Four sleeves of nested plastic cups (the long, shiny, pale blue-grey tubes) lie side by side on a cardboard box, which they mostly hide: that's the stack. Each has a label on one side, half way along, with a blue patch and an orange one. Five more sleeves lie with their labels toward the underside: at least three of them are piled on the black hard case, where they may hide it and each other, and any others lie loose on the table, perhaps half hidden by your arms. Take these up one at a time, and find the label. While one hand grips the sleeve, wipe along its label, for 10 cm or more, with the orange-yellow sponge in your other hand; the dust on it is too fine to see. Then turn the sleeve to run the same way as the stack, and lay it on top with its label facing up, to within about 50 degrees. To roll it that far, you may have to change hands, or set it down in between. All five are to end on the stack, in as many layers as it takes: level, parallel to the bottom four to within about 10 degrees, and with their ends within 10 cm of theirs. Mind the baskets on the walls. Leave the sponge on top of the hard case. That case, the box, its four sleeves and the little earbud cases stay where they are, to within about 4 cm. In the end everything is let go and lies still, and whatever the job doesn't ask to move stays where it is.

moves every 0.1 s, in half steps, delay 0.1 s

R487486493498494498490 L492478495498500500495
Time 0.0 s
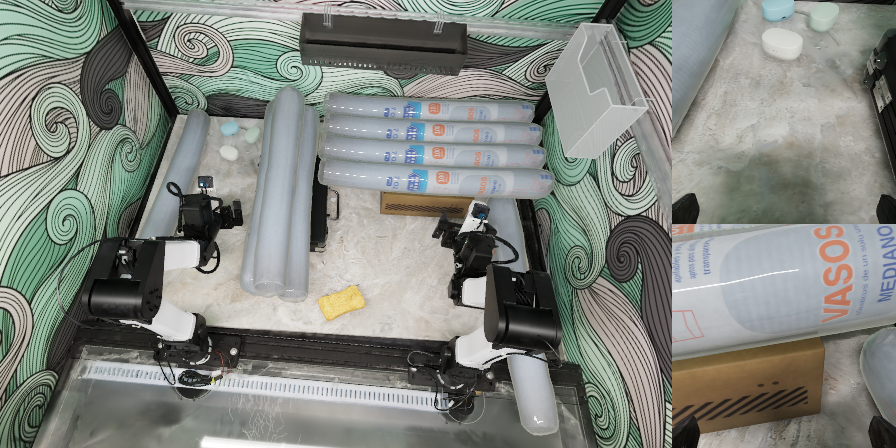C562 R586712377515527595598508482098 L421721392496552585600500504099

R477470486494488495490 L483454487496498498495
R462470481491480491494 L471430488490498497500
R450478484489472487500 L457414496488498495500
R439504485483466485500 L453424494479498494500
R435520485479464486500 L481438486467504491500
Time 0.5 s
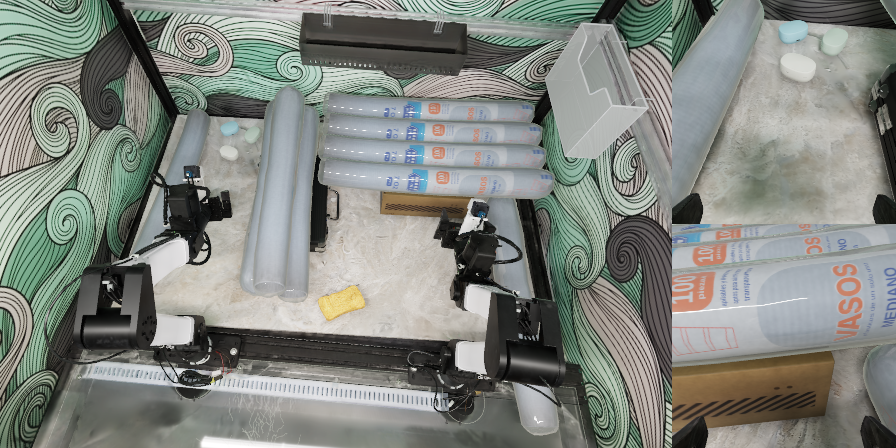C562 R581707374508530595600503491089 L414706392493552585600499509095

R433512488483462485500 L508446479459508485500
R437504491487464485500 L526444478458510483500
R439502493491464485500 L546450474461510485500
R439496493493462485500 L564464471461510487500
R439492493495462486500 L580472471461510489500
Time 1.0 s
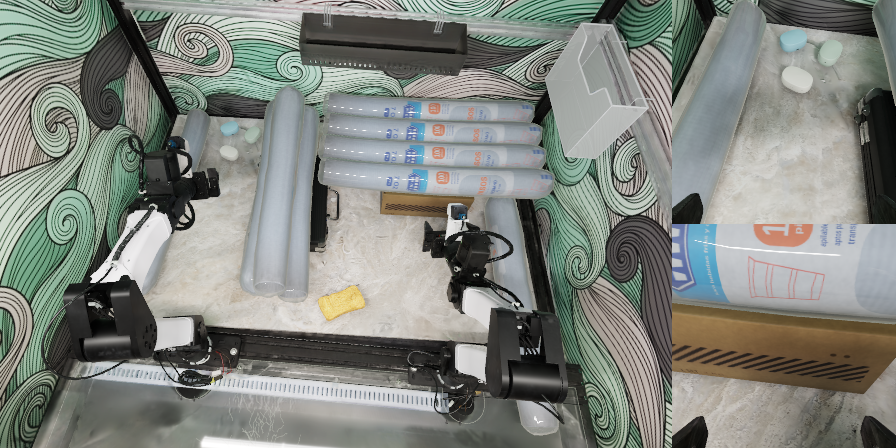C562 R570712371492541591599496511089 L417690393500566575600494505095

R454484498499470490500 L558490475469506491500
R454484498499470490500 L552492476471502494500
R450486496499468488500 L556486477472500496500
R441486493499464488500 L571468486474502498500
R453482496501470490500 L553474488480500500500
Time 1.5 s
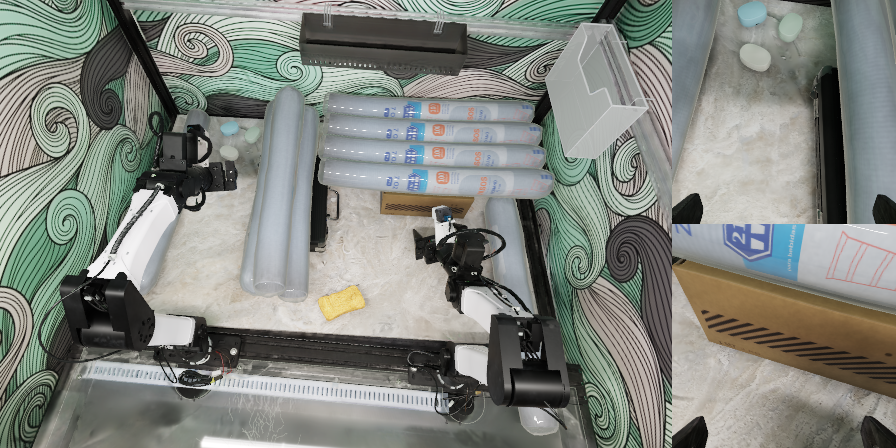C562 R562714368479547586595491529089 L432684392509576565599490499095

R455484494501470490500 L545478486478498502500
R453484492499468490500 L547482484474496504500
R443484489499464490500 L565470490474498506500
R455482492501470492500 L547478488480498506500
R455484490501470492500 L543488488477496508500
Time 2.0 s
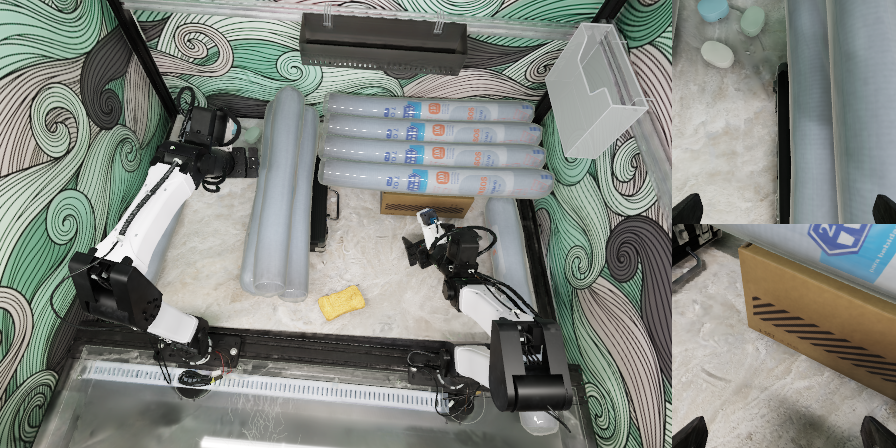C562 R555715366468552579589488544089 L447677393511581557599489495095

R453484486499468492500 L545496490471494510500
R444482483499462490500 L562490501469494511500
R444480481499460490500 L576508492467496513500
R444484477497460490500 L569526482465496517500
R446486472497460490500 L562538475464496521500
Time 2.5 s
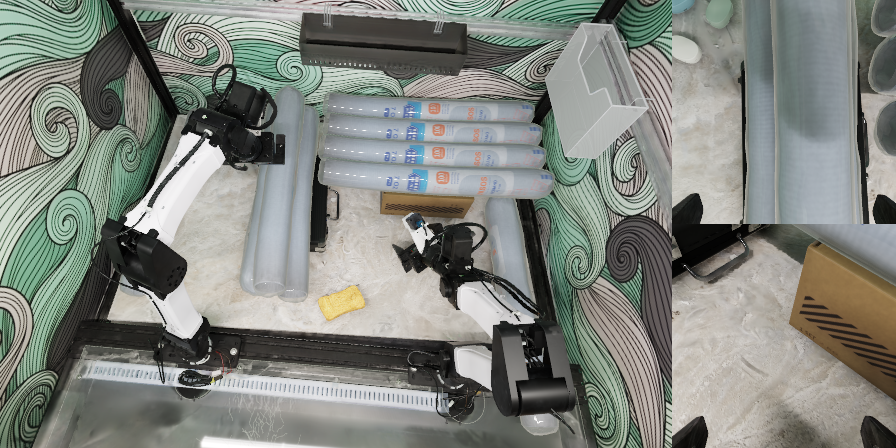C562 R547716362457557570578485560089 L462675396509589546600492495095

R439488465495454488500 L532532475471496518500
R434488459493450487500 L504522476481494514500
R432488454493444487500 L482510475487492511500
R433490447491444485500 L481500484495494508500
R437496441489442485500 L483496487497494508500
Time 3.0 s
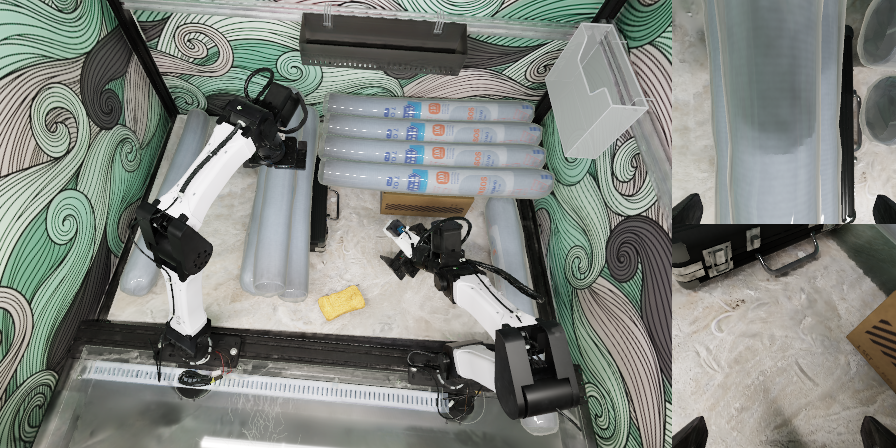C562 R537716356445564554557482580089 L468680393505593535600497495095

R438502435485442485500 L485496491497496506500
R442506433483442485500 L487496493498496504500
R446506428483442487500 L492498497
R450504428483442487500
R452500426483442489500
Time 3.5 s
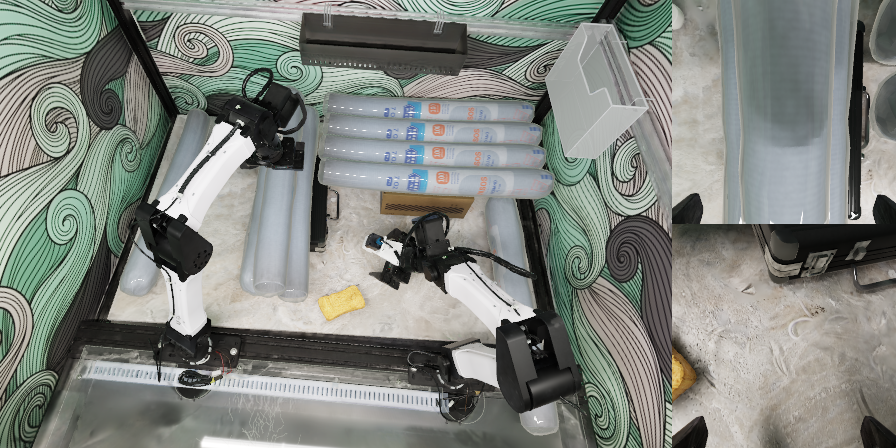C562 R526717346439574529526485595089 L467679392501594535600499497095

R454498426483442489500
R458496425483442489500
R471496442485458493500
R475494446486462495500
R478494448488464495500
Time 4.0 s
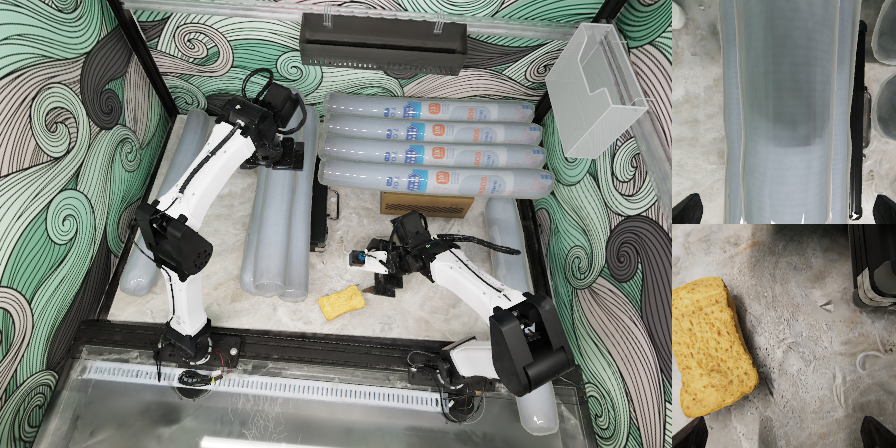C562 R520718337440580506497491600089 L466679392501594534600500498095

R474492448488464497500
R478490458488470499500 L502496500
R485490463488474499500 L502496500
R485488467490476499500 L502496502
R483488465490476499500 L500496502
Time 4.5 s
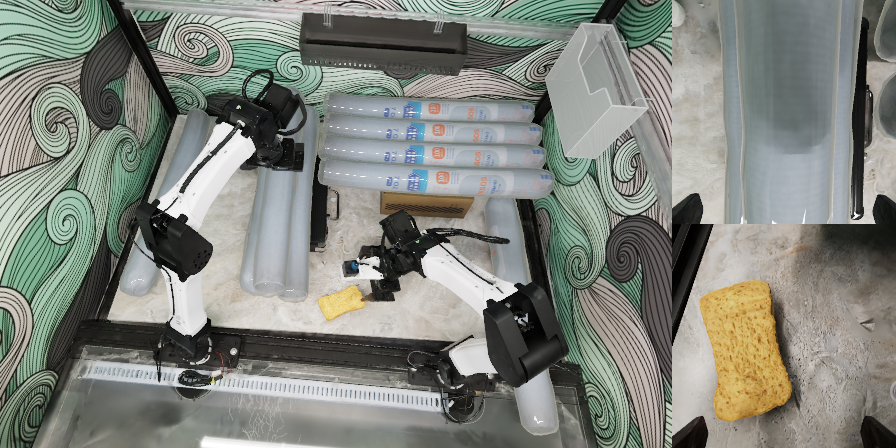C562 R517718332443582494481494598089 L466680392501594534600500498095

R483488465490478501500 L502496502
R485488465488478499500 L502496500
R485488467488478499500 L502496500
R488488471490482501500 L500496502
R490488477490488503500 L500496502
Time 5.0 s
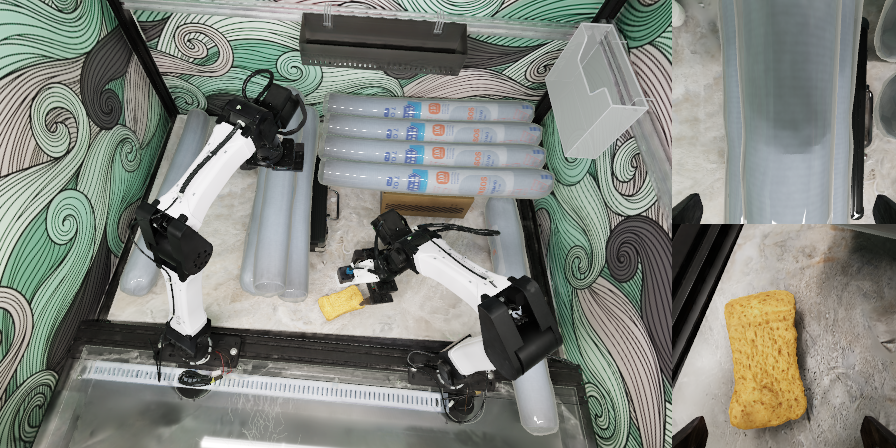C562 R514718329446583487470496595089 L466680392501594534600500498095

R494488478490492503500 L502496500
R494488480490494503500 L502496500
R493488483492494503500 L502496502
R493488483492494503500
R493490487492496503500
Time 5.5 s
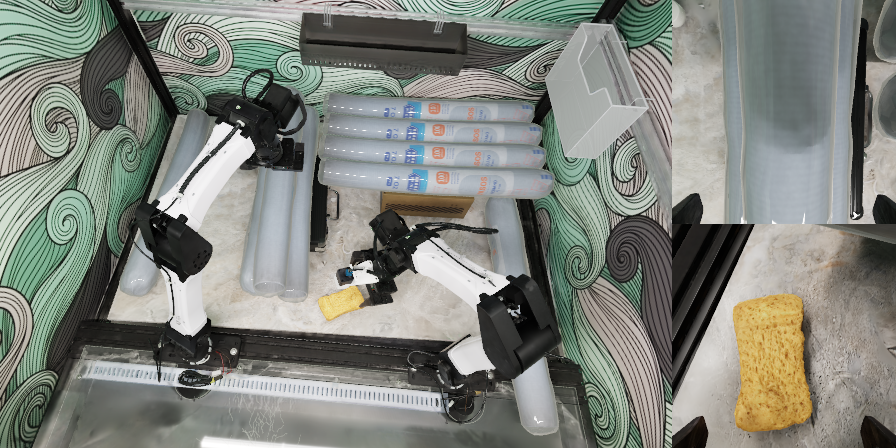C562 R514717328446583484468497595089 L466680392501594534600500498095

R497494490494498502500
R499498494
hold
hold
hold
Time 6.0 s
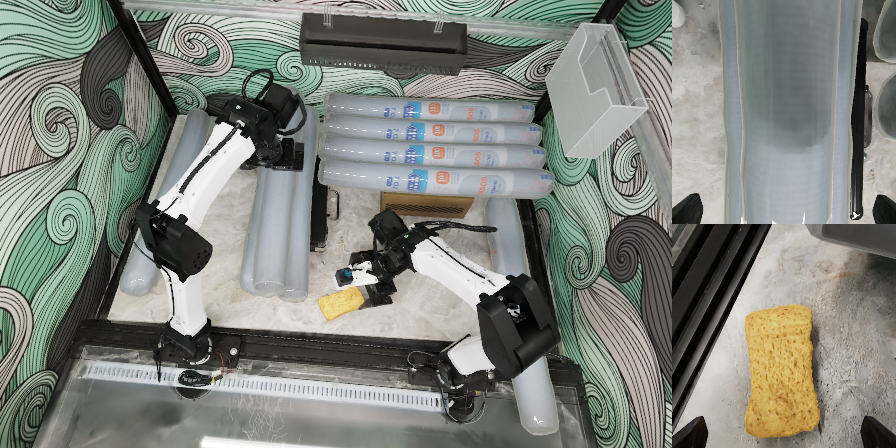C562 R514716326446582481467500595089 L466679392501594534600500498095

hold
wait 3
R490516497 L502524500494502501500
R479534492502498500500 L504548500490502501500
R473550488 L504564500488502501500
R473564486 L504574496486502501500
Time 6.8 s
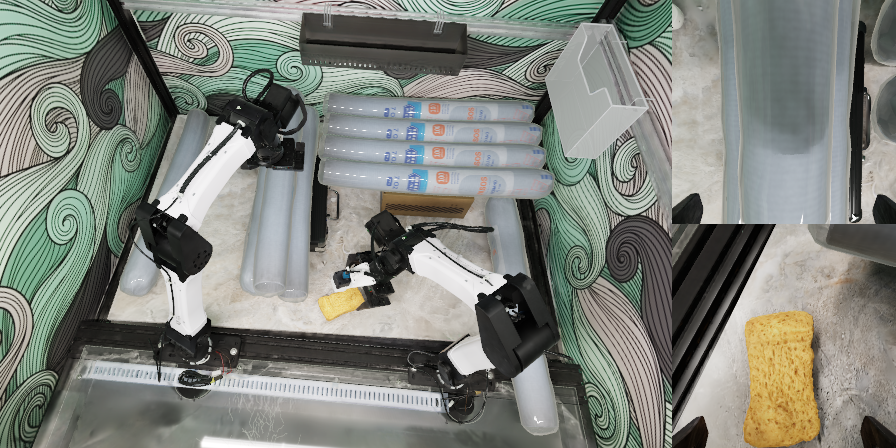C562 R511719324446582480464499593089 L467683392501594533600500497095

R475564494 L502568500490502501500
R474560500 L502564502492502499500
R476556504502506500500 L502560502492502499500
R480550506504506500500 L500554502492500499500
R489536507504506500500 L500540502494500499500
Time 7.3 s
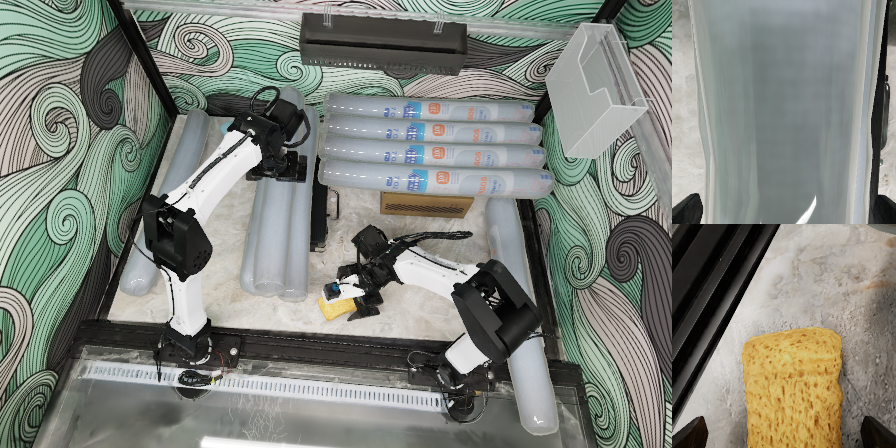C562 R506729322446581478463501593089 L467693392501596529600500497095

R495524506504506500500 L498532500494502499500
R499514508504506498500 L498526498494502501500
R502514504502506496500 L496524496494502501500
R506514499502506496500 L496522494492502503500
R506514499502504496500 L495522492492502503500
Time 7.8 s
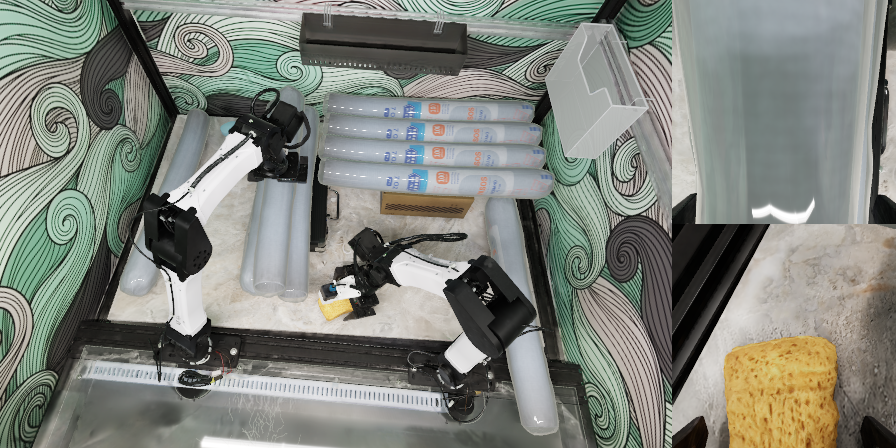C562 R505731323445581479464499593089 L468694393502596529600499497095

R506512499502504496500 L495520492492500503500
R504506504502502496460 L495518492494500502463
R502504502500502498460 L498514496494500502463
R502502500500500498470 L498510498496500500480
R502502500500500500490 L500506498498500500489
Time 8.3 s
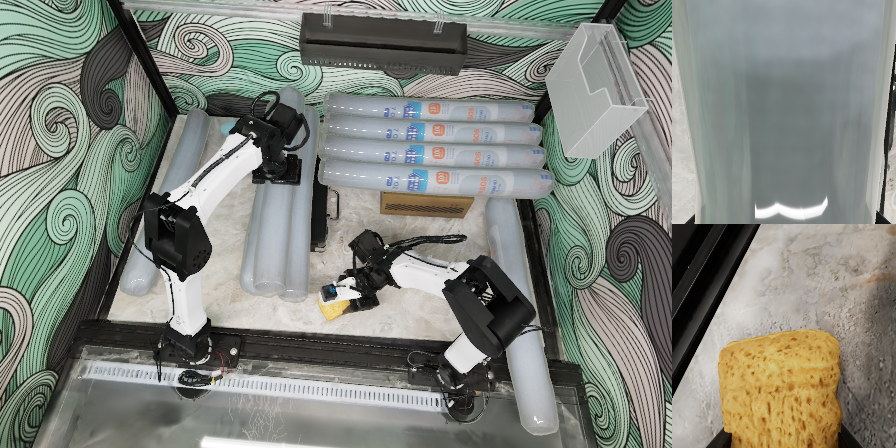C562 R505732323446582481466500594046 L467696392501596528600500497069

R502502500500500500495 L500506498498500500490
L500506498498500500490
L500506498
L500506498
R502500500500500500506 L500506498
L500506498
L500506498
L500506498
L500494498
L500486498
L500480500
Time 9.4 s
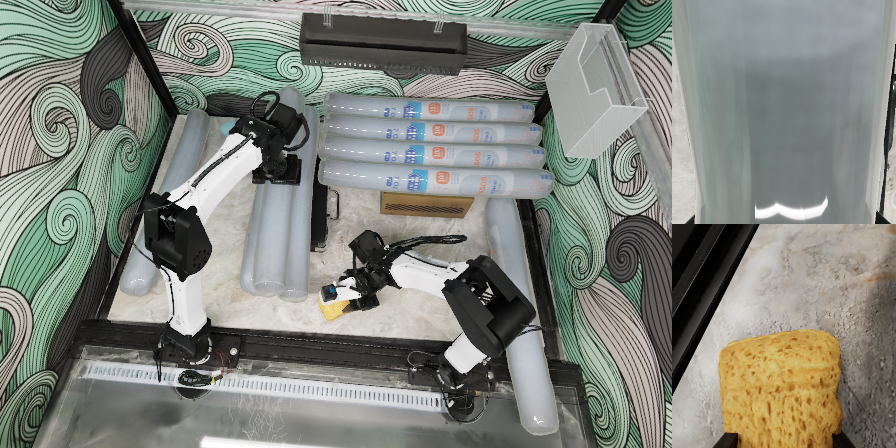C562 R505732323446582481466499594045 L467696392501596527600500497069

L500474500
L500468500
L500464500
L500458500
L500456500
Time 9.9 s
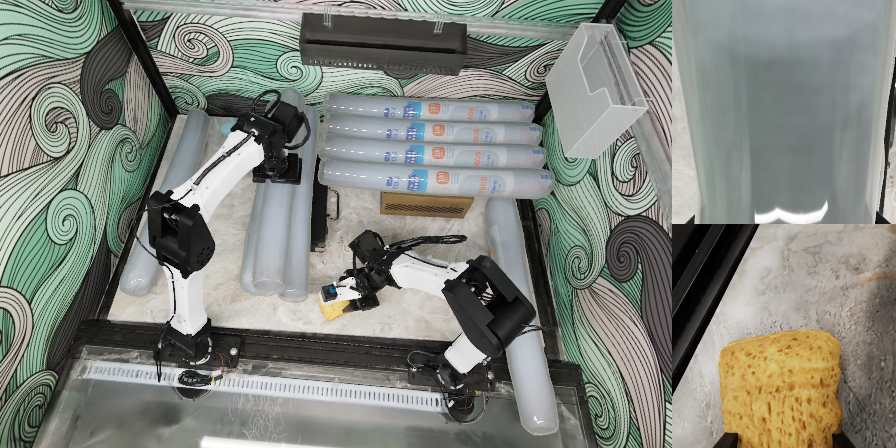C562 R505732323446582481466500594045 L467695392500597524600501497069

L500460500506500498490
L500462504508500497490
L502464506510500497490
L502464506510500497490
L502464506510500497490
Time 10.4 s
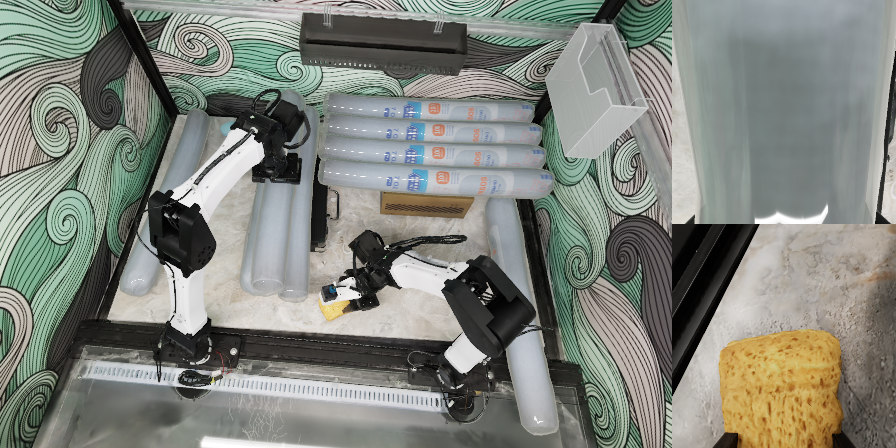C562 R505732323446582481466500594045 L467694391500597523600501497069

L503466508510500497490
L503472508508500497490
L500480504506500498490
L500488502
L498492500
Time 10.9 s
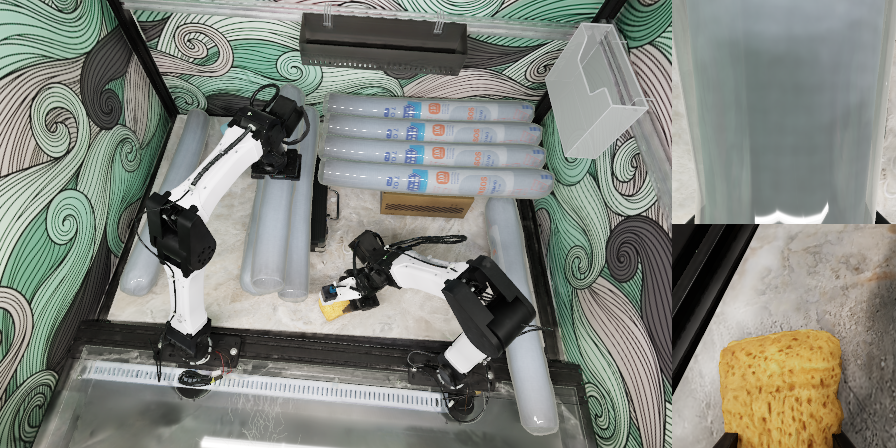C562 R505732323446582481466500594045 L467691392501597525600500497069

L498494500
L498494500
L498494500
L498494500
L498494500
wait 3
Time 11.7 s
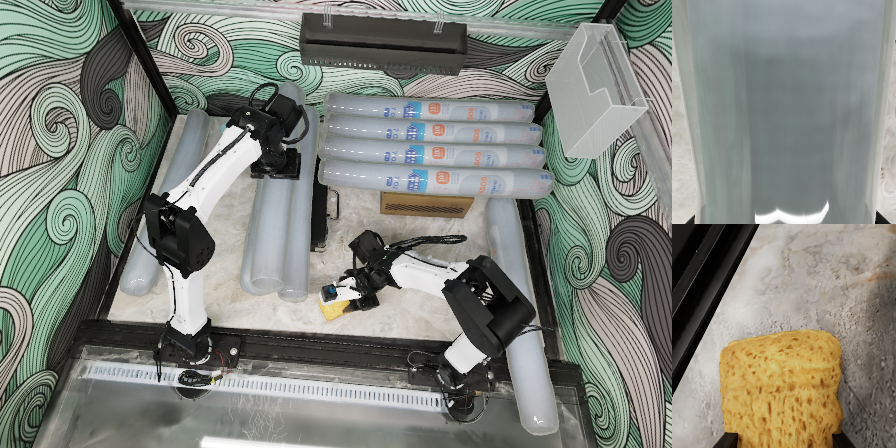C562 R505732323446582481466500594045 L467690392502597526600499497069

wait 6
R506474501 L504482500502498496490
R512448505 L506460498501496490490
R515420507494510504500 L515448493502492474490
R511400513491520511500 L523444486501488460490
R503422510491518511500 L521464482499490466490
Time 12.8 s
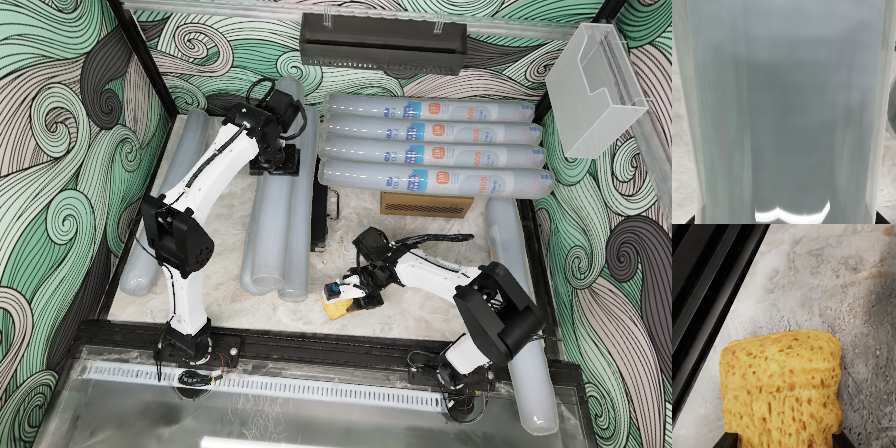C562 R508725323445582482469500595045 L468685392507596528600493499069

R502436502483524515500 L530472479499490460490
R502444498477532518500 L538480479498488454490
R504440502474540522500 L544482476497488446490
R506438499472544524500 L548476478499488440490
R506444498470544527500 L552468478503488436490
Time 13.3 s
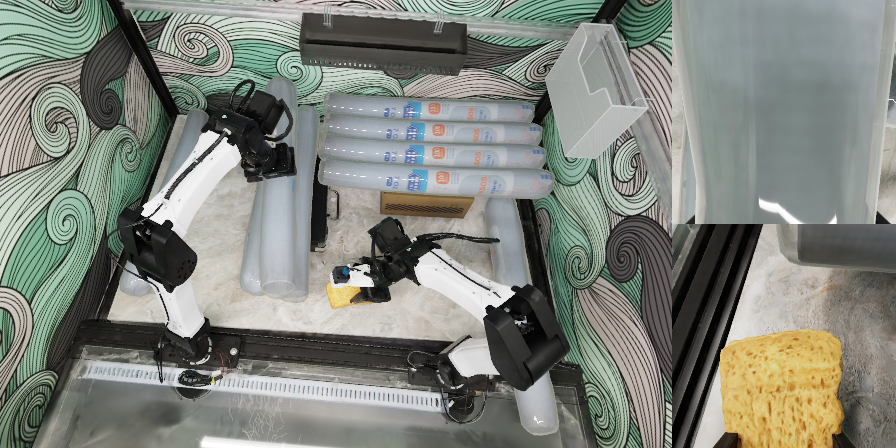C562 R511714324435575488488506599045 L469682386525593528596471507069

R506446498468544527500 L556466475504490433490
R504444502468542529500 L560462471504492431490
R501440506470542529500 L562458469504494431490
R501438508470542531500 L565450466506494429490
R502438506470542531500 L567444464506494429490
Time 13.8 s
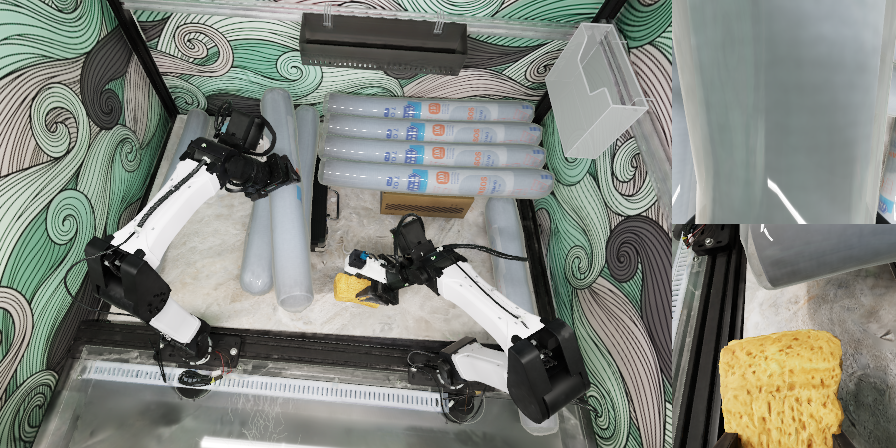C562 R514706324424565495514523596045 L474680377551580532580442515069

R503434508472542530500 L572436468508496429490
R503432510472542528500 L576426472510498429490
R501428512472542528500 L576424476512500429490
R503428512472542528500 L576422476512504429490
R503428512472544528500 L568420478512508429490
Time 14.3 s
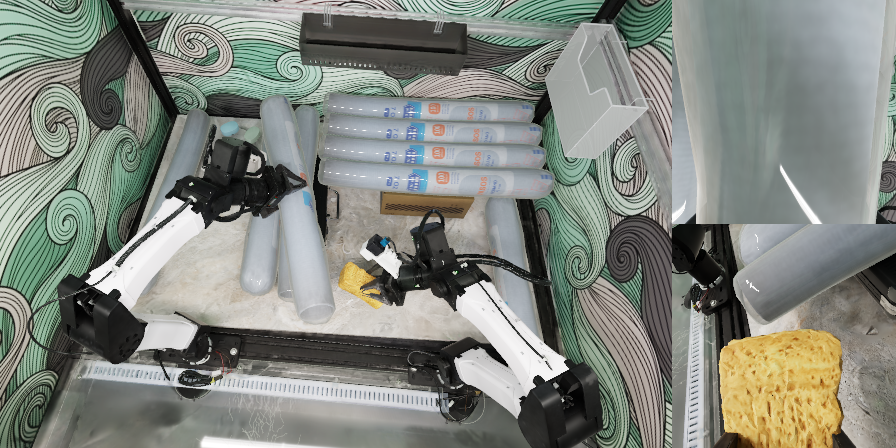C562 R517696324417555508535540585045 L481675369572557540555419519069

R505426514472544528500 L562418479514512429490
R505424516472544528500 L556416475516516428490
R506424520474546528500 L554414471518520430490
R506422524476546528500 L549408468522526430490
R506420530478546530500 L545402464524528432490
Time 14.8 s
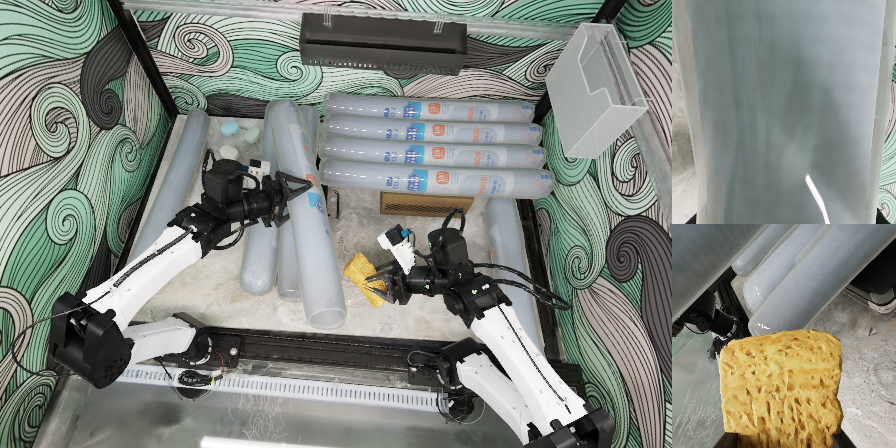C562 R519685324414546521547560564045 L487671366586529541524404517069

R507416534478546530500 L541400464526532432490
R507412536481546532500 L539396465529536433490
R505406538483546534500 L540402473527536440490
R505400540487546535500 L541414483526536448490
R501398540487544537500 L535430483523532460490
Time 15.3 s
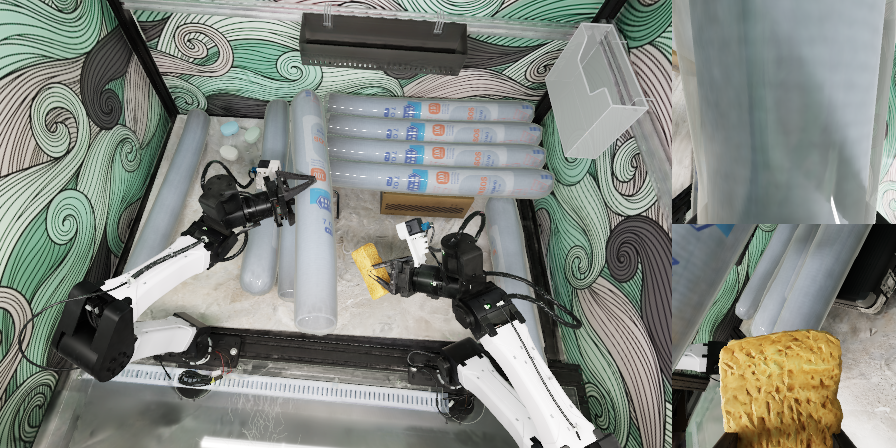C562 R521677327415539536552577538045 L492662364595496532493401509069

R502396542487544539500 L529438482521528466490
R500394542487542541500 L520446476520522474490
R498392542488542543500 L514454477519518482490
R492390543490540545500 L512462479515514487490
R488392543492536543500 L511472483513512491490
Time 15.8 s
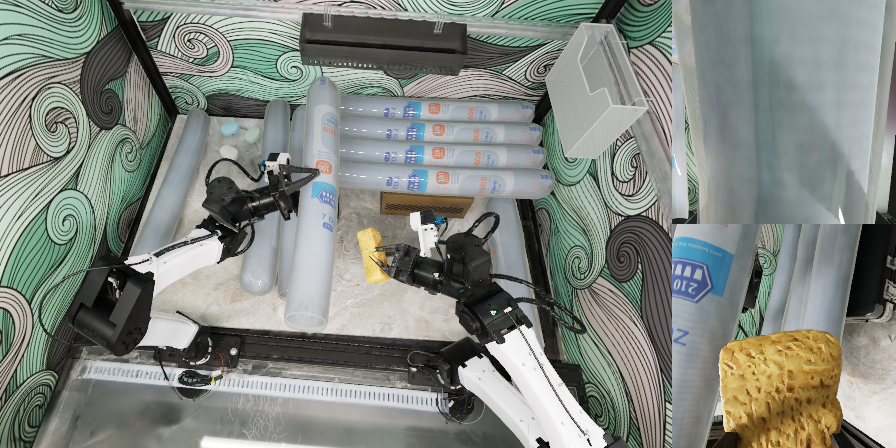C562 R520667331419532549543589513045 L494657364596484524482402505069

R489400541497532538500 L511478485511510493490
R489408539499528534500 L511482487510510495490
R489418533503524530500 L511484489508508495490
R490420527504520528500 L507484493508506495490
R492420525508518525500 L504484498506502498490
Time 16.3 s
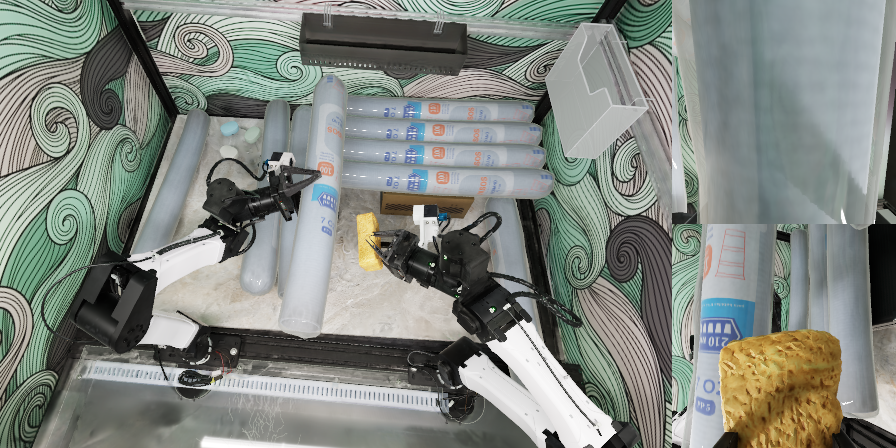C562 R517661334422528556533594499045 L496656362596481519480402503069

R492420523510516525500 L500488500
R490422521510516523500 L500494500
R490422521510514523500
R492424521512514523500
R498430518514512521500
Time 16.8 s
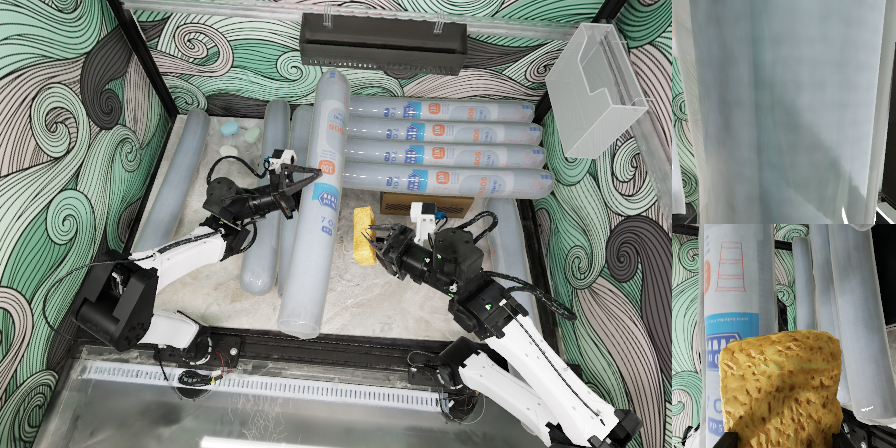C562 R515658336424527559528596493045 L496654362596480518479402502069

R499434514513508517500
R499436512515506517500
R499438510515506515500
R499440510515506515500
R499446510515504513500
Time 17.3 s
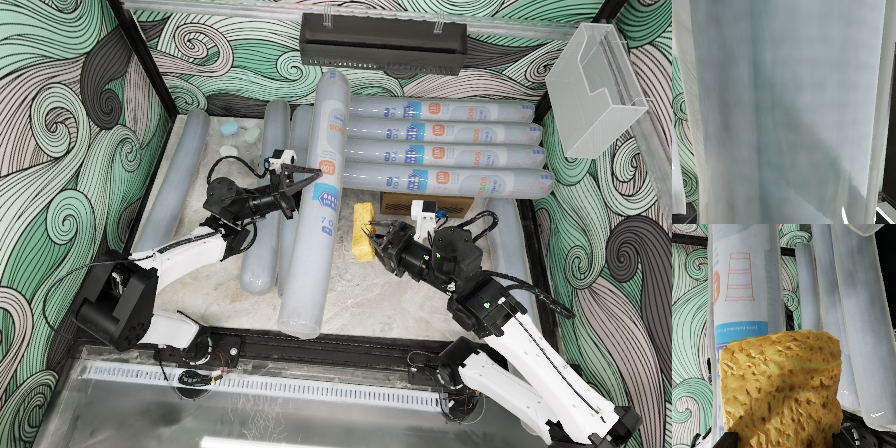C562 R515655337425524562525597493045 L496654362596480518479402502069

R499460506511502511500
R498478504506502505500
R500492502
hold
hold
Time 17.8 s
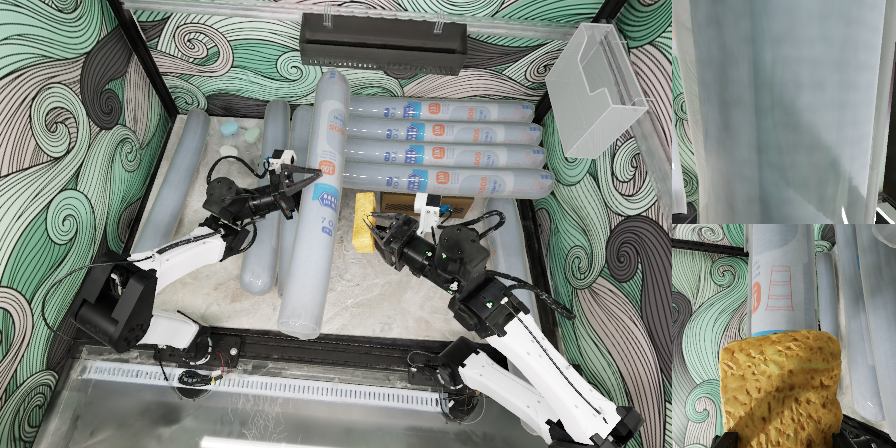C562 R515650338425517564521598498045 L496654362596480518480402502069

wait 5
R496502498499498494500 L500502500501500506490
R492502499499500490500 L500502500501500512490
R486504497498500482500 L500502500502500526490
R482510498498500474500 L500500500503502534490
R482516500495502466500 L500506500504502544490
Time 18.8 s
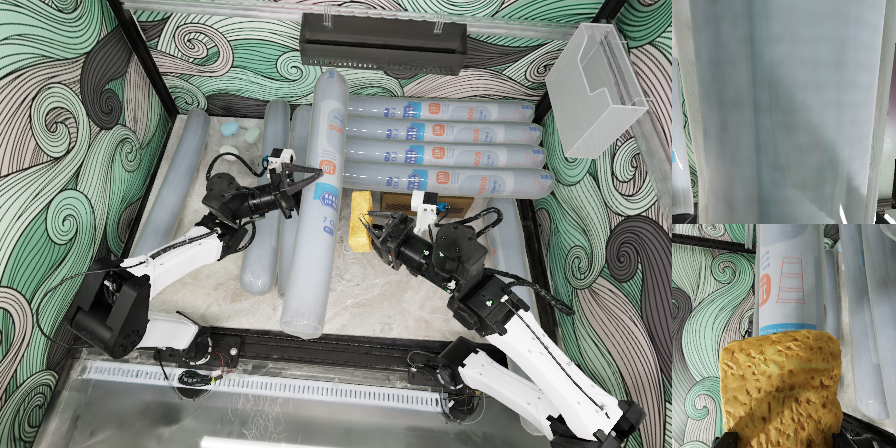C562 R512647337425519563524597499045 L496652362597487520487401500069

R482520502495504462500 L502522498500504550490
R484524501494504458500 L502538498496504552490
R486528499496506456500 L500548496492504551490
R490534505497506464500 L498548496491504541490
R495538506498506474500 L496542494491504531490
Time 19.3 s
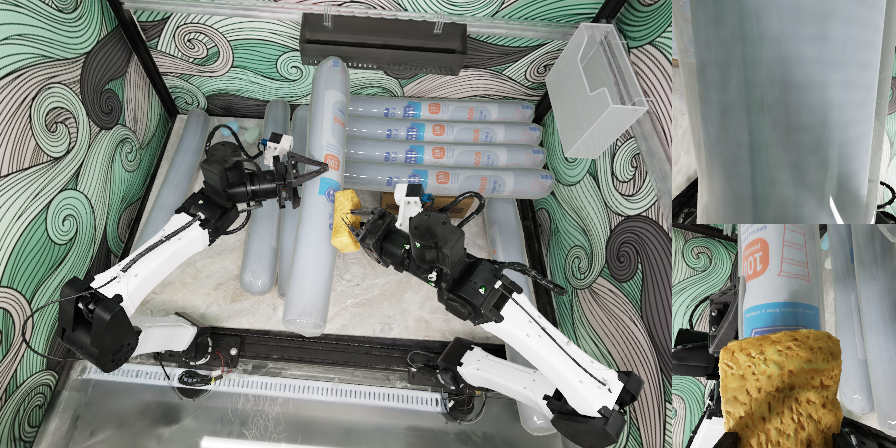C562 R505646336429533562541591498045 L496651362597512520513401495069

R501540512497506482500 L498536494492504523490
R497534510497504486500 L500528496493504515490
R493532509497502488500 L502518498497504508490
R489530507499502490500 L504512498496504504490
R493526507499502492500 L506506498
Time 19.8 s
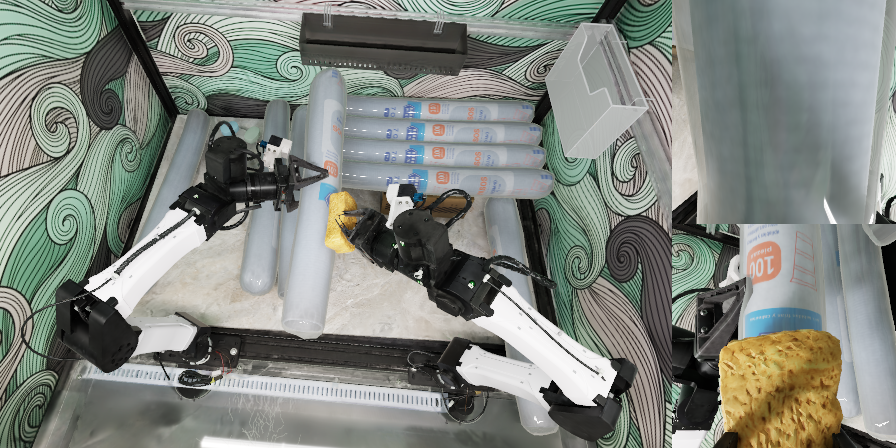C562 R504649338432538563546589496045 L495655362595522521523403498069

R495522506499502494500 L506502499
R497520506 L506500499
R497520506 L506500498
R494520504 L504500498
R494520504 L504500496
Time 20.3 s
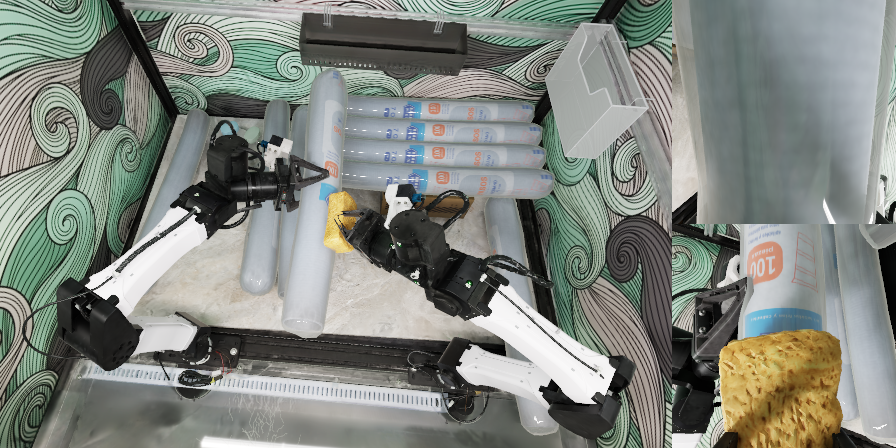C562 R504650338433538564546589496045 L495655363595523521523403498069

R494520502 L504500496
R496518502 L502498496
R496516502 L502496496
R496514502 L502494496
R496512502 L502494496
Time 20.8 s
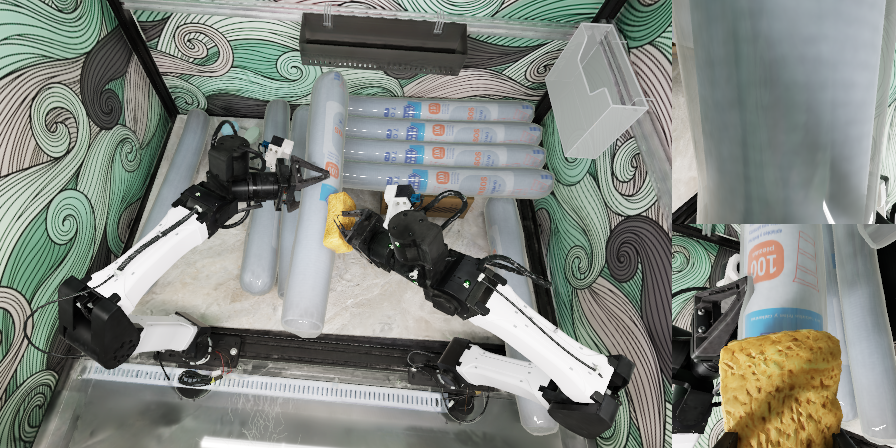C562 R504650338433538564546589496045 L496656363595523520524403498069

R496512502 L502494496
R500512526 L502494496
R504510552 L502494496
R506506576 L502494496
R503506588 L502494496
R497498556502492498500 L501492494
R495494555502490498500 L501490494
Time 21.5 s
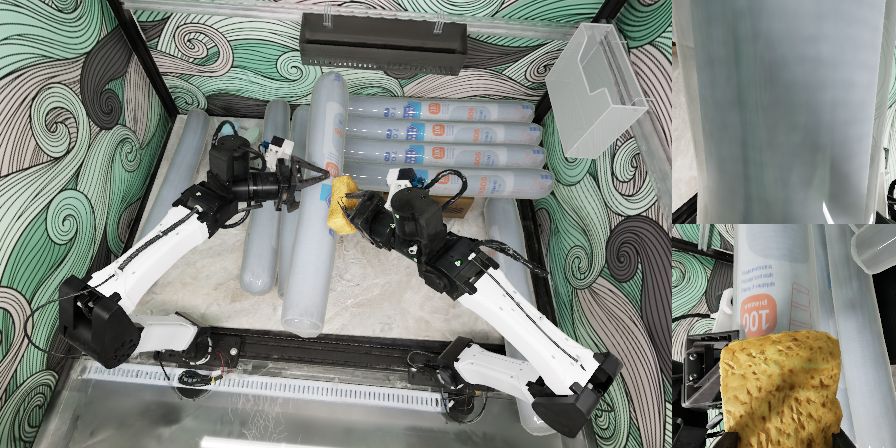C562 R506652353436539566547588494045 L496657363595524521525403499069

R497496560502490498500 L503488492
R498494548500492498500 L503486492504504496490
R497496556500492500500 L503486490504506496490
R497494560500492500500 L503486490504506496490
R498492550500494500500 L503486490506506496490
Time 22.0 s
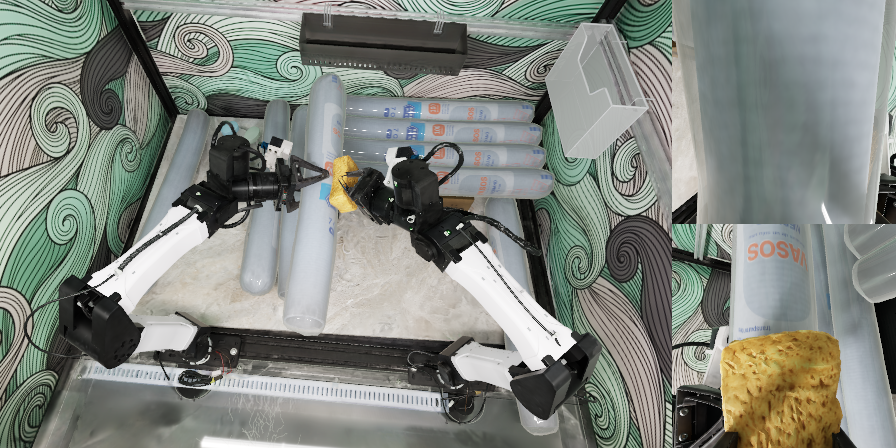C562 R506652364435539565548588495045 L495657364595524521525403501069

R499494558502494500500 L505486490506506498490
R501492562502494500500 L505486490506506498490
R502488550502494500500 L505486490506506498490
R497492560 L503486490506506498490
R495494565 L503488492506506498490
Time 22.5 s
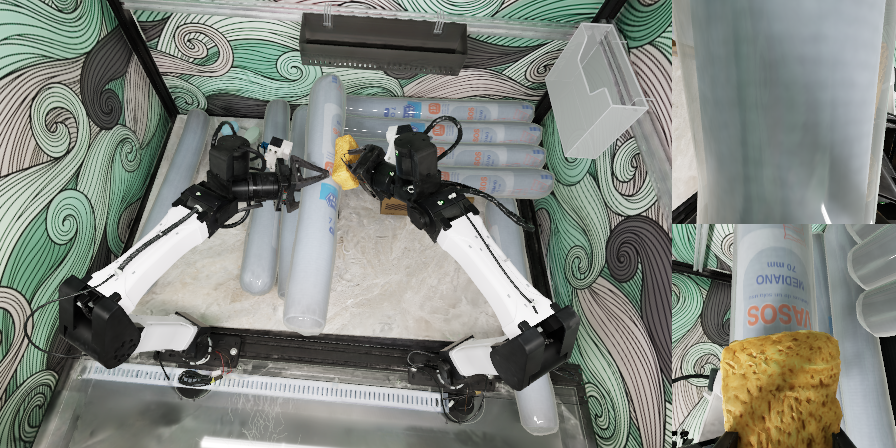C562 R507653377435539565548588495045 L495657363595524521525403502069

R494492551 L501488494506506498490
R494496551 L501490492506506498490
R494498547 L501492492506504498490
R496496547 L501492494506504498490
R497498538 L501492494504504498490
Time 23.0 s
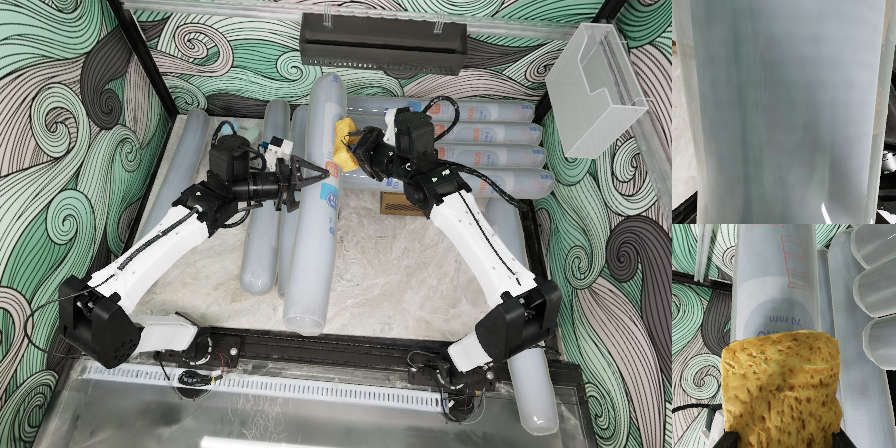C562 R508652389435539566548588496045 L495657363595524521524403501069

R521486516 L501492494504504498490
R544470502 L501492494504504498490
R567484482495498492500 L502494498
R578500467493500485500 L499498506
R576512453490502481500 L491506517500490502490
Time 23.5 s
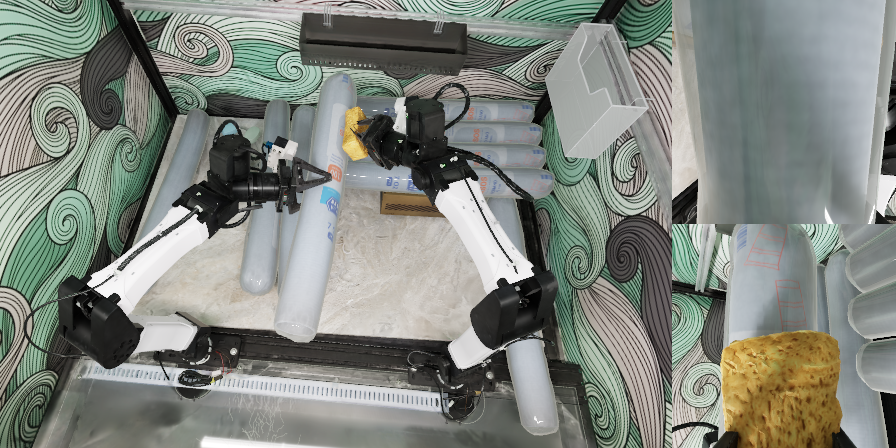C562 R515652393437540566550586495045 L497654359597520513521402496069

R569530440488502475500 L490514525496486504490
R563542437488504471500 L488524527493484507490
R557550439487506469500 L490530527489484509490
R551562444487510465500 L492528523488486501490
R548566446487512463500 L494526519488488495490
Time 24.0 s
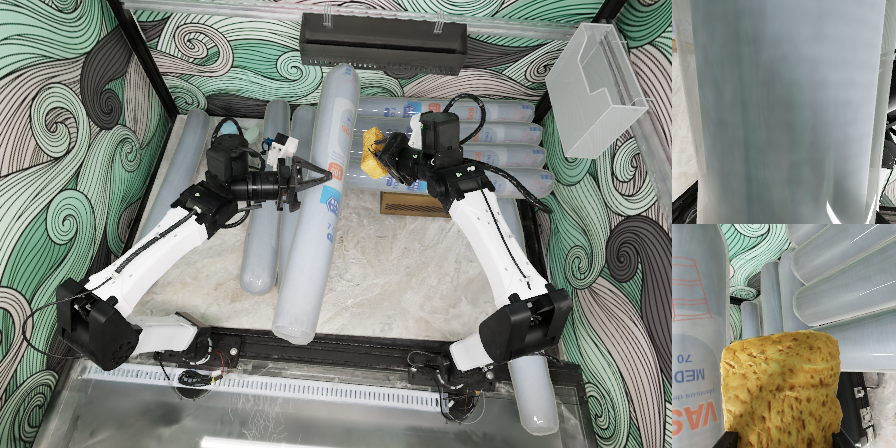C562 R525662385446555564563576488045 L497652360597518515520402493069

R542560450489512467500 L493526515487492491490
R532560451491512465500 L495518510490494481490
R526562452491512465500 L495506508494496470490
R524556456493512466500 L496500504495498466490
R530558455493512464500 L496490502497500464490
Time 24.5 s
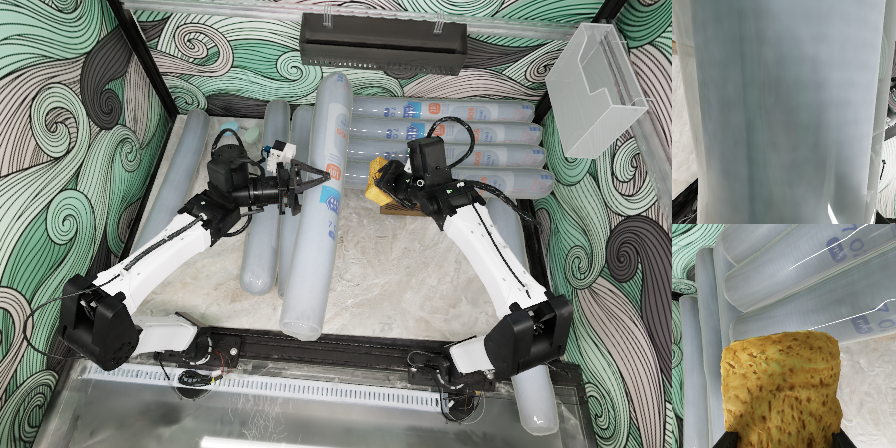C562 R528678378463570561577560479045 L497657362598510518510401500069

R537560457493514464500 L496480500499500462490
R537554459495514464500 L496482502499502464490
R541556460495514464500 L496492504497502470490
R543558462495514464500 L496500504496500476490
R545554466497514464500 L496502504494500480490
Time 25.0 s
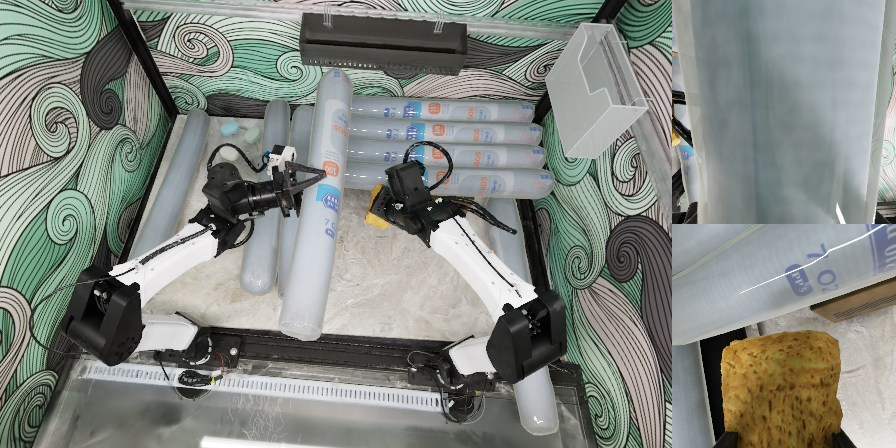C562 R531694370482580557587540472045 L497654361598490517490400499069

R546554470499514464500 L496504504495498486490
R546554476499516464500 L499510506493498493490
R545550482499516466500 L499516506494498499490
R545558484499514464500 L499522508492498501490
R545568486499514464500 L499526508490498501490
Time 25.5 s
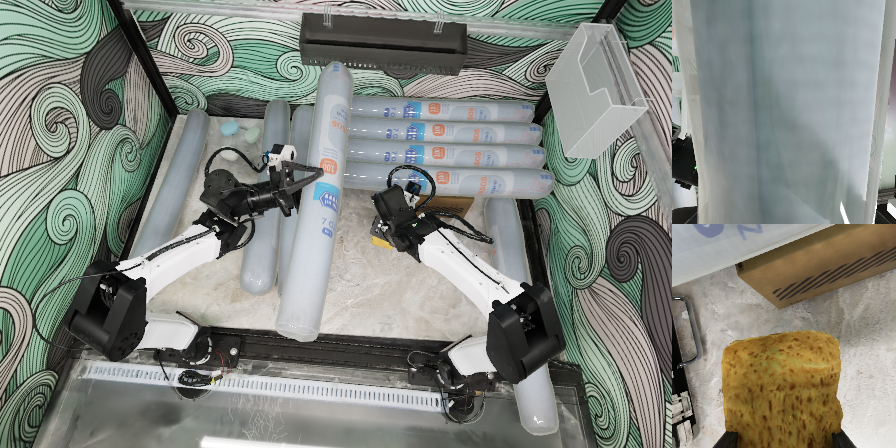C562 R536707365502584555593519468045 L496651360597484516484401497069

R543570484499514464500 L501524508490498501490
R537566491499514470500 L499518508492498503490
R532554495504512478500 L499506506
R526542500505512486500 L498500504
R520532500505510492500 L498500504
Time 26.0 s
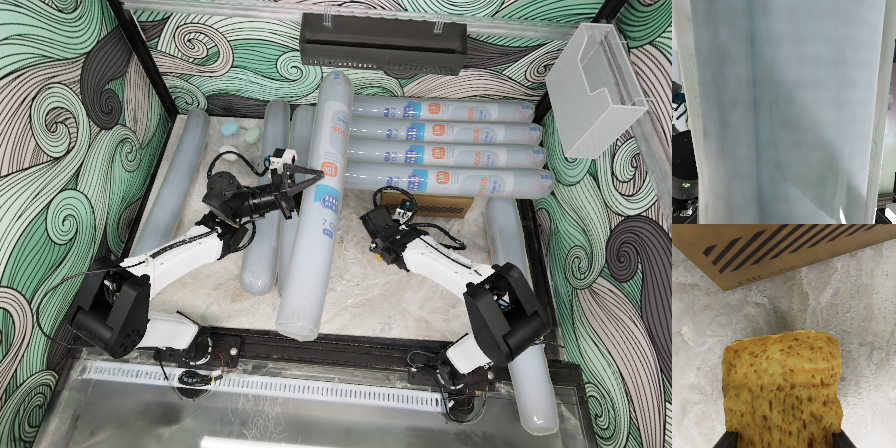C562 R541723361518584552594501465045 L497654361598485516485401501069

R514524505506510496500 L498500504
R512522503504508498500 L498500504
R512514501504508498500
R512512499502508498500
R512510499502508496500
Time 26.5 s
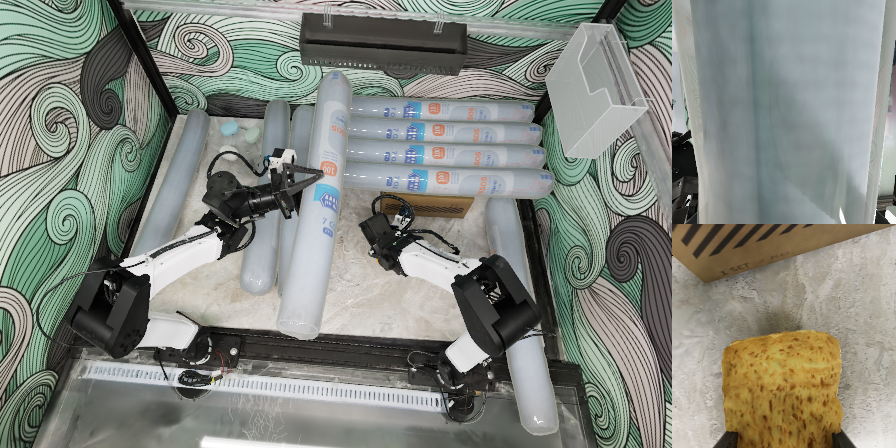C562 R541728362519582553593502464045 L496654361597486517485401502069

R512514497500508496500
R514516495500506496500
R516516495500506496500 L500496498
R514512495500506496500 L500496498
R512506497500506496500 L500496498
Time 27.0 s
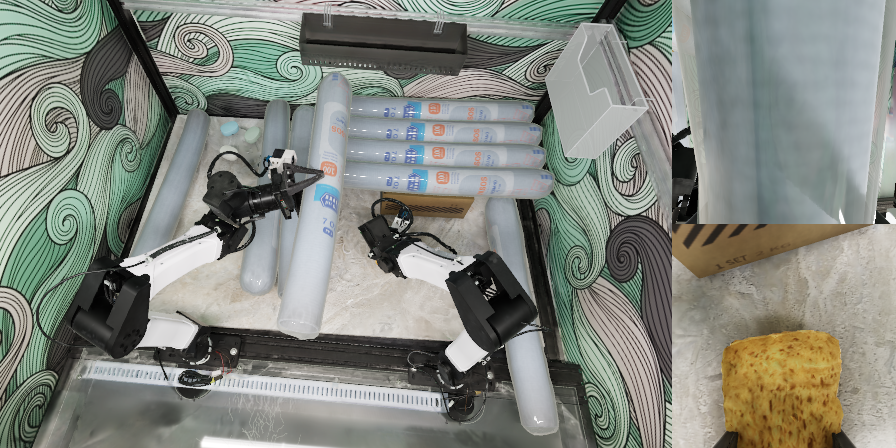C562 R541731362519582554593502464045 L496655362597486518486401502069

R514502497500506496500 L500496498
R514500495498506496500 L500496498
R515500493498506494500 L500496498
R515500493498506494500 L500496498
R515500493498506494500 L500496498
R515500493498506496500 L500496498
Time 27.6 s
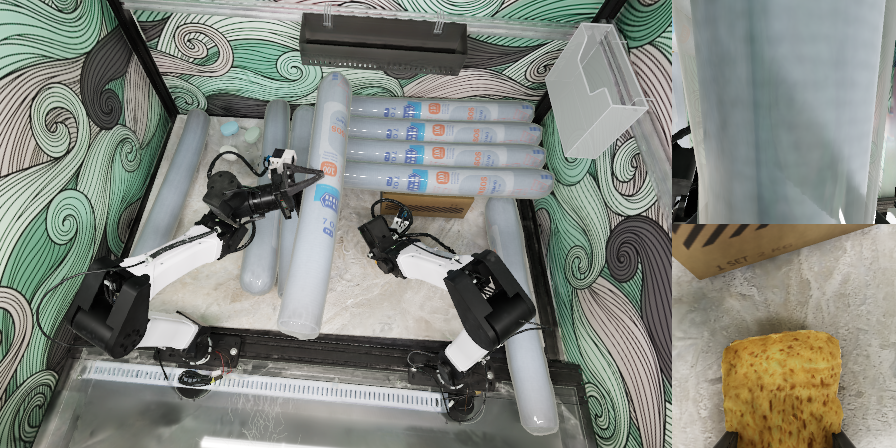C562 R541731363519582555593502464045 L496655362597486518486401502069

R511502493496506496500 L500496498
R509500493498504496500 L500496498
R508500495 L500496498
hold
hold
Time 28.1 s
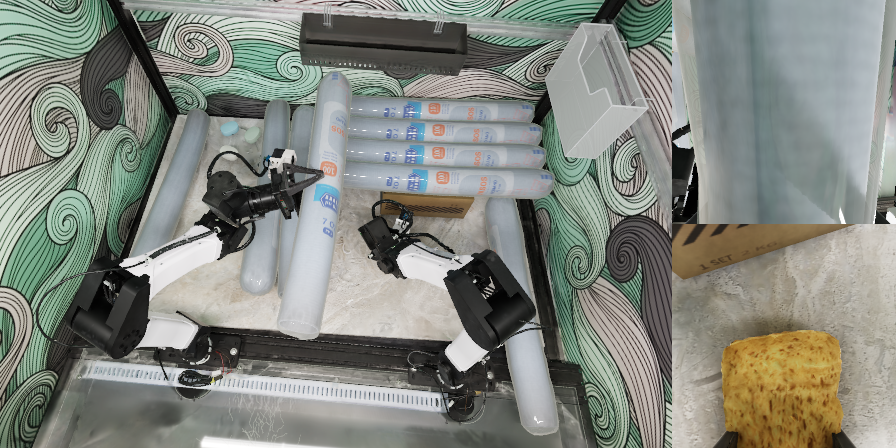C562 R543732362522582553592500462045 L496655361597486518486401502069

hold
hold
hold
hold
hold
hold
R498498502
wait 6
R498498502500500502540
R498498502500500502540
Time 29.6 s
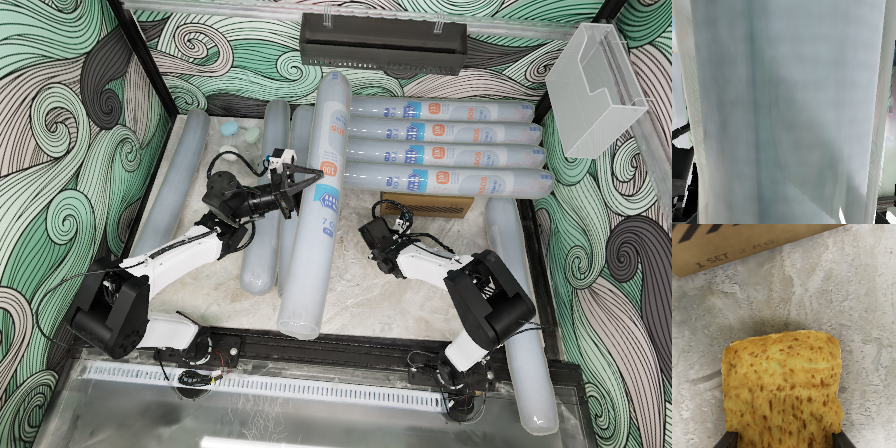C562 R543732362522582553592500462061 L496654361597486518486401502069

R496498502500500502533
R496498502500500502511
R496498502500500502506
hold
R496498502
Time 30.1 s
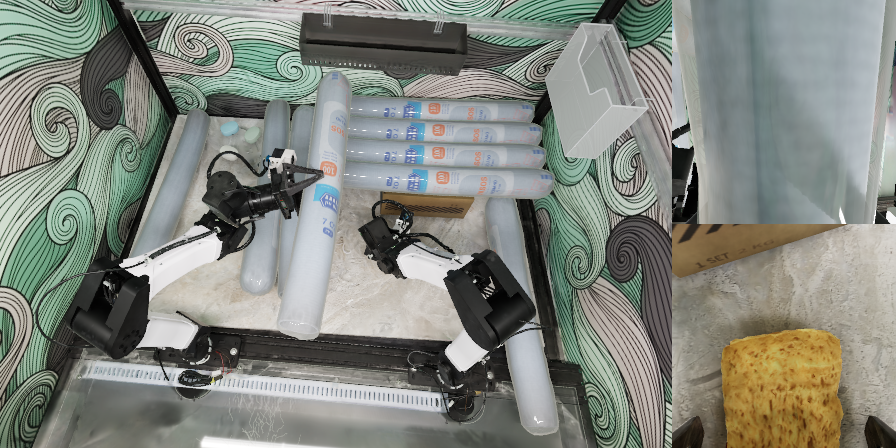C562 R543732362522582553592500462094 L496654361597486518486401502069

hold
hold
hold
R500474498
R500446498
R492412503501498510500
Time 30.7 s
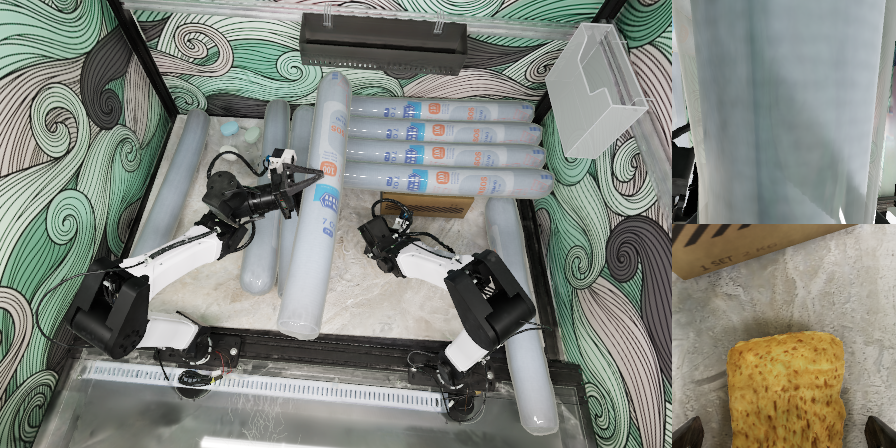C562 R543730362522582553592500462094 L496654361597486518486401502069

R488388505504498520500
R482400503503494532500
R480424502501492540500
R474446500500488544500
R466452503500484546500
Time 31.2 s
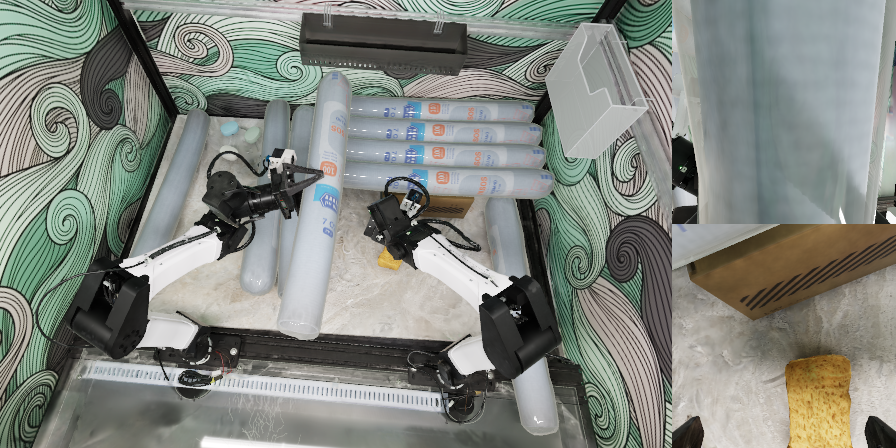C562 R539710366504581558590522463094 L496654361597486518486401502069

R457444510504482550500
R453436516510480553500
R449430518515478555500
R448428522517478557500
R448428522517476557500
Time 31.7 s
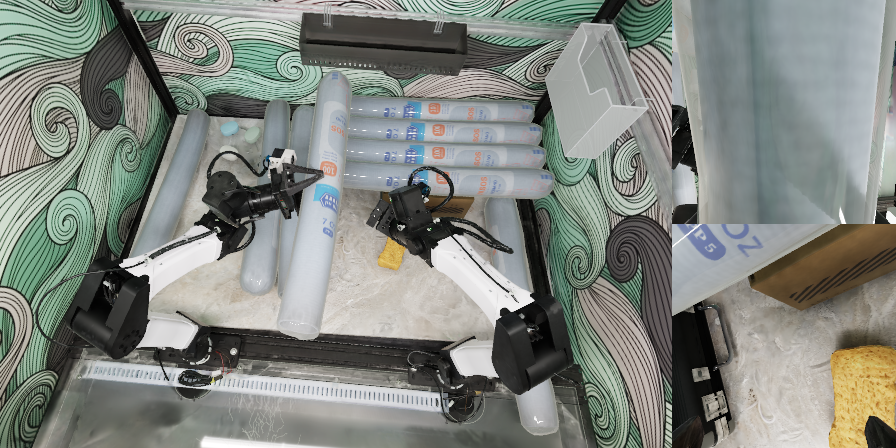C562 R534702368476577559582548470094 L496654361597486518486401502069

R450428522517476559500
R454424522517478559500
R454422520519478559500
R459418517519476559500
R463416515519476561500
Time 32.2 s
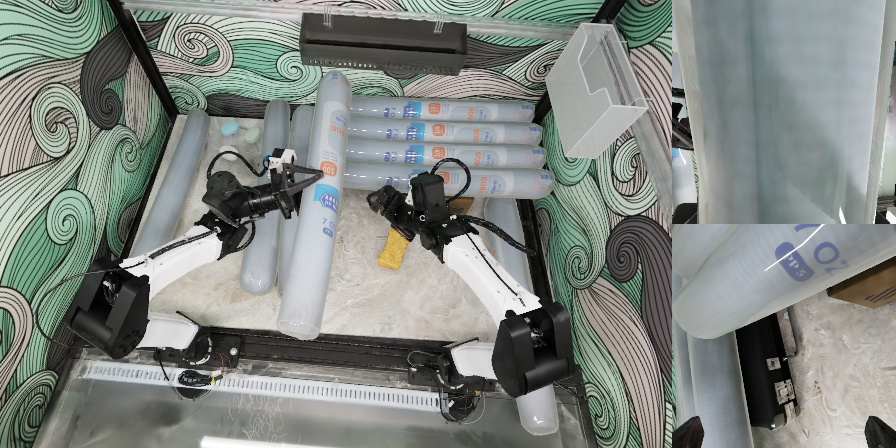C562 R528692373448561560564574479094 L496654361597486518486401502069

R469414513517476559500
R469414509517474559500
R468412507517472557500
R470412506517470557500
R468414505513466555500
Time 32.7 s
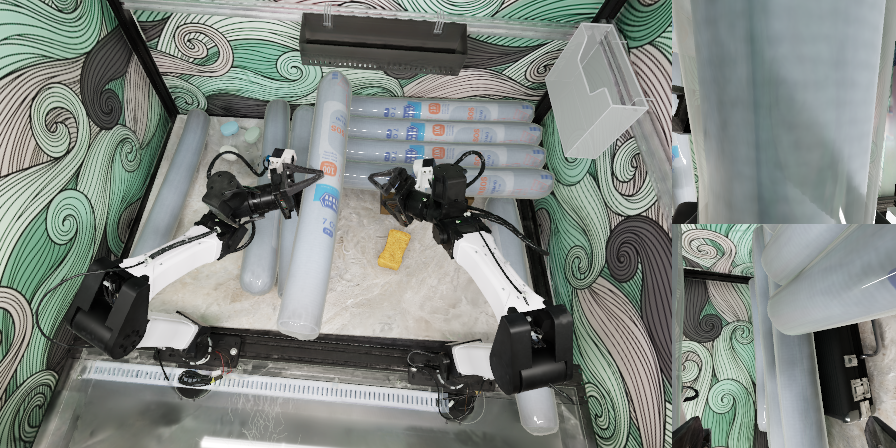C562 R525677376426535557536593491094 L496654361597486518486401502069

R468412503512464553500
R460406497512460549500
R453396496514458547500
R443398493515458541500
R437408487515458535500
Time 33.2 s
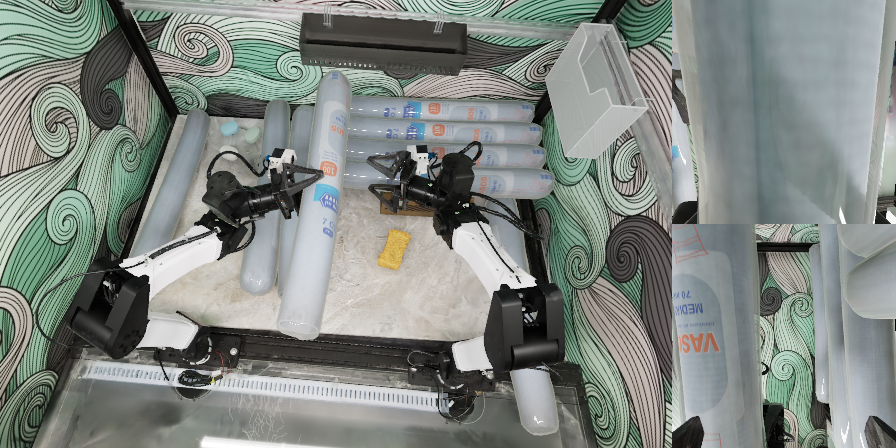C562 R519664379410509543508600495094 L496654361597486518486401502069

R431432486512468525500
R426450484511476517500
R429466488511486509500
R436476497511494507500
R458484504510498503500
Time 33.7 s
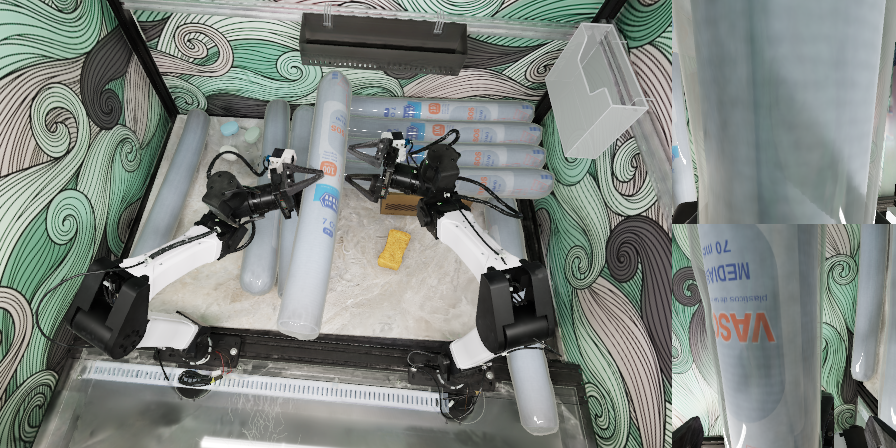C562 R505656377404499528498600497094 L496654361597486518486401501069

R465488509508502503500
R467488511508504503500
R463490511508504503500
R471492508508502501500
R477492510508502501500
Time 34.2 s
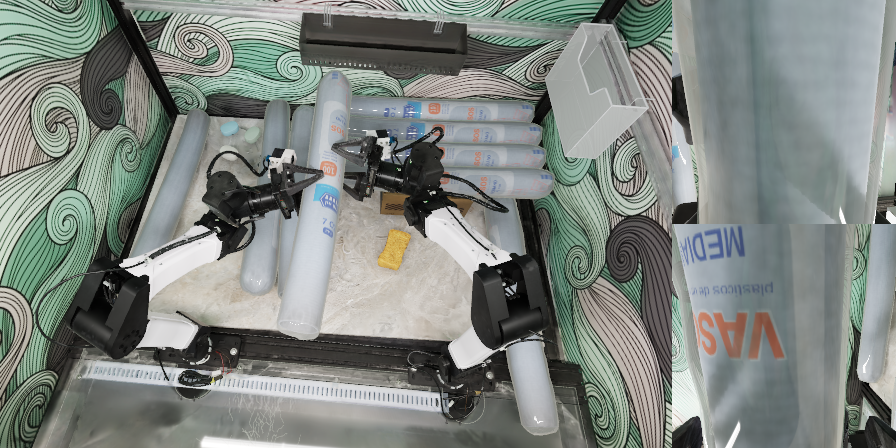C562 R499656377404498528497600497094 L496654361597486518486401501069

R481492510508504501500
R477494508508502501500
R474496506506502501500
R476498506506502501500
R476496506506502501500
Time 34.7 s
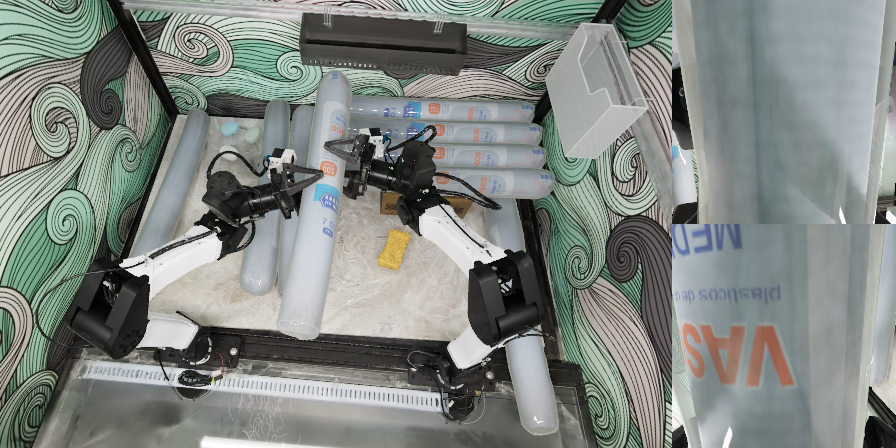C562 R495655378404498528497600498094 L496654361597486518486401501069

R482496505506502501500
R487496507506502501500
R493496507506502501500
R494496504506502501500
R494496504506500501500
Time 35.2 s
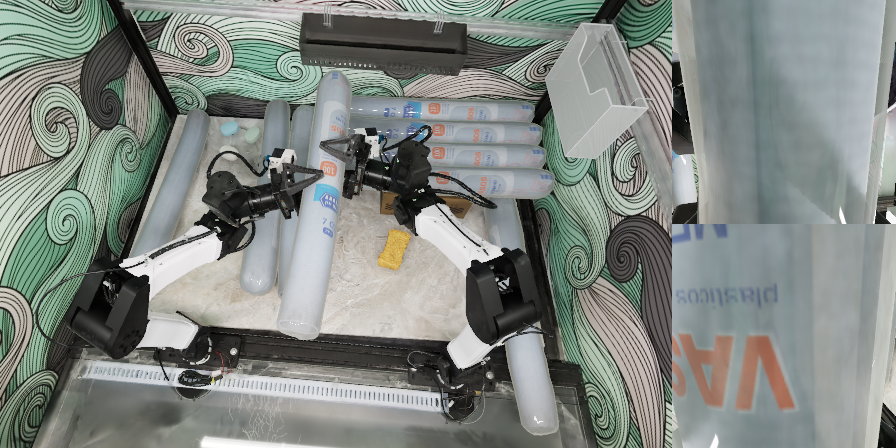C562 R494655378404498529497600498094 L496654361597486518486401501069

R494496504506500501500
R494496502506500501500
R496496500506500501500
R498494498506500499500
R500496500
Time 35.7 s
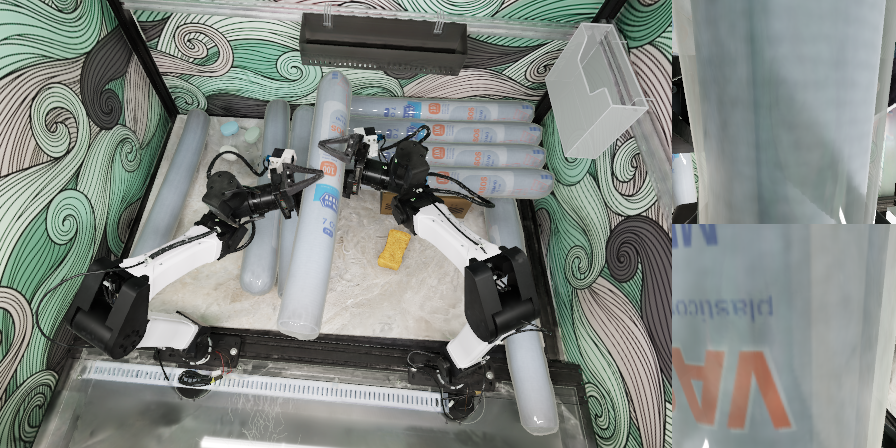C562 R493655379404497529496600499094 L496654361597486518486401501069

hold
hold
hold
hold
R500500500500500500463
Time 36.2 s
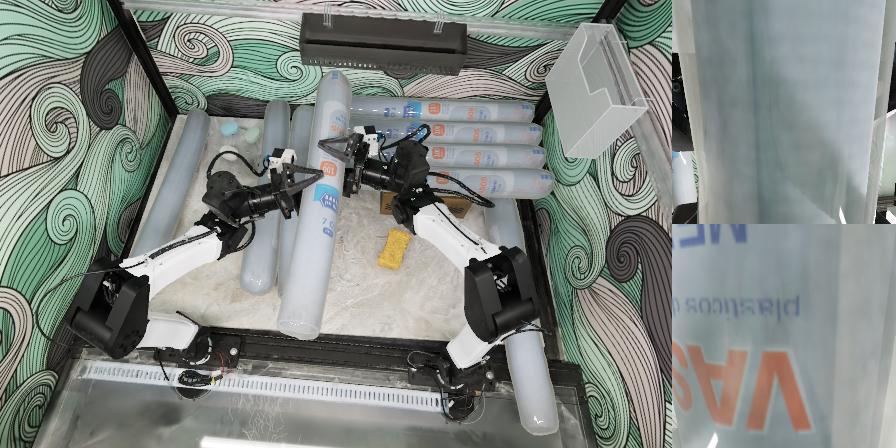C562 R493655379404497529497600501094 L496654361597486518486401501069

R500500500500500500463 L500502500
R500498500500500500480
R500498500500500500486
R500498500500500500486
R500498500500500500486
R500498500 L500502502500500500527
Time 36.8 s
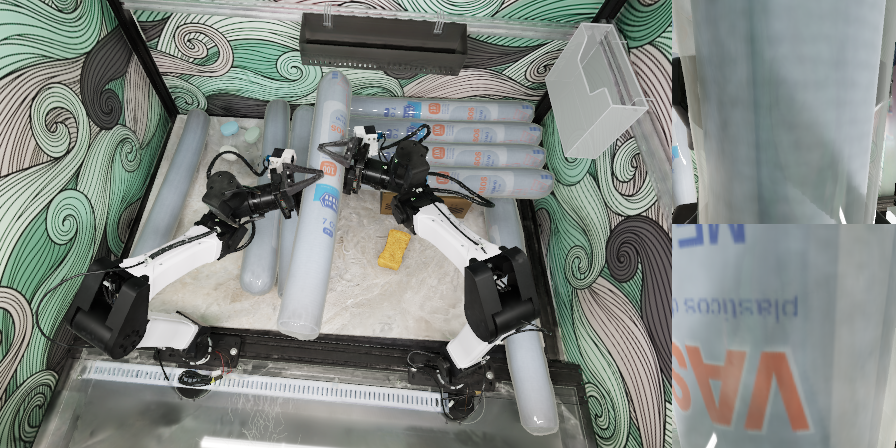C562 R493655379404497529497600501072 L496654361597486518485401501069

R500498500 L500502502500500500527
R500498500 L500504500498500500519
R502496498 L502516502494500502500
R502494498 L502518502492500505500
R502494498 L502518502492500505500
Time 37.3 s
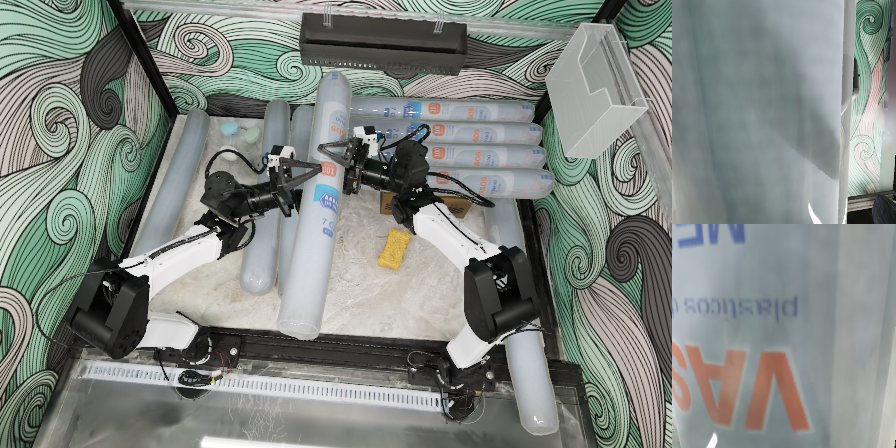C562 R493655379404497529497600501072 L496652361597483517484401498094

R502494498 L480522504492500505500
R502494498 L458524506492500505500
R502494498 L432528506494502504500
R502494498 L420528499496504502500
R502494498 L431522490498508502500
R522492500496506500490 L432518484501508514500
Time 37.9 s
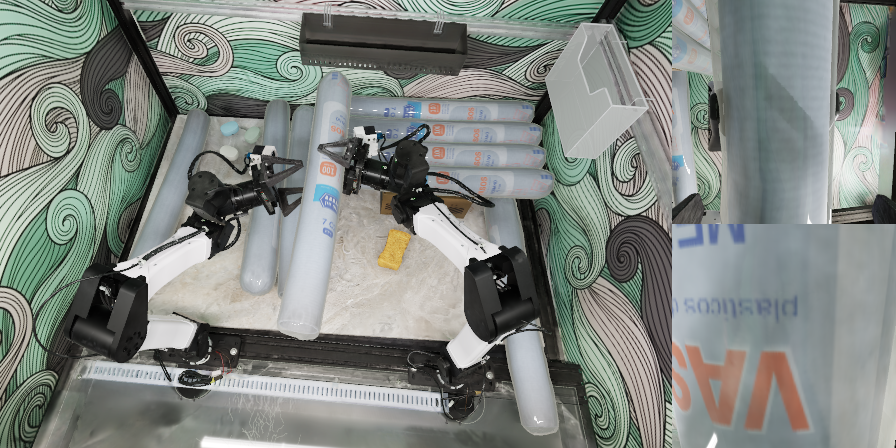C562 R493655379404497529497600501072 L483656366596485524485401501094

R542490502492514499490 L432514480502508528500
R561490507486526495490 L430518482503506538500
R577490510479538494490 L435524485500504542500
R581498513475544492490 L453536488493506537500
R578514518471546490490 L463550487487508531500
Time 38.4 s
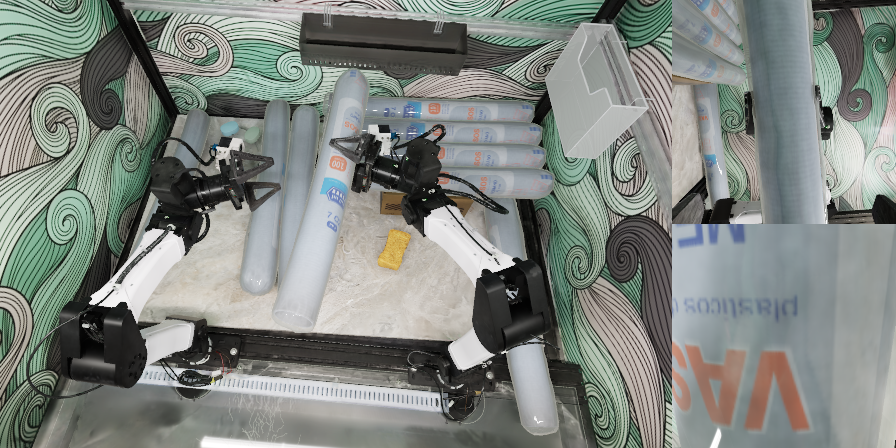C562 R502651380409500542498600497072 L469653367596501528503400493094

R578528526467548489490 L482550481486510519500
R579536530465550489490 L492538481487510511500
R583532535465552493490 L500528482490510505500
R587520537467554495490 L501514486494508501500
R590502543474554500490 L501506490496508500500
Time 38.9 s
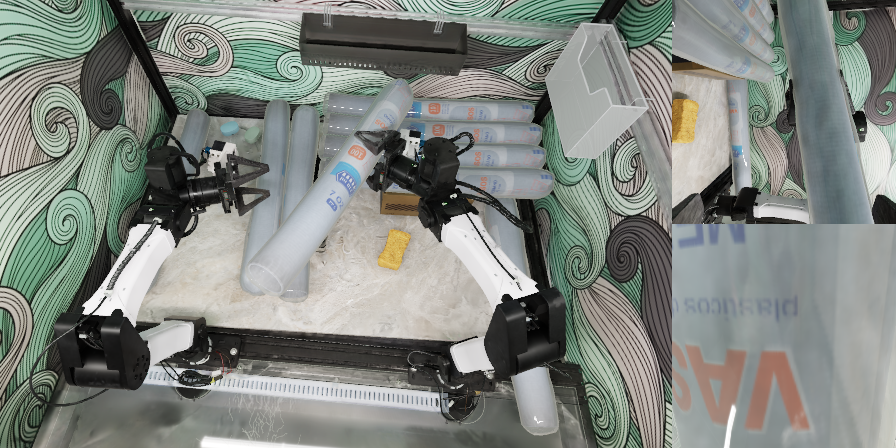C562 R515654386426514565500598480072 L466659366596511527512401498094

R590484549478554502490 L501504490498508498500
R567476533488540503490 L501502492498506498500
R565470535490538505490
R566476541489538507490
R557478535491532507490
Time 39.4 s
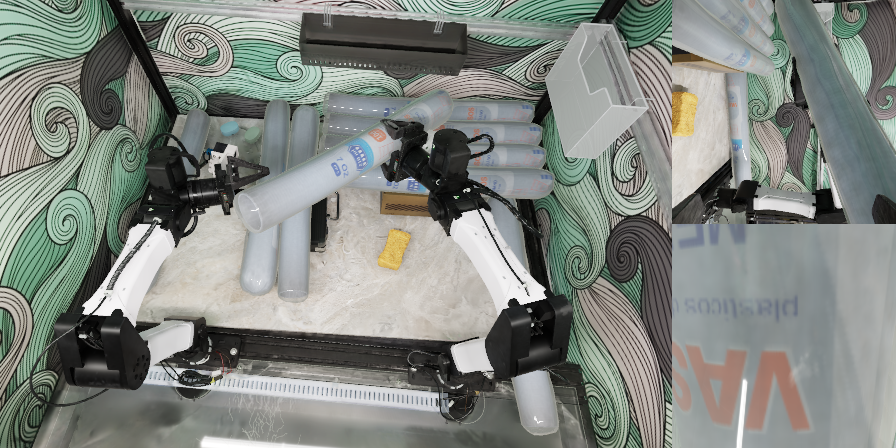C562 R528651393445521581492595471072 L467659364597511523511401498094

R564482547491538507490
R569498552485540507490
R554508546484534505490
R560516541480536502490
R563520537478538498490
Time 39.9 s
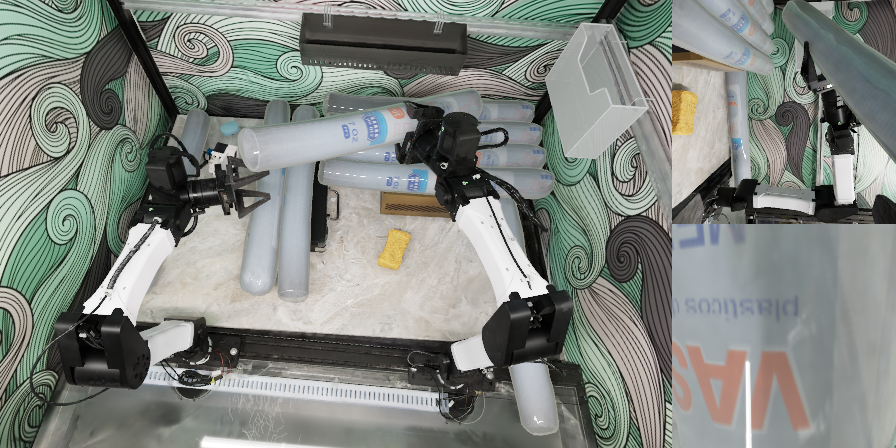C562 R538648402463524590482593468072 L467659364597510523511401499094

R562534527473538488490
R563548515468538481490
R556566497462534473490
R551574488459528467490
R547576486459522461490
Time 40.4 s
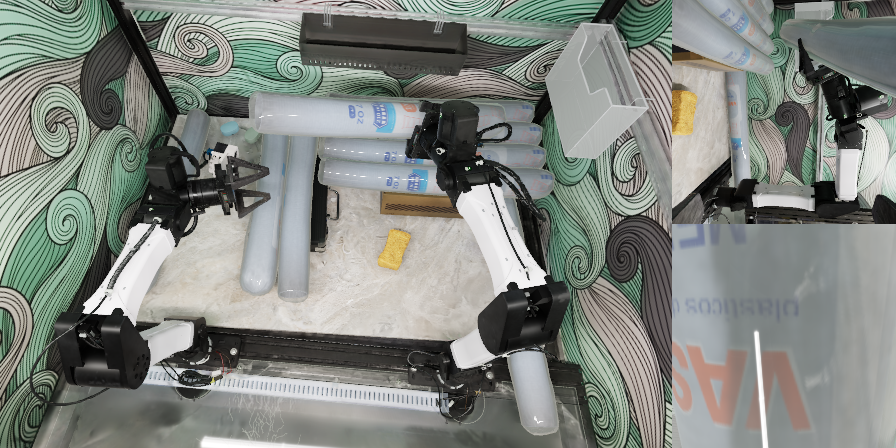C562 R548653405486541590483589457072 L467659364597510523511401499094

R543576484458518457490
R543572504460514455490 L503514508501496508500
R548568524464512453490 L505524516499494516500
R550556550475512460490 L506536524500490524500
R551548562483512467490 L506538528503490532500
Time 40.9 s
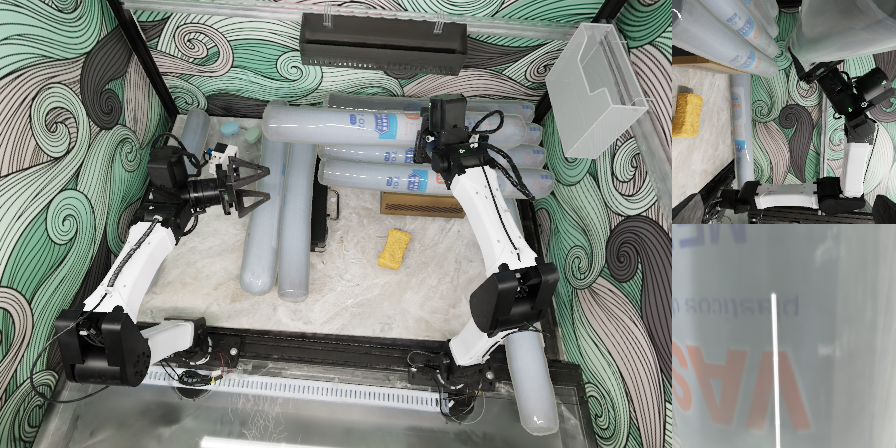C562 R554663408505559581497581441072 L466661367596515526515401500094

R550536568492510477490 L508542521503490534500
R554524572498510482490 L504546522503492538500
R553516576505510486490 L500550522502492542500
R544510569507508489490 L500546520501494540500
R540510573511508491490 L496548520502494544500
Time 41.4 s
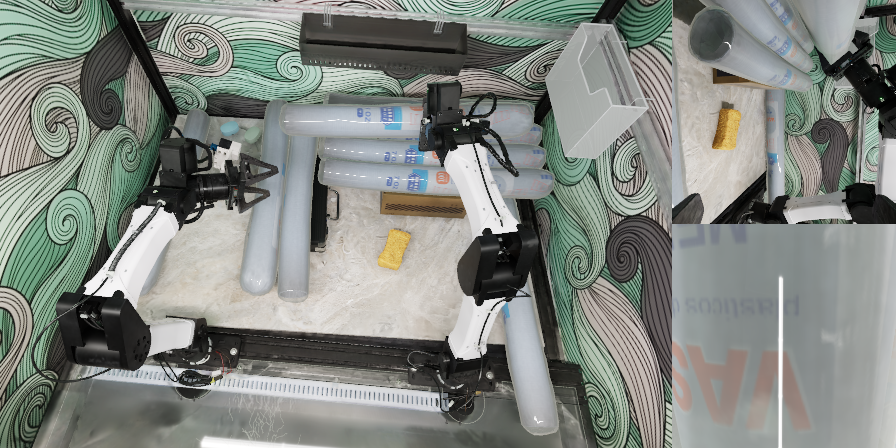C562 R562669422516560579500580439072 L467668372589533531535406500094

R541510579513508493490 L492550521500494546500
R536504565511506493490 L491540517501496540500
R540506567514508495490 L487542517500498544500
R542508569514508495490 L483544517500498548500
R543510577516508495490 L478546524501500554500
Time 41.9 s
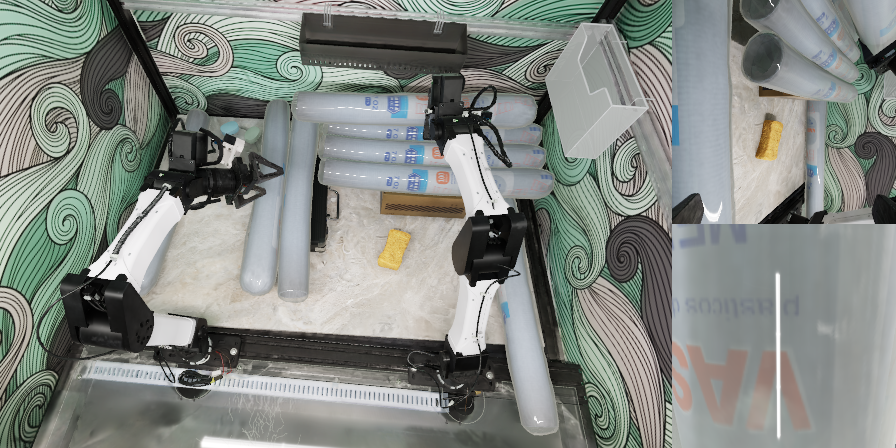C562 R568672435520555581498583444072 L466675378578552534555417500094

R545516577514508495490 L470548525499500558500
R540522569512506495490 L464550523497502560500
R533522561510504495490 L461548519497502560500
R524520546508502495490 L459548515495504561500
R515520535506500496490 L459548515493506561500
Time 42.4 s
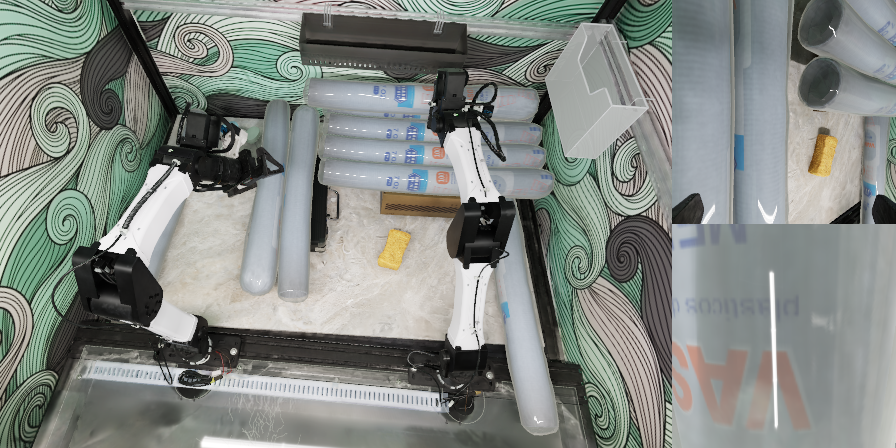C562 R574677447523550583496586449072 L461682385558574535579438500094

R510522525504500496490 L459546517491506561500
R508522523504500496490 L463546515491506559500
R508516519504500496490 L468538503490506547500
R510516519 L474534498491506541500
R509514517 L478528498491506535500
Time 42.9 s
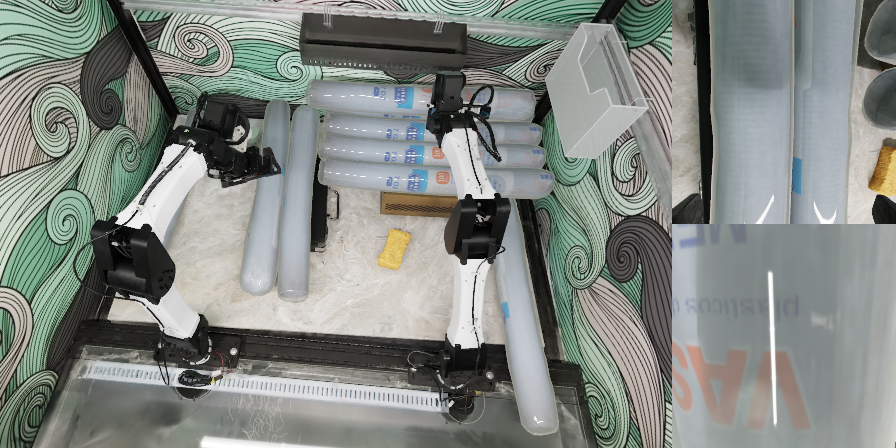C562 R574681449523550583497586449072 L455689391536588531593462500094

R509514517504500496490 L484524499493506531500
R509514515 L486522499492506529500
R509512515 L488518495492504525500
R509512513 L490516495494504523500
R511510511 L492516495494504523500
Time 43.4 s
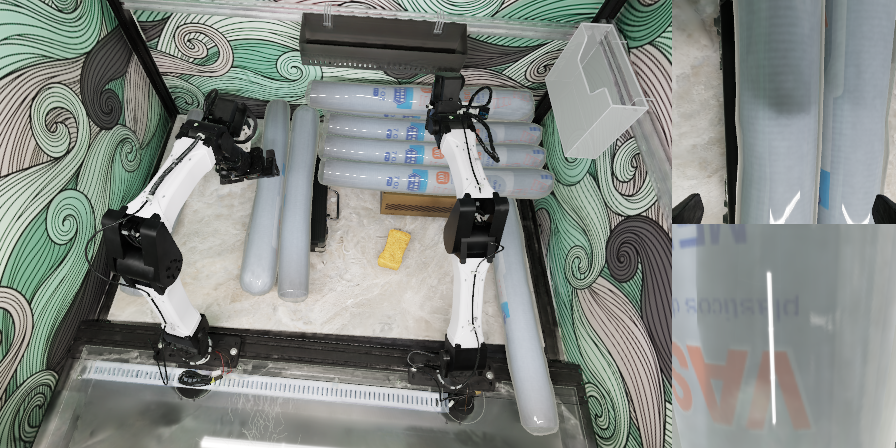C562 R574683451523550584497586450072 L454692393526592529596473500094

R511508509 L494516495494504521500
R511504509 L496512494494504519500
R511504509 L495508490493504515500
R509506507 L495504488495504510500
R506506505 L495504486495504508500
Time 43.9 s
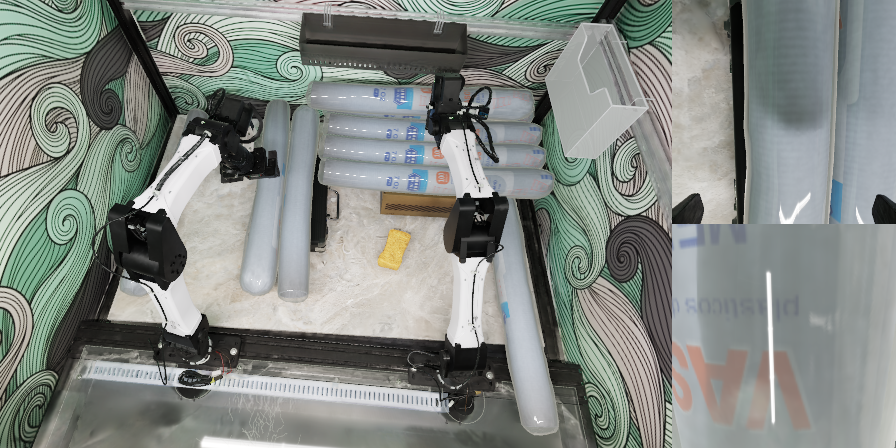C562 R575684451524549584498587450072 L453694394521594528598479499094

R502500504 L497504486495504508500
R500496502 L497504486495504508500
R500496500 L497502488495504508500
L499502492496502504500
L498502496
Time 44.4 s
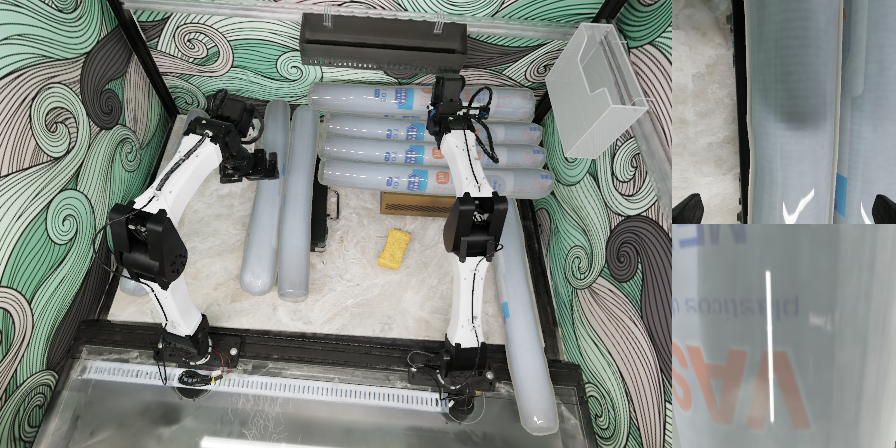C562 R575684452524548584498587451072 L453694393518595527598482498094

L498502498
hold
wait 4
R500506498
R500512498
R500512498
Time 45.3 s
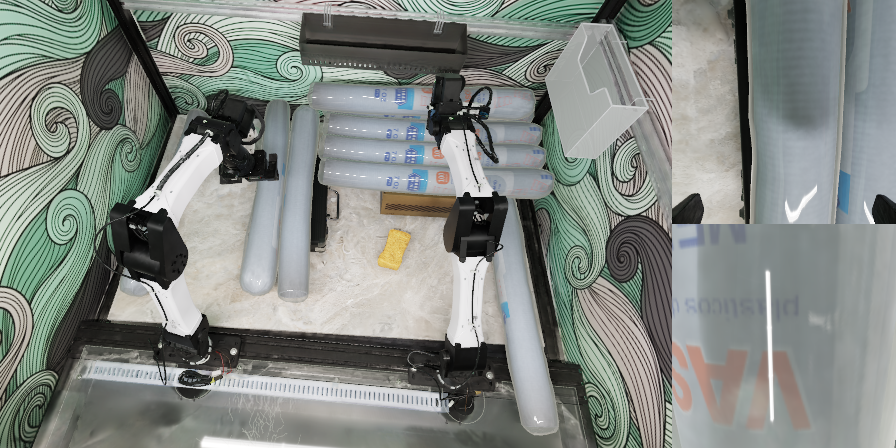C562 R576684452524548584498587451072 L453694393517595525598482498094

R500518498
R500520496
R500520496
R499520492
R499520490492500501490
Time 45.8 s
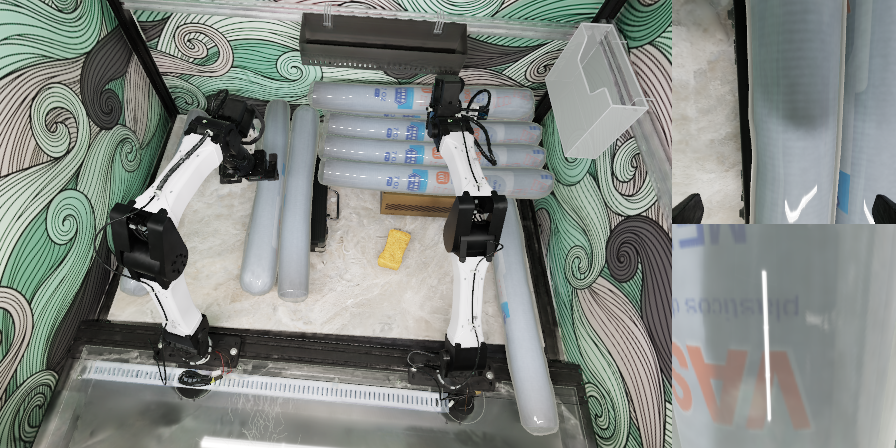C562 R576684453524545586498589454072 L453694393517595526598482498094

R499520490492500501490
R499520488492500501490
R499520488492500501490
R499520488492500501490
R499520488490498501490
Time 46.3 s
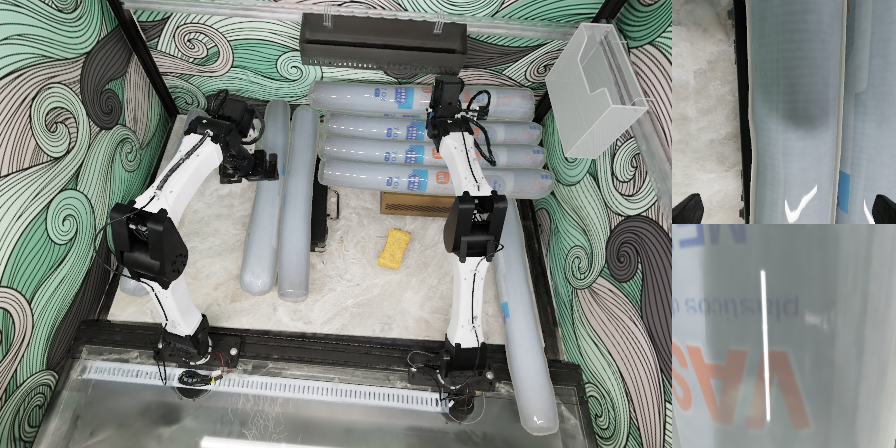C562 R576684453524544586498589455072 L453694393517595526598482498094

R499520488490500501490
R499520490490498501490
R499520490492498501490
R499518492492498501490
R498518494492498501490
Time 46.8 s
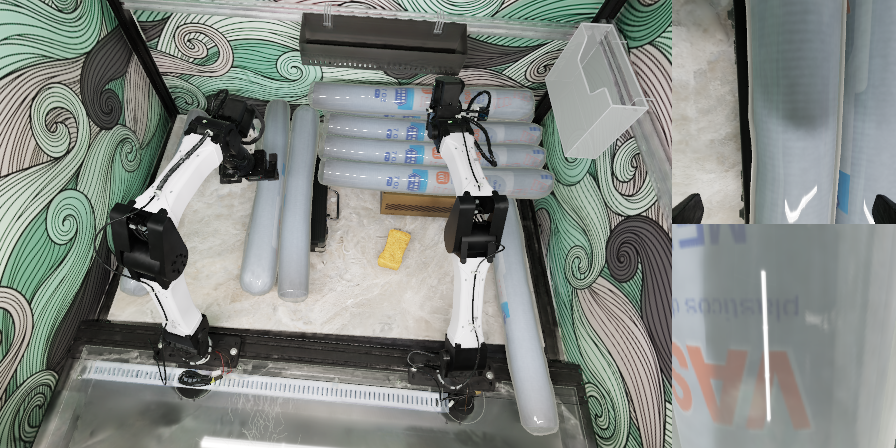C562 R576684453524545586498589454072 L453694393517595526598482498094

R498518496492500501490
R498516496492500501490
R500516498494500501490
R498514498
R498514500
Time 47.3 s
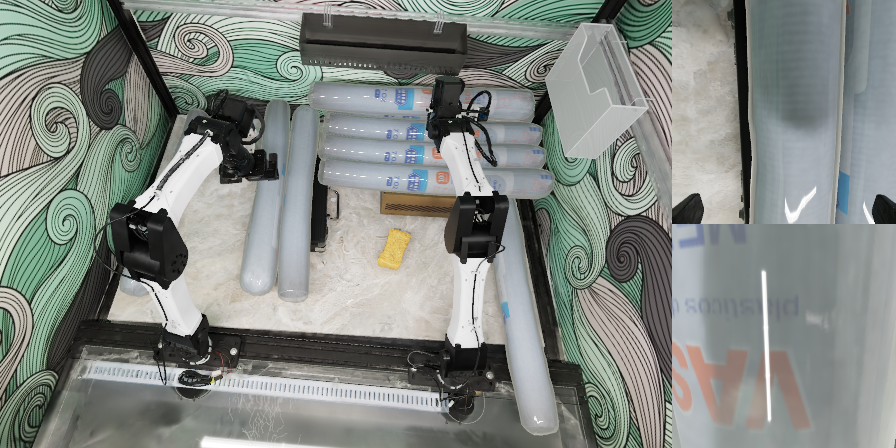C562 R576684452524546586498588453071 L453694393518595526598482498094

R498514500
R498514500
R498512500
R498512500
R500512502
R500512500
R500512502
R500512502
R500498502 L504522500
R500484502 L508544499
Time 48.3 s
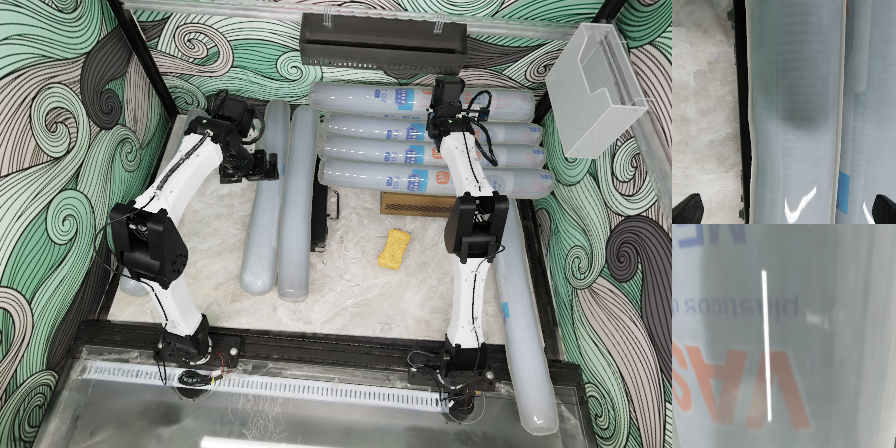C562 R576684452524547585498588453071 L453694393518595526598482498094

R500482504 L508562499
R500484504 L510566495
R501484506504498500514 L514556499
R499484506506498499505 L514552501
R499482506506498499507 L514550501
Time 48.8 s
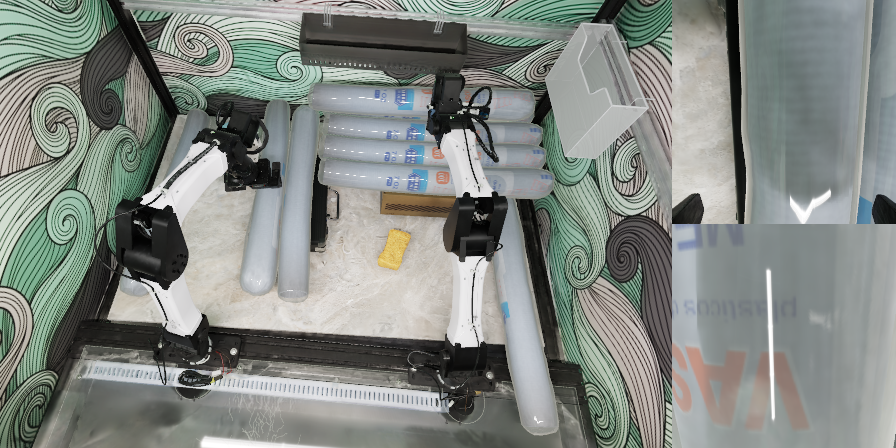C562 R576683452524549584498587450080 L454704393518595526598482498094

R500484502 L512552499
R499476488 L510552497
R498470474 L510552495
R499462460 L506538496
R500454450 L506526496
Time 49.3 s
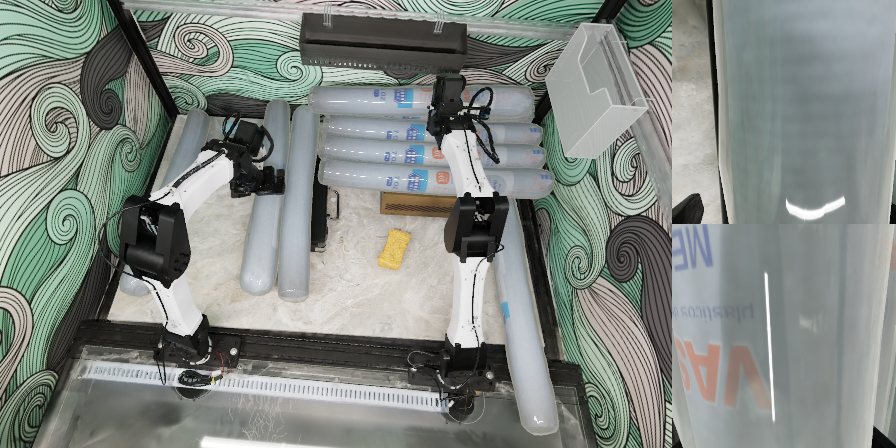C562 R576683450524549584498587451079 L456712393518595526598482498094

R499446444 L506518496
R501440444 L503514494
R498428434506500496509 L503516492
R492414426505498494509 L503514492
R490404429509496491505 L503514490
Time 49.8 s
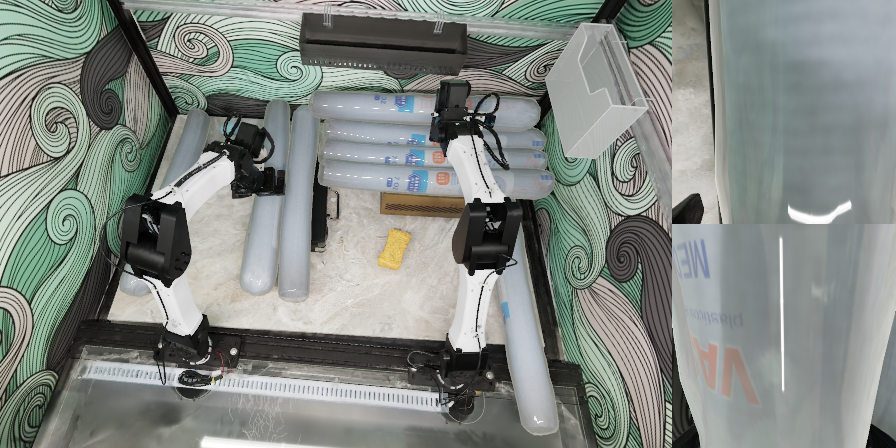C562 R575681438523554581498583445087 L456712394518595527598482498094

R478402426507490485500 L509510491496502502463
R466398427508484481500 L515506493498502502463
R460388427512480477500 L514500495498500502480
R456384427514476475500 L506502496496498502490
R458386425514474473500 L506502496496498500490
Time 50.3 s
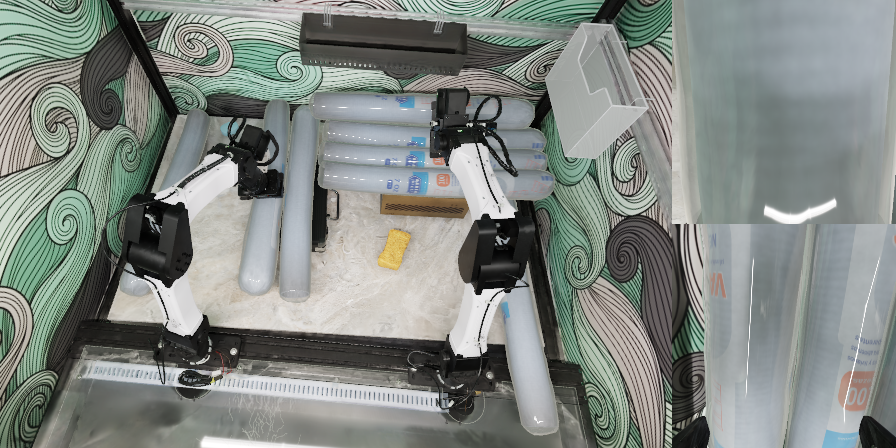C562 R569678422519563575511575435087 L458713393517595528599483497068

R464396435516478475500 L504502496496498500490
R466414435512478475500 L504502496
R468430432510476473500 L504502496
R473436440510480475500 L504502496
R473446440510480475500 L504482496
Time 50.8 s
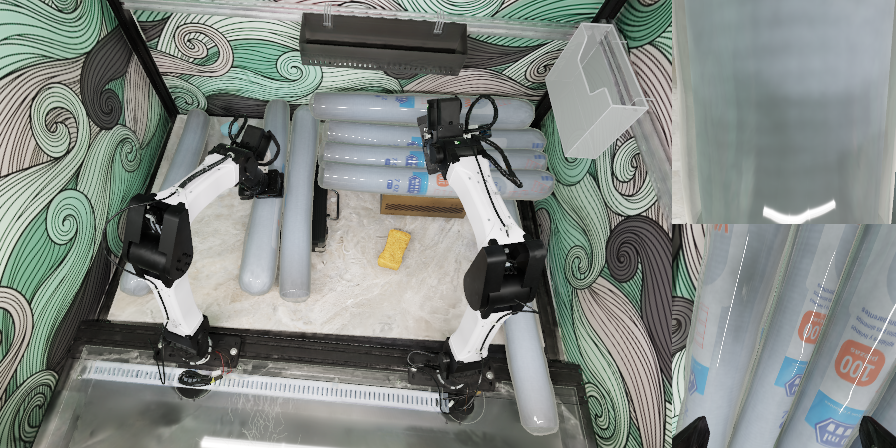C562 R561676407515569571532565431087 L458713393516595528599483498068

R473454444512480475500 L502464496
R475462444510482477500 L500452496
R478468448510482477500 L498456494
R480472454510484479500 L496462500
R480480454510484477500 L496470504506502498490
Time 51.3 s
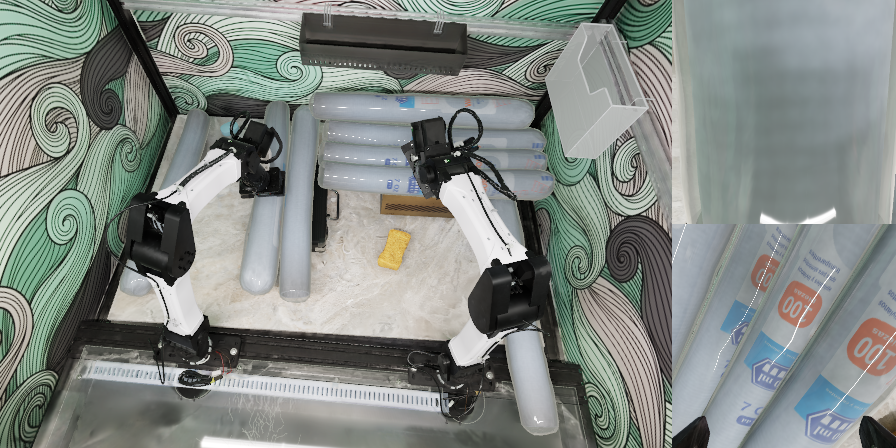C562 R555683393514576564550550429087 L459711392515596523599485500068

R480486454510484477500 L499470508508502495490
R480488455510484479500 L499470510510502495490
R482490457512484479500 L499470510510502495490
R483490461512482479500 L499472510510502495490
R483492461512480479500 L499472510510502497490
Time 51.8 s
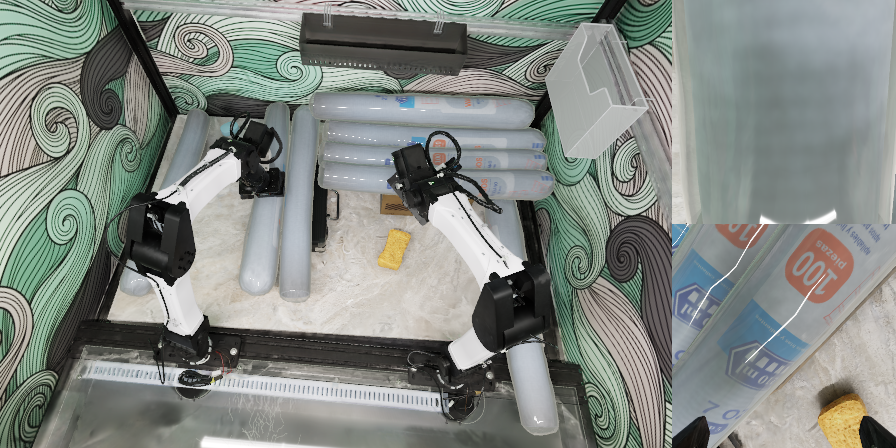C562 R550695379518582554566531431087 L459711391515596522599484499068

R483488467514482481500 L501474508508502497490
R483492467514480481500 L499476508508502497490
R481494467514478481500 L499482506506500499490
R482492473515478485500 L496494502
R480494474515478485500 L496502502
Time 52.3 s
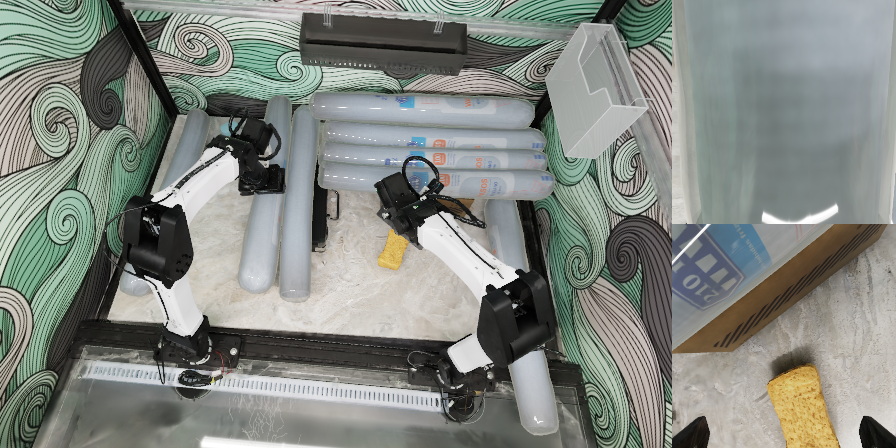C562 R546705365521585548579513441087 L459707392517595526598483497068

R478496478517478487500 L496504502
R476496480517478487500 L496504502
R480482500522484494500 L496504502
R479474510524488498500 L498504502
R479474514524488500500 L498504500
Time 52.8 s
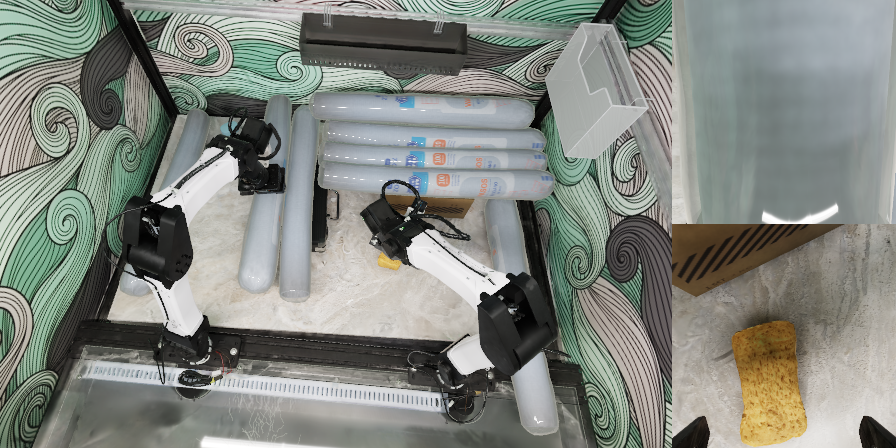C562 R544713356525587544587500451087 L459707392517595526598483497068

R477476510524488502500
R477476514524488502500
R478472520526492504500
R476468524529492506500
R476468526529494508500
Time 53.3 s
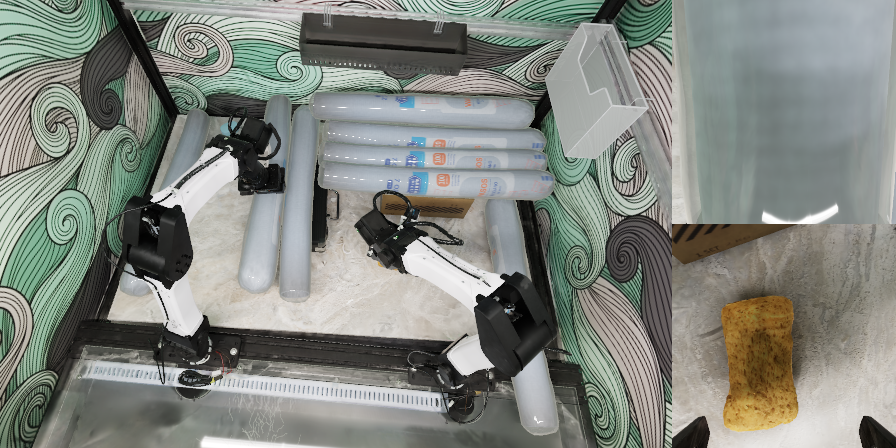C562 R543717351526587543591494458087 L459707392517595526598483497068

R476470526527494508500
R476470526527494508500
R476468526527494508500
R480466530527496508500
R481464534527498510500
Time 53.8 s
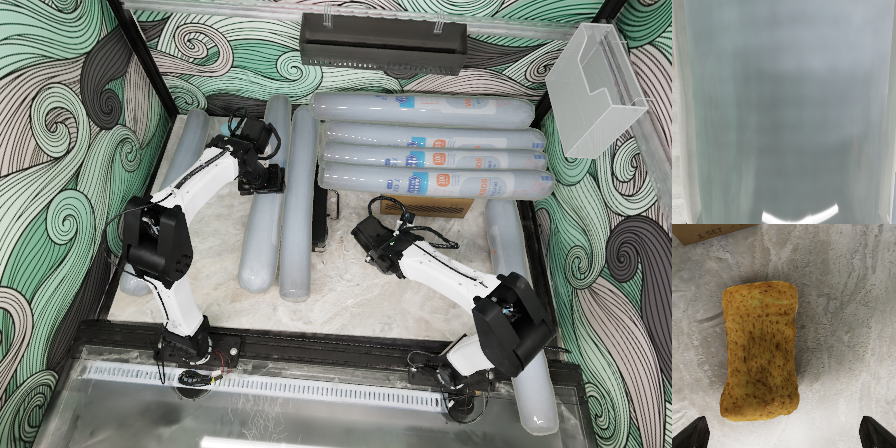C562 R542718349526587542592492461087 L459707392517595526598483497068

R483462536527498510500
R483462536527498510500
R483462536527500510500
R483466532525500510500
R484474525521500510500
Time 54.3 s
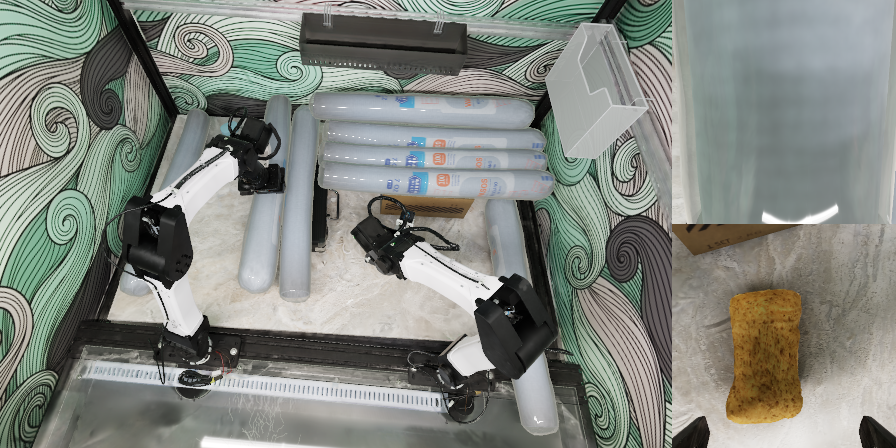C562 R541716352525584548592495461087 L459707392517595526598483497068

R488484519515500507500
R491494511508500505500
R495498506
hold
hold
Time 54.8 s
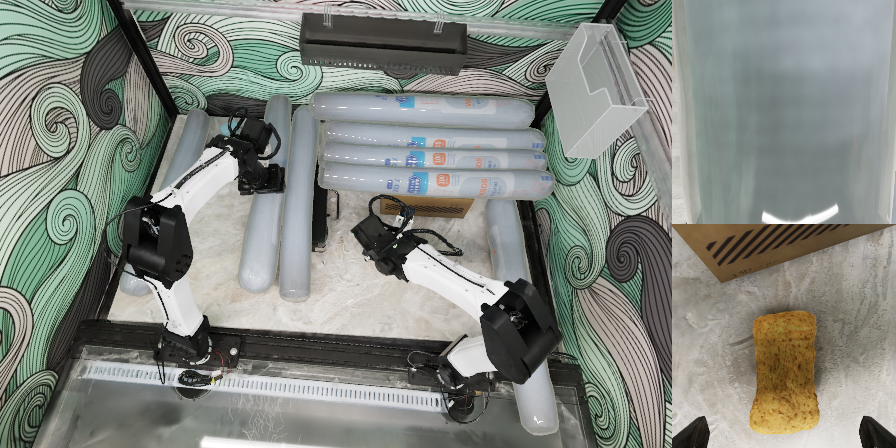C562 R539713354522582554592501461087 L459707392517595526598483497068

hold
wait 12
R504522506498502500500 L500478496500500496490
R509542513498506500500 L499454492499500490490
R510560521498508500500 L500428478502498478490
R509568531500508500500 L501402466505496465490
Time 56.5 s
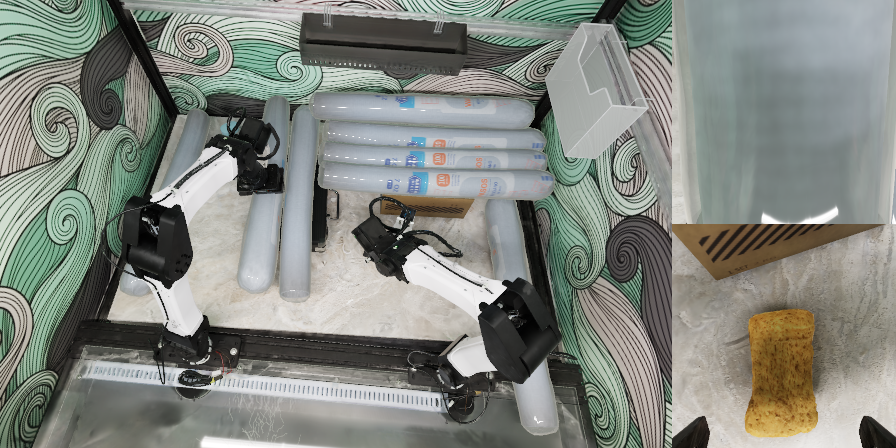C562 R541718354524582552592499460087 L458706392518595525598482499068

R501552530502506502500 L507406465507498465490
R499546532504502504500 L514408453507500459490
R497544536504500506500 L519424444504502453490
R501552536 L523434436502502448490
R501556532 L527426438507502441490
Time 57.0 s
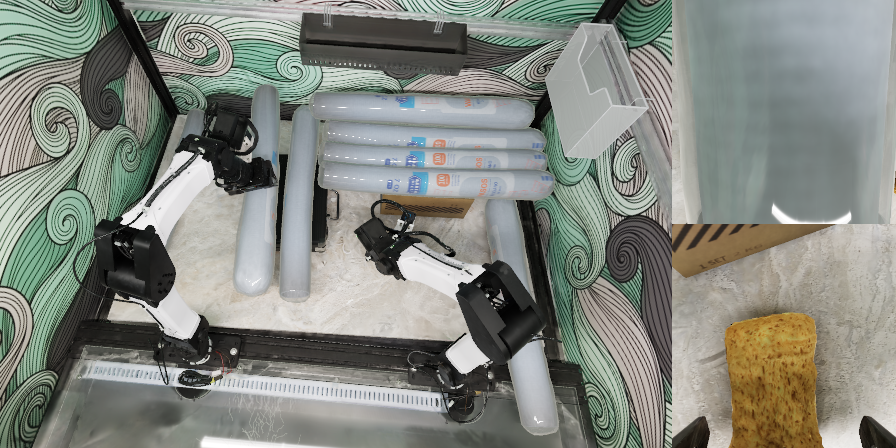C562 R544728358526582551590498457087 L456693384536589529592462504068

R494538525 L536418445515504439490
R492520521504498504500 L544414448519506436490
R489508517504500504500 L552416451521508436490
R493508513 L556416455521508436490
R497508508 L565416458521510436490
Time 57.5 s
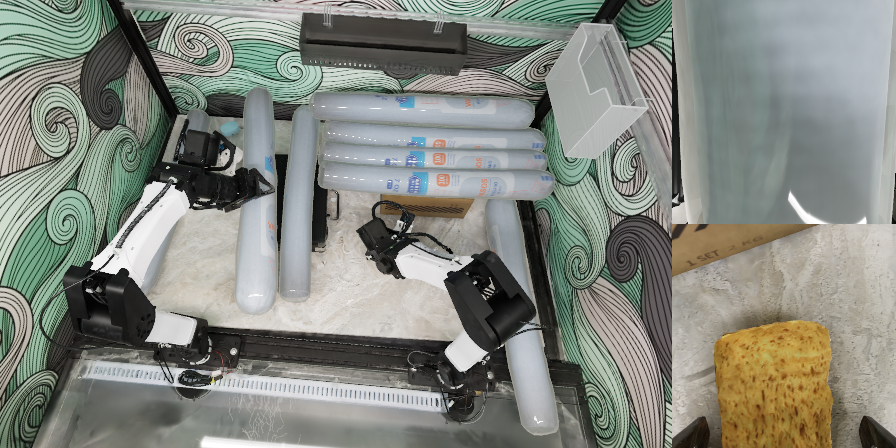C562 R543731360525582552591499458087 L459685373560572535576435504068

R497510508 L569412464523512434490
R497508506500500502460 L578408469523514434490
R497504506502500502460 L582406471521514434490
R498500504502500502471 L588398473519518434490
R498500502500500502492 L586392473518520432490
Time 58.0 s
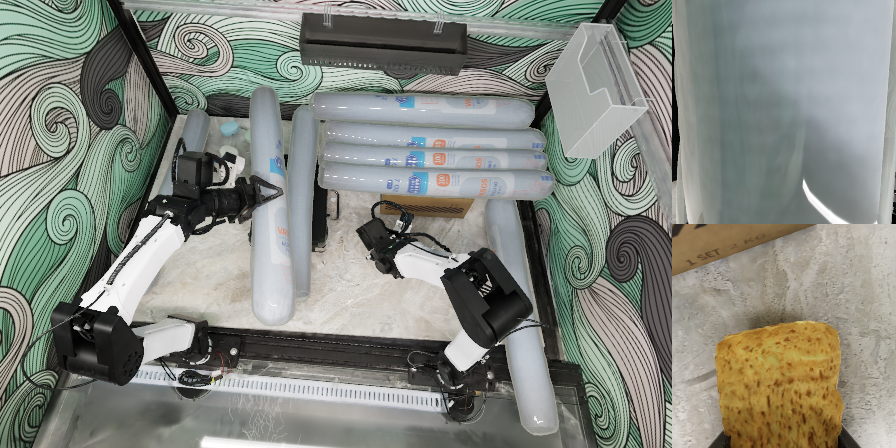C562 R543732361524582552591500458045 L469678367579547539551414502068

R500500500500500500495 L580388471516520432490
L576386468515522435490
R497472492 L571382466513526435490
R495446484500500500506 L567380464513528437490
R488418481503500508500 L560390469513526441490
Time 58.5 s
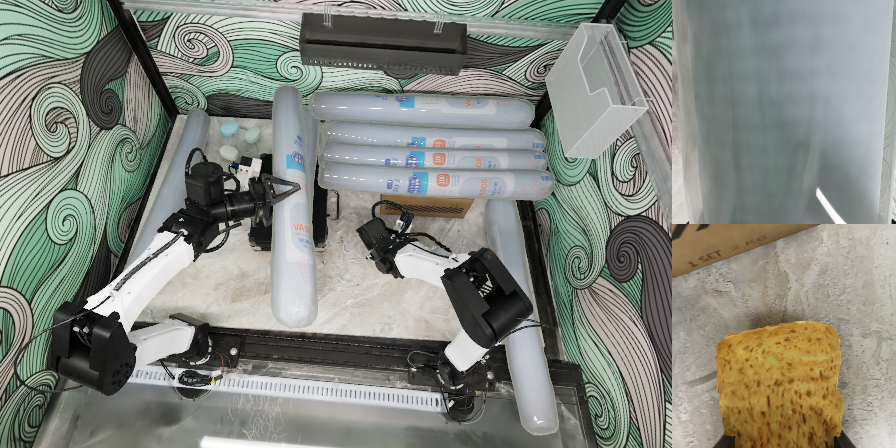C562 R544732360525583551591499458045 L482668364592518534518402502068

R479392486508500519500 L554406473512526447490
R473390486508498525500 L548418476510524453490
R468398477509496531500 L545426480510520457490
R463408469507494538500 L545432480513518459490
R469432470505496534500 L533438481515516467490
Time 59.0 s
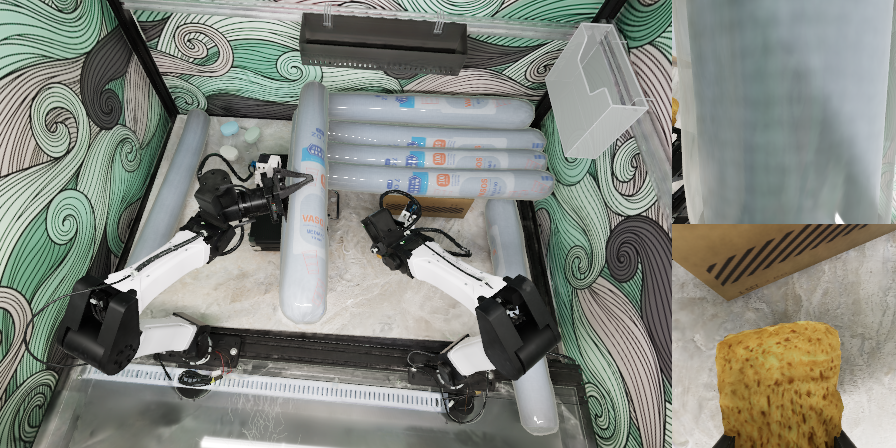C562 R540714359512581557590515460045 L492661364597496525494400507068

R463428471507494538500 L527444484516512471490
R459424469508492544500 L521444484516510473490
R464434475507494536500 L517450483516508477490
R462424473509492541500 L511456485515506483490
R457422471510492543500 L503460486515502487490
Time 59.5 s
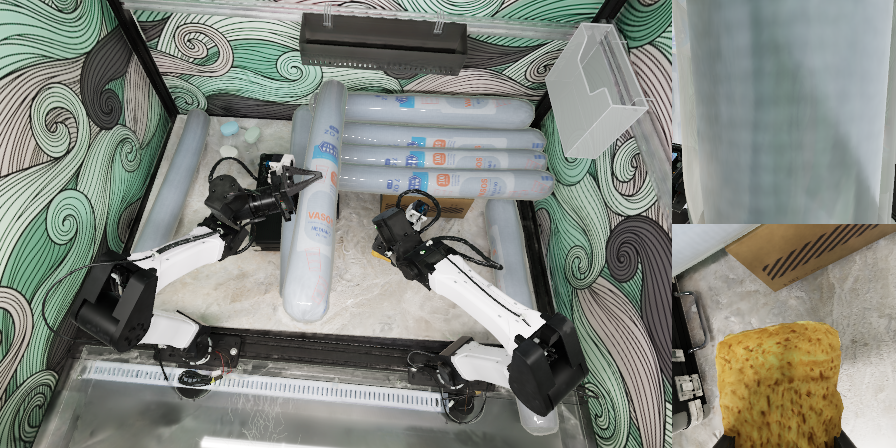C562 R535703355493579561586536464045 L496659364597485520484402508068

R464432477509492537500 L501464486515502491490
R462420477511492539500 L503468488515502491490
R458414475512492543500 L503470488515502493490
R462422479511492539500 L503474488513502493490
R460408479516492543500 L501482492510500495490
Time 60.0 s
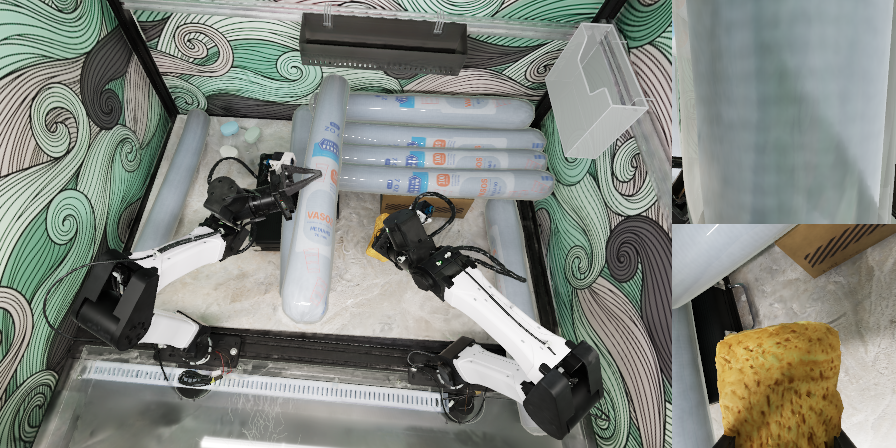C562 R529692351474572564578555470045 L496656362597481518480402504068

R460398479516492547500 L500486496506500498490
R463408485515492541500 L500492500
R464394481518490547500 L500496500
R464388477518488551500 L500496500
R470402480518490545500 L500496500
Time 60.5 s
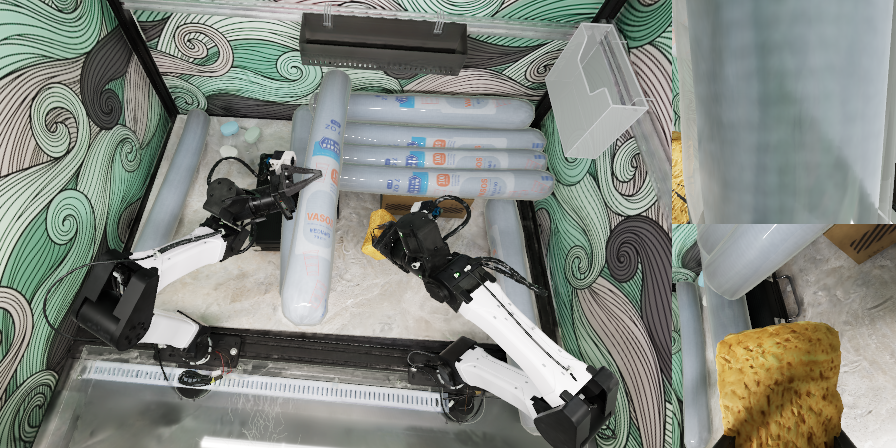C562 R525681347458562566566571476045 L496655362596480518479402503068

R472392476520490548500 L500496500
R472388472520488550500
R478402478518490543500 L500496500
R476402476518488545500
R476408476516488543500
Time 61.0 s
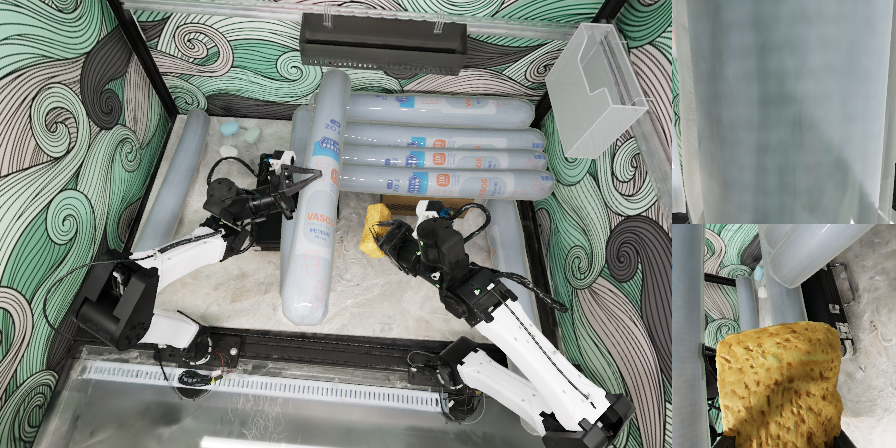C562 R522668343443546568550585485045 L496655362596480518479402502068

R474408474516486543500
R480424480515490533500
R481432484513490531500
R481438486512490527500
R481440484512490527500
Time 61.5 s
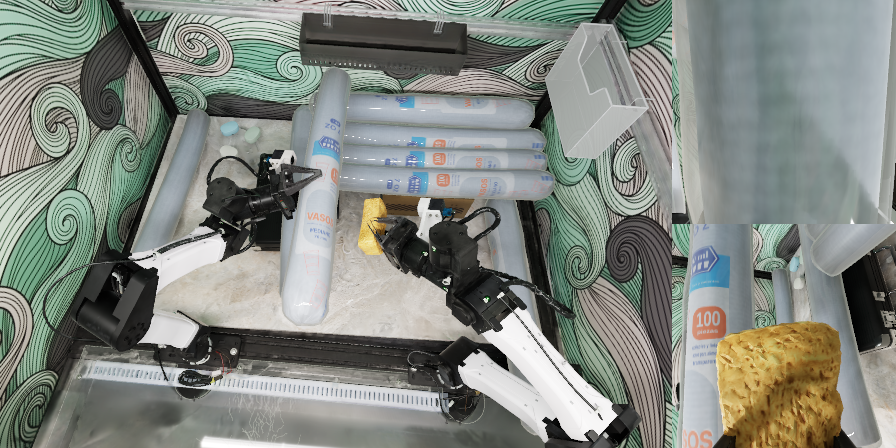C562 R519660341434533567536593490045 L496654362596480518479402502068

R481442484512490525500
R483446483512490523500
R483450483510490521500
R485452483510490521500
R484452481510490521500
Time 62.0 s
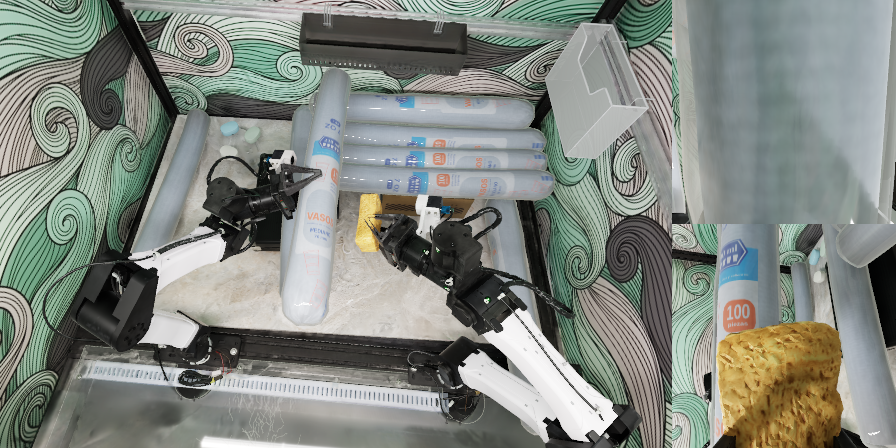C562 R517655341429526566529595493045 L496654362596480518479402502068

R487456483510492519500
R489462483509492515500
R493466485509494513500
R495470486507494511500
R495472486507494511500
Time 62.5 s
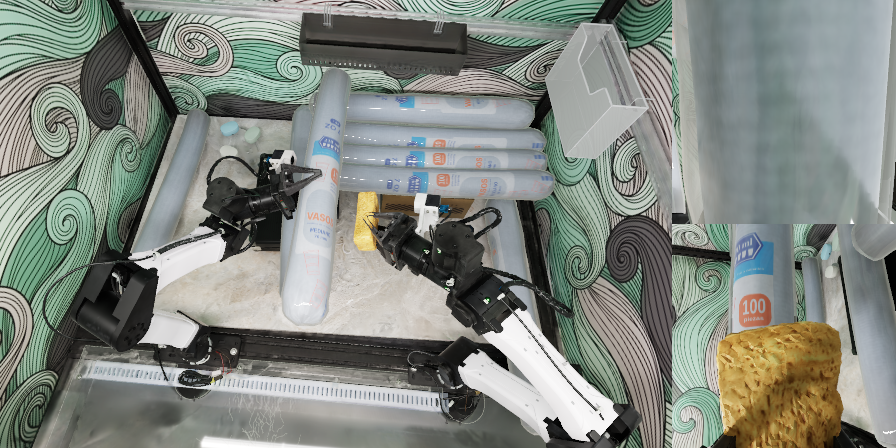C562 R516653340428523565525597494045 L496654362596480518479402502068

R495474486507496509500
R497476488507496509500
R497484492504498506500
R500494498
hold
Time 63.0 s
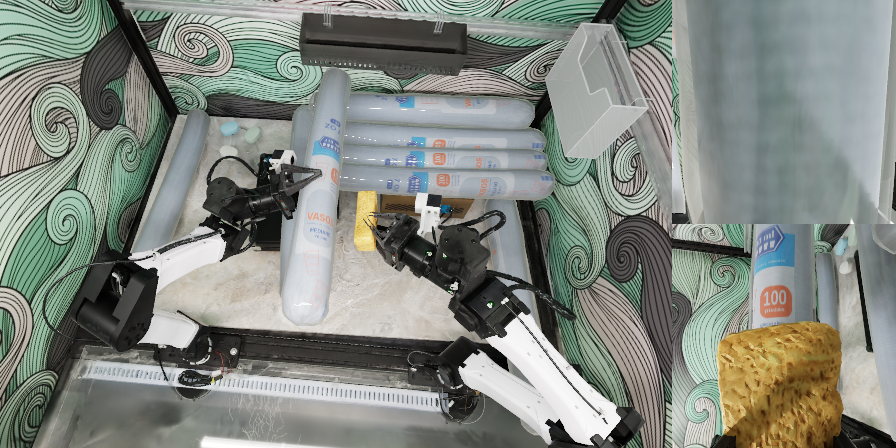C562 R515649338425517564520598498045 L496654362596480518479402502068

R500504502
R500504502
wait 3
R494502504499500494500 L500500500503500508490
R486502505499500488500 L500502500501500516490
R475498508498500480500 L500504500502500528490
R471490512500502472500 L500510498503500538490
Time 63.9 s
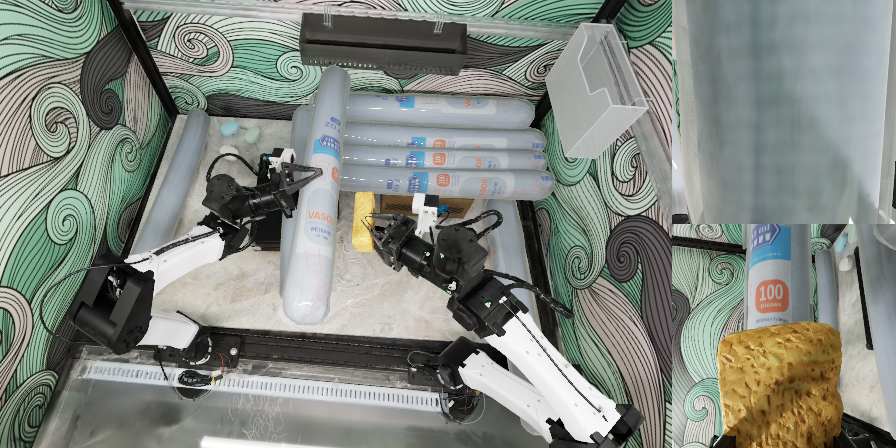C562 R513651338424520562523597497045 L496652362597484519484401500068

R471488516501504466500 L502522498500502546490
R477494518501506464500 L502538498496502547490
R491498513501506468500 L502550500491502541490
R497504512502506476500 L500558498489502535490
R495508508503504484500 L498552498488502527490
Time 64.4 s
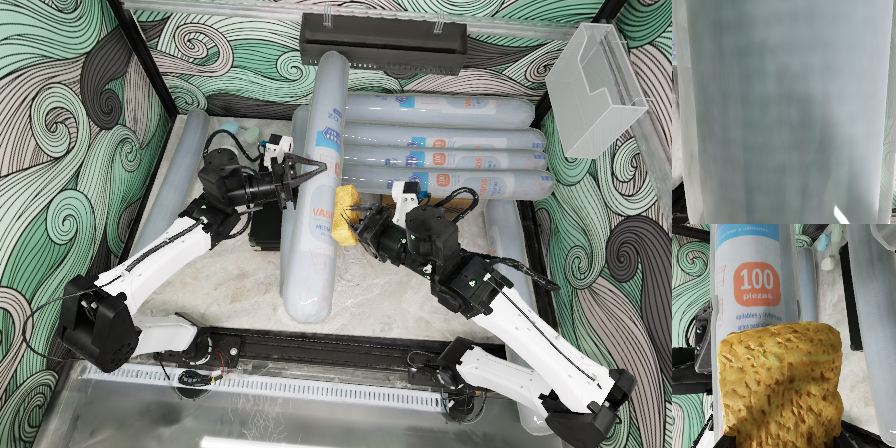C562 R506649341429533562539592496045 L497650362598503520504400495068

R491508507503502490500 L498538498492502523490
R489504507503502494500 L498524498495502514490
R489500509504500496500 L498516498497502508490
R485500509 L498514500
R485496507 L500510500
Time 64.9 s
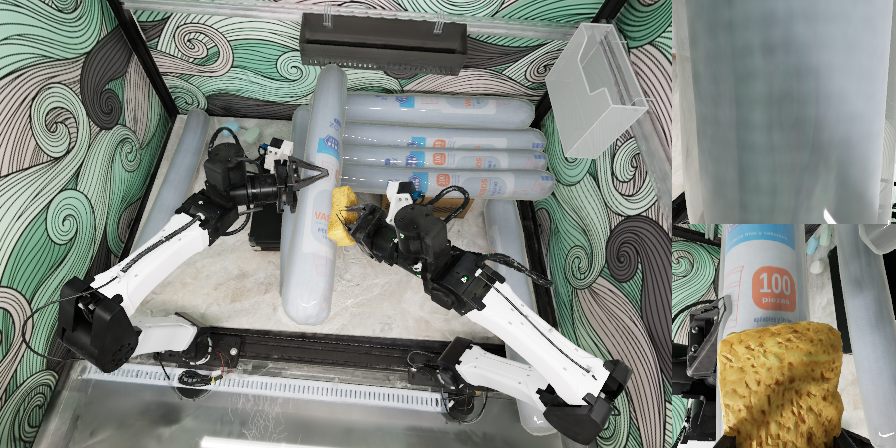C562 R504652342431536563542591494045 L496655362597513520513401499068

R486494505 L500506498
R488490505 L502504498
R490490505 L502502496
R490490505 L502502496
R490490503 L502502496
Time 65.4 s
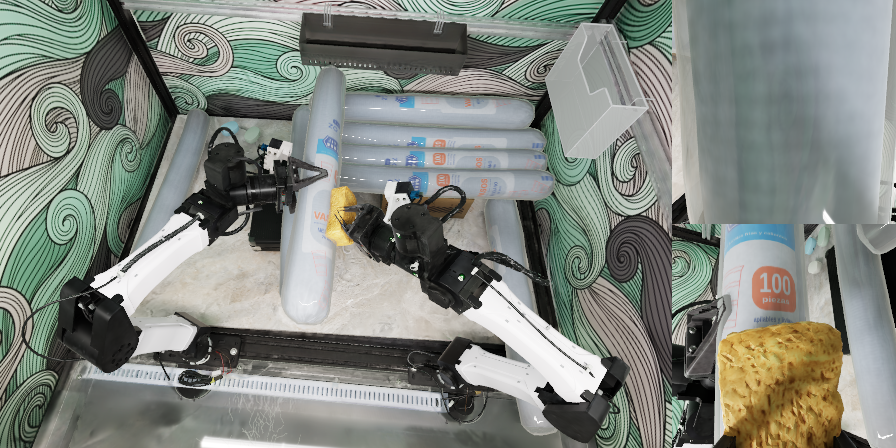C562 R504653342431537563543590494045 L496655363597514521514401499068

R490490503 L504502496
R492490503 L504502496
R496490502 L503502494
R496492500 L505502494
R498492500 L505502494
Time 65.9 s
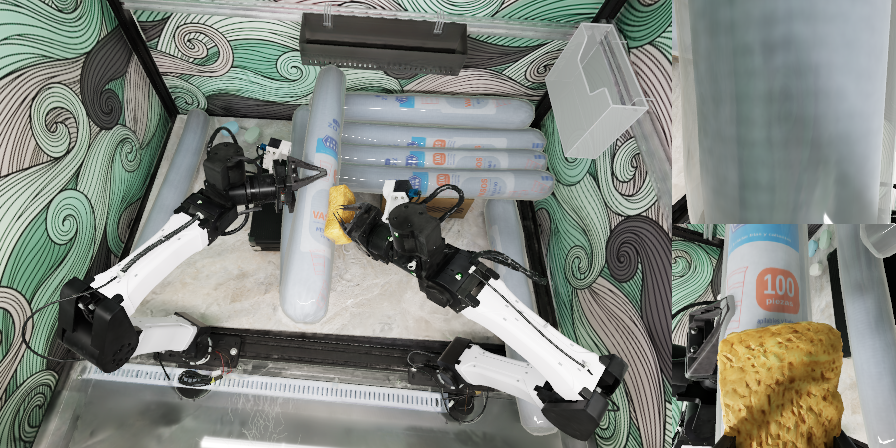C562 R503652343432536564544590496045 L495655363597514521514401499068

R498494500 L505502494
R498494498 L504502496
R500496498 L504502496
L504502496
hold
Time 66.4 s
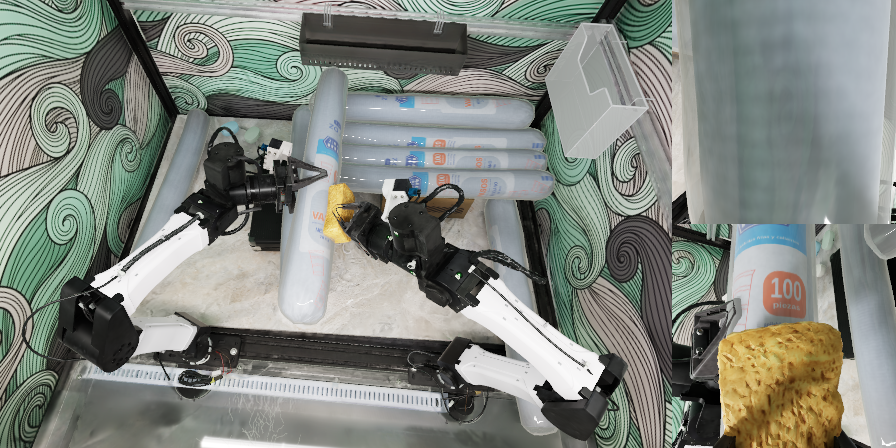C562 R503652343432535564543590496045 L495655362597514520514401499068

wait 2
R502500524
R504500550
R504500574
R503506586
R499508558
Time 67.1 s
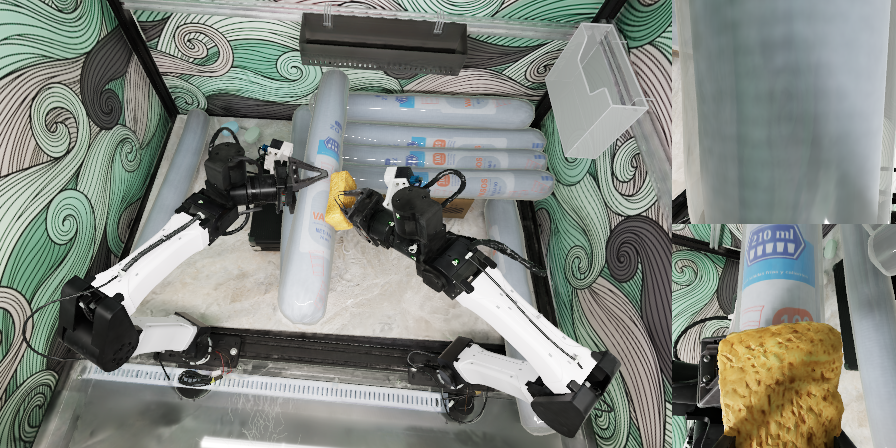C562 R504651353432535565542591496045 L496655362597514519514401500068

R499506558
R502506566
R501506558
R500504566502498500500 L501498494
R502506568 L499498494
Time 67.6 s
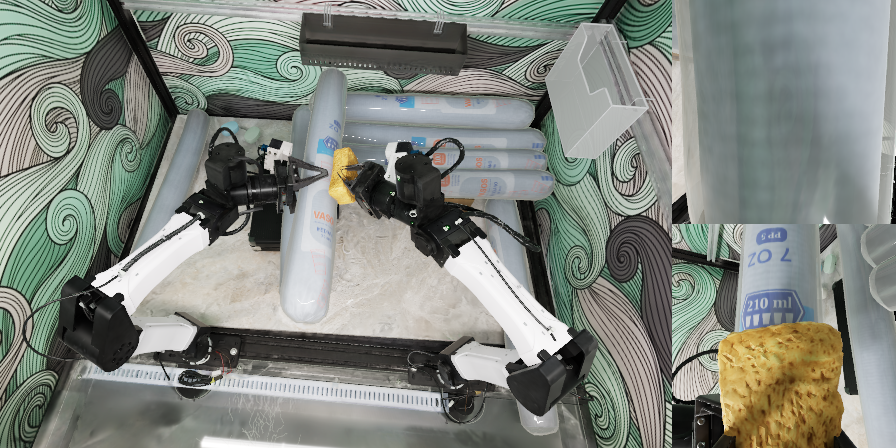C562 R505651365432535564542591496045 L496656363597514521514401500068

R503504558 L499498494
R500504566 L501498494
R500506572 L501498492502506500490
R501506562 L501498492502506500490
R500512568 L501498492502506500490
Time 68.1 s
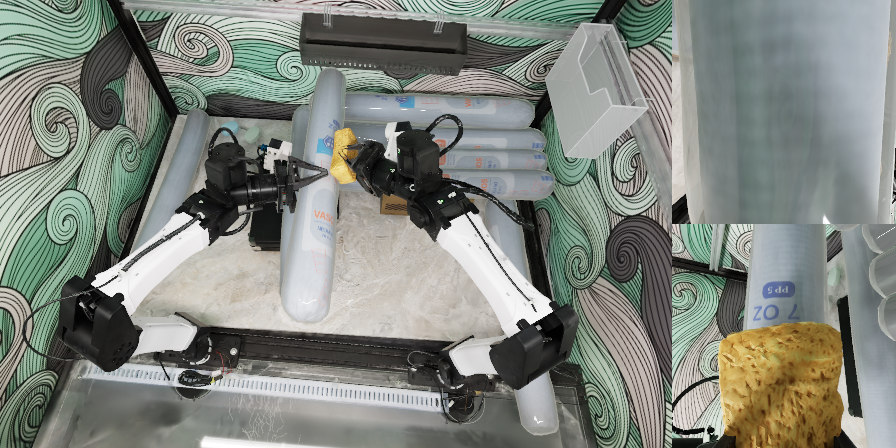C562 R506649379431533564541591498045 L496656363597514522515401500068

R500518572 L501496492502506500490
R503518562 L501496492502506498490
R503526558496502496500 L501496492502506498490
R502526550496500496500 L501496494
R506522550496502496500 L499496494
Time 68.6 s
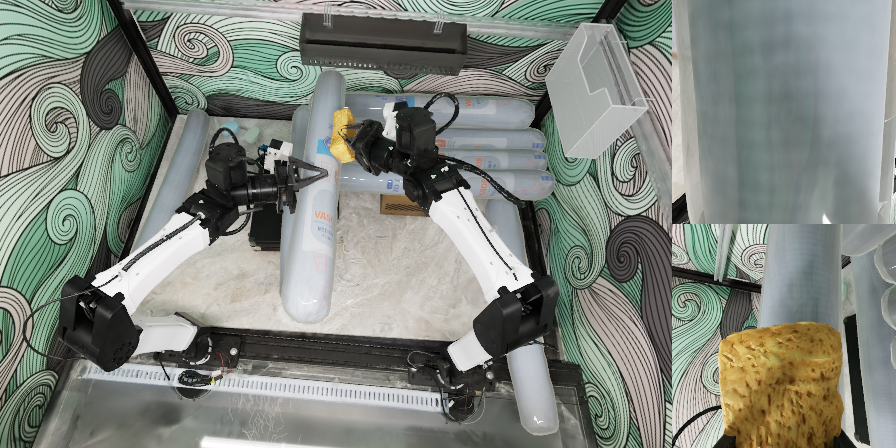C562 R505648390430532564541591499045 L496656363597514521515401501068

R512522543494502495500 L501496494
R538514521494502495500 L500496496
R563504507492502495500 L500496498
R560508497490502495500 L498498504
R567526480487506485500 L497500512504492502490
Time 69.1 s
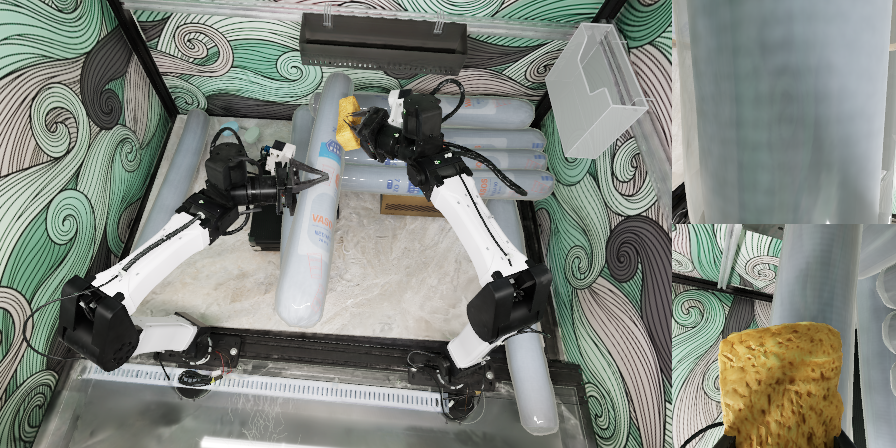C562 R511647396430531565541591501045 L497655359598512512512401499068

R571542462484508477500 L494504525502484504490
R582550449484512471500 L492508529500482504490
R579566437481514467500 L490510529496482504490
R577582439481518463500 L492510527496482504490
R567592442479520462500 L492508525496484504490
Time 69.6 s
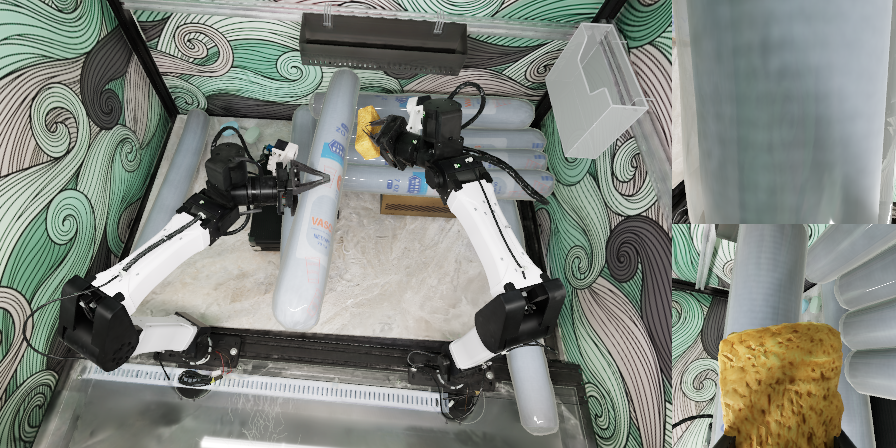C562 R520652390436541565552585496045 L497654360598512514512401496068

R558604445478520458500 L494508519496488496490
R553606443478520456500 L495506510493492489490
R543598442480518457500 L496504504495498484490
R541596440480518457500 L498498502494500476490
R541596440482520455500 L498486502497500470490
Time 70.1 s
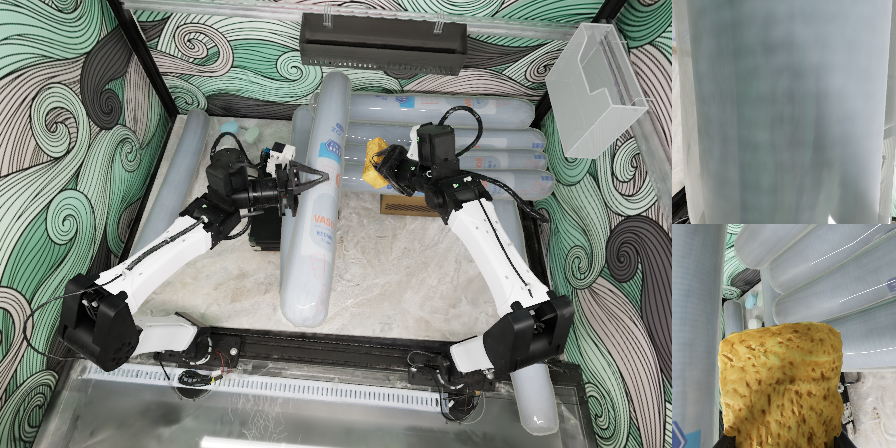C562 R525667382451558565568572486045 L497656361598508518508400500068

R543594442484520457500 L498484502499500466490
R547596442484520455500 L498486502499502470490
R555596443486522453500 L498484502500502474490
R558590445486520455500 L496482500500502478490
R564594446486520453500 L496484500501500484490
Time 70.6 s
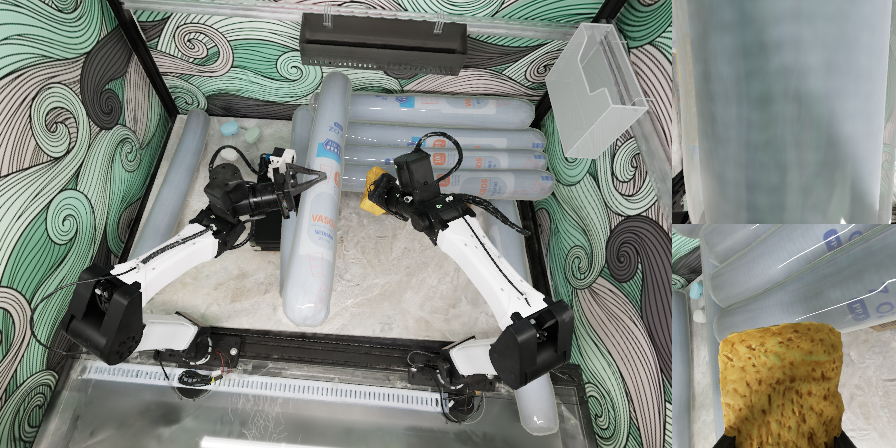C562 R526683373468571563581555479045 L497655362598493518492400501068

R568594450486522453500 L498492500499500490490
R568590454486520453500 L498498500498502494490
R571592460488520451500 L498506502
R571594466488520451500 L500510502
R570590470488520453500 L500512502
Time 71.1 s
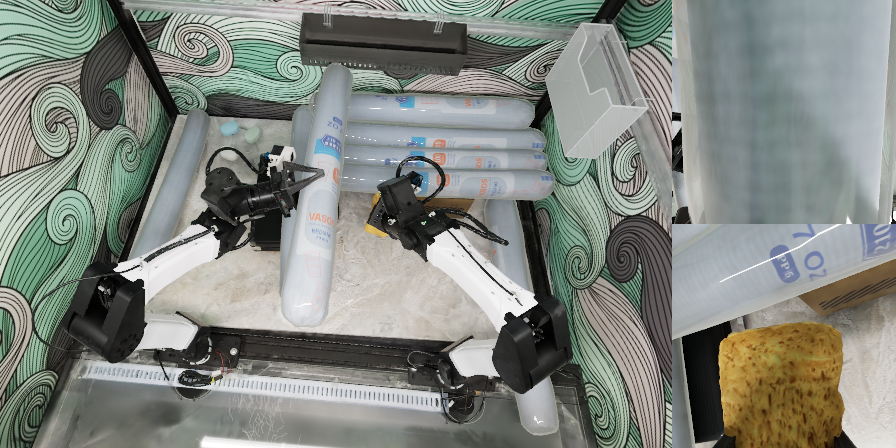C562 R532698366488579560589535472045 L497653361598488518488401500068

R566594476488518451500 L500508502
R565596481490518451500
R565594481490516453500
R561594481492516456500
R557582483495514464500
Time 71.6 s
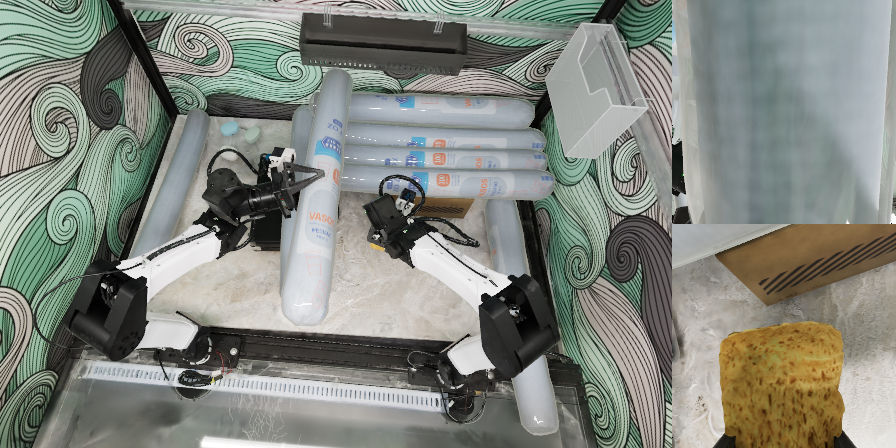C562 R537714364508583555593513466045 L496654362598488518488401501068

R551570484497512470500
R545560484498512476500
R541548487498510482500
R537544487499510484500
R539534485499510484500
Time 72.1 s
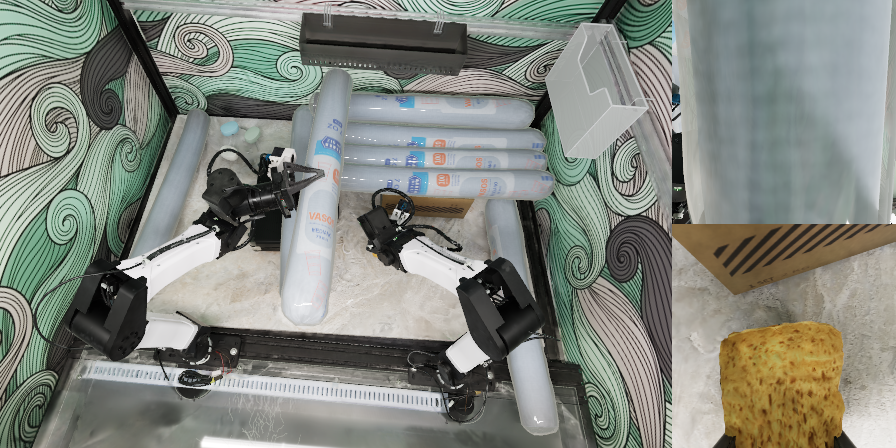C562 R538724364514583555593507465045 L496654362598488518488401501068

R539532483497510484500
R539530481497510484500
R540534479495508484500
R540536477493508483500
R540538477493508483500
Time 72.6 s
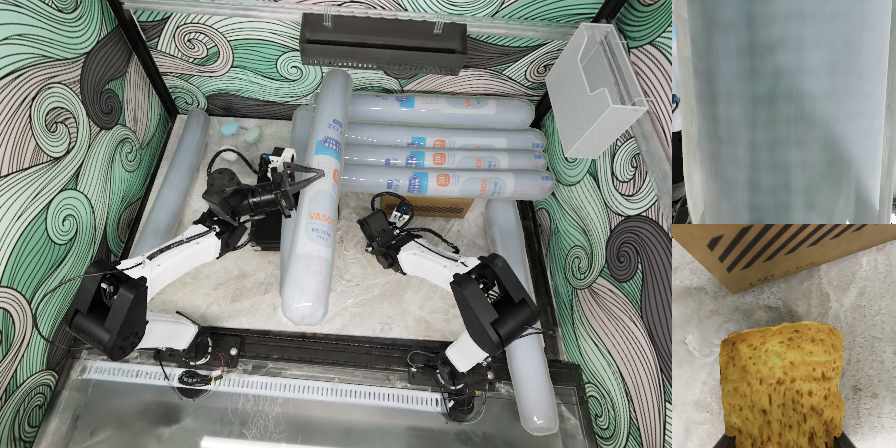C562 R538727365514582556593508465045 L496654362598488518488401501068

R540534477493508483500
R540528477495508484500
R540522477495508484500
R540518477493508483500
R540518477493508483500
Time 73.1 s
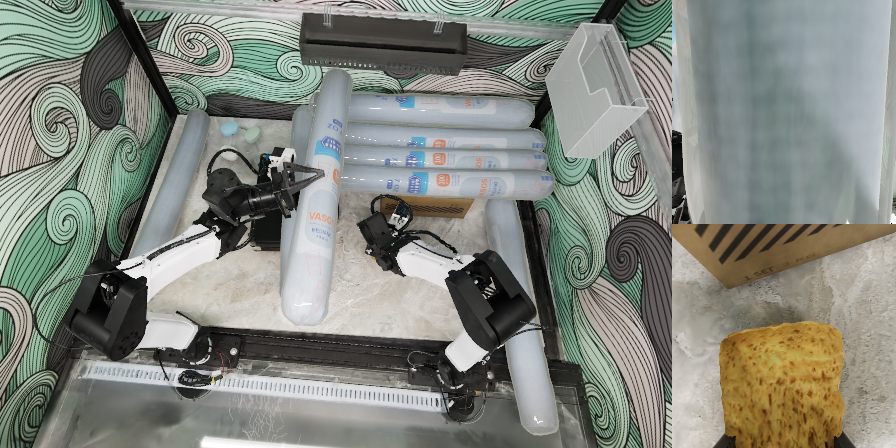C562 R538729365513582556593509465045 L496654362598488518488401501068

R542518474493510483500
R538518475493508485500
R530514479493506487500
R519508488495506492500
R510502495
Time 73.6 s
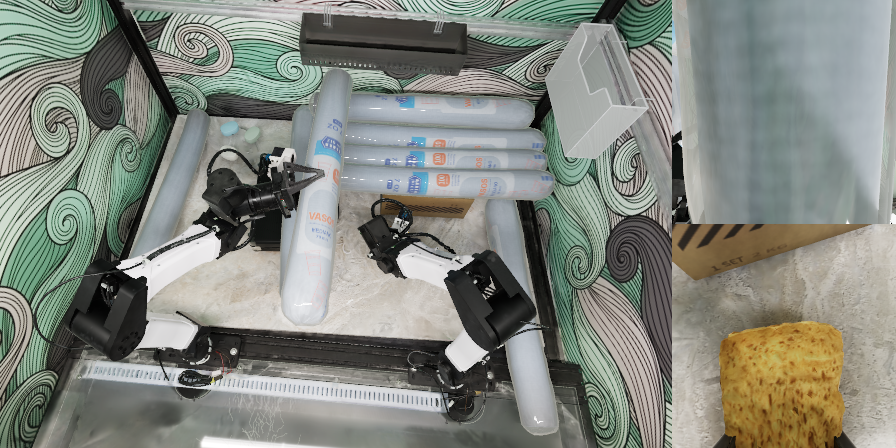C562 R542731362521582554593500463045 L496654362598488518488401501068

R504500498
hold
hold
R496498504
R496498504
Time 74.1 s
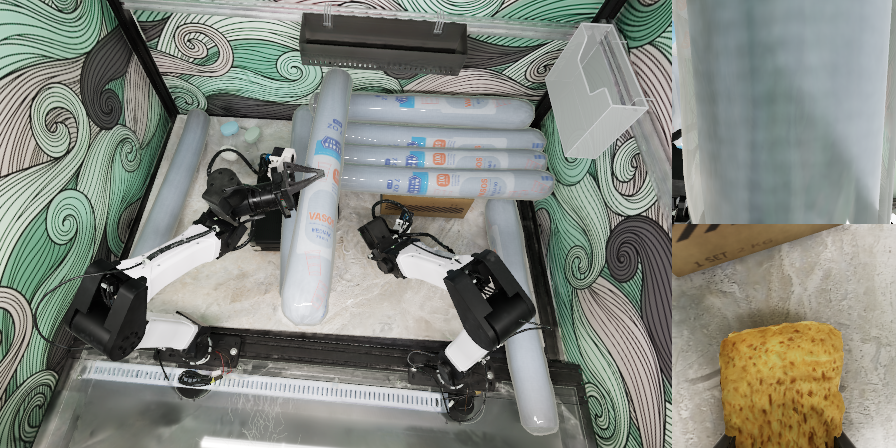C562 R543732361523582553592499461045 L496654362598488518488401501068

R496498504
R496498504
R496498504
R496498502
R496498502
R496498502
R496498504
R496498502
R496498502
R496498502
R496498504
R498498504500498502540
R496498502500498502540
R498500500500498502533
R496500498500498500511
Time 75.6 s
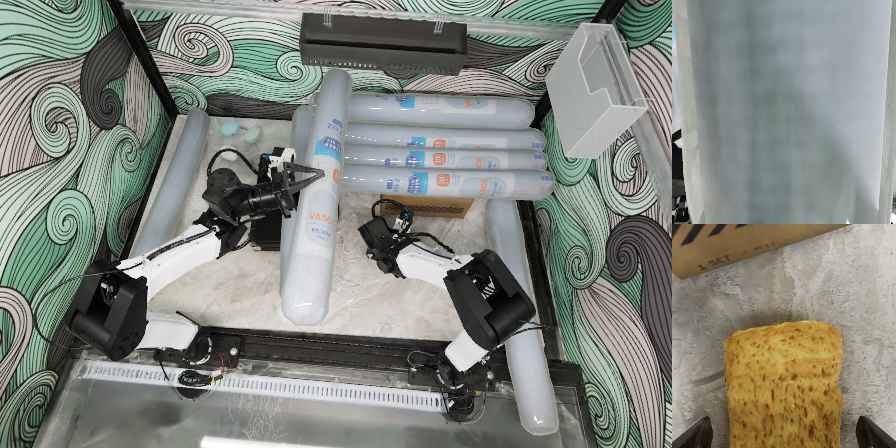C562 R543732362522582553592500461089 L496654362598488518488401501068

R498500500500498500506
hold
hold
hold
hold
hold
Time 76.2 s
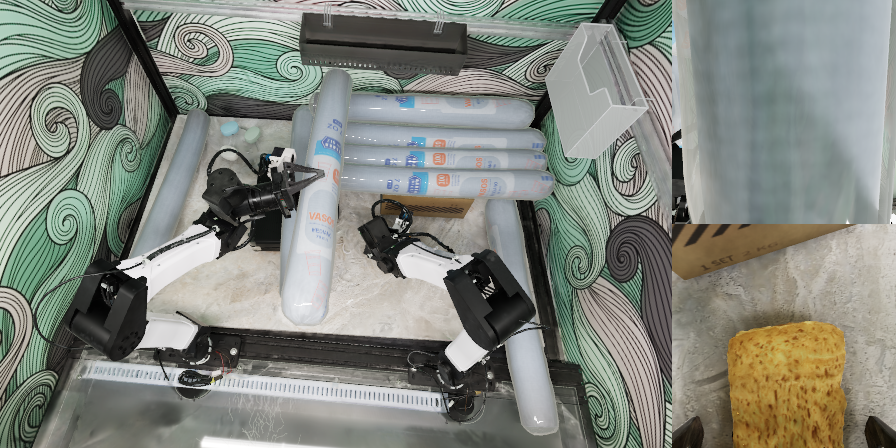C562 R543731362522582553592500462094 L496654362598488518488401501068

R502472498
R502444498
R494408502501500510500
R487380507502498522500
R482390505501494534500
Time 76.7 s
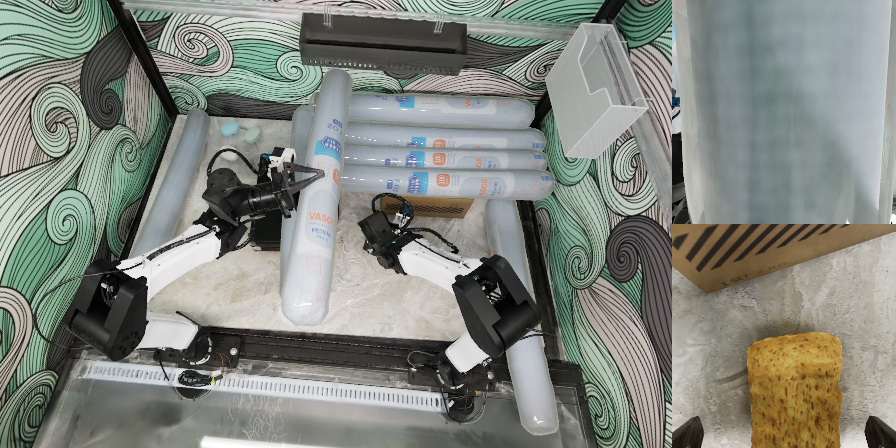C562 R540720364517581556593506463094 L496654362598488518488401501068

R482414502497492540500
R476438496496488545500
R466442497498484546500
R460432503502480552500
R456422508507480554500
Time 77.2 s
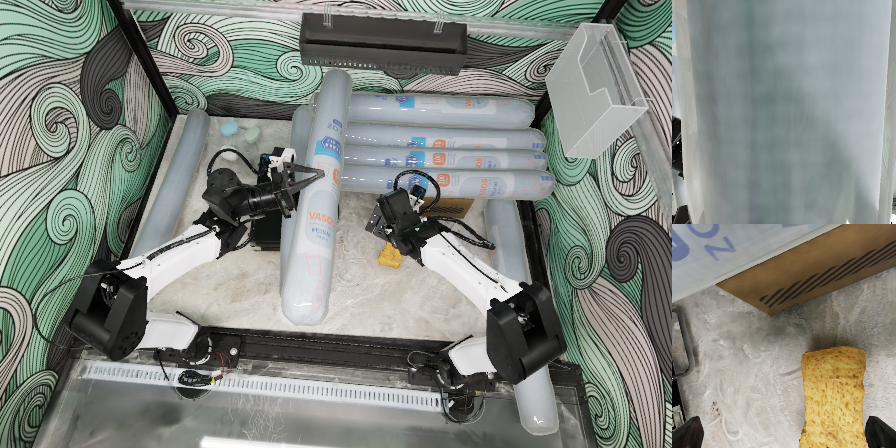C562 R537706367492582557589532467094 L496654362598488518488401501068

R455416512509478555500
R451412514513476557500
R451410516513476557500
R453404516515476559500
R453398518515476559500
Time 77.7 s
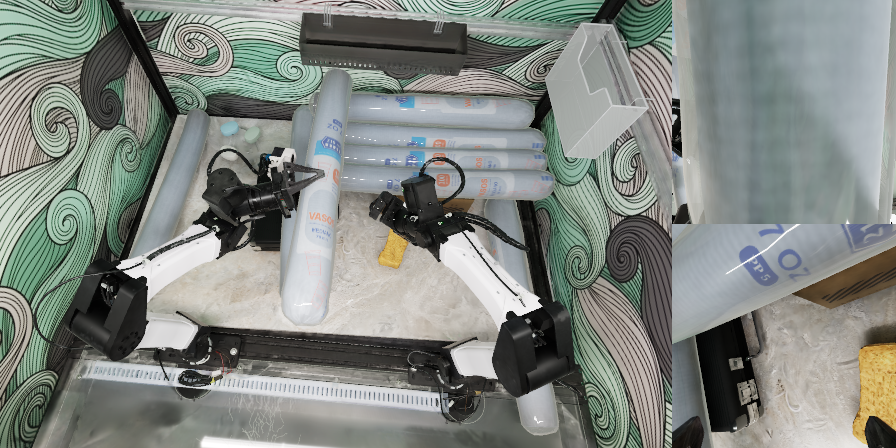C562 R532695369462573557577559475094 L496654362598488518488401501068

R457394518517478561500
R461388517517478563500
R465384515517476563500
R465378513515474563500
R463376513515472561500
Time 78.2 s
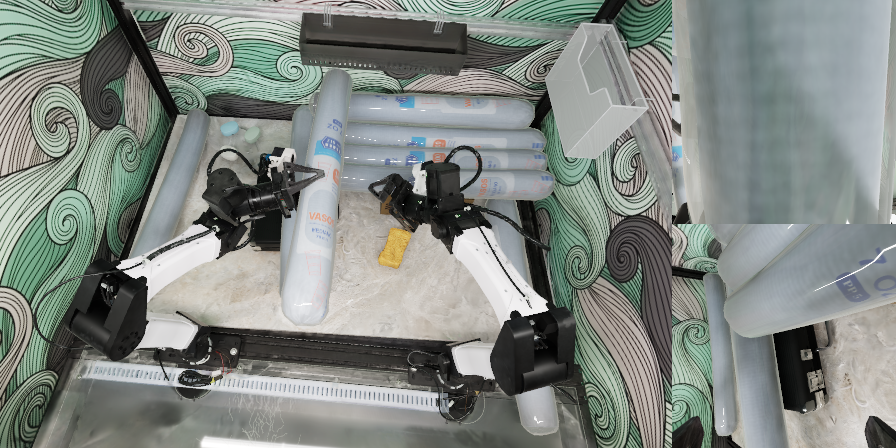C562 R528681374436553556555582486094 L496654362598488518488401501068

R459380511513470559500
R457390510511466557500
R448398506507464556500
R444400505505460554500
R434406500504460546500
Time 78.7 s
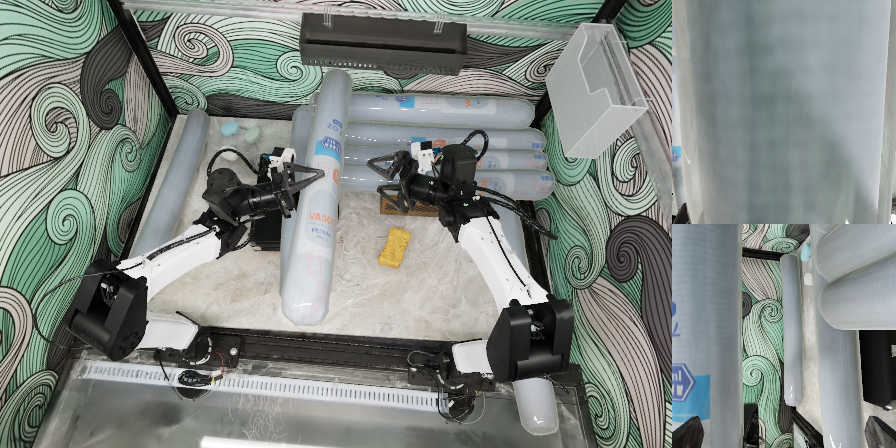C562 R521665377415526545527596495094 L496654362598488518488401501068

R429412496503460540500
R425434492504470530500
R421452491504476522500
R425468492503486514500
R432474500505492510500
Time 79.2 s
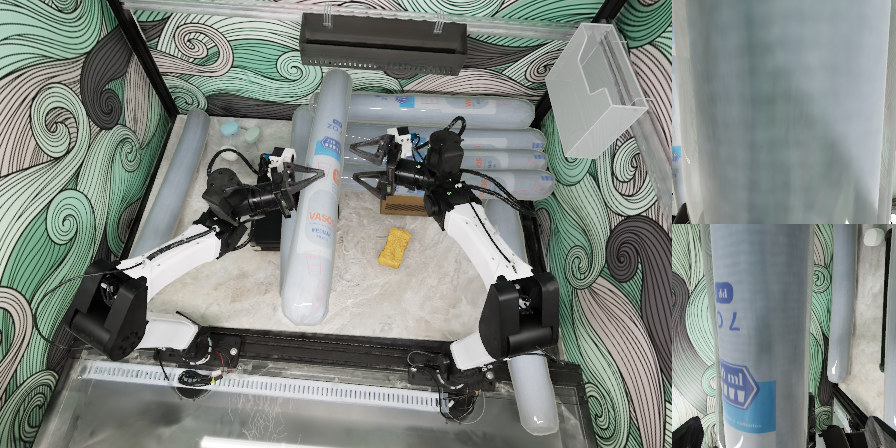C562 R507657377405511530511599497094 L496654362598488518488401501068

R456478504506498505500
R463482509506502505500
R467484511504504504500
R463486511504502504500
R471486508
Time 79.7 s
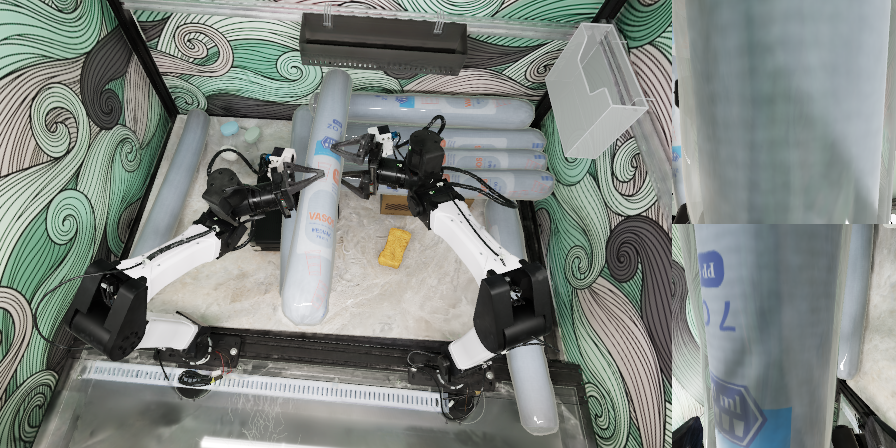C562 R499656377404510528510599498094 L496654362598488518488401501068

R477486510504502504500
R479486510504504504500
R475486508504502504500
R474486506504502504500
R476488506504502504500
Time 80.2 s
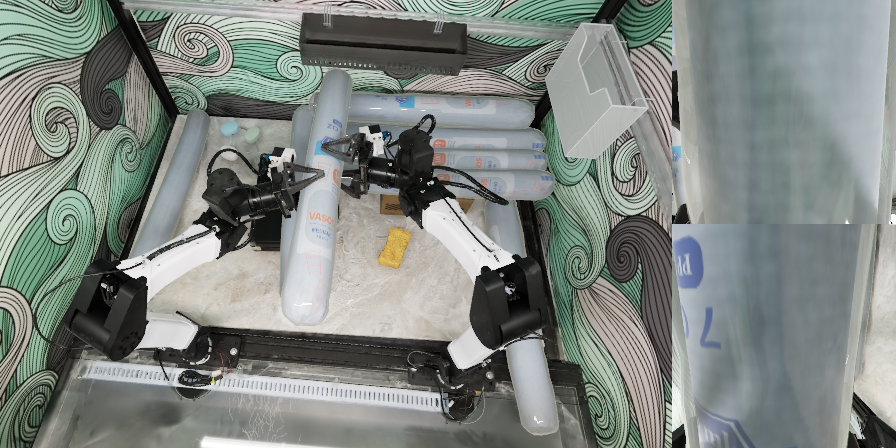C562 R495657378405510528510599498094 L496654362598488518488401501068

R476486506504502504500
R480486506504502504500
R487484507504502504500
R493486507504502504500
R495486506504502504500
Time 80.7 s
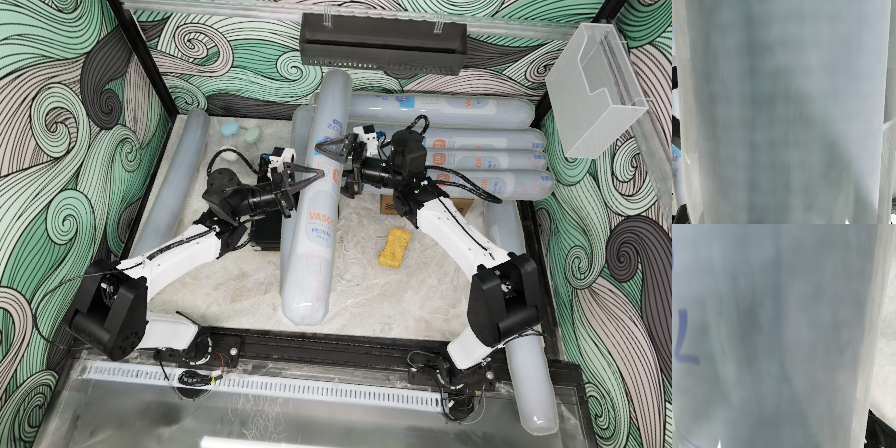C562 R493657378405510529510599498094 L496654362598488518488401501068

R494486504504500504500
R494486504504500504500
R494488502
R496492500
R498494500
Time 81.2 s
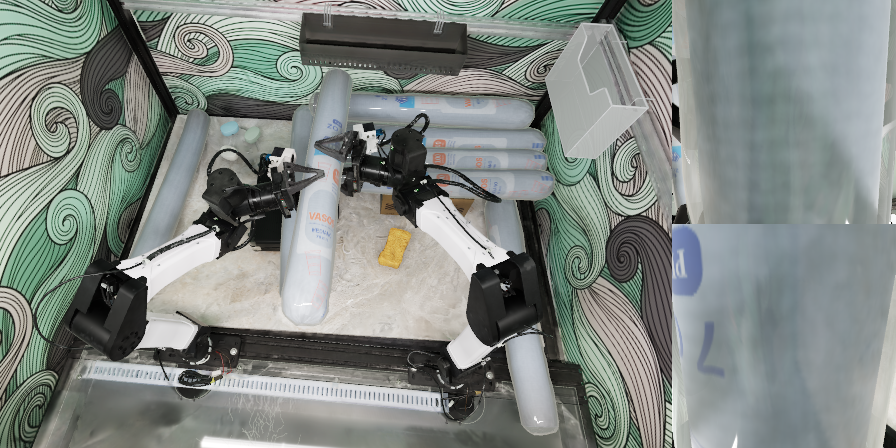C562 R492655379405509529509600499094 L496654362598488518488401501068

hold
hold
hold
hold
hold
R500502500500500500463
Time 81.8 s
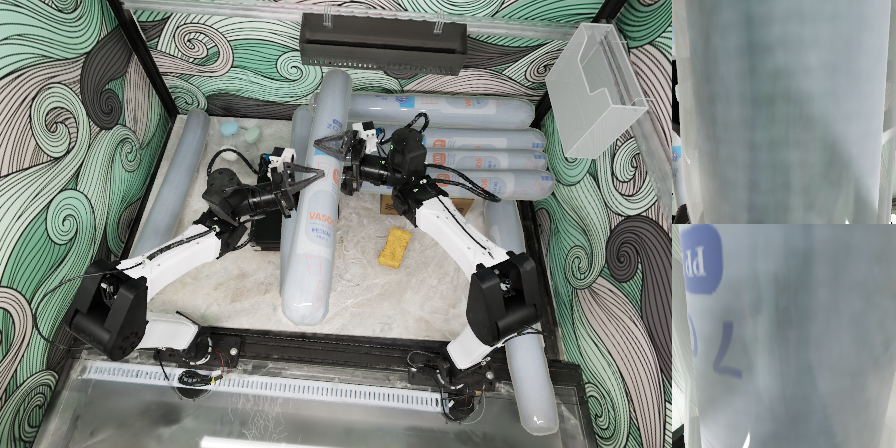C562 R492655379405508529509600500094 L496654362598488518488401501068

R500500500500500500463 L500502500
R500500500500500500480
R500498498500500502491
R500498498500500502491
R500498498500500502491
L500502500500500500528
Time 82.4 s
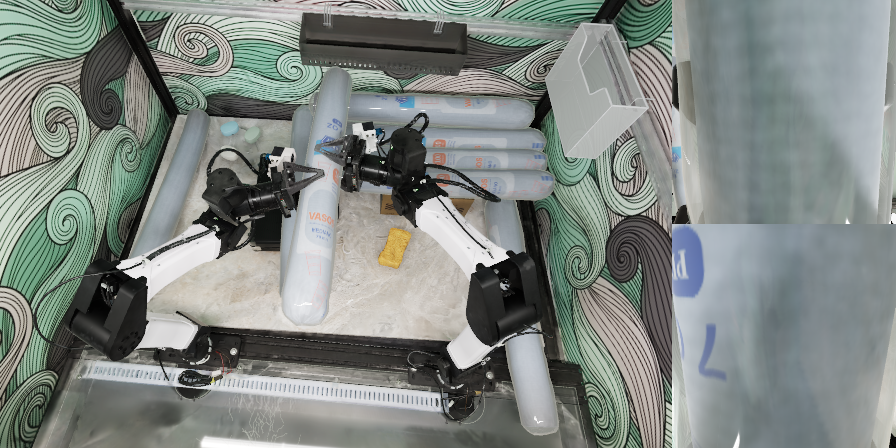C562 R492655379405508529509600499067 L496654362598488518488401501068

L500504500500500500528
L500504500498500500519
L500508500
L500508500
L500508500
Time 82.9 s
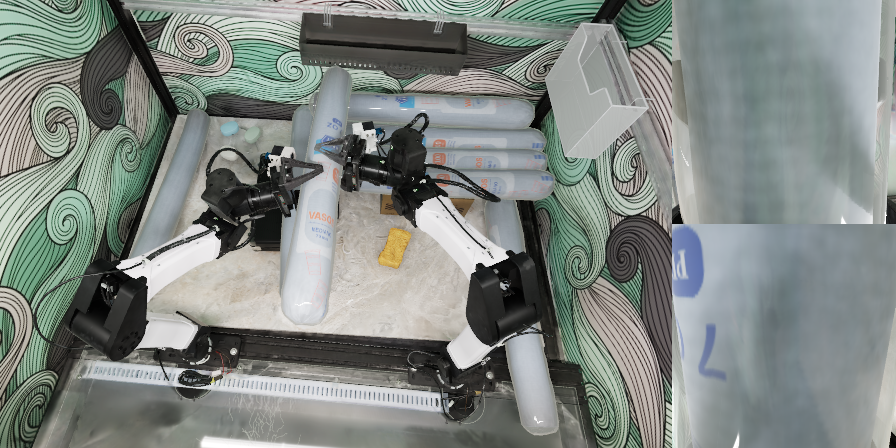C562 R492655379405508529508600499067 L496653362598487518487401499094

L480512502
L458514504
L432520504
L417518497
L429508488
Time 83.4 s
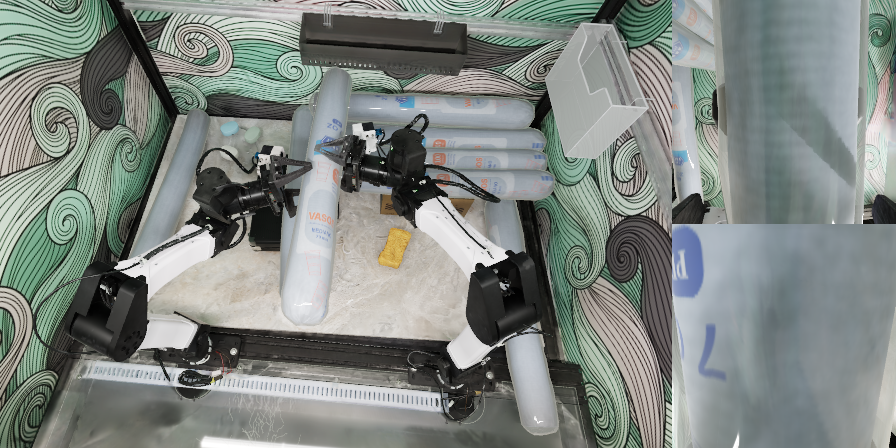C562 R492655379405508529508600499067 L487656365597488522488401501094

R522492496498506498490 L432504484503506514500
R542484494494512497490 L432506480504504528500
R560474493485526493490 L428510482503502538500
R572460492481536492490 L433514488501500540500
R578456497477544492490 L451532488493502535500
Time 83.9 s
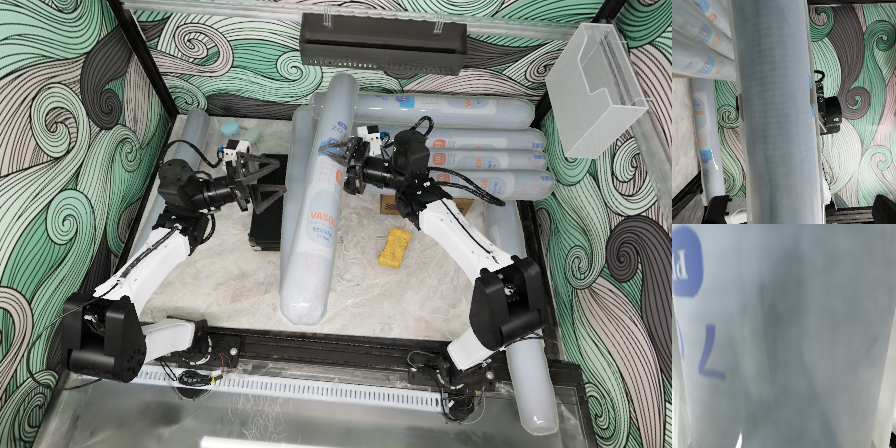C562 R497654378407512536510599494066 L471652366597499525501400493094

R577468504471548492490 L463548485486504529500
R580484517467550491490 L482546479484506519500
R585486529465552493490 L492532479489508511500
R592478538469554495490 L500522482492506505500
R596470542472554496490 L501512486494506502500
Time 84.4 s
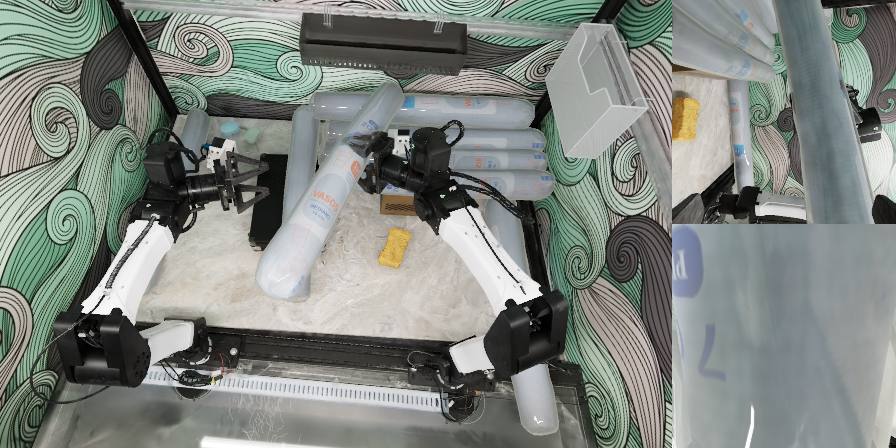C562 R510652382422525558511596473066 L466658366596512525514401497094

R596466542476552498490 L501506490496504500500
R596466544476552500490 L501504492496504500500
R573476532482538500490 L501500494
R569488538482538500490 L500498496
R572500548480540500490
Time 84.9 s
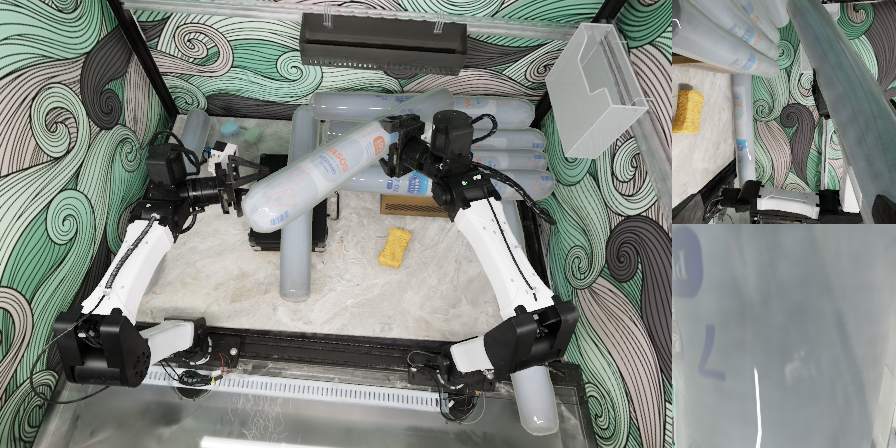C562 R524646389441532574502592462066 L467659364596513524514401499094

R562504543482534500490
R570500546484540497490
R574496548486544495490
R579500556485550491490 L509508507501496508500
R587512559487554487490 L517516513501494514500
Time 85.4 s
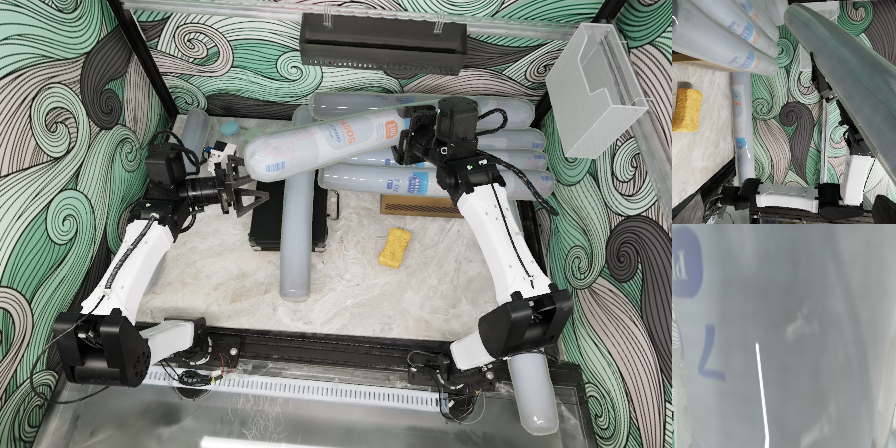C562 R535647399460540583494589454066 L466658364596513523514401499094

R589534555482552479490 L524532520504488526500
R588548549480548476490 L530546524503486536500
R573540536482538479490 L522546524503486534500
R575542530482532477490 L516550527503484536500
R577542528482530477490 L512554527503484540500
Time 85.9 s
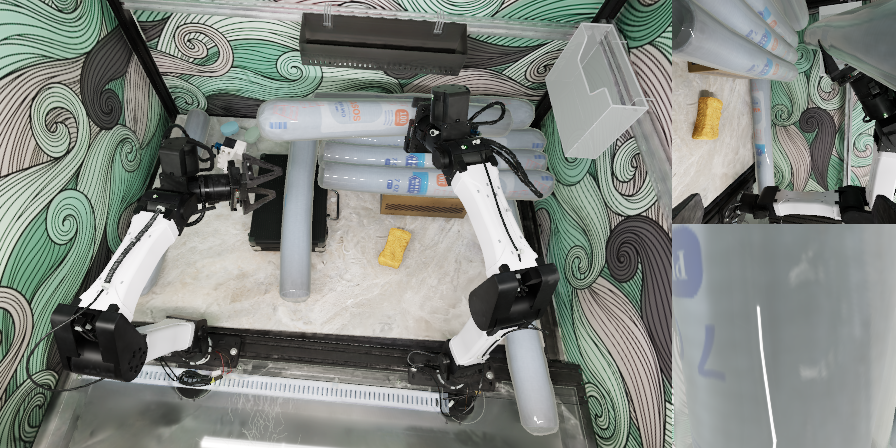C562 R546656409487552584492584446066 L471662367592527527529404496094

R572536526484528477490 L512552523503486538500
R576546524480526474490 L510550525503486540500
R576552522478524472490 L506552528504484544500
R570544518480520474490 L506548526503486540500
R574550518478520474490 L504550528506486544500
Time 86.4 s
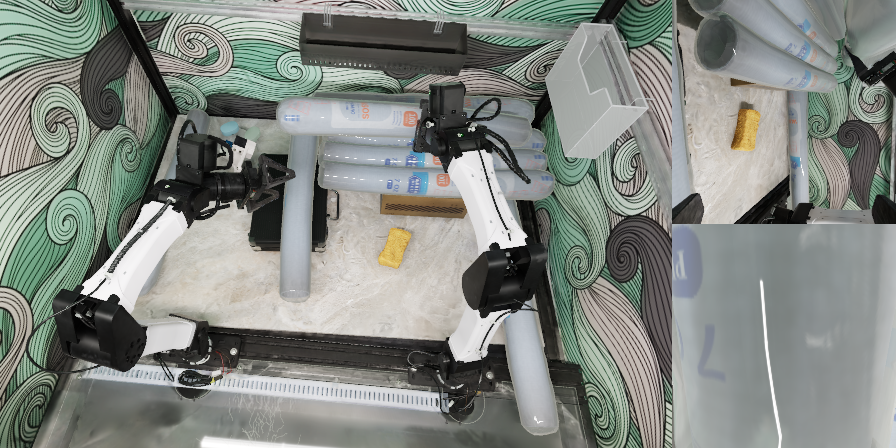C562 R557666415506562579493579439066 L475669371583545532549413496094

R574552520476518474490 L501556530506486550500
R570552524478516476490 L501558532507488556500
R566552527480514478490 L497558532507488558500
R550546520484510481490 L491560531507488560500
R536534519489506485490 L486560529507488562500
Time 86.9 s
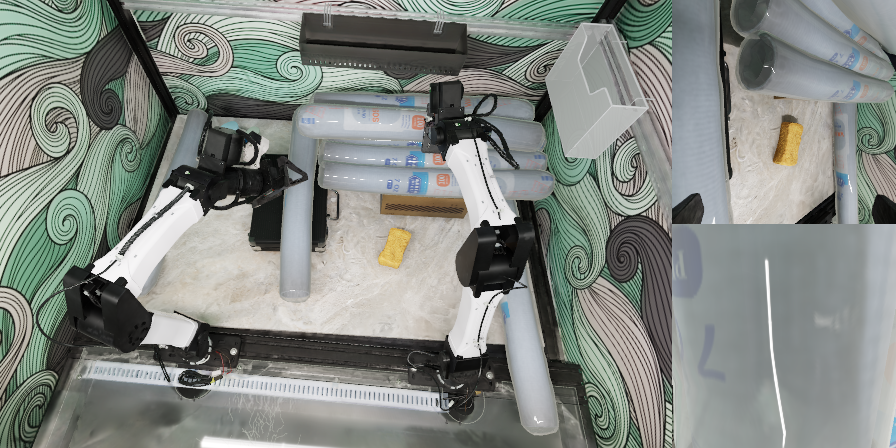C562 R566677421519569570495572431066 L478676376566565537571430495094

R527524514493504489490 L484558527507488562500
R523518514495502492490 L482556528509488563500
R523516514497502492490 L480554526509488563500
R522518518499502494490 L478552526507490564500
R521514516499502494490 L476550526507488562500
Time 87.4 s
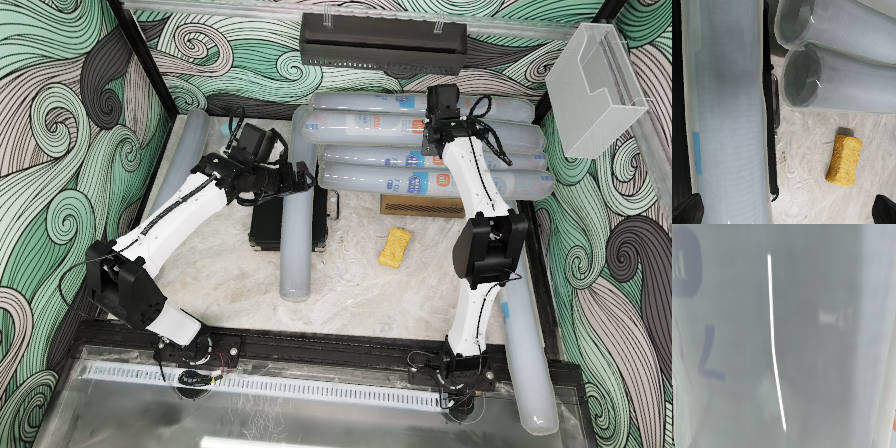C562 R567683423520570568497570429066 L479684380542581541590457493094

R519510510499502494490 L476546524507490558500
R520506504498502494490 L475538516506490550500
R518504502498502494490 L477530512506490544500
R520504500498502494490 L479524512505490538500
R520504500498502494490 L481522512505492536500
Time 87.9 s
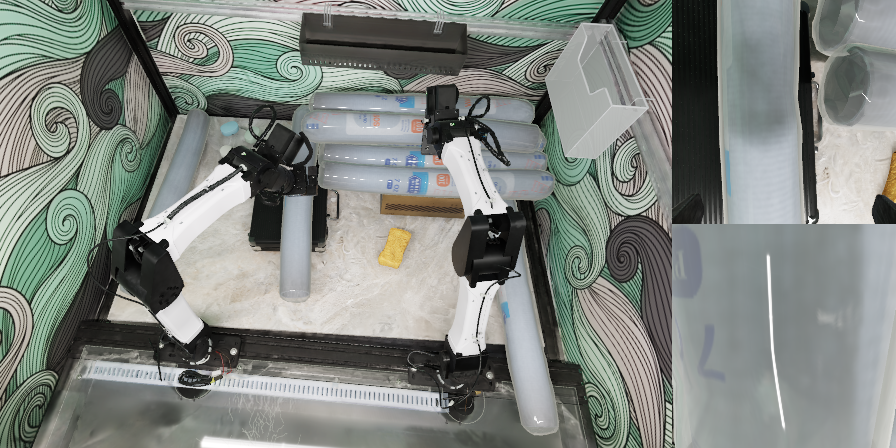C562 R567683425520570569497571429066 L478690384520587544598480495094

R518504500498502494490 L483524509505492534500
R512504501 L485524507505494532500
R504502500 L486522505505494532500
L486516505504494526500
R500496498 L484512503504494520500
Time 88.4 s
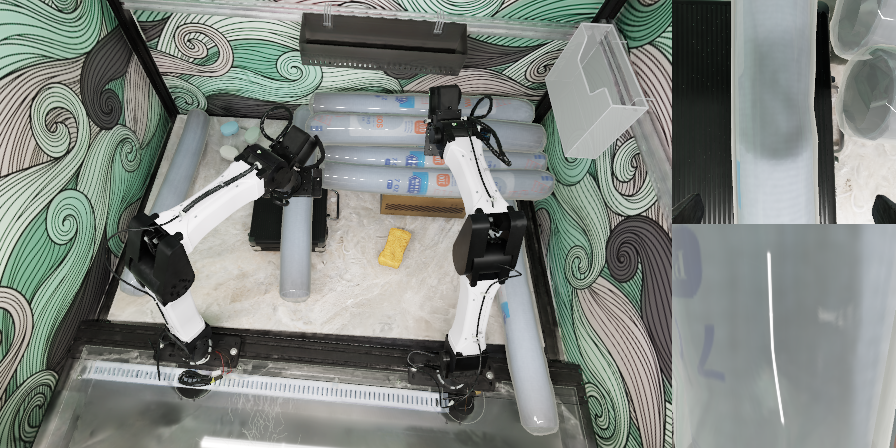C562 R570684425522570568498570429066 L478693386508589546600493496094

R500496498 L484510499503494516500
R498496498 L486508499503496514500
R500496498 L488508499503496512500
L488508499503496512500
L490508497501496510500
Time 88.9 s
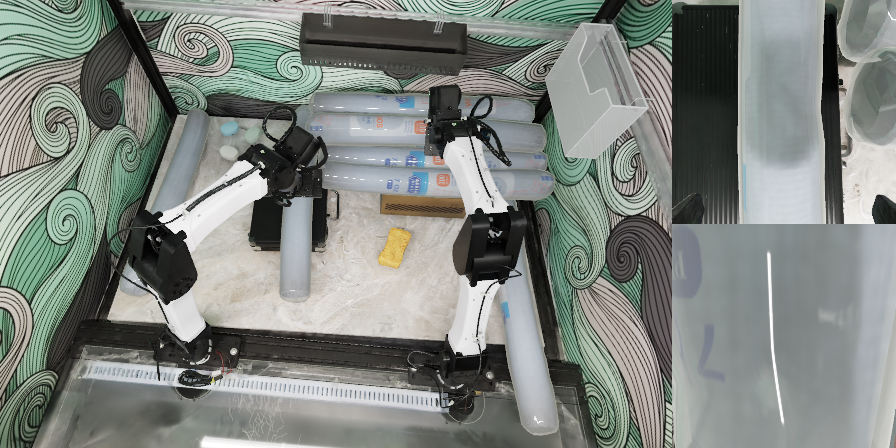C562 R570684425522570568498570429066 L477693386505588547600496497094

L492508497501498508500
L494508499
L496506498
L498506498
L500506498
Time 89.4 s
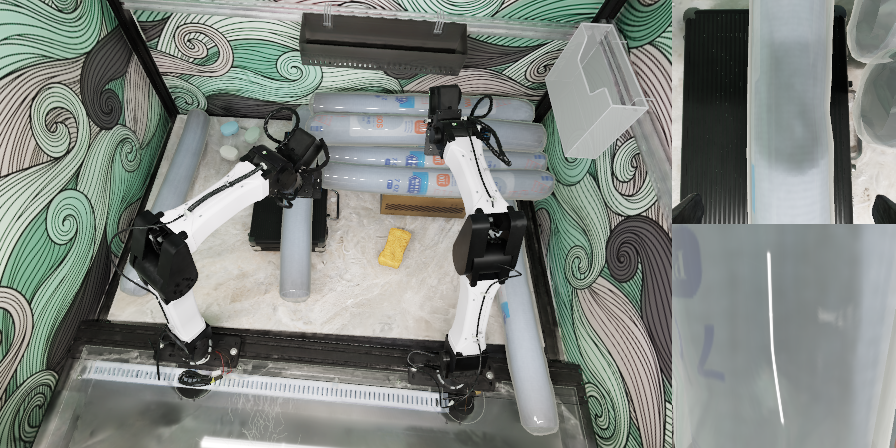C562 R570684425523570568498570429066 L476693386501588548600500498094

L500508498
L500506498
L500504498
hold
hold
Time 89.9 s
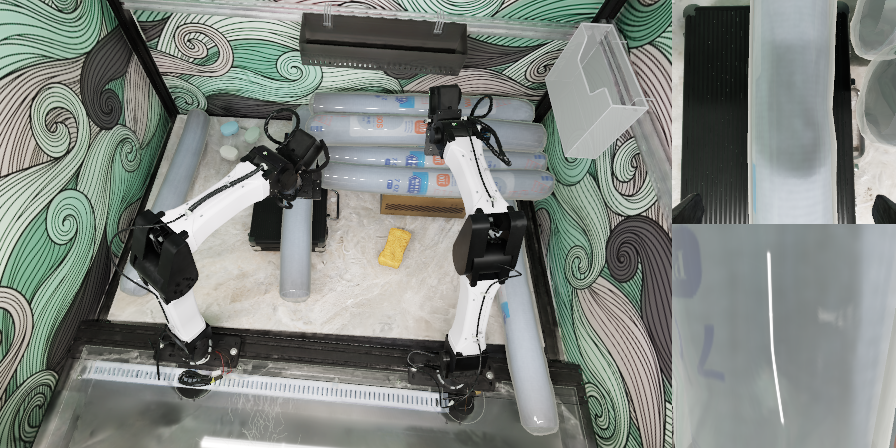C562 R570684425523570568498570429066 L476694386501588547600501498094

hold
R500496502 L506516499499498508500
R500492504 L512530499499498516500
R499490506 L516546501500498526500
R497494510 L516546503503498530500
R495508510498500502514 L505536508506496522500
R495518510 L495524512509496511500
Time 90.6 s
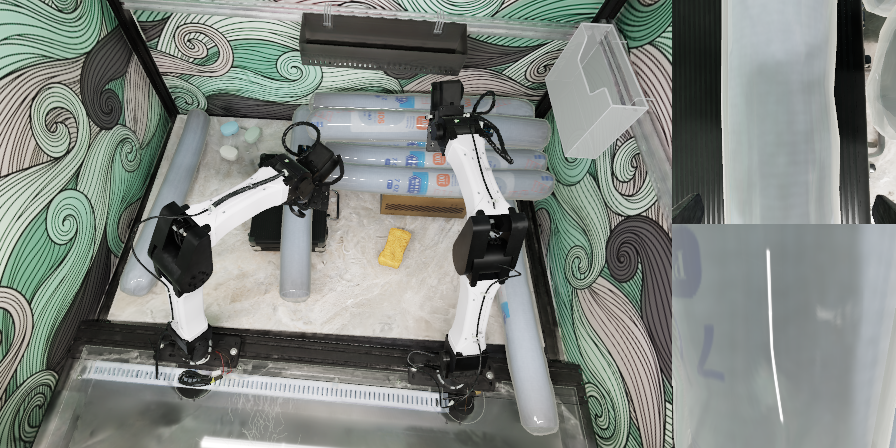C562 R570679425524568569498572430069 L480705384488589544599515495094

R495524508494498502510 L487520515508494503500
R497528506494498502500 L487528513508496501500
R494528504492498503500 L491530515508496499500
R494528502492498503500 L493532515508498497500
R493516491492498503500 L497516516508498497500
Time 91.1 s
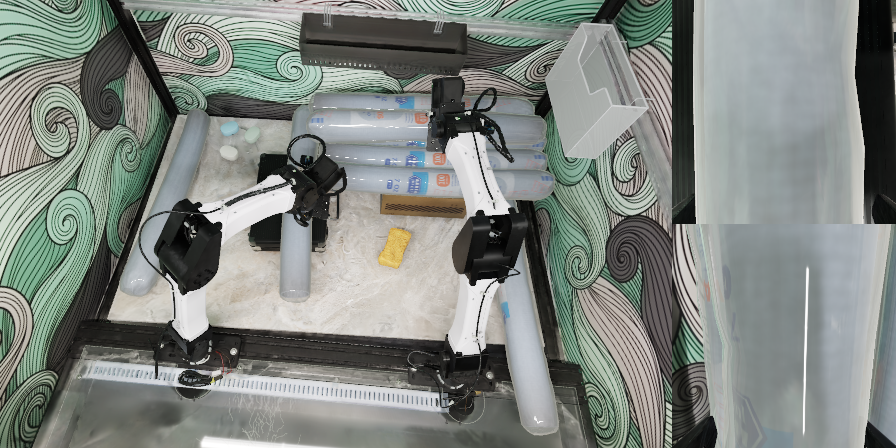C562 R570678426524567570498572431079 L478713383485588544598518496094

R492508479492498503500 L500504518508498497500
R493498466492498503500 L500492520508498497500
R494486458494498502500 L497492516508498497500
R496468450 L495494514506498499500
R495456444 L493494513
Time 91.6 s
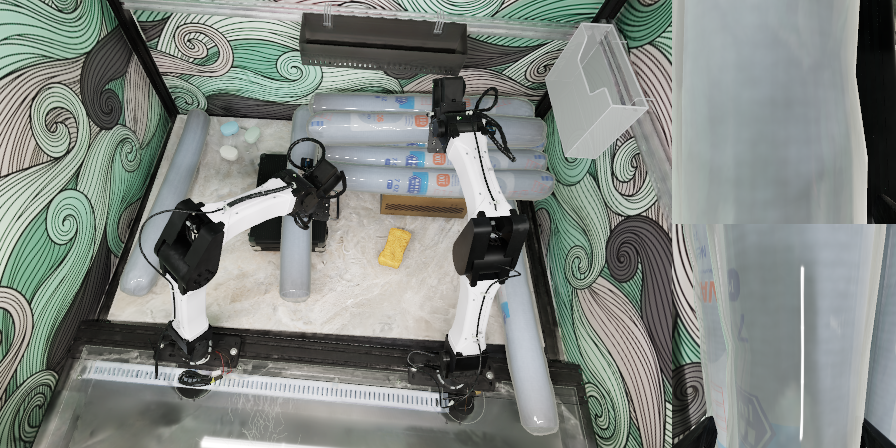C562 R571676422524569569498571430079 L478714384487588546599517497094

R486456431494496501509 L493494511504498500464
R479468417486492497509 L495494508502498500463
R476488426484490495506 L498496504502500500480
R463522423475482488500 L504496500500500500489
R455554419468474481500 L504496500500500500490
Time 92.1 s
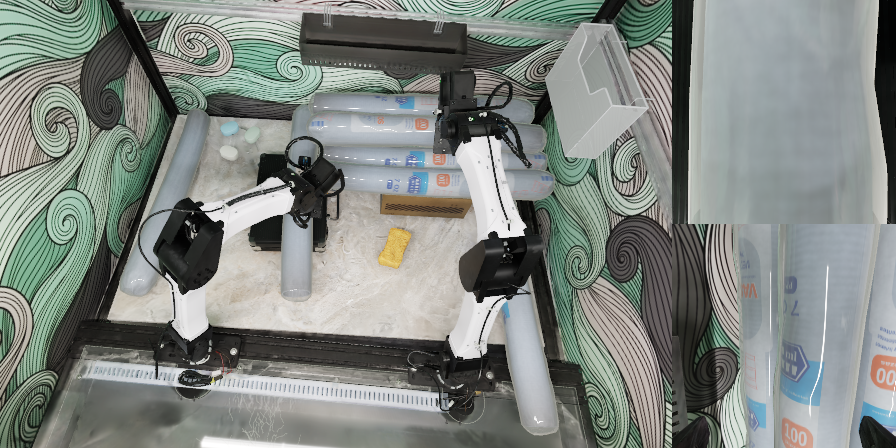C562 R569663412524566571501573431088 L477714386486587547598517498068

R458564431468476483500 L504496500500500500490
R456562431470472478500 L504496500
R460558429472470476500 L504496500
R467550437476474480500 L502496502
R464550433476470480500 L490490503
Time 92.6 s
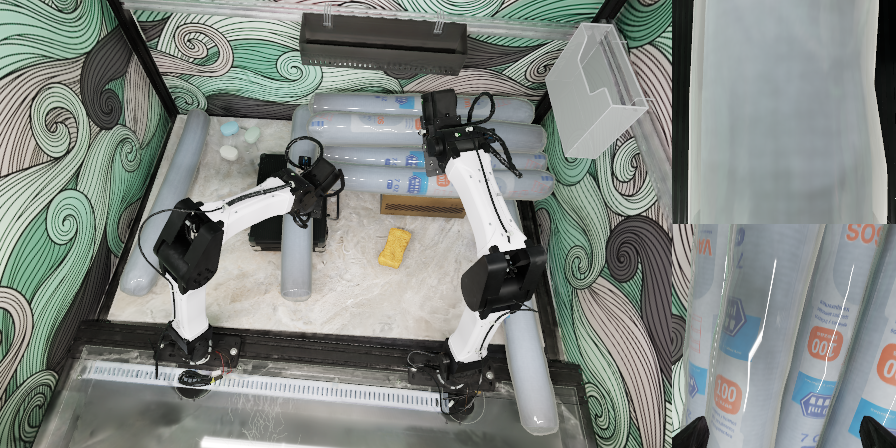C562 R561672400523574564522560423088 L477714386485587547598517498068

R466552429476470478500 L478482502
R470552434478472480500 L478482500
R468552432480470480500 L460480501
R468554430480468478500 L444478499
R473552436482472479500 L444478497
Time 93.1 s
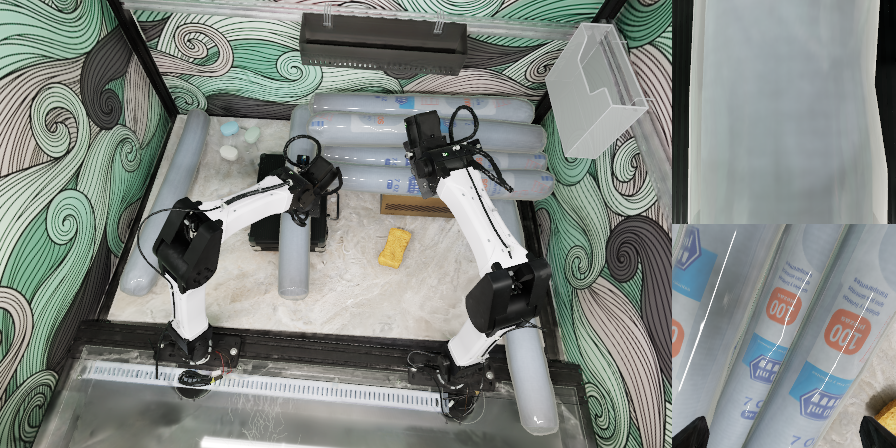C562 R555678389522577560542548423088 L473713386484587546598519498068

R469552436482470479500 L446468497
R468558434484470477500 L452458498503504494490
R473556440484472479500 L462456497505504494490
R471562438484470479500 L476462496505504494490
R473564440486468479500 L492472497505504494490
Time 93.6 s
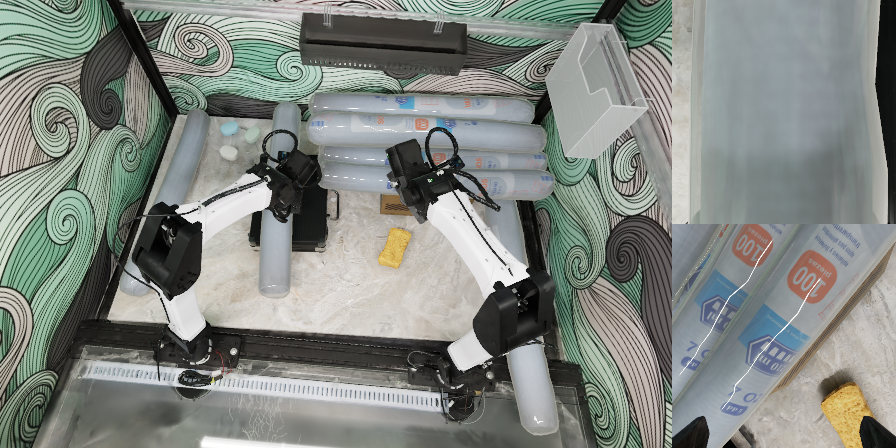C562 R549686378521579558561535429088 L463709387483587546598520500068

R475562444486472481500 L499484494501504494490
R475566444486470479500 L499488494501504494490
R473568446486470479500 L499486494503502494490
R480566448486472481500 L500486496503502494490
R481570445486470479500 L500484498503502494490
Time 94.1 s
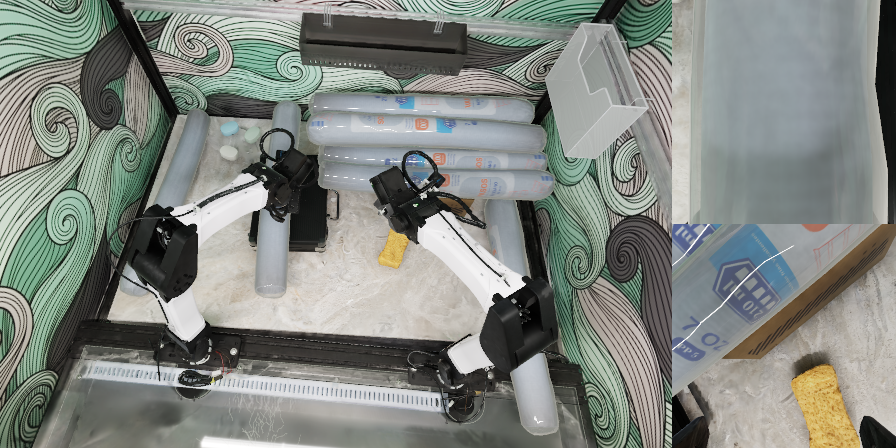C562 R543697368521580556577522440088 L462709385484588546598519498068

R486566449488472479500 L502486504506500496490
R486566447488472479500 L502492504
R491550461489480485500 L502500504
R497544466491484489500
R501542468491488489500
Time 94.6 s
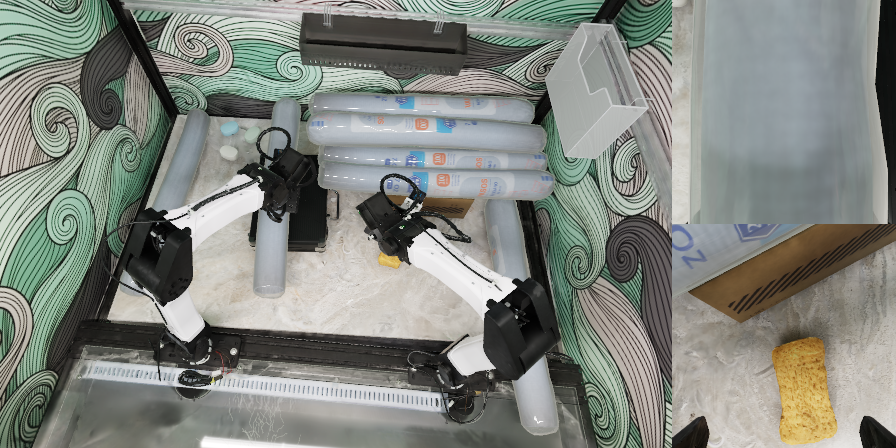C562 R540704362520581556587511452088 L463707386486587547598517498068

R503546464491486489500
R501544464489488489500
R503538468491490491500
R503534470491490491500
R505536469491490491500
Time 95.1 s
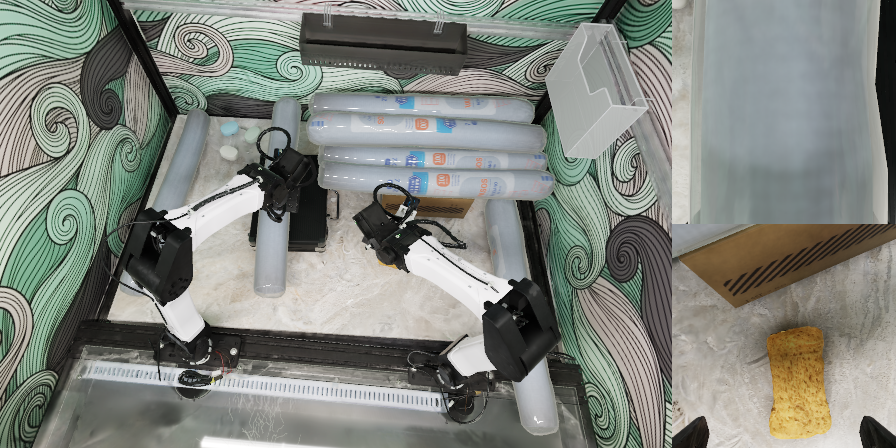C562 R539709358521581555590506457088 L463707386486587548599517498068

R505536469491492491500
R505536469491492491500
R506530473491494493500
R508528475492496495500
R510524477492496495500
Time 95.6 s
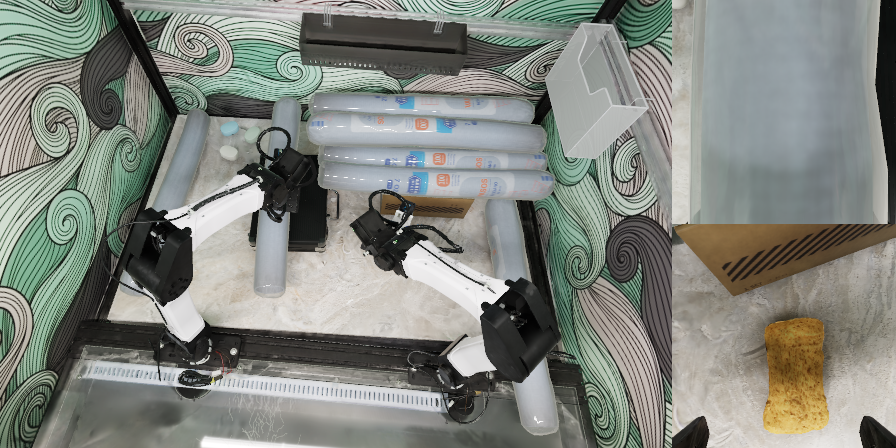C562 R538711357521581556592504460088 L463707386486587548599517498068

R510524477492498495500
R510524477492498495500
R510524477492498497500
R508520481492498497500
R505510488
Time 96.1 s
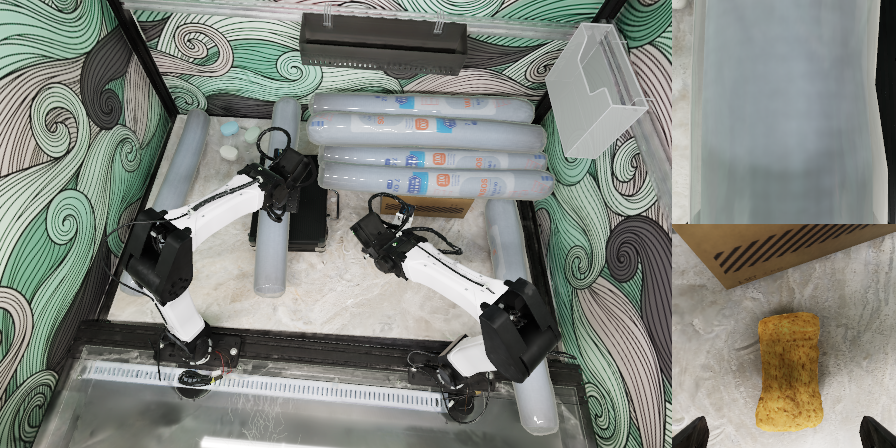C562 R540713355522581554592501461088 L463707386486587548598517498068

R499504494
R499504494
R499504494
R499504494
R500504496
R498502496
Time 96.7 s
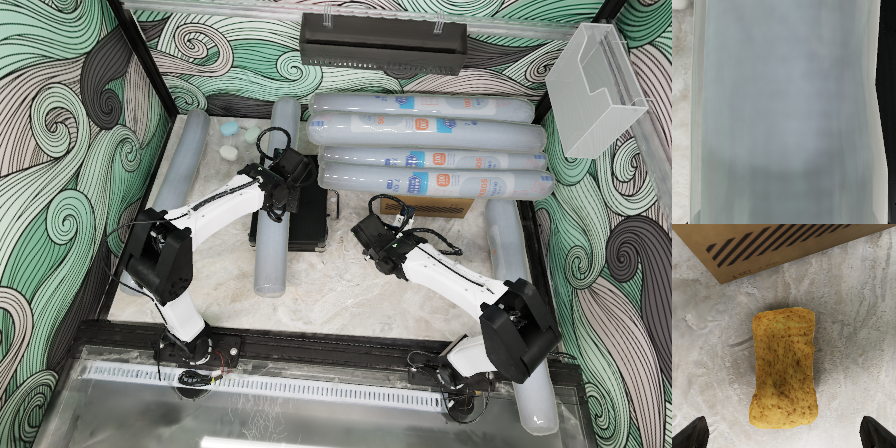C562 R540713354522582553592500461088 L463707386486587548598517498068

hold
hold
hold
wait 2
R505520514502504500500 L500480498499500494490
R510538523502508500500 L498458496501498488490
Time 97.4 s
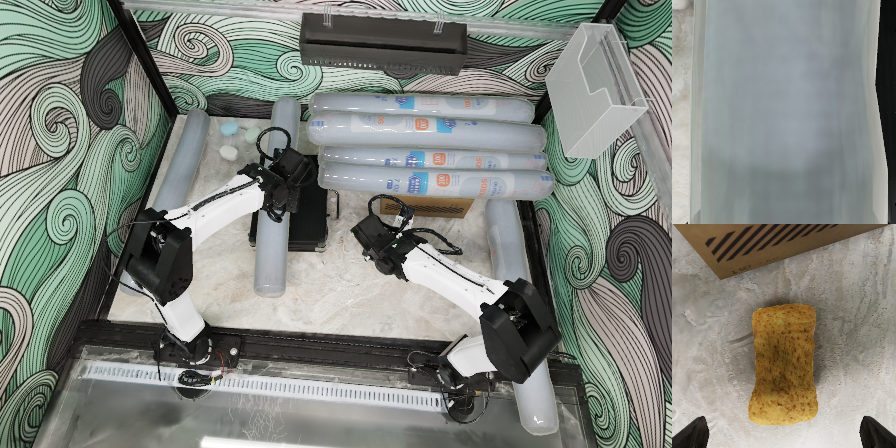C562 R540714354522582552592500462088 L463707386485587548598517498068

R515558535502510500500 L499446492504494474490
R516572543502510500500 L499432490506490457490
R514572543502506502500 L503430488512490447490
R508566544 L508442481511490443490
R504556542506500503500 L518460478511494441490
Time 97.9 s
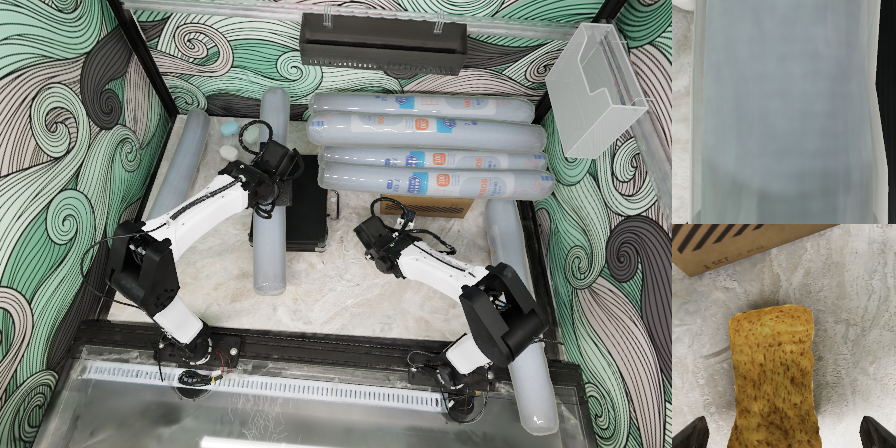C562 R543726358525583550591498458088 L459698384497586551600500506068

R503554540506500503500 L529466482511496439490
R501538530 L533462485515498437490
R500522522 L539452489519500434490
R498510518 L545444490523502434490
R499508514 L549436490525504434490
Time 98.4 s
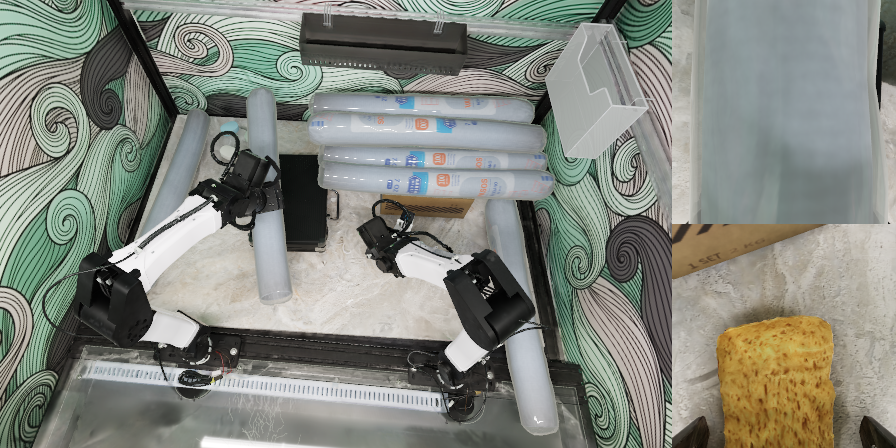C562 R543731361524582552591500458088 L460696378519580556594469512068

R503510510 L555430487527506434490
R503510510 L557424485529506433490
R503510508500502500460 L563416481531508433490
R502508504500500500460 L568410478531510435490
R500502502500500500471 L574402476531512435490
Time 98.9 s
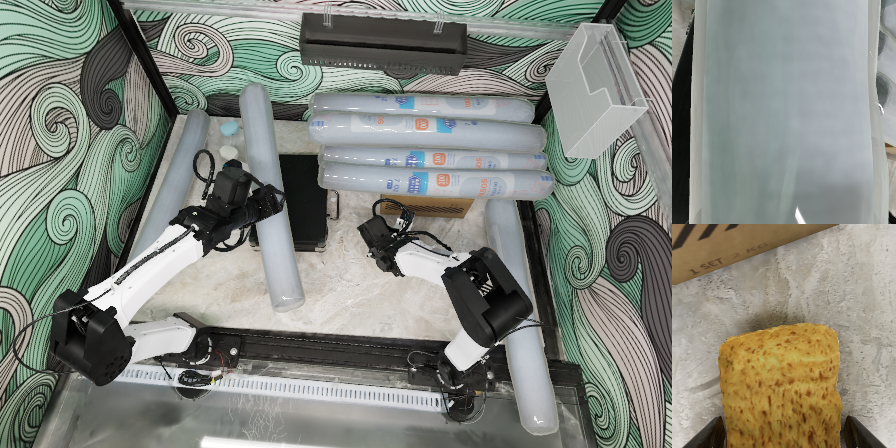C562 R543732362524582552591500458049 L464689373539564566579440510068

R500500502500500500491 L578398473533516433490
R500502500500500500495 L578394469531518433490
L576392468528518431490
R497474492 L576386468526520432490
R495448484498500500506 L573384466526520432490
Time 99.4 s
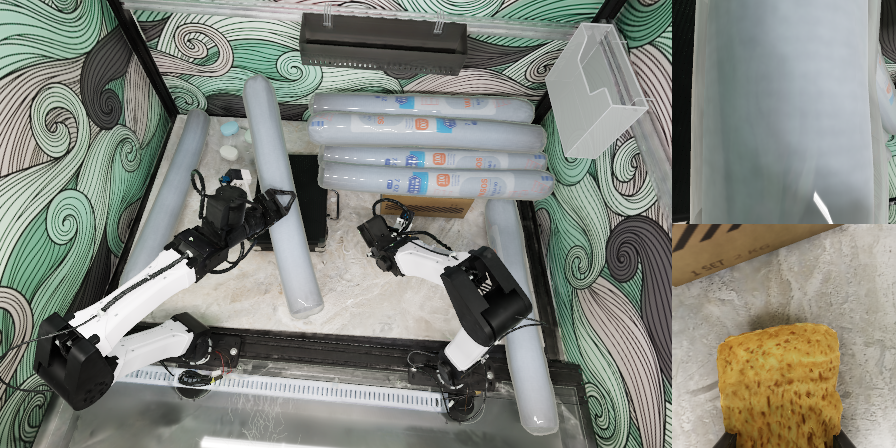C562 R543732363524582552591501458045 L475680367558540571556417501068

R486420481501500510500 L565388464525522434490
R479396484508500521500 L559390465523522436490
R475406488510500523500 L546400470522520446490
R468422483509500531500 L545398468519524444490
R462434477507498540500 L547398462519526440490
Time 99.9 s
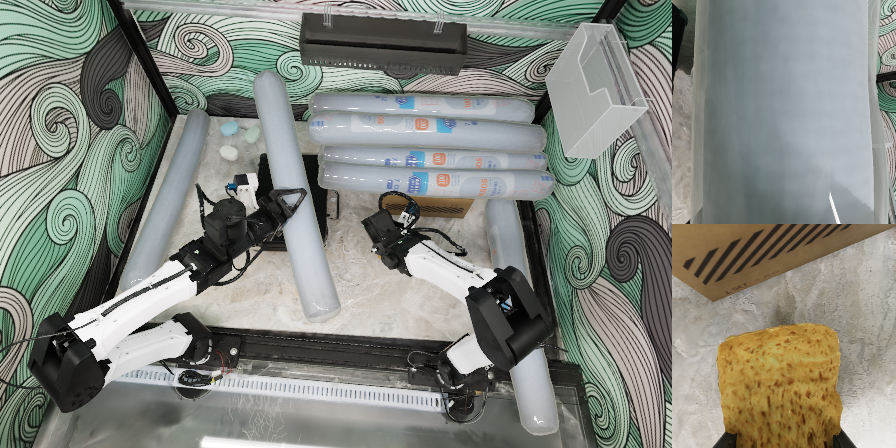C562 R542719361516582555590510458045 L483671364569519569530405496068

R456434474510496547500 L548398456519530436490
R451430472514496553500 L550398454519534434490
R453438468513494555500 L546404456517536434490
R449442470513492555500 L544406454515536435490
R448438472515492557500 L540410452511538435490
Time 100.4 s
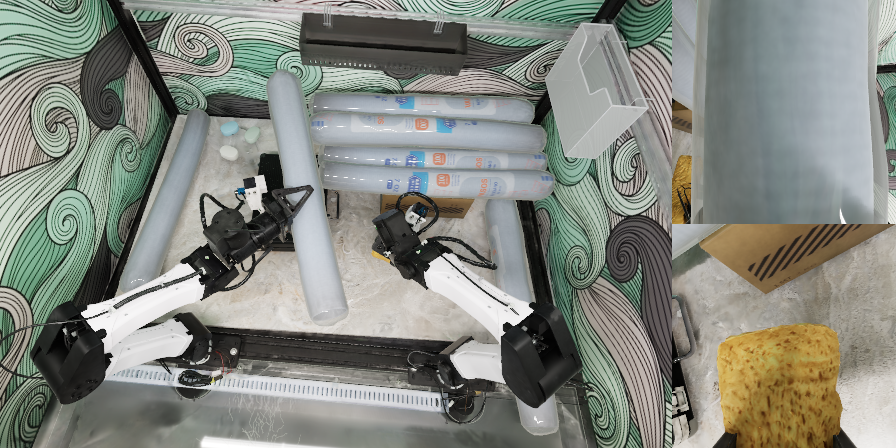C562 R535708356492579561585538463045 L490664360578496563499400495068

R448430476517492559500 L538412453511538435490
R448426476517490559500 L531420457509536441490
R448422476517490559500 L527430458510534447490
R452420476519490561500 L519434458510530455490
R456418476519490561500 L515438459513528461490
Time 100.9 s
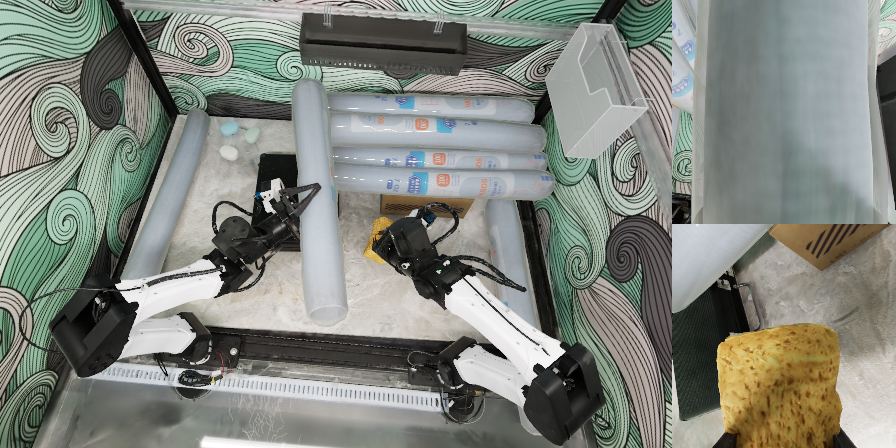C562 R529698352466566567569566471045 L496660359580477555471404503068

R460414477519490561500 L509446461514524471490
R462410479519490561500 L507454463516520481490
R466408479519488561500 L505456463517516487490
R472408476519488561500 L505460465517514489490
R476406476519488563500 L505464467517514491490
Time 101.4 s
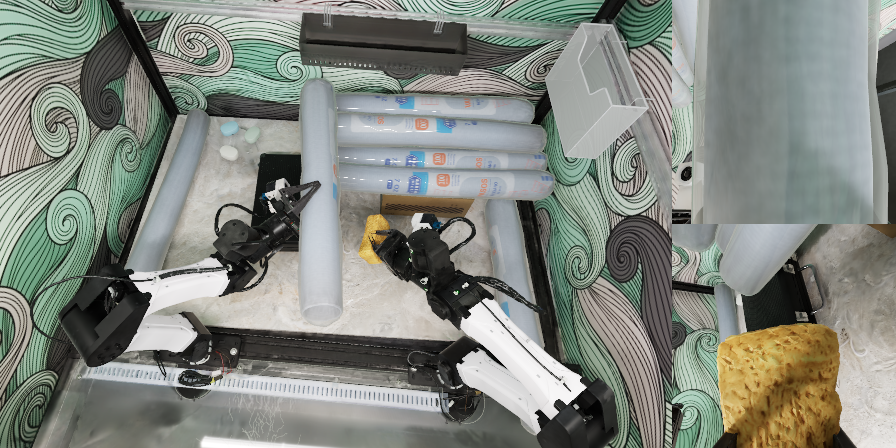C562 R524686347445545570546586480045 L497658358580471552463407506068

R478402472519486563500 L503466470517514493490
R479400470519484563500 L502470474515512493490
R481398467521484560500 L502476480514508495490
R481400467521482558500 L501484486510504497490
R483404469520482552500 L499492494
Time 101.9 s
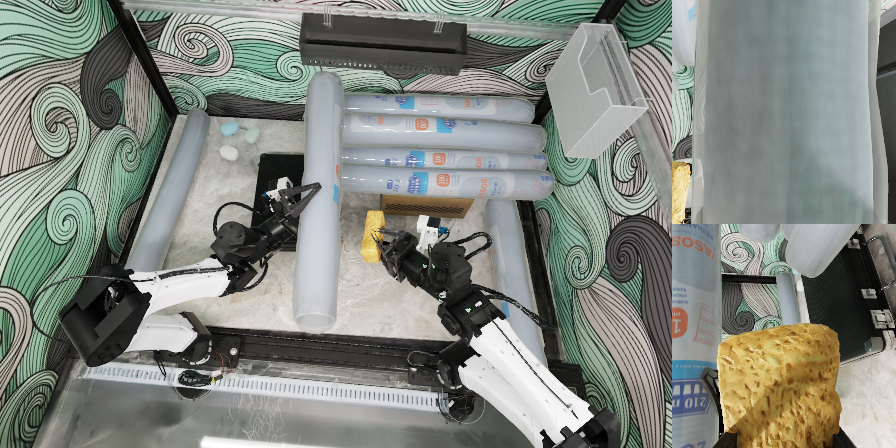C562 R521675343430519569517598490045 L497654354582464545459409502068

R488412473518484547500
R488420475515484541500
R490428477515486535500
R492436479514488529500
R494442478512490525500
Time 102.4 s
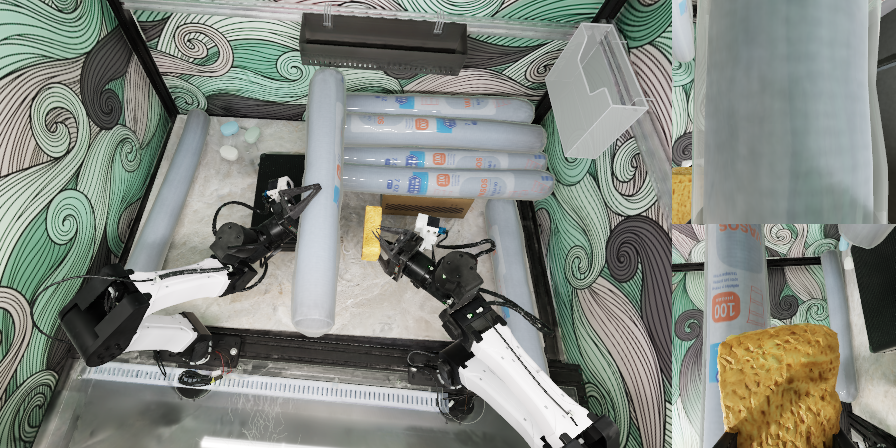C562 R519666341424502565498600495045 L497653354582464544459409501068

R494446478512490523500
R494450478512490523500
R496452478512490521500
R498456482512492519500
R499462484511494515500
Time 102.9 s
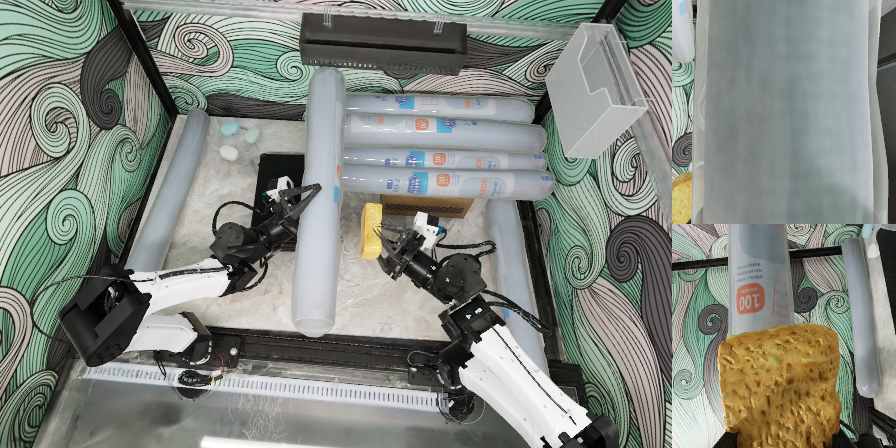C562 R519662340422494563489599496045 L497653354582464544459409500068

R499468484509494511500
R499472484509496509500
R499474486509496507500
R499474486509496507500
R499476488507496507500
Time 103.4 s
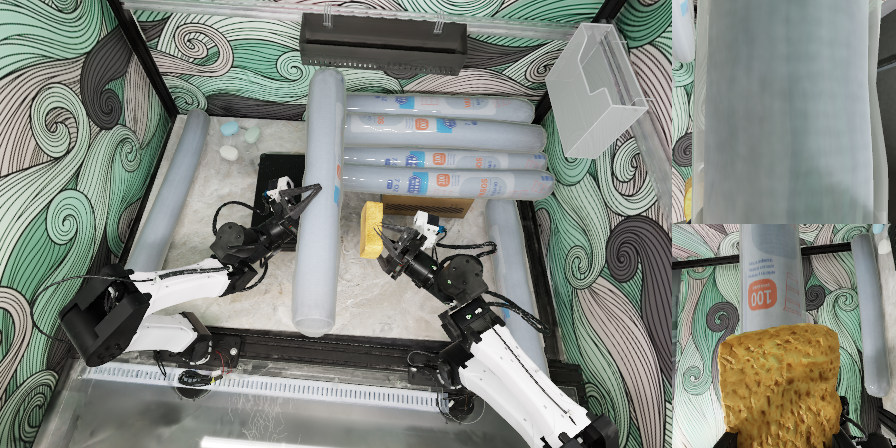C562 R519660339422490562486599499045 L497654354582464544460408501068

R499484490504496506500
R498492494
R498498496
hold
R500504500
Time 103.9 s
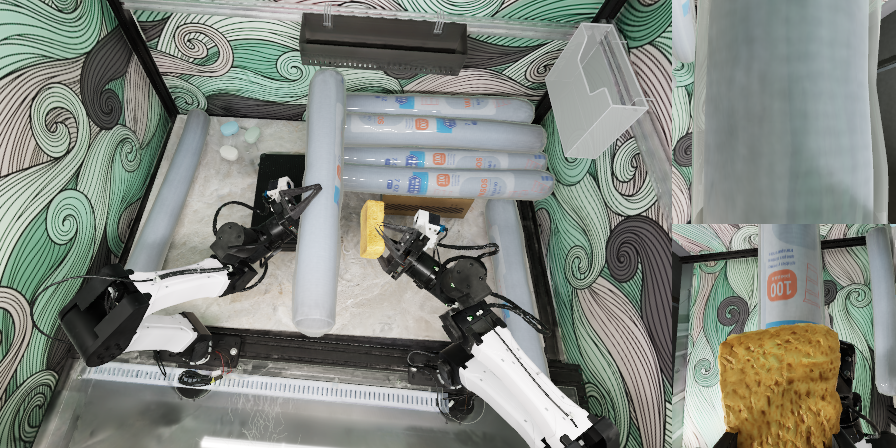C562 R519657338422486561484599501045 L497654354582465544460408501068

R500504500
R500504502
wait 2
R480498500501500506500 L502498498
R464492501499500510500 L504498498500500498490
R460488501501500514500
R469486515499506512500
R481480518503510512500
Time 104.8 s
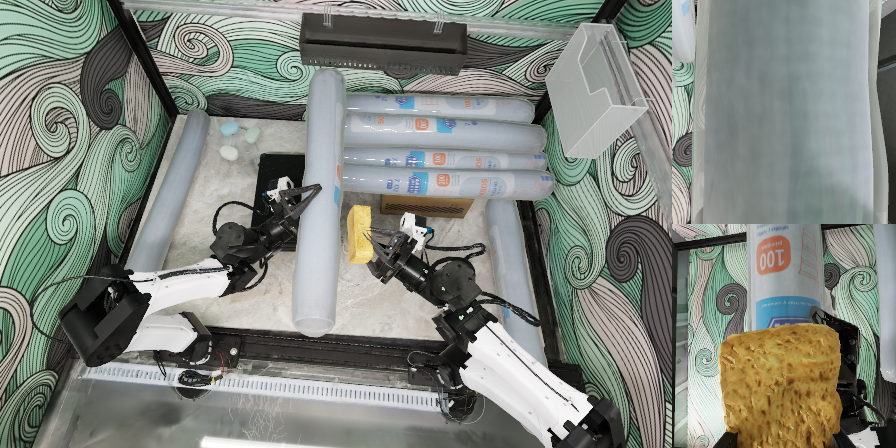C562 R511659336419486556481598498045 L497654354582464544460408501068

R485476515503510512500
R491474513505510512500
R493474515505510510500
R493474515505508508500
R491474515502508506500
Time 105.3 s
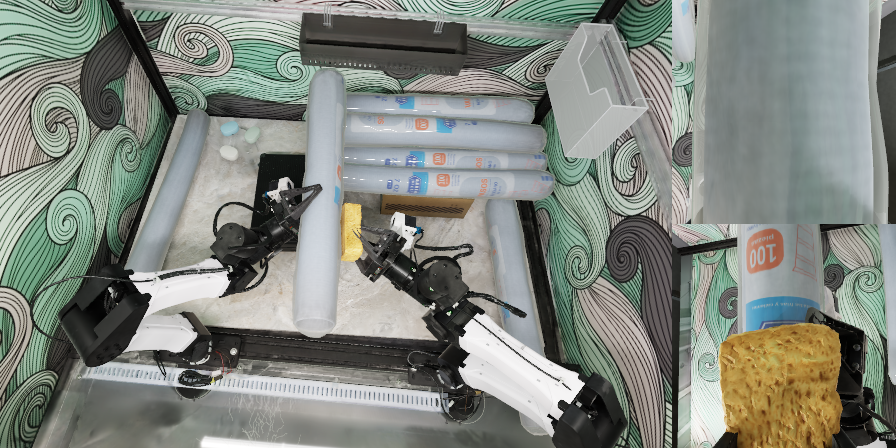C562 R508658337420483558478598499045 L498654354582464545460408501068

R489472513502506506500
R489468511504506506500
R493468509504504506500
R497472506504504504500 L504504498
R499474506504504504500 L504508498
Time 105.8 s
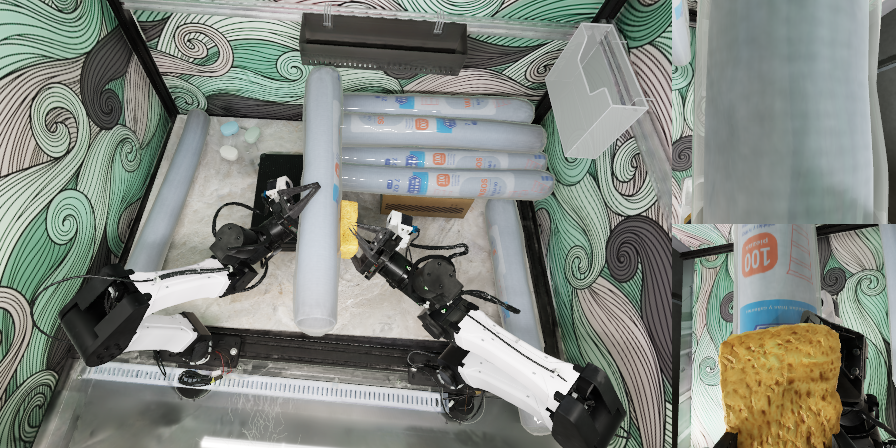C562 R506658338421483559477597499045 L497652354581462546458409500068

R499476506504502504500 L504508498
R499474506504502504500 L504508498
R498476504 L504508498
R500480504 L506510498
R502486502 L508512499
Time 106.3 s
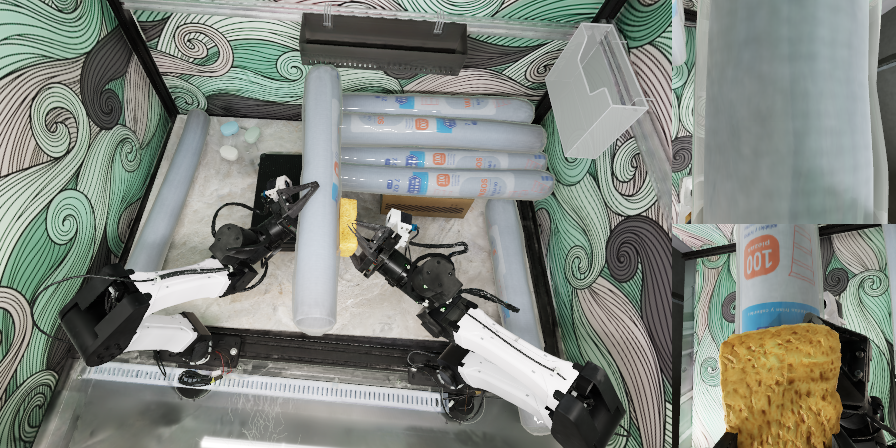C562 R506656339422482559477597499045 L497651354580461546456410499068

R502488500 L508514499499502506490
R502490500 L508514499499502506490
R500492498 L508514499499502506490
R500494498 L508514499499502506490
R500494498 L506514499
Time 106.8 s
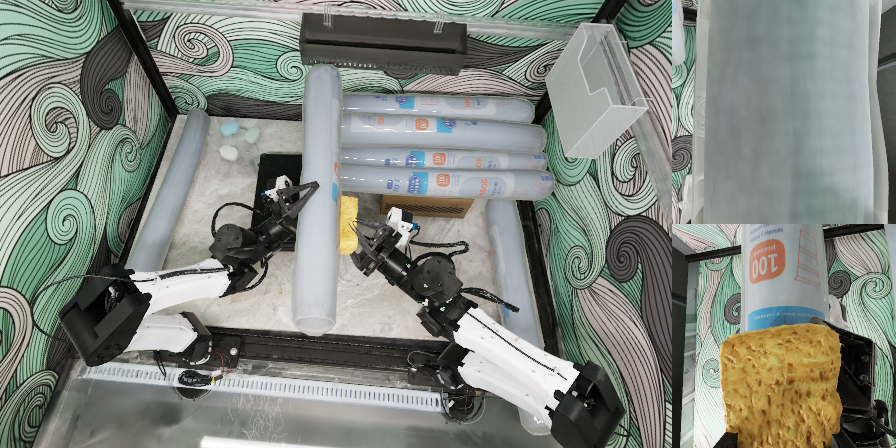C562 R506656339422481560476597500045 L497652354580461546457410500068

R500494498 L506512499
R500494498 L506512499
R500494498 L504510500
R500494498 L504510500
R500494498 L504510500
R504494524 L504508500
R506496552 L504508500
R504494574 L504508500
R499494580 L504506498
R494502551498492502500 L501498494
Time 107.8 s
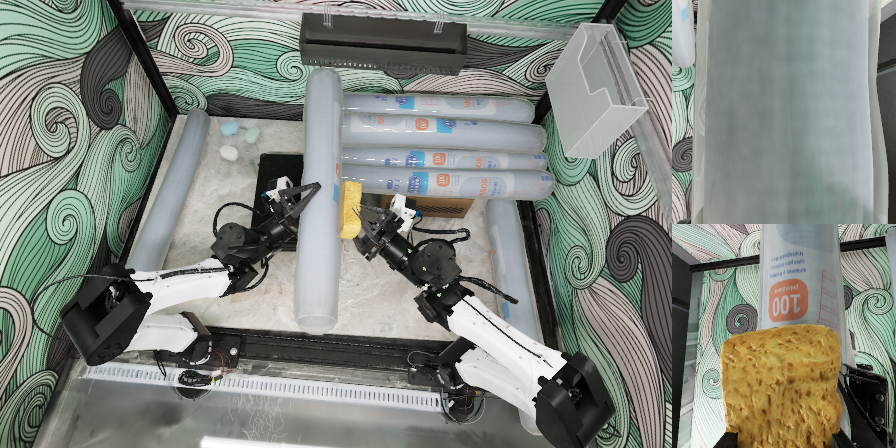C562 R508655351425481563477597502045 L497654355581465547460408501068

R492500549498490502500 L499490492
R493500555498492502500 L499488490501504494490
R494500551498494504500 L501488488501504494490
R495504555498494504500 L503488486501506494490
R495506559498492502500 L503488486499508494490
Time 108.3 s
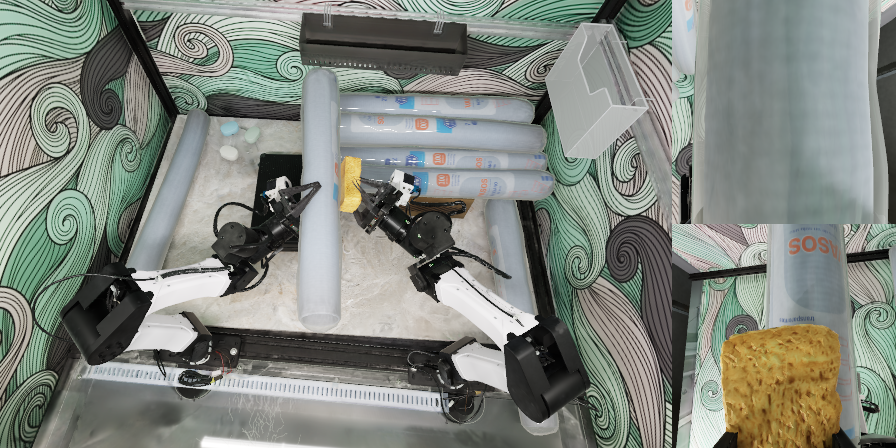C562 R508654363424480562477597503045 L497655356580465549461408499068

R496506552496494502500 L503488484499508494490
R493508557494494501500 L503488484499510494490
R489512561494494501500 L502486482499510492490
R493514555492496501500 L502484482499510492490
R489518561492496501500 L502486482499510492490
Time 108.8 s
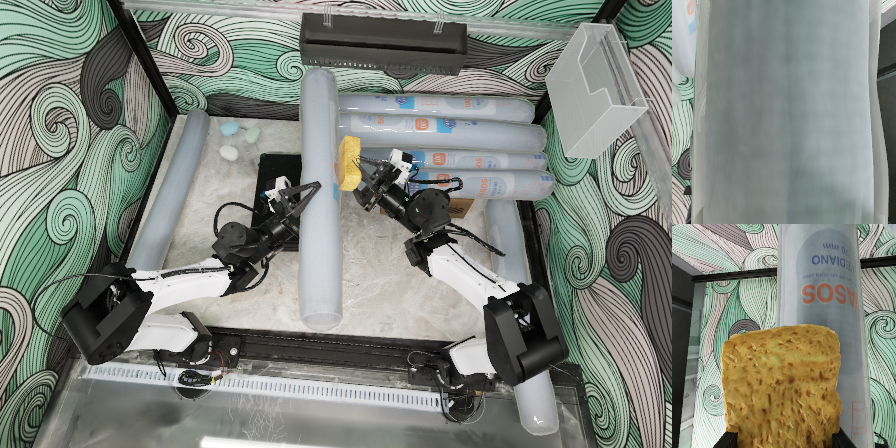C562 R508652377423478560476597506045 L497655357580466550461408499068

R489518565490496501500 L502488482499510494490
R493520557490496501500 L502488482499510494490
R492524551488496501500 L504488482499510494490
R492526543488496499500 L502488482499510494490
R499530540488496499500 L501488486499508494490
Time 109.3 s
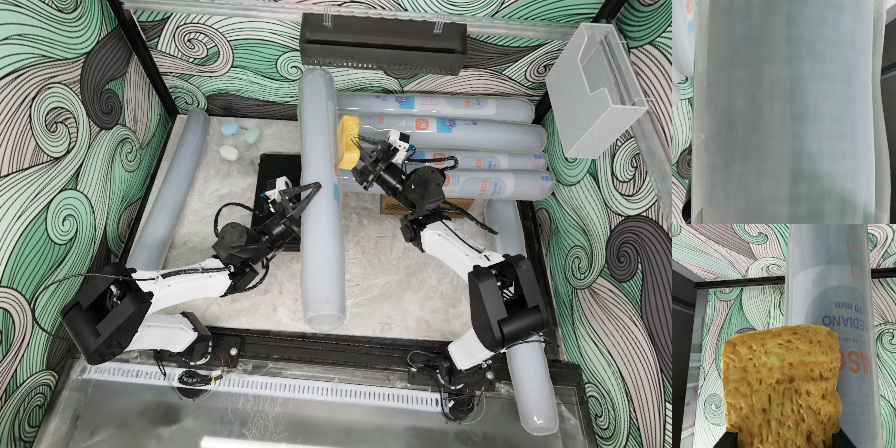C562 R507650388423476559475597507045 L497655356580466549461408499068

R507536534486498499500 L499488488501508494490
R535552515486500495500 L499488488502506496490
R559568505483500491500 L494484497504500496490
R558580501479498490500 L487480509505492494490
R550600480478502478500 L479476518505486492490
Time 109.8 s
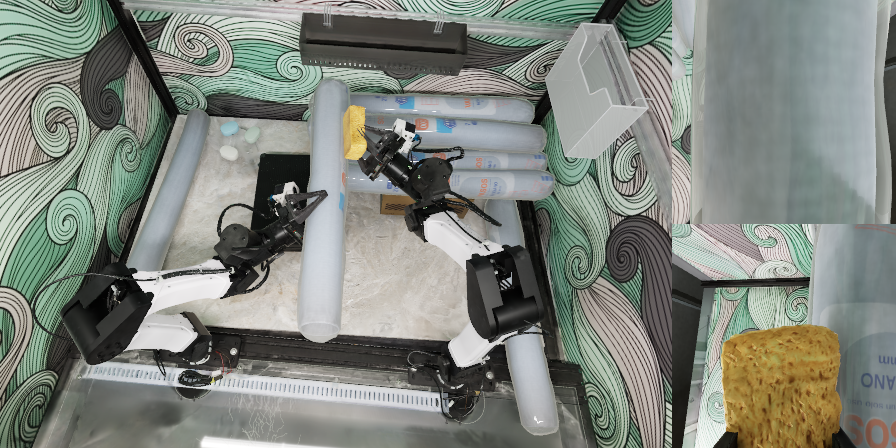C562 R514651392423476559476597509045 L500657351586468540463407506068

R536602455481506467500 L478476524505482490490
R526592450483506467500 L478476524505482492490
R522594446485506461500 L482480520503484492490
R518612448482508455500 L485486517501486494490
R516620456478508458500 L489492515502490496490
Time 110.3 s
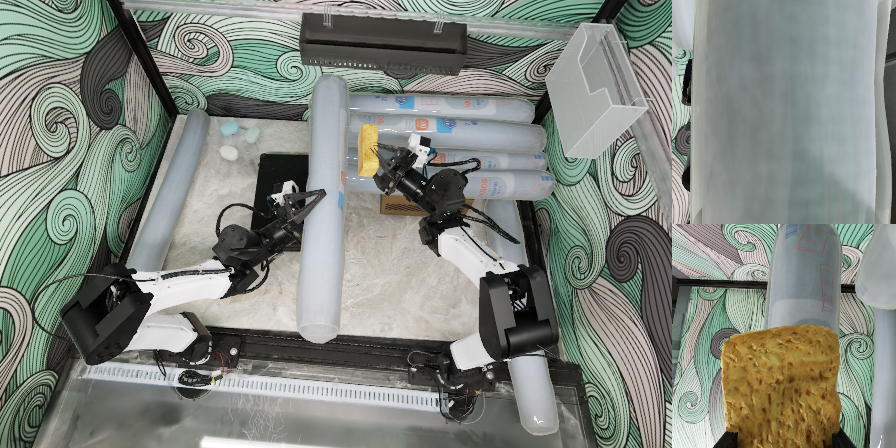C562 R519658383423488562493599511045 L499654352583464543459409503068

R514630453474508454500 L495496510502494500490
R516634450474510450500 L499498506
R514624457474510458500
R512628453472510454500
R514636453472512448500
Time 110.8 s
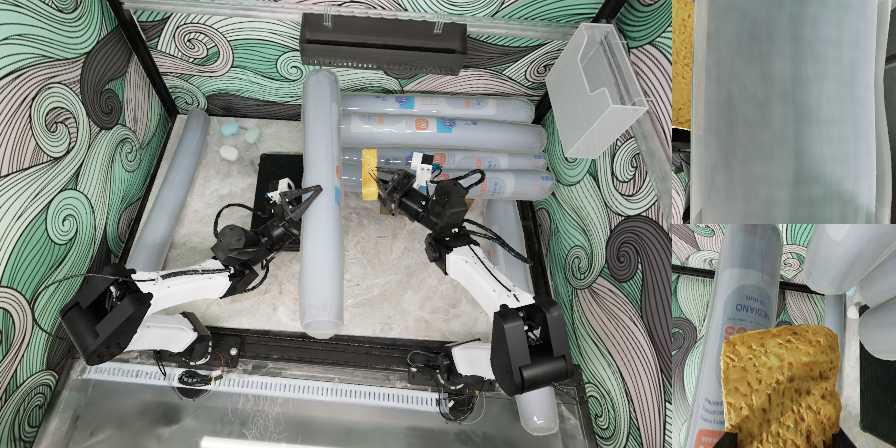C562 R520668376424506565516598510045 L498653353581463545459409500068

R520648448469514440500
R526652448469516436500
R538660451470518434500
R537642461472516448500 L502504500
R545644458471516446500 L502504500
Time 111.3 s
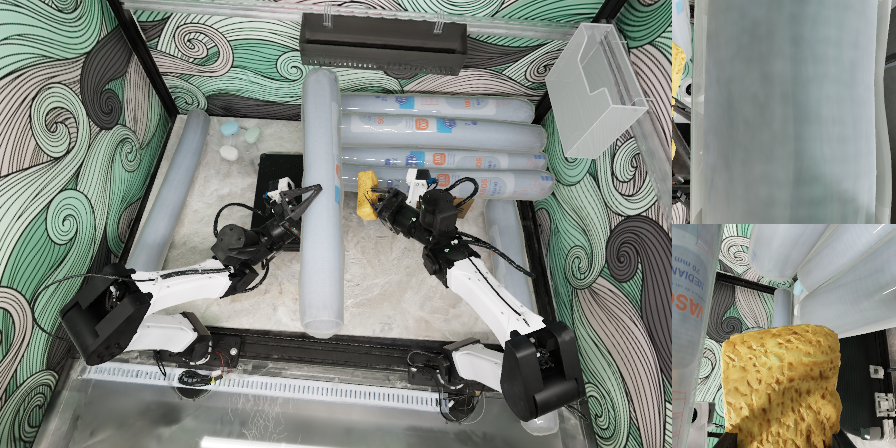C562 R521681369434530568544590503045 L498653353581463545458409500068

R551644460473514446500 L502506500
R556650453475512442500 L502504500
R551628458478510456500
R545610462479508464500
R545610460479508460500
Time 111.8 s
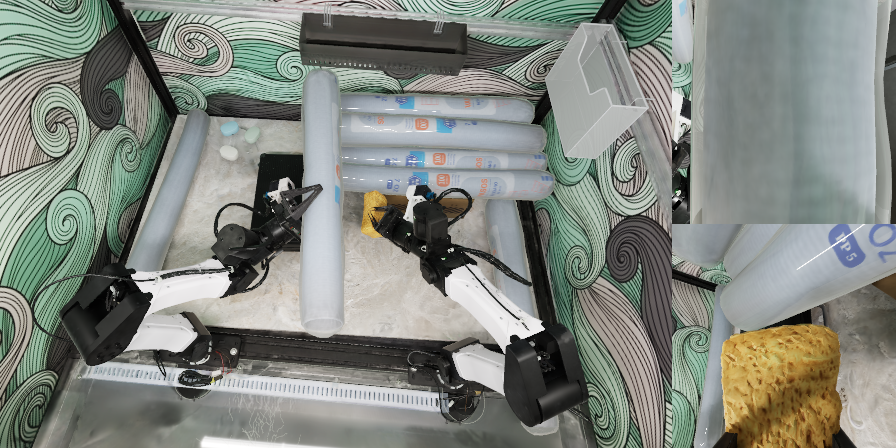C562 R526695366446547570563577497045 L498653354581464545459409501068

R548624454476508452500
R546624452476508456500
R546630450470510450500
R546632450467510445500
R536628449463510439500
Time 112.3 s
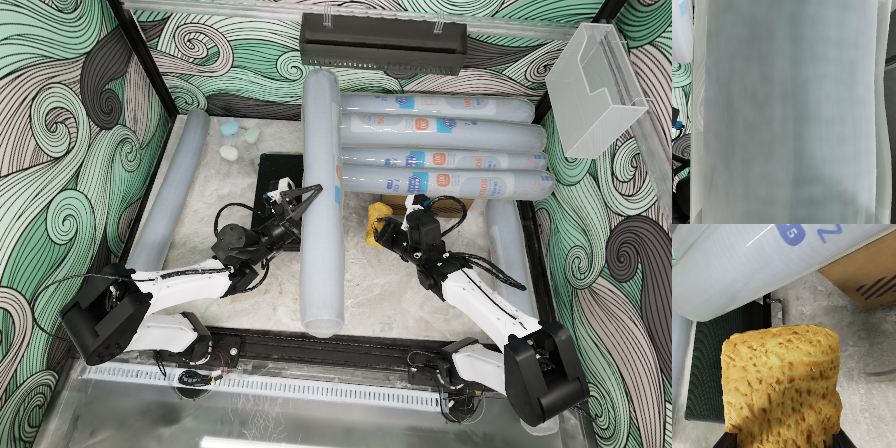C562 R529705364459559570577563493045 L498653354581464545459409501068

R532618449462510433500
R524590454466510433500
R519566458470510432500
R516556456474512430500
R518554452478512426500
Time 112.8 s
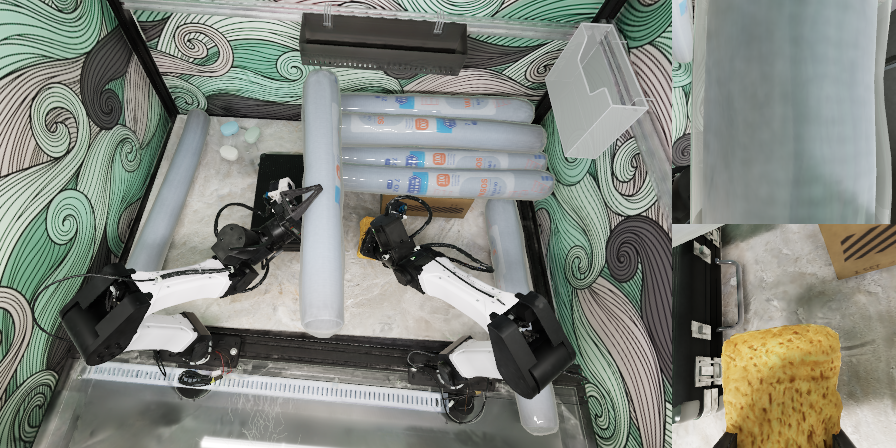C562 R523713360479575562593535489045 L498653354582464545459409501068

R524566450480512429500
R534574451485514435500
R551568460488516449500
R559566467489516463500
R562558475492514473500
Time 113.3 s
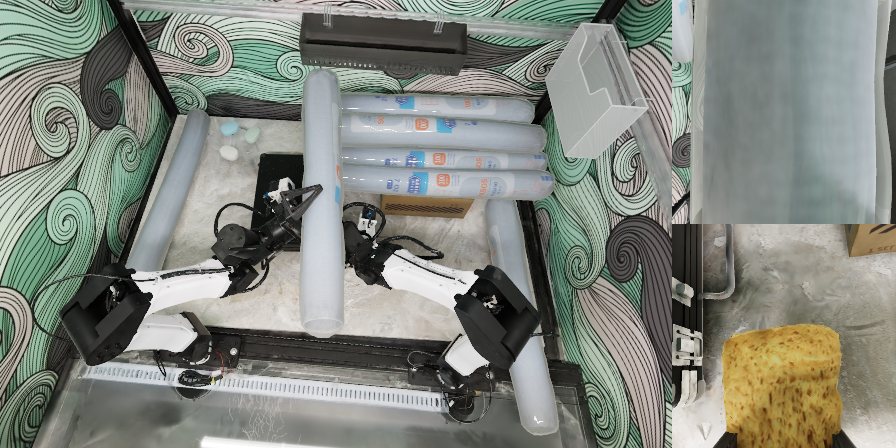C562 R517720357498580560599511489045 L498653354582464545459409501068

R558562477490512477500
R556562473490510477500
R556564471488510477500
R556562471488510479500
R554562471490510479500
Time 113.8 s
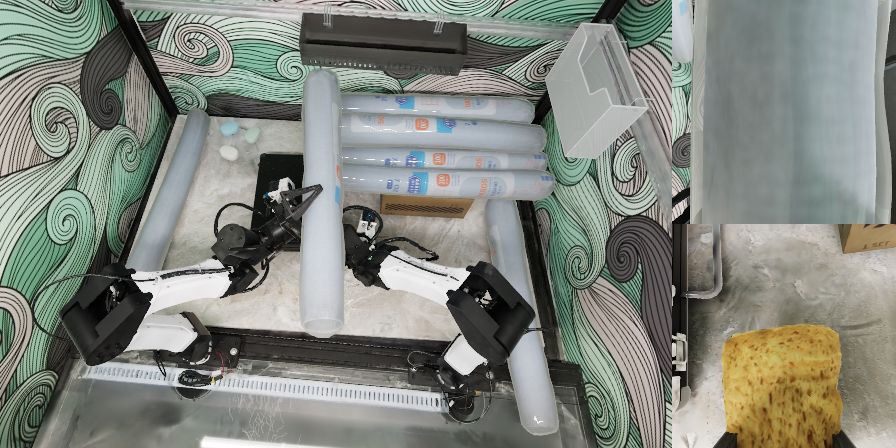C562 R517722357499580561599510488045 L498653354582464545459409501068

R556564471488510479500
R556564471488510479500
R556560469488510479500
R556554469488510479500
R556550469488510479500
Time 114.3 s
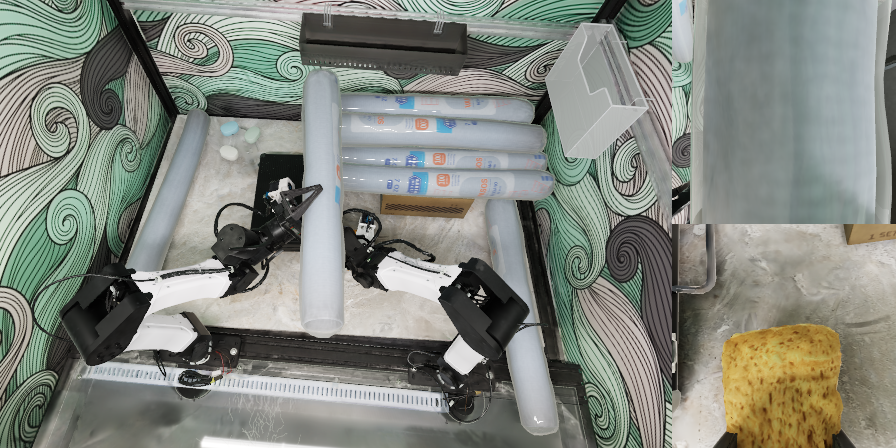C562 R517726357500580561599510488045 L498653354582464545459409501068

R556546469488510479500
R558546469488510479500
R557546467488510479500
R557546467488510479500
R550540472488508481500
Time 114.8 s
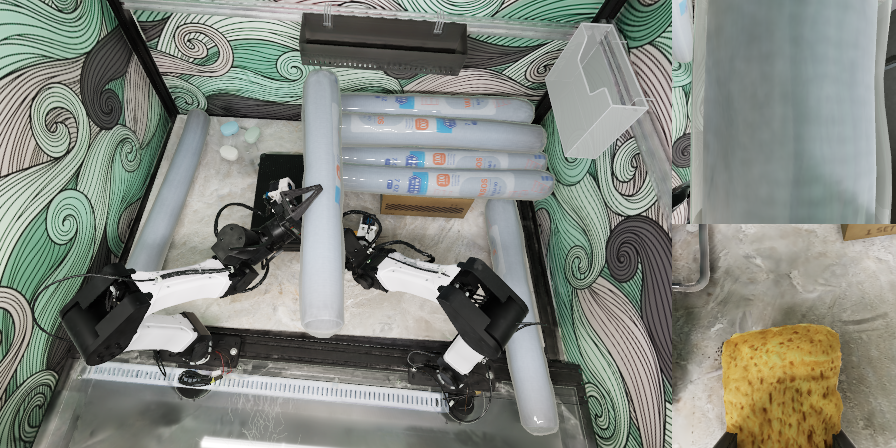C562 R520728356503580560599507486045 L498653354582464545459409501068

R537526481491506485500
R521512488495502490500
R511504493
R506502496
hold
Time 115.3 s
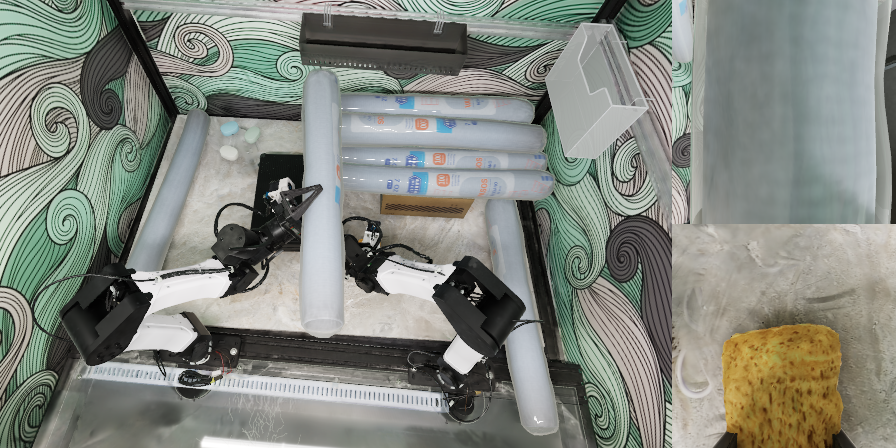C562 R524732354509582557599500483045 L498653354582464545459409501068

hold
hold
hold
R498500500500500500540 L500502500502500500490
R498498500500500500540 L500502500506500499490
R498498500500500502533 L500502500506500499490
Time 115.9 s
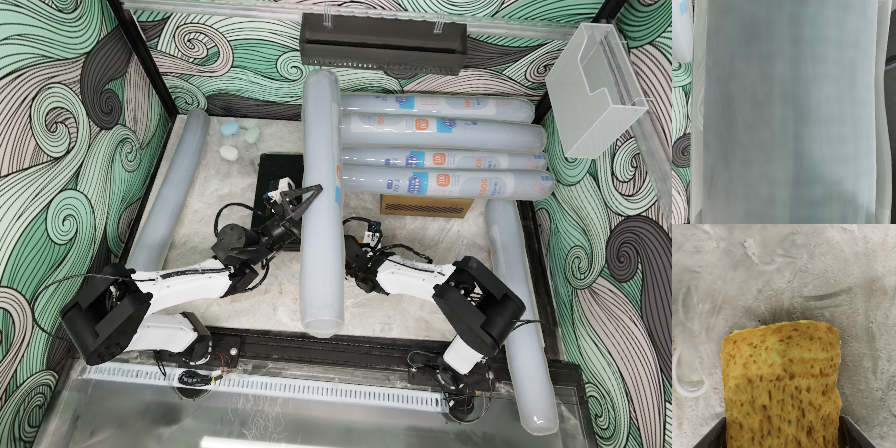C562 R525732353510582556599499483084 L498654354582464545459409501068

R498498502500500502511 L498500498506500499490
R496470502500500502506 L496498498506498499490
R496444500 L496496498
R509418507499498512500 L496500498
R515398517500500524500 L498502500
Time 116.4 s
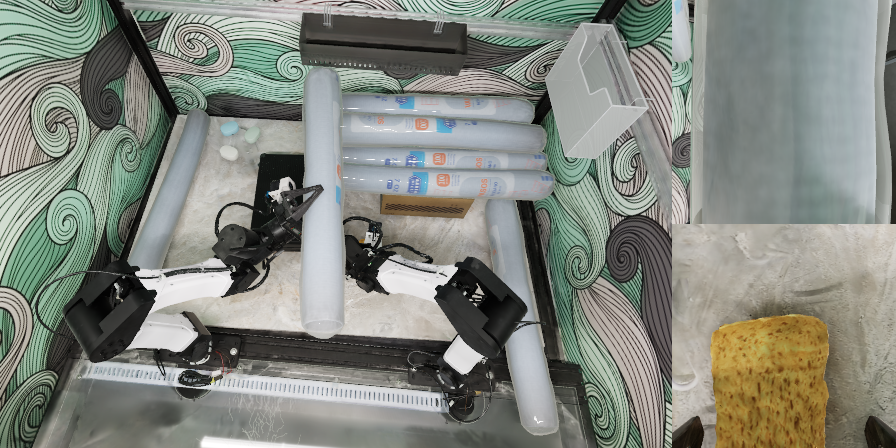C562 R526728353511583555599498483094 L498653353581462544458409498068

R517418515498498522500 L498506500
R523444512497492530500 L498508500
R525464512493486539500 L500508500
R529462514498482548500 L500506500
R522450518505476554500
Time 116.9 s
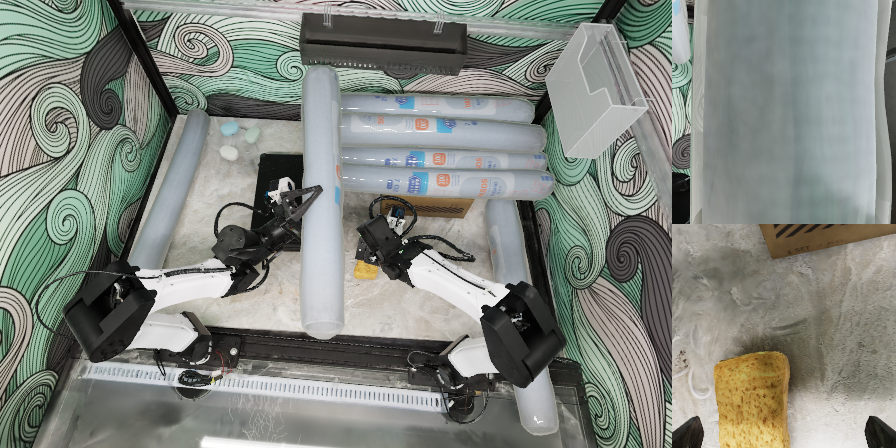C562 R537717356498584554596516478094 L498653353581462544459409497068

R490428521509466555500
R470410527511460557500
R450398526506458552500
R438382527502460548500
R434378524500462542500
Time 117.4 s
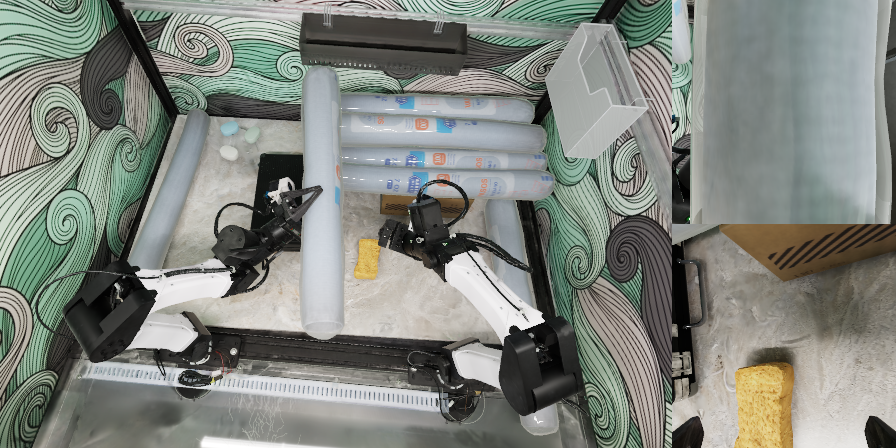C562 R539704361469579553589543488094 L498654353581462544459409498068

R437392513493466539500
R444408501485470535500
R450414496481474534500
R455406496485476537500
R463400495489476541500
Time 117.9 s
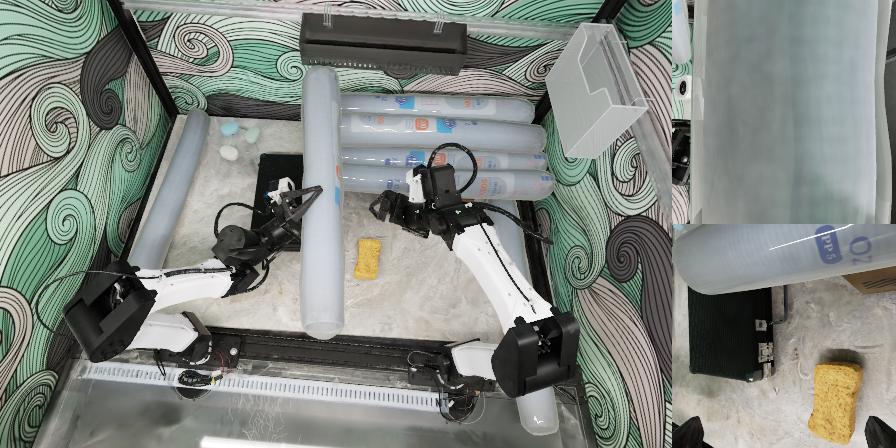C562 R531686365447573543580560496094 L498654353581462544459409498068

R469408493491478541500
R470404497496478545500
R468398497498478546500
R472406498500480544500
R464400503500480544500
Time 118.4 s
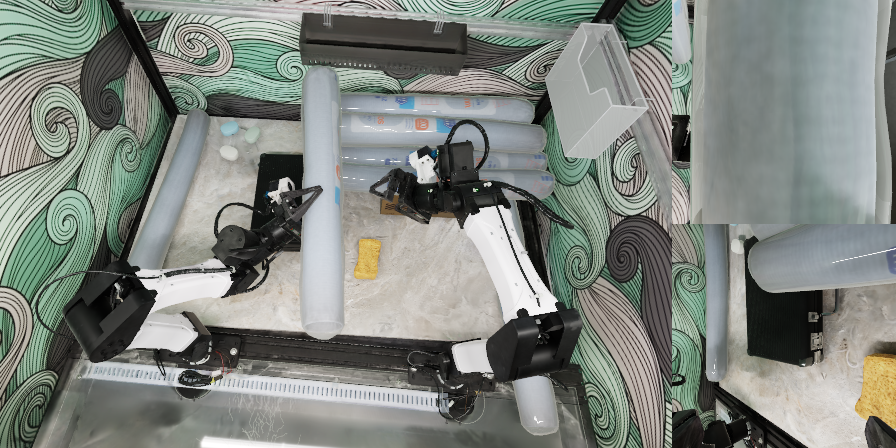C562 R528671366430562537566575499094 L498654353581462544459409498068

R456398506500478546500
R454406506500478544500
R444408507496476543500
R434408508494474543500
R443422509497478534500
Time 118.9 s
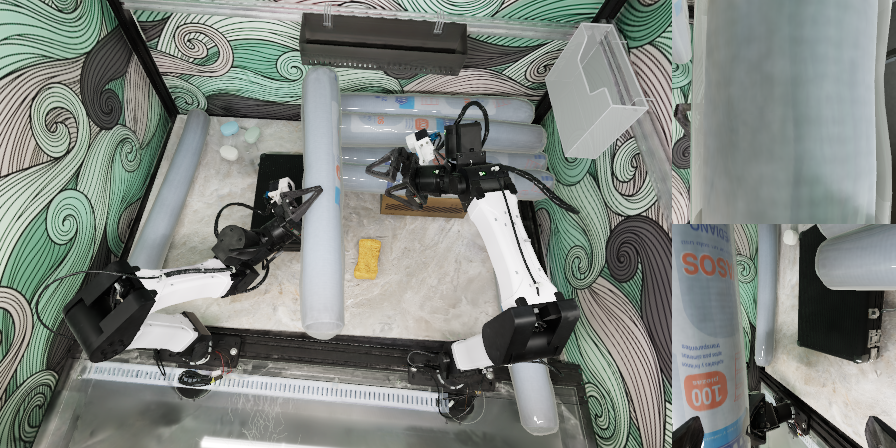C562 R522658370417547529549587500094 L498654353581462544459409498068

R436436501497478530500
R428444498496478528500
R420454499500480526500
R420466499504484522500
R426476498505488518500
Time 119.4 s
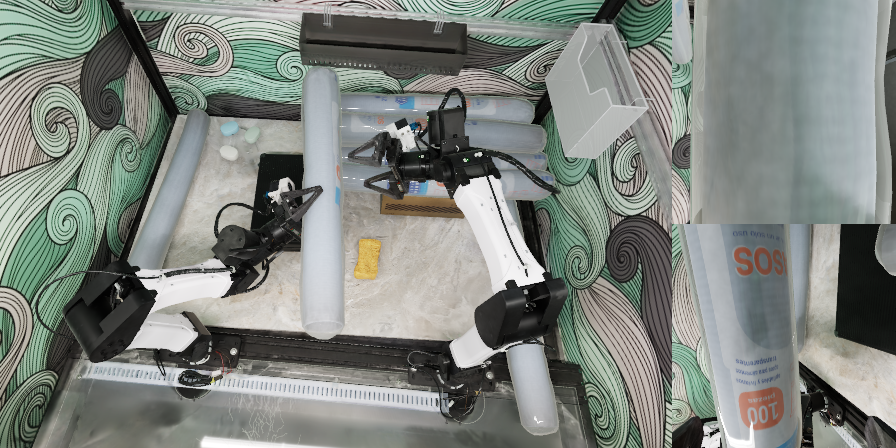C562 R510653370410539519539592498094 L498654353582462544459409498068

R430488500507492513500
R438496503507494509500
R447498508507498509500
R455496510509498507500
R467494511509498507500
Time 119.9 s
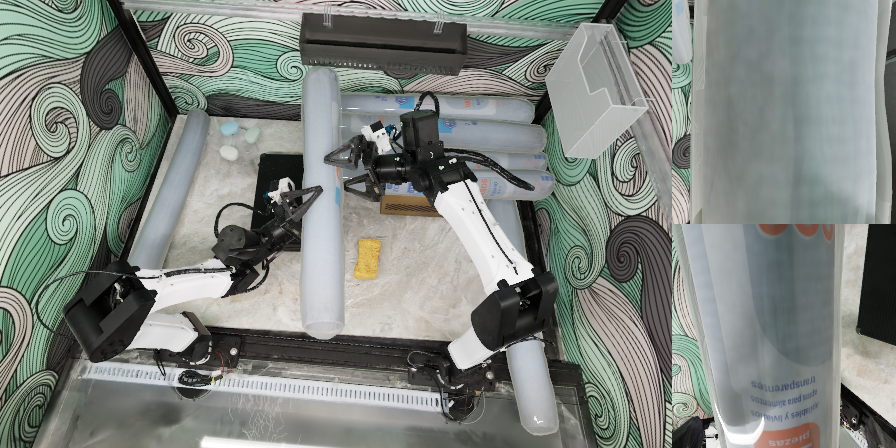C562 R499655368408536517536593498094 L498654353582462544459409498068

R471492510509498507500
R473492508507498507500
R470494506506496505500
R470496504506496505500
R470496504506496505500
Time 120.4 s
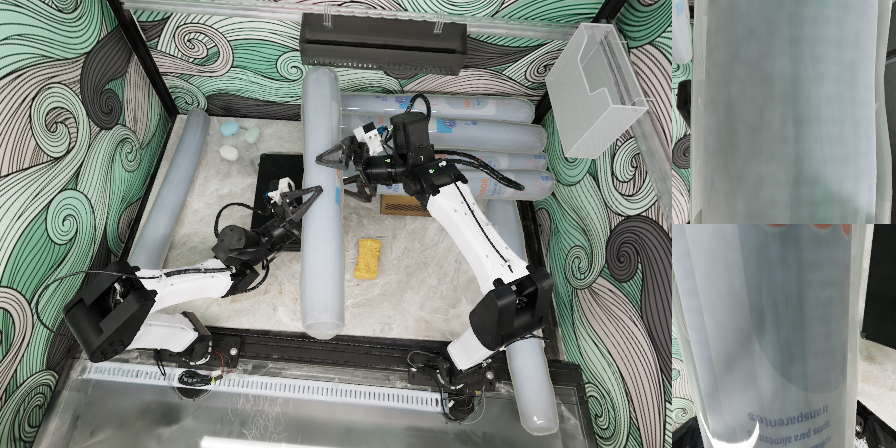C562 R496656369408536517536593498094 L498654353582462544459409498068

R472494504507496507500
R476492504507496507500
R480492506506496505500
R484492505506496505500
R486490503506494505500
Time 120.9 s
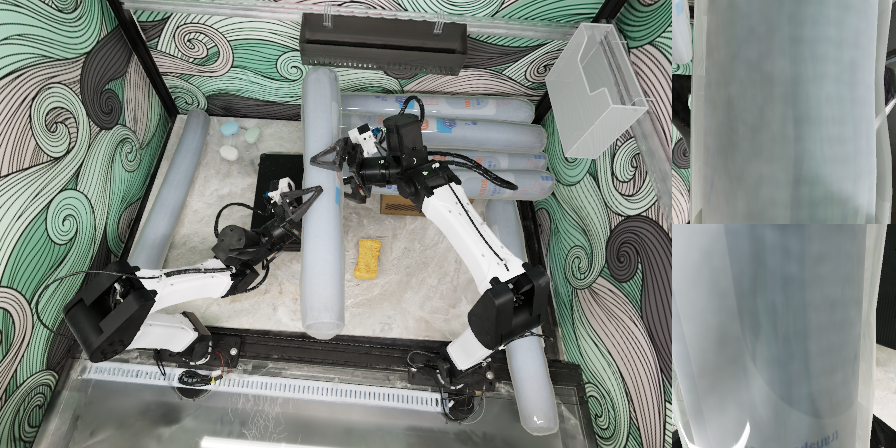C562 R494656369408536518536593498094 L498654353582462544459409498068

R488488503509494507500
R488486503509494507500
R488488501506494505500
R490492497504494504500
R494494495
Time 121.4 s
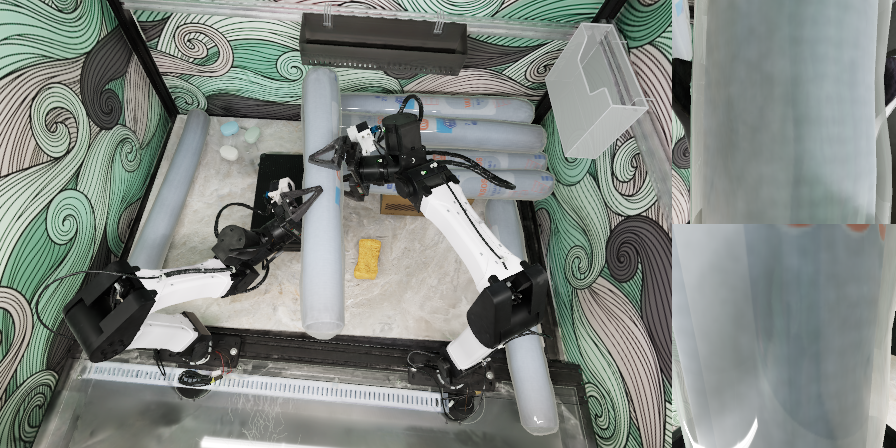C562 R492656370408534518535594501094 L498654353582462544459409498068

R498492496
R500492498
R502492498
R502494500
R502494500
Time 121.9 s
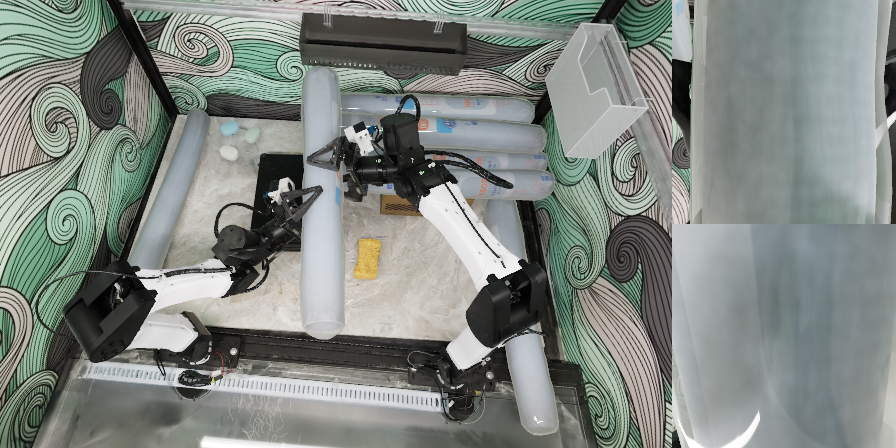C562 R492656369407533516534594501094 L498654353582462544459409498068

R502494500
R502494502
R502494502
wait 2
R502504500
R502504500
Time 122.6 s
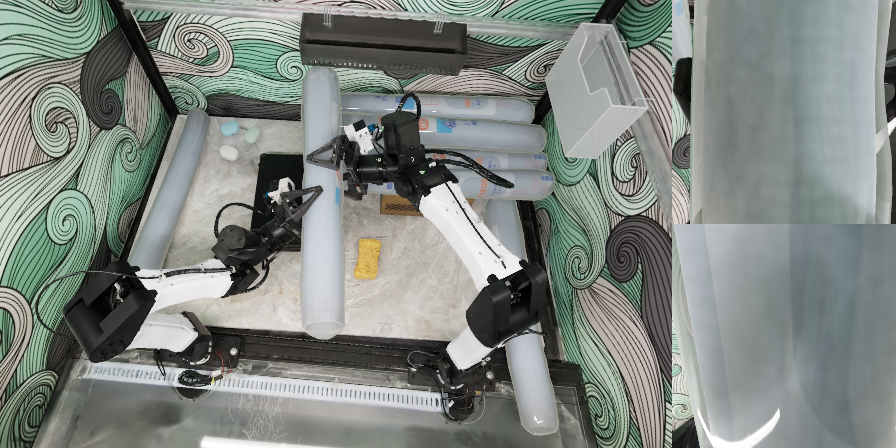C562 R492654370407533517533594503094 L498654353582462544459409498068

R502504500
R502504500
hold
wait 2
R500502500498500500463
R500500498500500500463 L500500500
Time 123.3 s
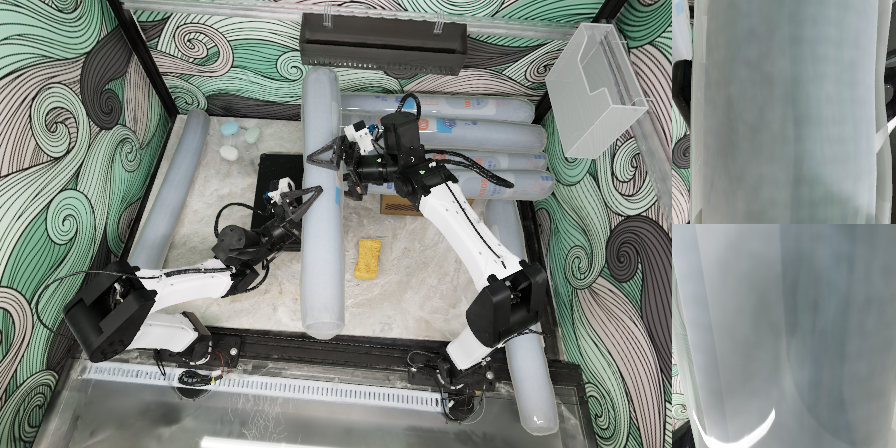C562 R492655369407533517534594502077 L498654353581462544459409497068

R500498498500500502480
R500496500500500502488 L502506502
R500496500500500502489 L502506502
R498496500500500502489 L502506504
R498496498 L502506502498500502528
L502506502498500502528
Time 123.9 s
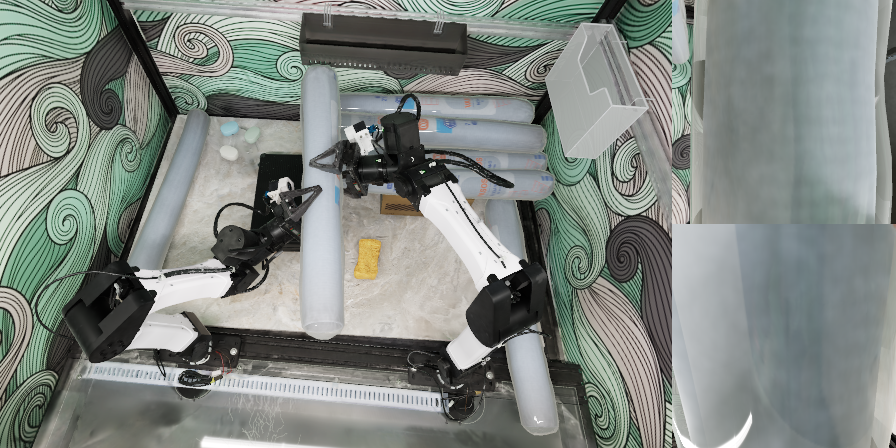C562 R492655369407533516534594502069 L498653353581461544458409497076

L502506502498502502519
L502506504
L502506502
R500496500 L502506502
R500496500 L482516502
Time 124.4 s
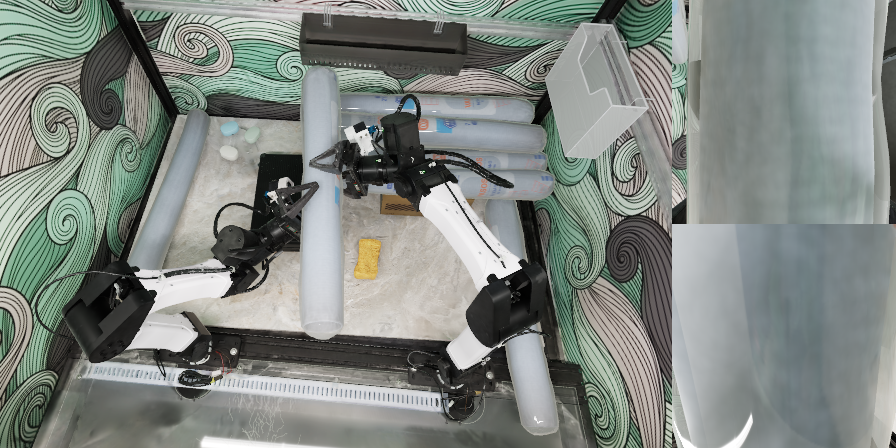C562 R492655370407533517534594501069 L498653353581461544458409497094

R500496500 L462524501
R500494498 L438536497
R500494498 L427534490
R500496498 L434524483
R514494503510500495490 L438520481505510512500
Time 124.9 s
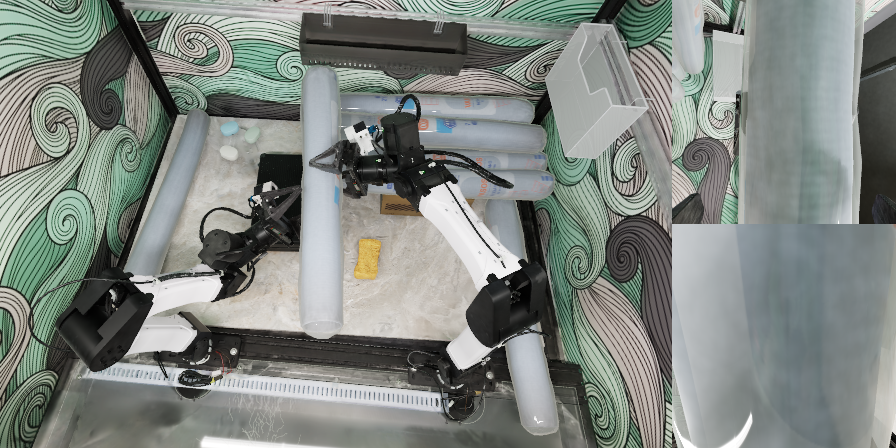C562 R492655370407533517534594501069 L486660355580464547460408498094

R529490508517500491490 L438518479506516526500
R537494513529500482490 L436520481505520536500
R542494517538500475490 L448540482498524542500
R540494521546498470490 L473560484487526541500
R536502521549498466490 L487558487485524535500
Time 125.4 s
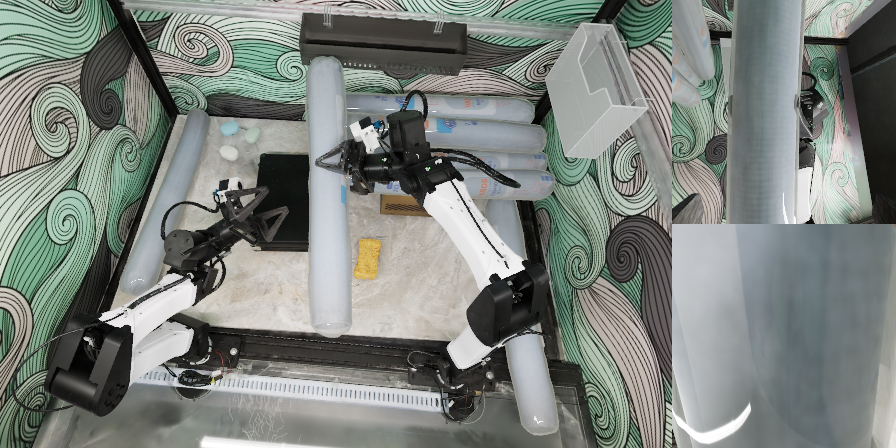C562 R496655372410538521541590515069 L470661354587474543474404493094

R536510523547496462490 L501538486490520525500
R536518525547496458490 L505520490495514514500
R539520529544496456490 L505508494499508508500
R539526533542496454490 L504504498498504504500
R541534537538494453490
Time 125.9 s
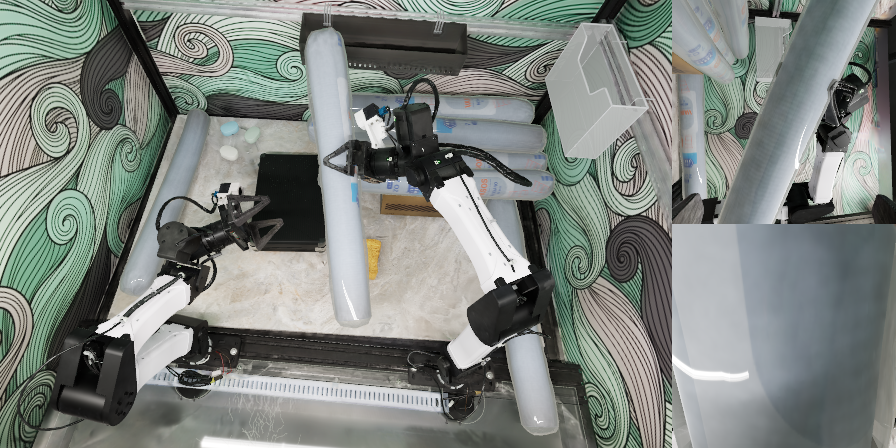C562 R502654375417547530556572541069 L471666352592484535483401500094

R543536539538494451490 L500498504
R548532540536494449490 L500496504
R550530540536494449490 L500496504
R552524540536492447490
R554524542534492447490
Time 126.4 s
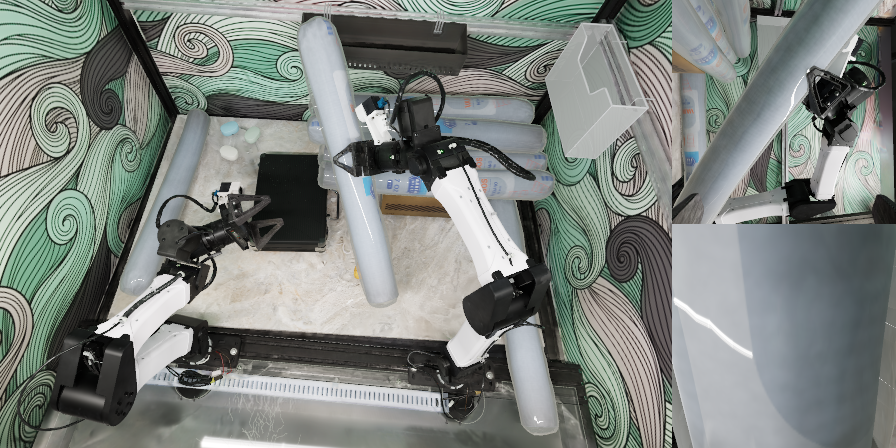C562 R508657382429558540568545558069 L471665352592485535484401500094

R554520542534492447490
R554518542532492447490
R552514540532492445490
R550510540532492445490
R547504538534492447490
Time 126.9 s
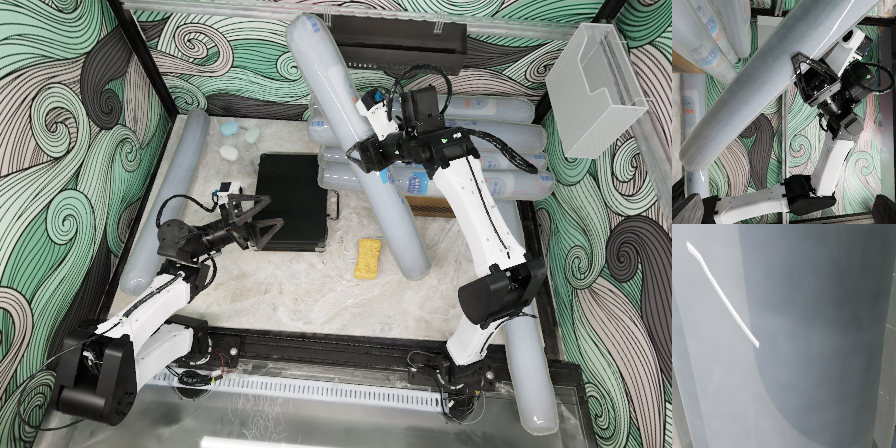C562 R515657389443565550572511568069 L471665352592485535484401500094

R547502536532492447490
R545496534532492447490
R545492536534492447490
R543488535534492445490
R541486535534492445490
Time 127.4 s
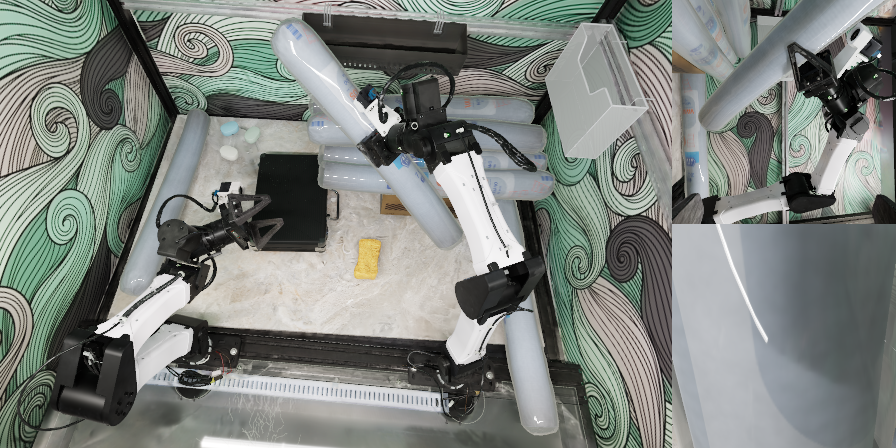C562 R521654394456566561566478571069 L471665352592485535484401500094

R539480537534494445490
R539480539534494445490
R540480543534494445490
R536478547534492445490
R537478553534492445490
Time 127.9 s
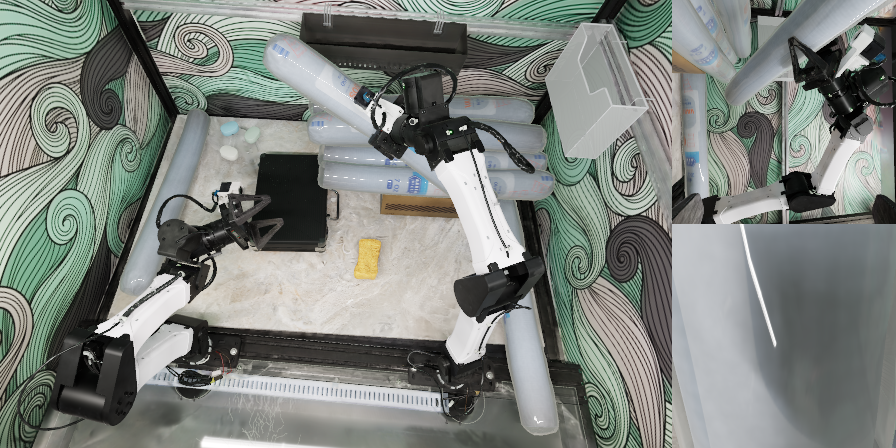C562 R527650399470564571551448568069 L471665352592485535484401500094

R539478561534490445490
R548490574532488445490
R555502584530486445490
R548504570523492458490
R548512568519492462490
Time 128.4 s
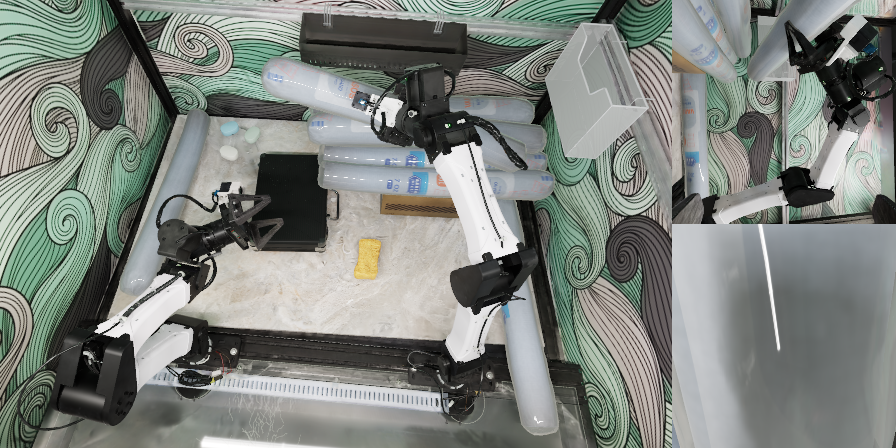C562 R534650410479559578527427563069 L471665352592485535484401500094

R544516569517490466490
R542516569516488471490
R544528575514488473490
R545536577512488475490
R529520558510488481490
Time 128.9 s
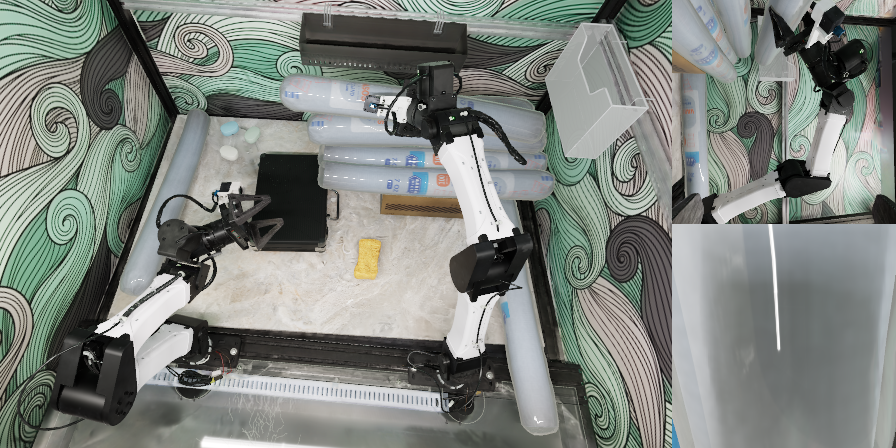C562 R542657421483558580512421560069 L471665352592485535484401500094

R525518554511490485490
R523516554509488487490
R516506545511492491490
R516512547509494493490
R514516545505496494490
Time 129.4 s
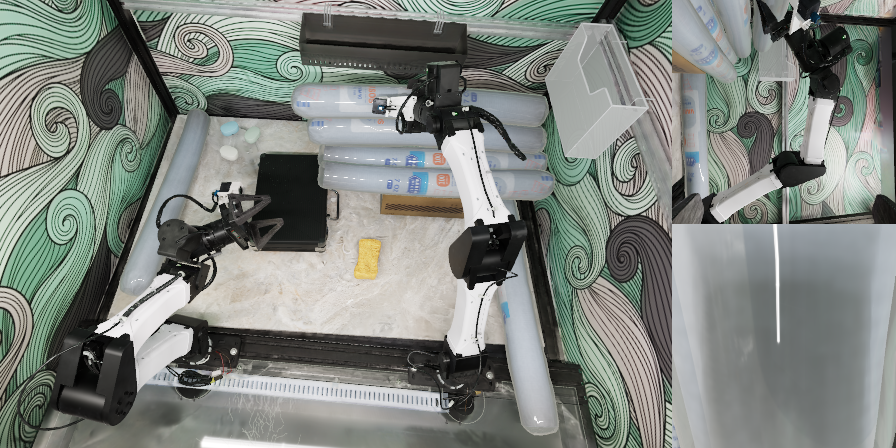C562 R546662429482557580505419559069 L471665352592485535484401500094

R507514538505496494490
R507516538503498494490
R509518531
R509512533
R509514531
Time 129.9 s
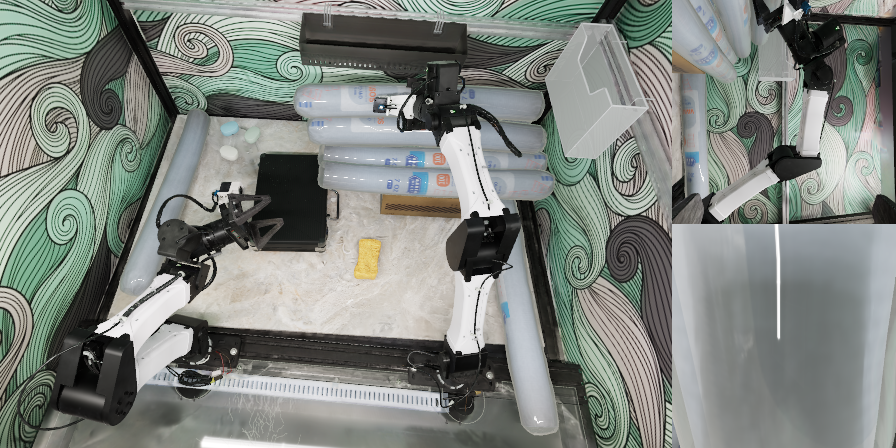C562 R546666434481557580503419558069 L471665352592485535484401500094

R510514529
R508512527
R508510525
R508512525
R510512523
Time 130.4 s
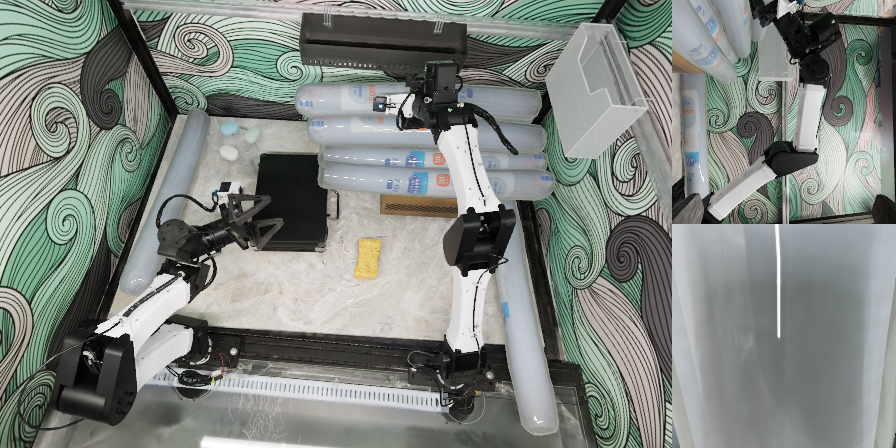C562 R547668437481556580503419558069 L471665352592485535484401500094

R510512521
R509510517
R509510513
R509510513
R509510511
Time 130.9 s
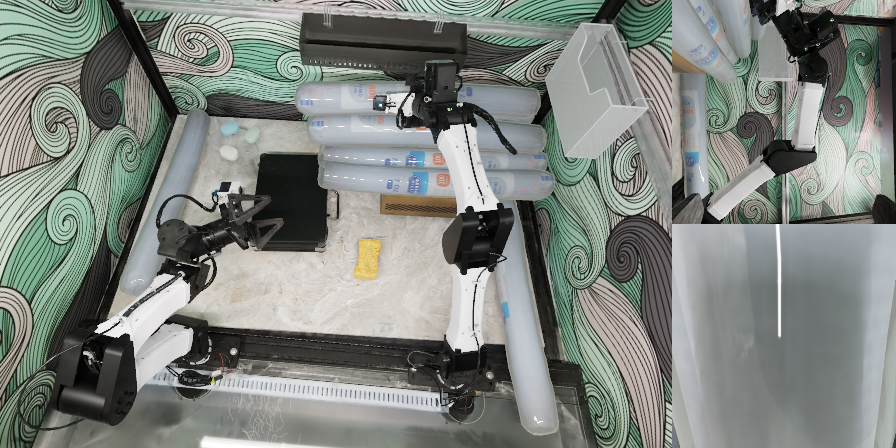C562 R547668438481556581503418557069 L471665352592485535484401500094

R509510511
R509510509
R507508507
R506508503
R504508502
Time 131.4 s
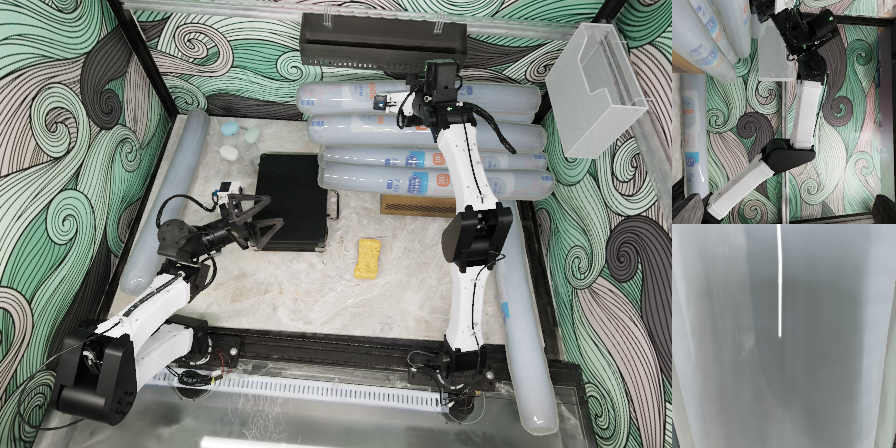C562 R547668440481555581502417556069 L471665352592485535484401500094

R504506500
R504506500
R504506498
R502506498
R502506498
R502506498
R502506498
R502506498
R500506498
R500506498
R500506498
R500504498
R500504498
R500504498
R500504498
R500494500 L514510503503498508494
R500486500 L529522506505496516494
R500482502 L551540510506494530500
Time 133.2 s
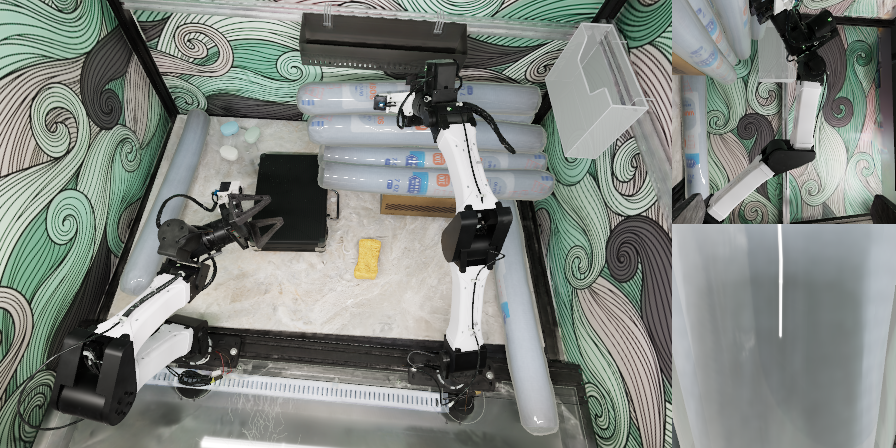C562 R547669440482556581501418557069 L472665353592486535485401498089

R500480504 L565558511507494542500
R500480504502500502514 L567570514508490551500
R498478502 L564582517507488558500
R498478502504500502508 L557588515505488560500
R498488500 L551588512505488562500
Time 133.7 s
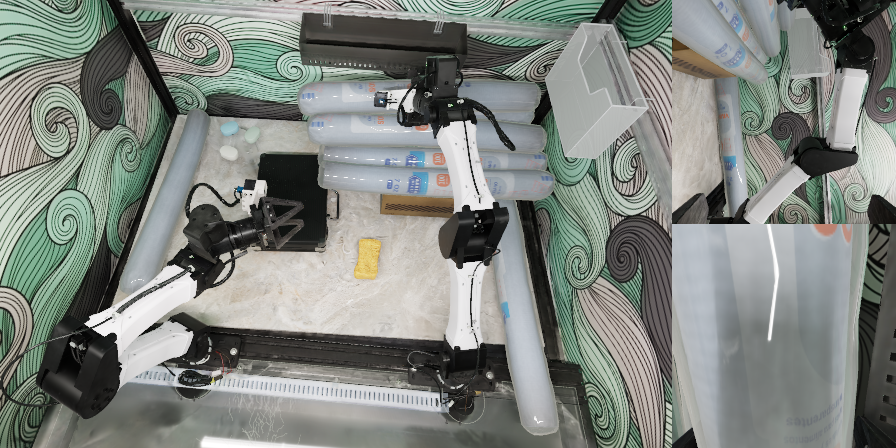C562 R548667441483556581501418557081 L487672353593506535510401492089

R498488498 L547586510507490564500
R498488496 L545582506507492564500
R497480484 L541578505507494564500
R496472474 L538576501507494564500
R495464464 L534574497507494564500
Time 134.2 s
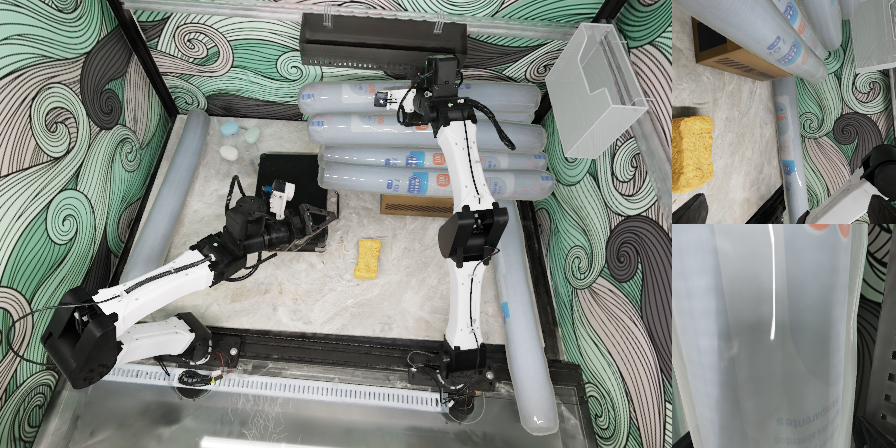C562 R548668440483556581501418558080 L499683354585535538543410487089

R494454454 L532574495507494564500
R494448450 L528574494509494563500
R492442451 L526572494509496563500
R493428440 L521572490510496565500
R492414428504498504500 L519570490510496565500
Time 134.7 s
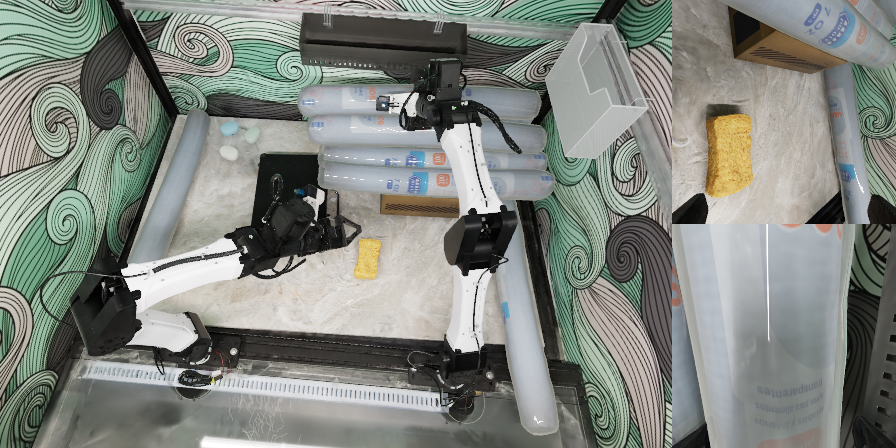C562 R549666434484558580501419559080 L510692352569559542570430483089

R509422417499504508515 L513566489509496561500
R524434408493510513515 L505562490509496557500
R533460411487514515508 L497556490508496551500
R543488416482520520500 L497554488508496549500
R556508423478524522500 L499554488508496549500
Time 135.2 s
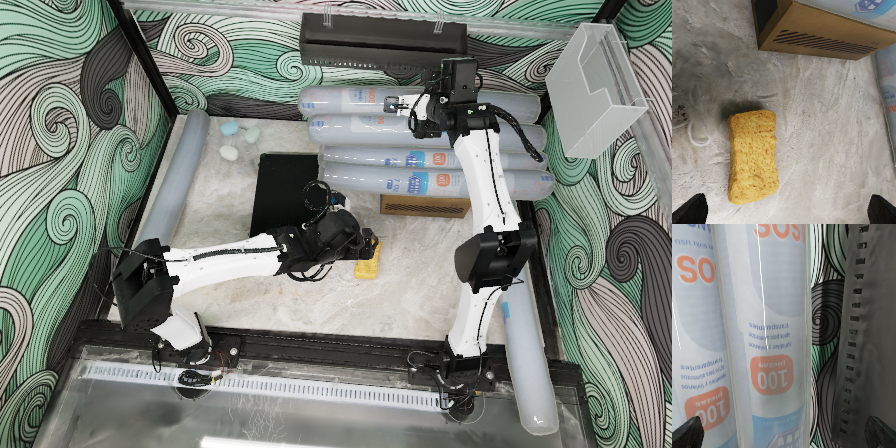C562 R554657421486560579507421561094 L517699350550573546586453480089

R554514427476524522500 L499552488508496547500
R550512426478524522500 L499554486508496549500
R546510422480524524500 L497554486510496549500
R538508423480522524500 L495550486510496547500
R538506423482524524500 L493552487510494549500
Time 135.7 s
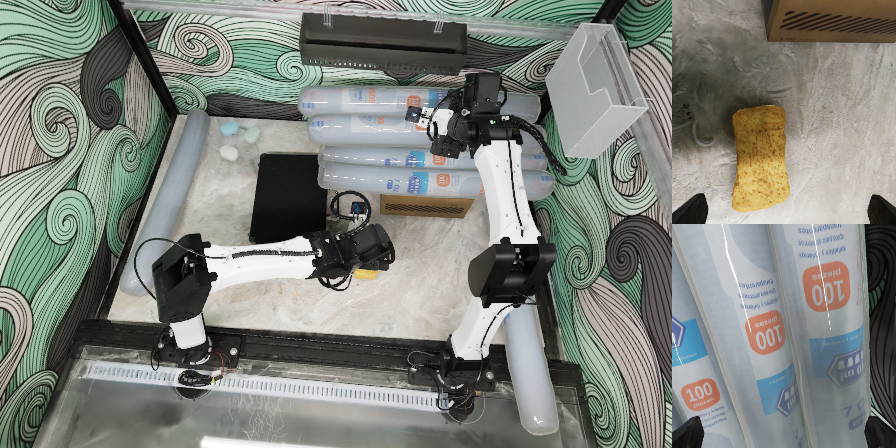C562 R567664409494571570525433570094 L524706348534579551594474478089

R536510423482524526500 L491554489510494551500
R532516423480522526500 L491550489510494547500
R532516423482524526500 L477542490505494540500
R532516421482526526500 L465530493503496530500
R526518422482524526500 L462518497502496522500
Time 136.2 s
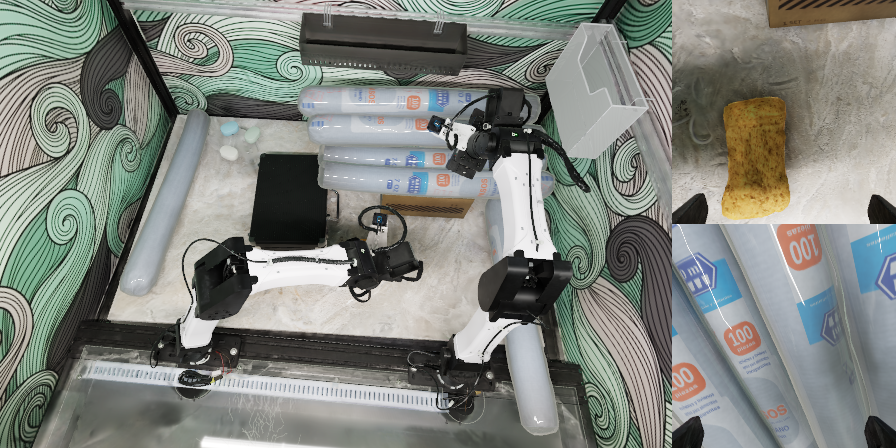C562 R578670398498578563544444571094 L527712346519581555597492479089

R526518422484524525500 L468514499502496518500
R526520422484526525500 L472512498501498516500
R524522424484526525500 L474512498501498514500
R524520424484526525500 L480512498501498512500
R524522424486526525500 L486510497501498510500
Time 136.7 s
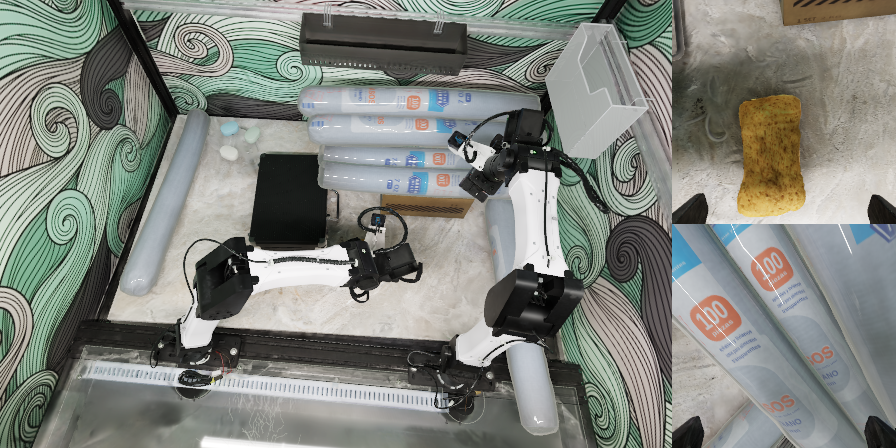C562 R588677385501584554561456566094 L525712347515581556598496480089

R522524424486526525500 L490510497501500506500
R522526422486526525500 L496508496
R522526424488528525500 L500504498
R520526424488528523500 L500504498
R518526424488528523500 L500504498
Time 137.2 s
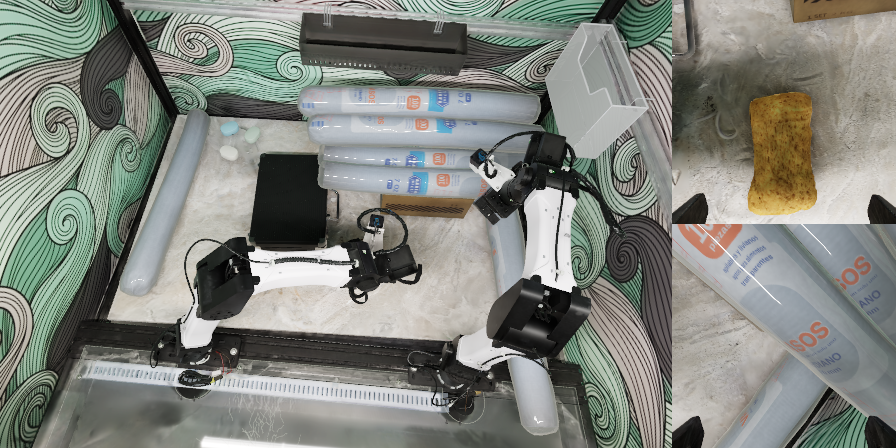C562 R598685372503589545577469556094 L524713347512582556598499480089

R516526424488528523500 L500504498
R514526425490528523500 L498504498
R514528423490528523500
R512528423490530523500
R510526427492528523500
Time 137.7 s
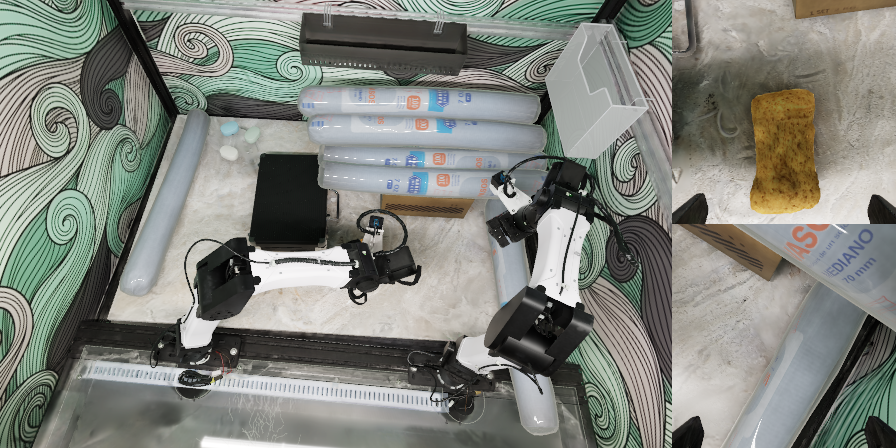C562 R606693358504593537589479541094 L523713346512582556598500480089

R508528427492530523500
R508528427492530523500
R506526431494530521500
R506526431494530521500
R506526431496530518500
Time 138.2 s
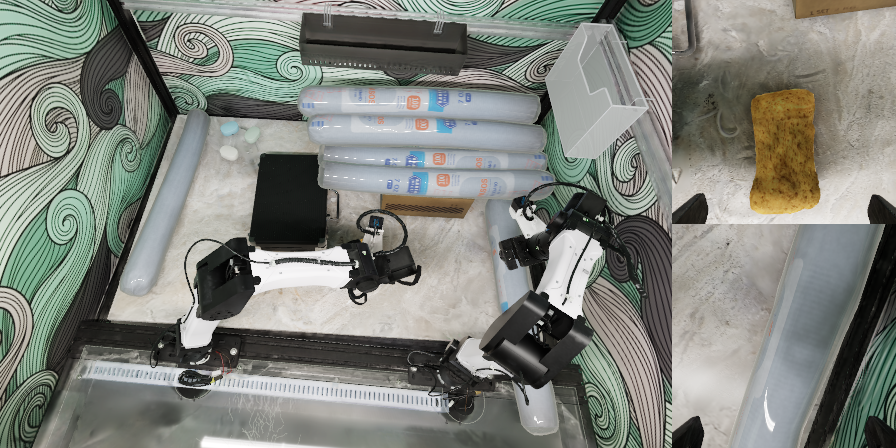C562 R613702344504595530597489522094 L523713346512582556598499480089

R505522437498528518500
R496510458501520514500
R496504470503516512500
R496502476505516510500
R496504476503516510500
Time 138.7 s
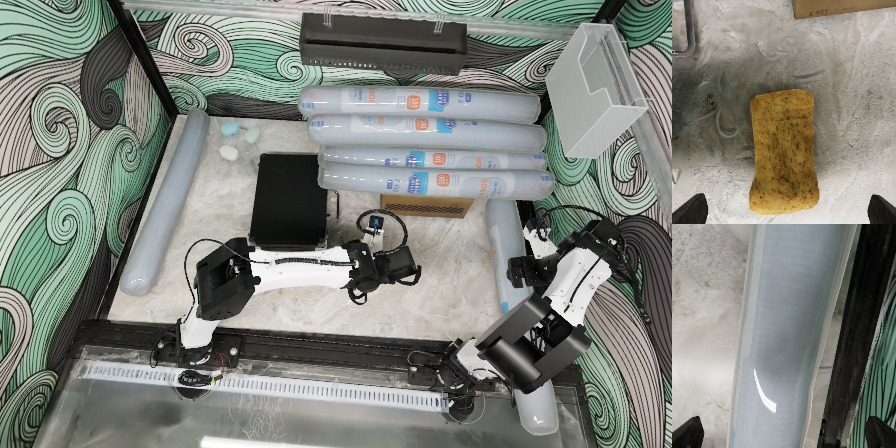C562 R617707333503597525600495507094 L523713346512582556598499480089

R496504476503514510500
R493500483505510510500
R491498487505510508500
R489496489505508508500
R489496491505508508500
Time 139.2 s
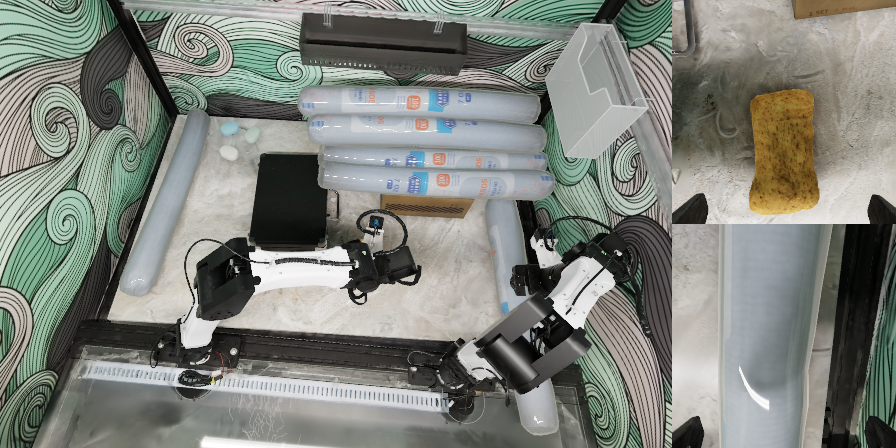C562 R620710329504597524600496499094 L523713346512582556598499480089

R491496489505508508500
R489496491505506508500
R486494495505504508500
R482490500505502508500
R482490502505500508500
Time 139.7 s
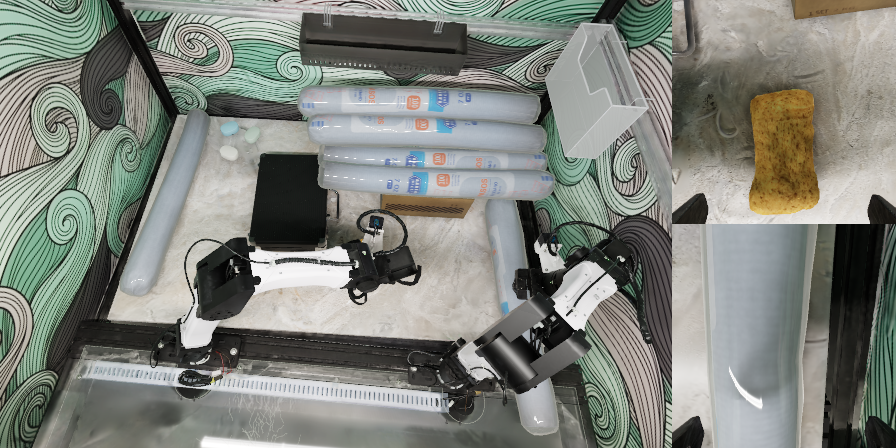C562 R621711327504597524600497496094 L523713346512582556598499480089

R482490503505500508500
R480490504505500508500
R480490504505500508500
R482490502505500508500
R486492499502502506500
R490494499
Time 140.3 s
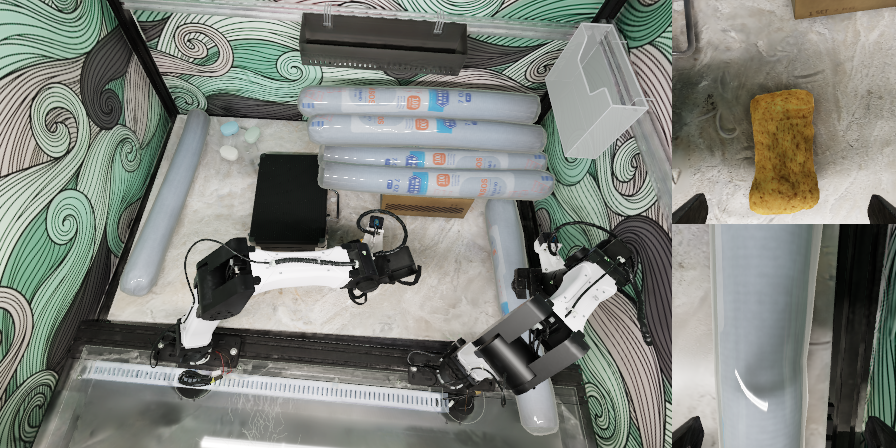C562 R619710327502597526600499496094 L523713346512582556598499480089

R494496501
hold
hold
R504496502
R504496502
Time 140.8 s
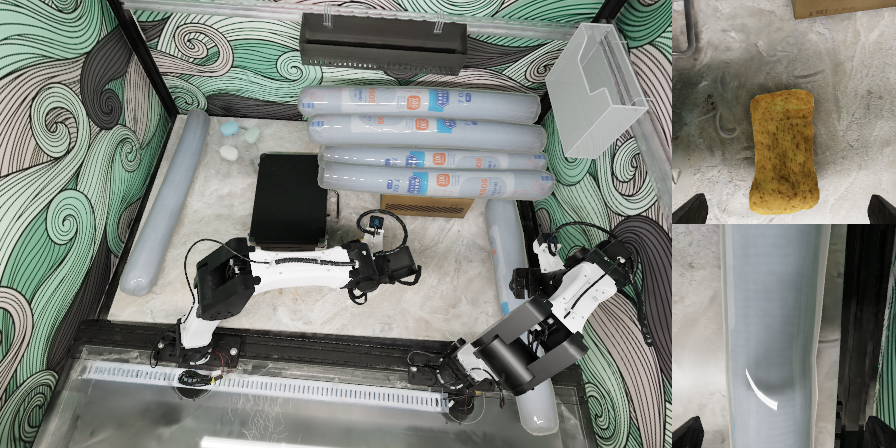C562 R619710327501597526600500494094 L523713346512582556598499480089

R504496502
R504496502
R504496502
R504498502
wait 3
R494522504 L501520508
R489542511500502500500 L501540516
R485558515 L504560524
R483568513 L508570527500502500500
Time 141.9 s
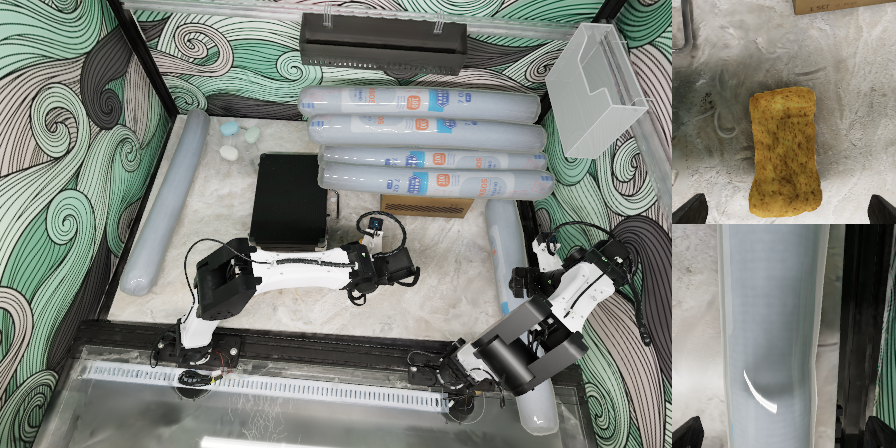C562 R617713328501597526600501494094 L523716346513582557598499479089

R495562510 L511576535
R501560508 L511584535
R504560506 L513578533
R502564504 L512572529
R500564502 L510552519
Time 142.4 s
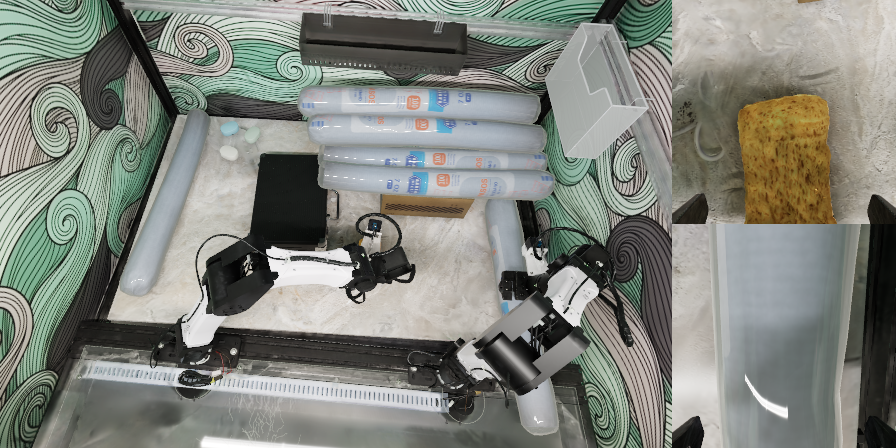C562 R617721329502596527600500493094 L524727352513581557598500479089

R500562500 L507540513
R498546500 L505530508
R498534500 L501528506
R498524500 L499528506
R496524496 L496530504
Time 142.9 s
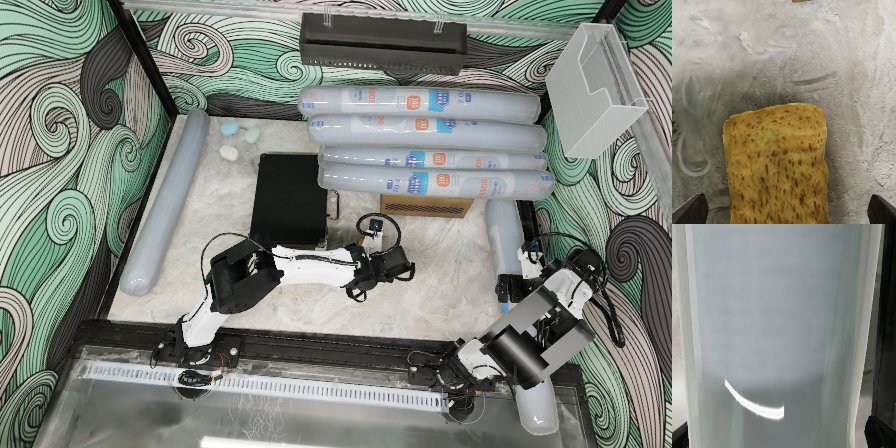C562 R617726330503596528600499493094 L525729353514581557598498478089

R492524495494500502500 L496526504496500504460
R491524493494500502500 L498516502496500502460
R491522493494500502500 L500504502498500500470
R496512494 L502500500500500500490
R500504498 L502498500500500500494
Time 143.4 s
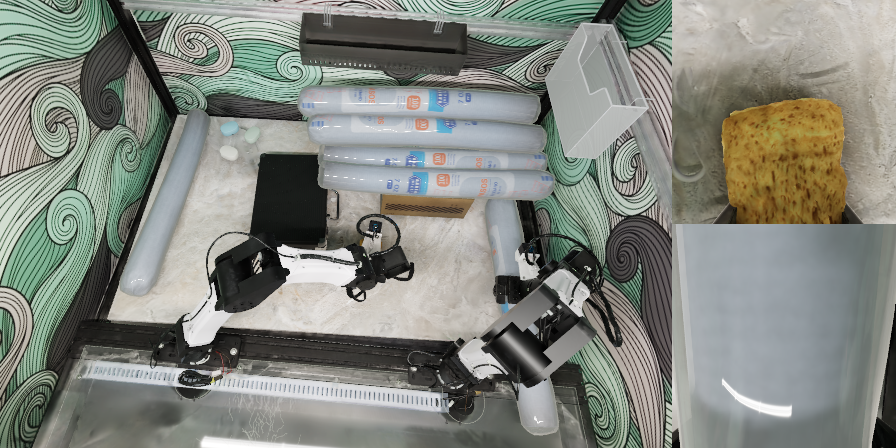C562 R616729329502597526600500493094 L525732353513582556598500478045

hold
hold
hold
R498500500500500500463 L500498500500500500506
R498500500500500500463
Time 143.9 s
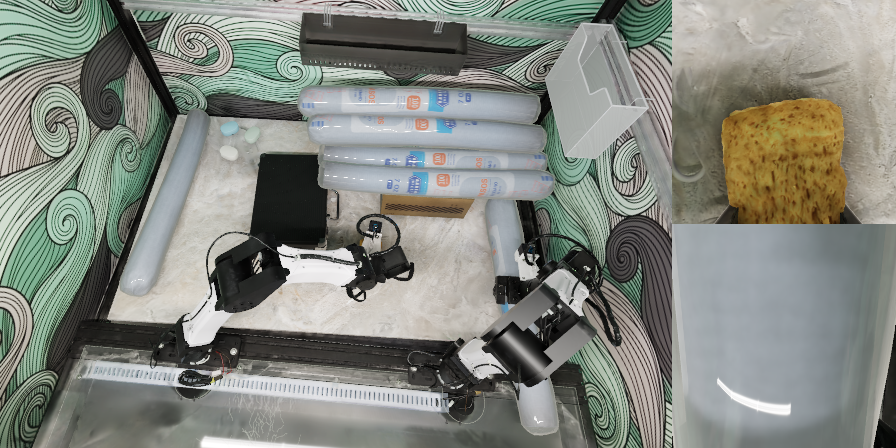C562 R616729329502597526600499493077 L525732353513582556598500478045

R500500500500500502481
R500500500500500500492
R500500500500500500492
R500500500500500500492
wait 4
R499494484
R497486470
R496484448
R492484430
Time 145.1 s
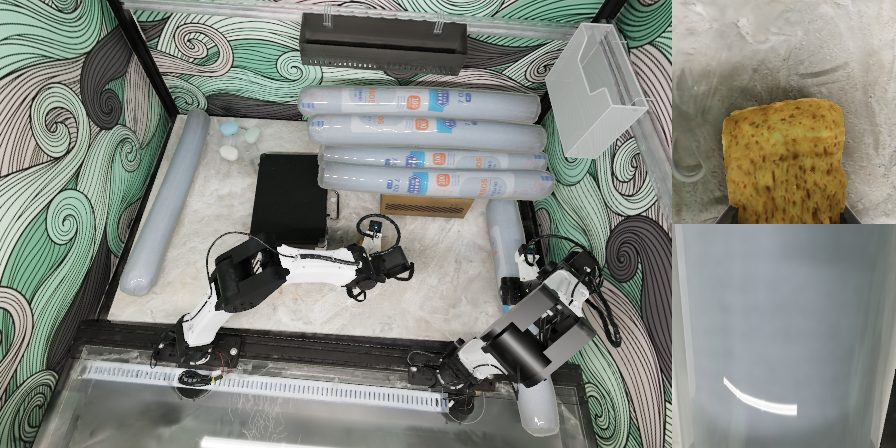C562 R617729327503597526600500491065 L525732353513582556598500478045

R490484427
R488484433500492500490
R488486451502490500490
R487482461502490500490
R487480469504490500490
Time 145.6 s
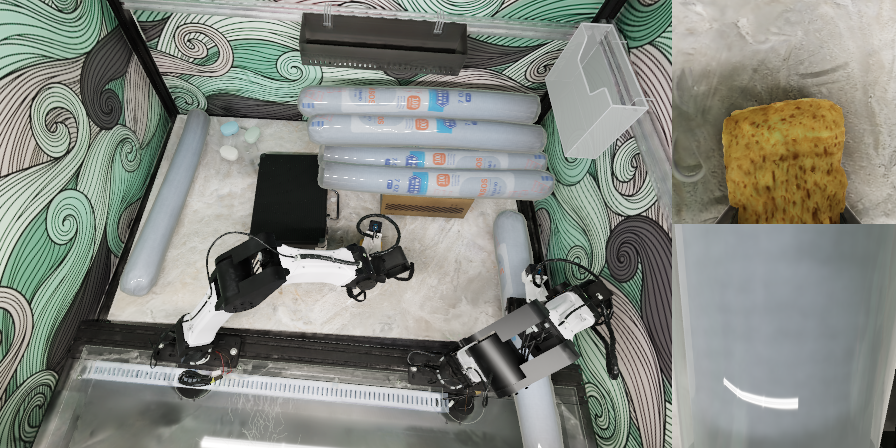C562 R616728314504597524599499489065 L525732353513582556598500478045

R488476475504492502490
R488478481504492502490
R489478487506492501490
R493476489506492499490
R495474488508494497490
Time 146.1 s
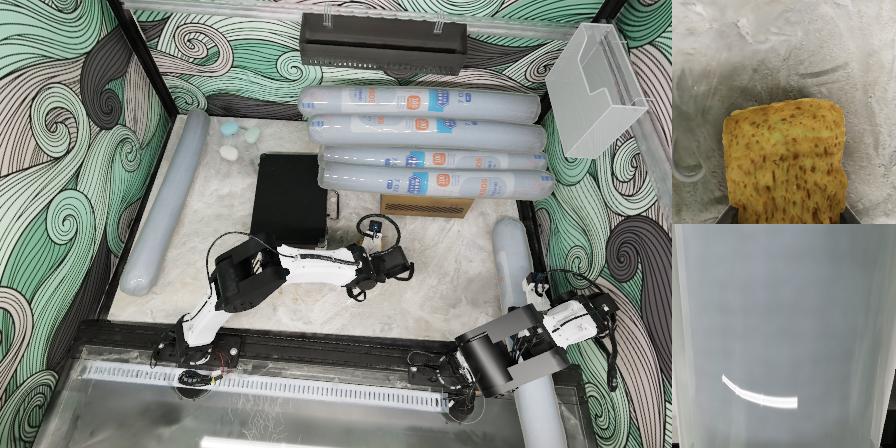C562 R615726308502597522600500490065 L525732353513582556598500478045

R497474490508494497490
R498474494508494497490
R498478500508494497490
R499480506508494497490
R501480508508494497490
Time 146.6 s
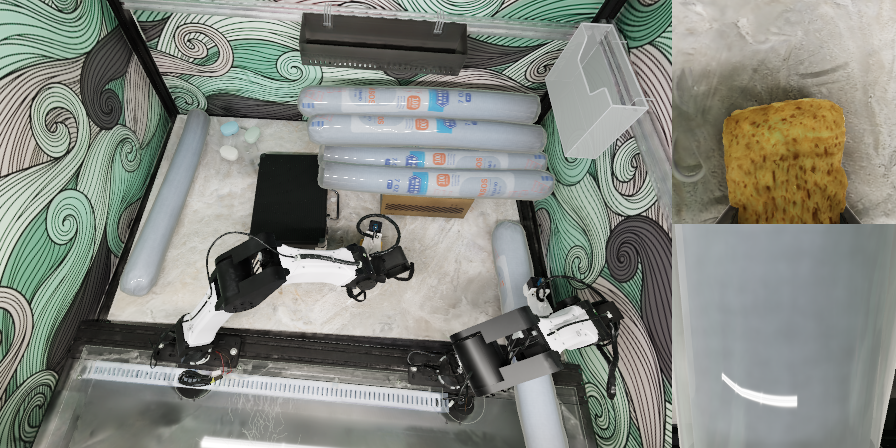C562 R614725306501598522600501491065 L525732353513582556598500478045

R503480508508496497490
R503480508508496497490
R505480508508498497490
R507484507506498496490
R504490506
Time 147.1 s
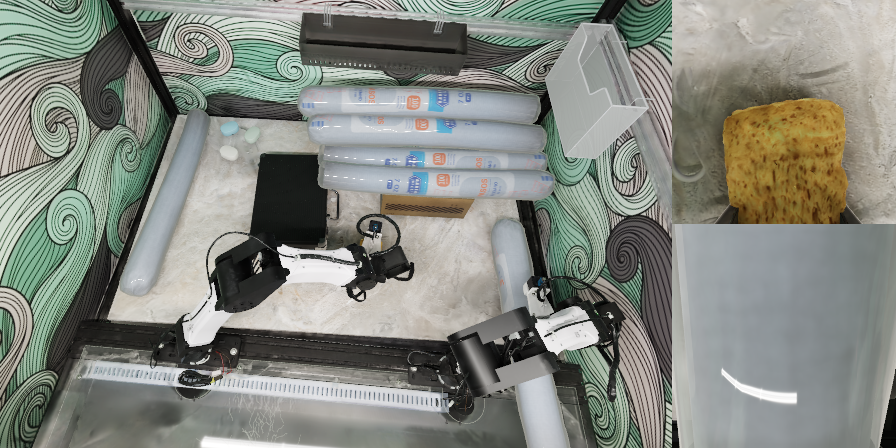C562 R615723306502597525600500493065 L525732353513582556598500478045

hold
hold
hold
hold
R502474496502500500490 L499474494
R501448494504498498490 L497450486
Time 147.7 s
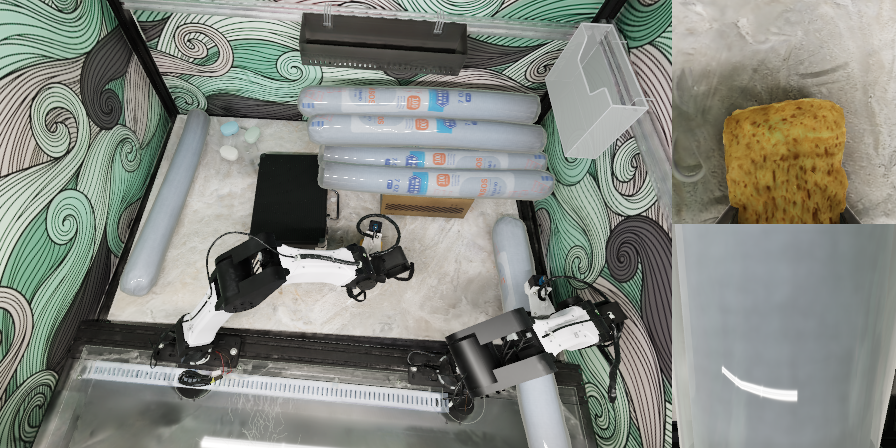C562 R615722307502597526600500493065 L525732353512582556598500478045

R495424488512496495490 L501438488507500493500
R485414485515494493490 L503430492515500487500
R471416484518490497490 L505430494523500484500
R469446491512490503490 L504452496521500488500
R468446503516486501490 L502464498525498486500
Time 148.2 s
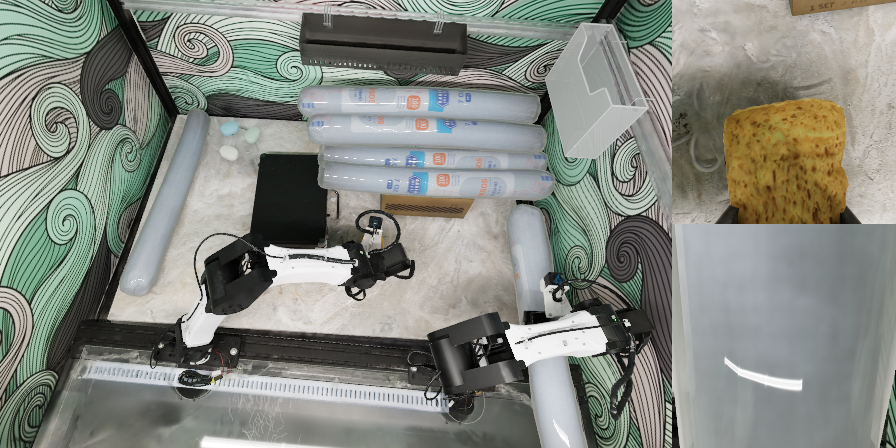C562 R616705304510593534599492494065 L525723352516579559597497477045

R469442511520484498490 L500468502529496484500
R473420514525484490490 L498462502534496479500
R479438514521488490490 L506458503528498480500
R482442526522486494490 L506452505530496475500
R483442538524484496490 L502448506532496473500
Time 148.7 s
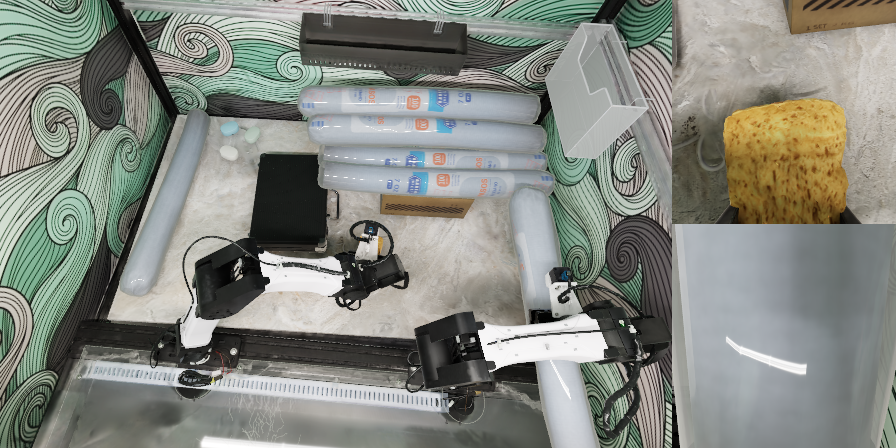C562 R612693305514588545599485499065 L524721352521570568597493477045

R488428545528484494490 L494450502534494473500
R493442539522488494490 L498452500530496477500
R490446549522486500490 L498448500530494473500
R491446557522484502490 L490446499530492471500
R494436567526484504490 L482444498532490471500
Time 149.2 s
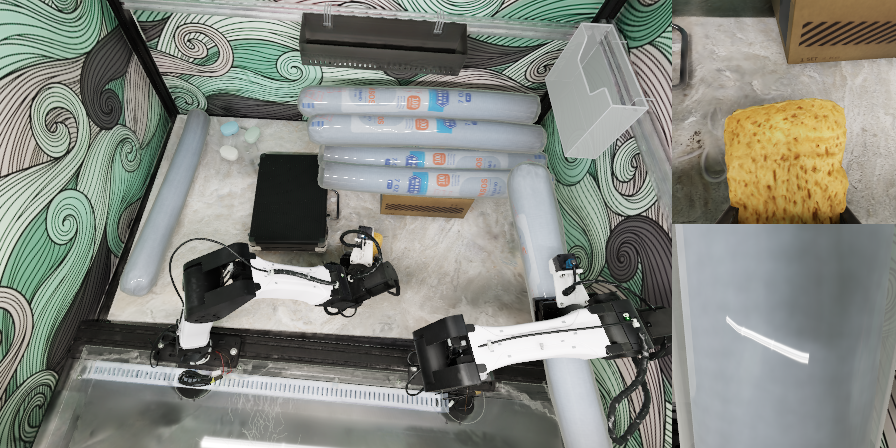C562 R611680312514582556598479507065 L522718351527558577596487476045

R498452552523490506490 L488448499528492474500
R495454557523490510490 L484444497528490472500
R491454563521490514490 L474442496528490470500
R490444577523486516490 L463440493527488468500
R493456561521490514490 L473444494524490472500
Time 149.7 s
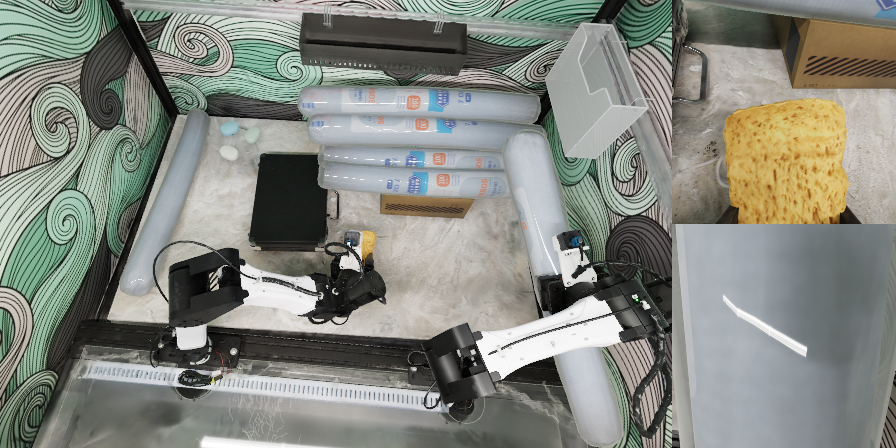C562 R609669323506574567597479515065 L517713350530545584595479477045

R491458561519492516490 L469444495524488470500
R486458567520490518490 L461444493523488468500
R481448582520486520490 L447444488523486466500
R487458565518490519490 L459448491520488470500
R485460565518492519490 L455444492519488466500
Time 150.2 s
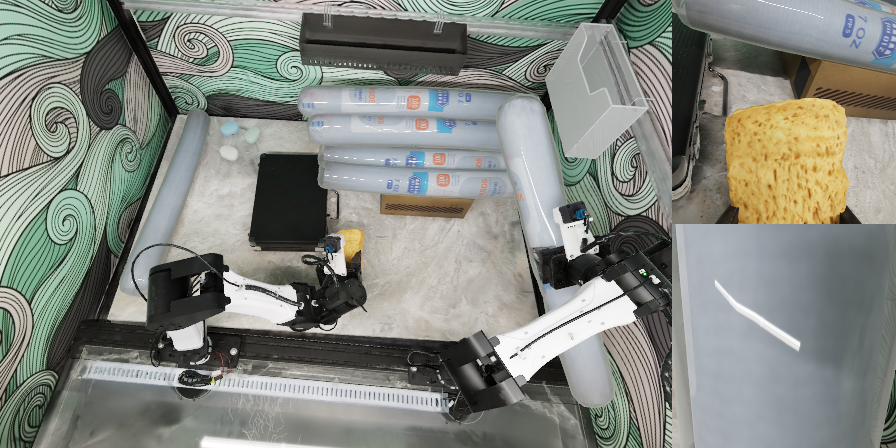C562 R605661334493568573596485523065 L510707349531532590593469479045

R480460568516492523490 L445444493517488464500
R469452583518486525490 L429446488517486464500
R482460568516490519490 L447448490515488469500
R475464566514492521490 L445446493513490467500
R467464567512490525490 L437446495511492467500
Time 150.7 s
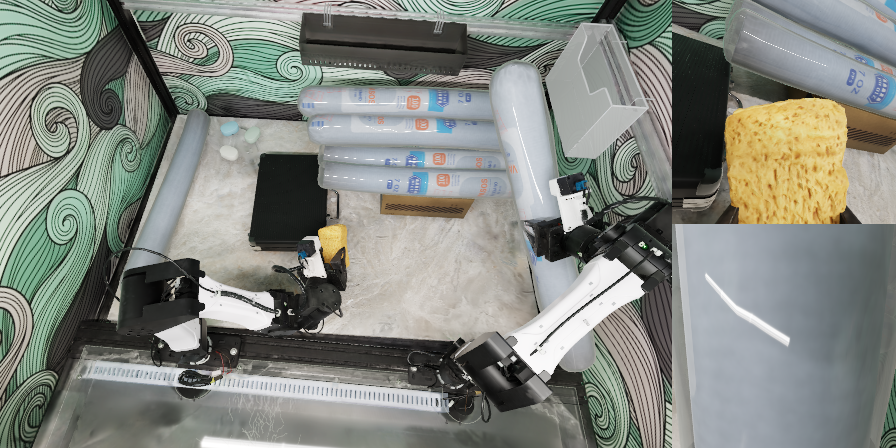C562 R599655345480563575595494530065 L500700347530520593588456481045

R456456578512486527490 L421444495509492465500
R469464565512490523490 L440450497507494469500
R465466561508492525490 L456446504502502474500
R457466560506490528490 L467444509496510478500
R444460569506486530490 L465440513492518481500
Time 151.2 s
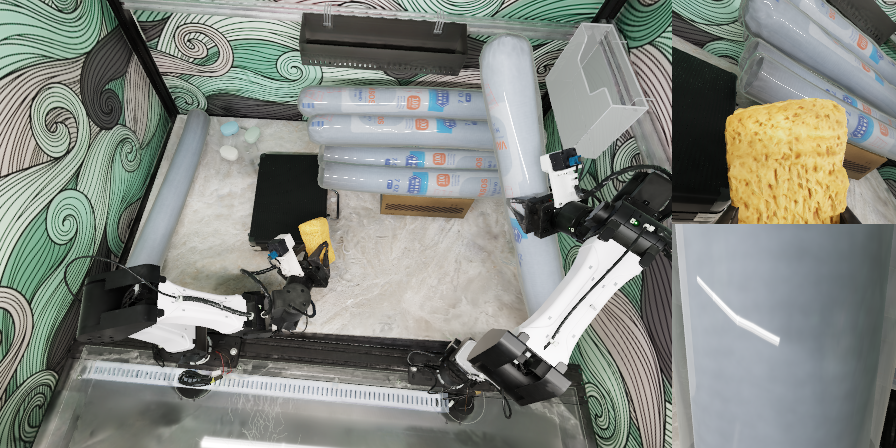C562 R590649355465557574592507538065 L490689348532512594579442480045

R457468558506490526490 L476462506493518489500
R454470554504492526490 L492480499488524499500
R446468555500492528490 L503490494483528507500
R433462560501488532490 L506474496478532506500
R450468550502490526490 L507470493482526500500
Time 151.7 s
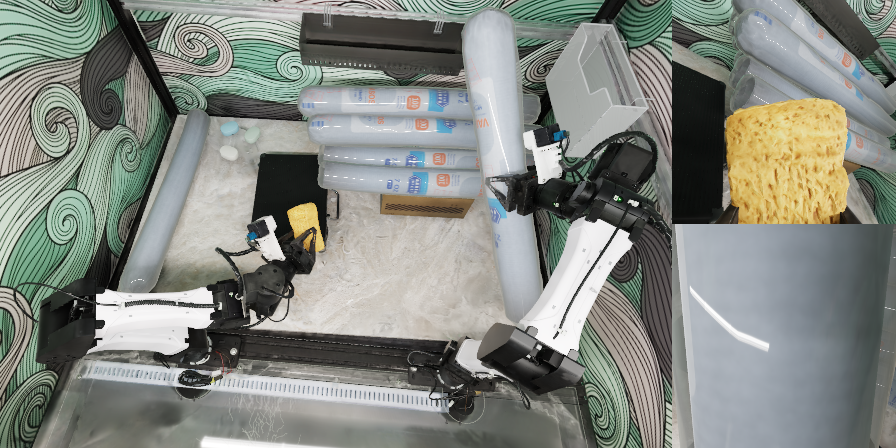C562 R578644363450552569586521546065 L485678350542515589573436476045

R450472546498492528490 L503474486480526500500
R441470543495492531490 L498484478474528504500
R428468546495490533490 L490472477472528502500
R419466541491490537490 L481452469469528495500
R417466537487492539490 L477452460465530493500
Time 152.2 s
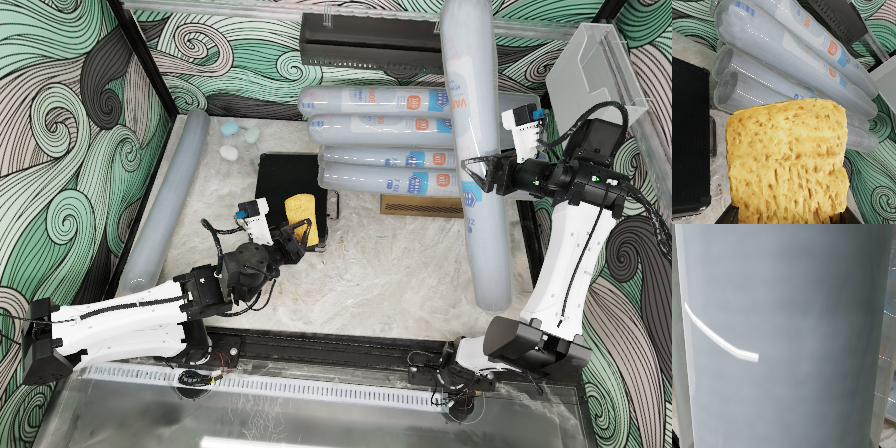C562 R564640368437547562578538550065 L483668349554524581569432474045

R431468534487494535490 L479466460465528495500
R436470529485496533490 L484462457467524491500
R440472527483498534490 L490458457467522487500
R438474525483500532490 L491446459466518483500
R438478521483500532490 L501434468468514479500
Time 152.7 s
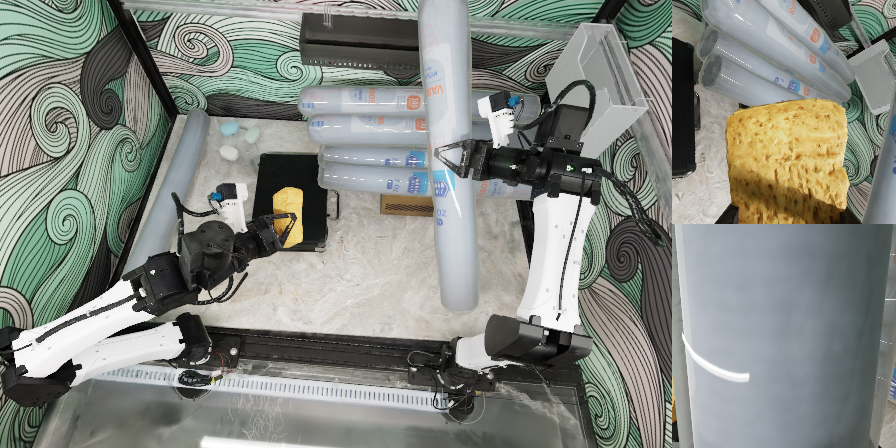C562 R550636369427542554567559545065 L477655343565532569560423479045

R442480521480500530490 L514428473470512476500
R444484521480502530490 L524428478470512476500
R439492519476502530490 L536434477468514481500
R435496519473502532490 L544434474464518481500
R445498517476504528490 L542444474469518485500
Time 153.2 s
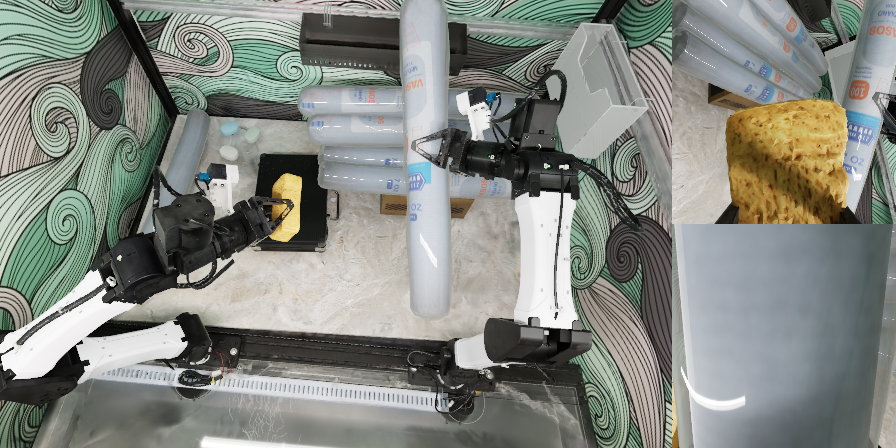C562 R538635369420538546556576534065 L481638339573534559549413489045

R437500513474504530490 L530468479477514490500
R429502512473506532490 L515492485485508493500
R416508509471504533490 L507504489490504497500
R416506509475506532490 L503496492496504494500
R433500514482508528490 L503490494499502492500
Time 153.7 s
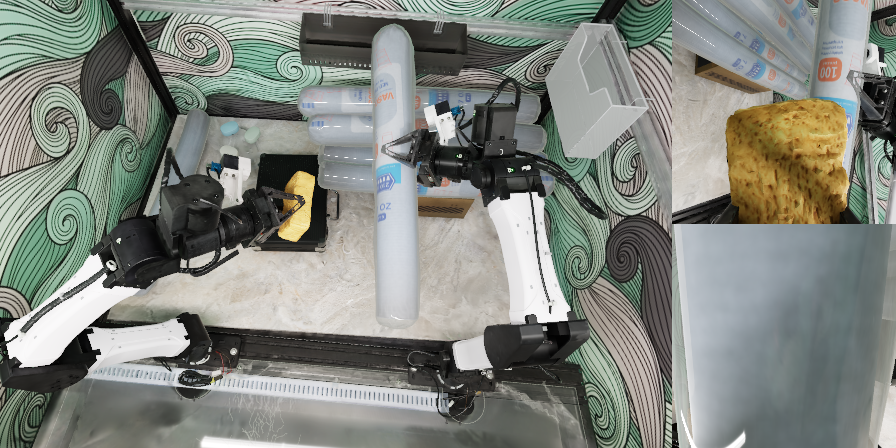C562 R523641367413535535541590512065 L484637338576540552549413497045

R445496515490510523490 L506486496499502492500
R455490516498510518490 L504486498501502492500
R461488513501508516490 L504488500501502494500
R467486513505508514490 L504488500503502494500
R475486514507508511490 L502490502
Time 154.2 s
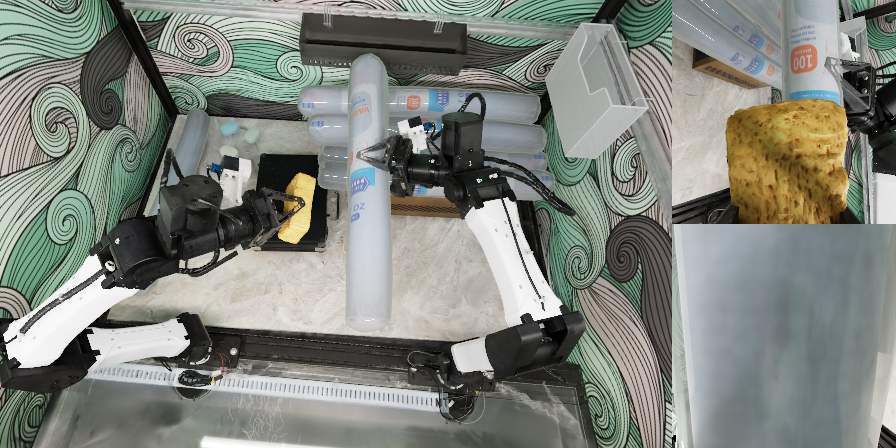C562 R513645366410532531533594498065 L485636337577539550546411497045

R479486514509508511490 L502494504
R481484512509506509490
R481484512511506509490 L500506504
R481484510511506509490 L500508502
R481488512511506509490 L500508502
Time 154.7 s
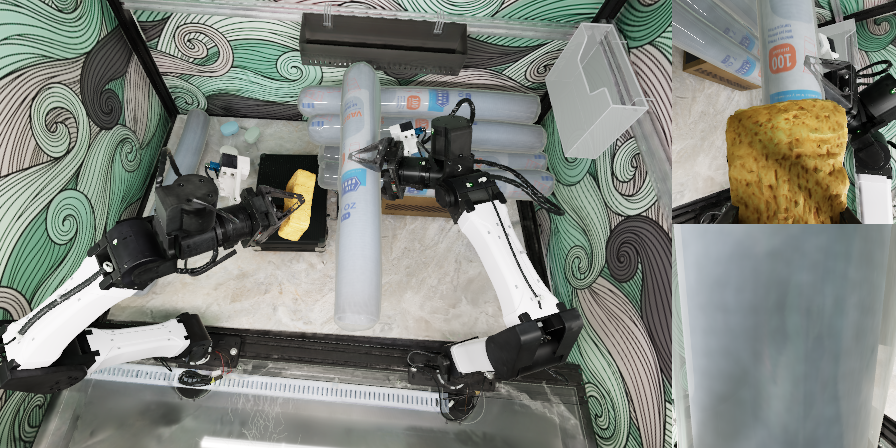C562 R510646366410530530529595494065 L485634337578536551544410496045

R487486511511506507490 L502508500
R493480513515506507490 L500506500
R495478514516506505490 L500506500
R497480512516506505490
R497482512516506505490
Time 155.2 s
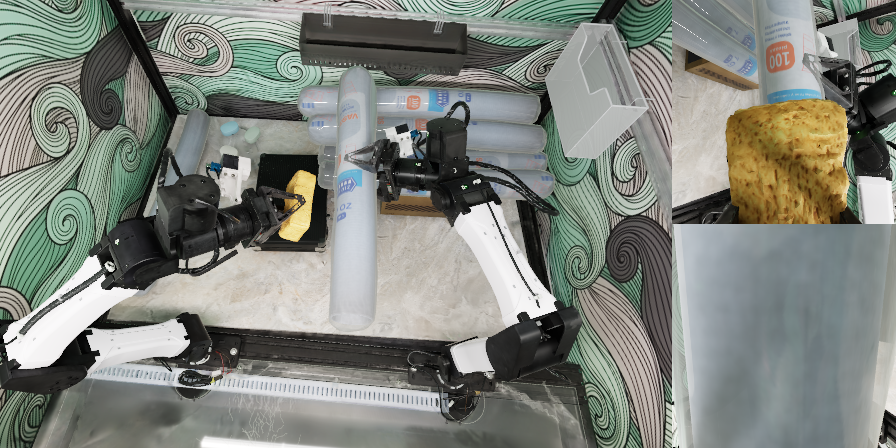C562 R508647366409529530528596492065 L485635337578537551545411496045

R497482512516506505490
R497480510514504505490
R497480510514504503490
R499482508510502503490
R498488504508502501490
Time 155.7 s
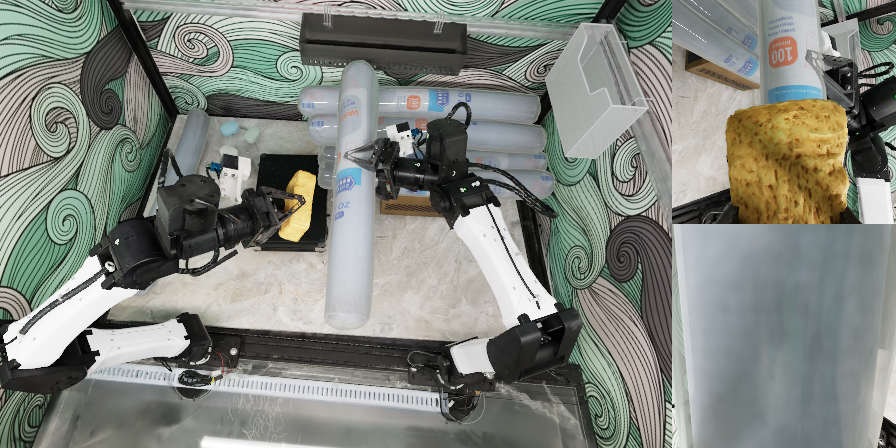C562 R508645367410526534527596496065 L485635337578537551545411496045

R500494502
hold
hold
R500504500
R500504500
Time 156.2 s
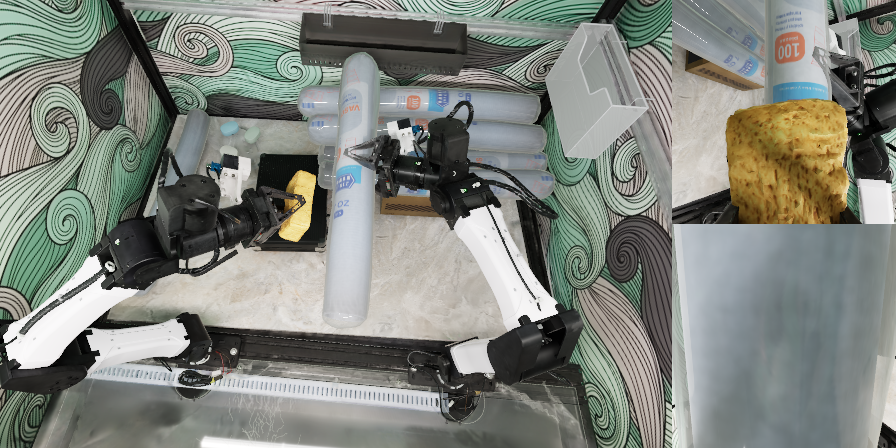C562 R508644368410525535526596498065 L485635337578537551545411496045

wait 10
L519506508
R500500500 L533512515
L542512521
L544508520
L540504517
L533502515
L523490510503496494500
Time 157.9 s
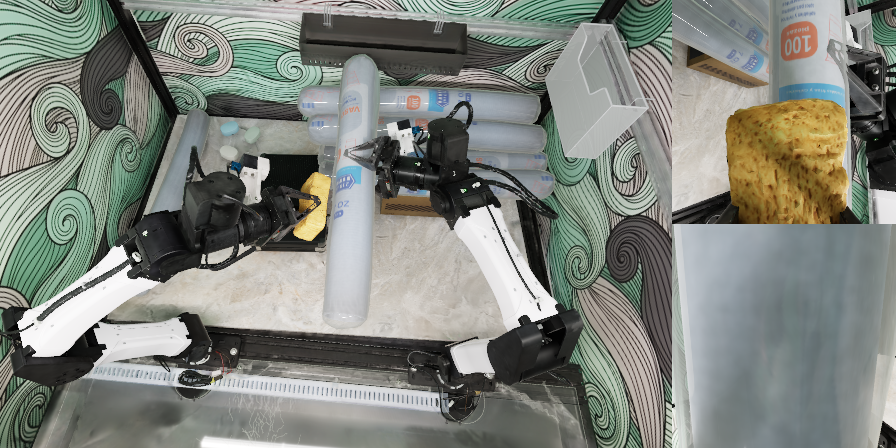C562 R508645367410526535527596497065 L492640340577540549548412497045

L521488510503496492500
L521494510501496494500
L521498512501494494500
L523500512502494496500
L521500510500496496500
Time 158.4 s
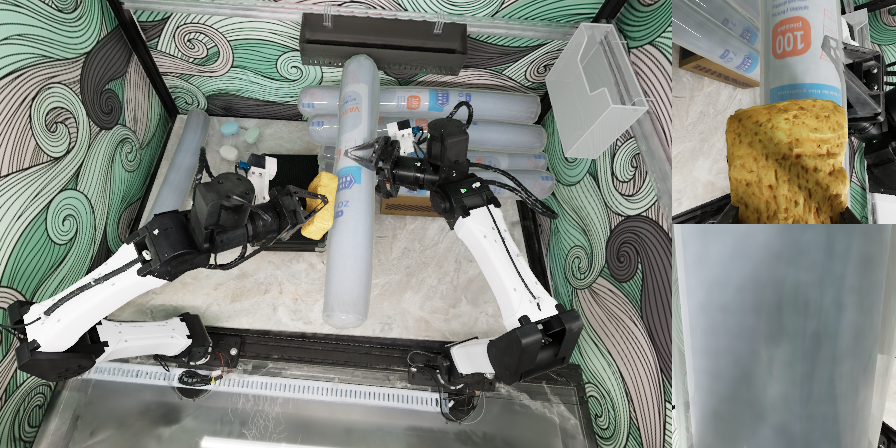C562 R508645367410526535527596498065 L495640340578539549547412496045

L515496509499496494500
L511494507499496494500
R498496500 L508494505499496494500
L508494505
L508494505
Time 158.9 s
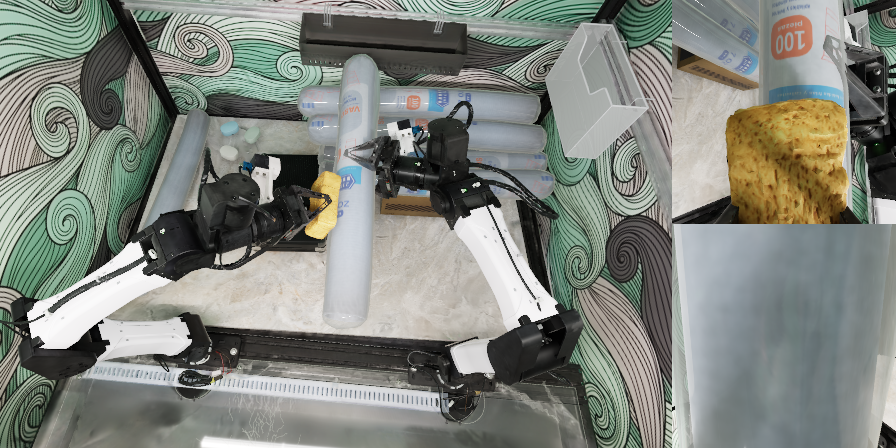C562 R508644367410526535527596498065 L496640341578538550546411496045

L508496503
L506496503
L506498501
L504498500
hold
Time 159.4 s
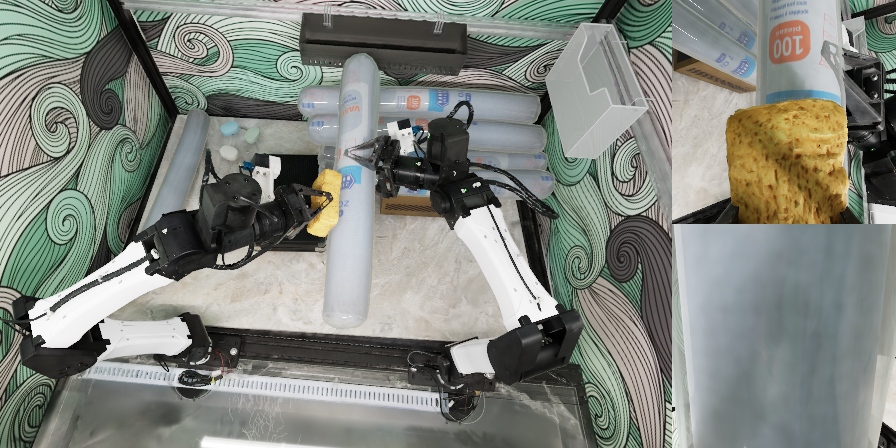C562 R508644367410526535527596498065 L496640342577537552545411497045

hold
L506500524
L510500549
L512498575
L511494587504504500500
R500496496 L511494559504506502500
R498494494 L513492555506508501500
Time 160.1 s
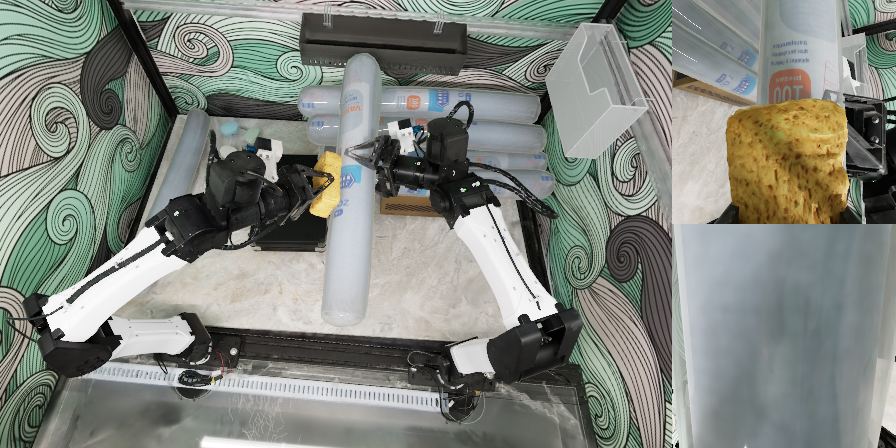C562 R509645369411527537528596498065 L497641356575537554545410500045

R495492488498494504490 L513494561504510502500
R493492487498492504490 L510492551504508500500
R491492485498492504490 L511496561504508500500
R491492485498492504490 L509496563502508502500
R491492485498492504490 L508492549504508502500
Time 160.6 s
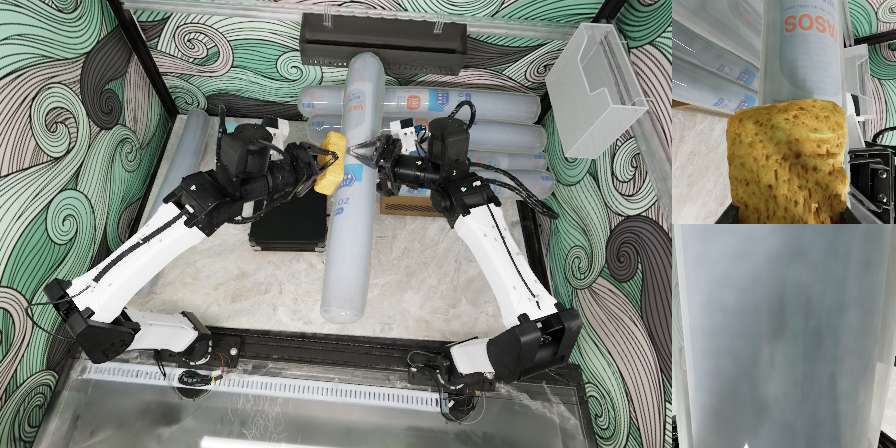C562 R509645370411527538528596497065 L499640367576537553544410498045

R491492485500492504490 L509496561502506502500
R491492485500492504490 L507500564502506502500
R491492487500492504490 L506496552502506502500
R491492487502492502490 L511502557502506502500
R493492489502492502490 L511504565502506502500
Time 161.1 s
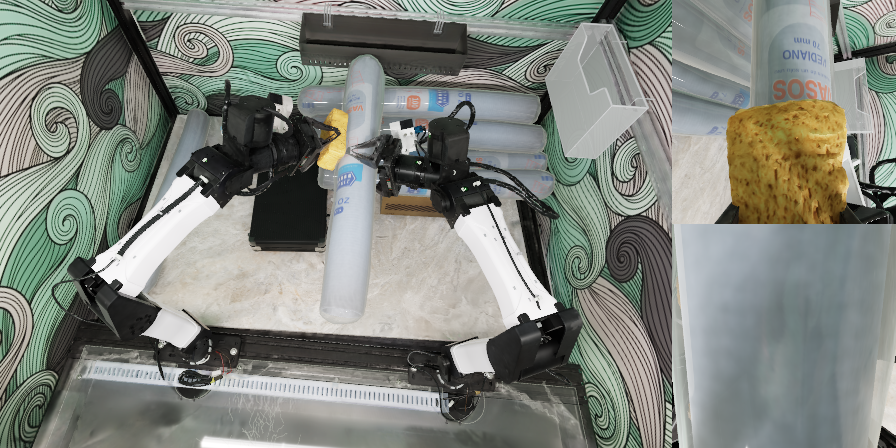C562 R509645369411527536527596496065 L500640380576536553544410498045

R495492492 L510500553502506502500
R495494492 L514506551500506502500
R497494492 L516506545500506504500
R498492494 L512502543500506502500
R498494494 L509506537498506504500
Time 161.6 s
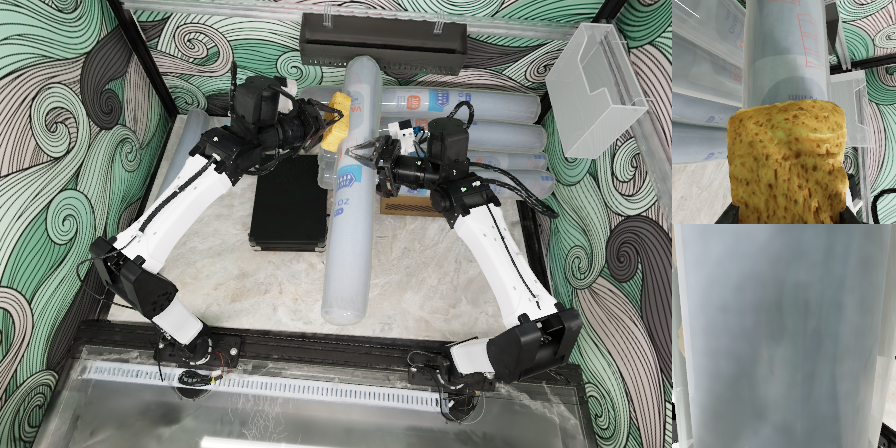C562 R509645368410527536527596496065 L502639392576535555544410497045

R498496494 L482496520498508502500
R498496494 L454484508498508504500
R498496496 L429498494502508506500
L416512481509508509500
R511504515504510498490 L417524469511508513500
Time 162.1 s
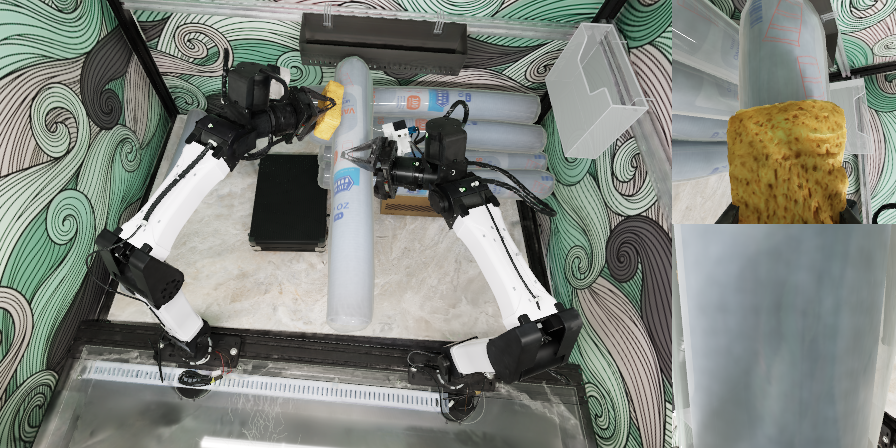C562 R506643365407524528524597498065 L494641397576537554545411497045

R518508525502514496490 L434530453519510512500
R518512525500516496490 L449528448527510512500
R518514523498516494490 L455538444531510513500
R514514519498514494490 L469510462527508508500
R513514515497512490490 L479508466529506508500
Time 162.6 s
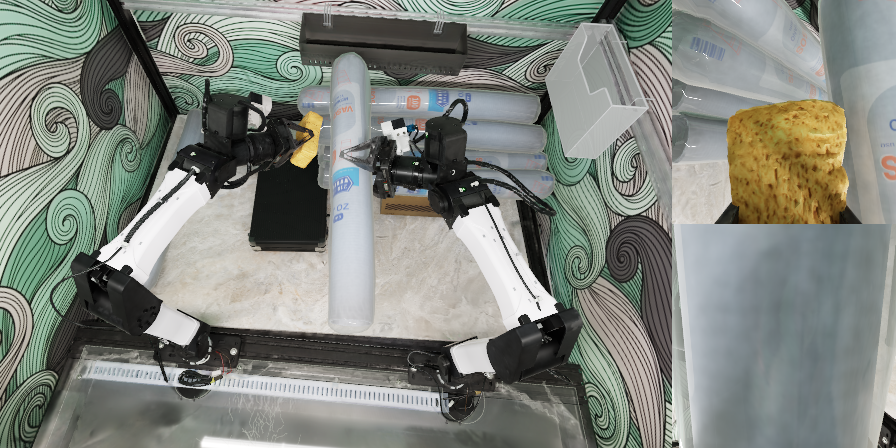C562 R506643366408524531525597500065 L485655388574541553554416490045

R509512509497508486490 L491514461531504509500
R506510503495504482490 L492538447529504514500
R502508502495502486490 L493518460525502510500
R500518502492500481490 L503514468529500510500
R498534502488500473490 L509518469531498511500
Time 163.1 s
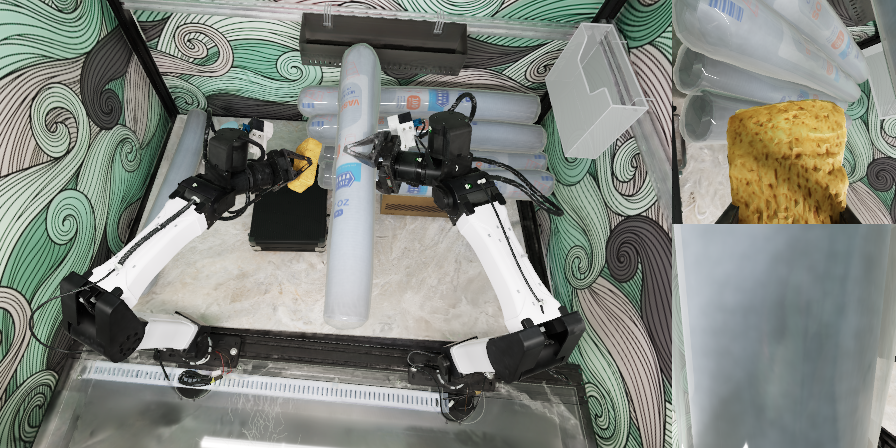C562 R508641367411529536531595502065 L485663380574539555557421479045

R500534504485500465490 L517538458529498516500
R498534498486500471490 L508520473525498512500
R497538492486498471490 L509516483527494510500
R499544490483498469490 L517518485531492509500
R498540494483498465490 L528534474533492513500
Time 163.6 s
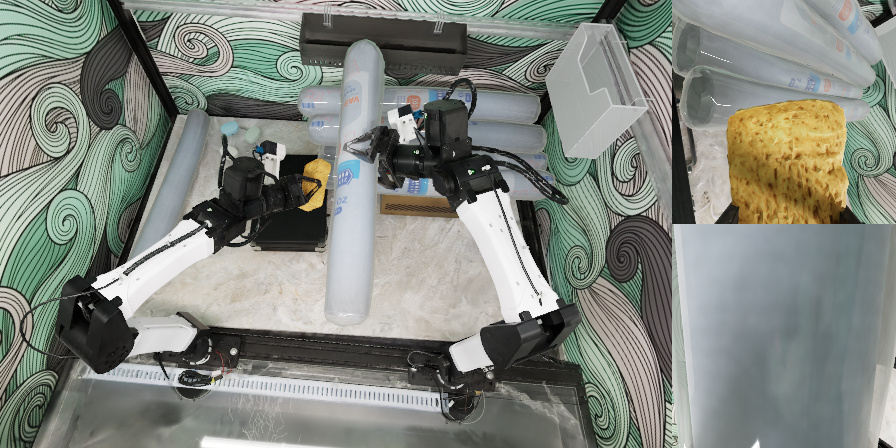C562 R509641368417542537546589501065 L491675372572540557563429470045

R498536494486500473490 L517518483527492510500
R499538490484500477490 L516514495529488508500
R501540488484500479490 L522516498531484507500
R499534492484498481490 L533538491531484511500
R496528494487498485490 L524532496525486510500
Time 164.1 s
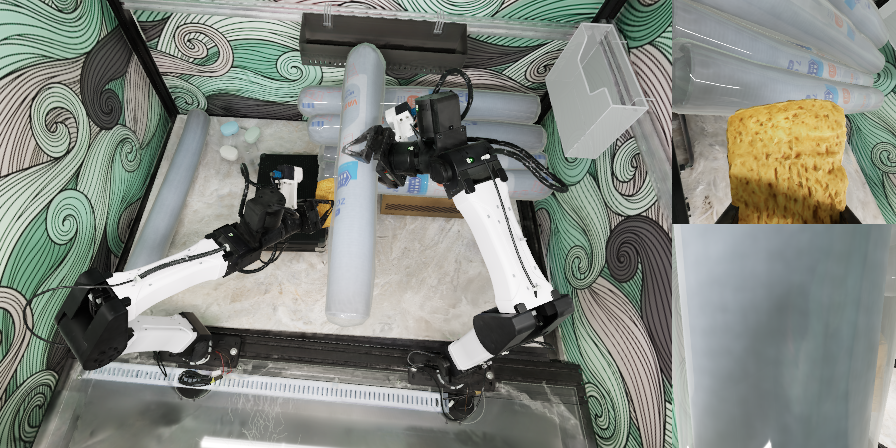C562 R510642368424553537556583499065 L499684364569537562568438461045

R494530495487498489490 L518528502525482510500
R493530493487498493490 L520524500527480508500
R493528493488496495490 L531536491529480510500
R492526495488496495490 L520530494521484508500
R492524495490496497490 L516528499519480508500
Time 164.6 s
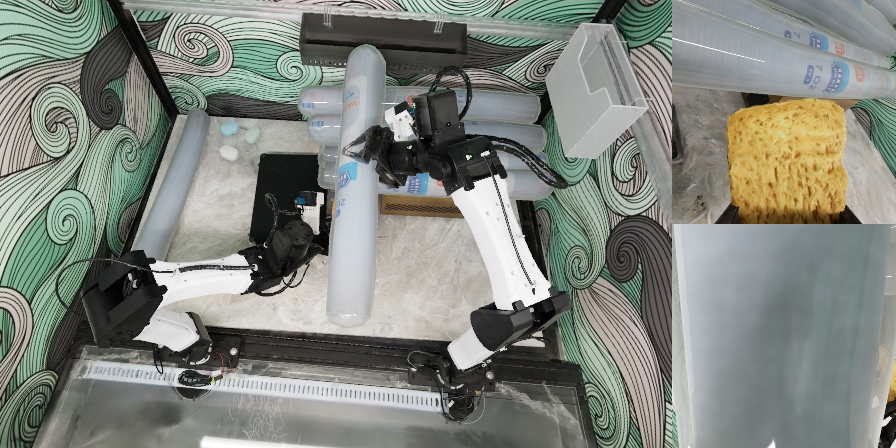C562 R510643368426557536560580497065 L508696359564535568574448457045

R494516497492498499490 L520524496519480508500
R498504496 L529540488519480514500
L521532492513484513500
L522526500509484515500
L531518505507484515500
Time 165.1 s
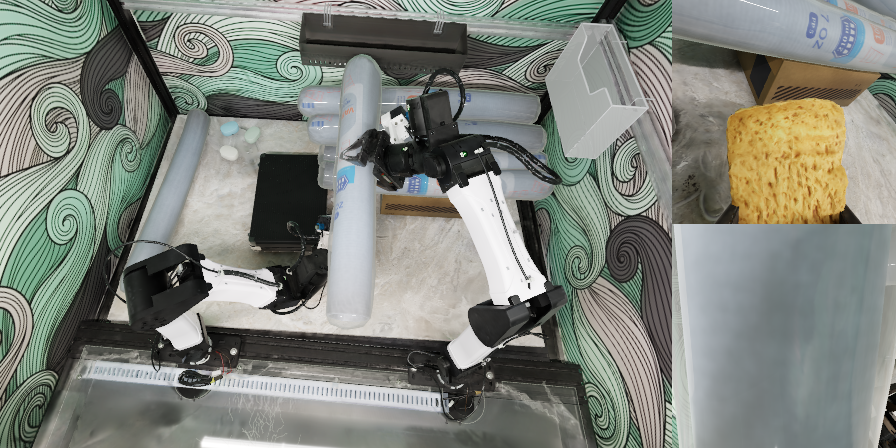C562 R509646367426559533561579495065 L514707354557536574580458458045

L544532502506484522500
L550552496495488535500
L544564500486486545500
L529556508478486550500
L513554509472488554500
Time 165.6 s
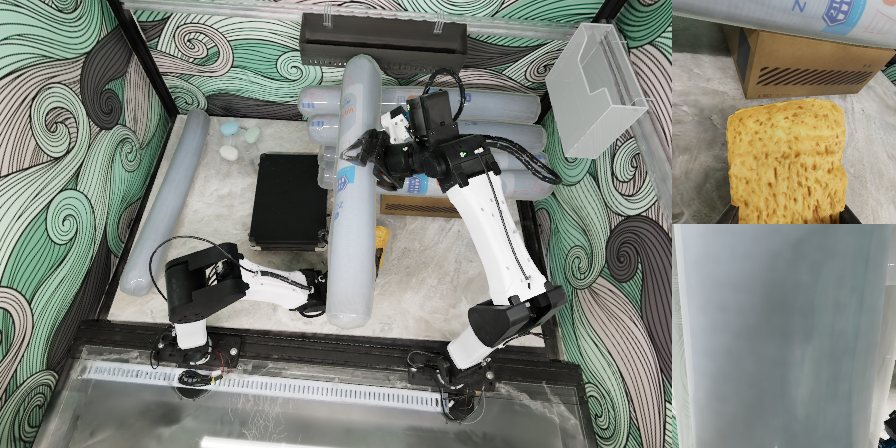C562 R509646367426559533561579495065 L529713353549545575587468462045

L484552505469488559500
L470552503463488561500
L450550498459488560500
L439546493457488560500
L427552494458486554500
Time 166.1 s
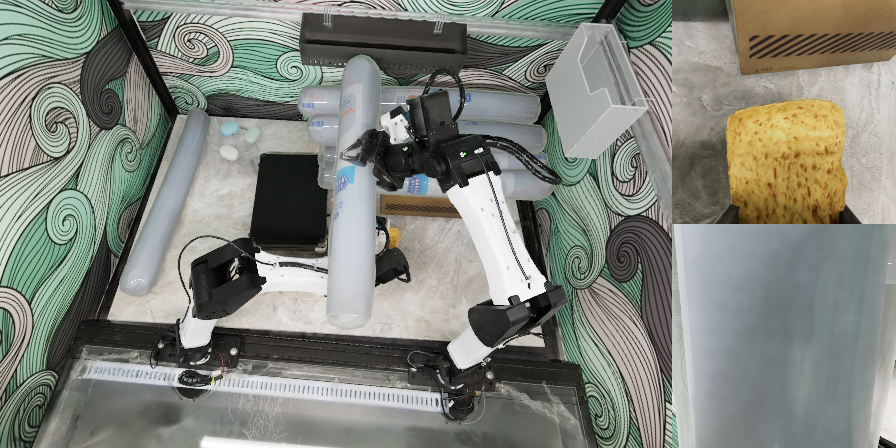C562 R509646367426558533560580495065 L533716353533567566594483470045

L423556496464486549500
L429564494473490538500
L443560495482492530500
L458548500488494521500
L464534503491494517500
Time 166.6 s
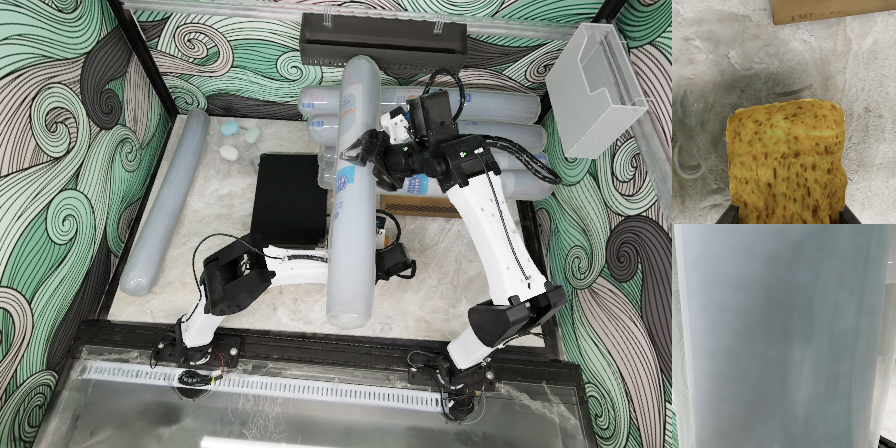C562 R509645367426558532560580494065 L528724352520579558597494475045

L466530503493496515500
L466530505495496514500
L466532505495496512500
L468534507495496512500
L470534506497496512500
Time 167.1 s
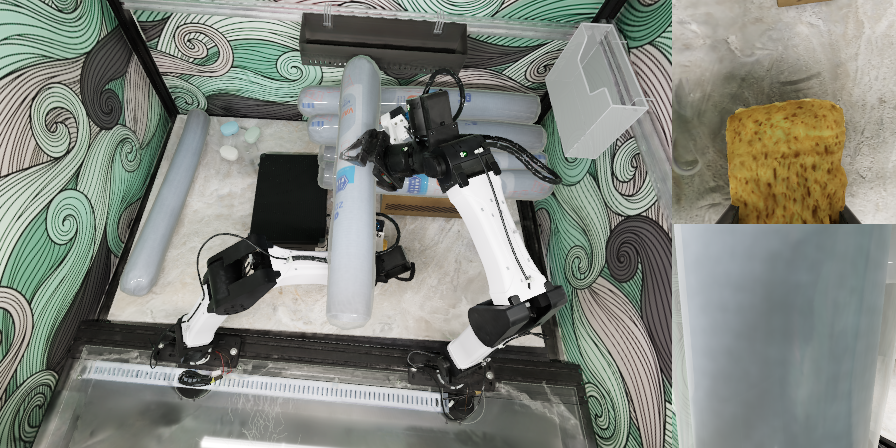C562 R509645367426558532560580494065 L527727352518580557597495475045

L473530508497496510500
L473522508497496510500
L473516508497496510500
L473512508497496510500
L473514508497496512500
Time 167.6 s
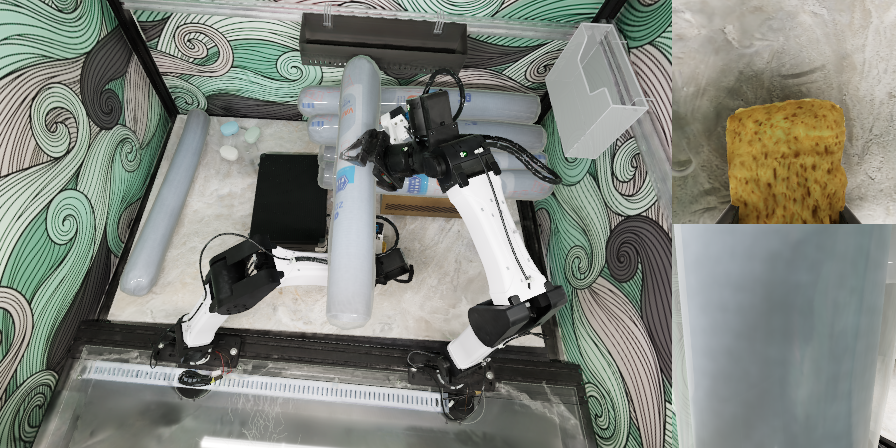C562 R509645367426558532560580494065 L527729352519580557597495475045

L471514508497496512500
L472514506497496512500
L478510504497498510500
L486506499499498508500
L492502499
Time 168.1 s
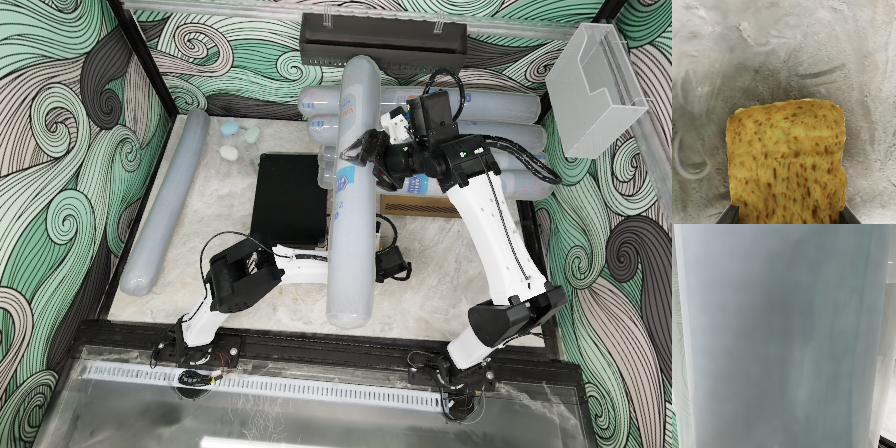C562 R509645367426558533560580495065 L523731353514582556597499477045

hold
hold
L502496502
L504496502
L504496502
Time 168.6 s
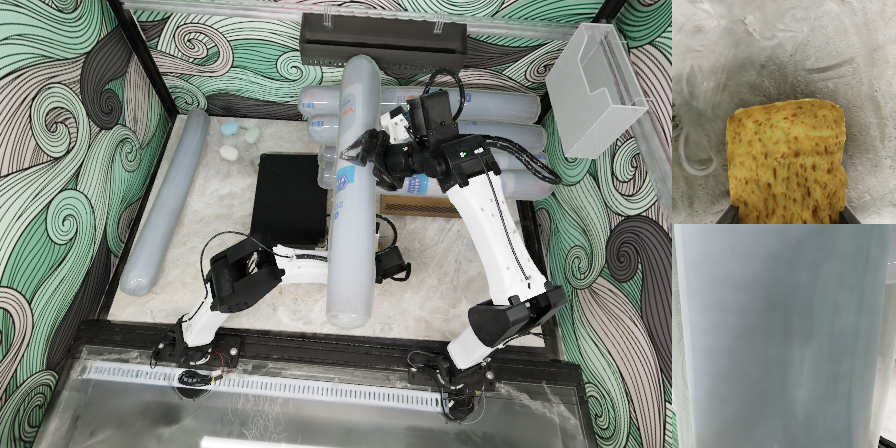C562 R509645367426558533560580495065 L523731353513582555597500478045

L504496502
L504496502
L504496502
L504496502
L502496502
L502496502
hold
L502498500500500498540
L500498500500500498540
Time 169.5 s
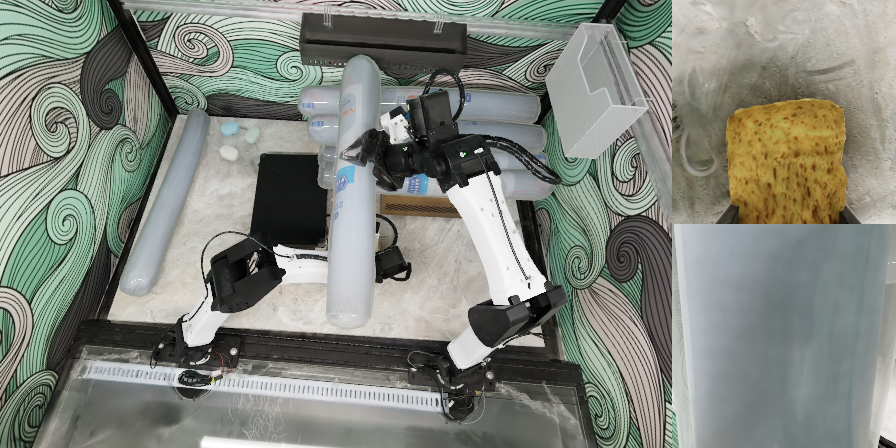C562 R509645367426558533560580495065 L523731353513582556598500478061

L500498500500500500534
L500500500500500500511
L500498500500500500506
L500500500
hold
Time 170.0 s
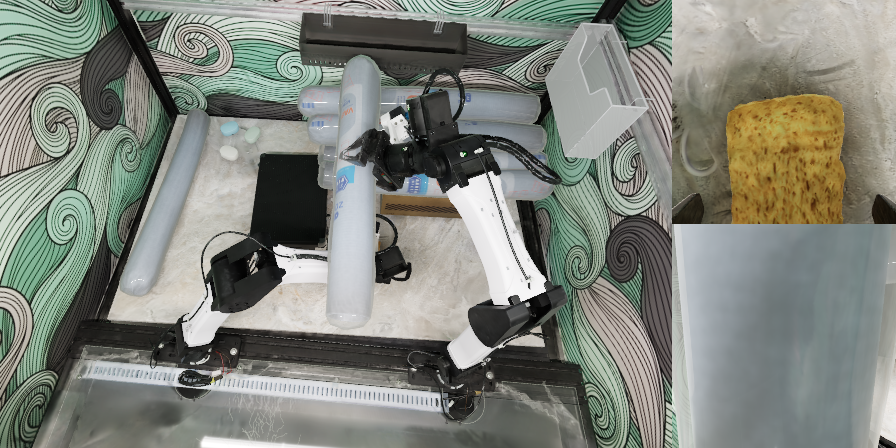C562 R509645367426558533560580495065 L523731353513582556598500478094

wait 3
L500472500
L500446500
L502424498509500493500
L501408494519500488500
L497414488531496481500
L497430482540496477500
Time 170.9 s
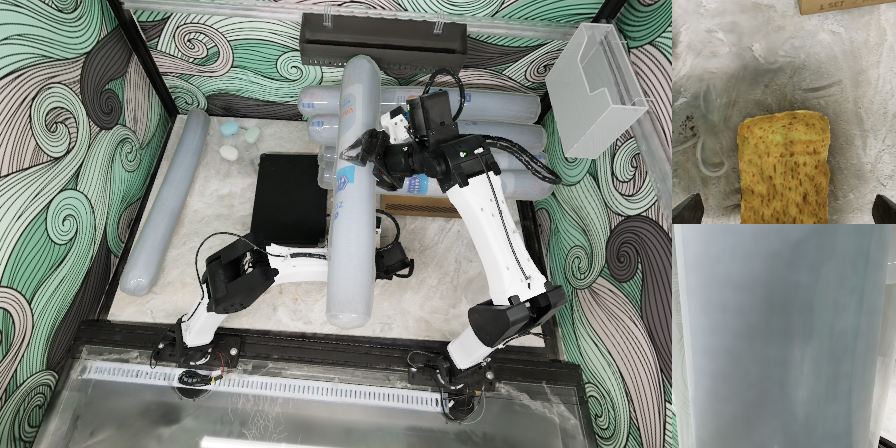C562 R509645367426558533560580495065 L524721353515578561598499479094

L490450479544494472500
L489456483545490468500
L485442487545488460500
L483428487546486452500
L469418487544484446500
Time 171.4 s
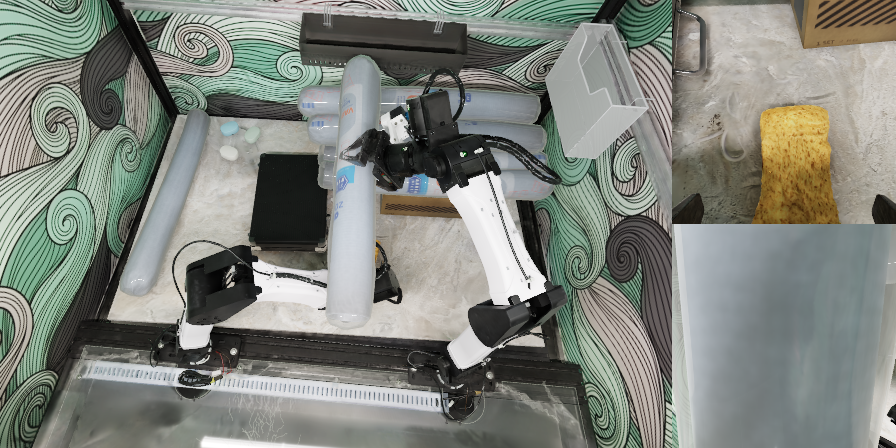C562 R509645367426558533560580495065 L518719348520559578598493480094

L459416485541484444500
L445416491535482443500
L437416493531484443500
L448426496524486452500
L446428503514490457500
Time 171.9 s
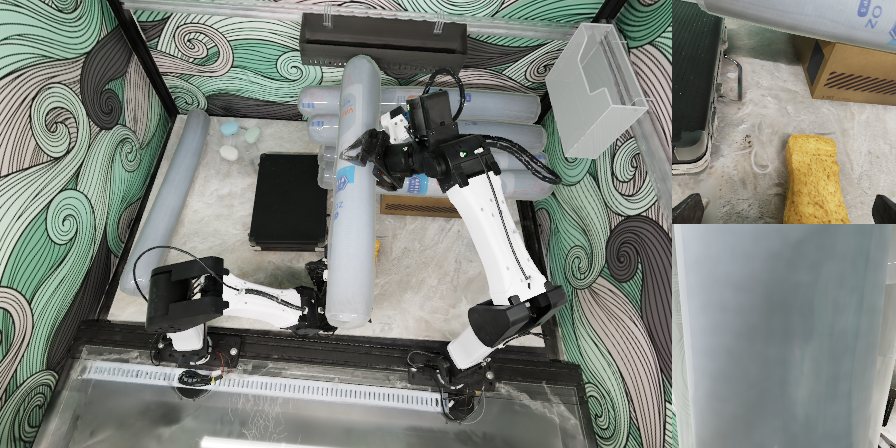C562 R509645367426558533560580495065 L506709345525535590595472484094

L445430509509496459500
L431434512503498462500
L428424528491510469500
L431418542480522478500
L441416535471536486500
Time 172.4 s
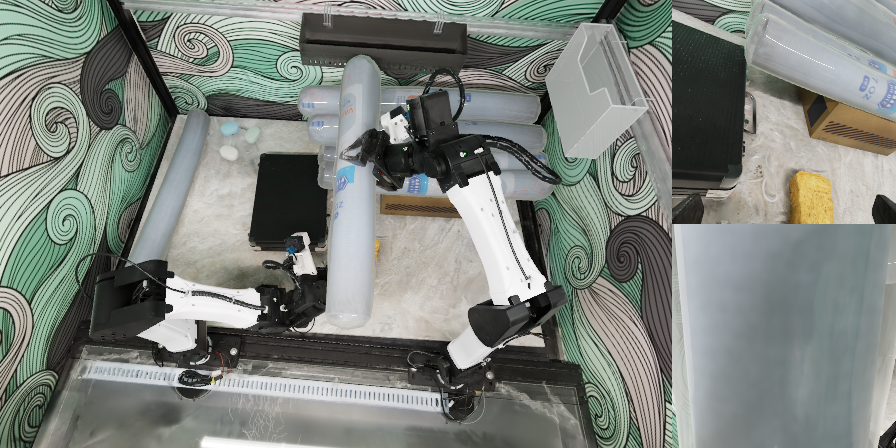C562 R509645367426558533560580495065 L492693350529528591586451488094

L453430518466550499500
L465436493460556505500
L468428479456556506500
L473416464456550500500
L472412456454542498500
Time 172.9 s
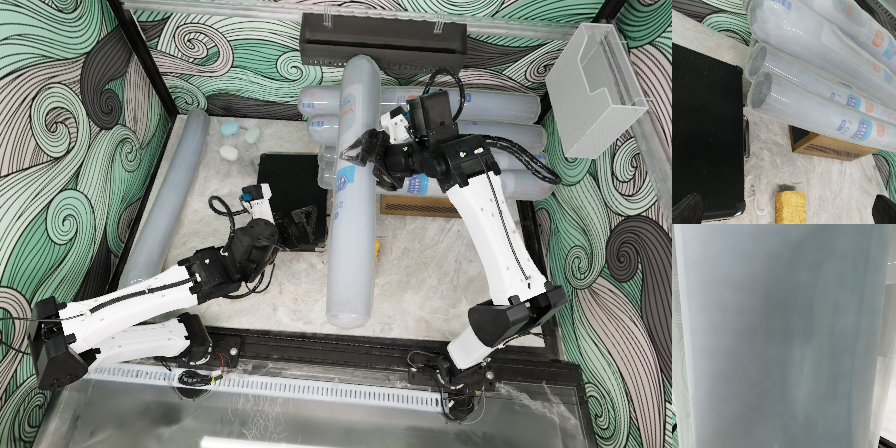C562 R509645367426558533560580495065 L479670358546540579579440485094

L486412453453536496500
L494408456451530494500
L517412460451526492500
L529414463451526490500
L547428462453528492500
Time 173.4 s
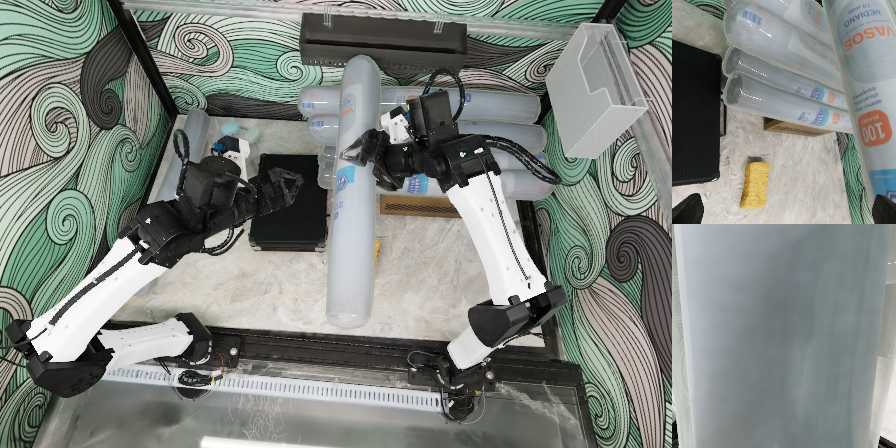C562 R509645367426558533560580495065 L478644356557552564573433490094

L555434461457530492500
L565450456459532491500
L570462452463534493500
L572482450467534493500
L576494447471532494500
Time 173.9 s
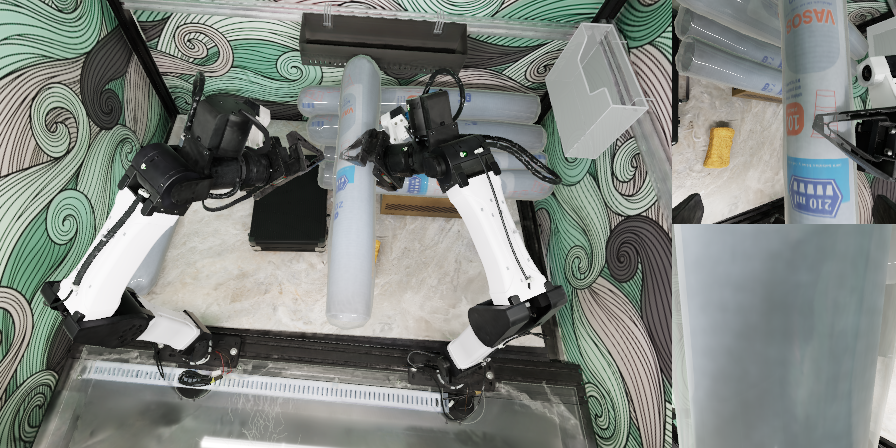C562 R509645367426558533560580495065 L490631355566561544569428495094

L566514454479526494500
L561522463485518493500
L554528471491512493500
L557524481497510490500
L543506490503506488500
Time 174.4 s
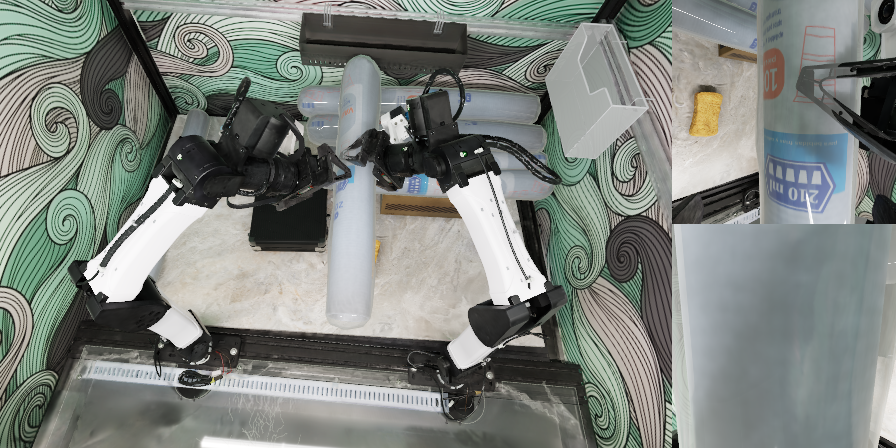C562 R509645367426558533560580495065 L500639349568567530571430498094

L542498494505506486500
L538492497507504485500
L538496495507504487500
L530490494505504488500
L526490494505504490500
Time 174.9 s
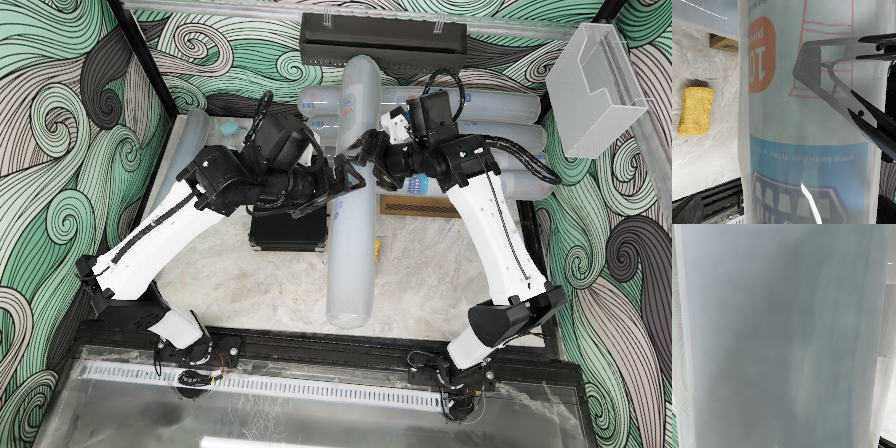C562 R509646367426558533560580495065 L506643349569566530570429497094

L524492496505504490500
L526498494505504490500
L526500494503504492500
L526496494503504490500
L526490494505504490500
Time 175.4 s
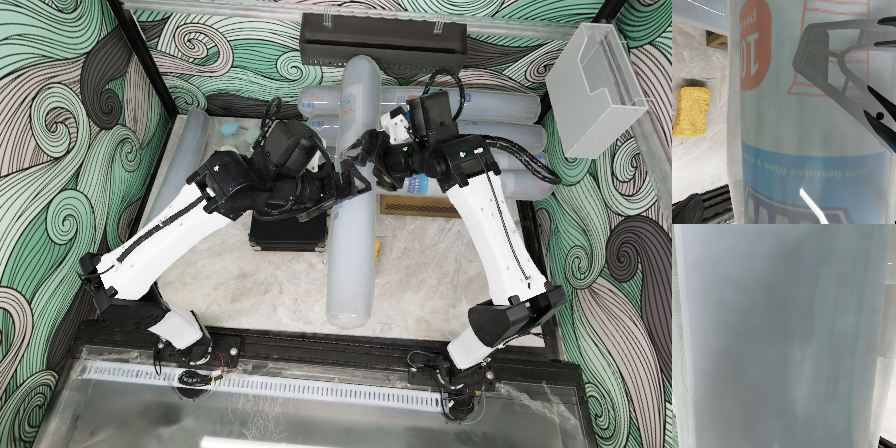C562 R509646367426558533560580495065 L508645348569566530570428497094

L524492496505504490500
L518492495503504492500
L514490497503504492500
L514490495503506492500
L514490495503506492500
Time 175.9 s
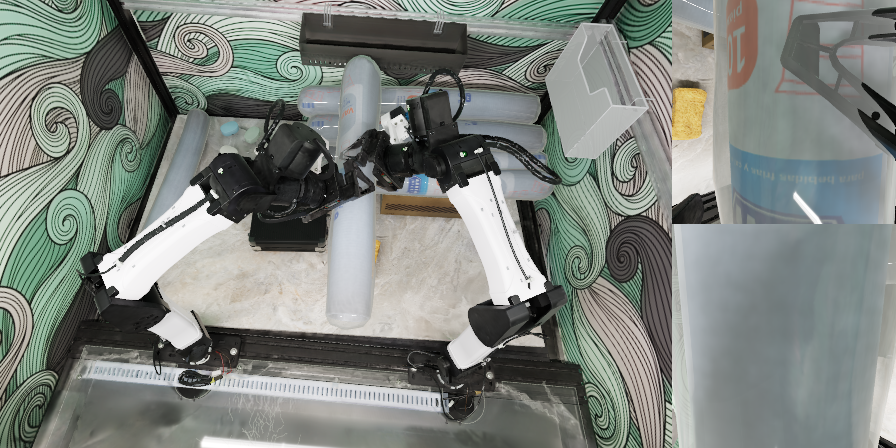C562 R509646367426558533560580495065 L509645349569565531569428497094

L514490495503506492500
L509490493503506494500
L507488493501506494500
L503490494502504496500
L499492494
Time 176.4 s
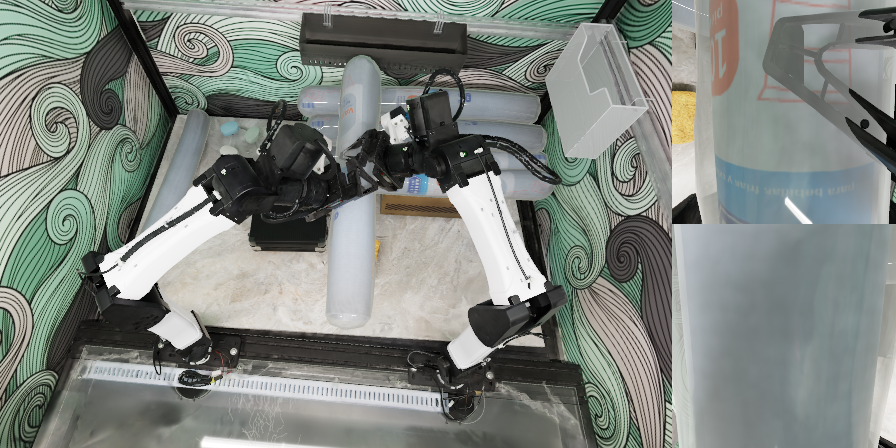C562 R509646367426558533560580495065 L511645349571563531567426496094

L498494494
L498496494
L498496496
hold
hold
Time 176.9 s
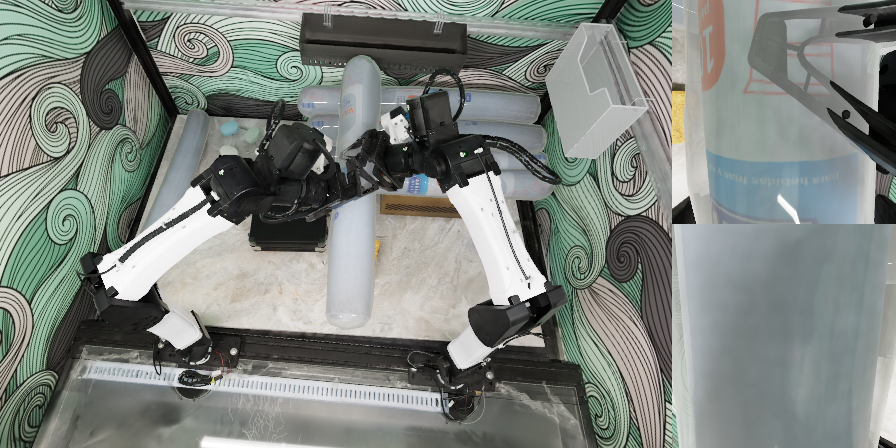C562 R509646367426558533560580495065 L511644348572562531567426495094

hold
L498500500500500500463
L498500500500500500463
L498500500500500500480
L500496500500500498486
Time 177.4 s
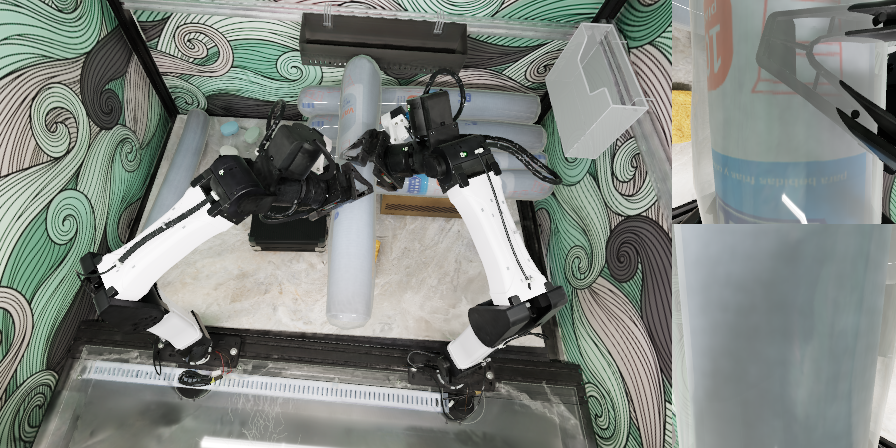C562 R509645367426558533560580495065 L511645348571563531567426495072

L500496500500500498486
L500496500500500498486
R500502500500500500522
R498502500500500500522
R500504500500500498516
R500510500 L500494504
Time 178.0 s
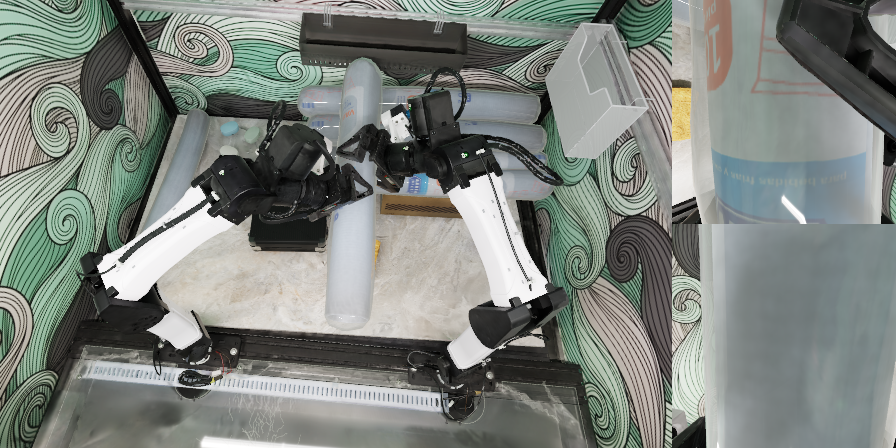C562 R509644367425556534559581497086 L511645348571564529568426495072

R500514500494500497500 L500492504
R500514500494500497500 L500492504
R520500498494500497500 L500492504
R540486497496500496500 L500492504
R560470495 L500492504
R572464496498500496500 L502496502
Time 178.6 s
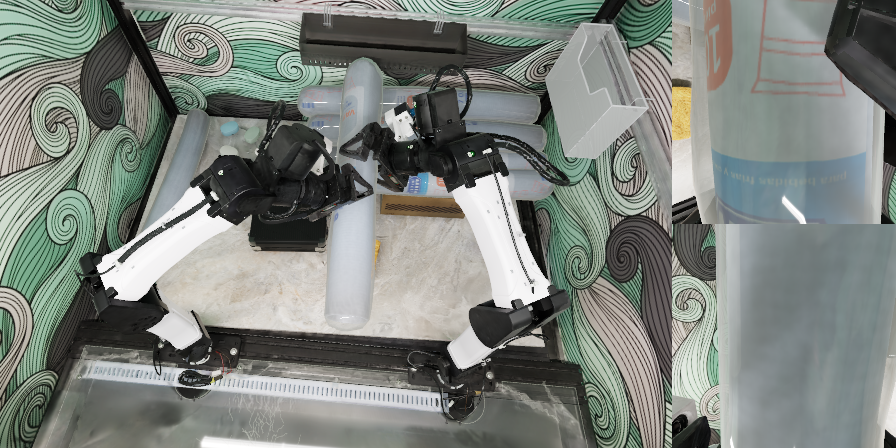C562 R513640367425556535559581496086 L511644348572563529567426494072

R568470494
R569480490498504494500 L494502502506502503490
R571492488499510494500 L484506505511504507490
R575494488502516496500 L479508508515508509490
R576506474499510494500 L477502508525512514490
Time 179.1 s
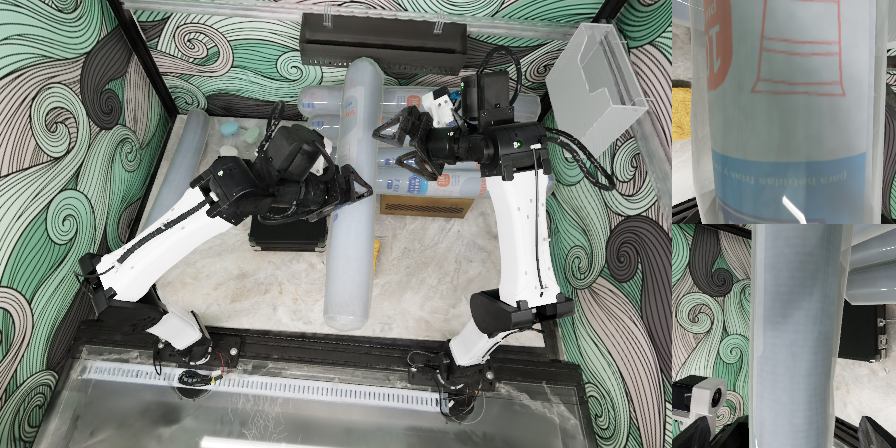C562 R528632368429556543560580495086 L510645347572563529568427492072

R575524462495504490500 L477494512534516517490
R555536463491498491500 L483492511532514517490
R539562463487494491500 L485494513532514519490
R529578461485490491500 L485490513532514521490
R526584456485490493500 L487488515534516521490
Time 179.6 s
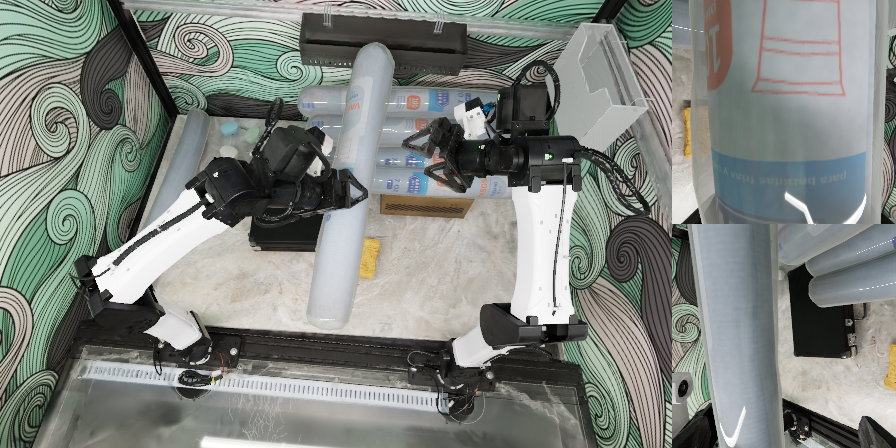C562 R539638361433561542563577490086 L508645348569564533572435475072

R531578459494492495500 L494490519534516523490
R533576459500494496500 L498502520532516527490
R533572465506494496500 L500508522531516530490
R532568469512496497500 L504516526531516530490
R530568473514496499500 L506518526529518530490
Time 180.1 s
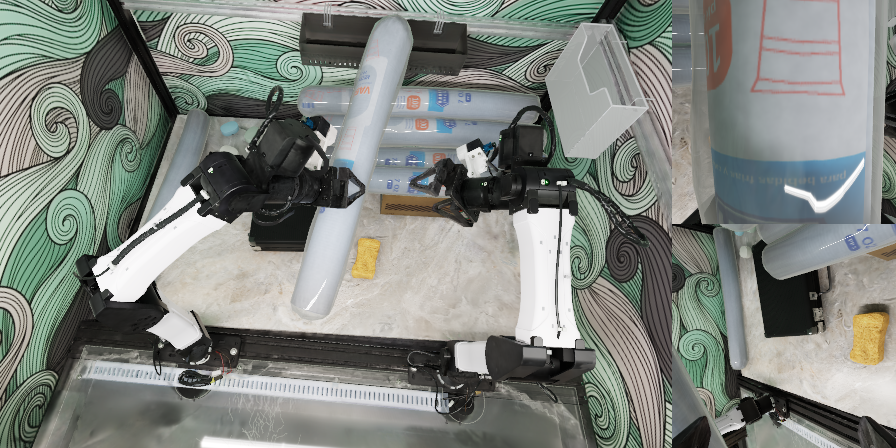C562 R546654352435565538566574486086 L507642351566564539575449457072

R530568473516496501500 L508518527529518530490
R528568476518496500500 L513520533531518530490
R526570476520498502500 L515524537533518531490
R520562478518498502500 L515524537529518530490
R519552482518498502500 L522528548533520531490
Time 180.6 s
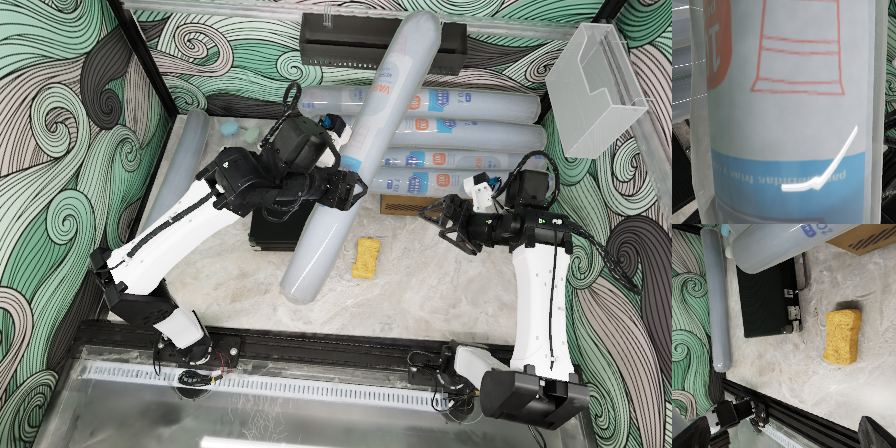C562 R552670345436563543565575488086 L509646356560567543575469442072

R515544487518498502500 L525534558535522535490
R509530493512498503500 L526542568539524539490
R504516498508496503500 L527544578541524539490
R500502502506496501500 L519536585543524539490
R500502500504496502500 L513526587543522537490
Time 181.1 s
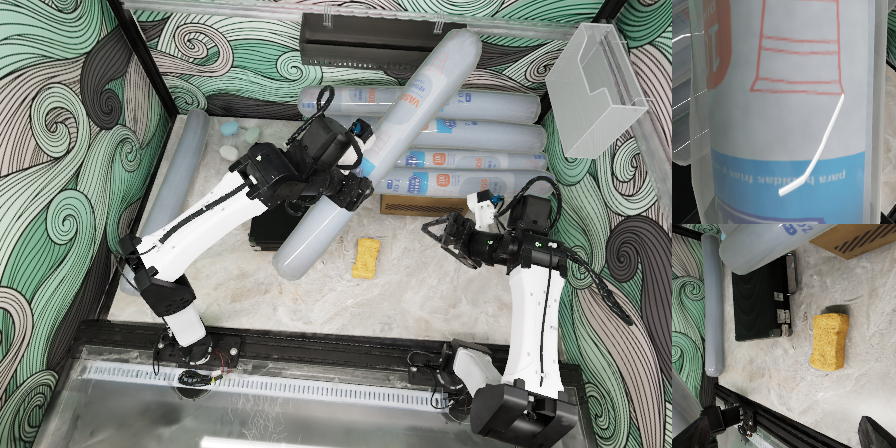C562 R554675343436560548565576493086 L513655365552572546568497427072

R500504498 L509516586545522536490
R498506498 L507510582545522536490
R498506498 L507506580543522539490
R498506498 L509504578543524539490
L512506575541524539490
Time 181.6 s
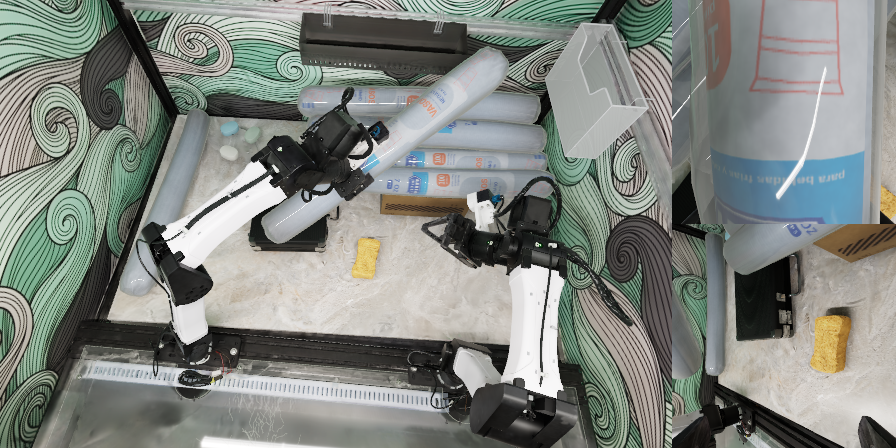C562 R554675343435559548565576495086 L514659378544571556554529421072

L516512573542524541490
L528516570539526539490
L538520569539526539490
L550526566539528537490
L558530563539528535490
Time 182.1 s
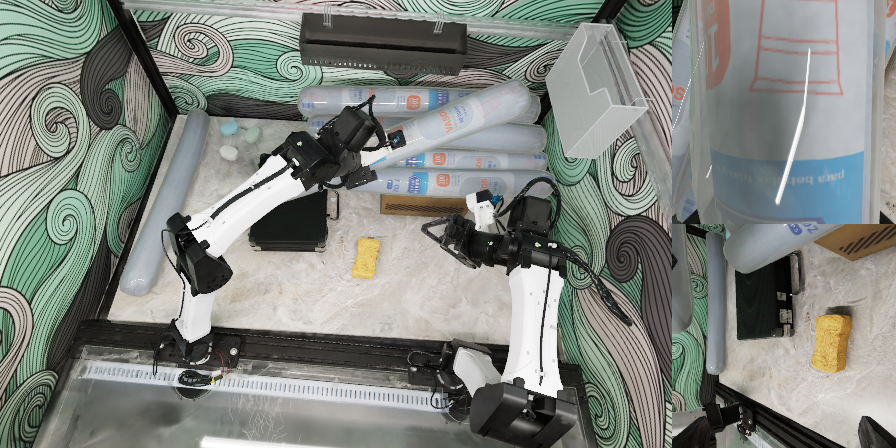C562 R554675343434559548565576495086 L519663389538567563529556423072

L565534561537528533490
L571536560537528529490
L558524545528520520490
L554524540523518516490
L549520538521516512490
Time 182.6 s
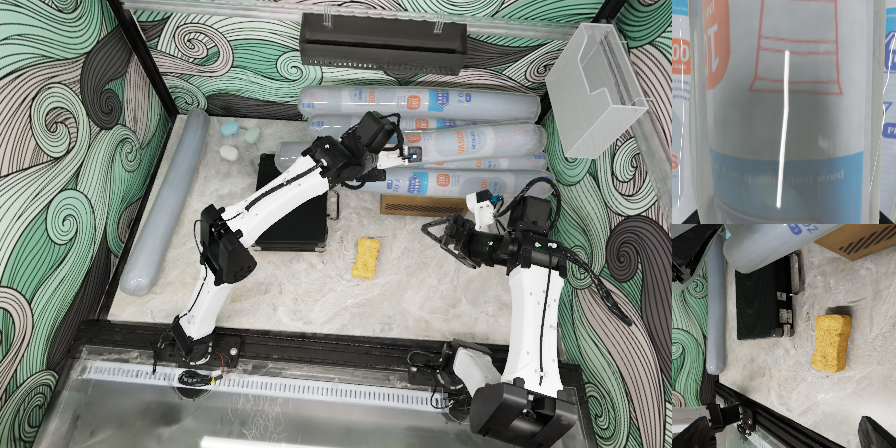C562 R554675343434559548565576495086 L528673398536564568504571430072

L543512535519512506490
L533518535512506505490
L523522534508504503490
L517518533506502499490
L512522527
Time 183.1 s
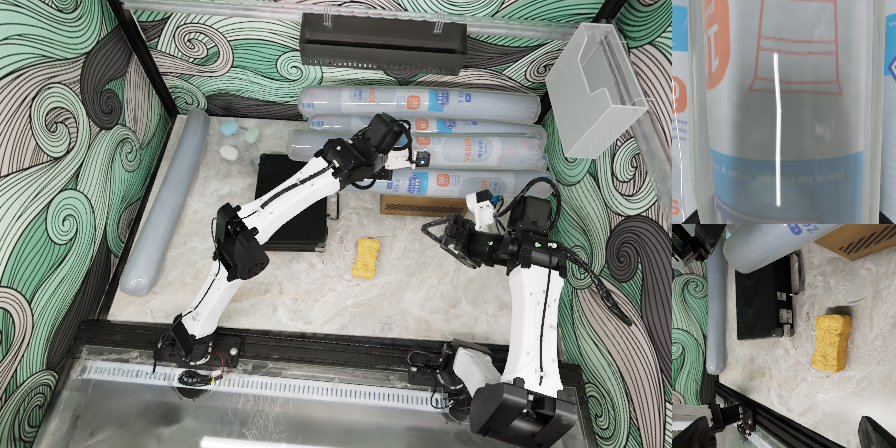C562 R554675343434559548565576495086 L534676402538561569496576435072

L512522525
L510528525
L508530521
L508536521
L508540521
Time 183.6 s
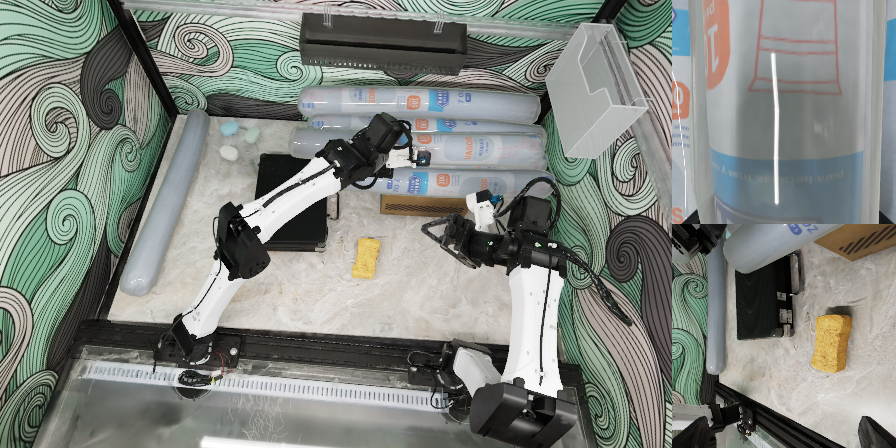C562 R554675343434559548565576495086 L534675404539559571497578437072

L508544521
L506548522
L506544520
L505538516
L503534516
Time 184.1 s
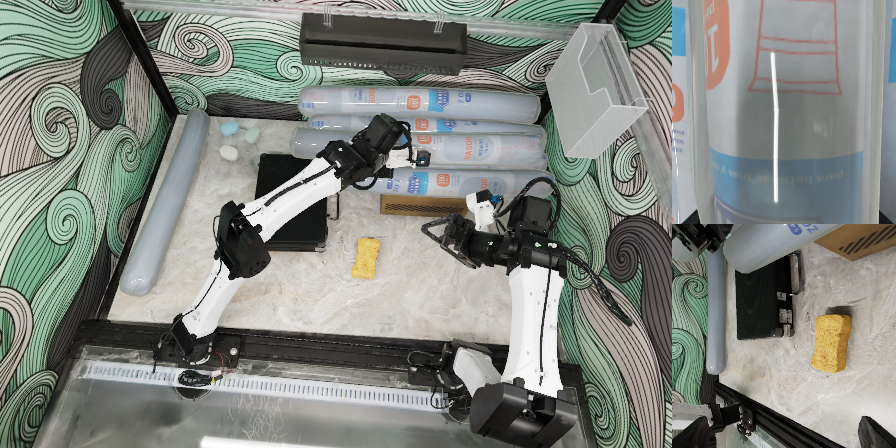C562 R554675343434559548565576495086 L535677405540558571497578437072

L503536514
L503534514
L503536514
L501532512
L497526510
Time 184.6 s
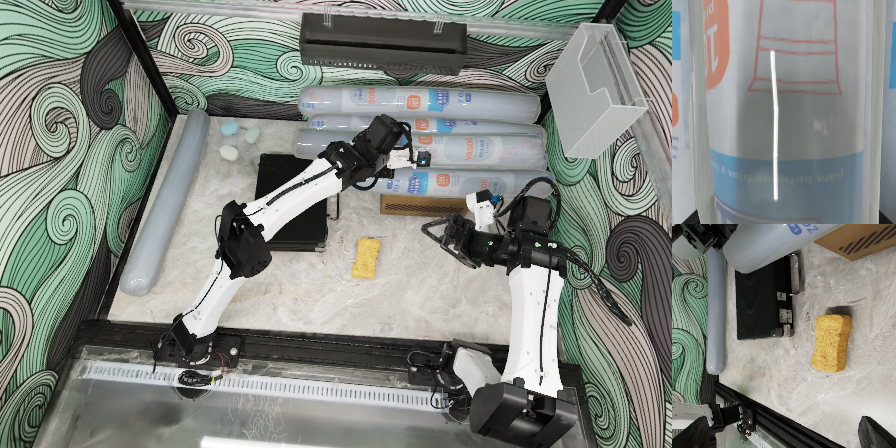C562 R554675343434559548565576495086 L536678406541558570498578437072

L495522506
L492516505
L492512503
L492510503
L492508503
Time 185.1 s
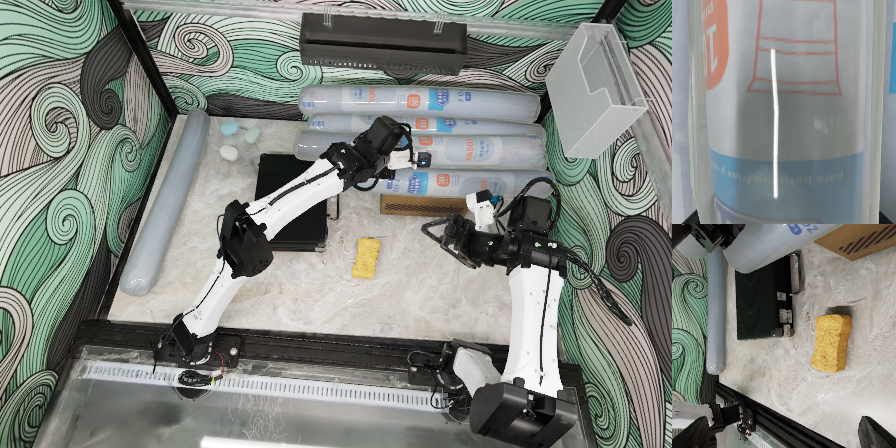C562 R554675343434559548564576495086 L536681407541559570498577436071

L492508503
L492506503
L492506503
L492506503
L492506501
L492504501
L492504501
L494504501
L494502501
L496502500
L496500502
L502492502
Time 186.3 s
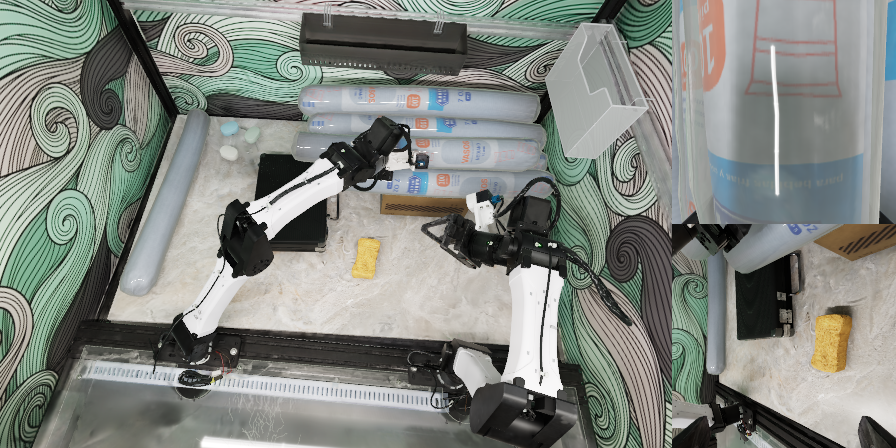C562 R554675343434559548564576495086 L534684407538562569495575434071

L510478499505500494490
L508478499505500494490
L504482500505500494490
L500488498505500494490
L500486498505500494490
L500480498503500494490
L500480496502500496514
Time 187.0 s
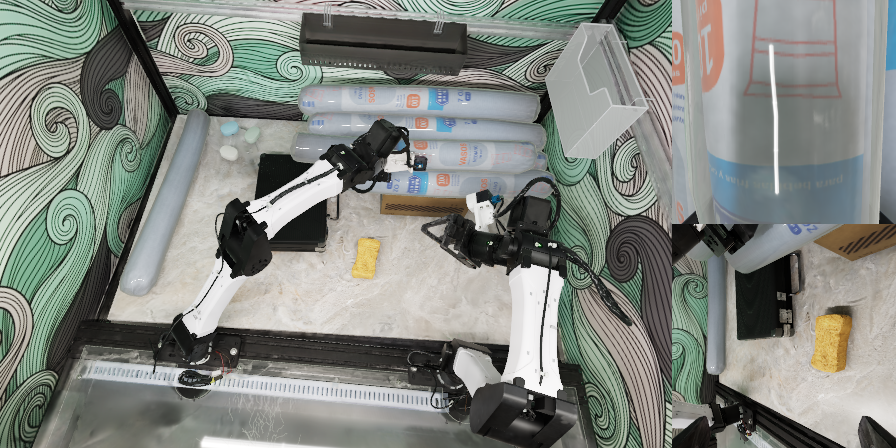C562 R554675343434559548564576495086 L534684407538561570495576436071

L500478496
L500478496502500496507
L501486492
L501484488
L501480488
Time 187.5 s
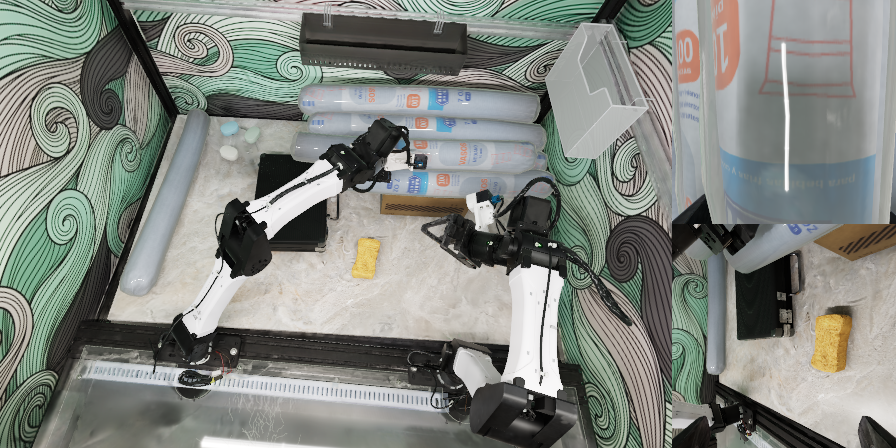C562 R554675343434559548564576495086 L534683408537560571497577437081

L500472478
L499464466
L498456456
L500448448
L501440440498504496500
L501436438498506494500
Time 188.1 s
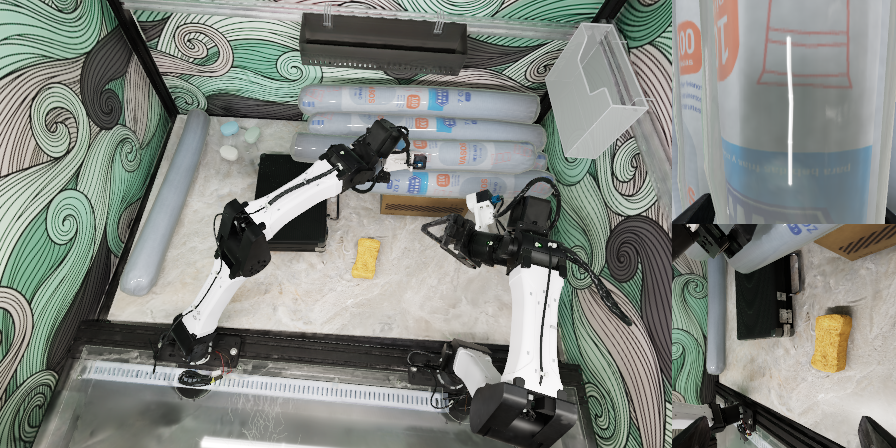C562 R554675343434559548564576495086 L532682406534560572497577437081

L504420423498506494500
L507408411497508492500
R494506502499500494500 L481408417493502491514
R486514505497500488500 L456412427487498489514
R485518507497500484500 L441430441483494491508
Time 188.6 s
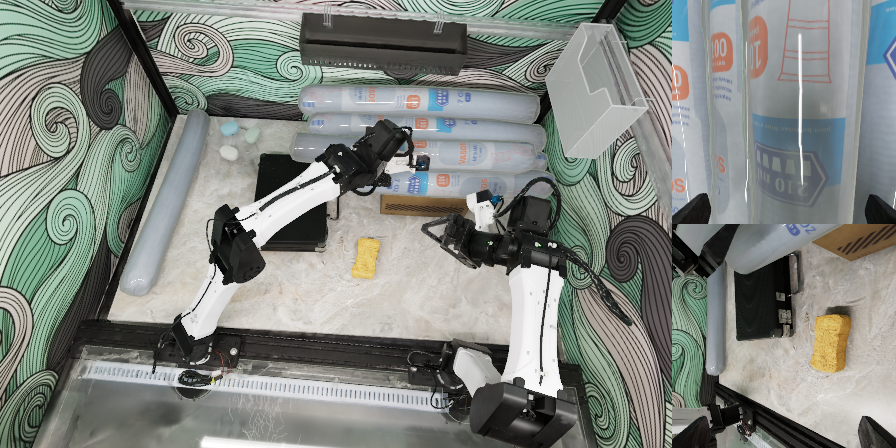C562 R553676344435560547566575494086 L530671398534560573500577437094

R477524510498502476500 L426458456477490494500
R477528516499506470500 L417488469474486498500
R474532520499508466500 L408504478470484499500
R488518521502512474500 L434508473474492500500
R490522523504514474500 L437504467474492496500
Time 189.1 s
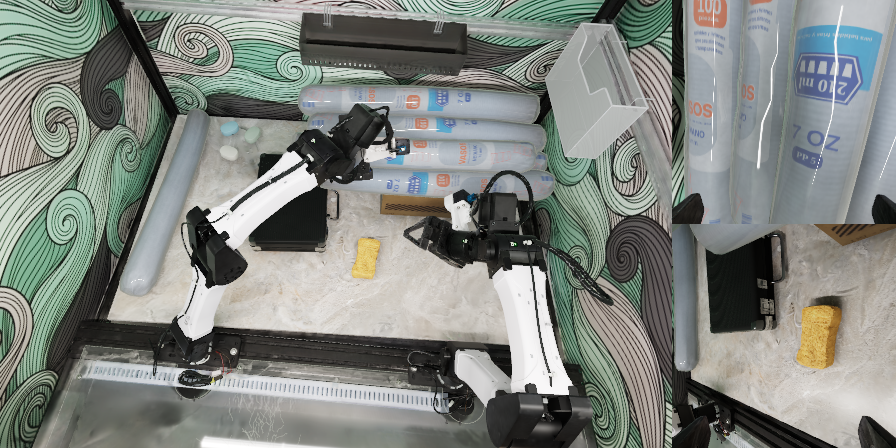C562 R545682344444571542577564494086 L513665399524565572511572431094

R486530525503514470500 L437502463473492494500
R474538522503512466500 L425502462471490492500
R486526523504512474500 L443498465475494492500
R490530527506516471500 L441500465475494490500
R486534525505518469500 L441504461473492490500
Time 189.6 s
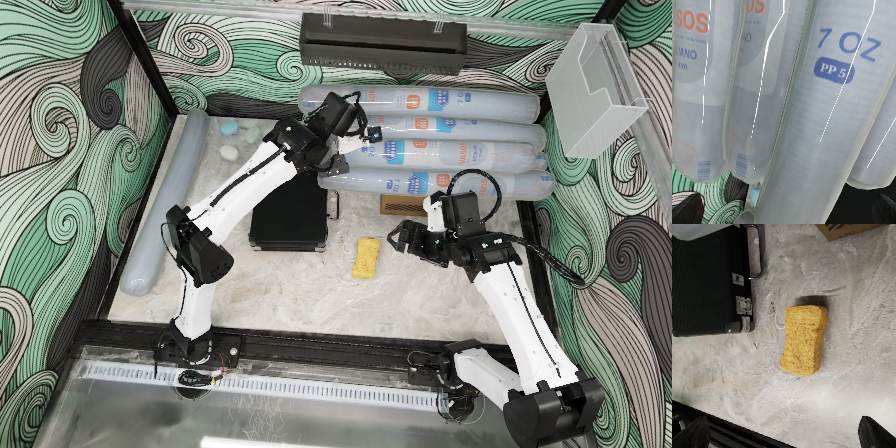C562 R541688346458580542586550491086 L498665400515570569521566428094

R474542522505516465500 L428512460471490490500
R484530521506514473500 L447506462475492490500
R488530523510518473500 L447508462475492490500
R486530521514518473500 L447510462475490488500
R473540516513516467500 L435516461471488486500
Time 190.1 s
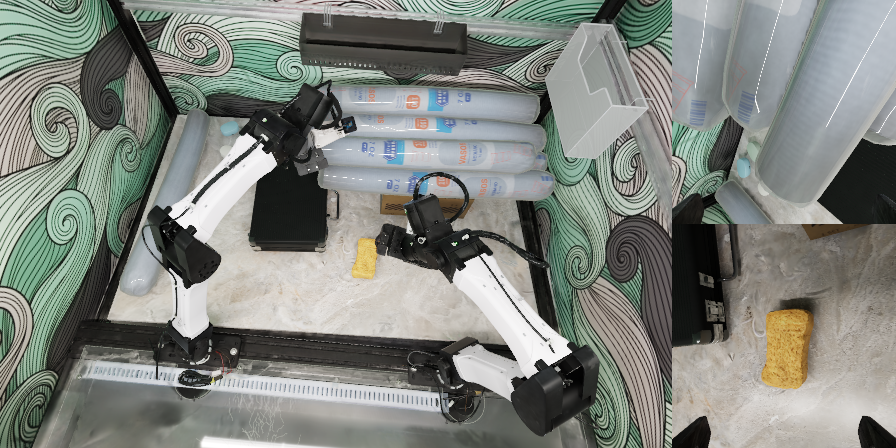C562 R534697346474586543593534489086 L484667401509576564532559426094

R483530515512516475500 L449510462475492488500
R485528517514518475500 L451510462477492488500
R485528517518520472500 L451516462477490486500
R473538512517518468500 L441522463473488486500
R483528511516516475500 L455516466477492486500
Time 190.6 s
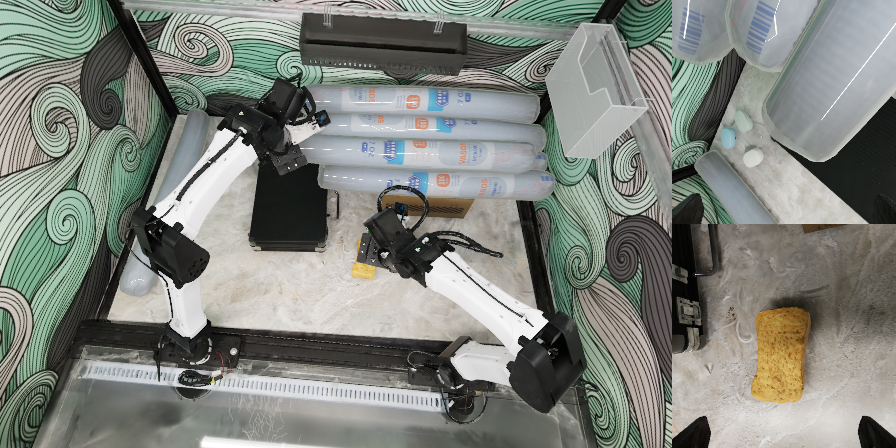C562 R527706346491588546598517486086 L468671402502582558545551427094

R487526513518518476500 L457516467479490486500
R485524513522518476500 L457522465477490484500
R473534508524516470500 L445526468476486482500
R481524510520514476500 L461518469479490484500
R493500517519512486500 L461520471481490484500
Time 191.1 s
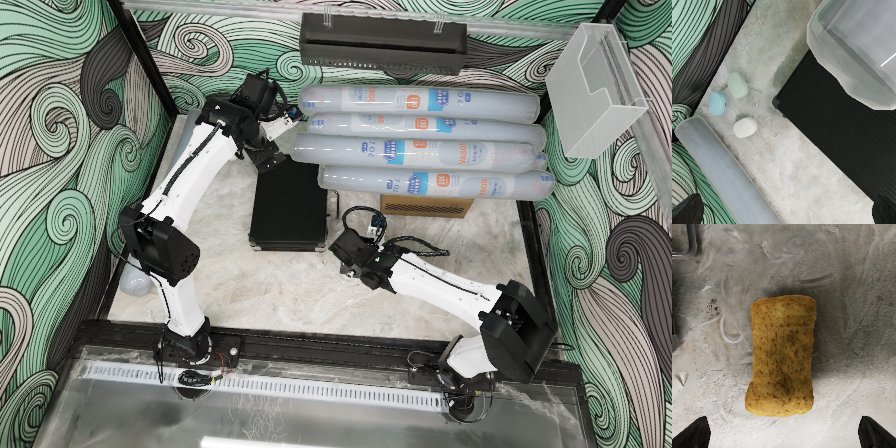C562 R521717344509587549599500483086 L452675404495586551558544432094

R502476524518512497500 L466522473480490482500
R500472522516508499500 L456530476478488480500
R500474518514506499500 L468522477482492481500
R499478516512504499500 L470524478482492481500
R501482514510504499500 L472530478482492479500
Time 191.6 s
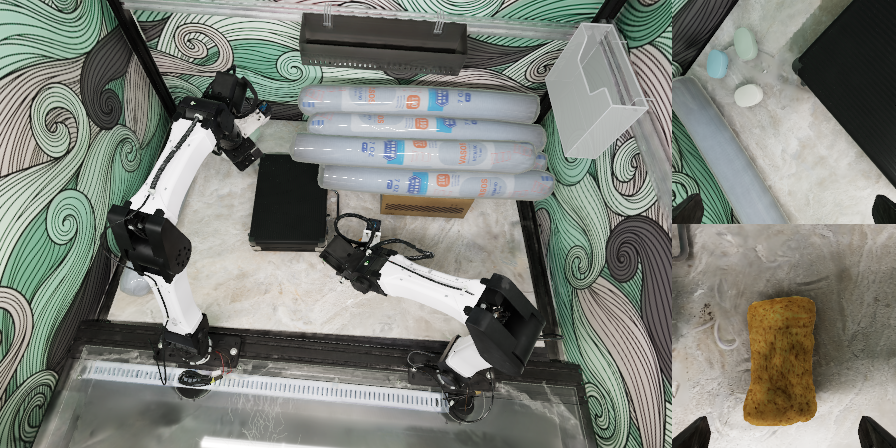C562 R522715346512584554598500479086 L439679406492588546569538438094

R501488508506502499500 L462538483482488477500
R500494504 L474534482482492479500
L477534486484490479500
L479540490484490477500
L467552493482486475500
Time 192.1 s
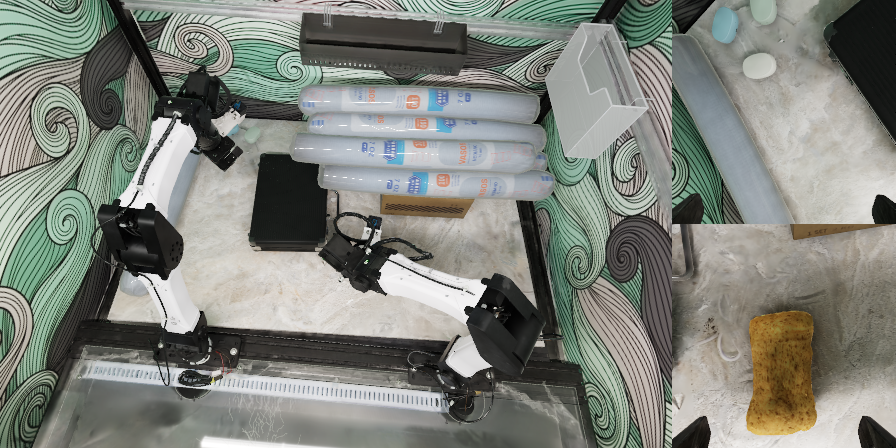C562 R522714347513582556597500478086 L426682406491591542578532446094

L479548492482490479500
L479550492484490477500
L479548492486490475500
L469552493486486473500
L481546492486490477500
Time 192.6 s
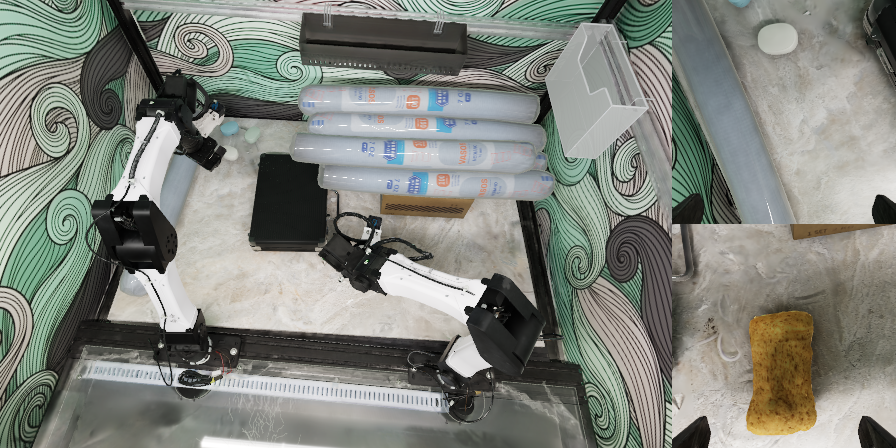C562 R522714347513582556597500478086 L412689408491593536587525458094

L481550492486490477500
L483550491488490475500
L471554492488486473500
L483546491488490475500
L481548492490488475500
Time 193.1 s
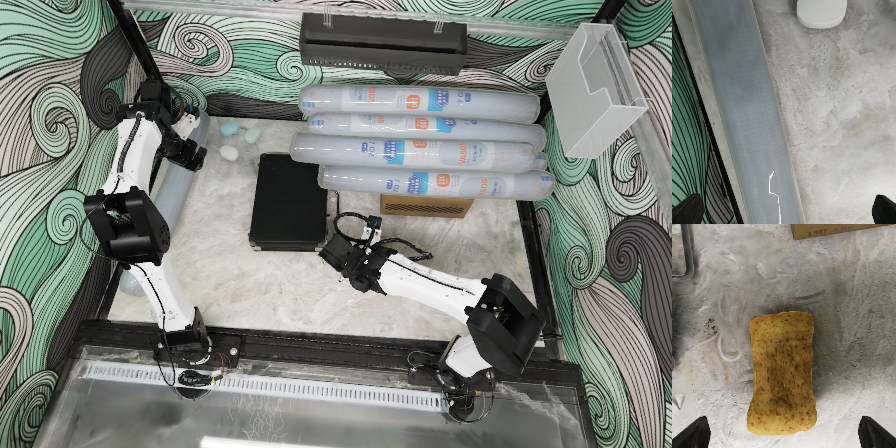C562 R522714347513582556597500478086 L398696408490595531593520470094

L483546493492488473500
L478546496494486470500
L488544495492488473500
L494540497494490474500
L506528501496494476500
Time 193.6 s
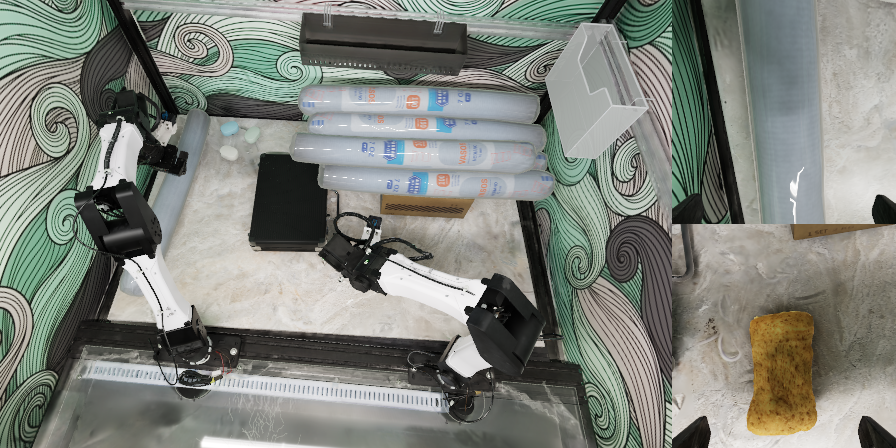C562 R522714347513582556597500478086 L386704407492596526598513483094

L508522503500496478500
L512518505500498478500
L512516503500498478500
L518516502498500478500
L522514504498502480500
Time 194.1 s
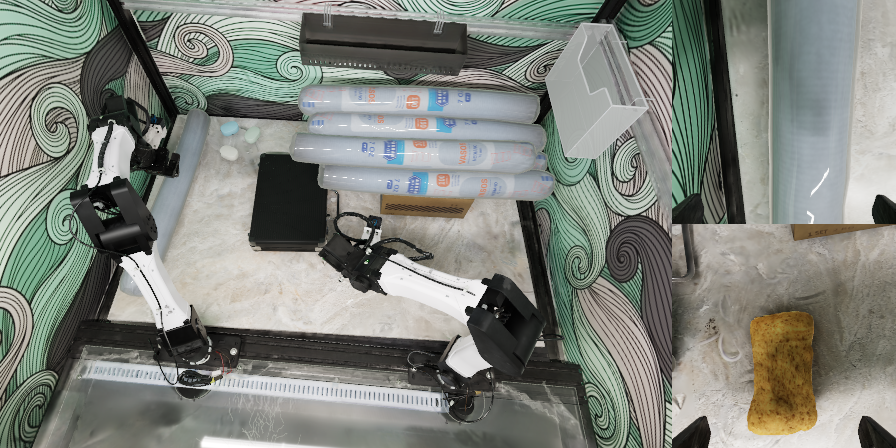C562 R522714347512582556598500478086 L380707407493596526599510489094

L524512504498502480500
L524510502500502480500
L524510502500500480500
L528510502500502480500
L534508503498504482500
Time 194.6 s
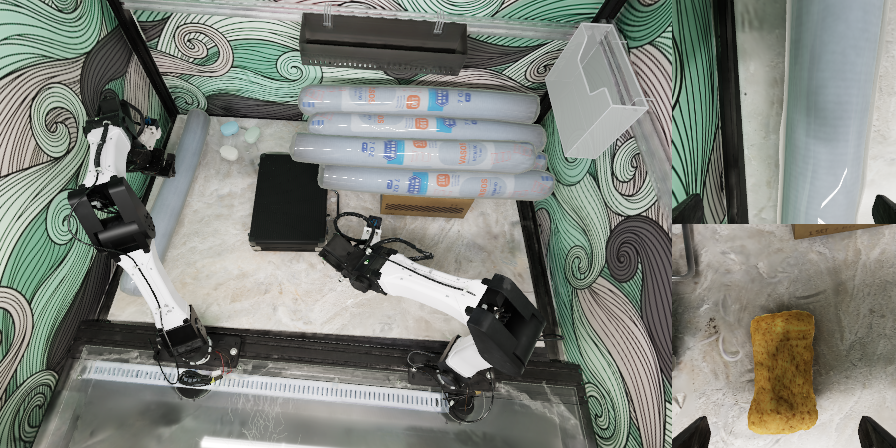C562 R522714347512582556598500478086 L377708408493596527599509493094

L538508503498506482500
L540506503498508482500
L540504501498508482500
L540504501498508482500
L536504499499506484500
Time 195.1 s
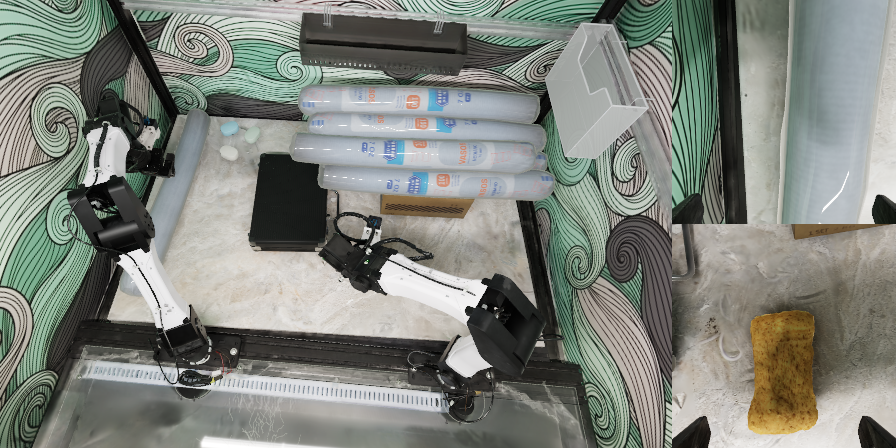C562 R522714347512582556598500478086 L378709408495596527600507493094

L530504497497506486500
L520504496497504490500
L514502497
L508502497
L504500500
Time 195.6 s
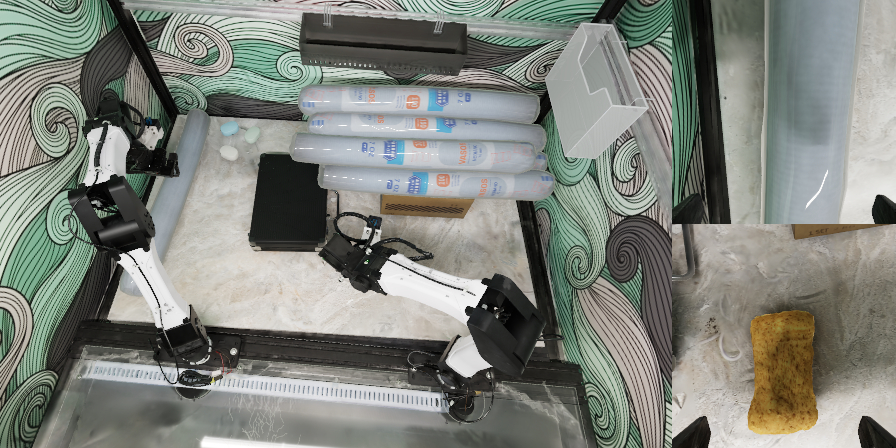C562 R522714347512582556598500478086 L381709408502596526600500491094

hold
hold
hold
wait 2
R501520508500504500500 L503518484
R503540518500506500500 L509536469500504502500
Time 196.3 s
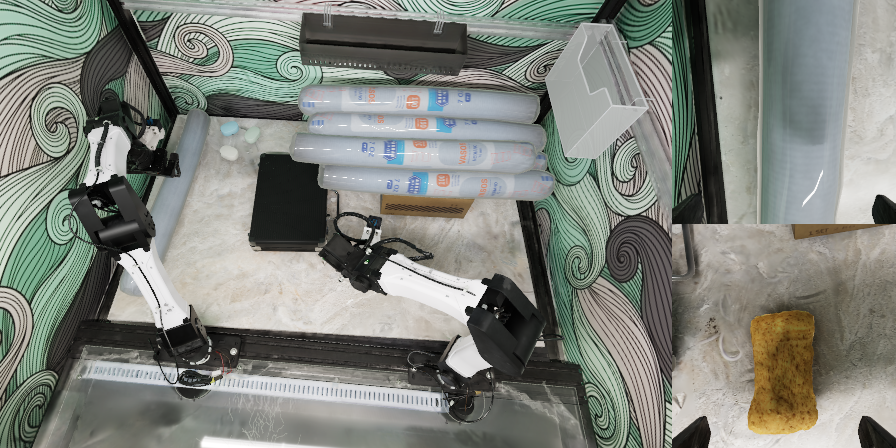C562 R521714347512582556598501478086 L382710408502597526600500491094

R504562524500508498500 L514552453
R508580529498508496500 L512538457506506505500
R509580531498506496500 L501516486515506507500
R505572532 L493508507519504508500
R501562530 L488512519517502509500
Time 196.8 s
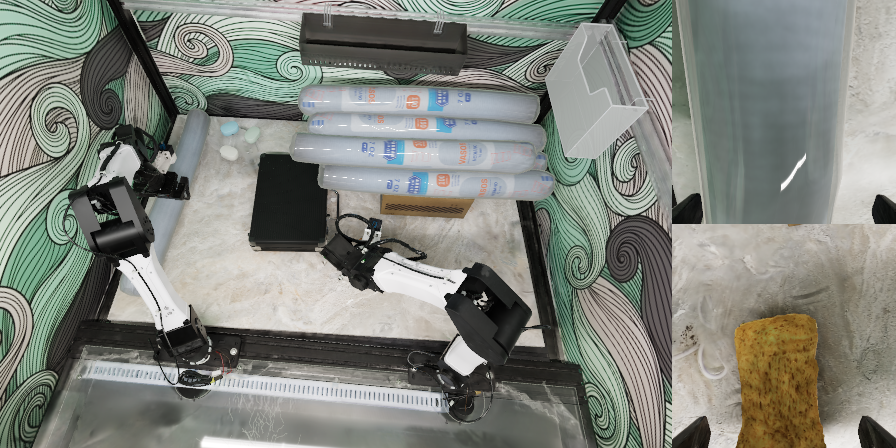C562 R523725351515582555596500474086 L386724398505598520599497489094

R500560528 L489520513513502507500
R500546518 L491524511510502505500
R499532510 L491530507508502505500
R498520504 L492524505506500503500
R502518502 L492516503
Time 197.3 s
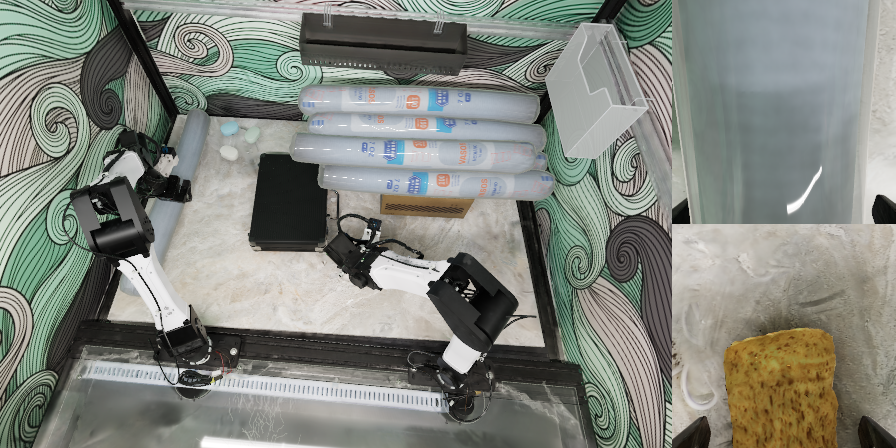C562 R523730355514581557597502474086 L385728400503597524599500488094

R504520498 L492510503
R506518498 L494510499
R506512498 L496510494
R504504500498500500460 L496510494
R502500500500500500460 L498506496
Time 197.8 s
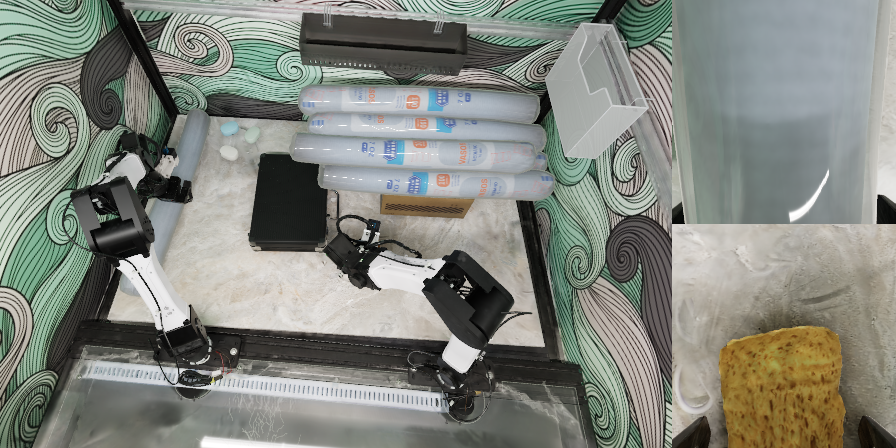C562 R523732355515582555597500474068 L385729400503597525599500488094

R500500498500500500473
R500500498500500500493
R500500498500500500495
hold
hold
R500500500500500500506 L500498498500500500464
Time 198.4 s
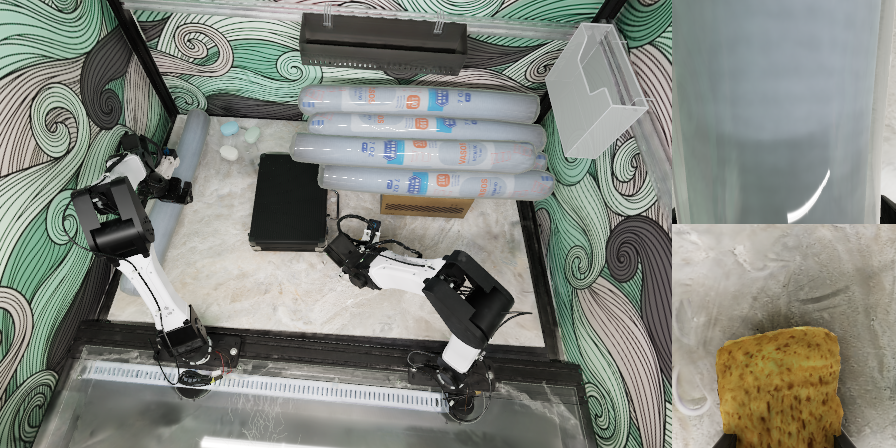C562 R523732355515582555597500474045 L385730400503597526599501487094

L500498498500500500463
L500498498500500500480
L502498498498500500490
L502498498498500500490
L502498498498500500490
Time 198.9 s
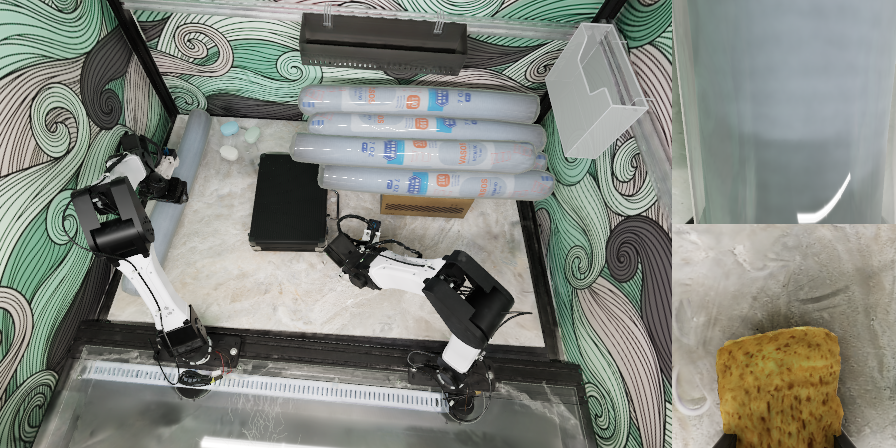C562 R523732355515582555597500474045 L385730400502597526599501488068

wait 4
L498488498
L498480498
L498474500
L498468502
L497464508
L495460512508500501490
L495456514510500501490
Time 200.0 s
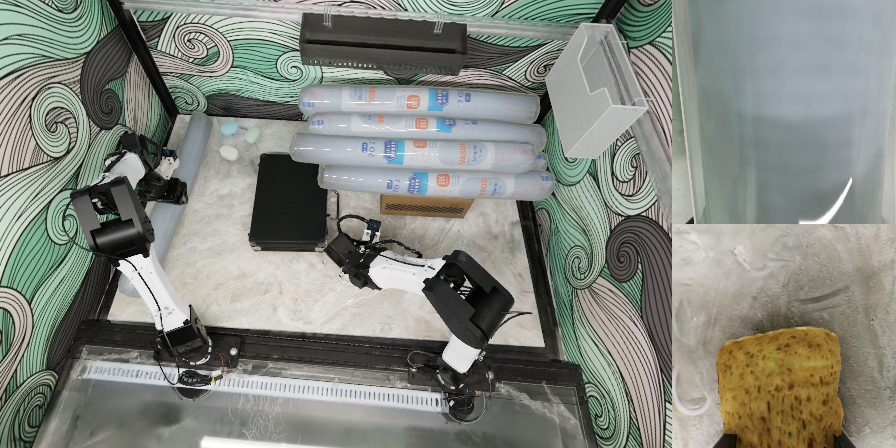C562 R523732355515582555597500474045 L385729398503598522599499488068

L495456516510500503490
L498458518510500503490
L496460518512500503490
L494462519512500503490
L494462521512500503490
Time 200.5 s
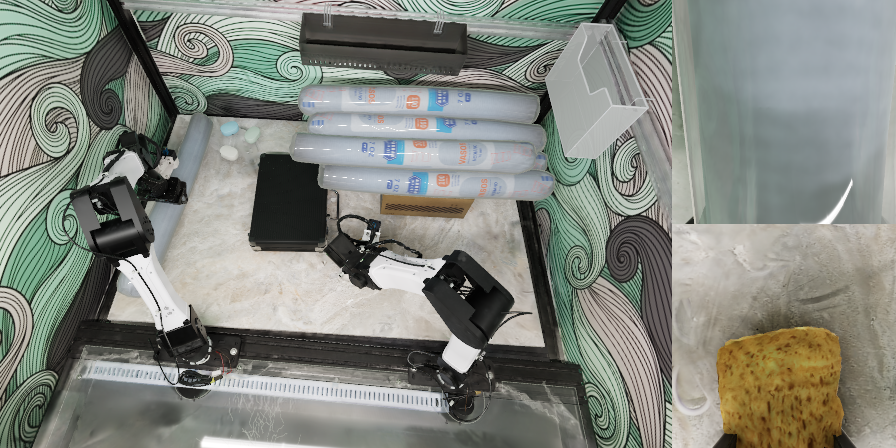C562 R523732355515582555597500474045 L385728398504598520599499488068

L496462520512500503490
L496464518512500503490
L495470516510500503490
L497480512508500501490
L499490510
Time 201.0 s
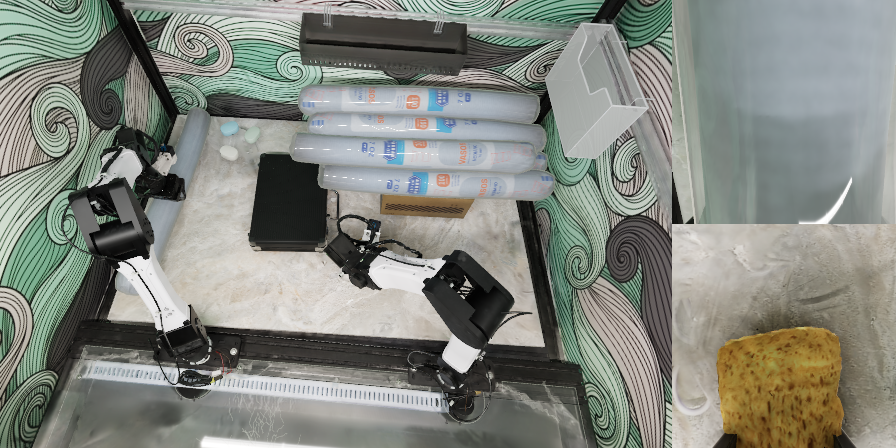C562 R523732355515582555597500474045 L385723399502597524599501488068

hold
L502502504
L500504502
L500502502
hold
L502502502
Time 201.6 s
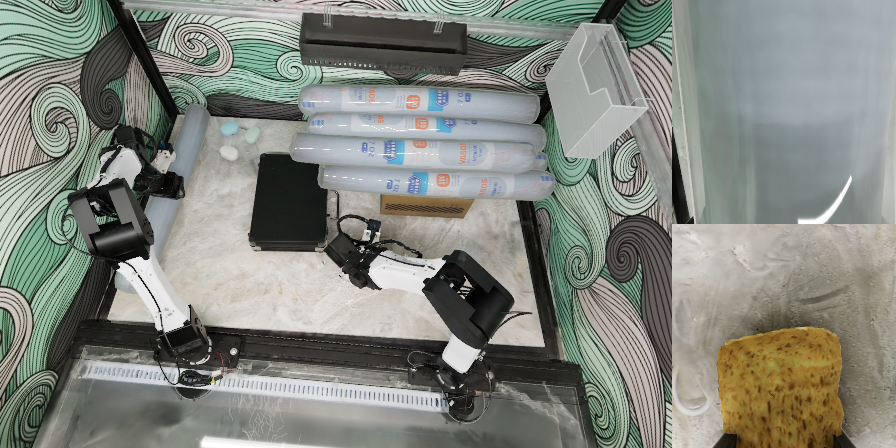C562 R523732355515582555597500474045 L385723400502597525599501488068

L502504500
hold
L502504500
L502504498
L500504498
L500504498
L500504498
L502504498
L502504498
hold
R497474492 L510480499502500498490
R497448486 L518456500501498494490
R493406485503500510500 L549426504507494483490
R483368487506502522500 L579398507512490473490
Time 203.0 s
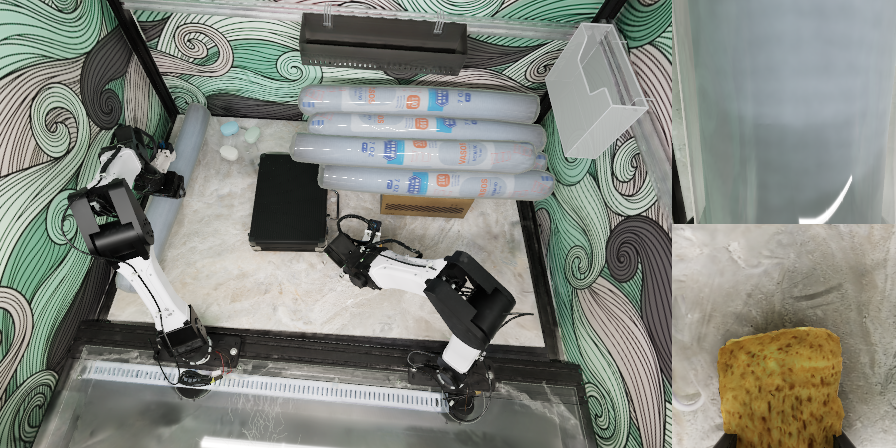C562 R524729353516583554597498474045 L386721400505597525599498489068

R475352488511502537500 L611384507517488462490
R475358484510502545500 L629386501516486454490
R480376476506500548500 L634396493512484449490
R478384474506500548500 L631404487507484445490
R476384476506498552500 L631410477505486441490
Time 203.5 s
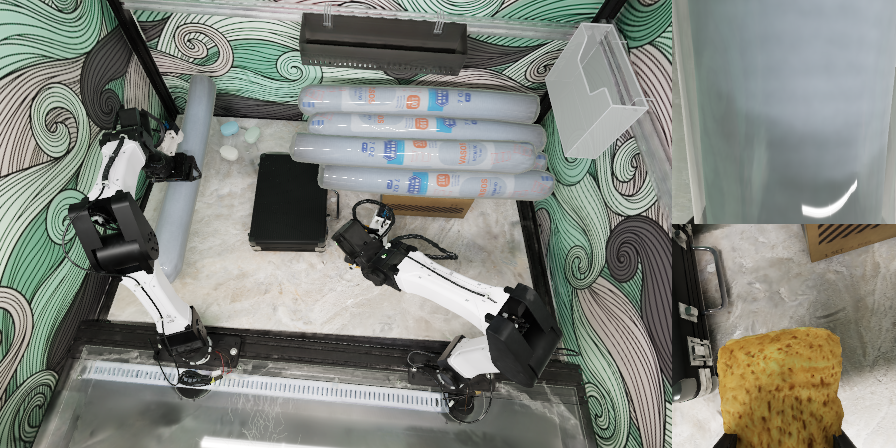C562 R520704351494580560594525475045 L407701402524590538597477494068

R476380476508498553500 L632410471503486442490
R476376478511498555500 L629408461501488442490
R474370478511496555500 L627406457499492442490
R474368480511496557500 L621402454499494442490
R476364480511496557500 L614402450499496442490
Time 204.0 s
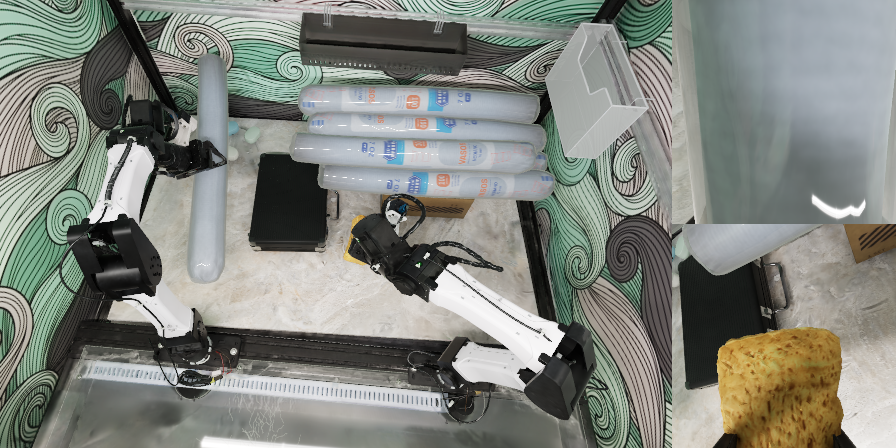C562 R516684347470570564582554480045 L430683396548576544585448498068

R478362482513496557500 L610398447499498442490
R480360482513496559500 L608394447501500444490
R484358481513496559500 L604388449503502444490
R484352481513496561500 L600386449503504446490
R486344481515494563500 L598384450501506446490
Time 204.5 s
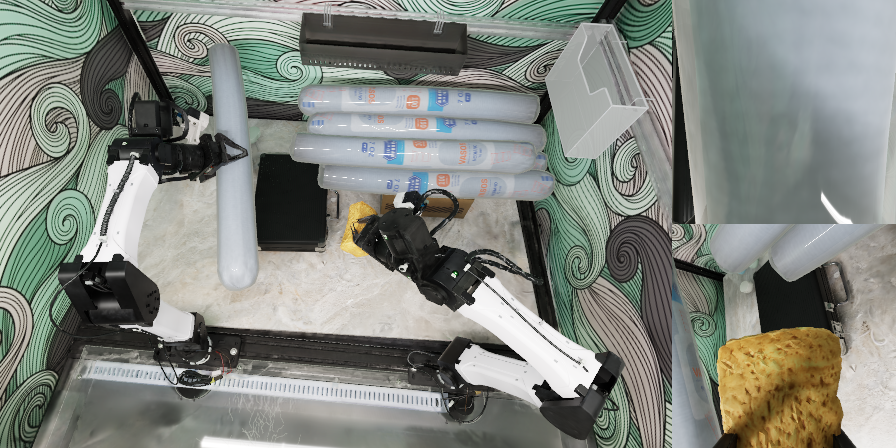C562 R514664343450555567562576484045 L449664385568557545565424498068

R488342481517494565500 L596382450501510446490
R494340478517492565500 L594382450499512446490
R494340474517492565500 L592382450499516446490
R494334474518490567500 L592380448497518446490
R492332473520488567500 L590378448495522446490
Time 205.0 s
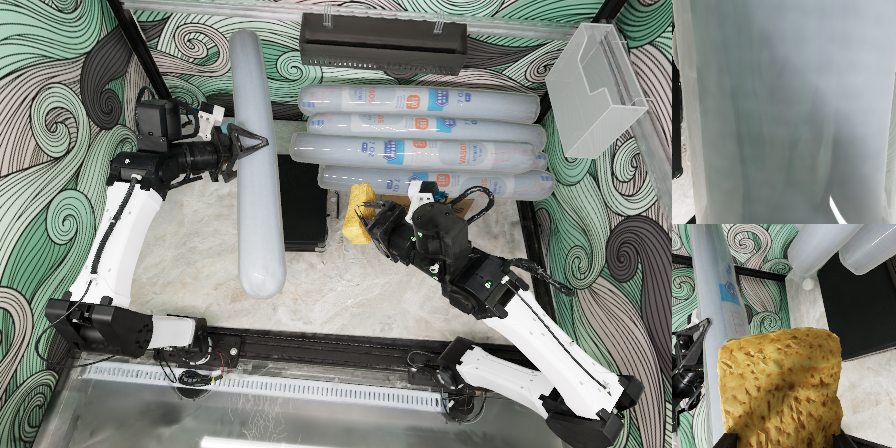C562 R513643340435533568535593489045 L467643374585534540539408496068

R486332475520486567500 L592378446496524448490
R480330478520484567500 L592376446494526448490
R486364481516486551500 L575396458496522456490
R493400485515490537500 L554416471499518466490
R499434488512494523500 L535436485502510474490
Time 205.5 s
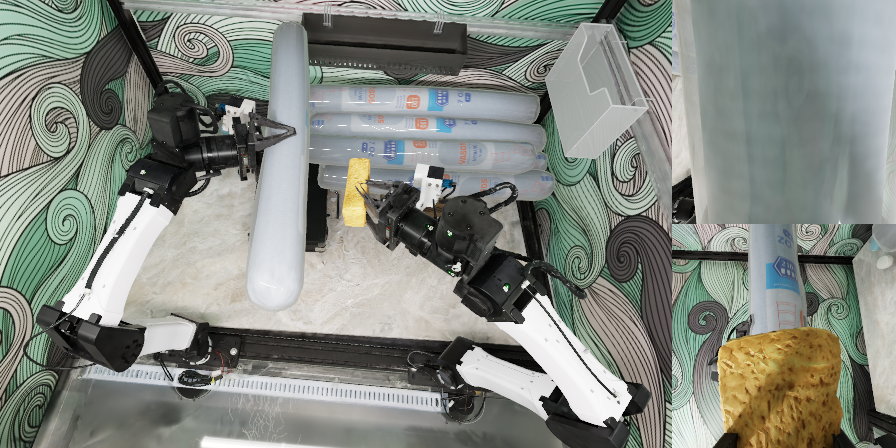C562 R509623339425509566508600495045 L484626364596512524512401500068

R501448490509496517500 L527450492502508480490
R503452490509496515500 L524458494505506484490
R503454490509496513500 L520466496505504488490
R503458492509498511500 L520470498505504488490
R503466494509498509500 L518472500505504490490
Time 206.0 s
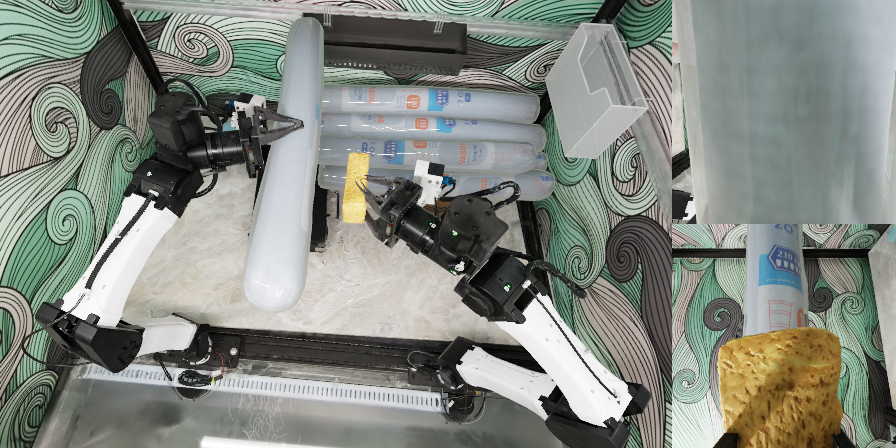C562 R509619338424504565503600497045 L487621361598505520504400503068

R504482496504500506500 L518472502507504489490
R502494498 L518474504507502489490
L514478505507502491490
R504502498 L511482507507500493490
L507486511510498495490
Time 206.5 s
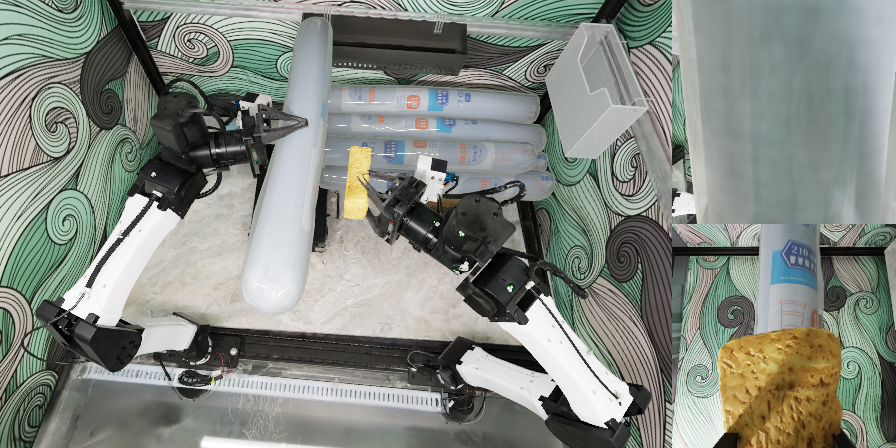C562 R509617338423501564500600500045 L489618360598502517501400504068

L507486511510498495490
L507488511510498495490
R500506502 L507488511510498495490
R498506502 L507490509508498495490
R498506502 L505492508506498498490
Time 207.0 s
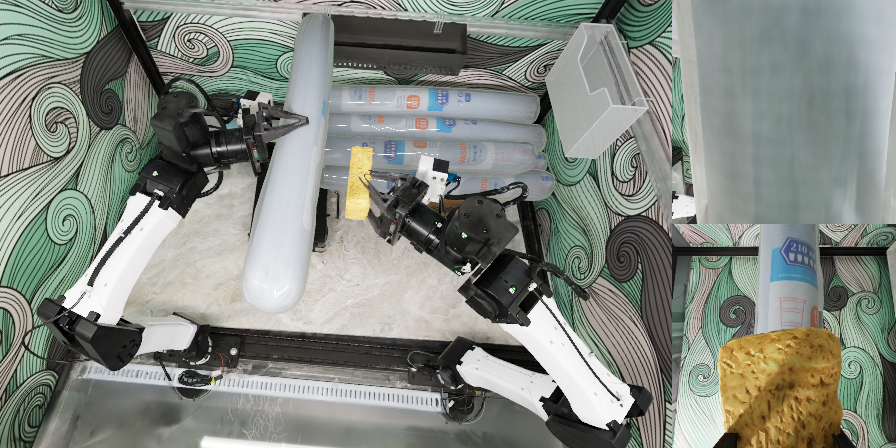C562 R510616337423500564500600500045 L490617360599500517500400501068

R498506502 L502494504
R498506502 L500498504
R498506500
R498506500
R498506502
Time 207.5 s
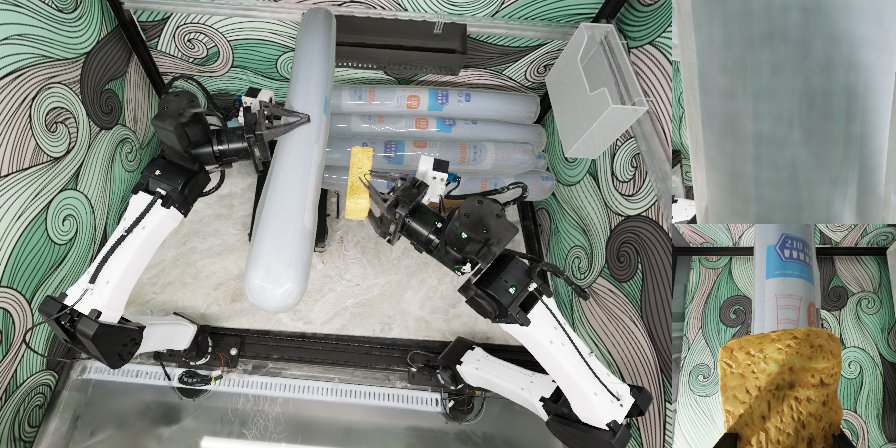C562 R510616337423500564500600500045 L490617361599499517499400500068

R500506502
R500506502
R500506502
R500504502
R498504502
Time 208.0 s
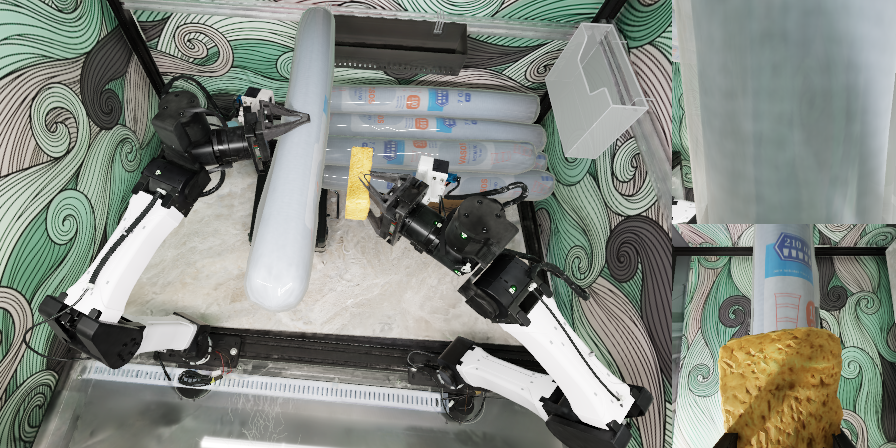C562 R510616337423500564500600500045 L490617361598499518499400500068

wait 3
R496498498500498504500 L499494494499498494490
R494496495501496508500 L501488488499496488490
R489490489502492518500 L500480480498494476490
R487480483502490526500 L500472472499492466490
R486466473505486536500 L497458464500488456490
R485452465508484544500 L495442462502486450490
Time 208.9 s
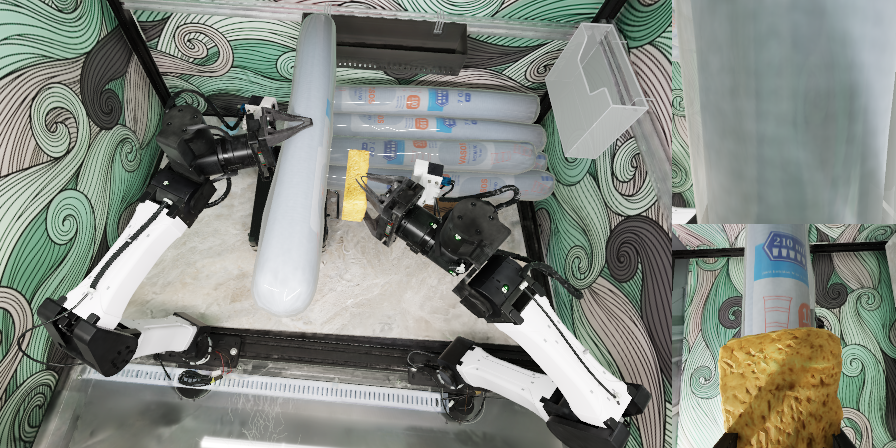C562 R508619337422498563494600497045 L493617358597490520489401503068

R487446463508484547500 L489438467504484448490
R487444463508484549500 L486438473504484450490
R486446475507488538500 L483448483502484458490
R489452485508494527500 L481460490501488468490
R491456493508498519500 L482470496500490476490
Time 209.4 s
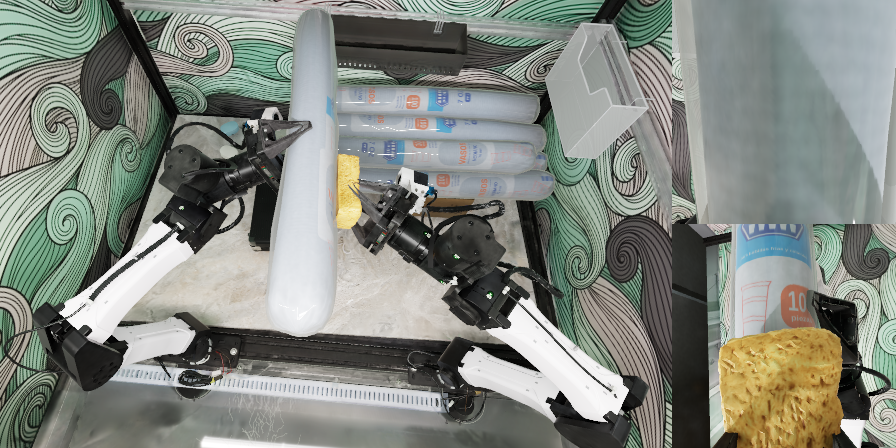C562 R504614332419481556475597497045 L494610352591467525466406500068

R488466497505500512500 L482480496501492484490
R486472499505500510500 L486488495499494488490
R482474498502498506500 L490494495499496492490
R484480497502498506500 L494500497498498494490
R488484497 L496506496
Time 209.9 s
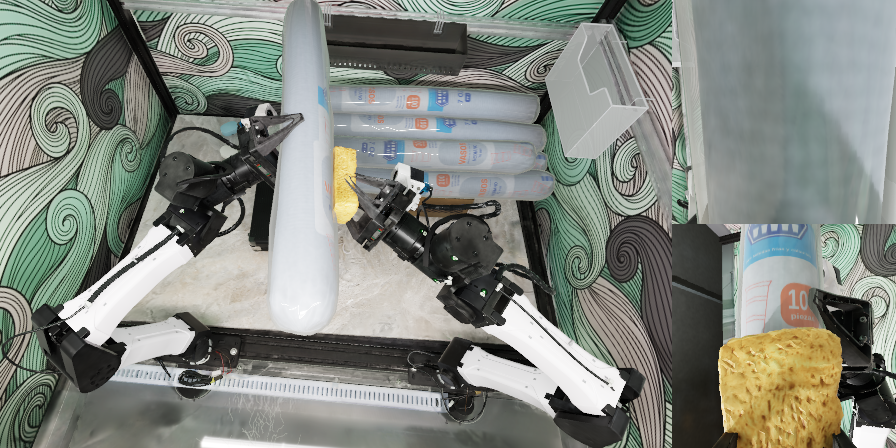C562 R502611333421476556470596499045 L492606352587461528460409497068

R492486497 L500510498
R492488499 L502510500
R492488499 L504506500
R496486496 L504506498
R498488496 L504508500
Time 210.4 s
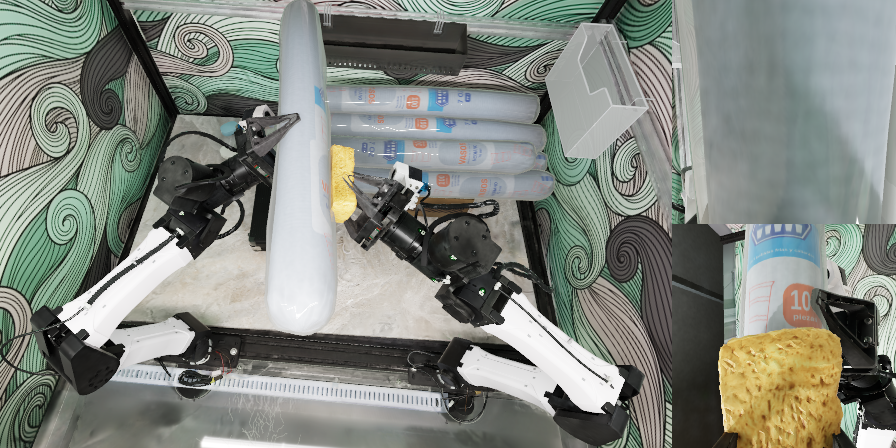C562 R501610332421476556470595499045 L491606352586459529458409498068

R498490496 L506510499
R500490498 L506510501
R500492498 L506510501
R500492498 L506512501
R502492522 L506512501
R504494548 L506512501
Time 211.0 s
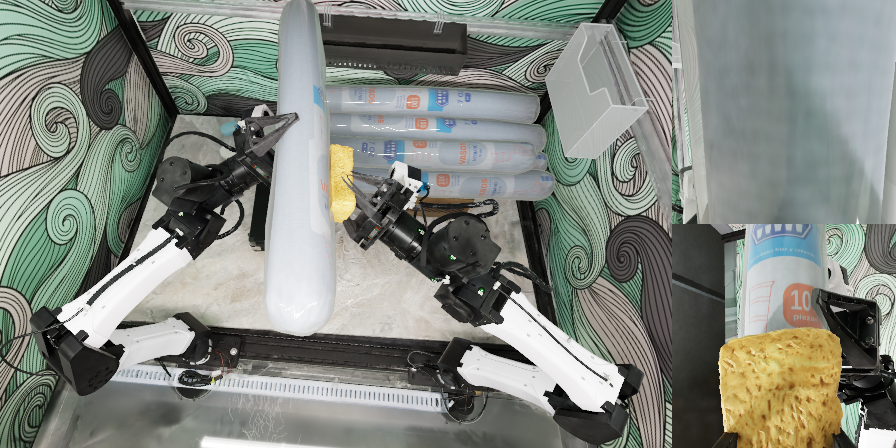C562 R501610333421475556469595499045 L491606352586458529457410498068

R502494574 L508512501
R497496587 L510514499501504506490
R493496555502494500500 L508512497501504506490
R492496551502492500500 L508512497501504506490
R494494553504492500500 L508512497501504506490
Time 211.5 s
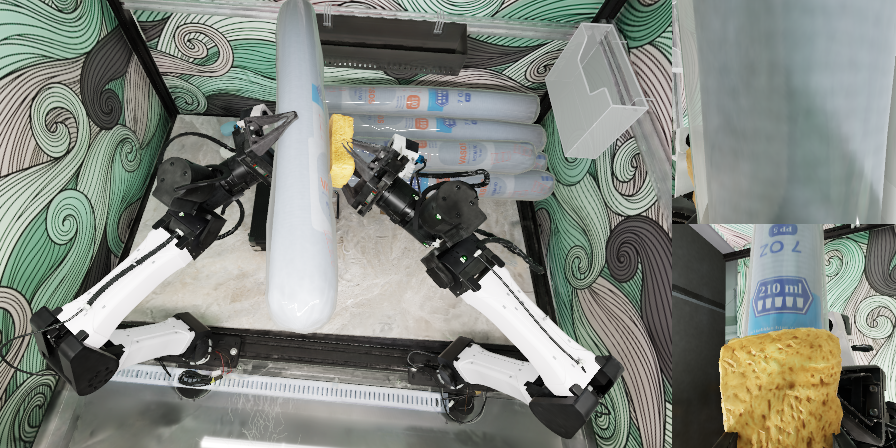C562 R501610348422476558470595499045 L490606353585458531457410497068

R498494544504494502500 L508510497499506506490
R495496555502494502500 L510512495499506506490
R495494559502494502500 L509510493499508506490
R500490546504494502500 L507508493498506504490
R494492553504494502500 L509508491498508504490
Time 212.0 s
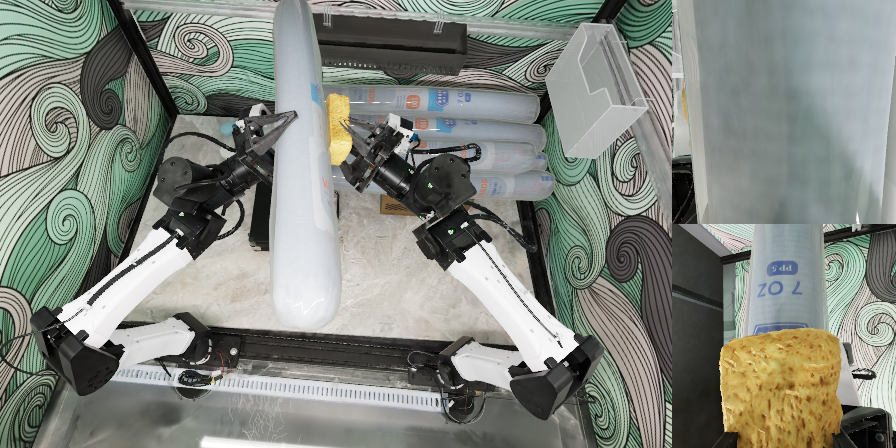C562 R501610363422476558469595499045 L490606353585459532458410496068

R495490557504494500500 L509508493498508504490
R500486542 L507504493498508502490
R496488552 L507504493498508502490
R493490557 L507504493496508502490
R496488549 L505504494496508502490
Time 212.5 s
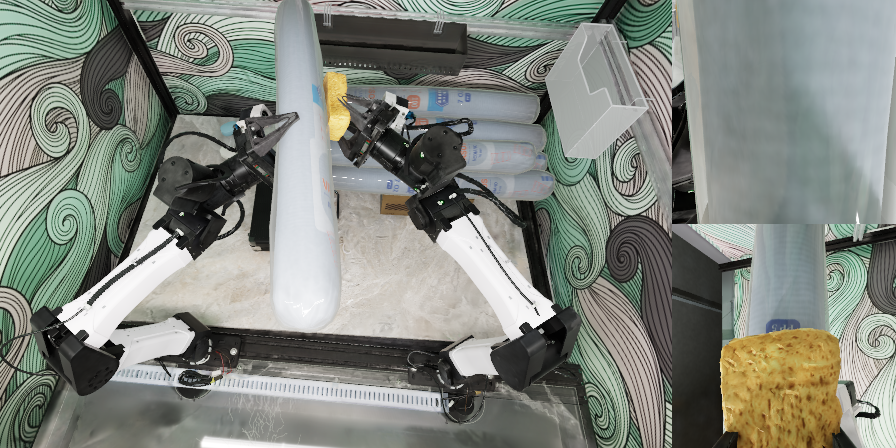C562 R499610374421476556470595499045 L491606353586459532458409495068

R494492547 L506506496496508502490
R492492543 L505506494496508502490
R495490541 L505504494498506500490
R499494534 L505504494496506502490
R527506516 L507506493496508502490
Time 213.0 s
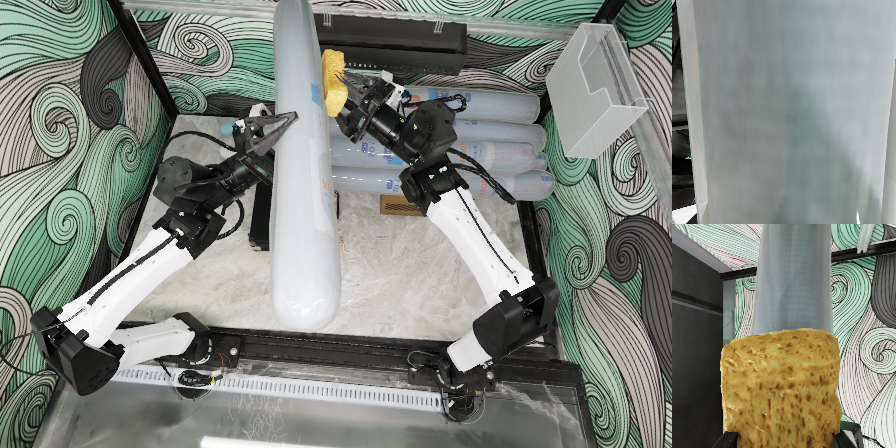C562 R498609385422475557469595500045 L490606353586459531458409495068

R555514505 L507506493496506502490
R562540501505496490500 L506502496496504500490
R558562495508494477500
R539550481510492475500 L487488513499492494490
R522552474517490466500 L479480518505486492490
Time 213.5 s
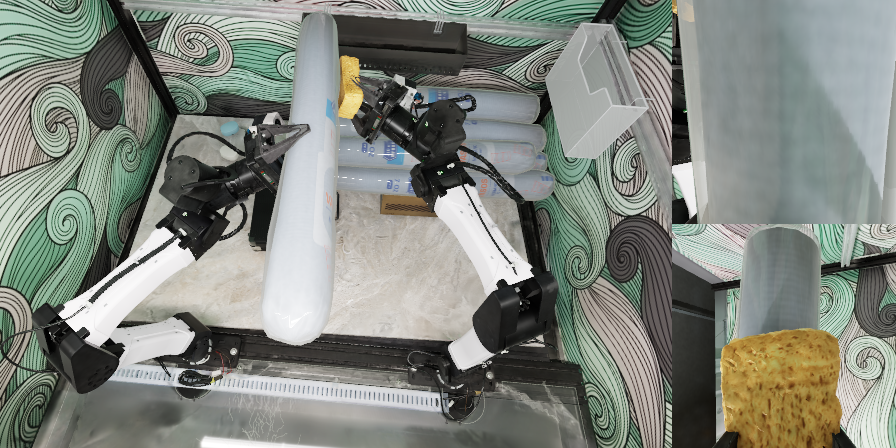C562 R507619390420481557476597498045 L494610350591465523463407504068

R516562471521490458500 L479478518507484491490
R514552475517492464500 L481478516507484491490
R508568477515492461500 L481480514506486498490
R500580478514490457500 L485484509506488505490
R502570480511492463500 L488486503507492507490
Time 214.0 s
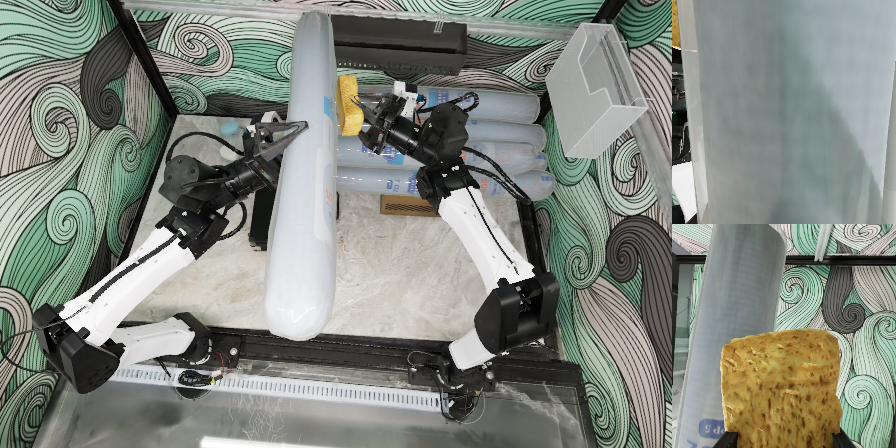C562 R506628387414492550495600508045 L493610352589464527462407502068

R494578480511490461500 L494488495505496516490
R482586479512490457500 L495492490504498522490
R486576481509492463500 L495492488504500520490
R472584482507490461500 L495496486504502520490
R462590483506490457500 L497502486502504518490
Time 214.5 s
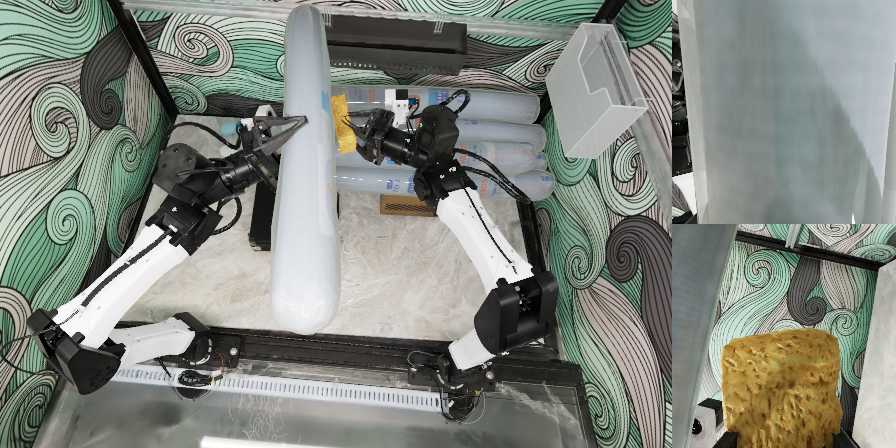C562 R503638385411505546514597517045 L493609353591472529471404500068

R467582487505492461500 L499502486501504516490
R461580487509494461500 L499498486503504512490
R461574489513494459500 L499496486505504508490
R467558491513496465500 L497492486504504504490
R465562491515494461500 L497490486504504502490
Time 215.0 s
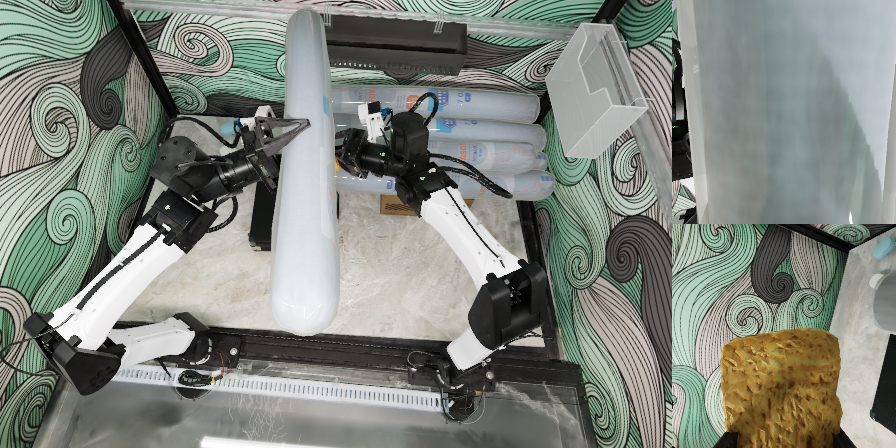C562 R492651382411522539533591524045 L493611353593478529477403501068

R465570491515494459500 L495488486
R471560492513494465500 L495486488
R467568489515492463500 L495488490
R467574489517490460500 L497490492
R473560492515492465500 L500496496
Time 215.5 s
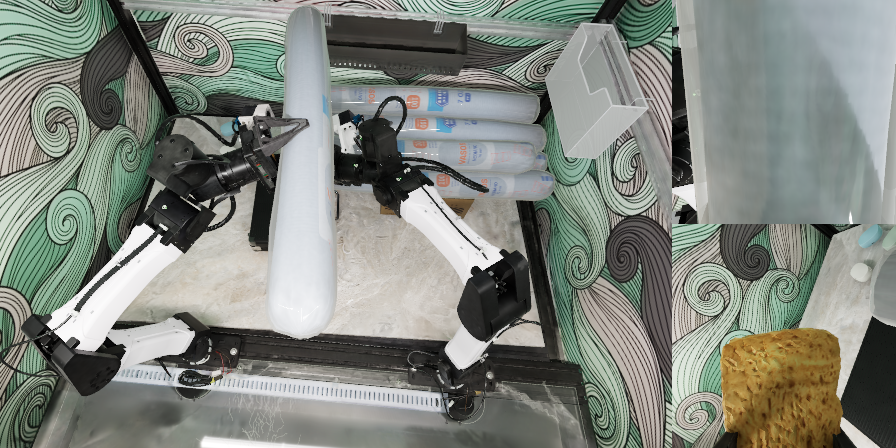C562 R482662379414535537548580535045 L492609351594478528477403500068

R471566492517490462500
R471570492519488460500
R478560496515490467500
R474568496515490465500
R474574498517490460500
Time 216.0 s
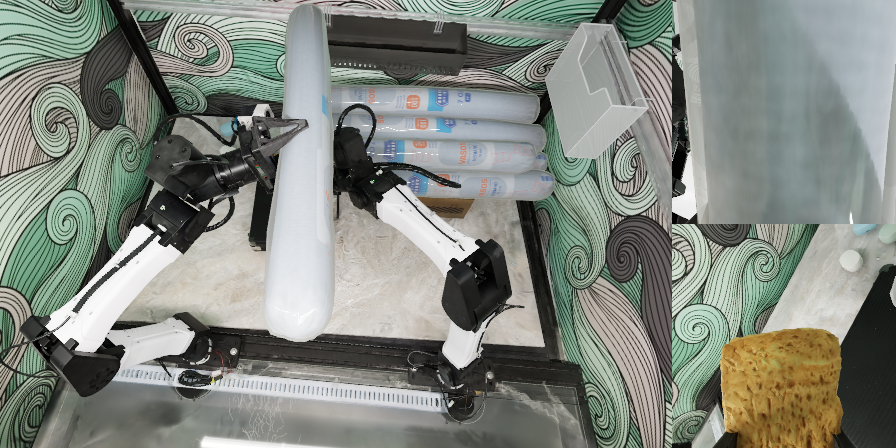C562 R473672377418547533558566547045 L492609351594478527477403499068

R482560500515492465500
R480570502515492459500
R483576507514494455500
R491560511513498463500
R499568512510502457500
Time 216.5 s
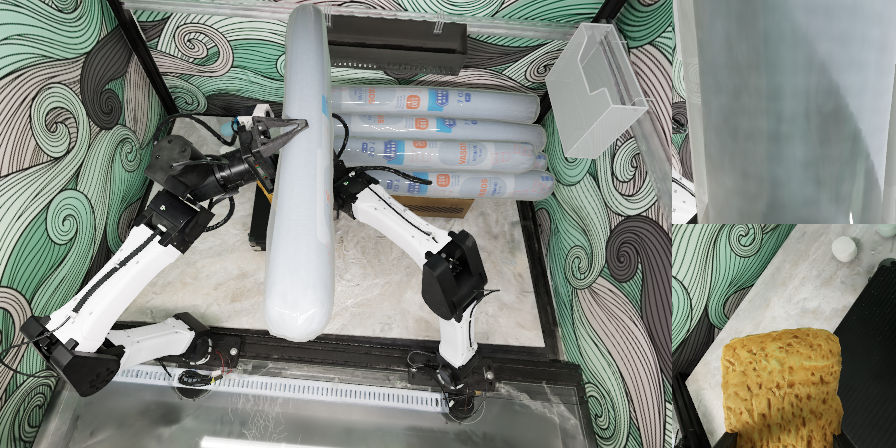C562 R464683378427559535566548558045 L492609351594478527477403499068

R505572516510506451500
R506570528511510445500
R514576527509514441500
R530582524507518439500
R544582524507522437500
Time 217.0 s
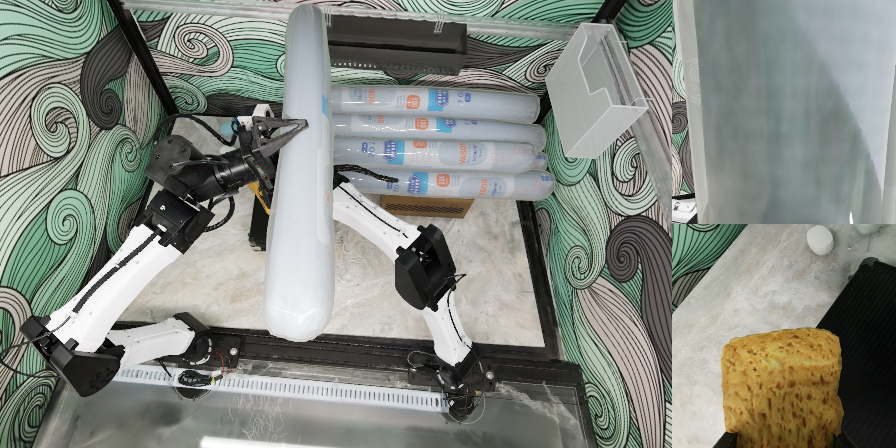C562 R459693383445571543578525557045 L492609351594478527477403499068

R552584520505522443500
R551582516504518453500
R551568508501514464500
R543560506498508474500
R536558501496506480500
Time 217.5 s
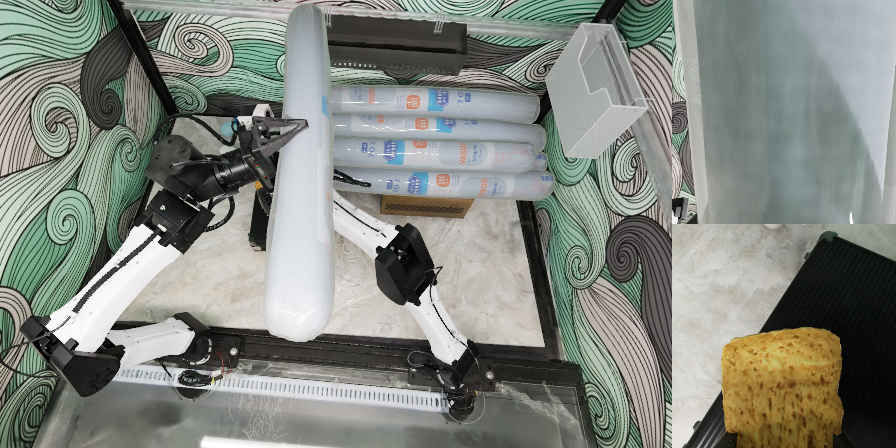C562 R462702386464578552586506551045 L492609351594478527477403499068

R532562497495504482500
R528556498495502484500
R522546498495502488500
R520542498497502490500
R520544498497502490500
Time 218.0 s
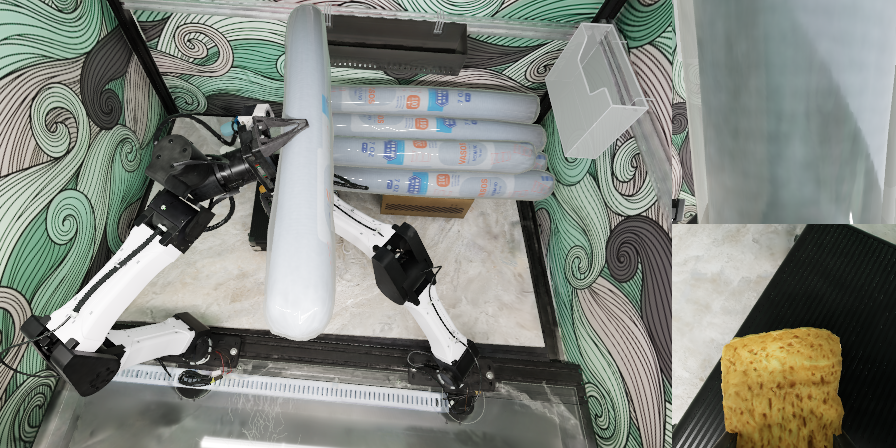C562 R463708386467579551587504550045 L492609351594478527477403500068

R520546498495502490500
R520544498497500490500
R520540498497500490500
R522538496495500490500
R520530496495502490500
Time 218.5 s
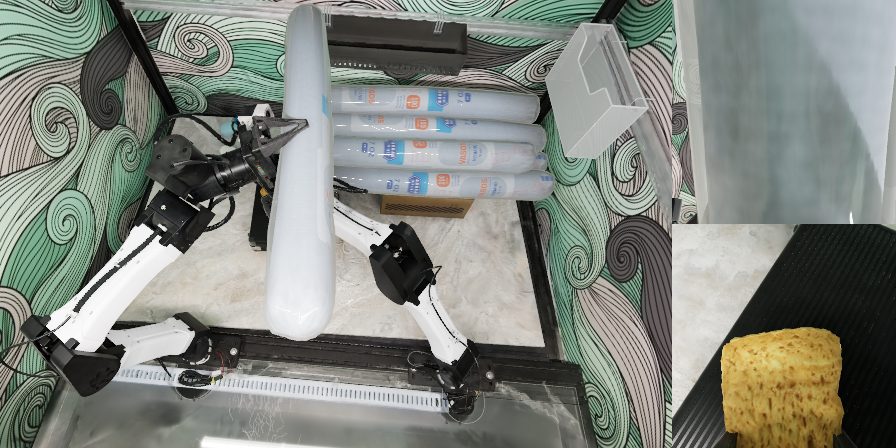C562 R463711386468579551587503550045 L492609351594478527477403500068

R520526498495502490500
R520528496495502490500
R522528496495502490500
R520526496495502490500
R518520497495500492500
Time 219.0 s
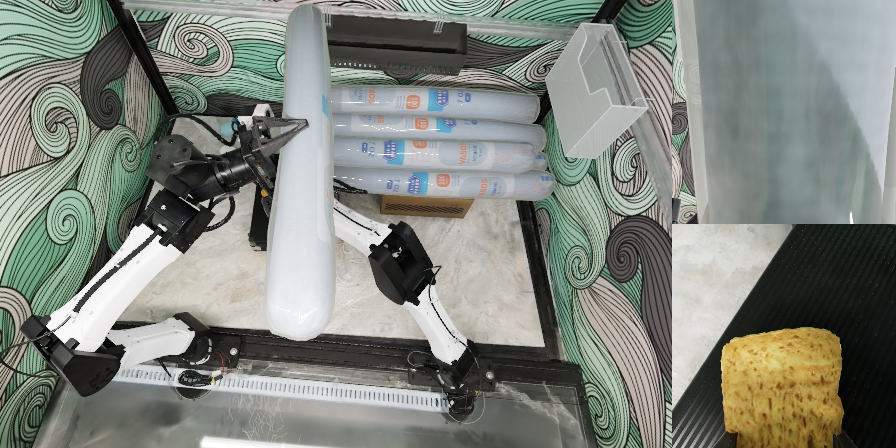C562 R464713386469580551587502550045 L492609351594478527477403500068

R512510499498500494500
R510506497
R506504498
R504502498
hold
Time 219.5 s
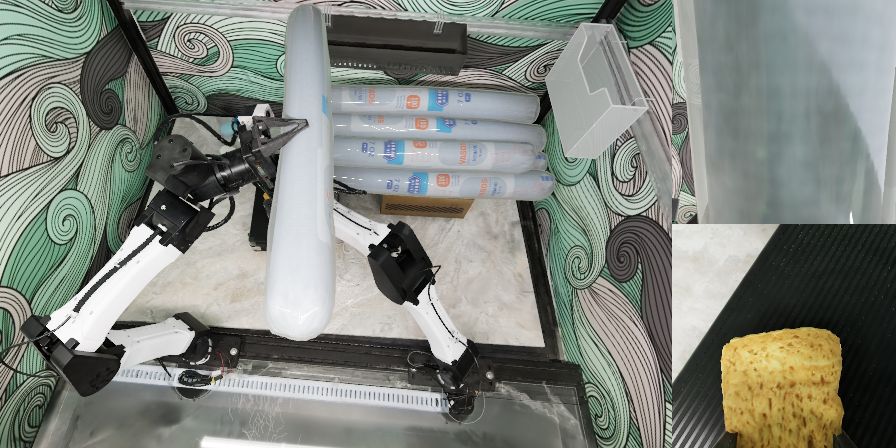C562 R465714385471581550587501550045 L492609351594478527477403500068

hold
hold
hold
R500498500500500500540
R500498500500500500540
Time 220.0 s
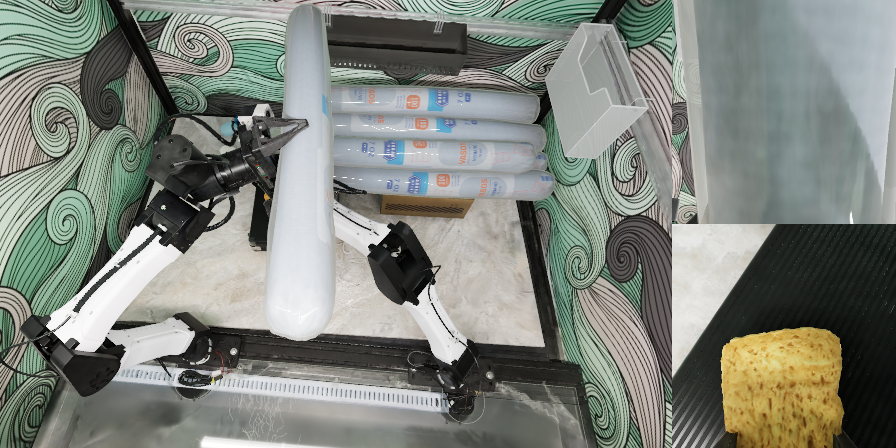C562 R465715385471582550587500550061 L492609351594478527477403500068

R500498500500500500533
R500498502500500500511
R500498502500500502506
hold
hold
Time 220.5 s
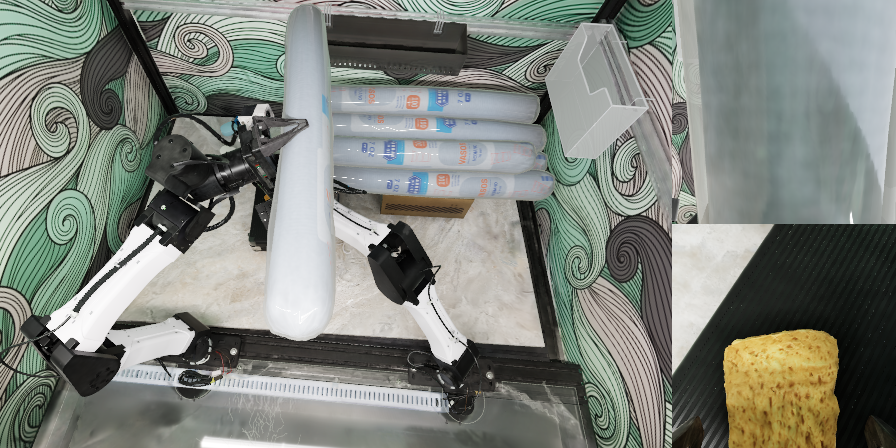C562 R466715385471582550587500550094 L492609351594478527477403500068

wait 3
R498470500
R498442500
R488412495501496512500
R475388492500494522500
R466398479495488533500
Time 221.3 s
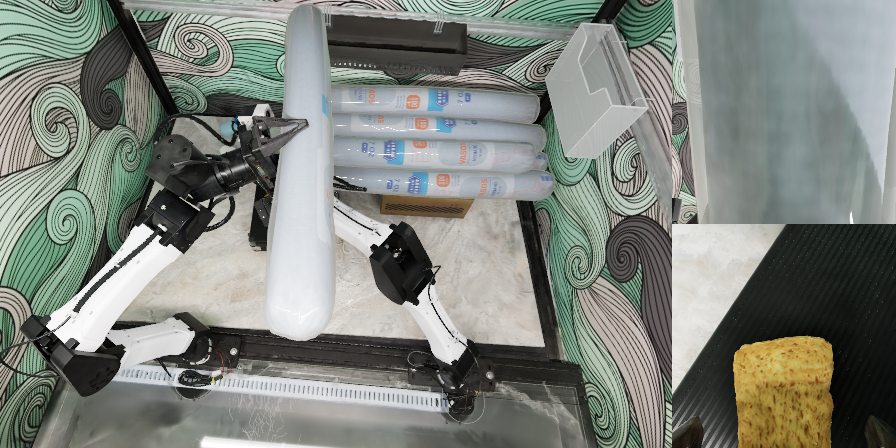C562 R464709385469581549586502551094 L492609351594478527477403500068

R459400471492484543500
R461398465490480551500
R461394465491480557500
R469390466491478561500
R473386466491478563500
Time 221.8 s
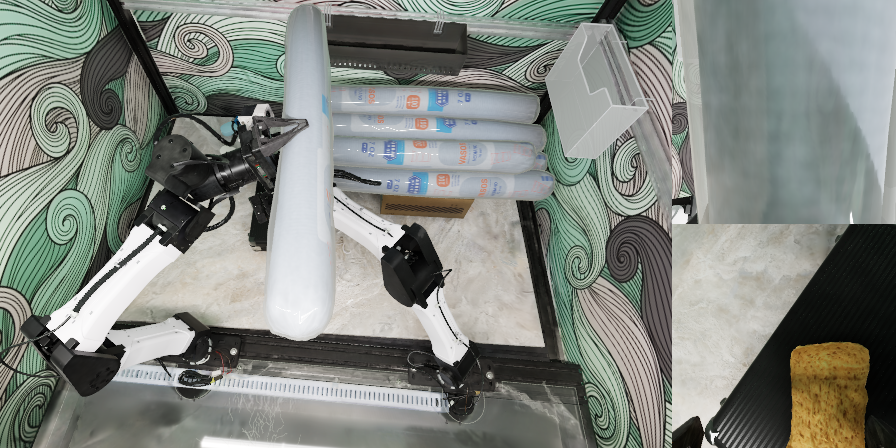C562 R460700380448576539578524558094 L492609351594478527477403500068

R495376468489476563500
R514366471487476563500
R548358478483480558500
R575356484480482554500
R579370483482486544500
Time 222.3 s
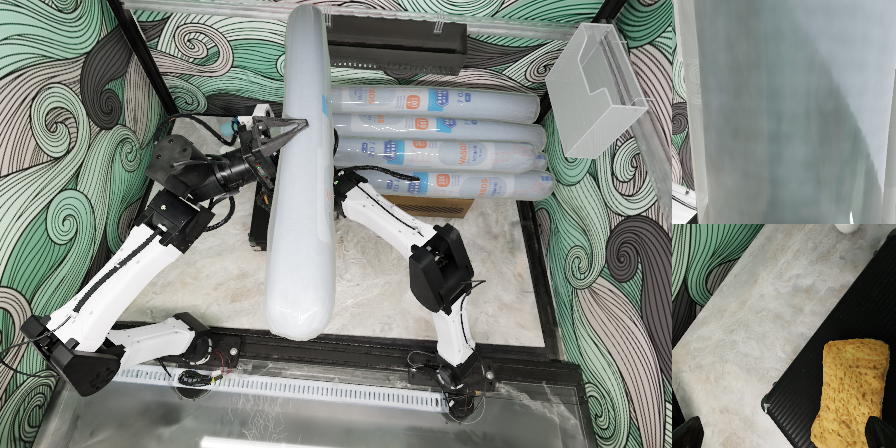C562 R468686378425561526562552559094 L492609351594478527477403500068

R575388480481490536500
R566408472480490528500
R539438467482490520500
R555434467478494520500
R578422471474498520500
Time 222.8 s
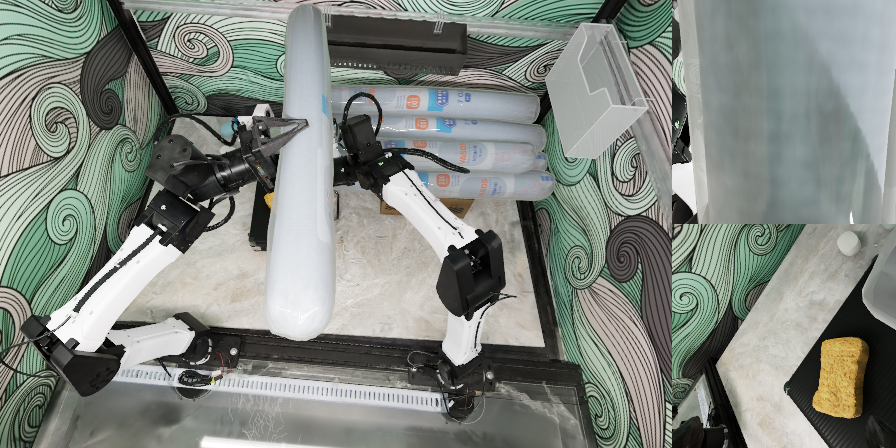C562 R481673380417551521553566553094 L492609351594478527477403500068

R604398475472502524500
R612378477472506530500
R598358468477504536500
R583346461479500540500
R569336456481498542500
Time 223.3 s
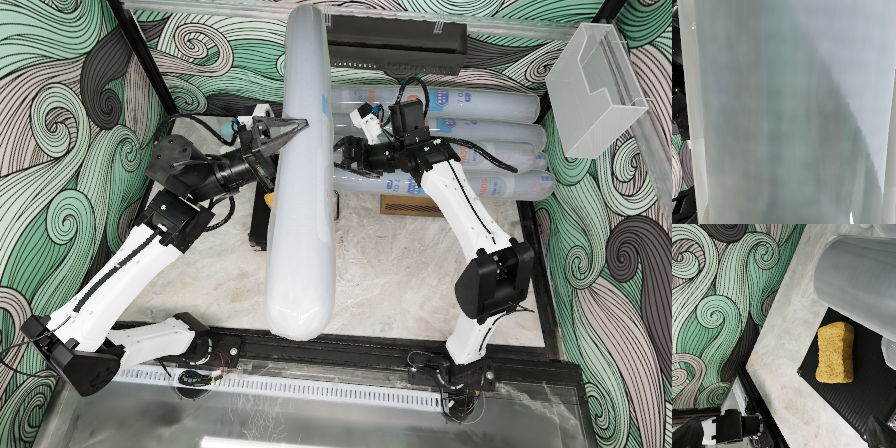C562 R504658382412542522548580536094 L492609351594478527477403500068

R560332455482496544500
R546330448480496544500
R535328441477494542500
R517368444483492532500
R501372440478492528500
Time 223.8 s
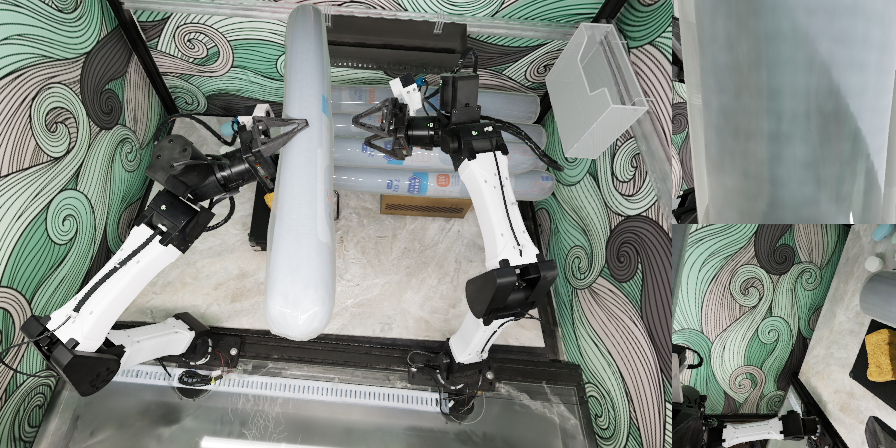C562 R514632381406524523529592527094 L492609351594478527477403500068

R489378437472494524500
R477374436468496523500
R467384437464498521500
R447420446459498517500
R438452459457500512500
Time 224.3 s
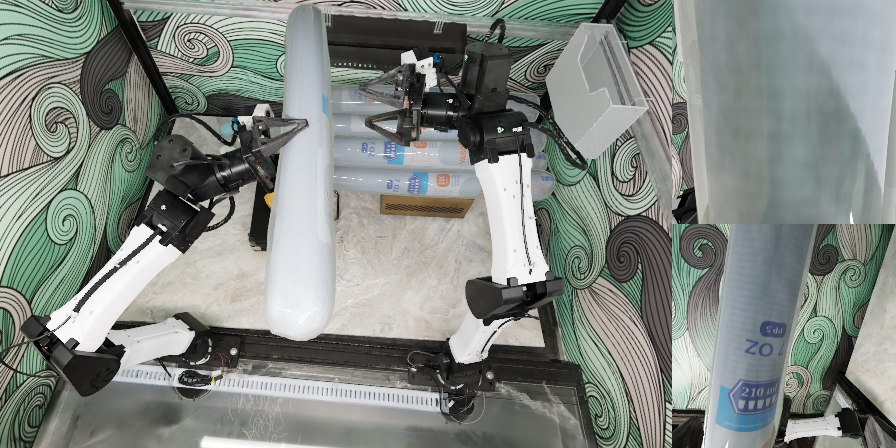C562 R511610371403514520517597516094 L492609351594478527477403500068

R438480479464502507500
R439492489476504504500
R441498495484504503500
R442496499494504502500
R444498505
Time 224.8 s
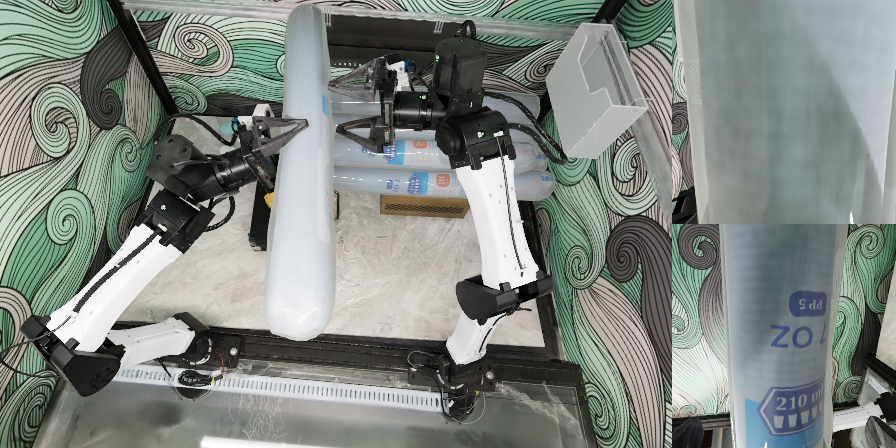C562 R498608367403515518515599501094 L492609351594478527477403500068

R451500508
R460496507
R474490502502502504500
R478486500504502506500
R480484498504502506500
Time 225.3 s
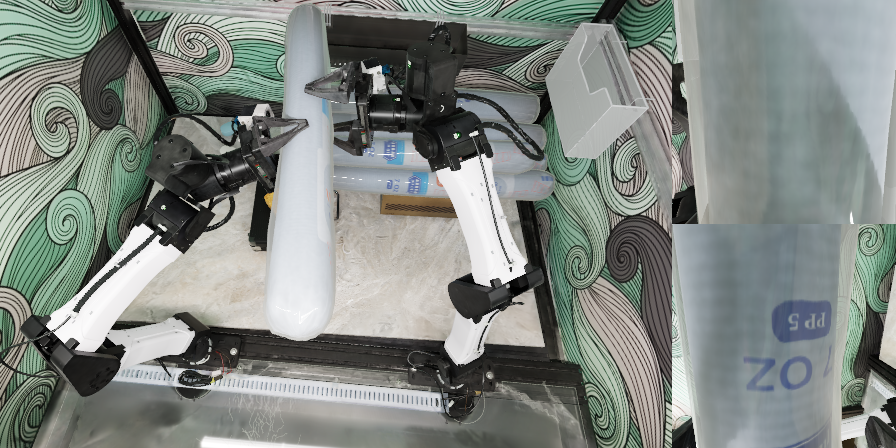C562 R491611368403516519516599499094 L492609351594478527477403500068

R476486496504500506500
R475486494504500504500
R476488496
R476490498
R482486498
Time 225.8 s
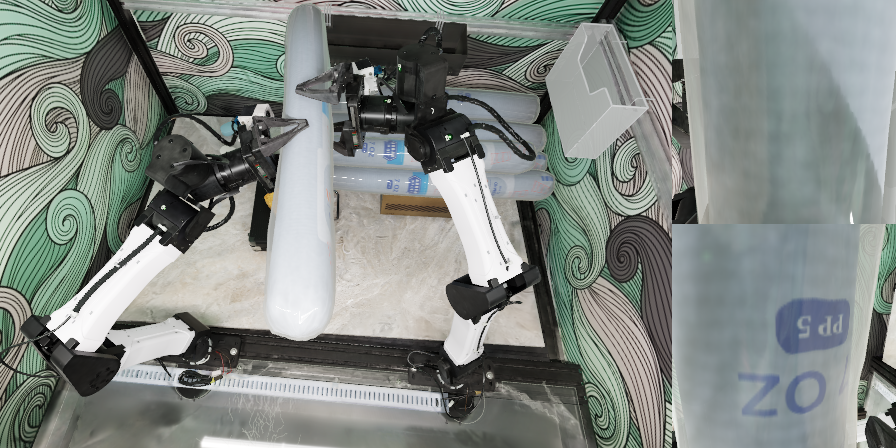C562 R487612368403516519516599498094 L492609351594478527477403500068

R490480495506500505500
R495474492506500505500
R495474490506498505500
R495476490506498505500
R495476490506498505500
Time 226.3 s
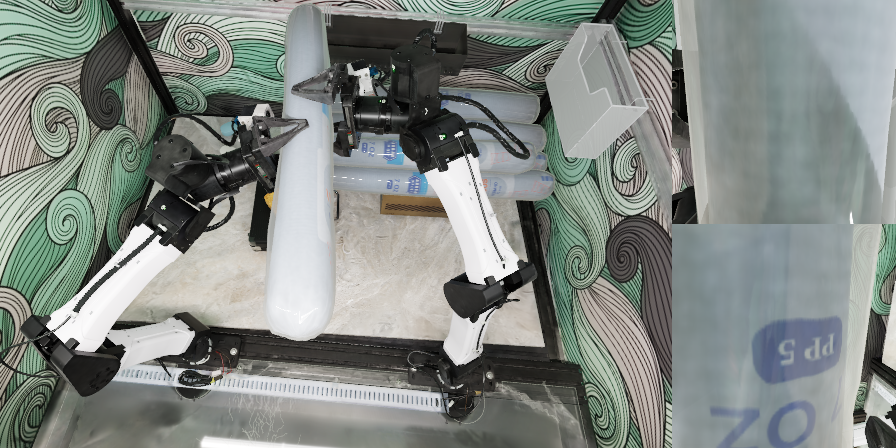C562 R486612369403516519516599498094 L492609351594478527477403500068

R495480492504498504500
R497484492
R500490496
hold
R500506500
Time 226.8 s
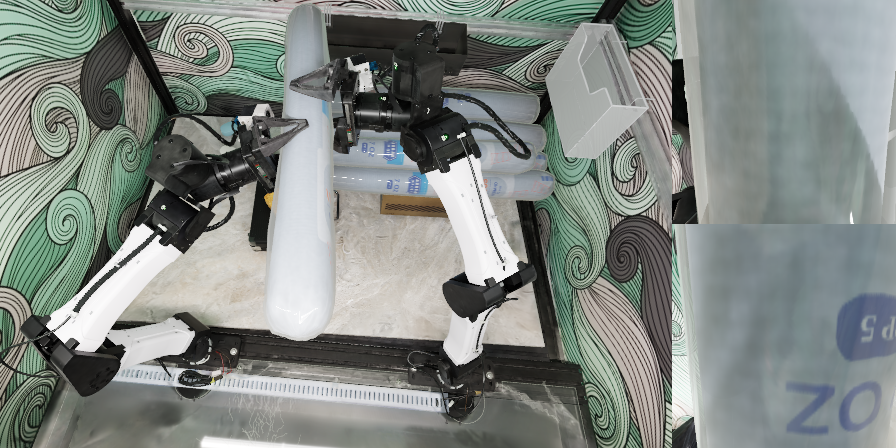C562 R486608368403513519514599501094 L492609351594478527477403500068

R500506502
R500506502
R500506502
R500506502
R500506502
R500506502
R500506502
R500506502
R500506502
R500504502
R500504502
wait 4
R500500500502500500463 L500502500
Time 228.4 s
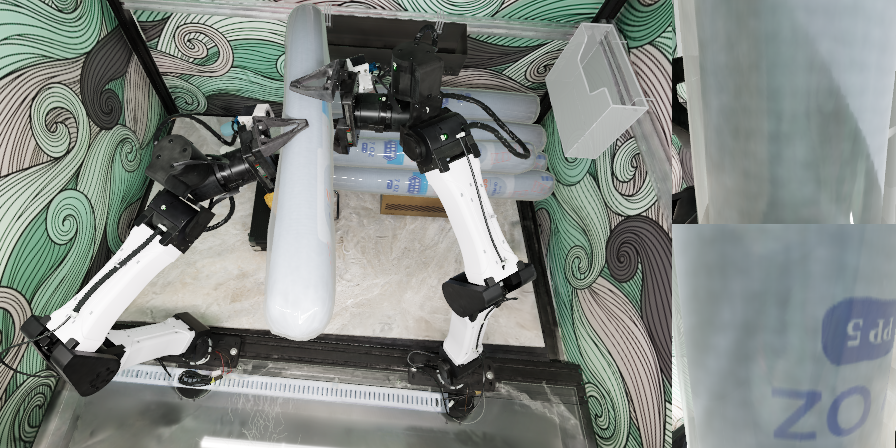C562 R486609368403514519514599500094 L492609351594478527477403500068

R502498500502500502463
R502498498502500502480
R502492498504500502488 L500504500
R503488494506500501489
R503488492506500501489
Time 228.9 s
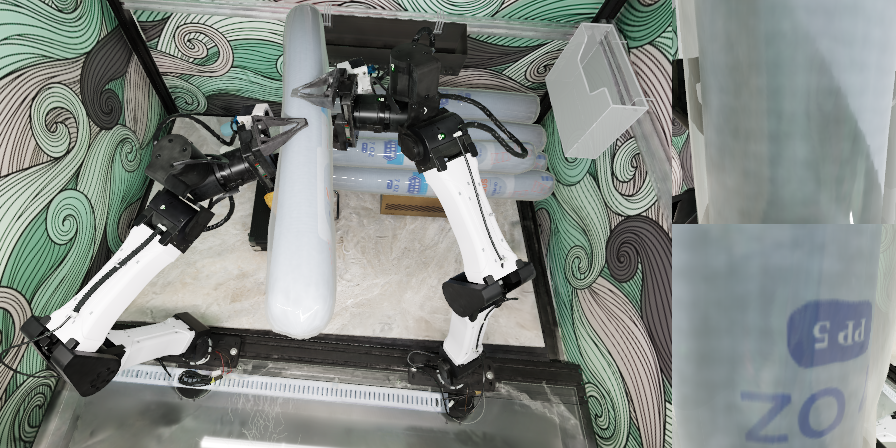C562 R485611369403514518514599498069 L492609352593478528477403500068

R503488492506500501490 L500500498500502500527
R503488494506500501490 L500500498500502500527
R503486492 L502502498500500500519
R503480490506500503490 L502508500
R503480488 L502512502
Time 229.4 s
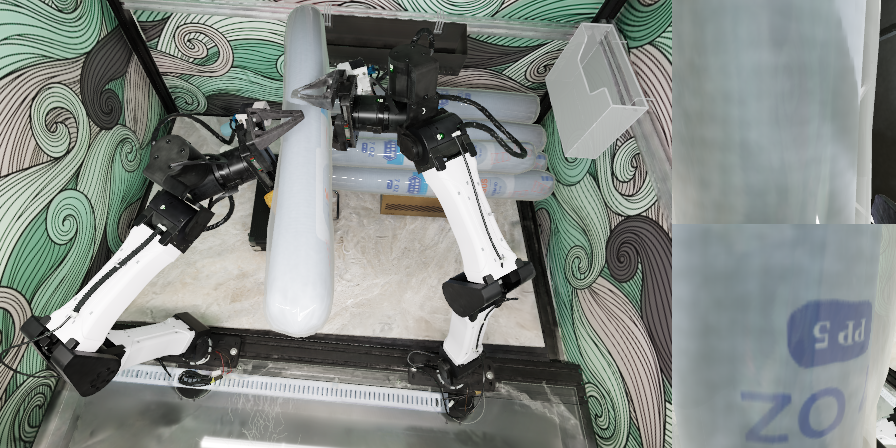C562 R485612369403515519515599499069 L492608351593476528476403498094

R503480488 L502512502
R503480488 L482516500
R503482490 L462522499
R501486492 L436528499
R500490496 L422528499
L433524496498506502500
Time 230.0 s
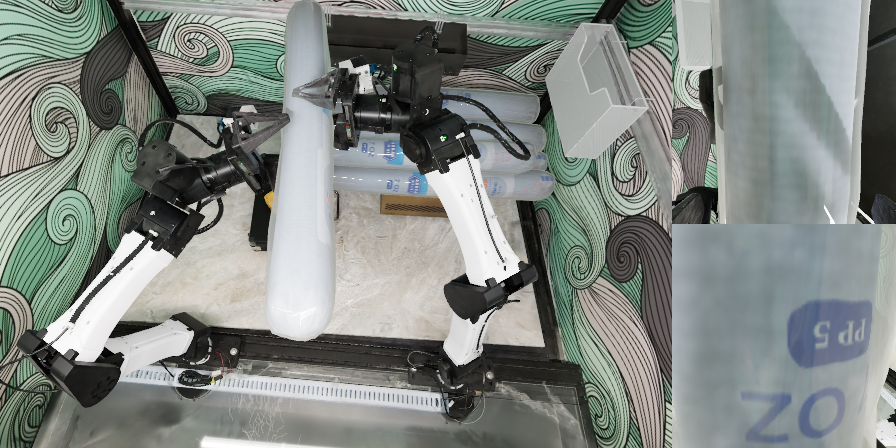C562 R486609368403513520514599501069 L482611352592477532476403498094

R512508505506500496490 L439522491497506516500
R527518508511502489490 L437522491497504530500
R533532511524502480490 L435526491495502539500
R535548513534502471490 L437526487495502541500
R533558513539502467490 L455534486493504537500
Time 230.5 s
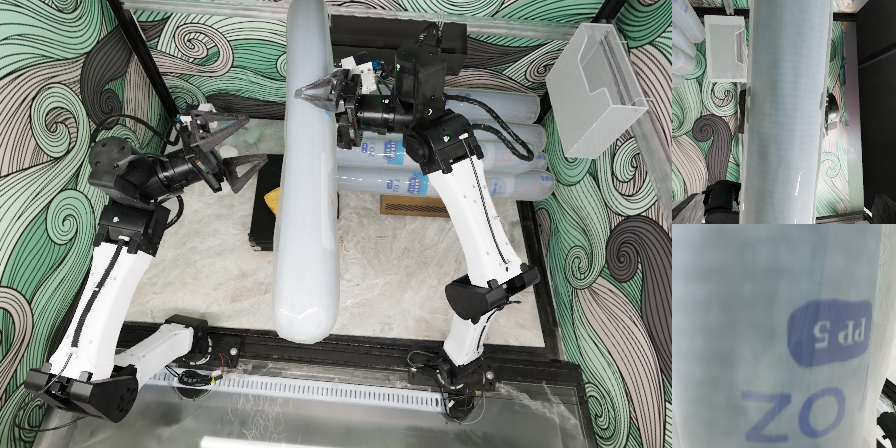C562 R488611368404516521519597512069 L467611353593489535490401495094

R529566516541500462490 L467540489489506531500
R529570516541500460490 L484540495488506519500
R532570517543500458490 L494534497489506511500
R534572519542498456490 L498530502488504505500
R536572519541496456490 L498520504492504505500
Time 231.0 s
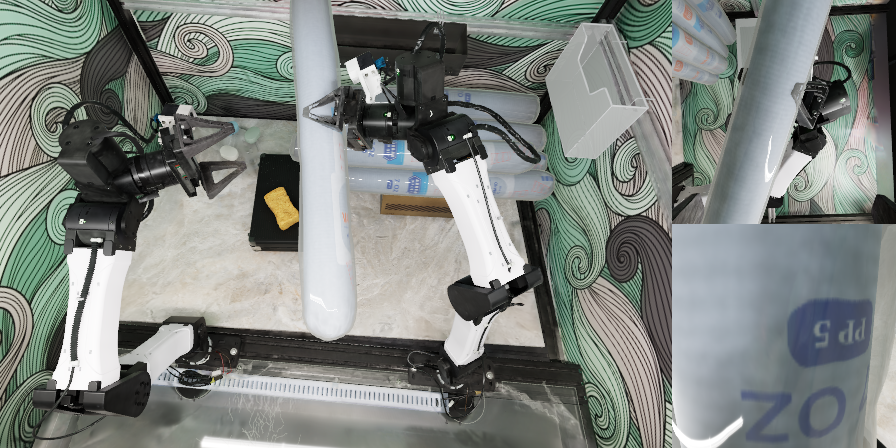C562 R492620371408529527538585537069 L463614350594501534502400497094

R540570521541496456490 L499514506494502502500
R544570522538496455490 L499512508
R548570524538494453490 L498504502
R550562522538494453490
R550560524538494453490
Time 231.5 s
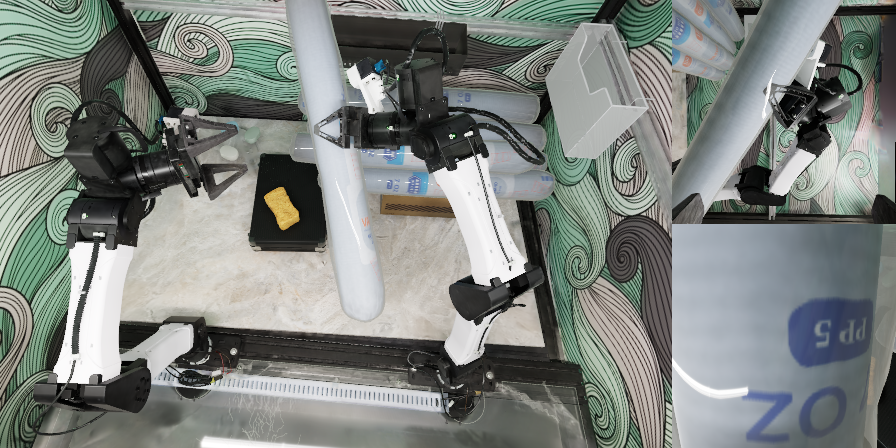C562 R498630374416543534554561558069 L463616351594503533503400500094

R550560526536494451490
R552558528534494451490
R554554526534494451490
R552550526532494449490
R550546524532494449490
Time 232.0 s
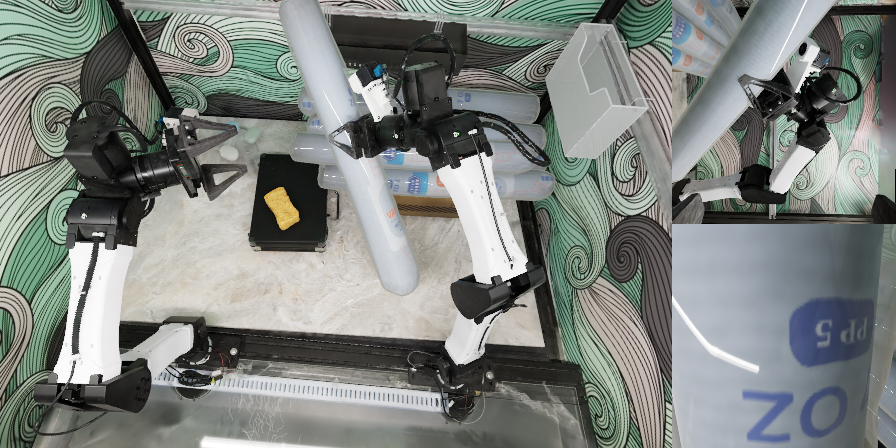C562 R506636379428554544564529571069 L463616351594503533503400500094

R546538522530494447490
R546532522530494447490
R544526522530494447490
R540528525530494447490
R538530525528494446490
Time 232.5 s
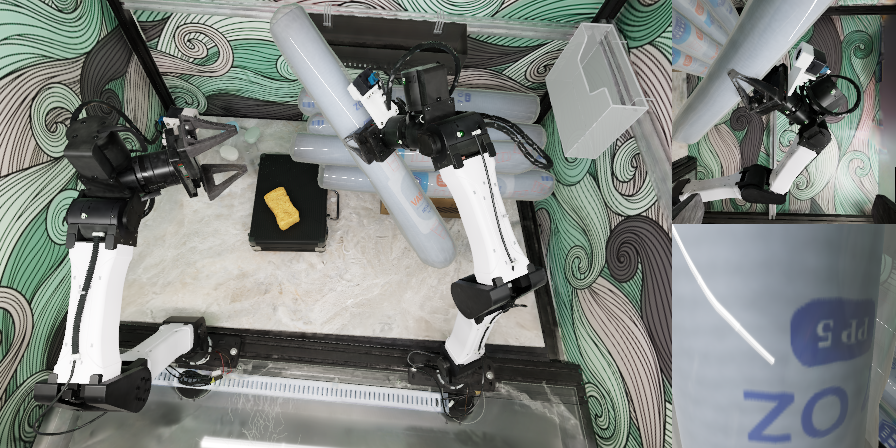C562 R513638383442561555565494576069 L463616351594503533503400500094

R538528525528494446490
R536526525525494444490
R536522525525492444490
R537522529523492442490
R539522531523492442490
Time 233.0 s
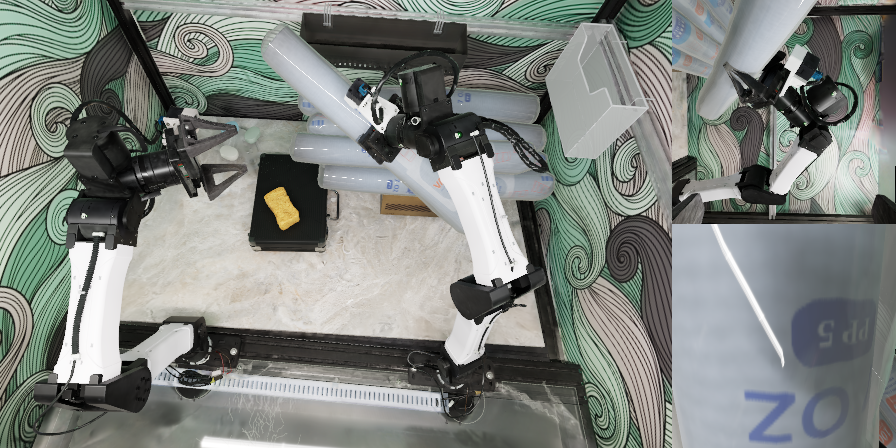C562 R519639386458564565556461573069 L463616351594503533503400500094

R539528539521490440490
R542538547517488438490
R547552562515486439490
R555562576513482439490
R544554565508486453490
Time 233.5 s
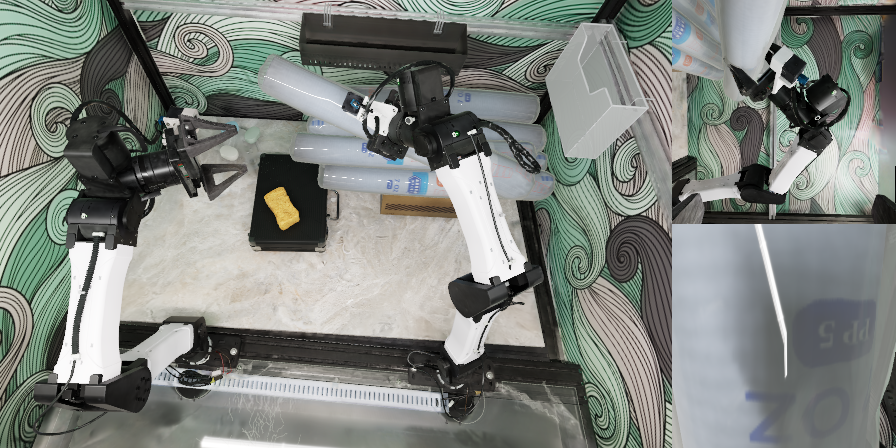C562 R525641392472564571533437570069 L463616351594503533503400500094

R546562568503488460490
R544570571501486462490
R540572569499486466490
R544582575495486468490
R542582575496484472490
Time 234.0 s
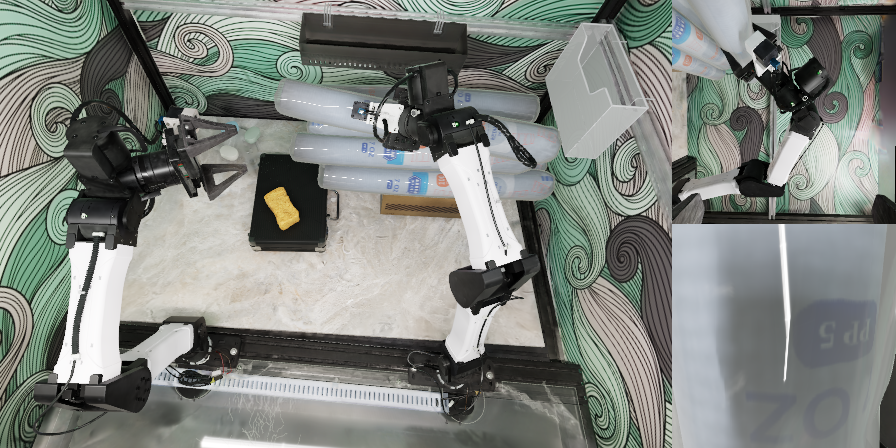C562 R534648402480566572516429569069 L463616351594503533503400500094

R529566558494486480490
R525566554495486484490
R518560553495488488490
R514554545495488490490
R512560545493492493490
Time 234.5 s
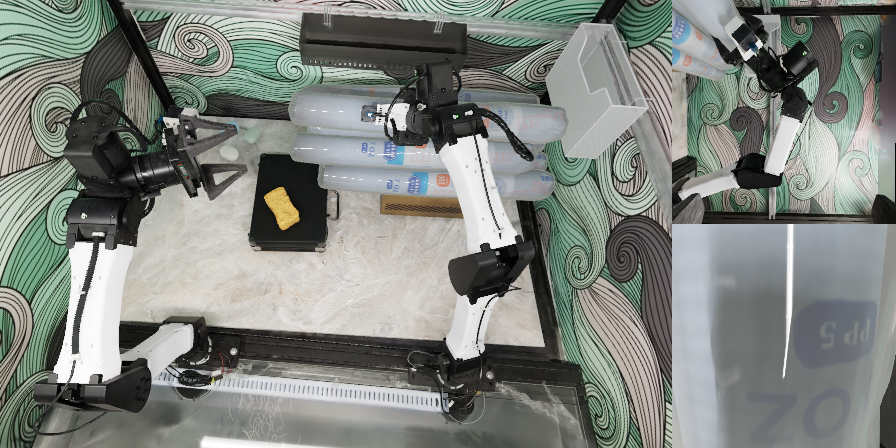C562 R539655410482567572506428569069 L463616351594503533503400500094

R509558541494494495490
R505550534494494497490
R504554530492496497490
R506556526492496497490
R506560526492498497490
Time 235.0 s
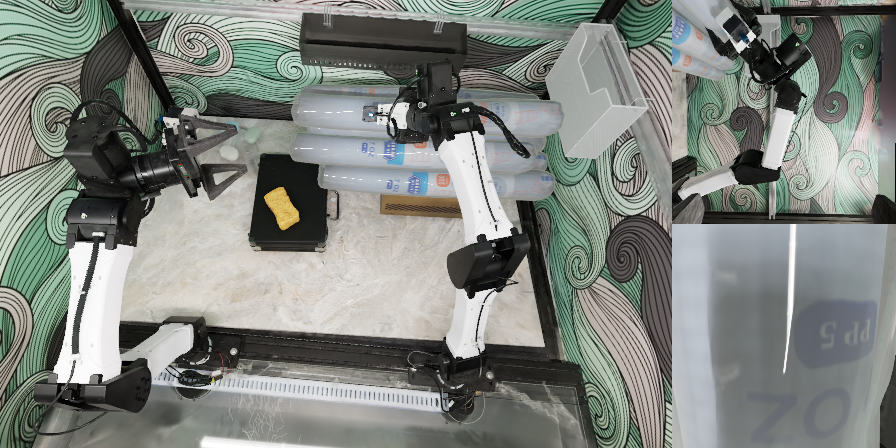C562 R539658414481567572504427569069 L463616351594503533503400500094

R508556521492498497490
R508550521492498497490
R508546521494498497490
R508548523494498497490
R508554523492498497490
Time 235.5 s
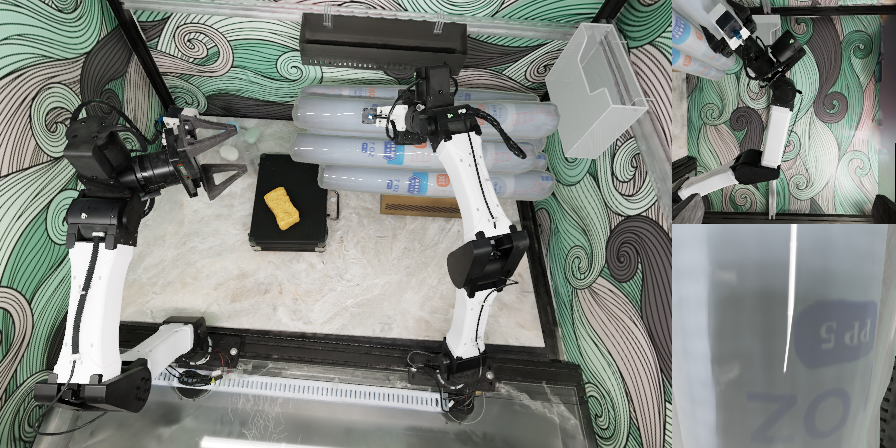C562 R539661416481567572504428569069 L463616351594503533503400500094

R508550519492498497490
R507546517492498497490
R507544515490498497490
R507542513490498497490
R507542513492498497490
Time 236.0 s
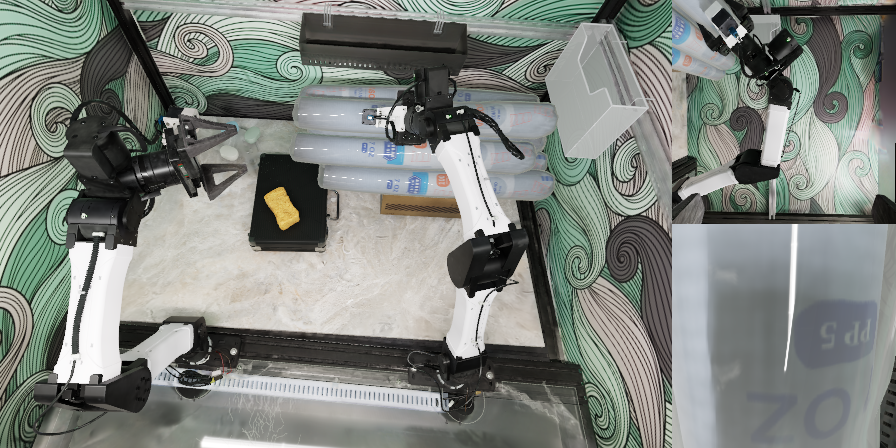C562 R539663416481567572504428569069 L463616351594503533503400500094

R507538513492498497490
R507532509492500497490
R504524506494500499490
R500508502
R500494496
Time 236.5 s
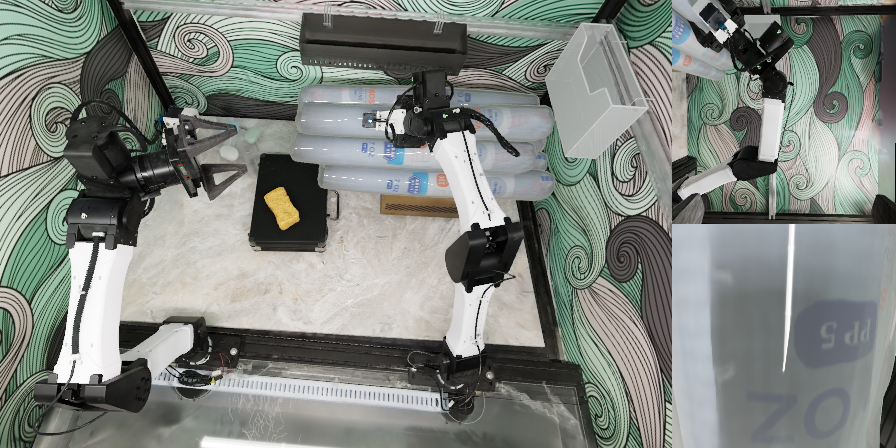C562 R540669418482570569503430572069 L463616351594503533503400500094

R500494496
R500494496
R500494496
R500494496
R500494496
R500494498
R500494498
R500494498
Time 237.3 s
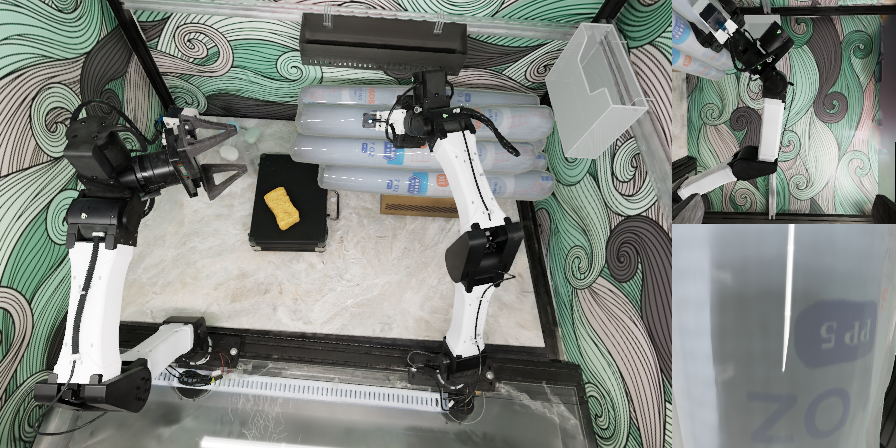C562 R540668418482570568502431572069 L463616351594503533503400500094

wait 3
R500494502
R500490504
R501490506
R501498508
R501516510496500498514
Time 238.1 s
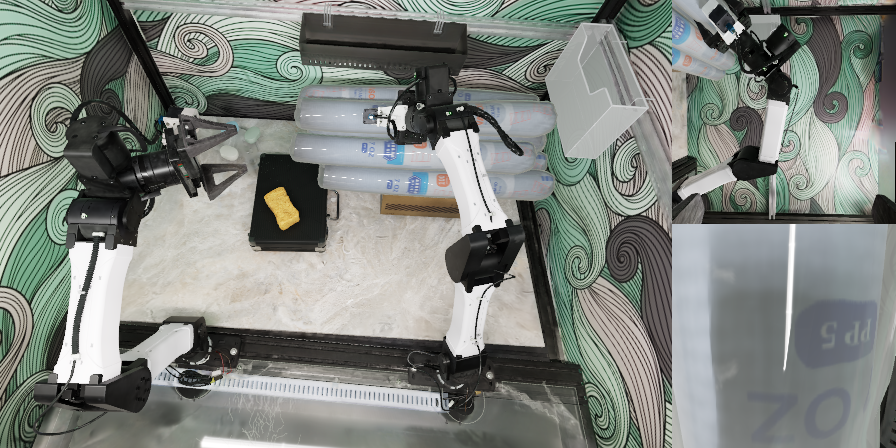C562 R540663418481568571503428569069 L463616351594503533503400500094

R503528512492500497500
R503530512492500497508
R503532510492500497500
R502538506490502497500
R502540502488502497500
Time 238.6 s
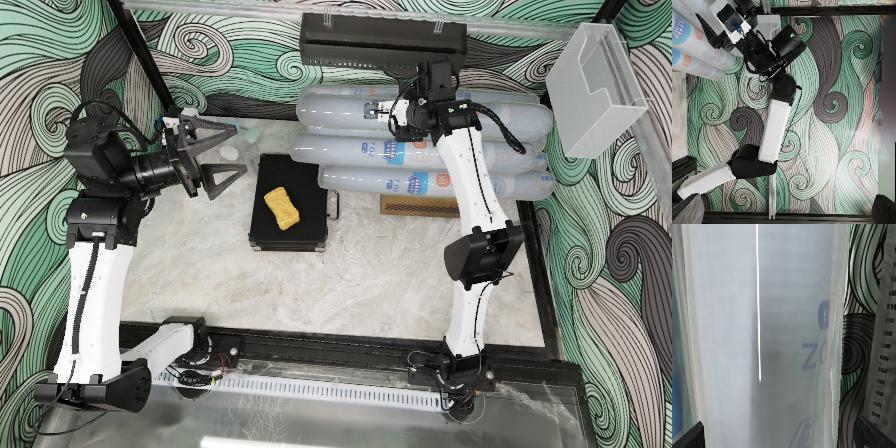C562 R540660419480566572503427568080 L463616351594503533503400500094

R501532494488502497500
R501524484488502497500
R500518476488502497500
R501508470488502497500
R503496464490502499500
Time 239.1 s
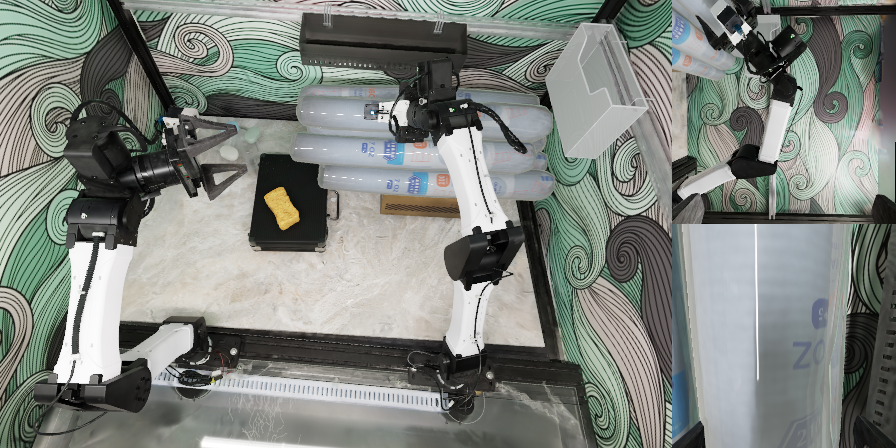C562 R540661418481568570502429570080 L463616351594503533503400500094

R503482460494502499500
R502462452
R501446442
R498446424498502498518
R494460406494502499518
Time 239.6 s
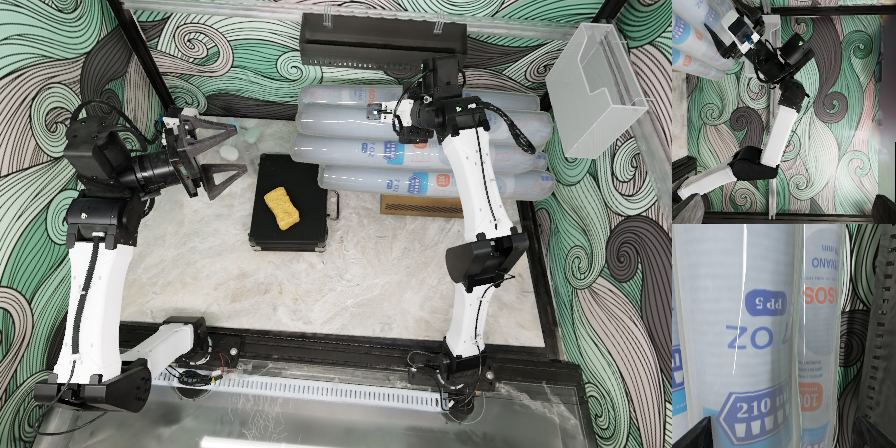C562 R541652412480567571502427569088 L463616351594503533503400500094

R494480400490504499511
R498506400486504497500
R506526403486506497500
R510538405484506495500
R510532407488506497500
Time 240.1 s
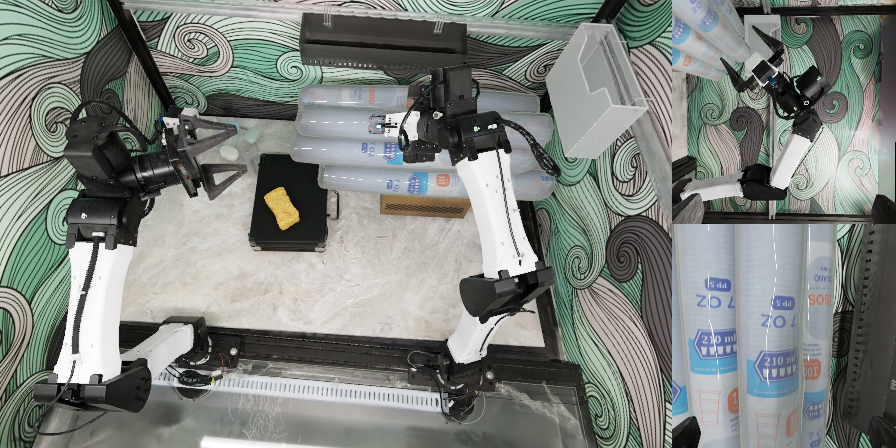C562 R540647391480569570501429570098 L463616351594503533503400500094

R509522411494506499500
R509524415494506499500
R507522441494506499500
R506522453494506499500
R505530461492506499500
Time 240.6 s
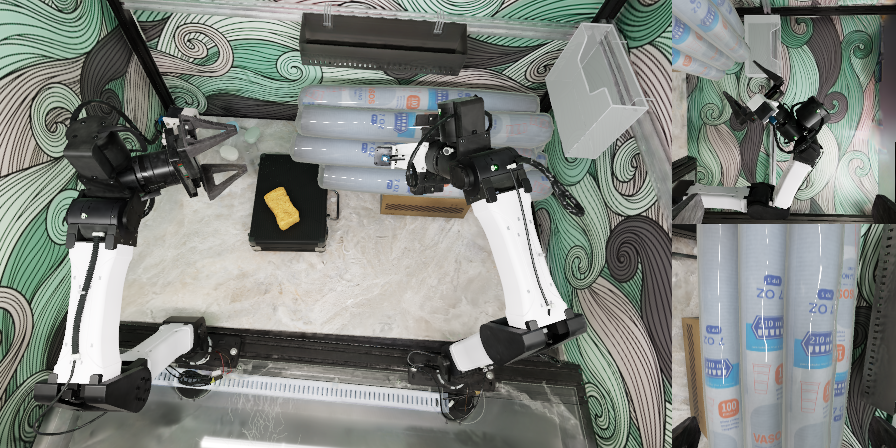C562 R542645376479567571501428569098 L463616351594503533503400500094

R505538459490506497500
R505530463492506497500
R505526467492506497500
R506528473492506497500
R506534475490506497500
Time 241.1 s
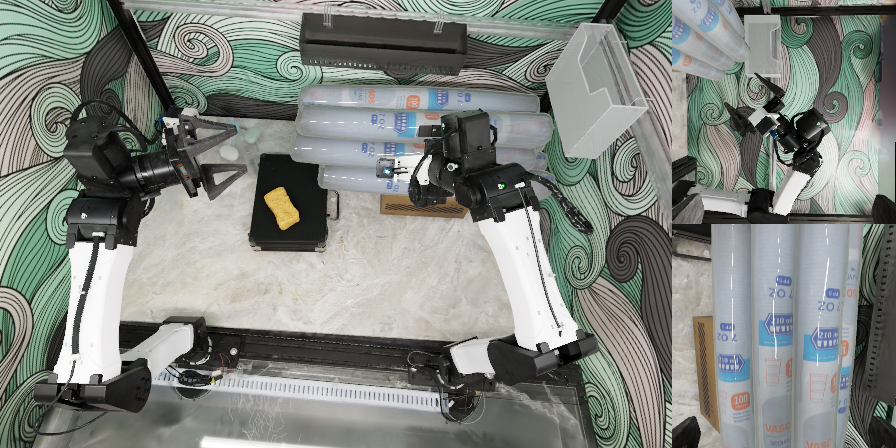C562 R542645370479567571502427569098 L463616351594503533503400500094

R506538475488506497500
R504536476488506497500
R504534476488506497500
R504534480488506497500
R505536486488506495500
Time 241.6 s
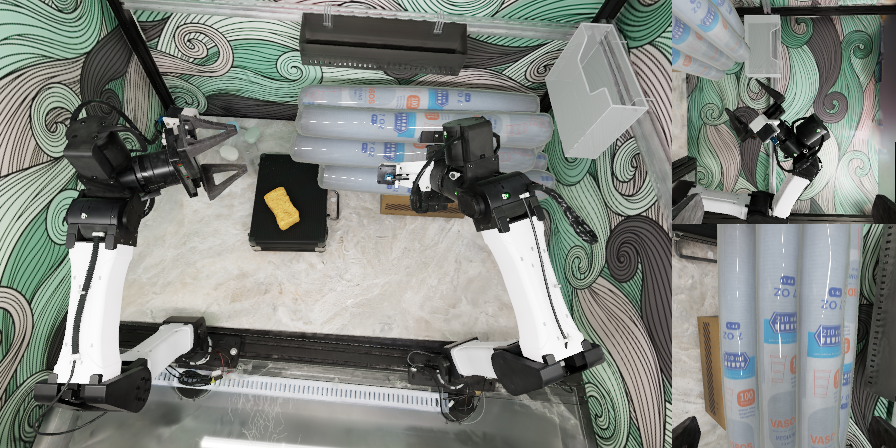C562 R542645367479566572502427568098 L463616351594503533503400500094

R505538490488504495500
R503540490488504495500
R503540490488504495500
R503536492488504495500
R503528494490504497500
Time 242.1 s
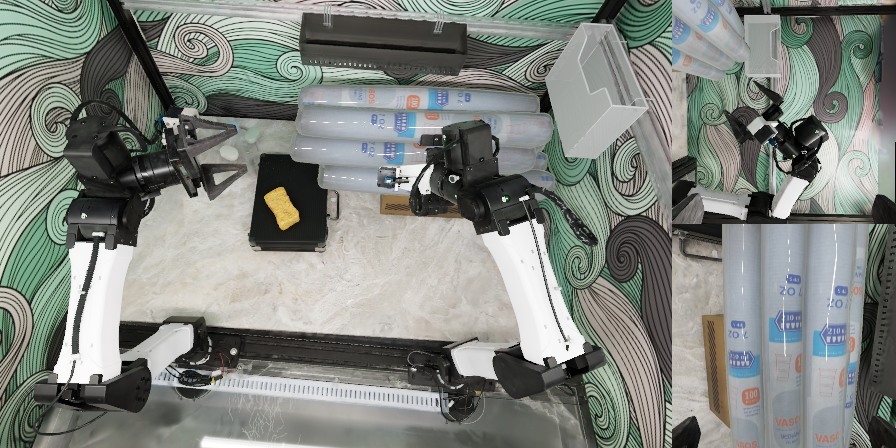C562 R542647366480568570502429570098 L463616351594503533503400500094

R504518496494504499500
R502514498
R500508498
hold
hold
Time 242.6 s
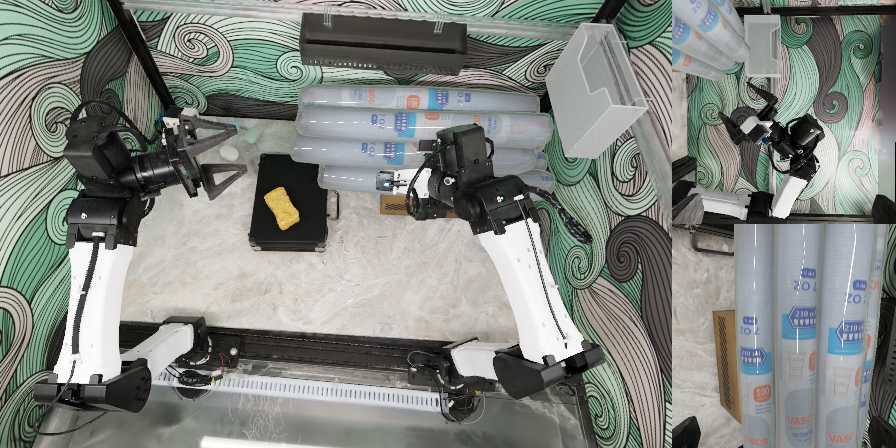C562 R543650365482571568503431572098 L463616351594503533503400500094

hold
hold
hold
hold
hold
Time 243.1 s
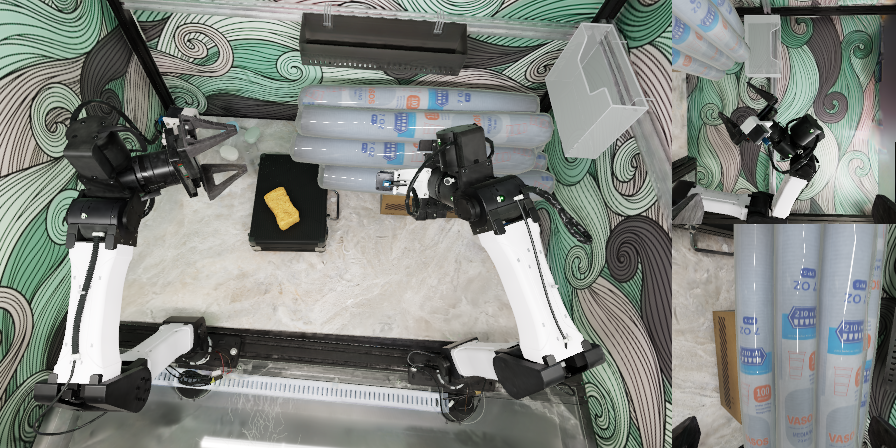C562 R543650365482571568503431572098 L463616351594503533503400500094

hold
hold
hold
hold
hold
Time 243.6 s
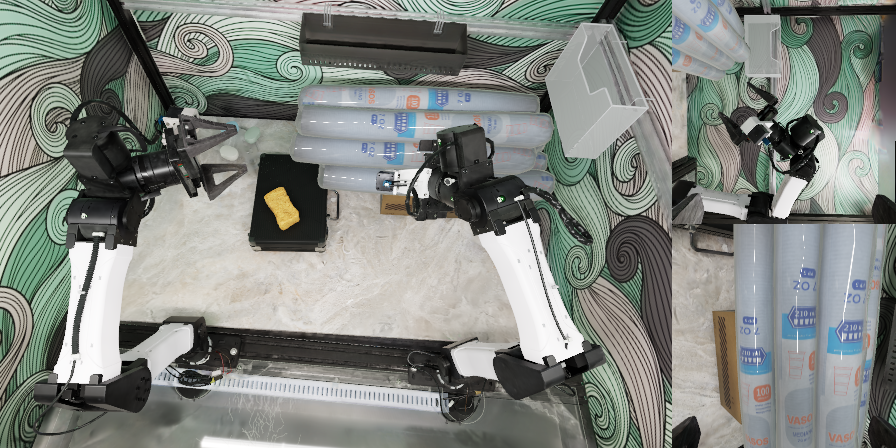C562 R543650365482570569503431572098 L463616351594503533503400500094

hold
hold
hold
hold
hold
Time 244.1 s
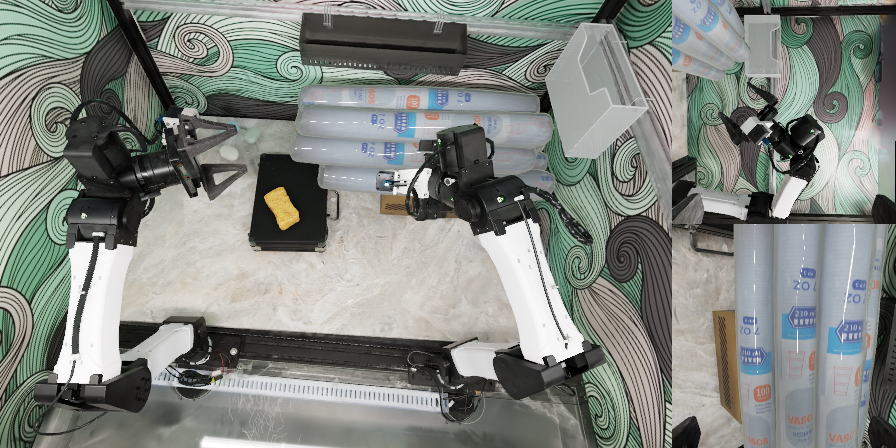C562 R543650365482570569503431572098 L463616351594503533503400500094

done
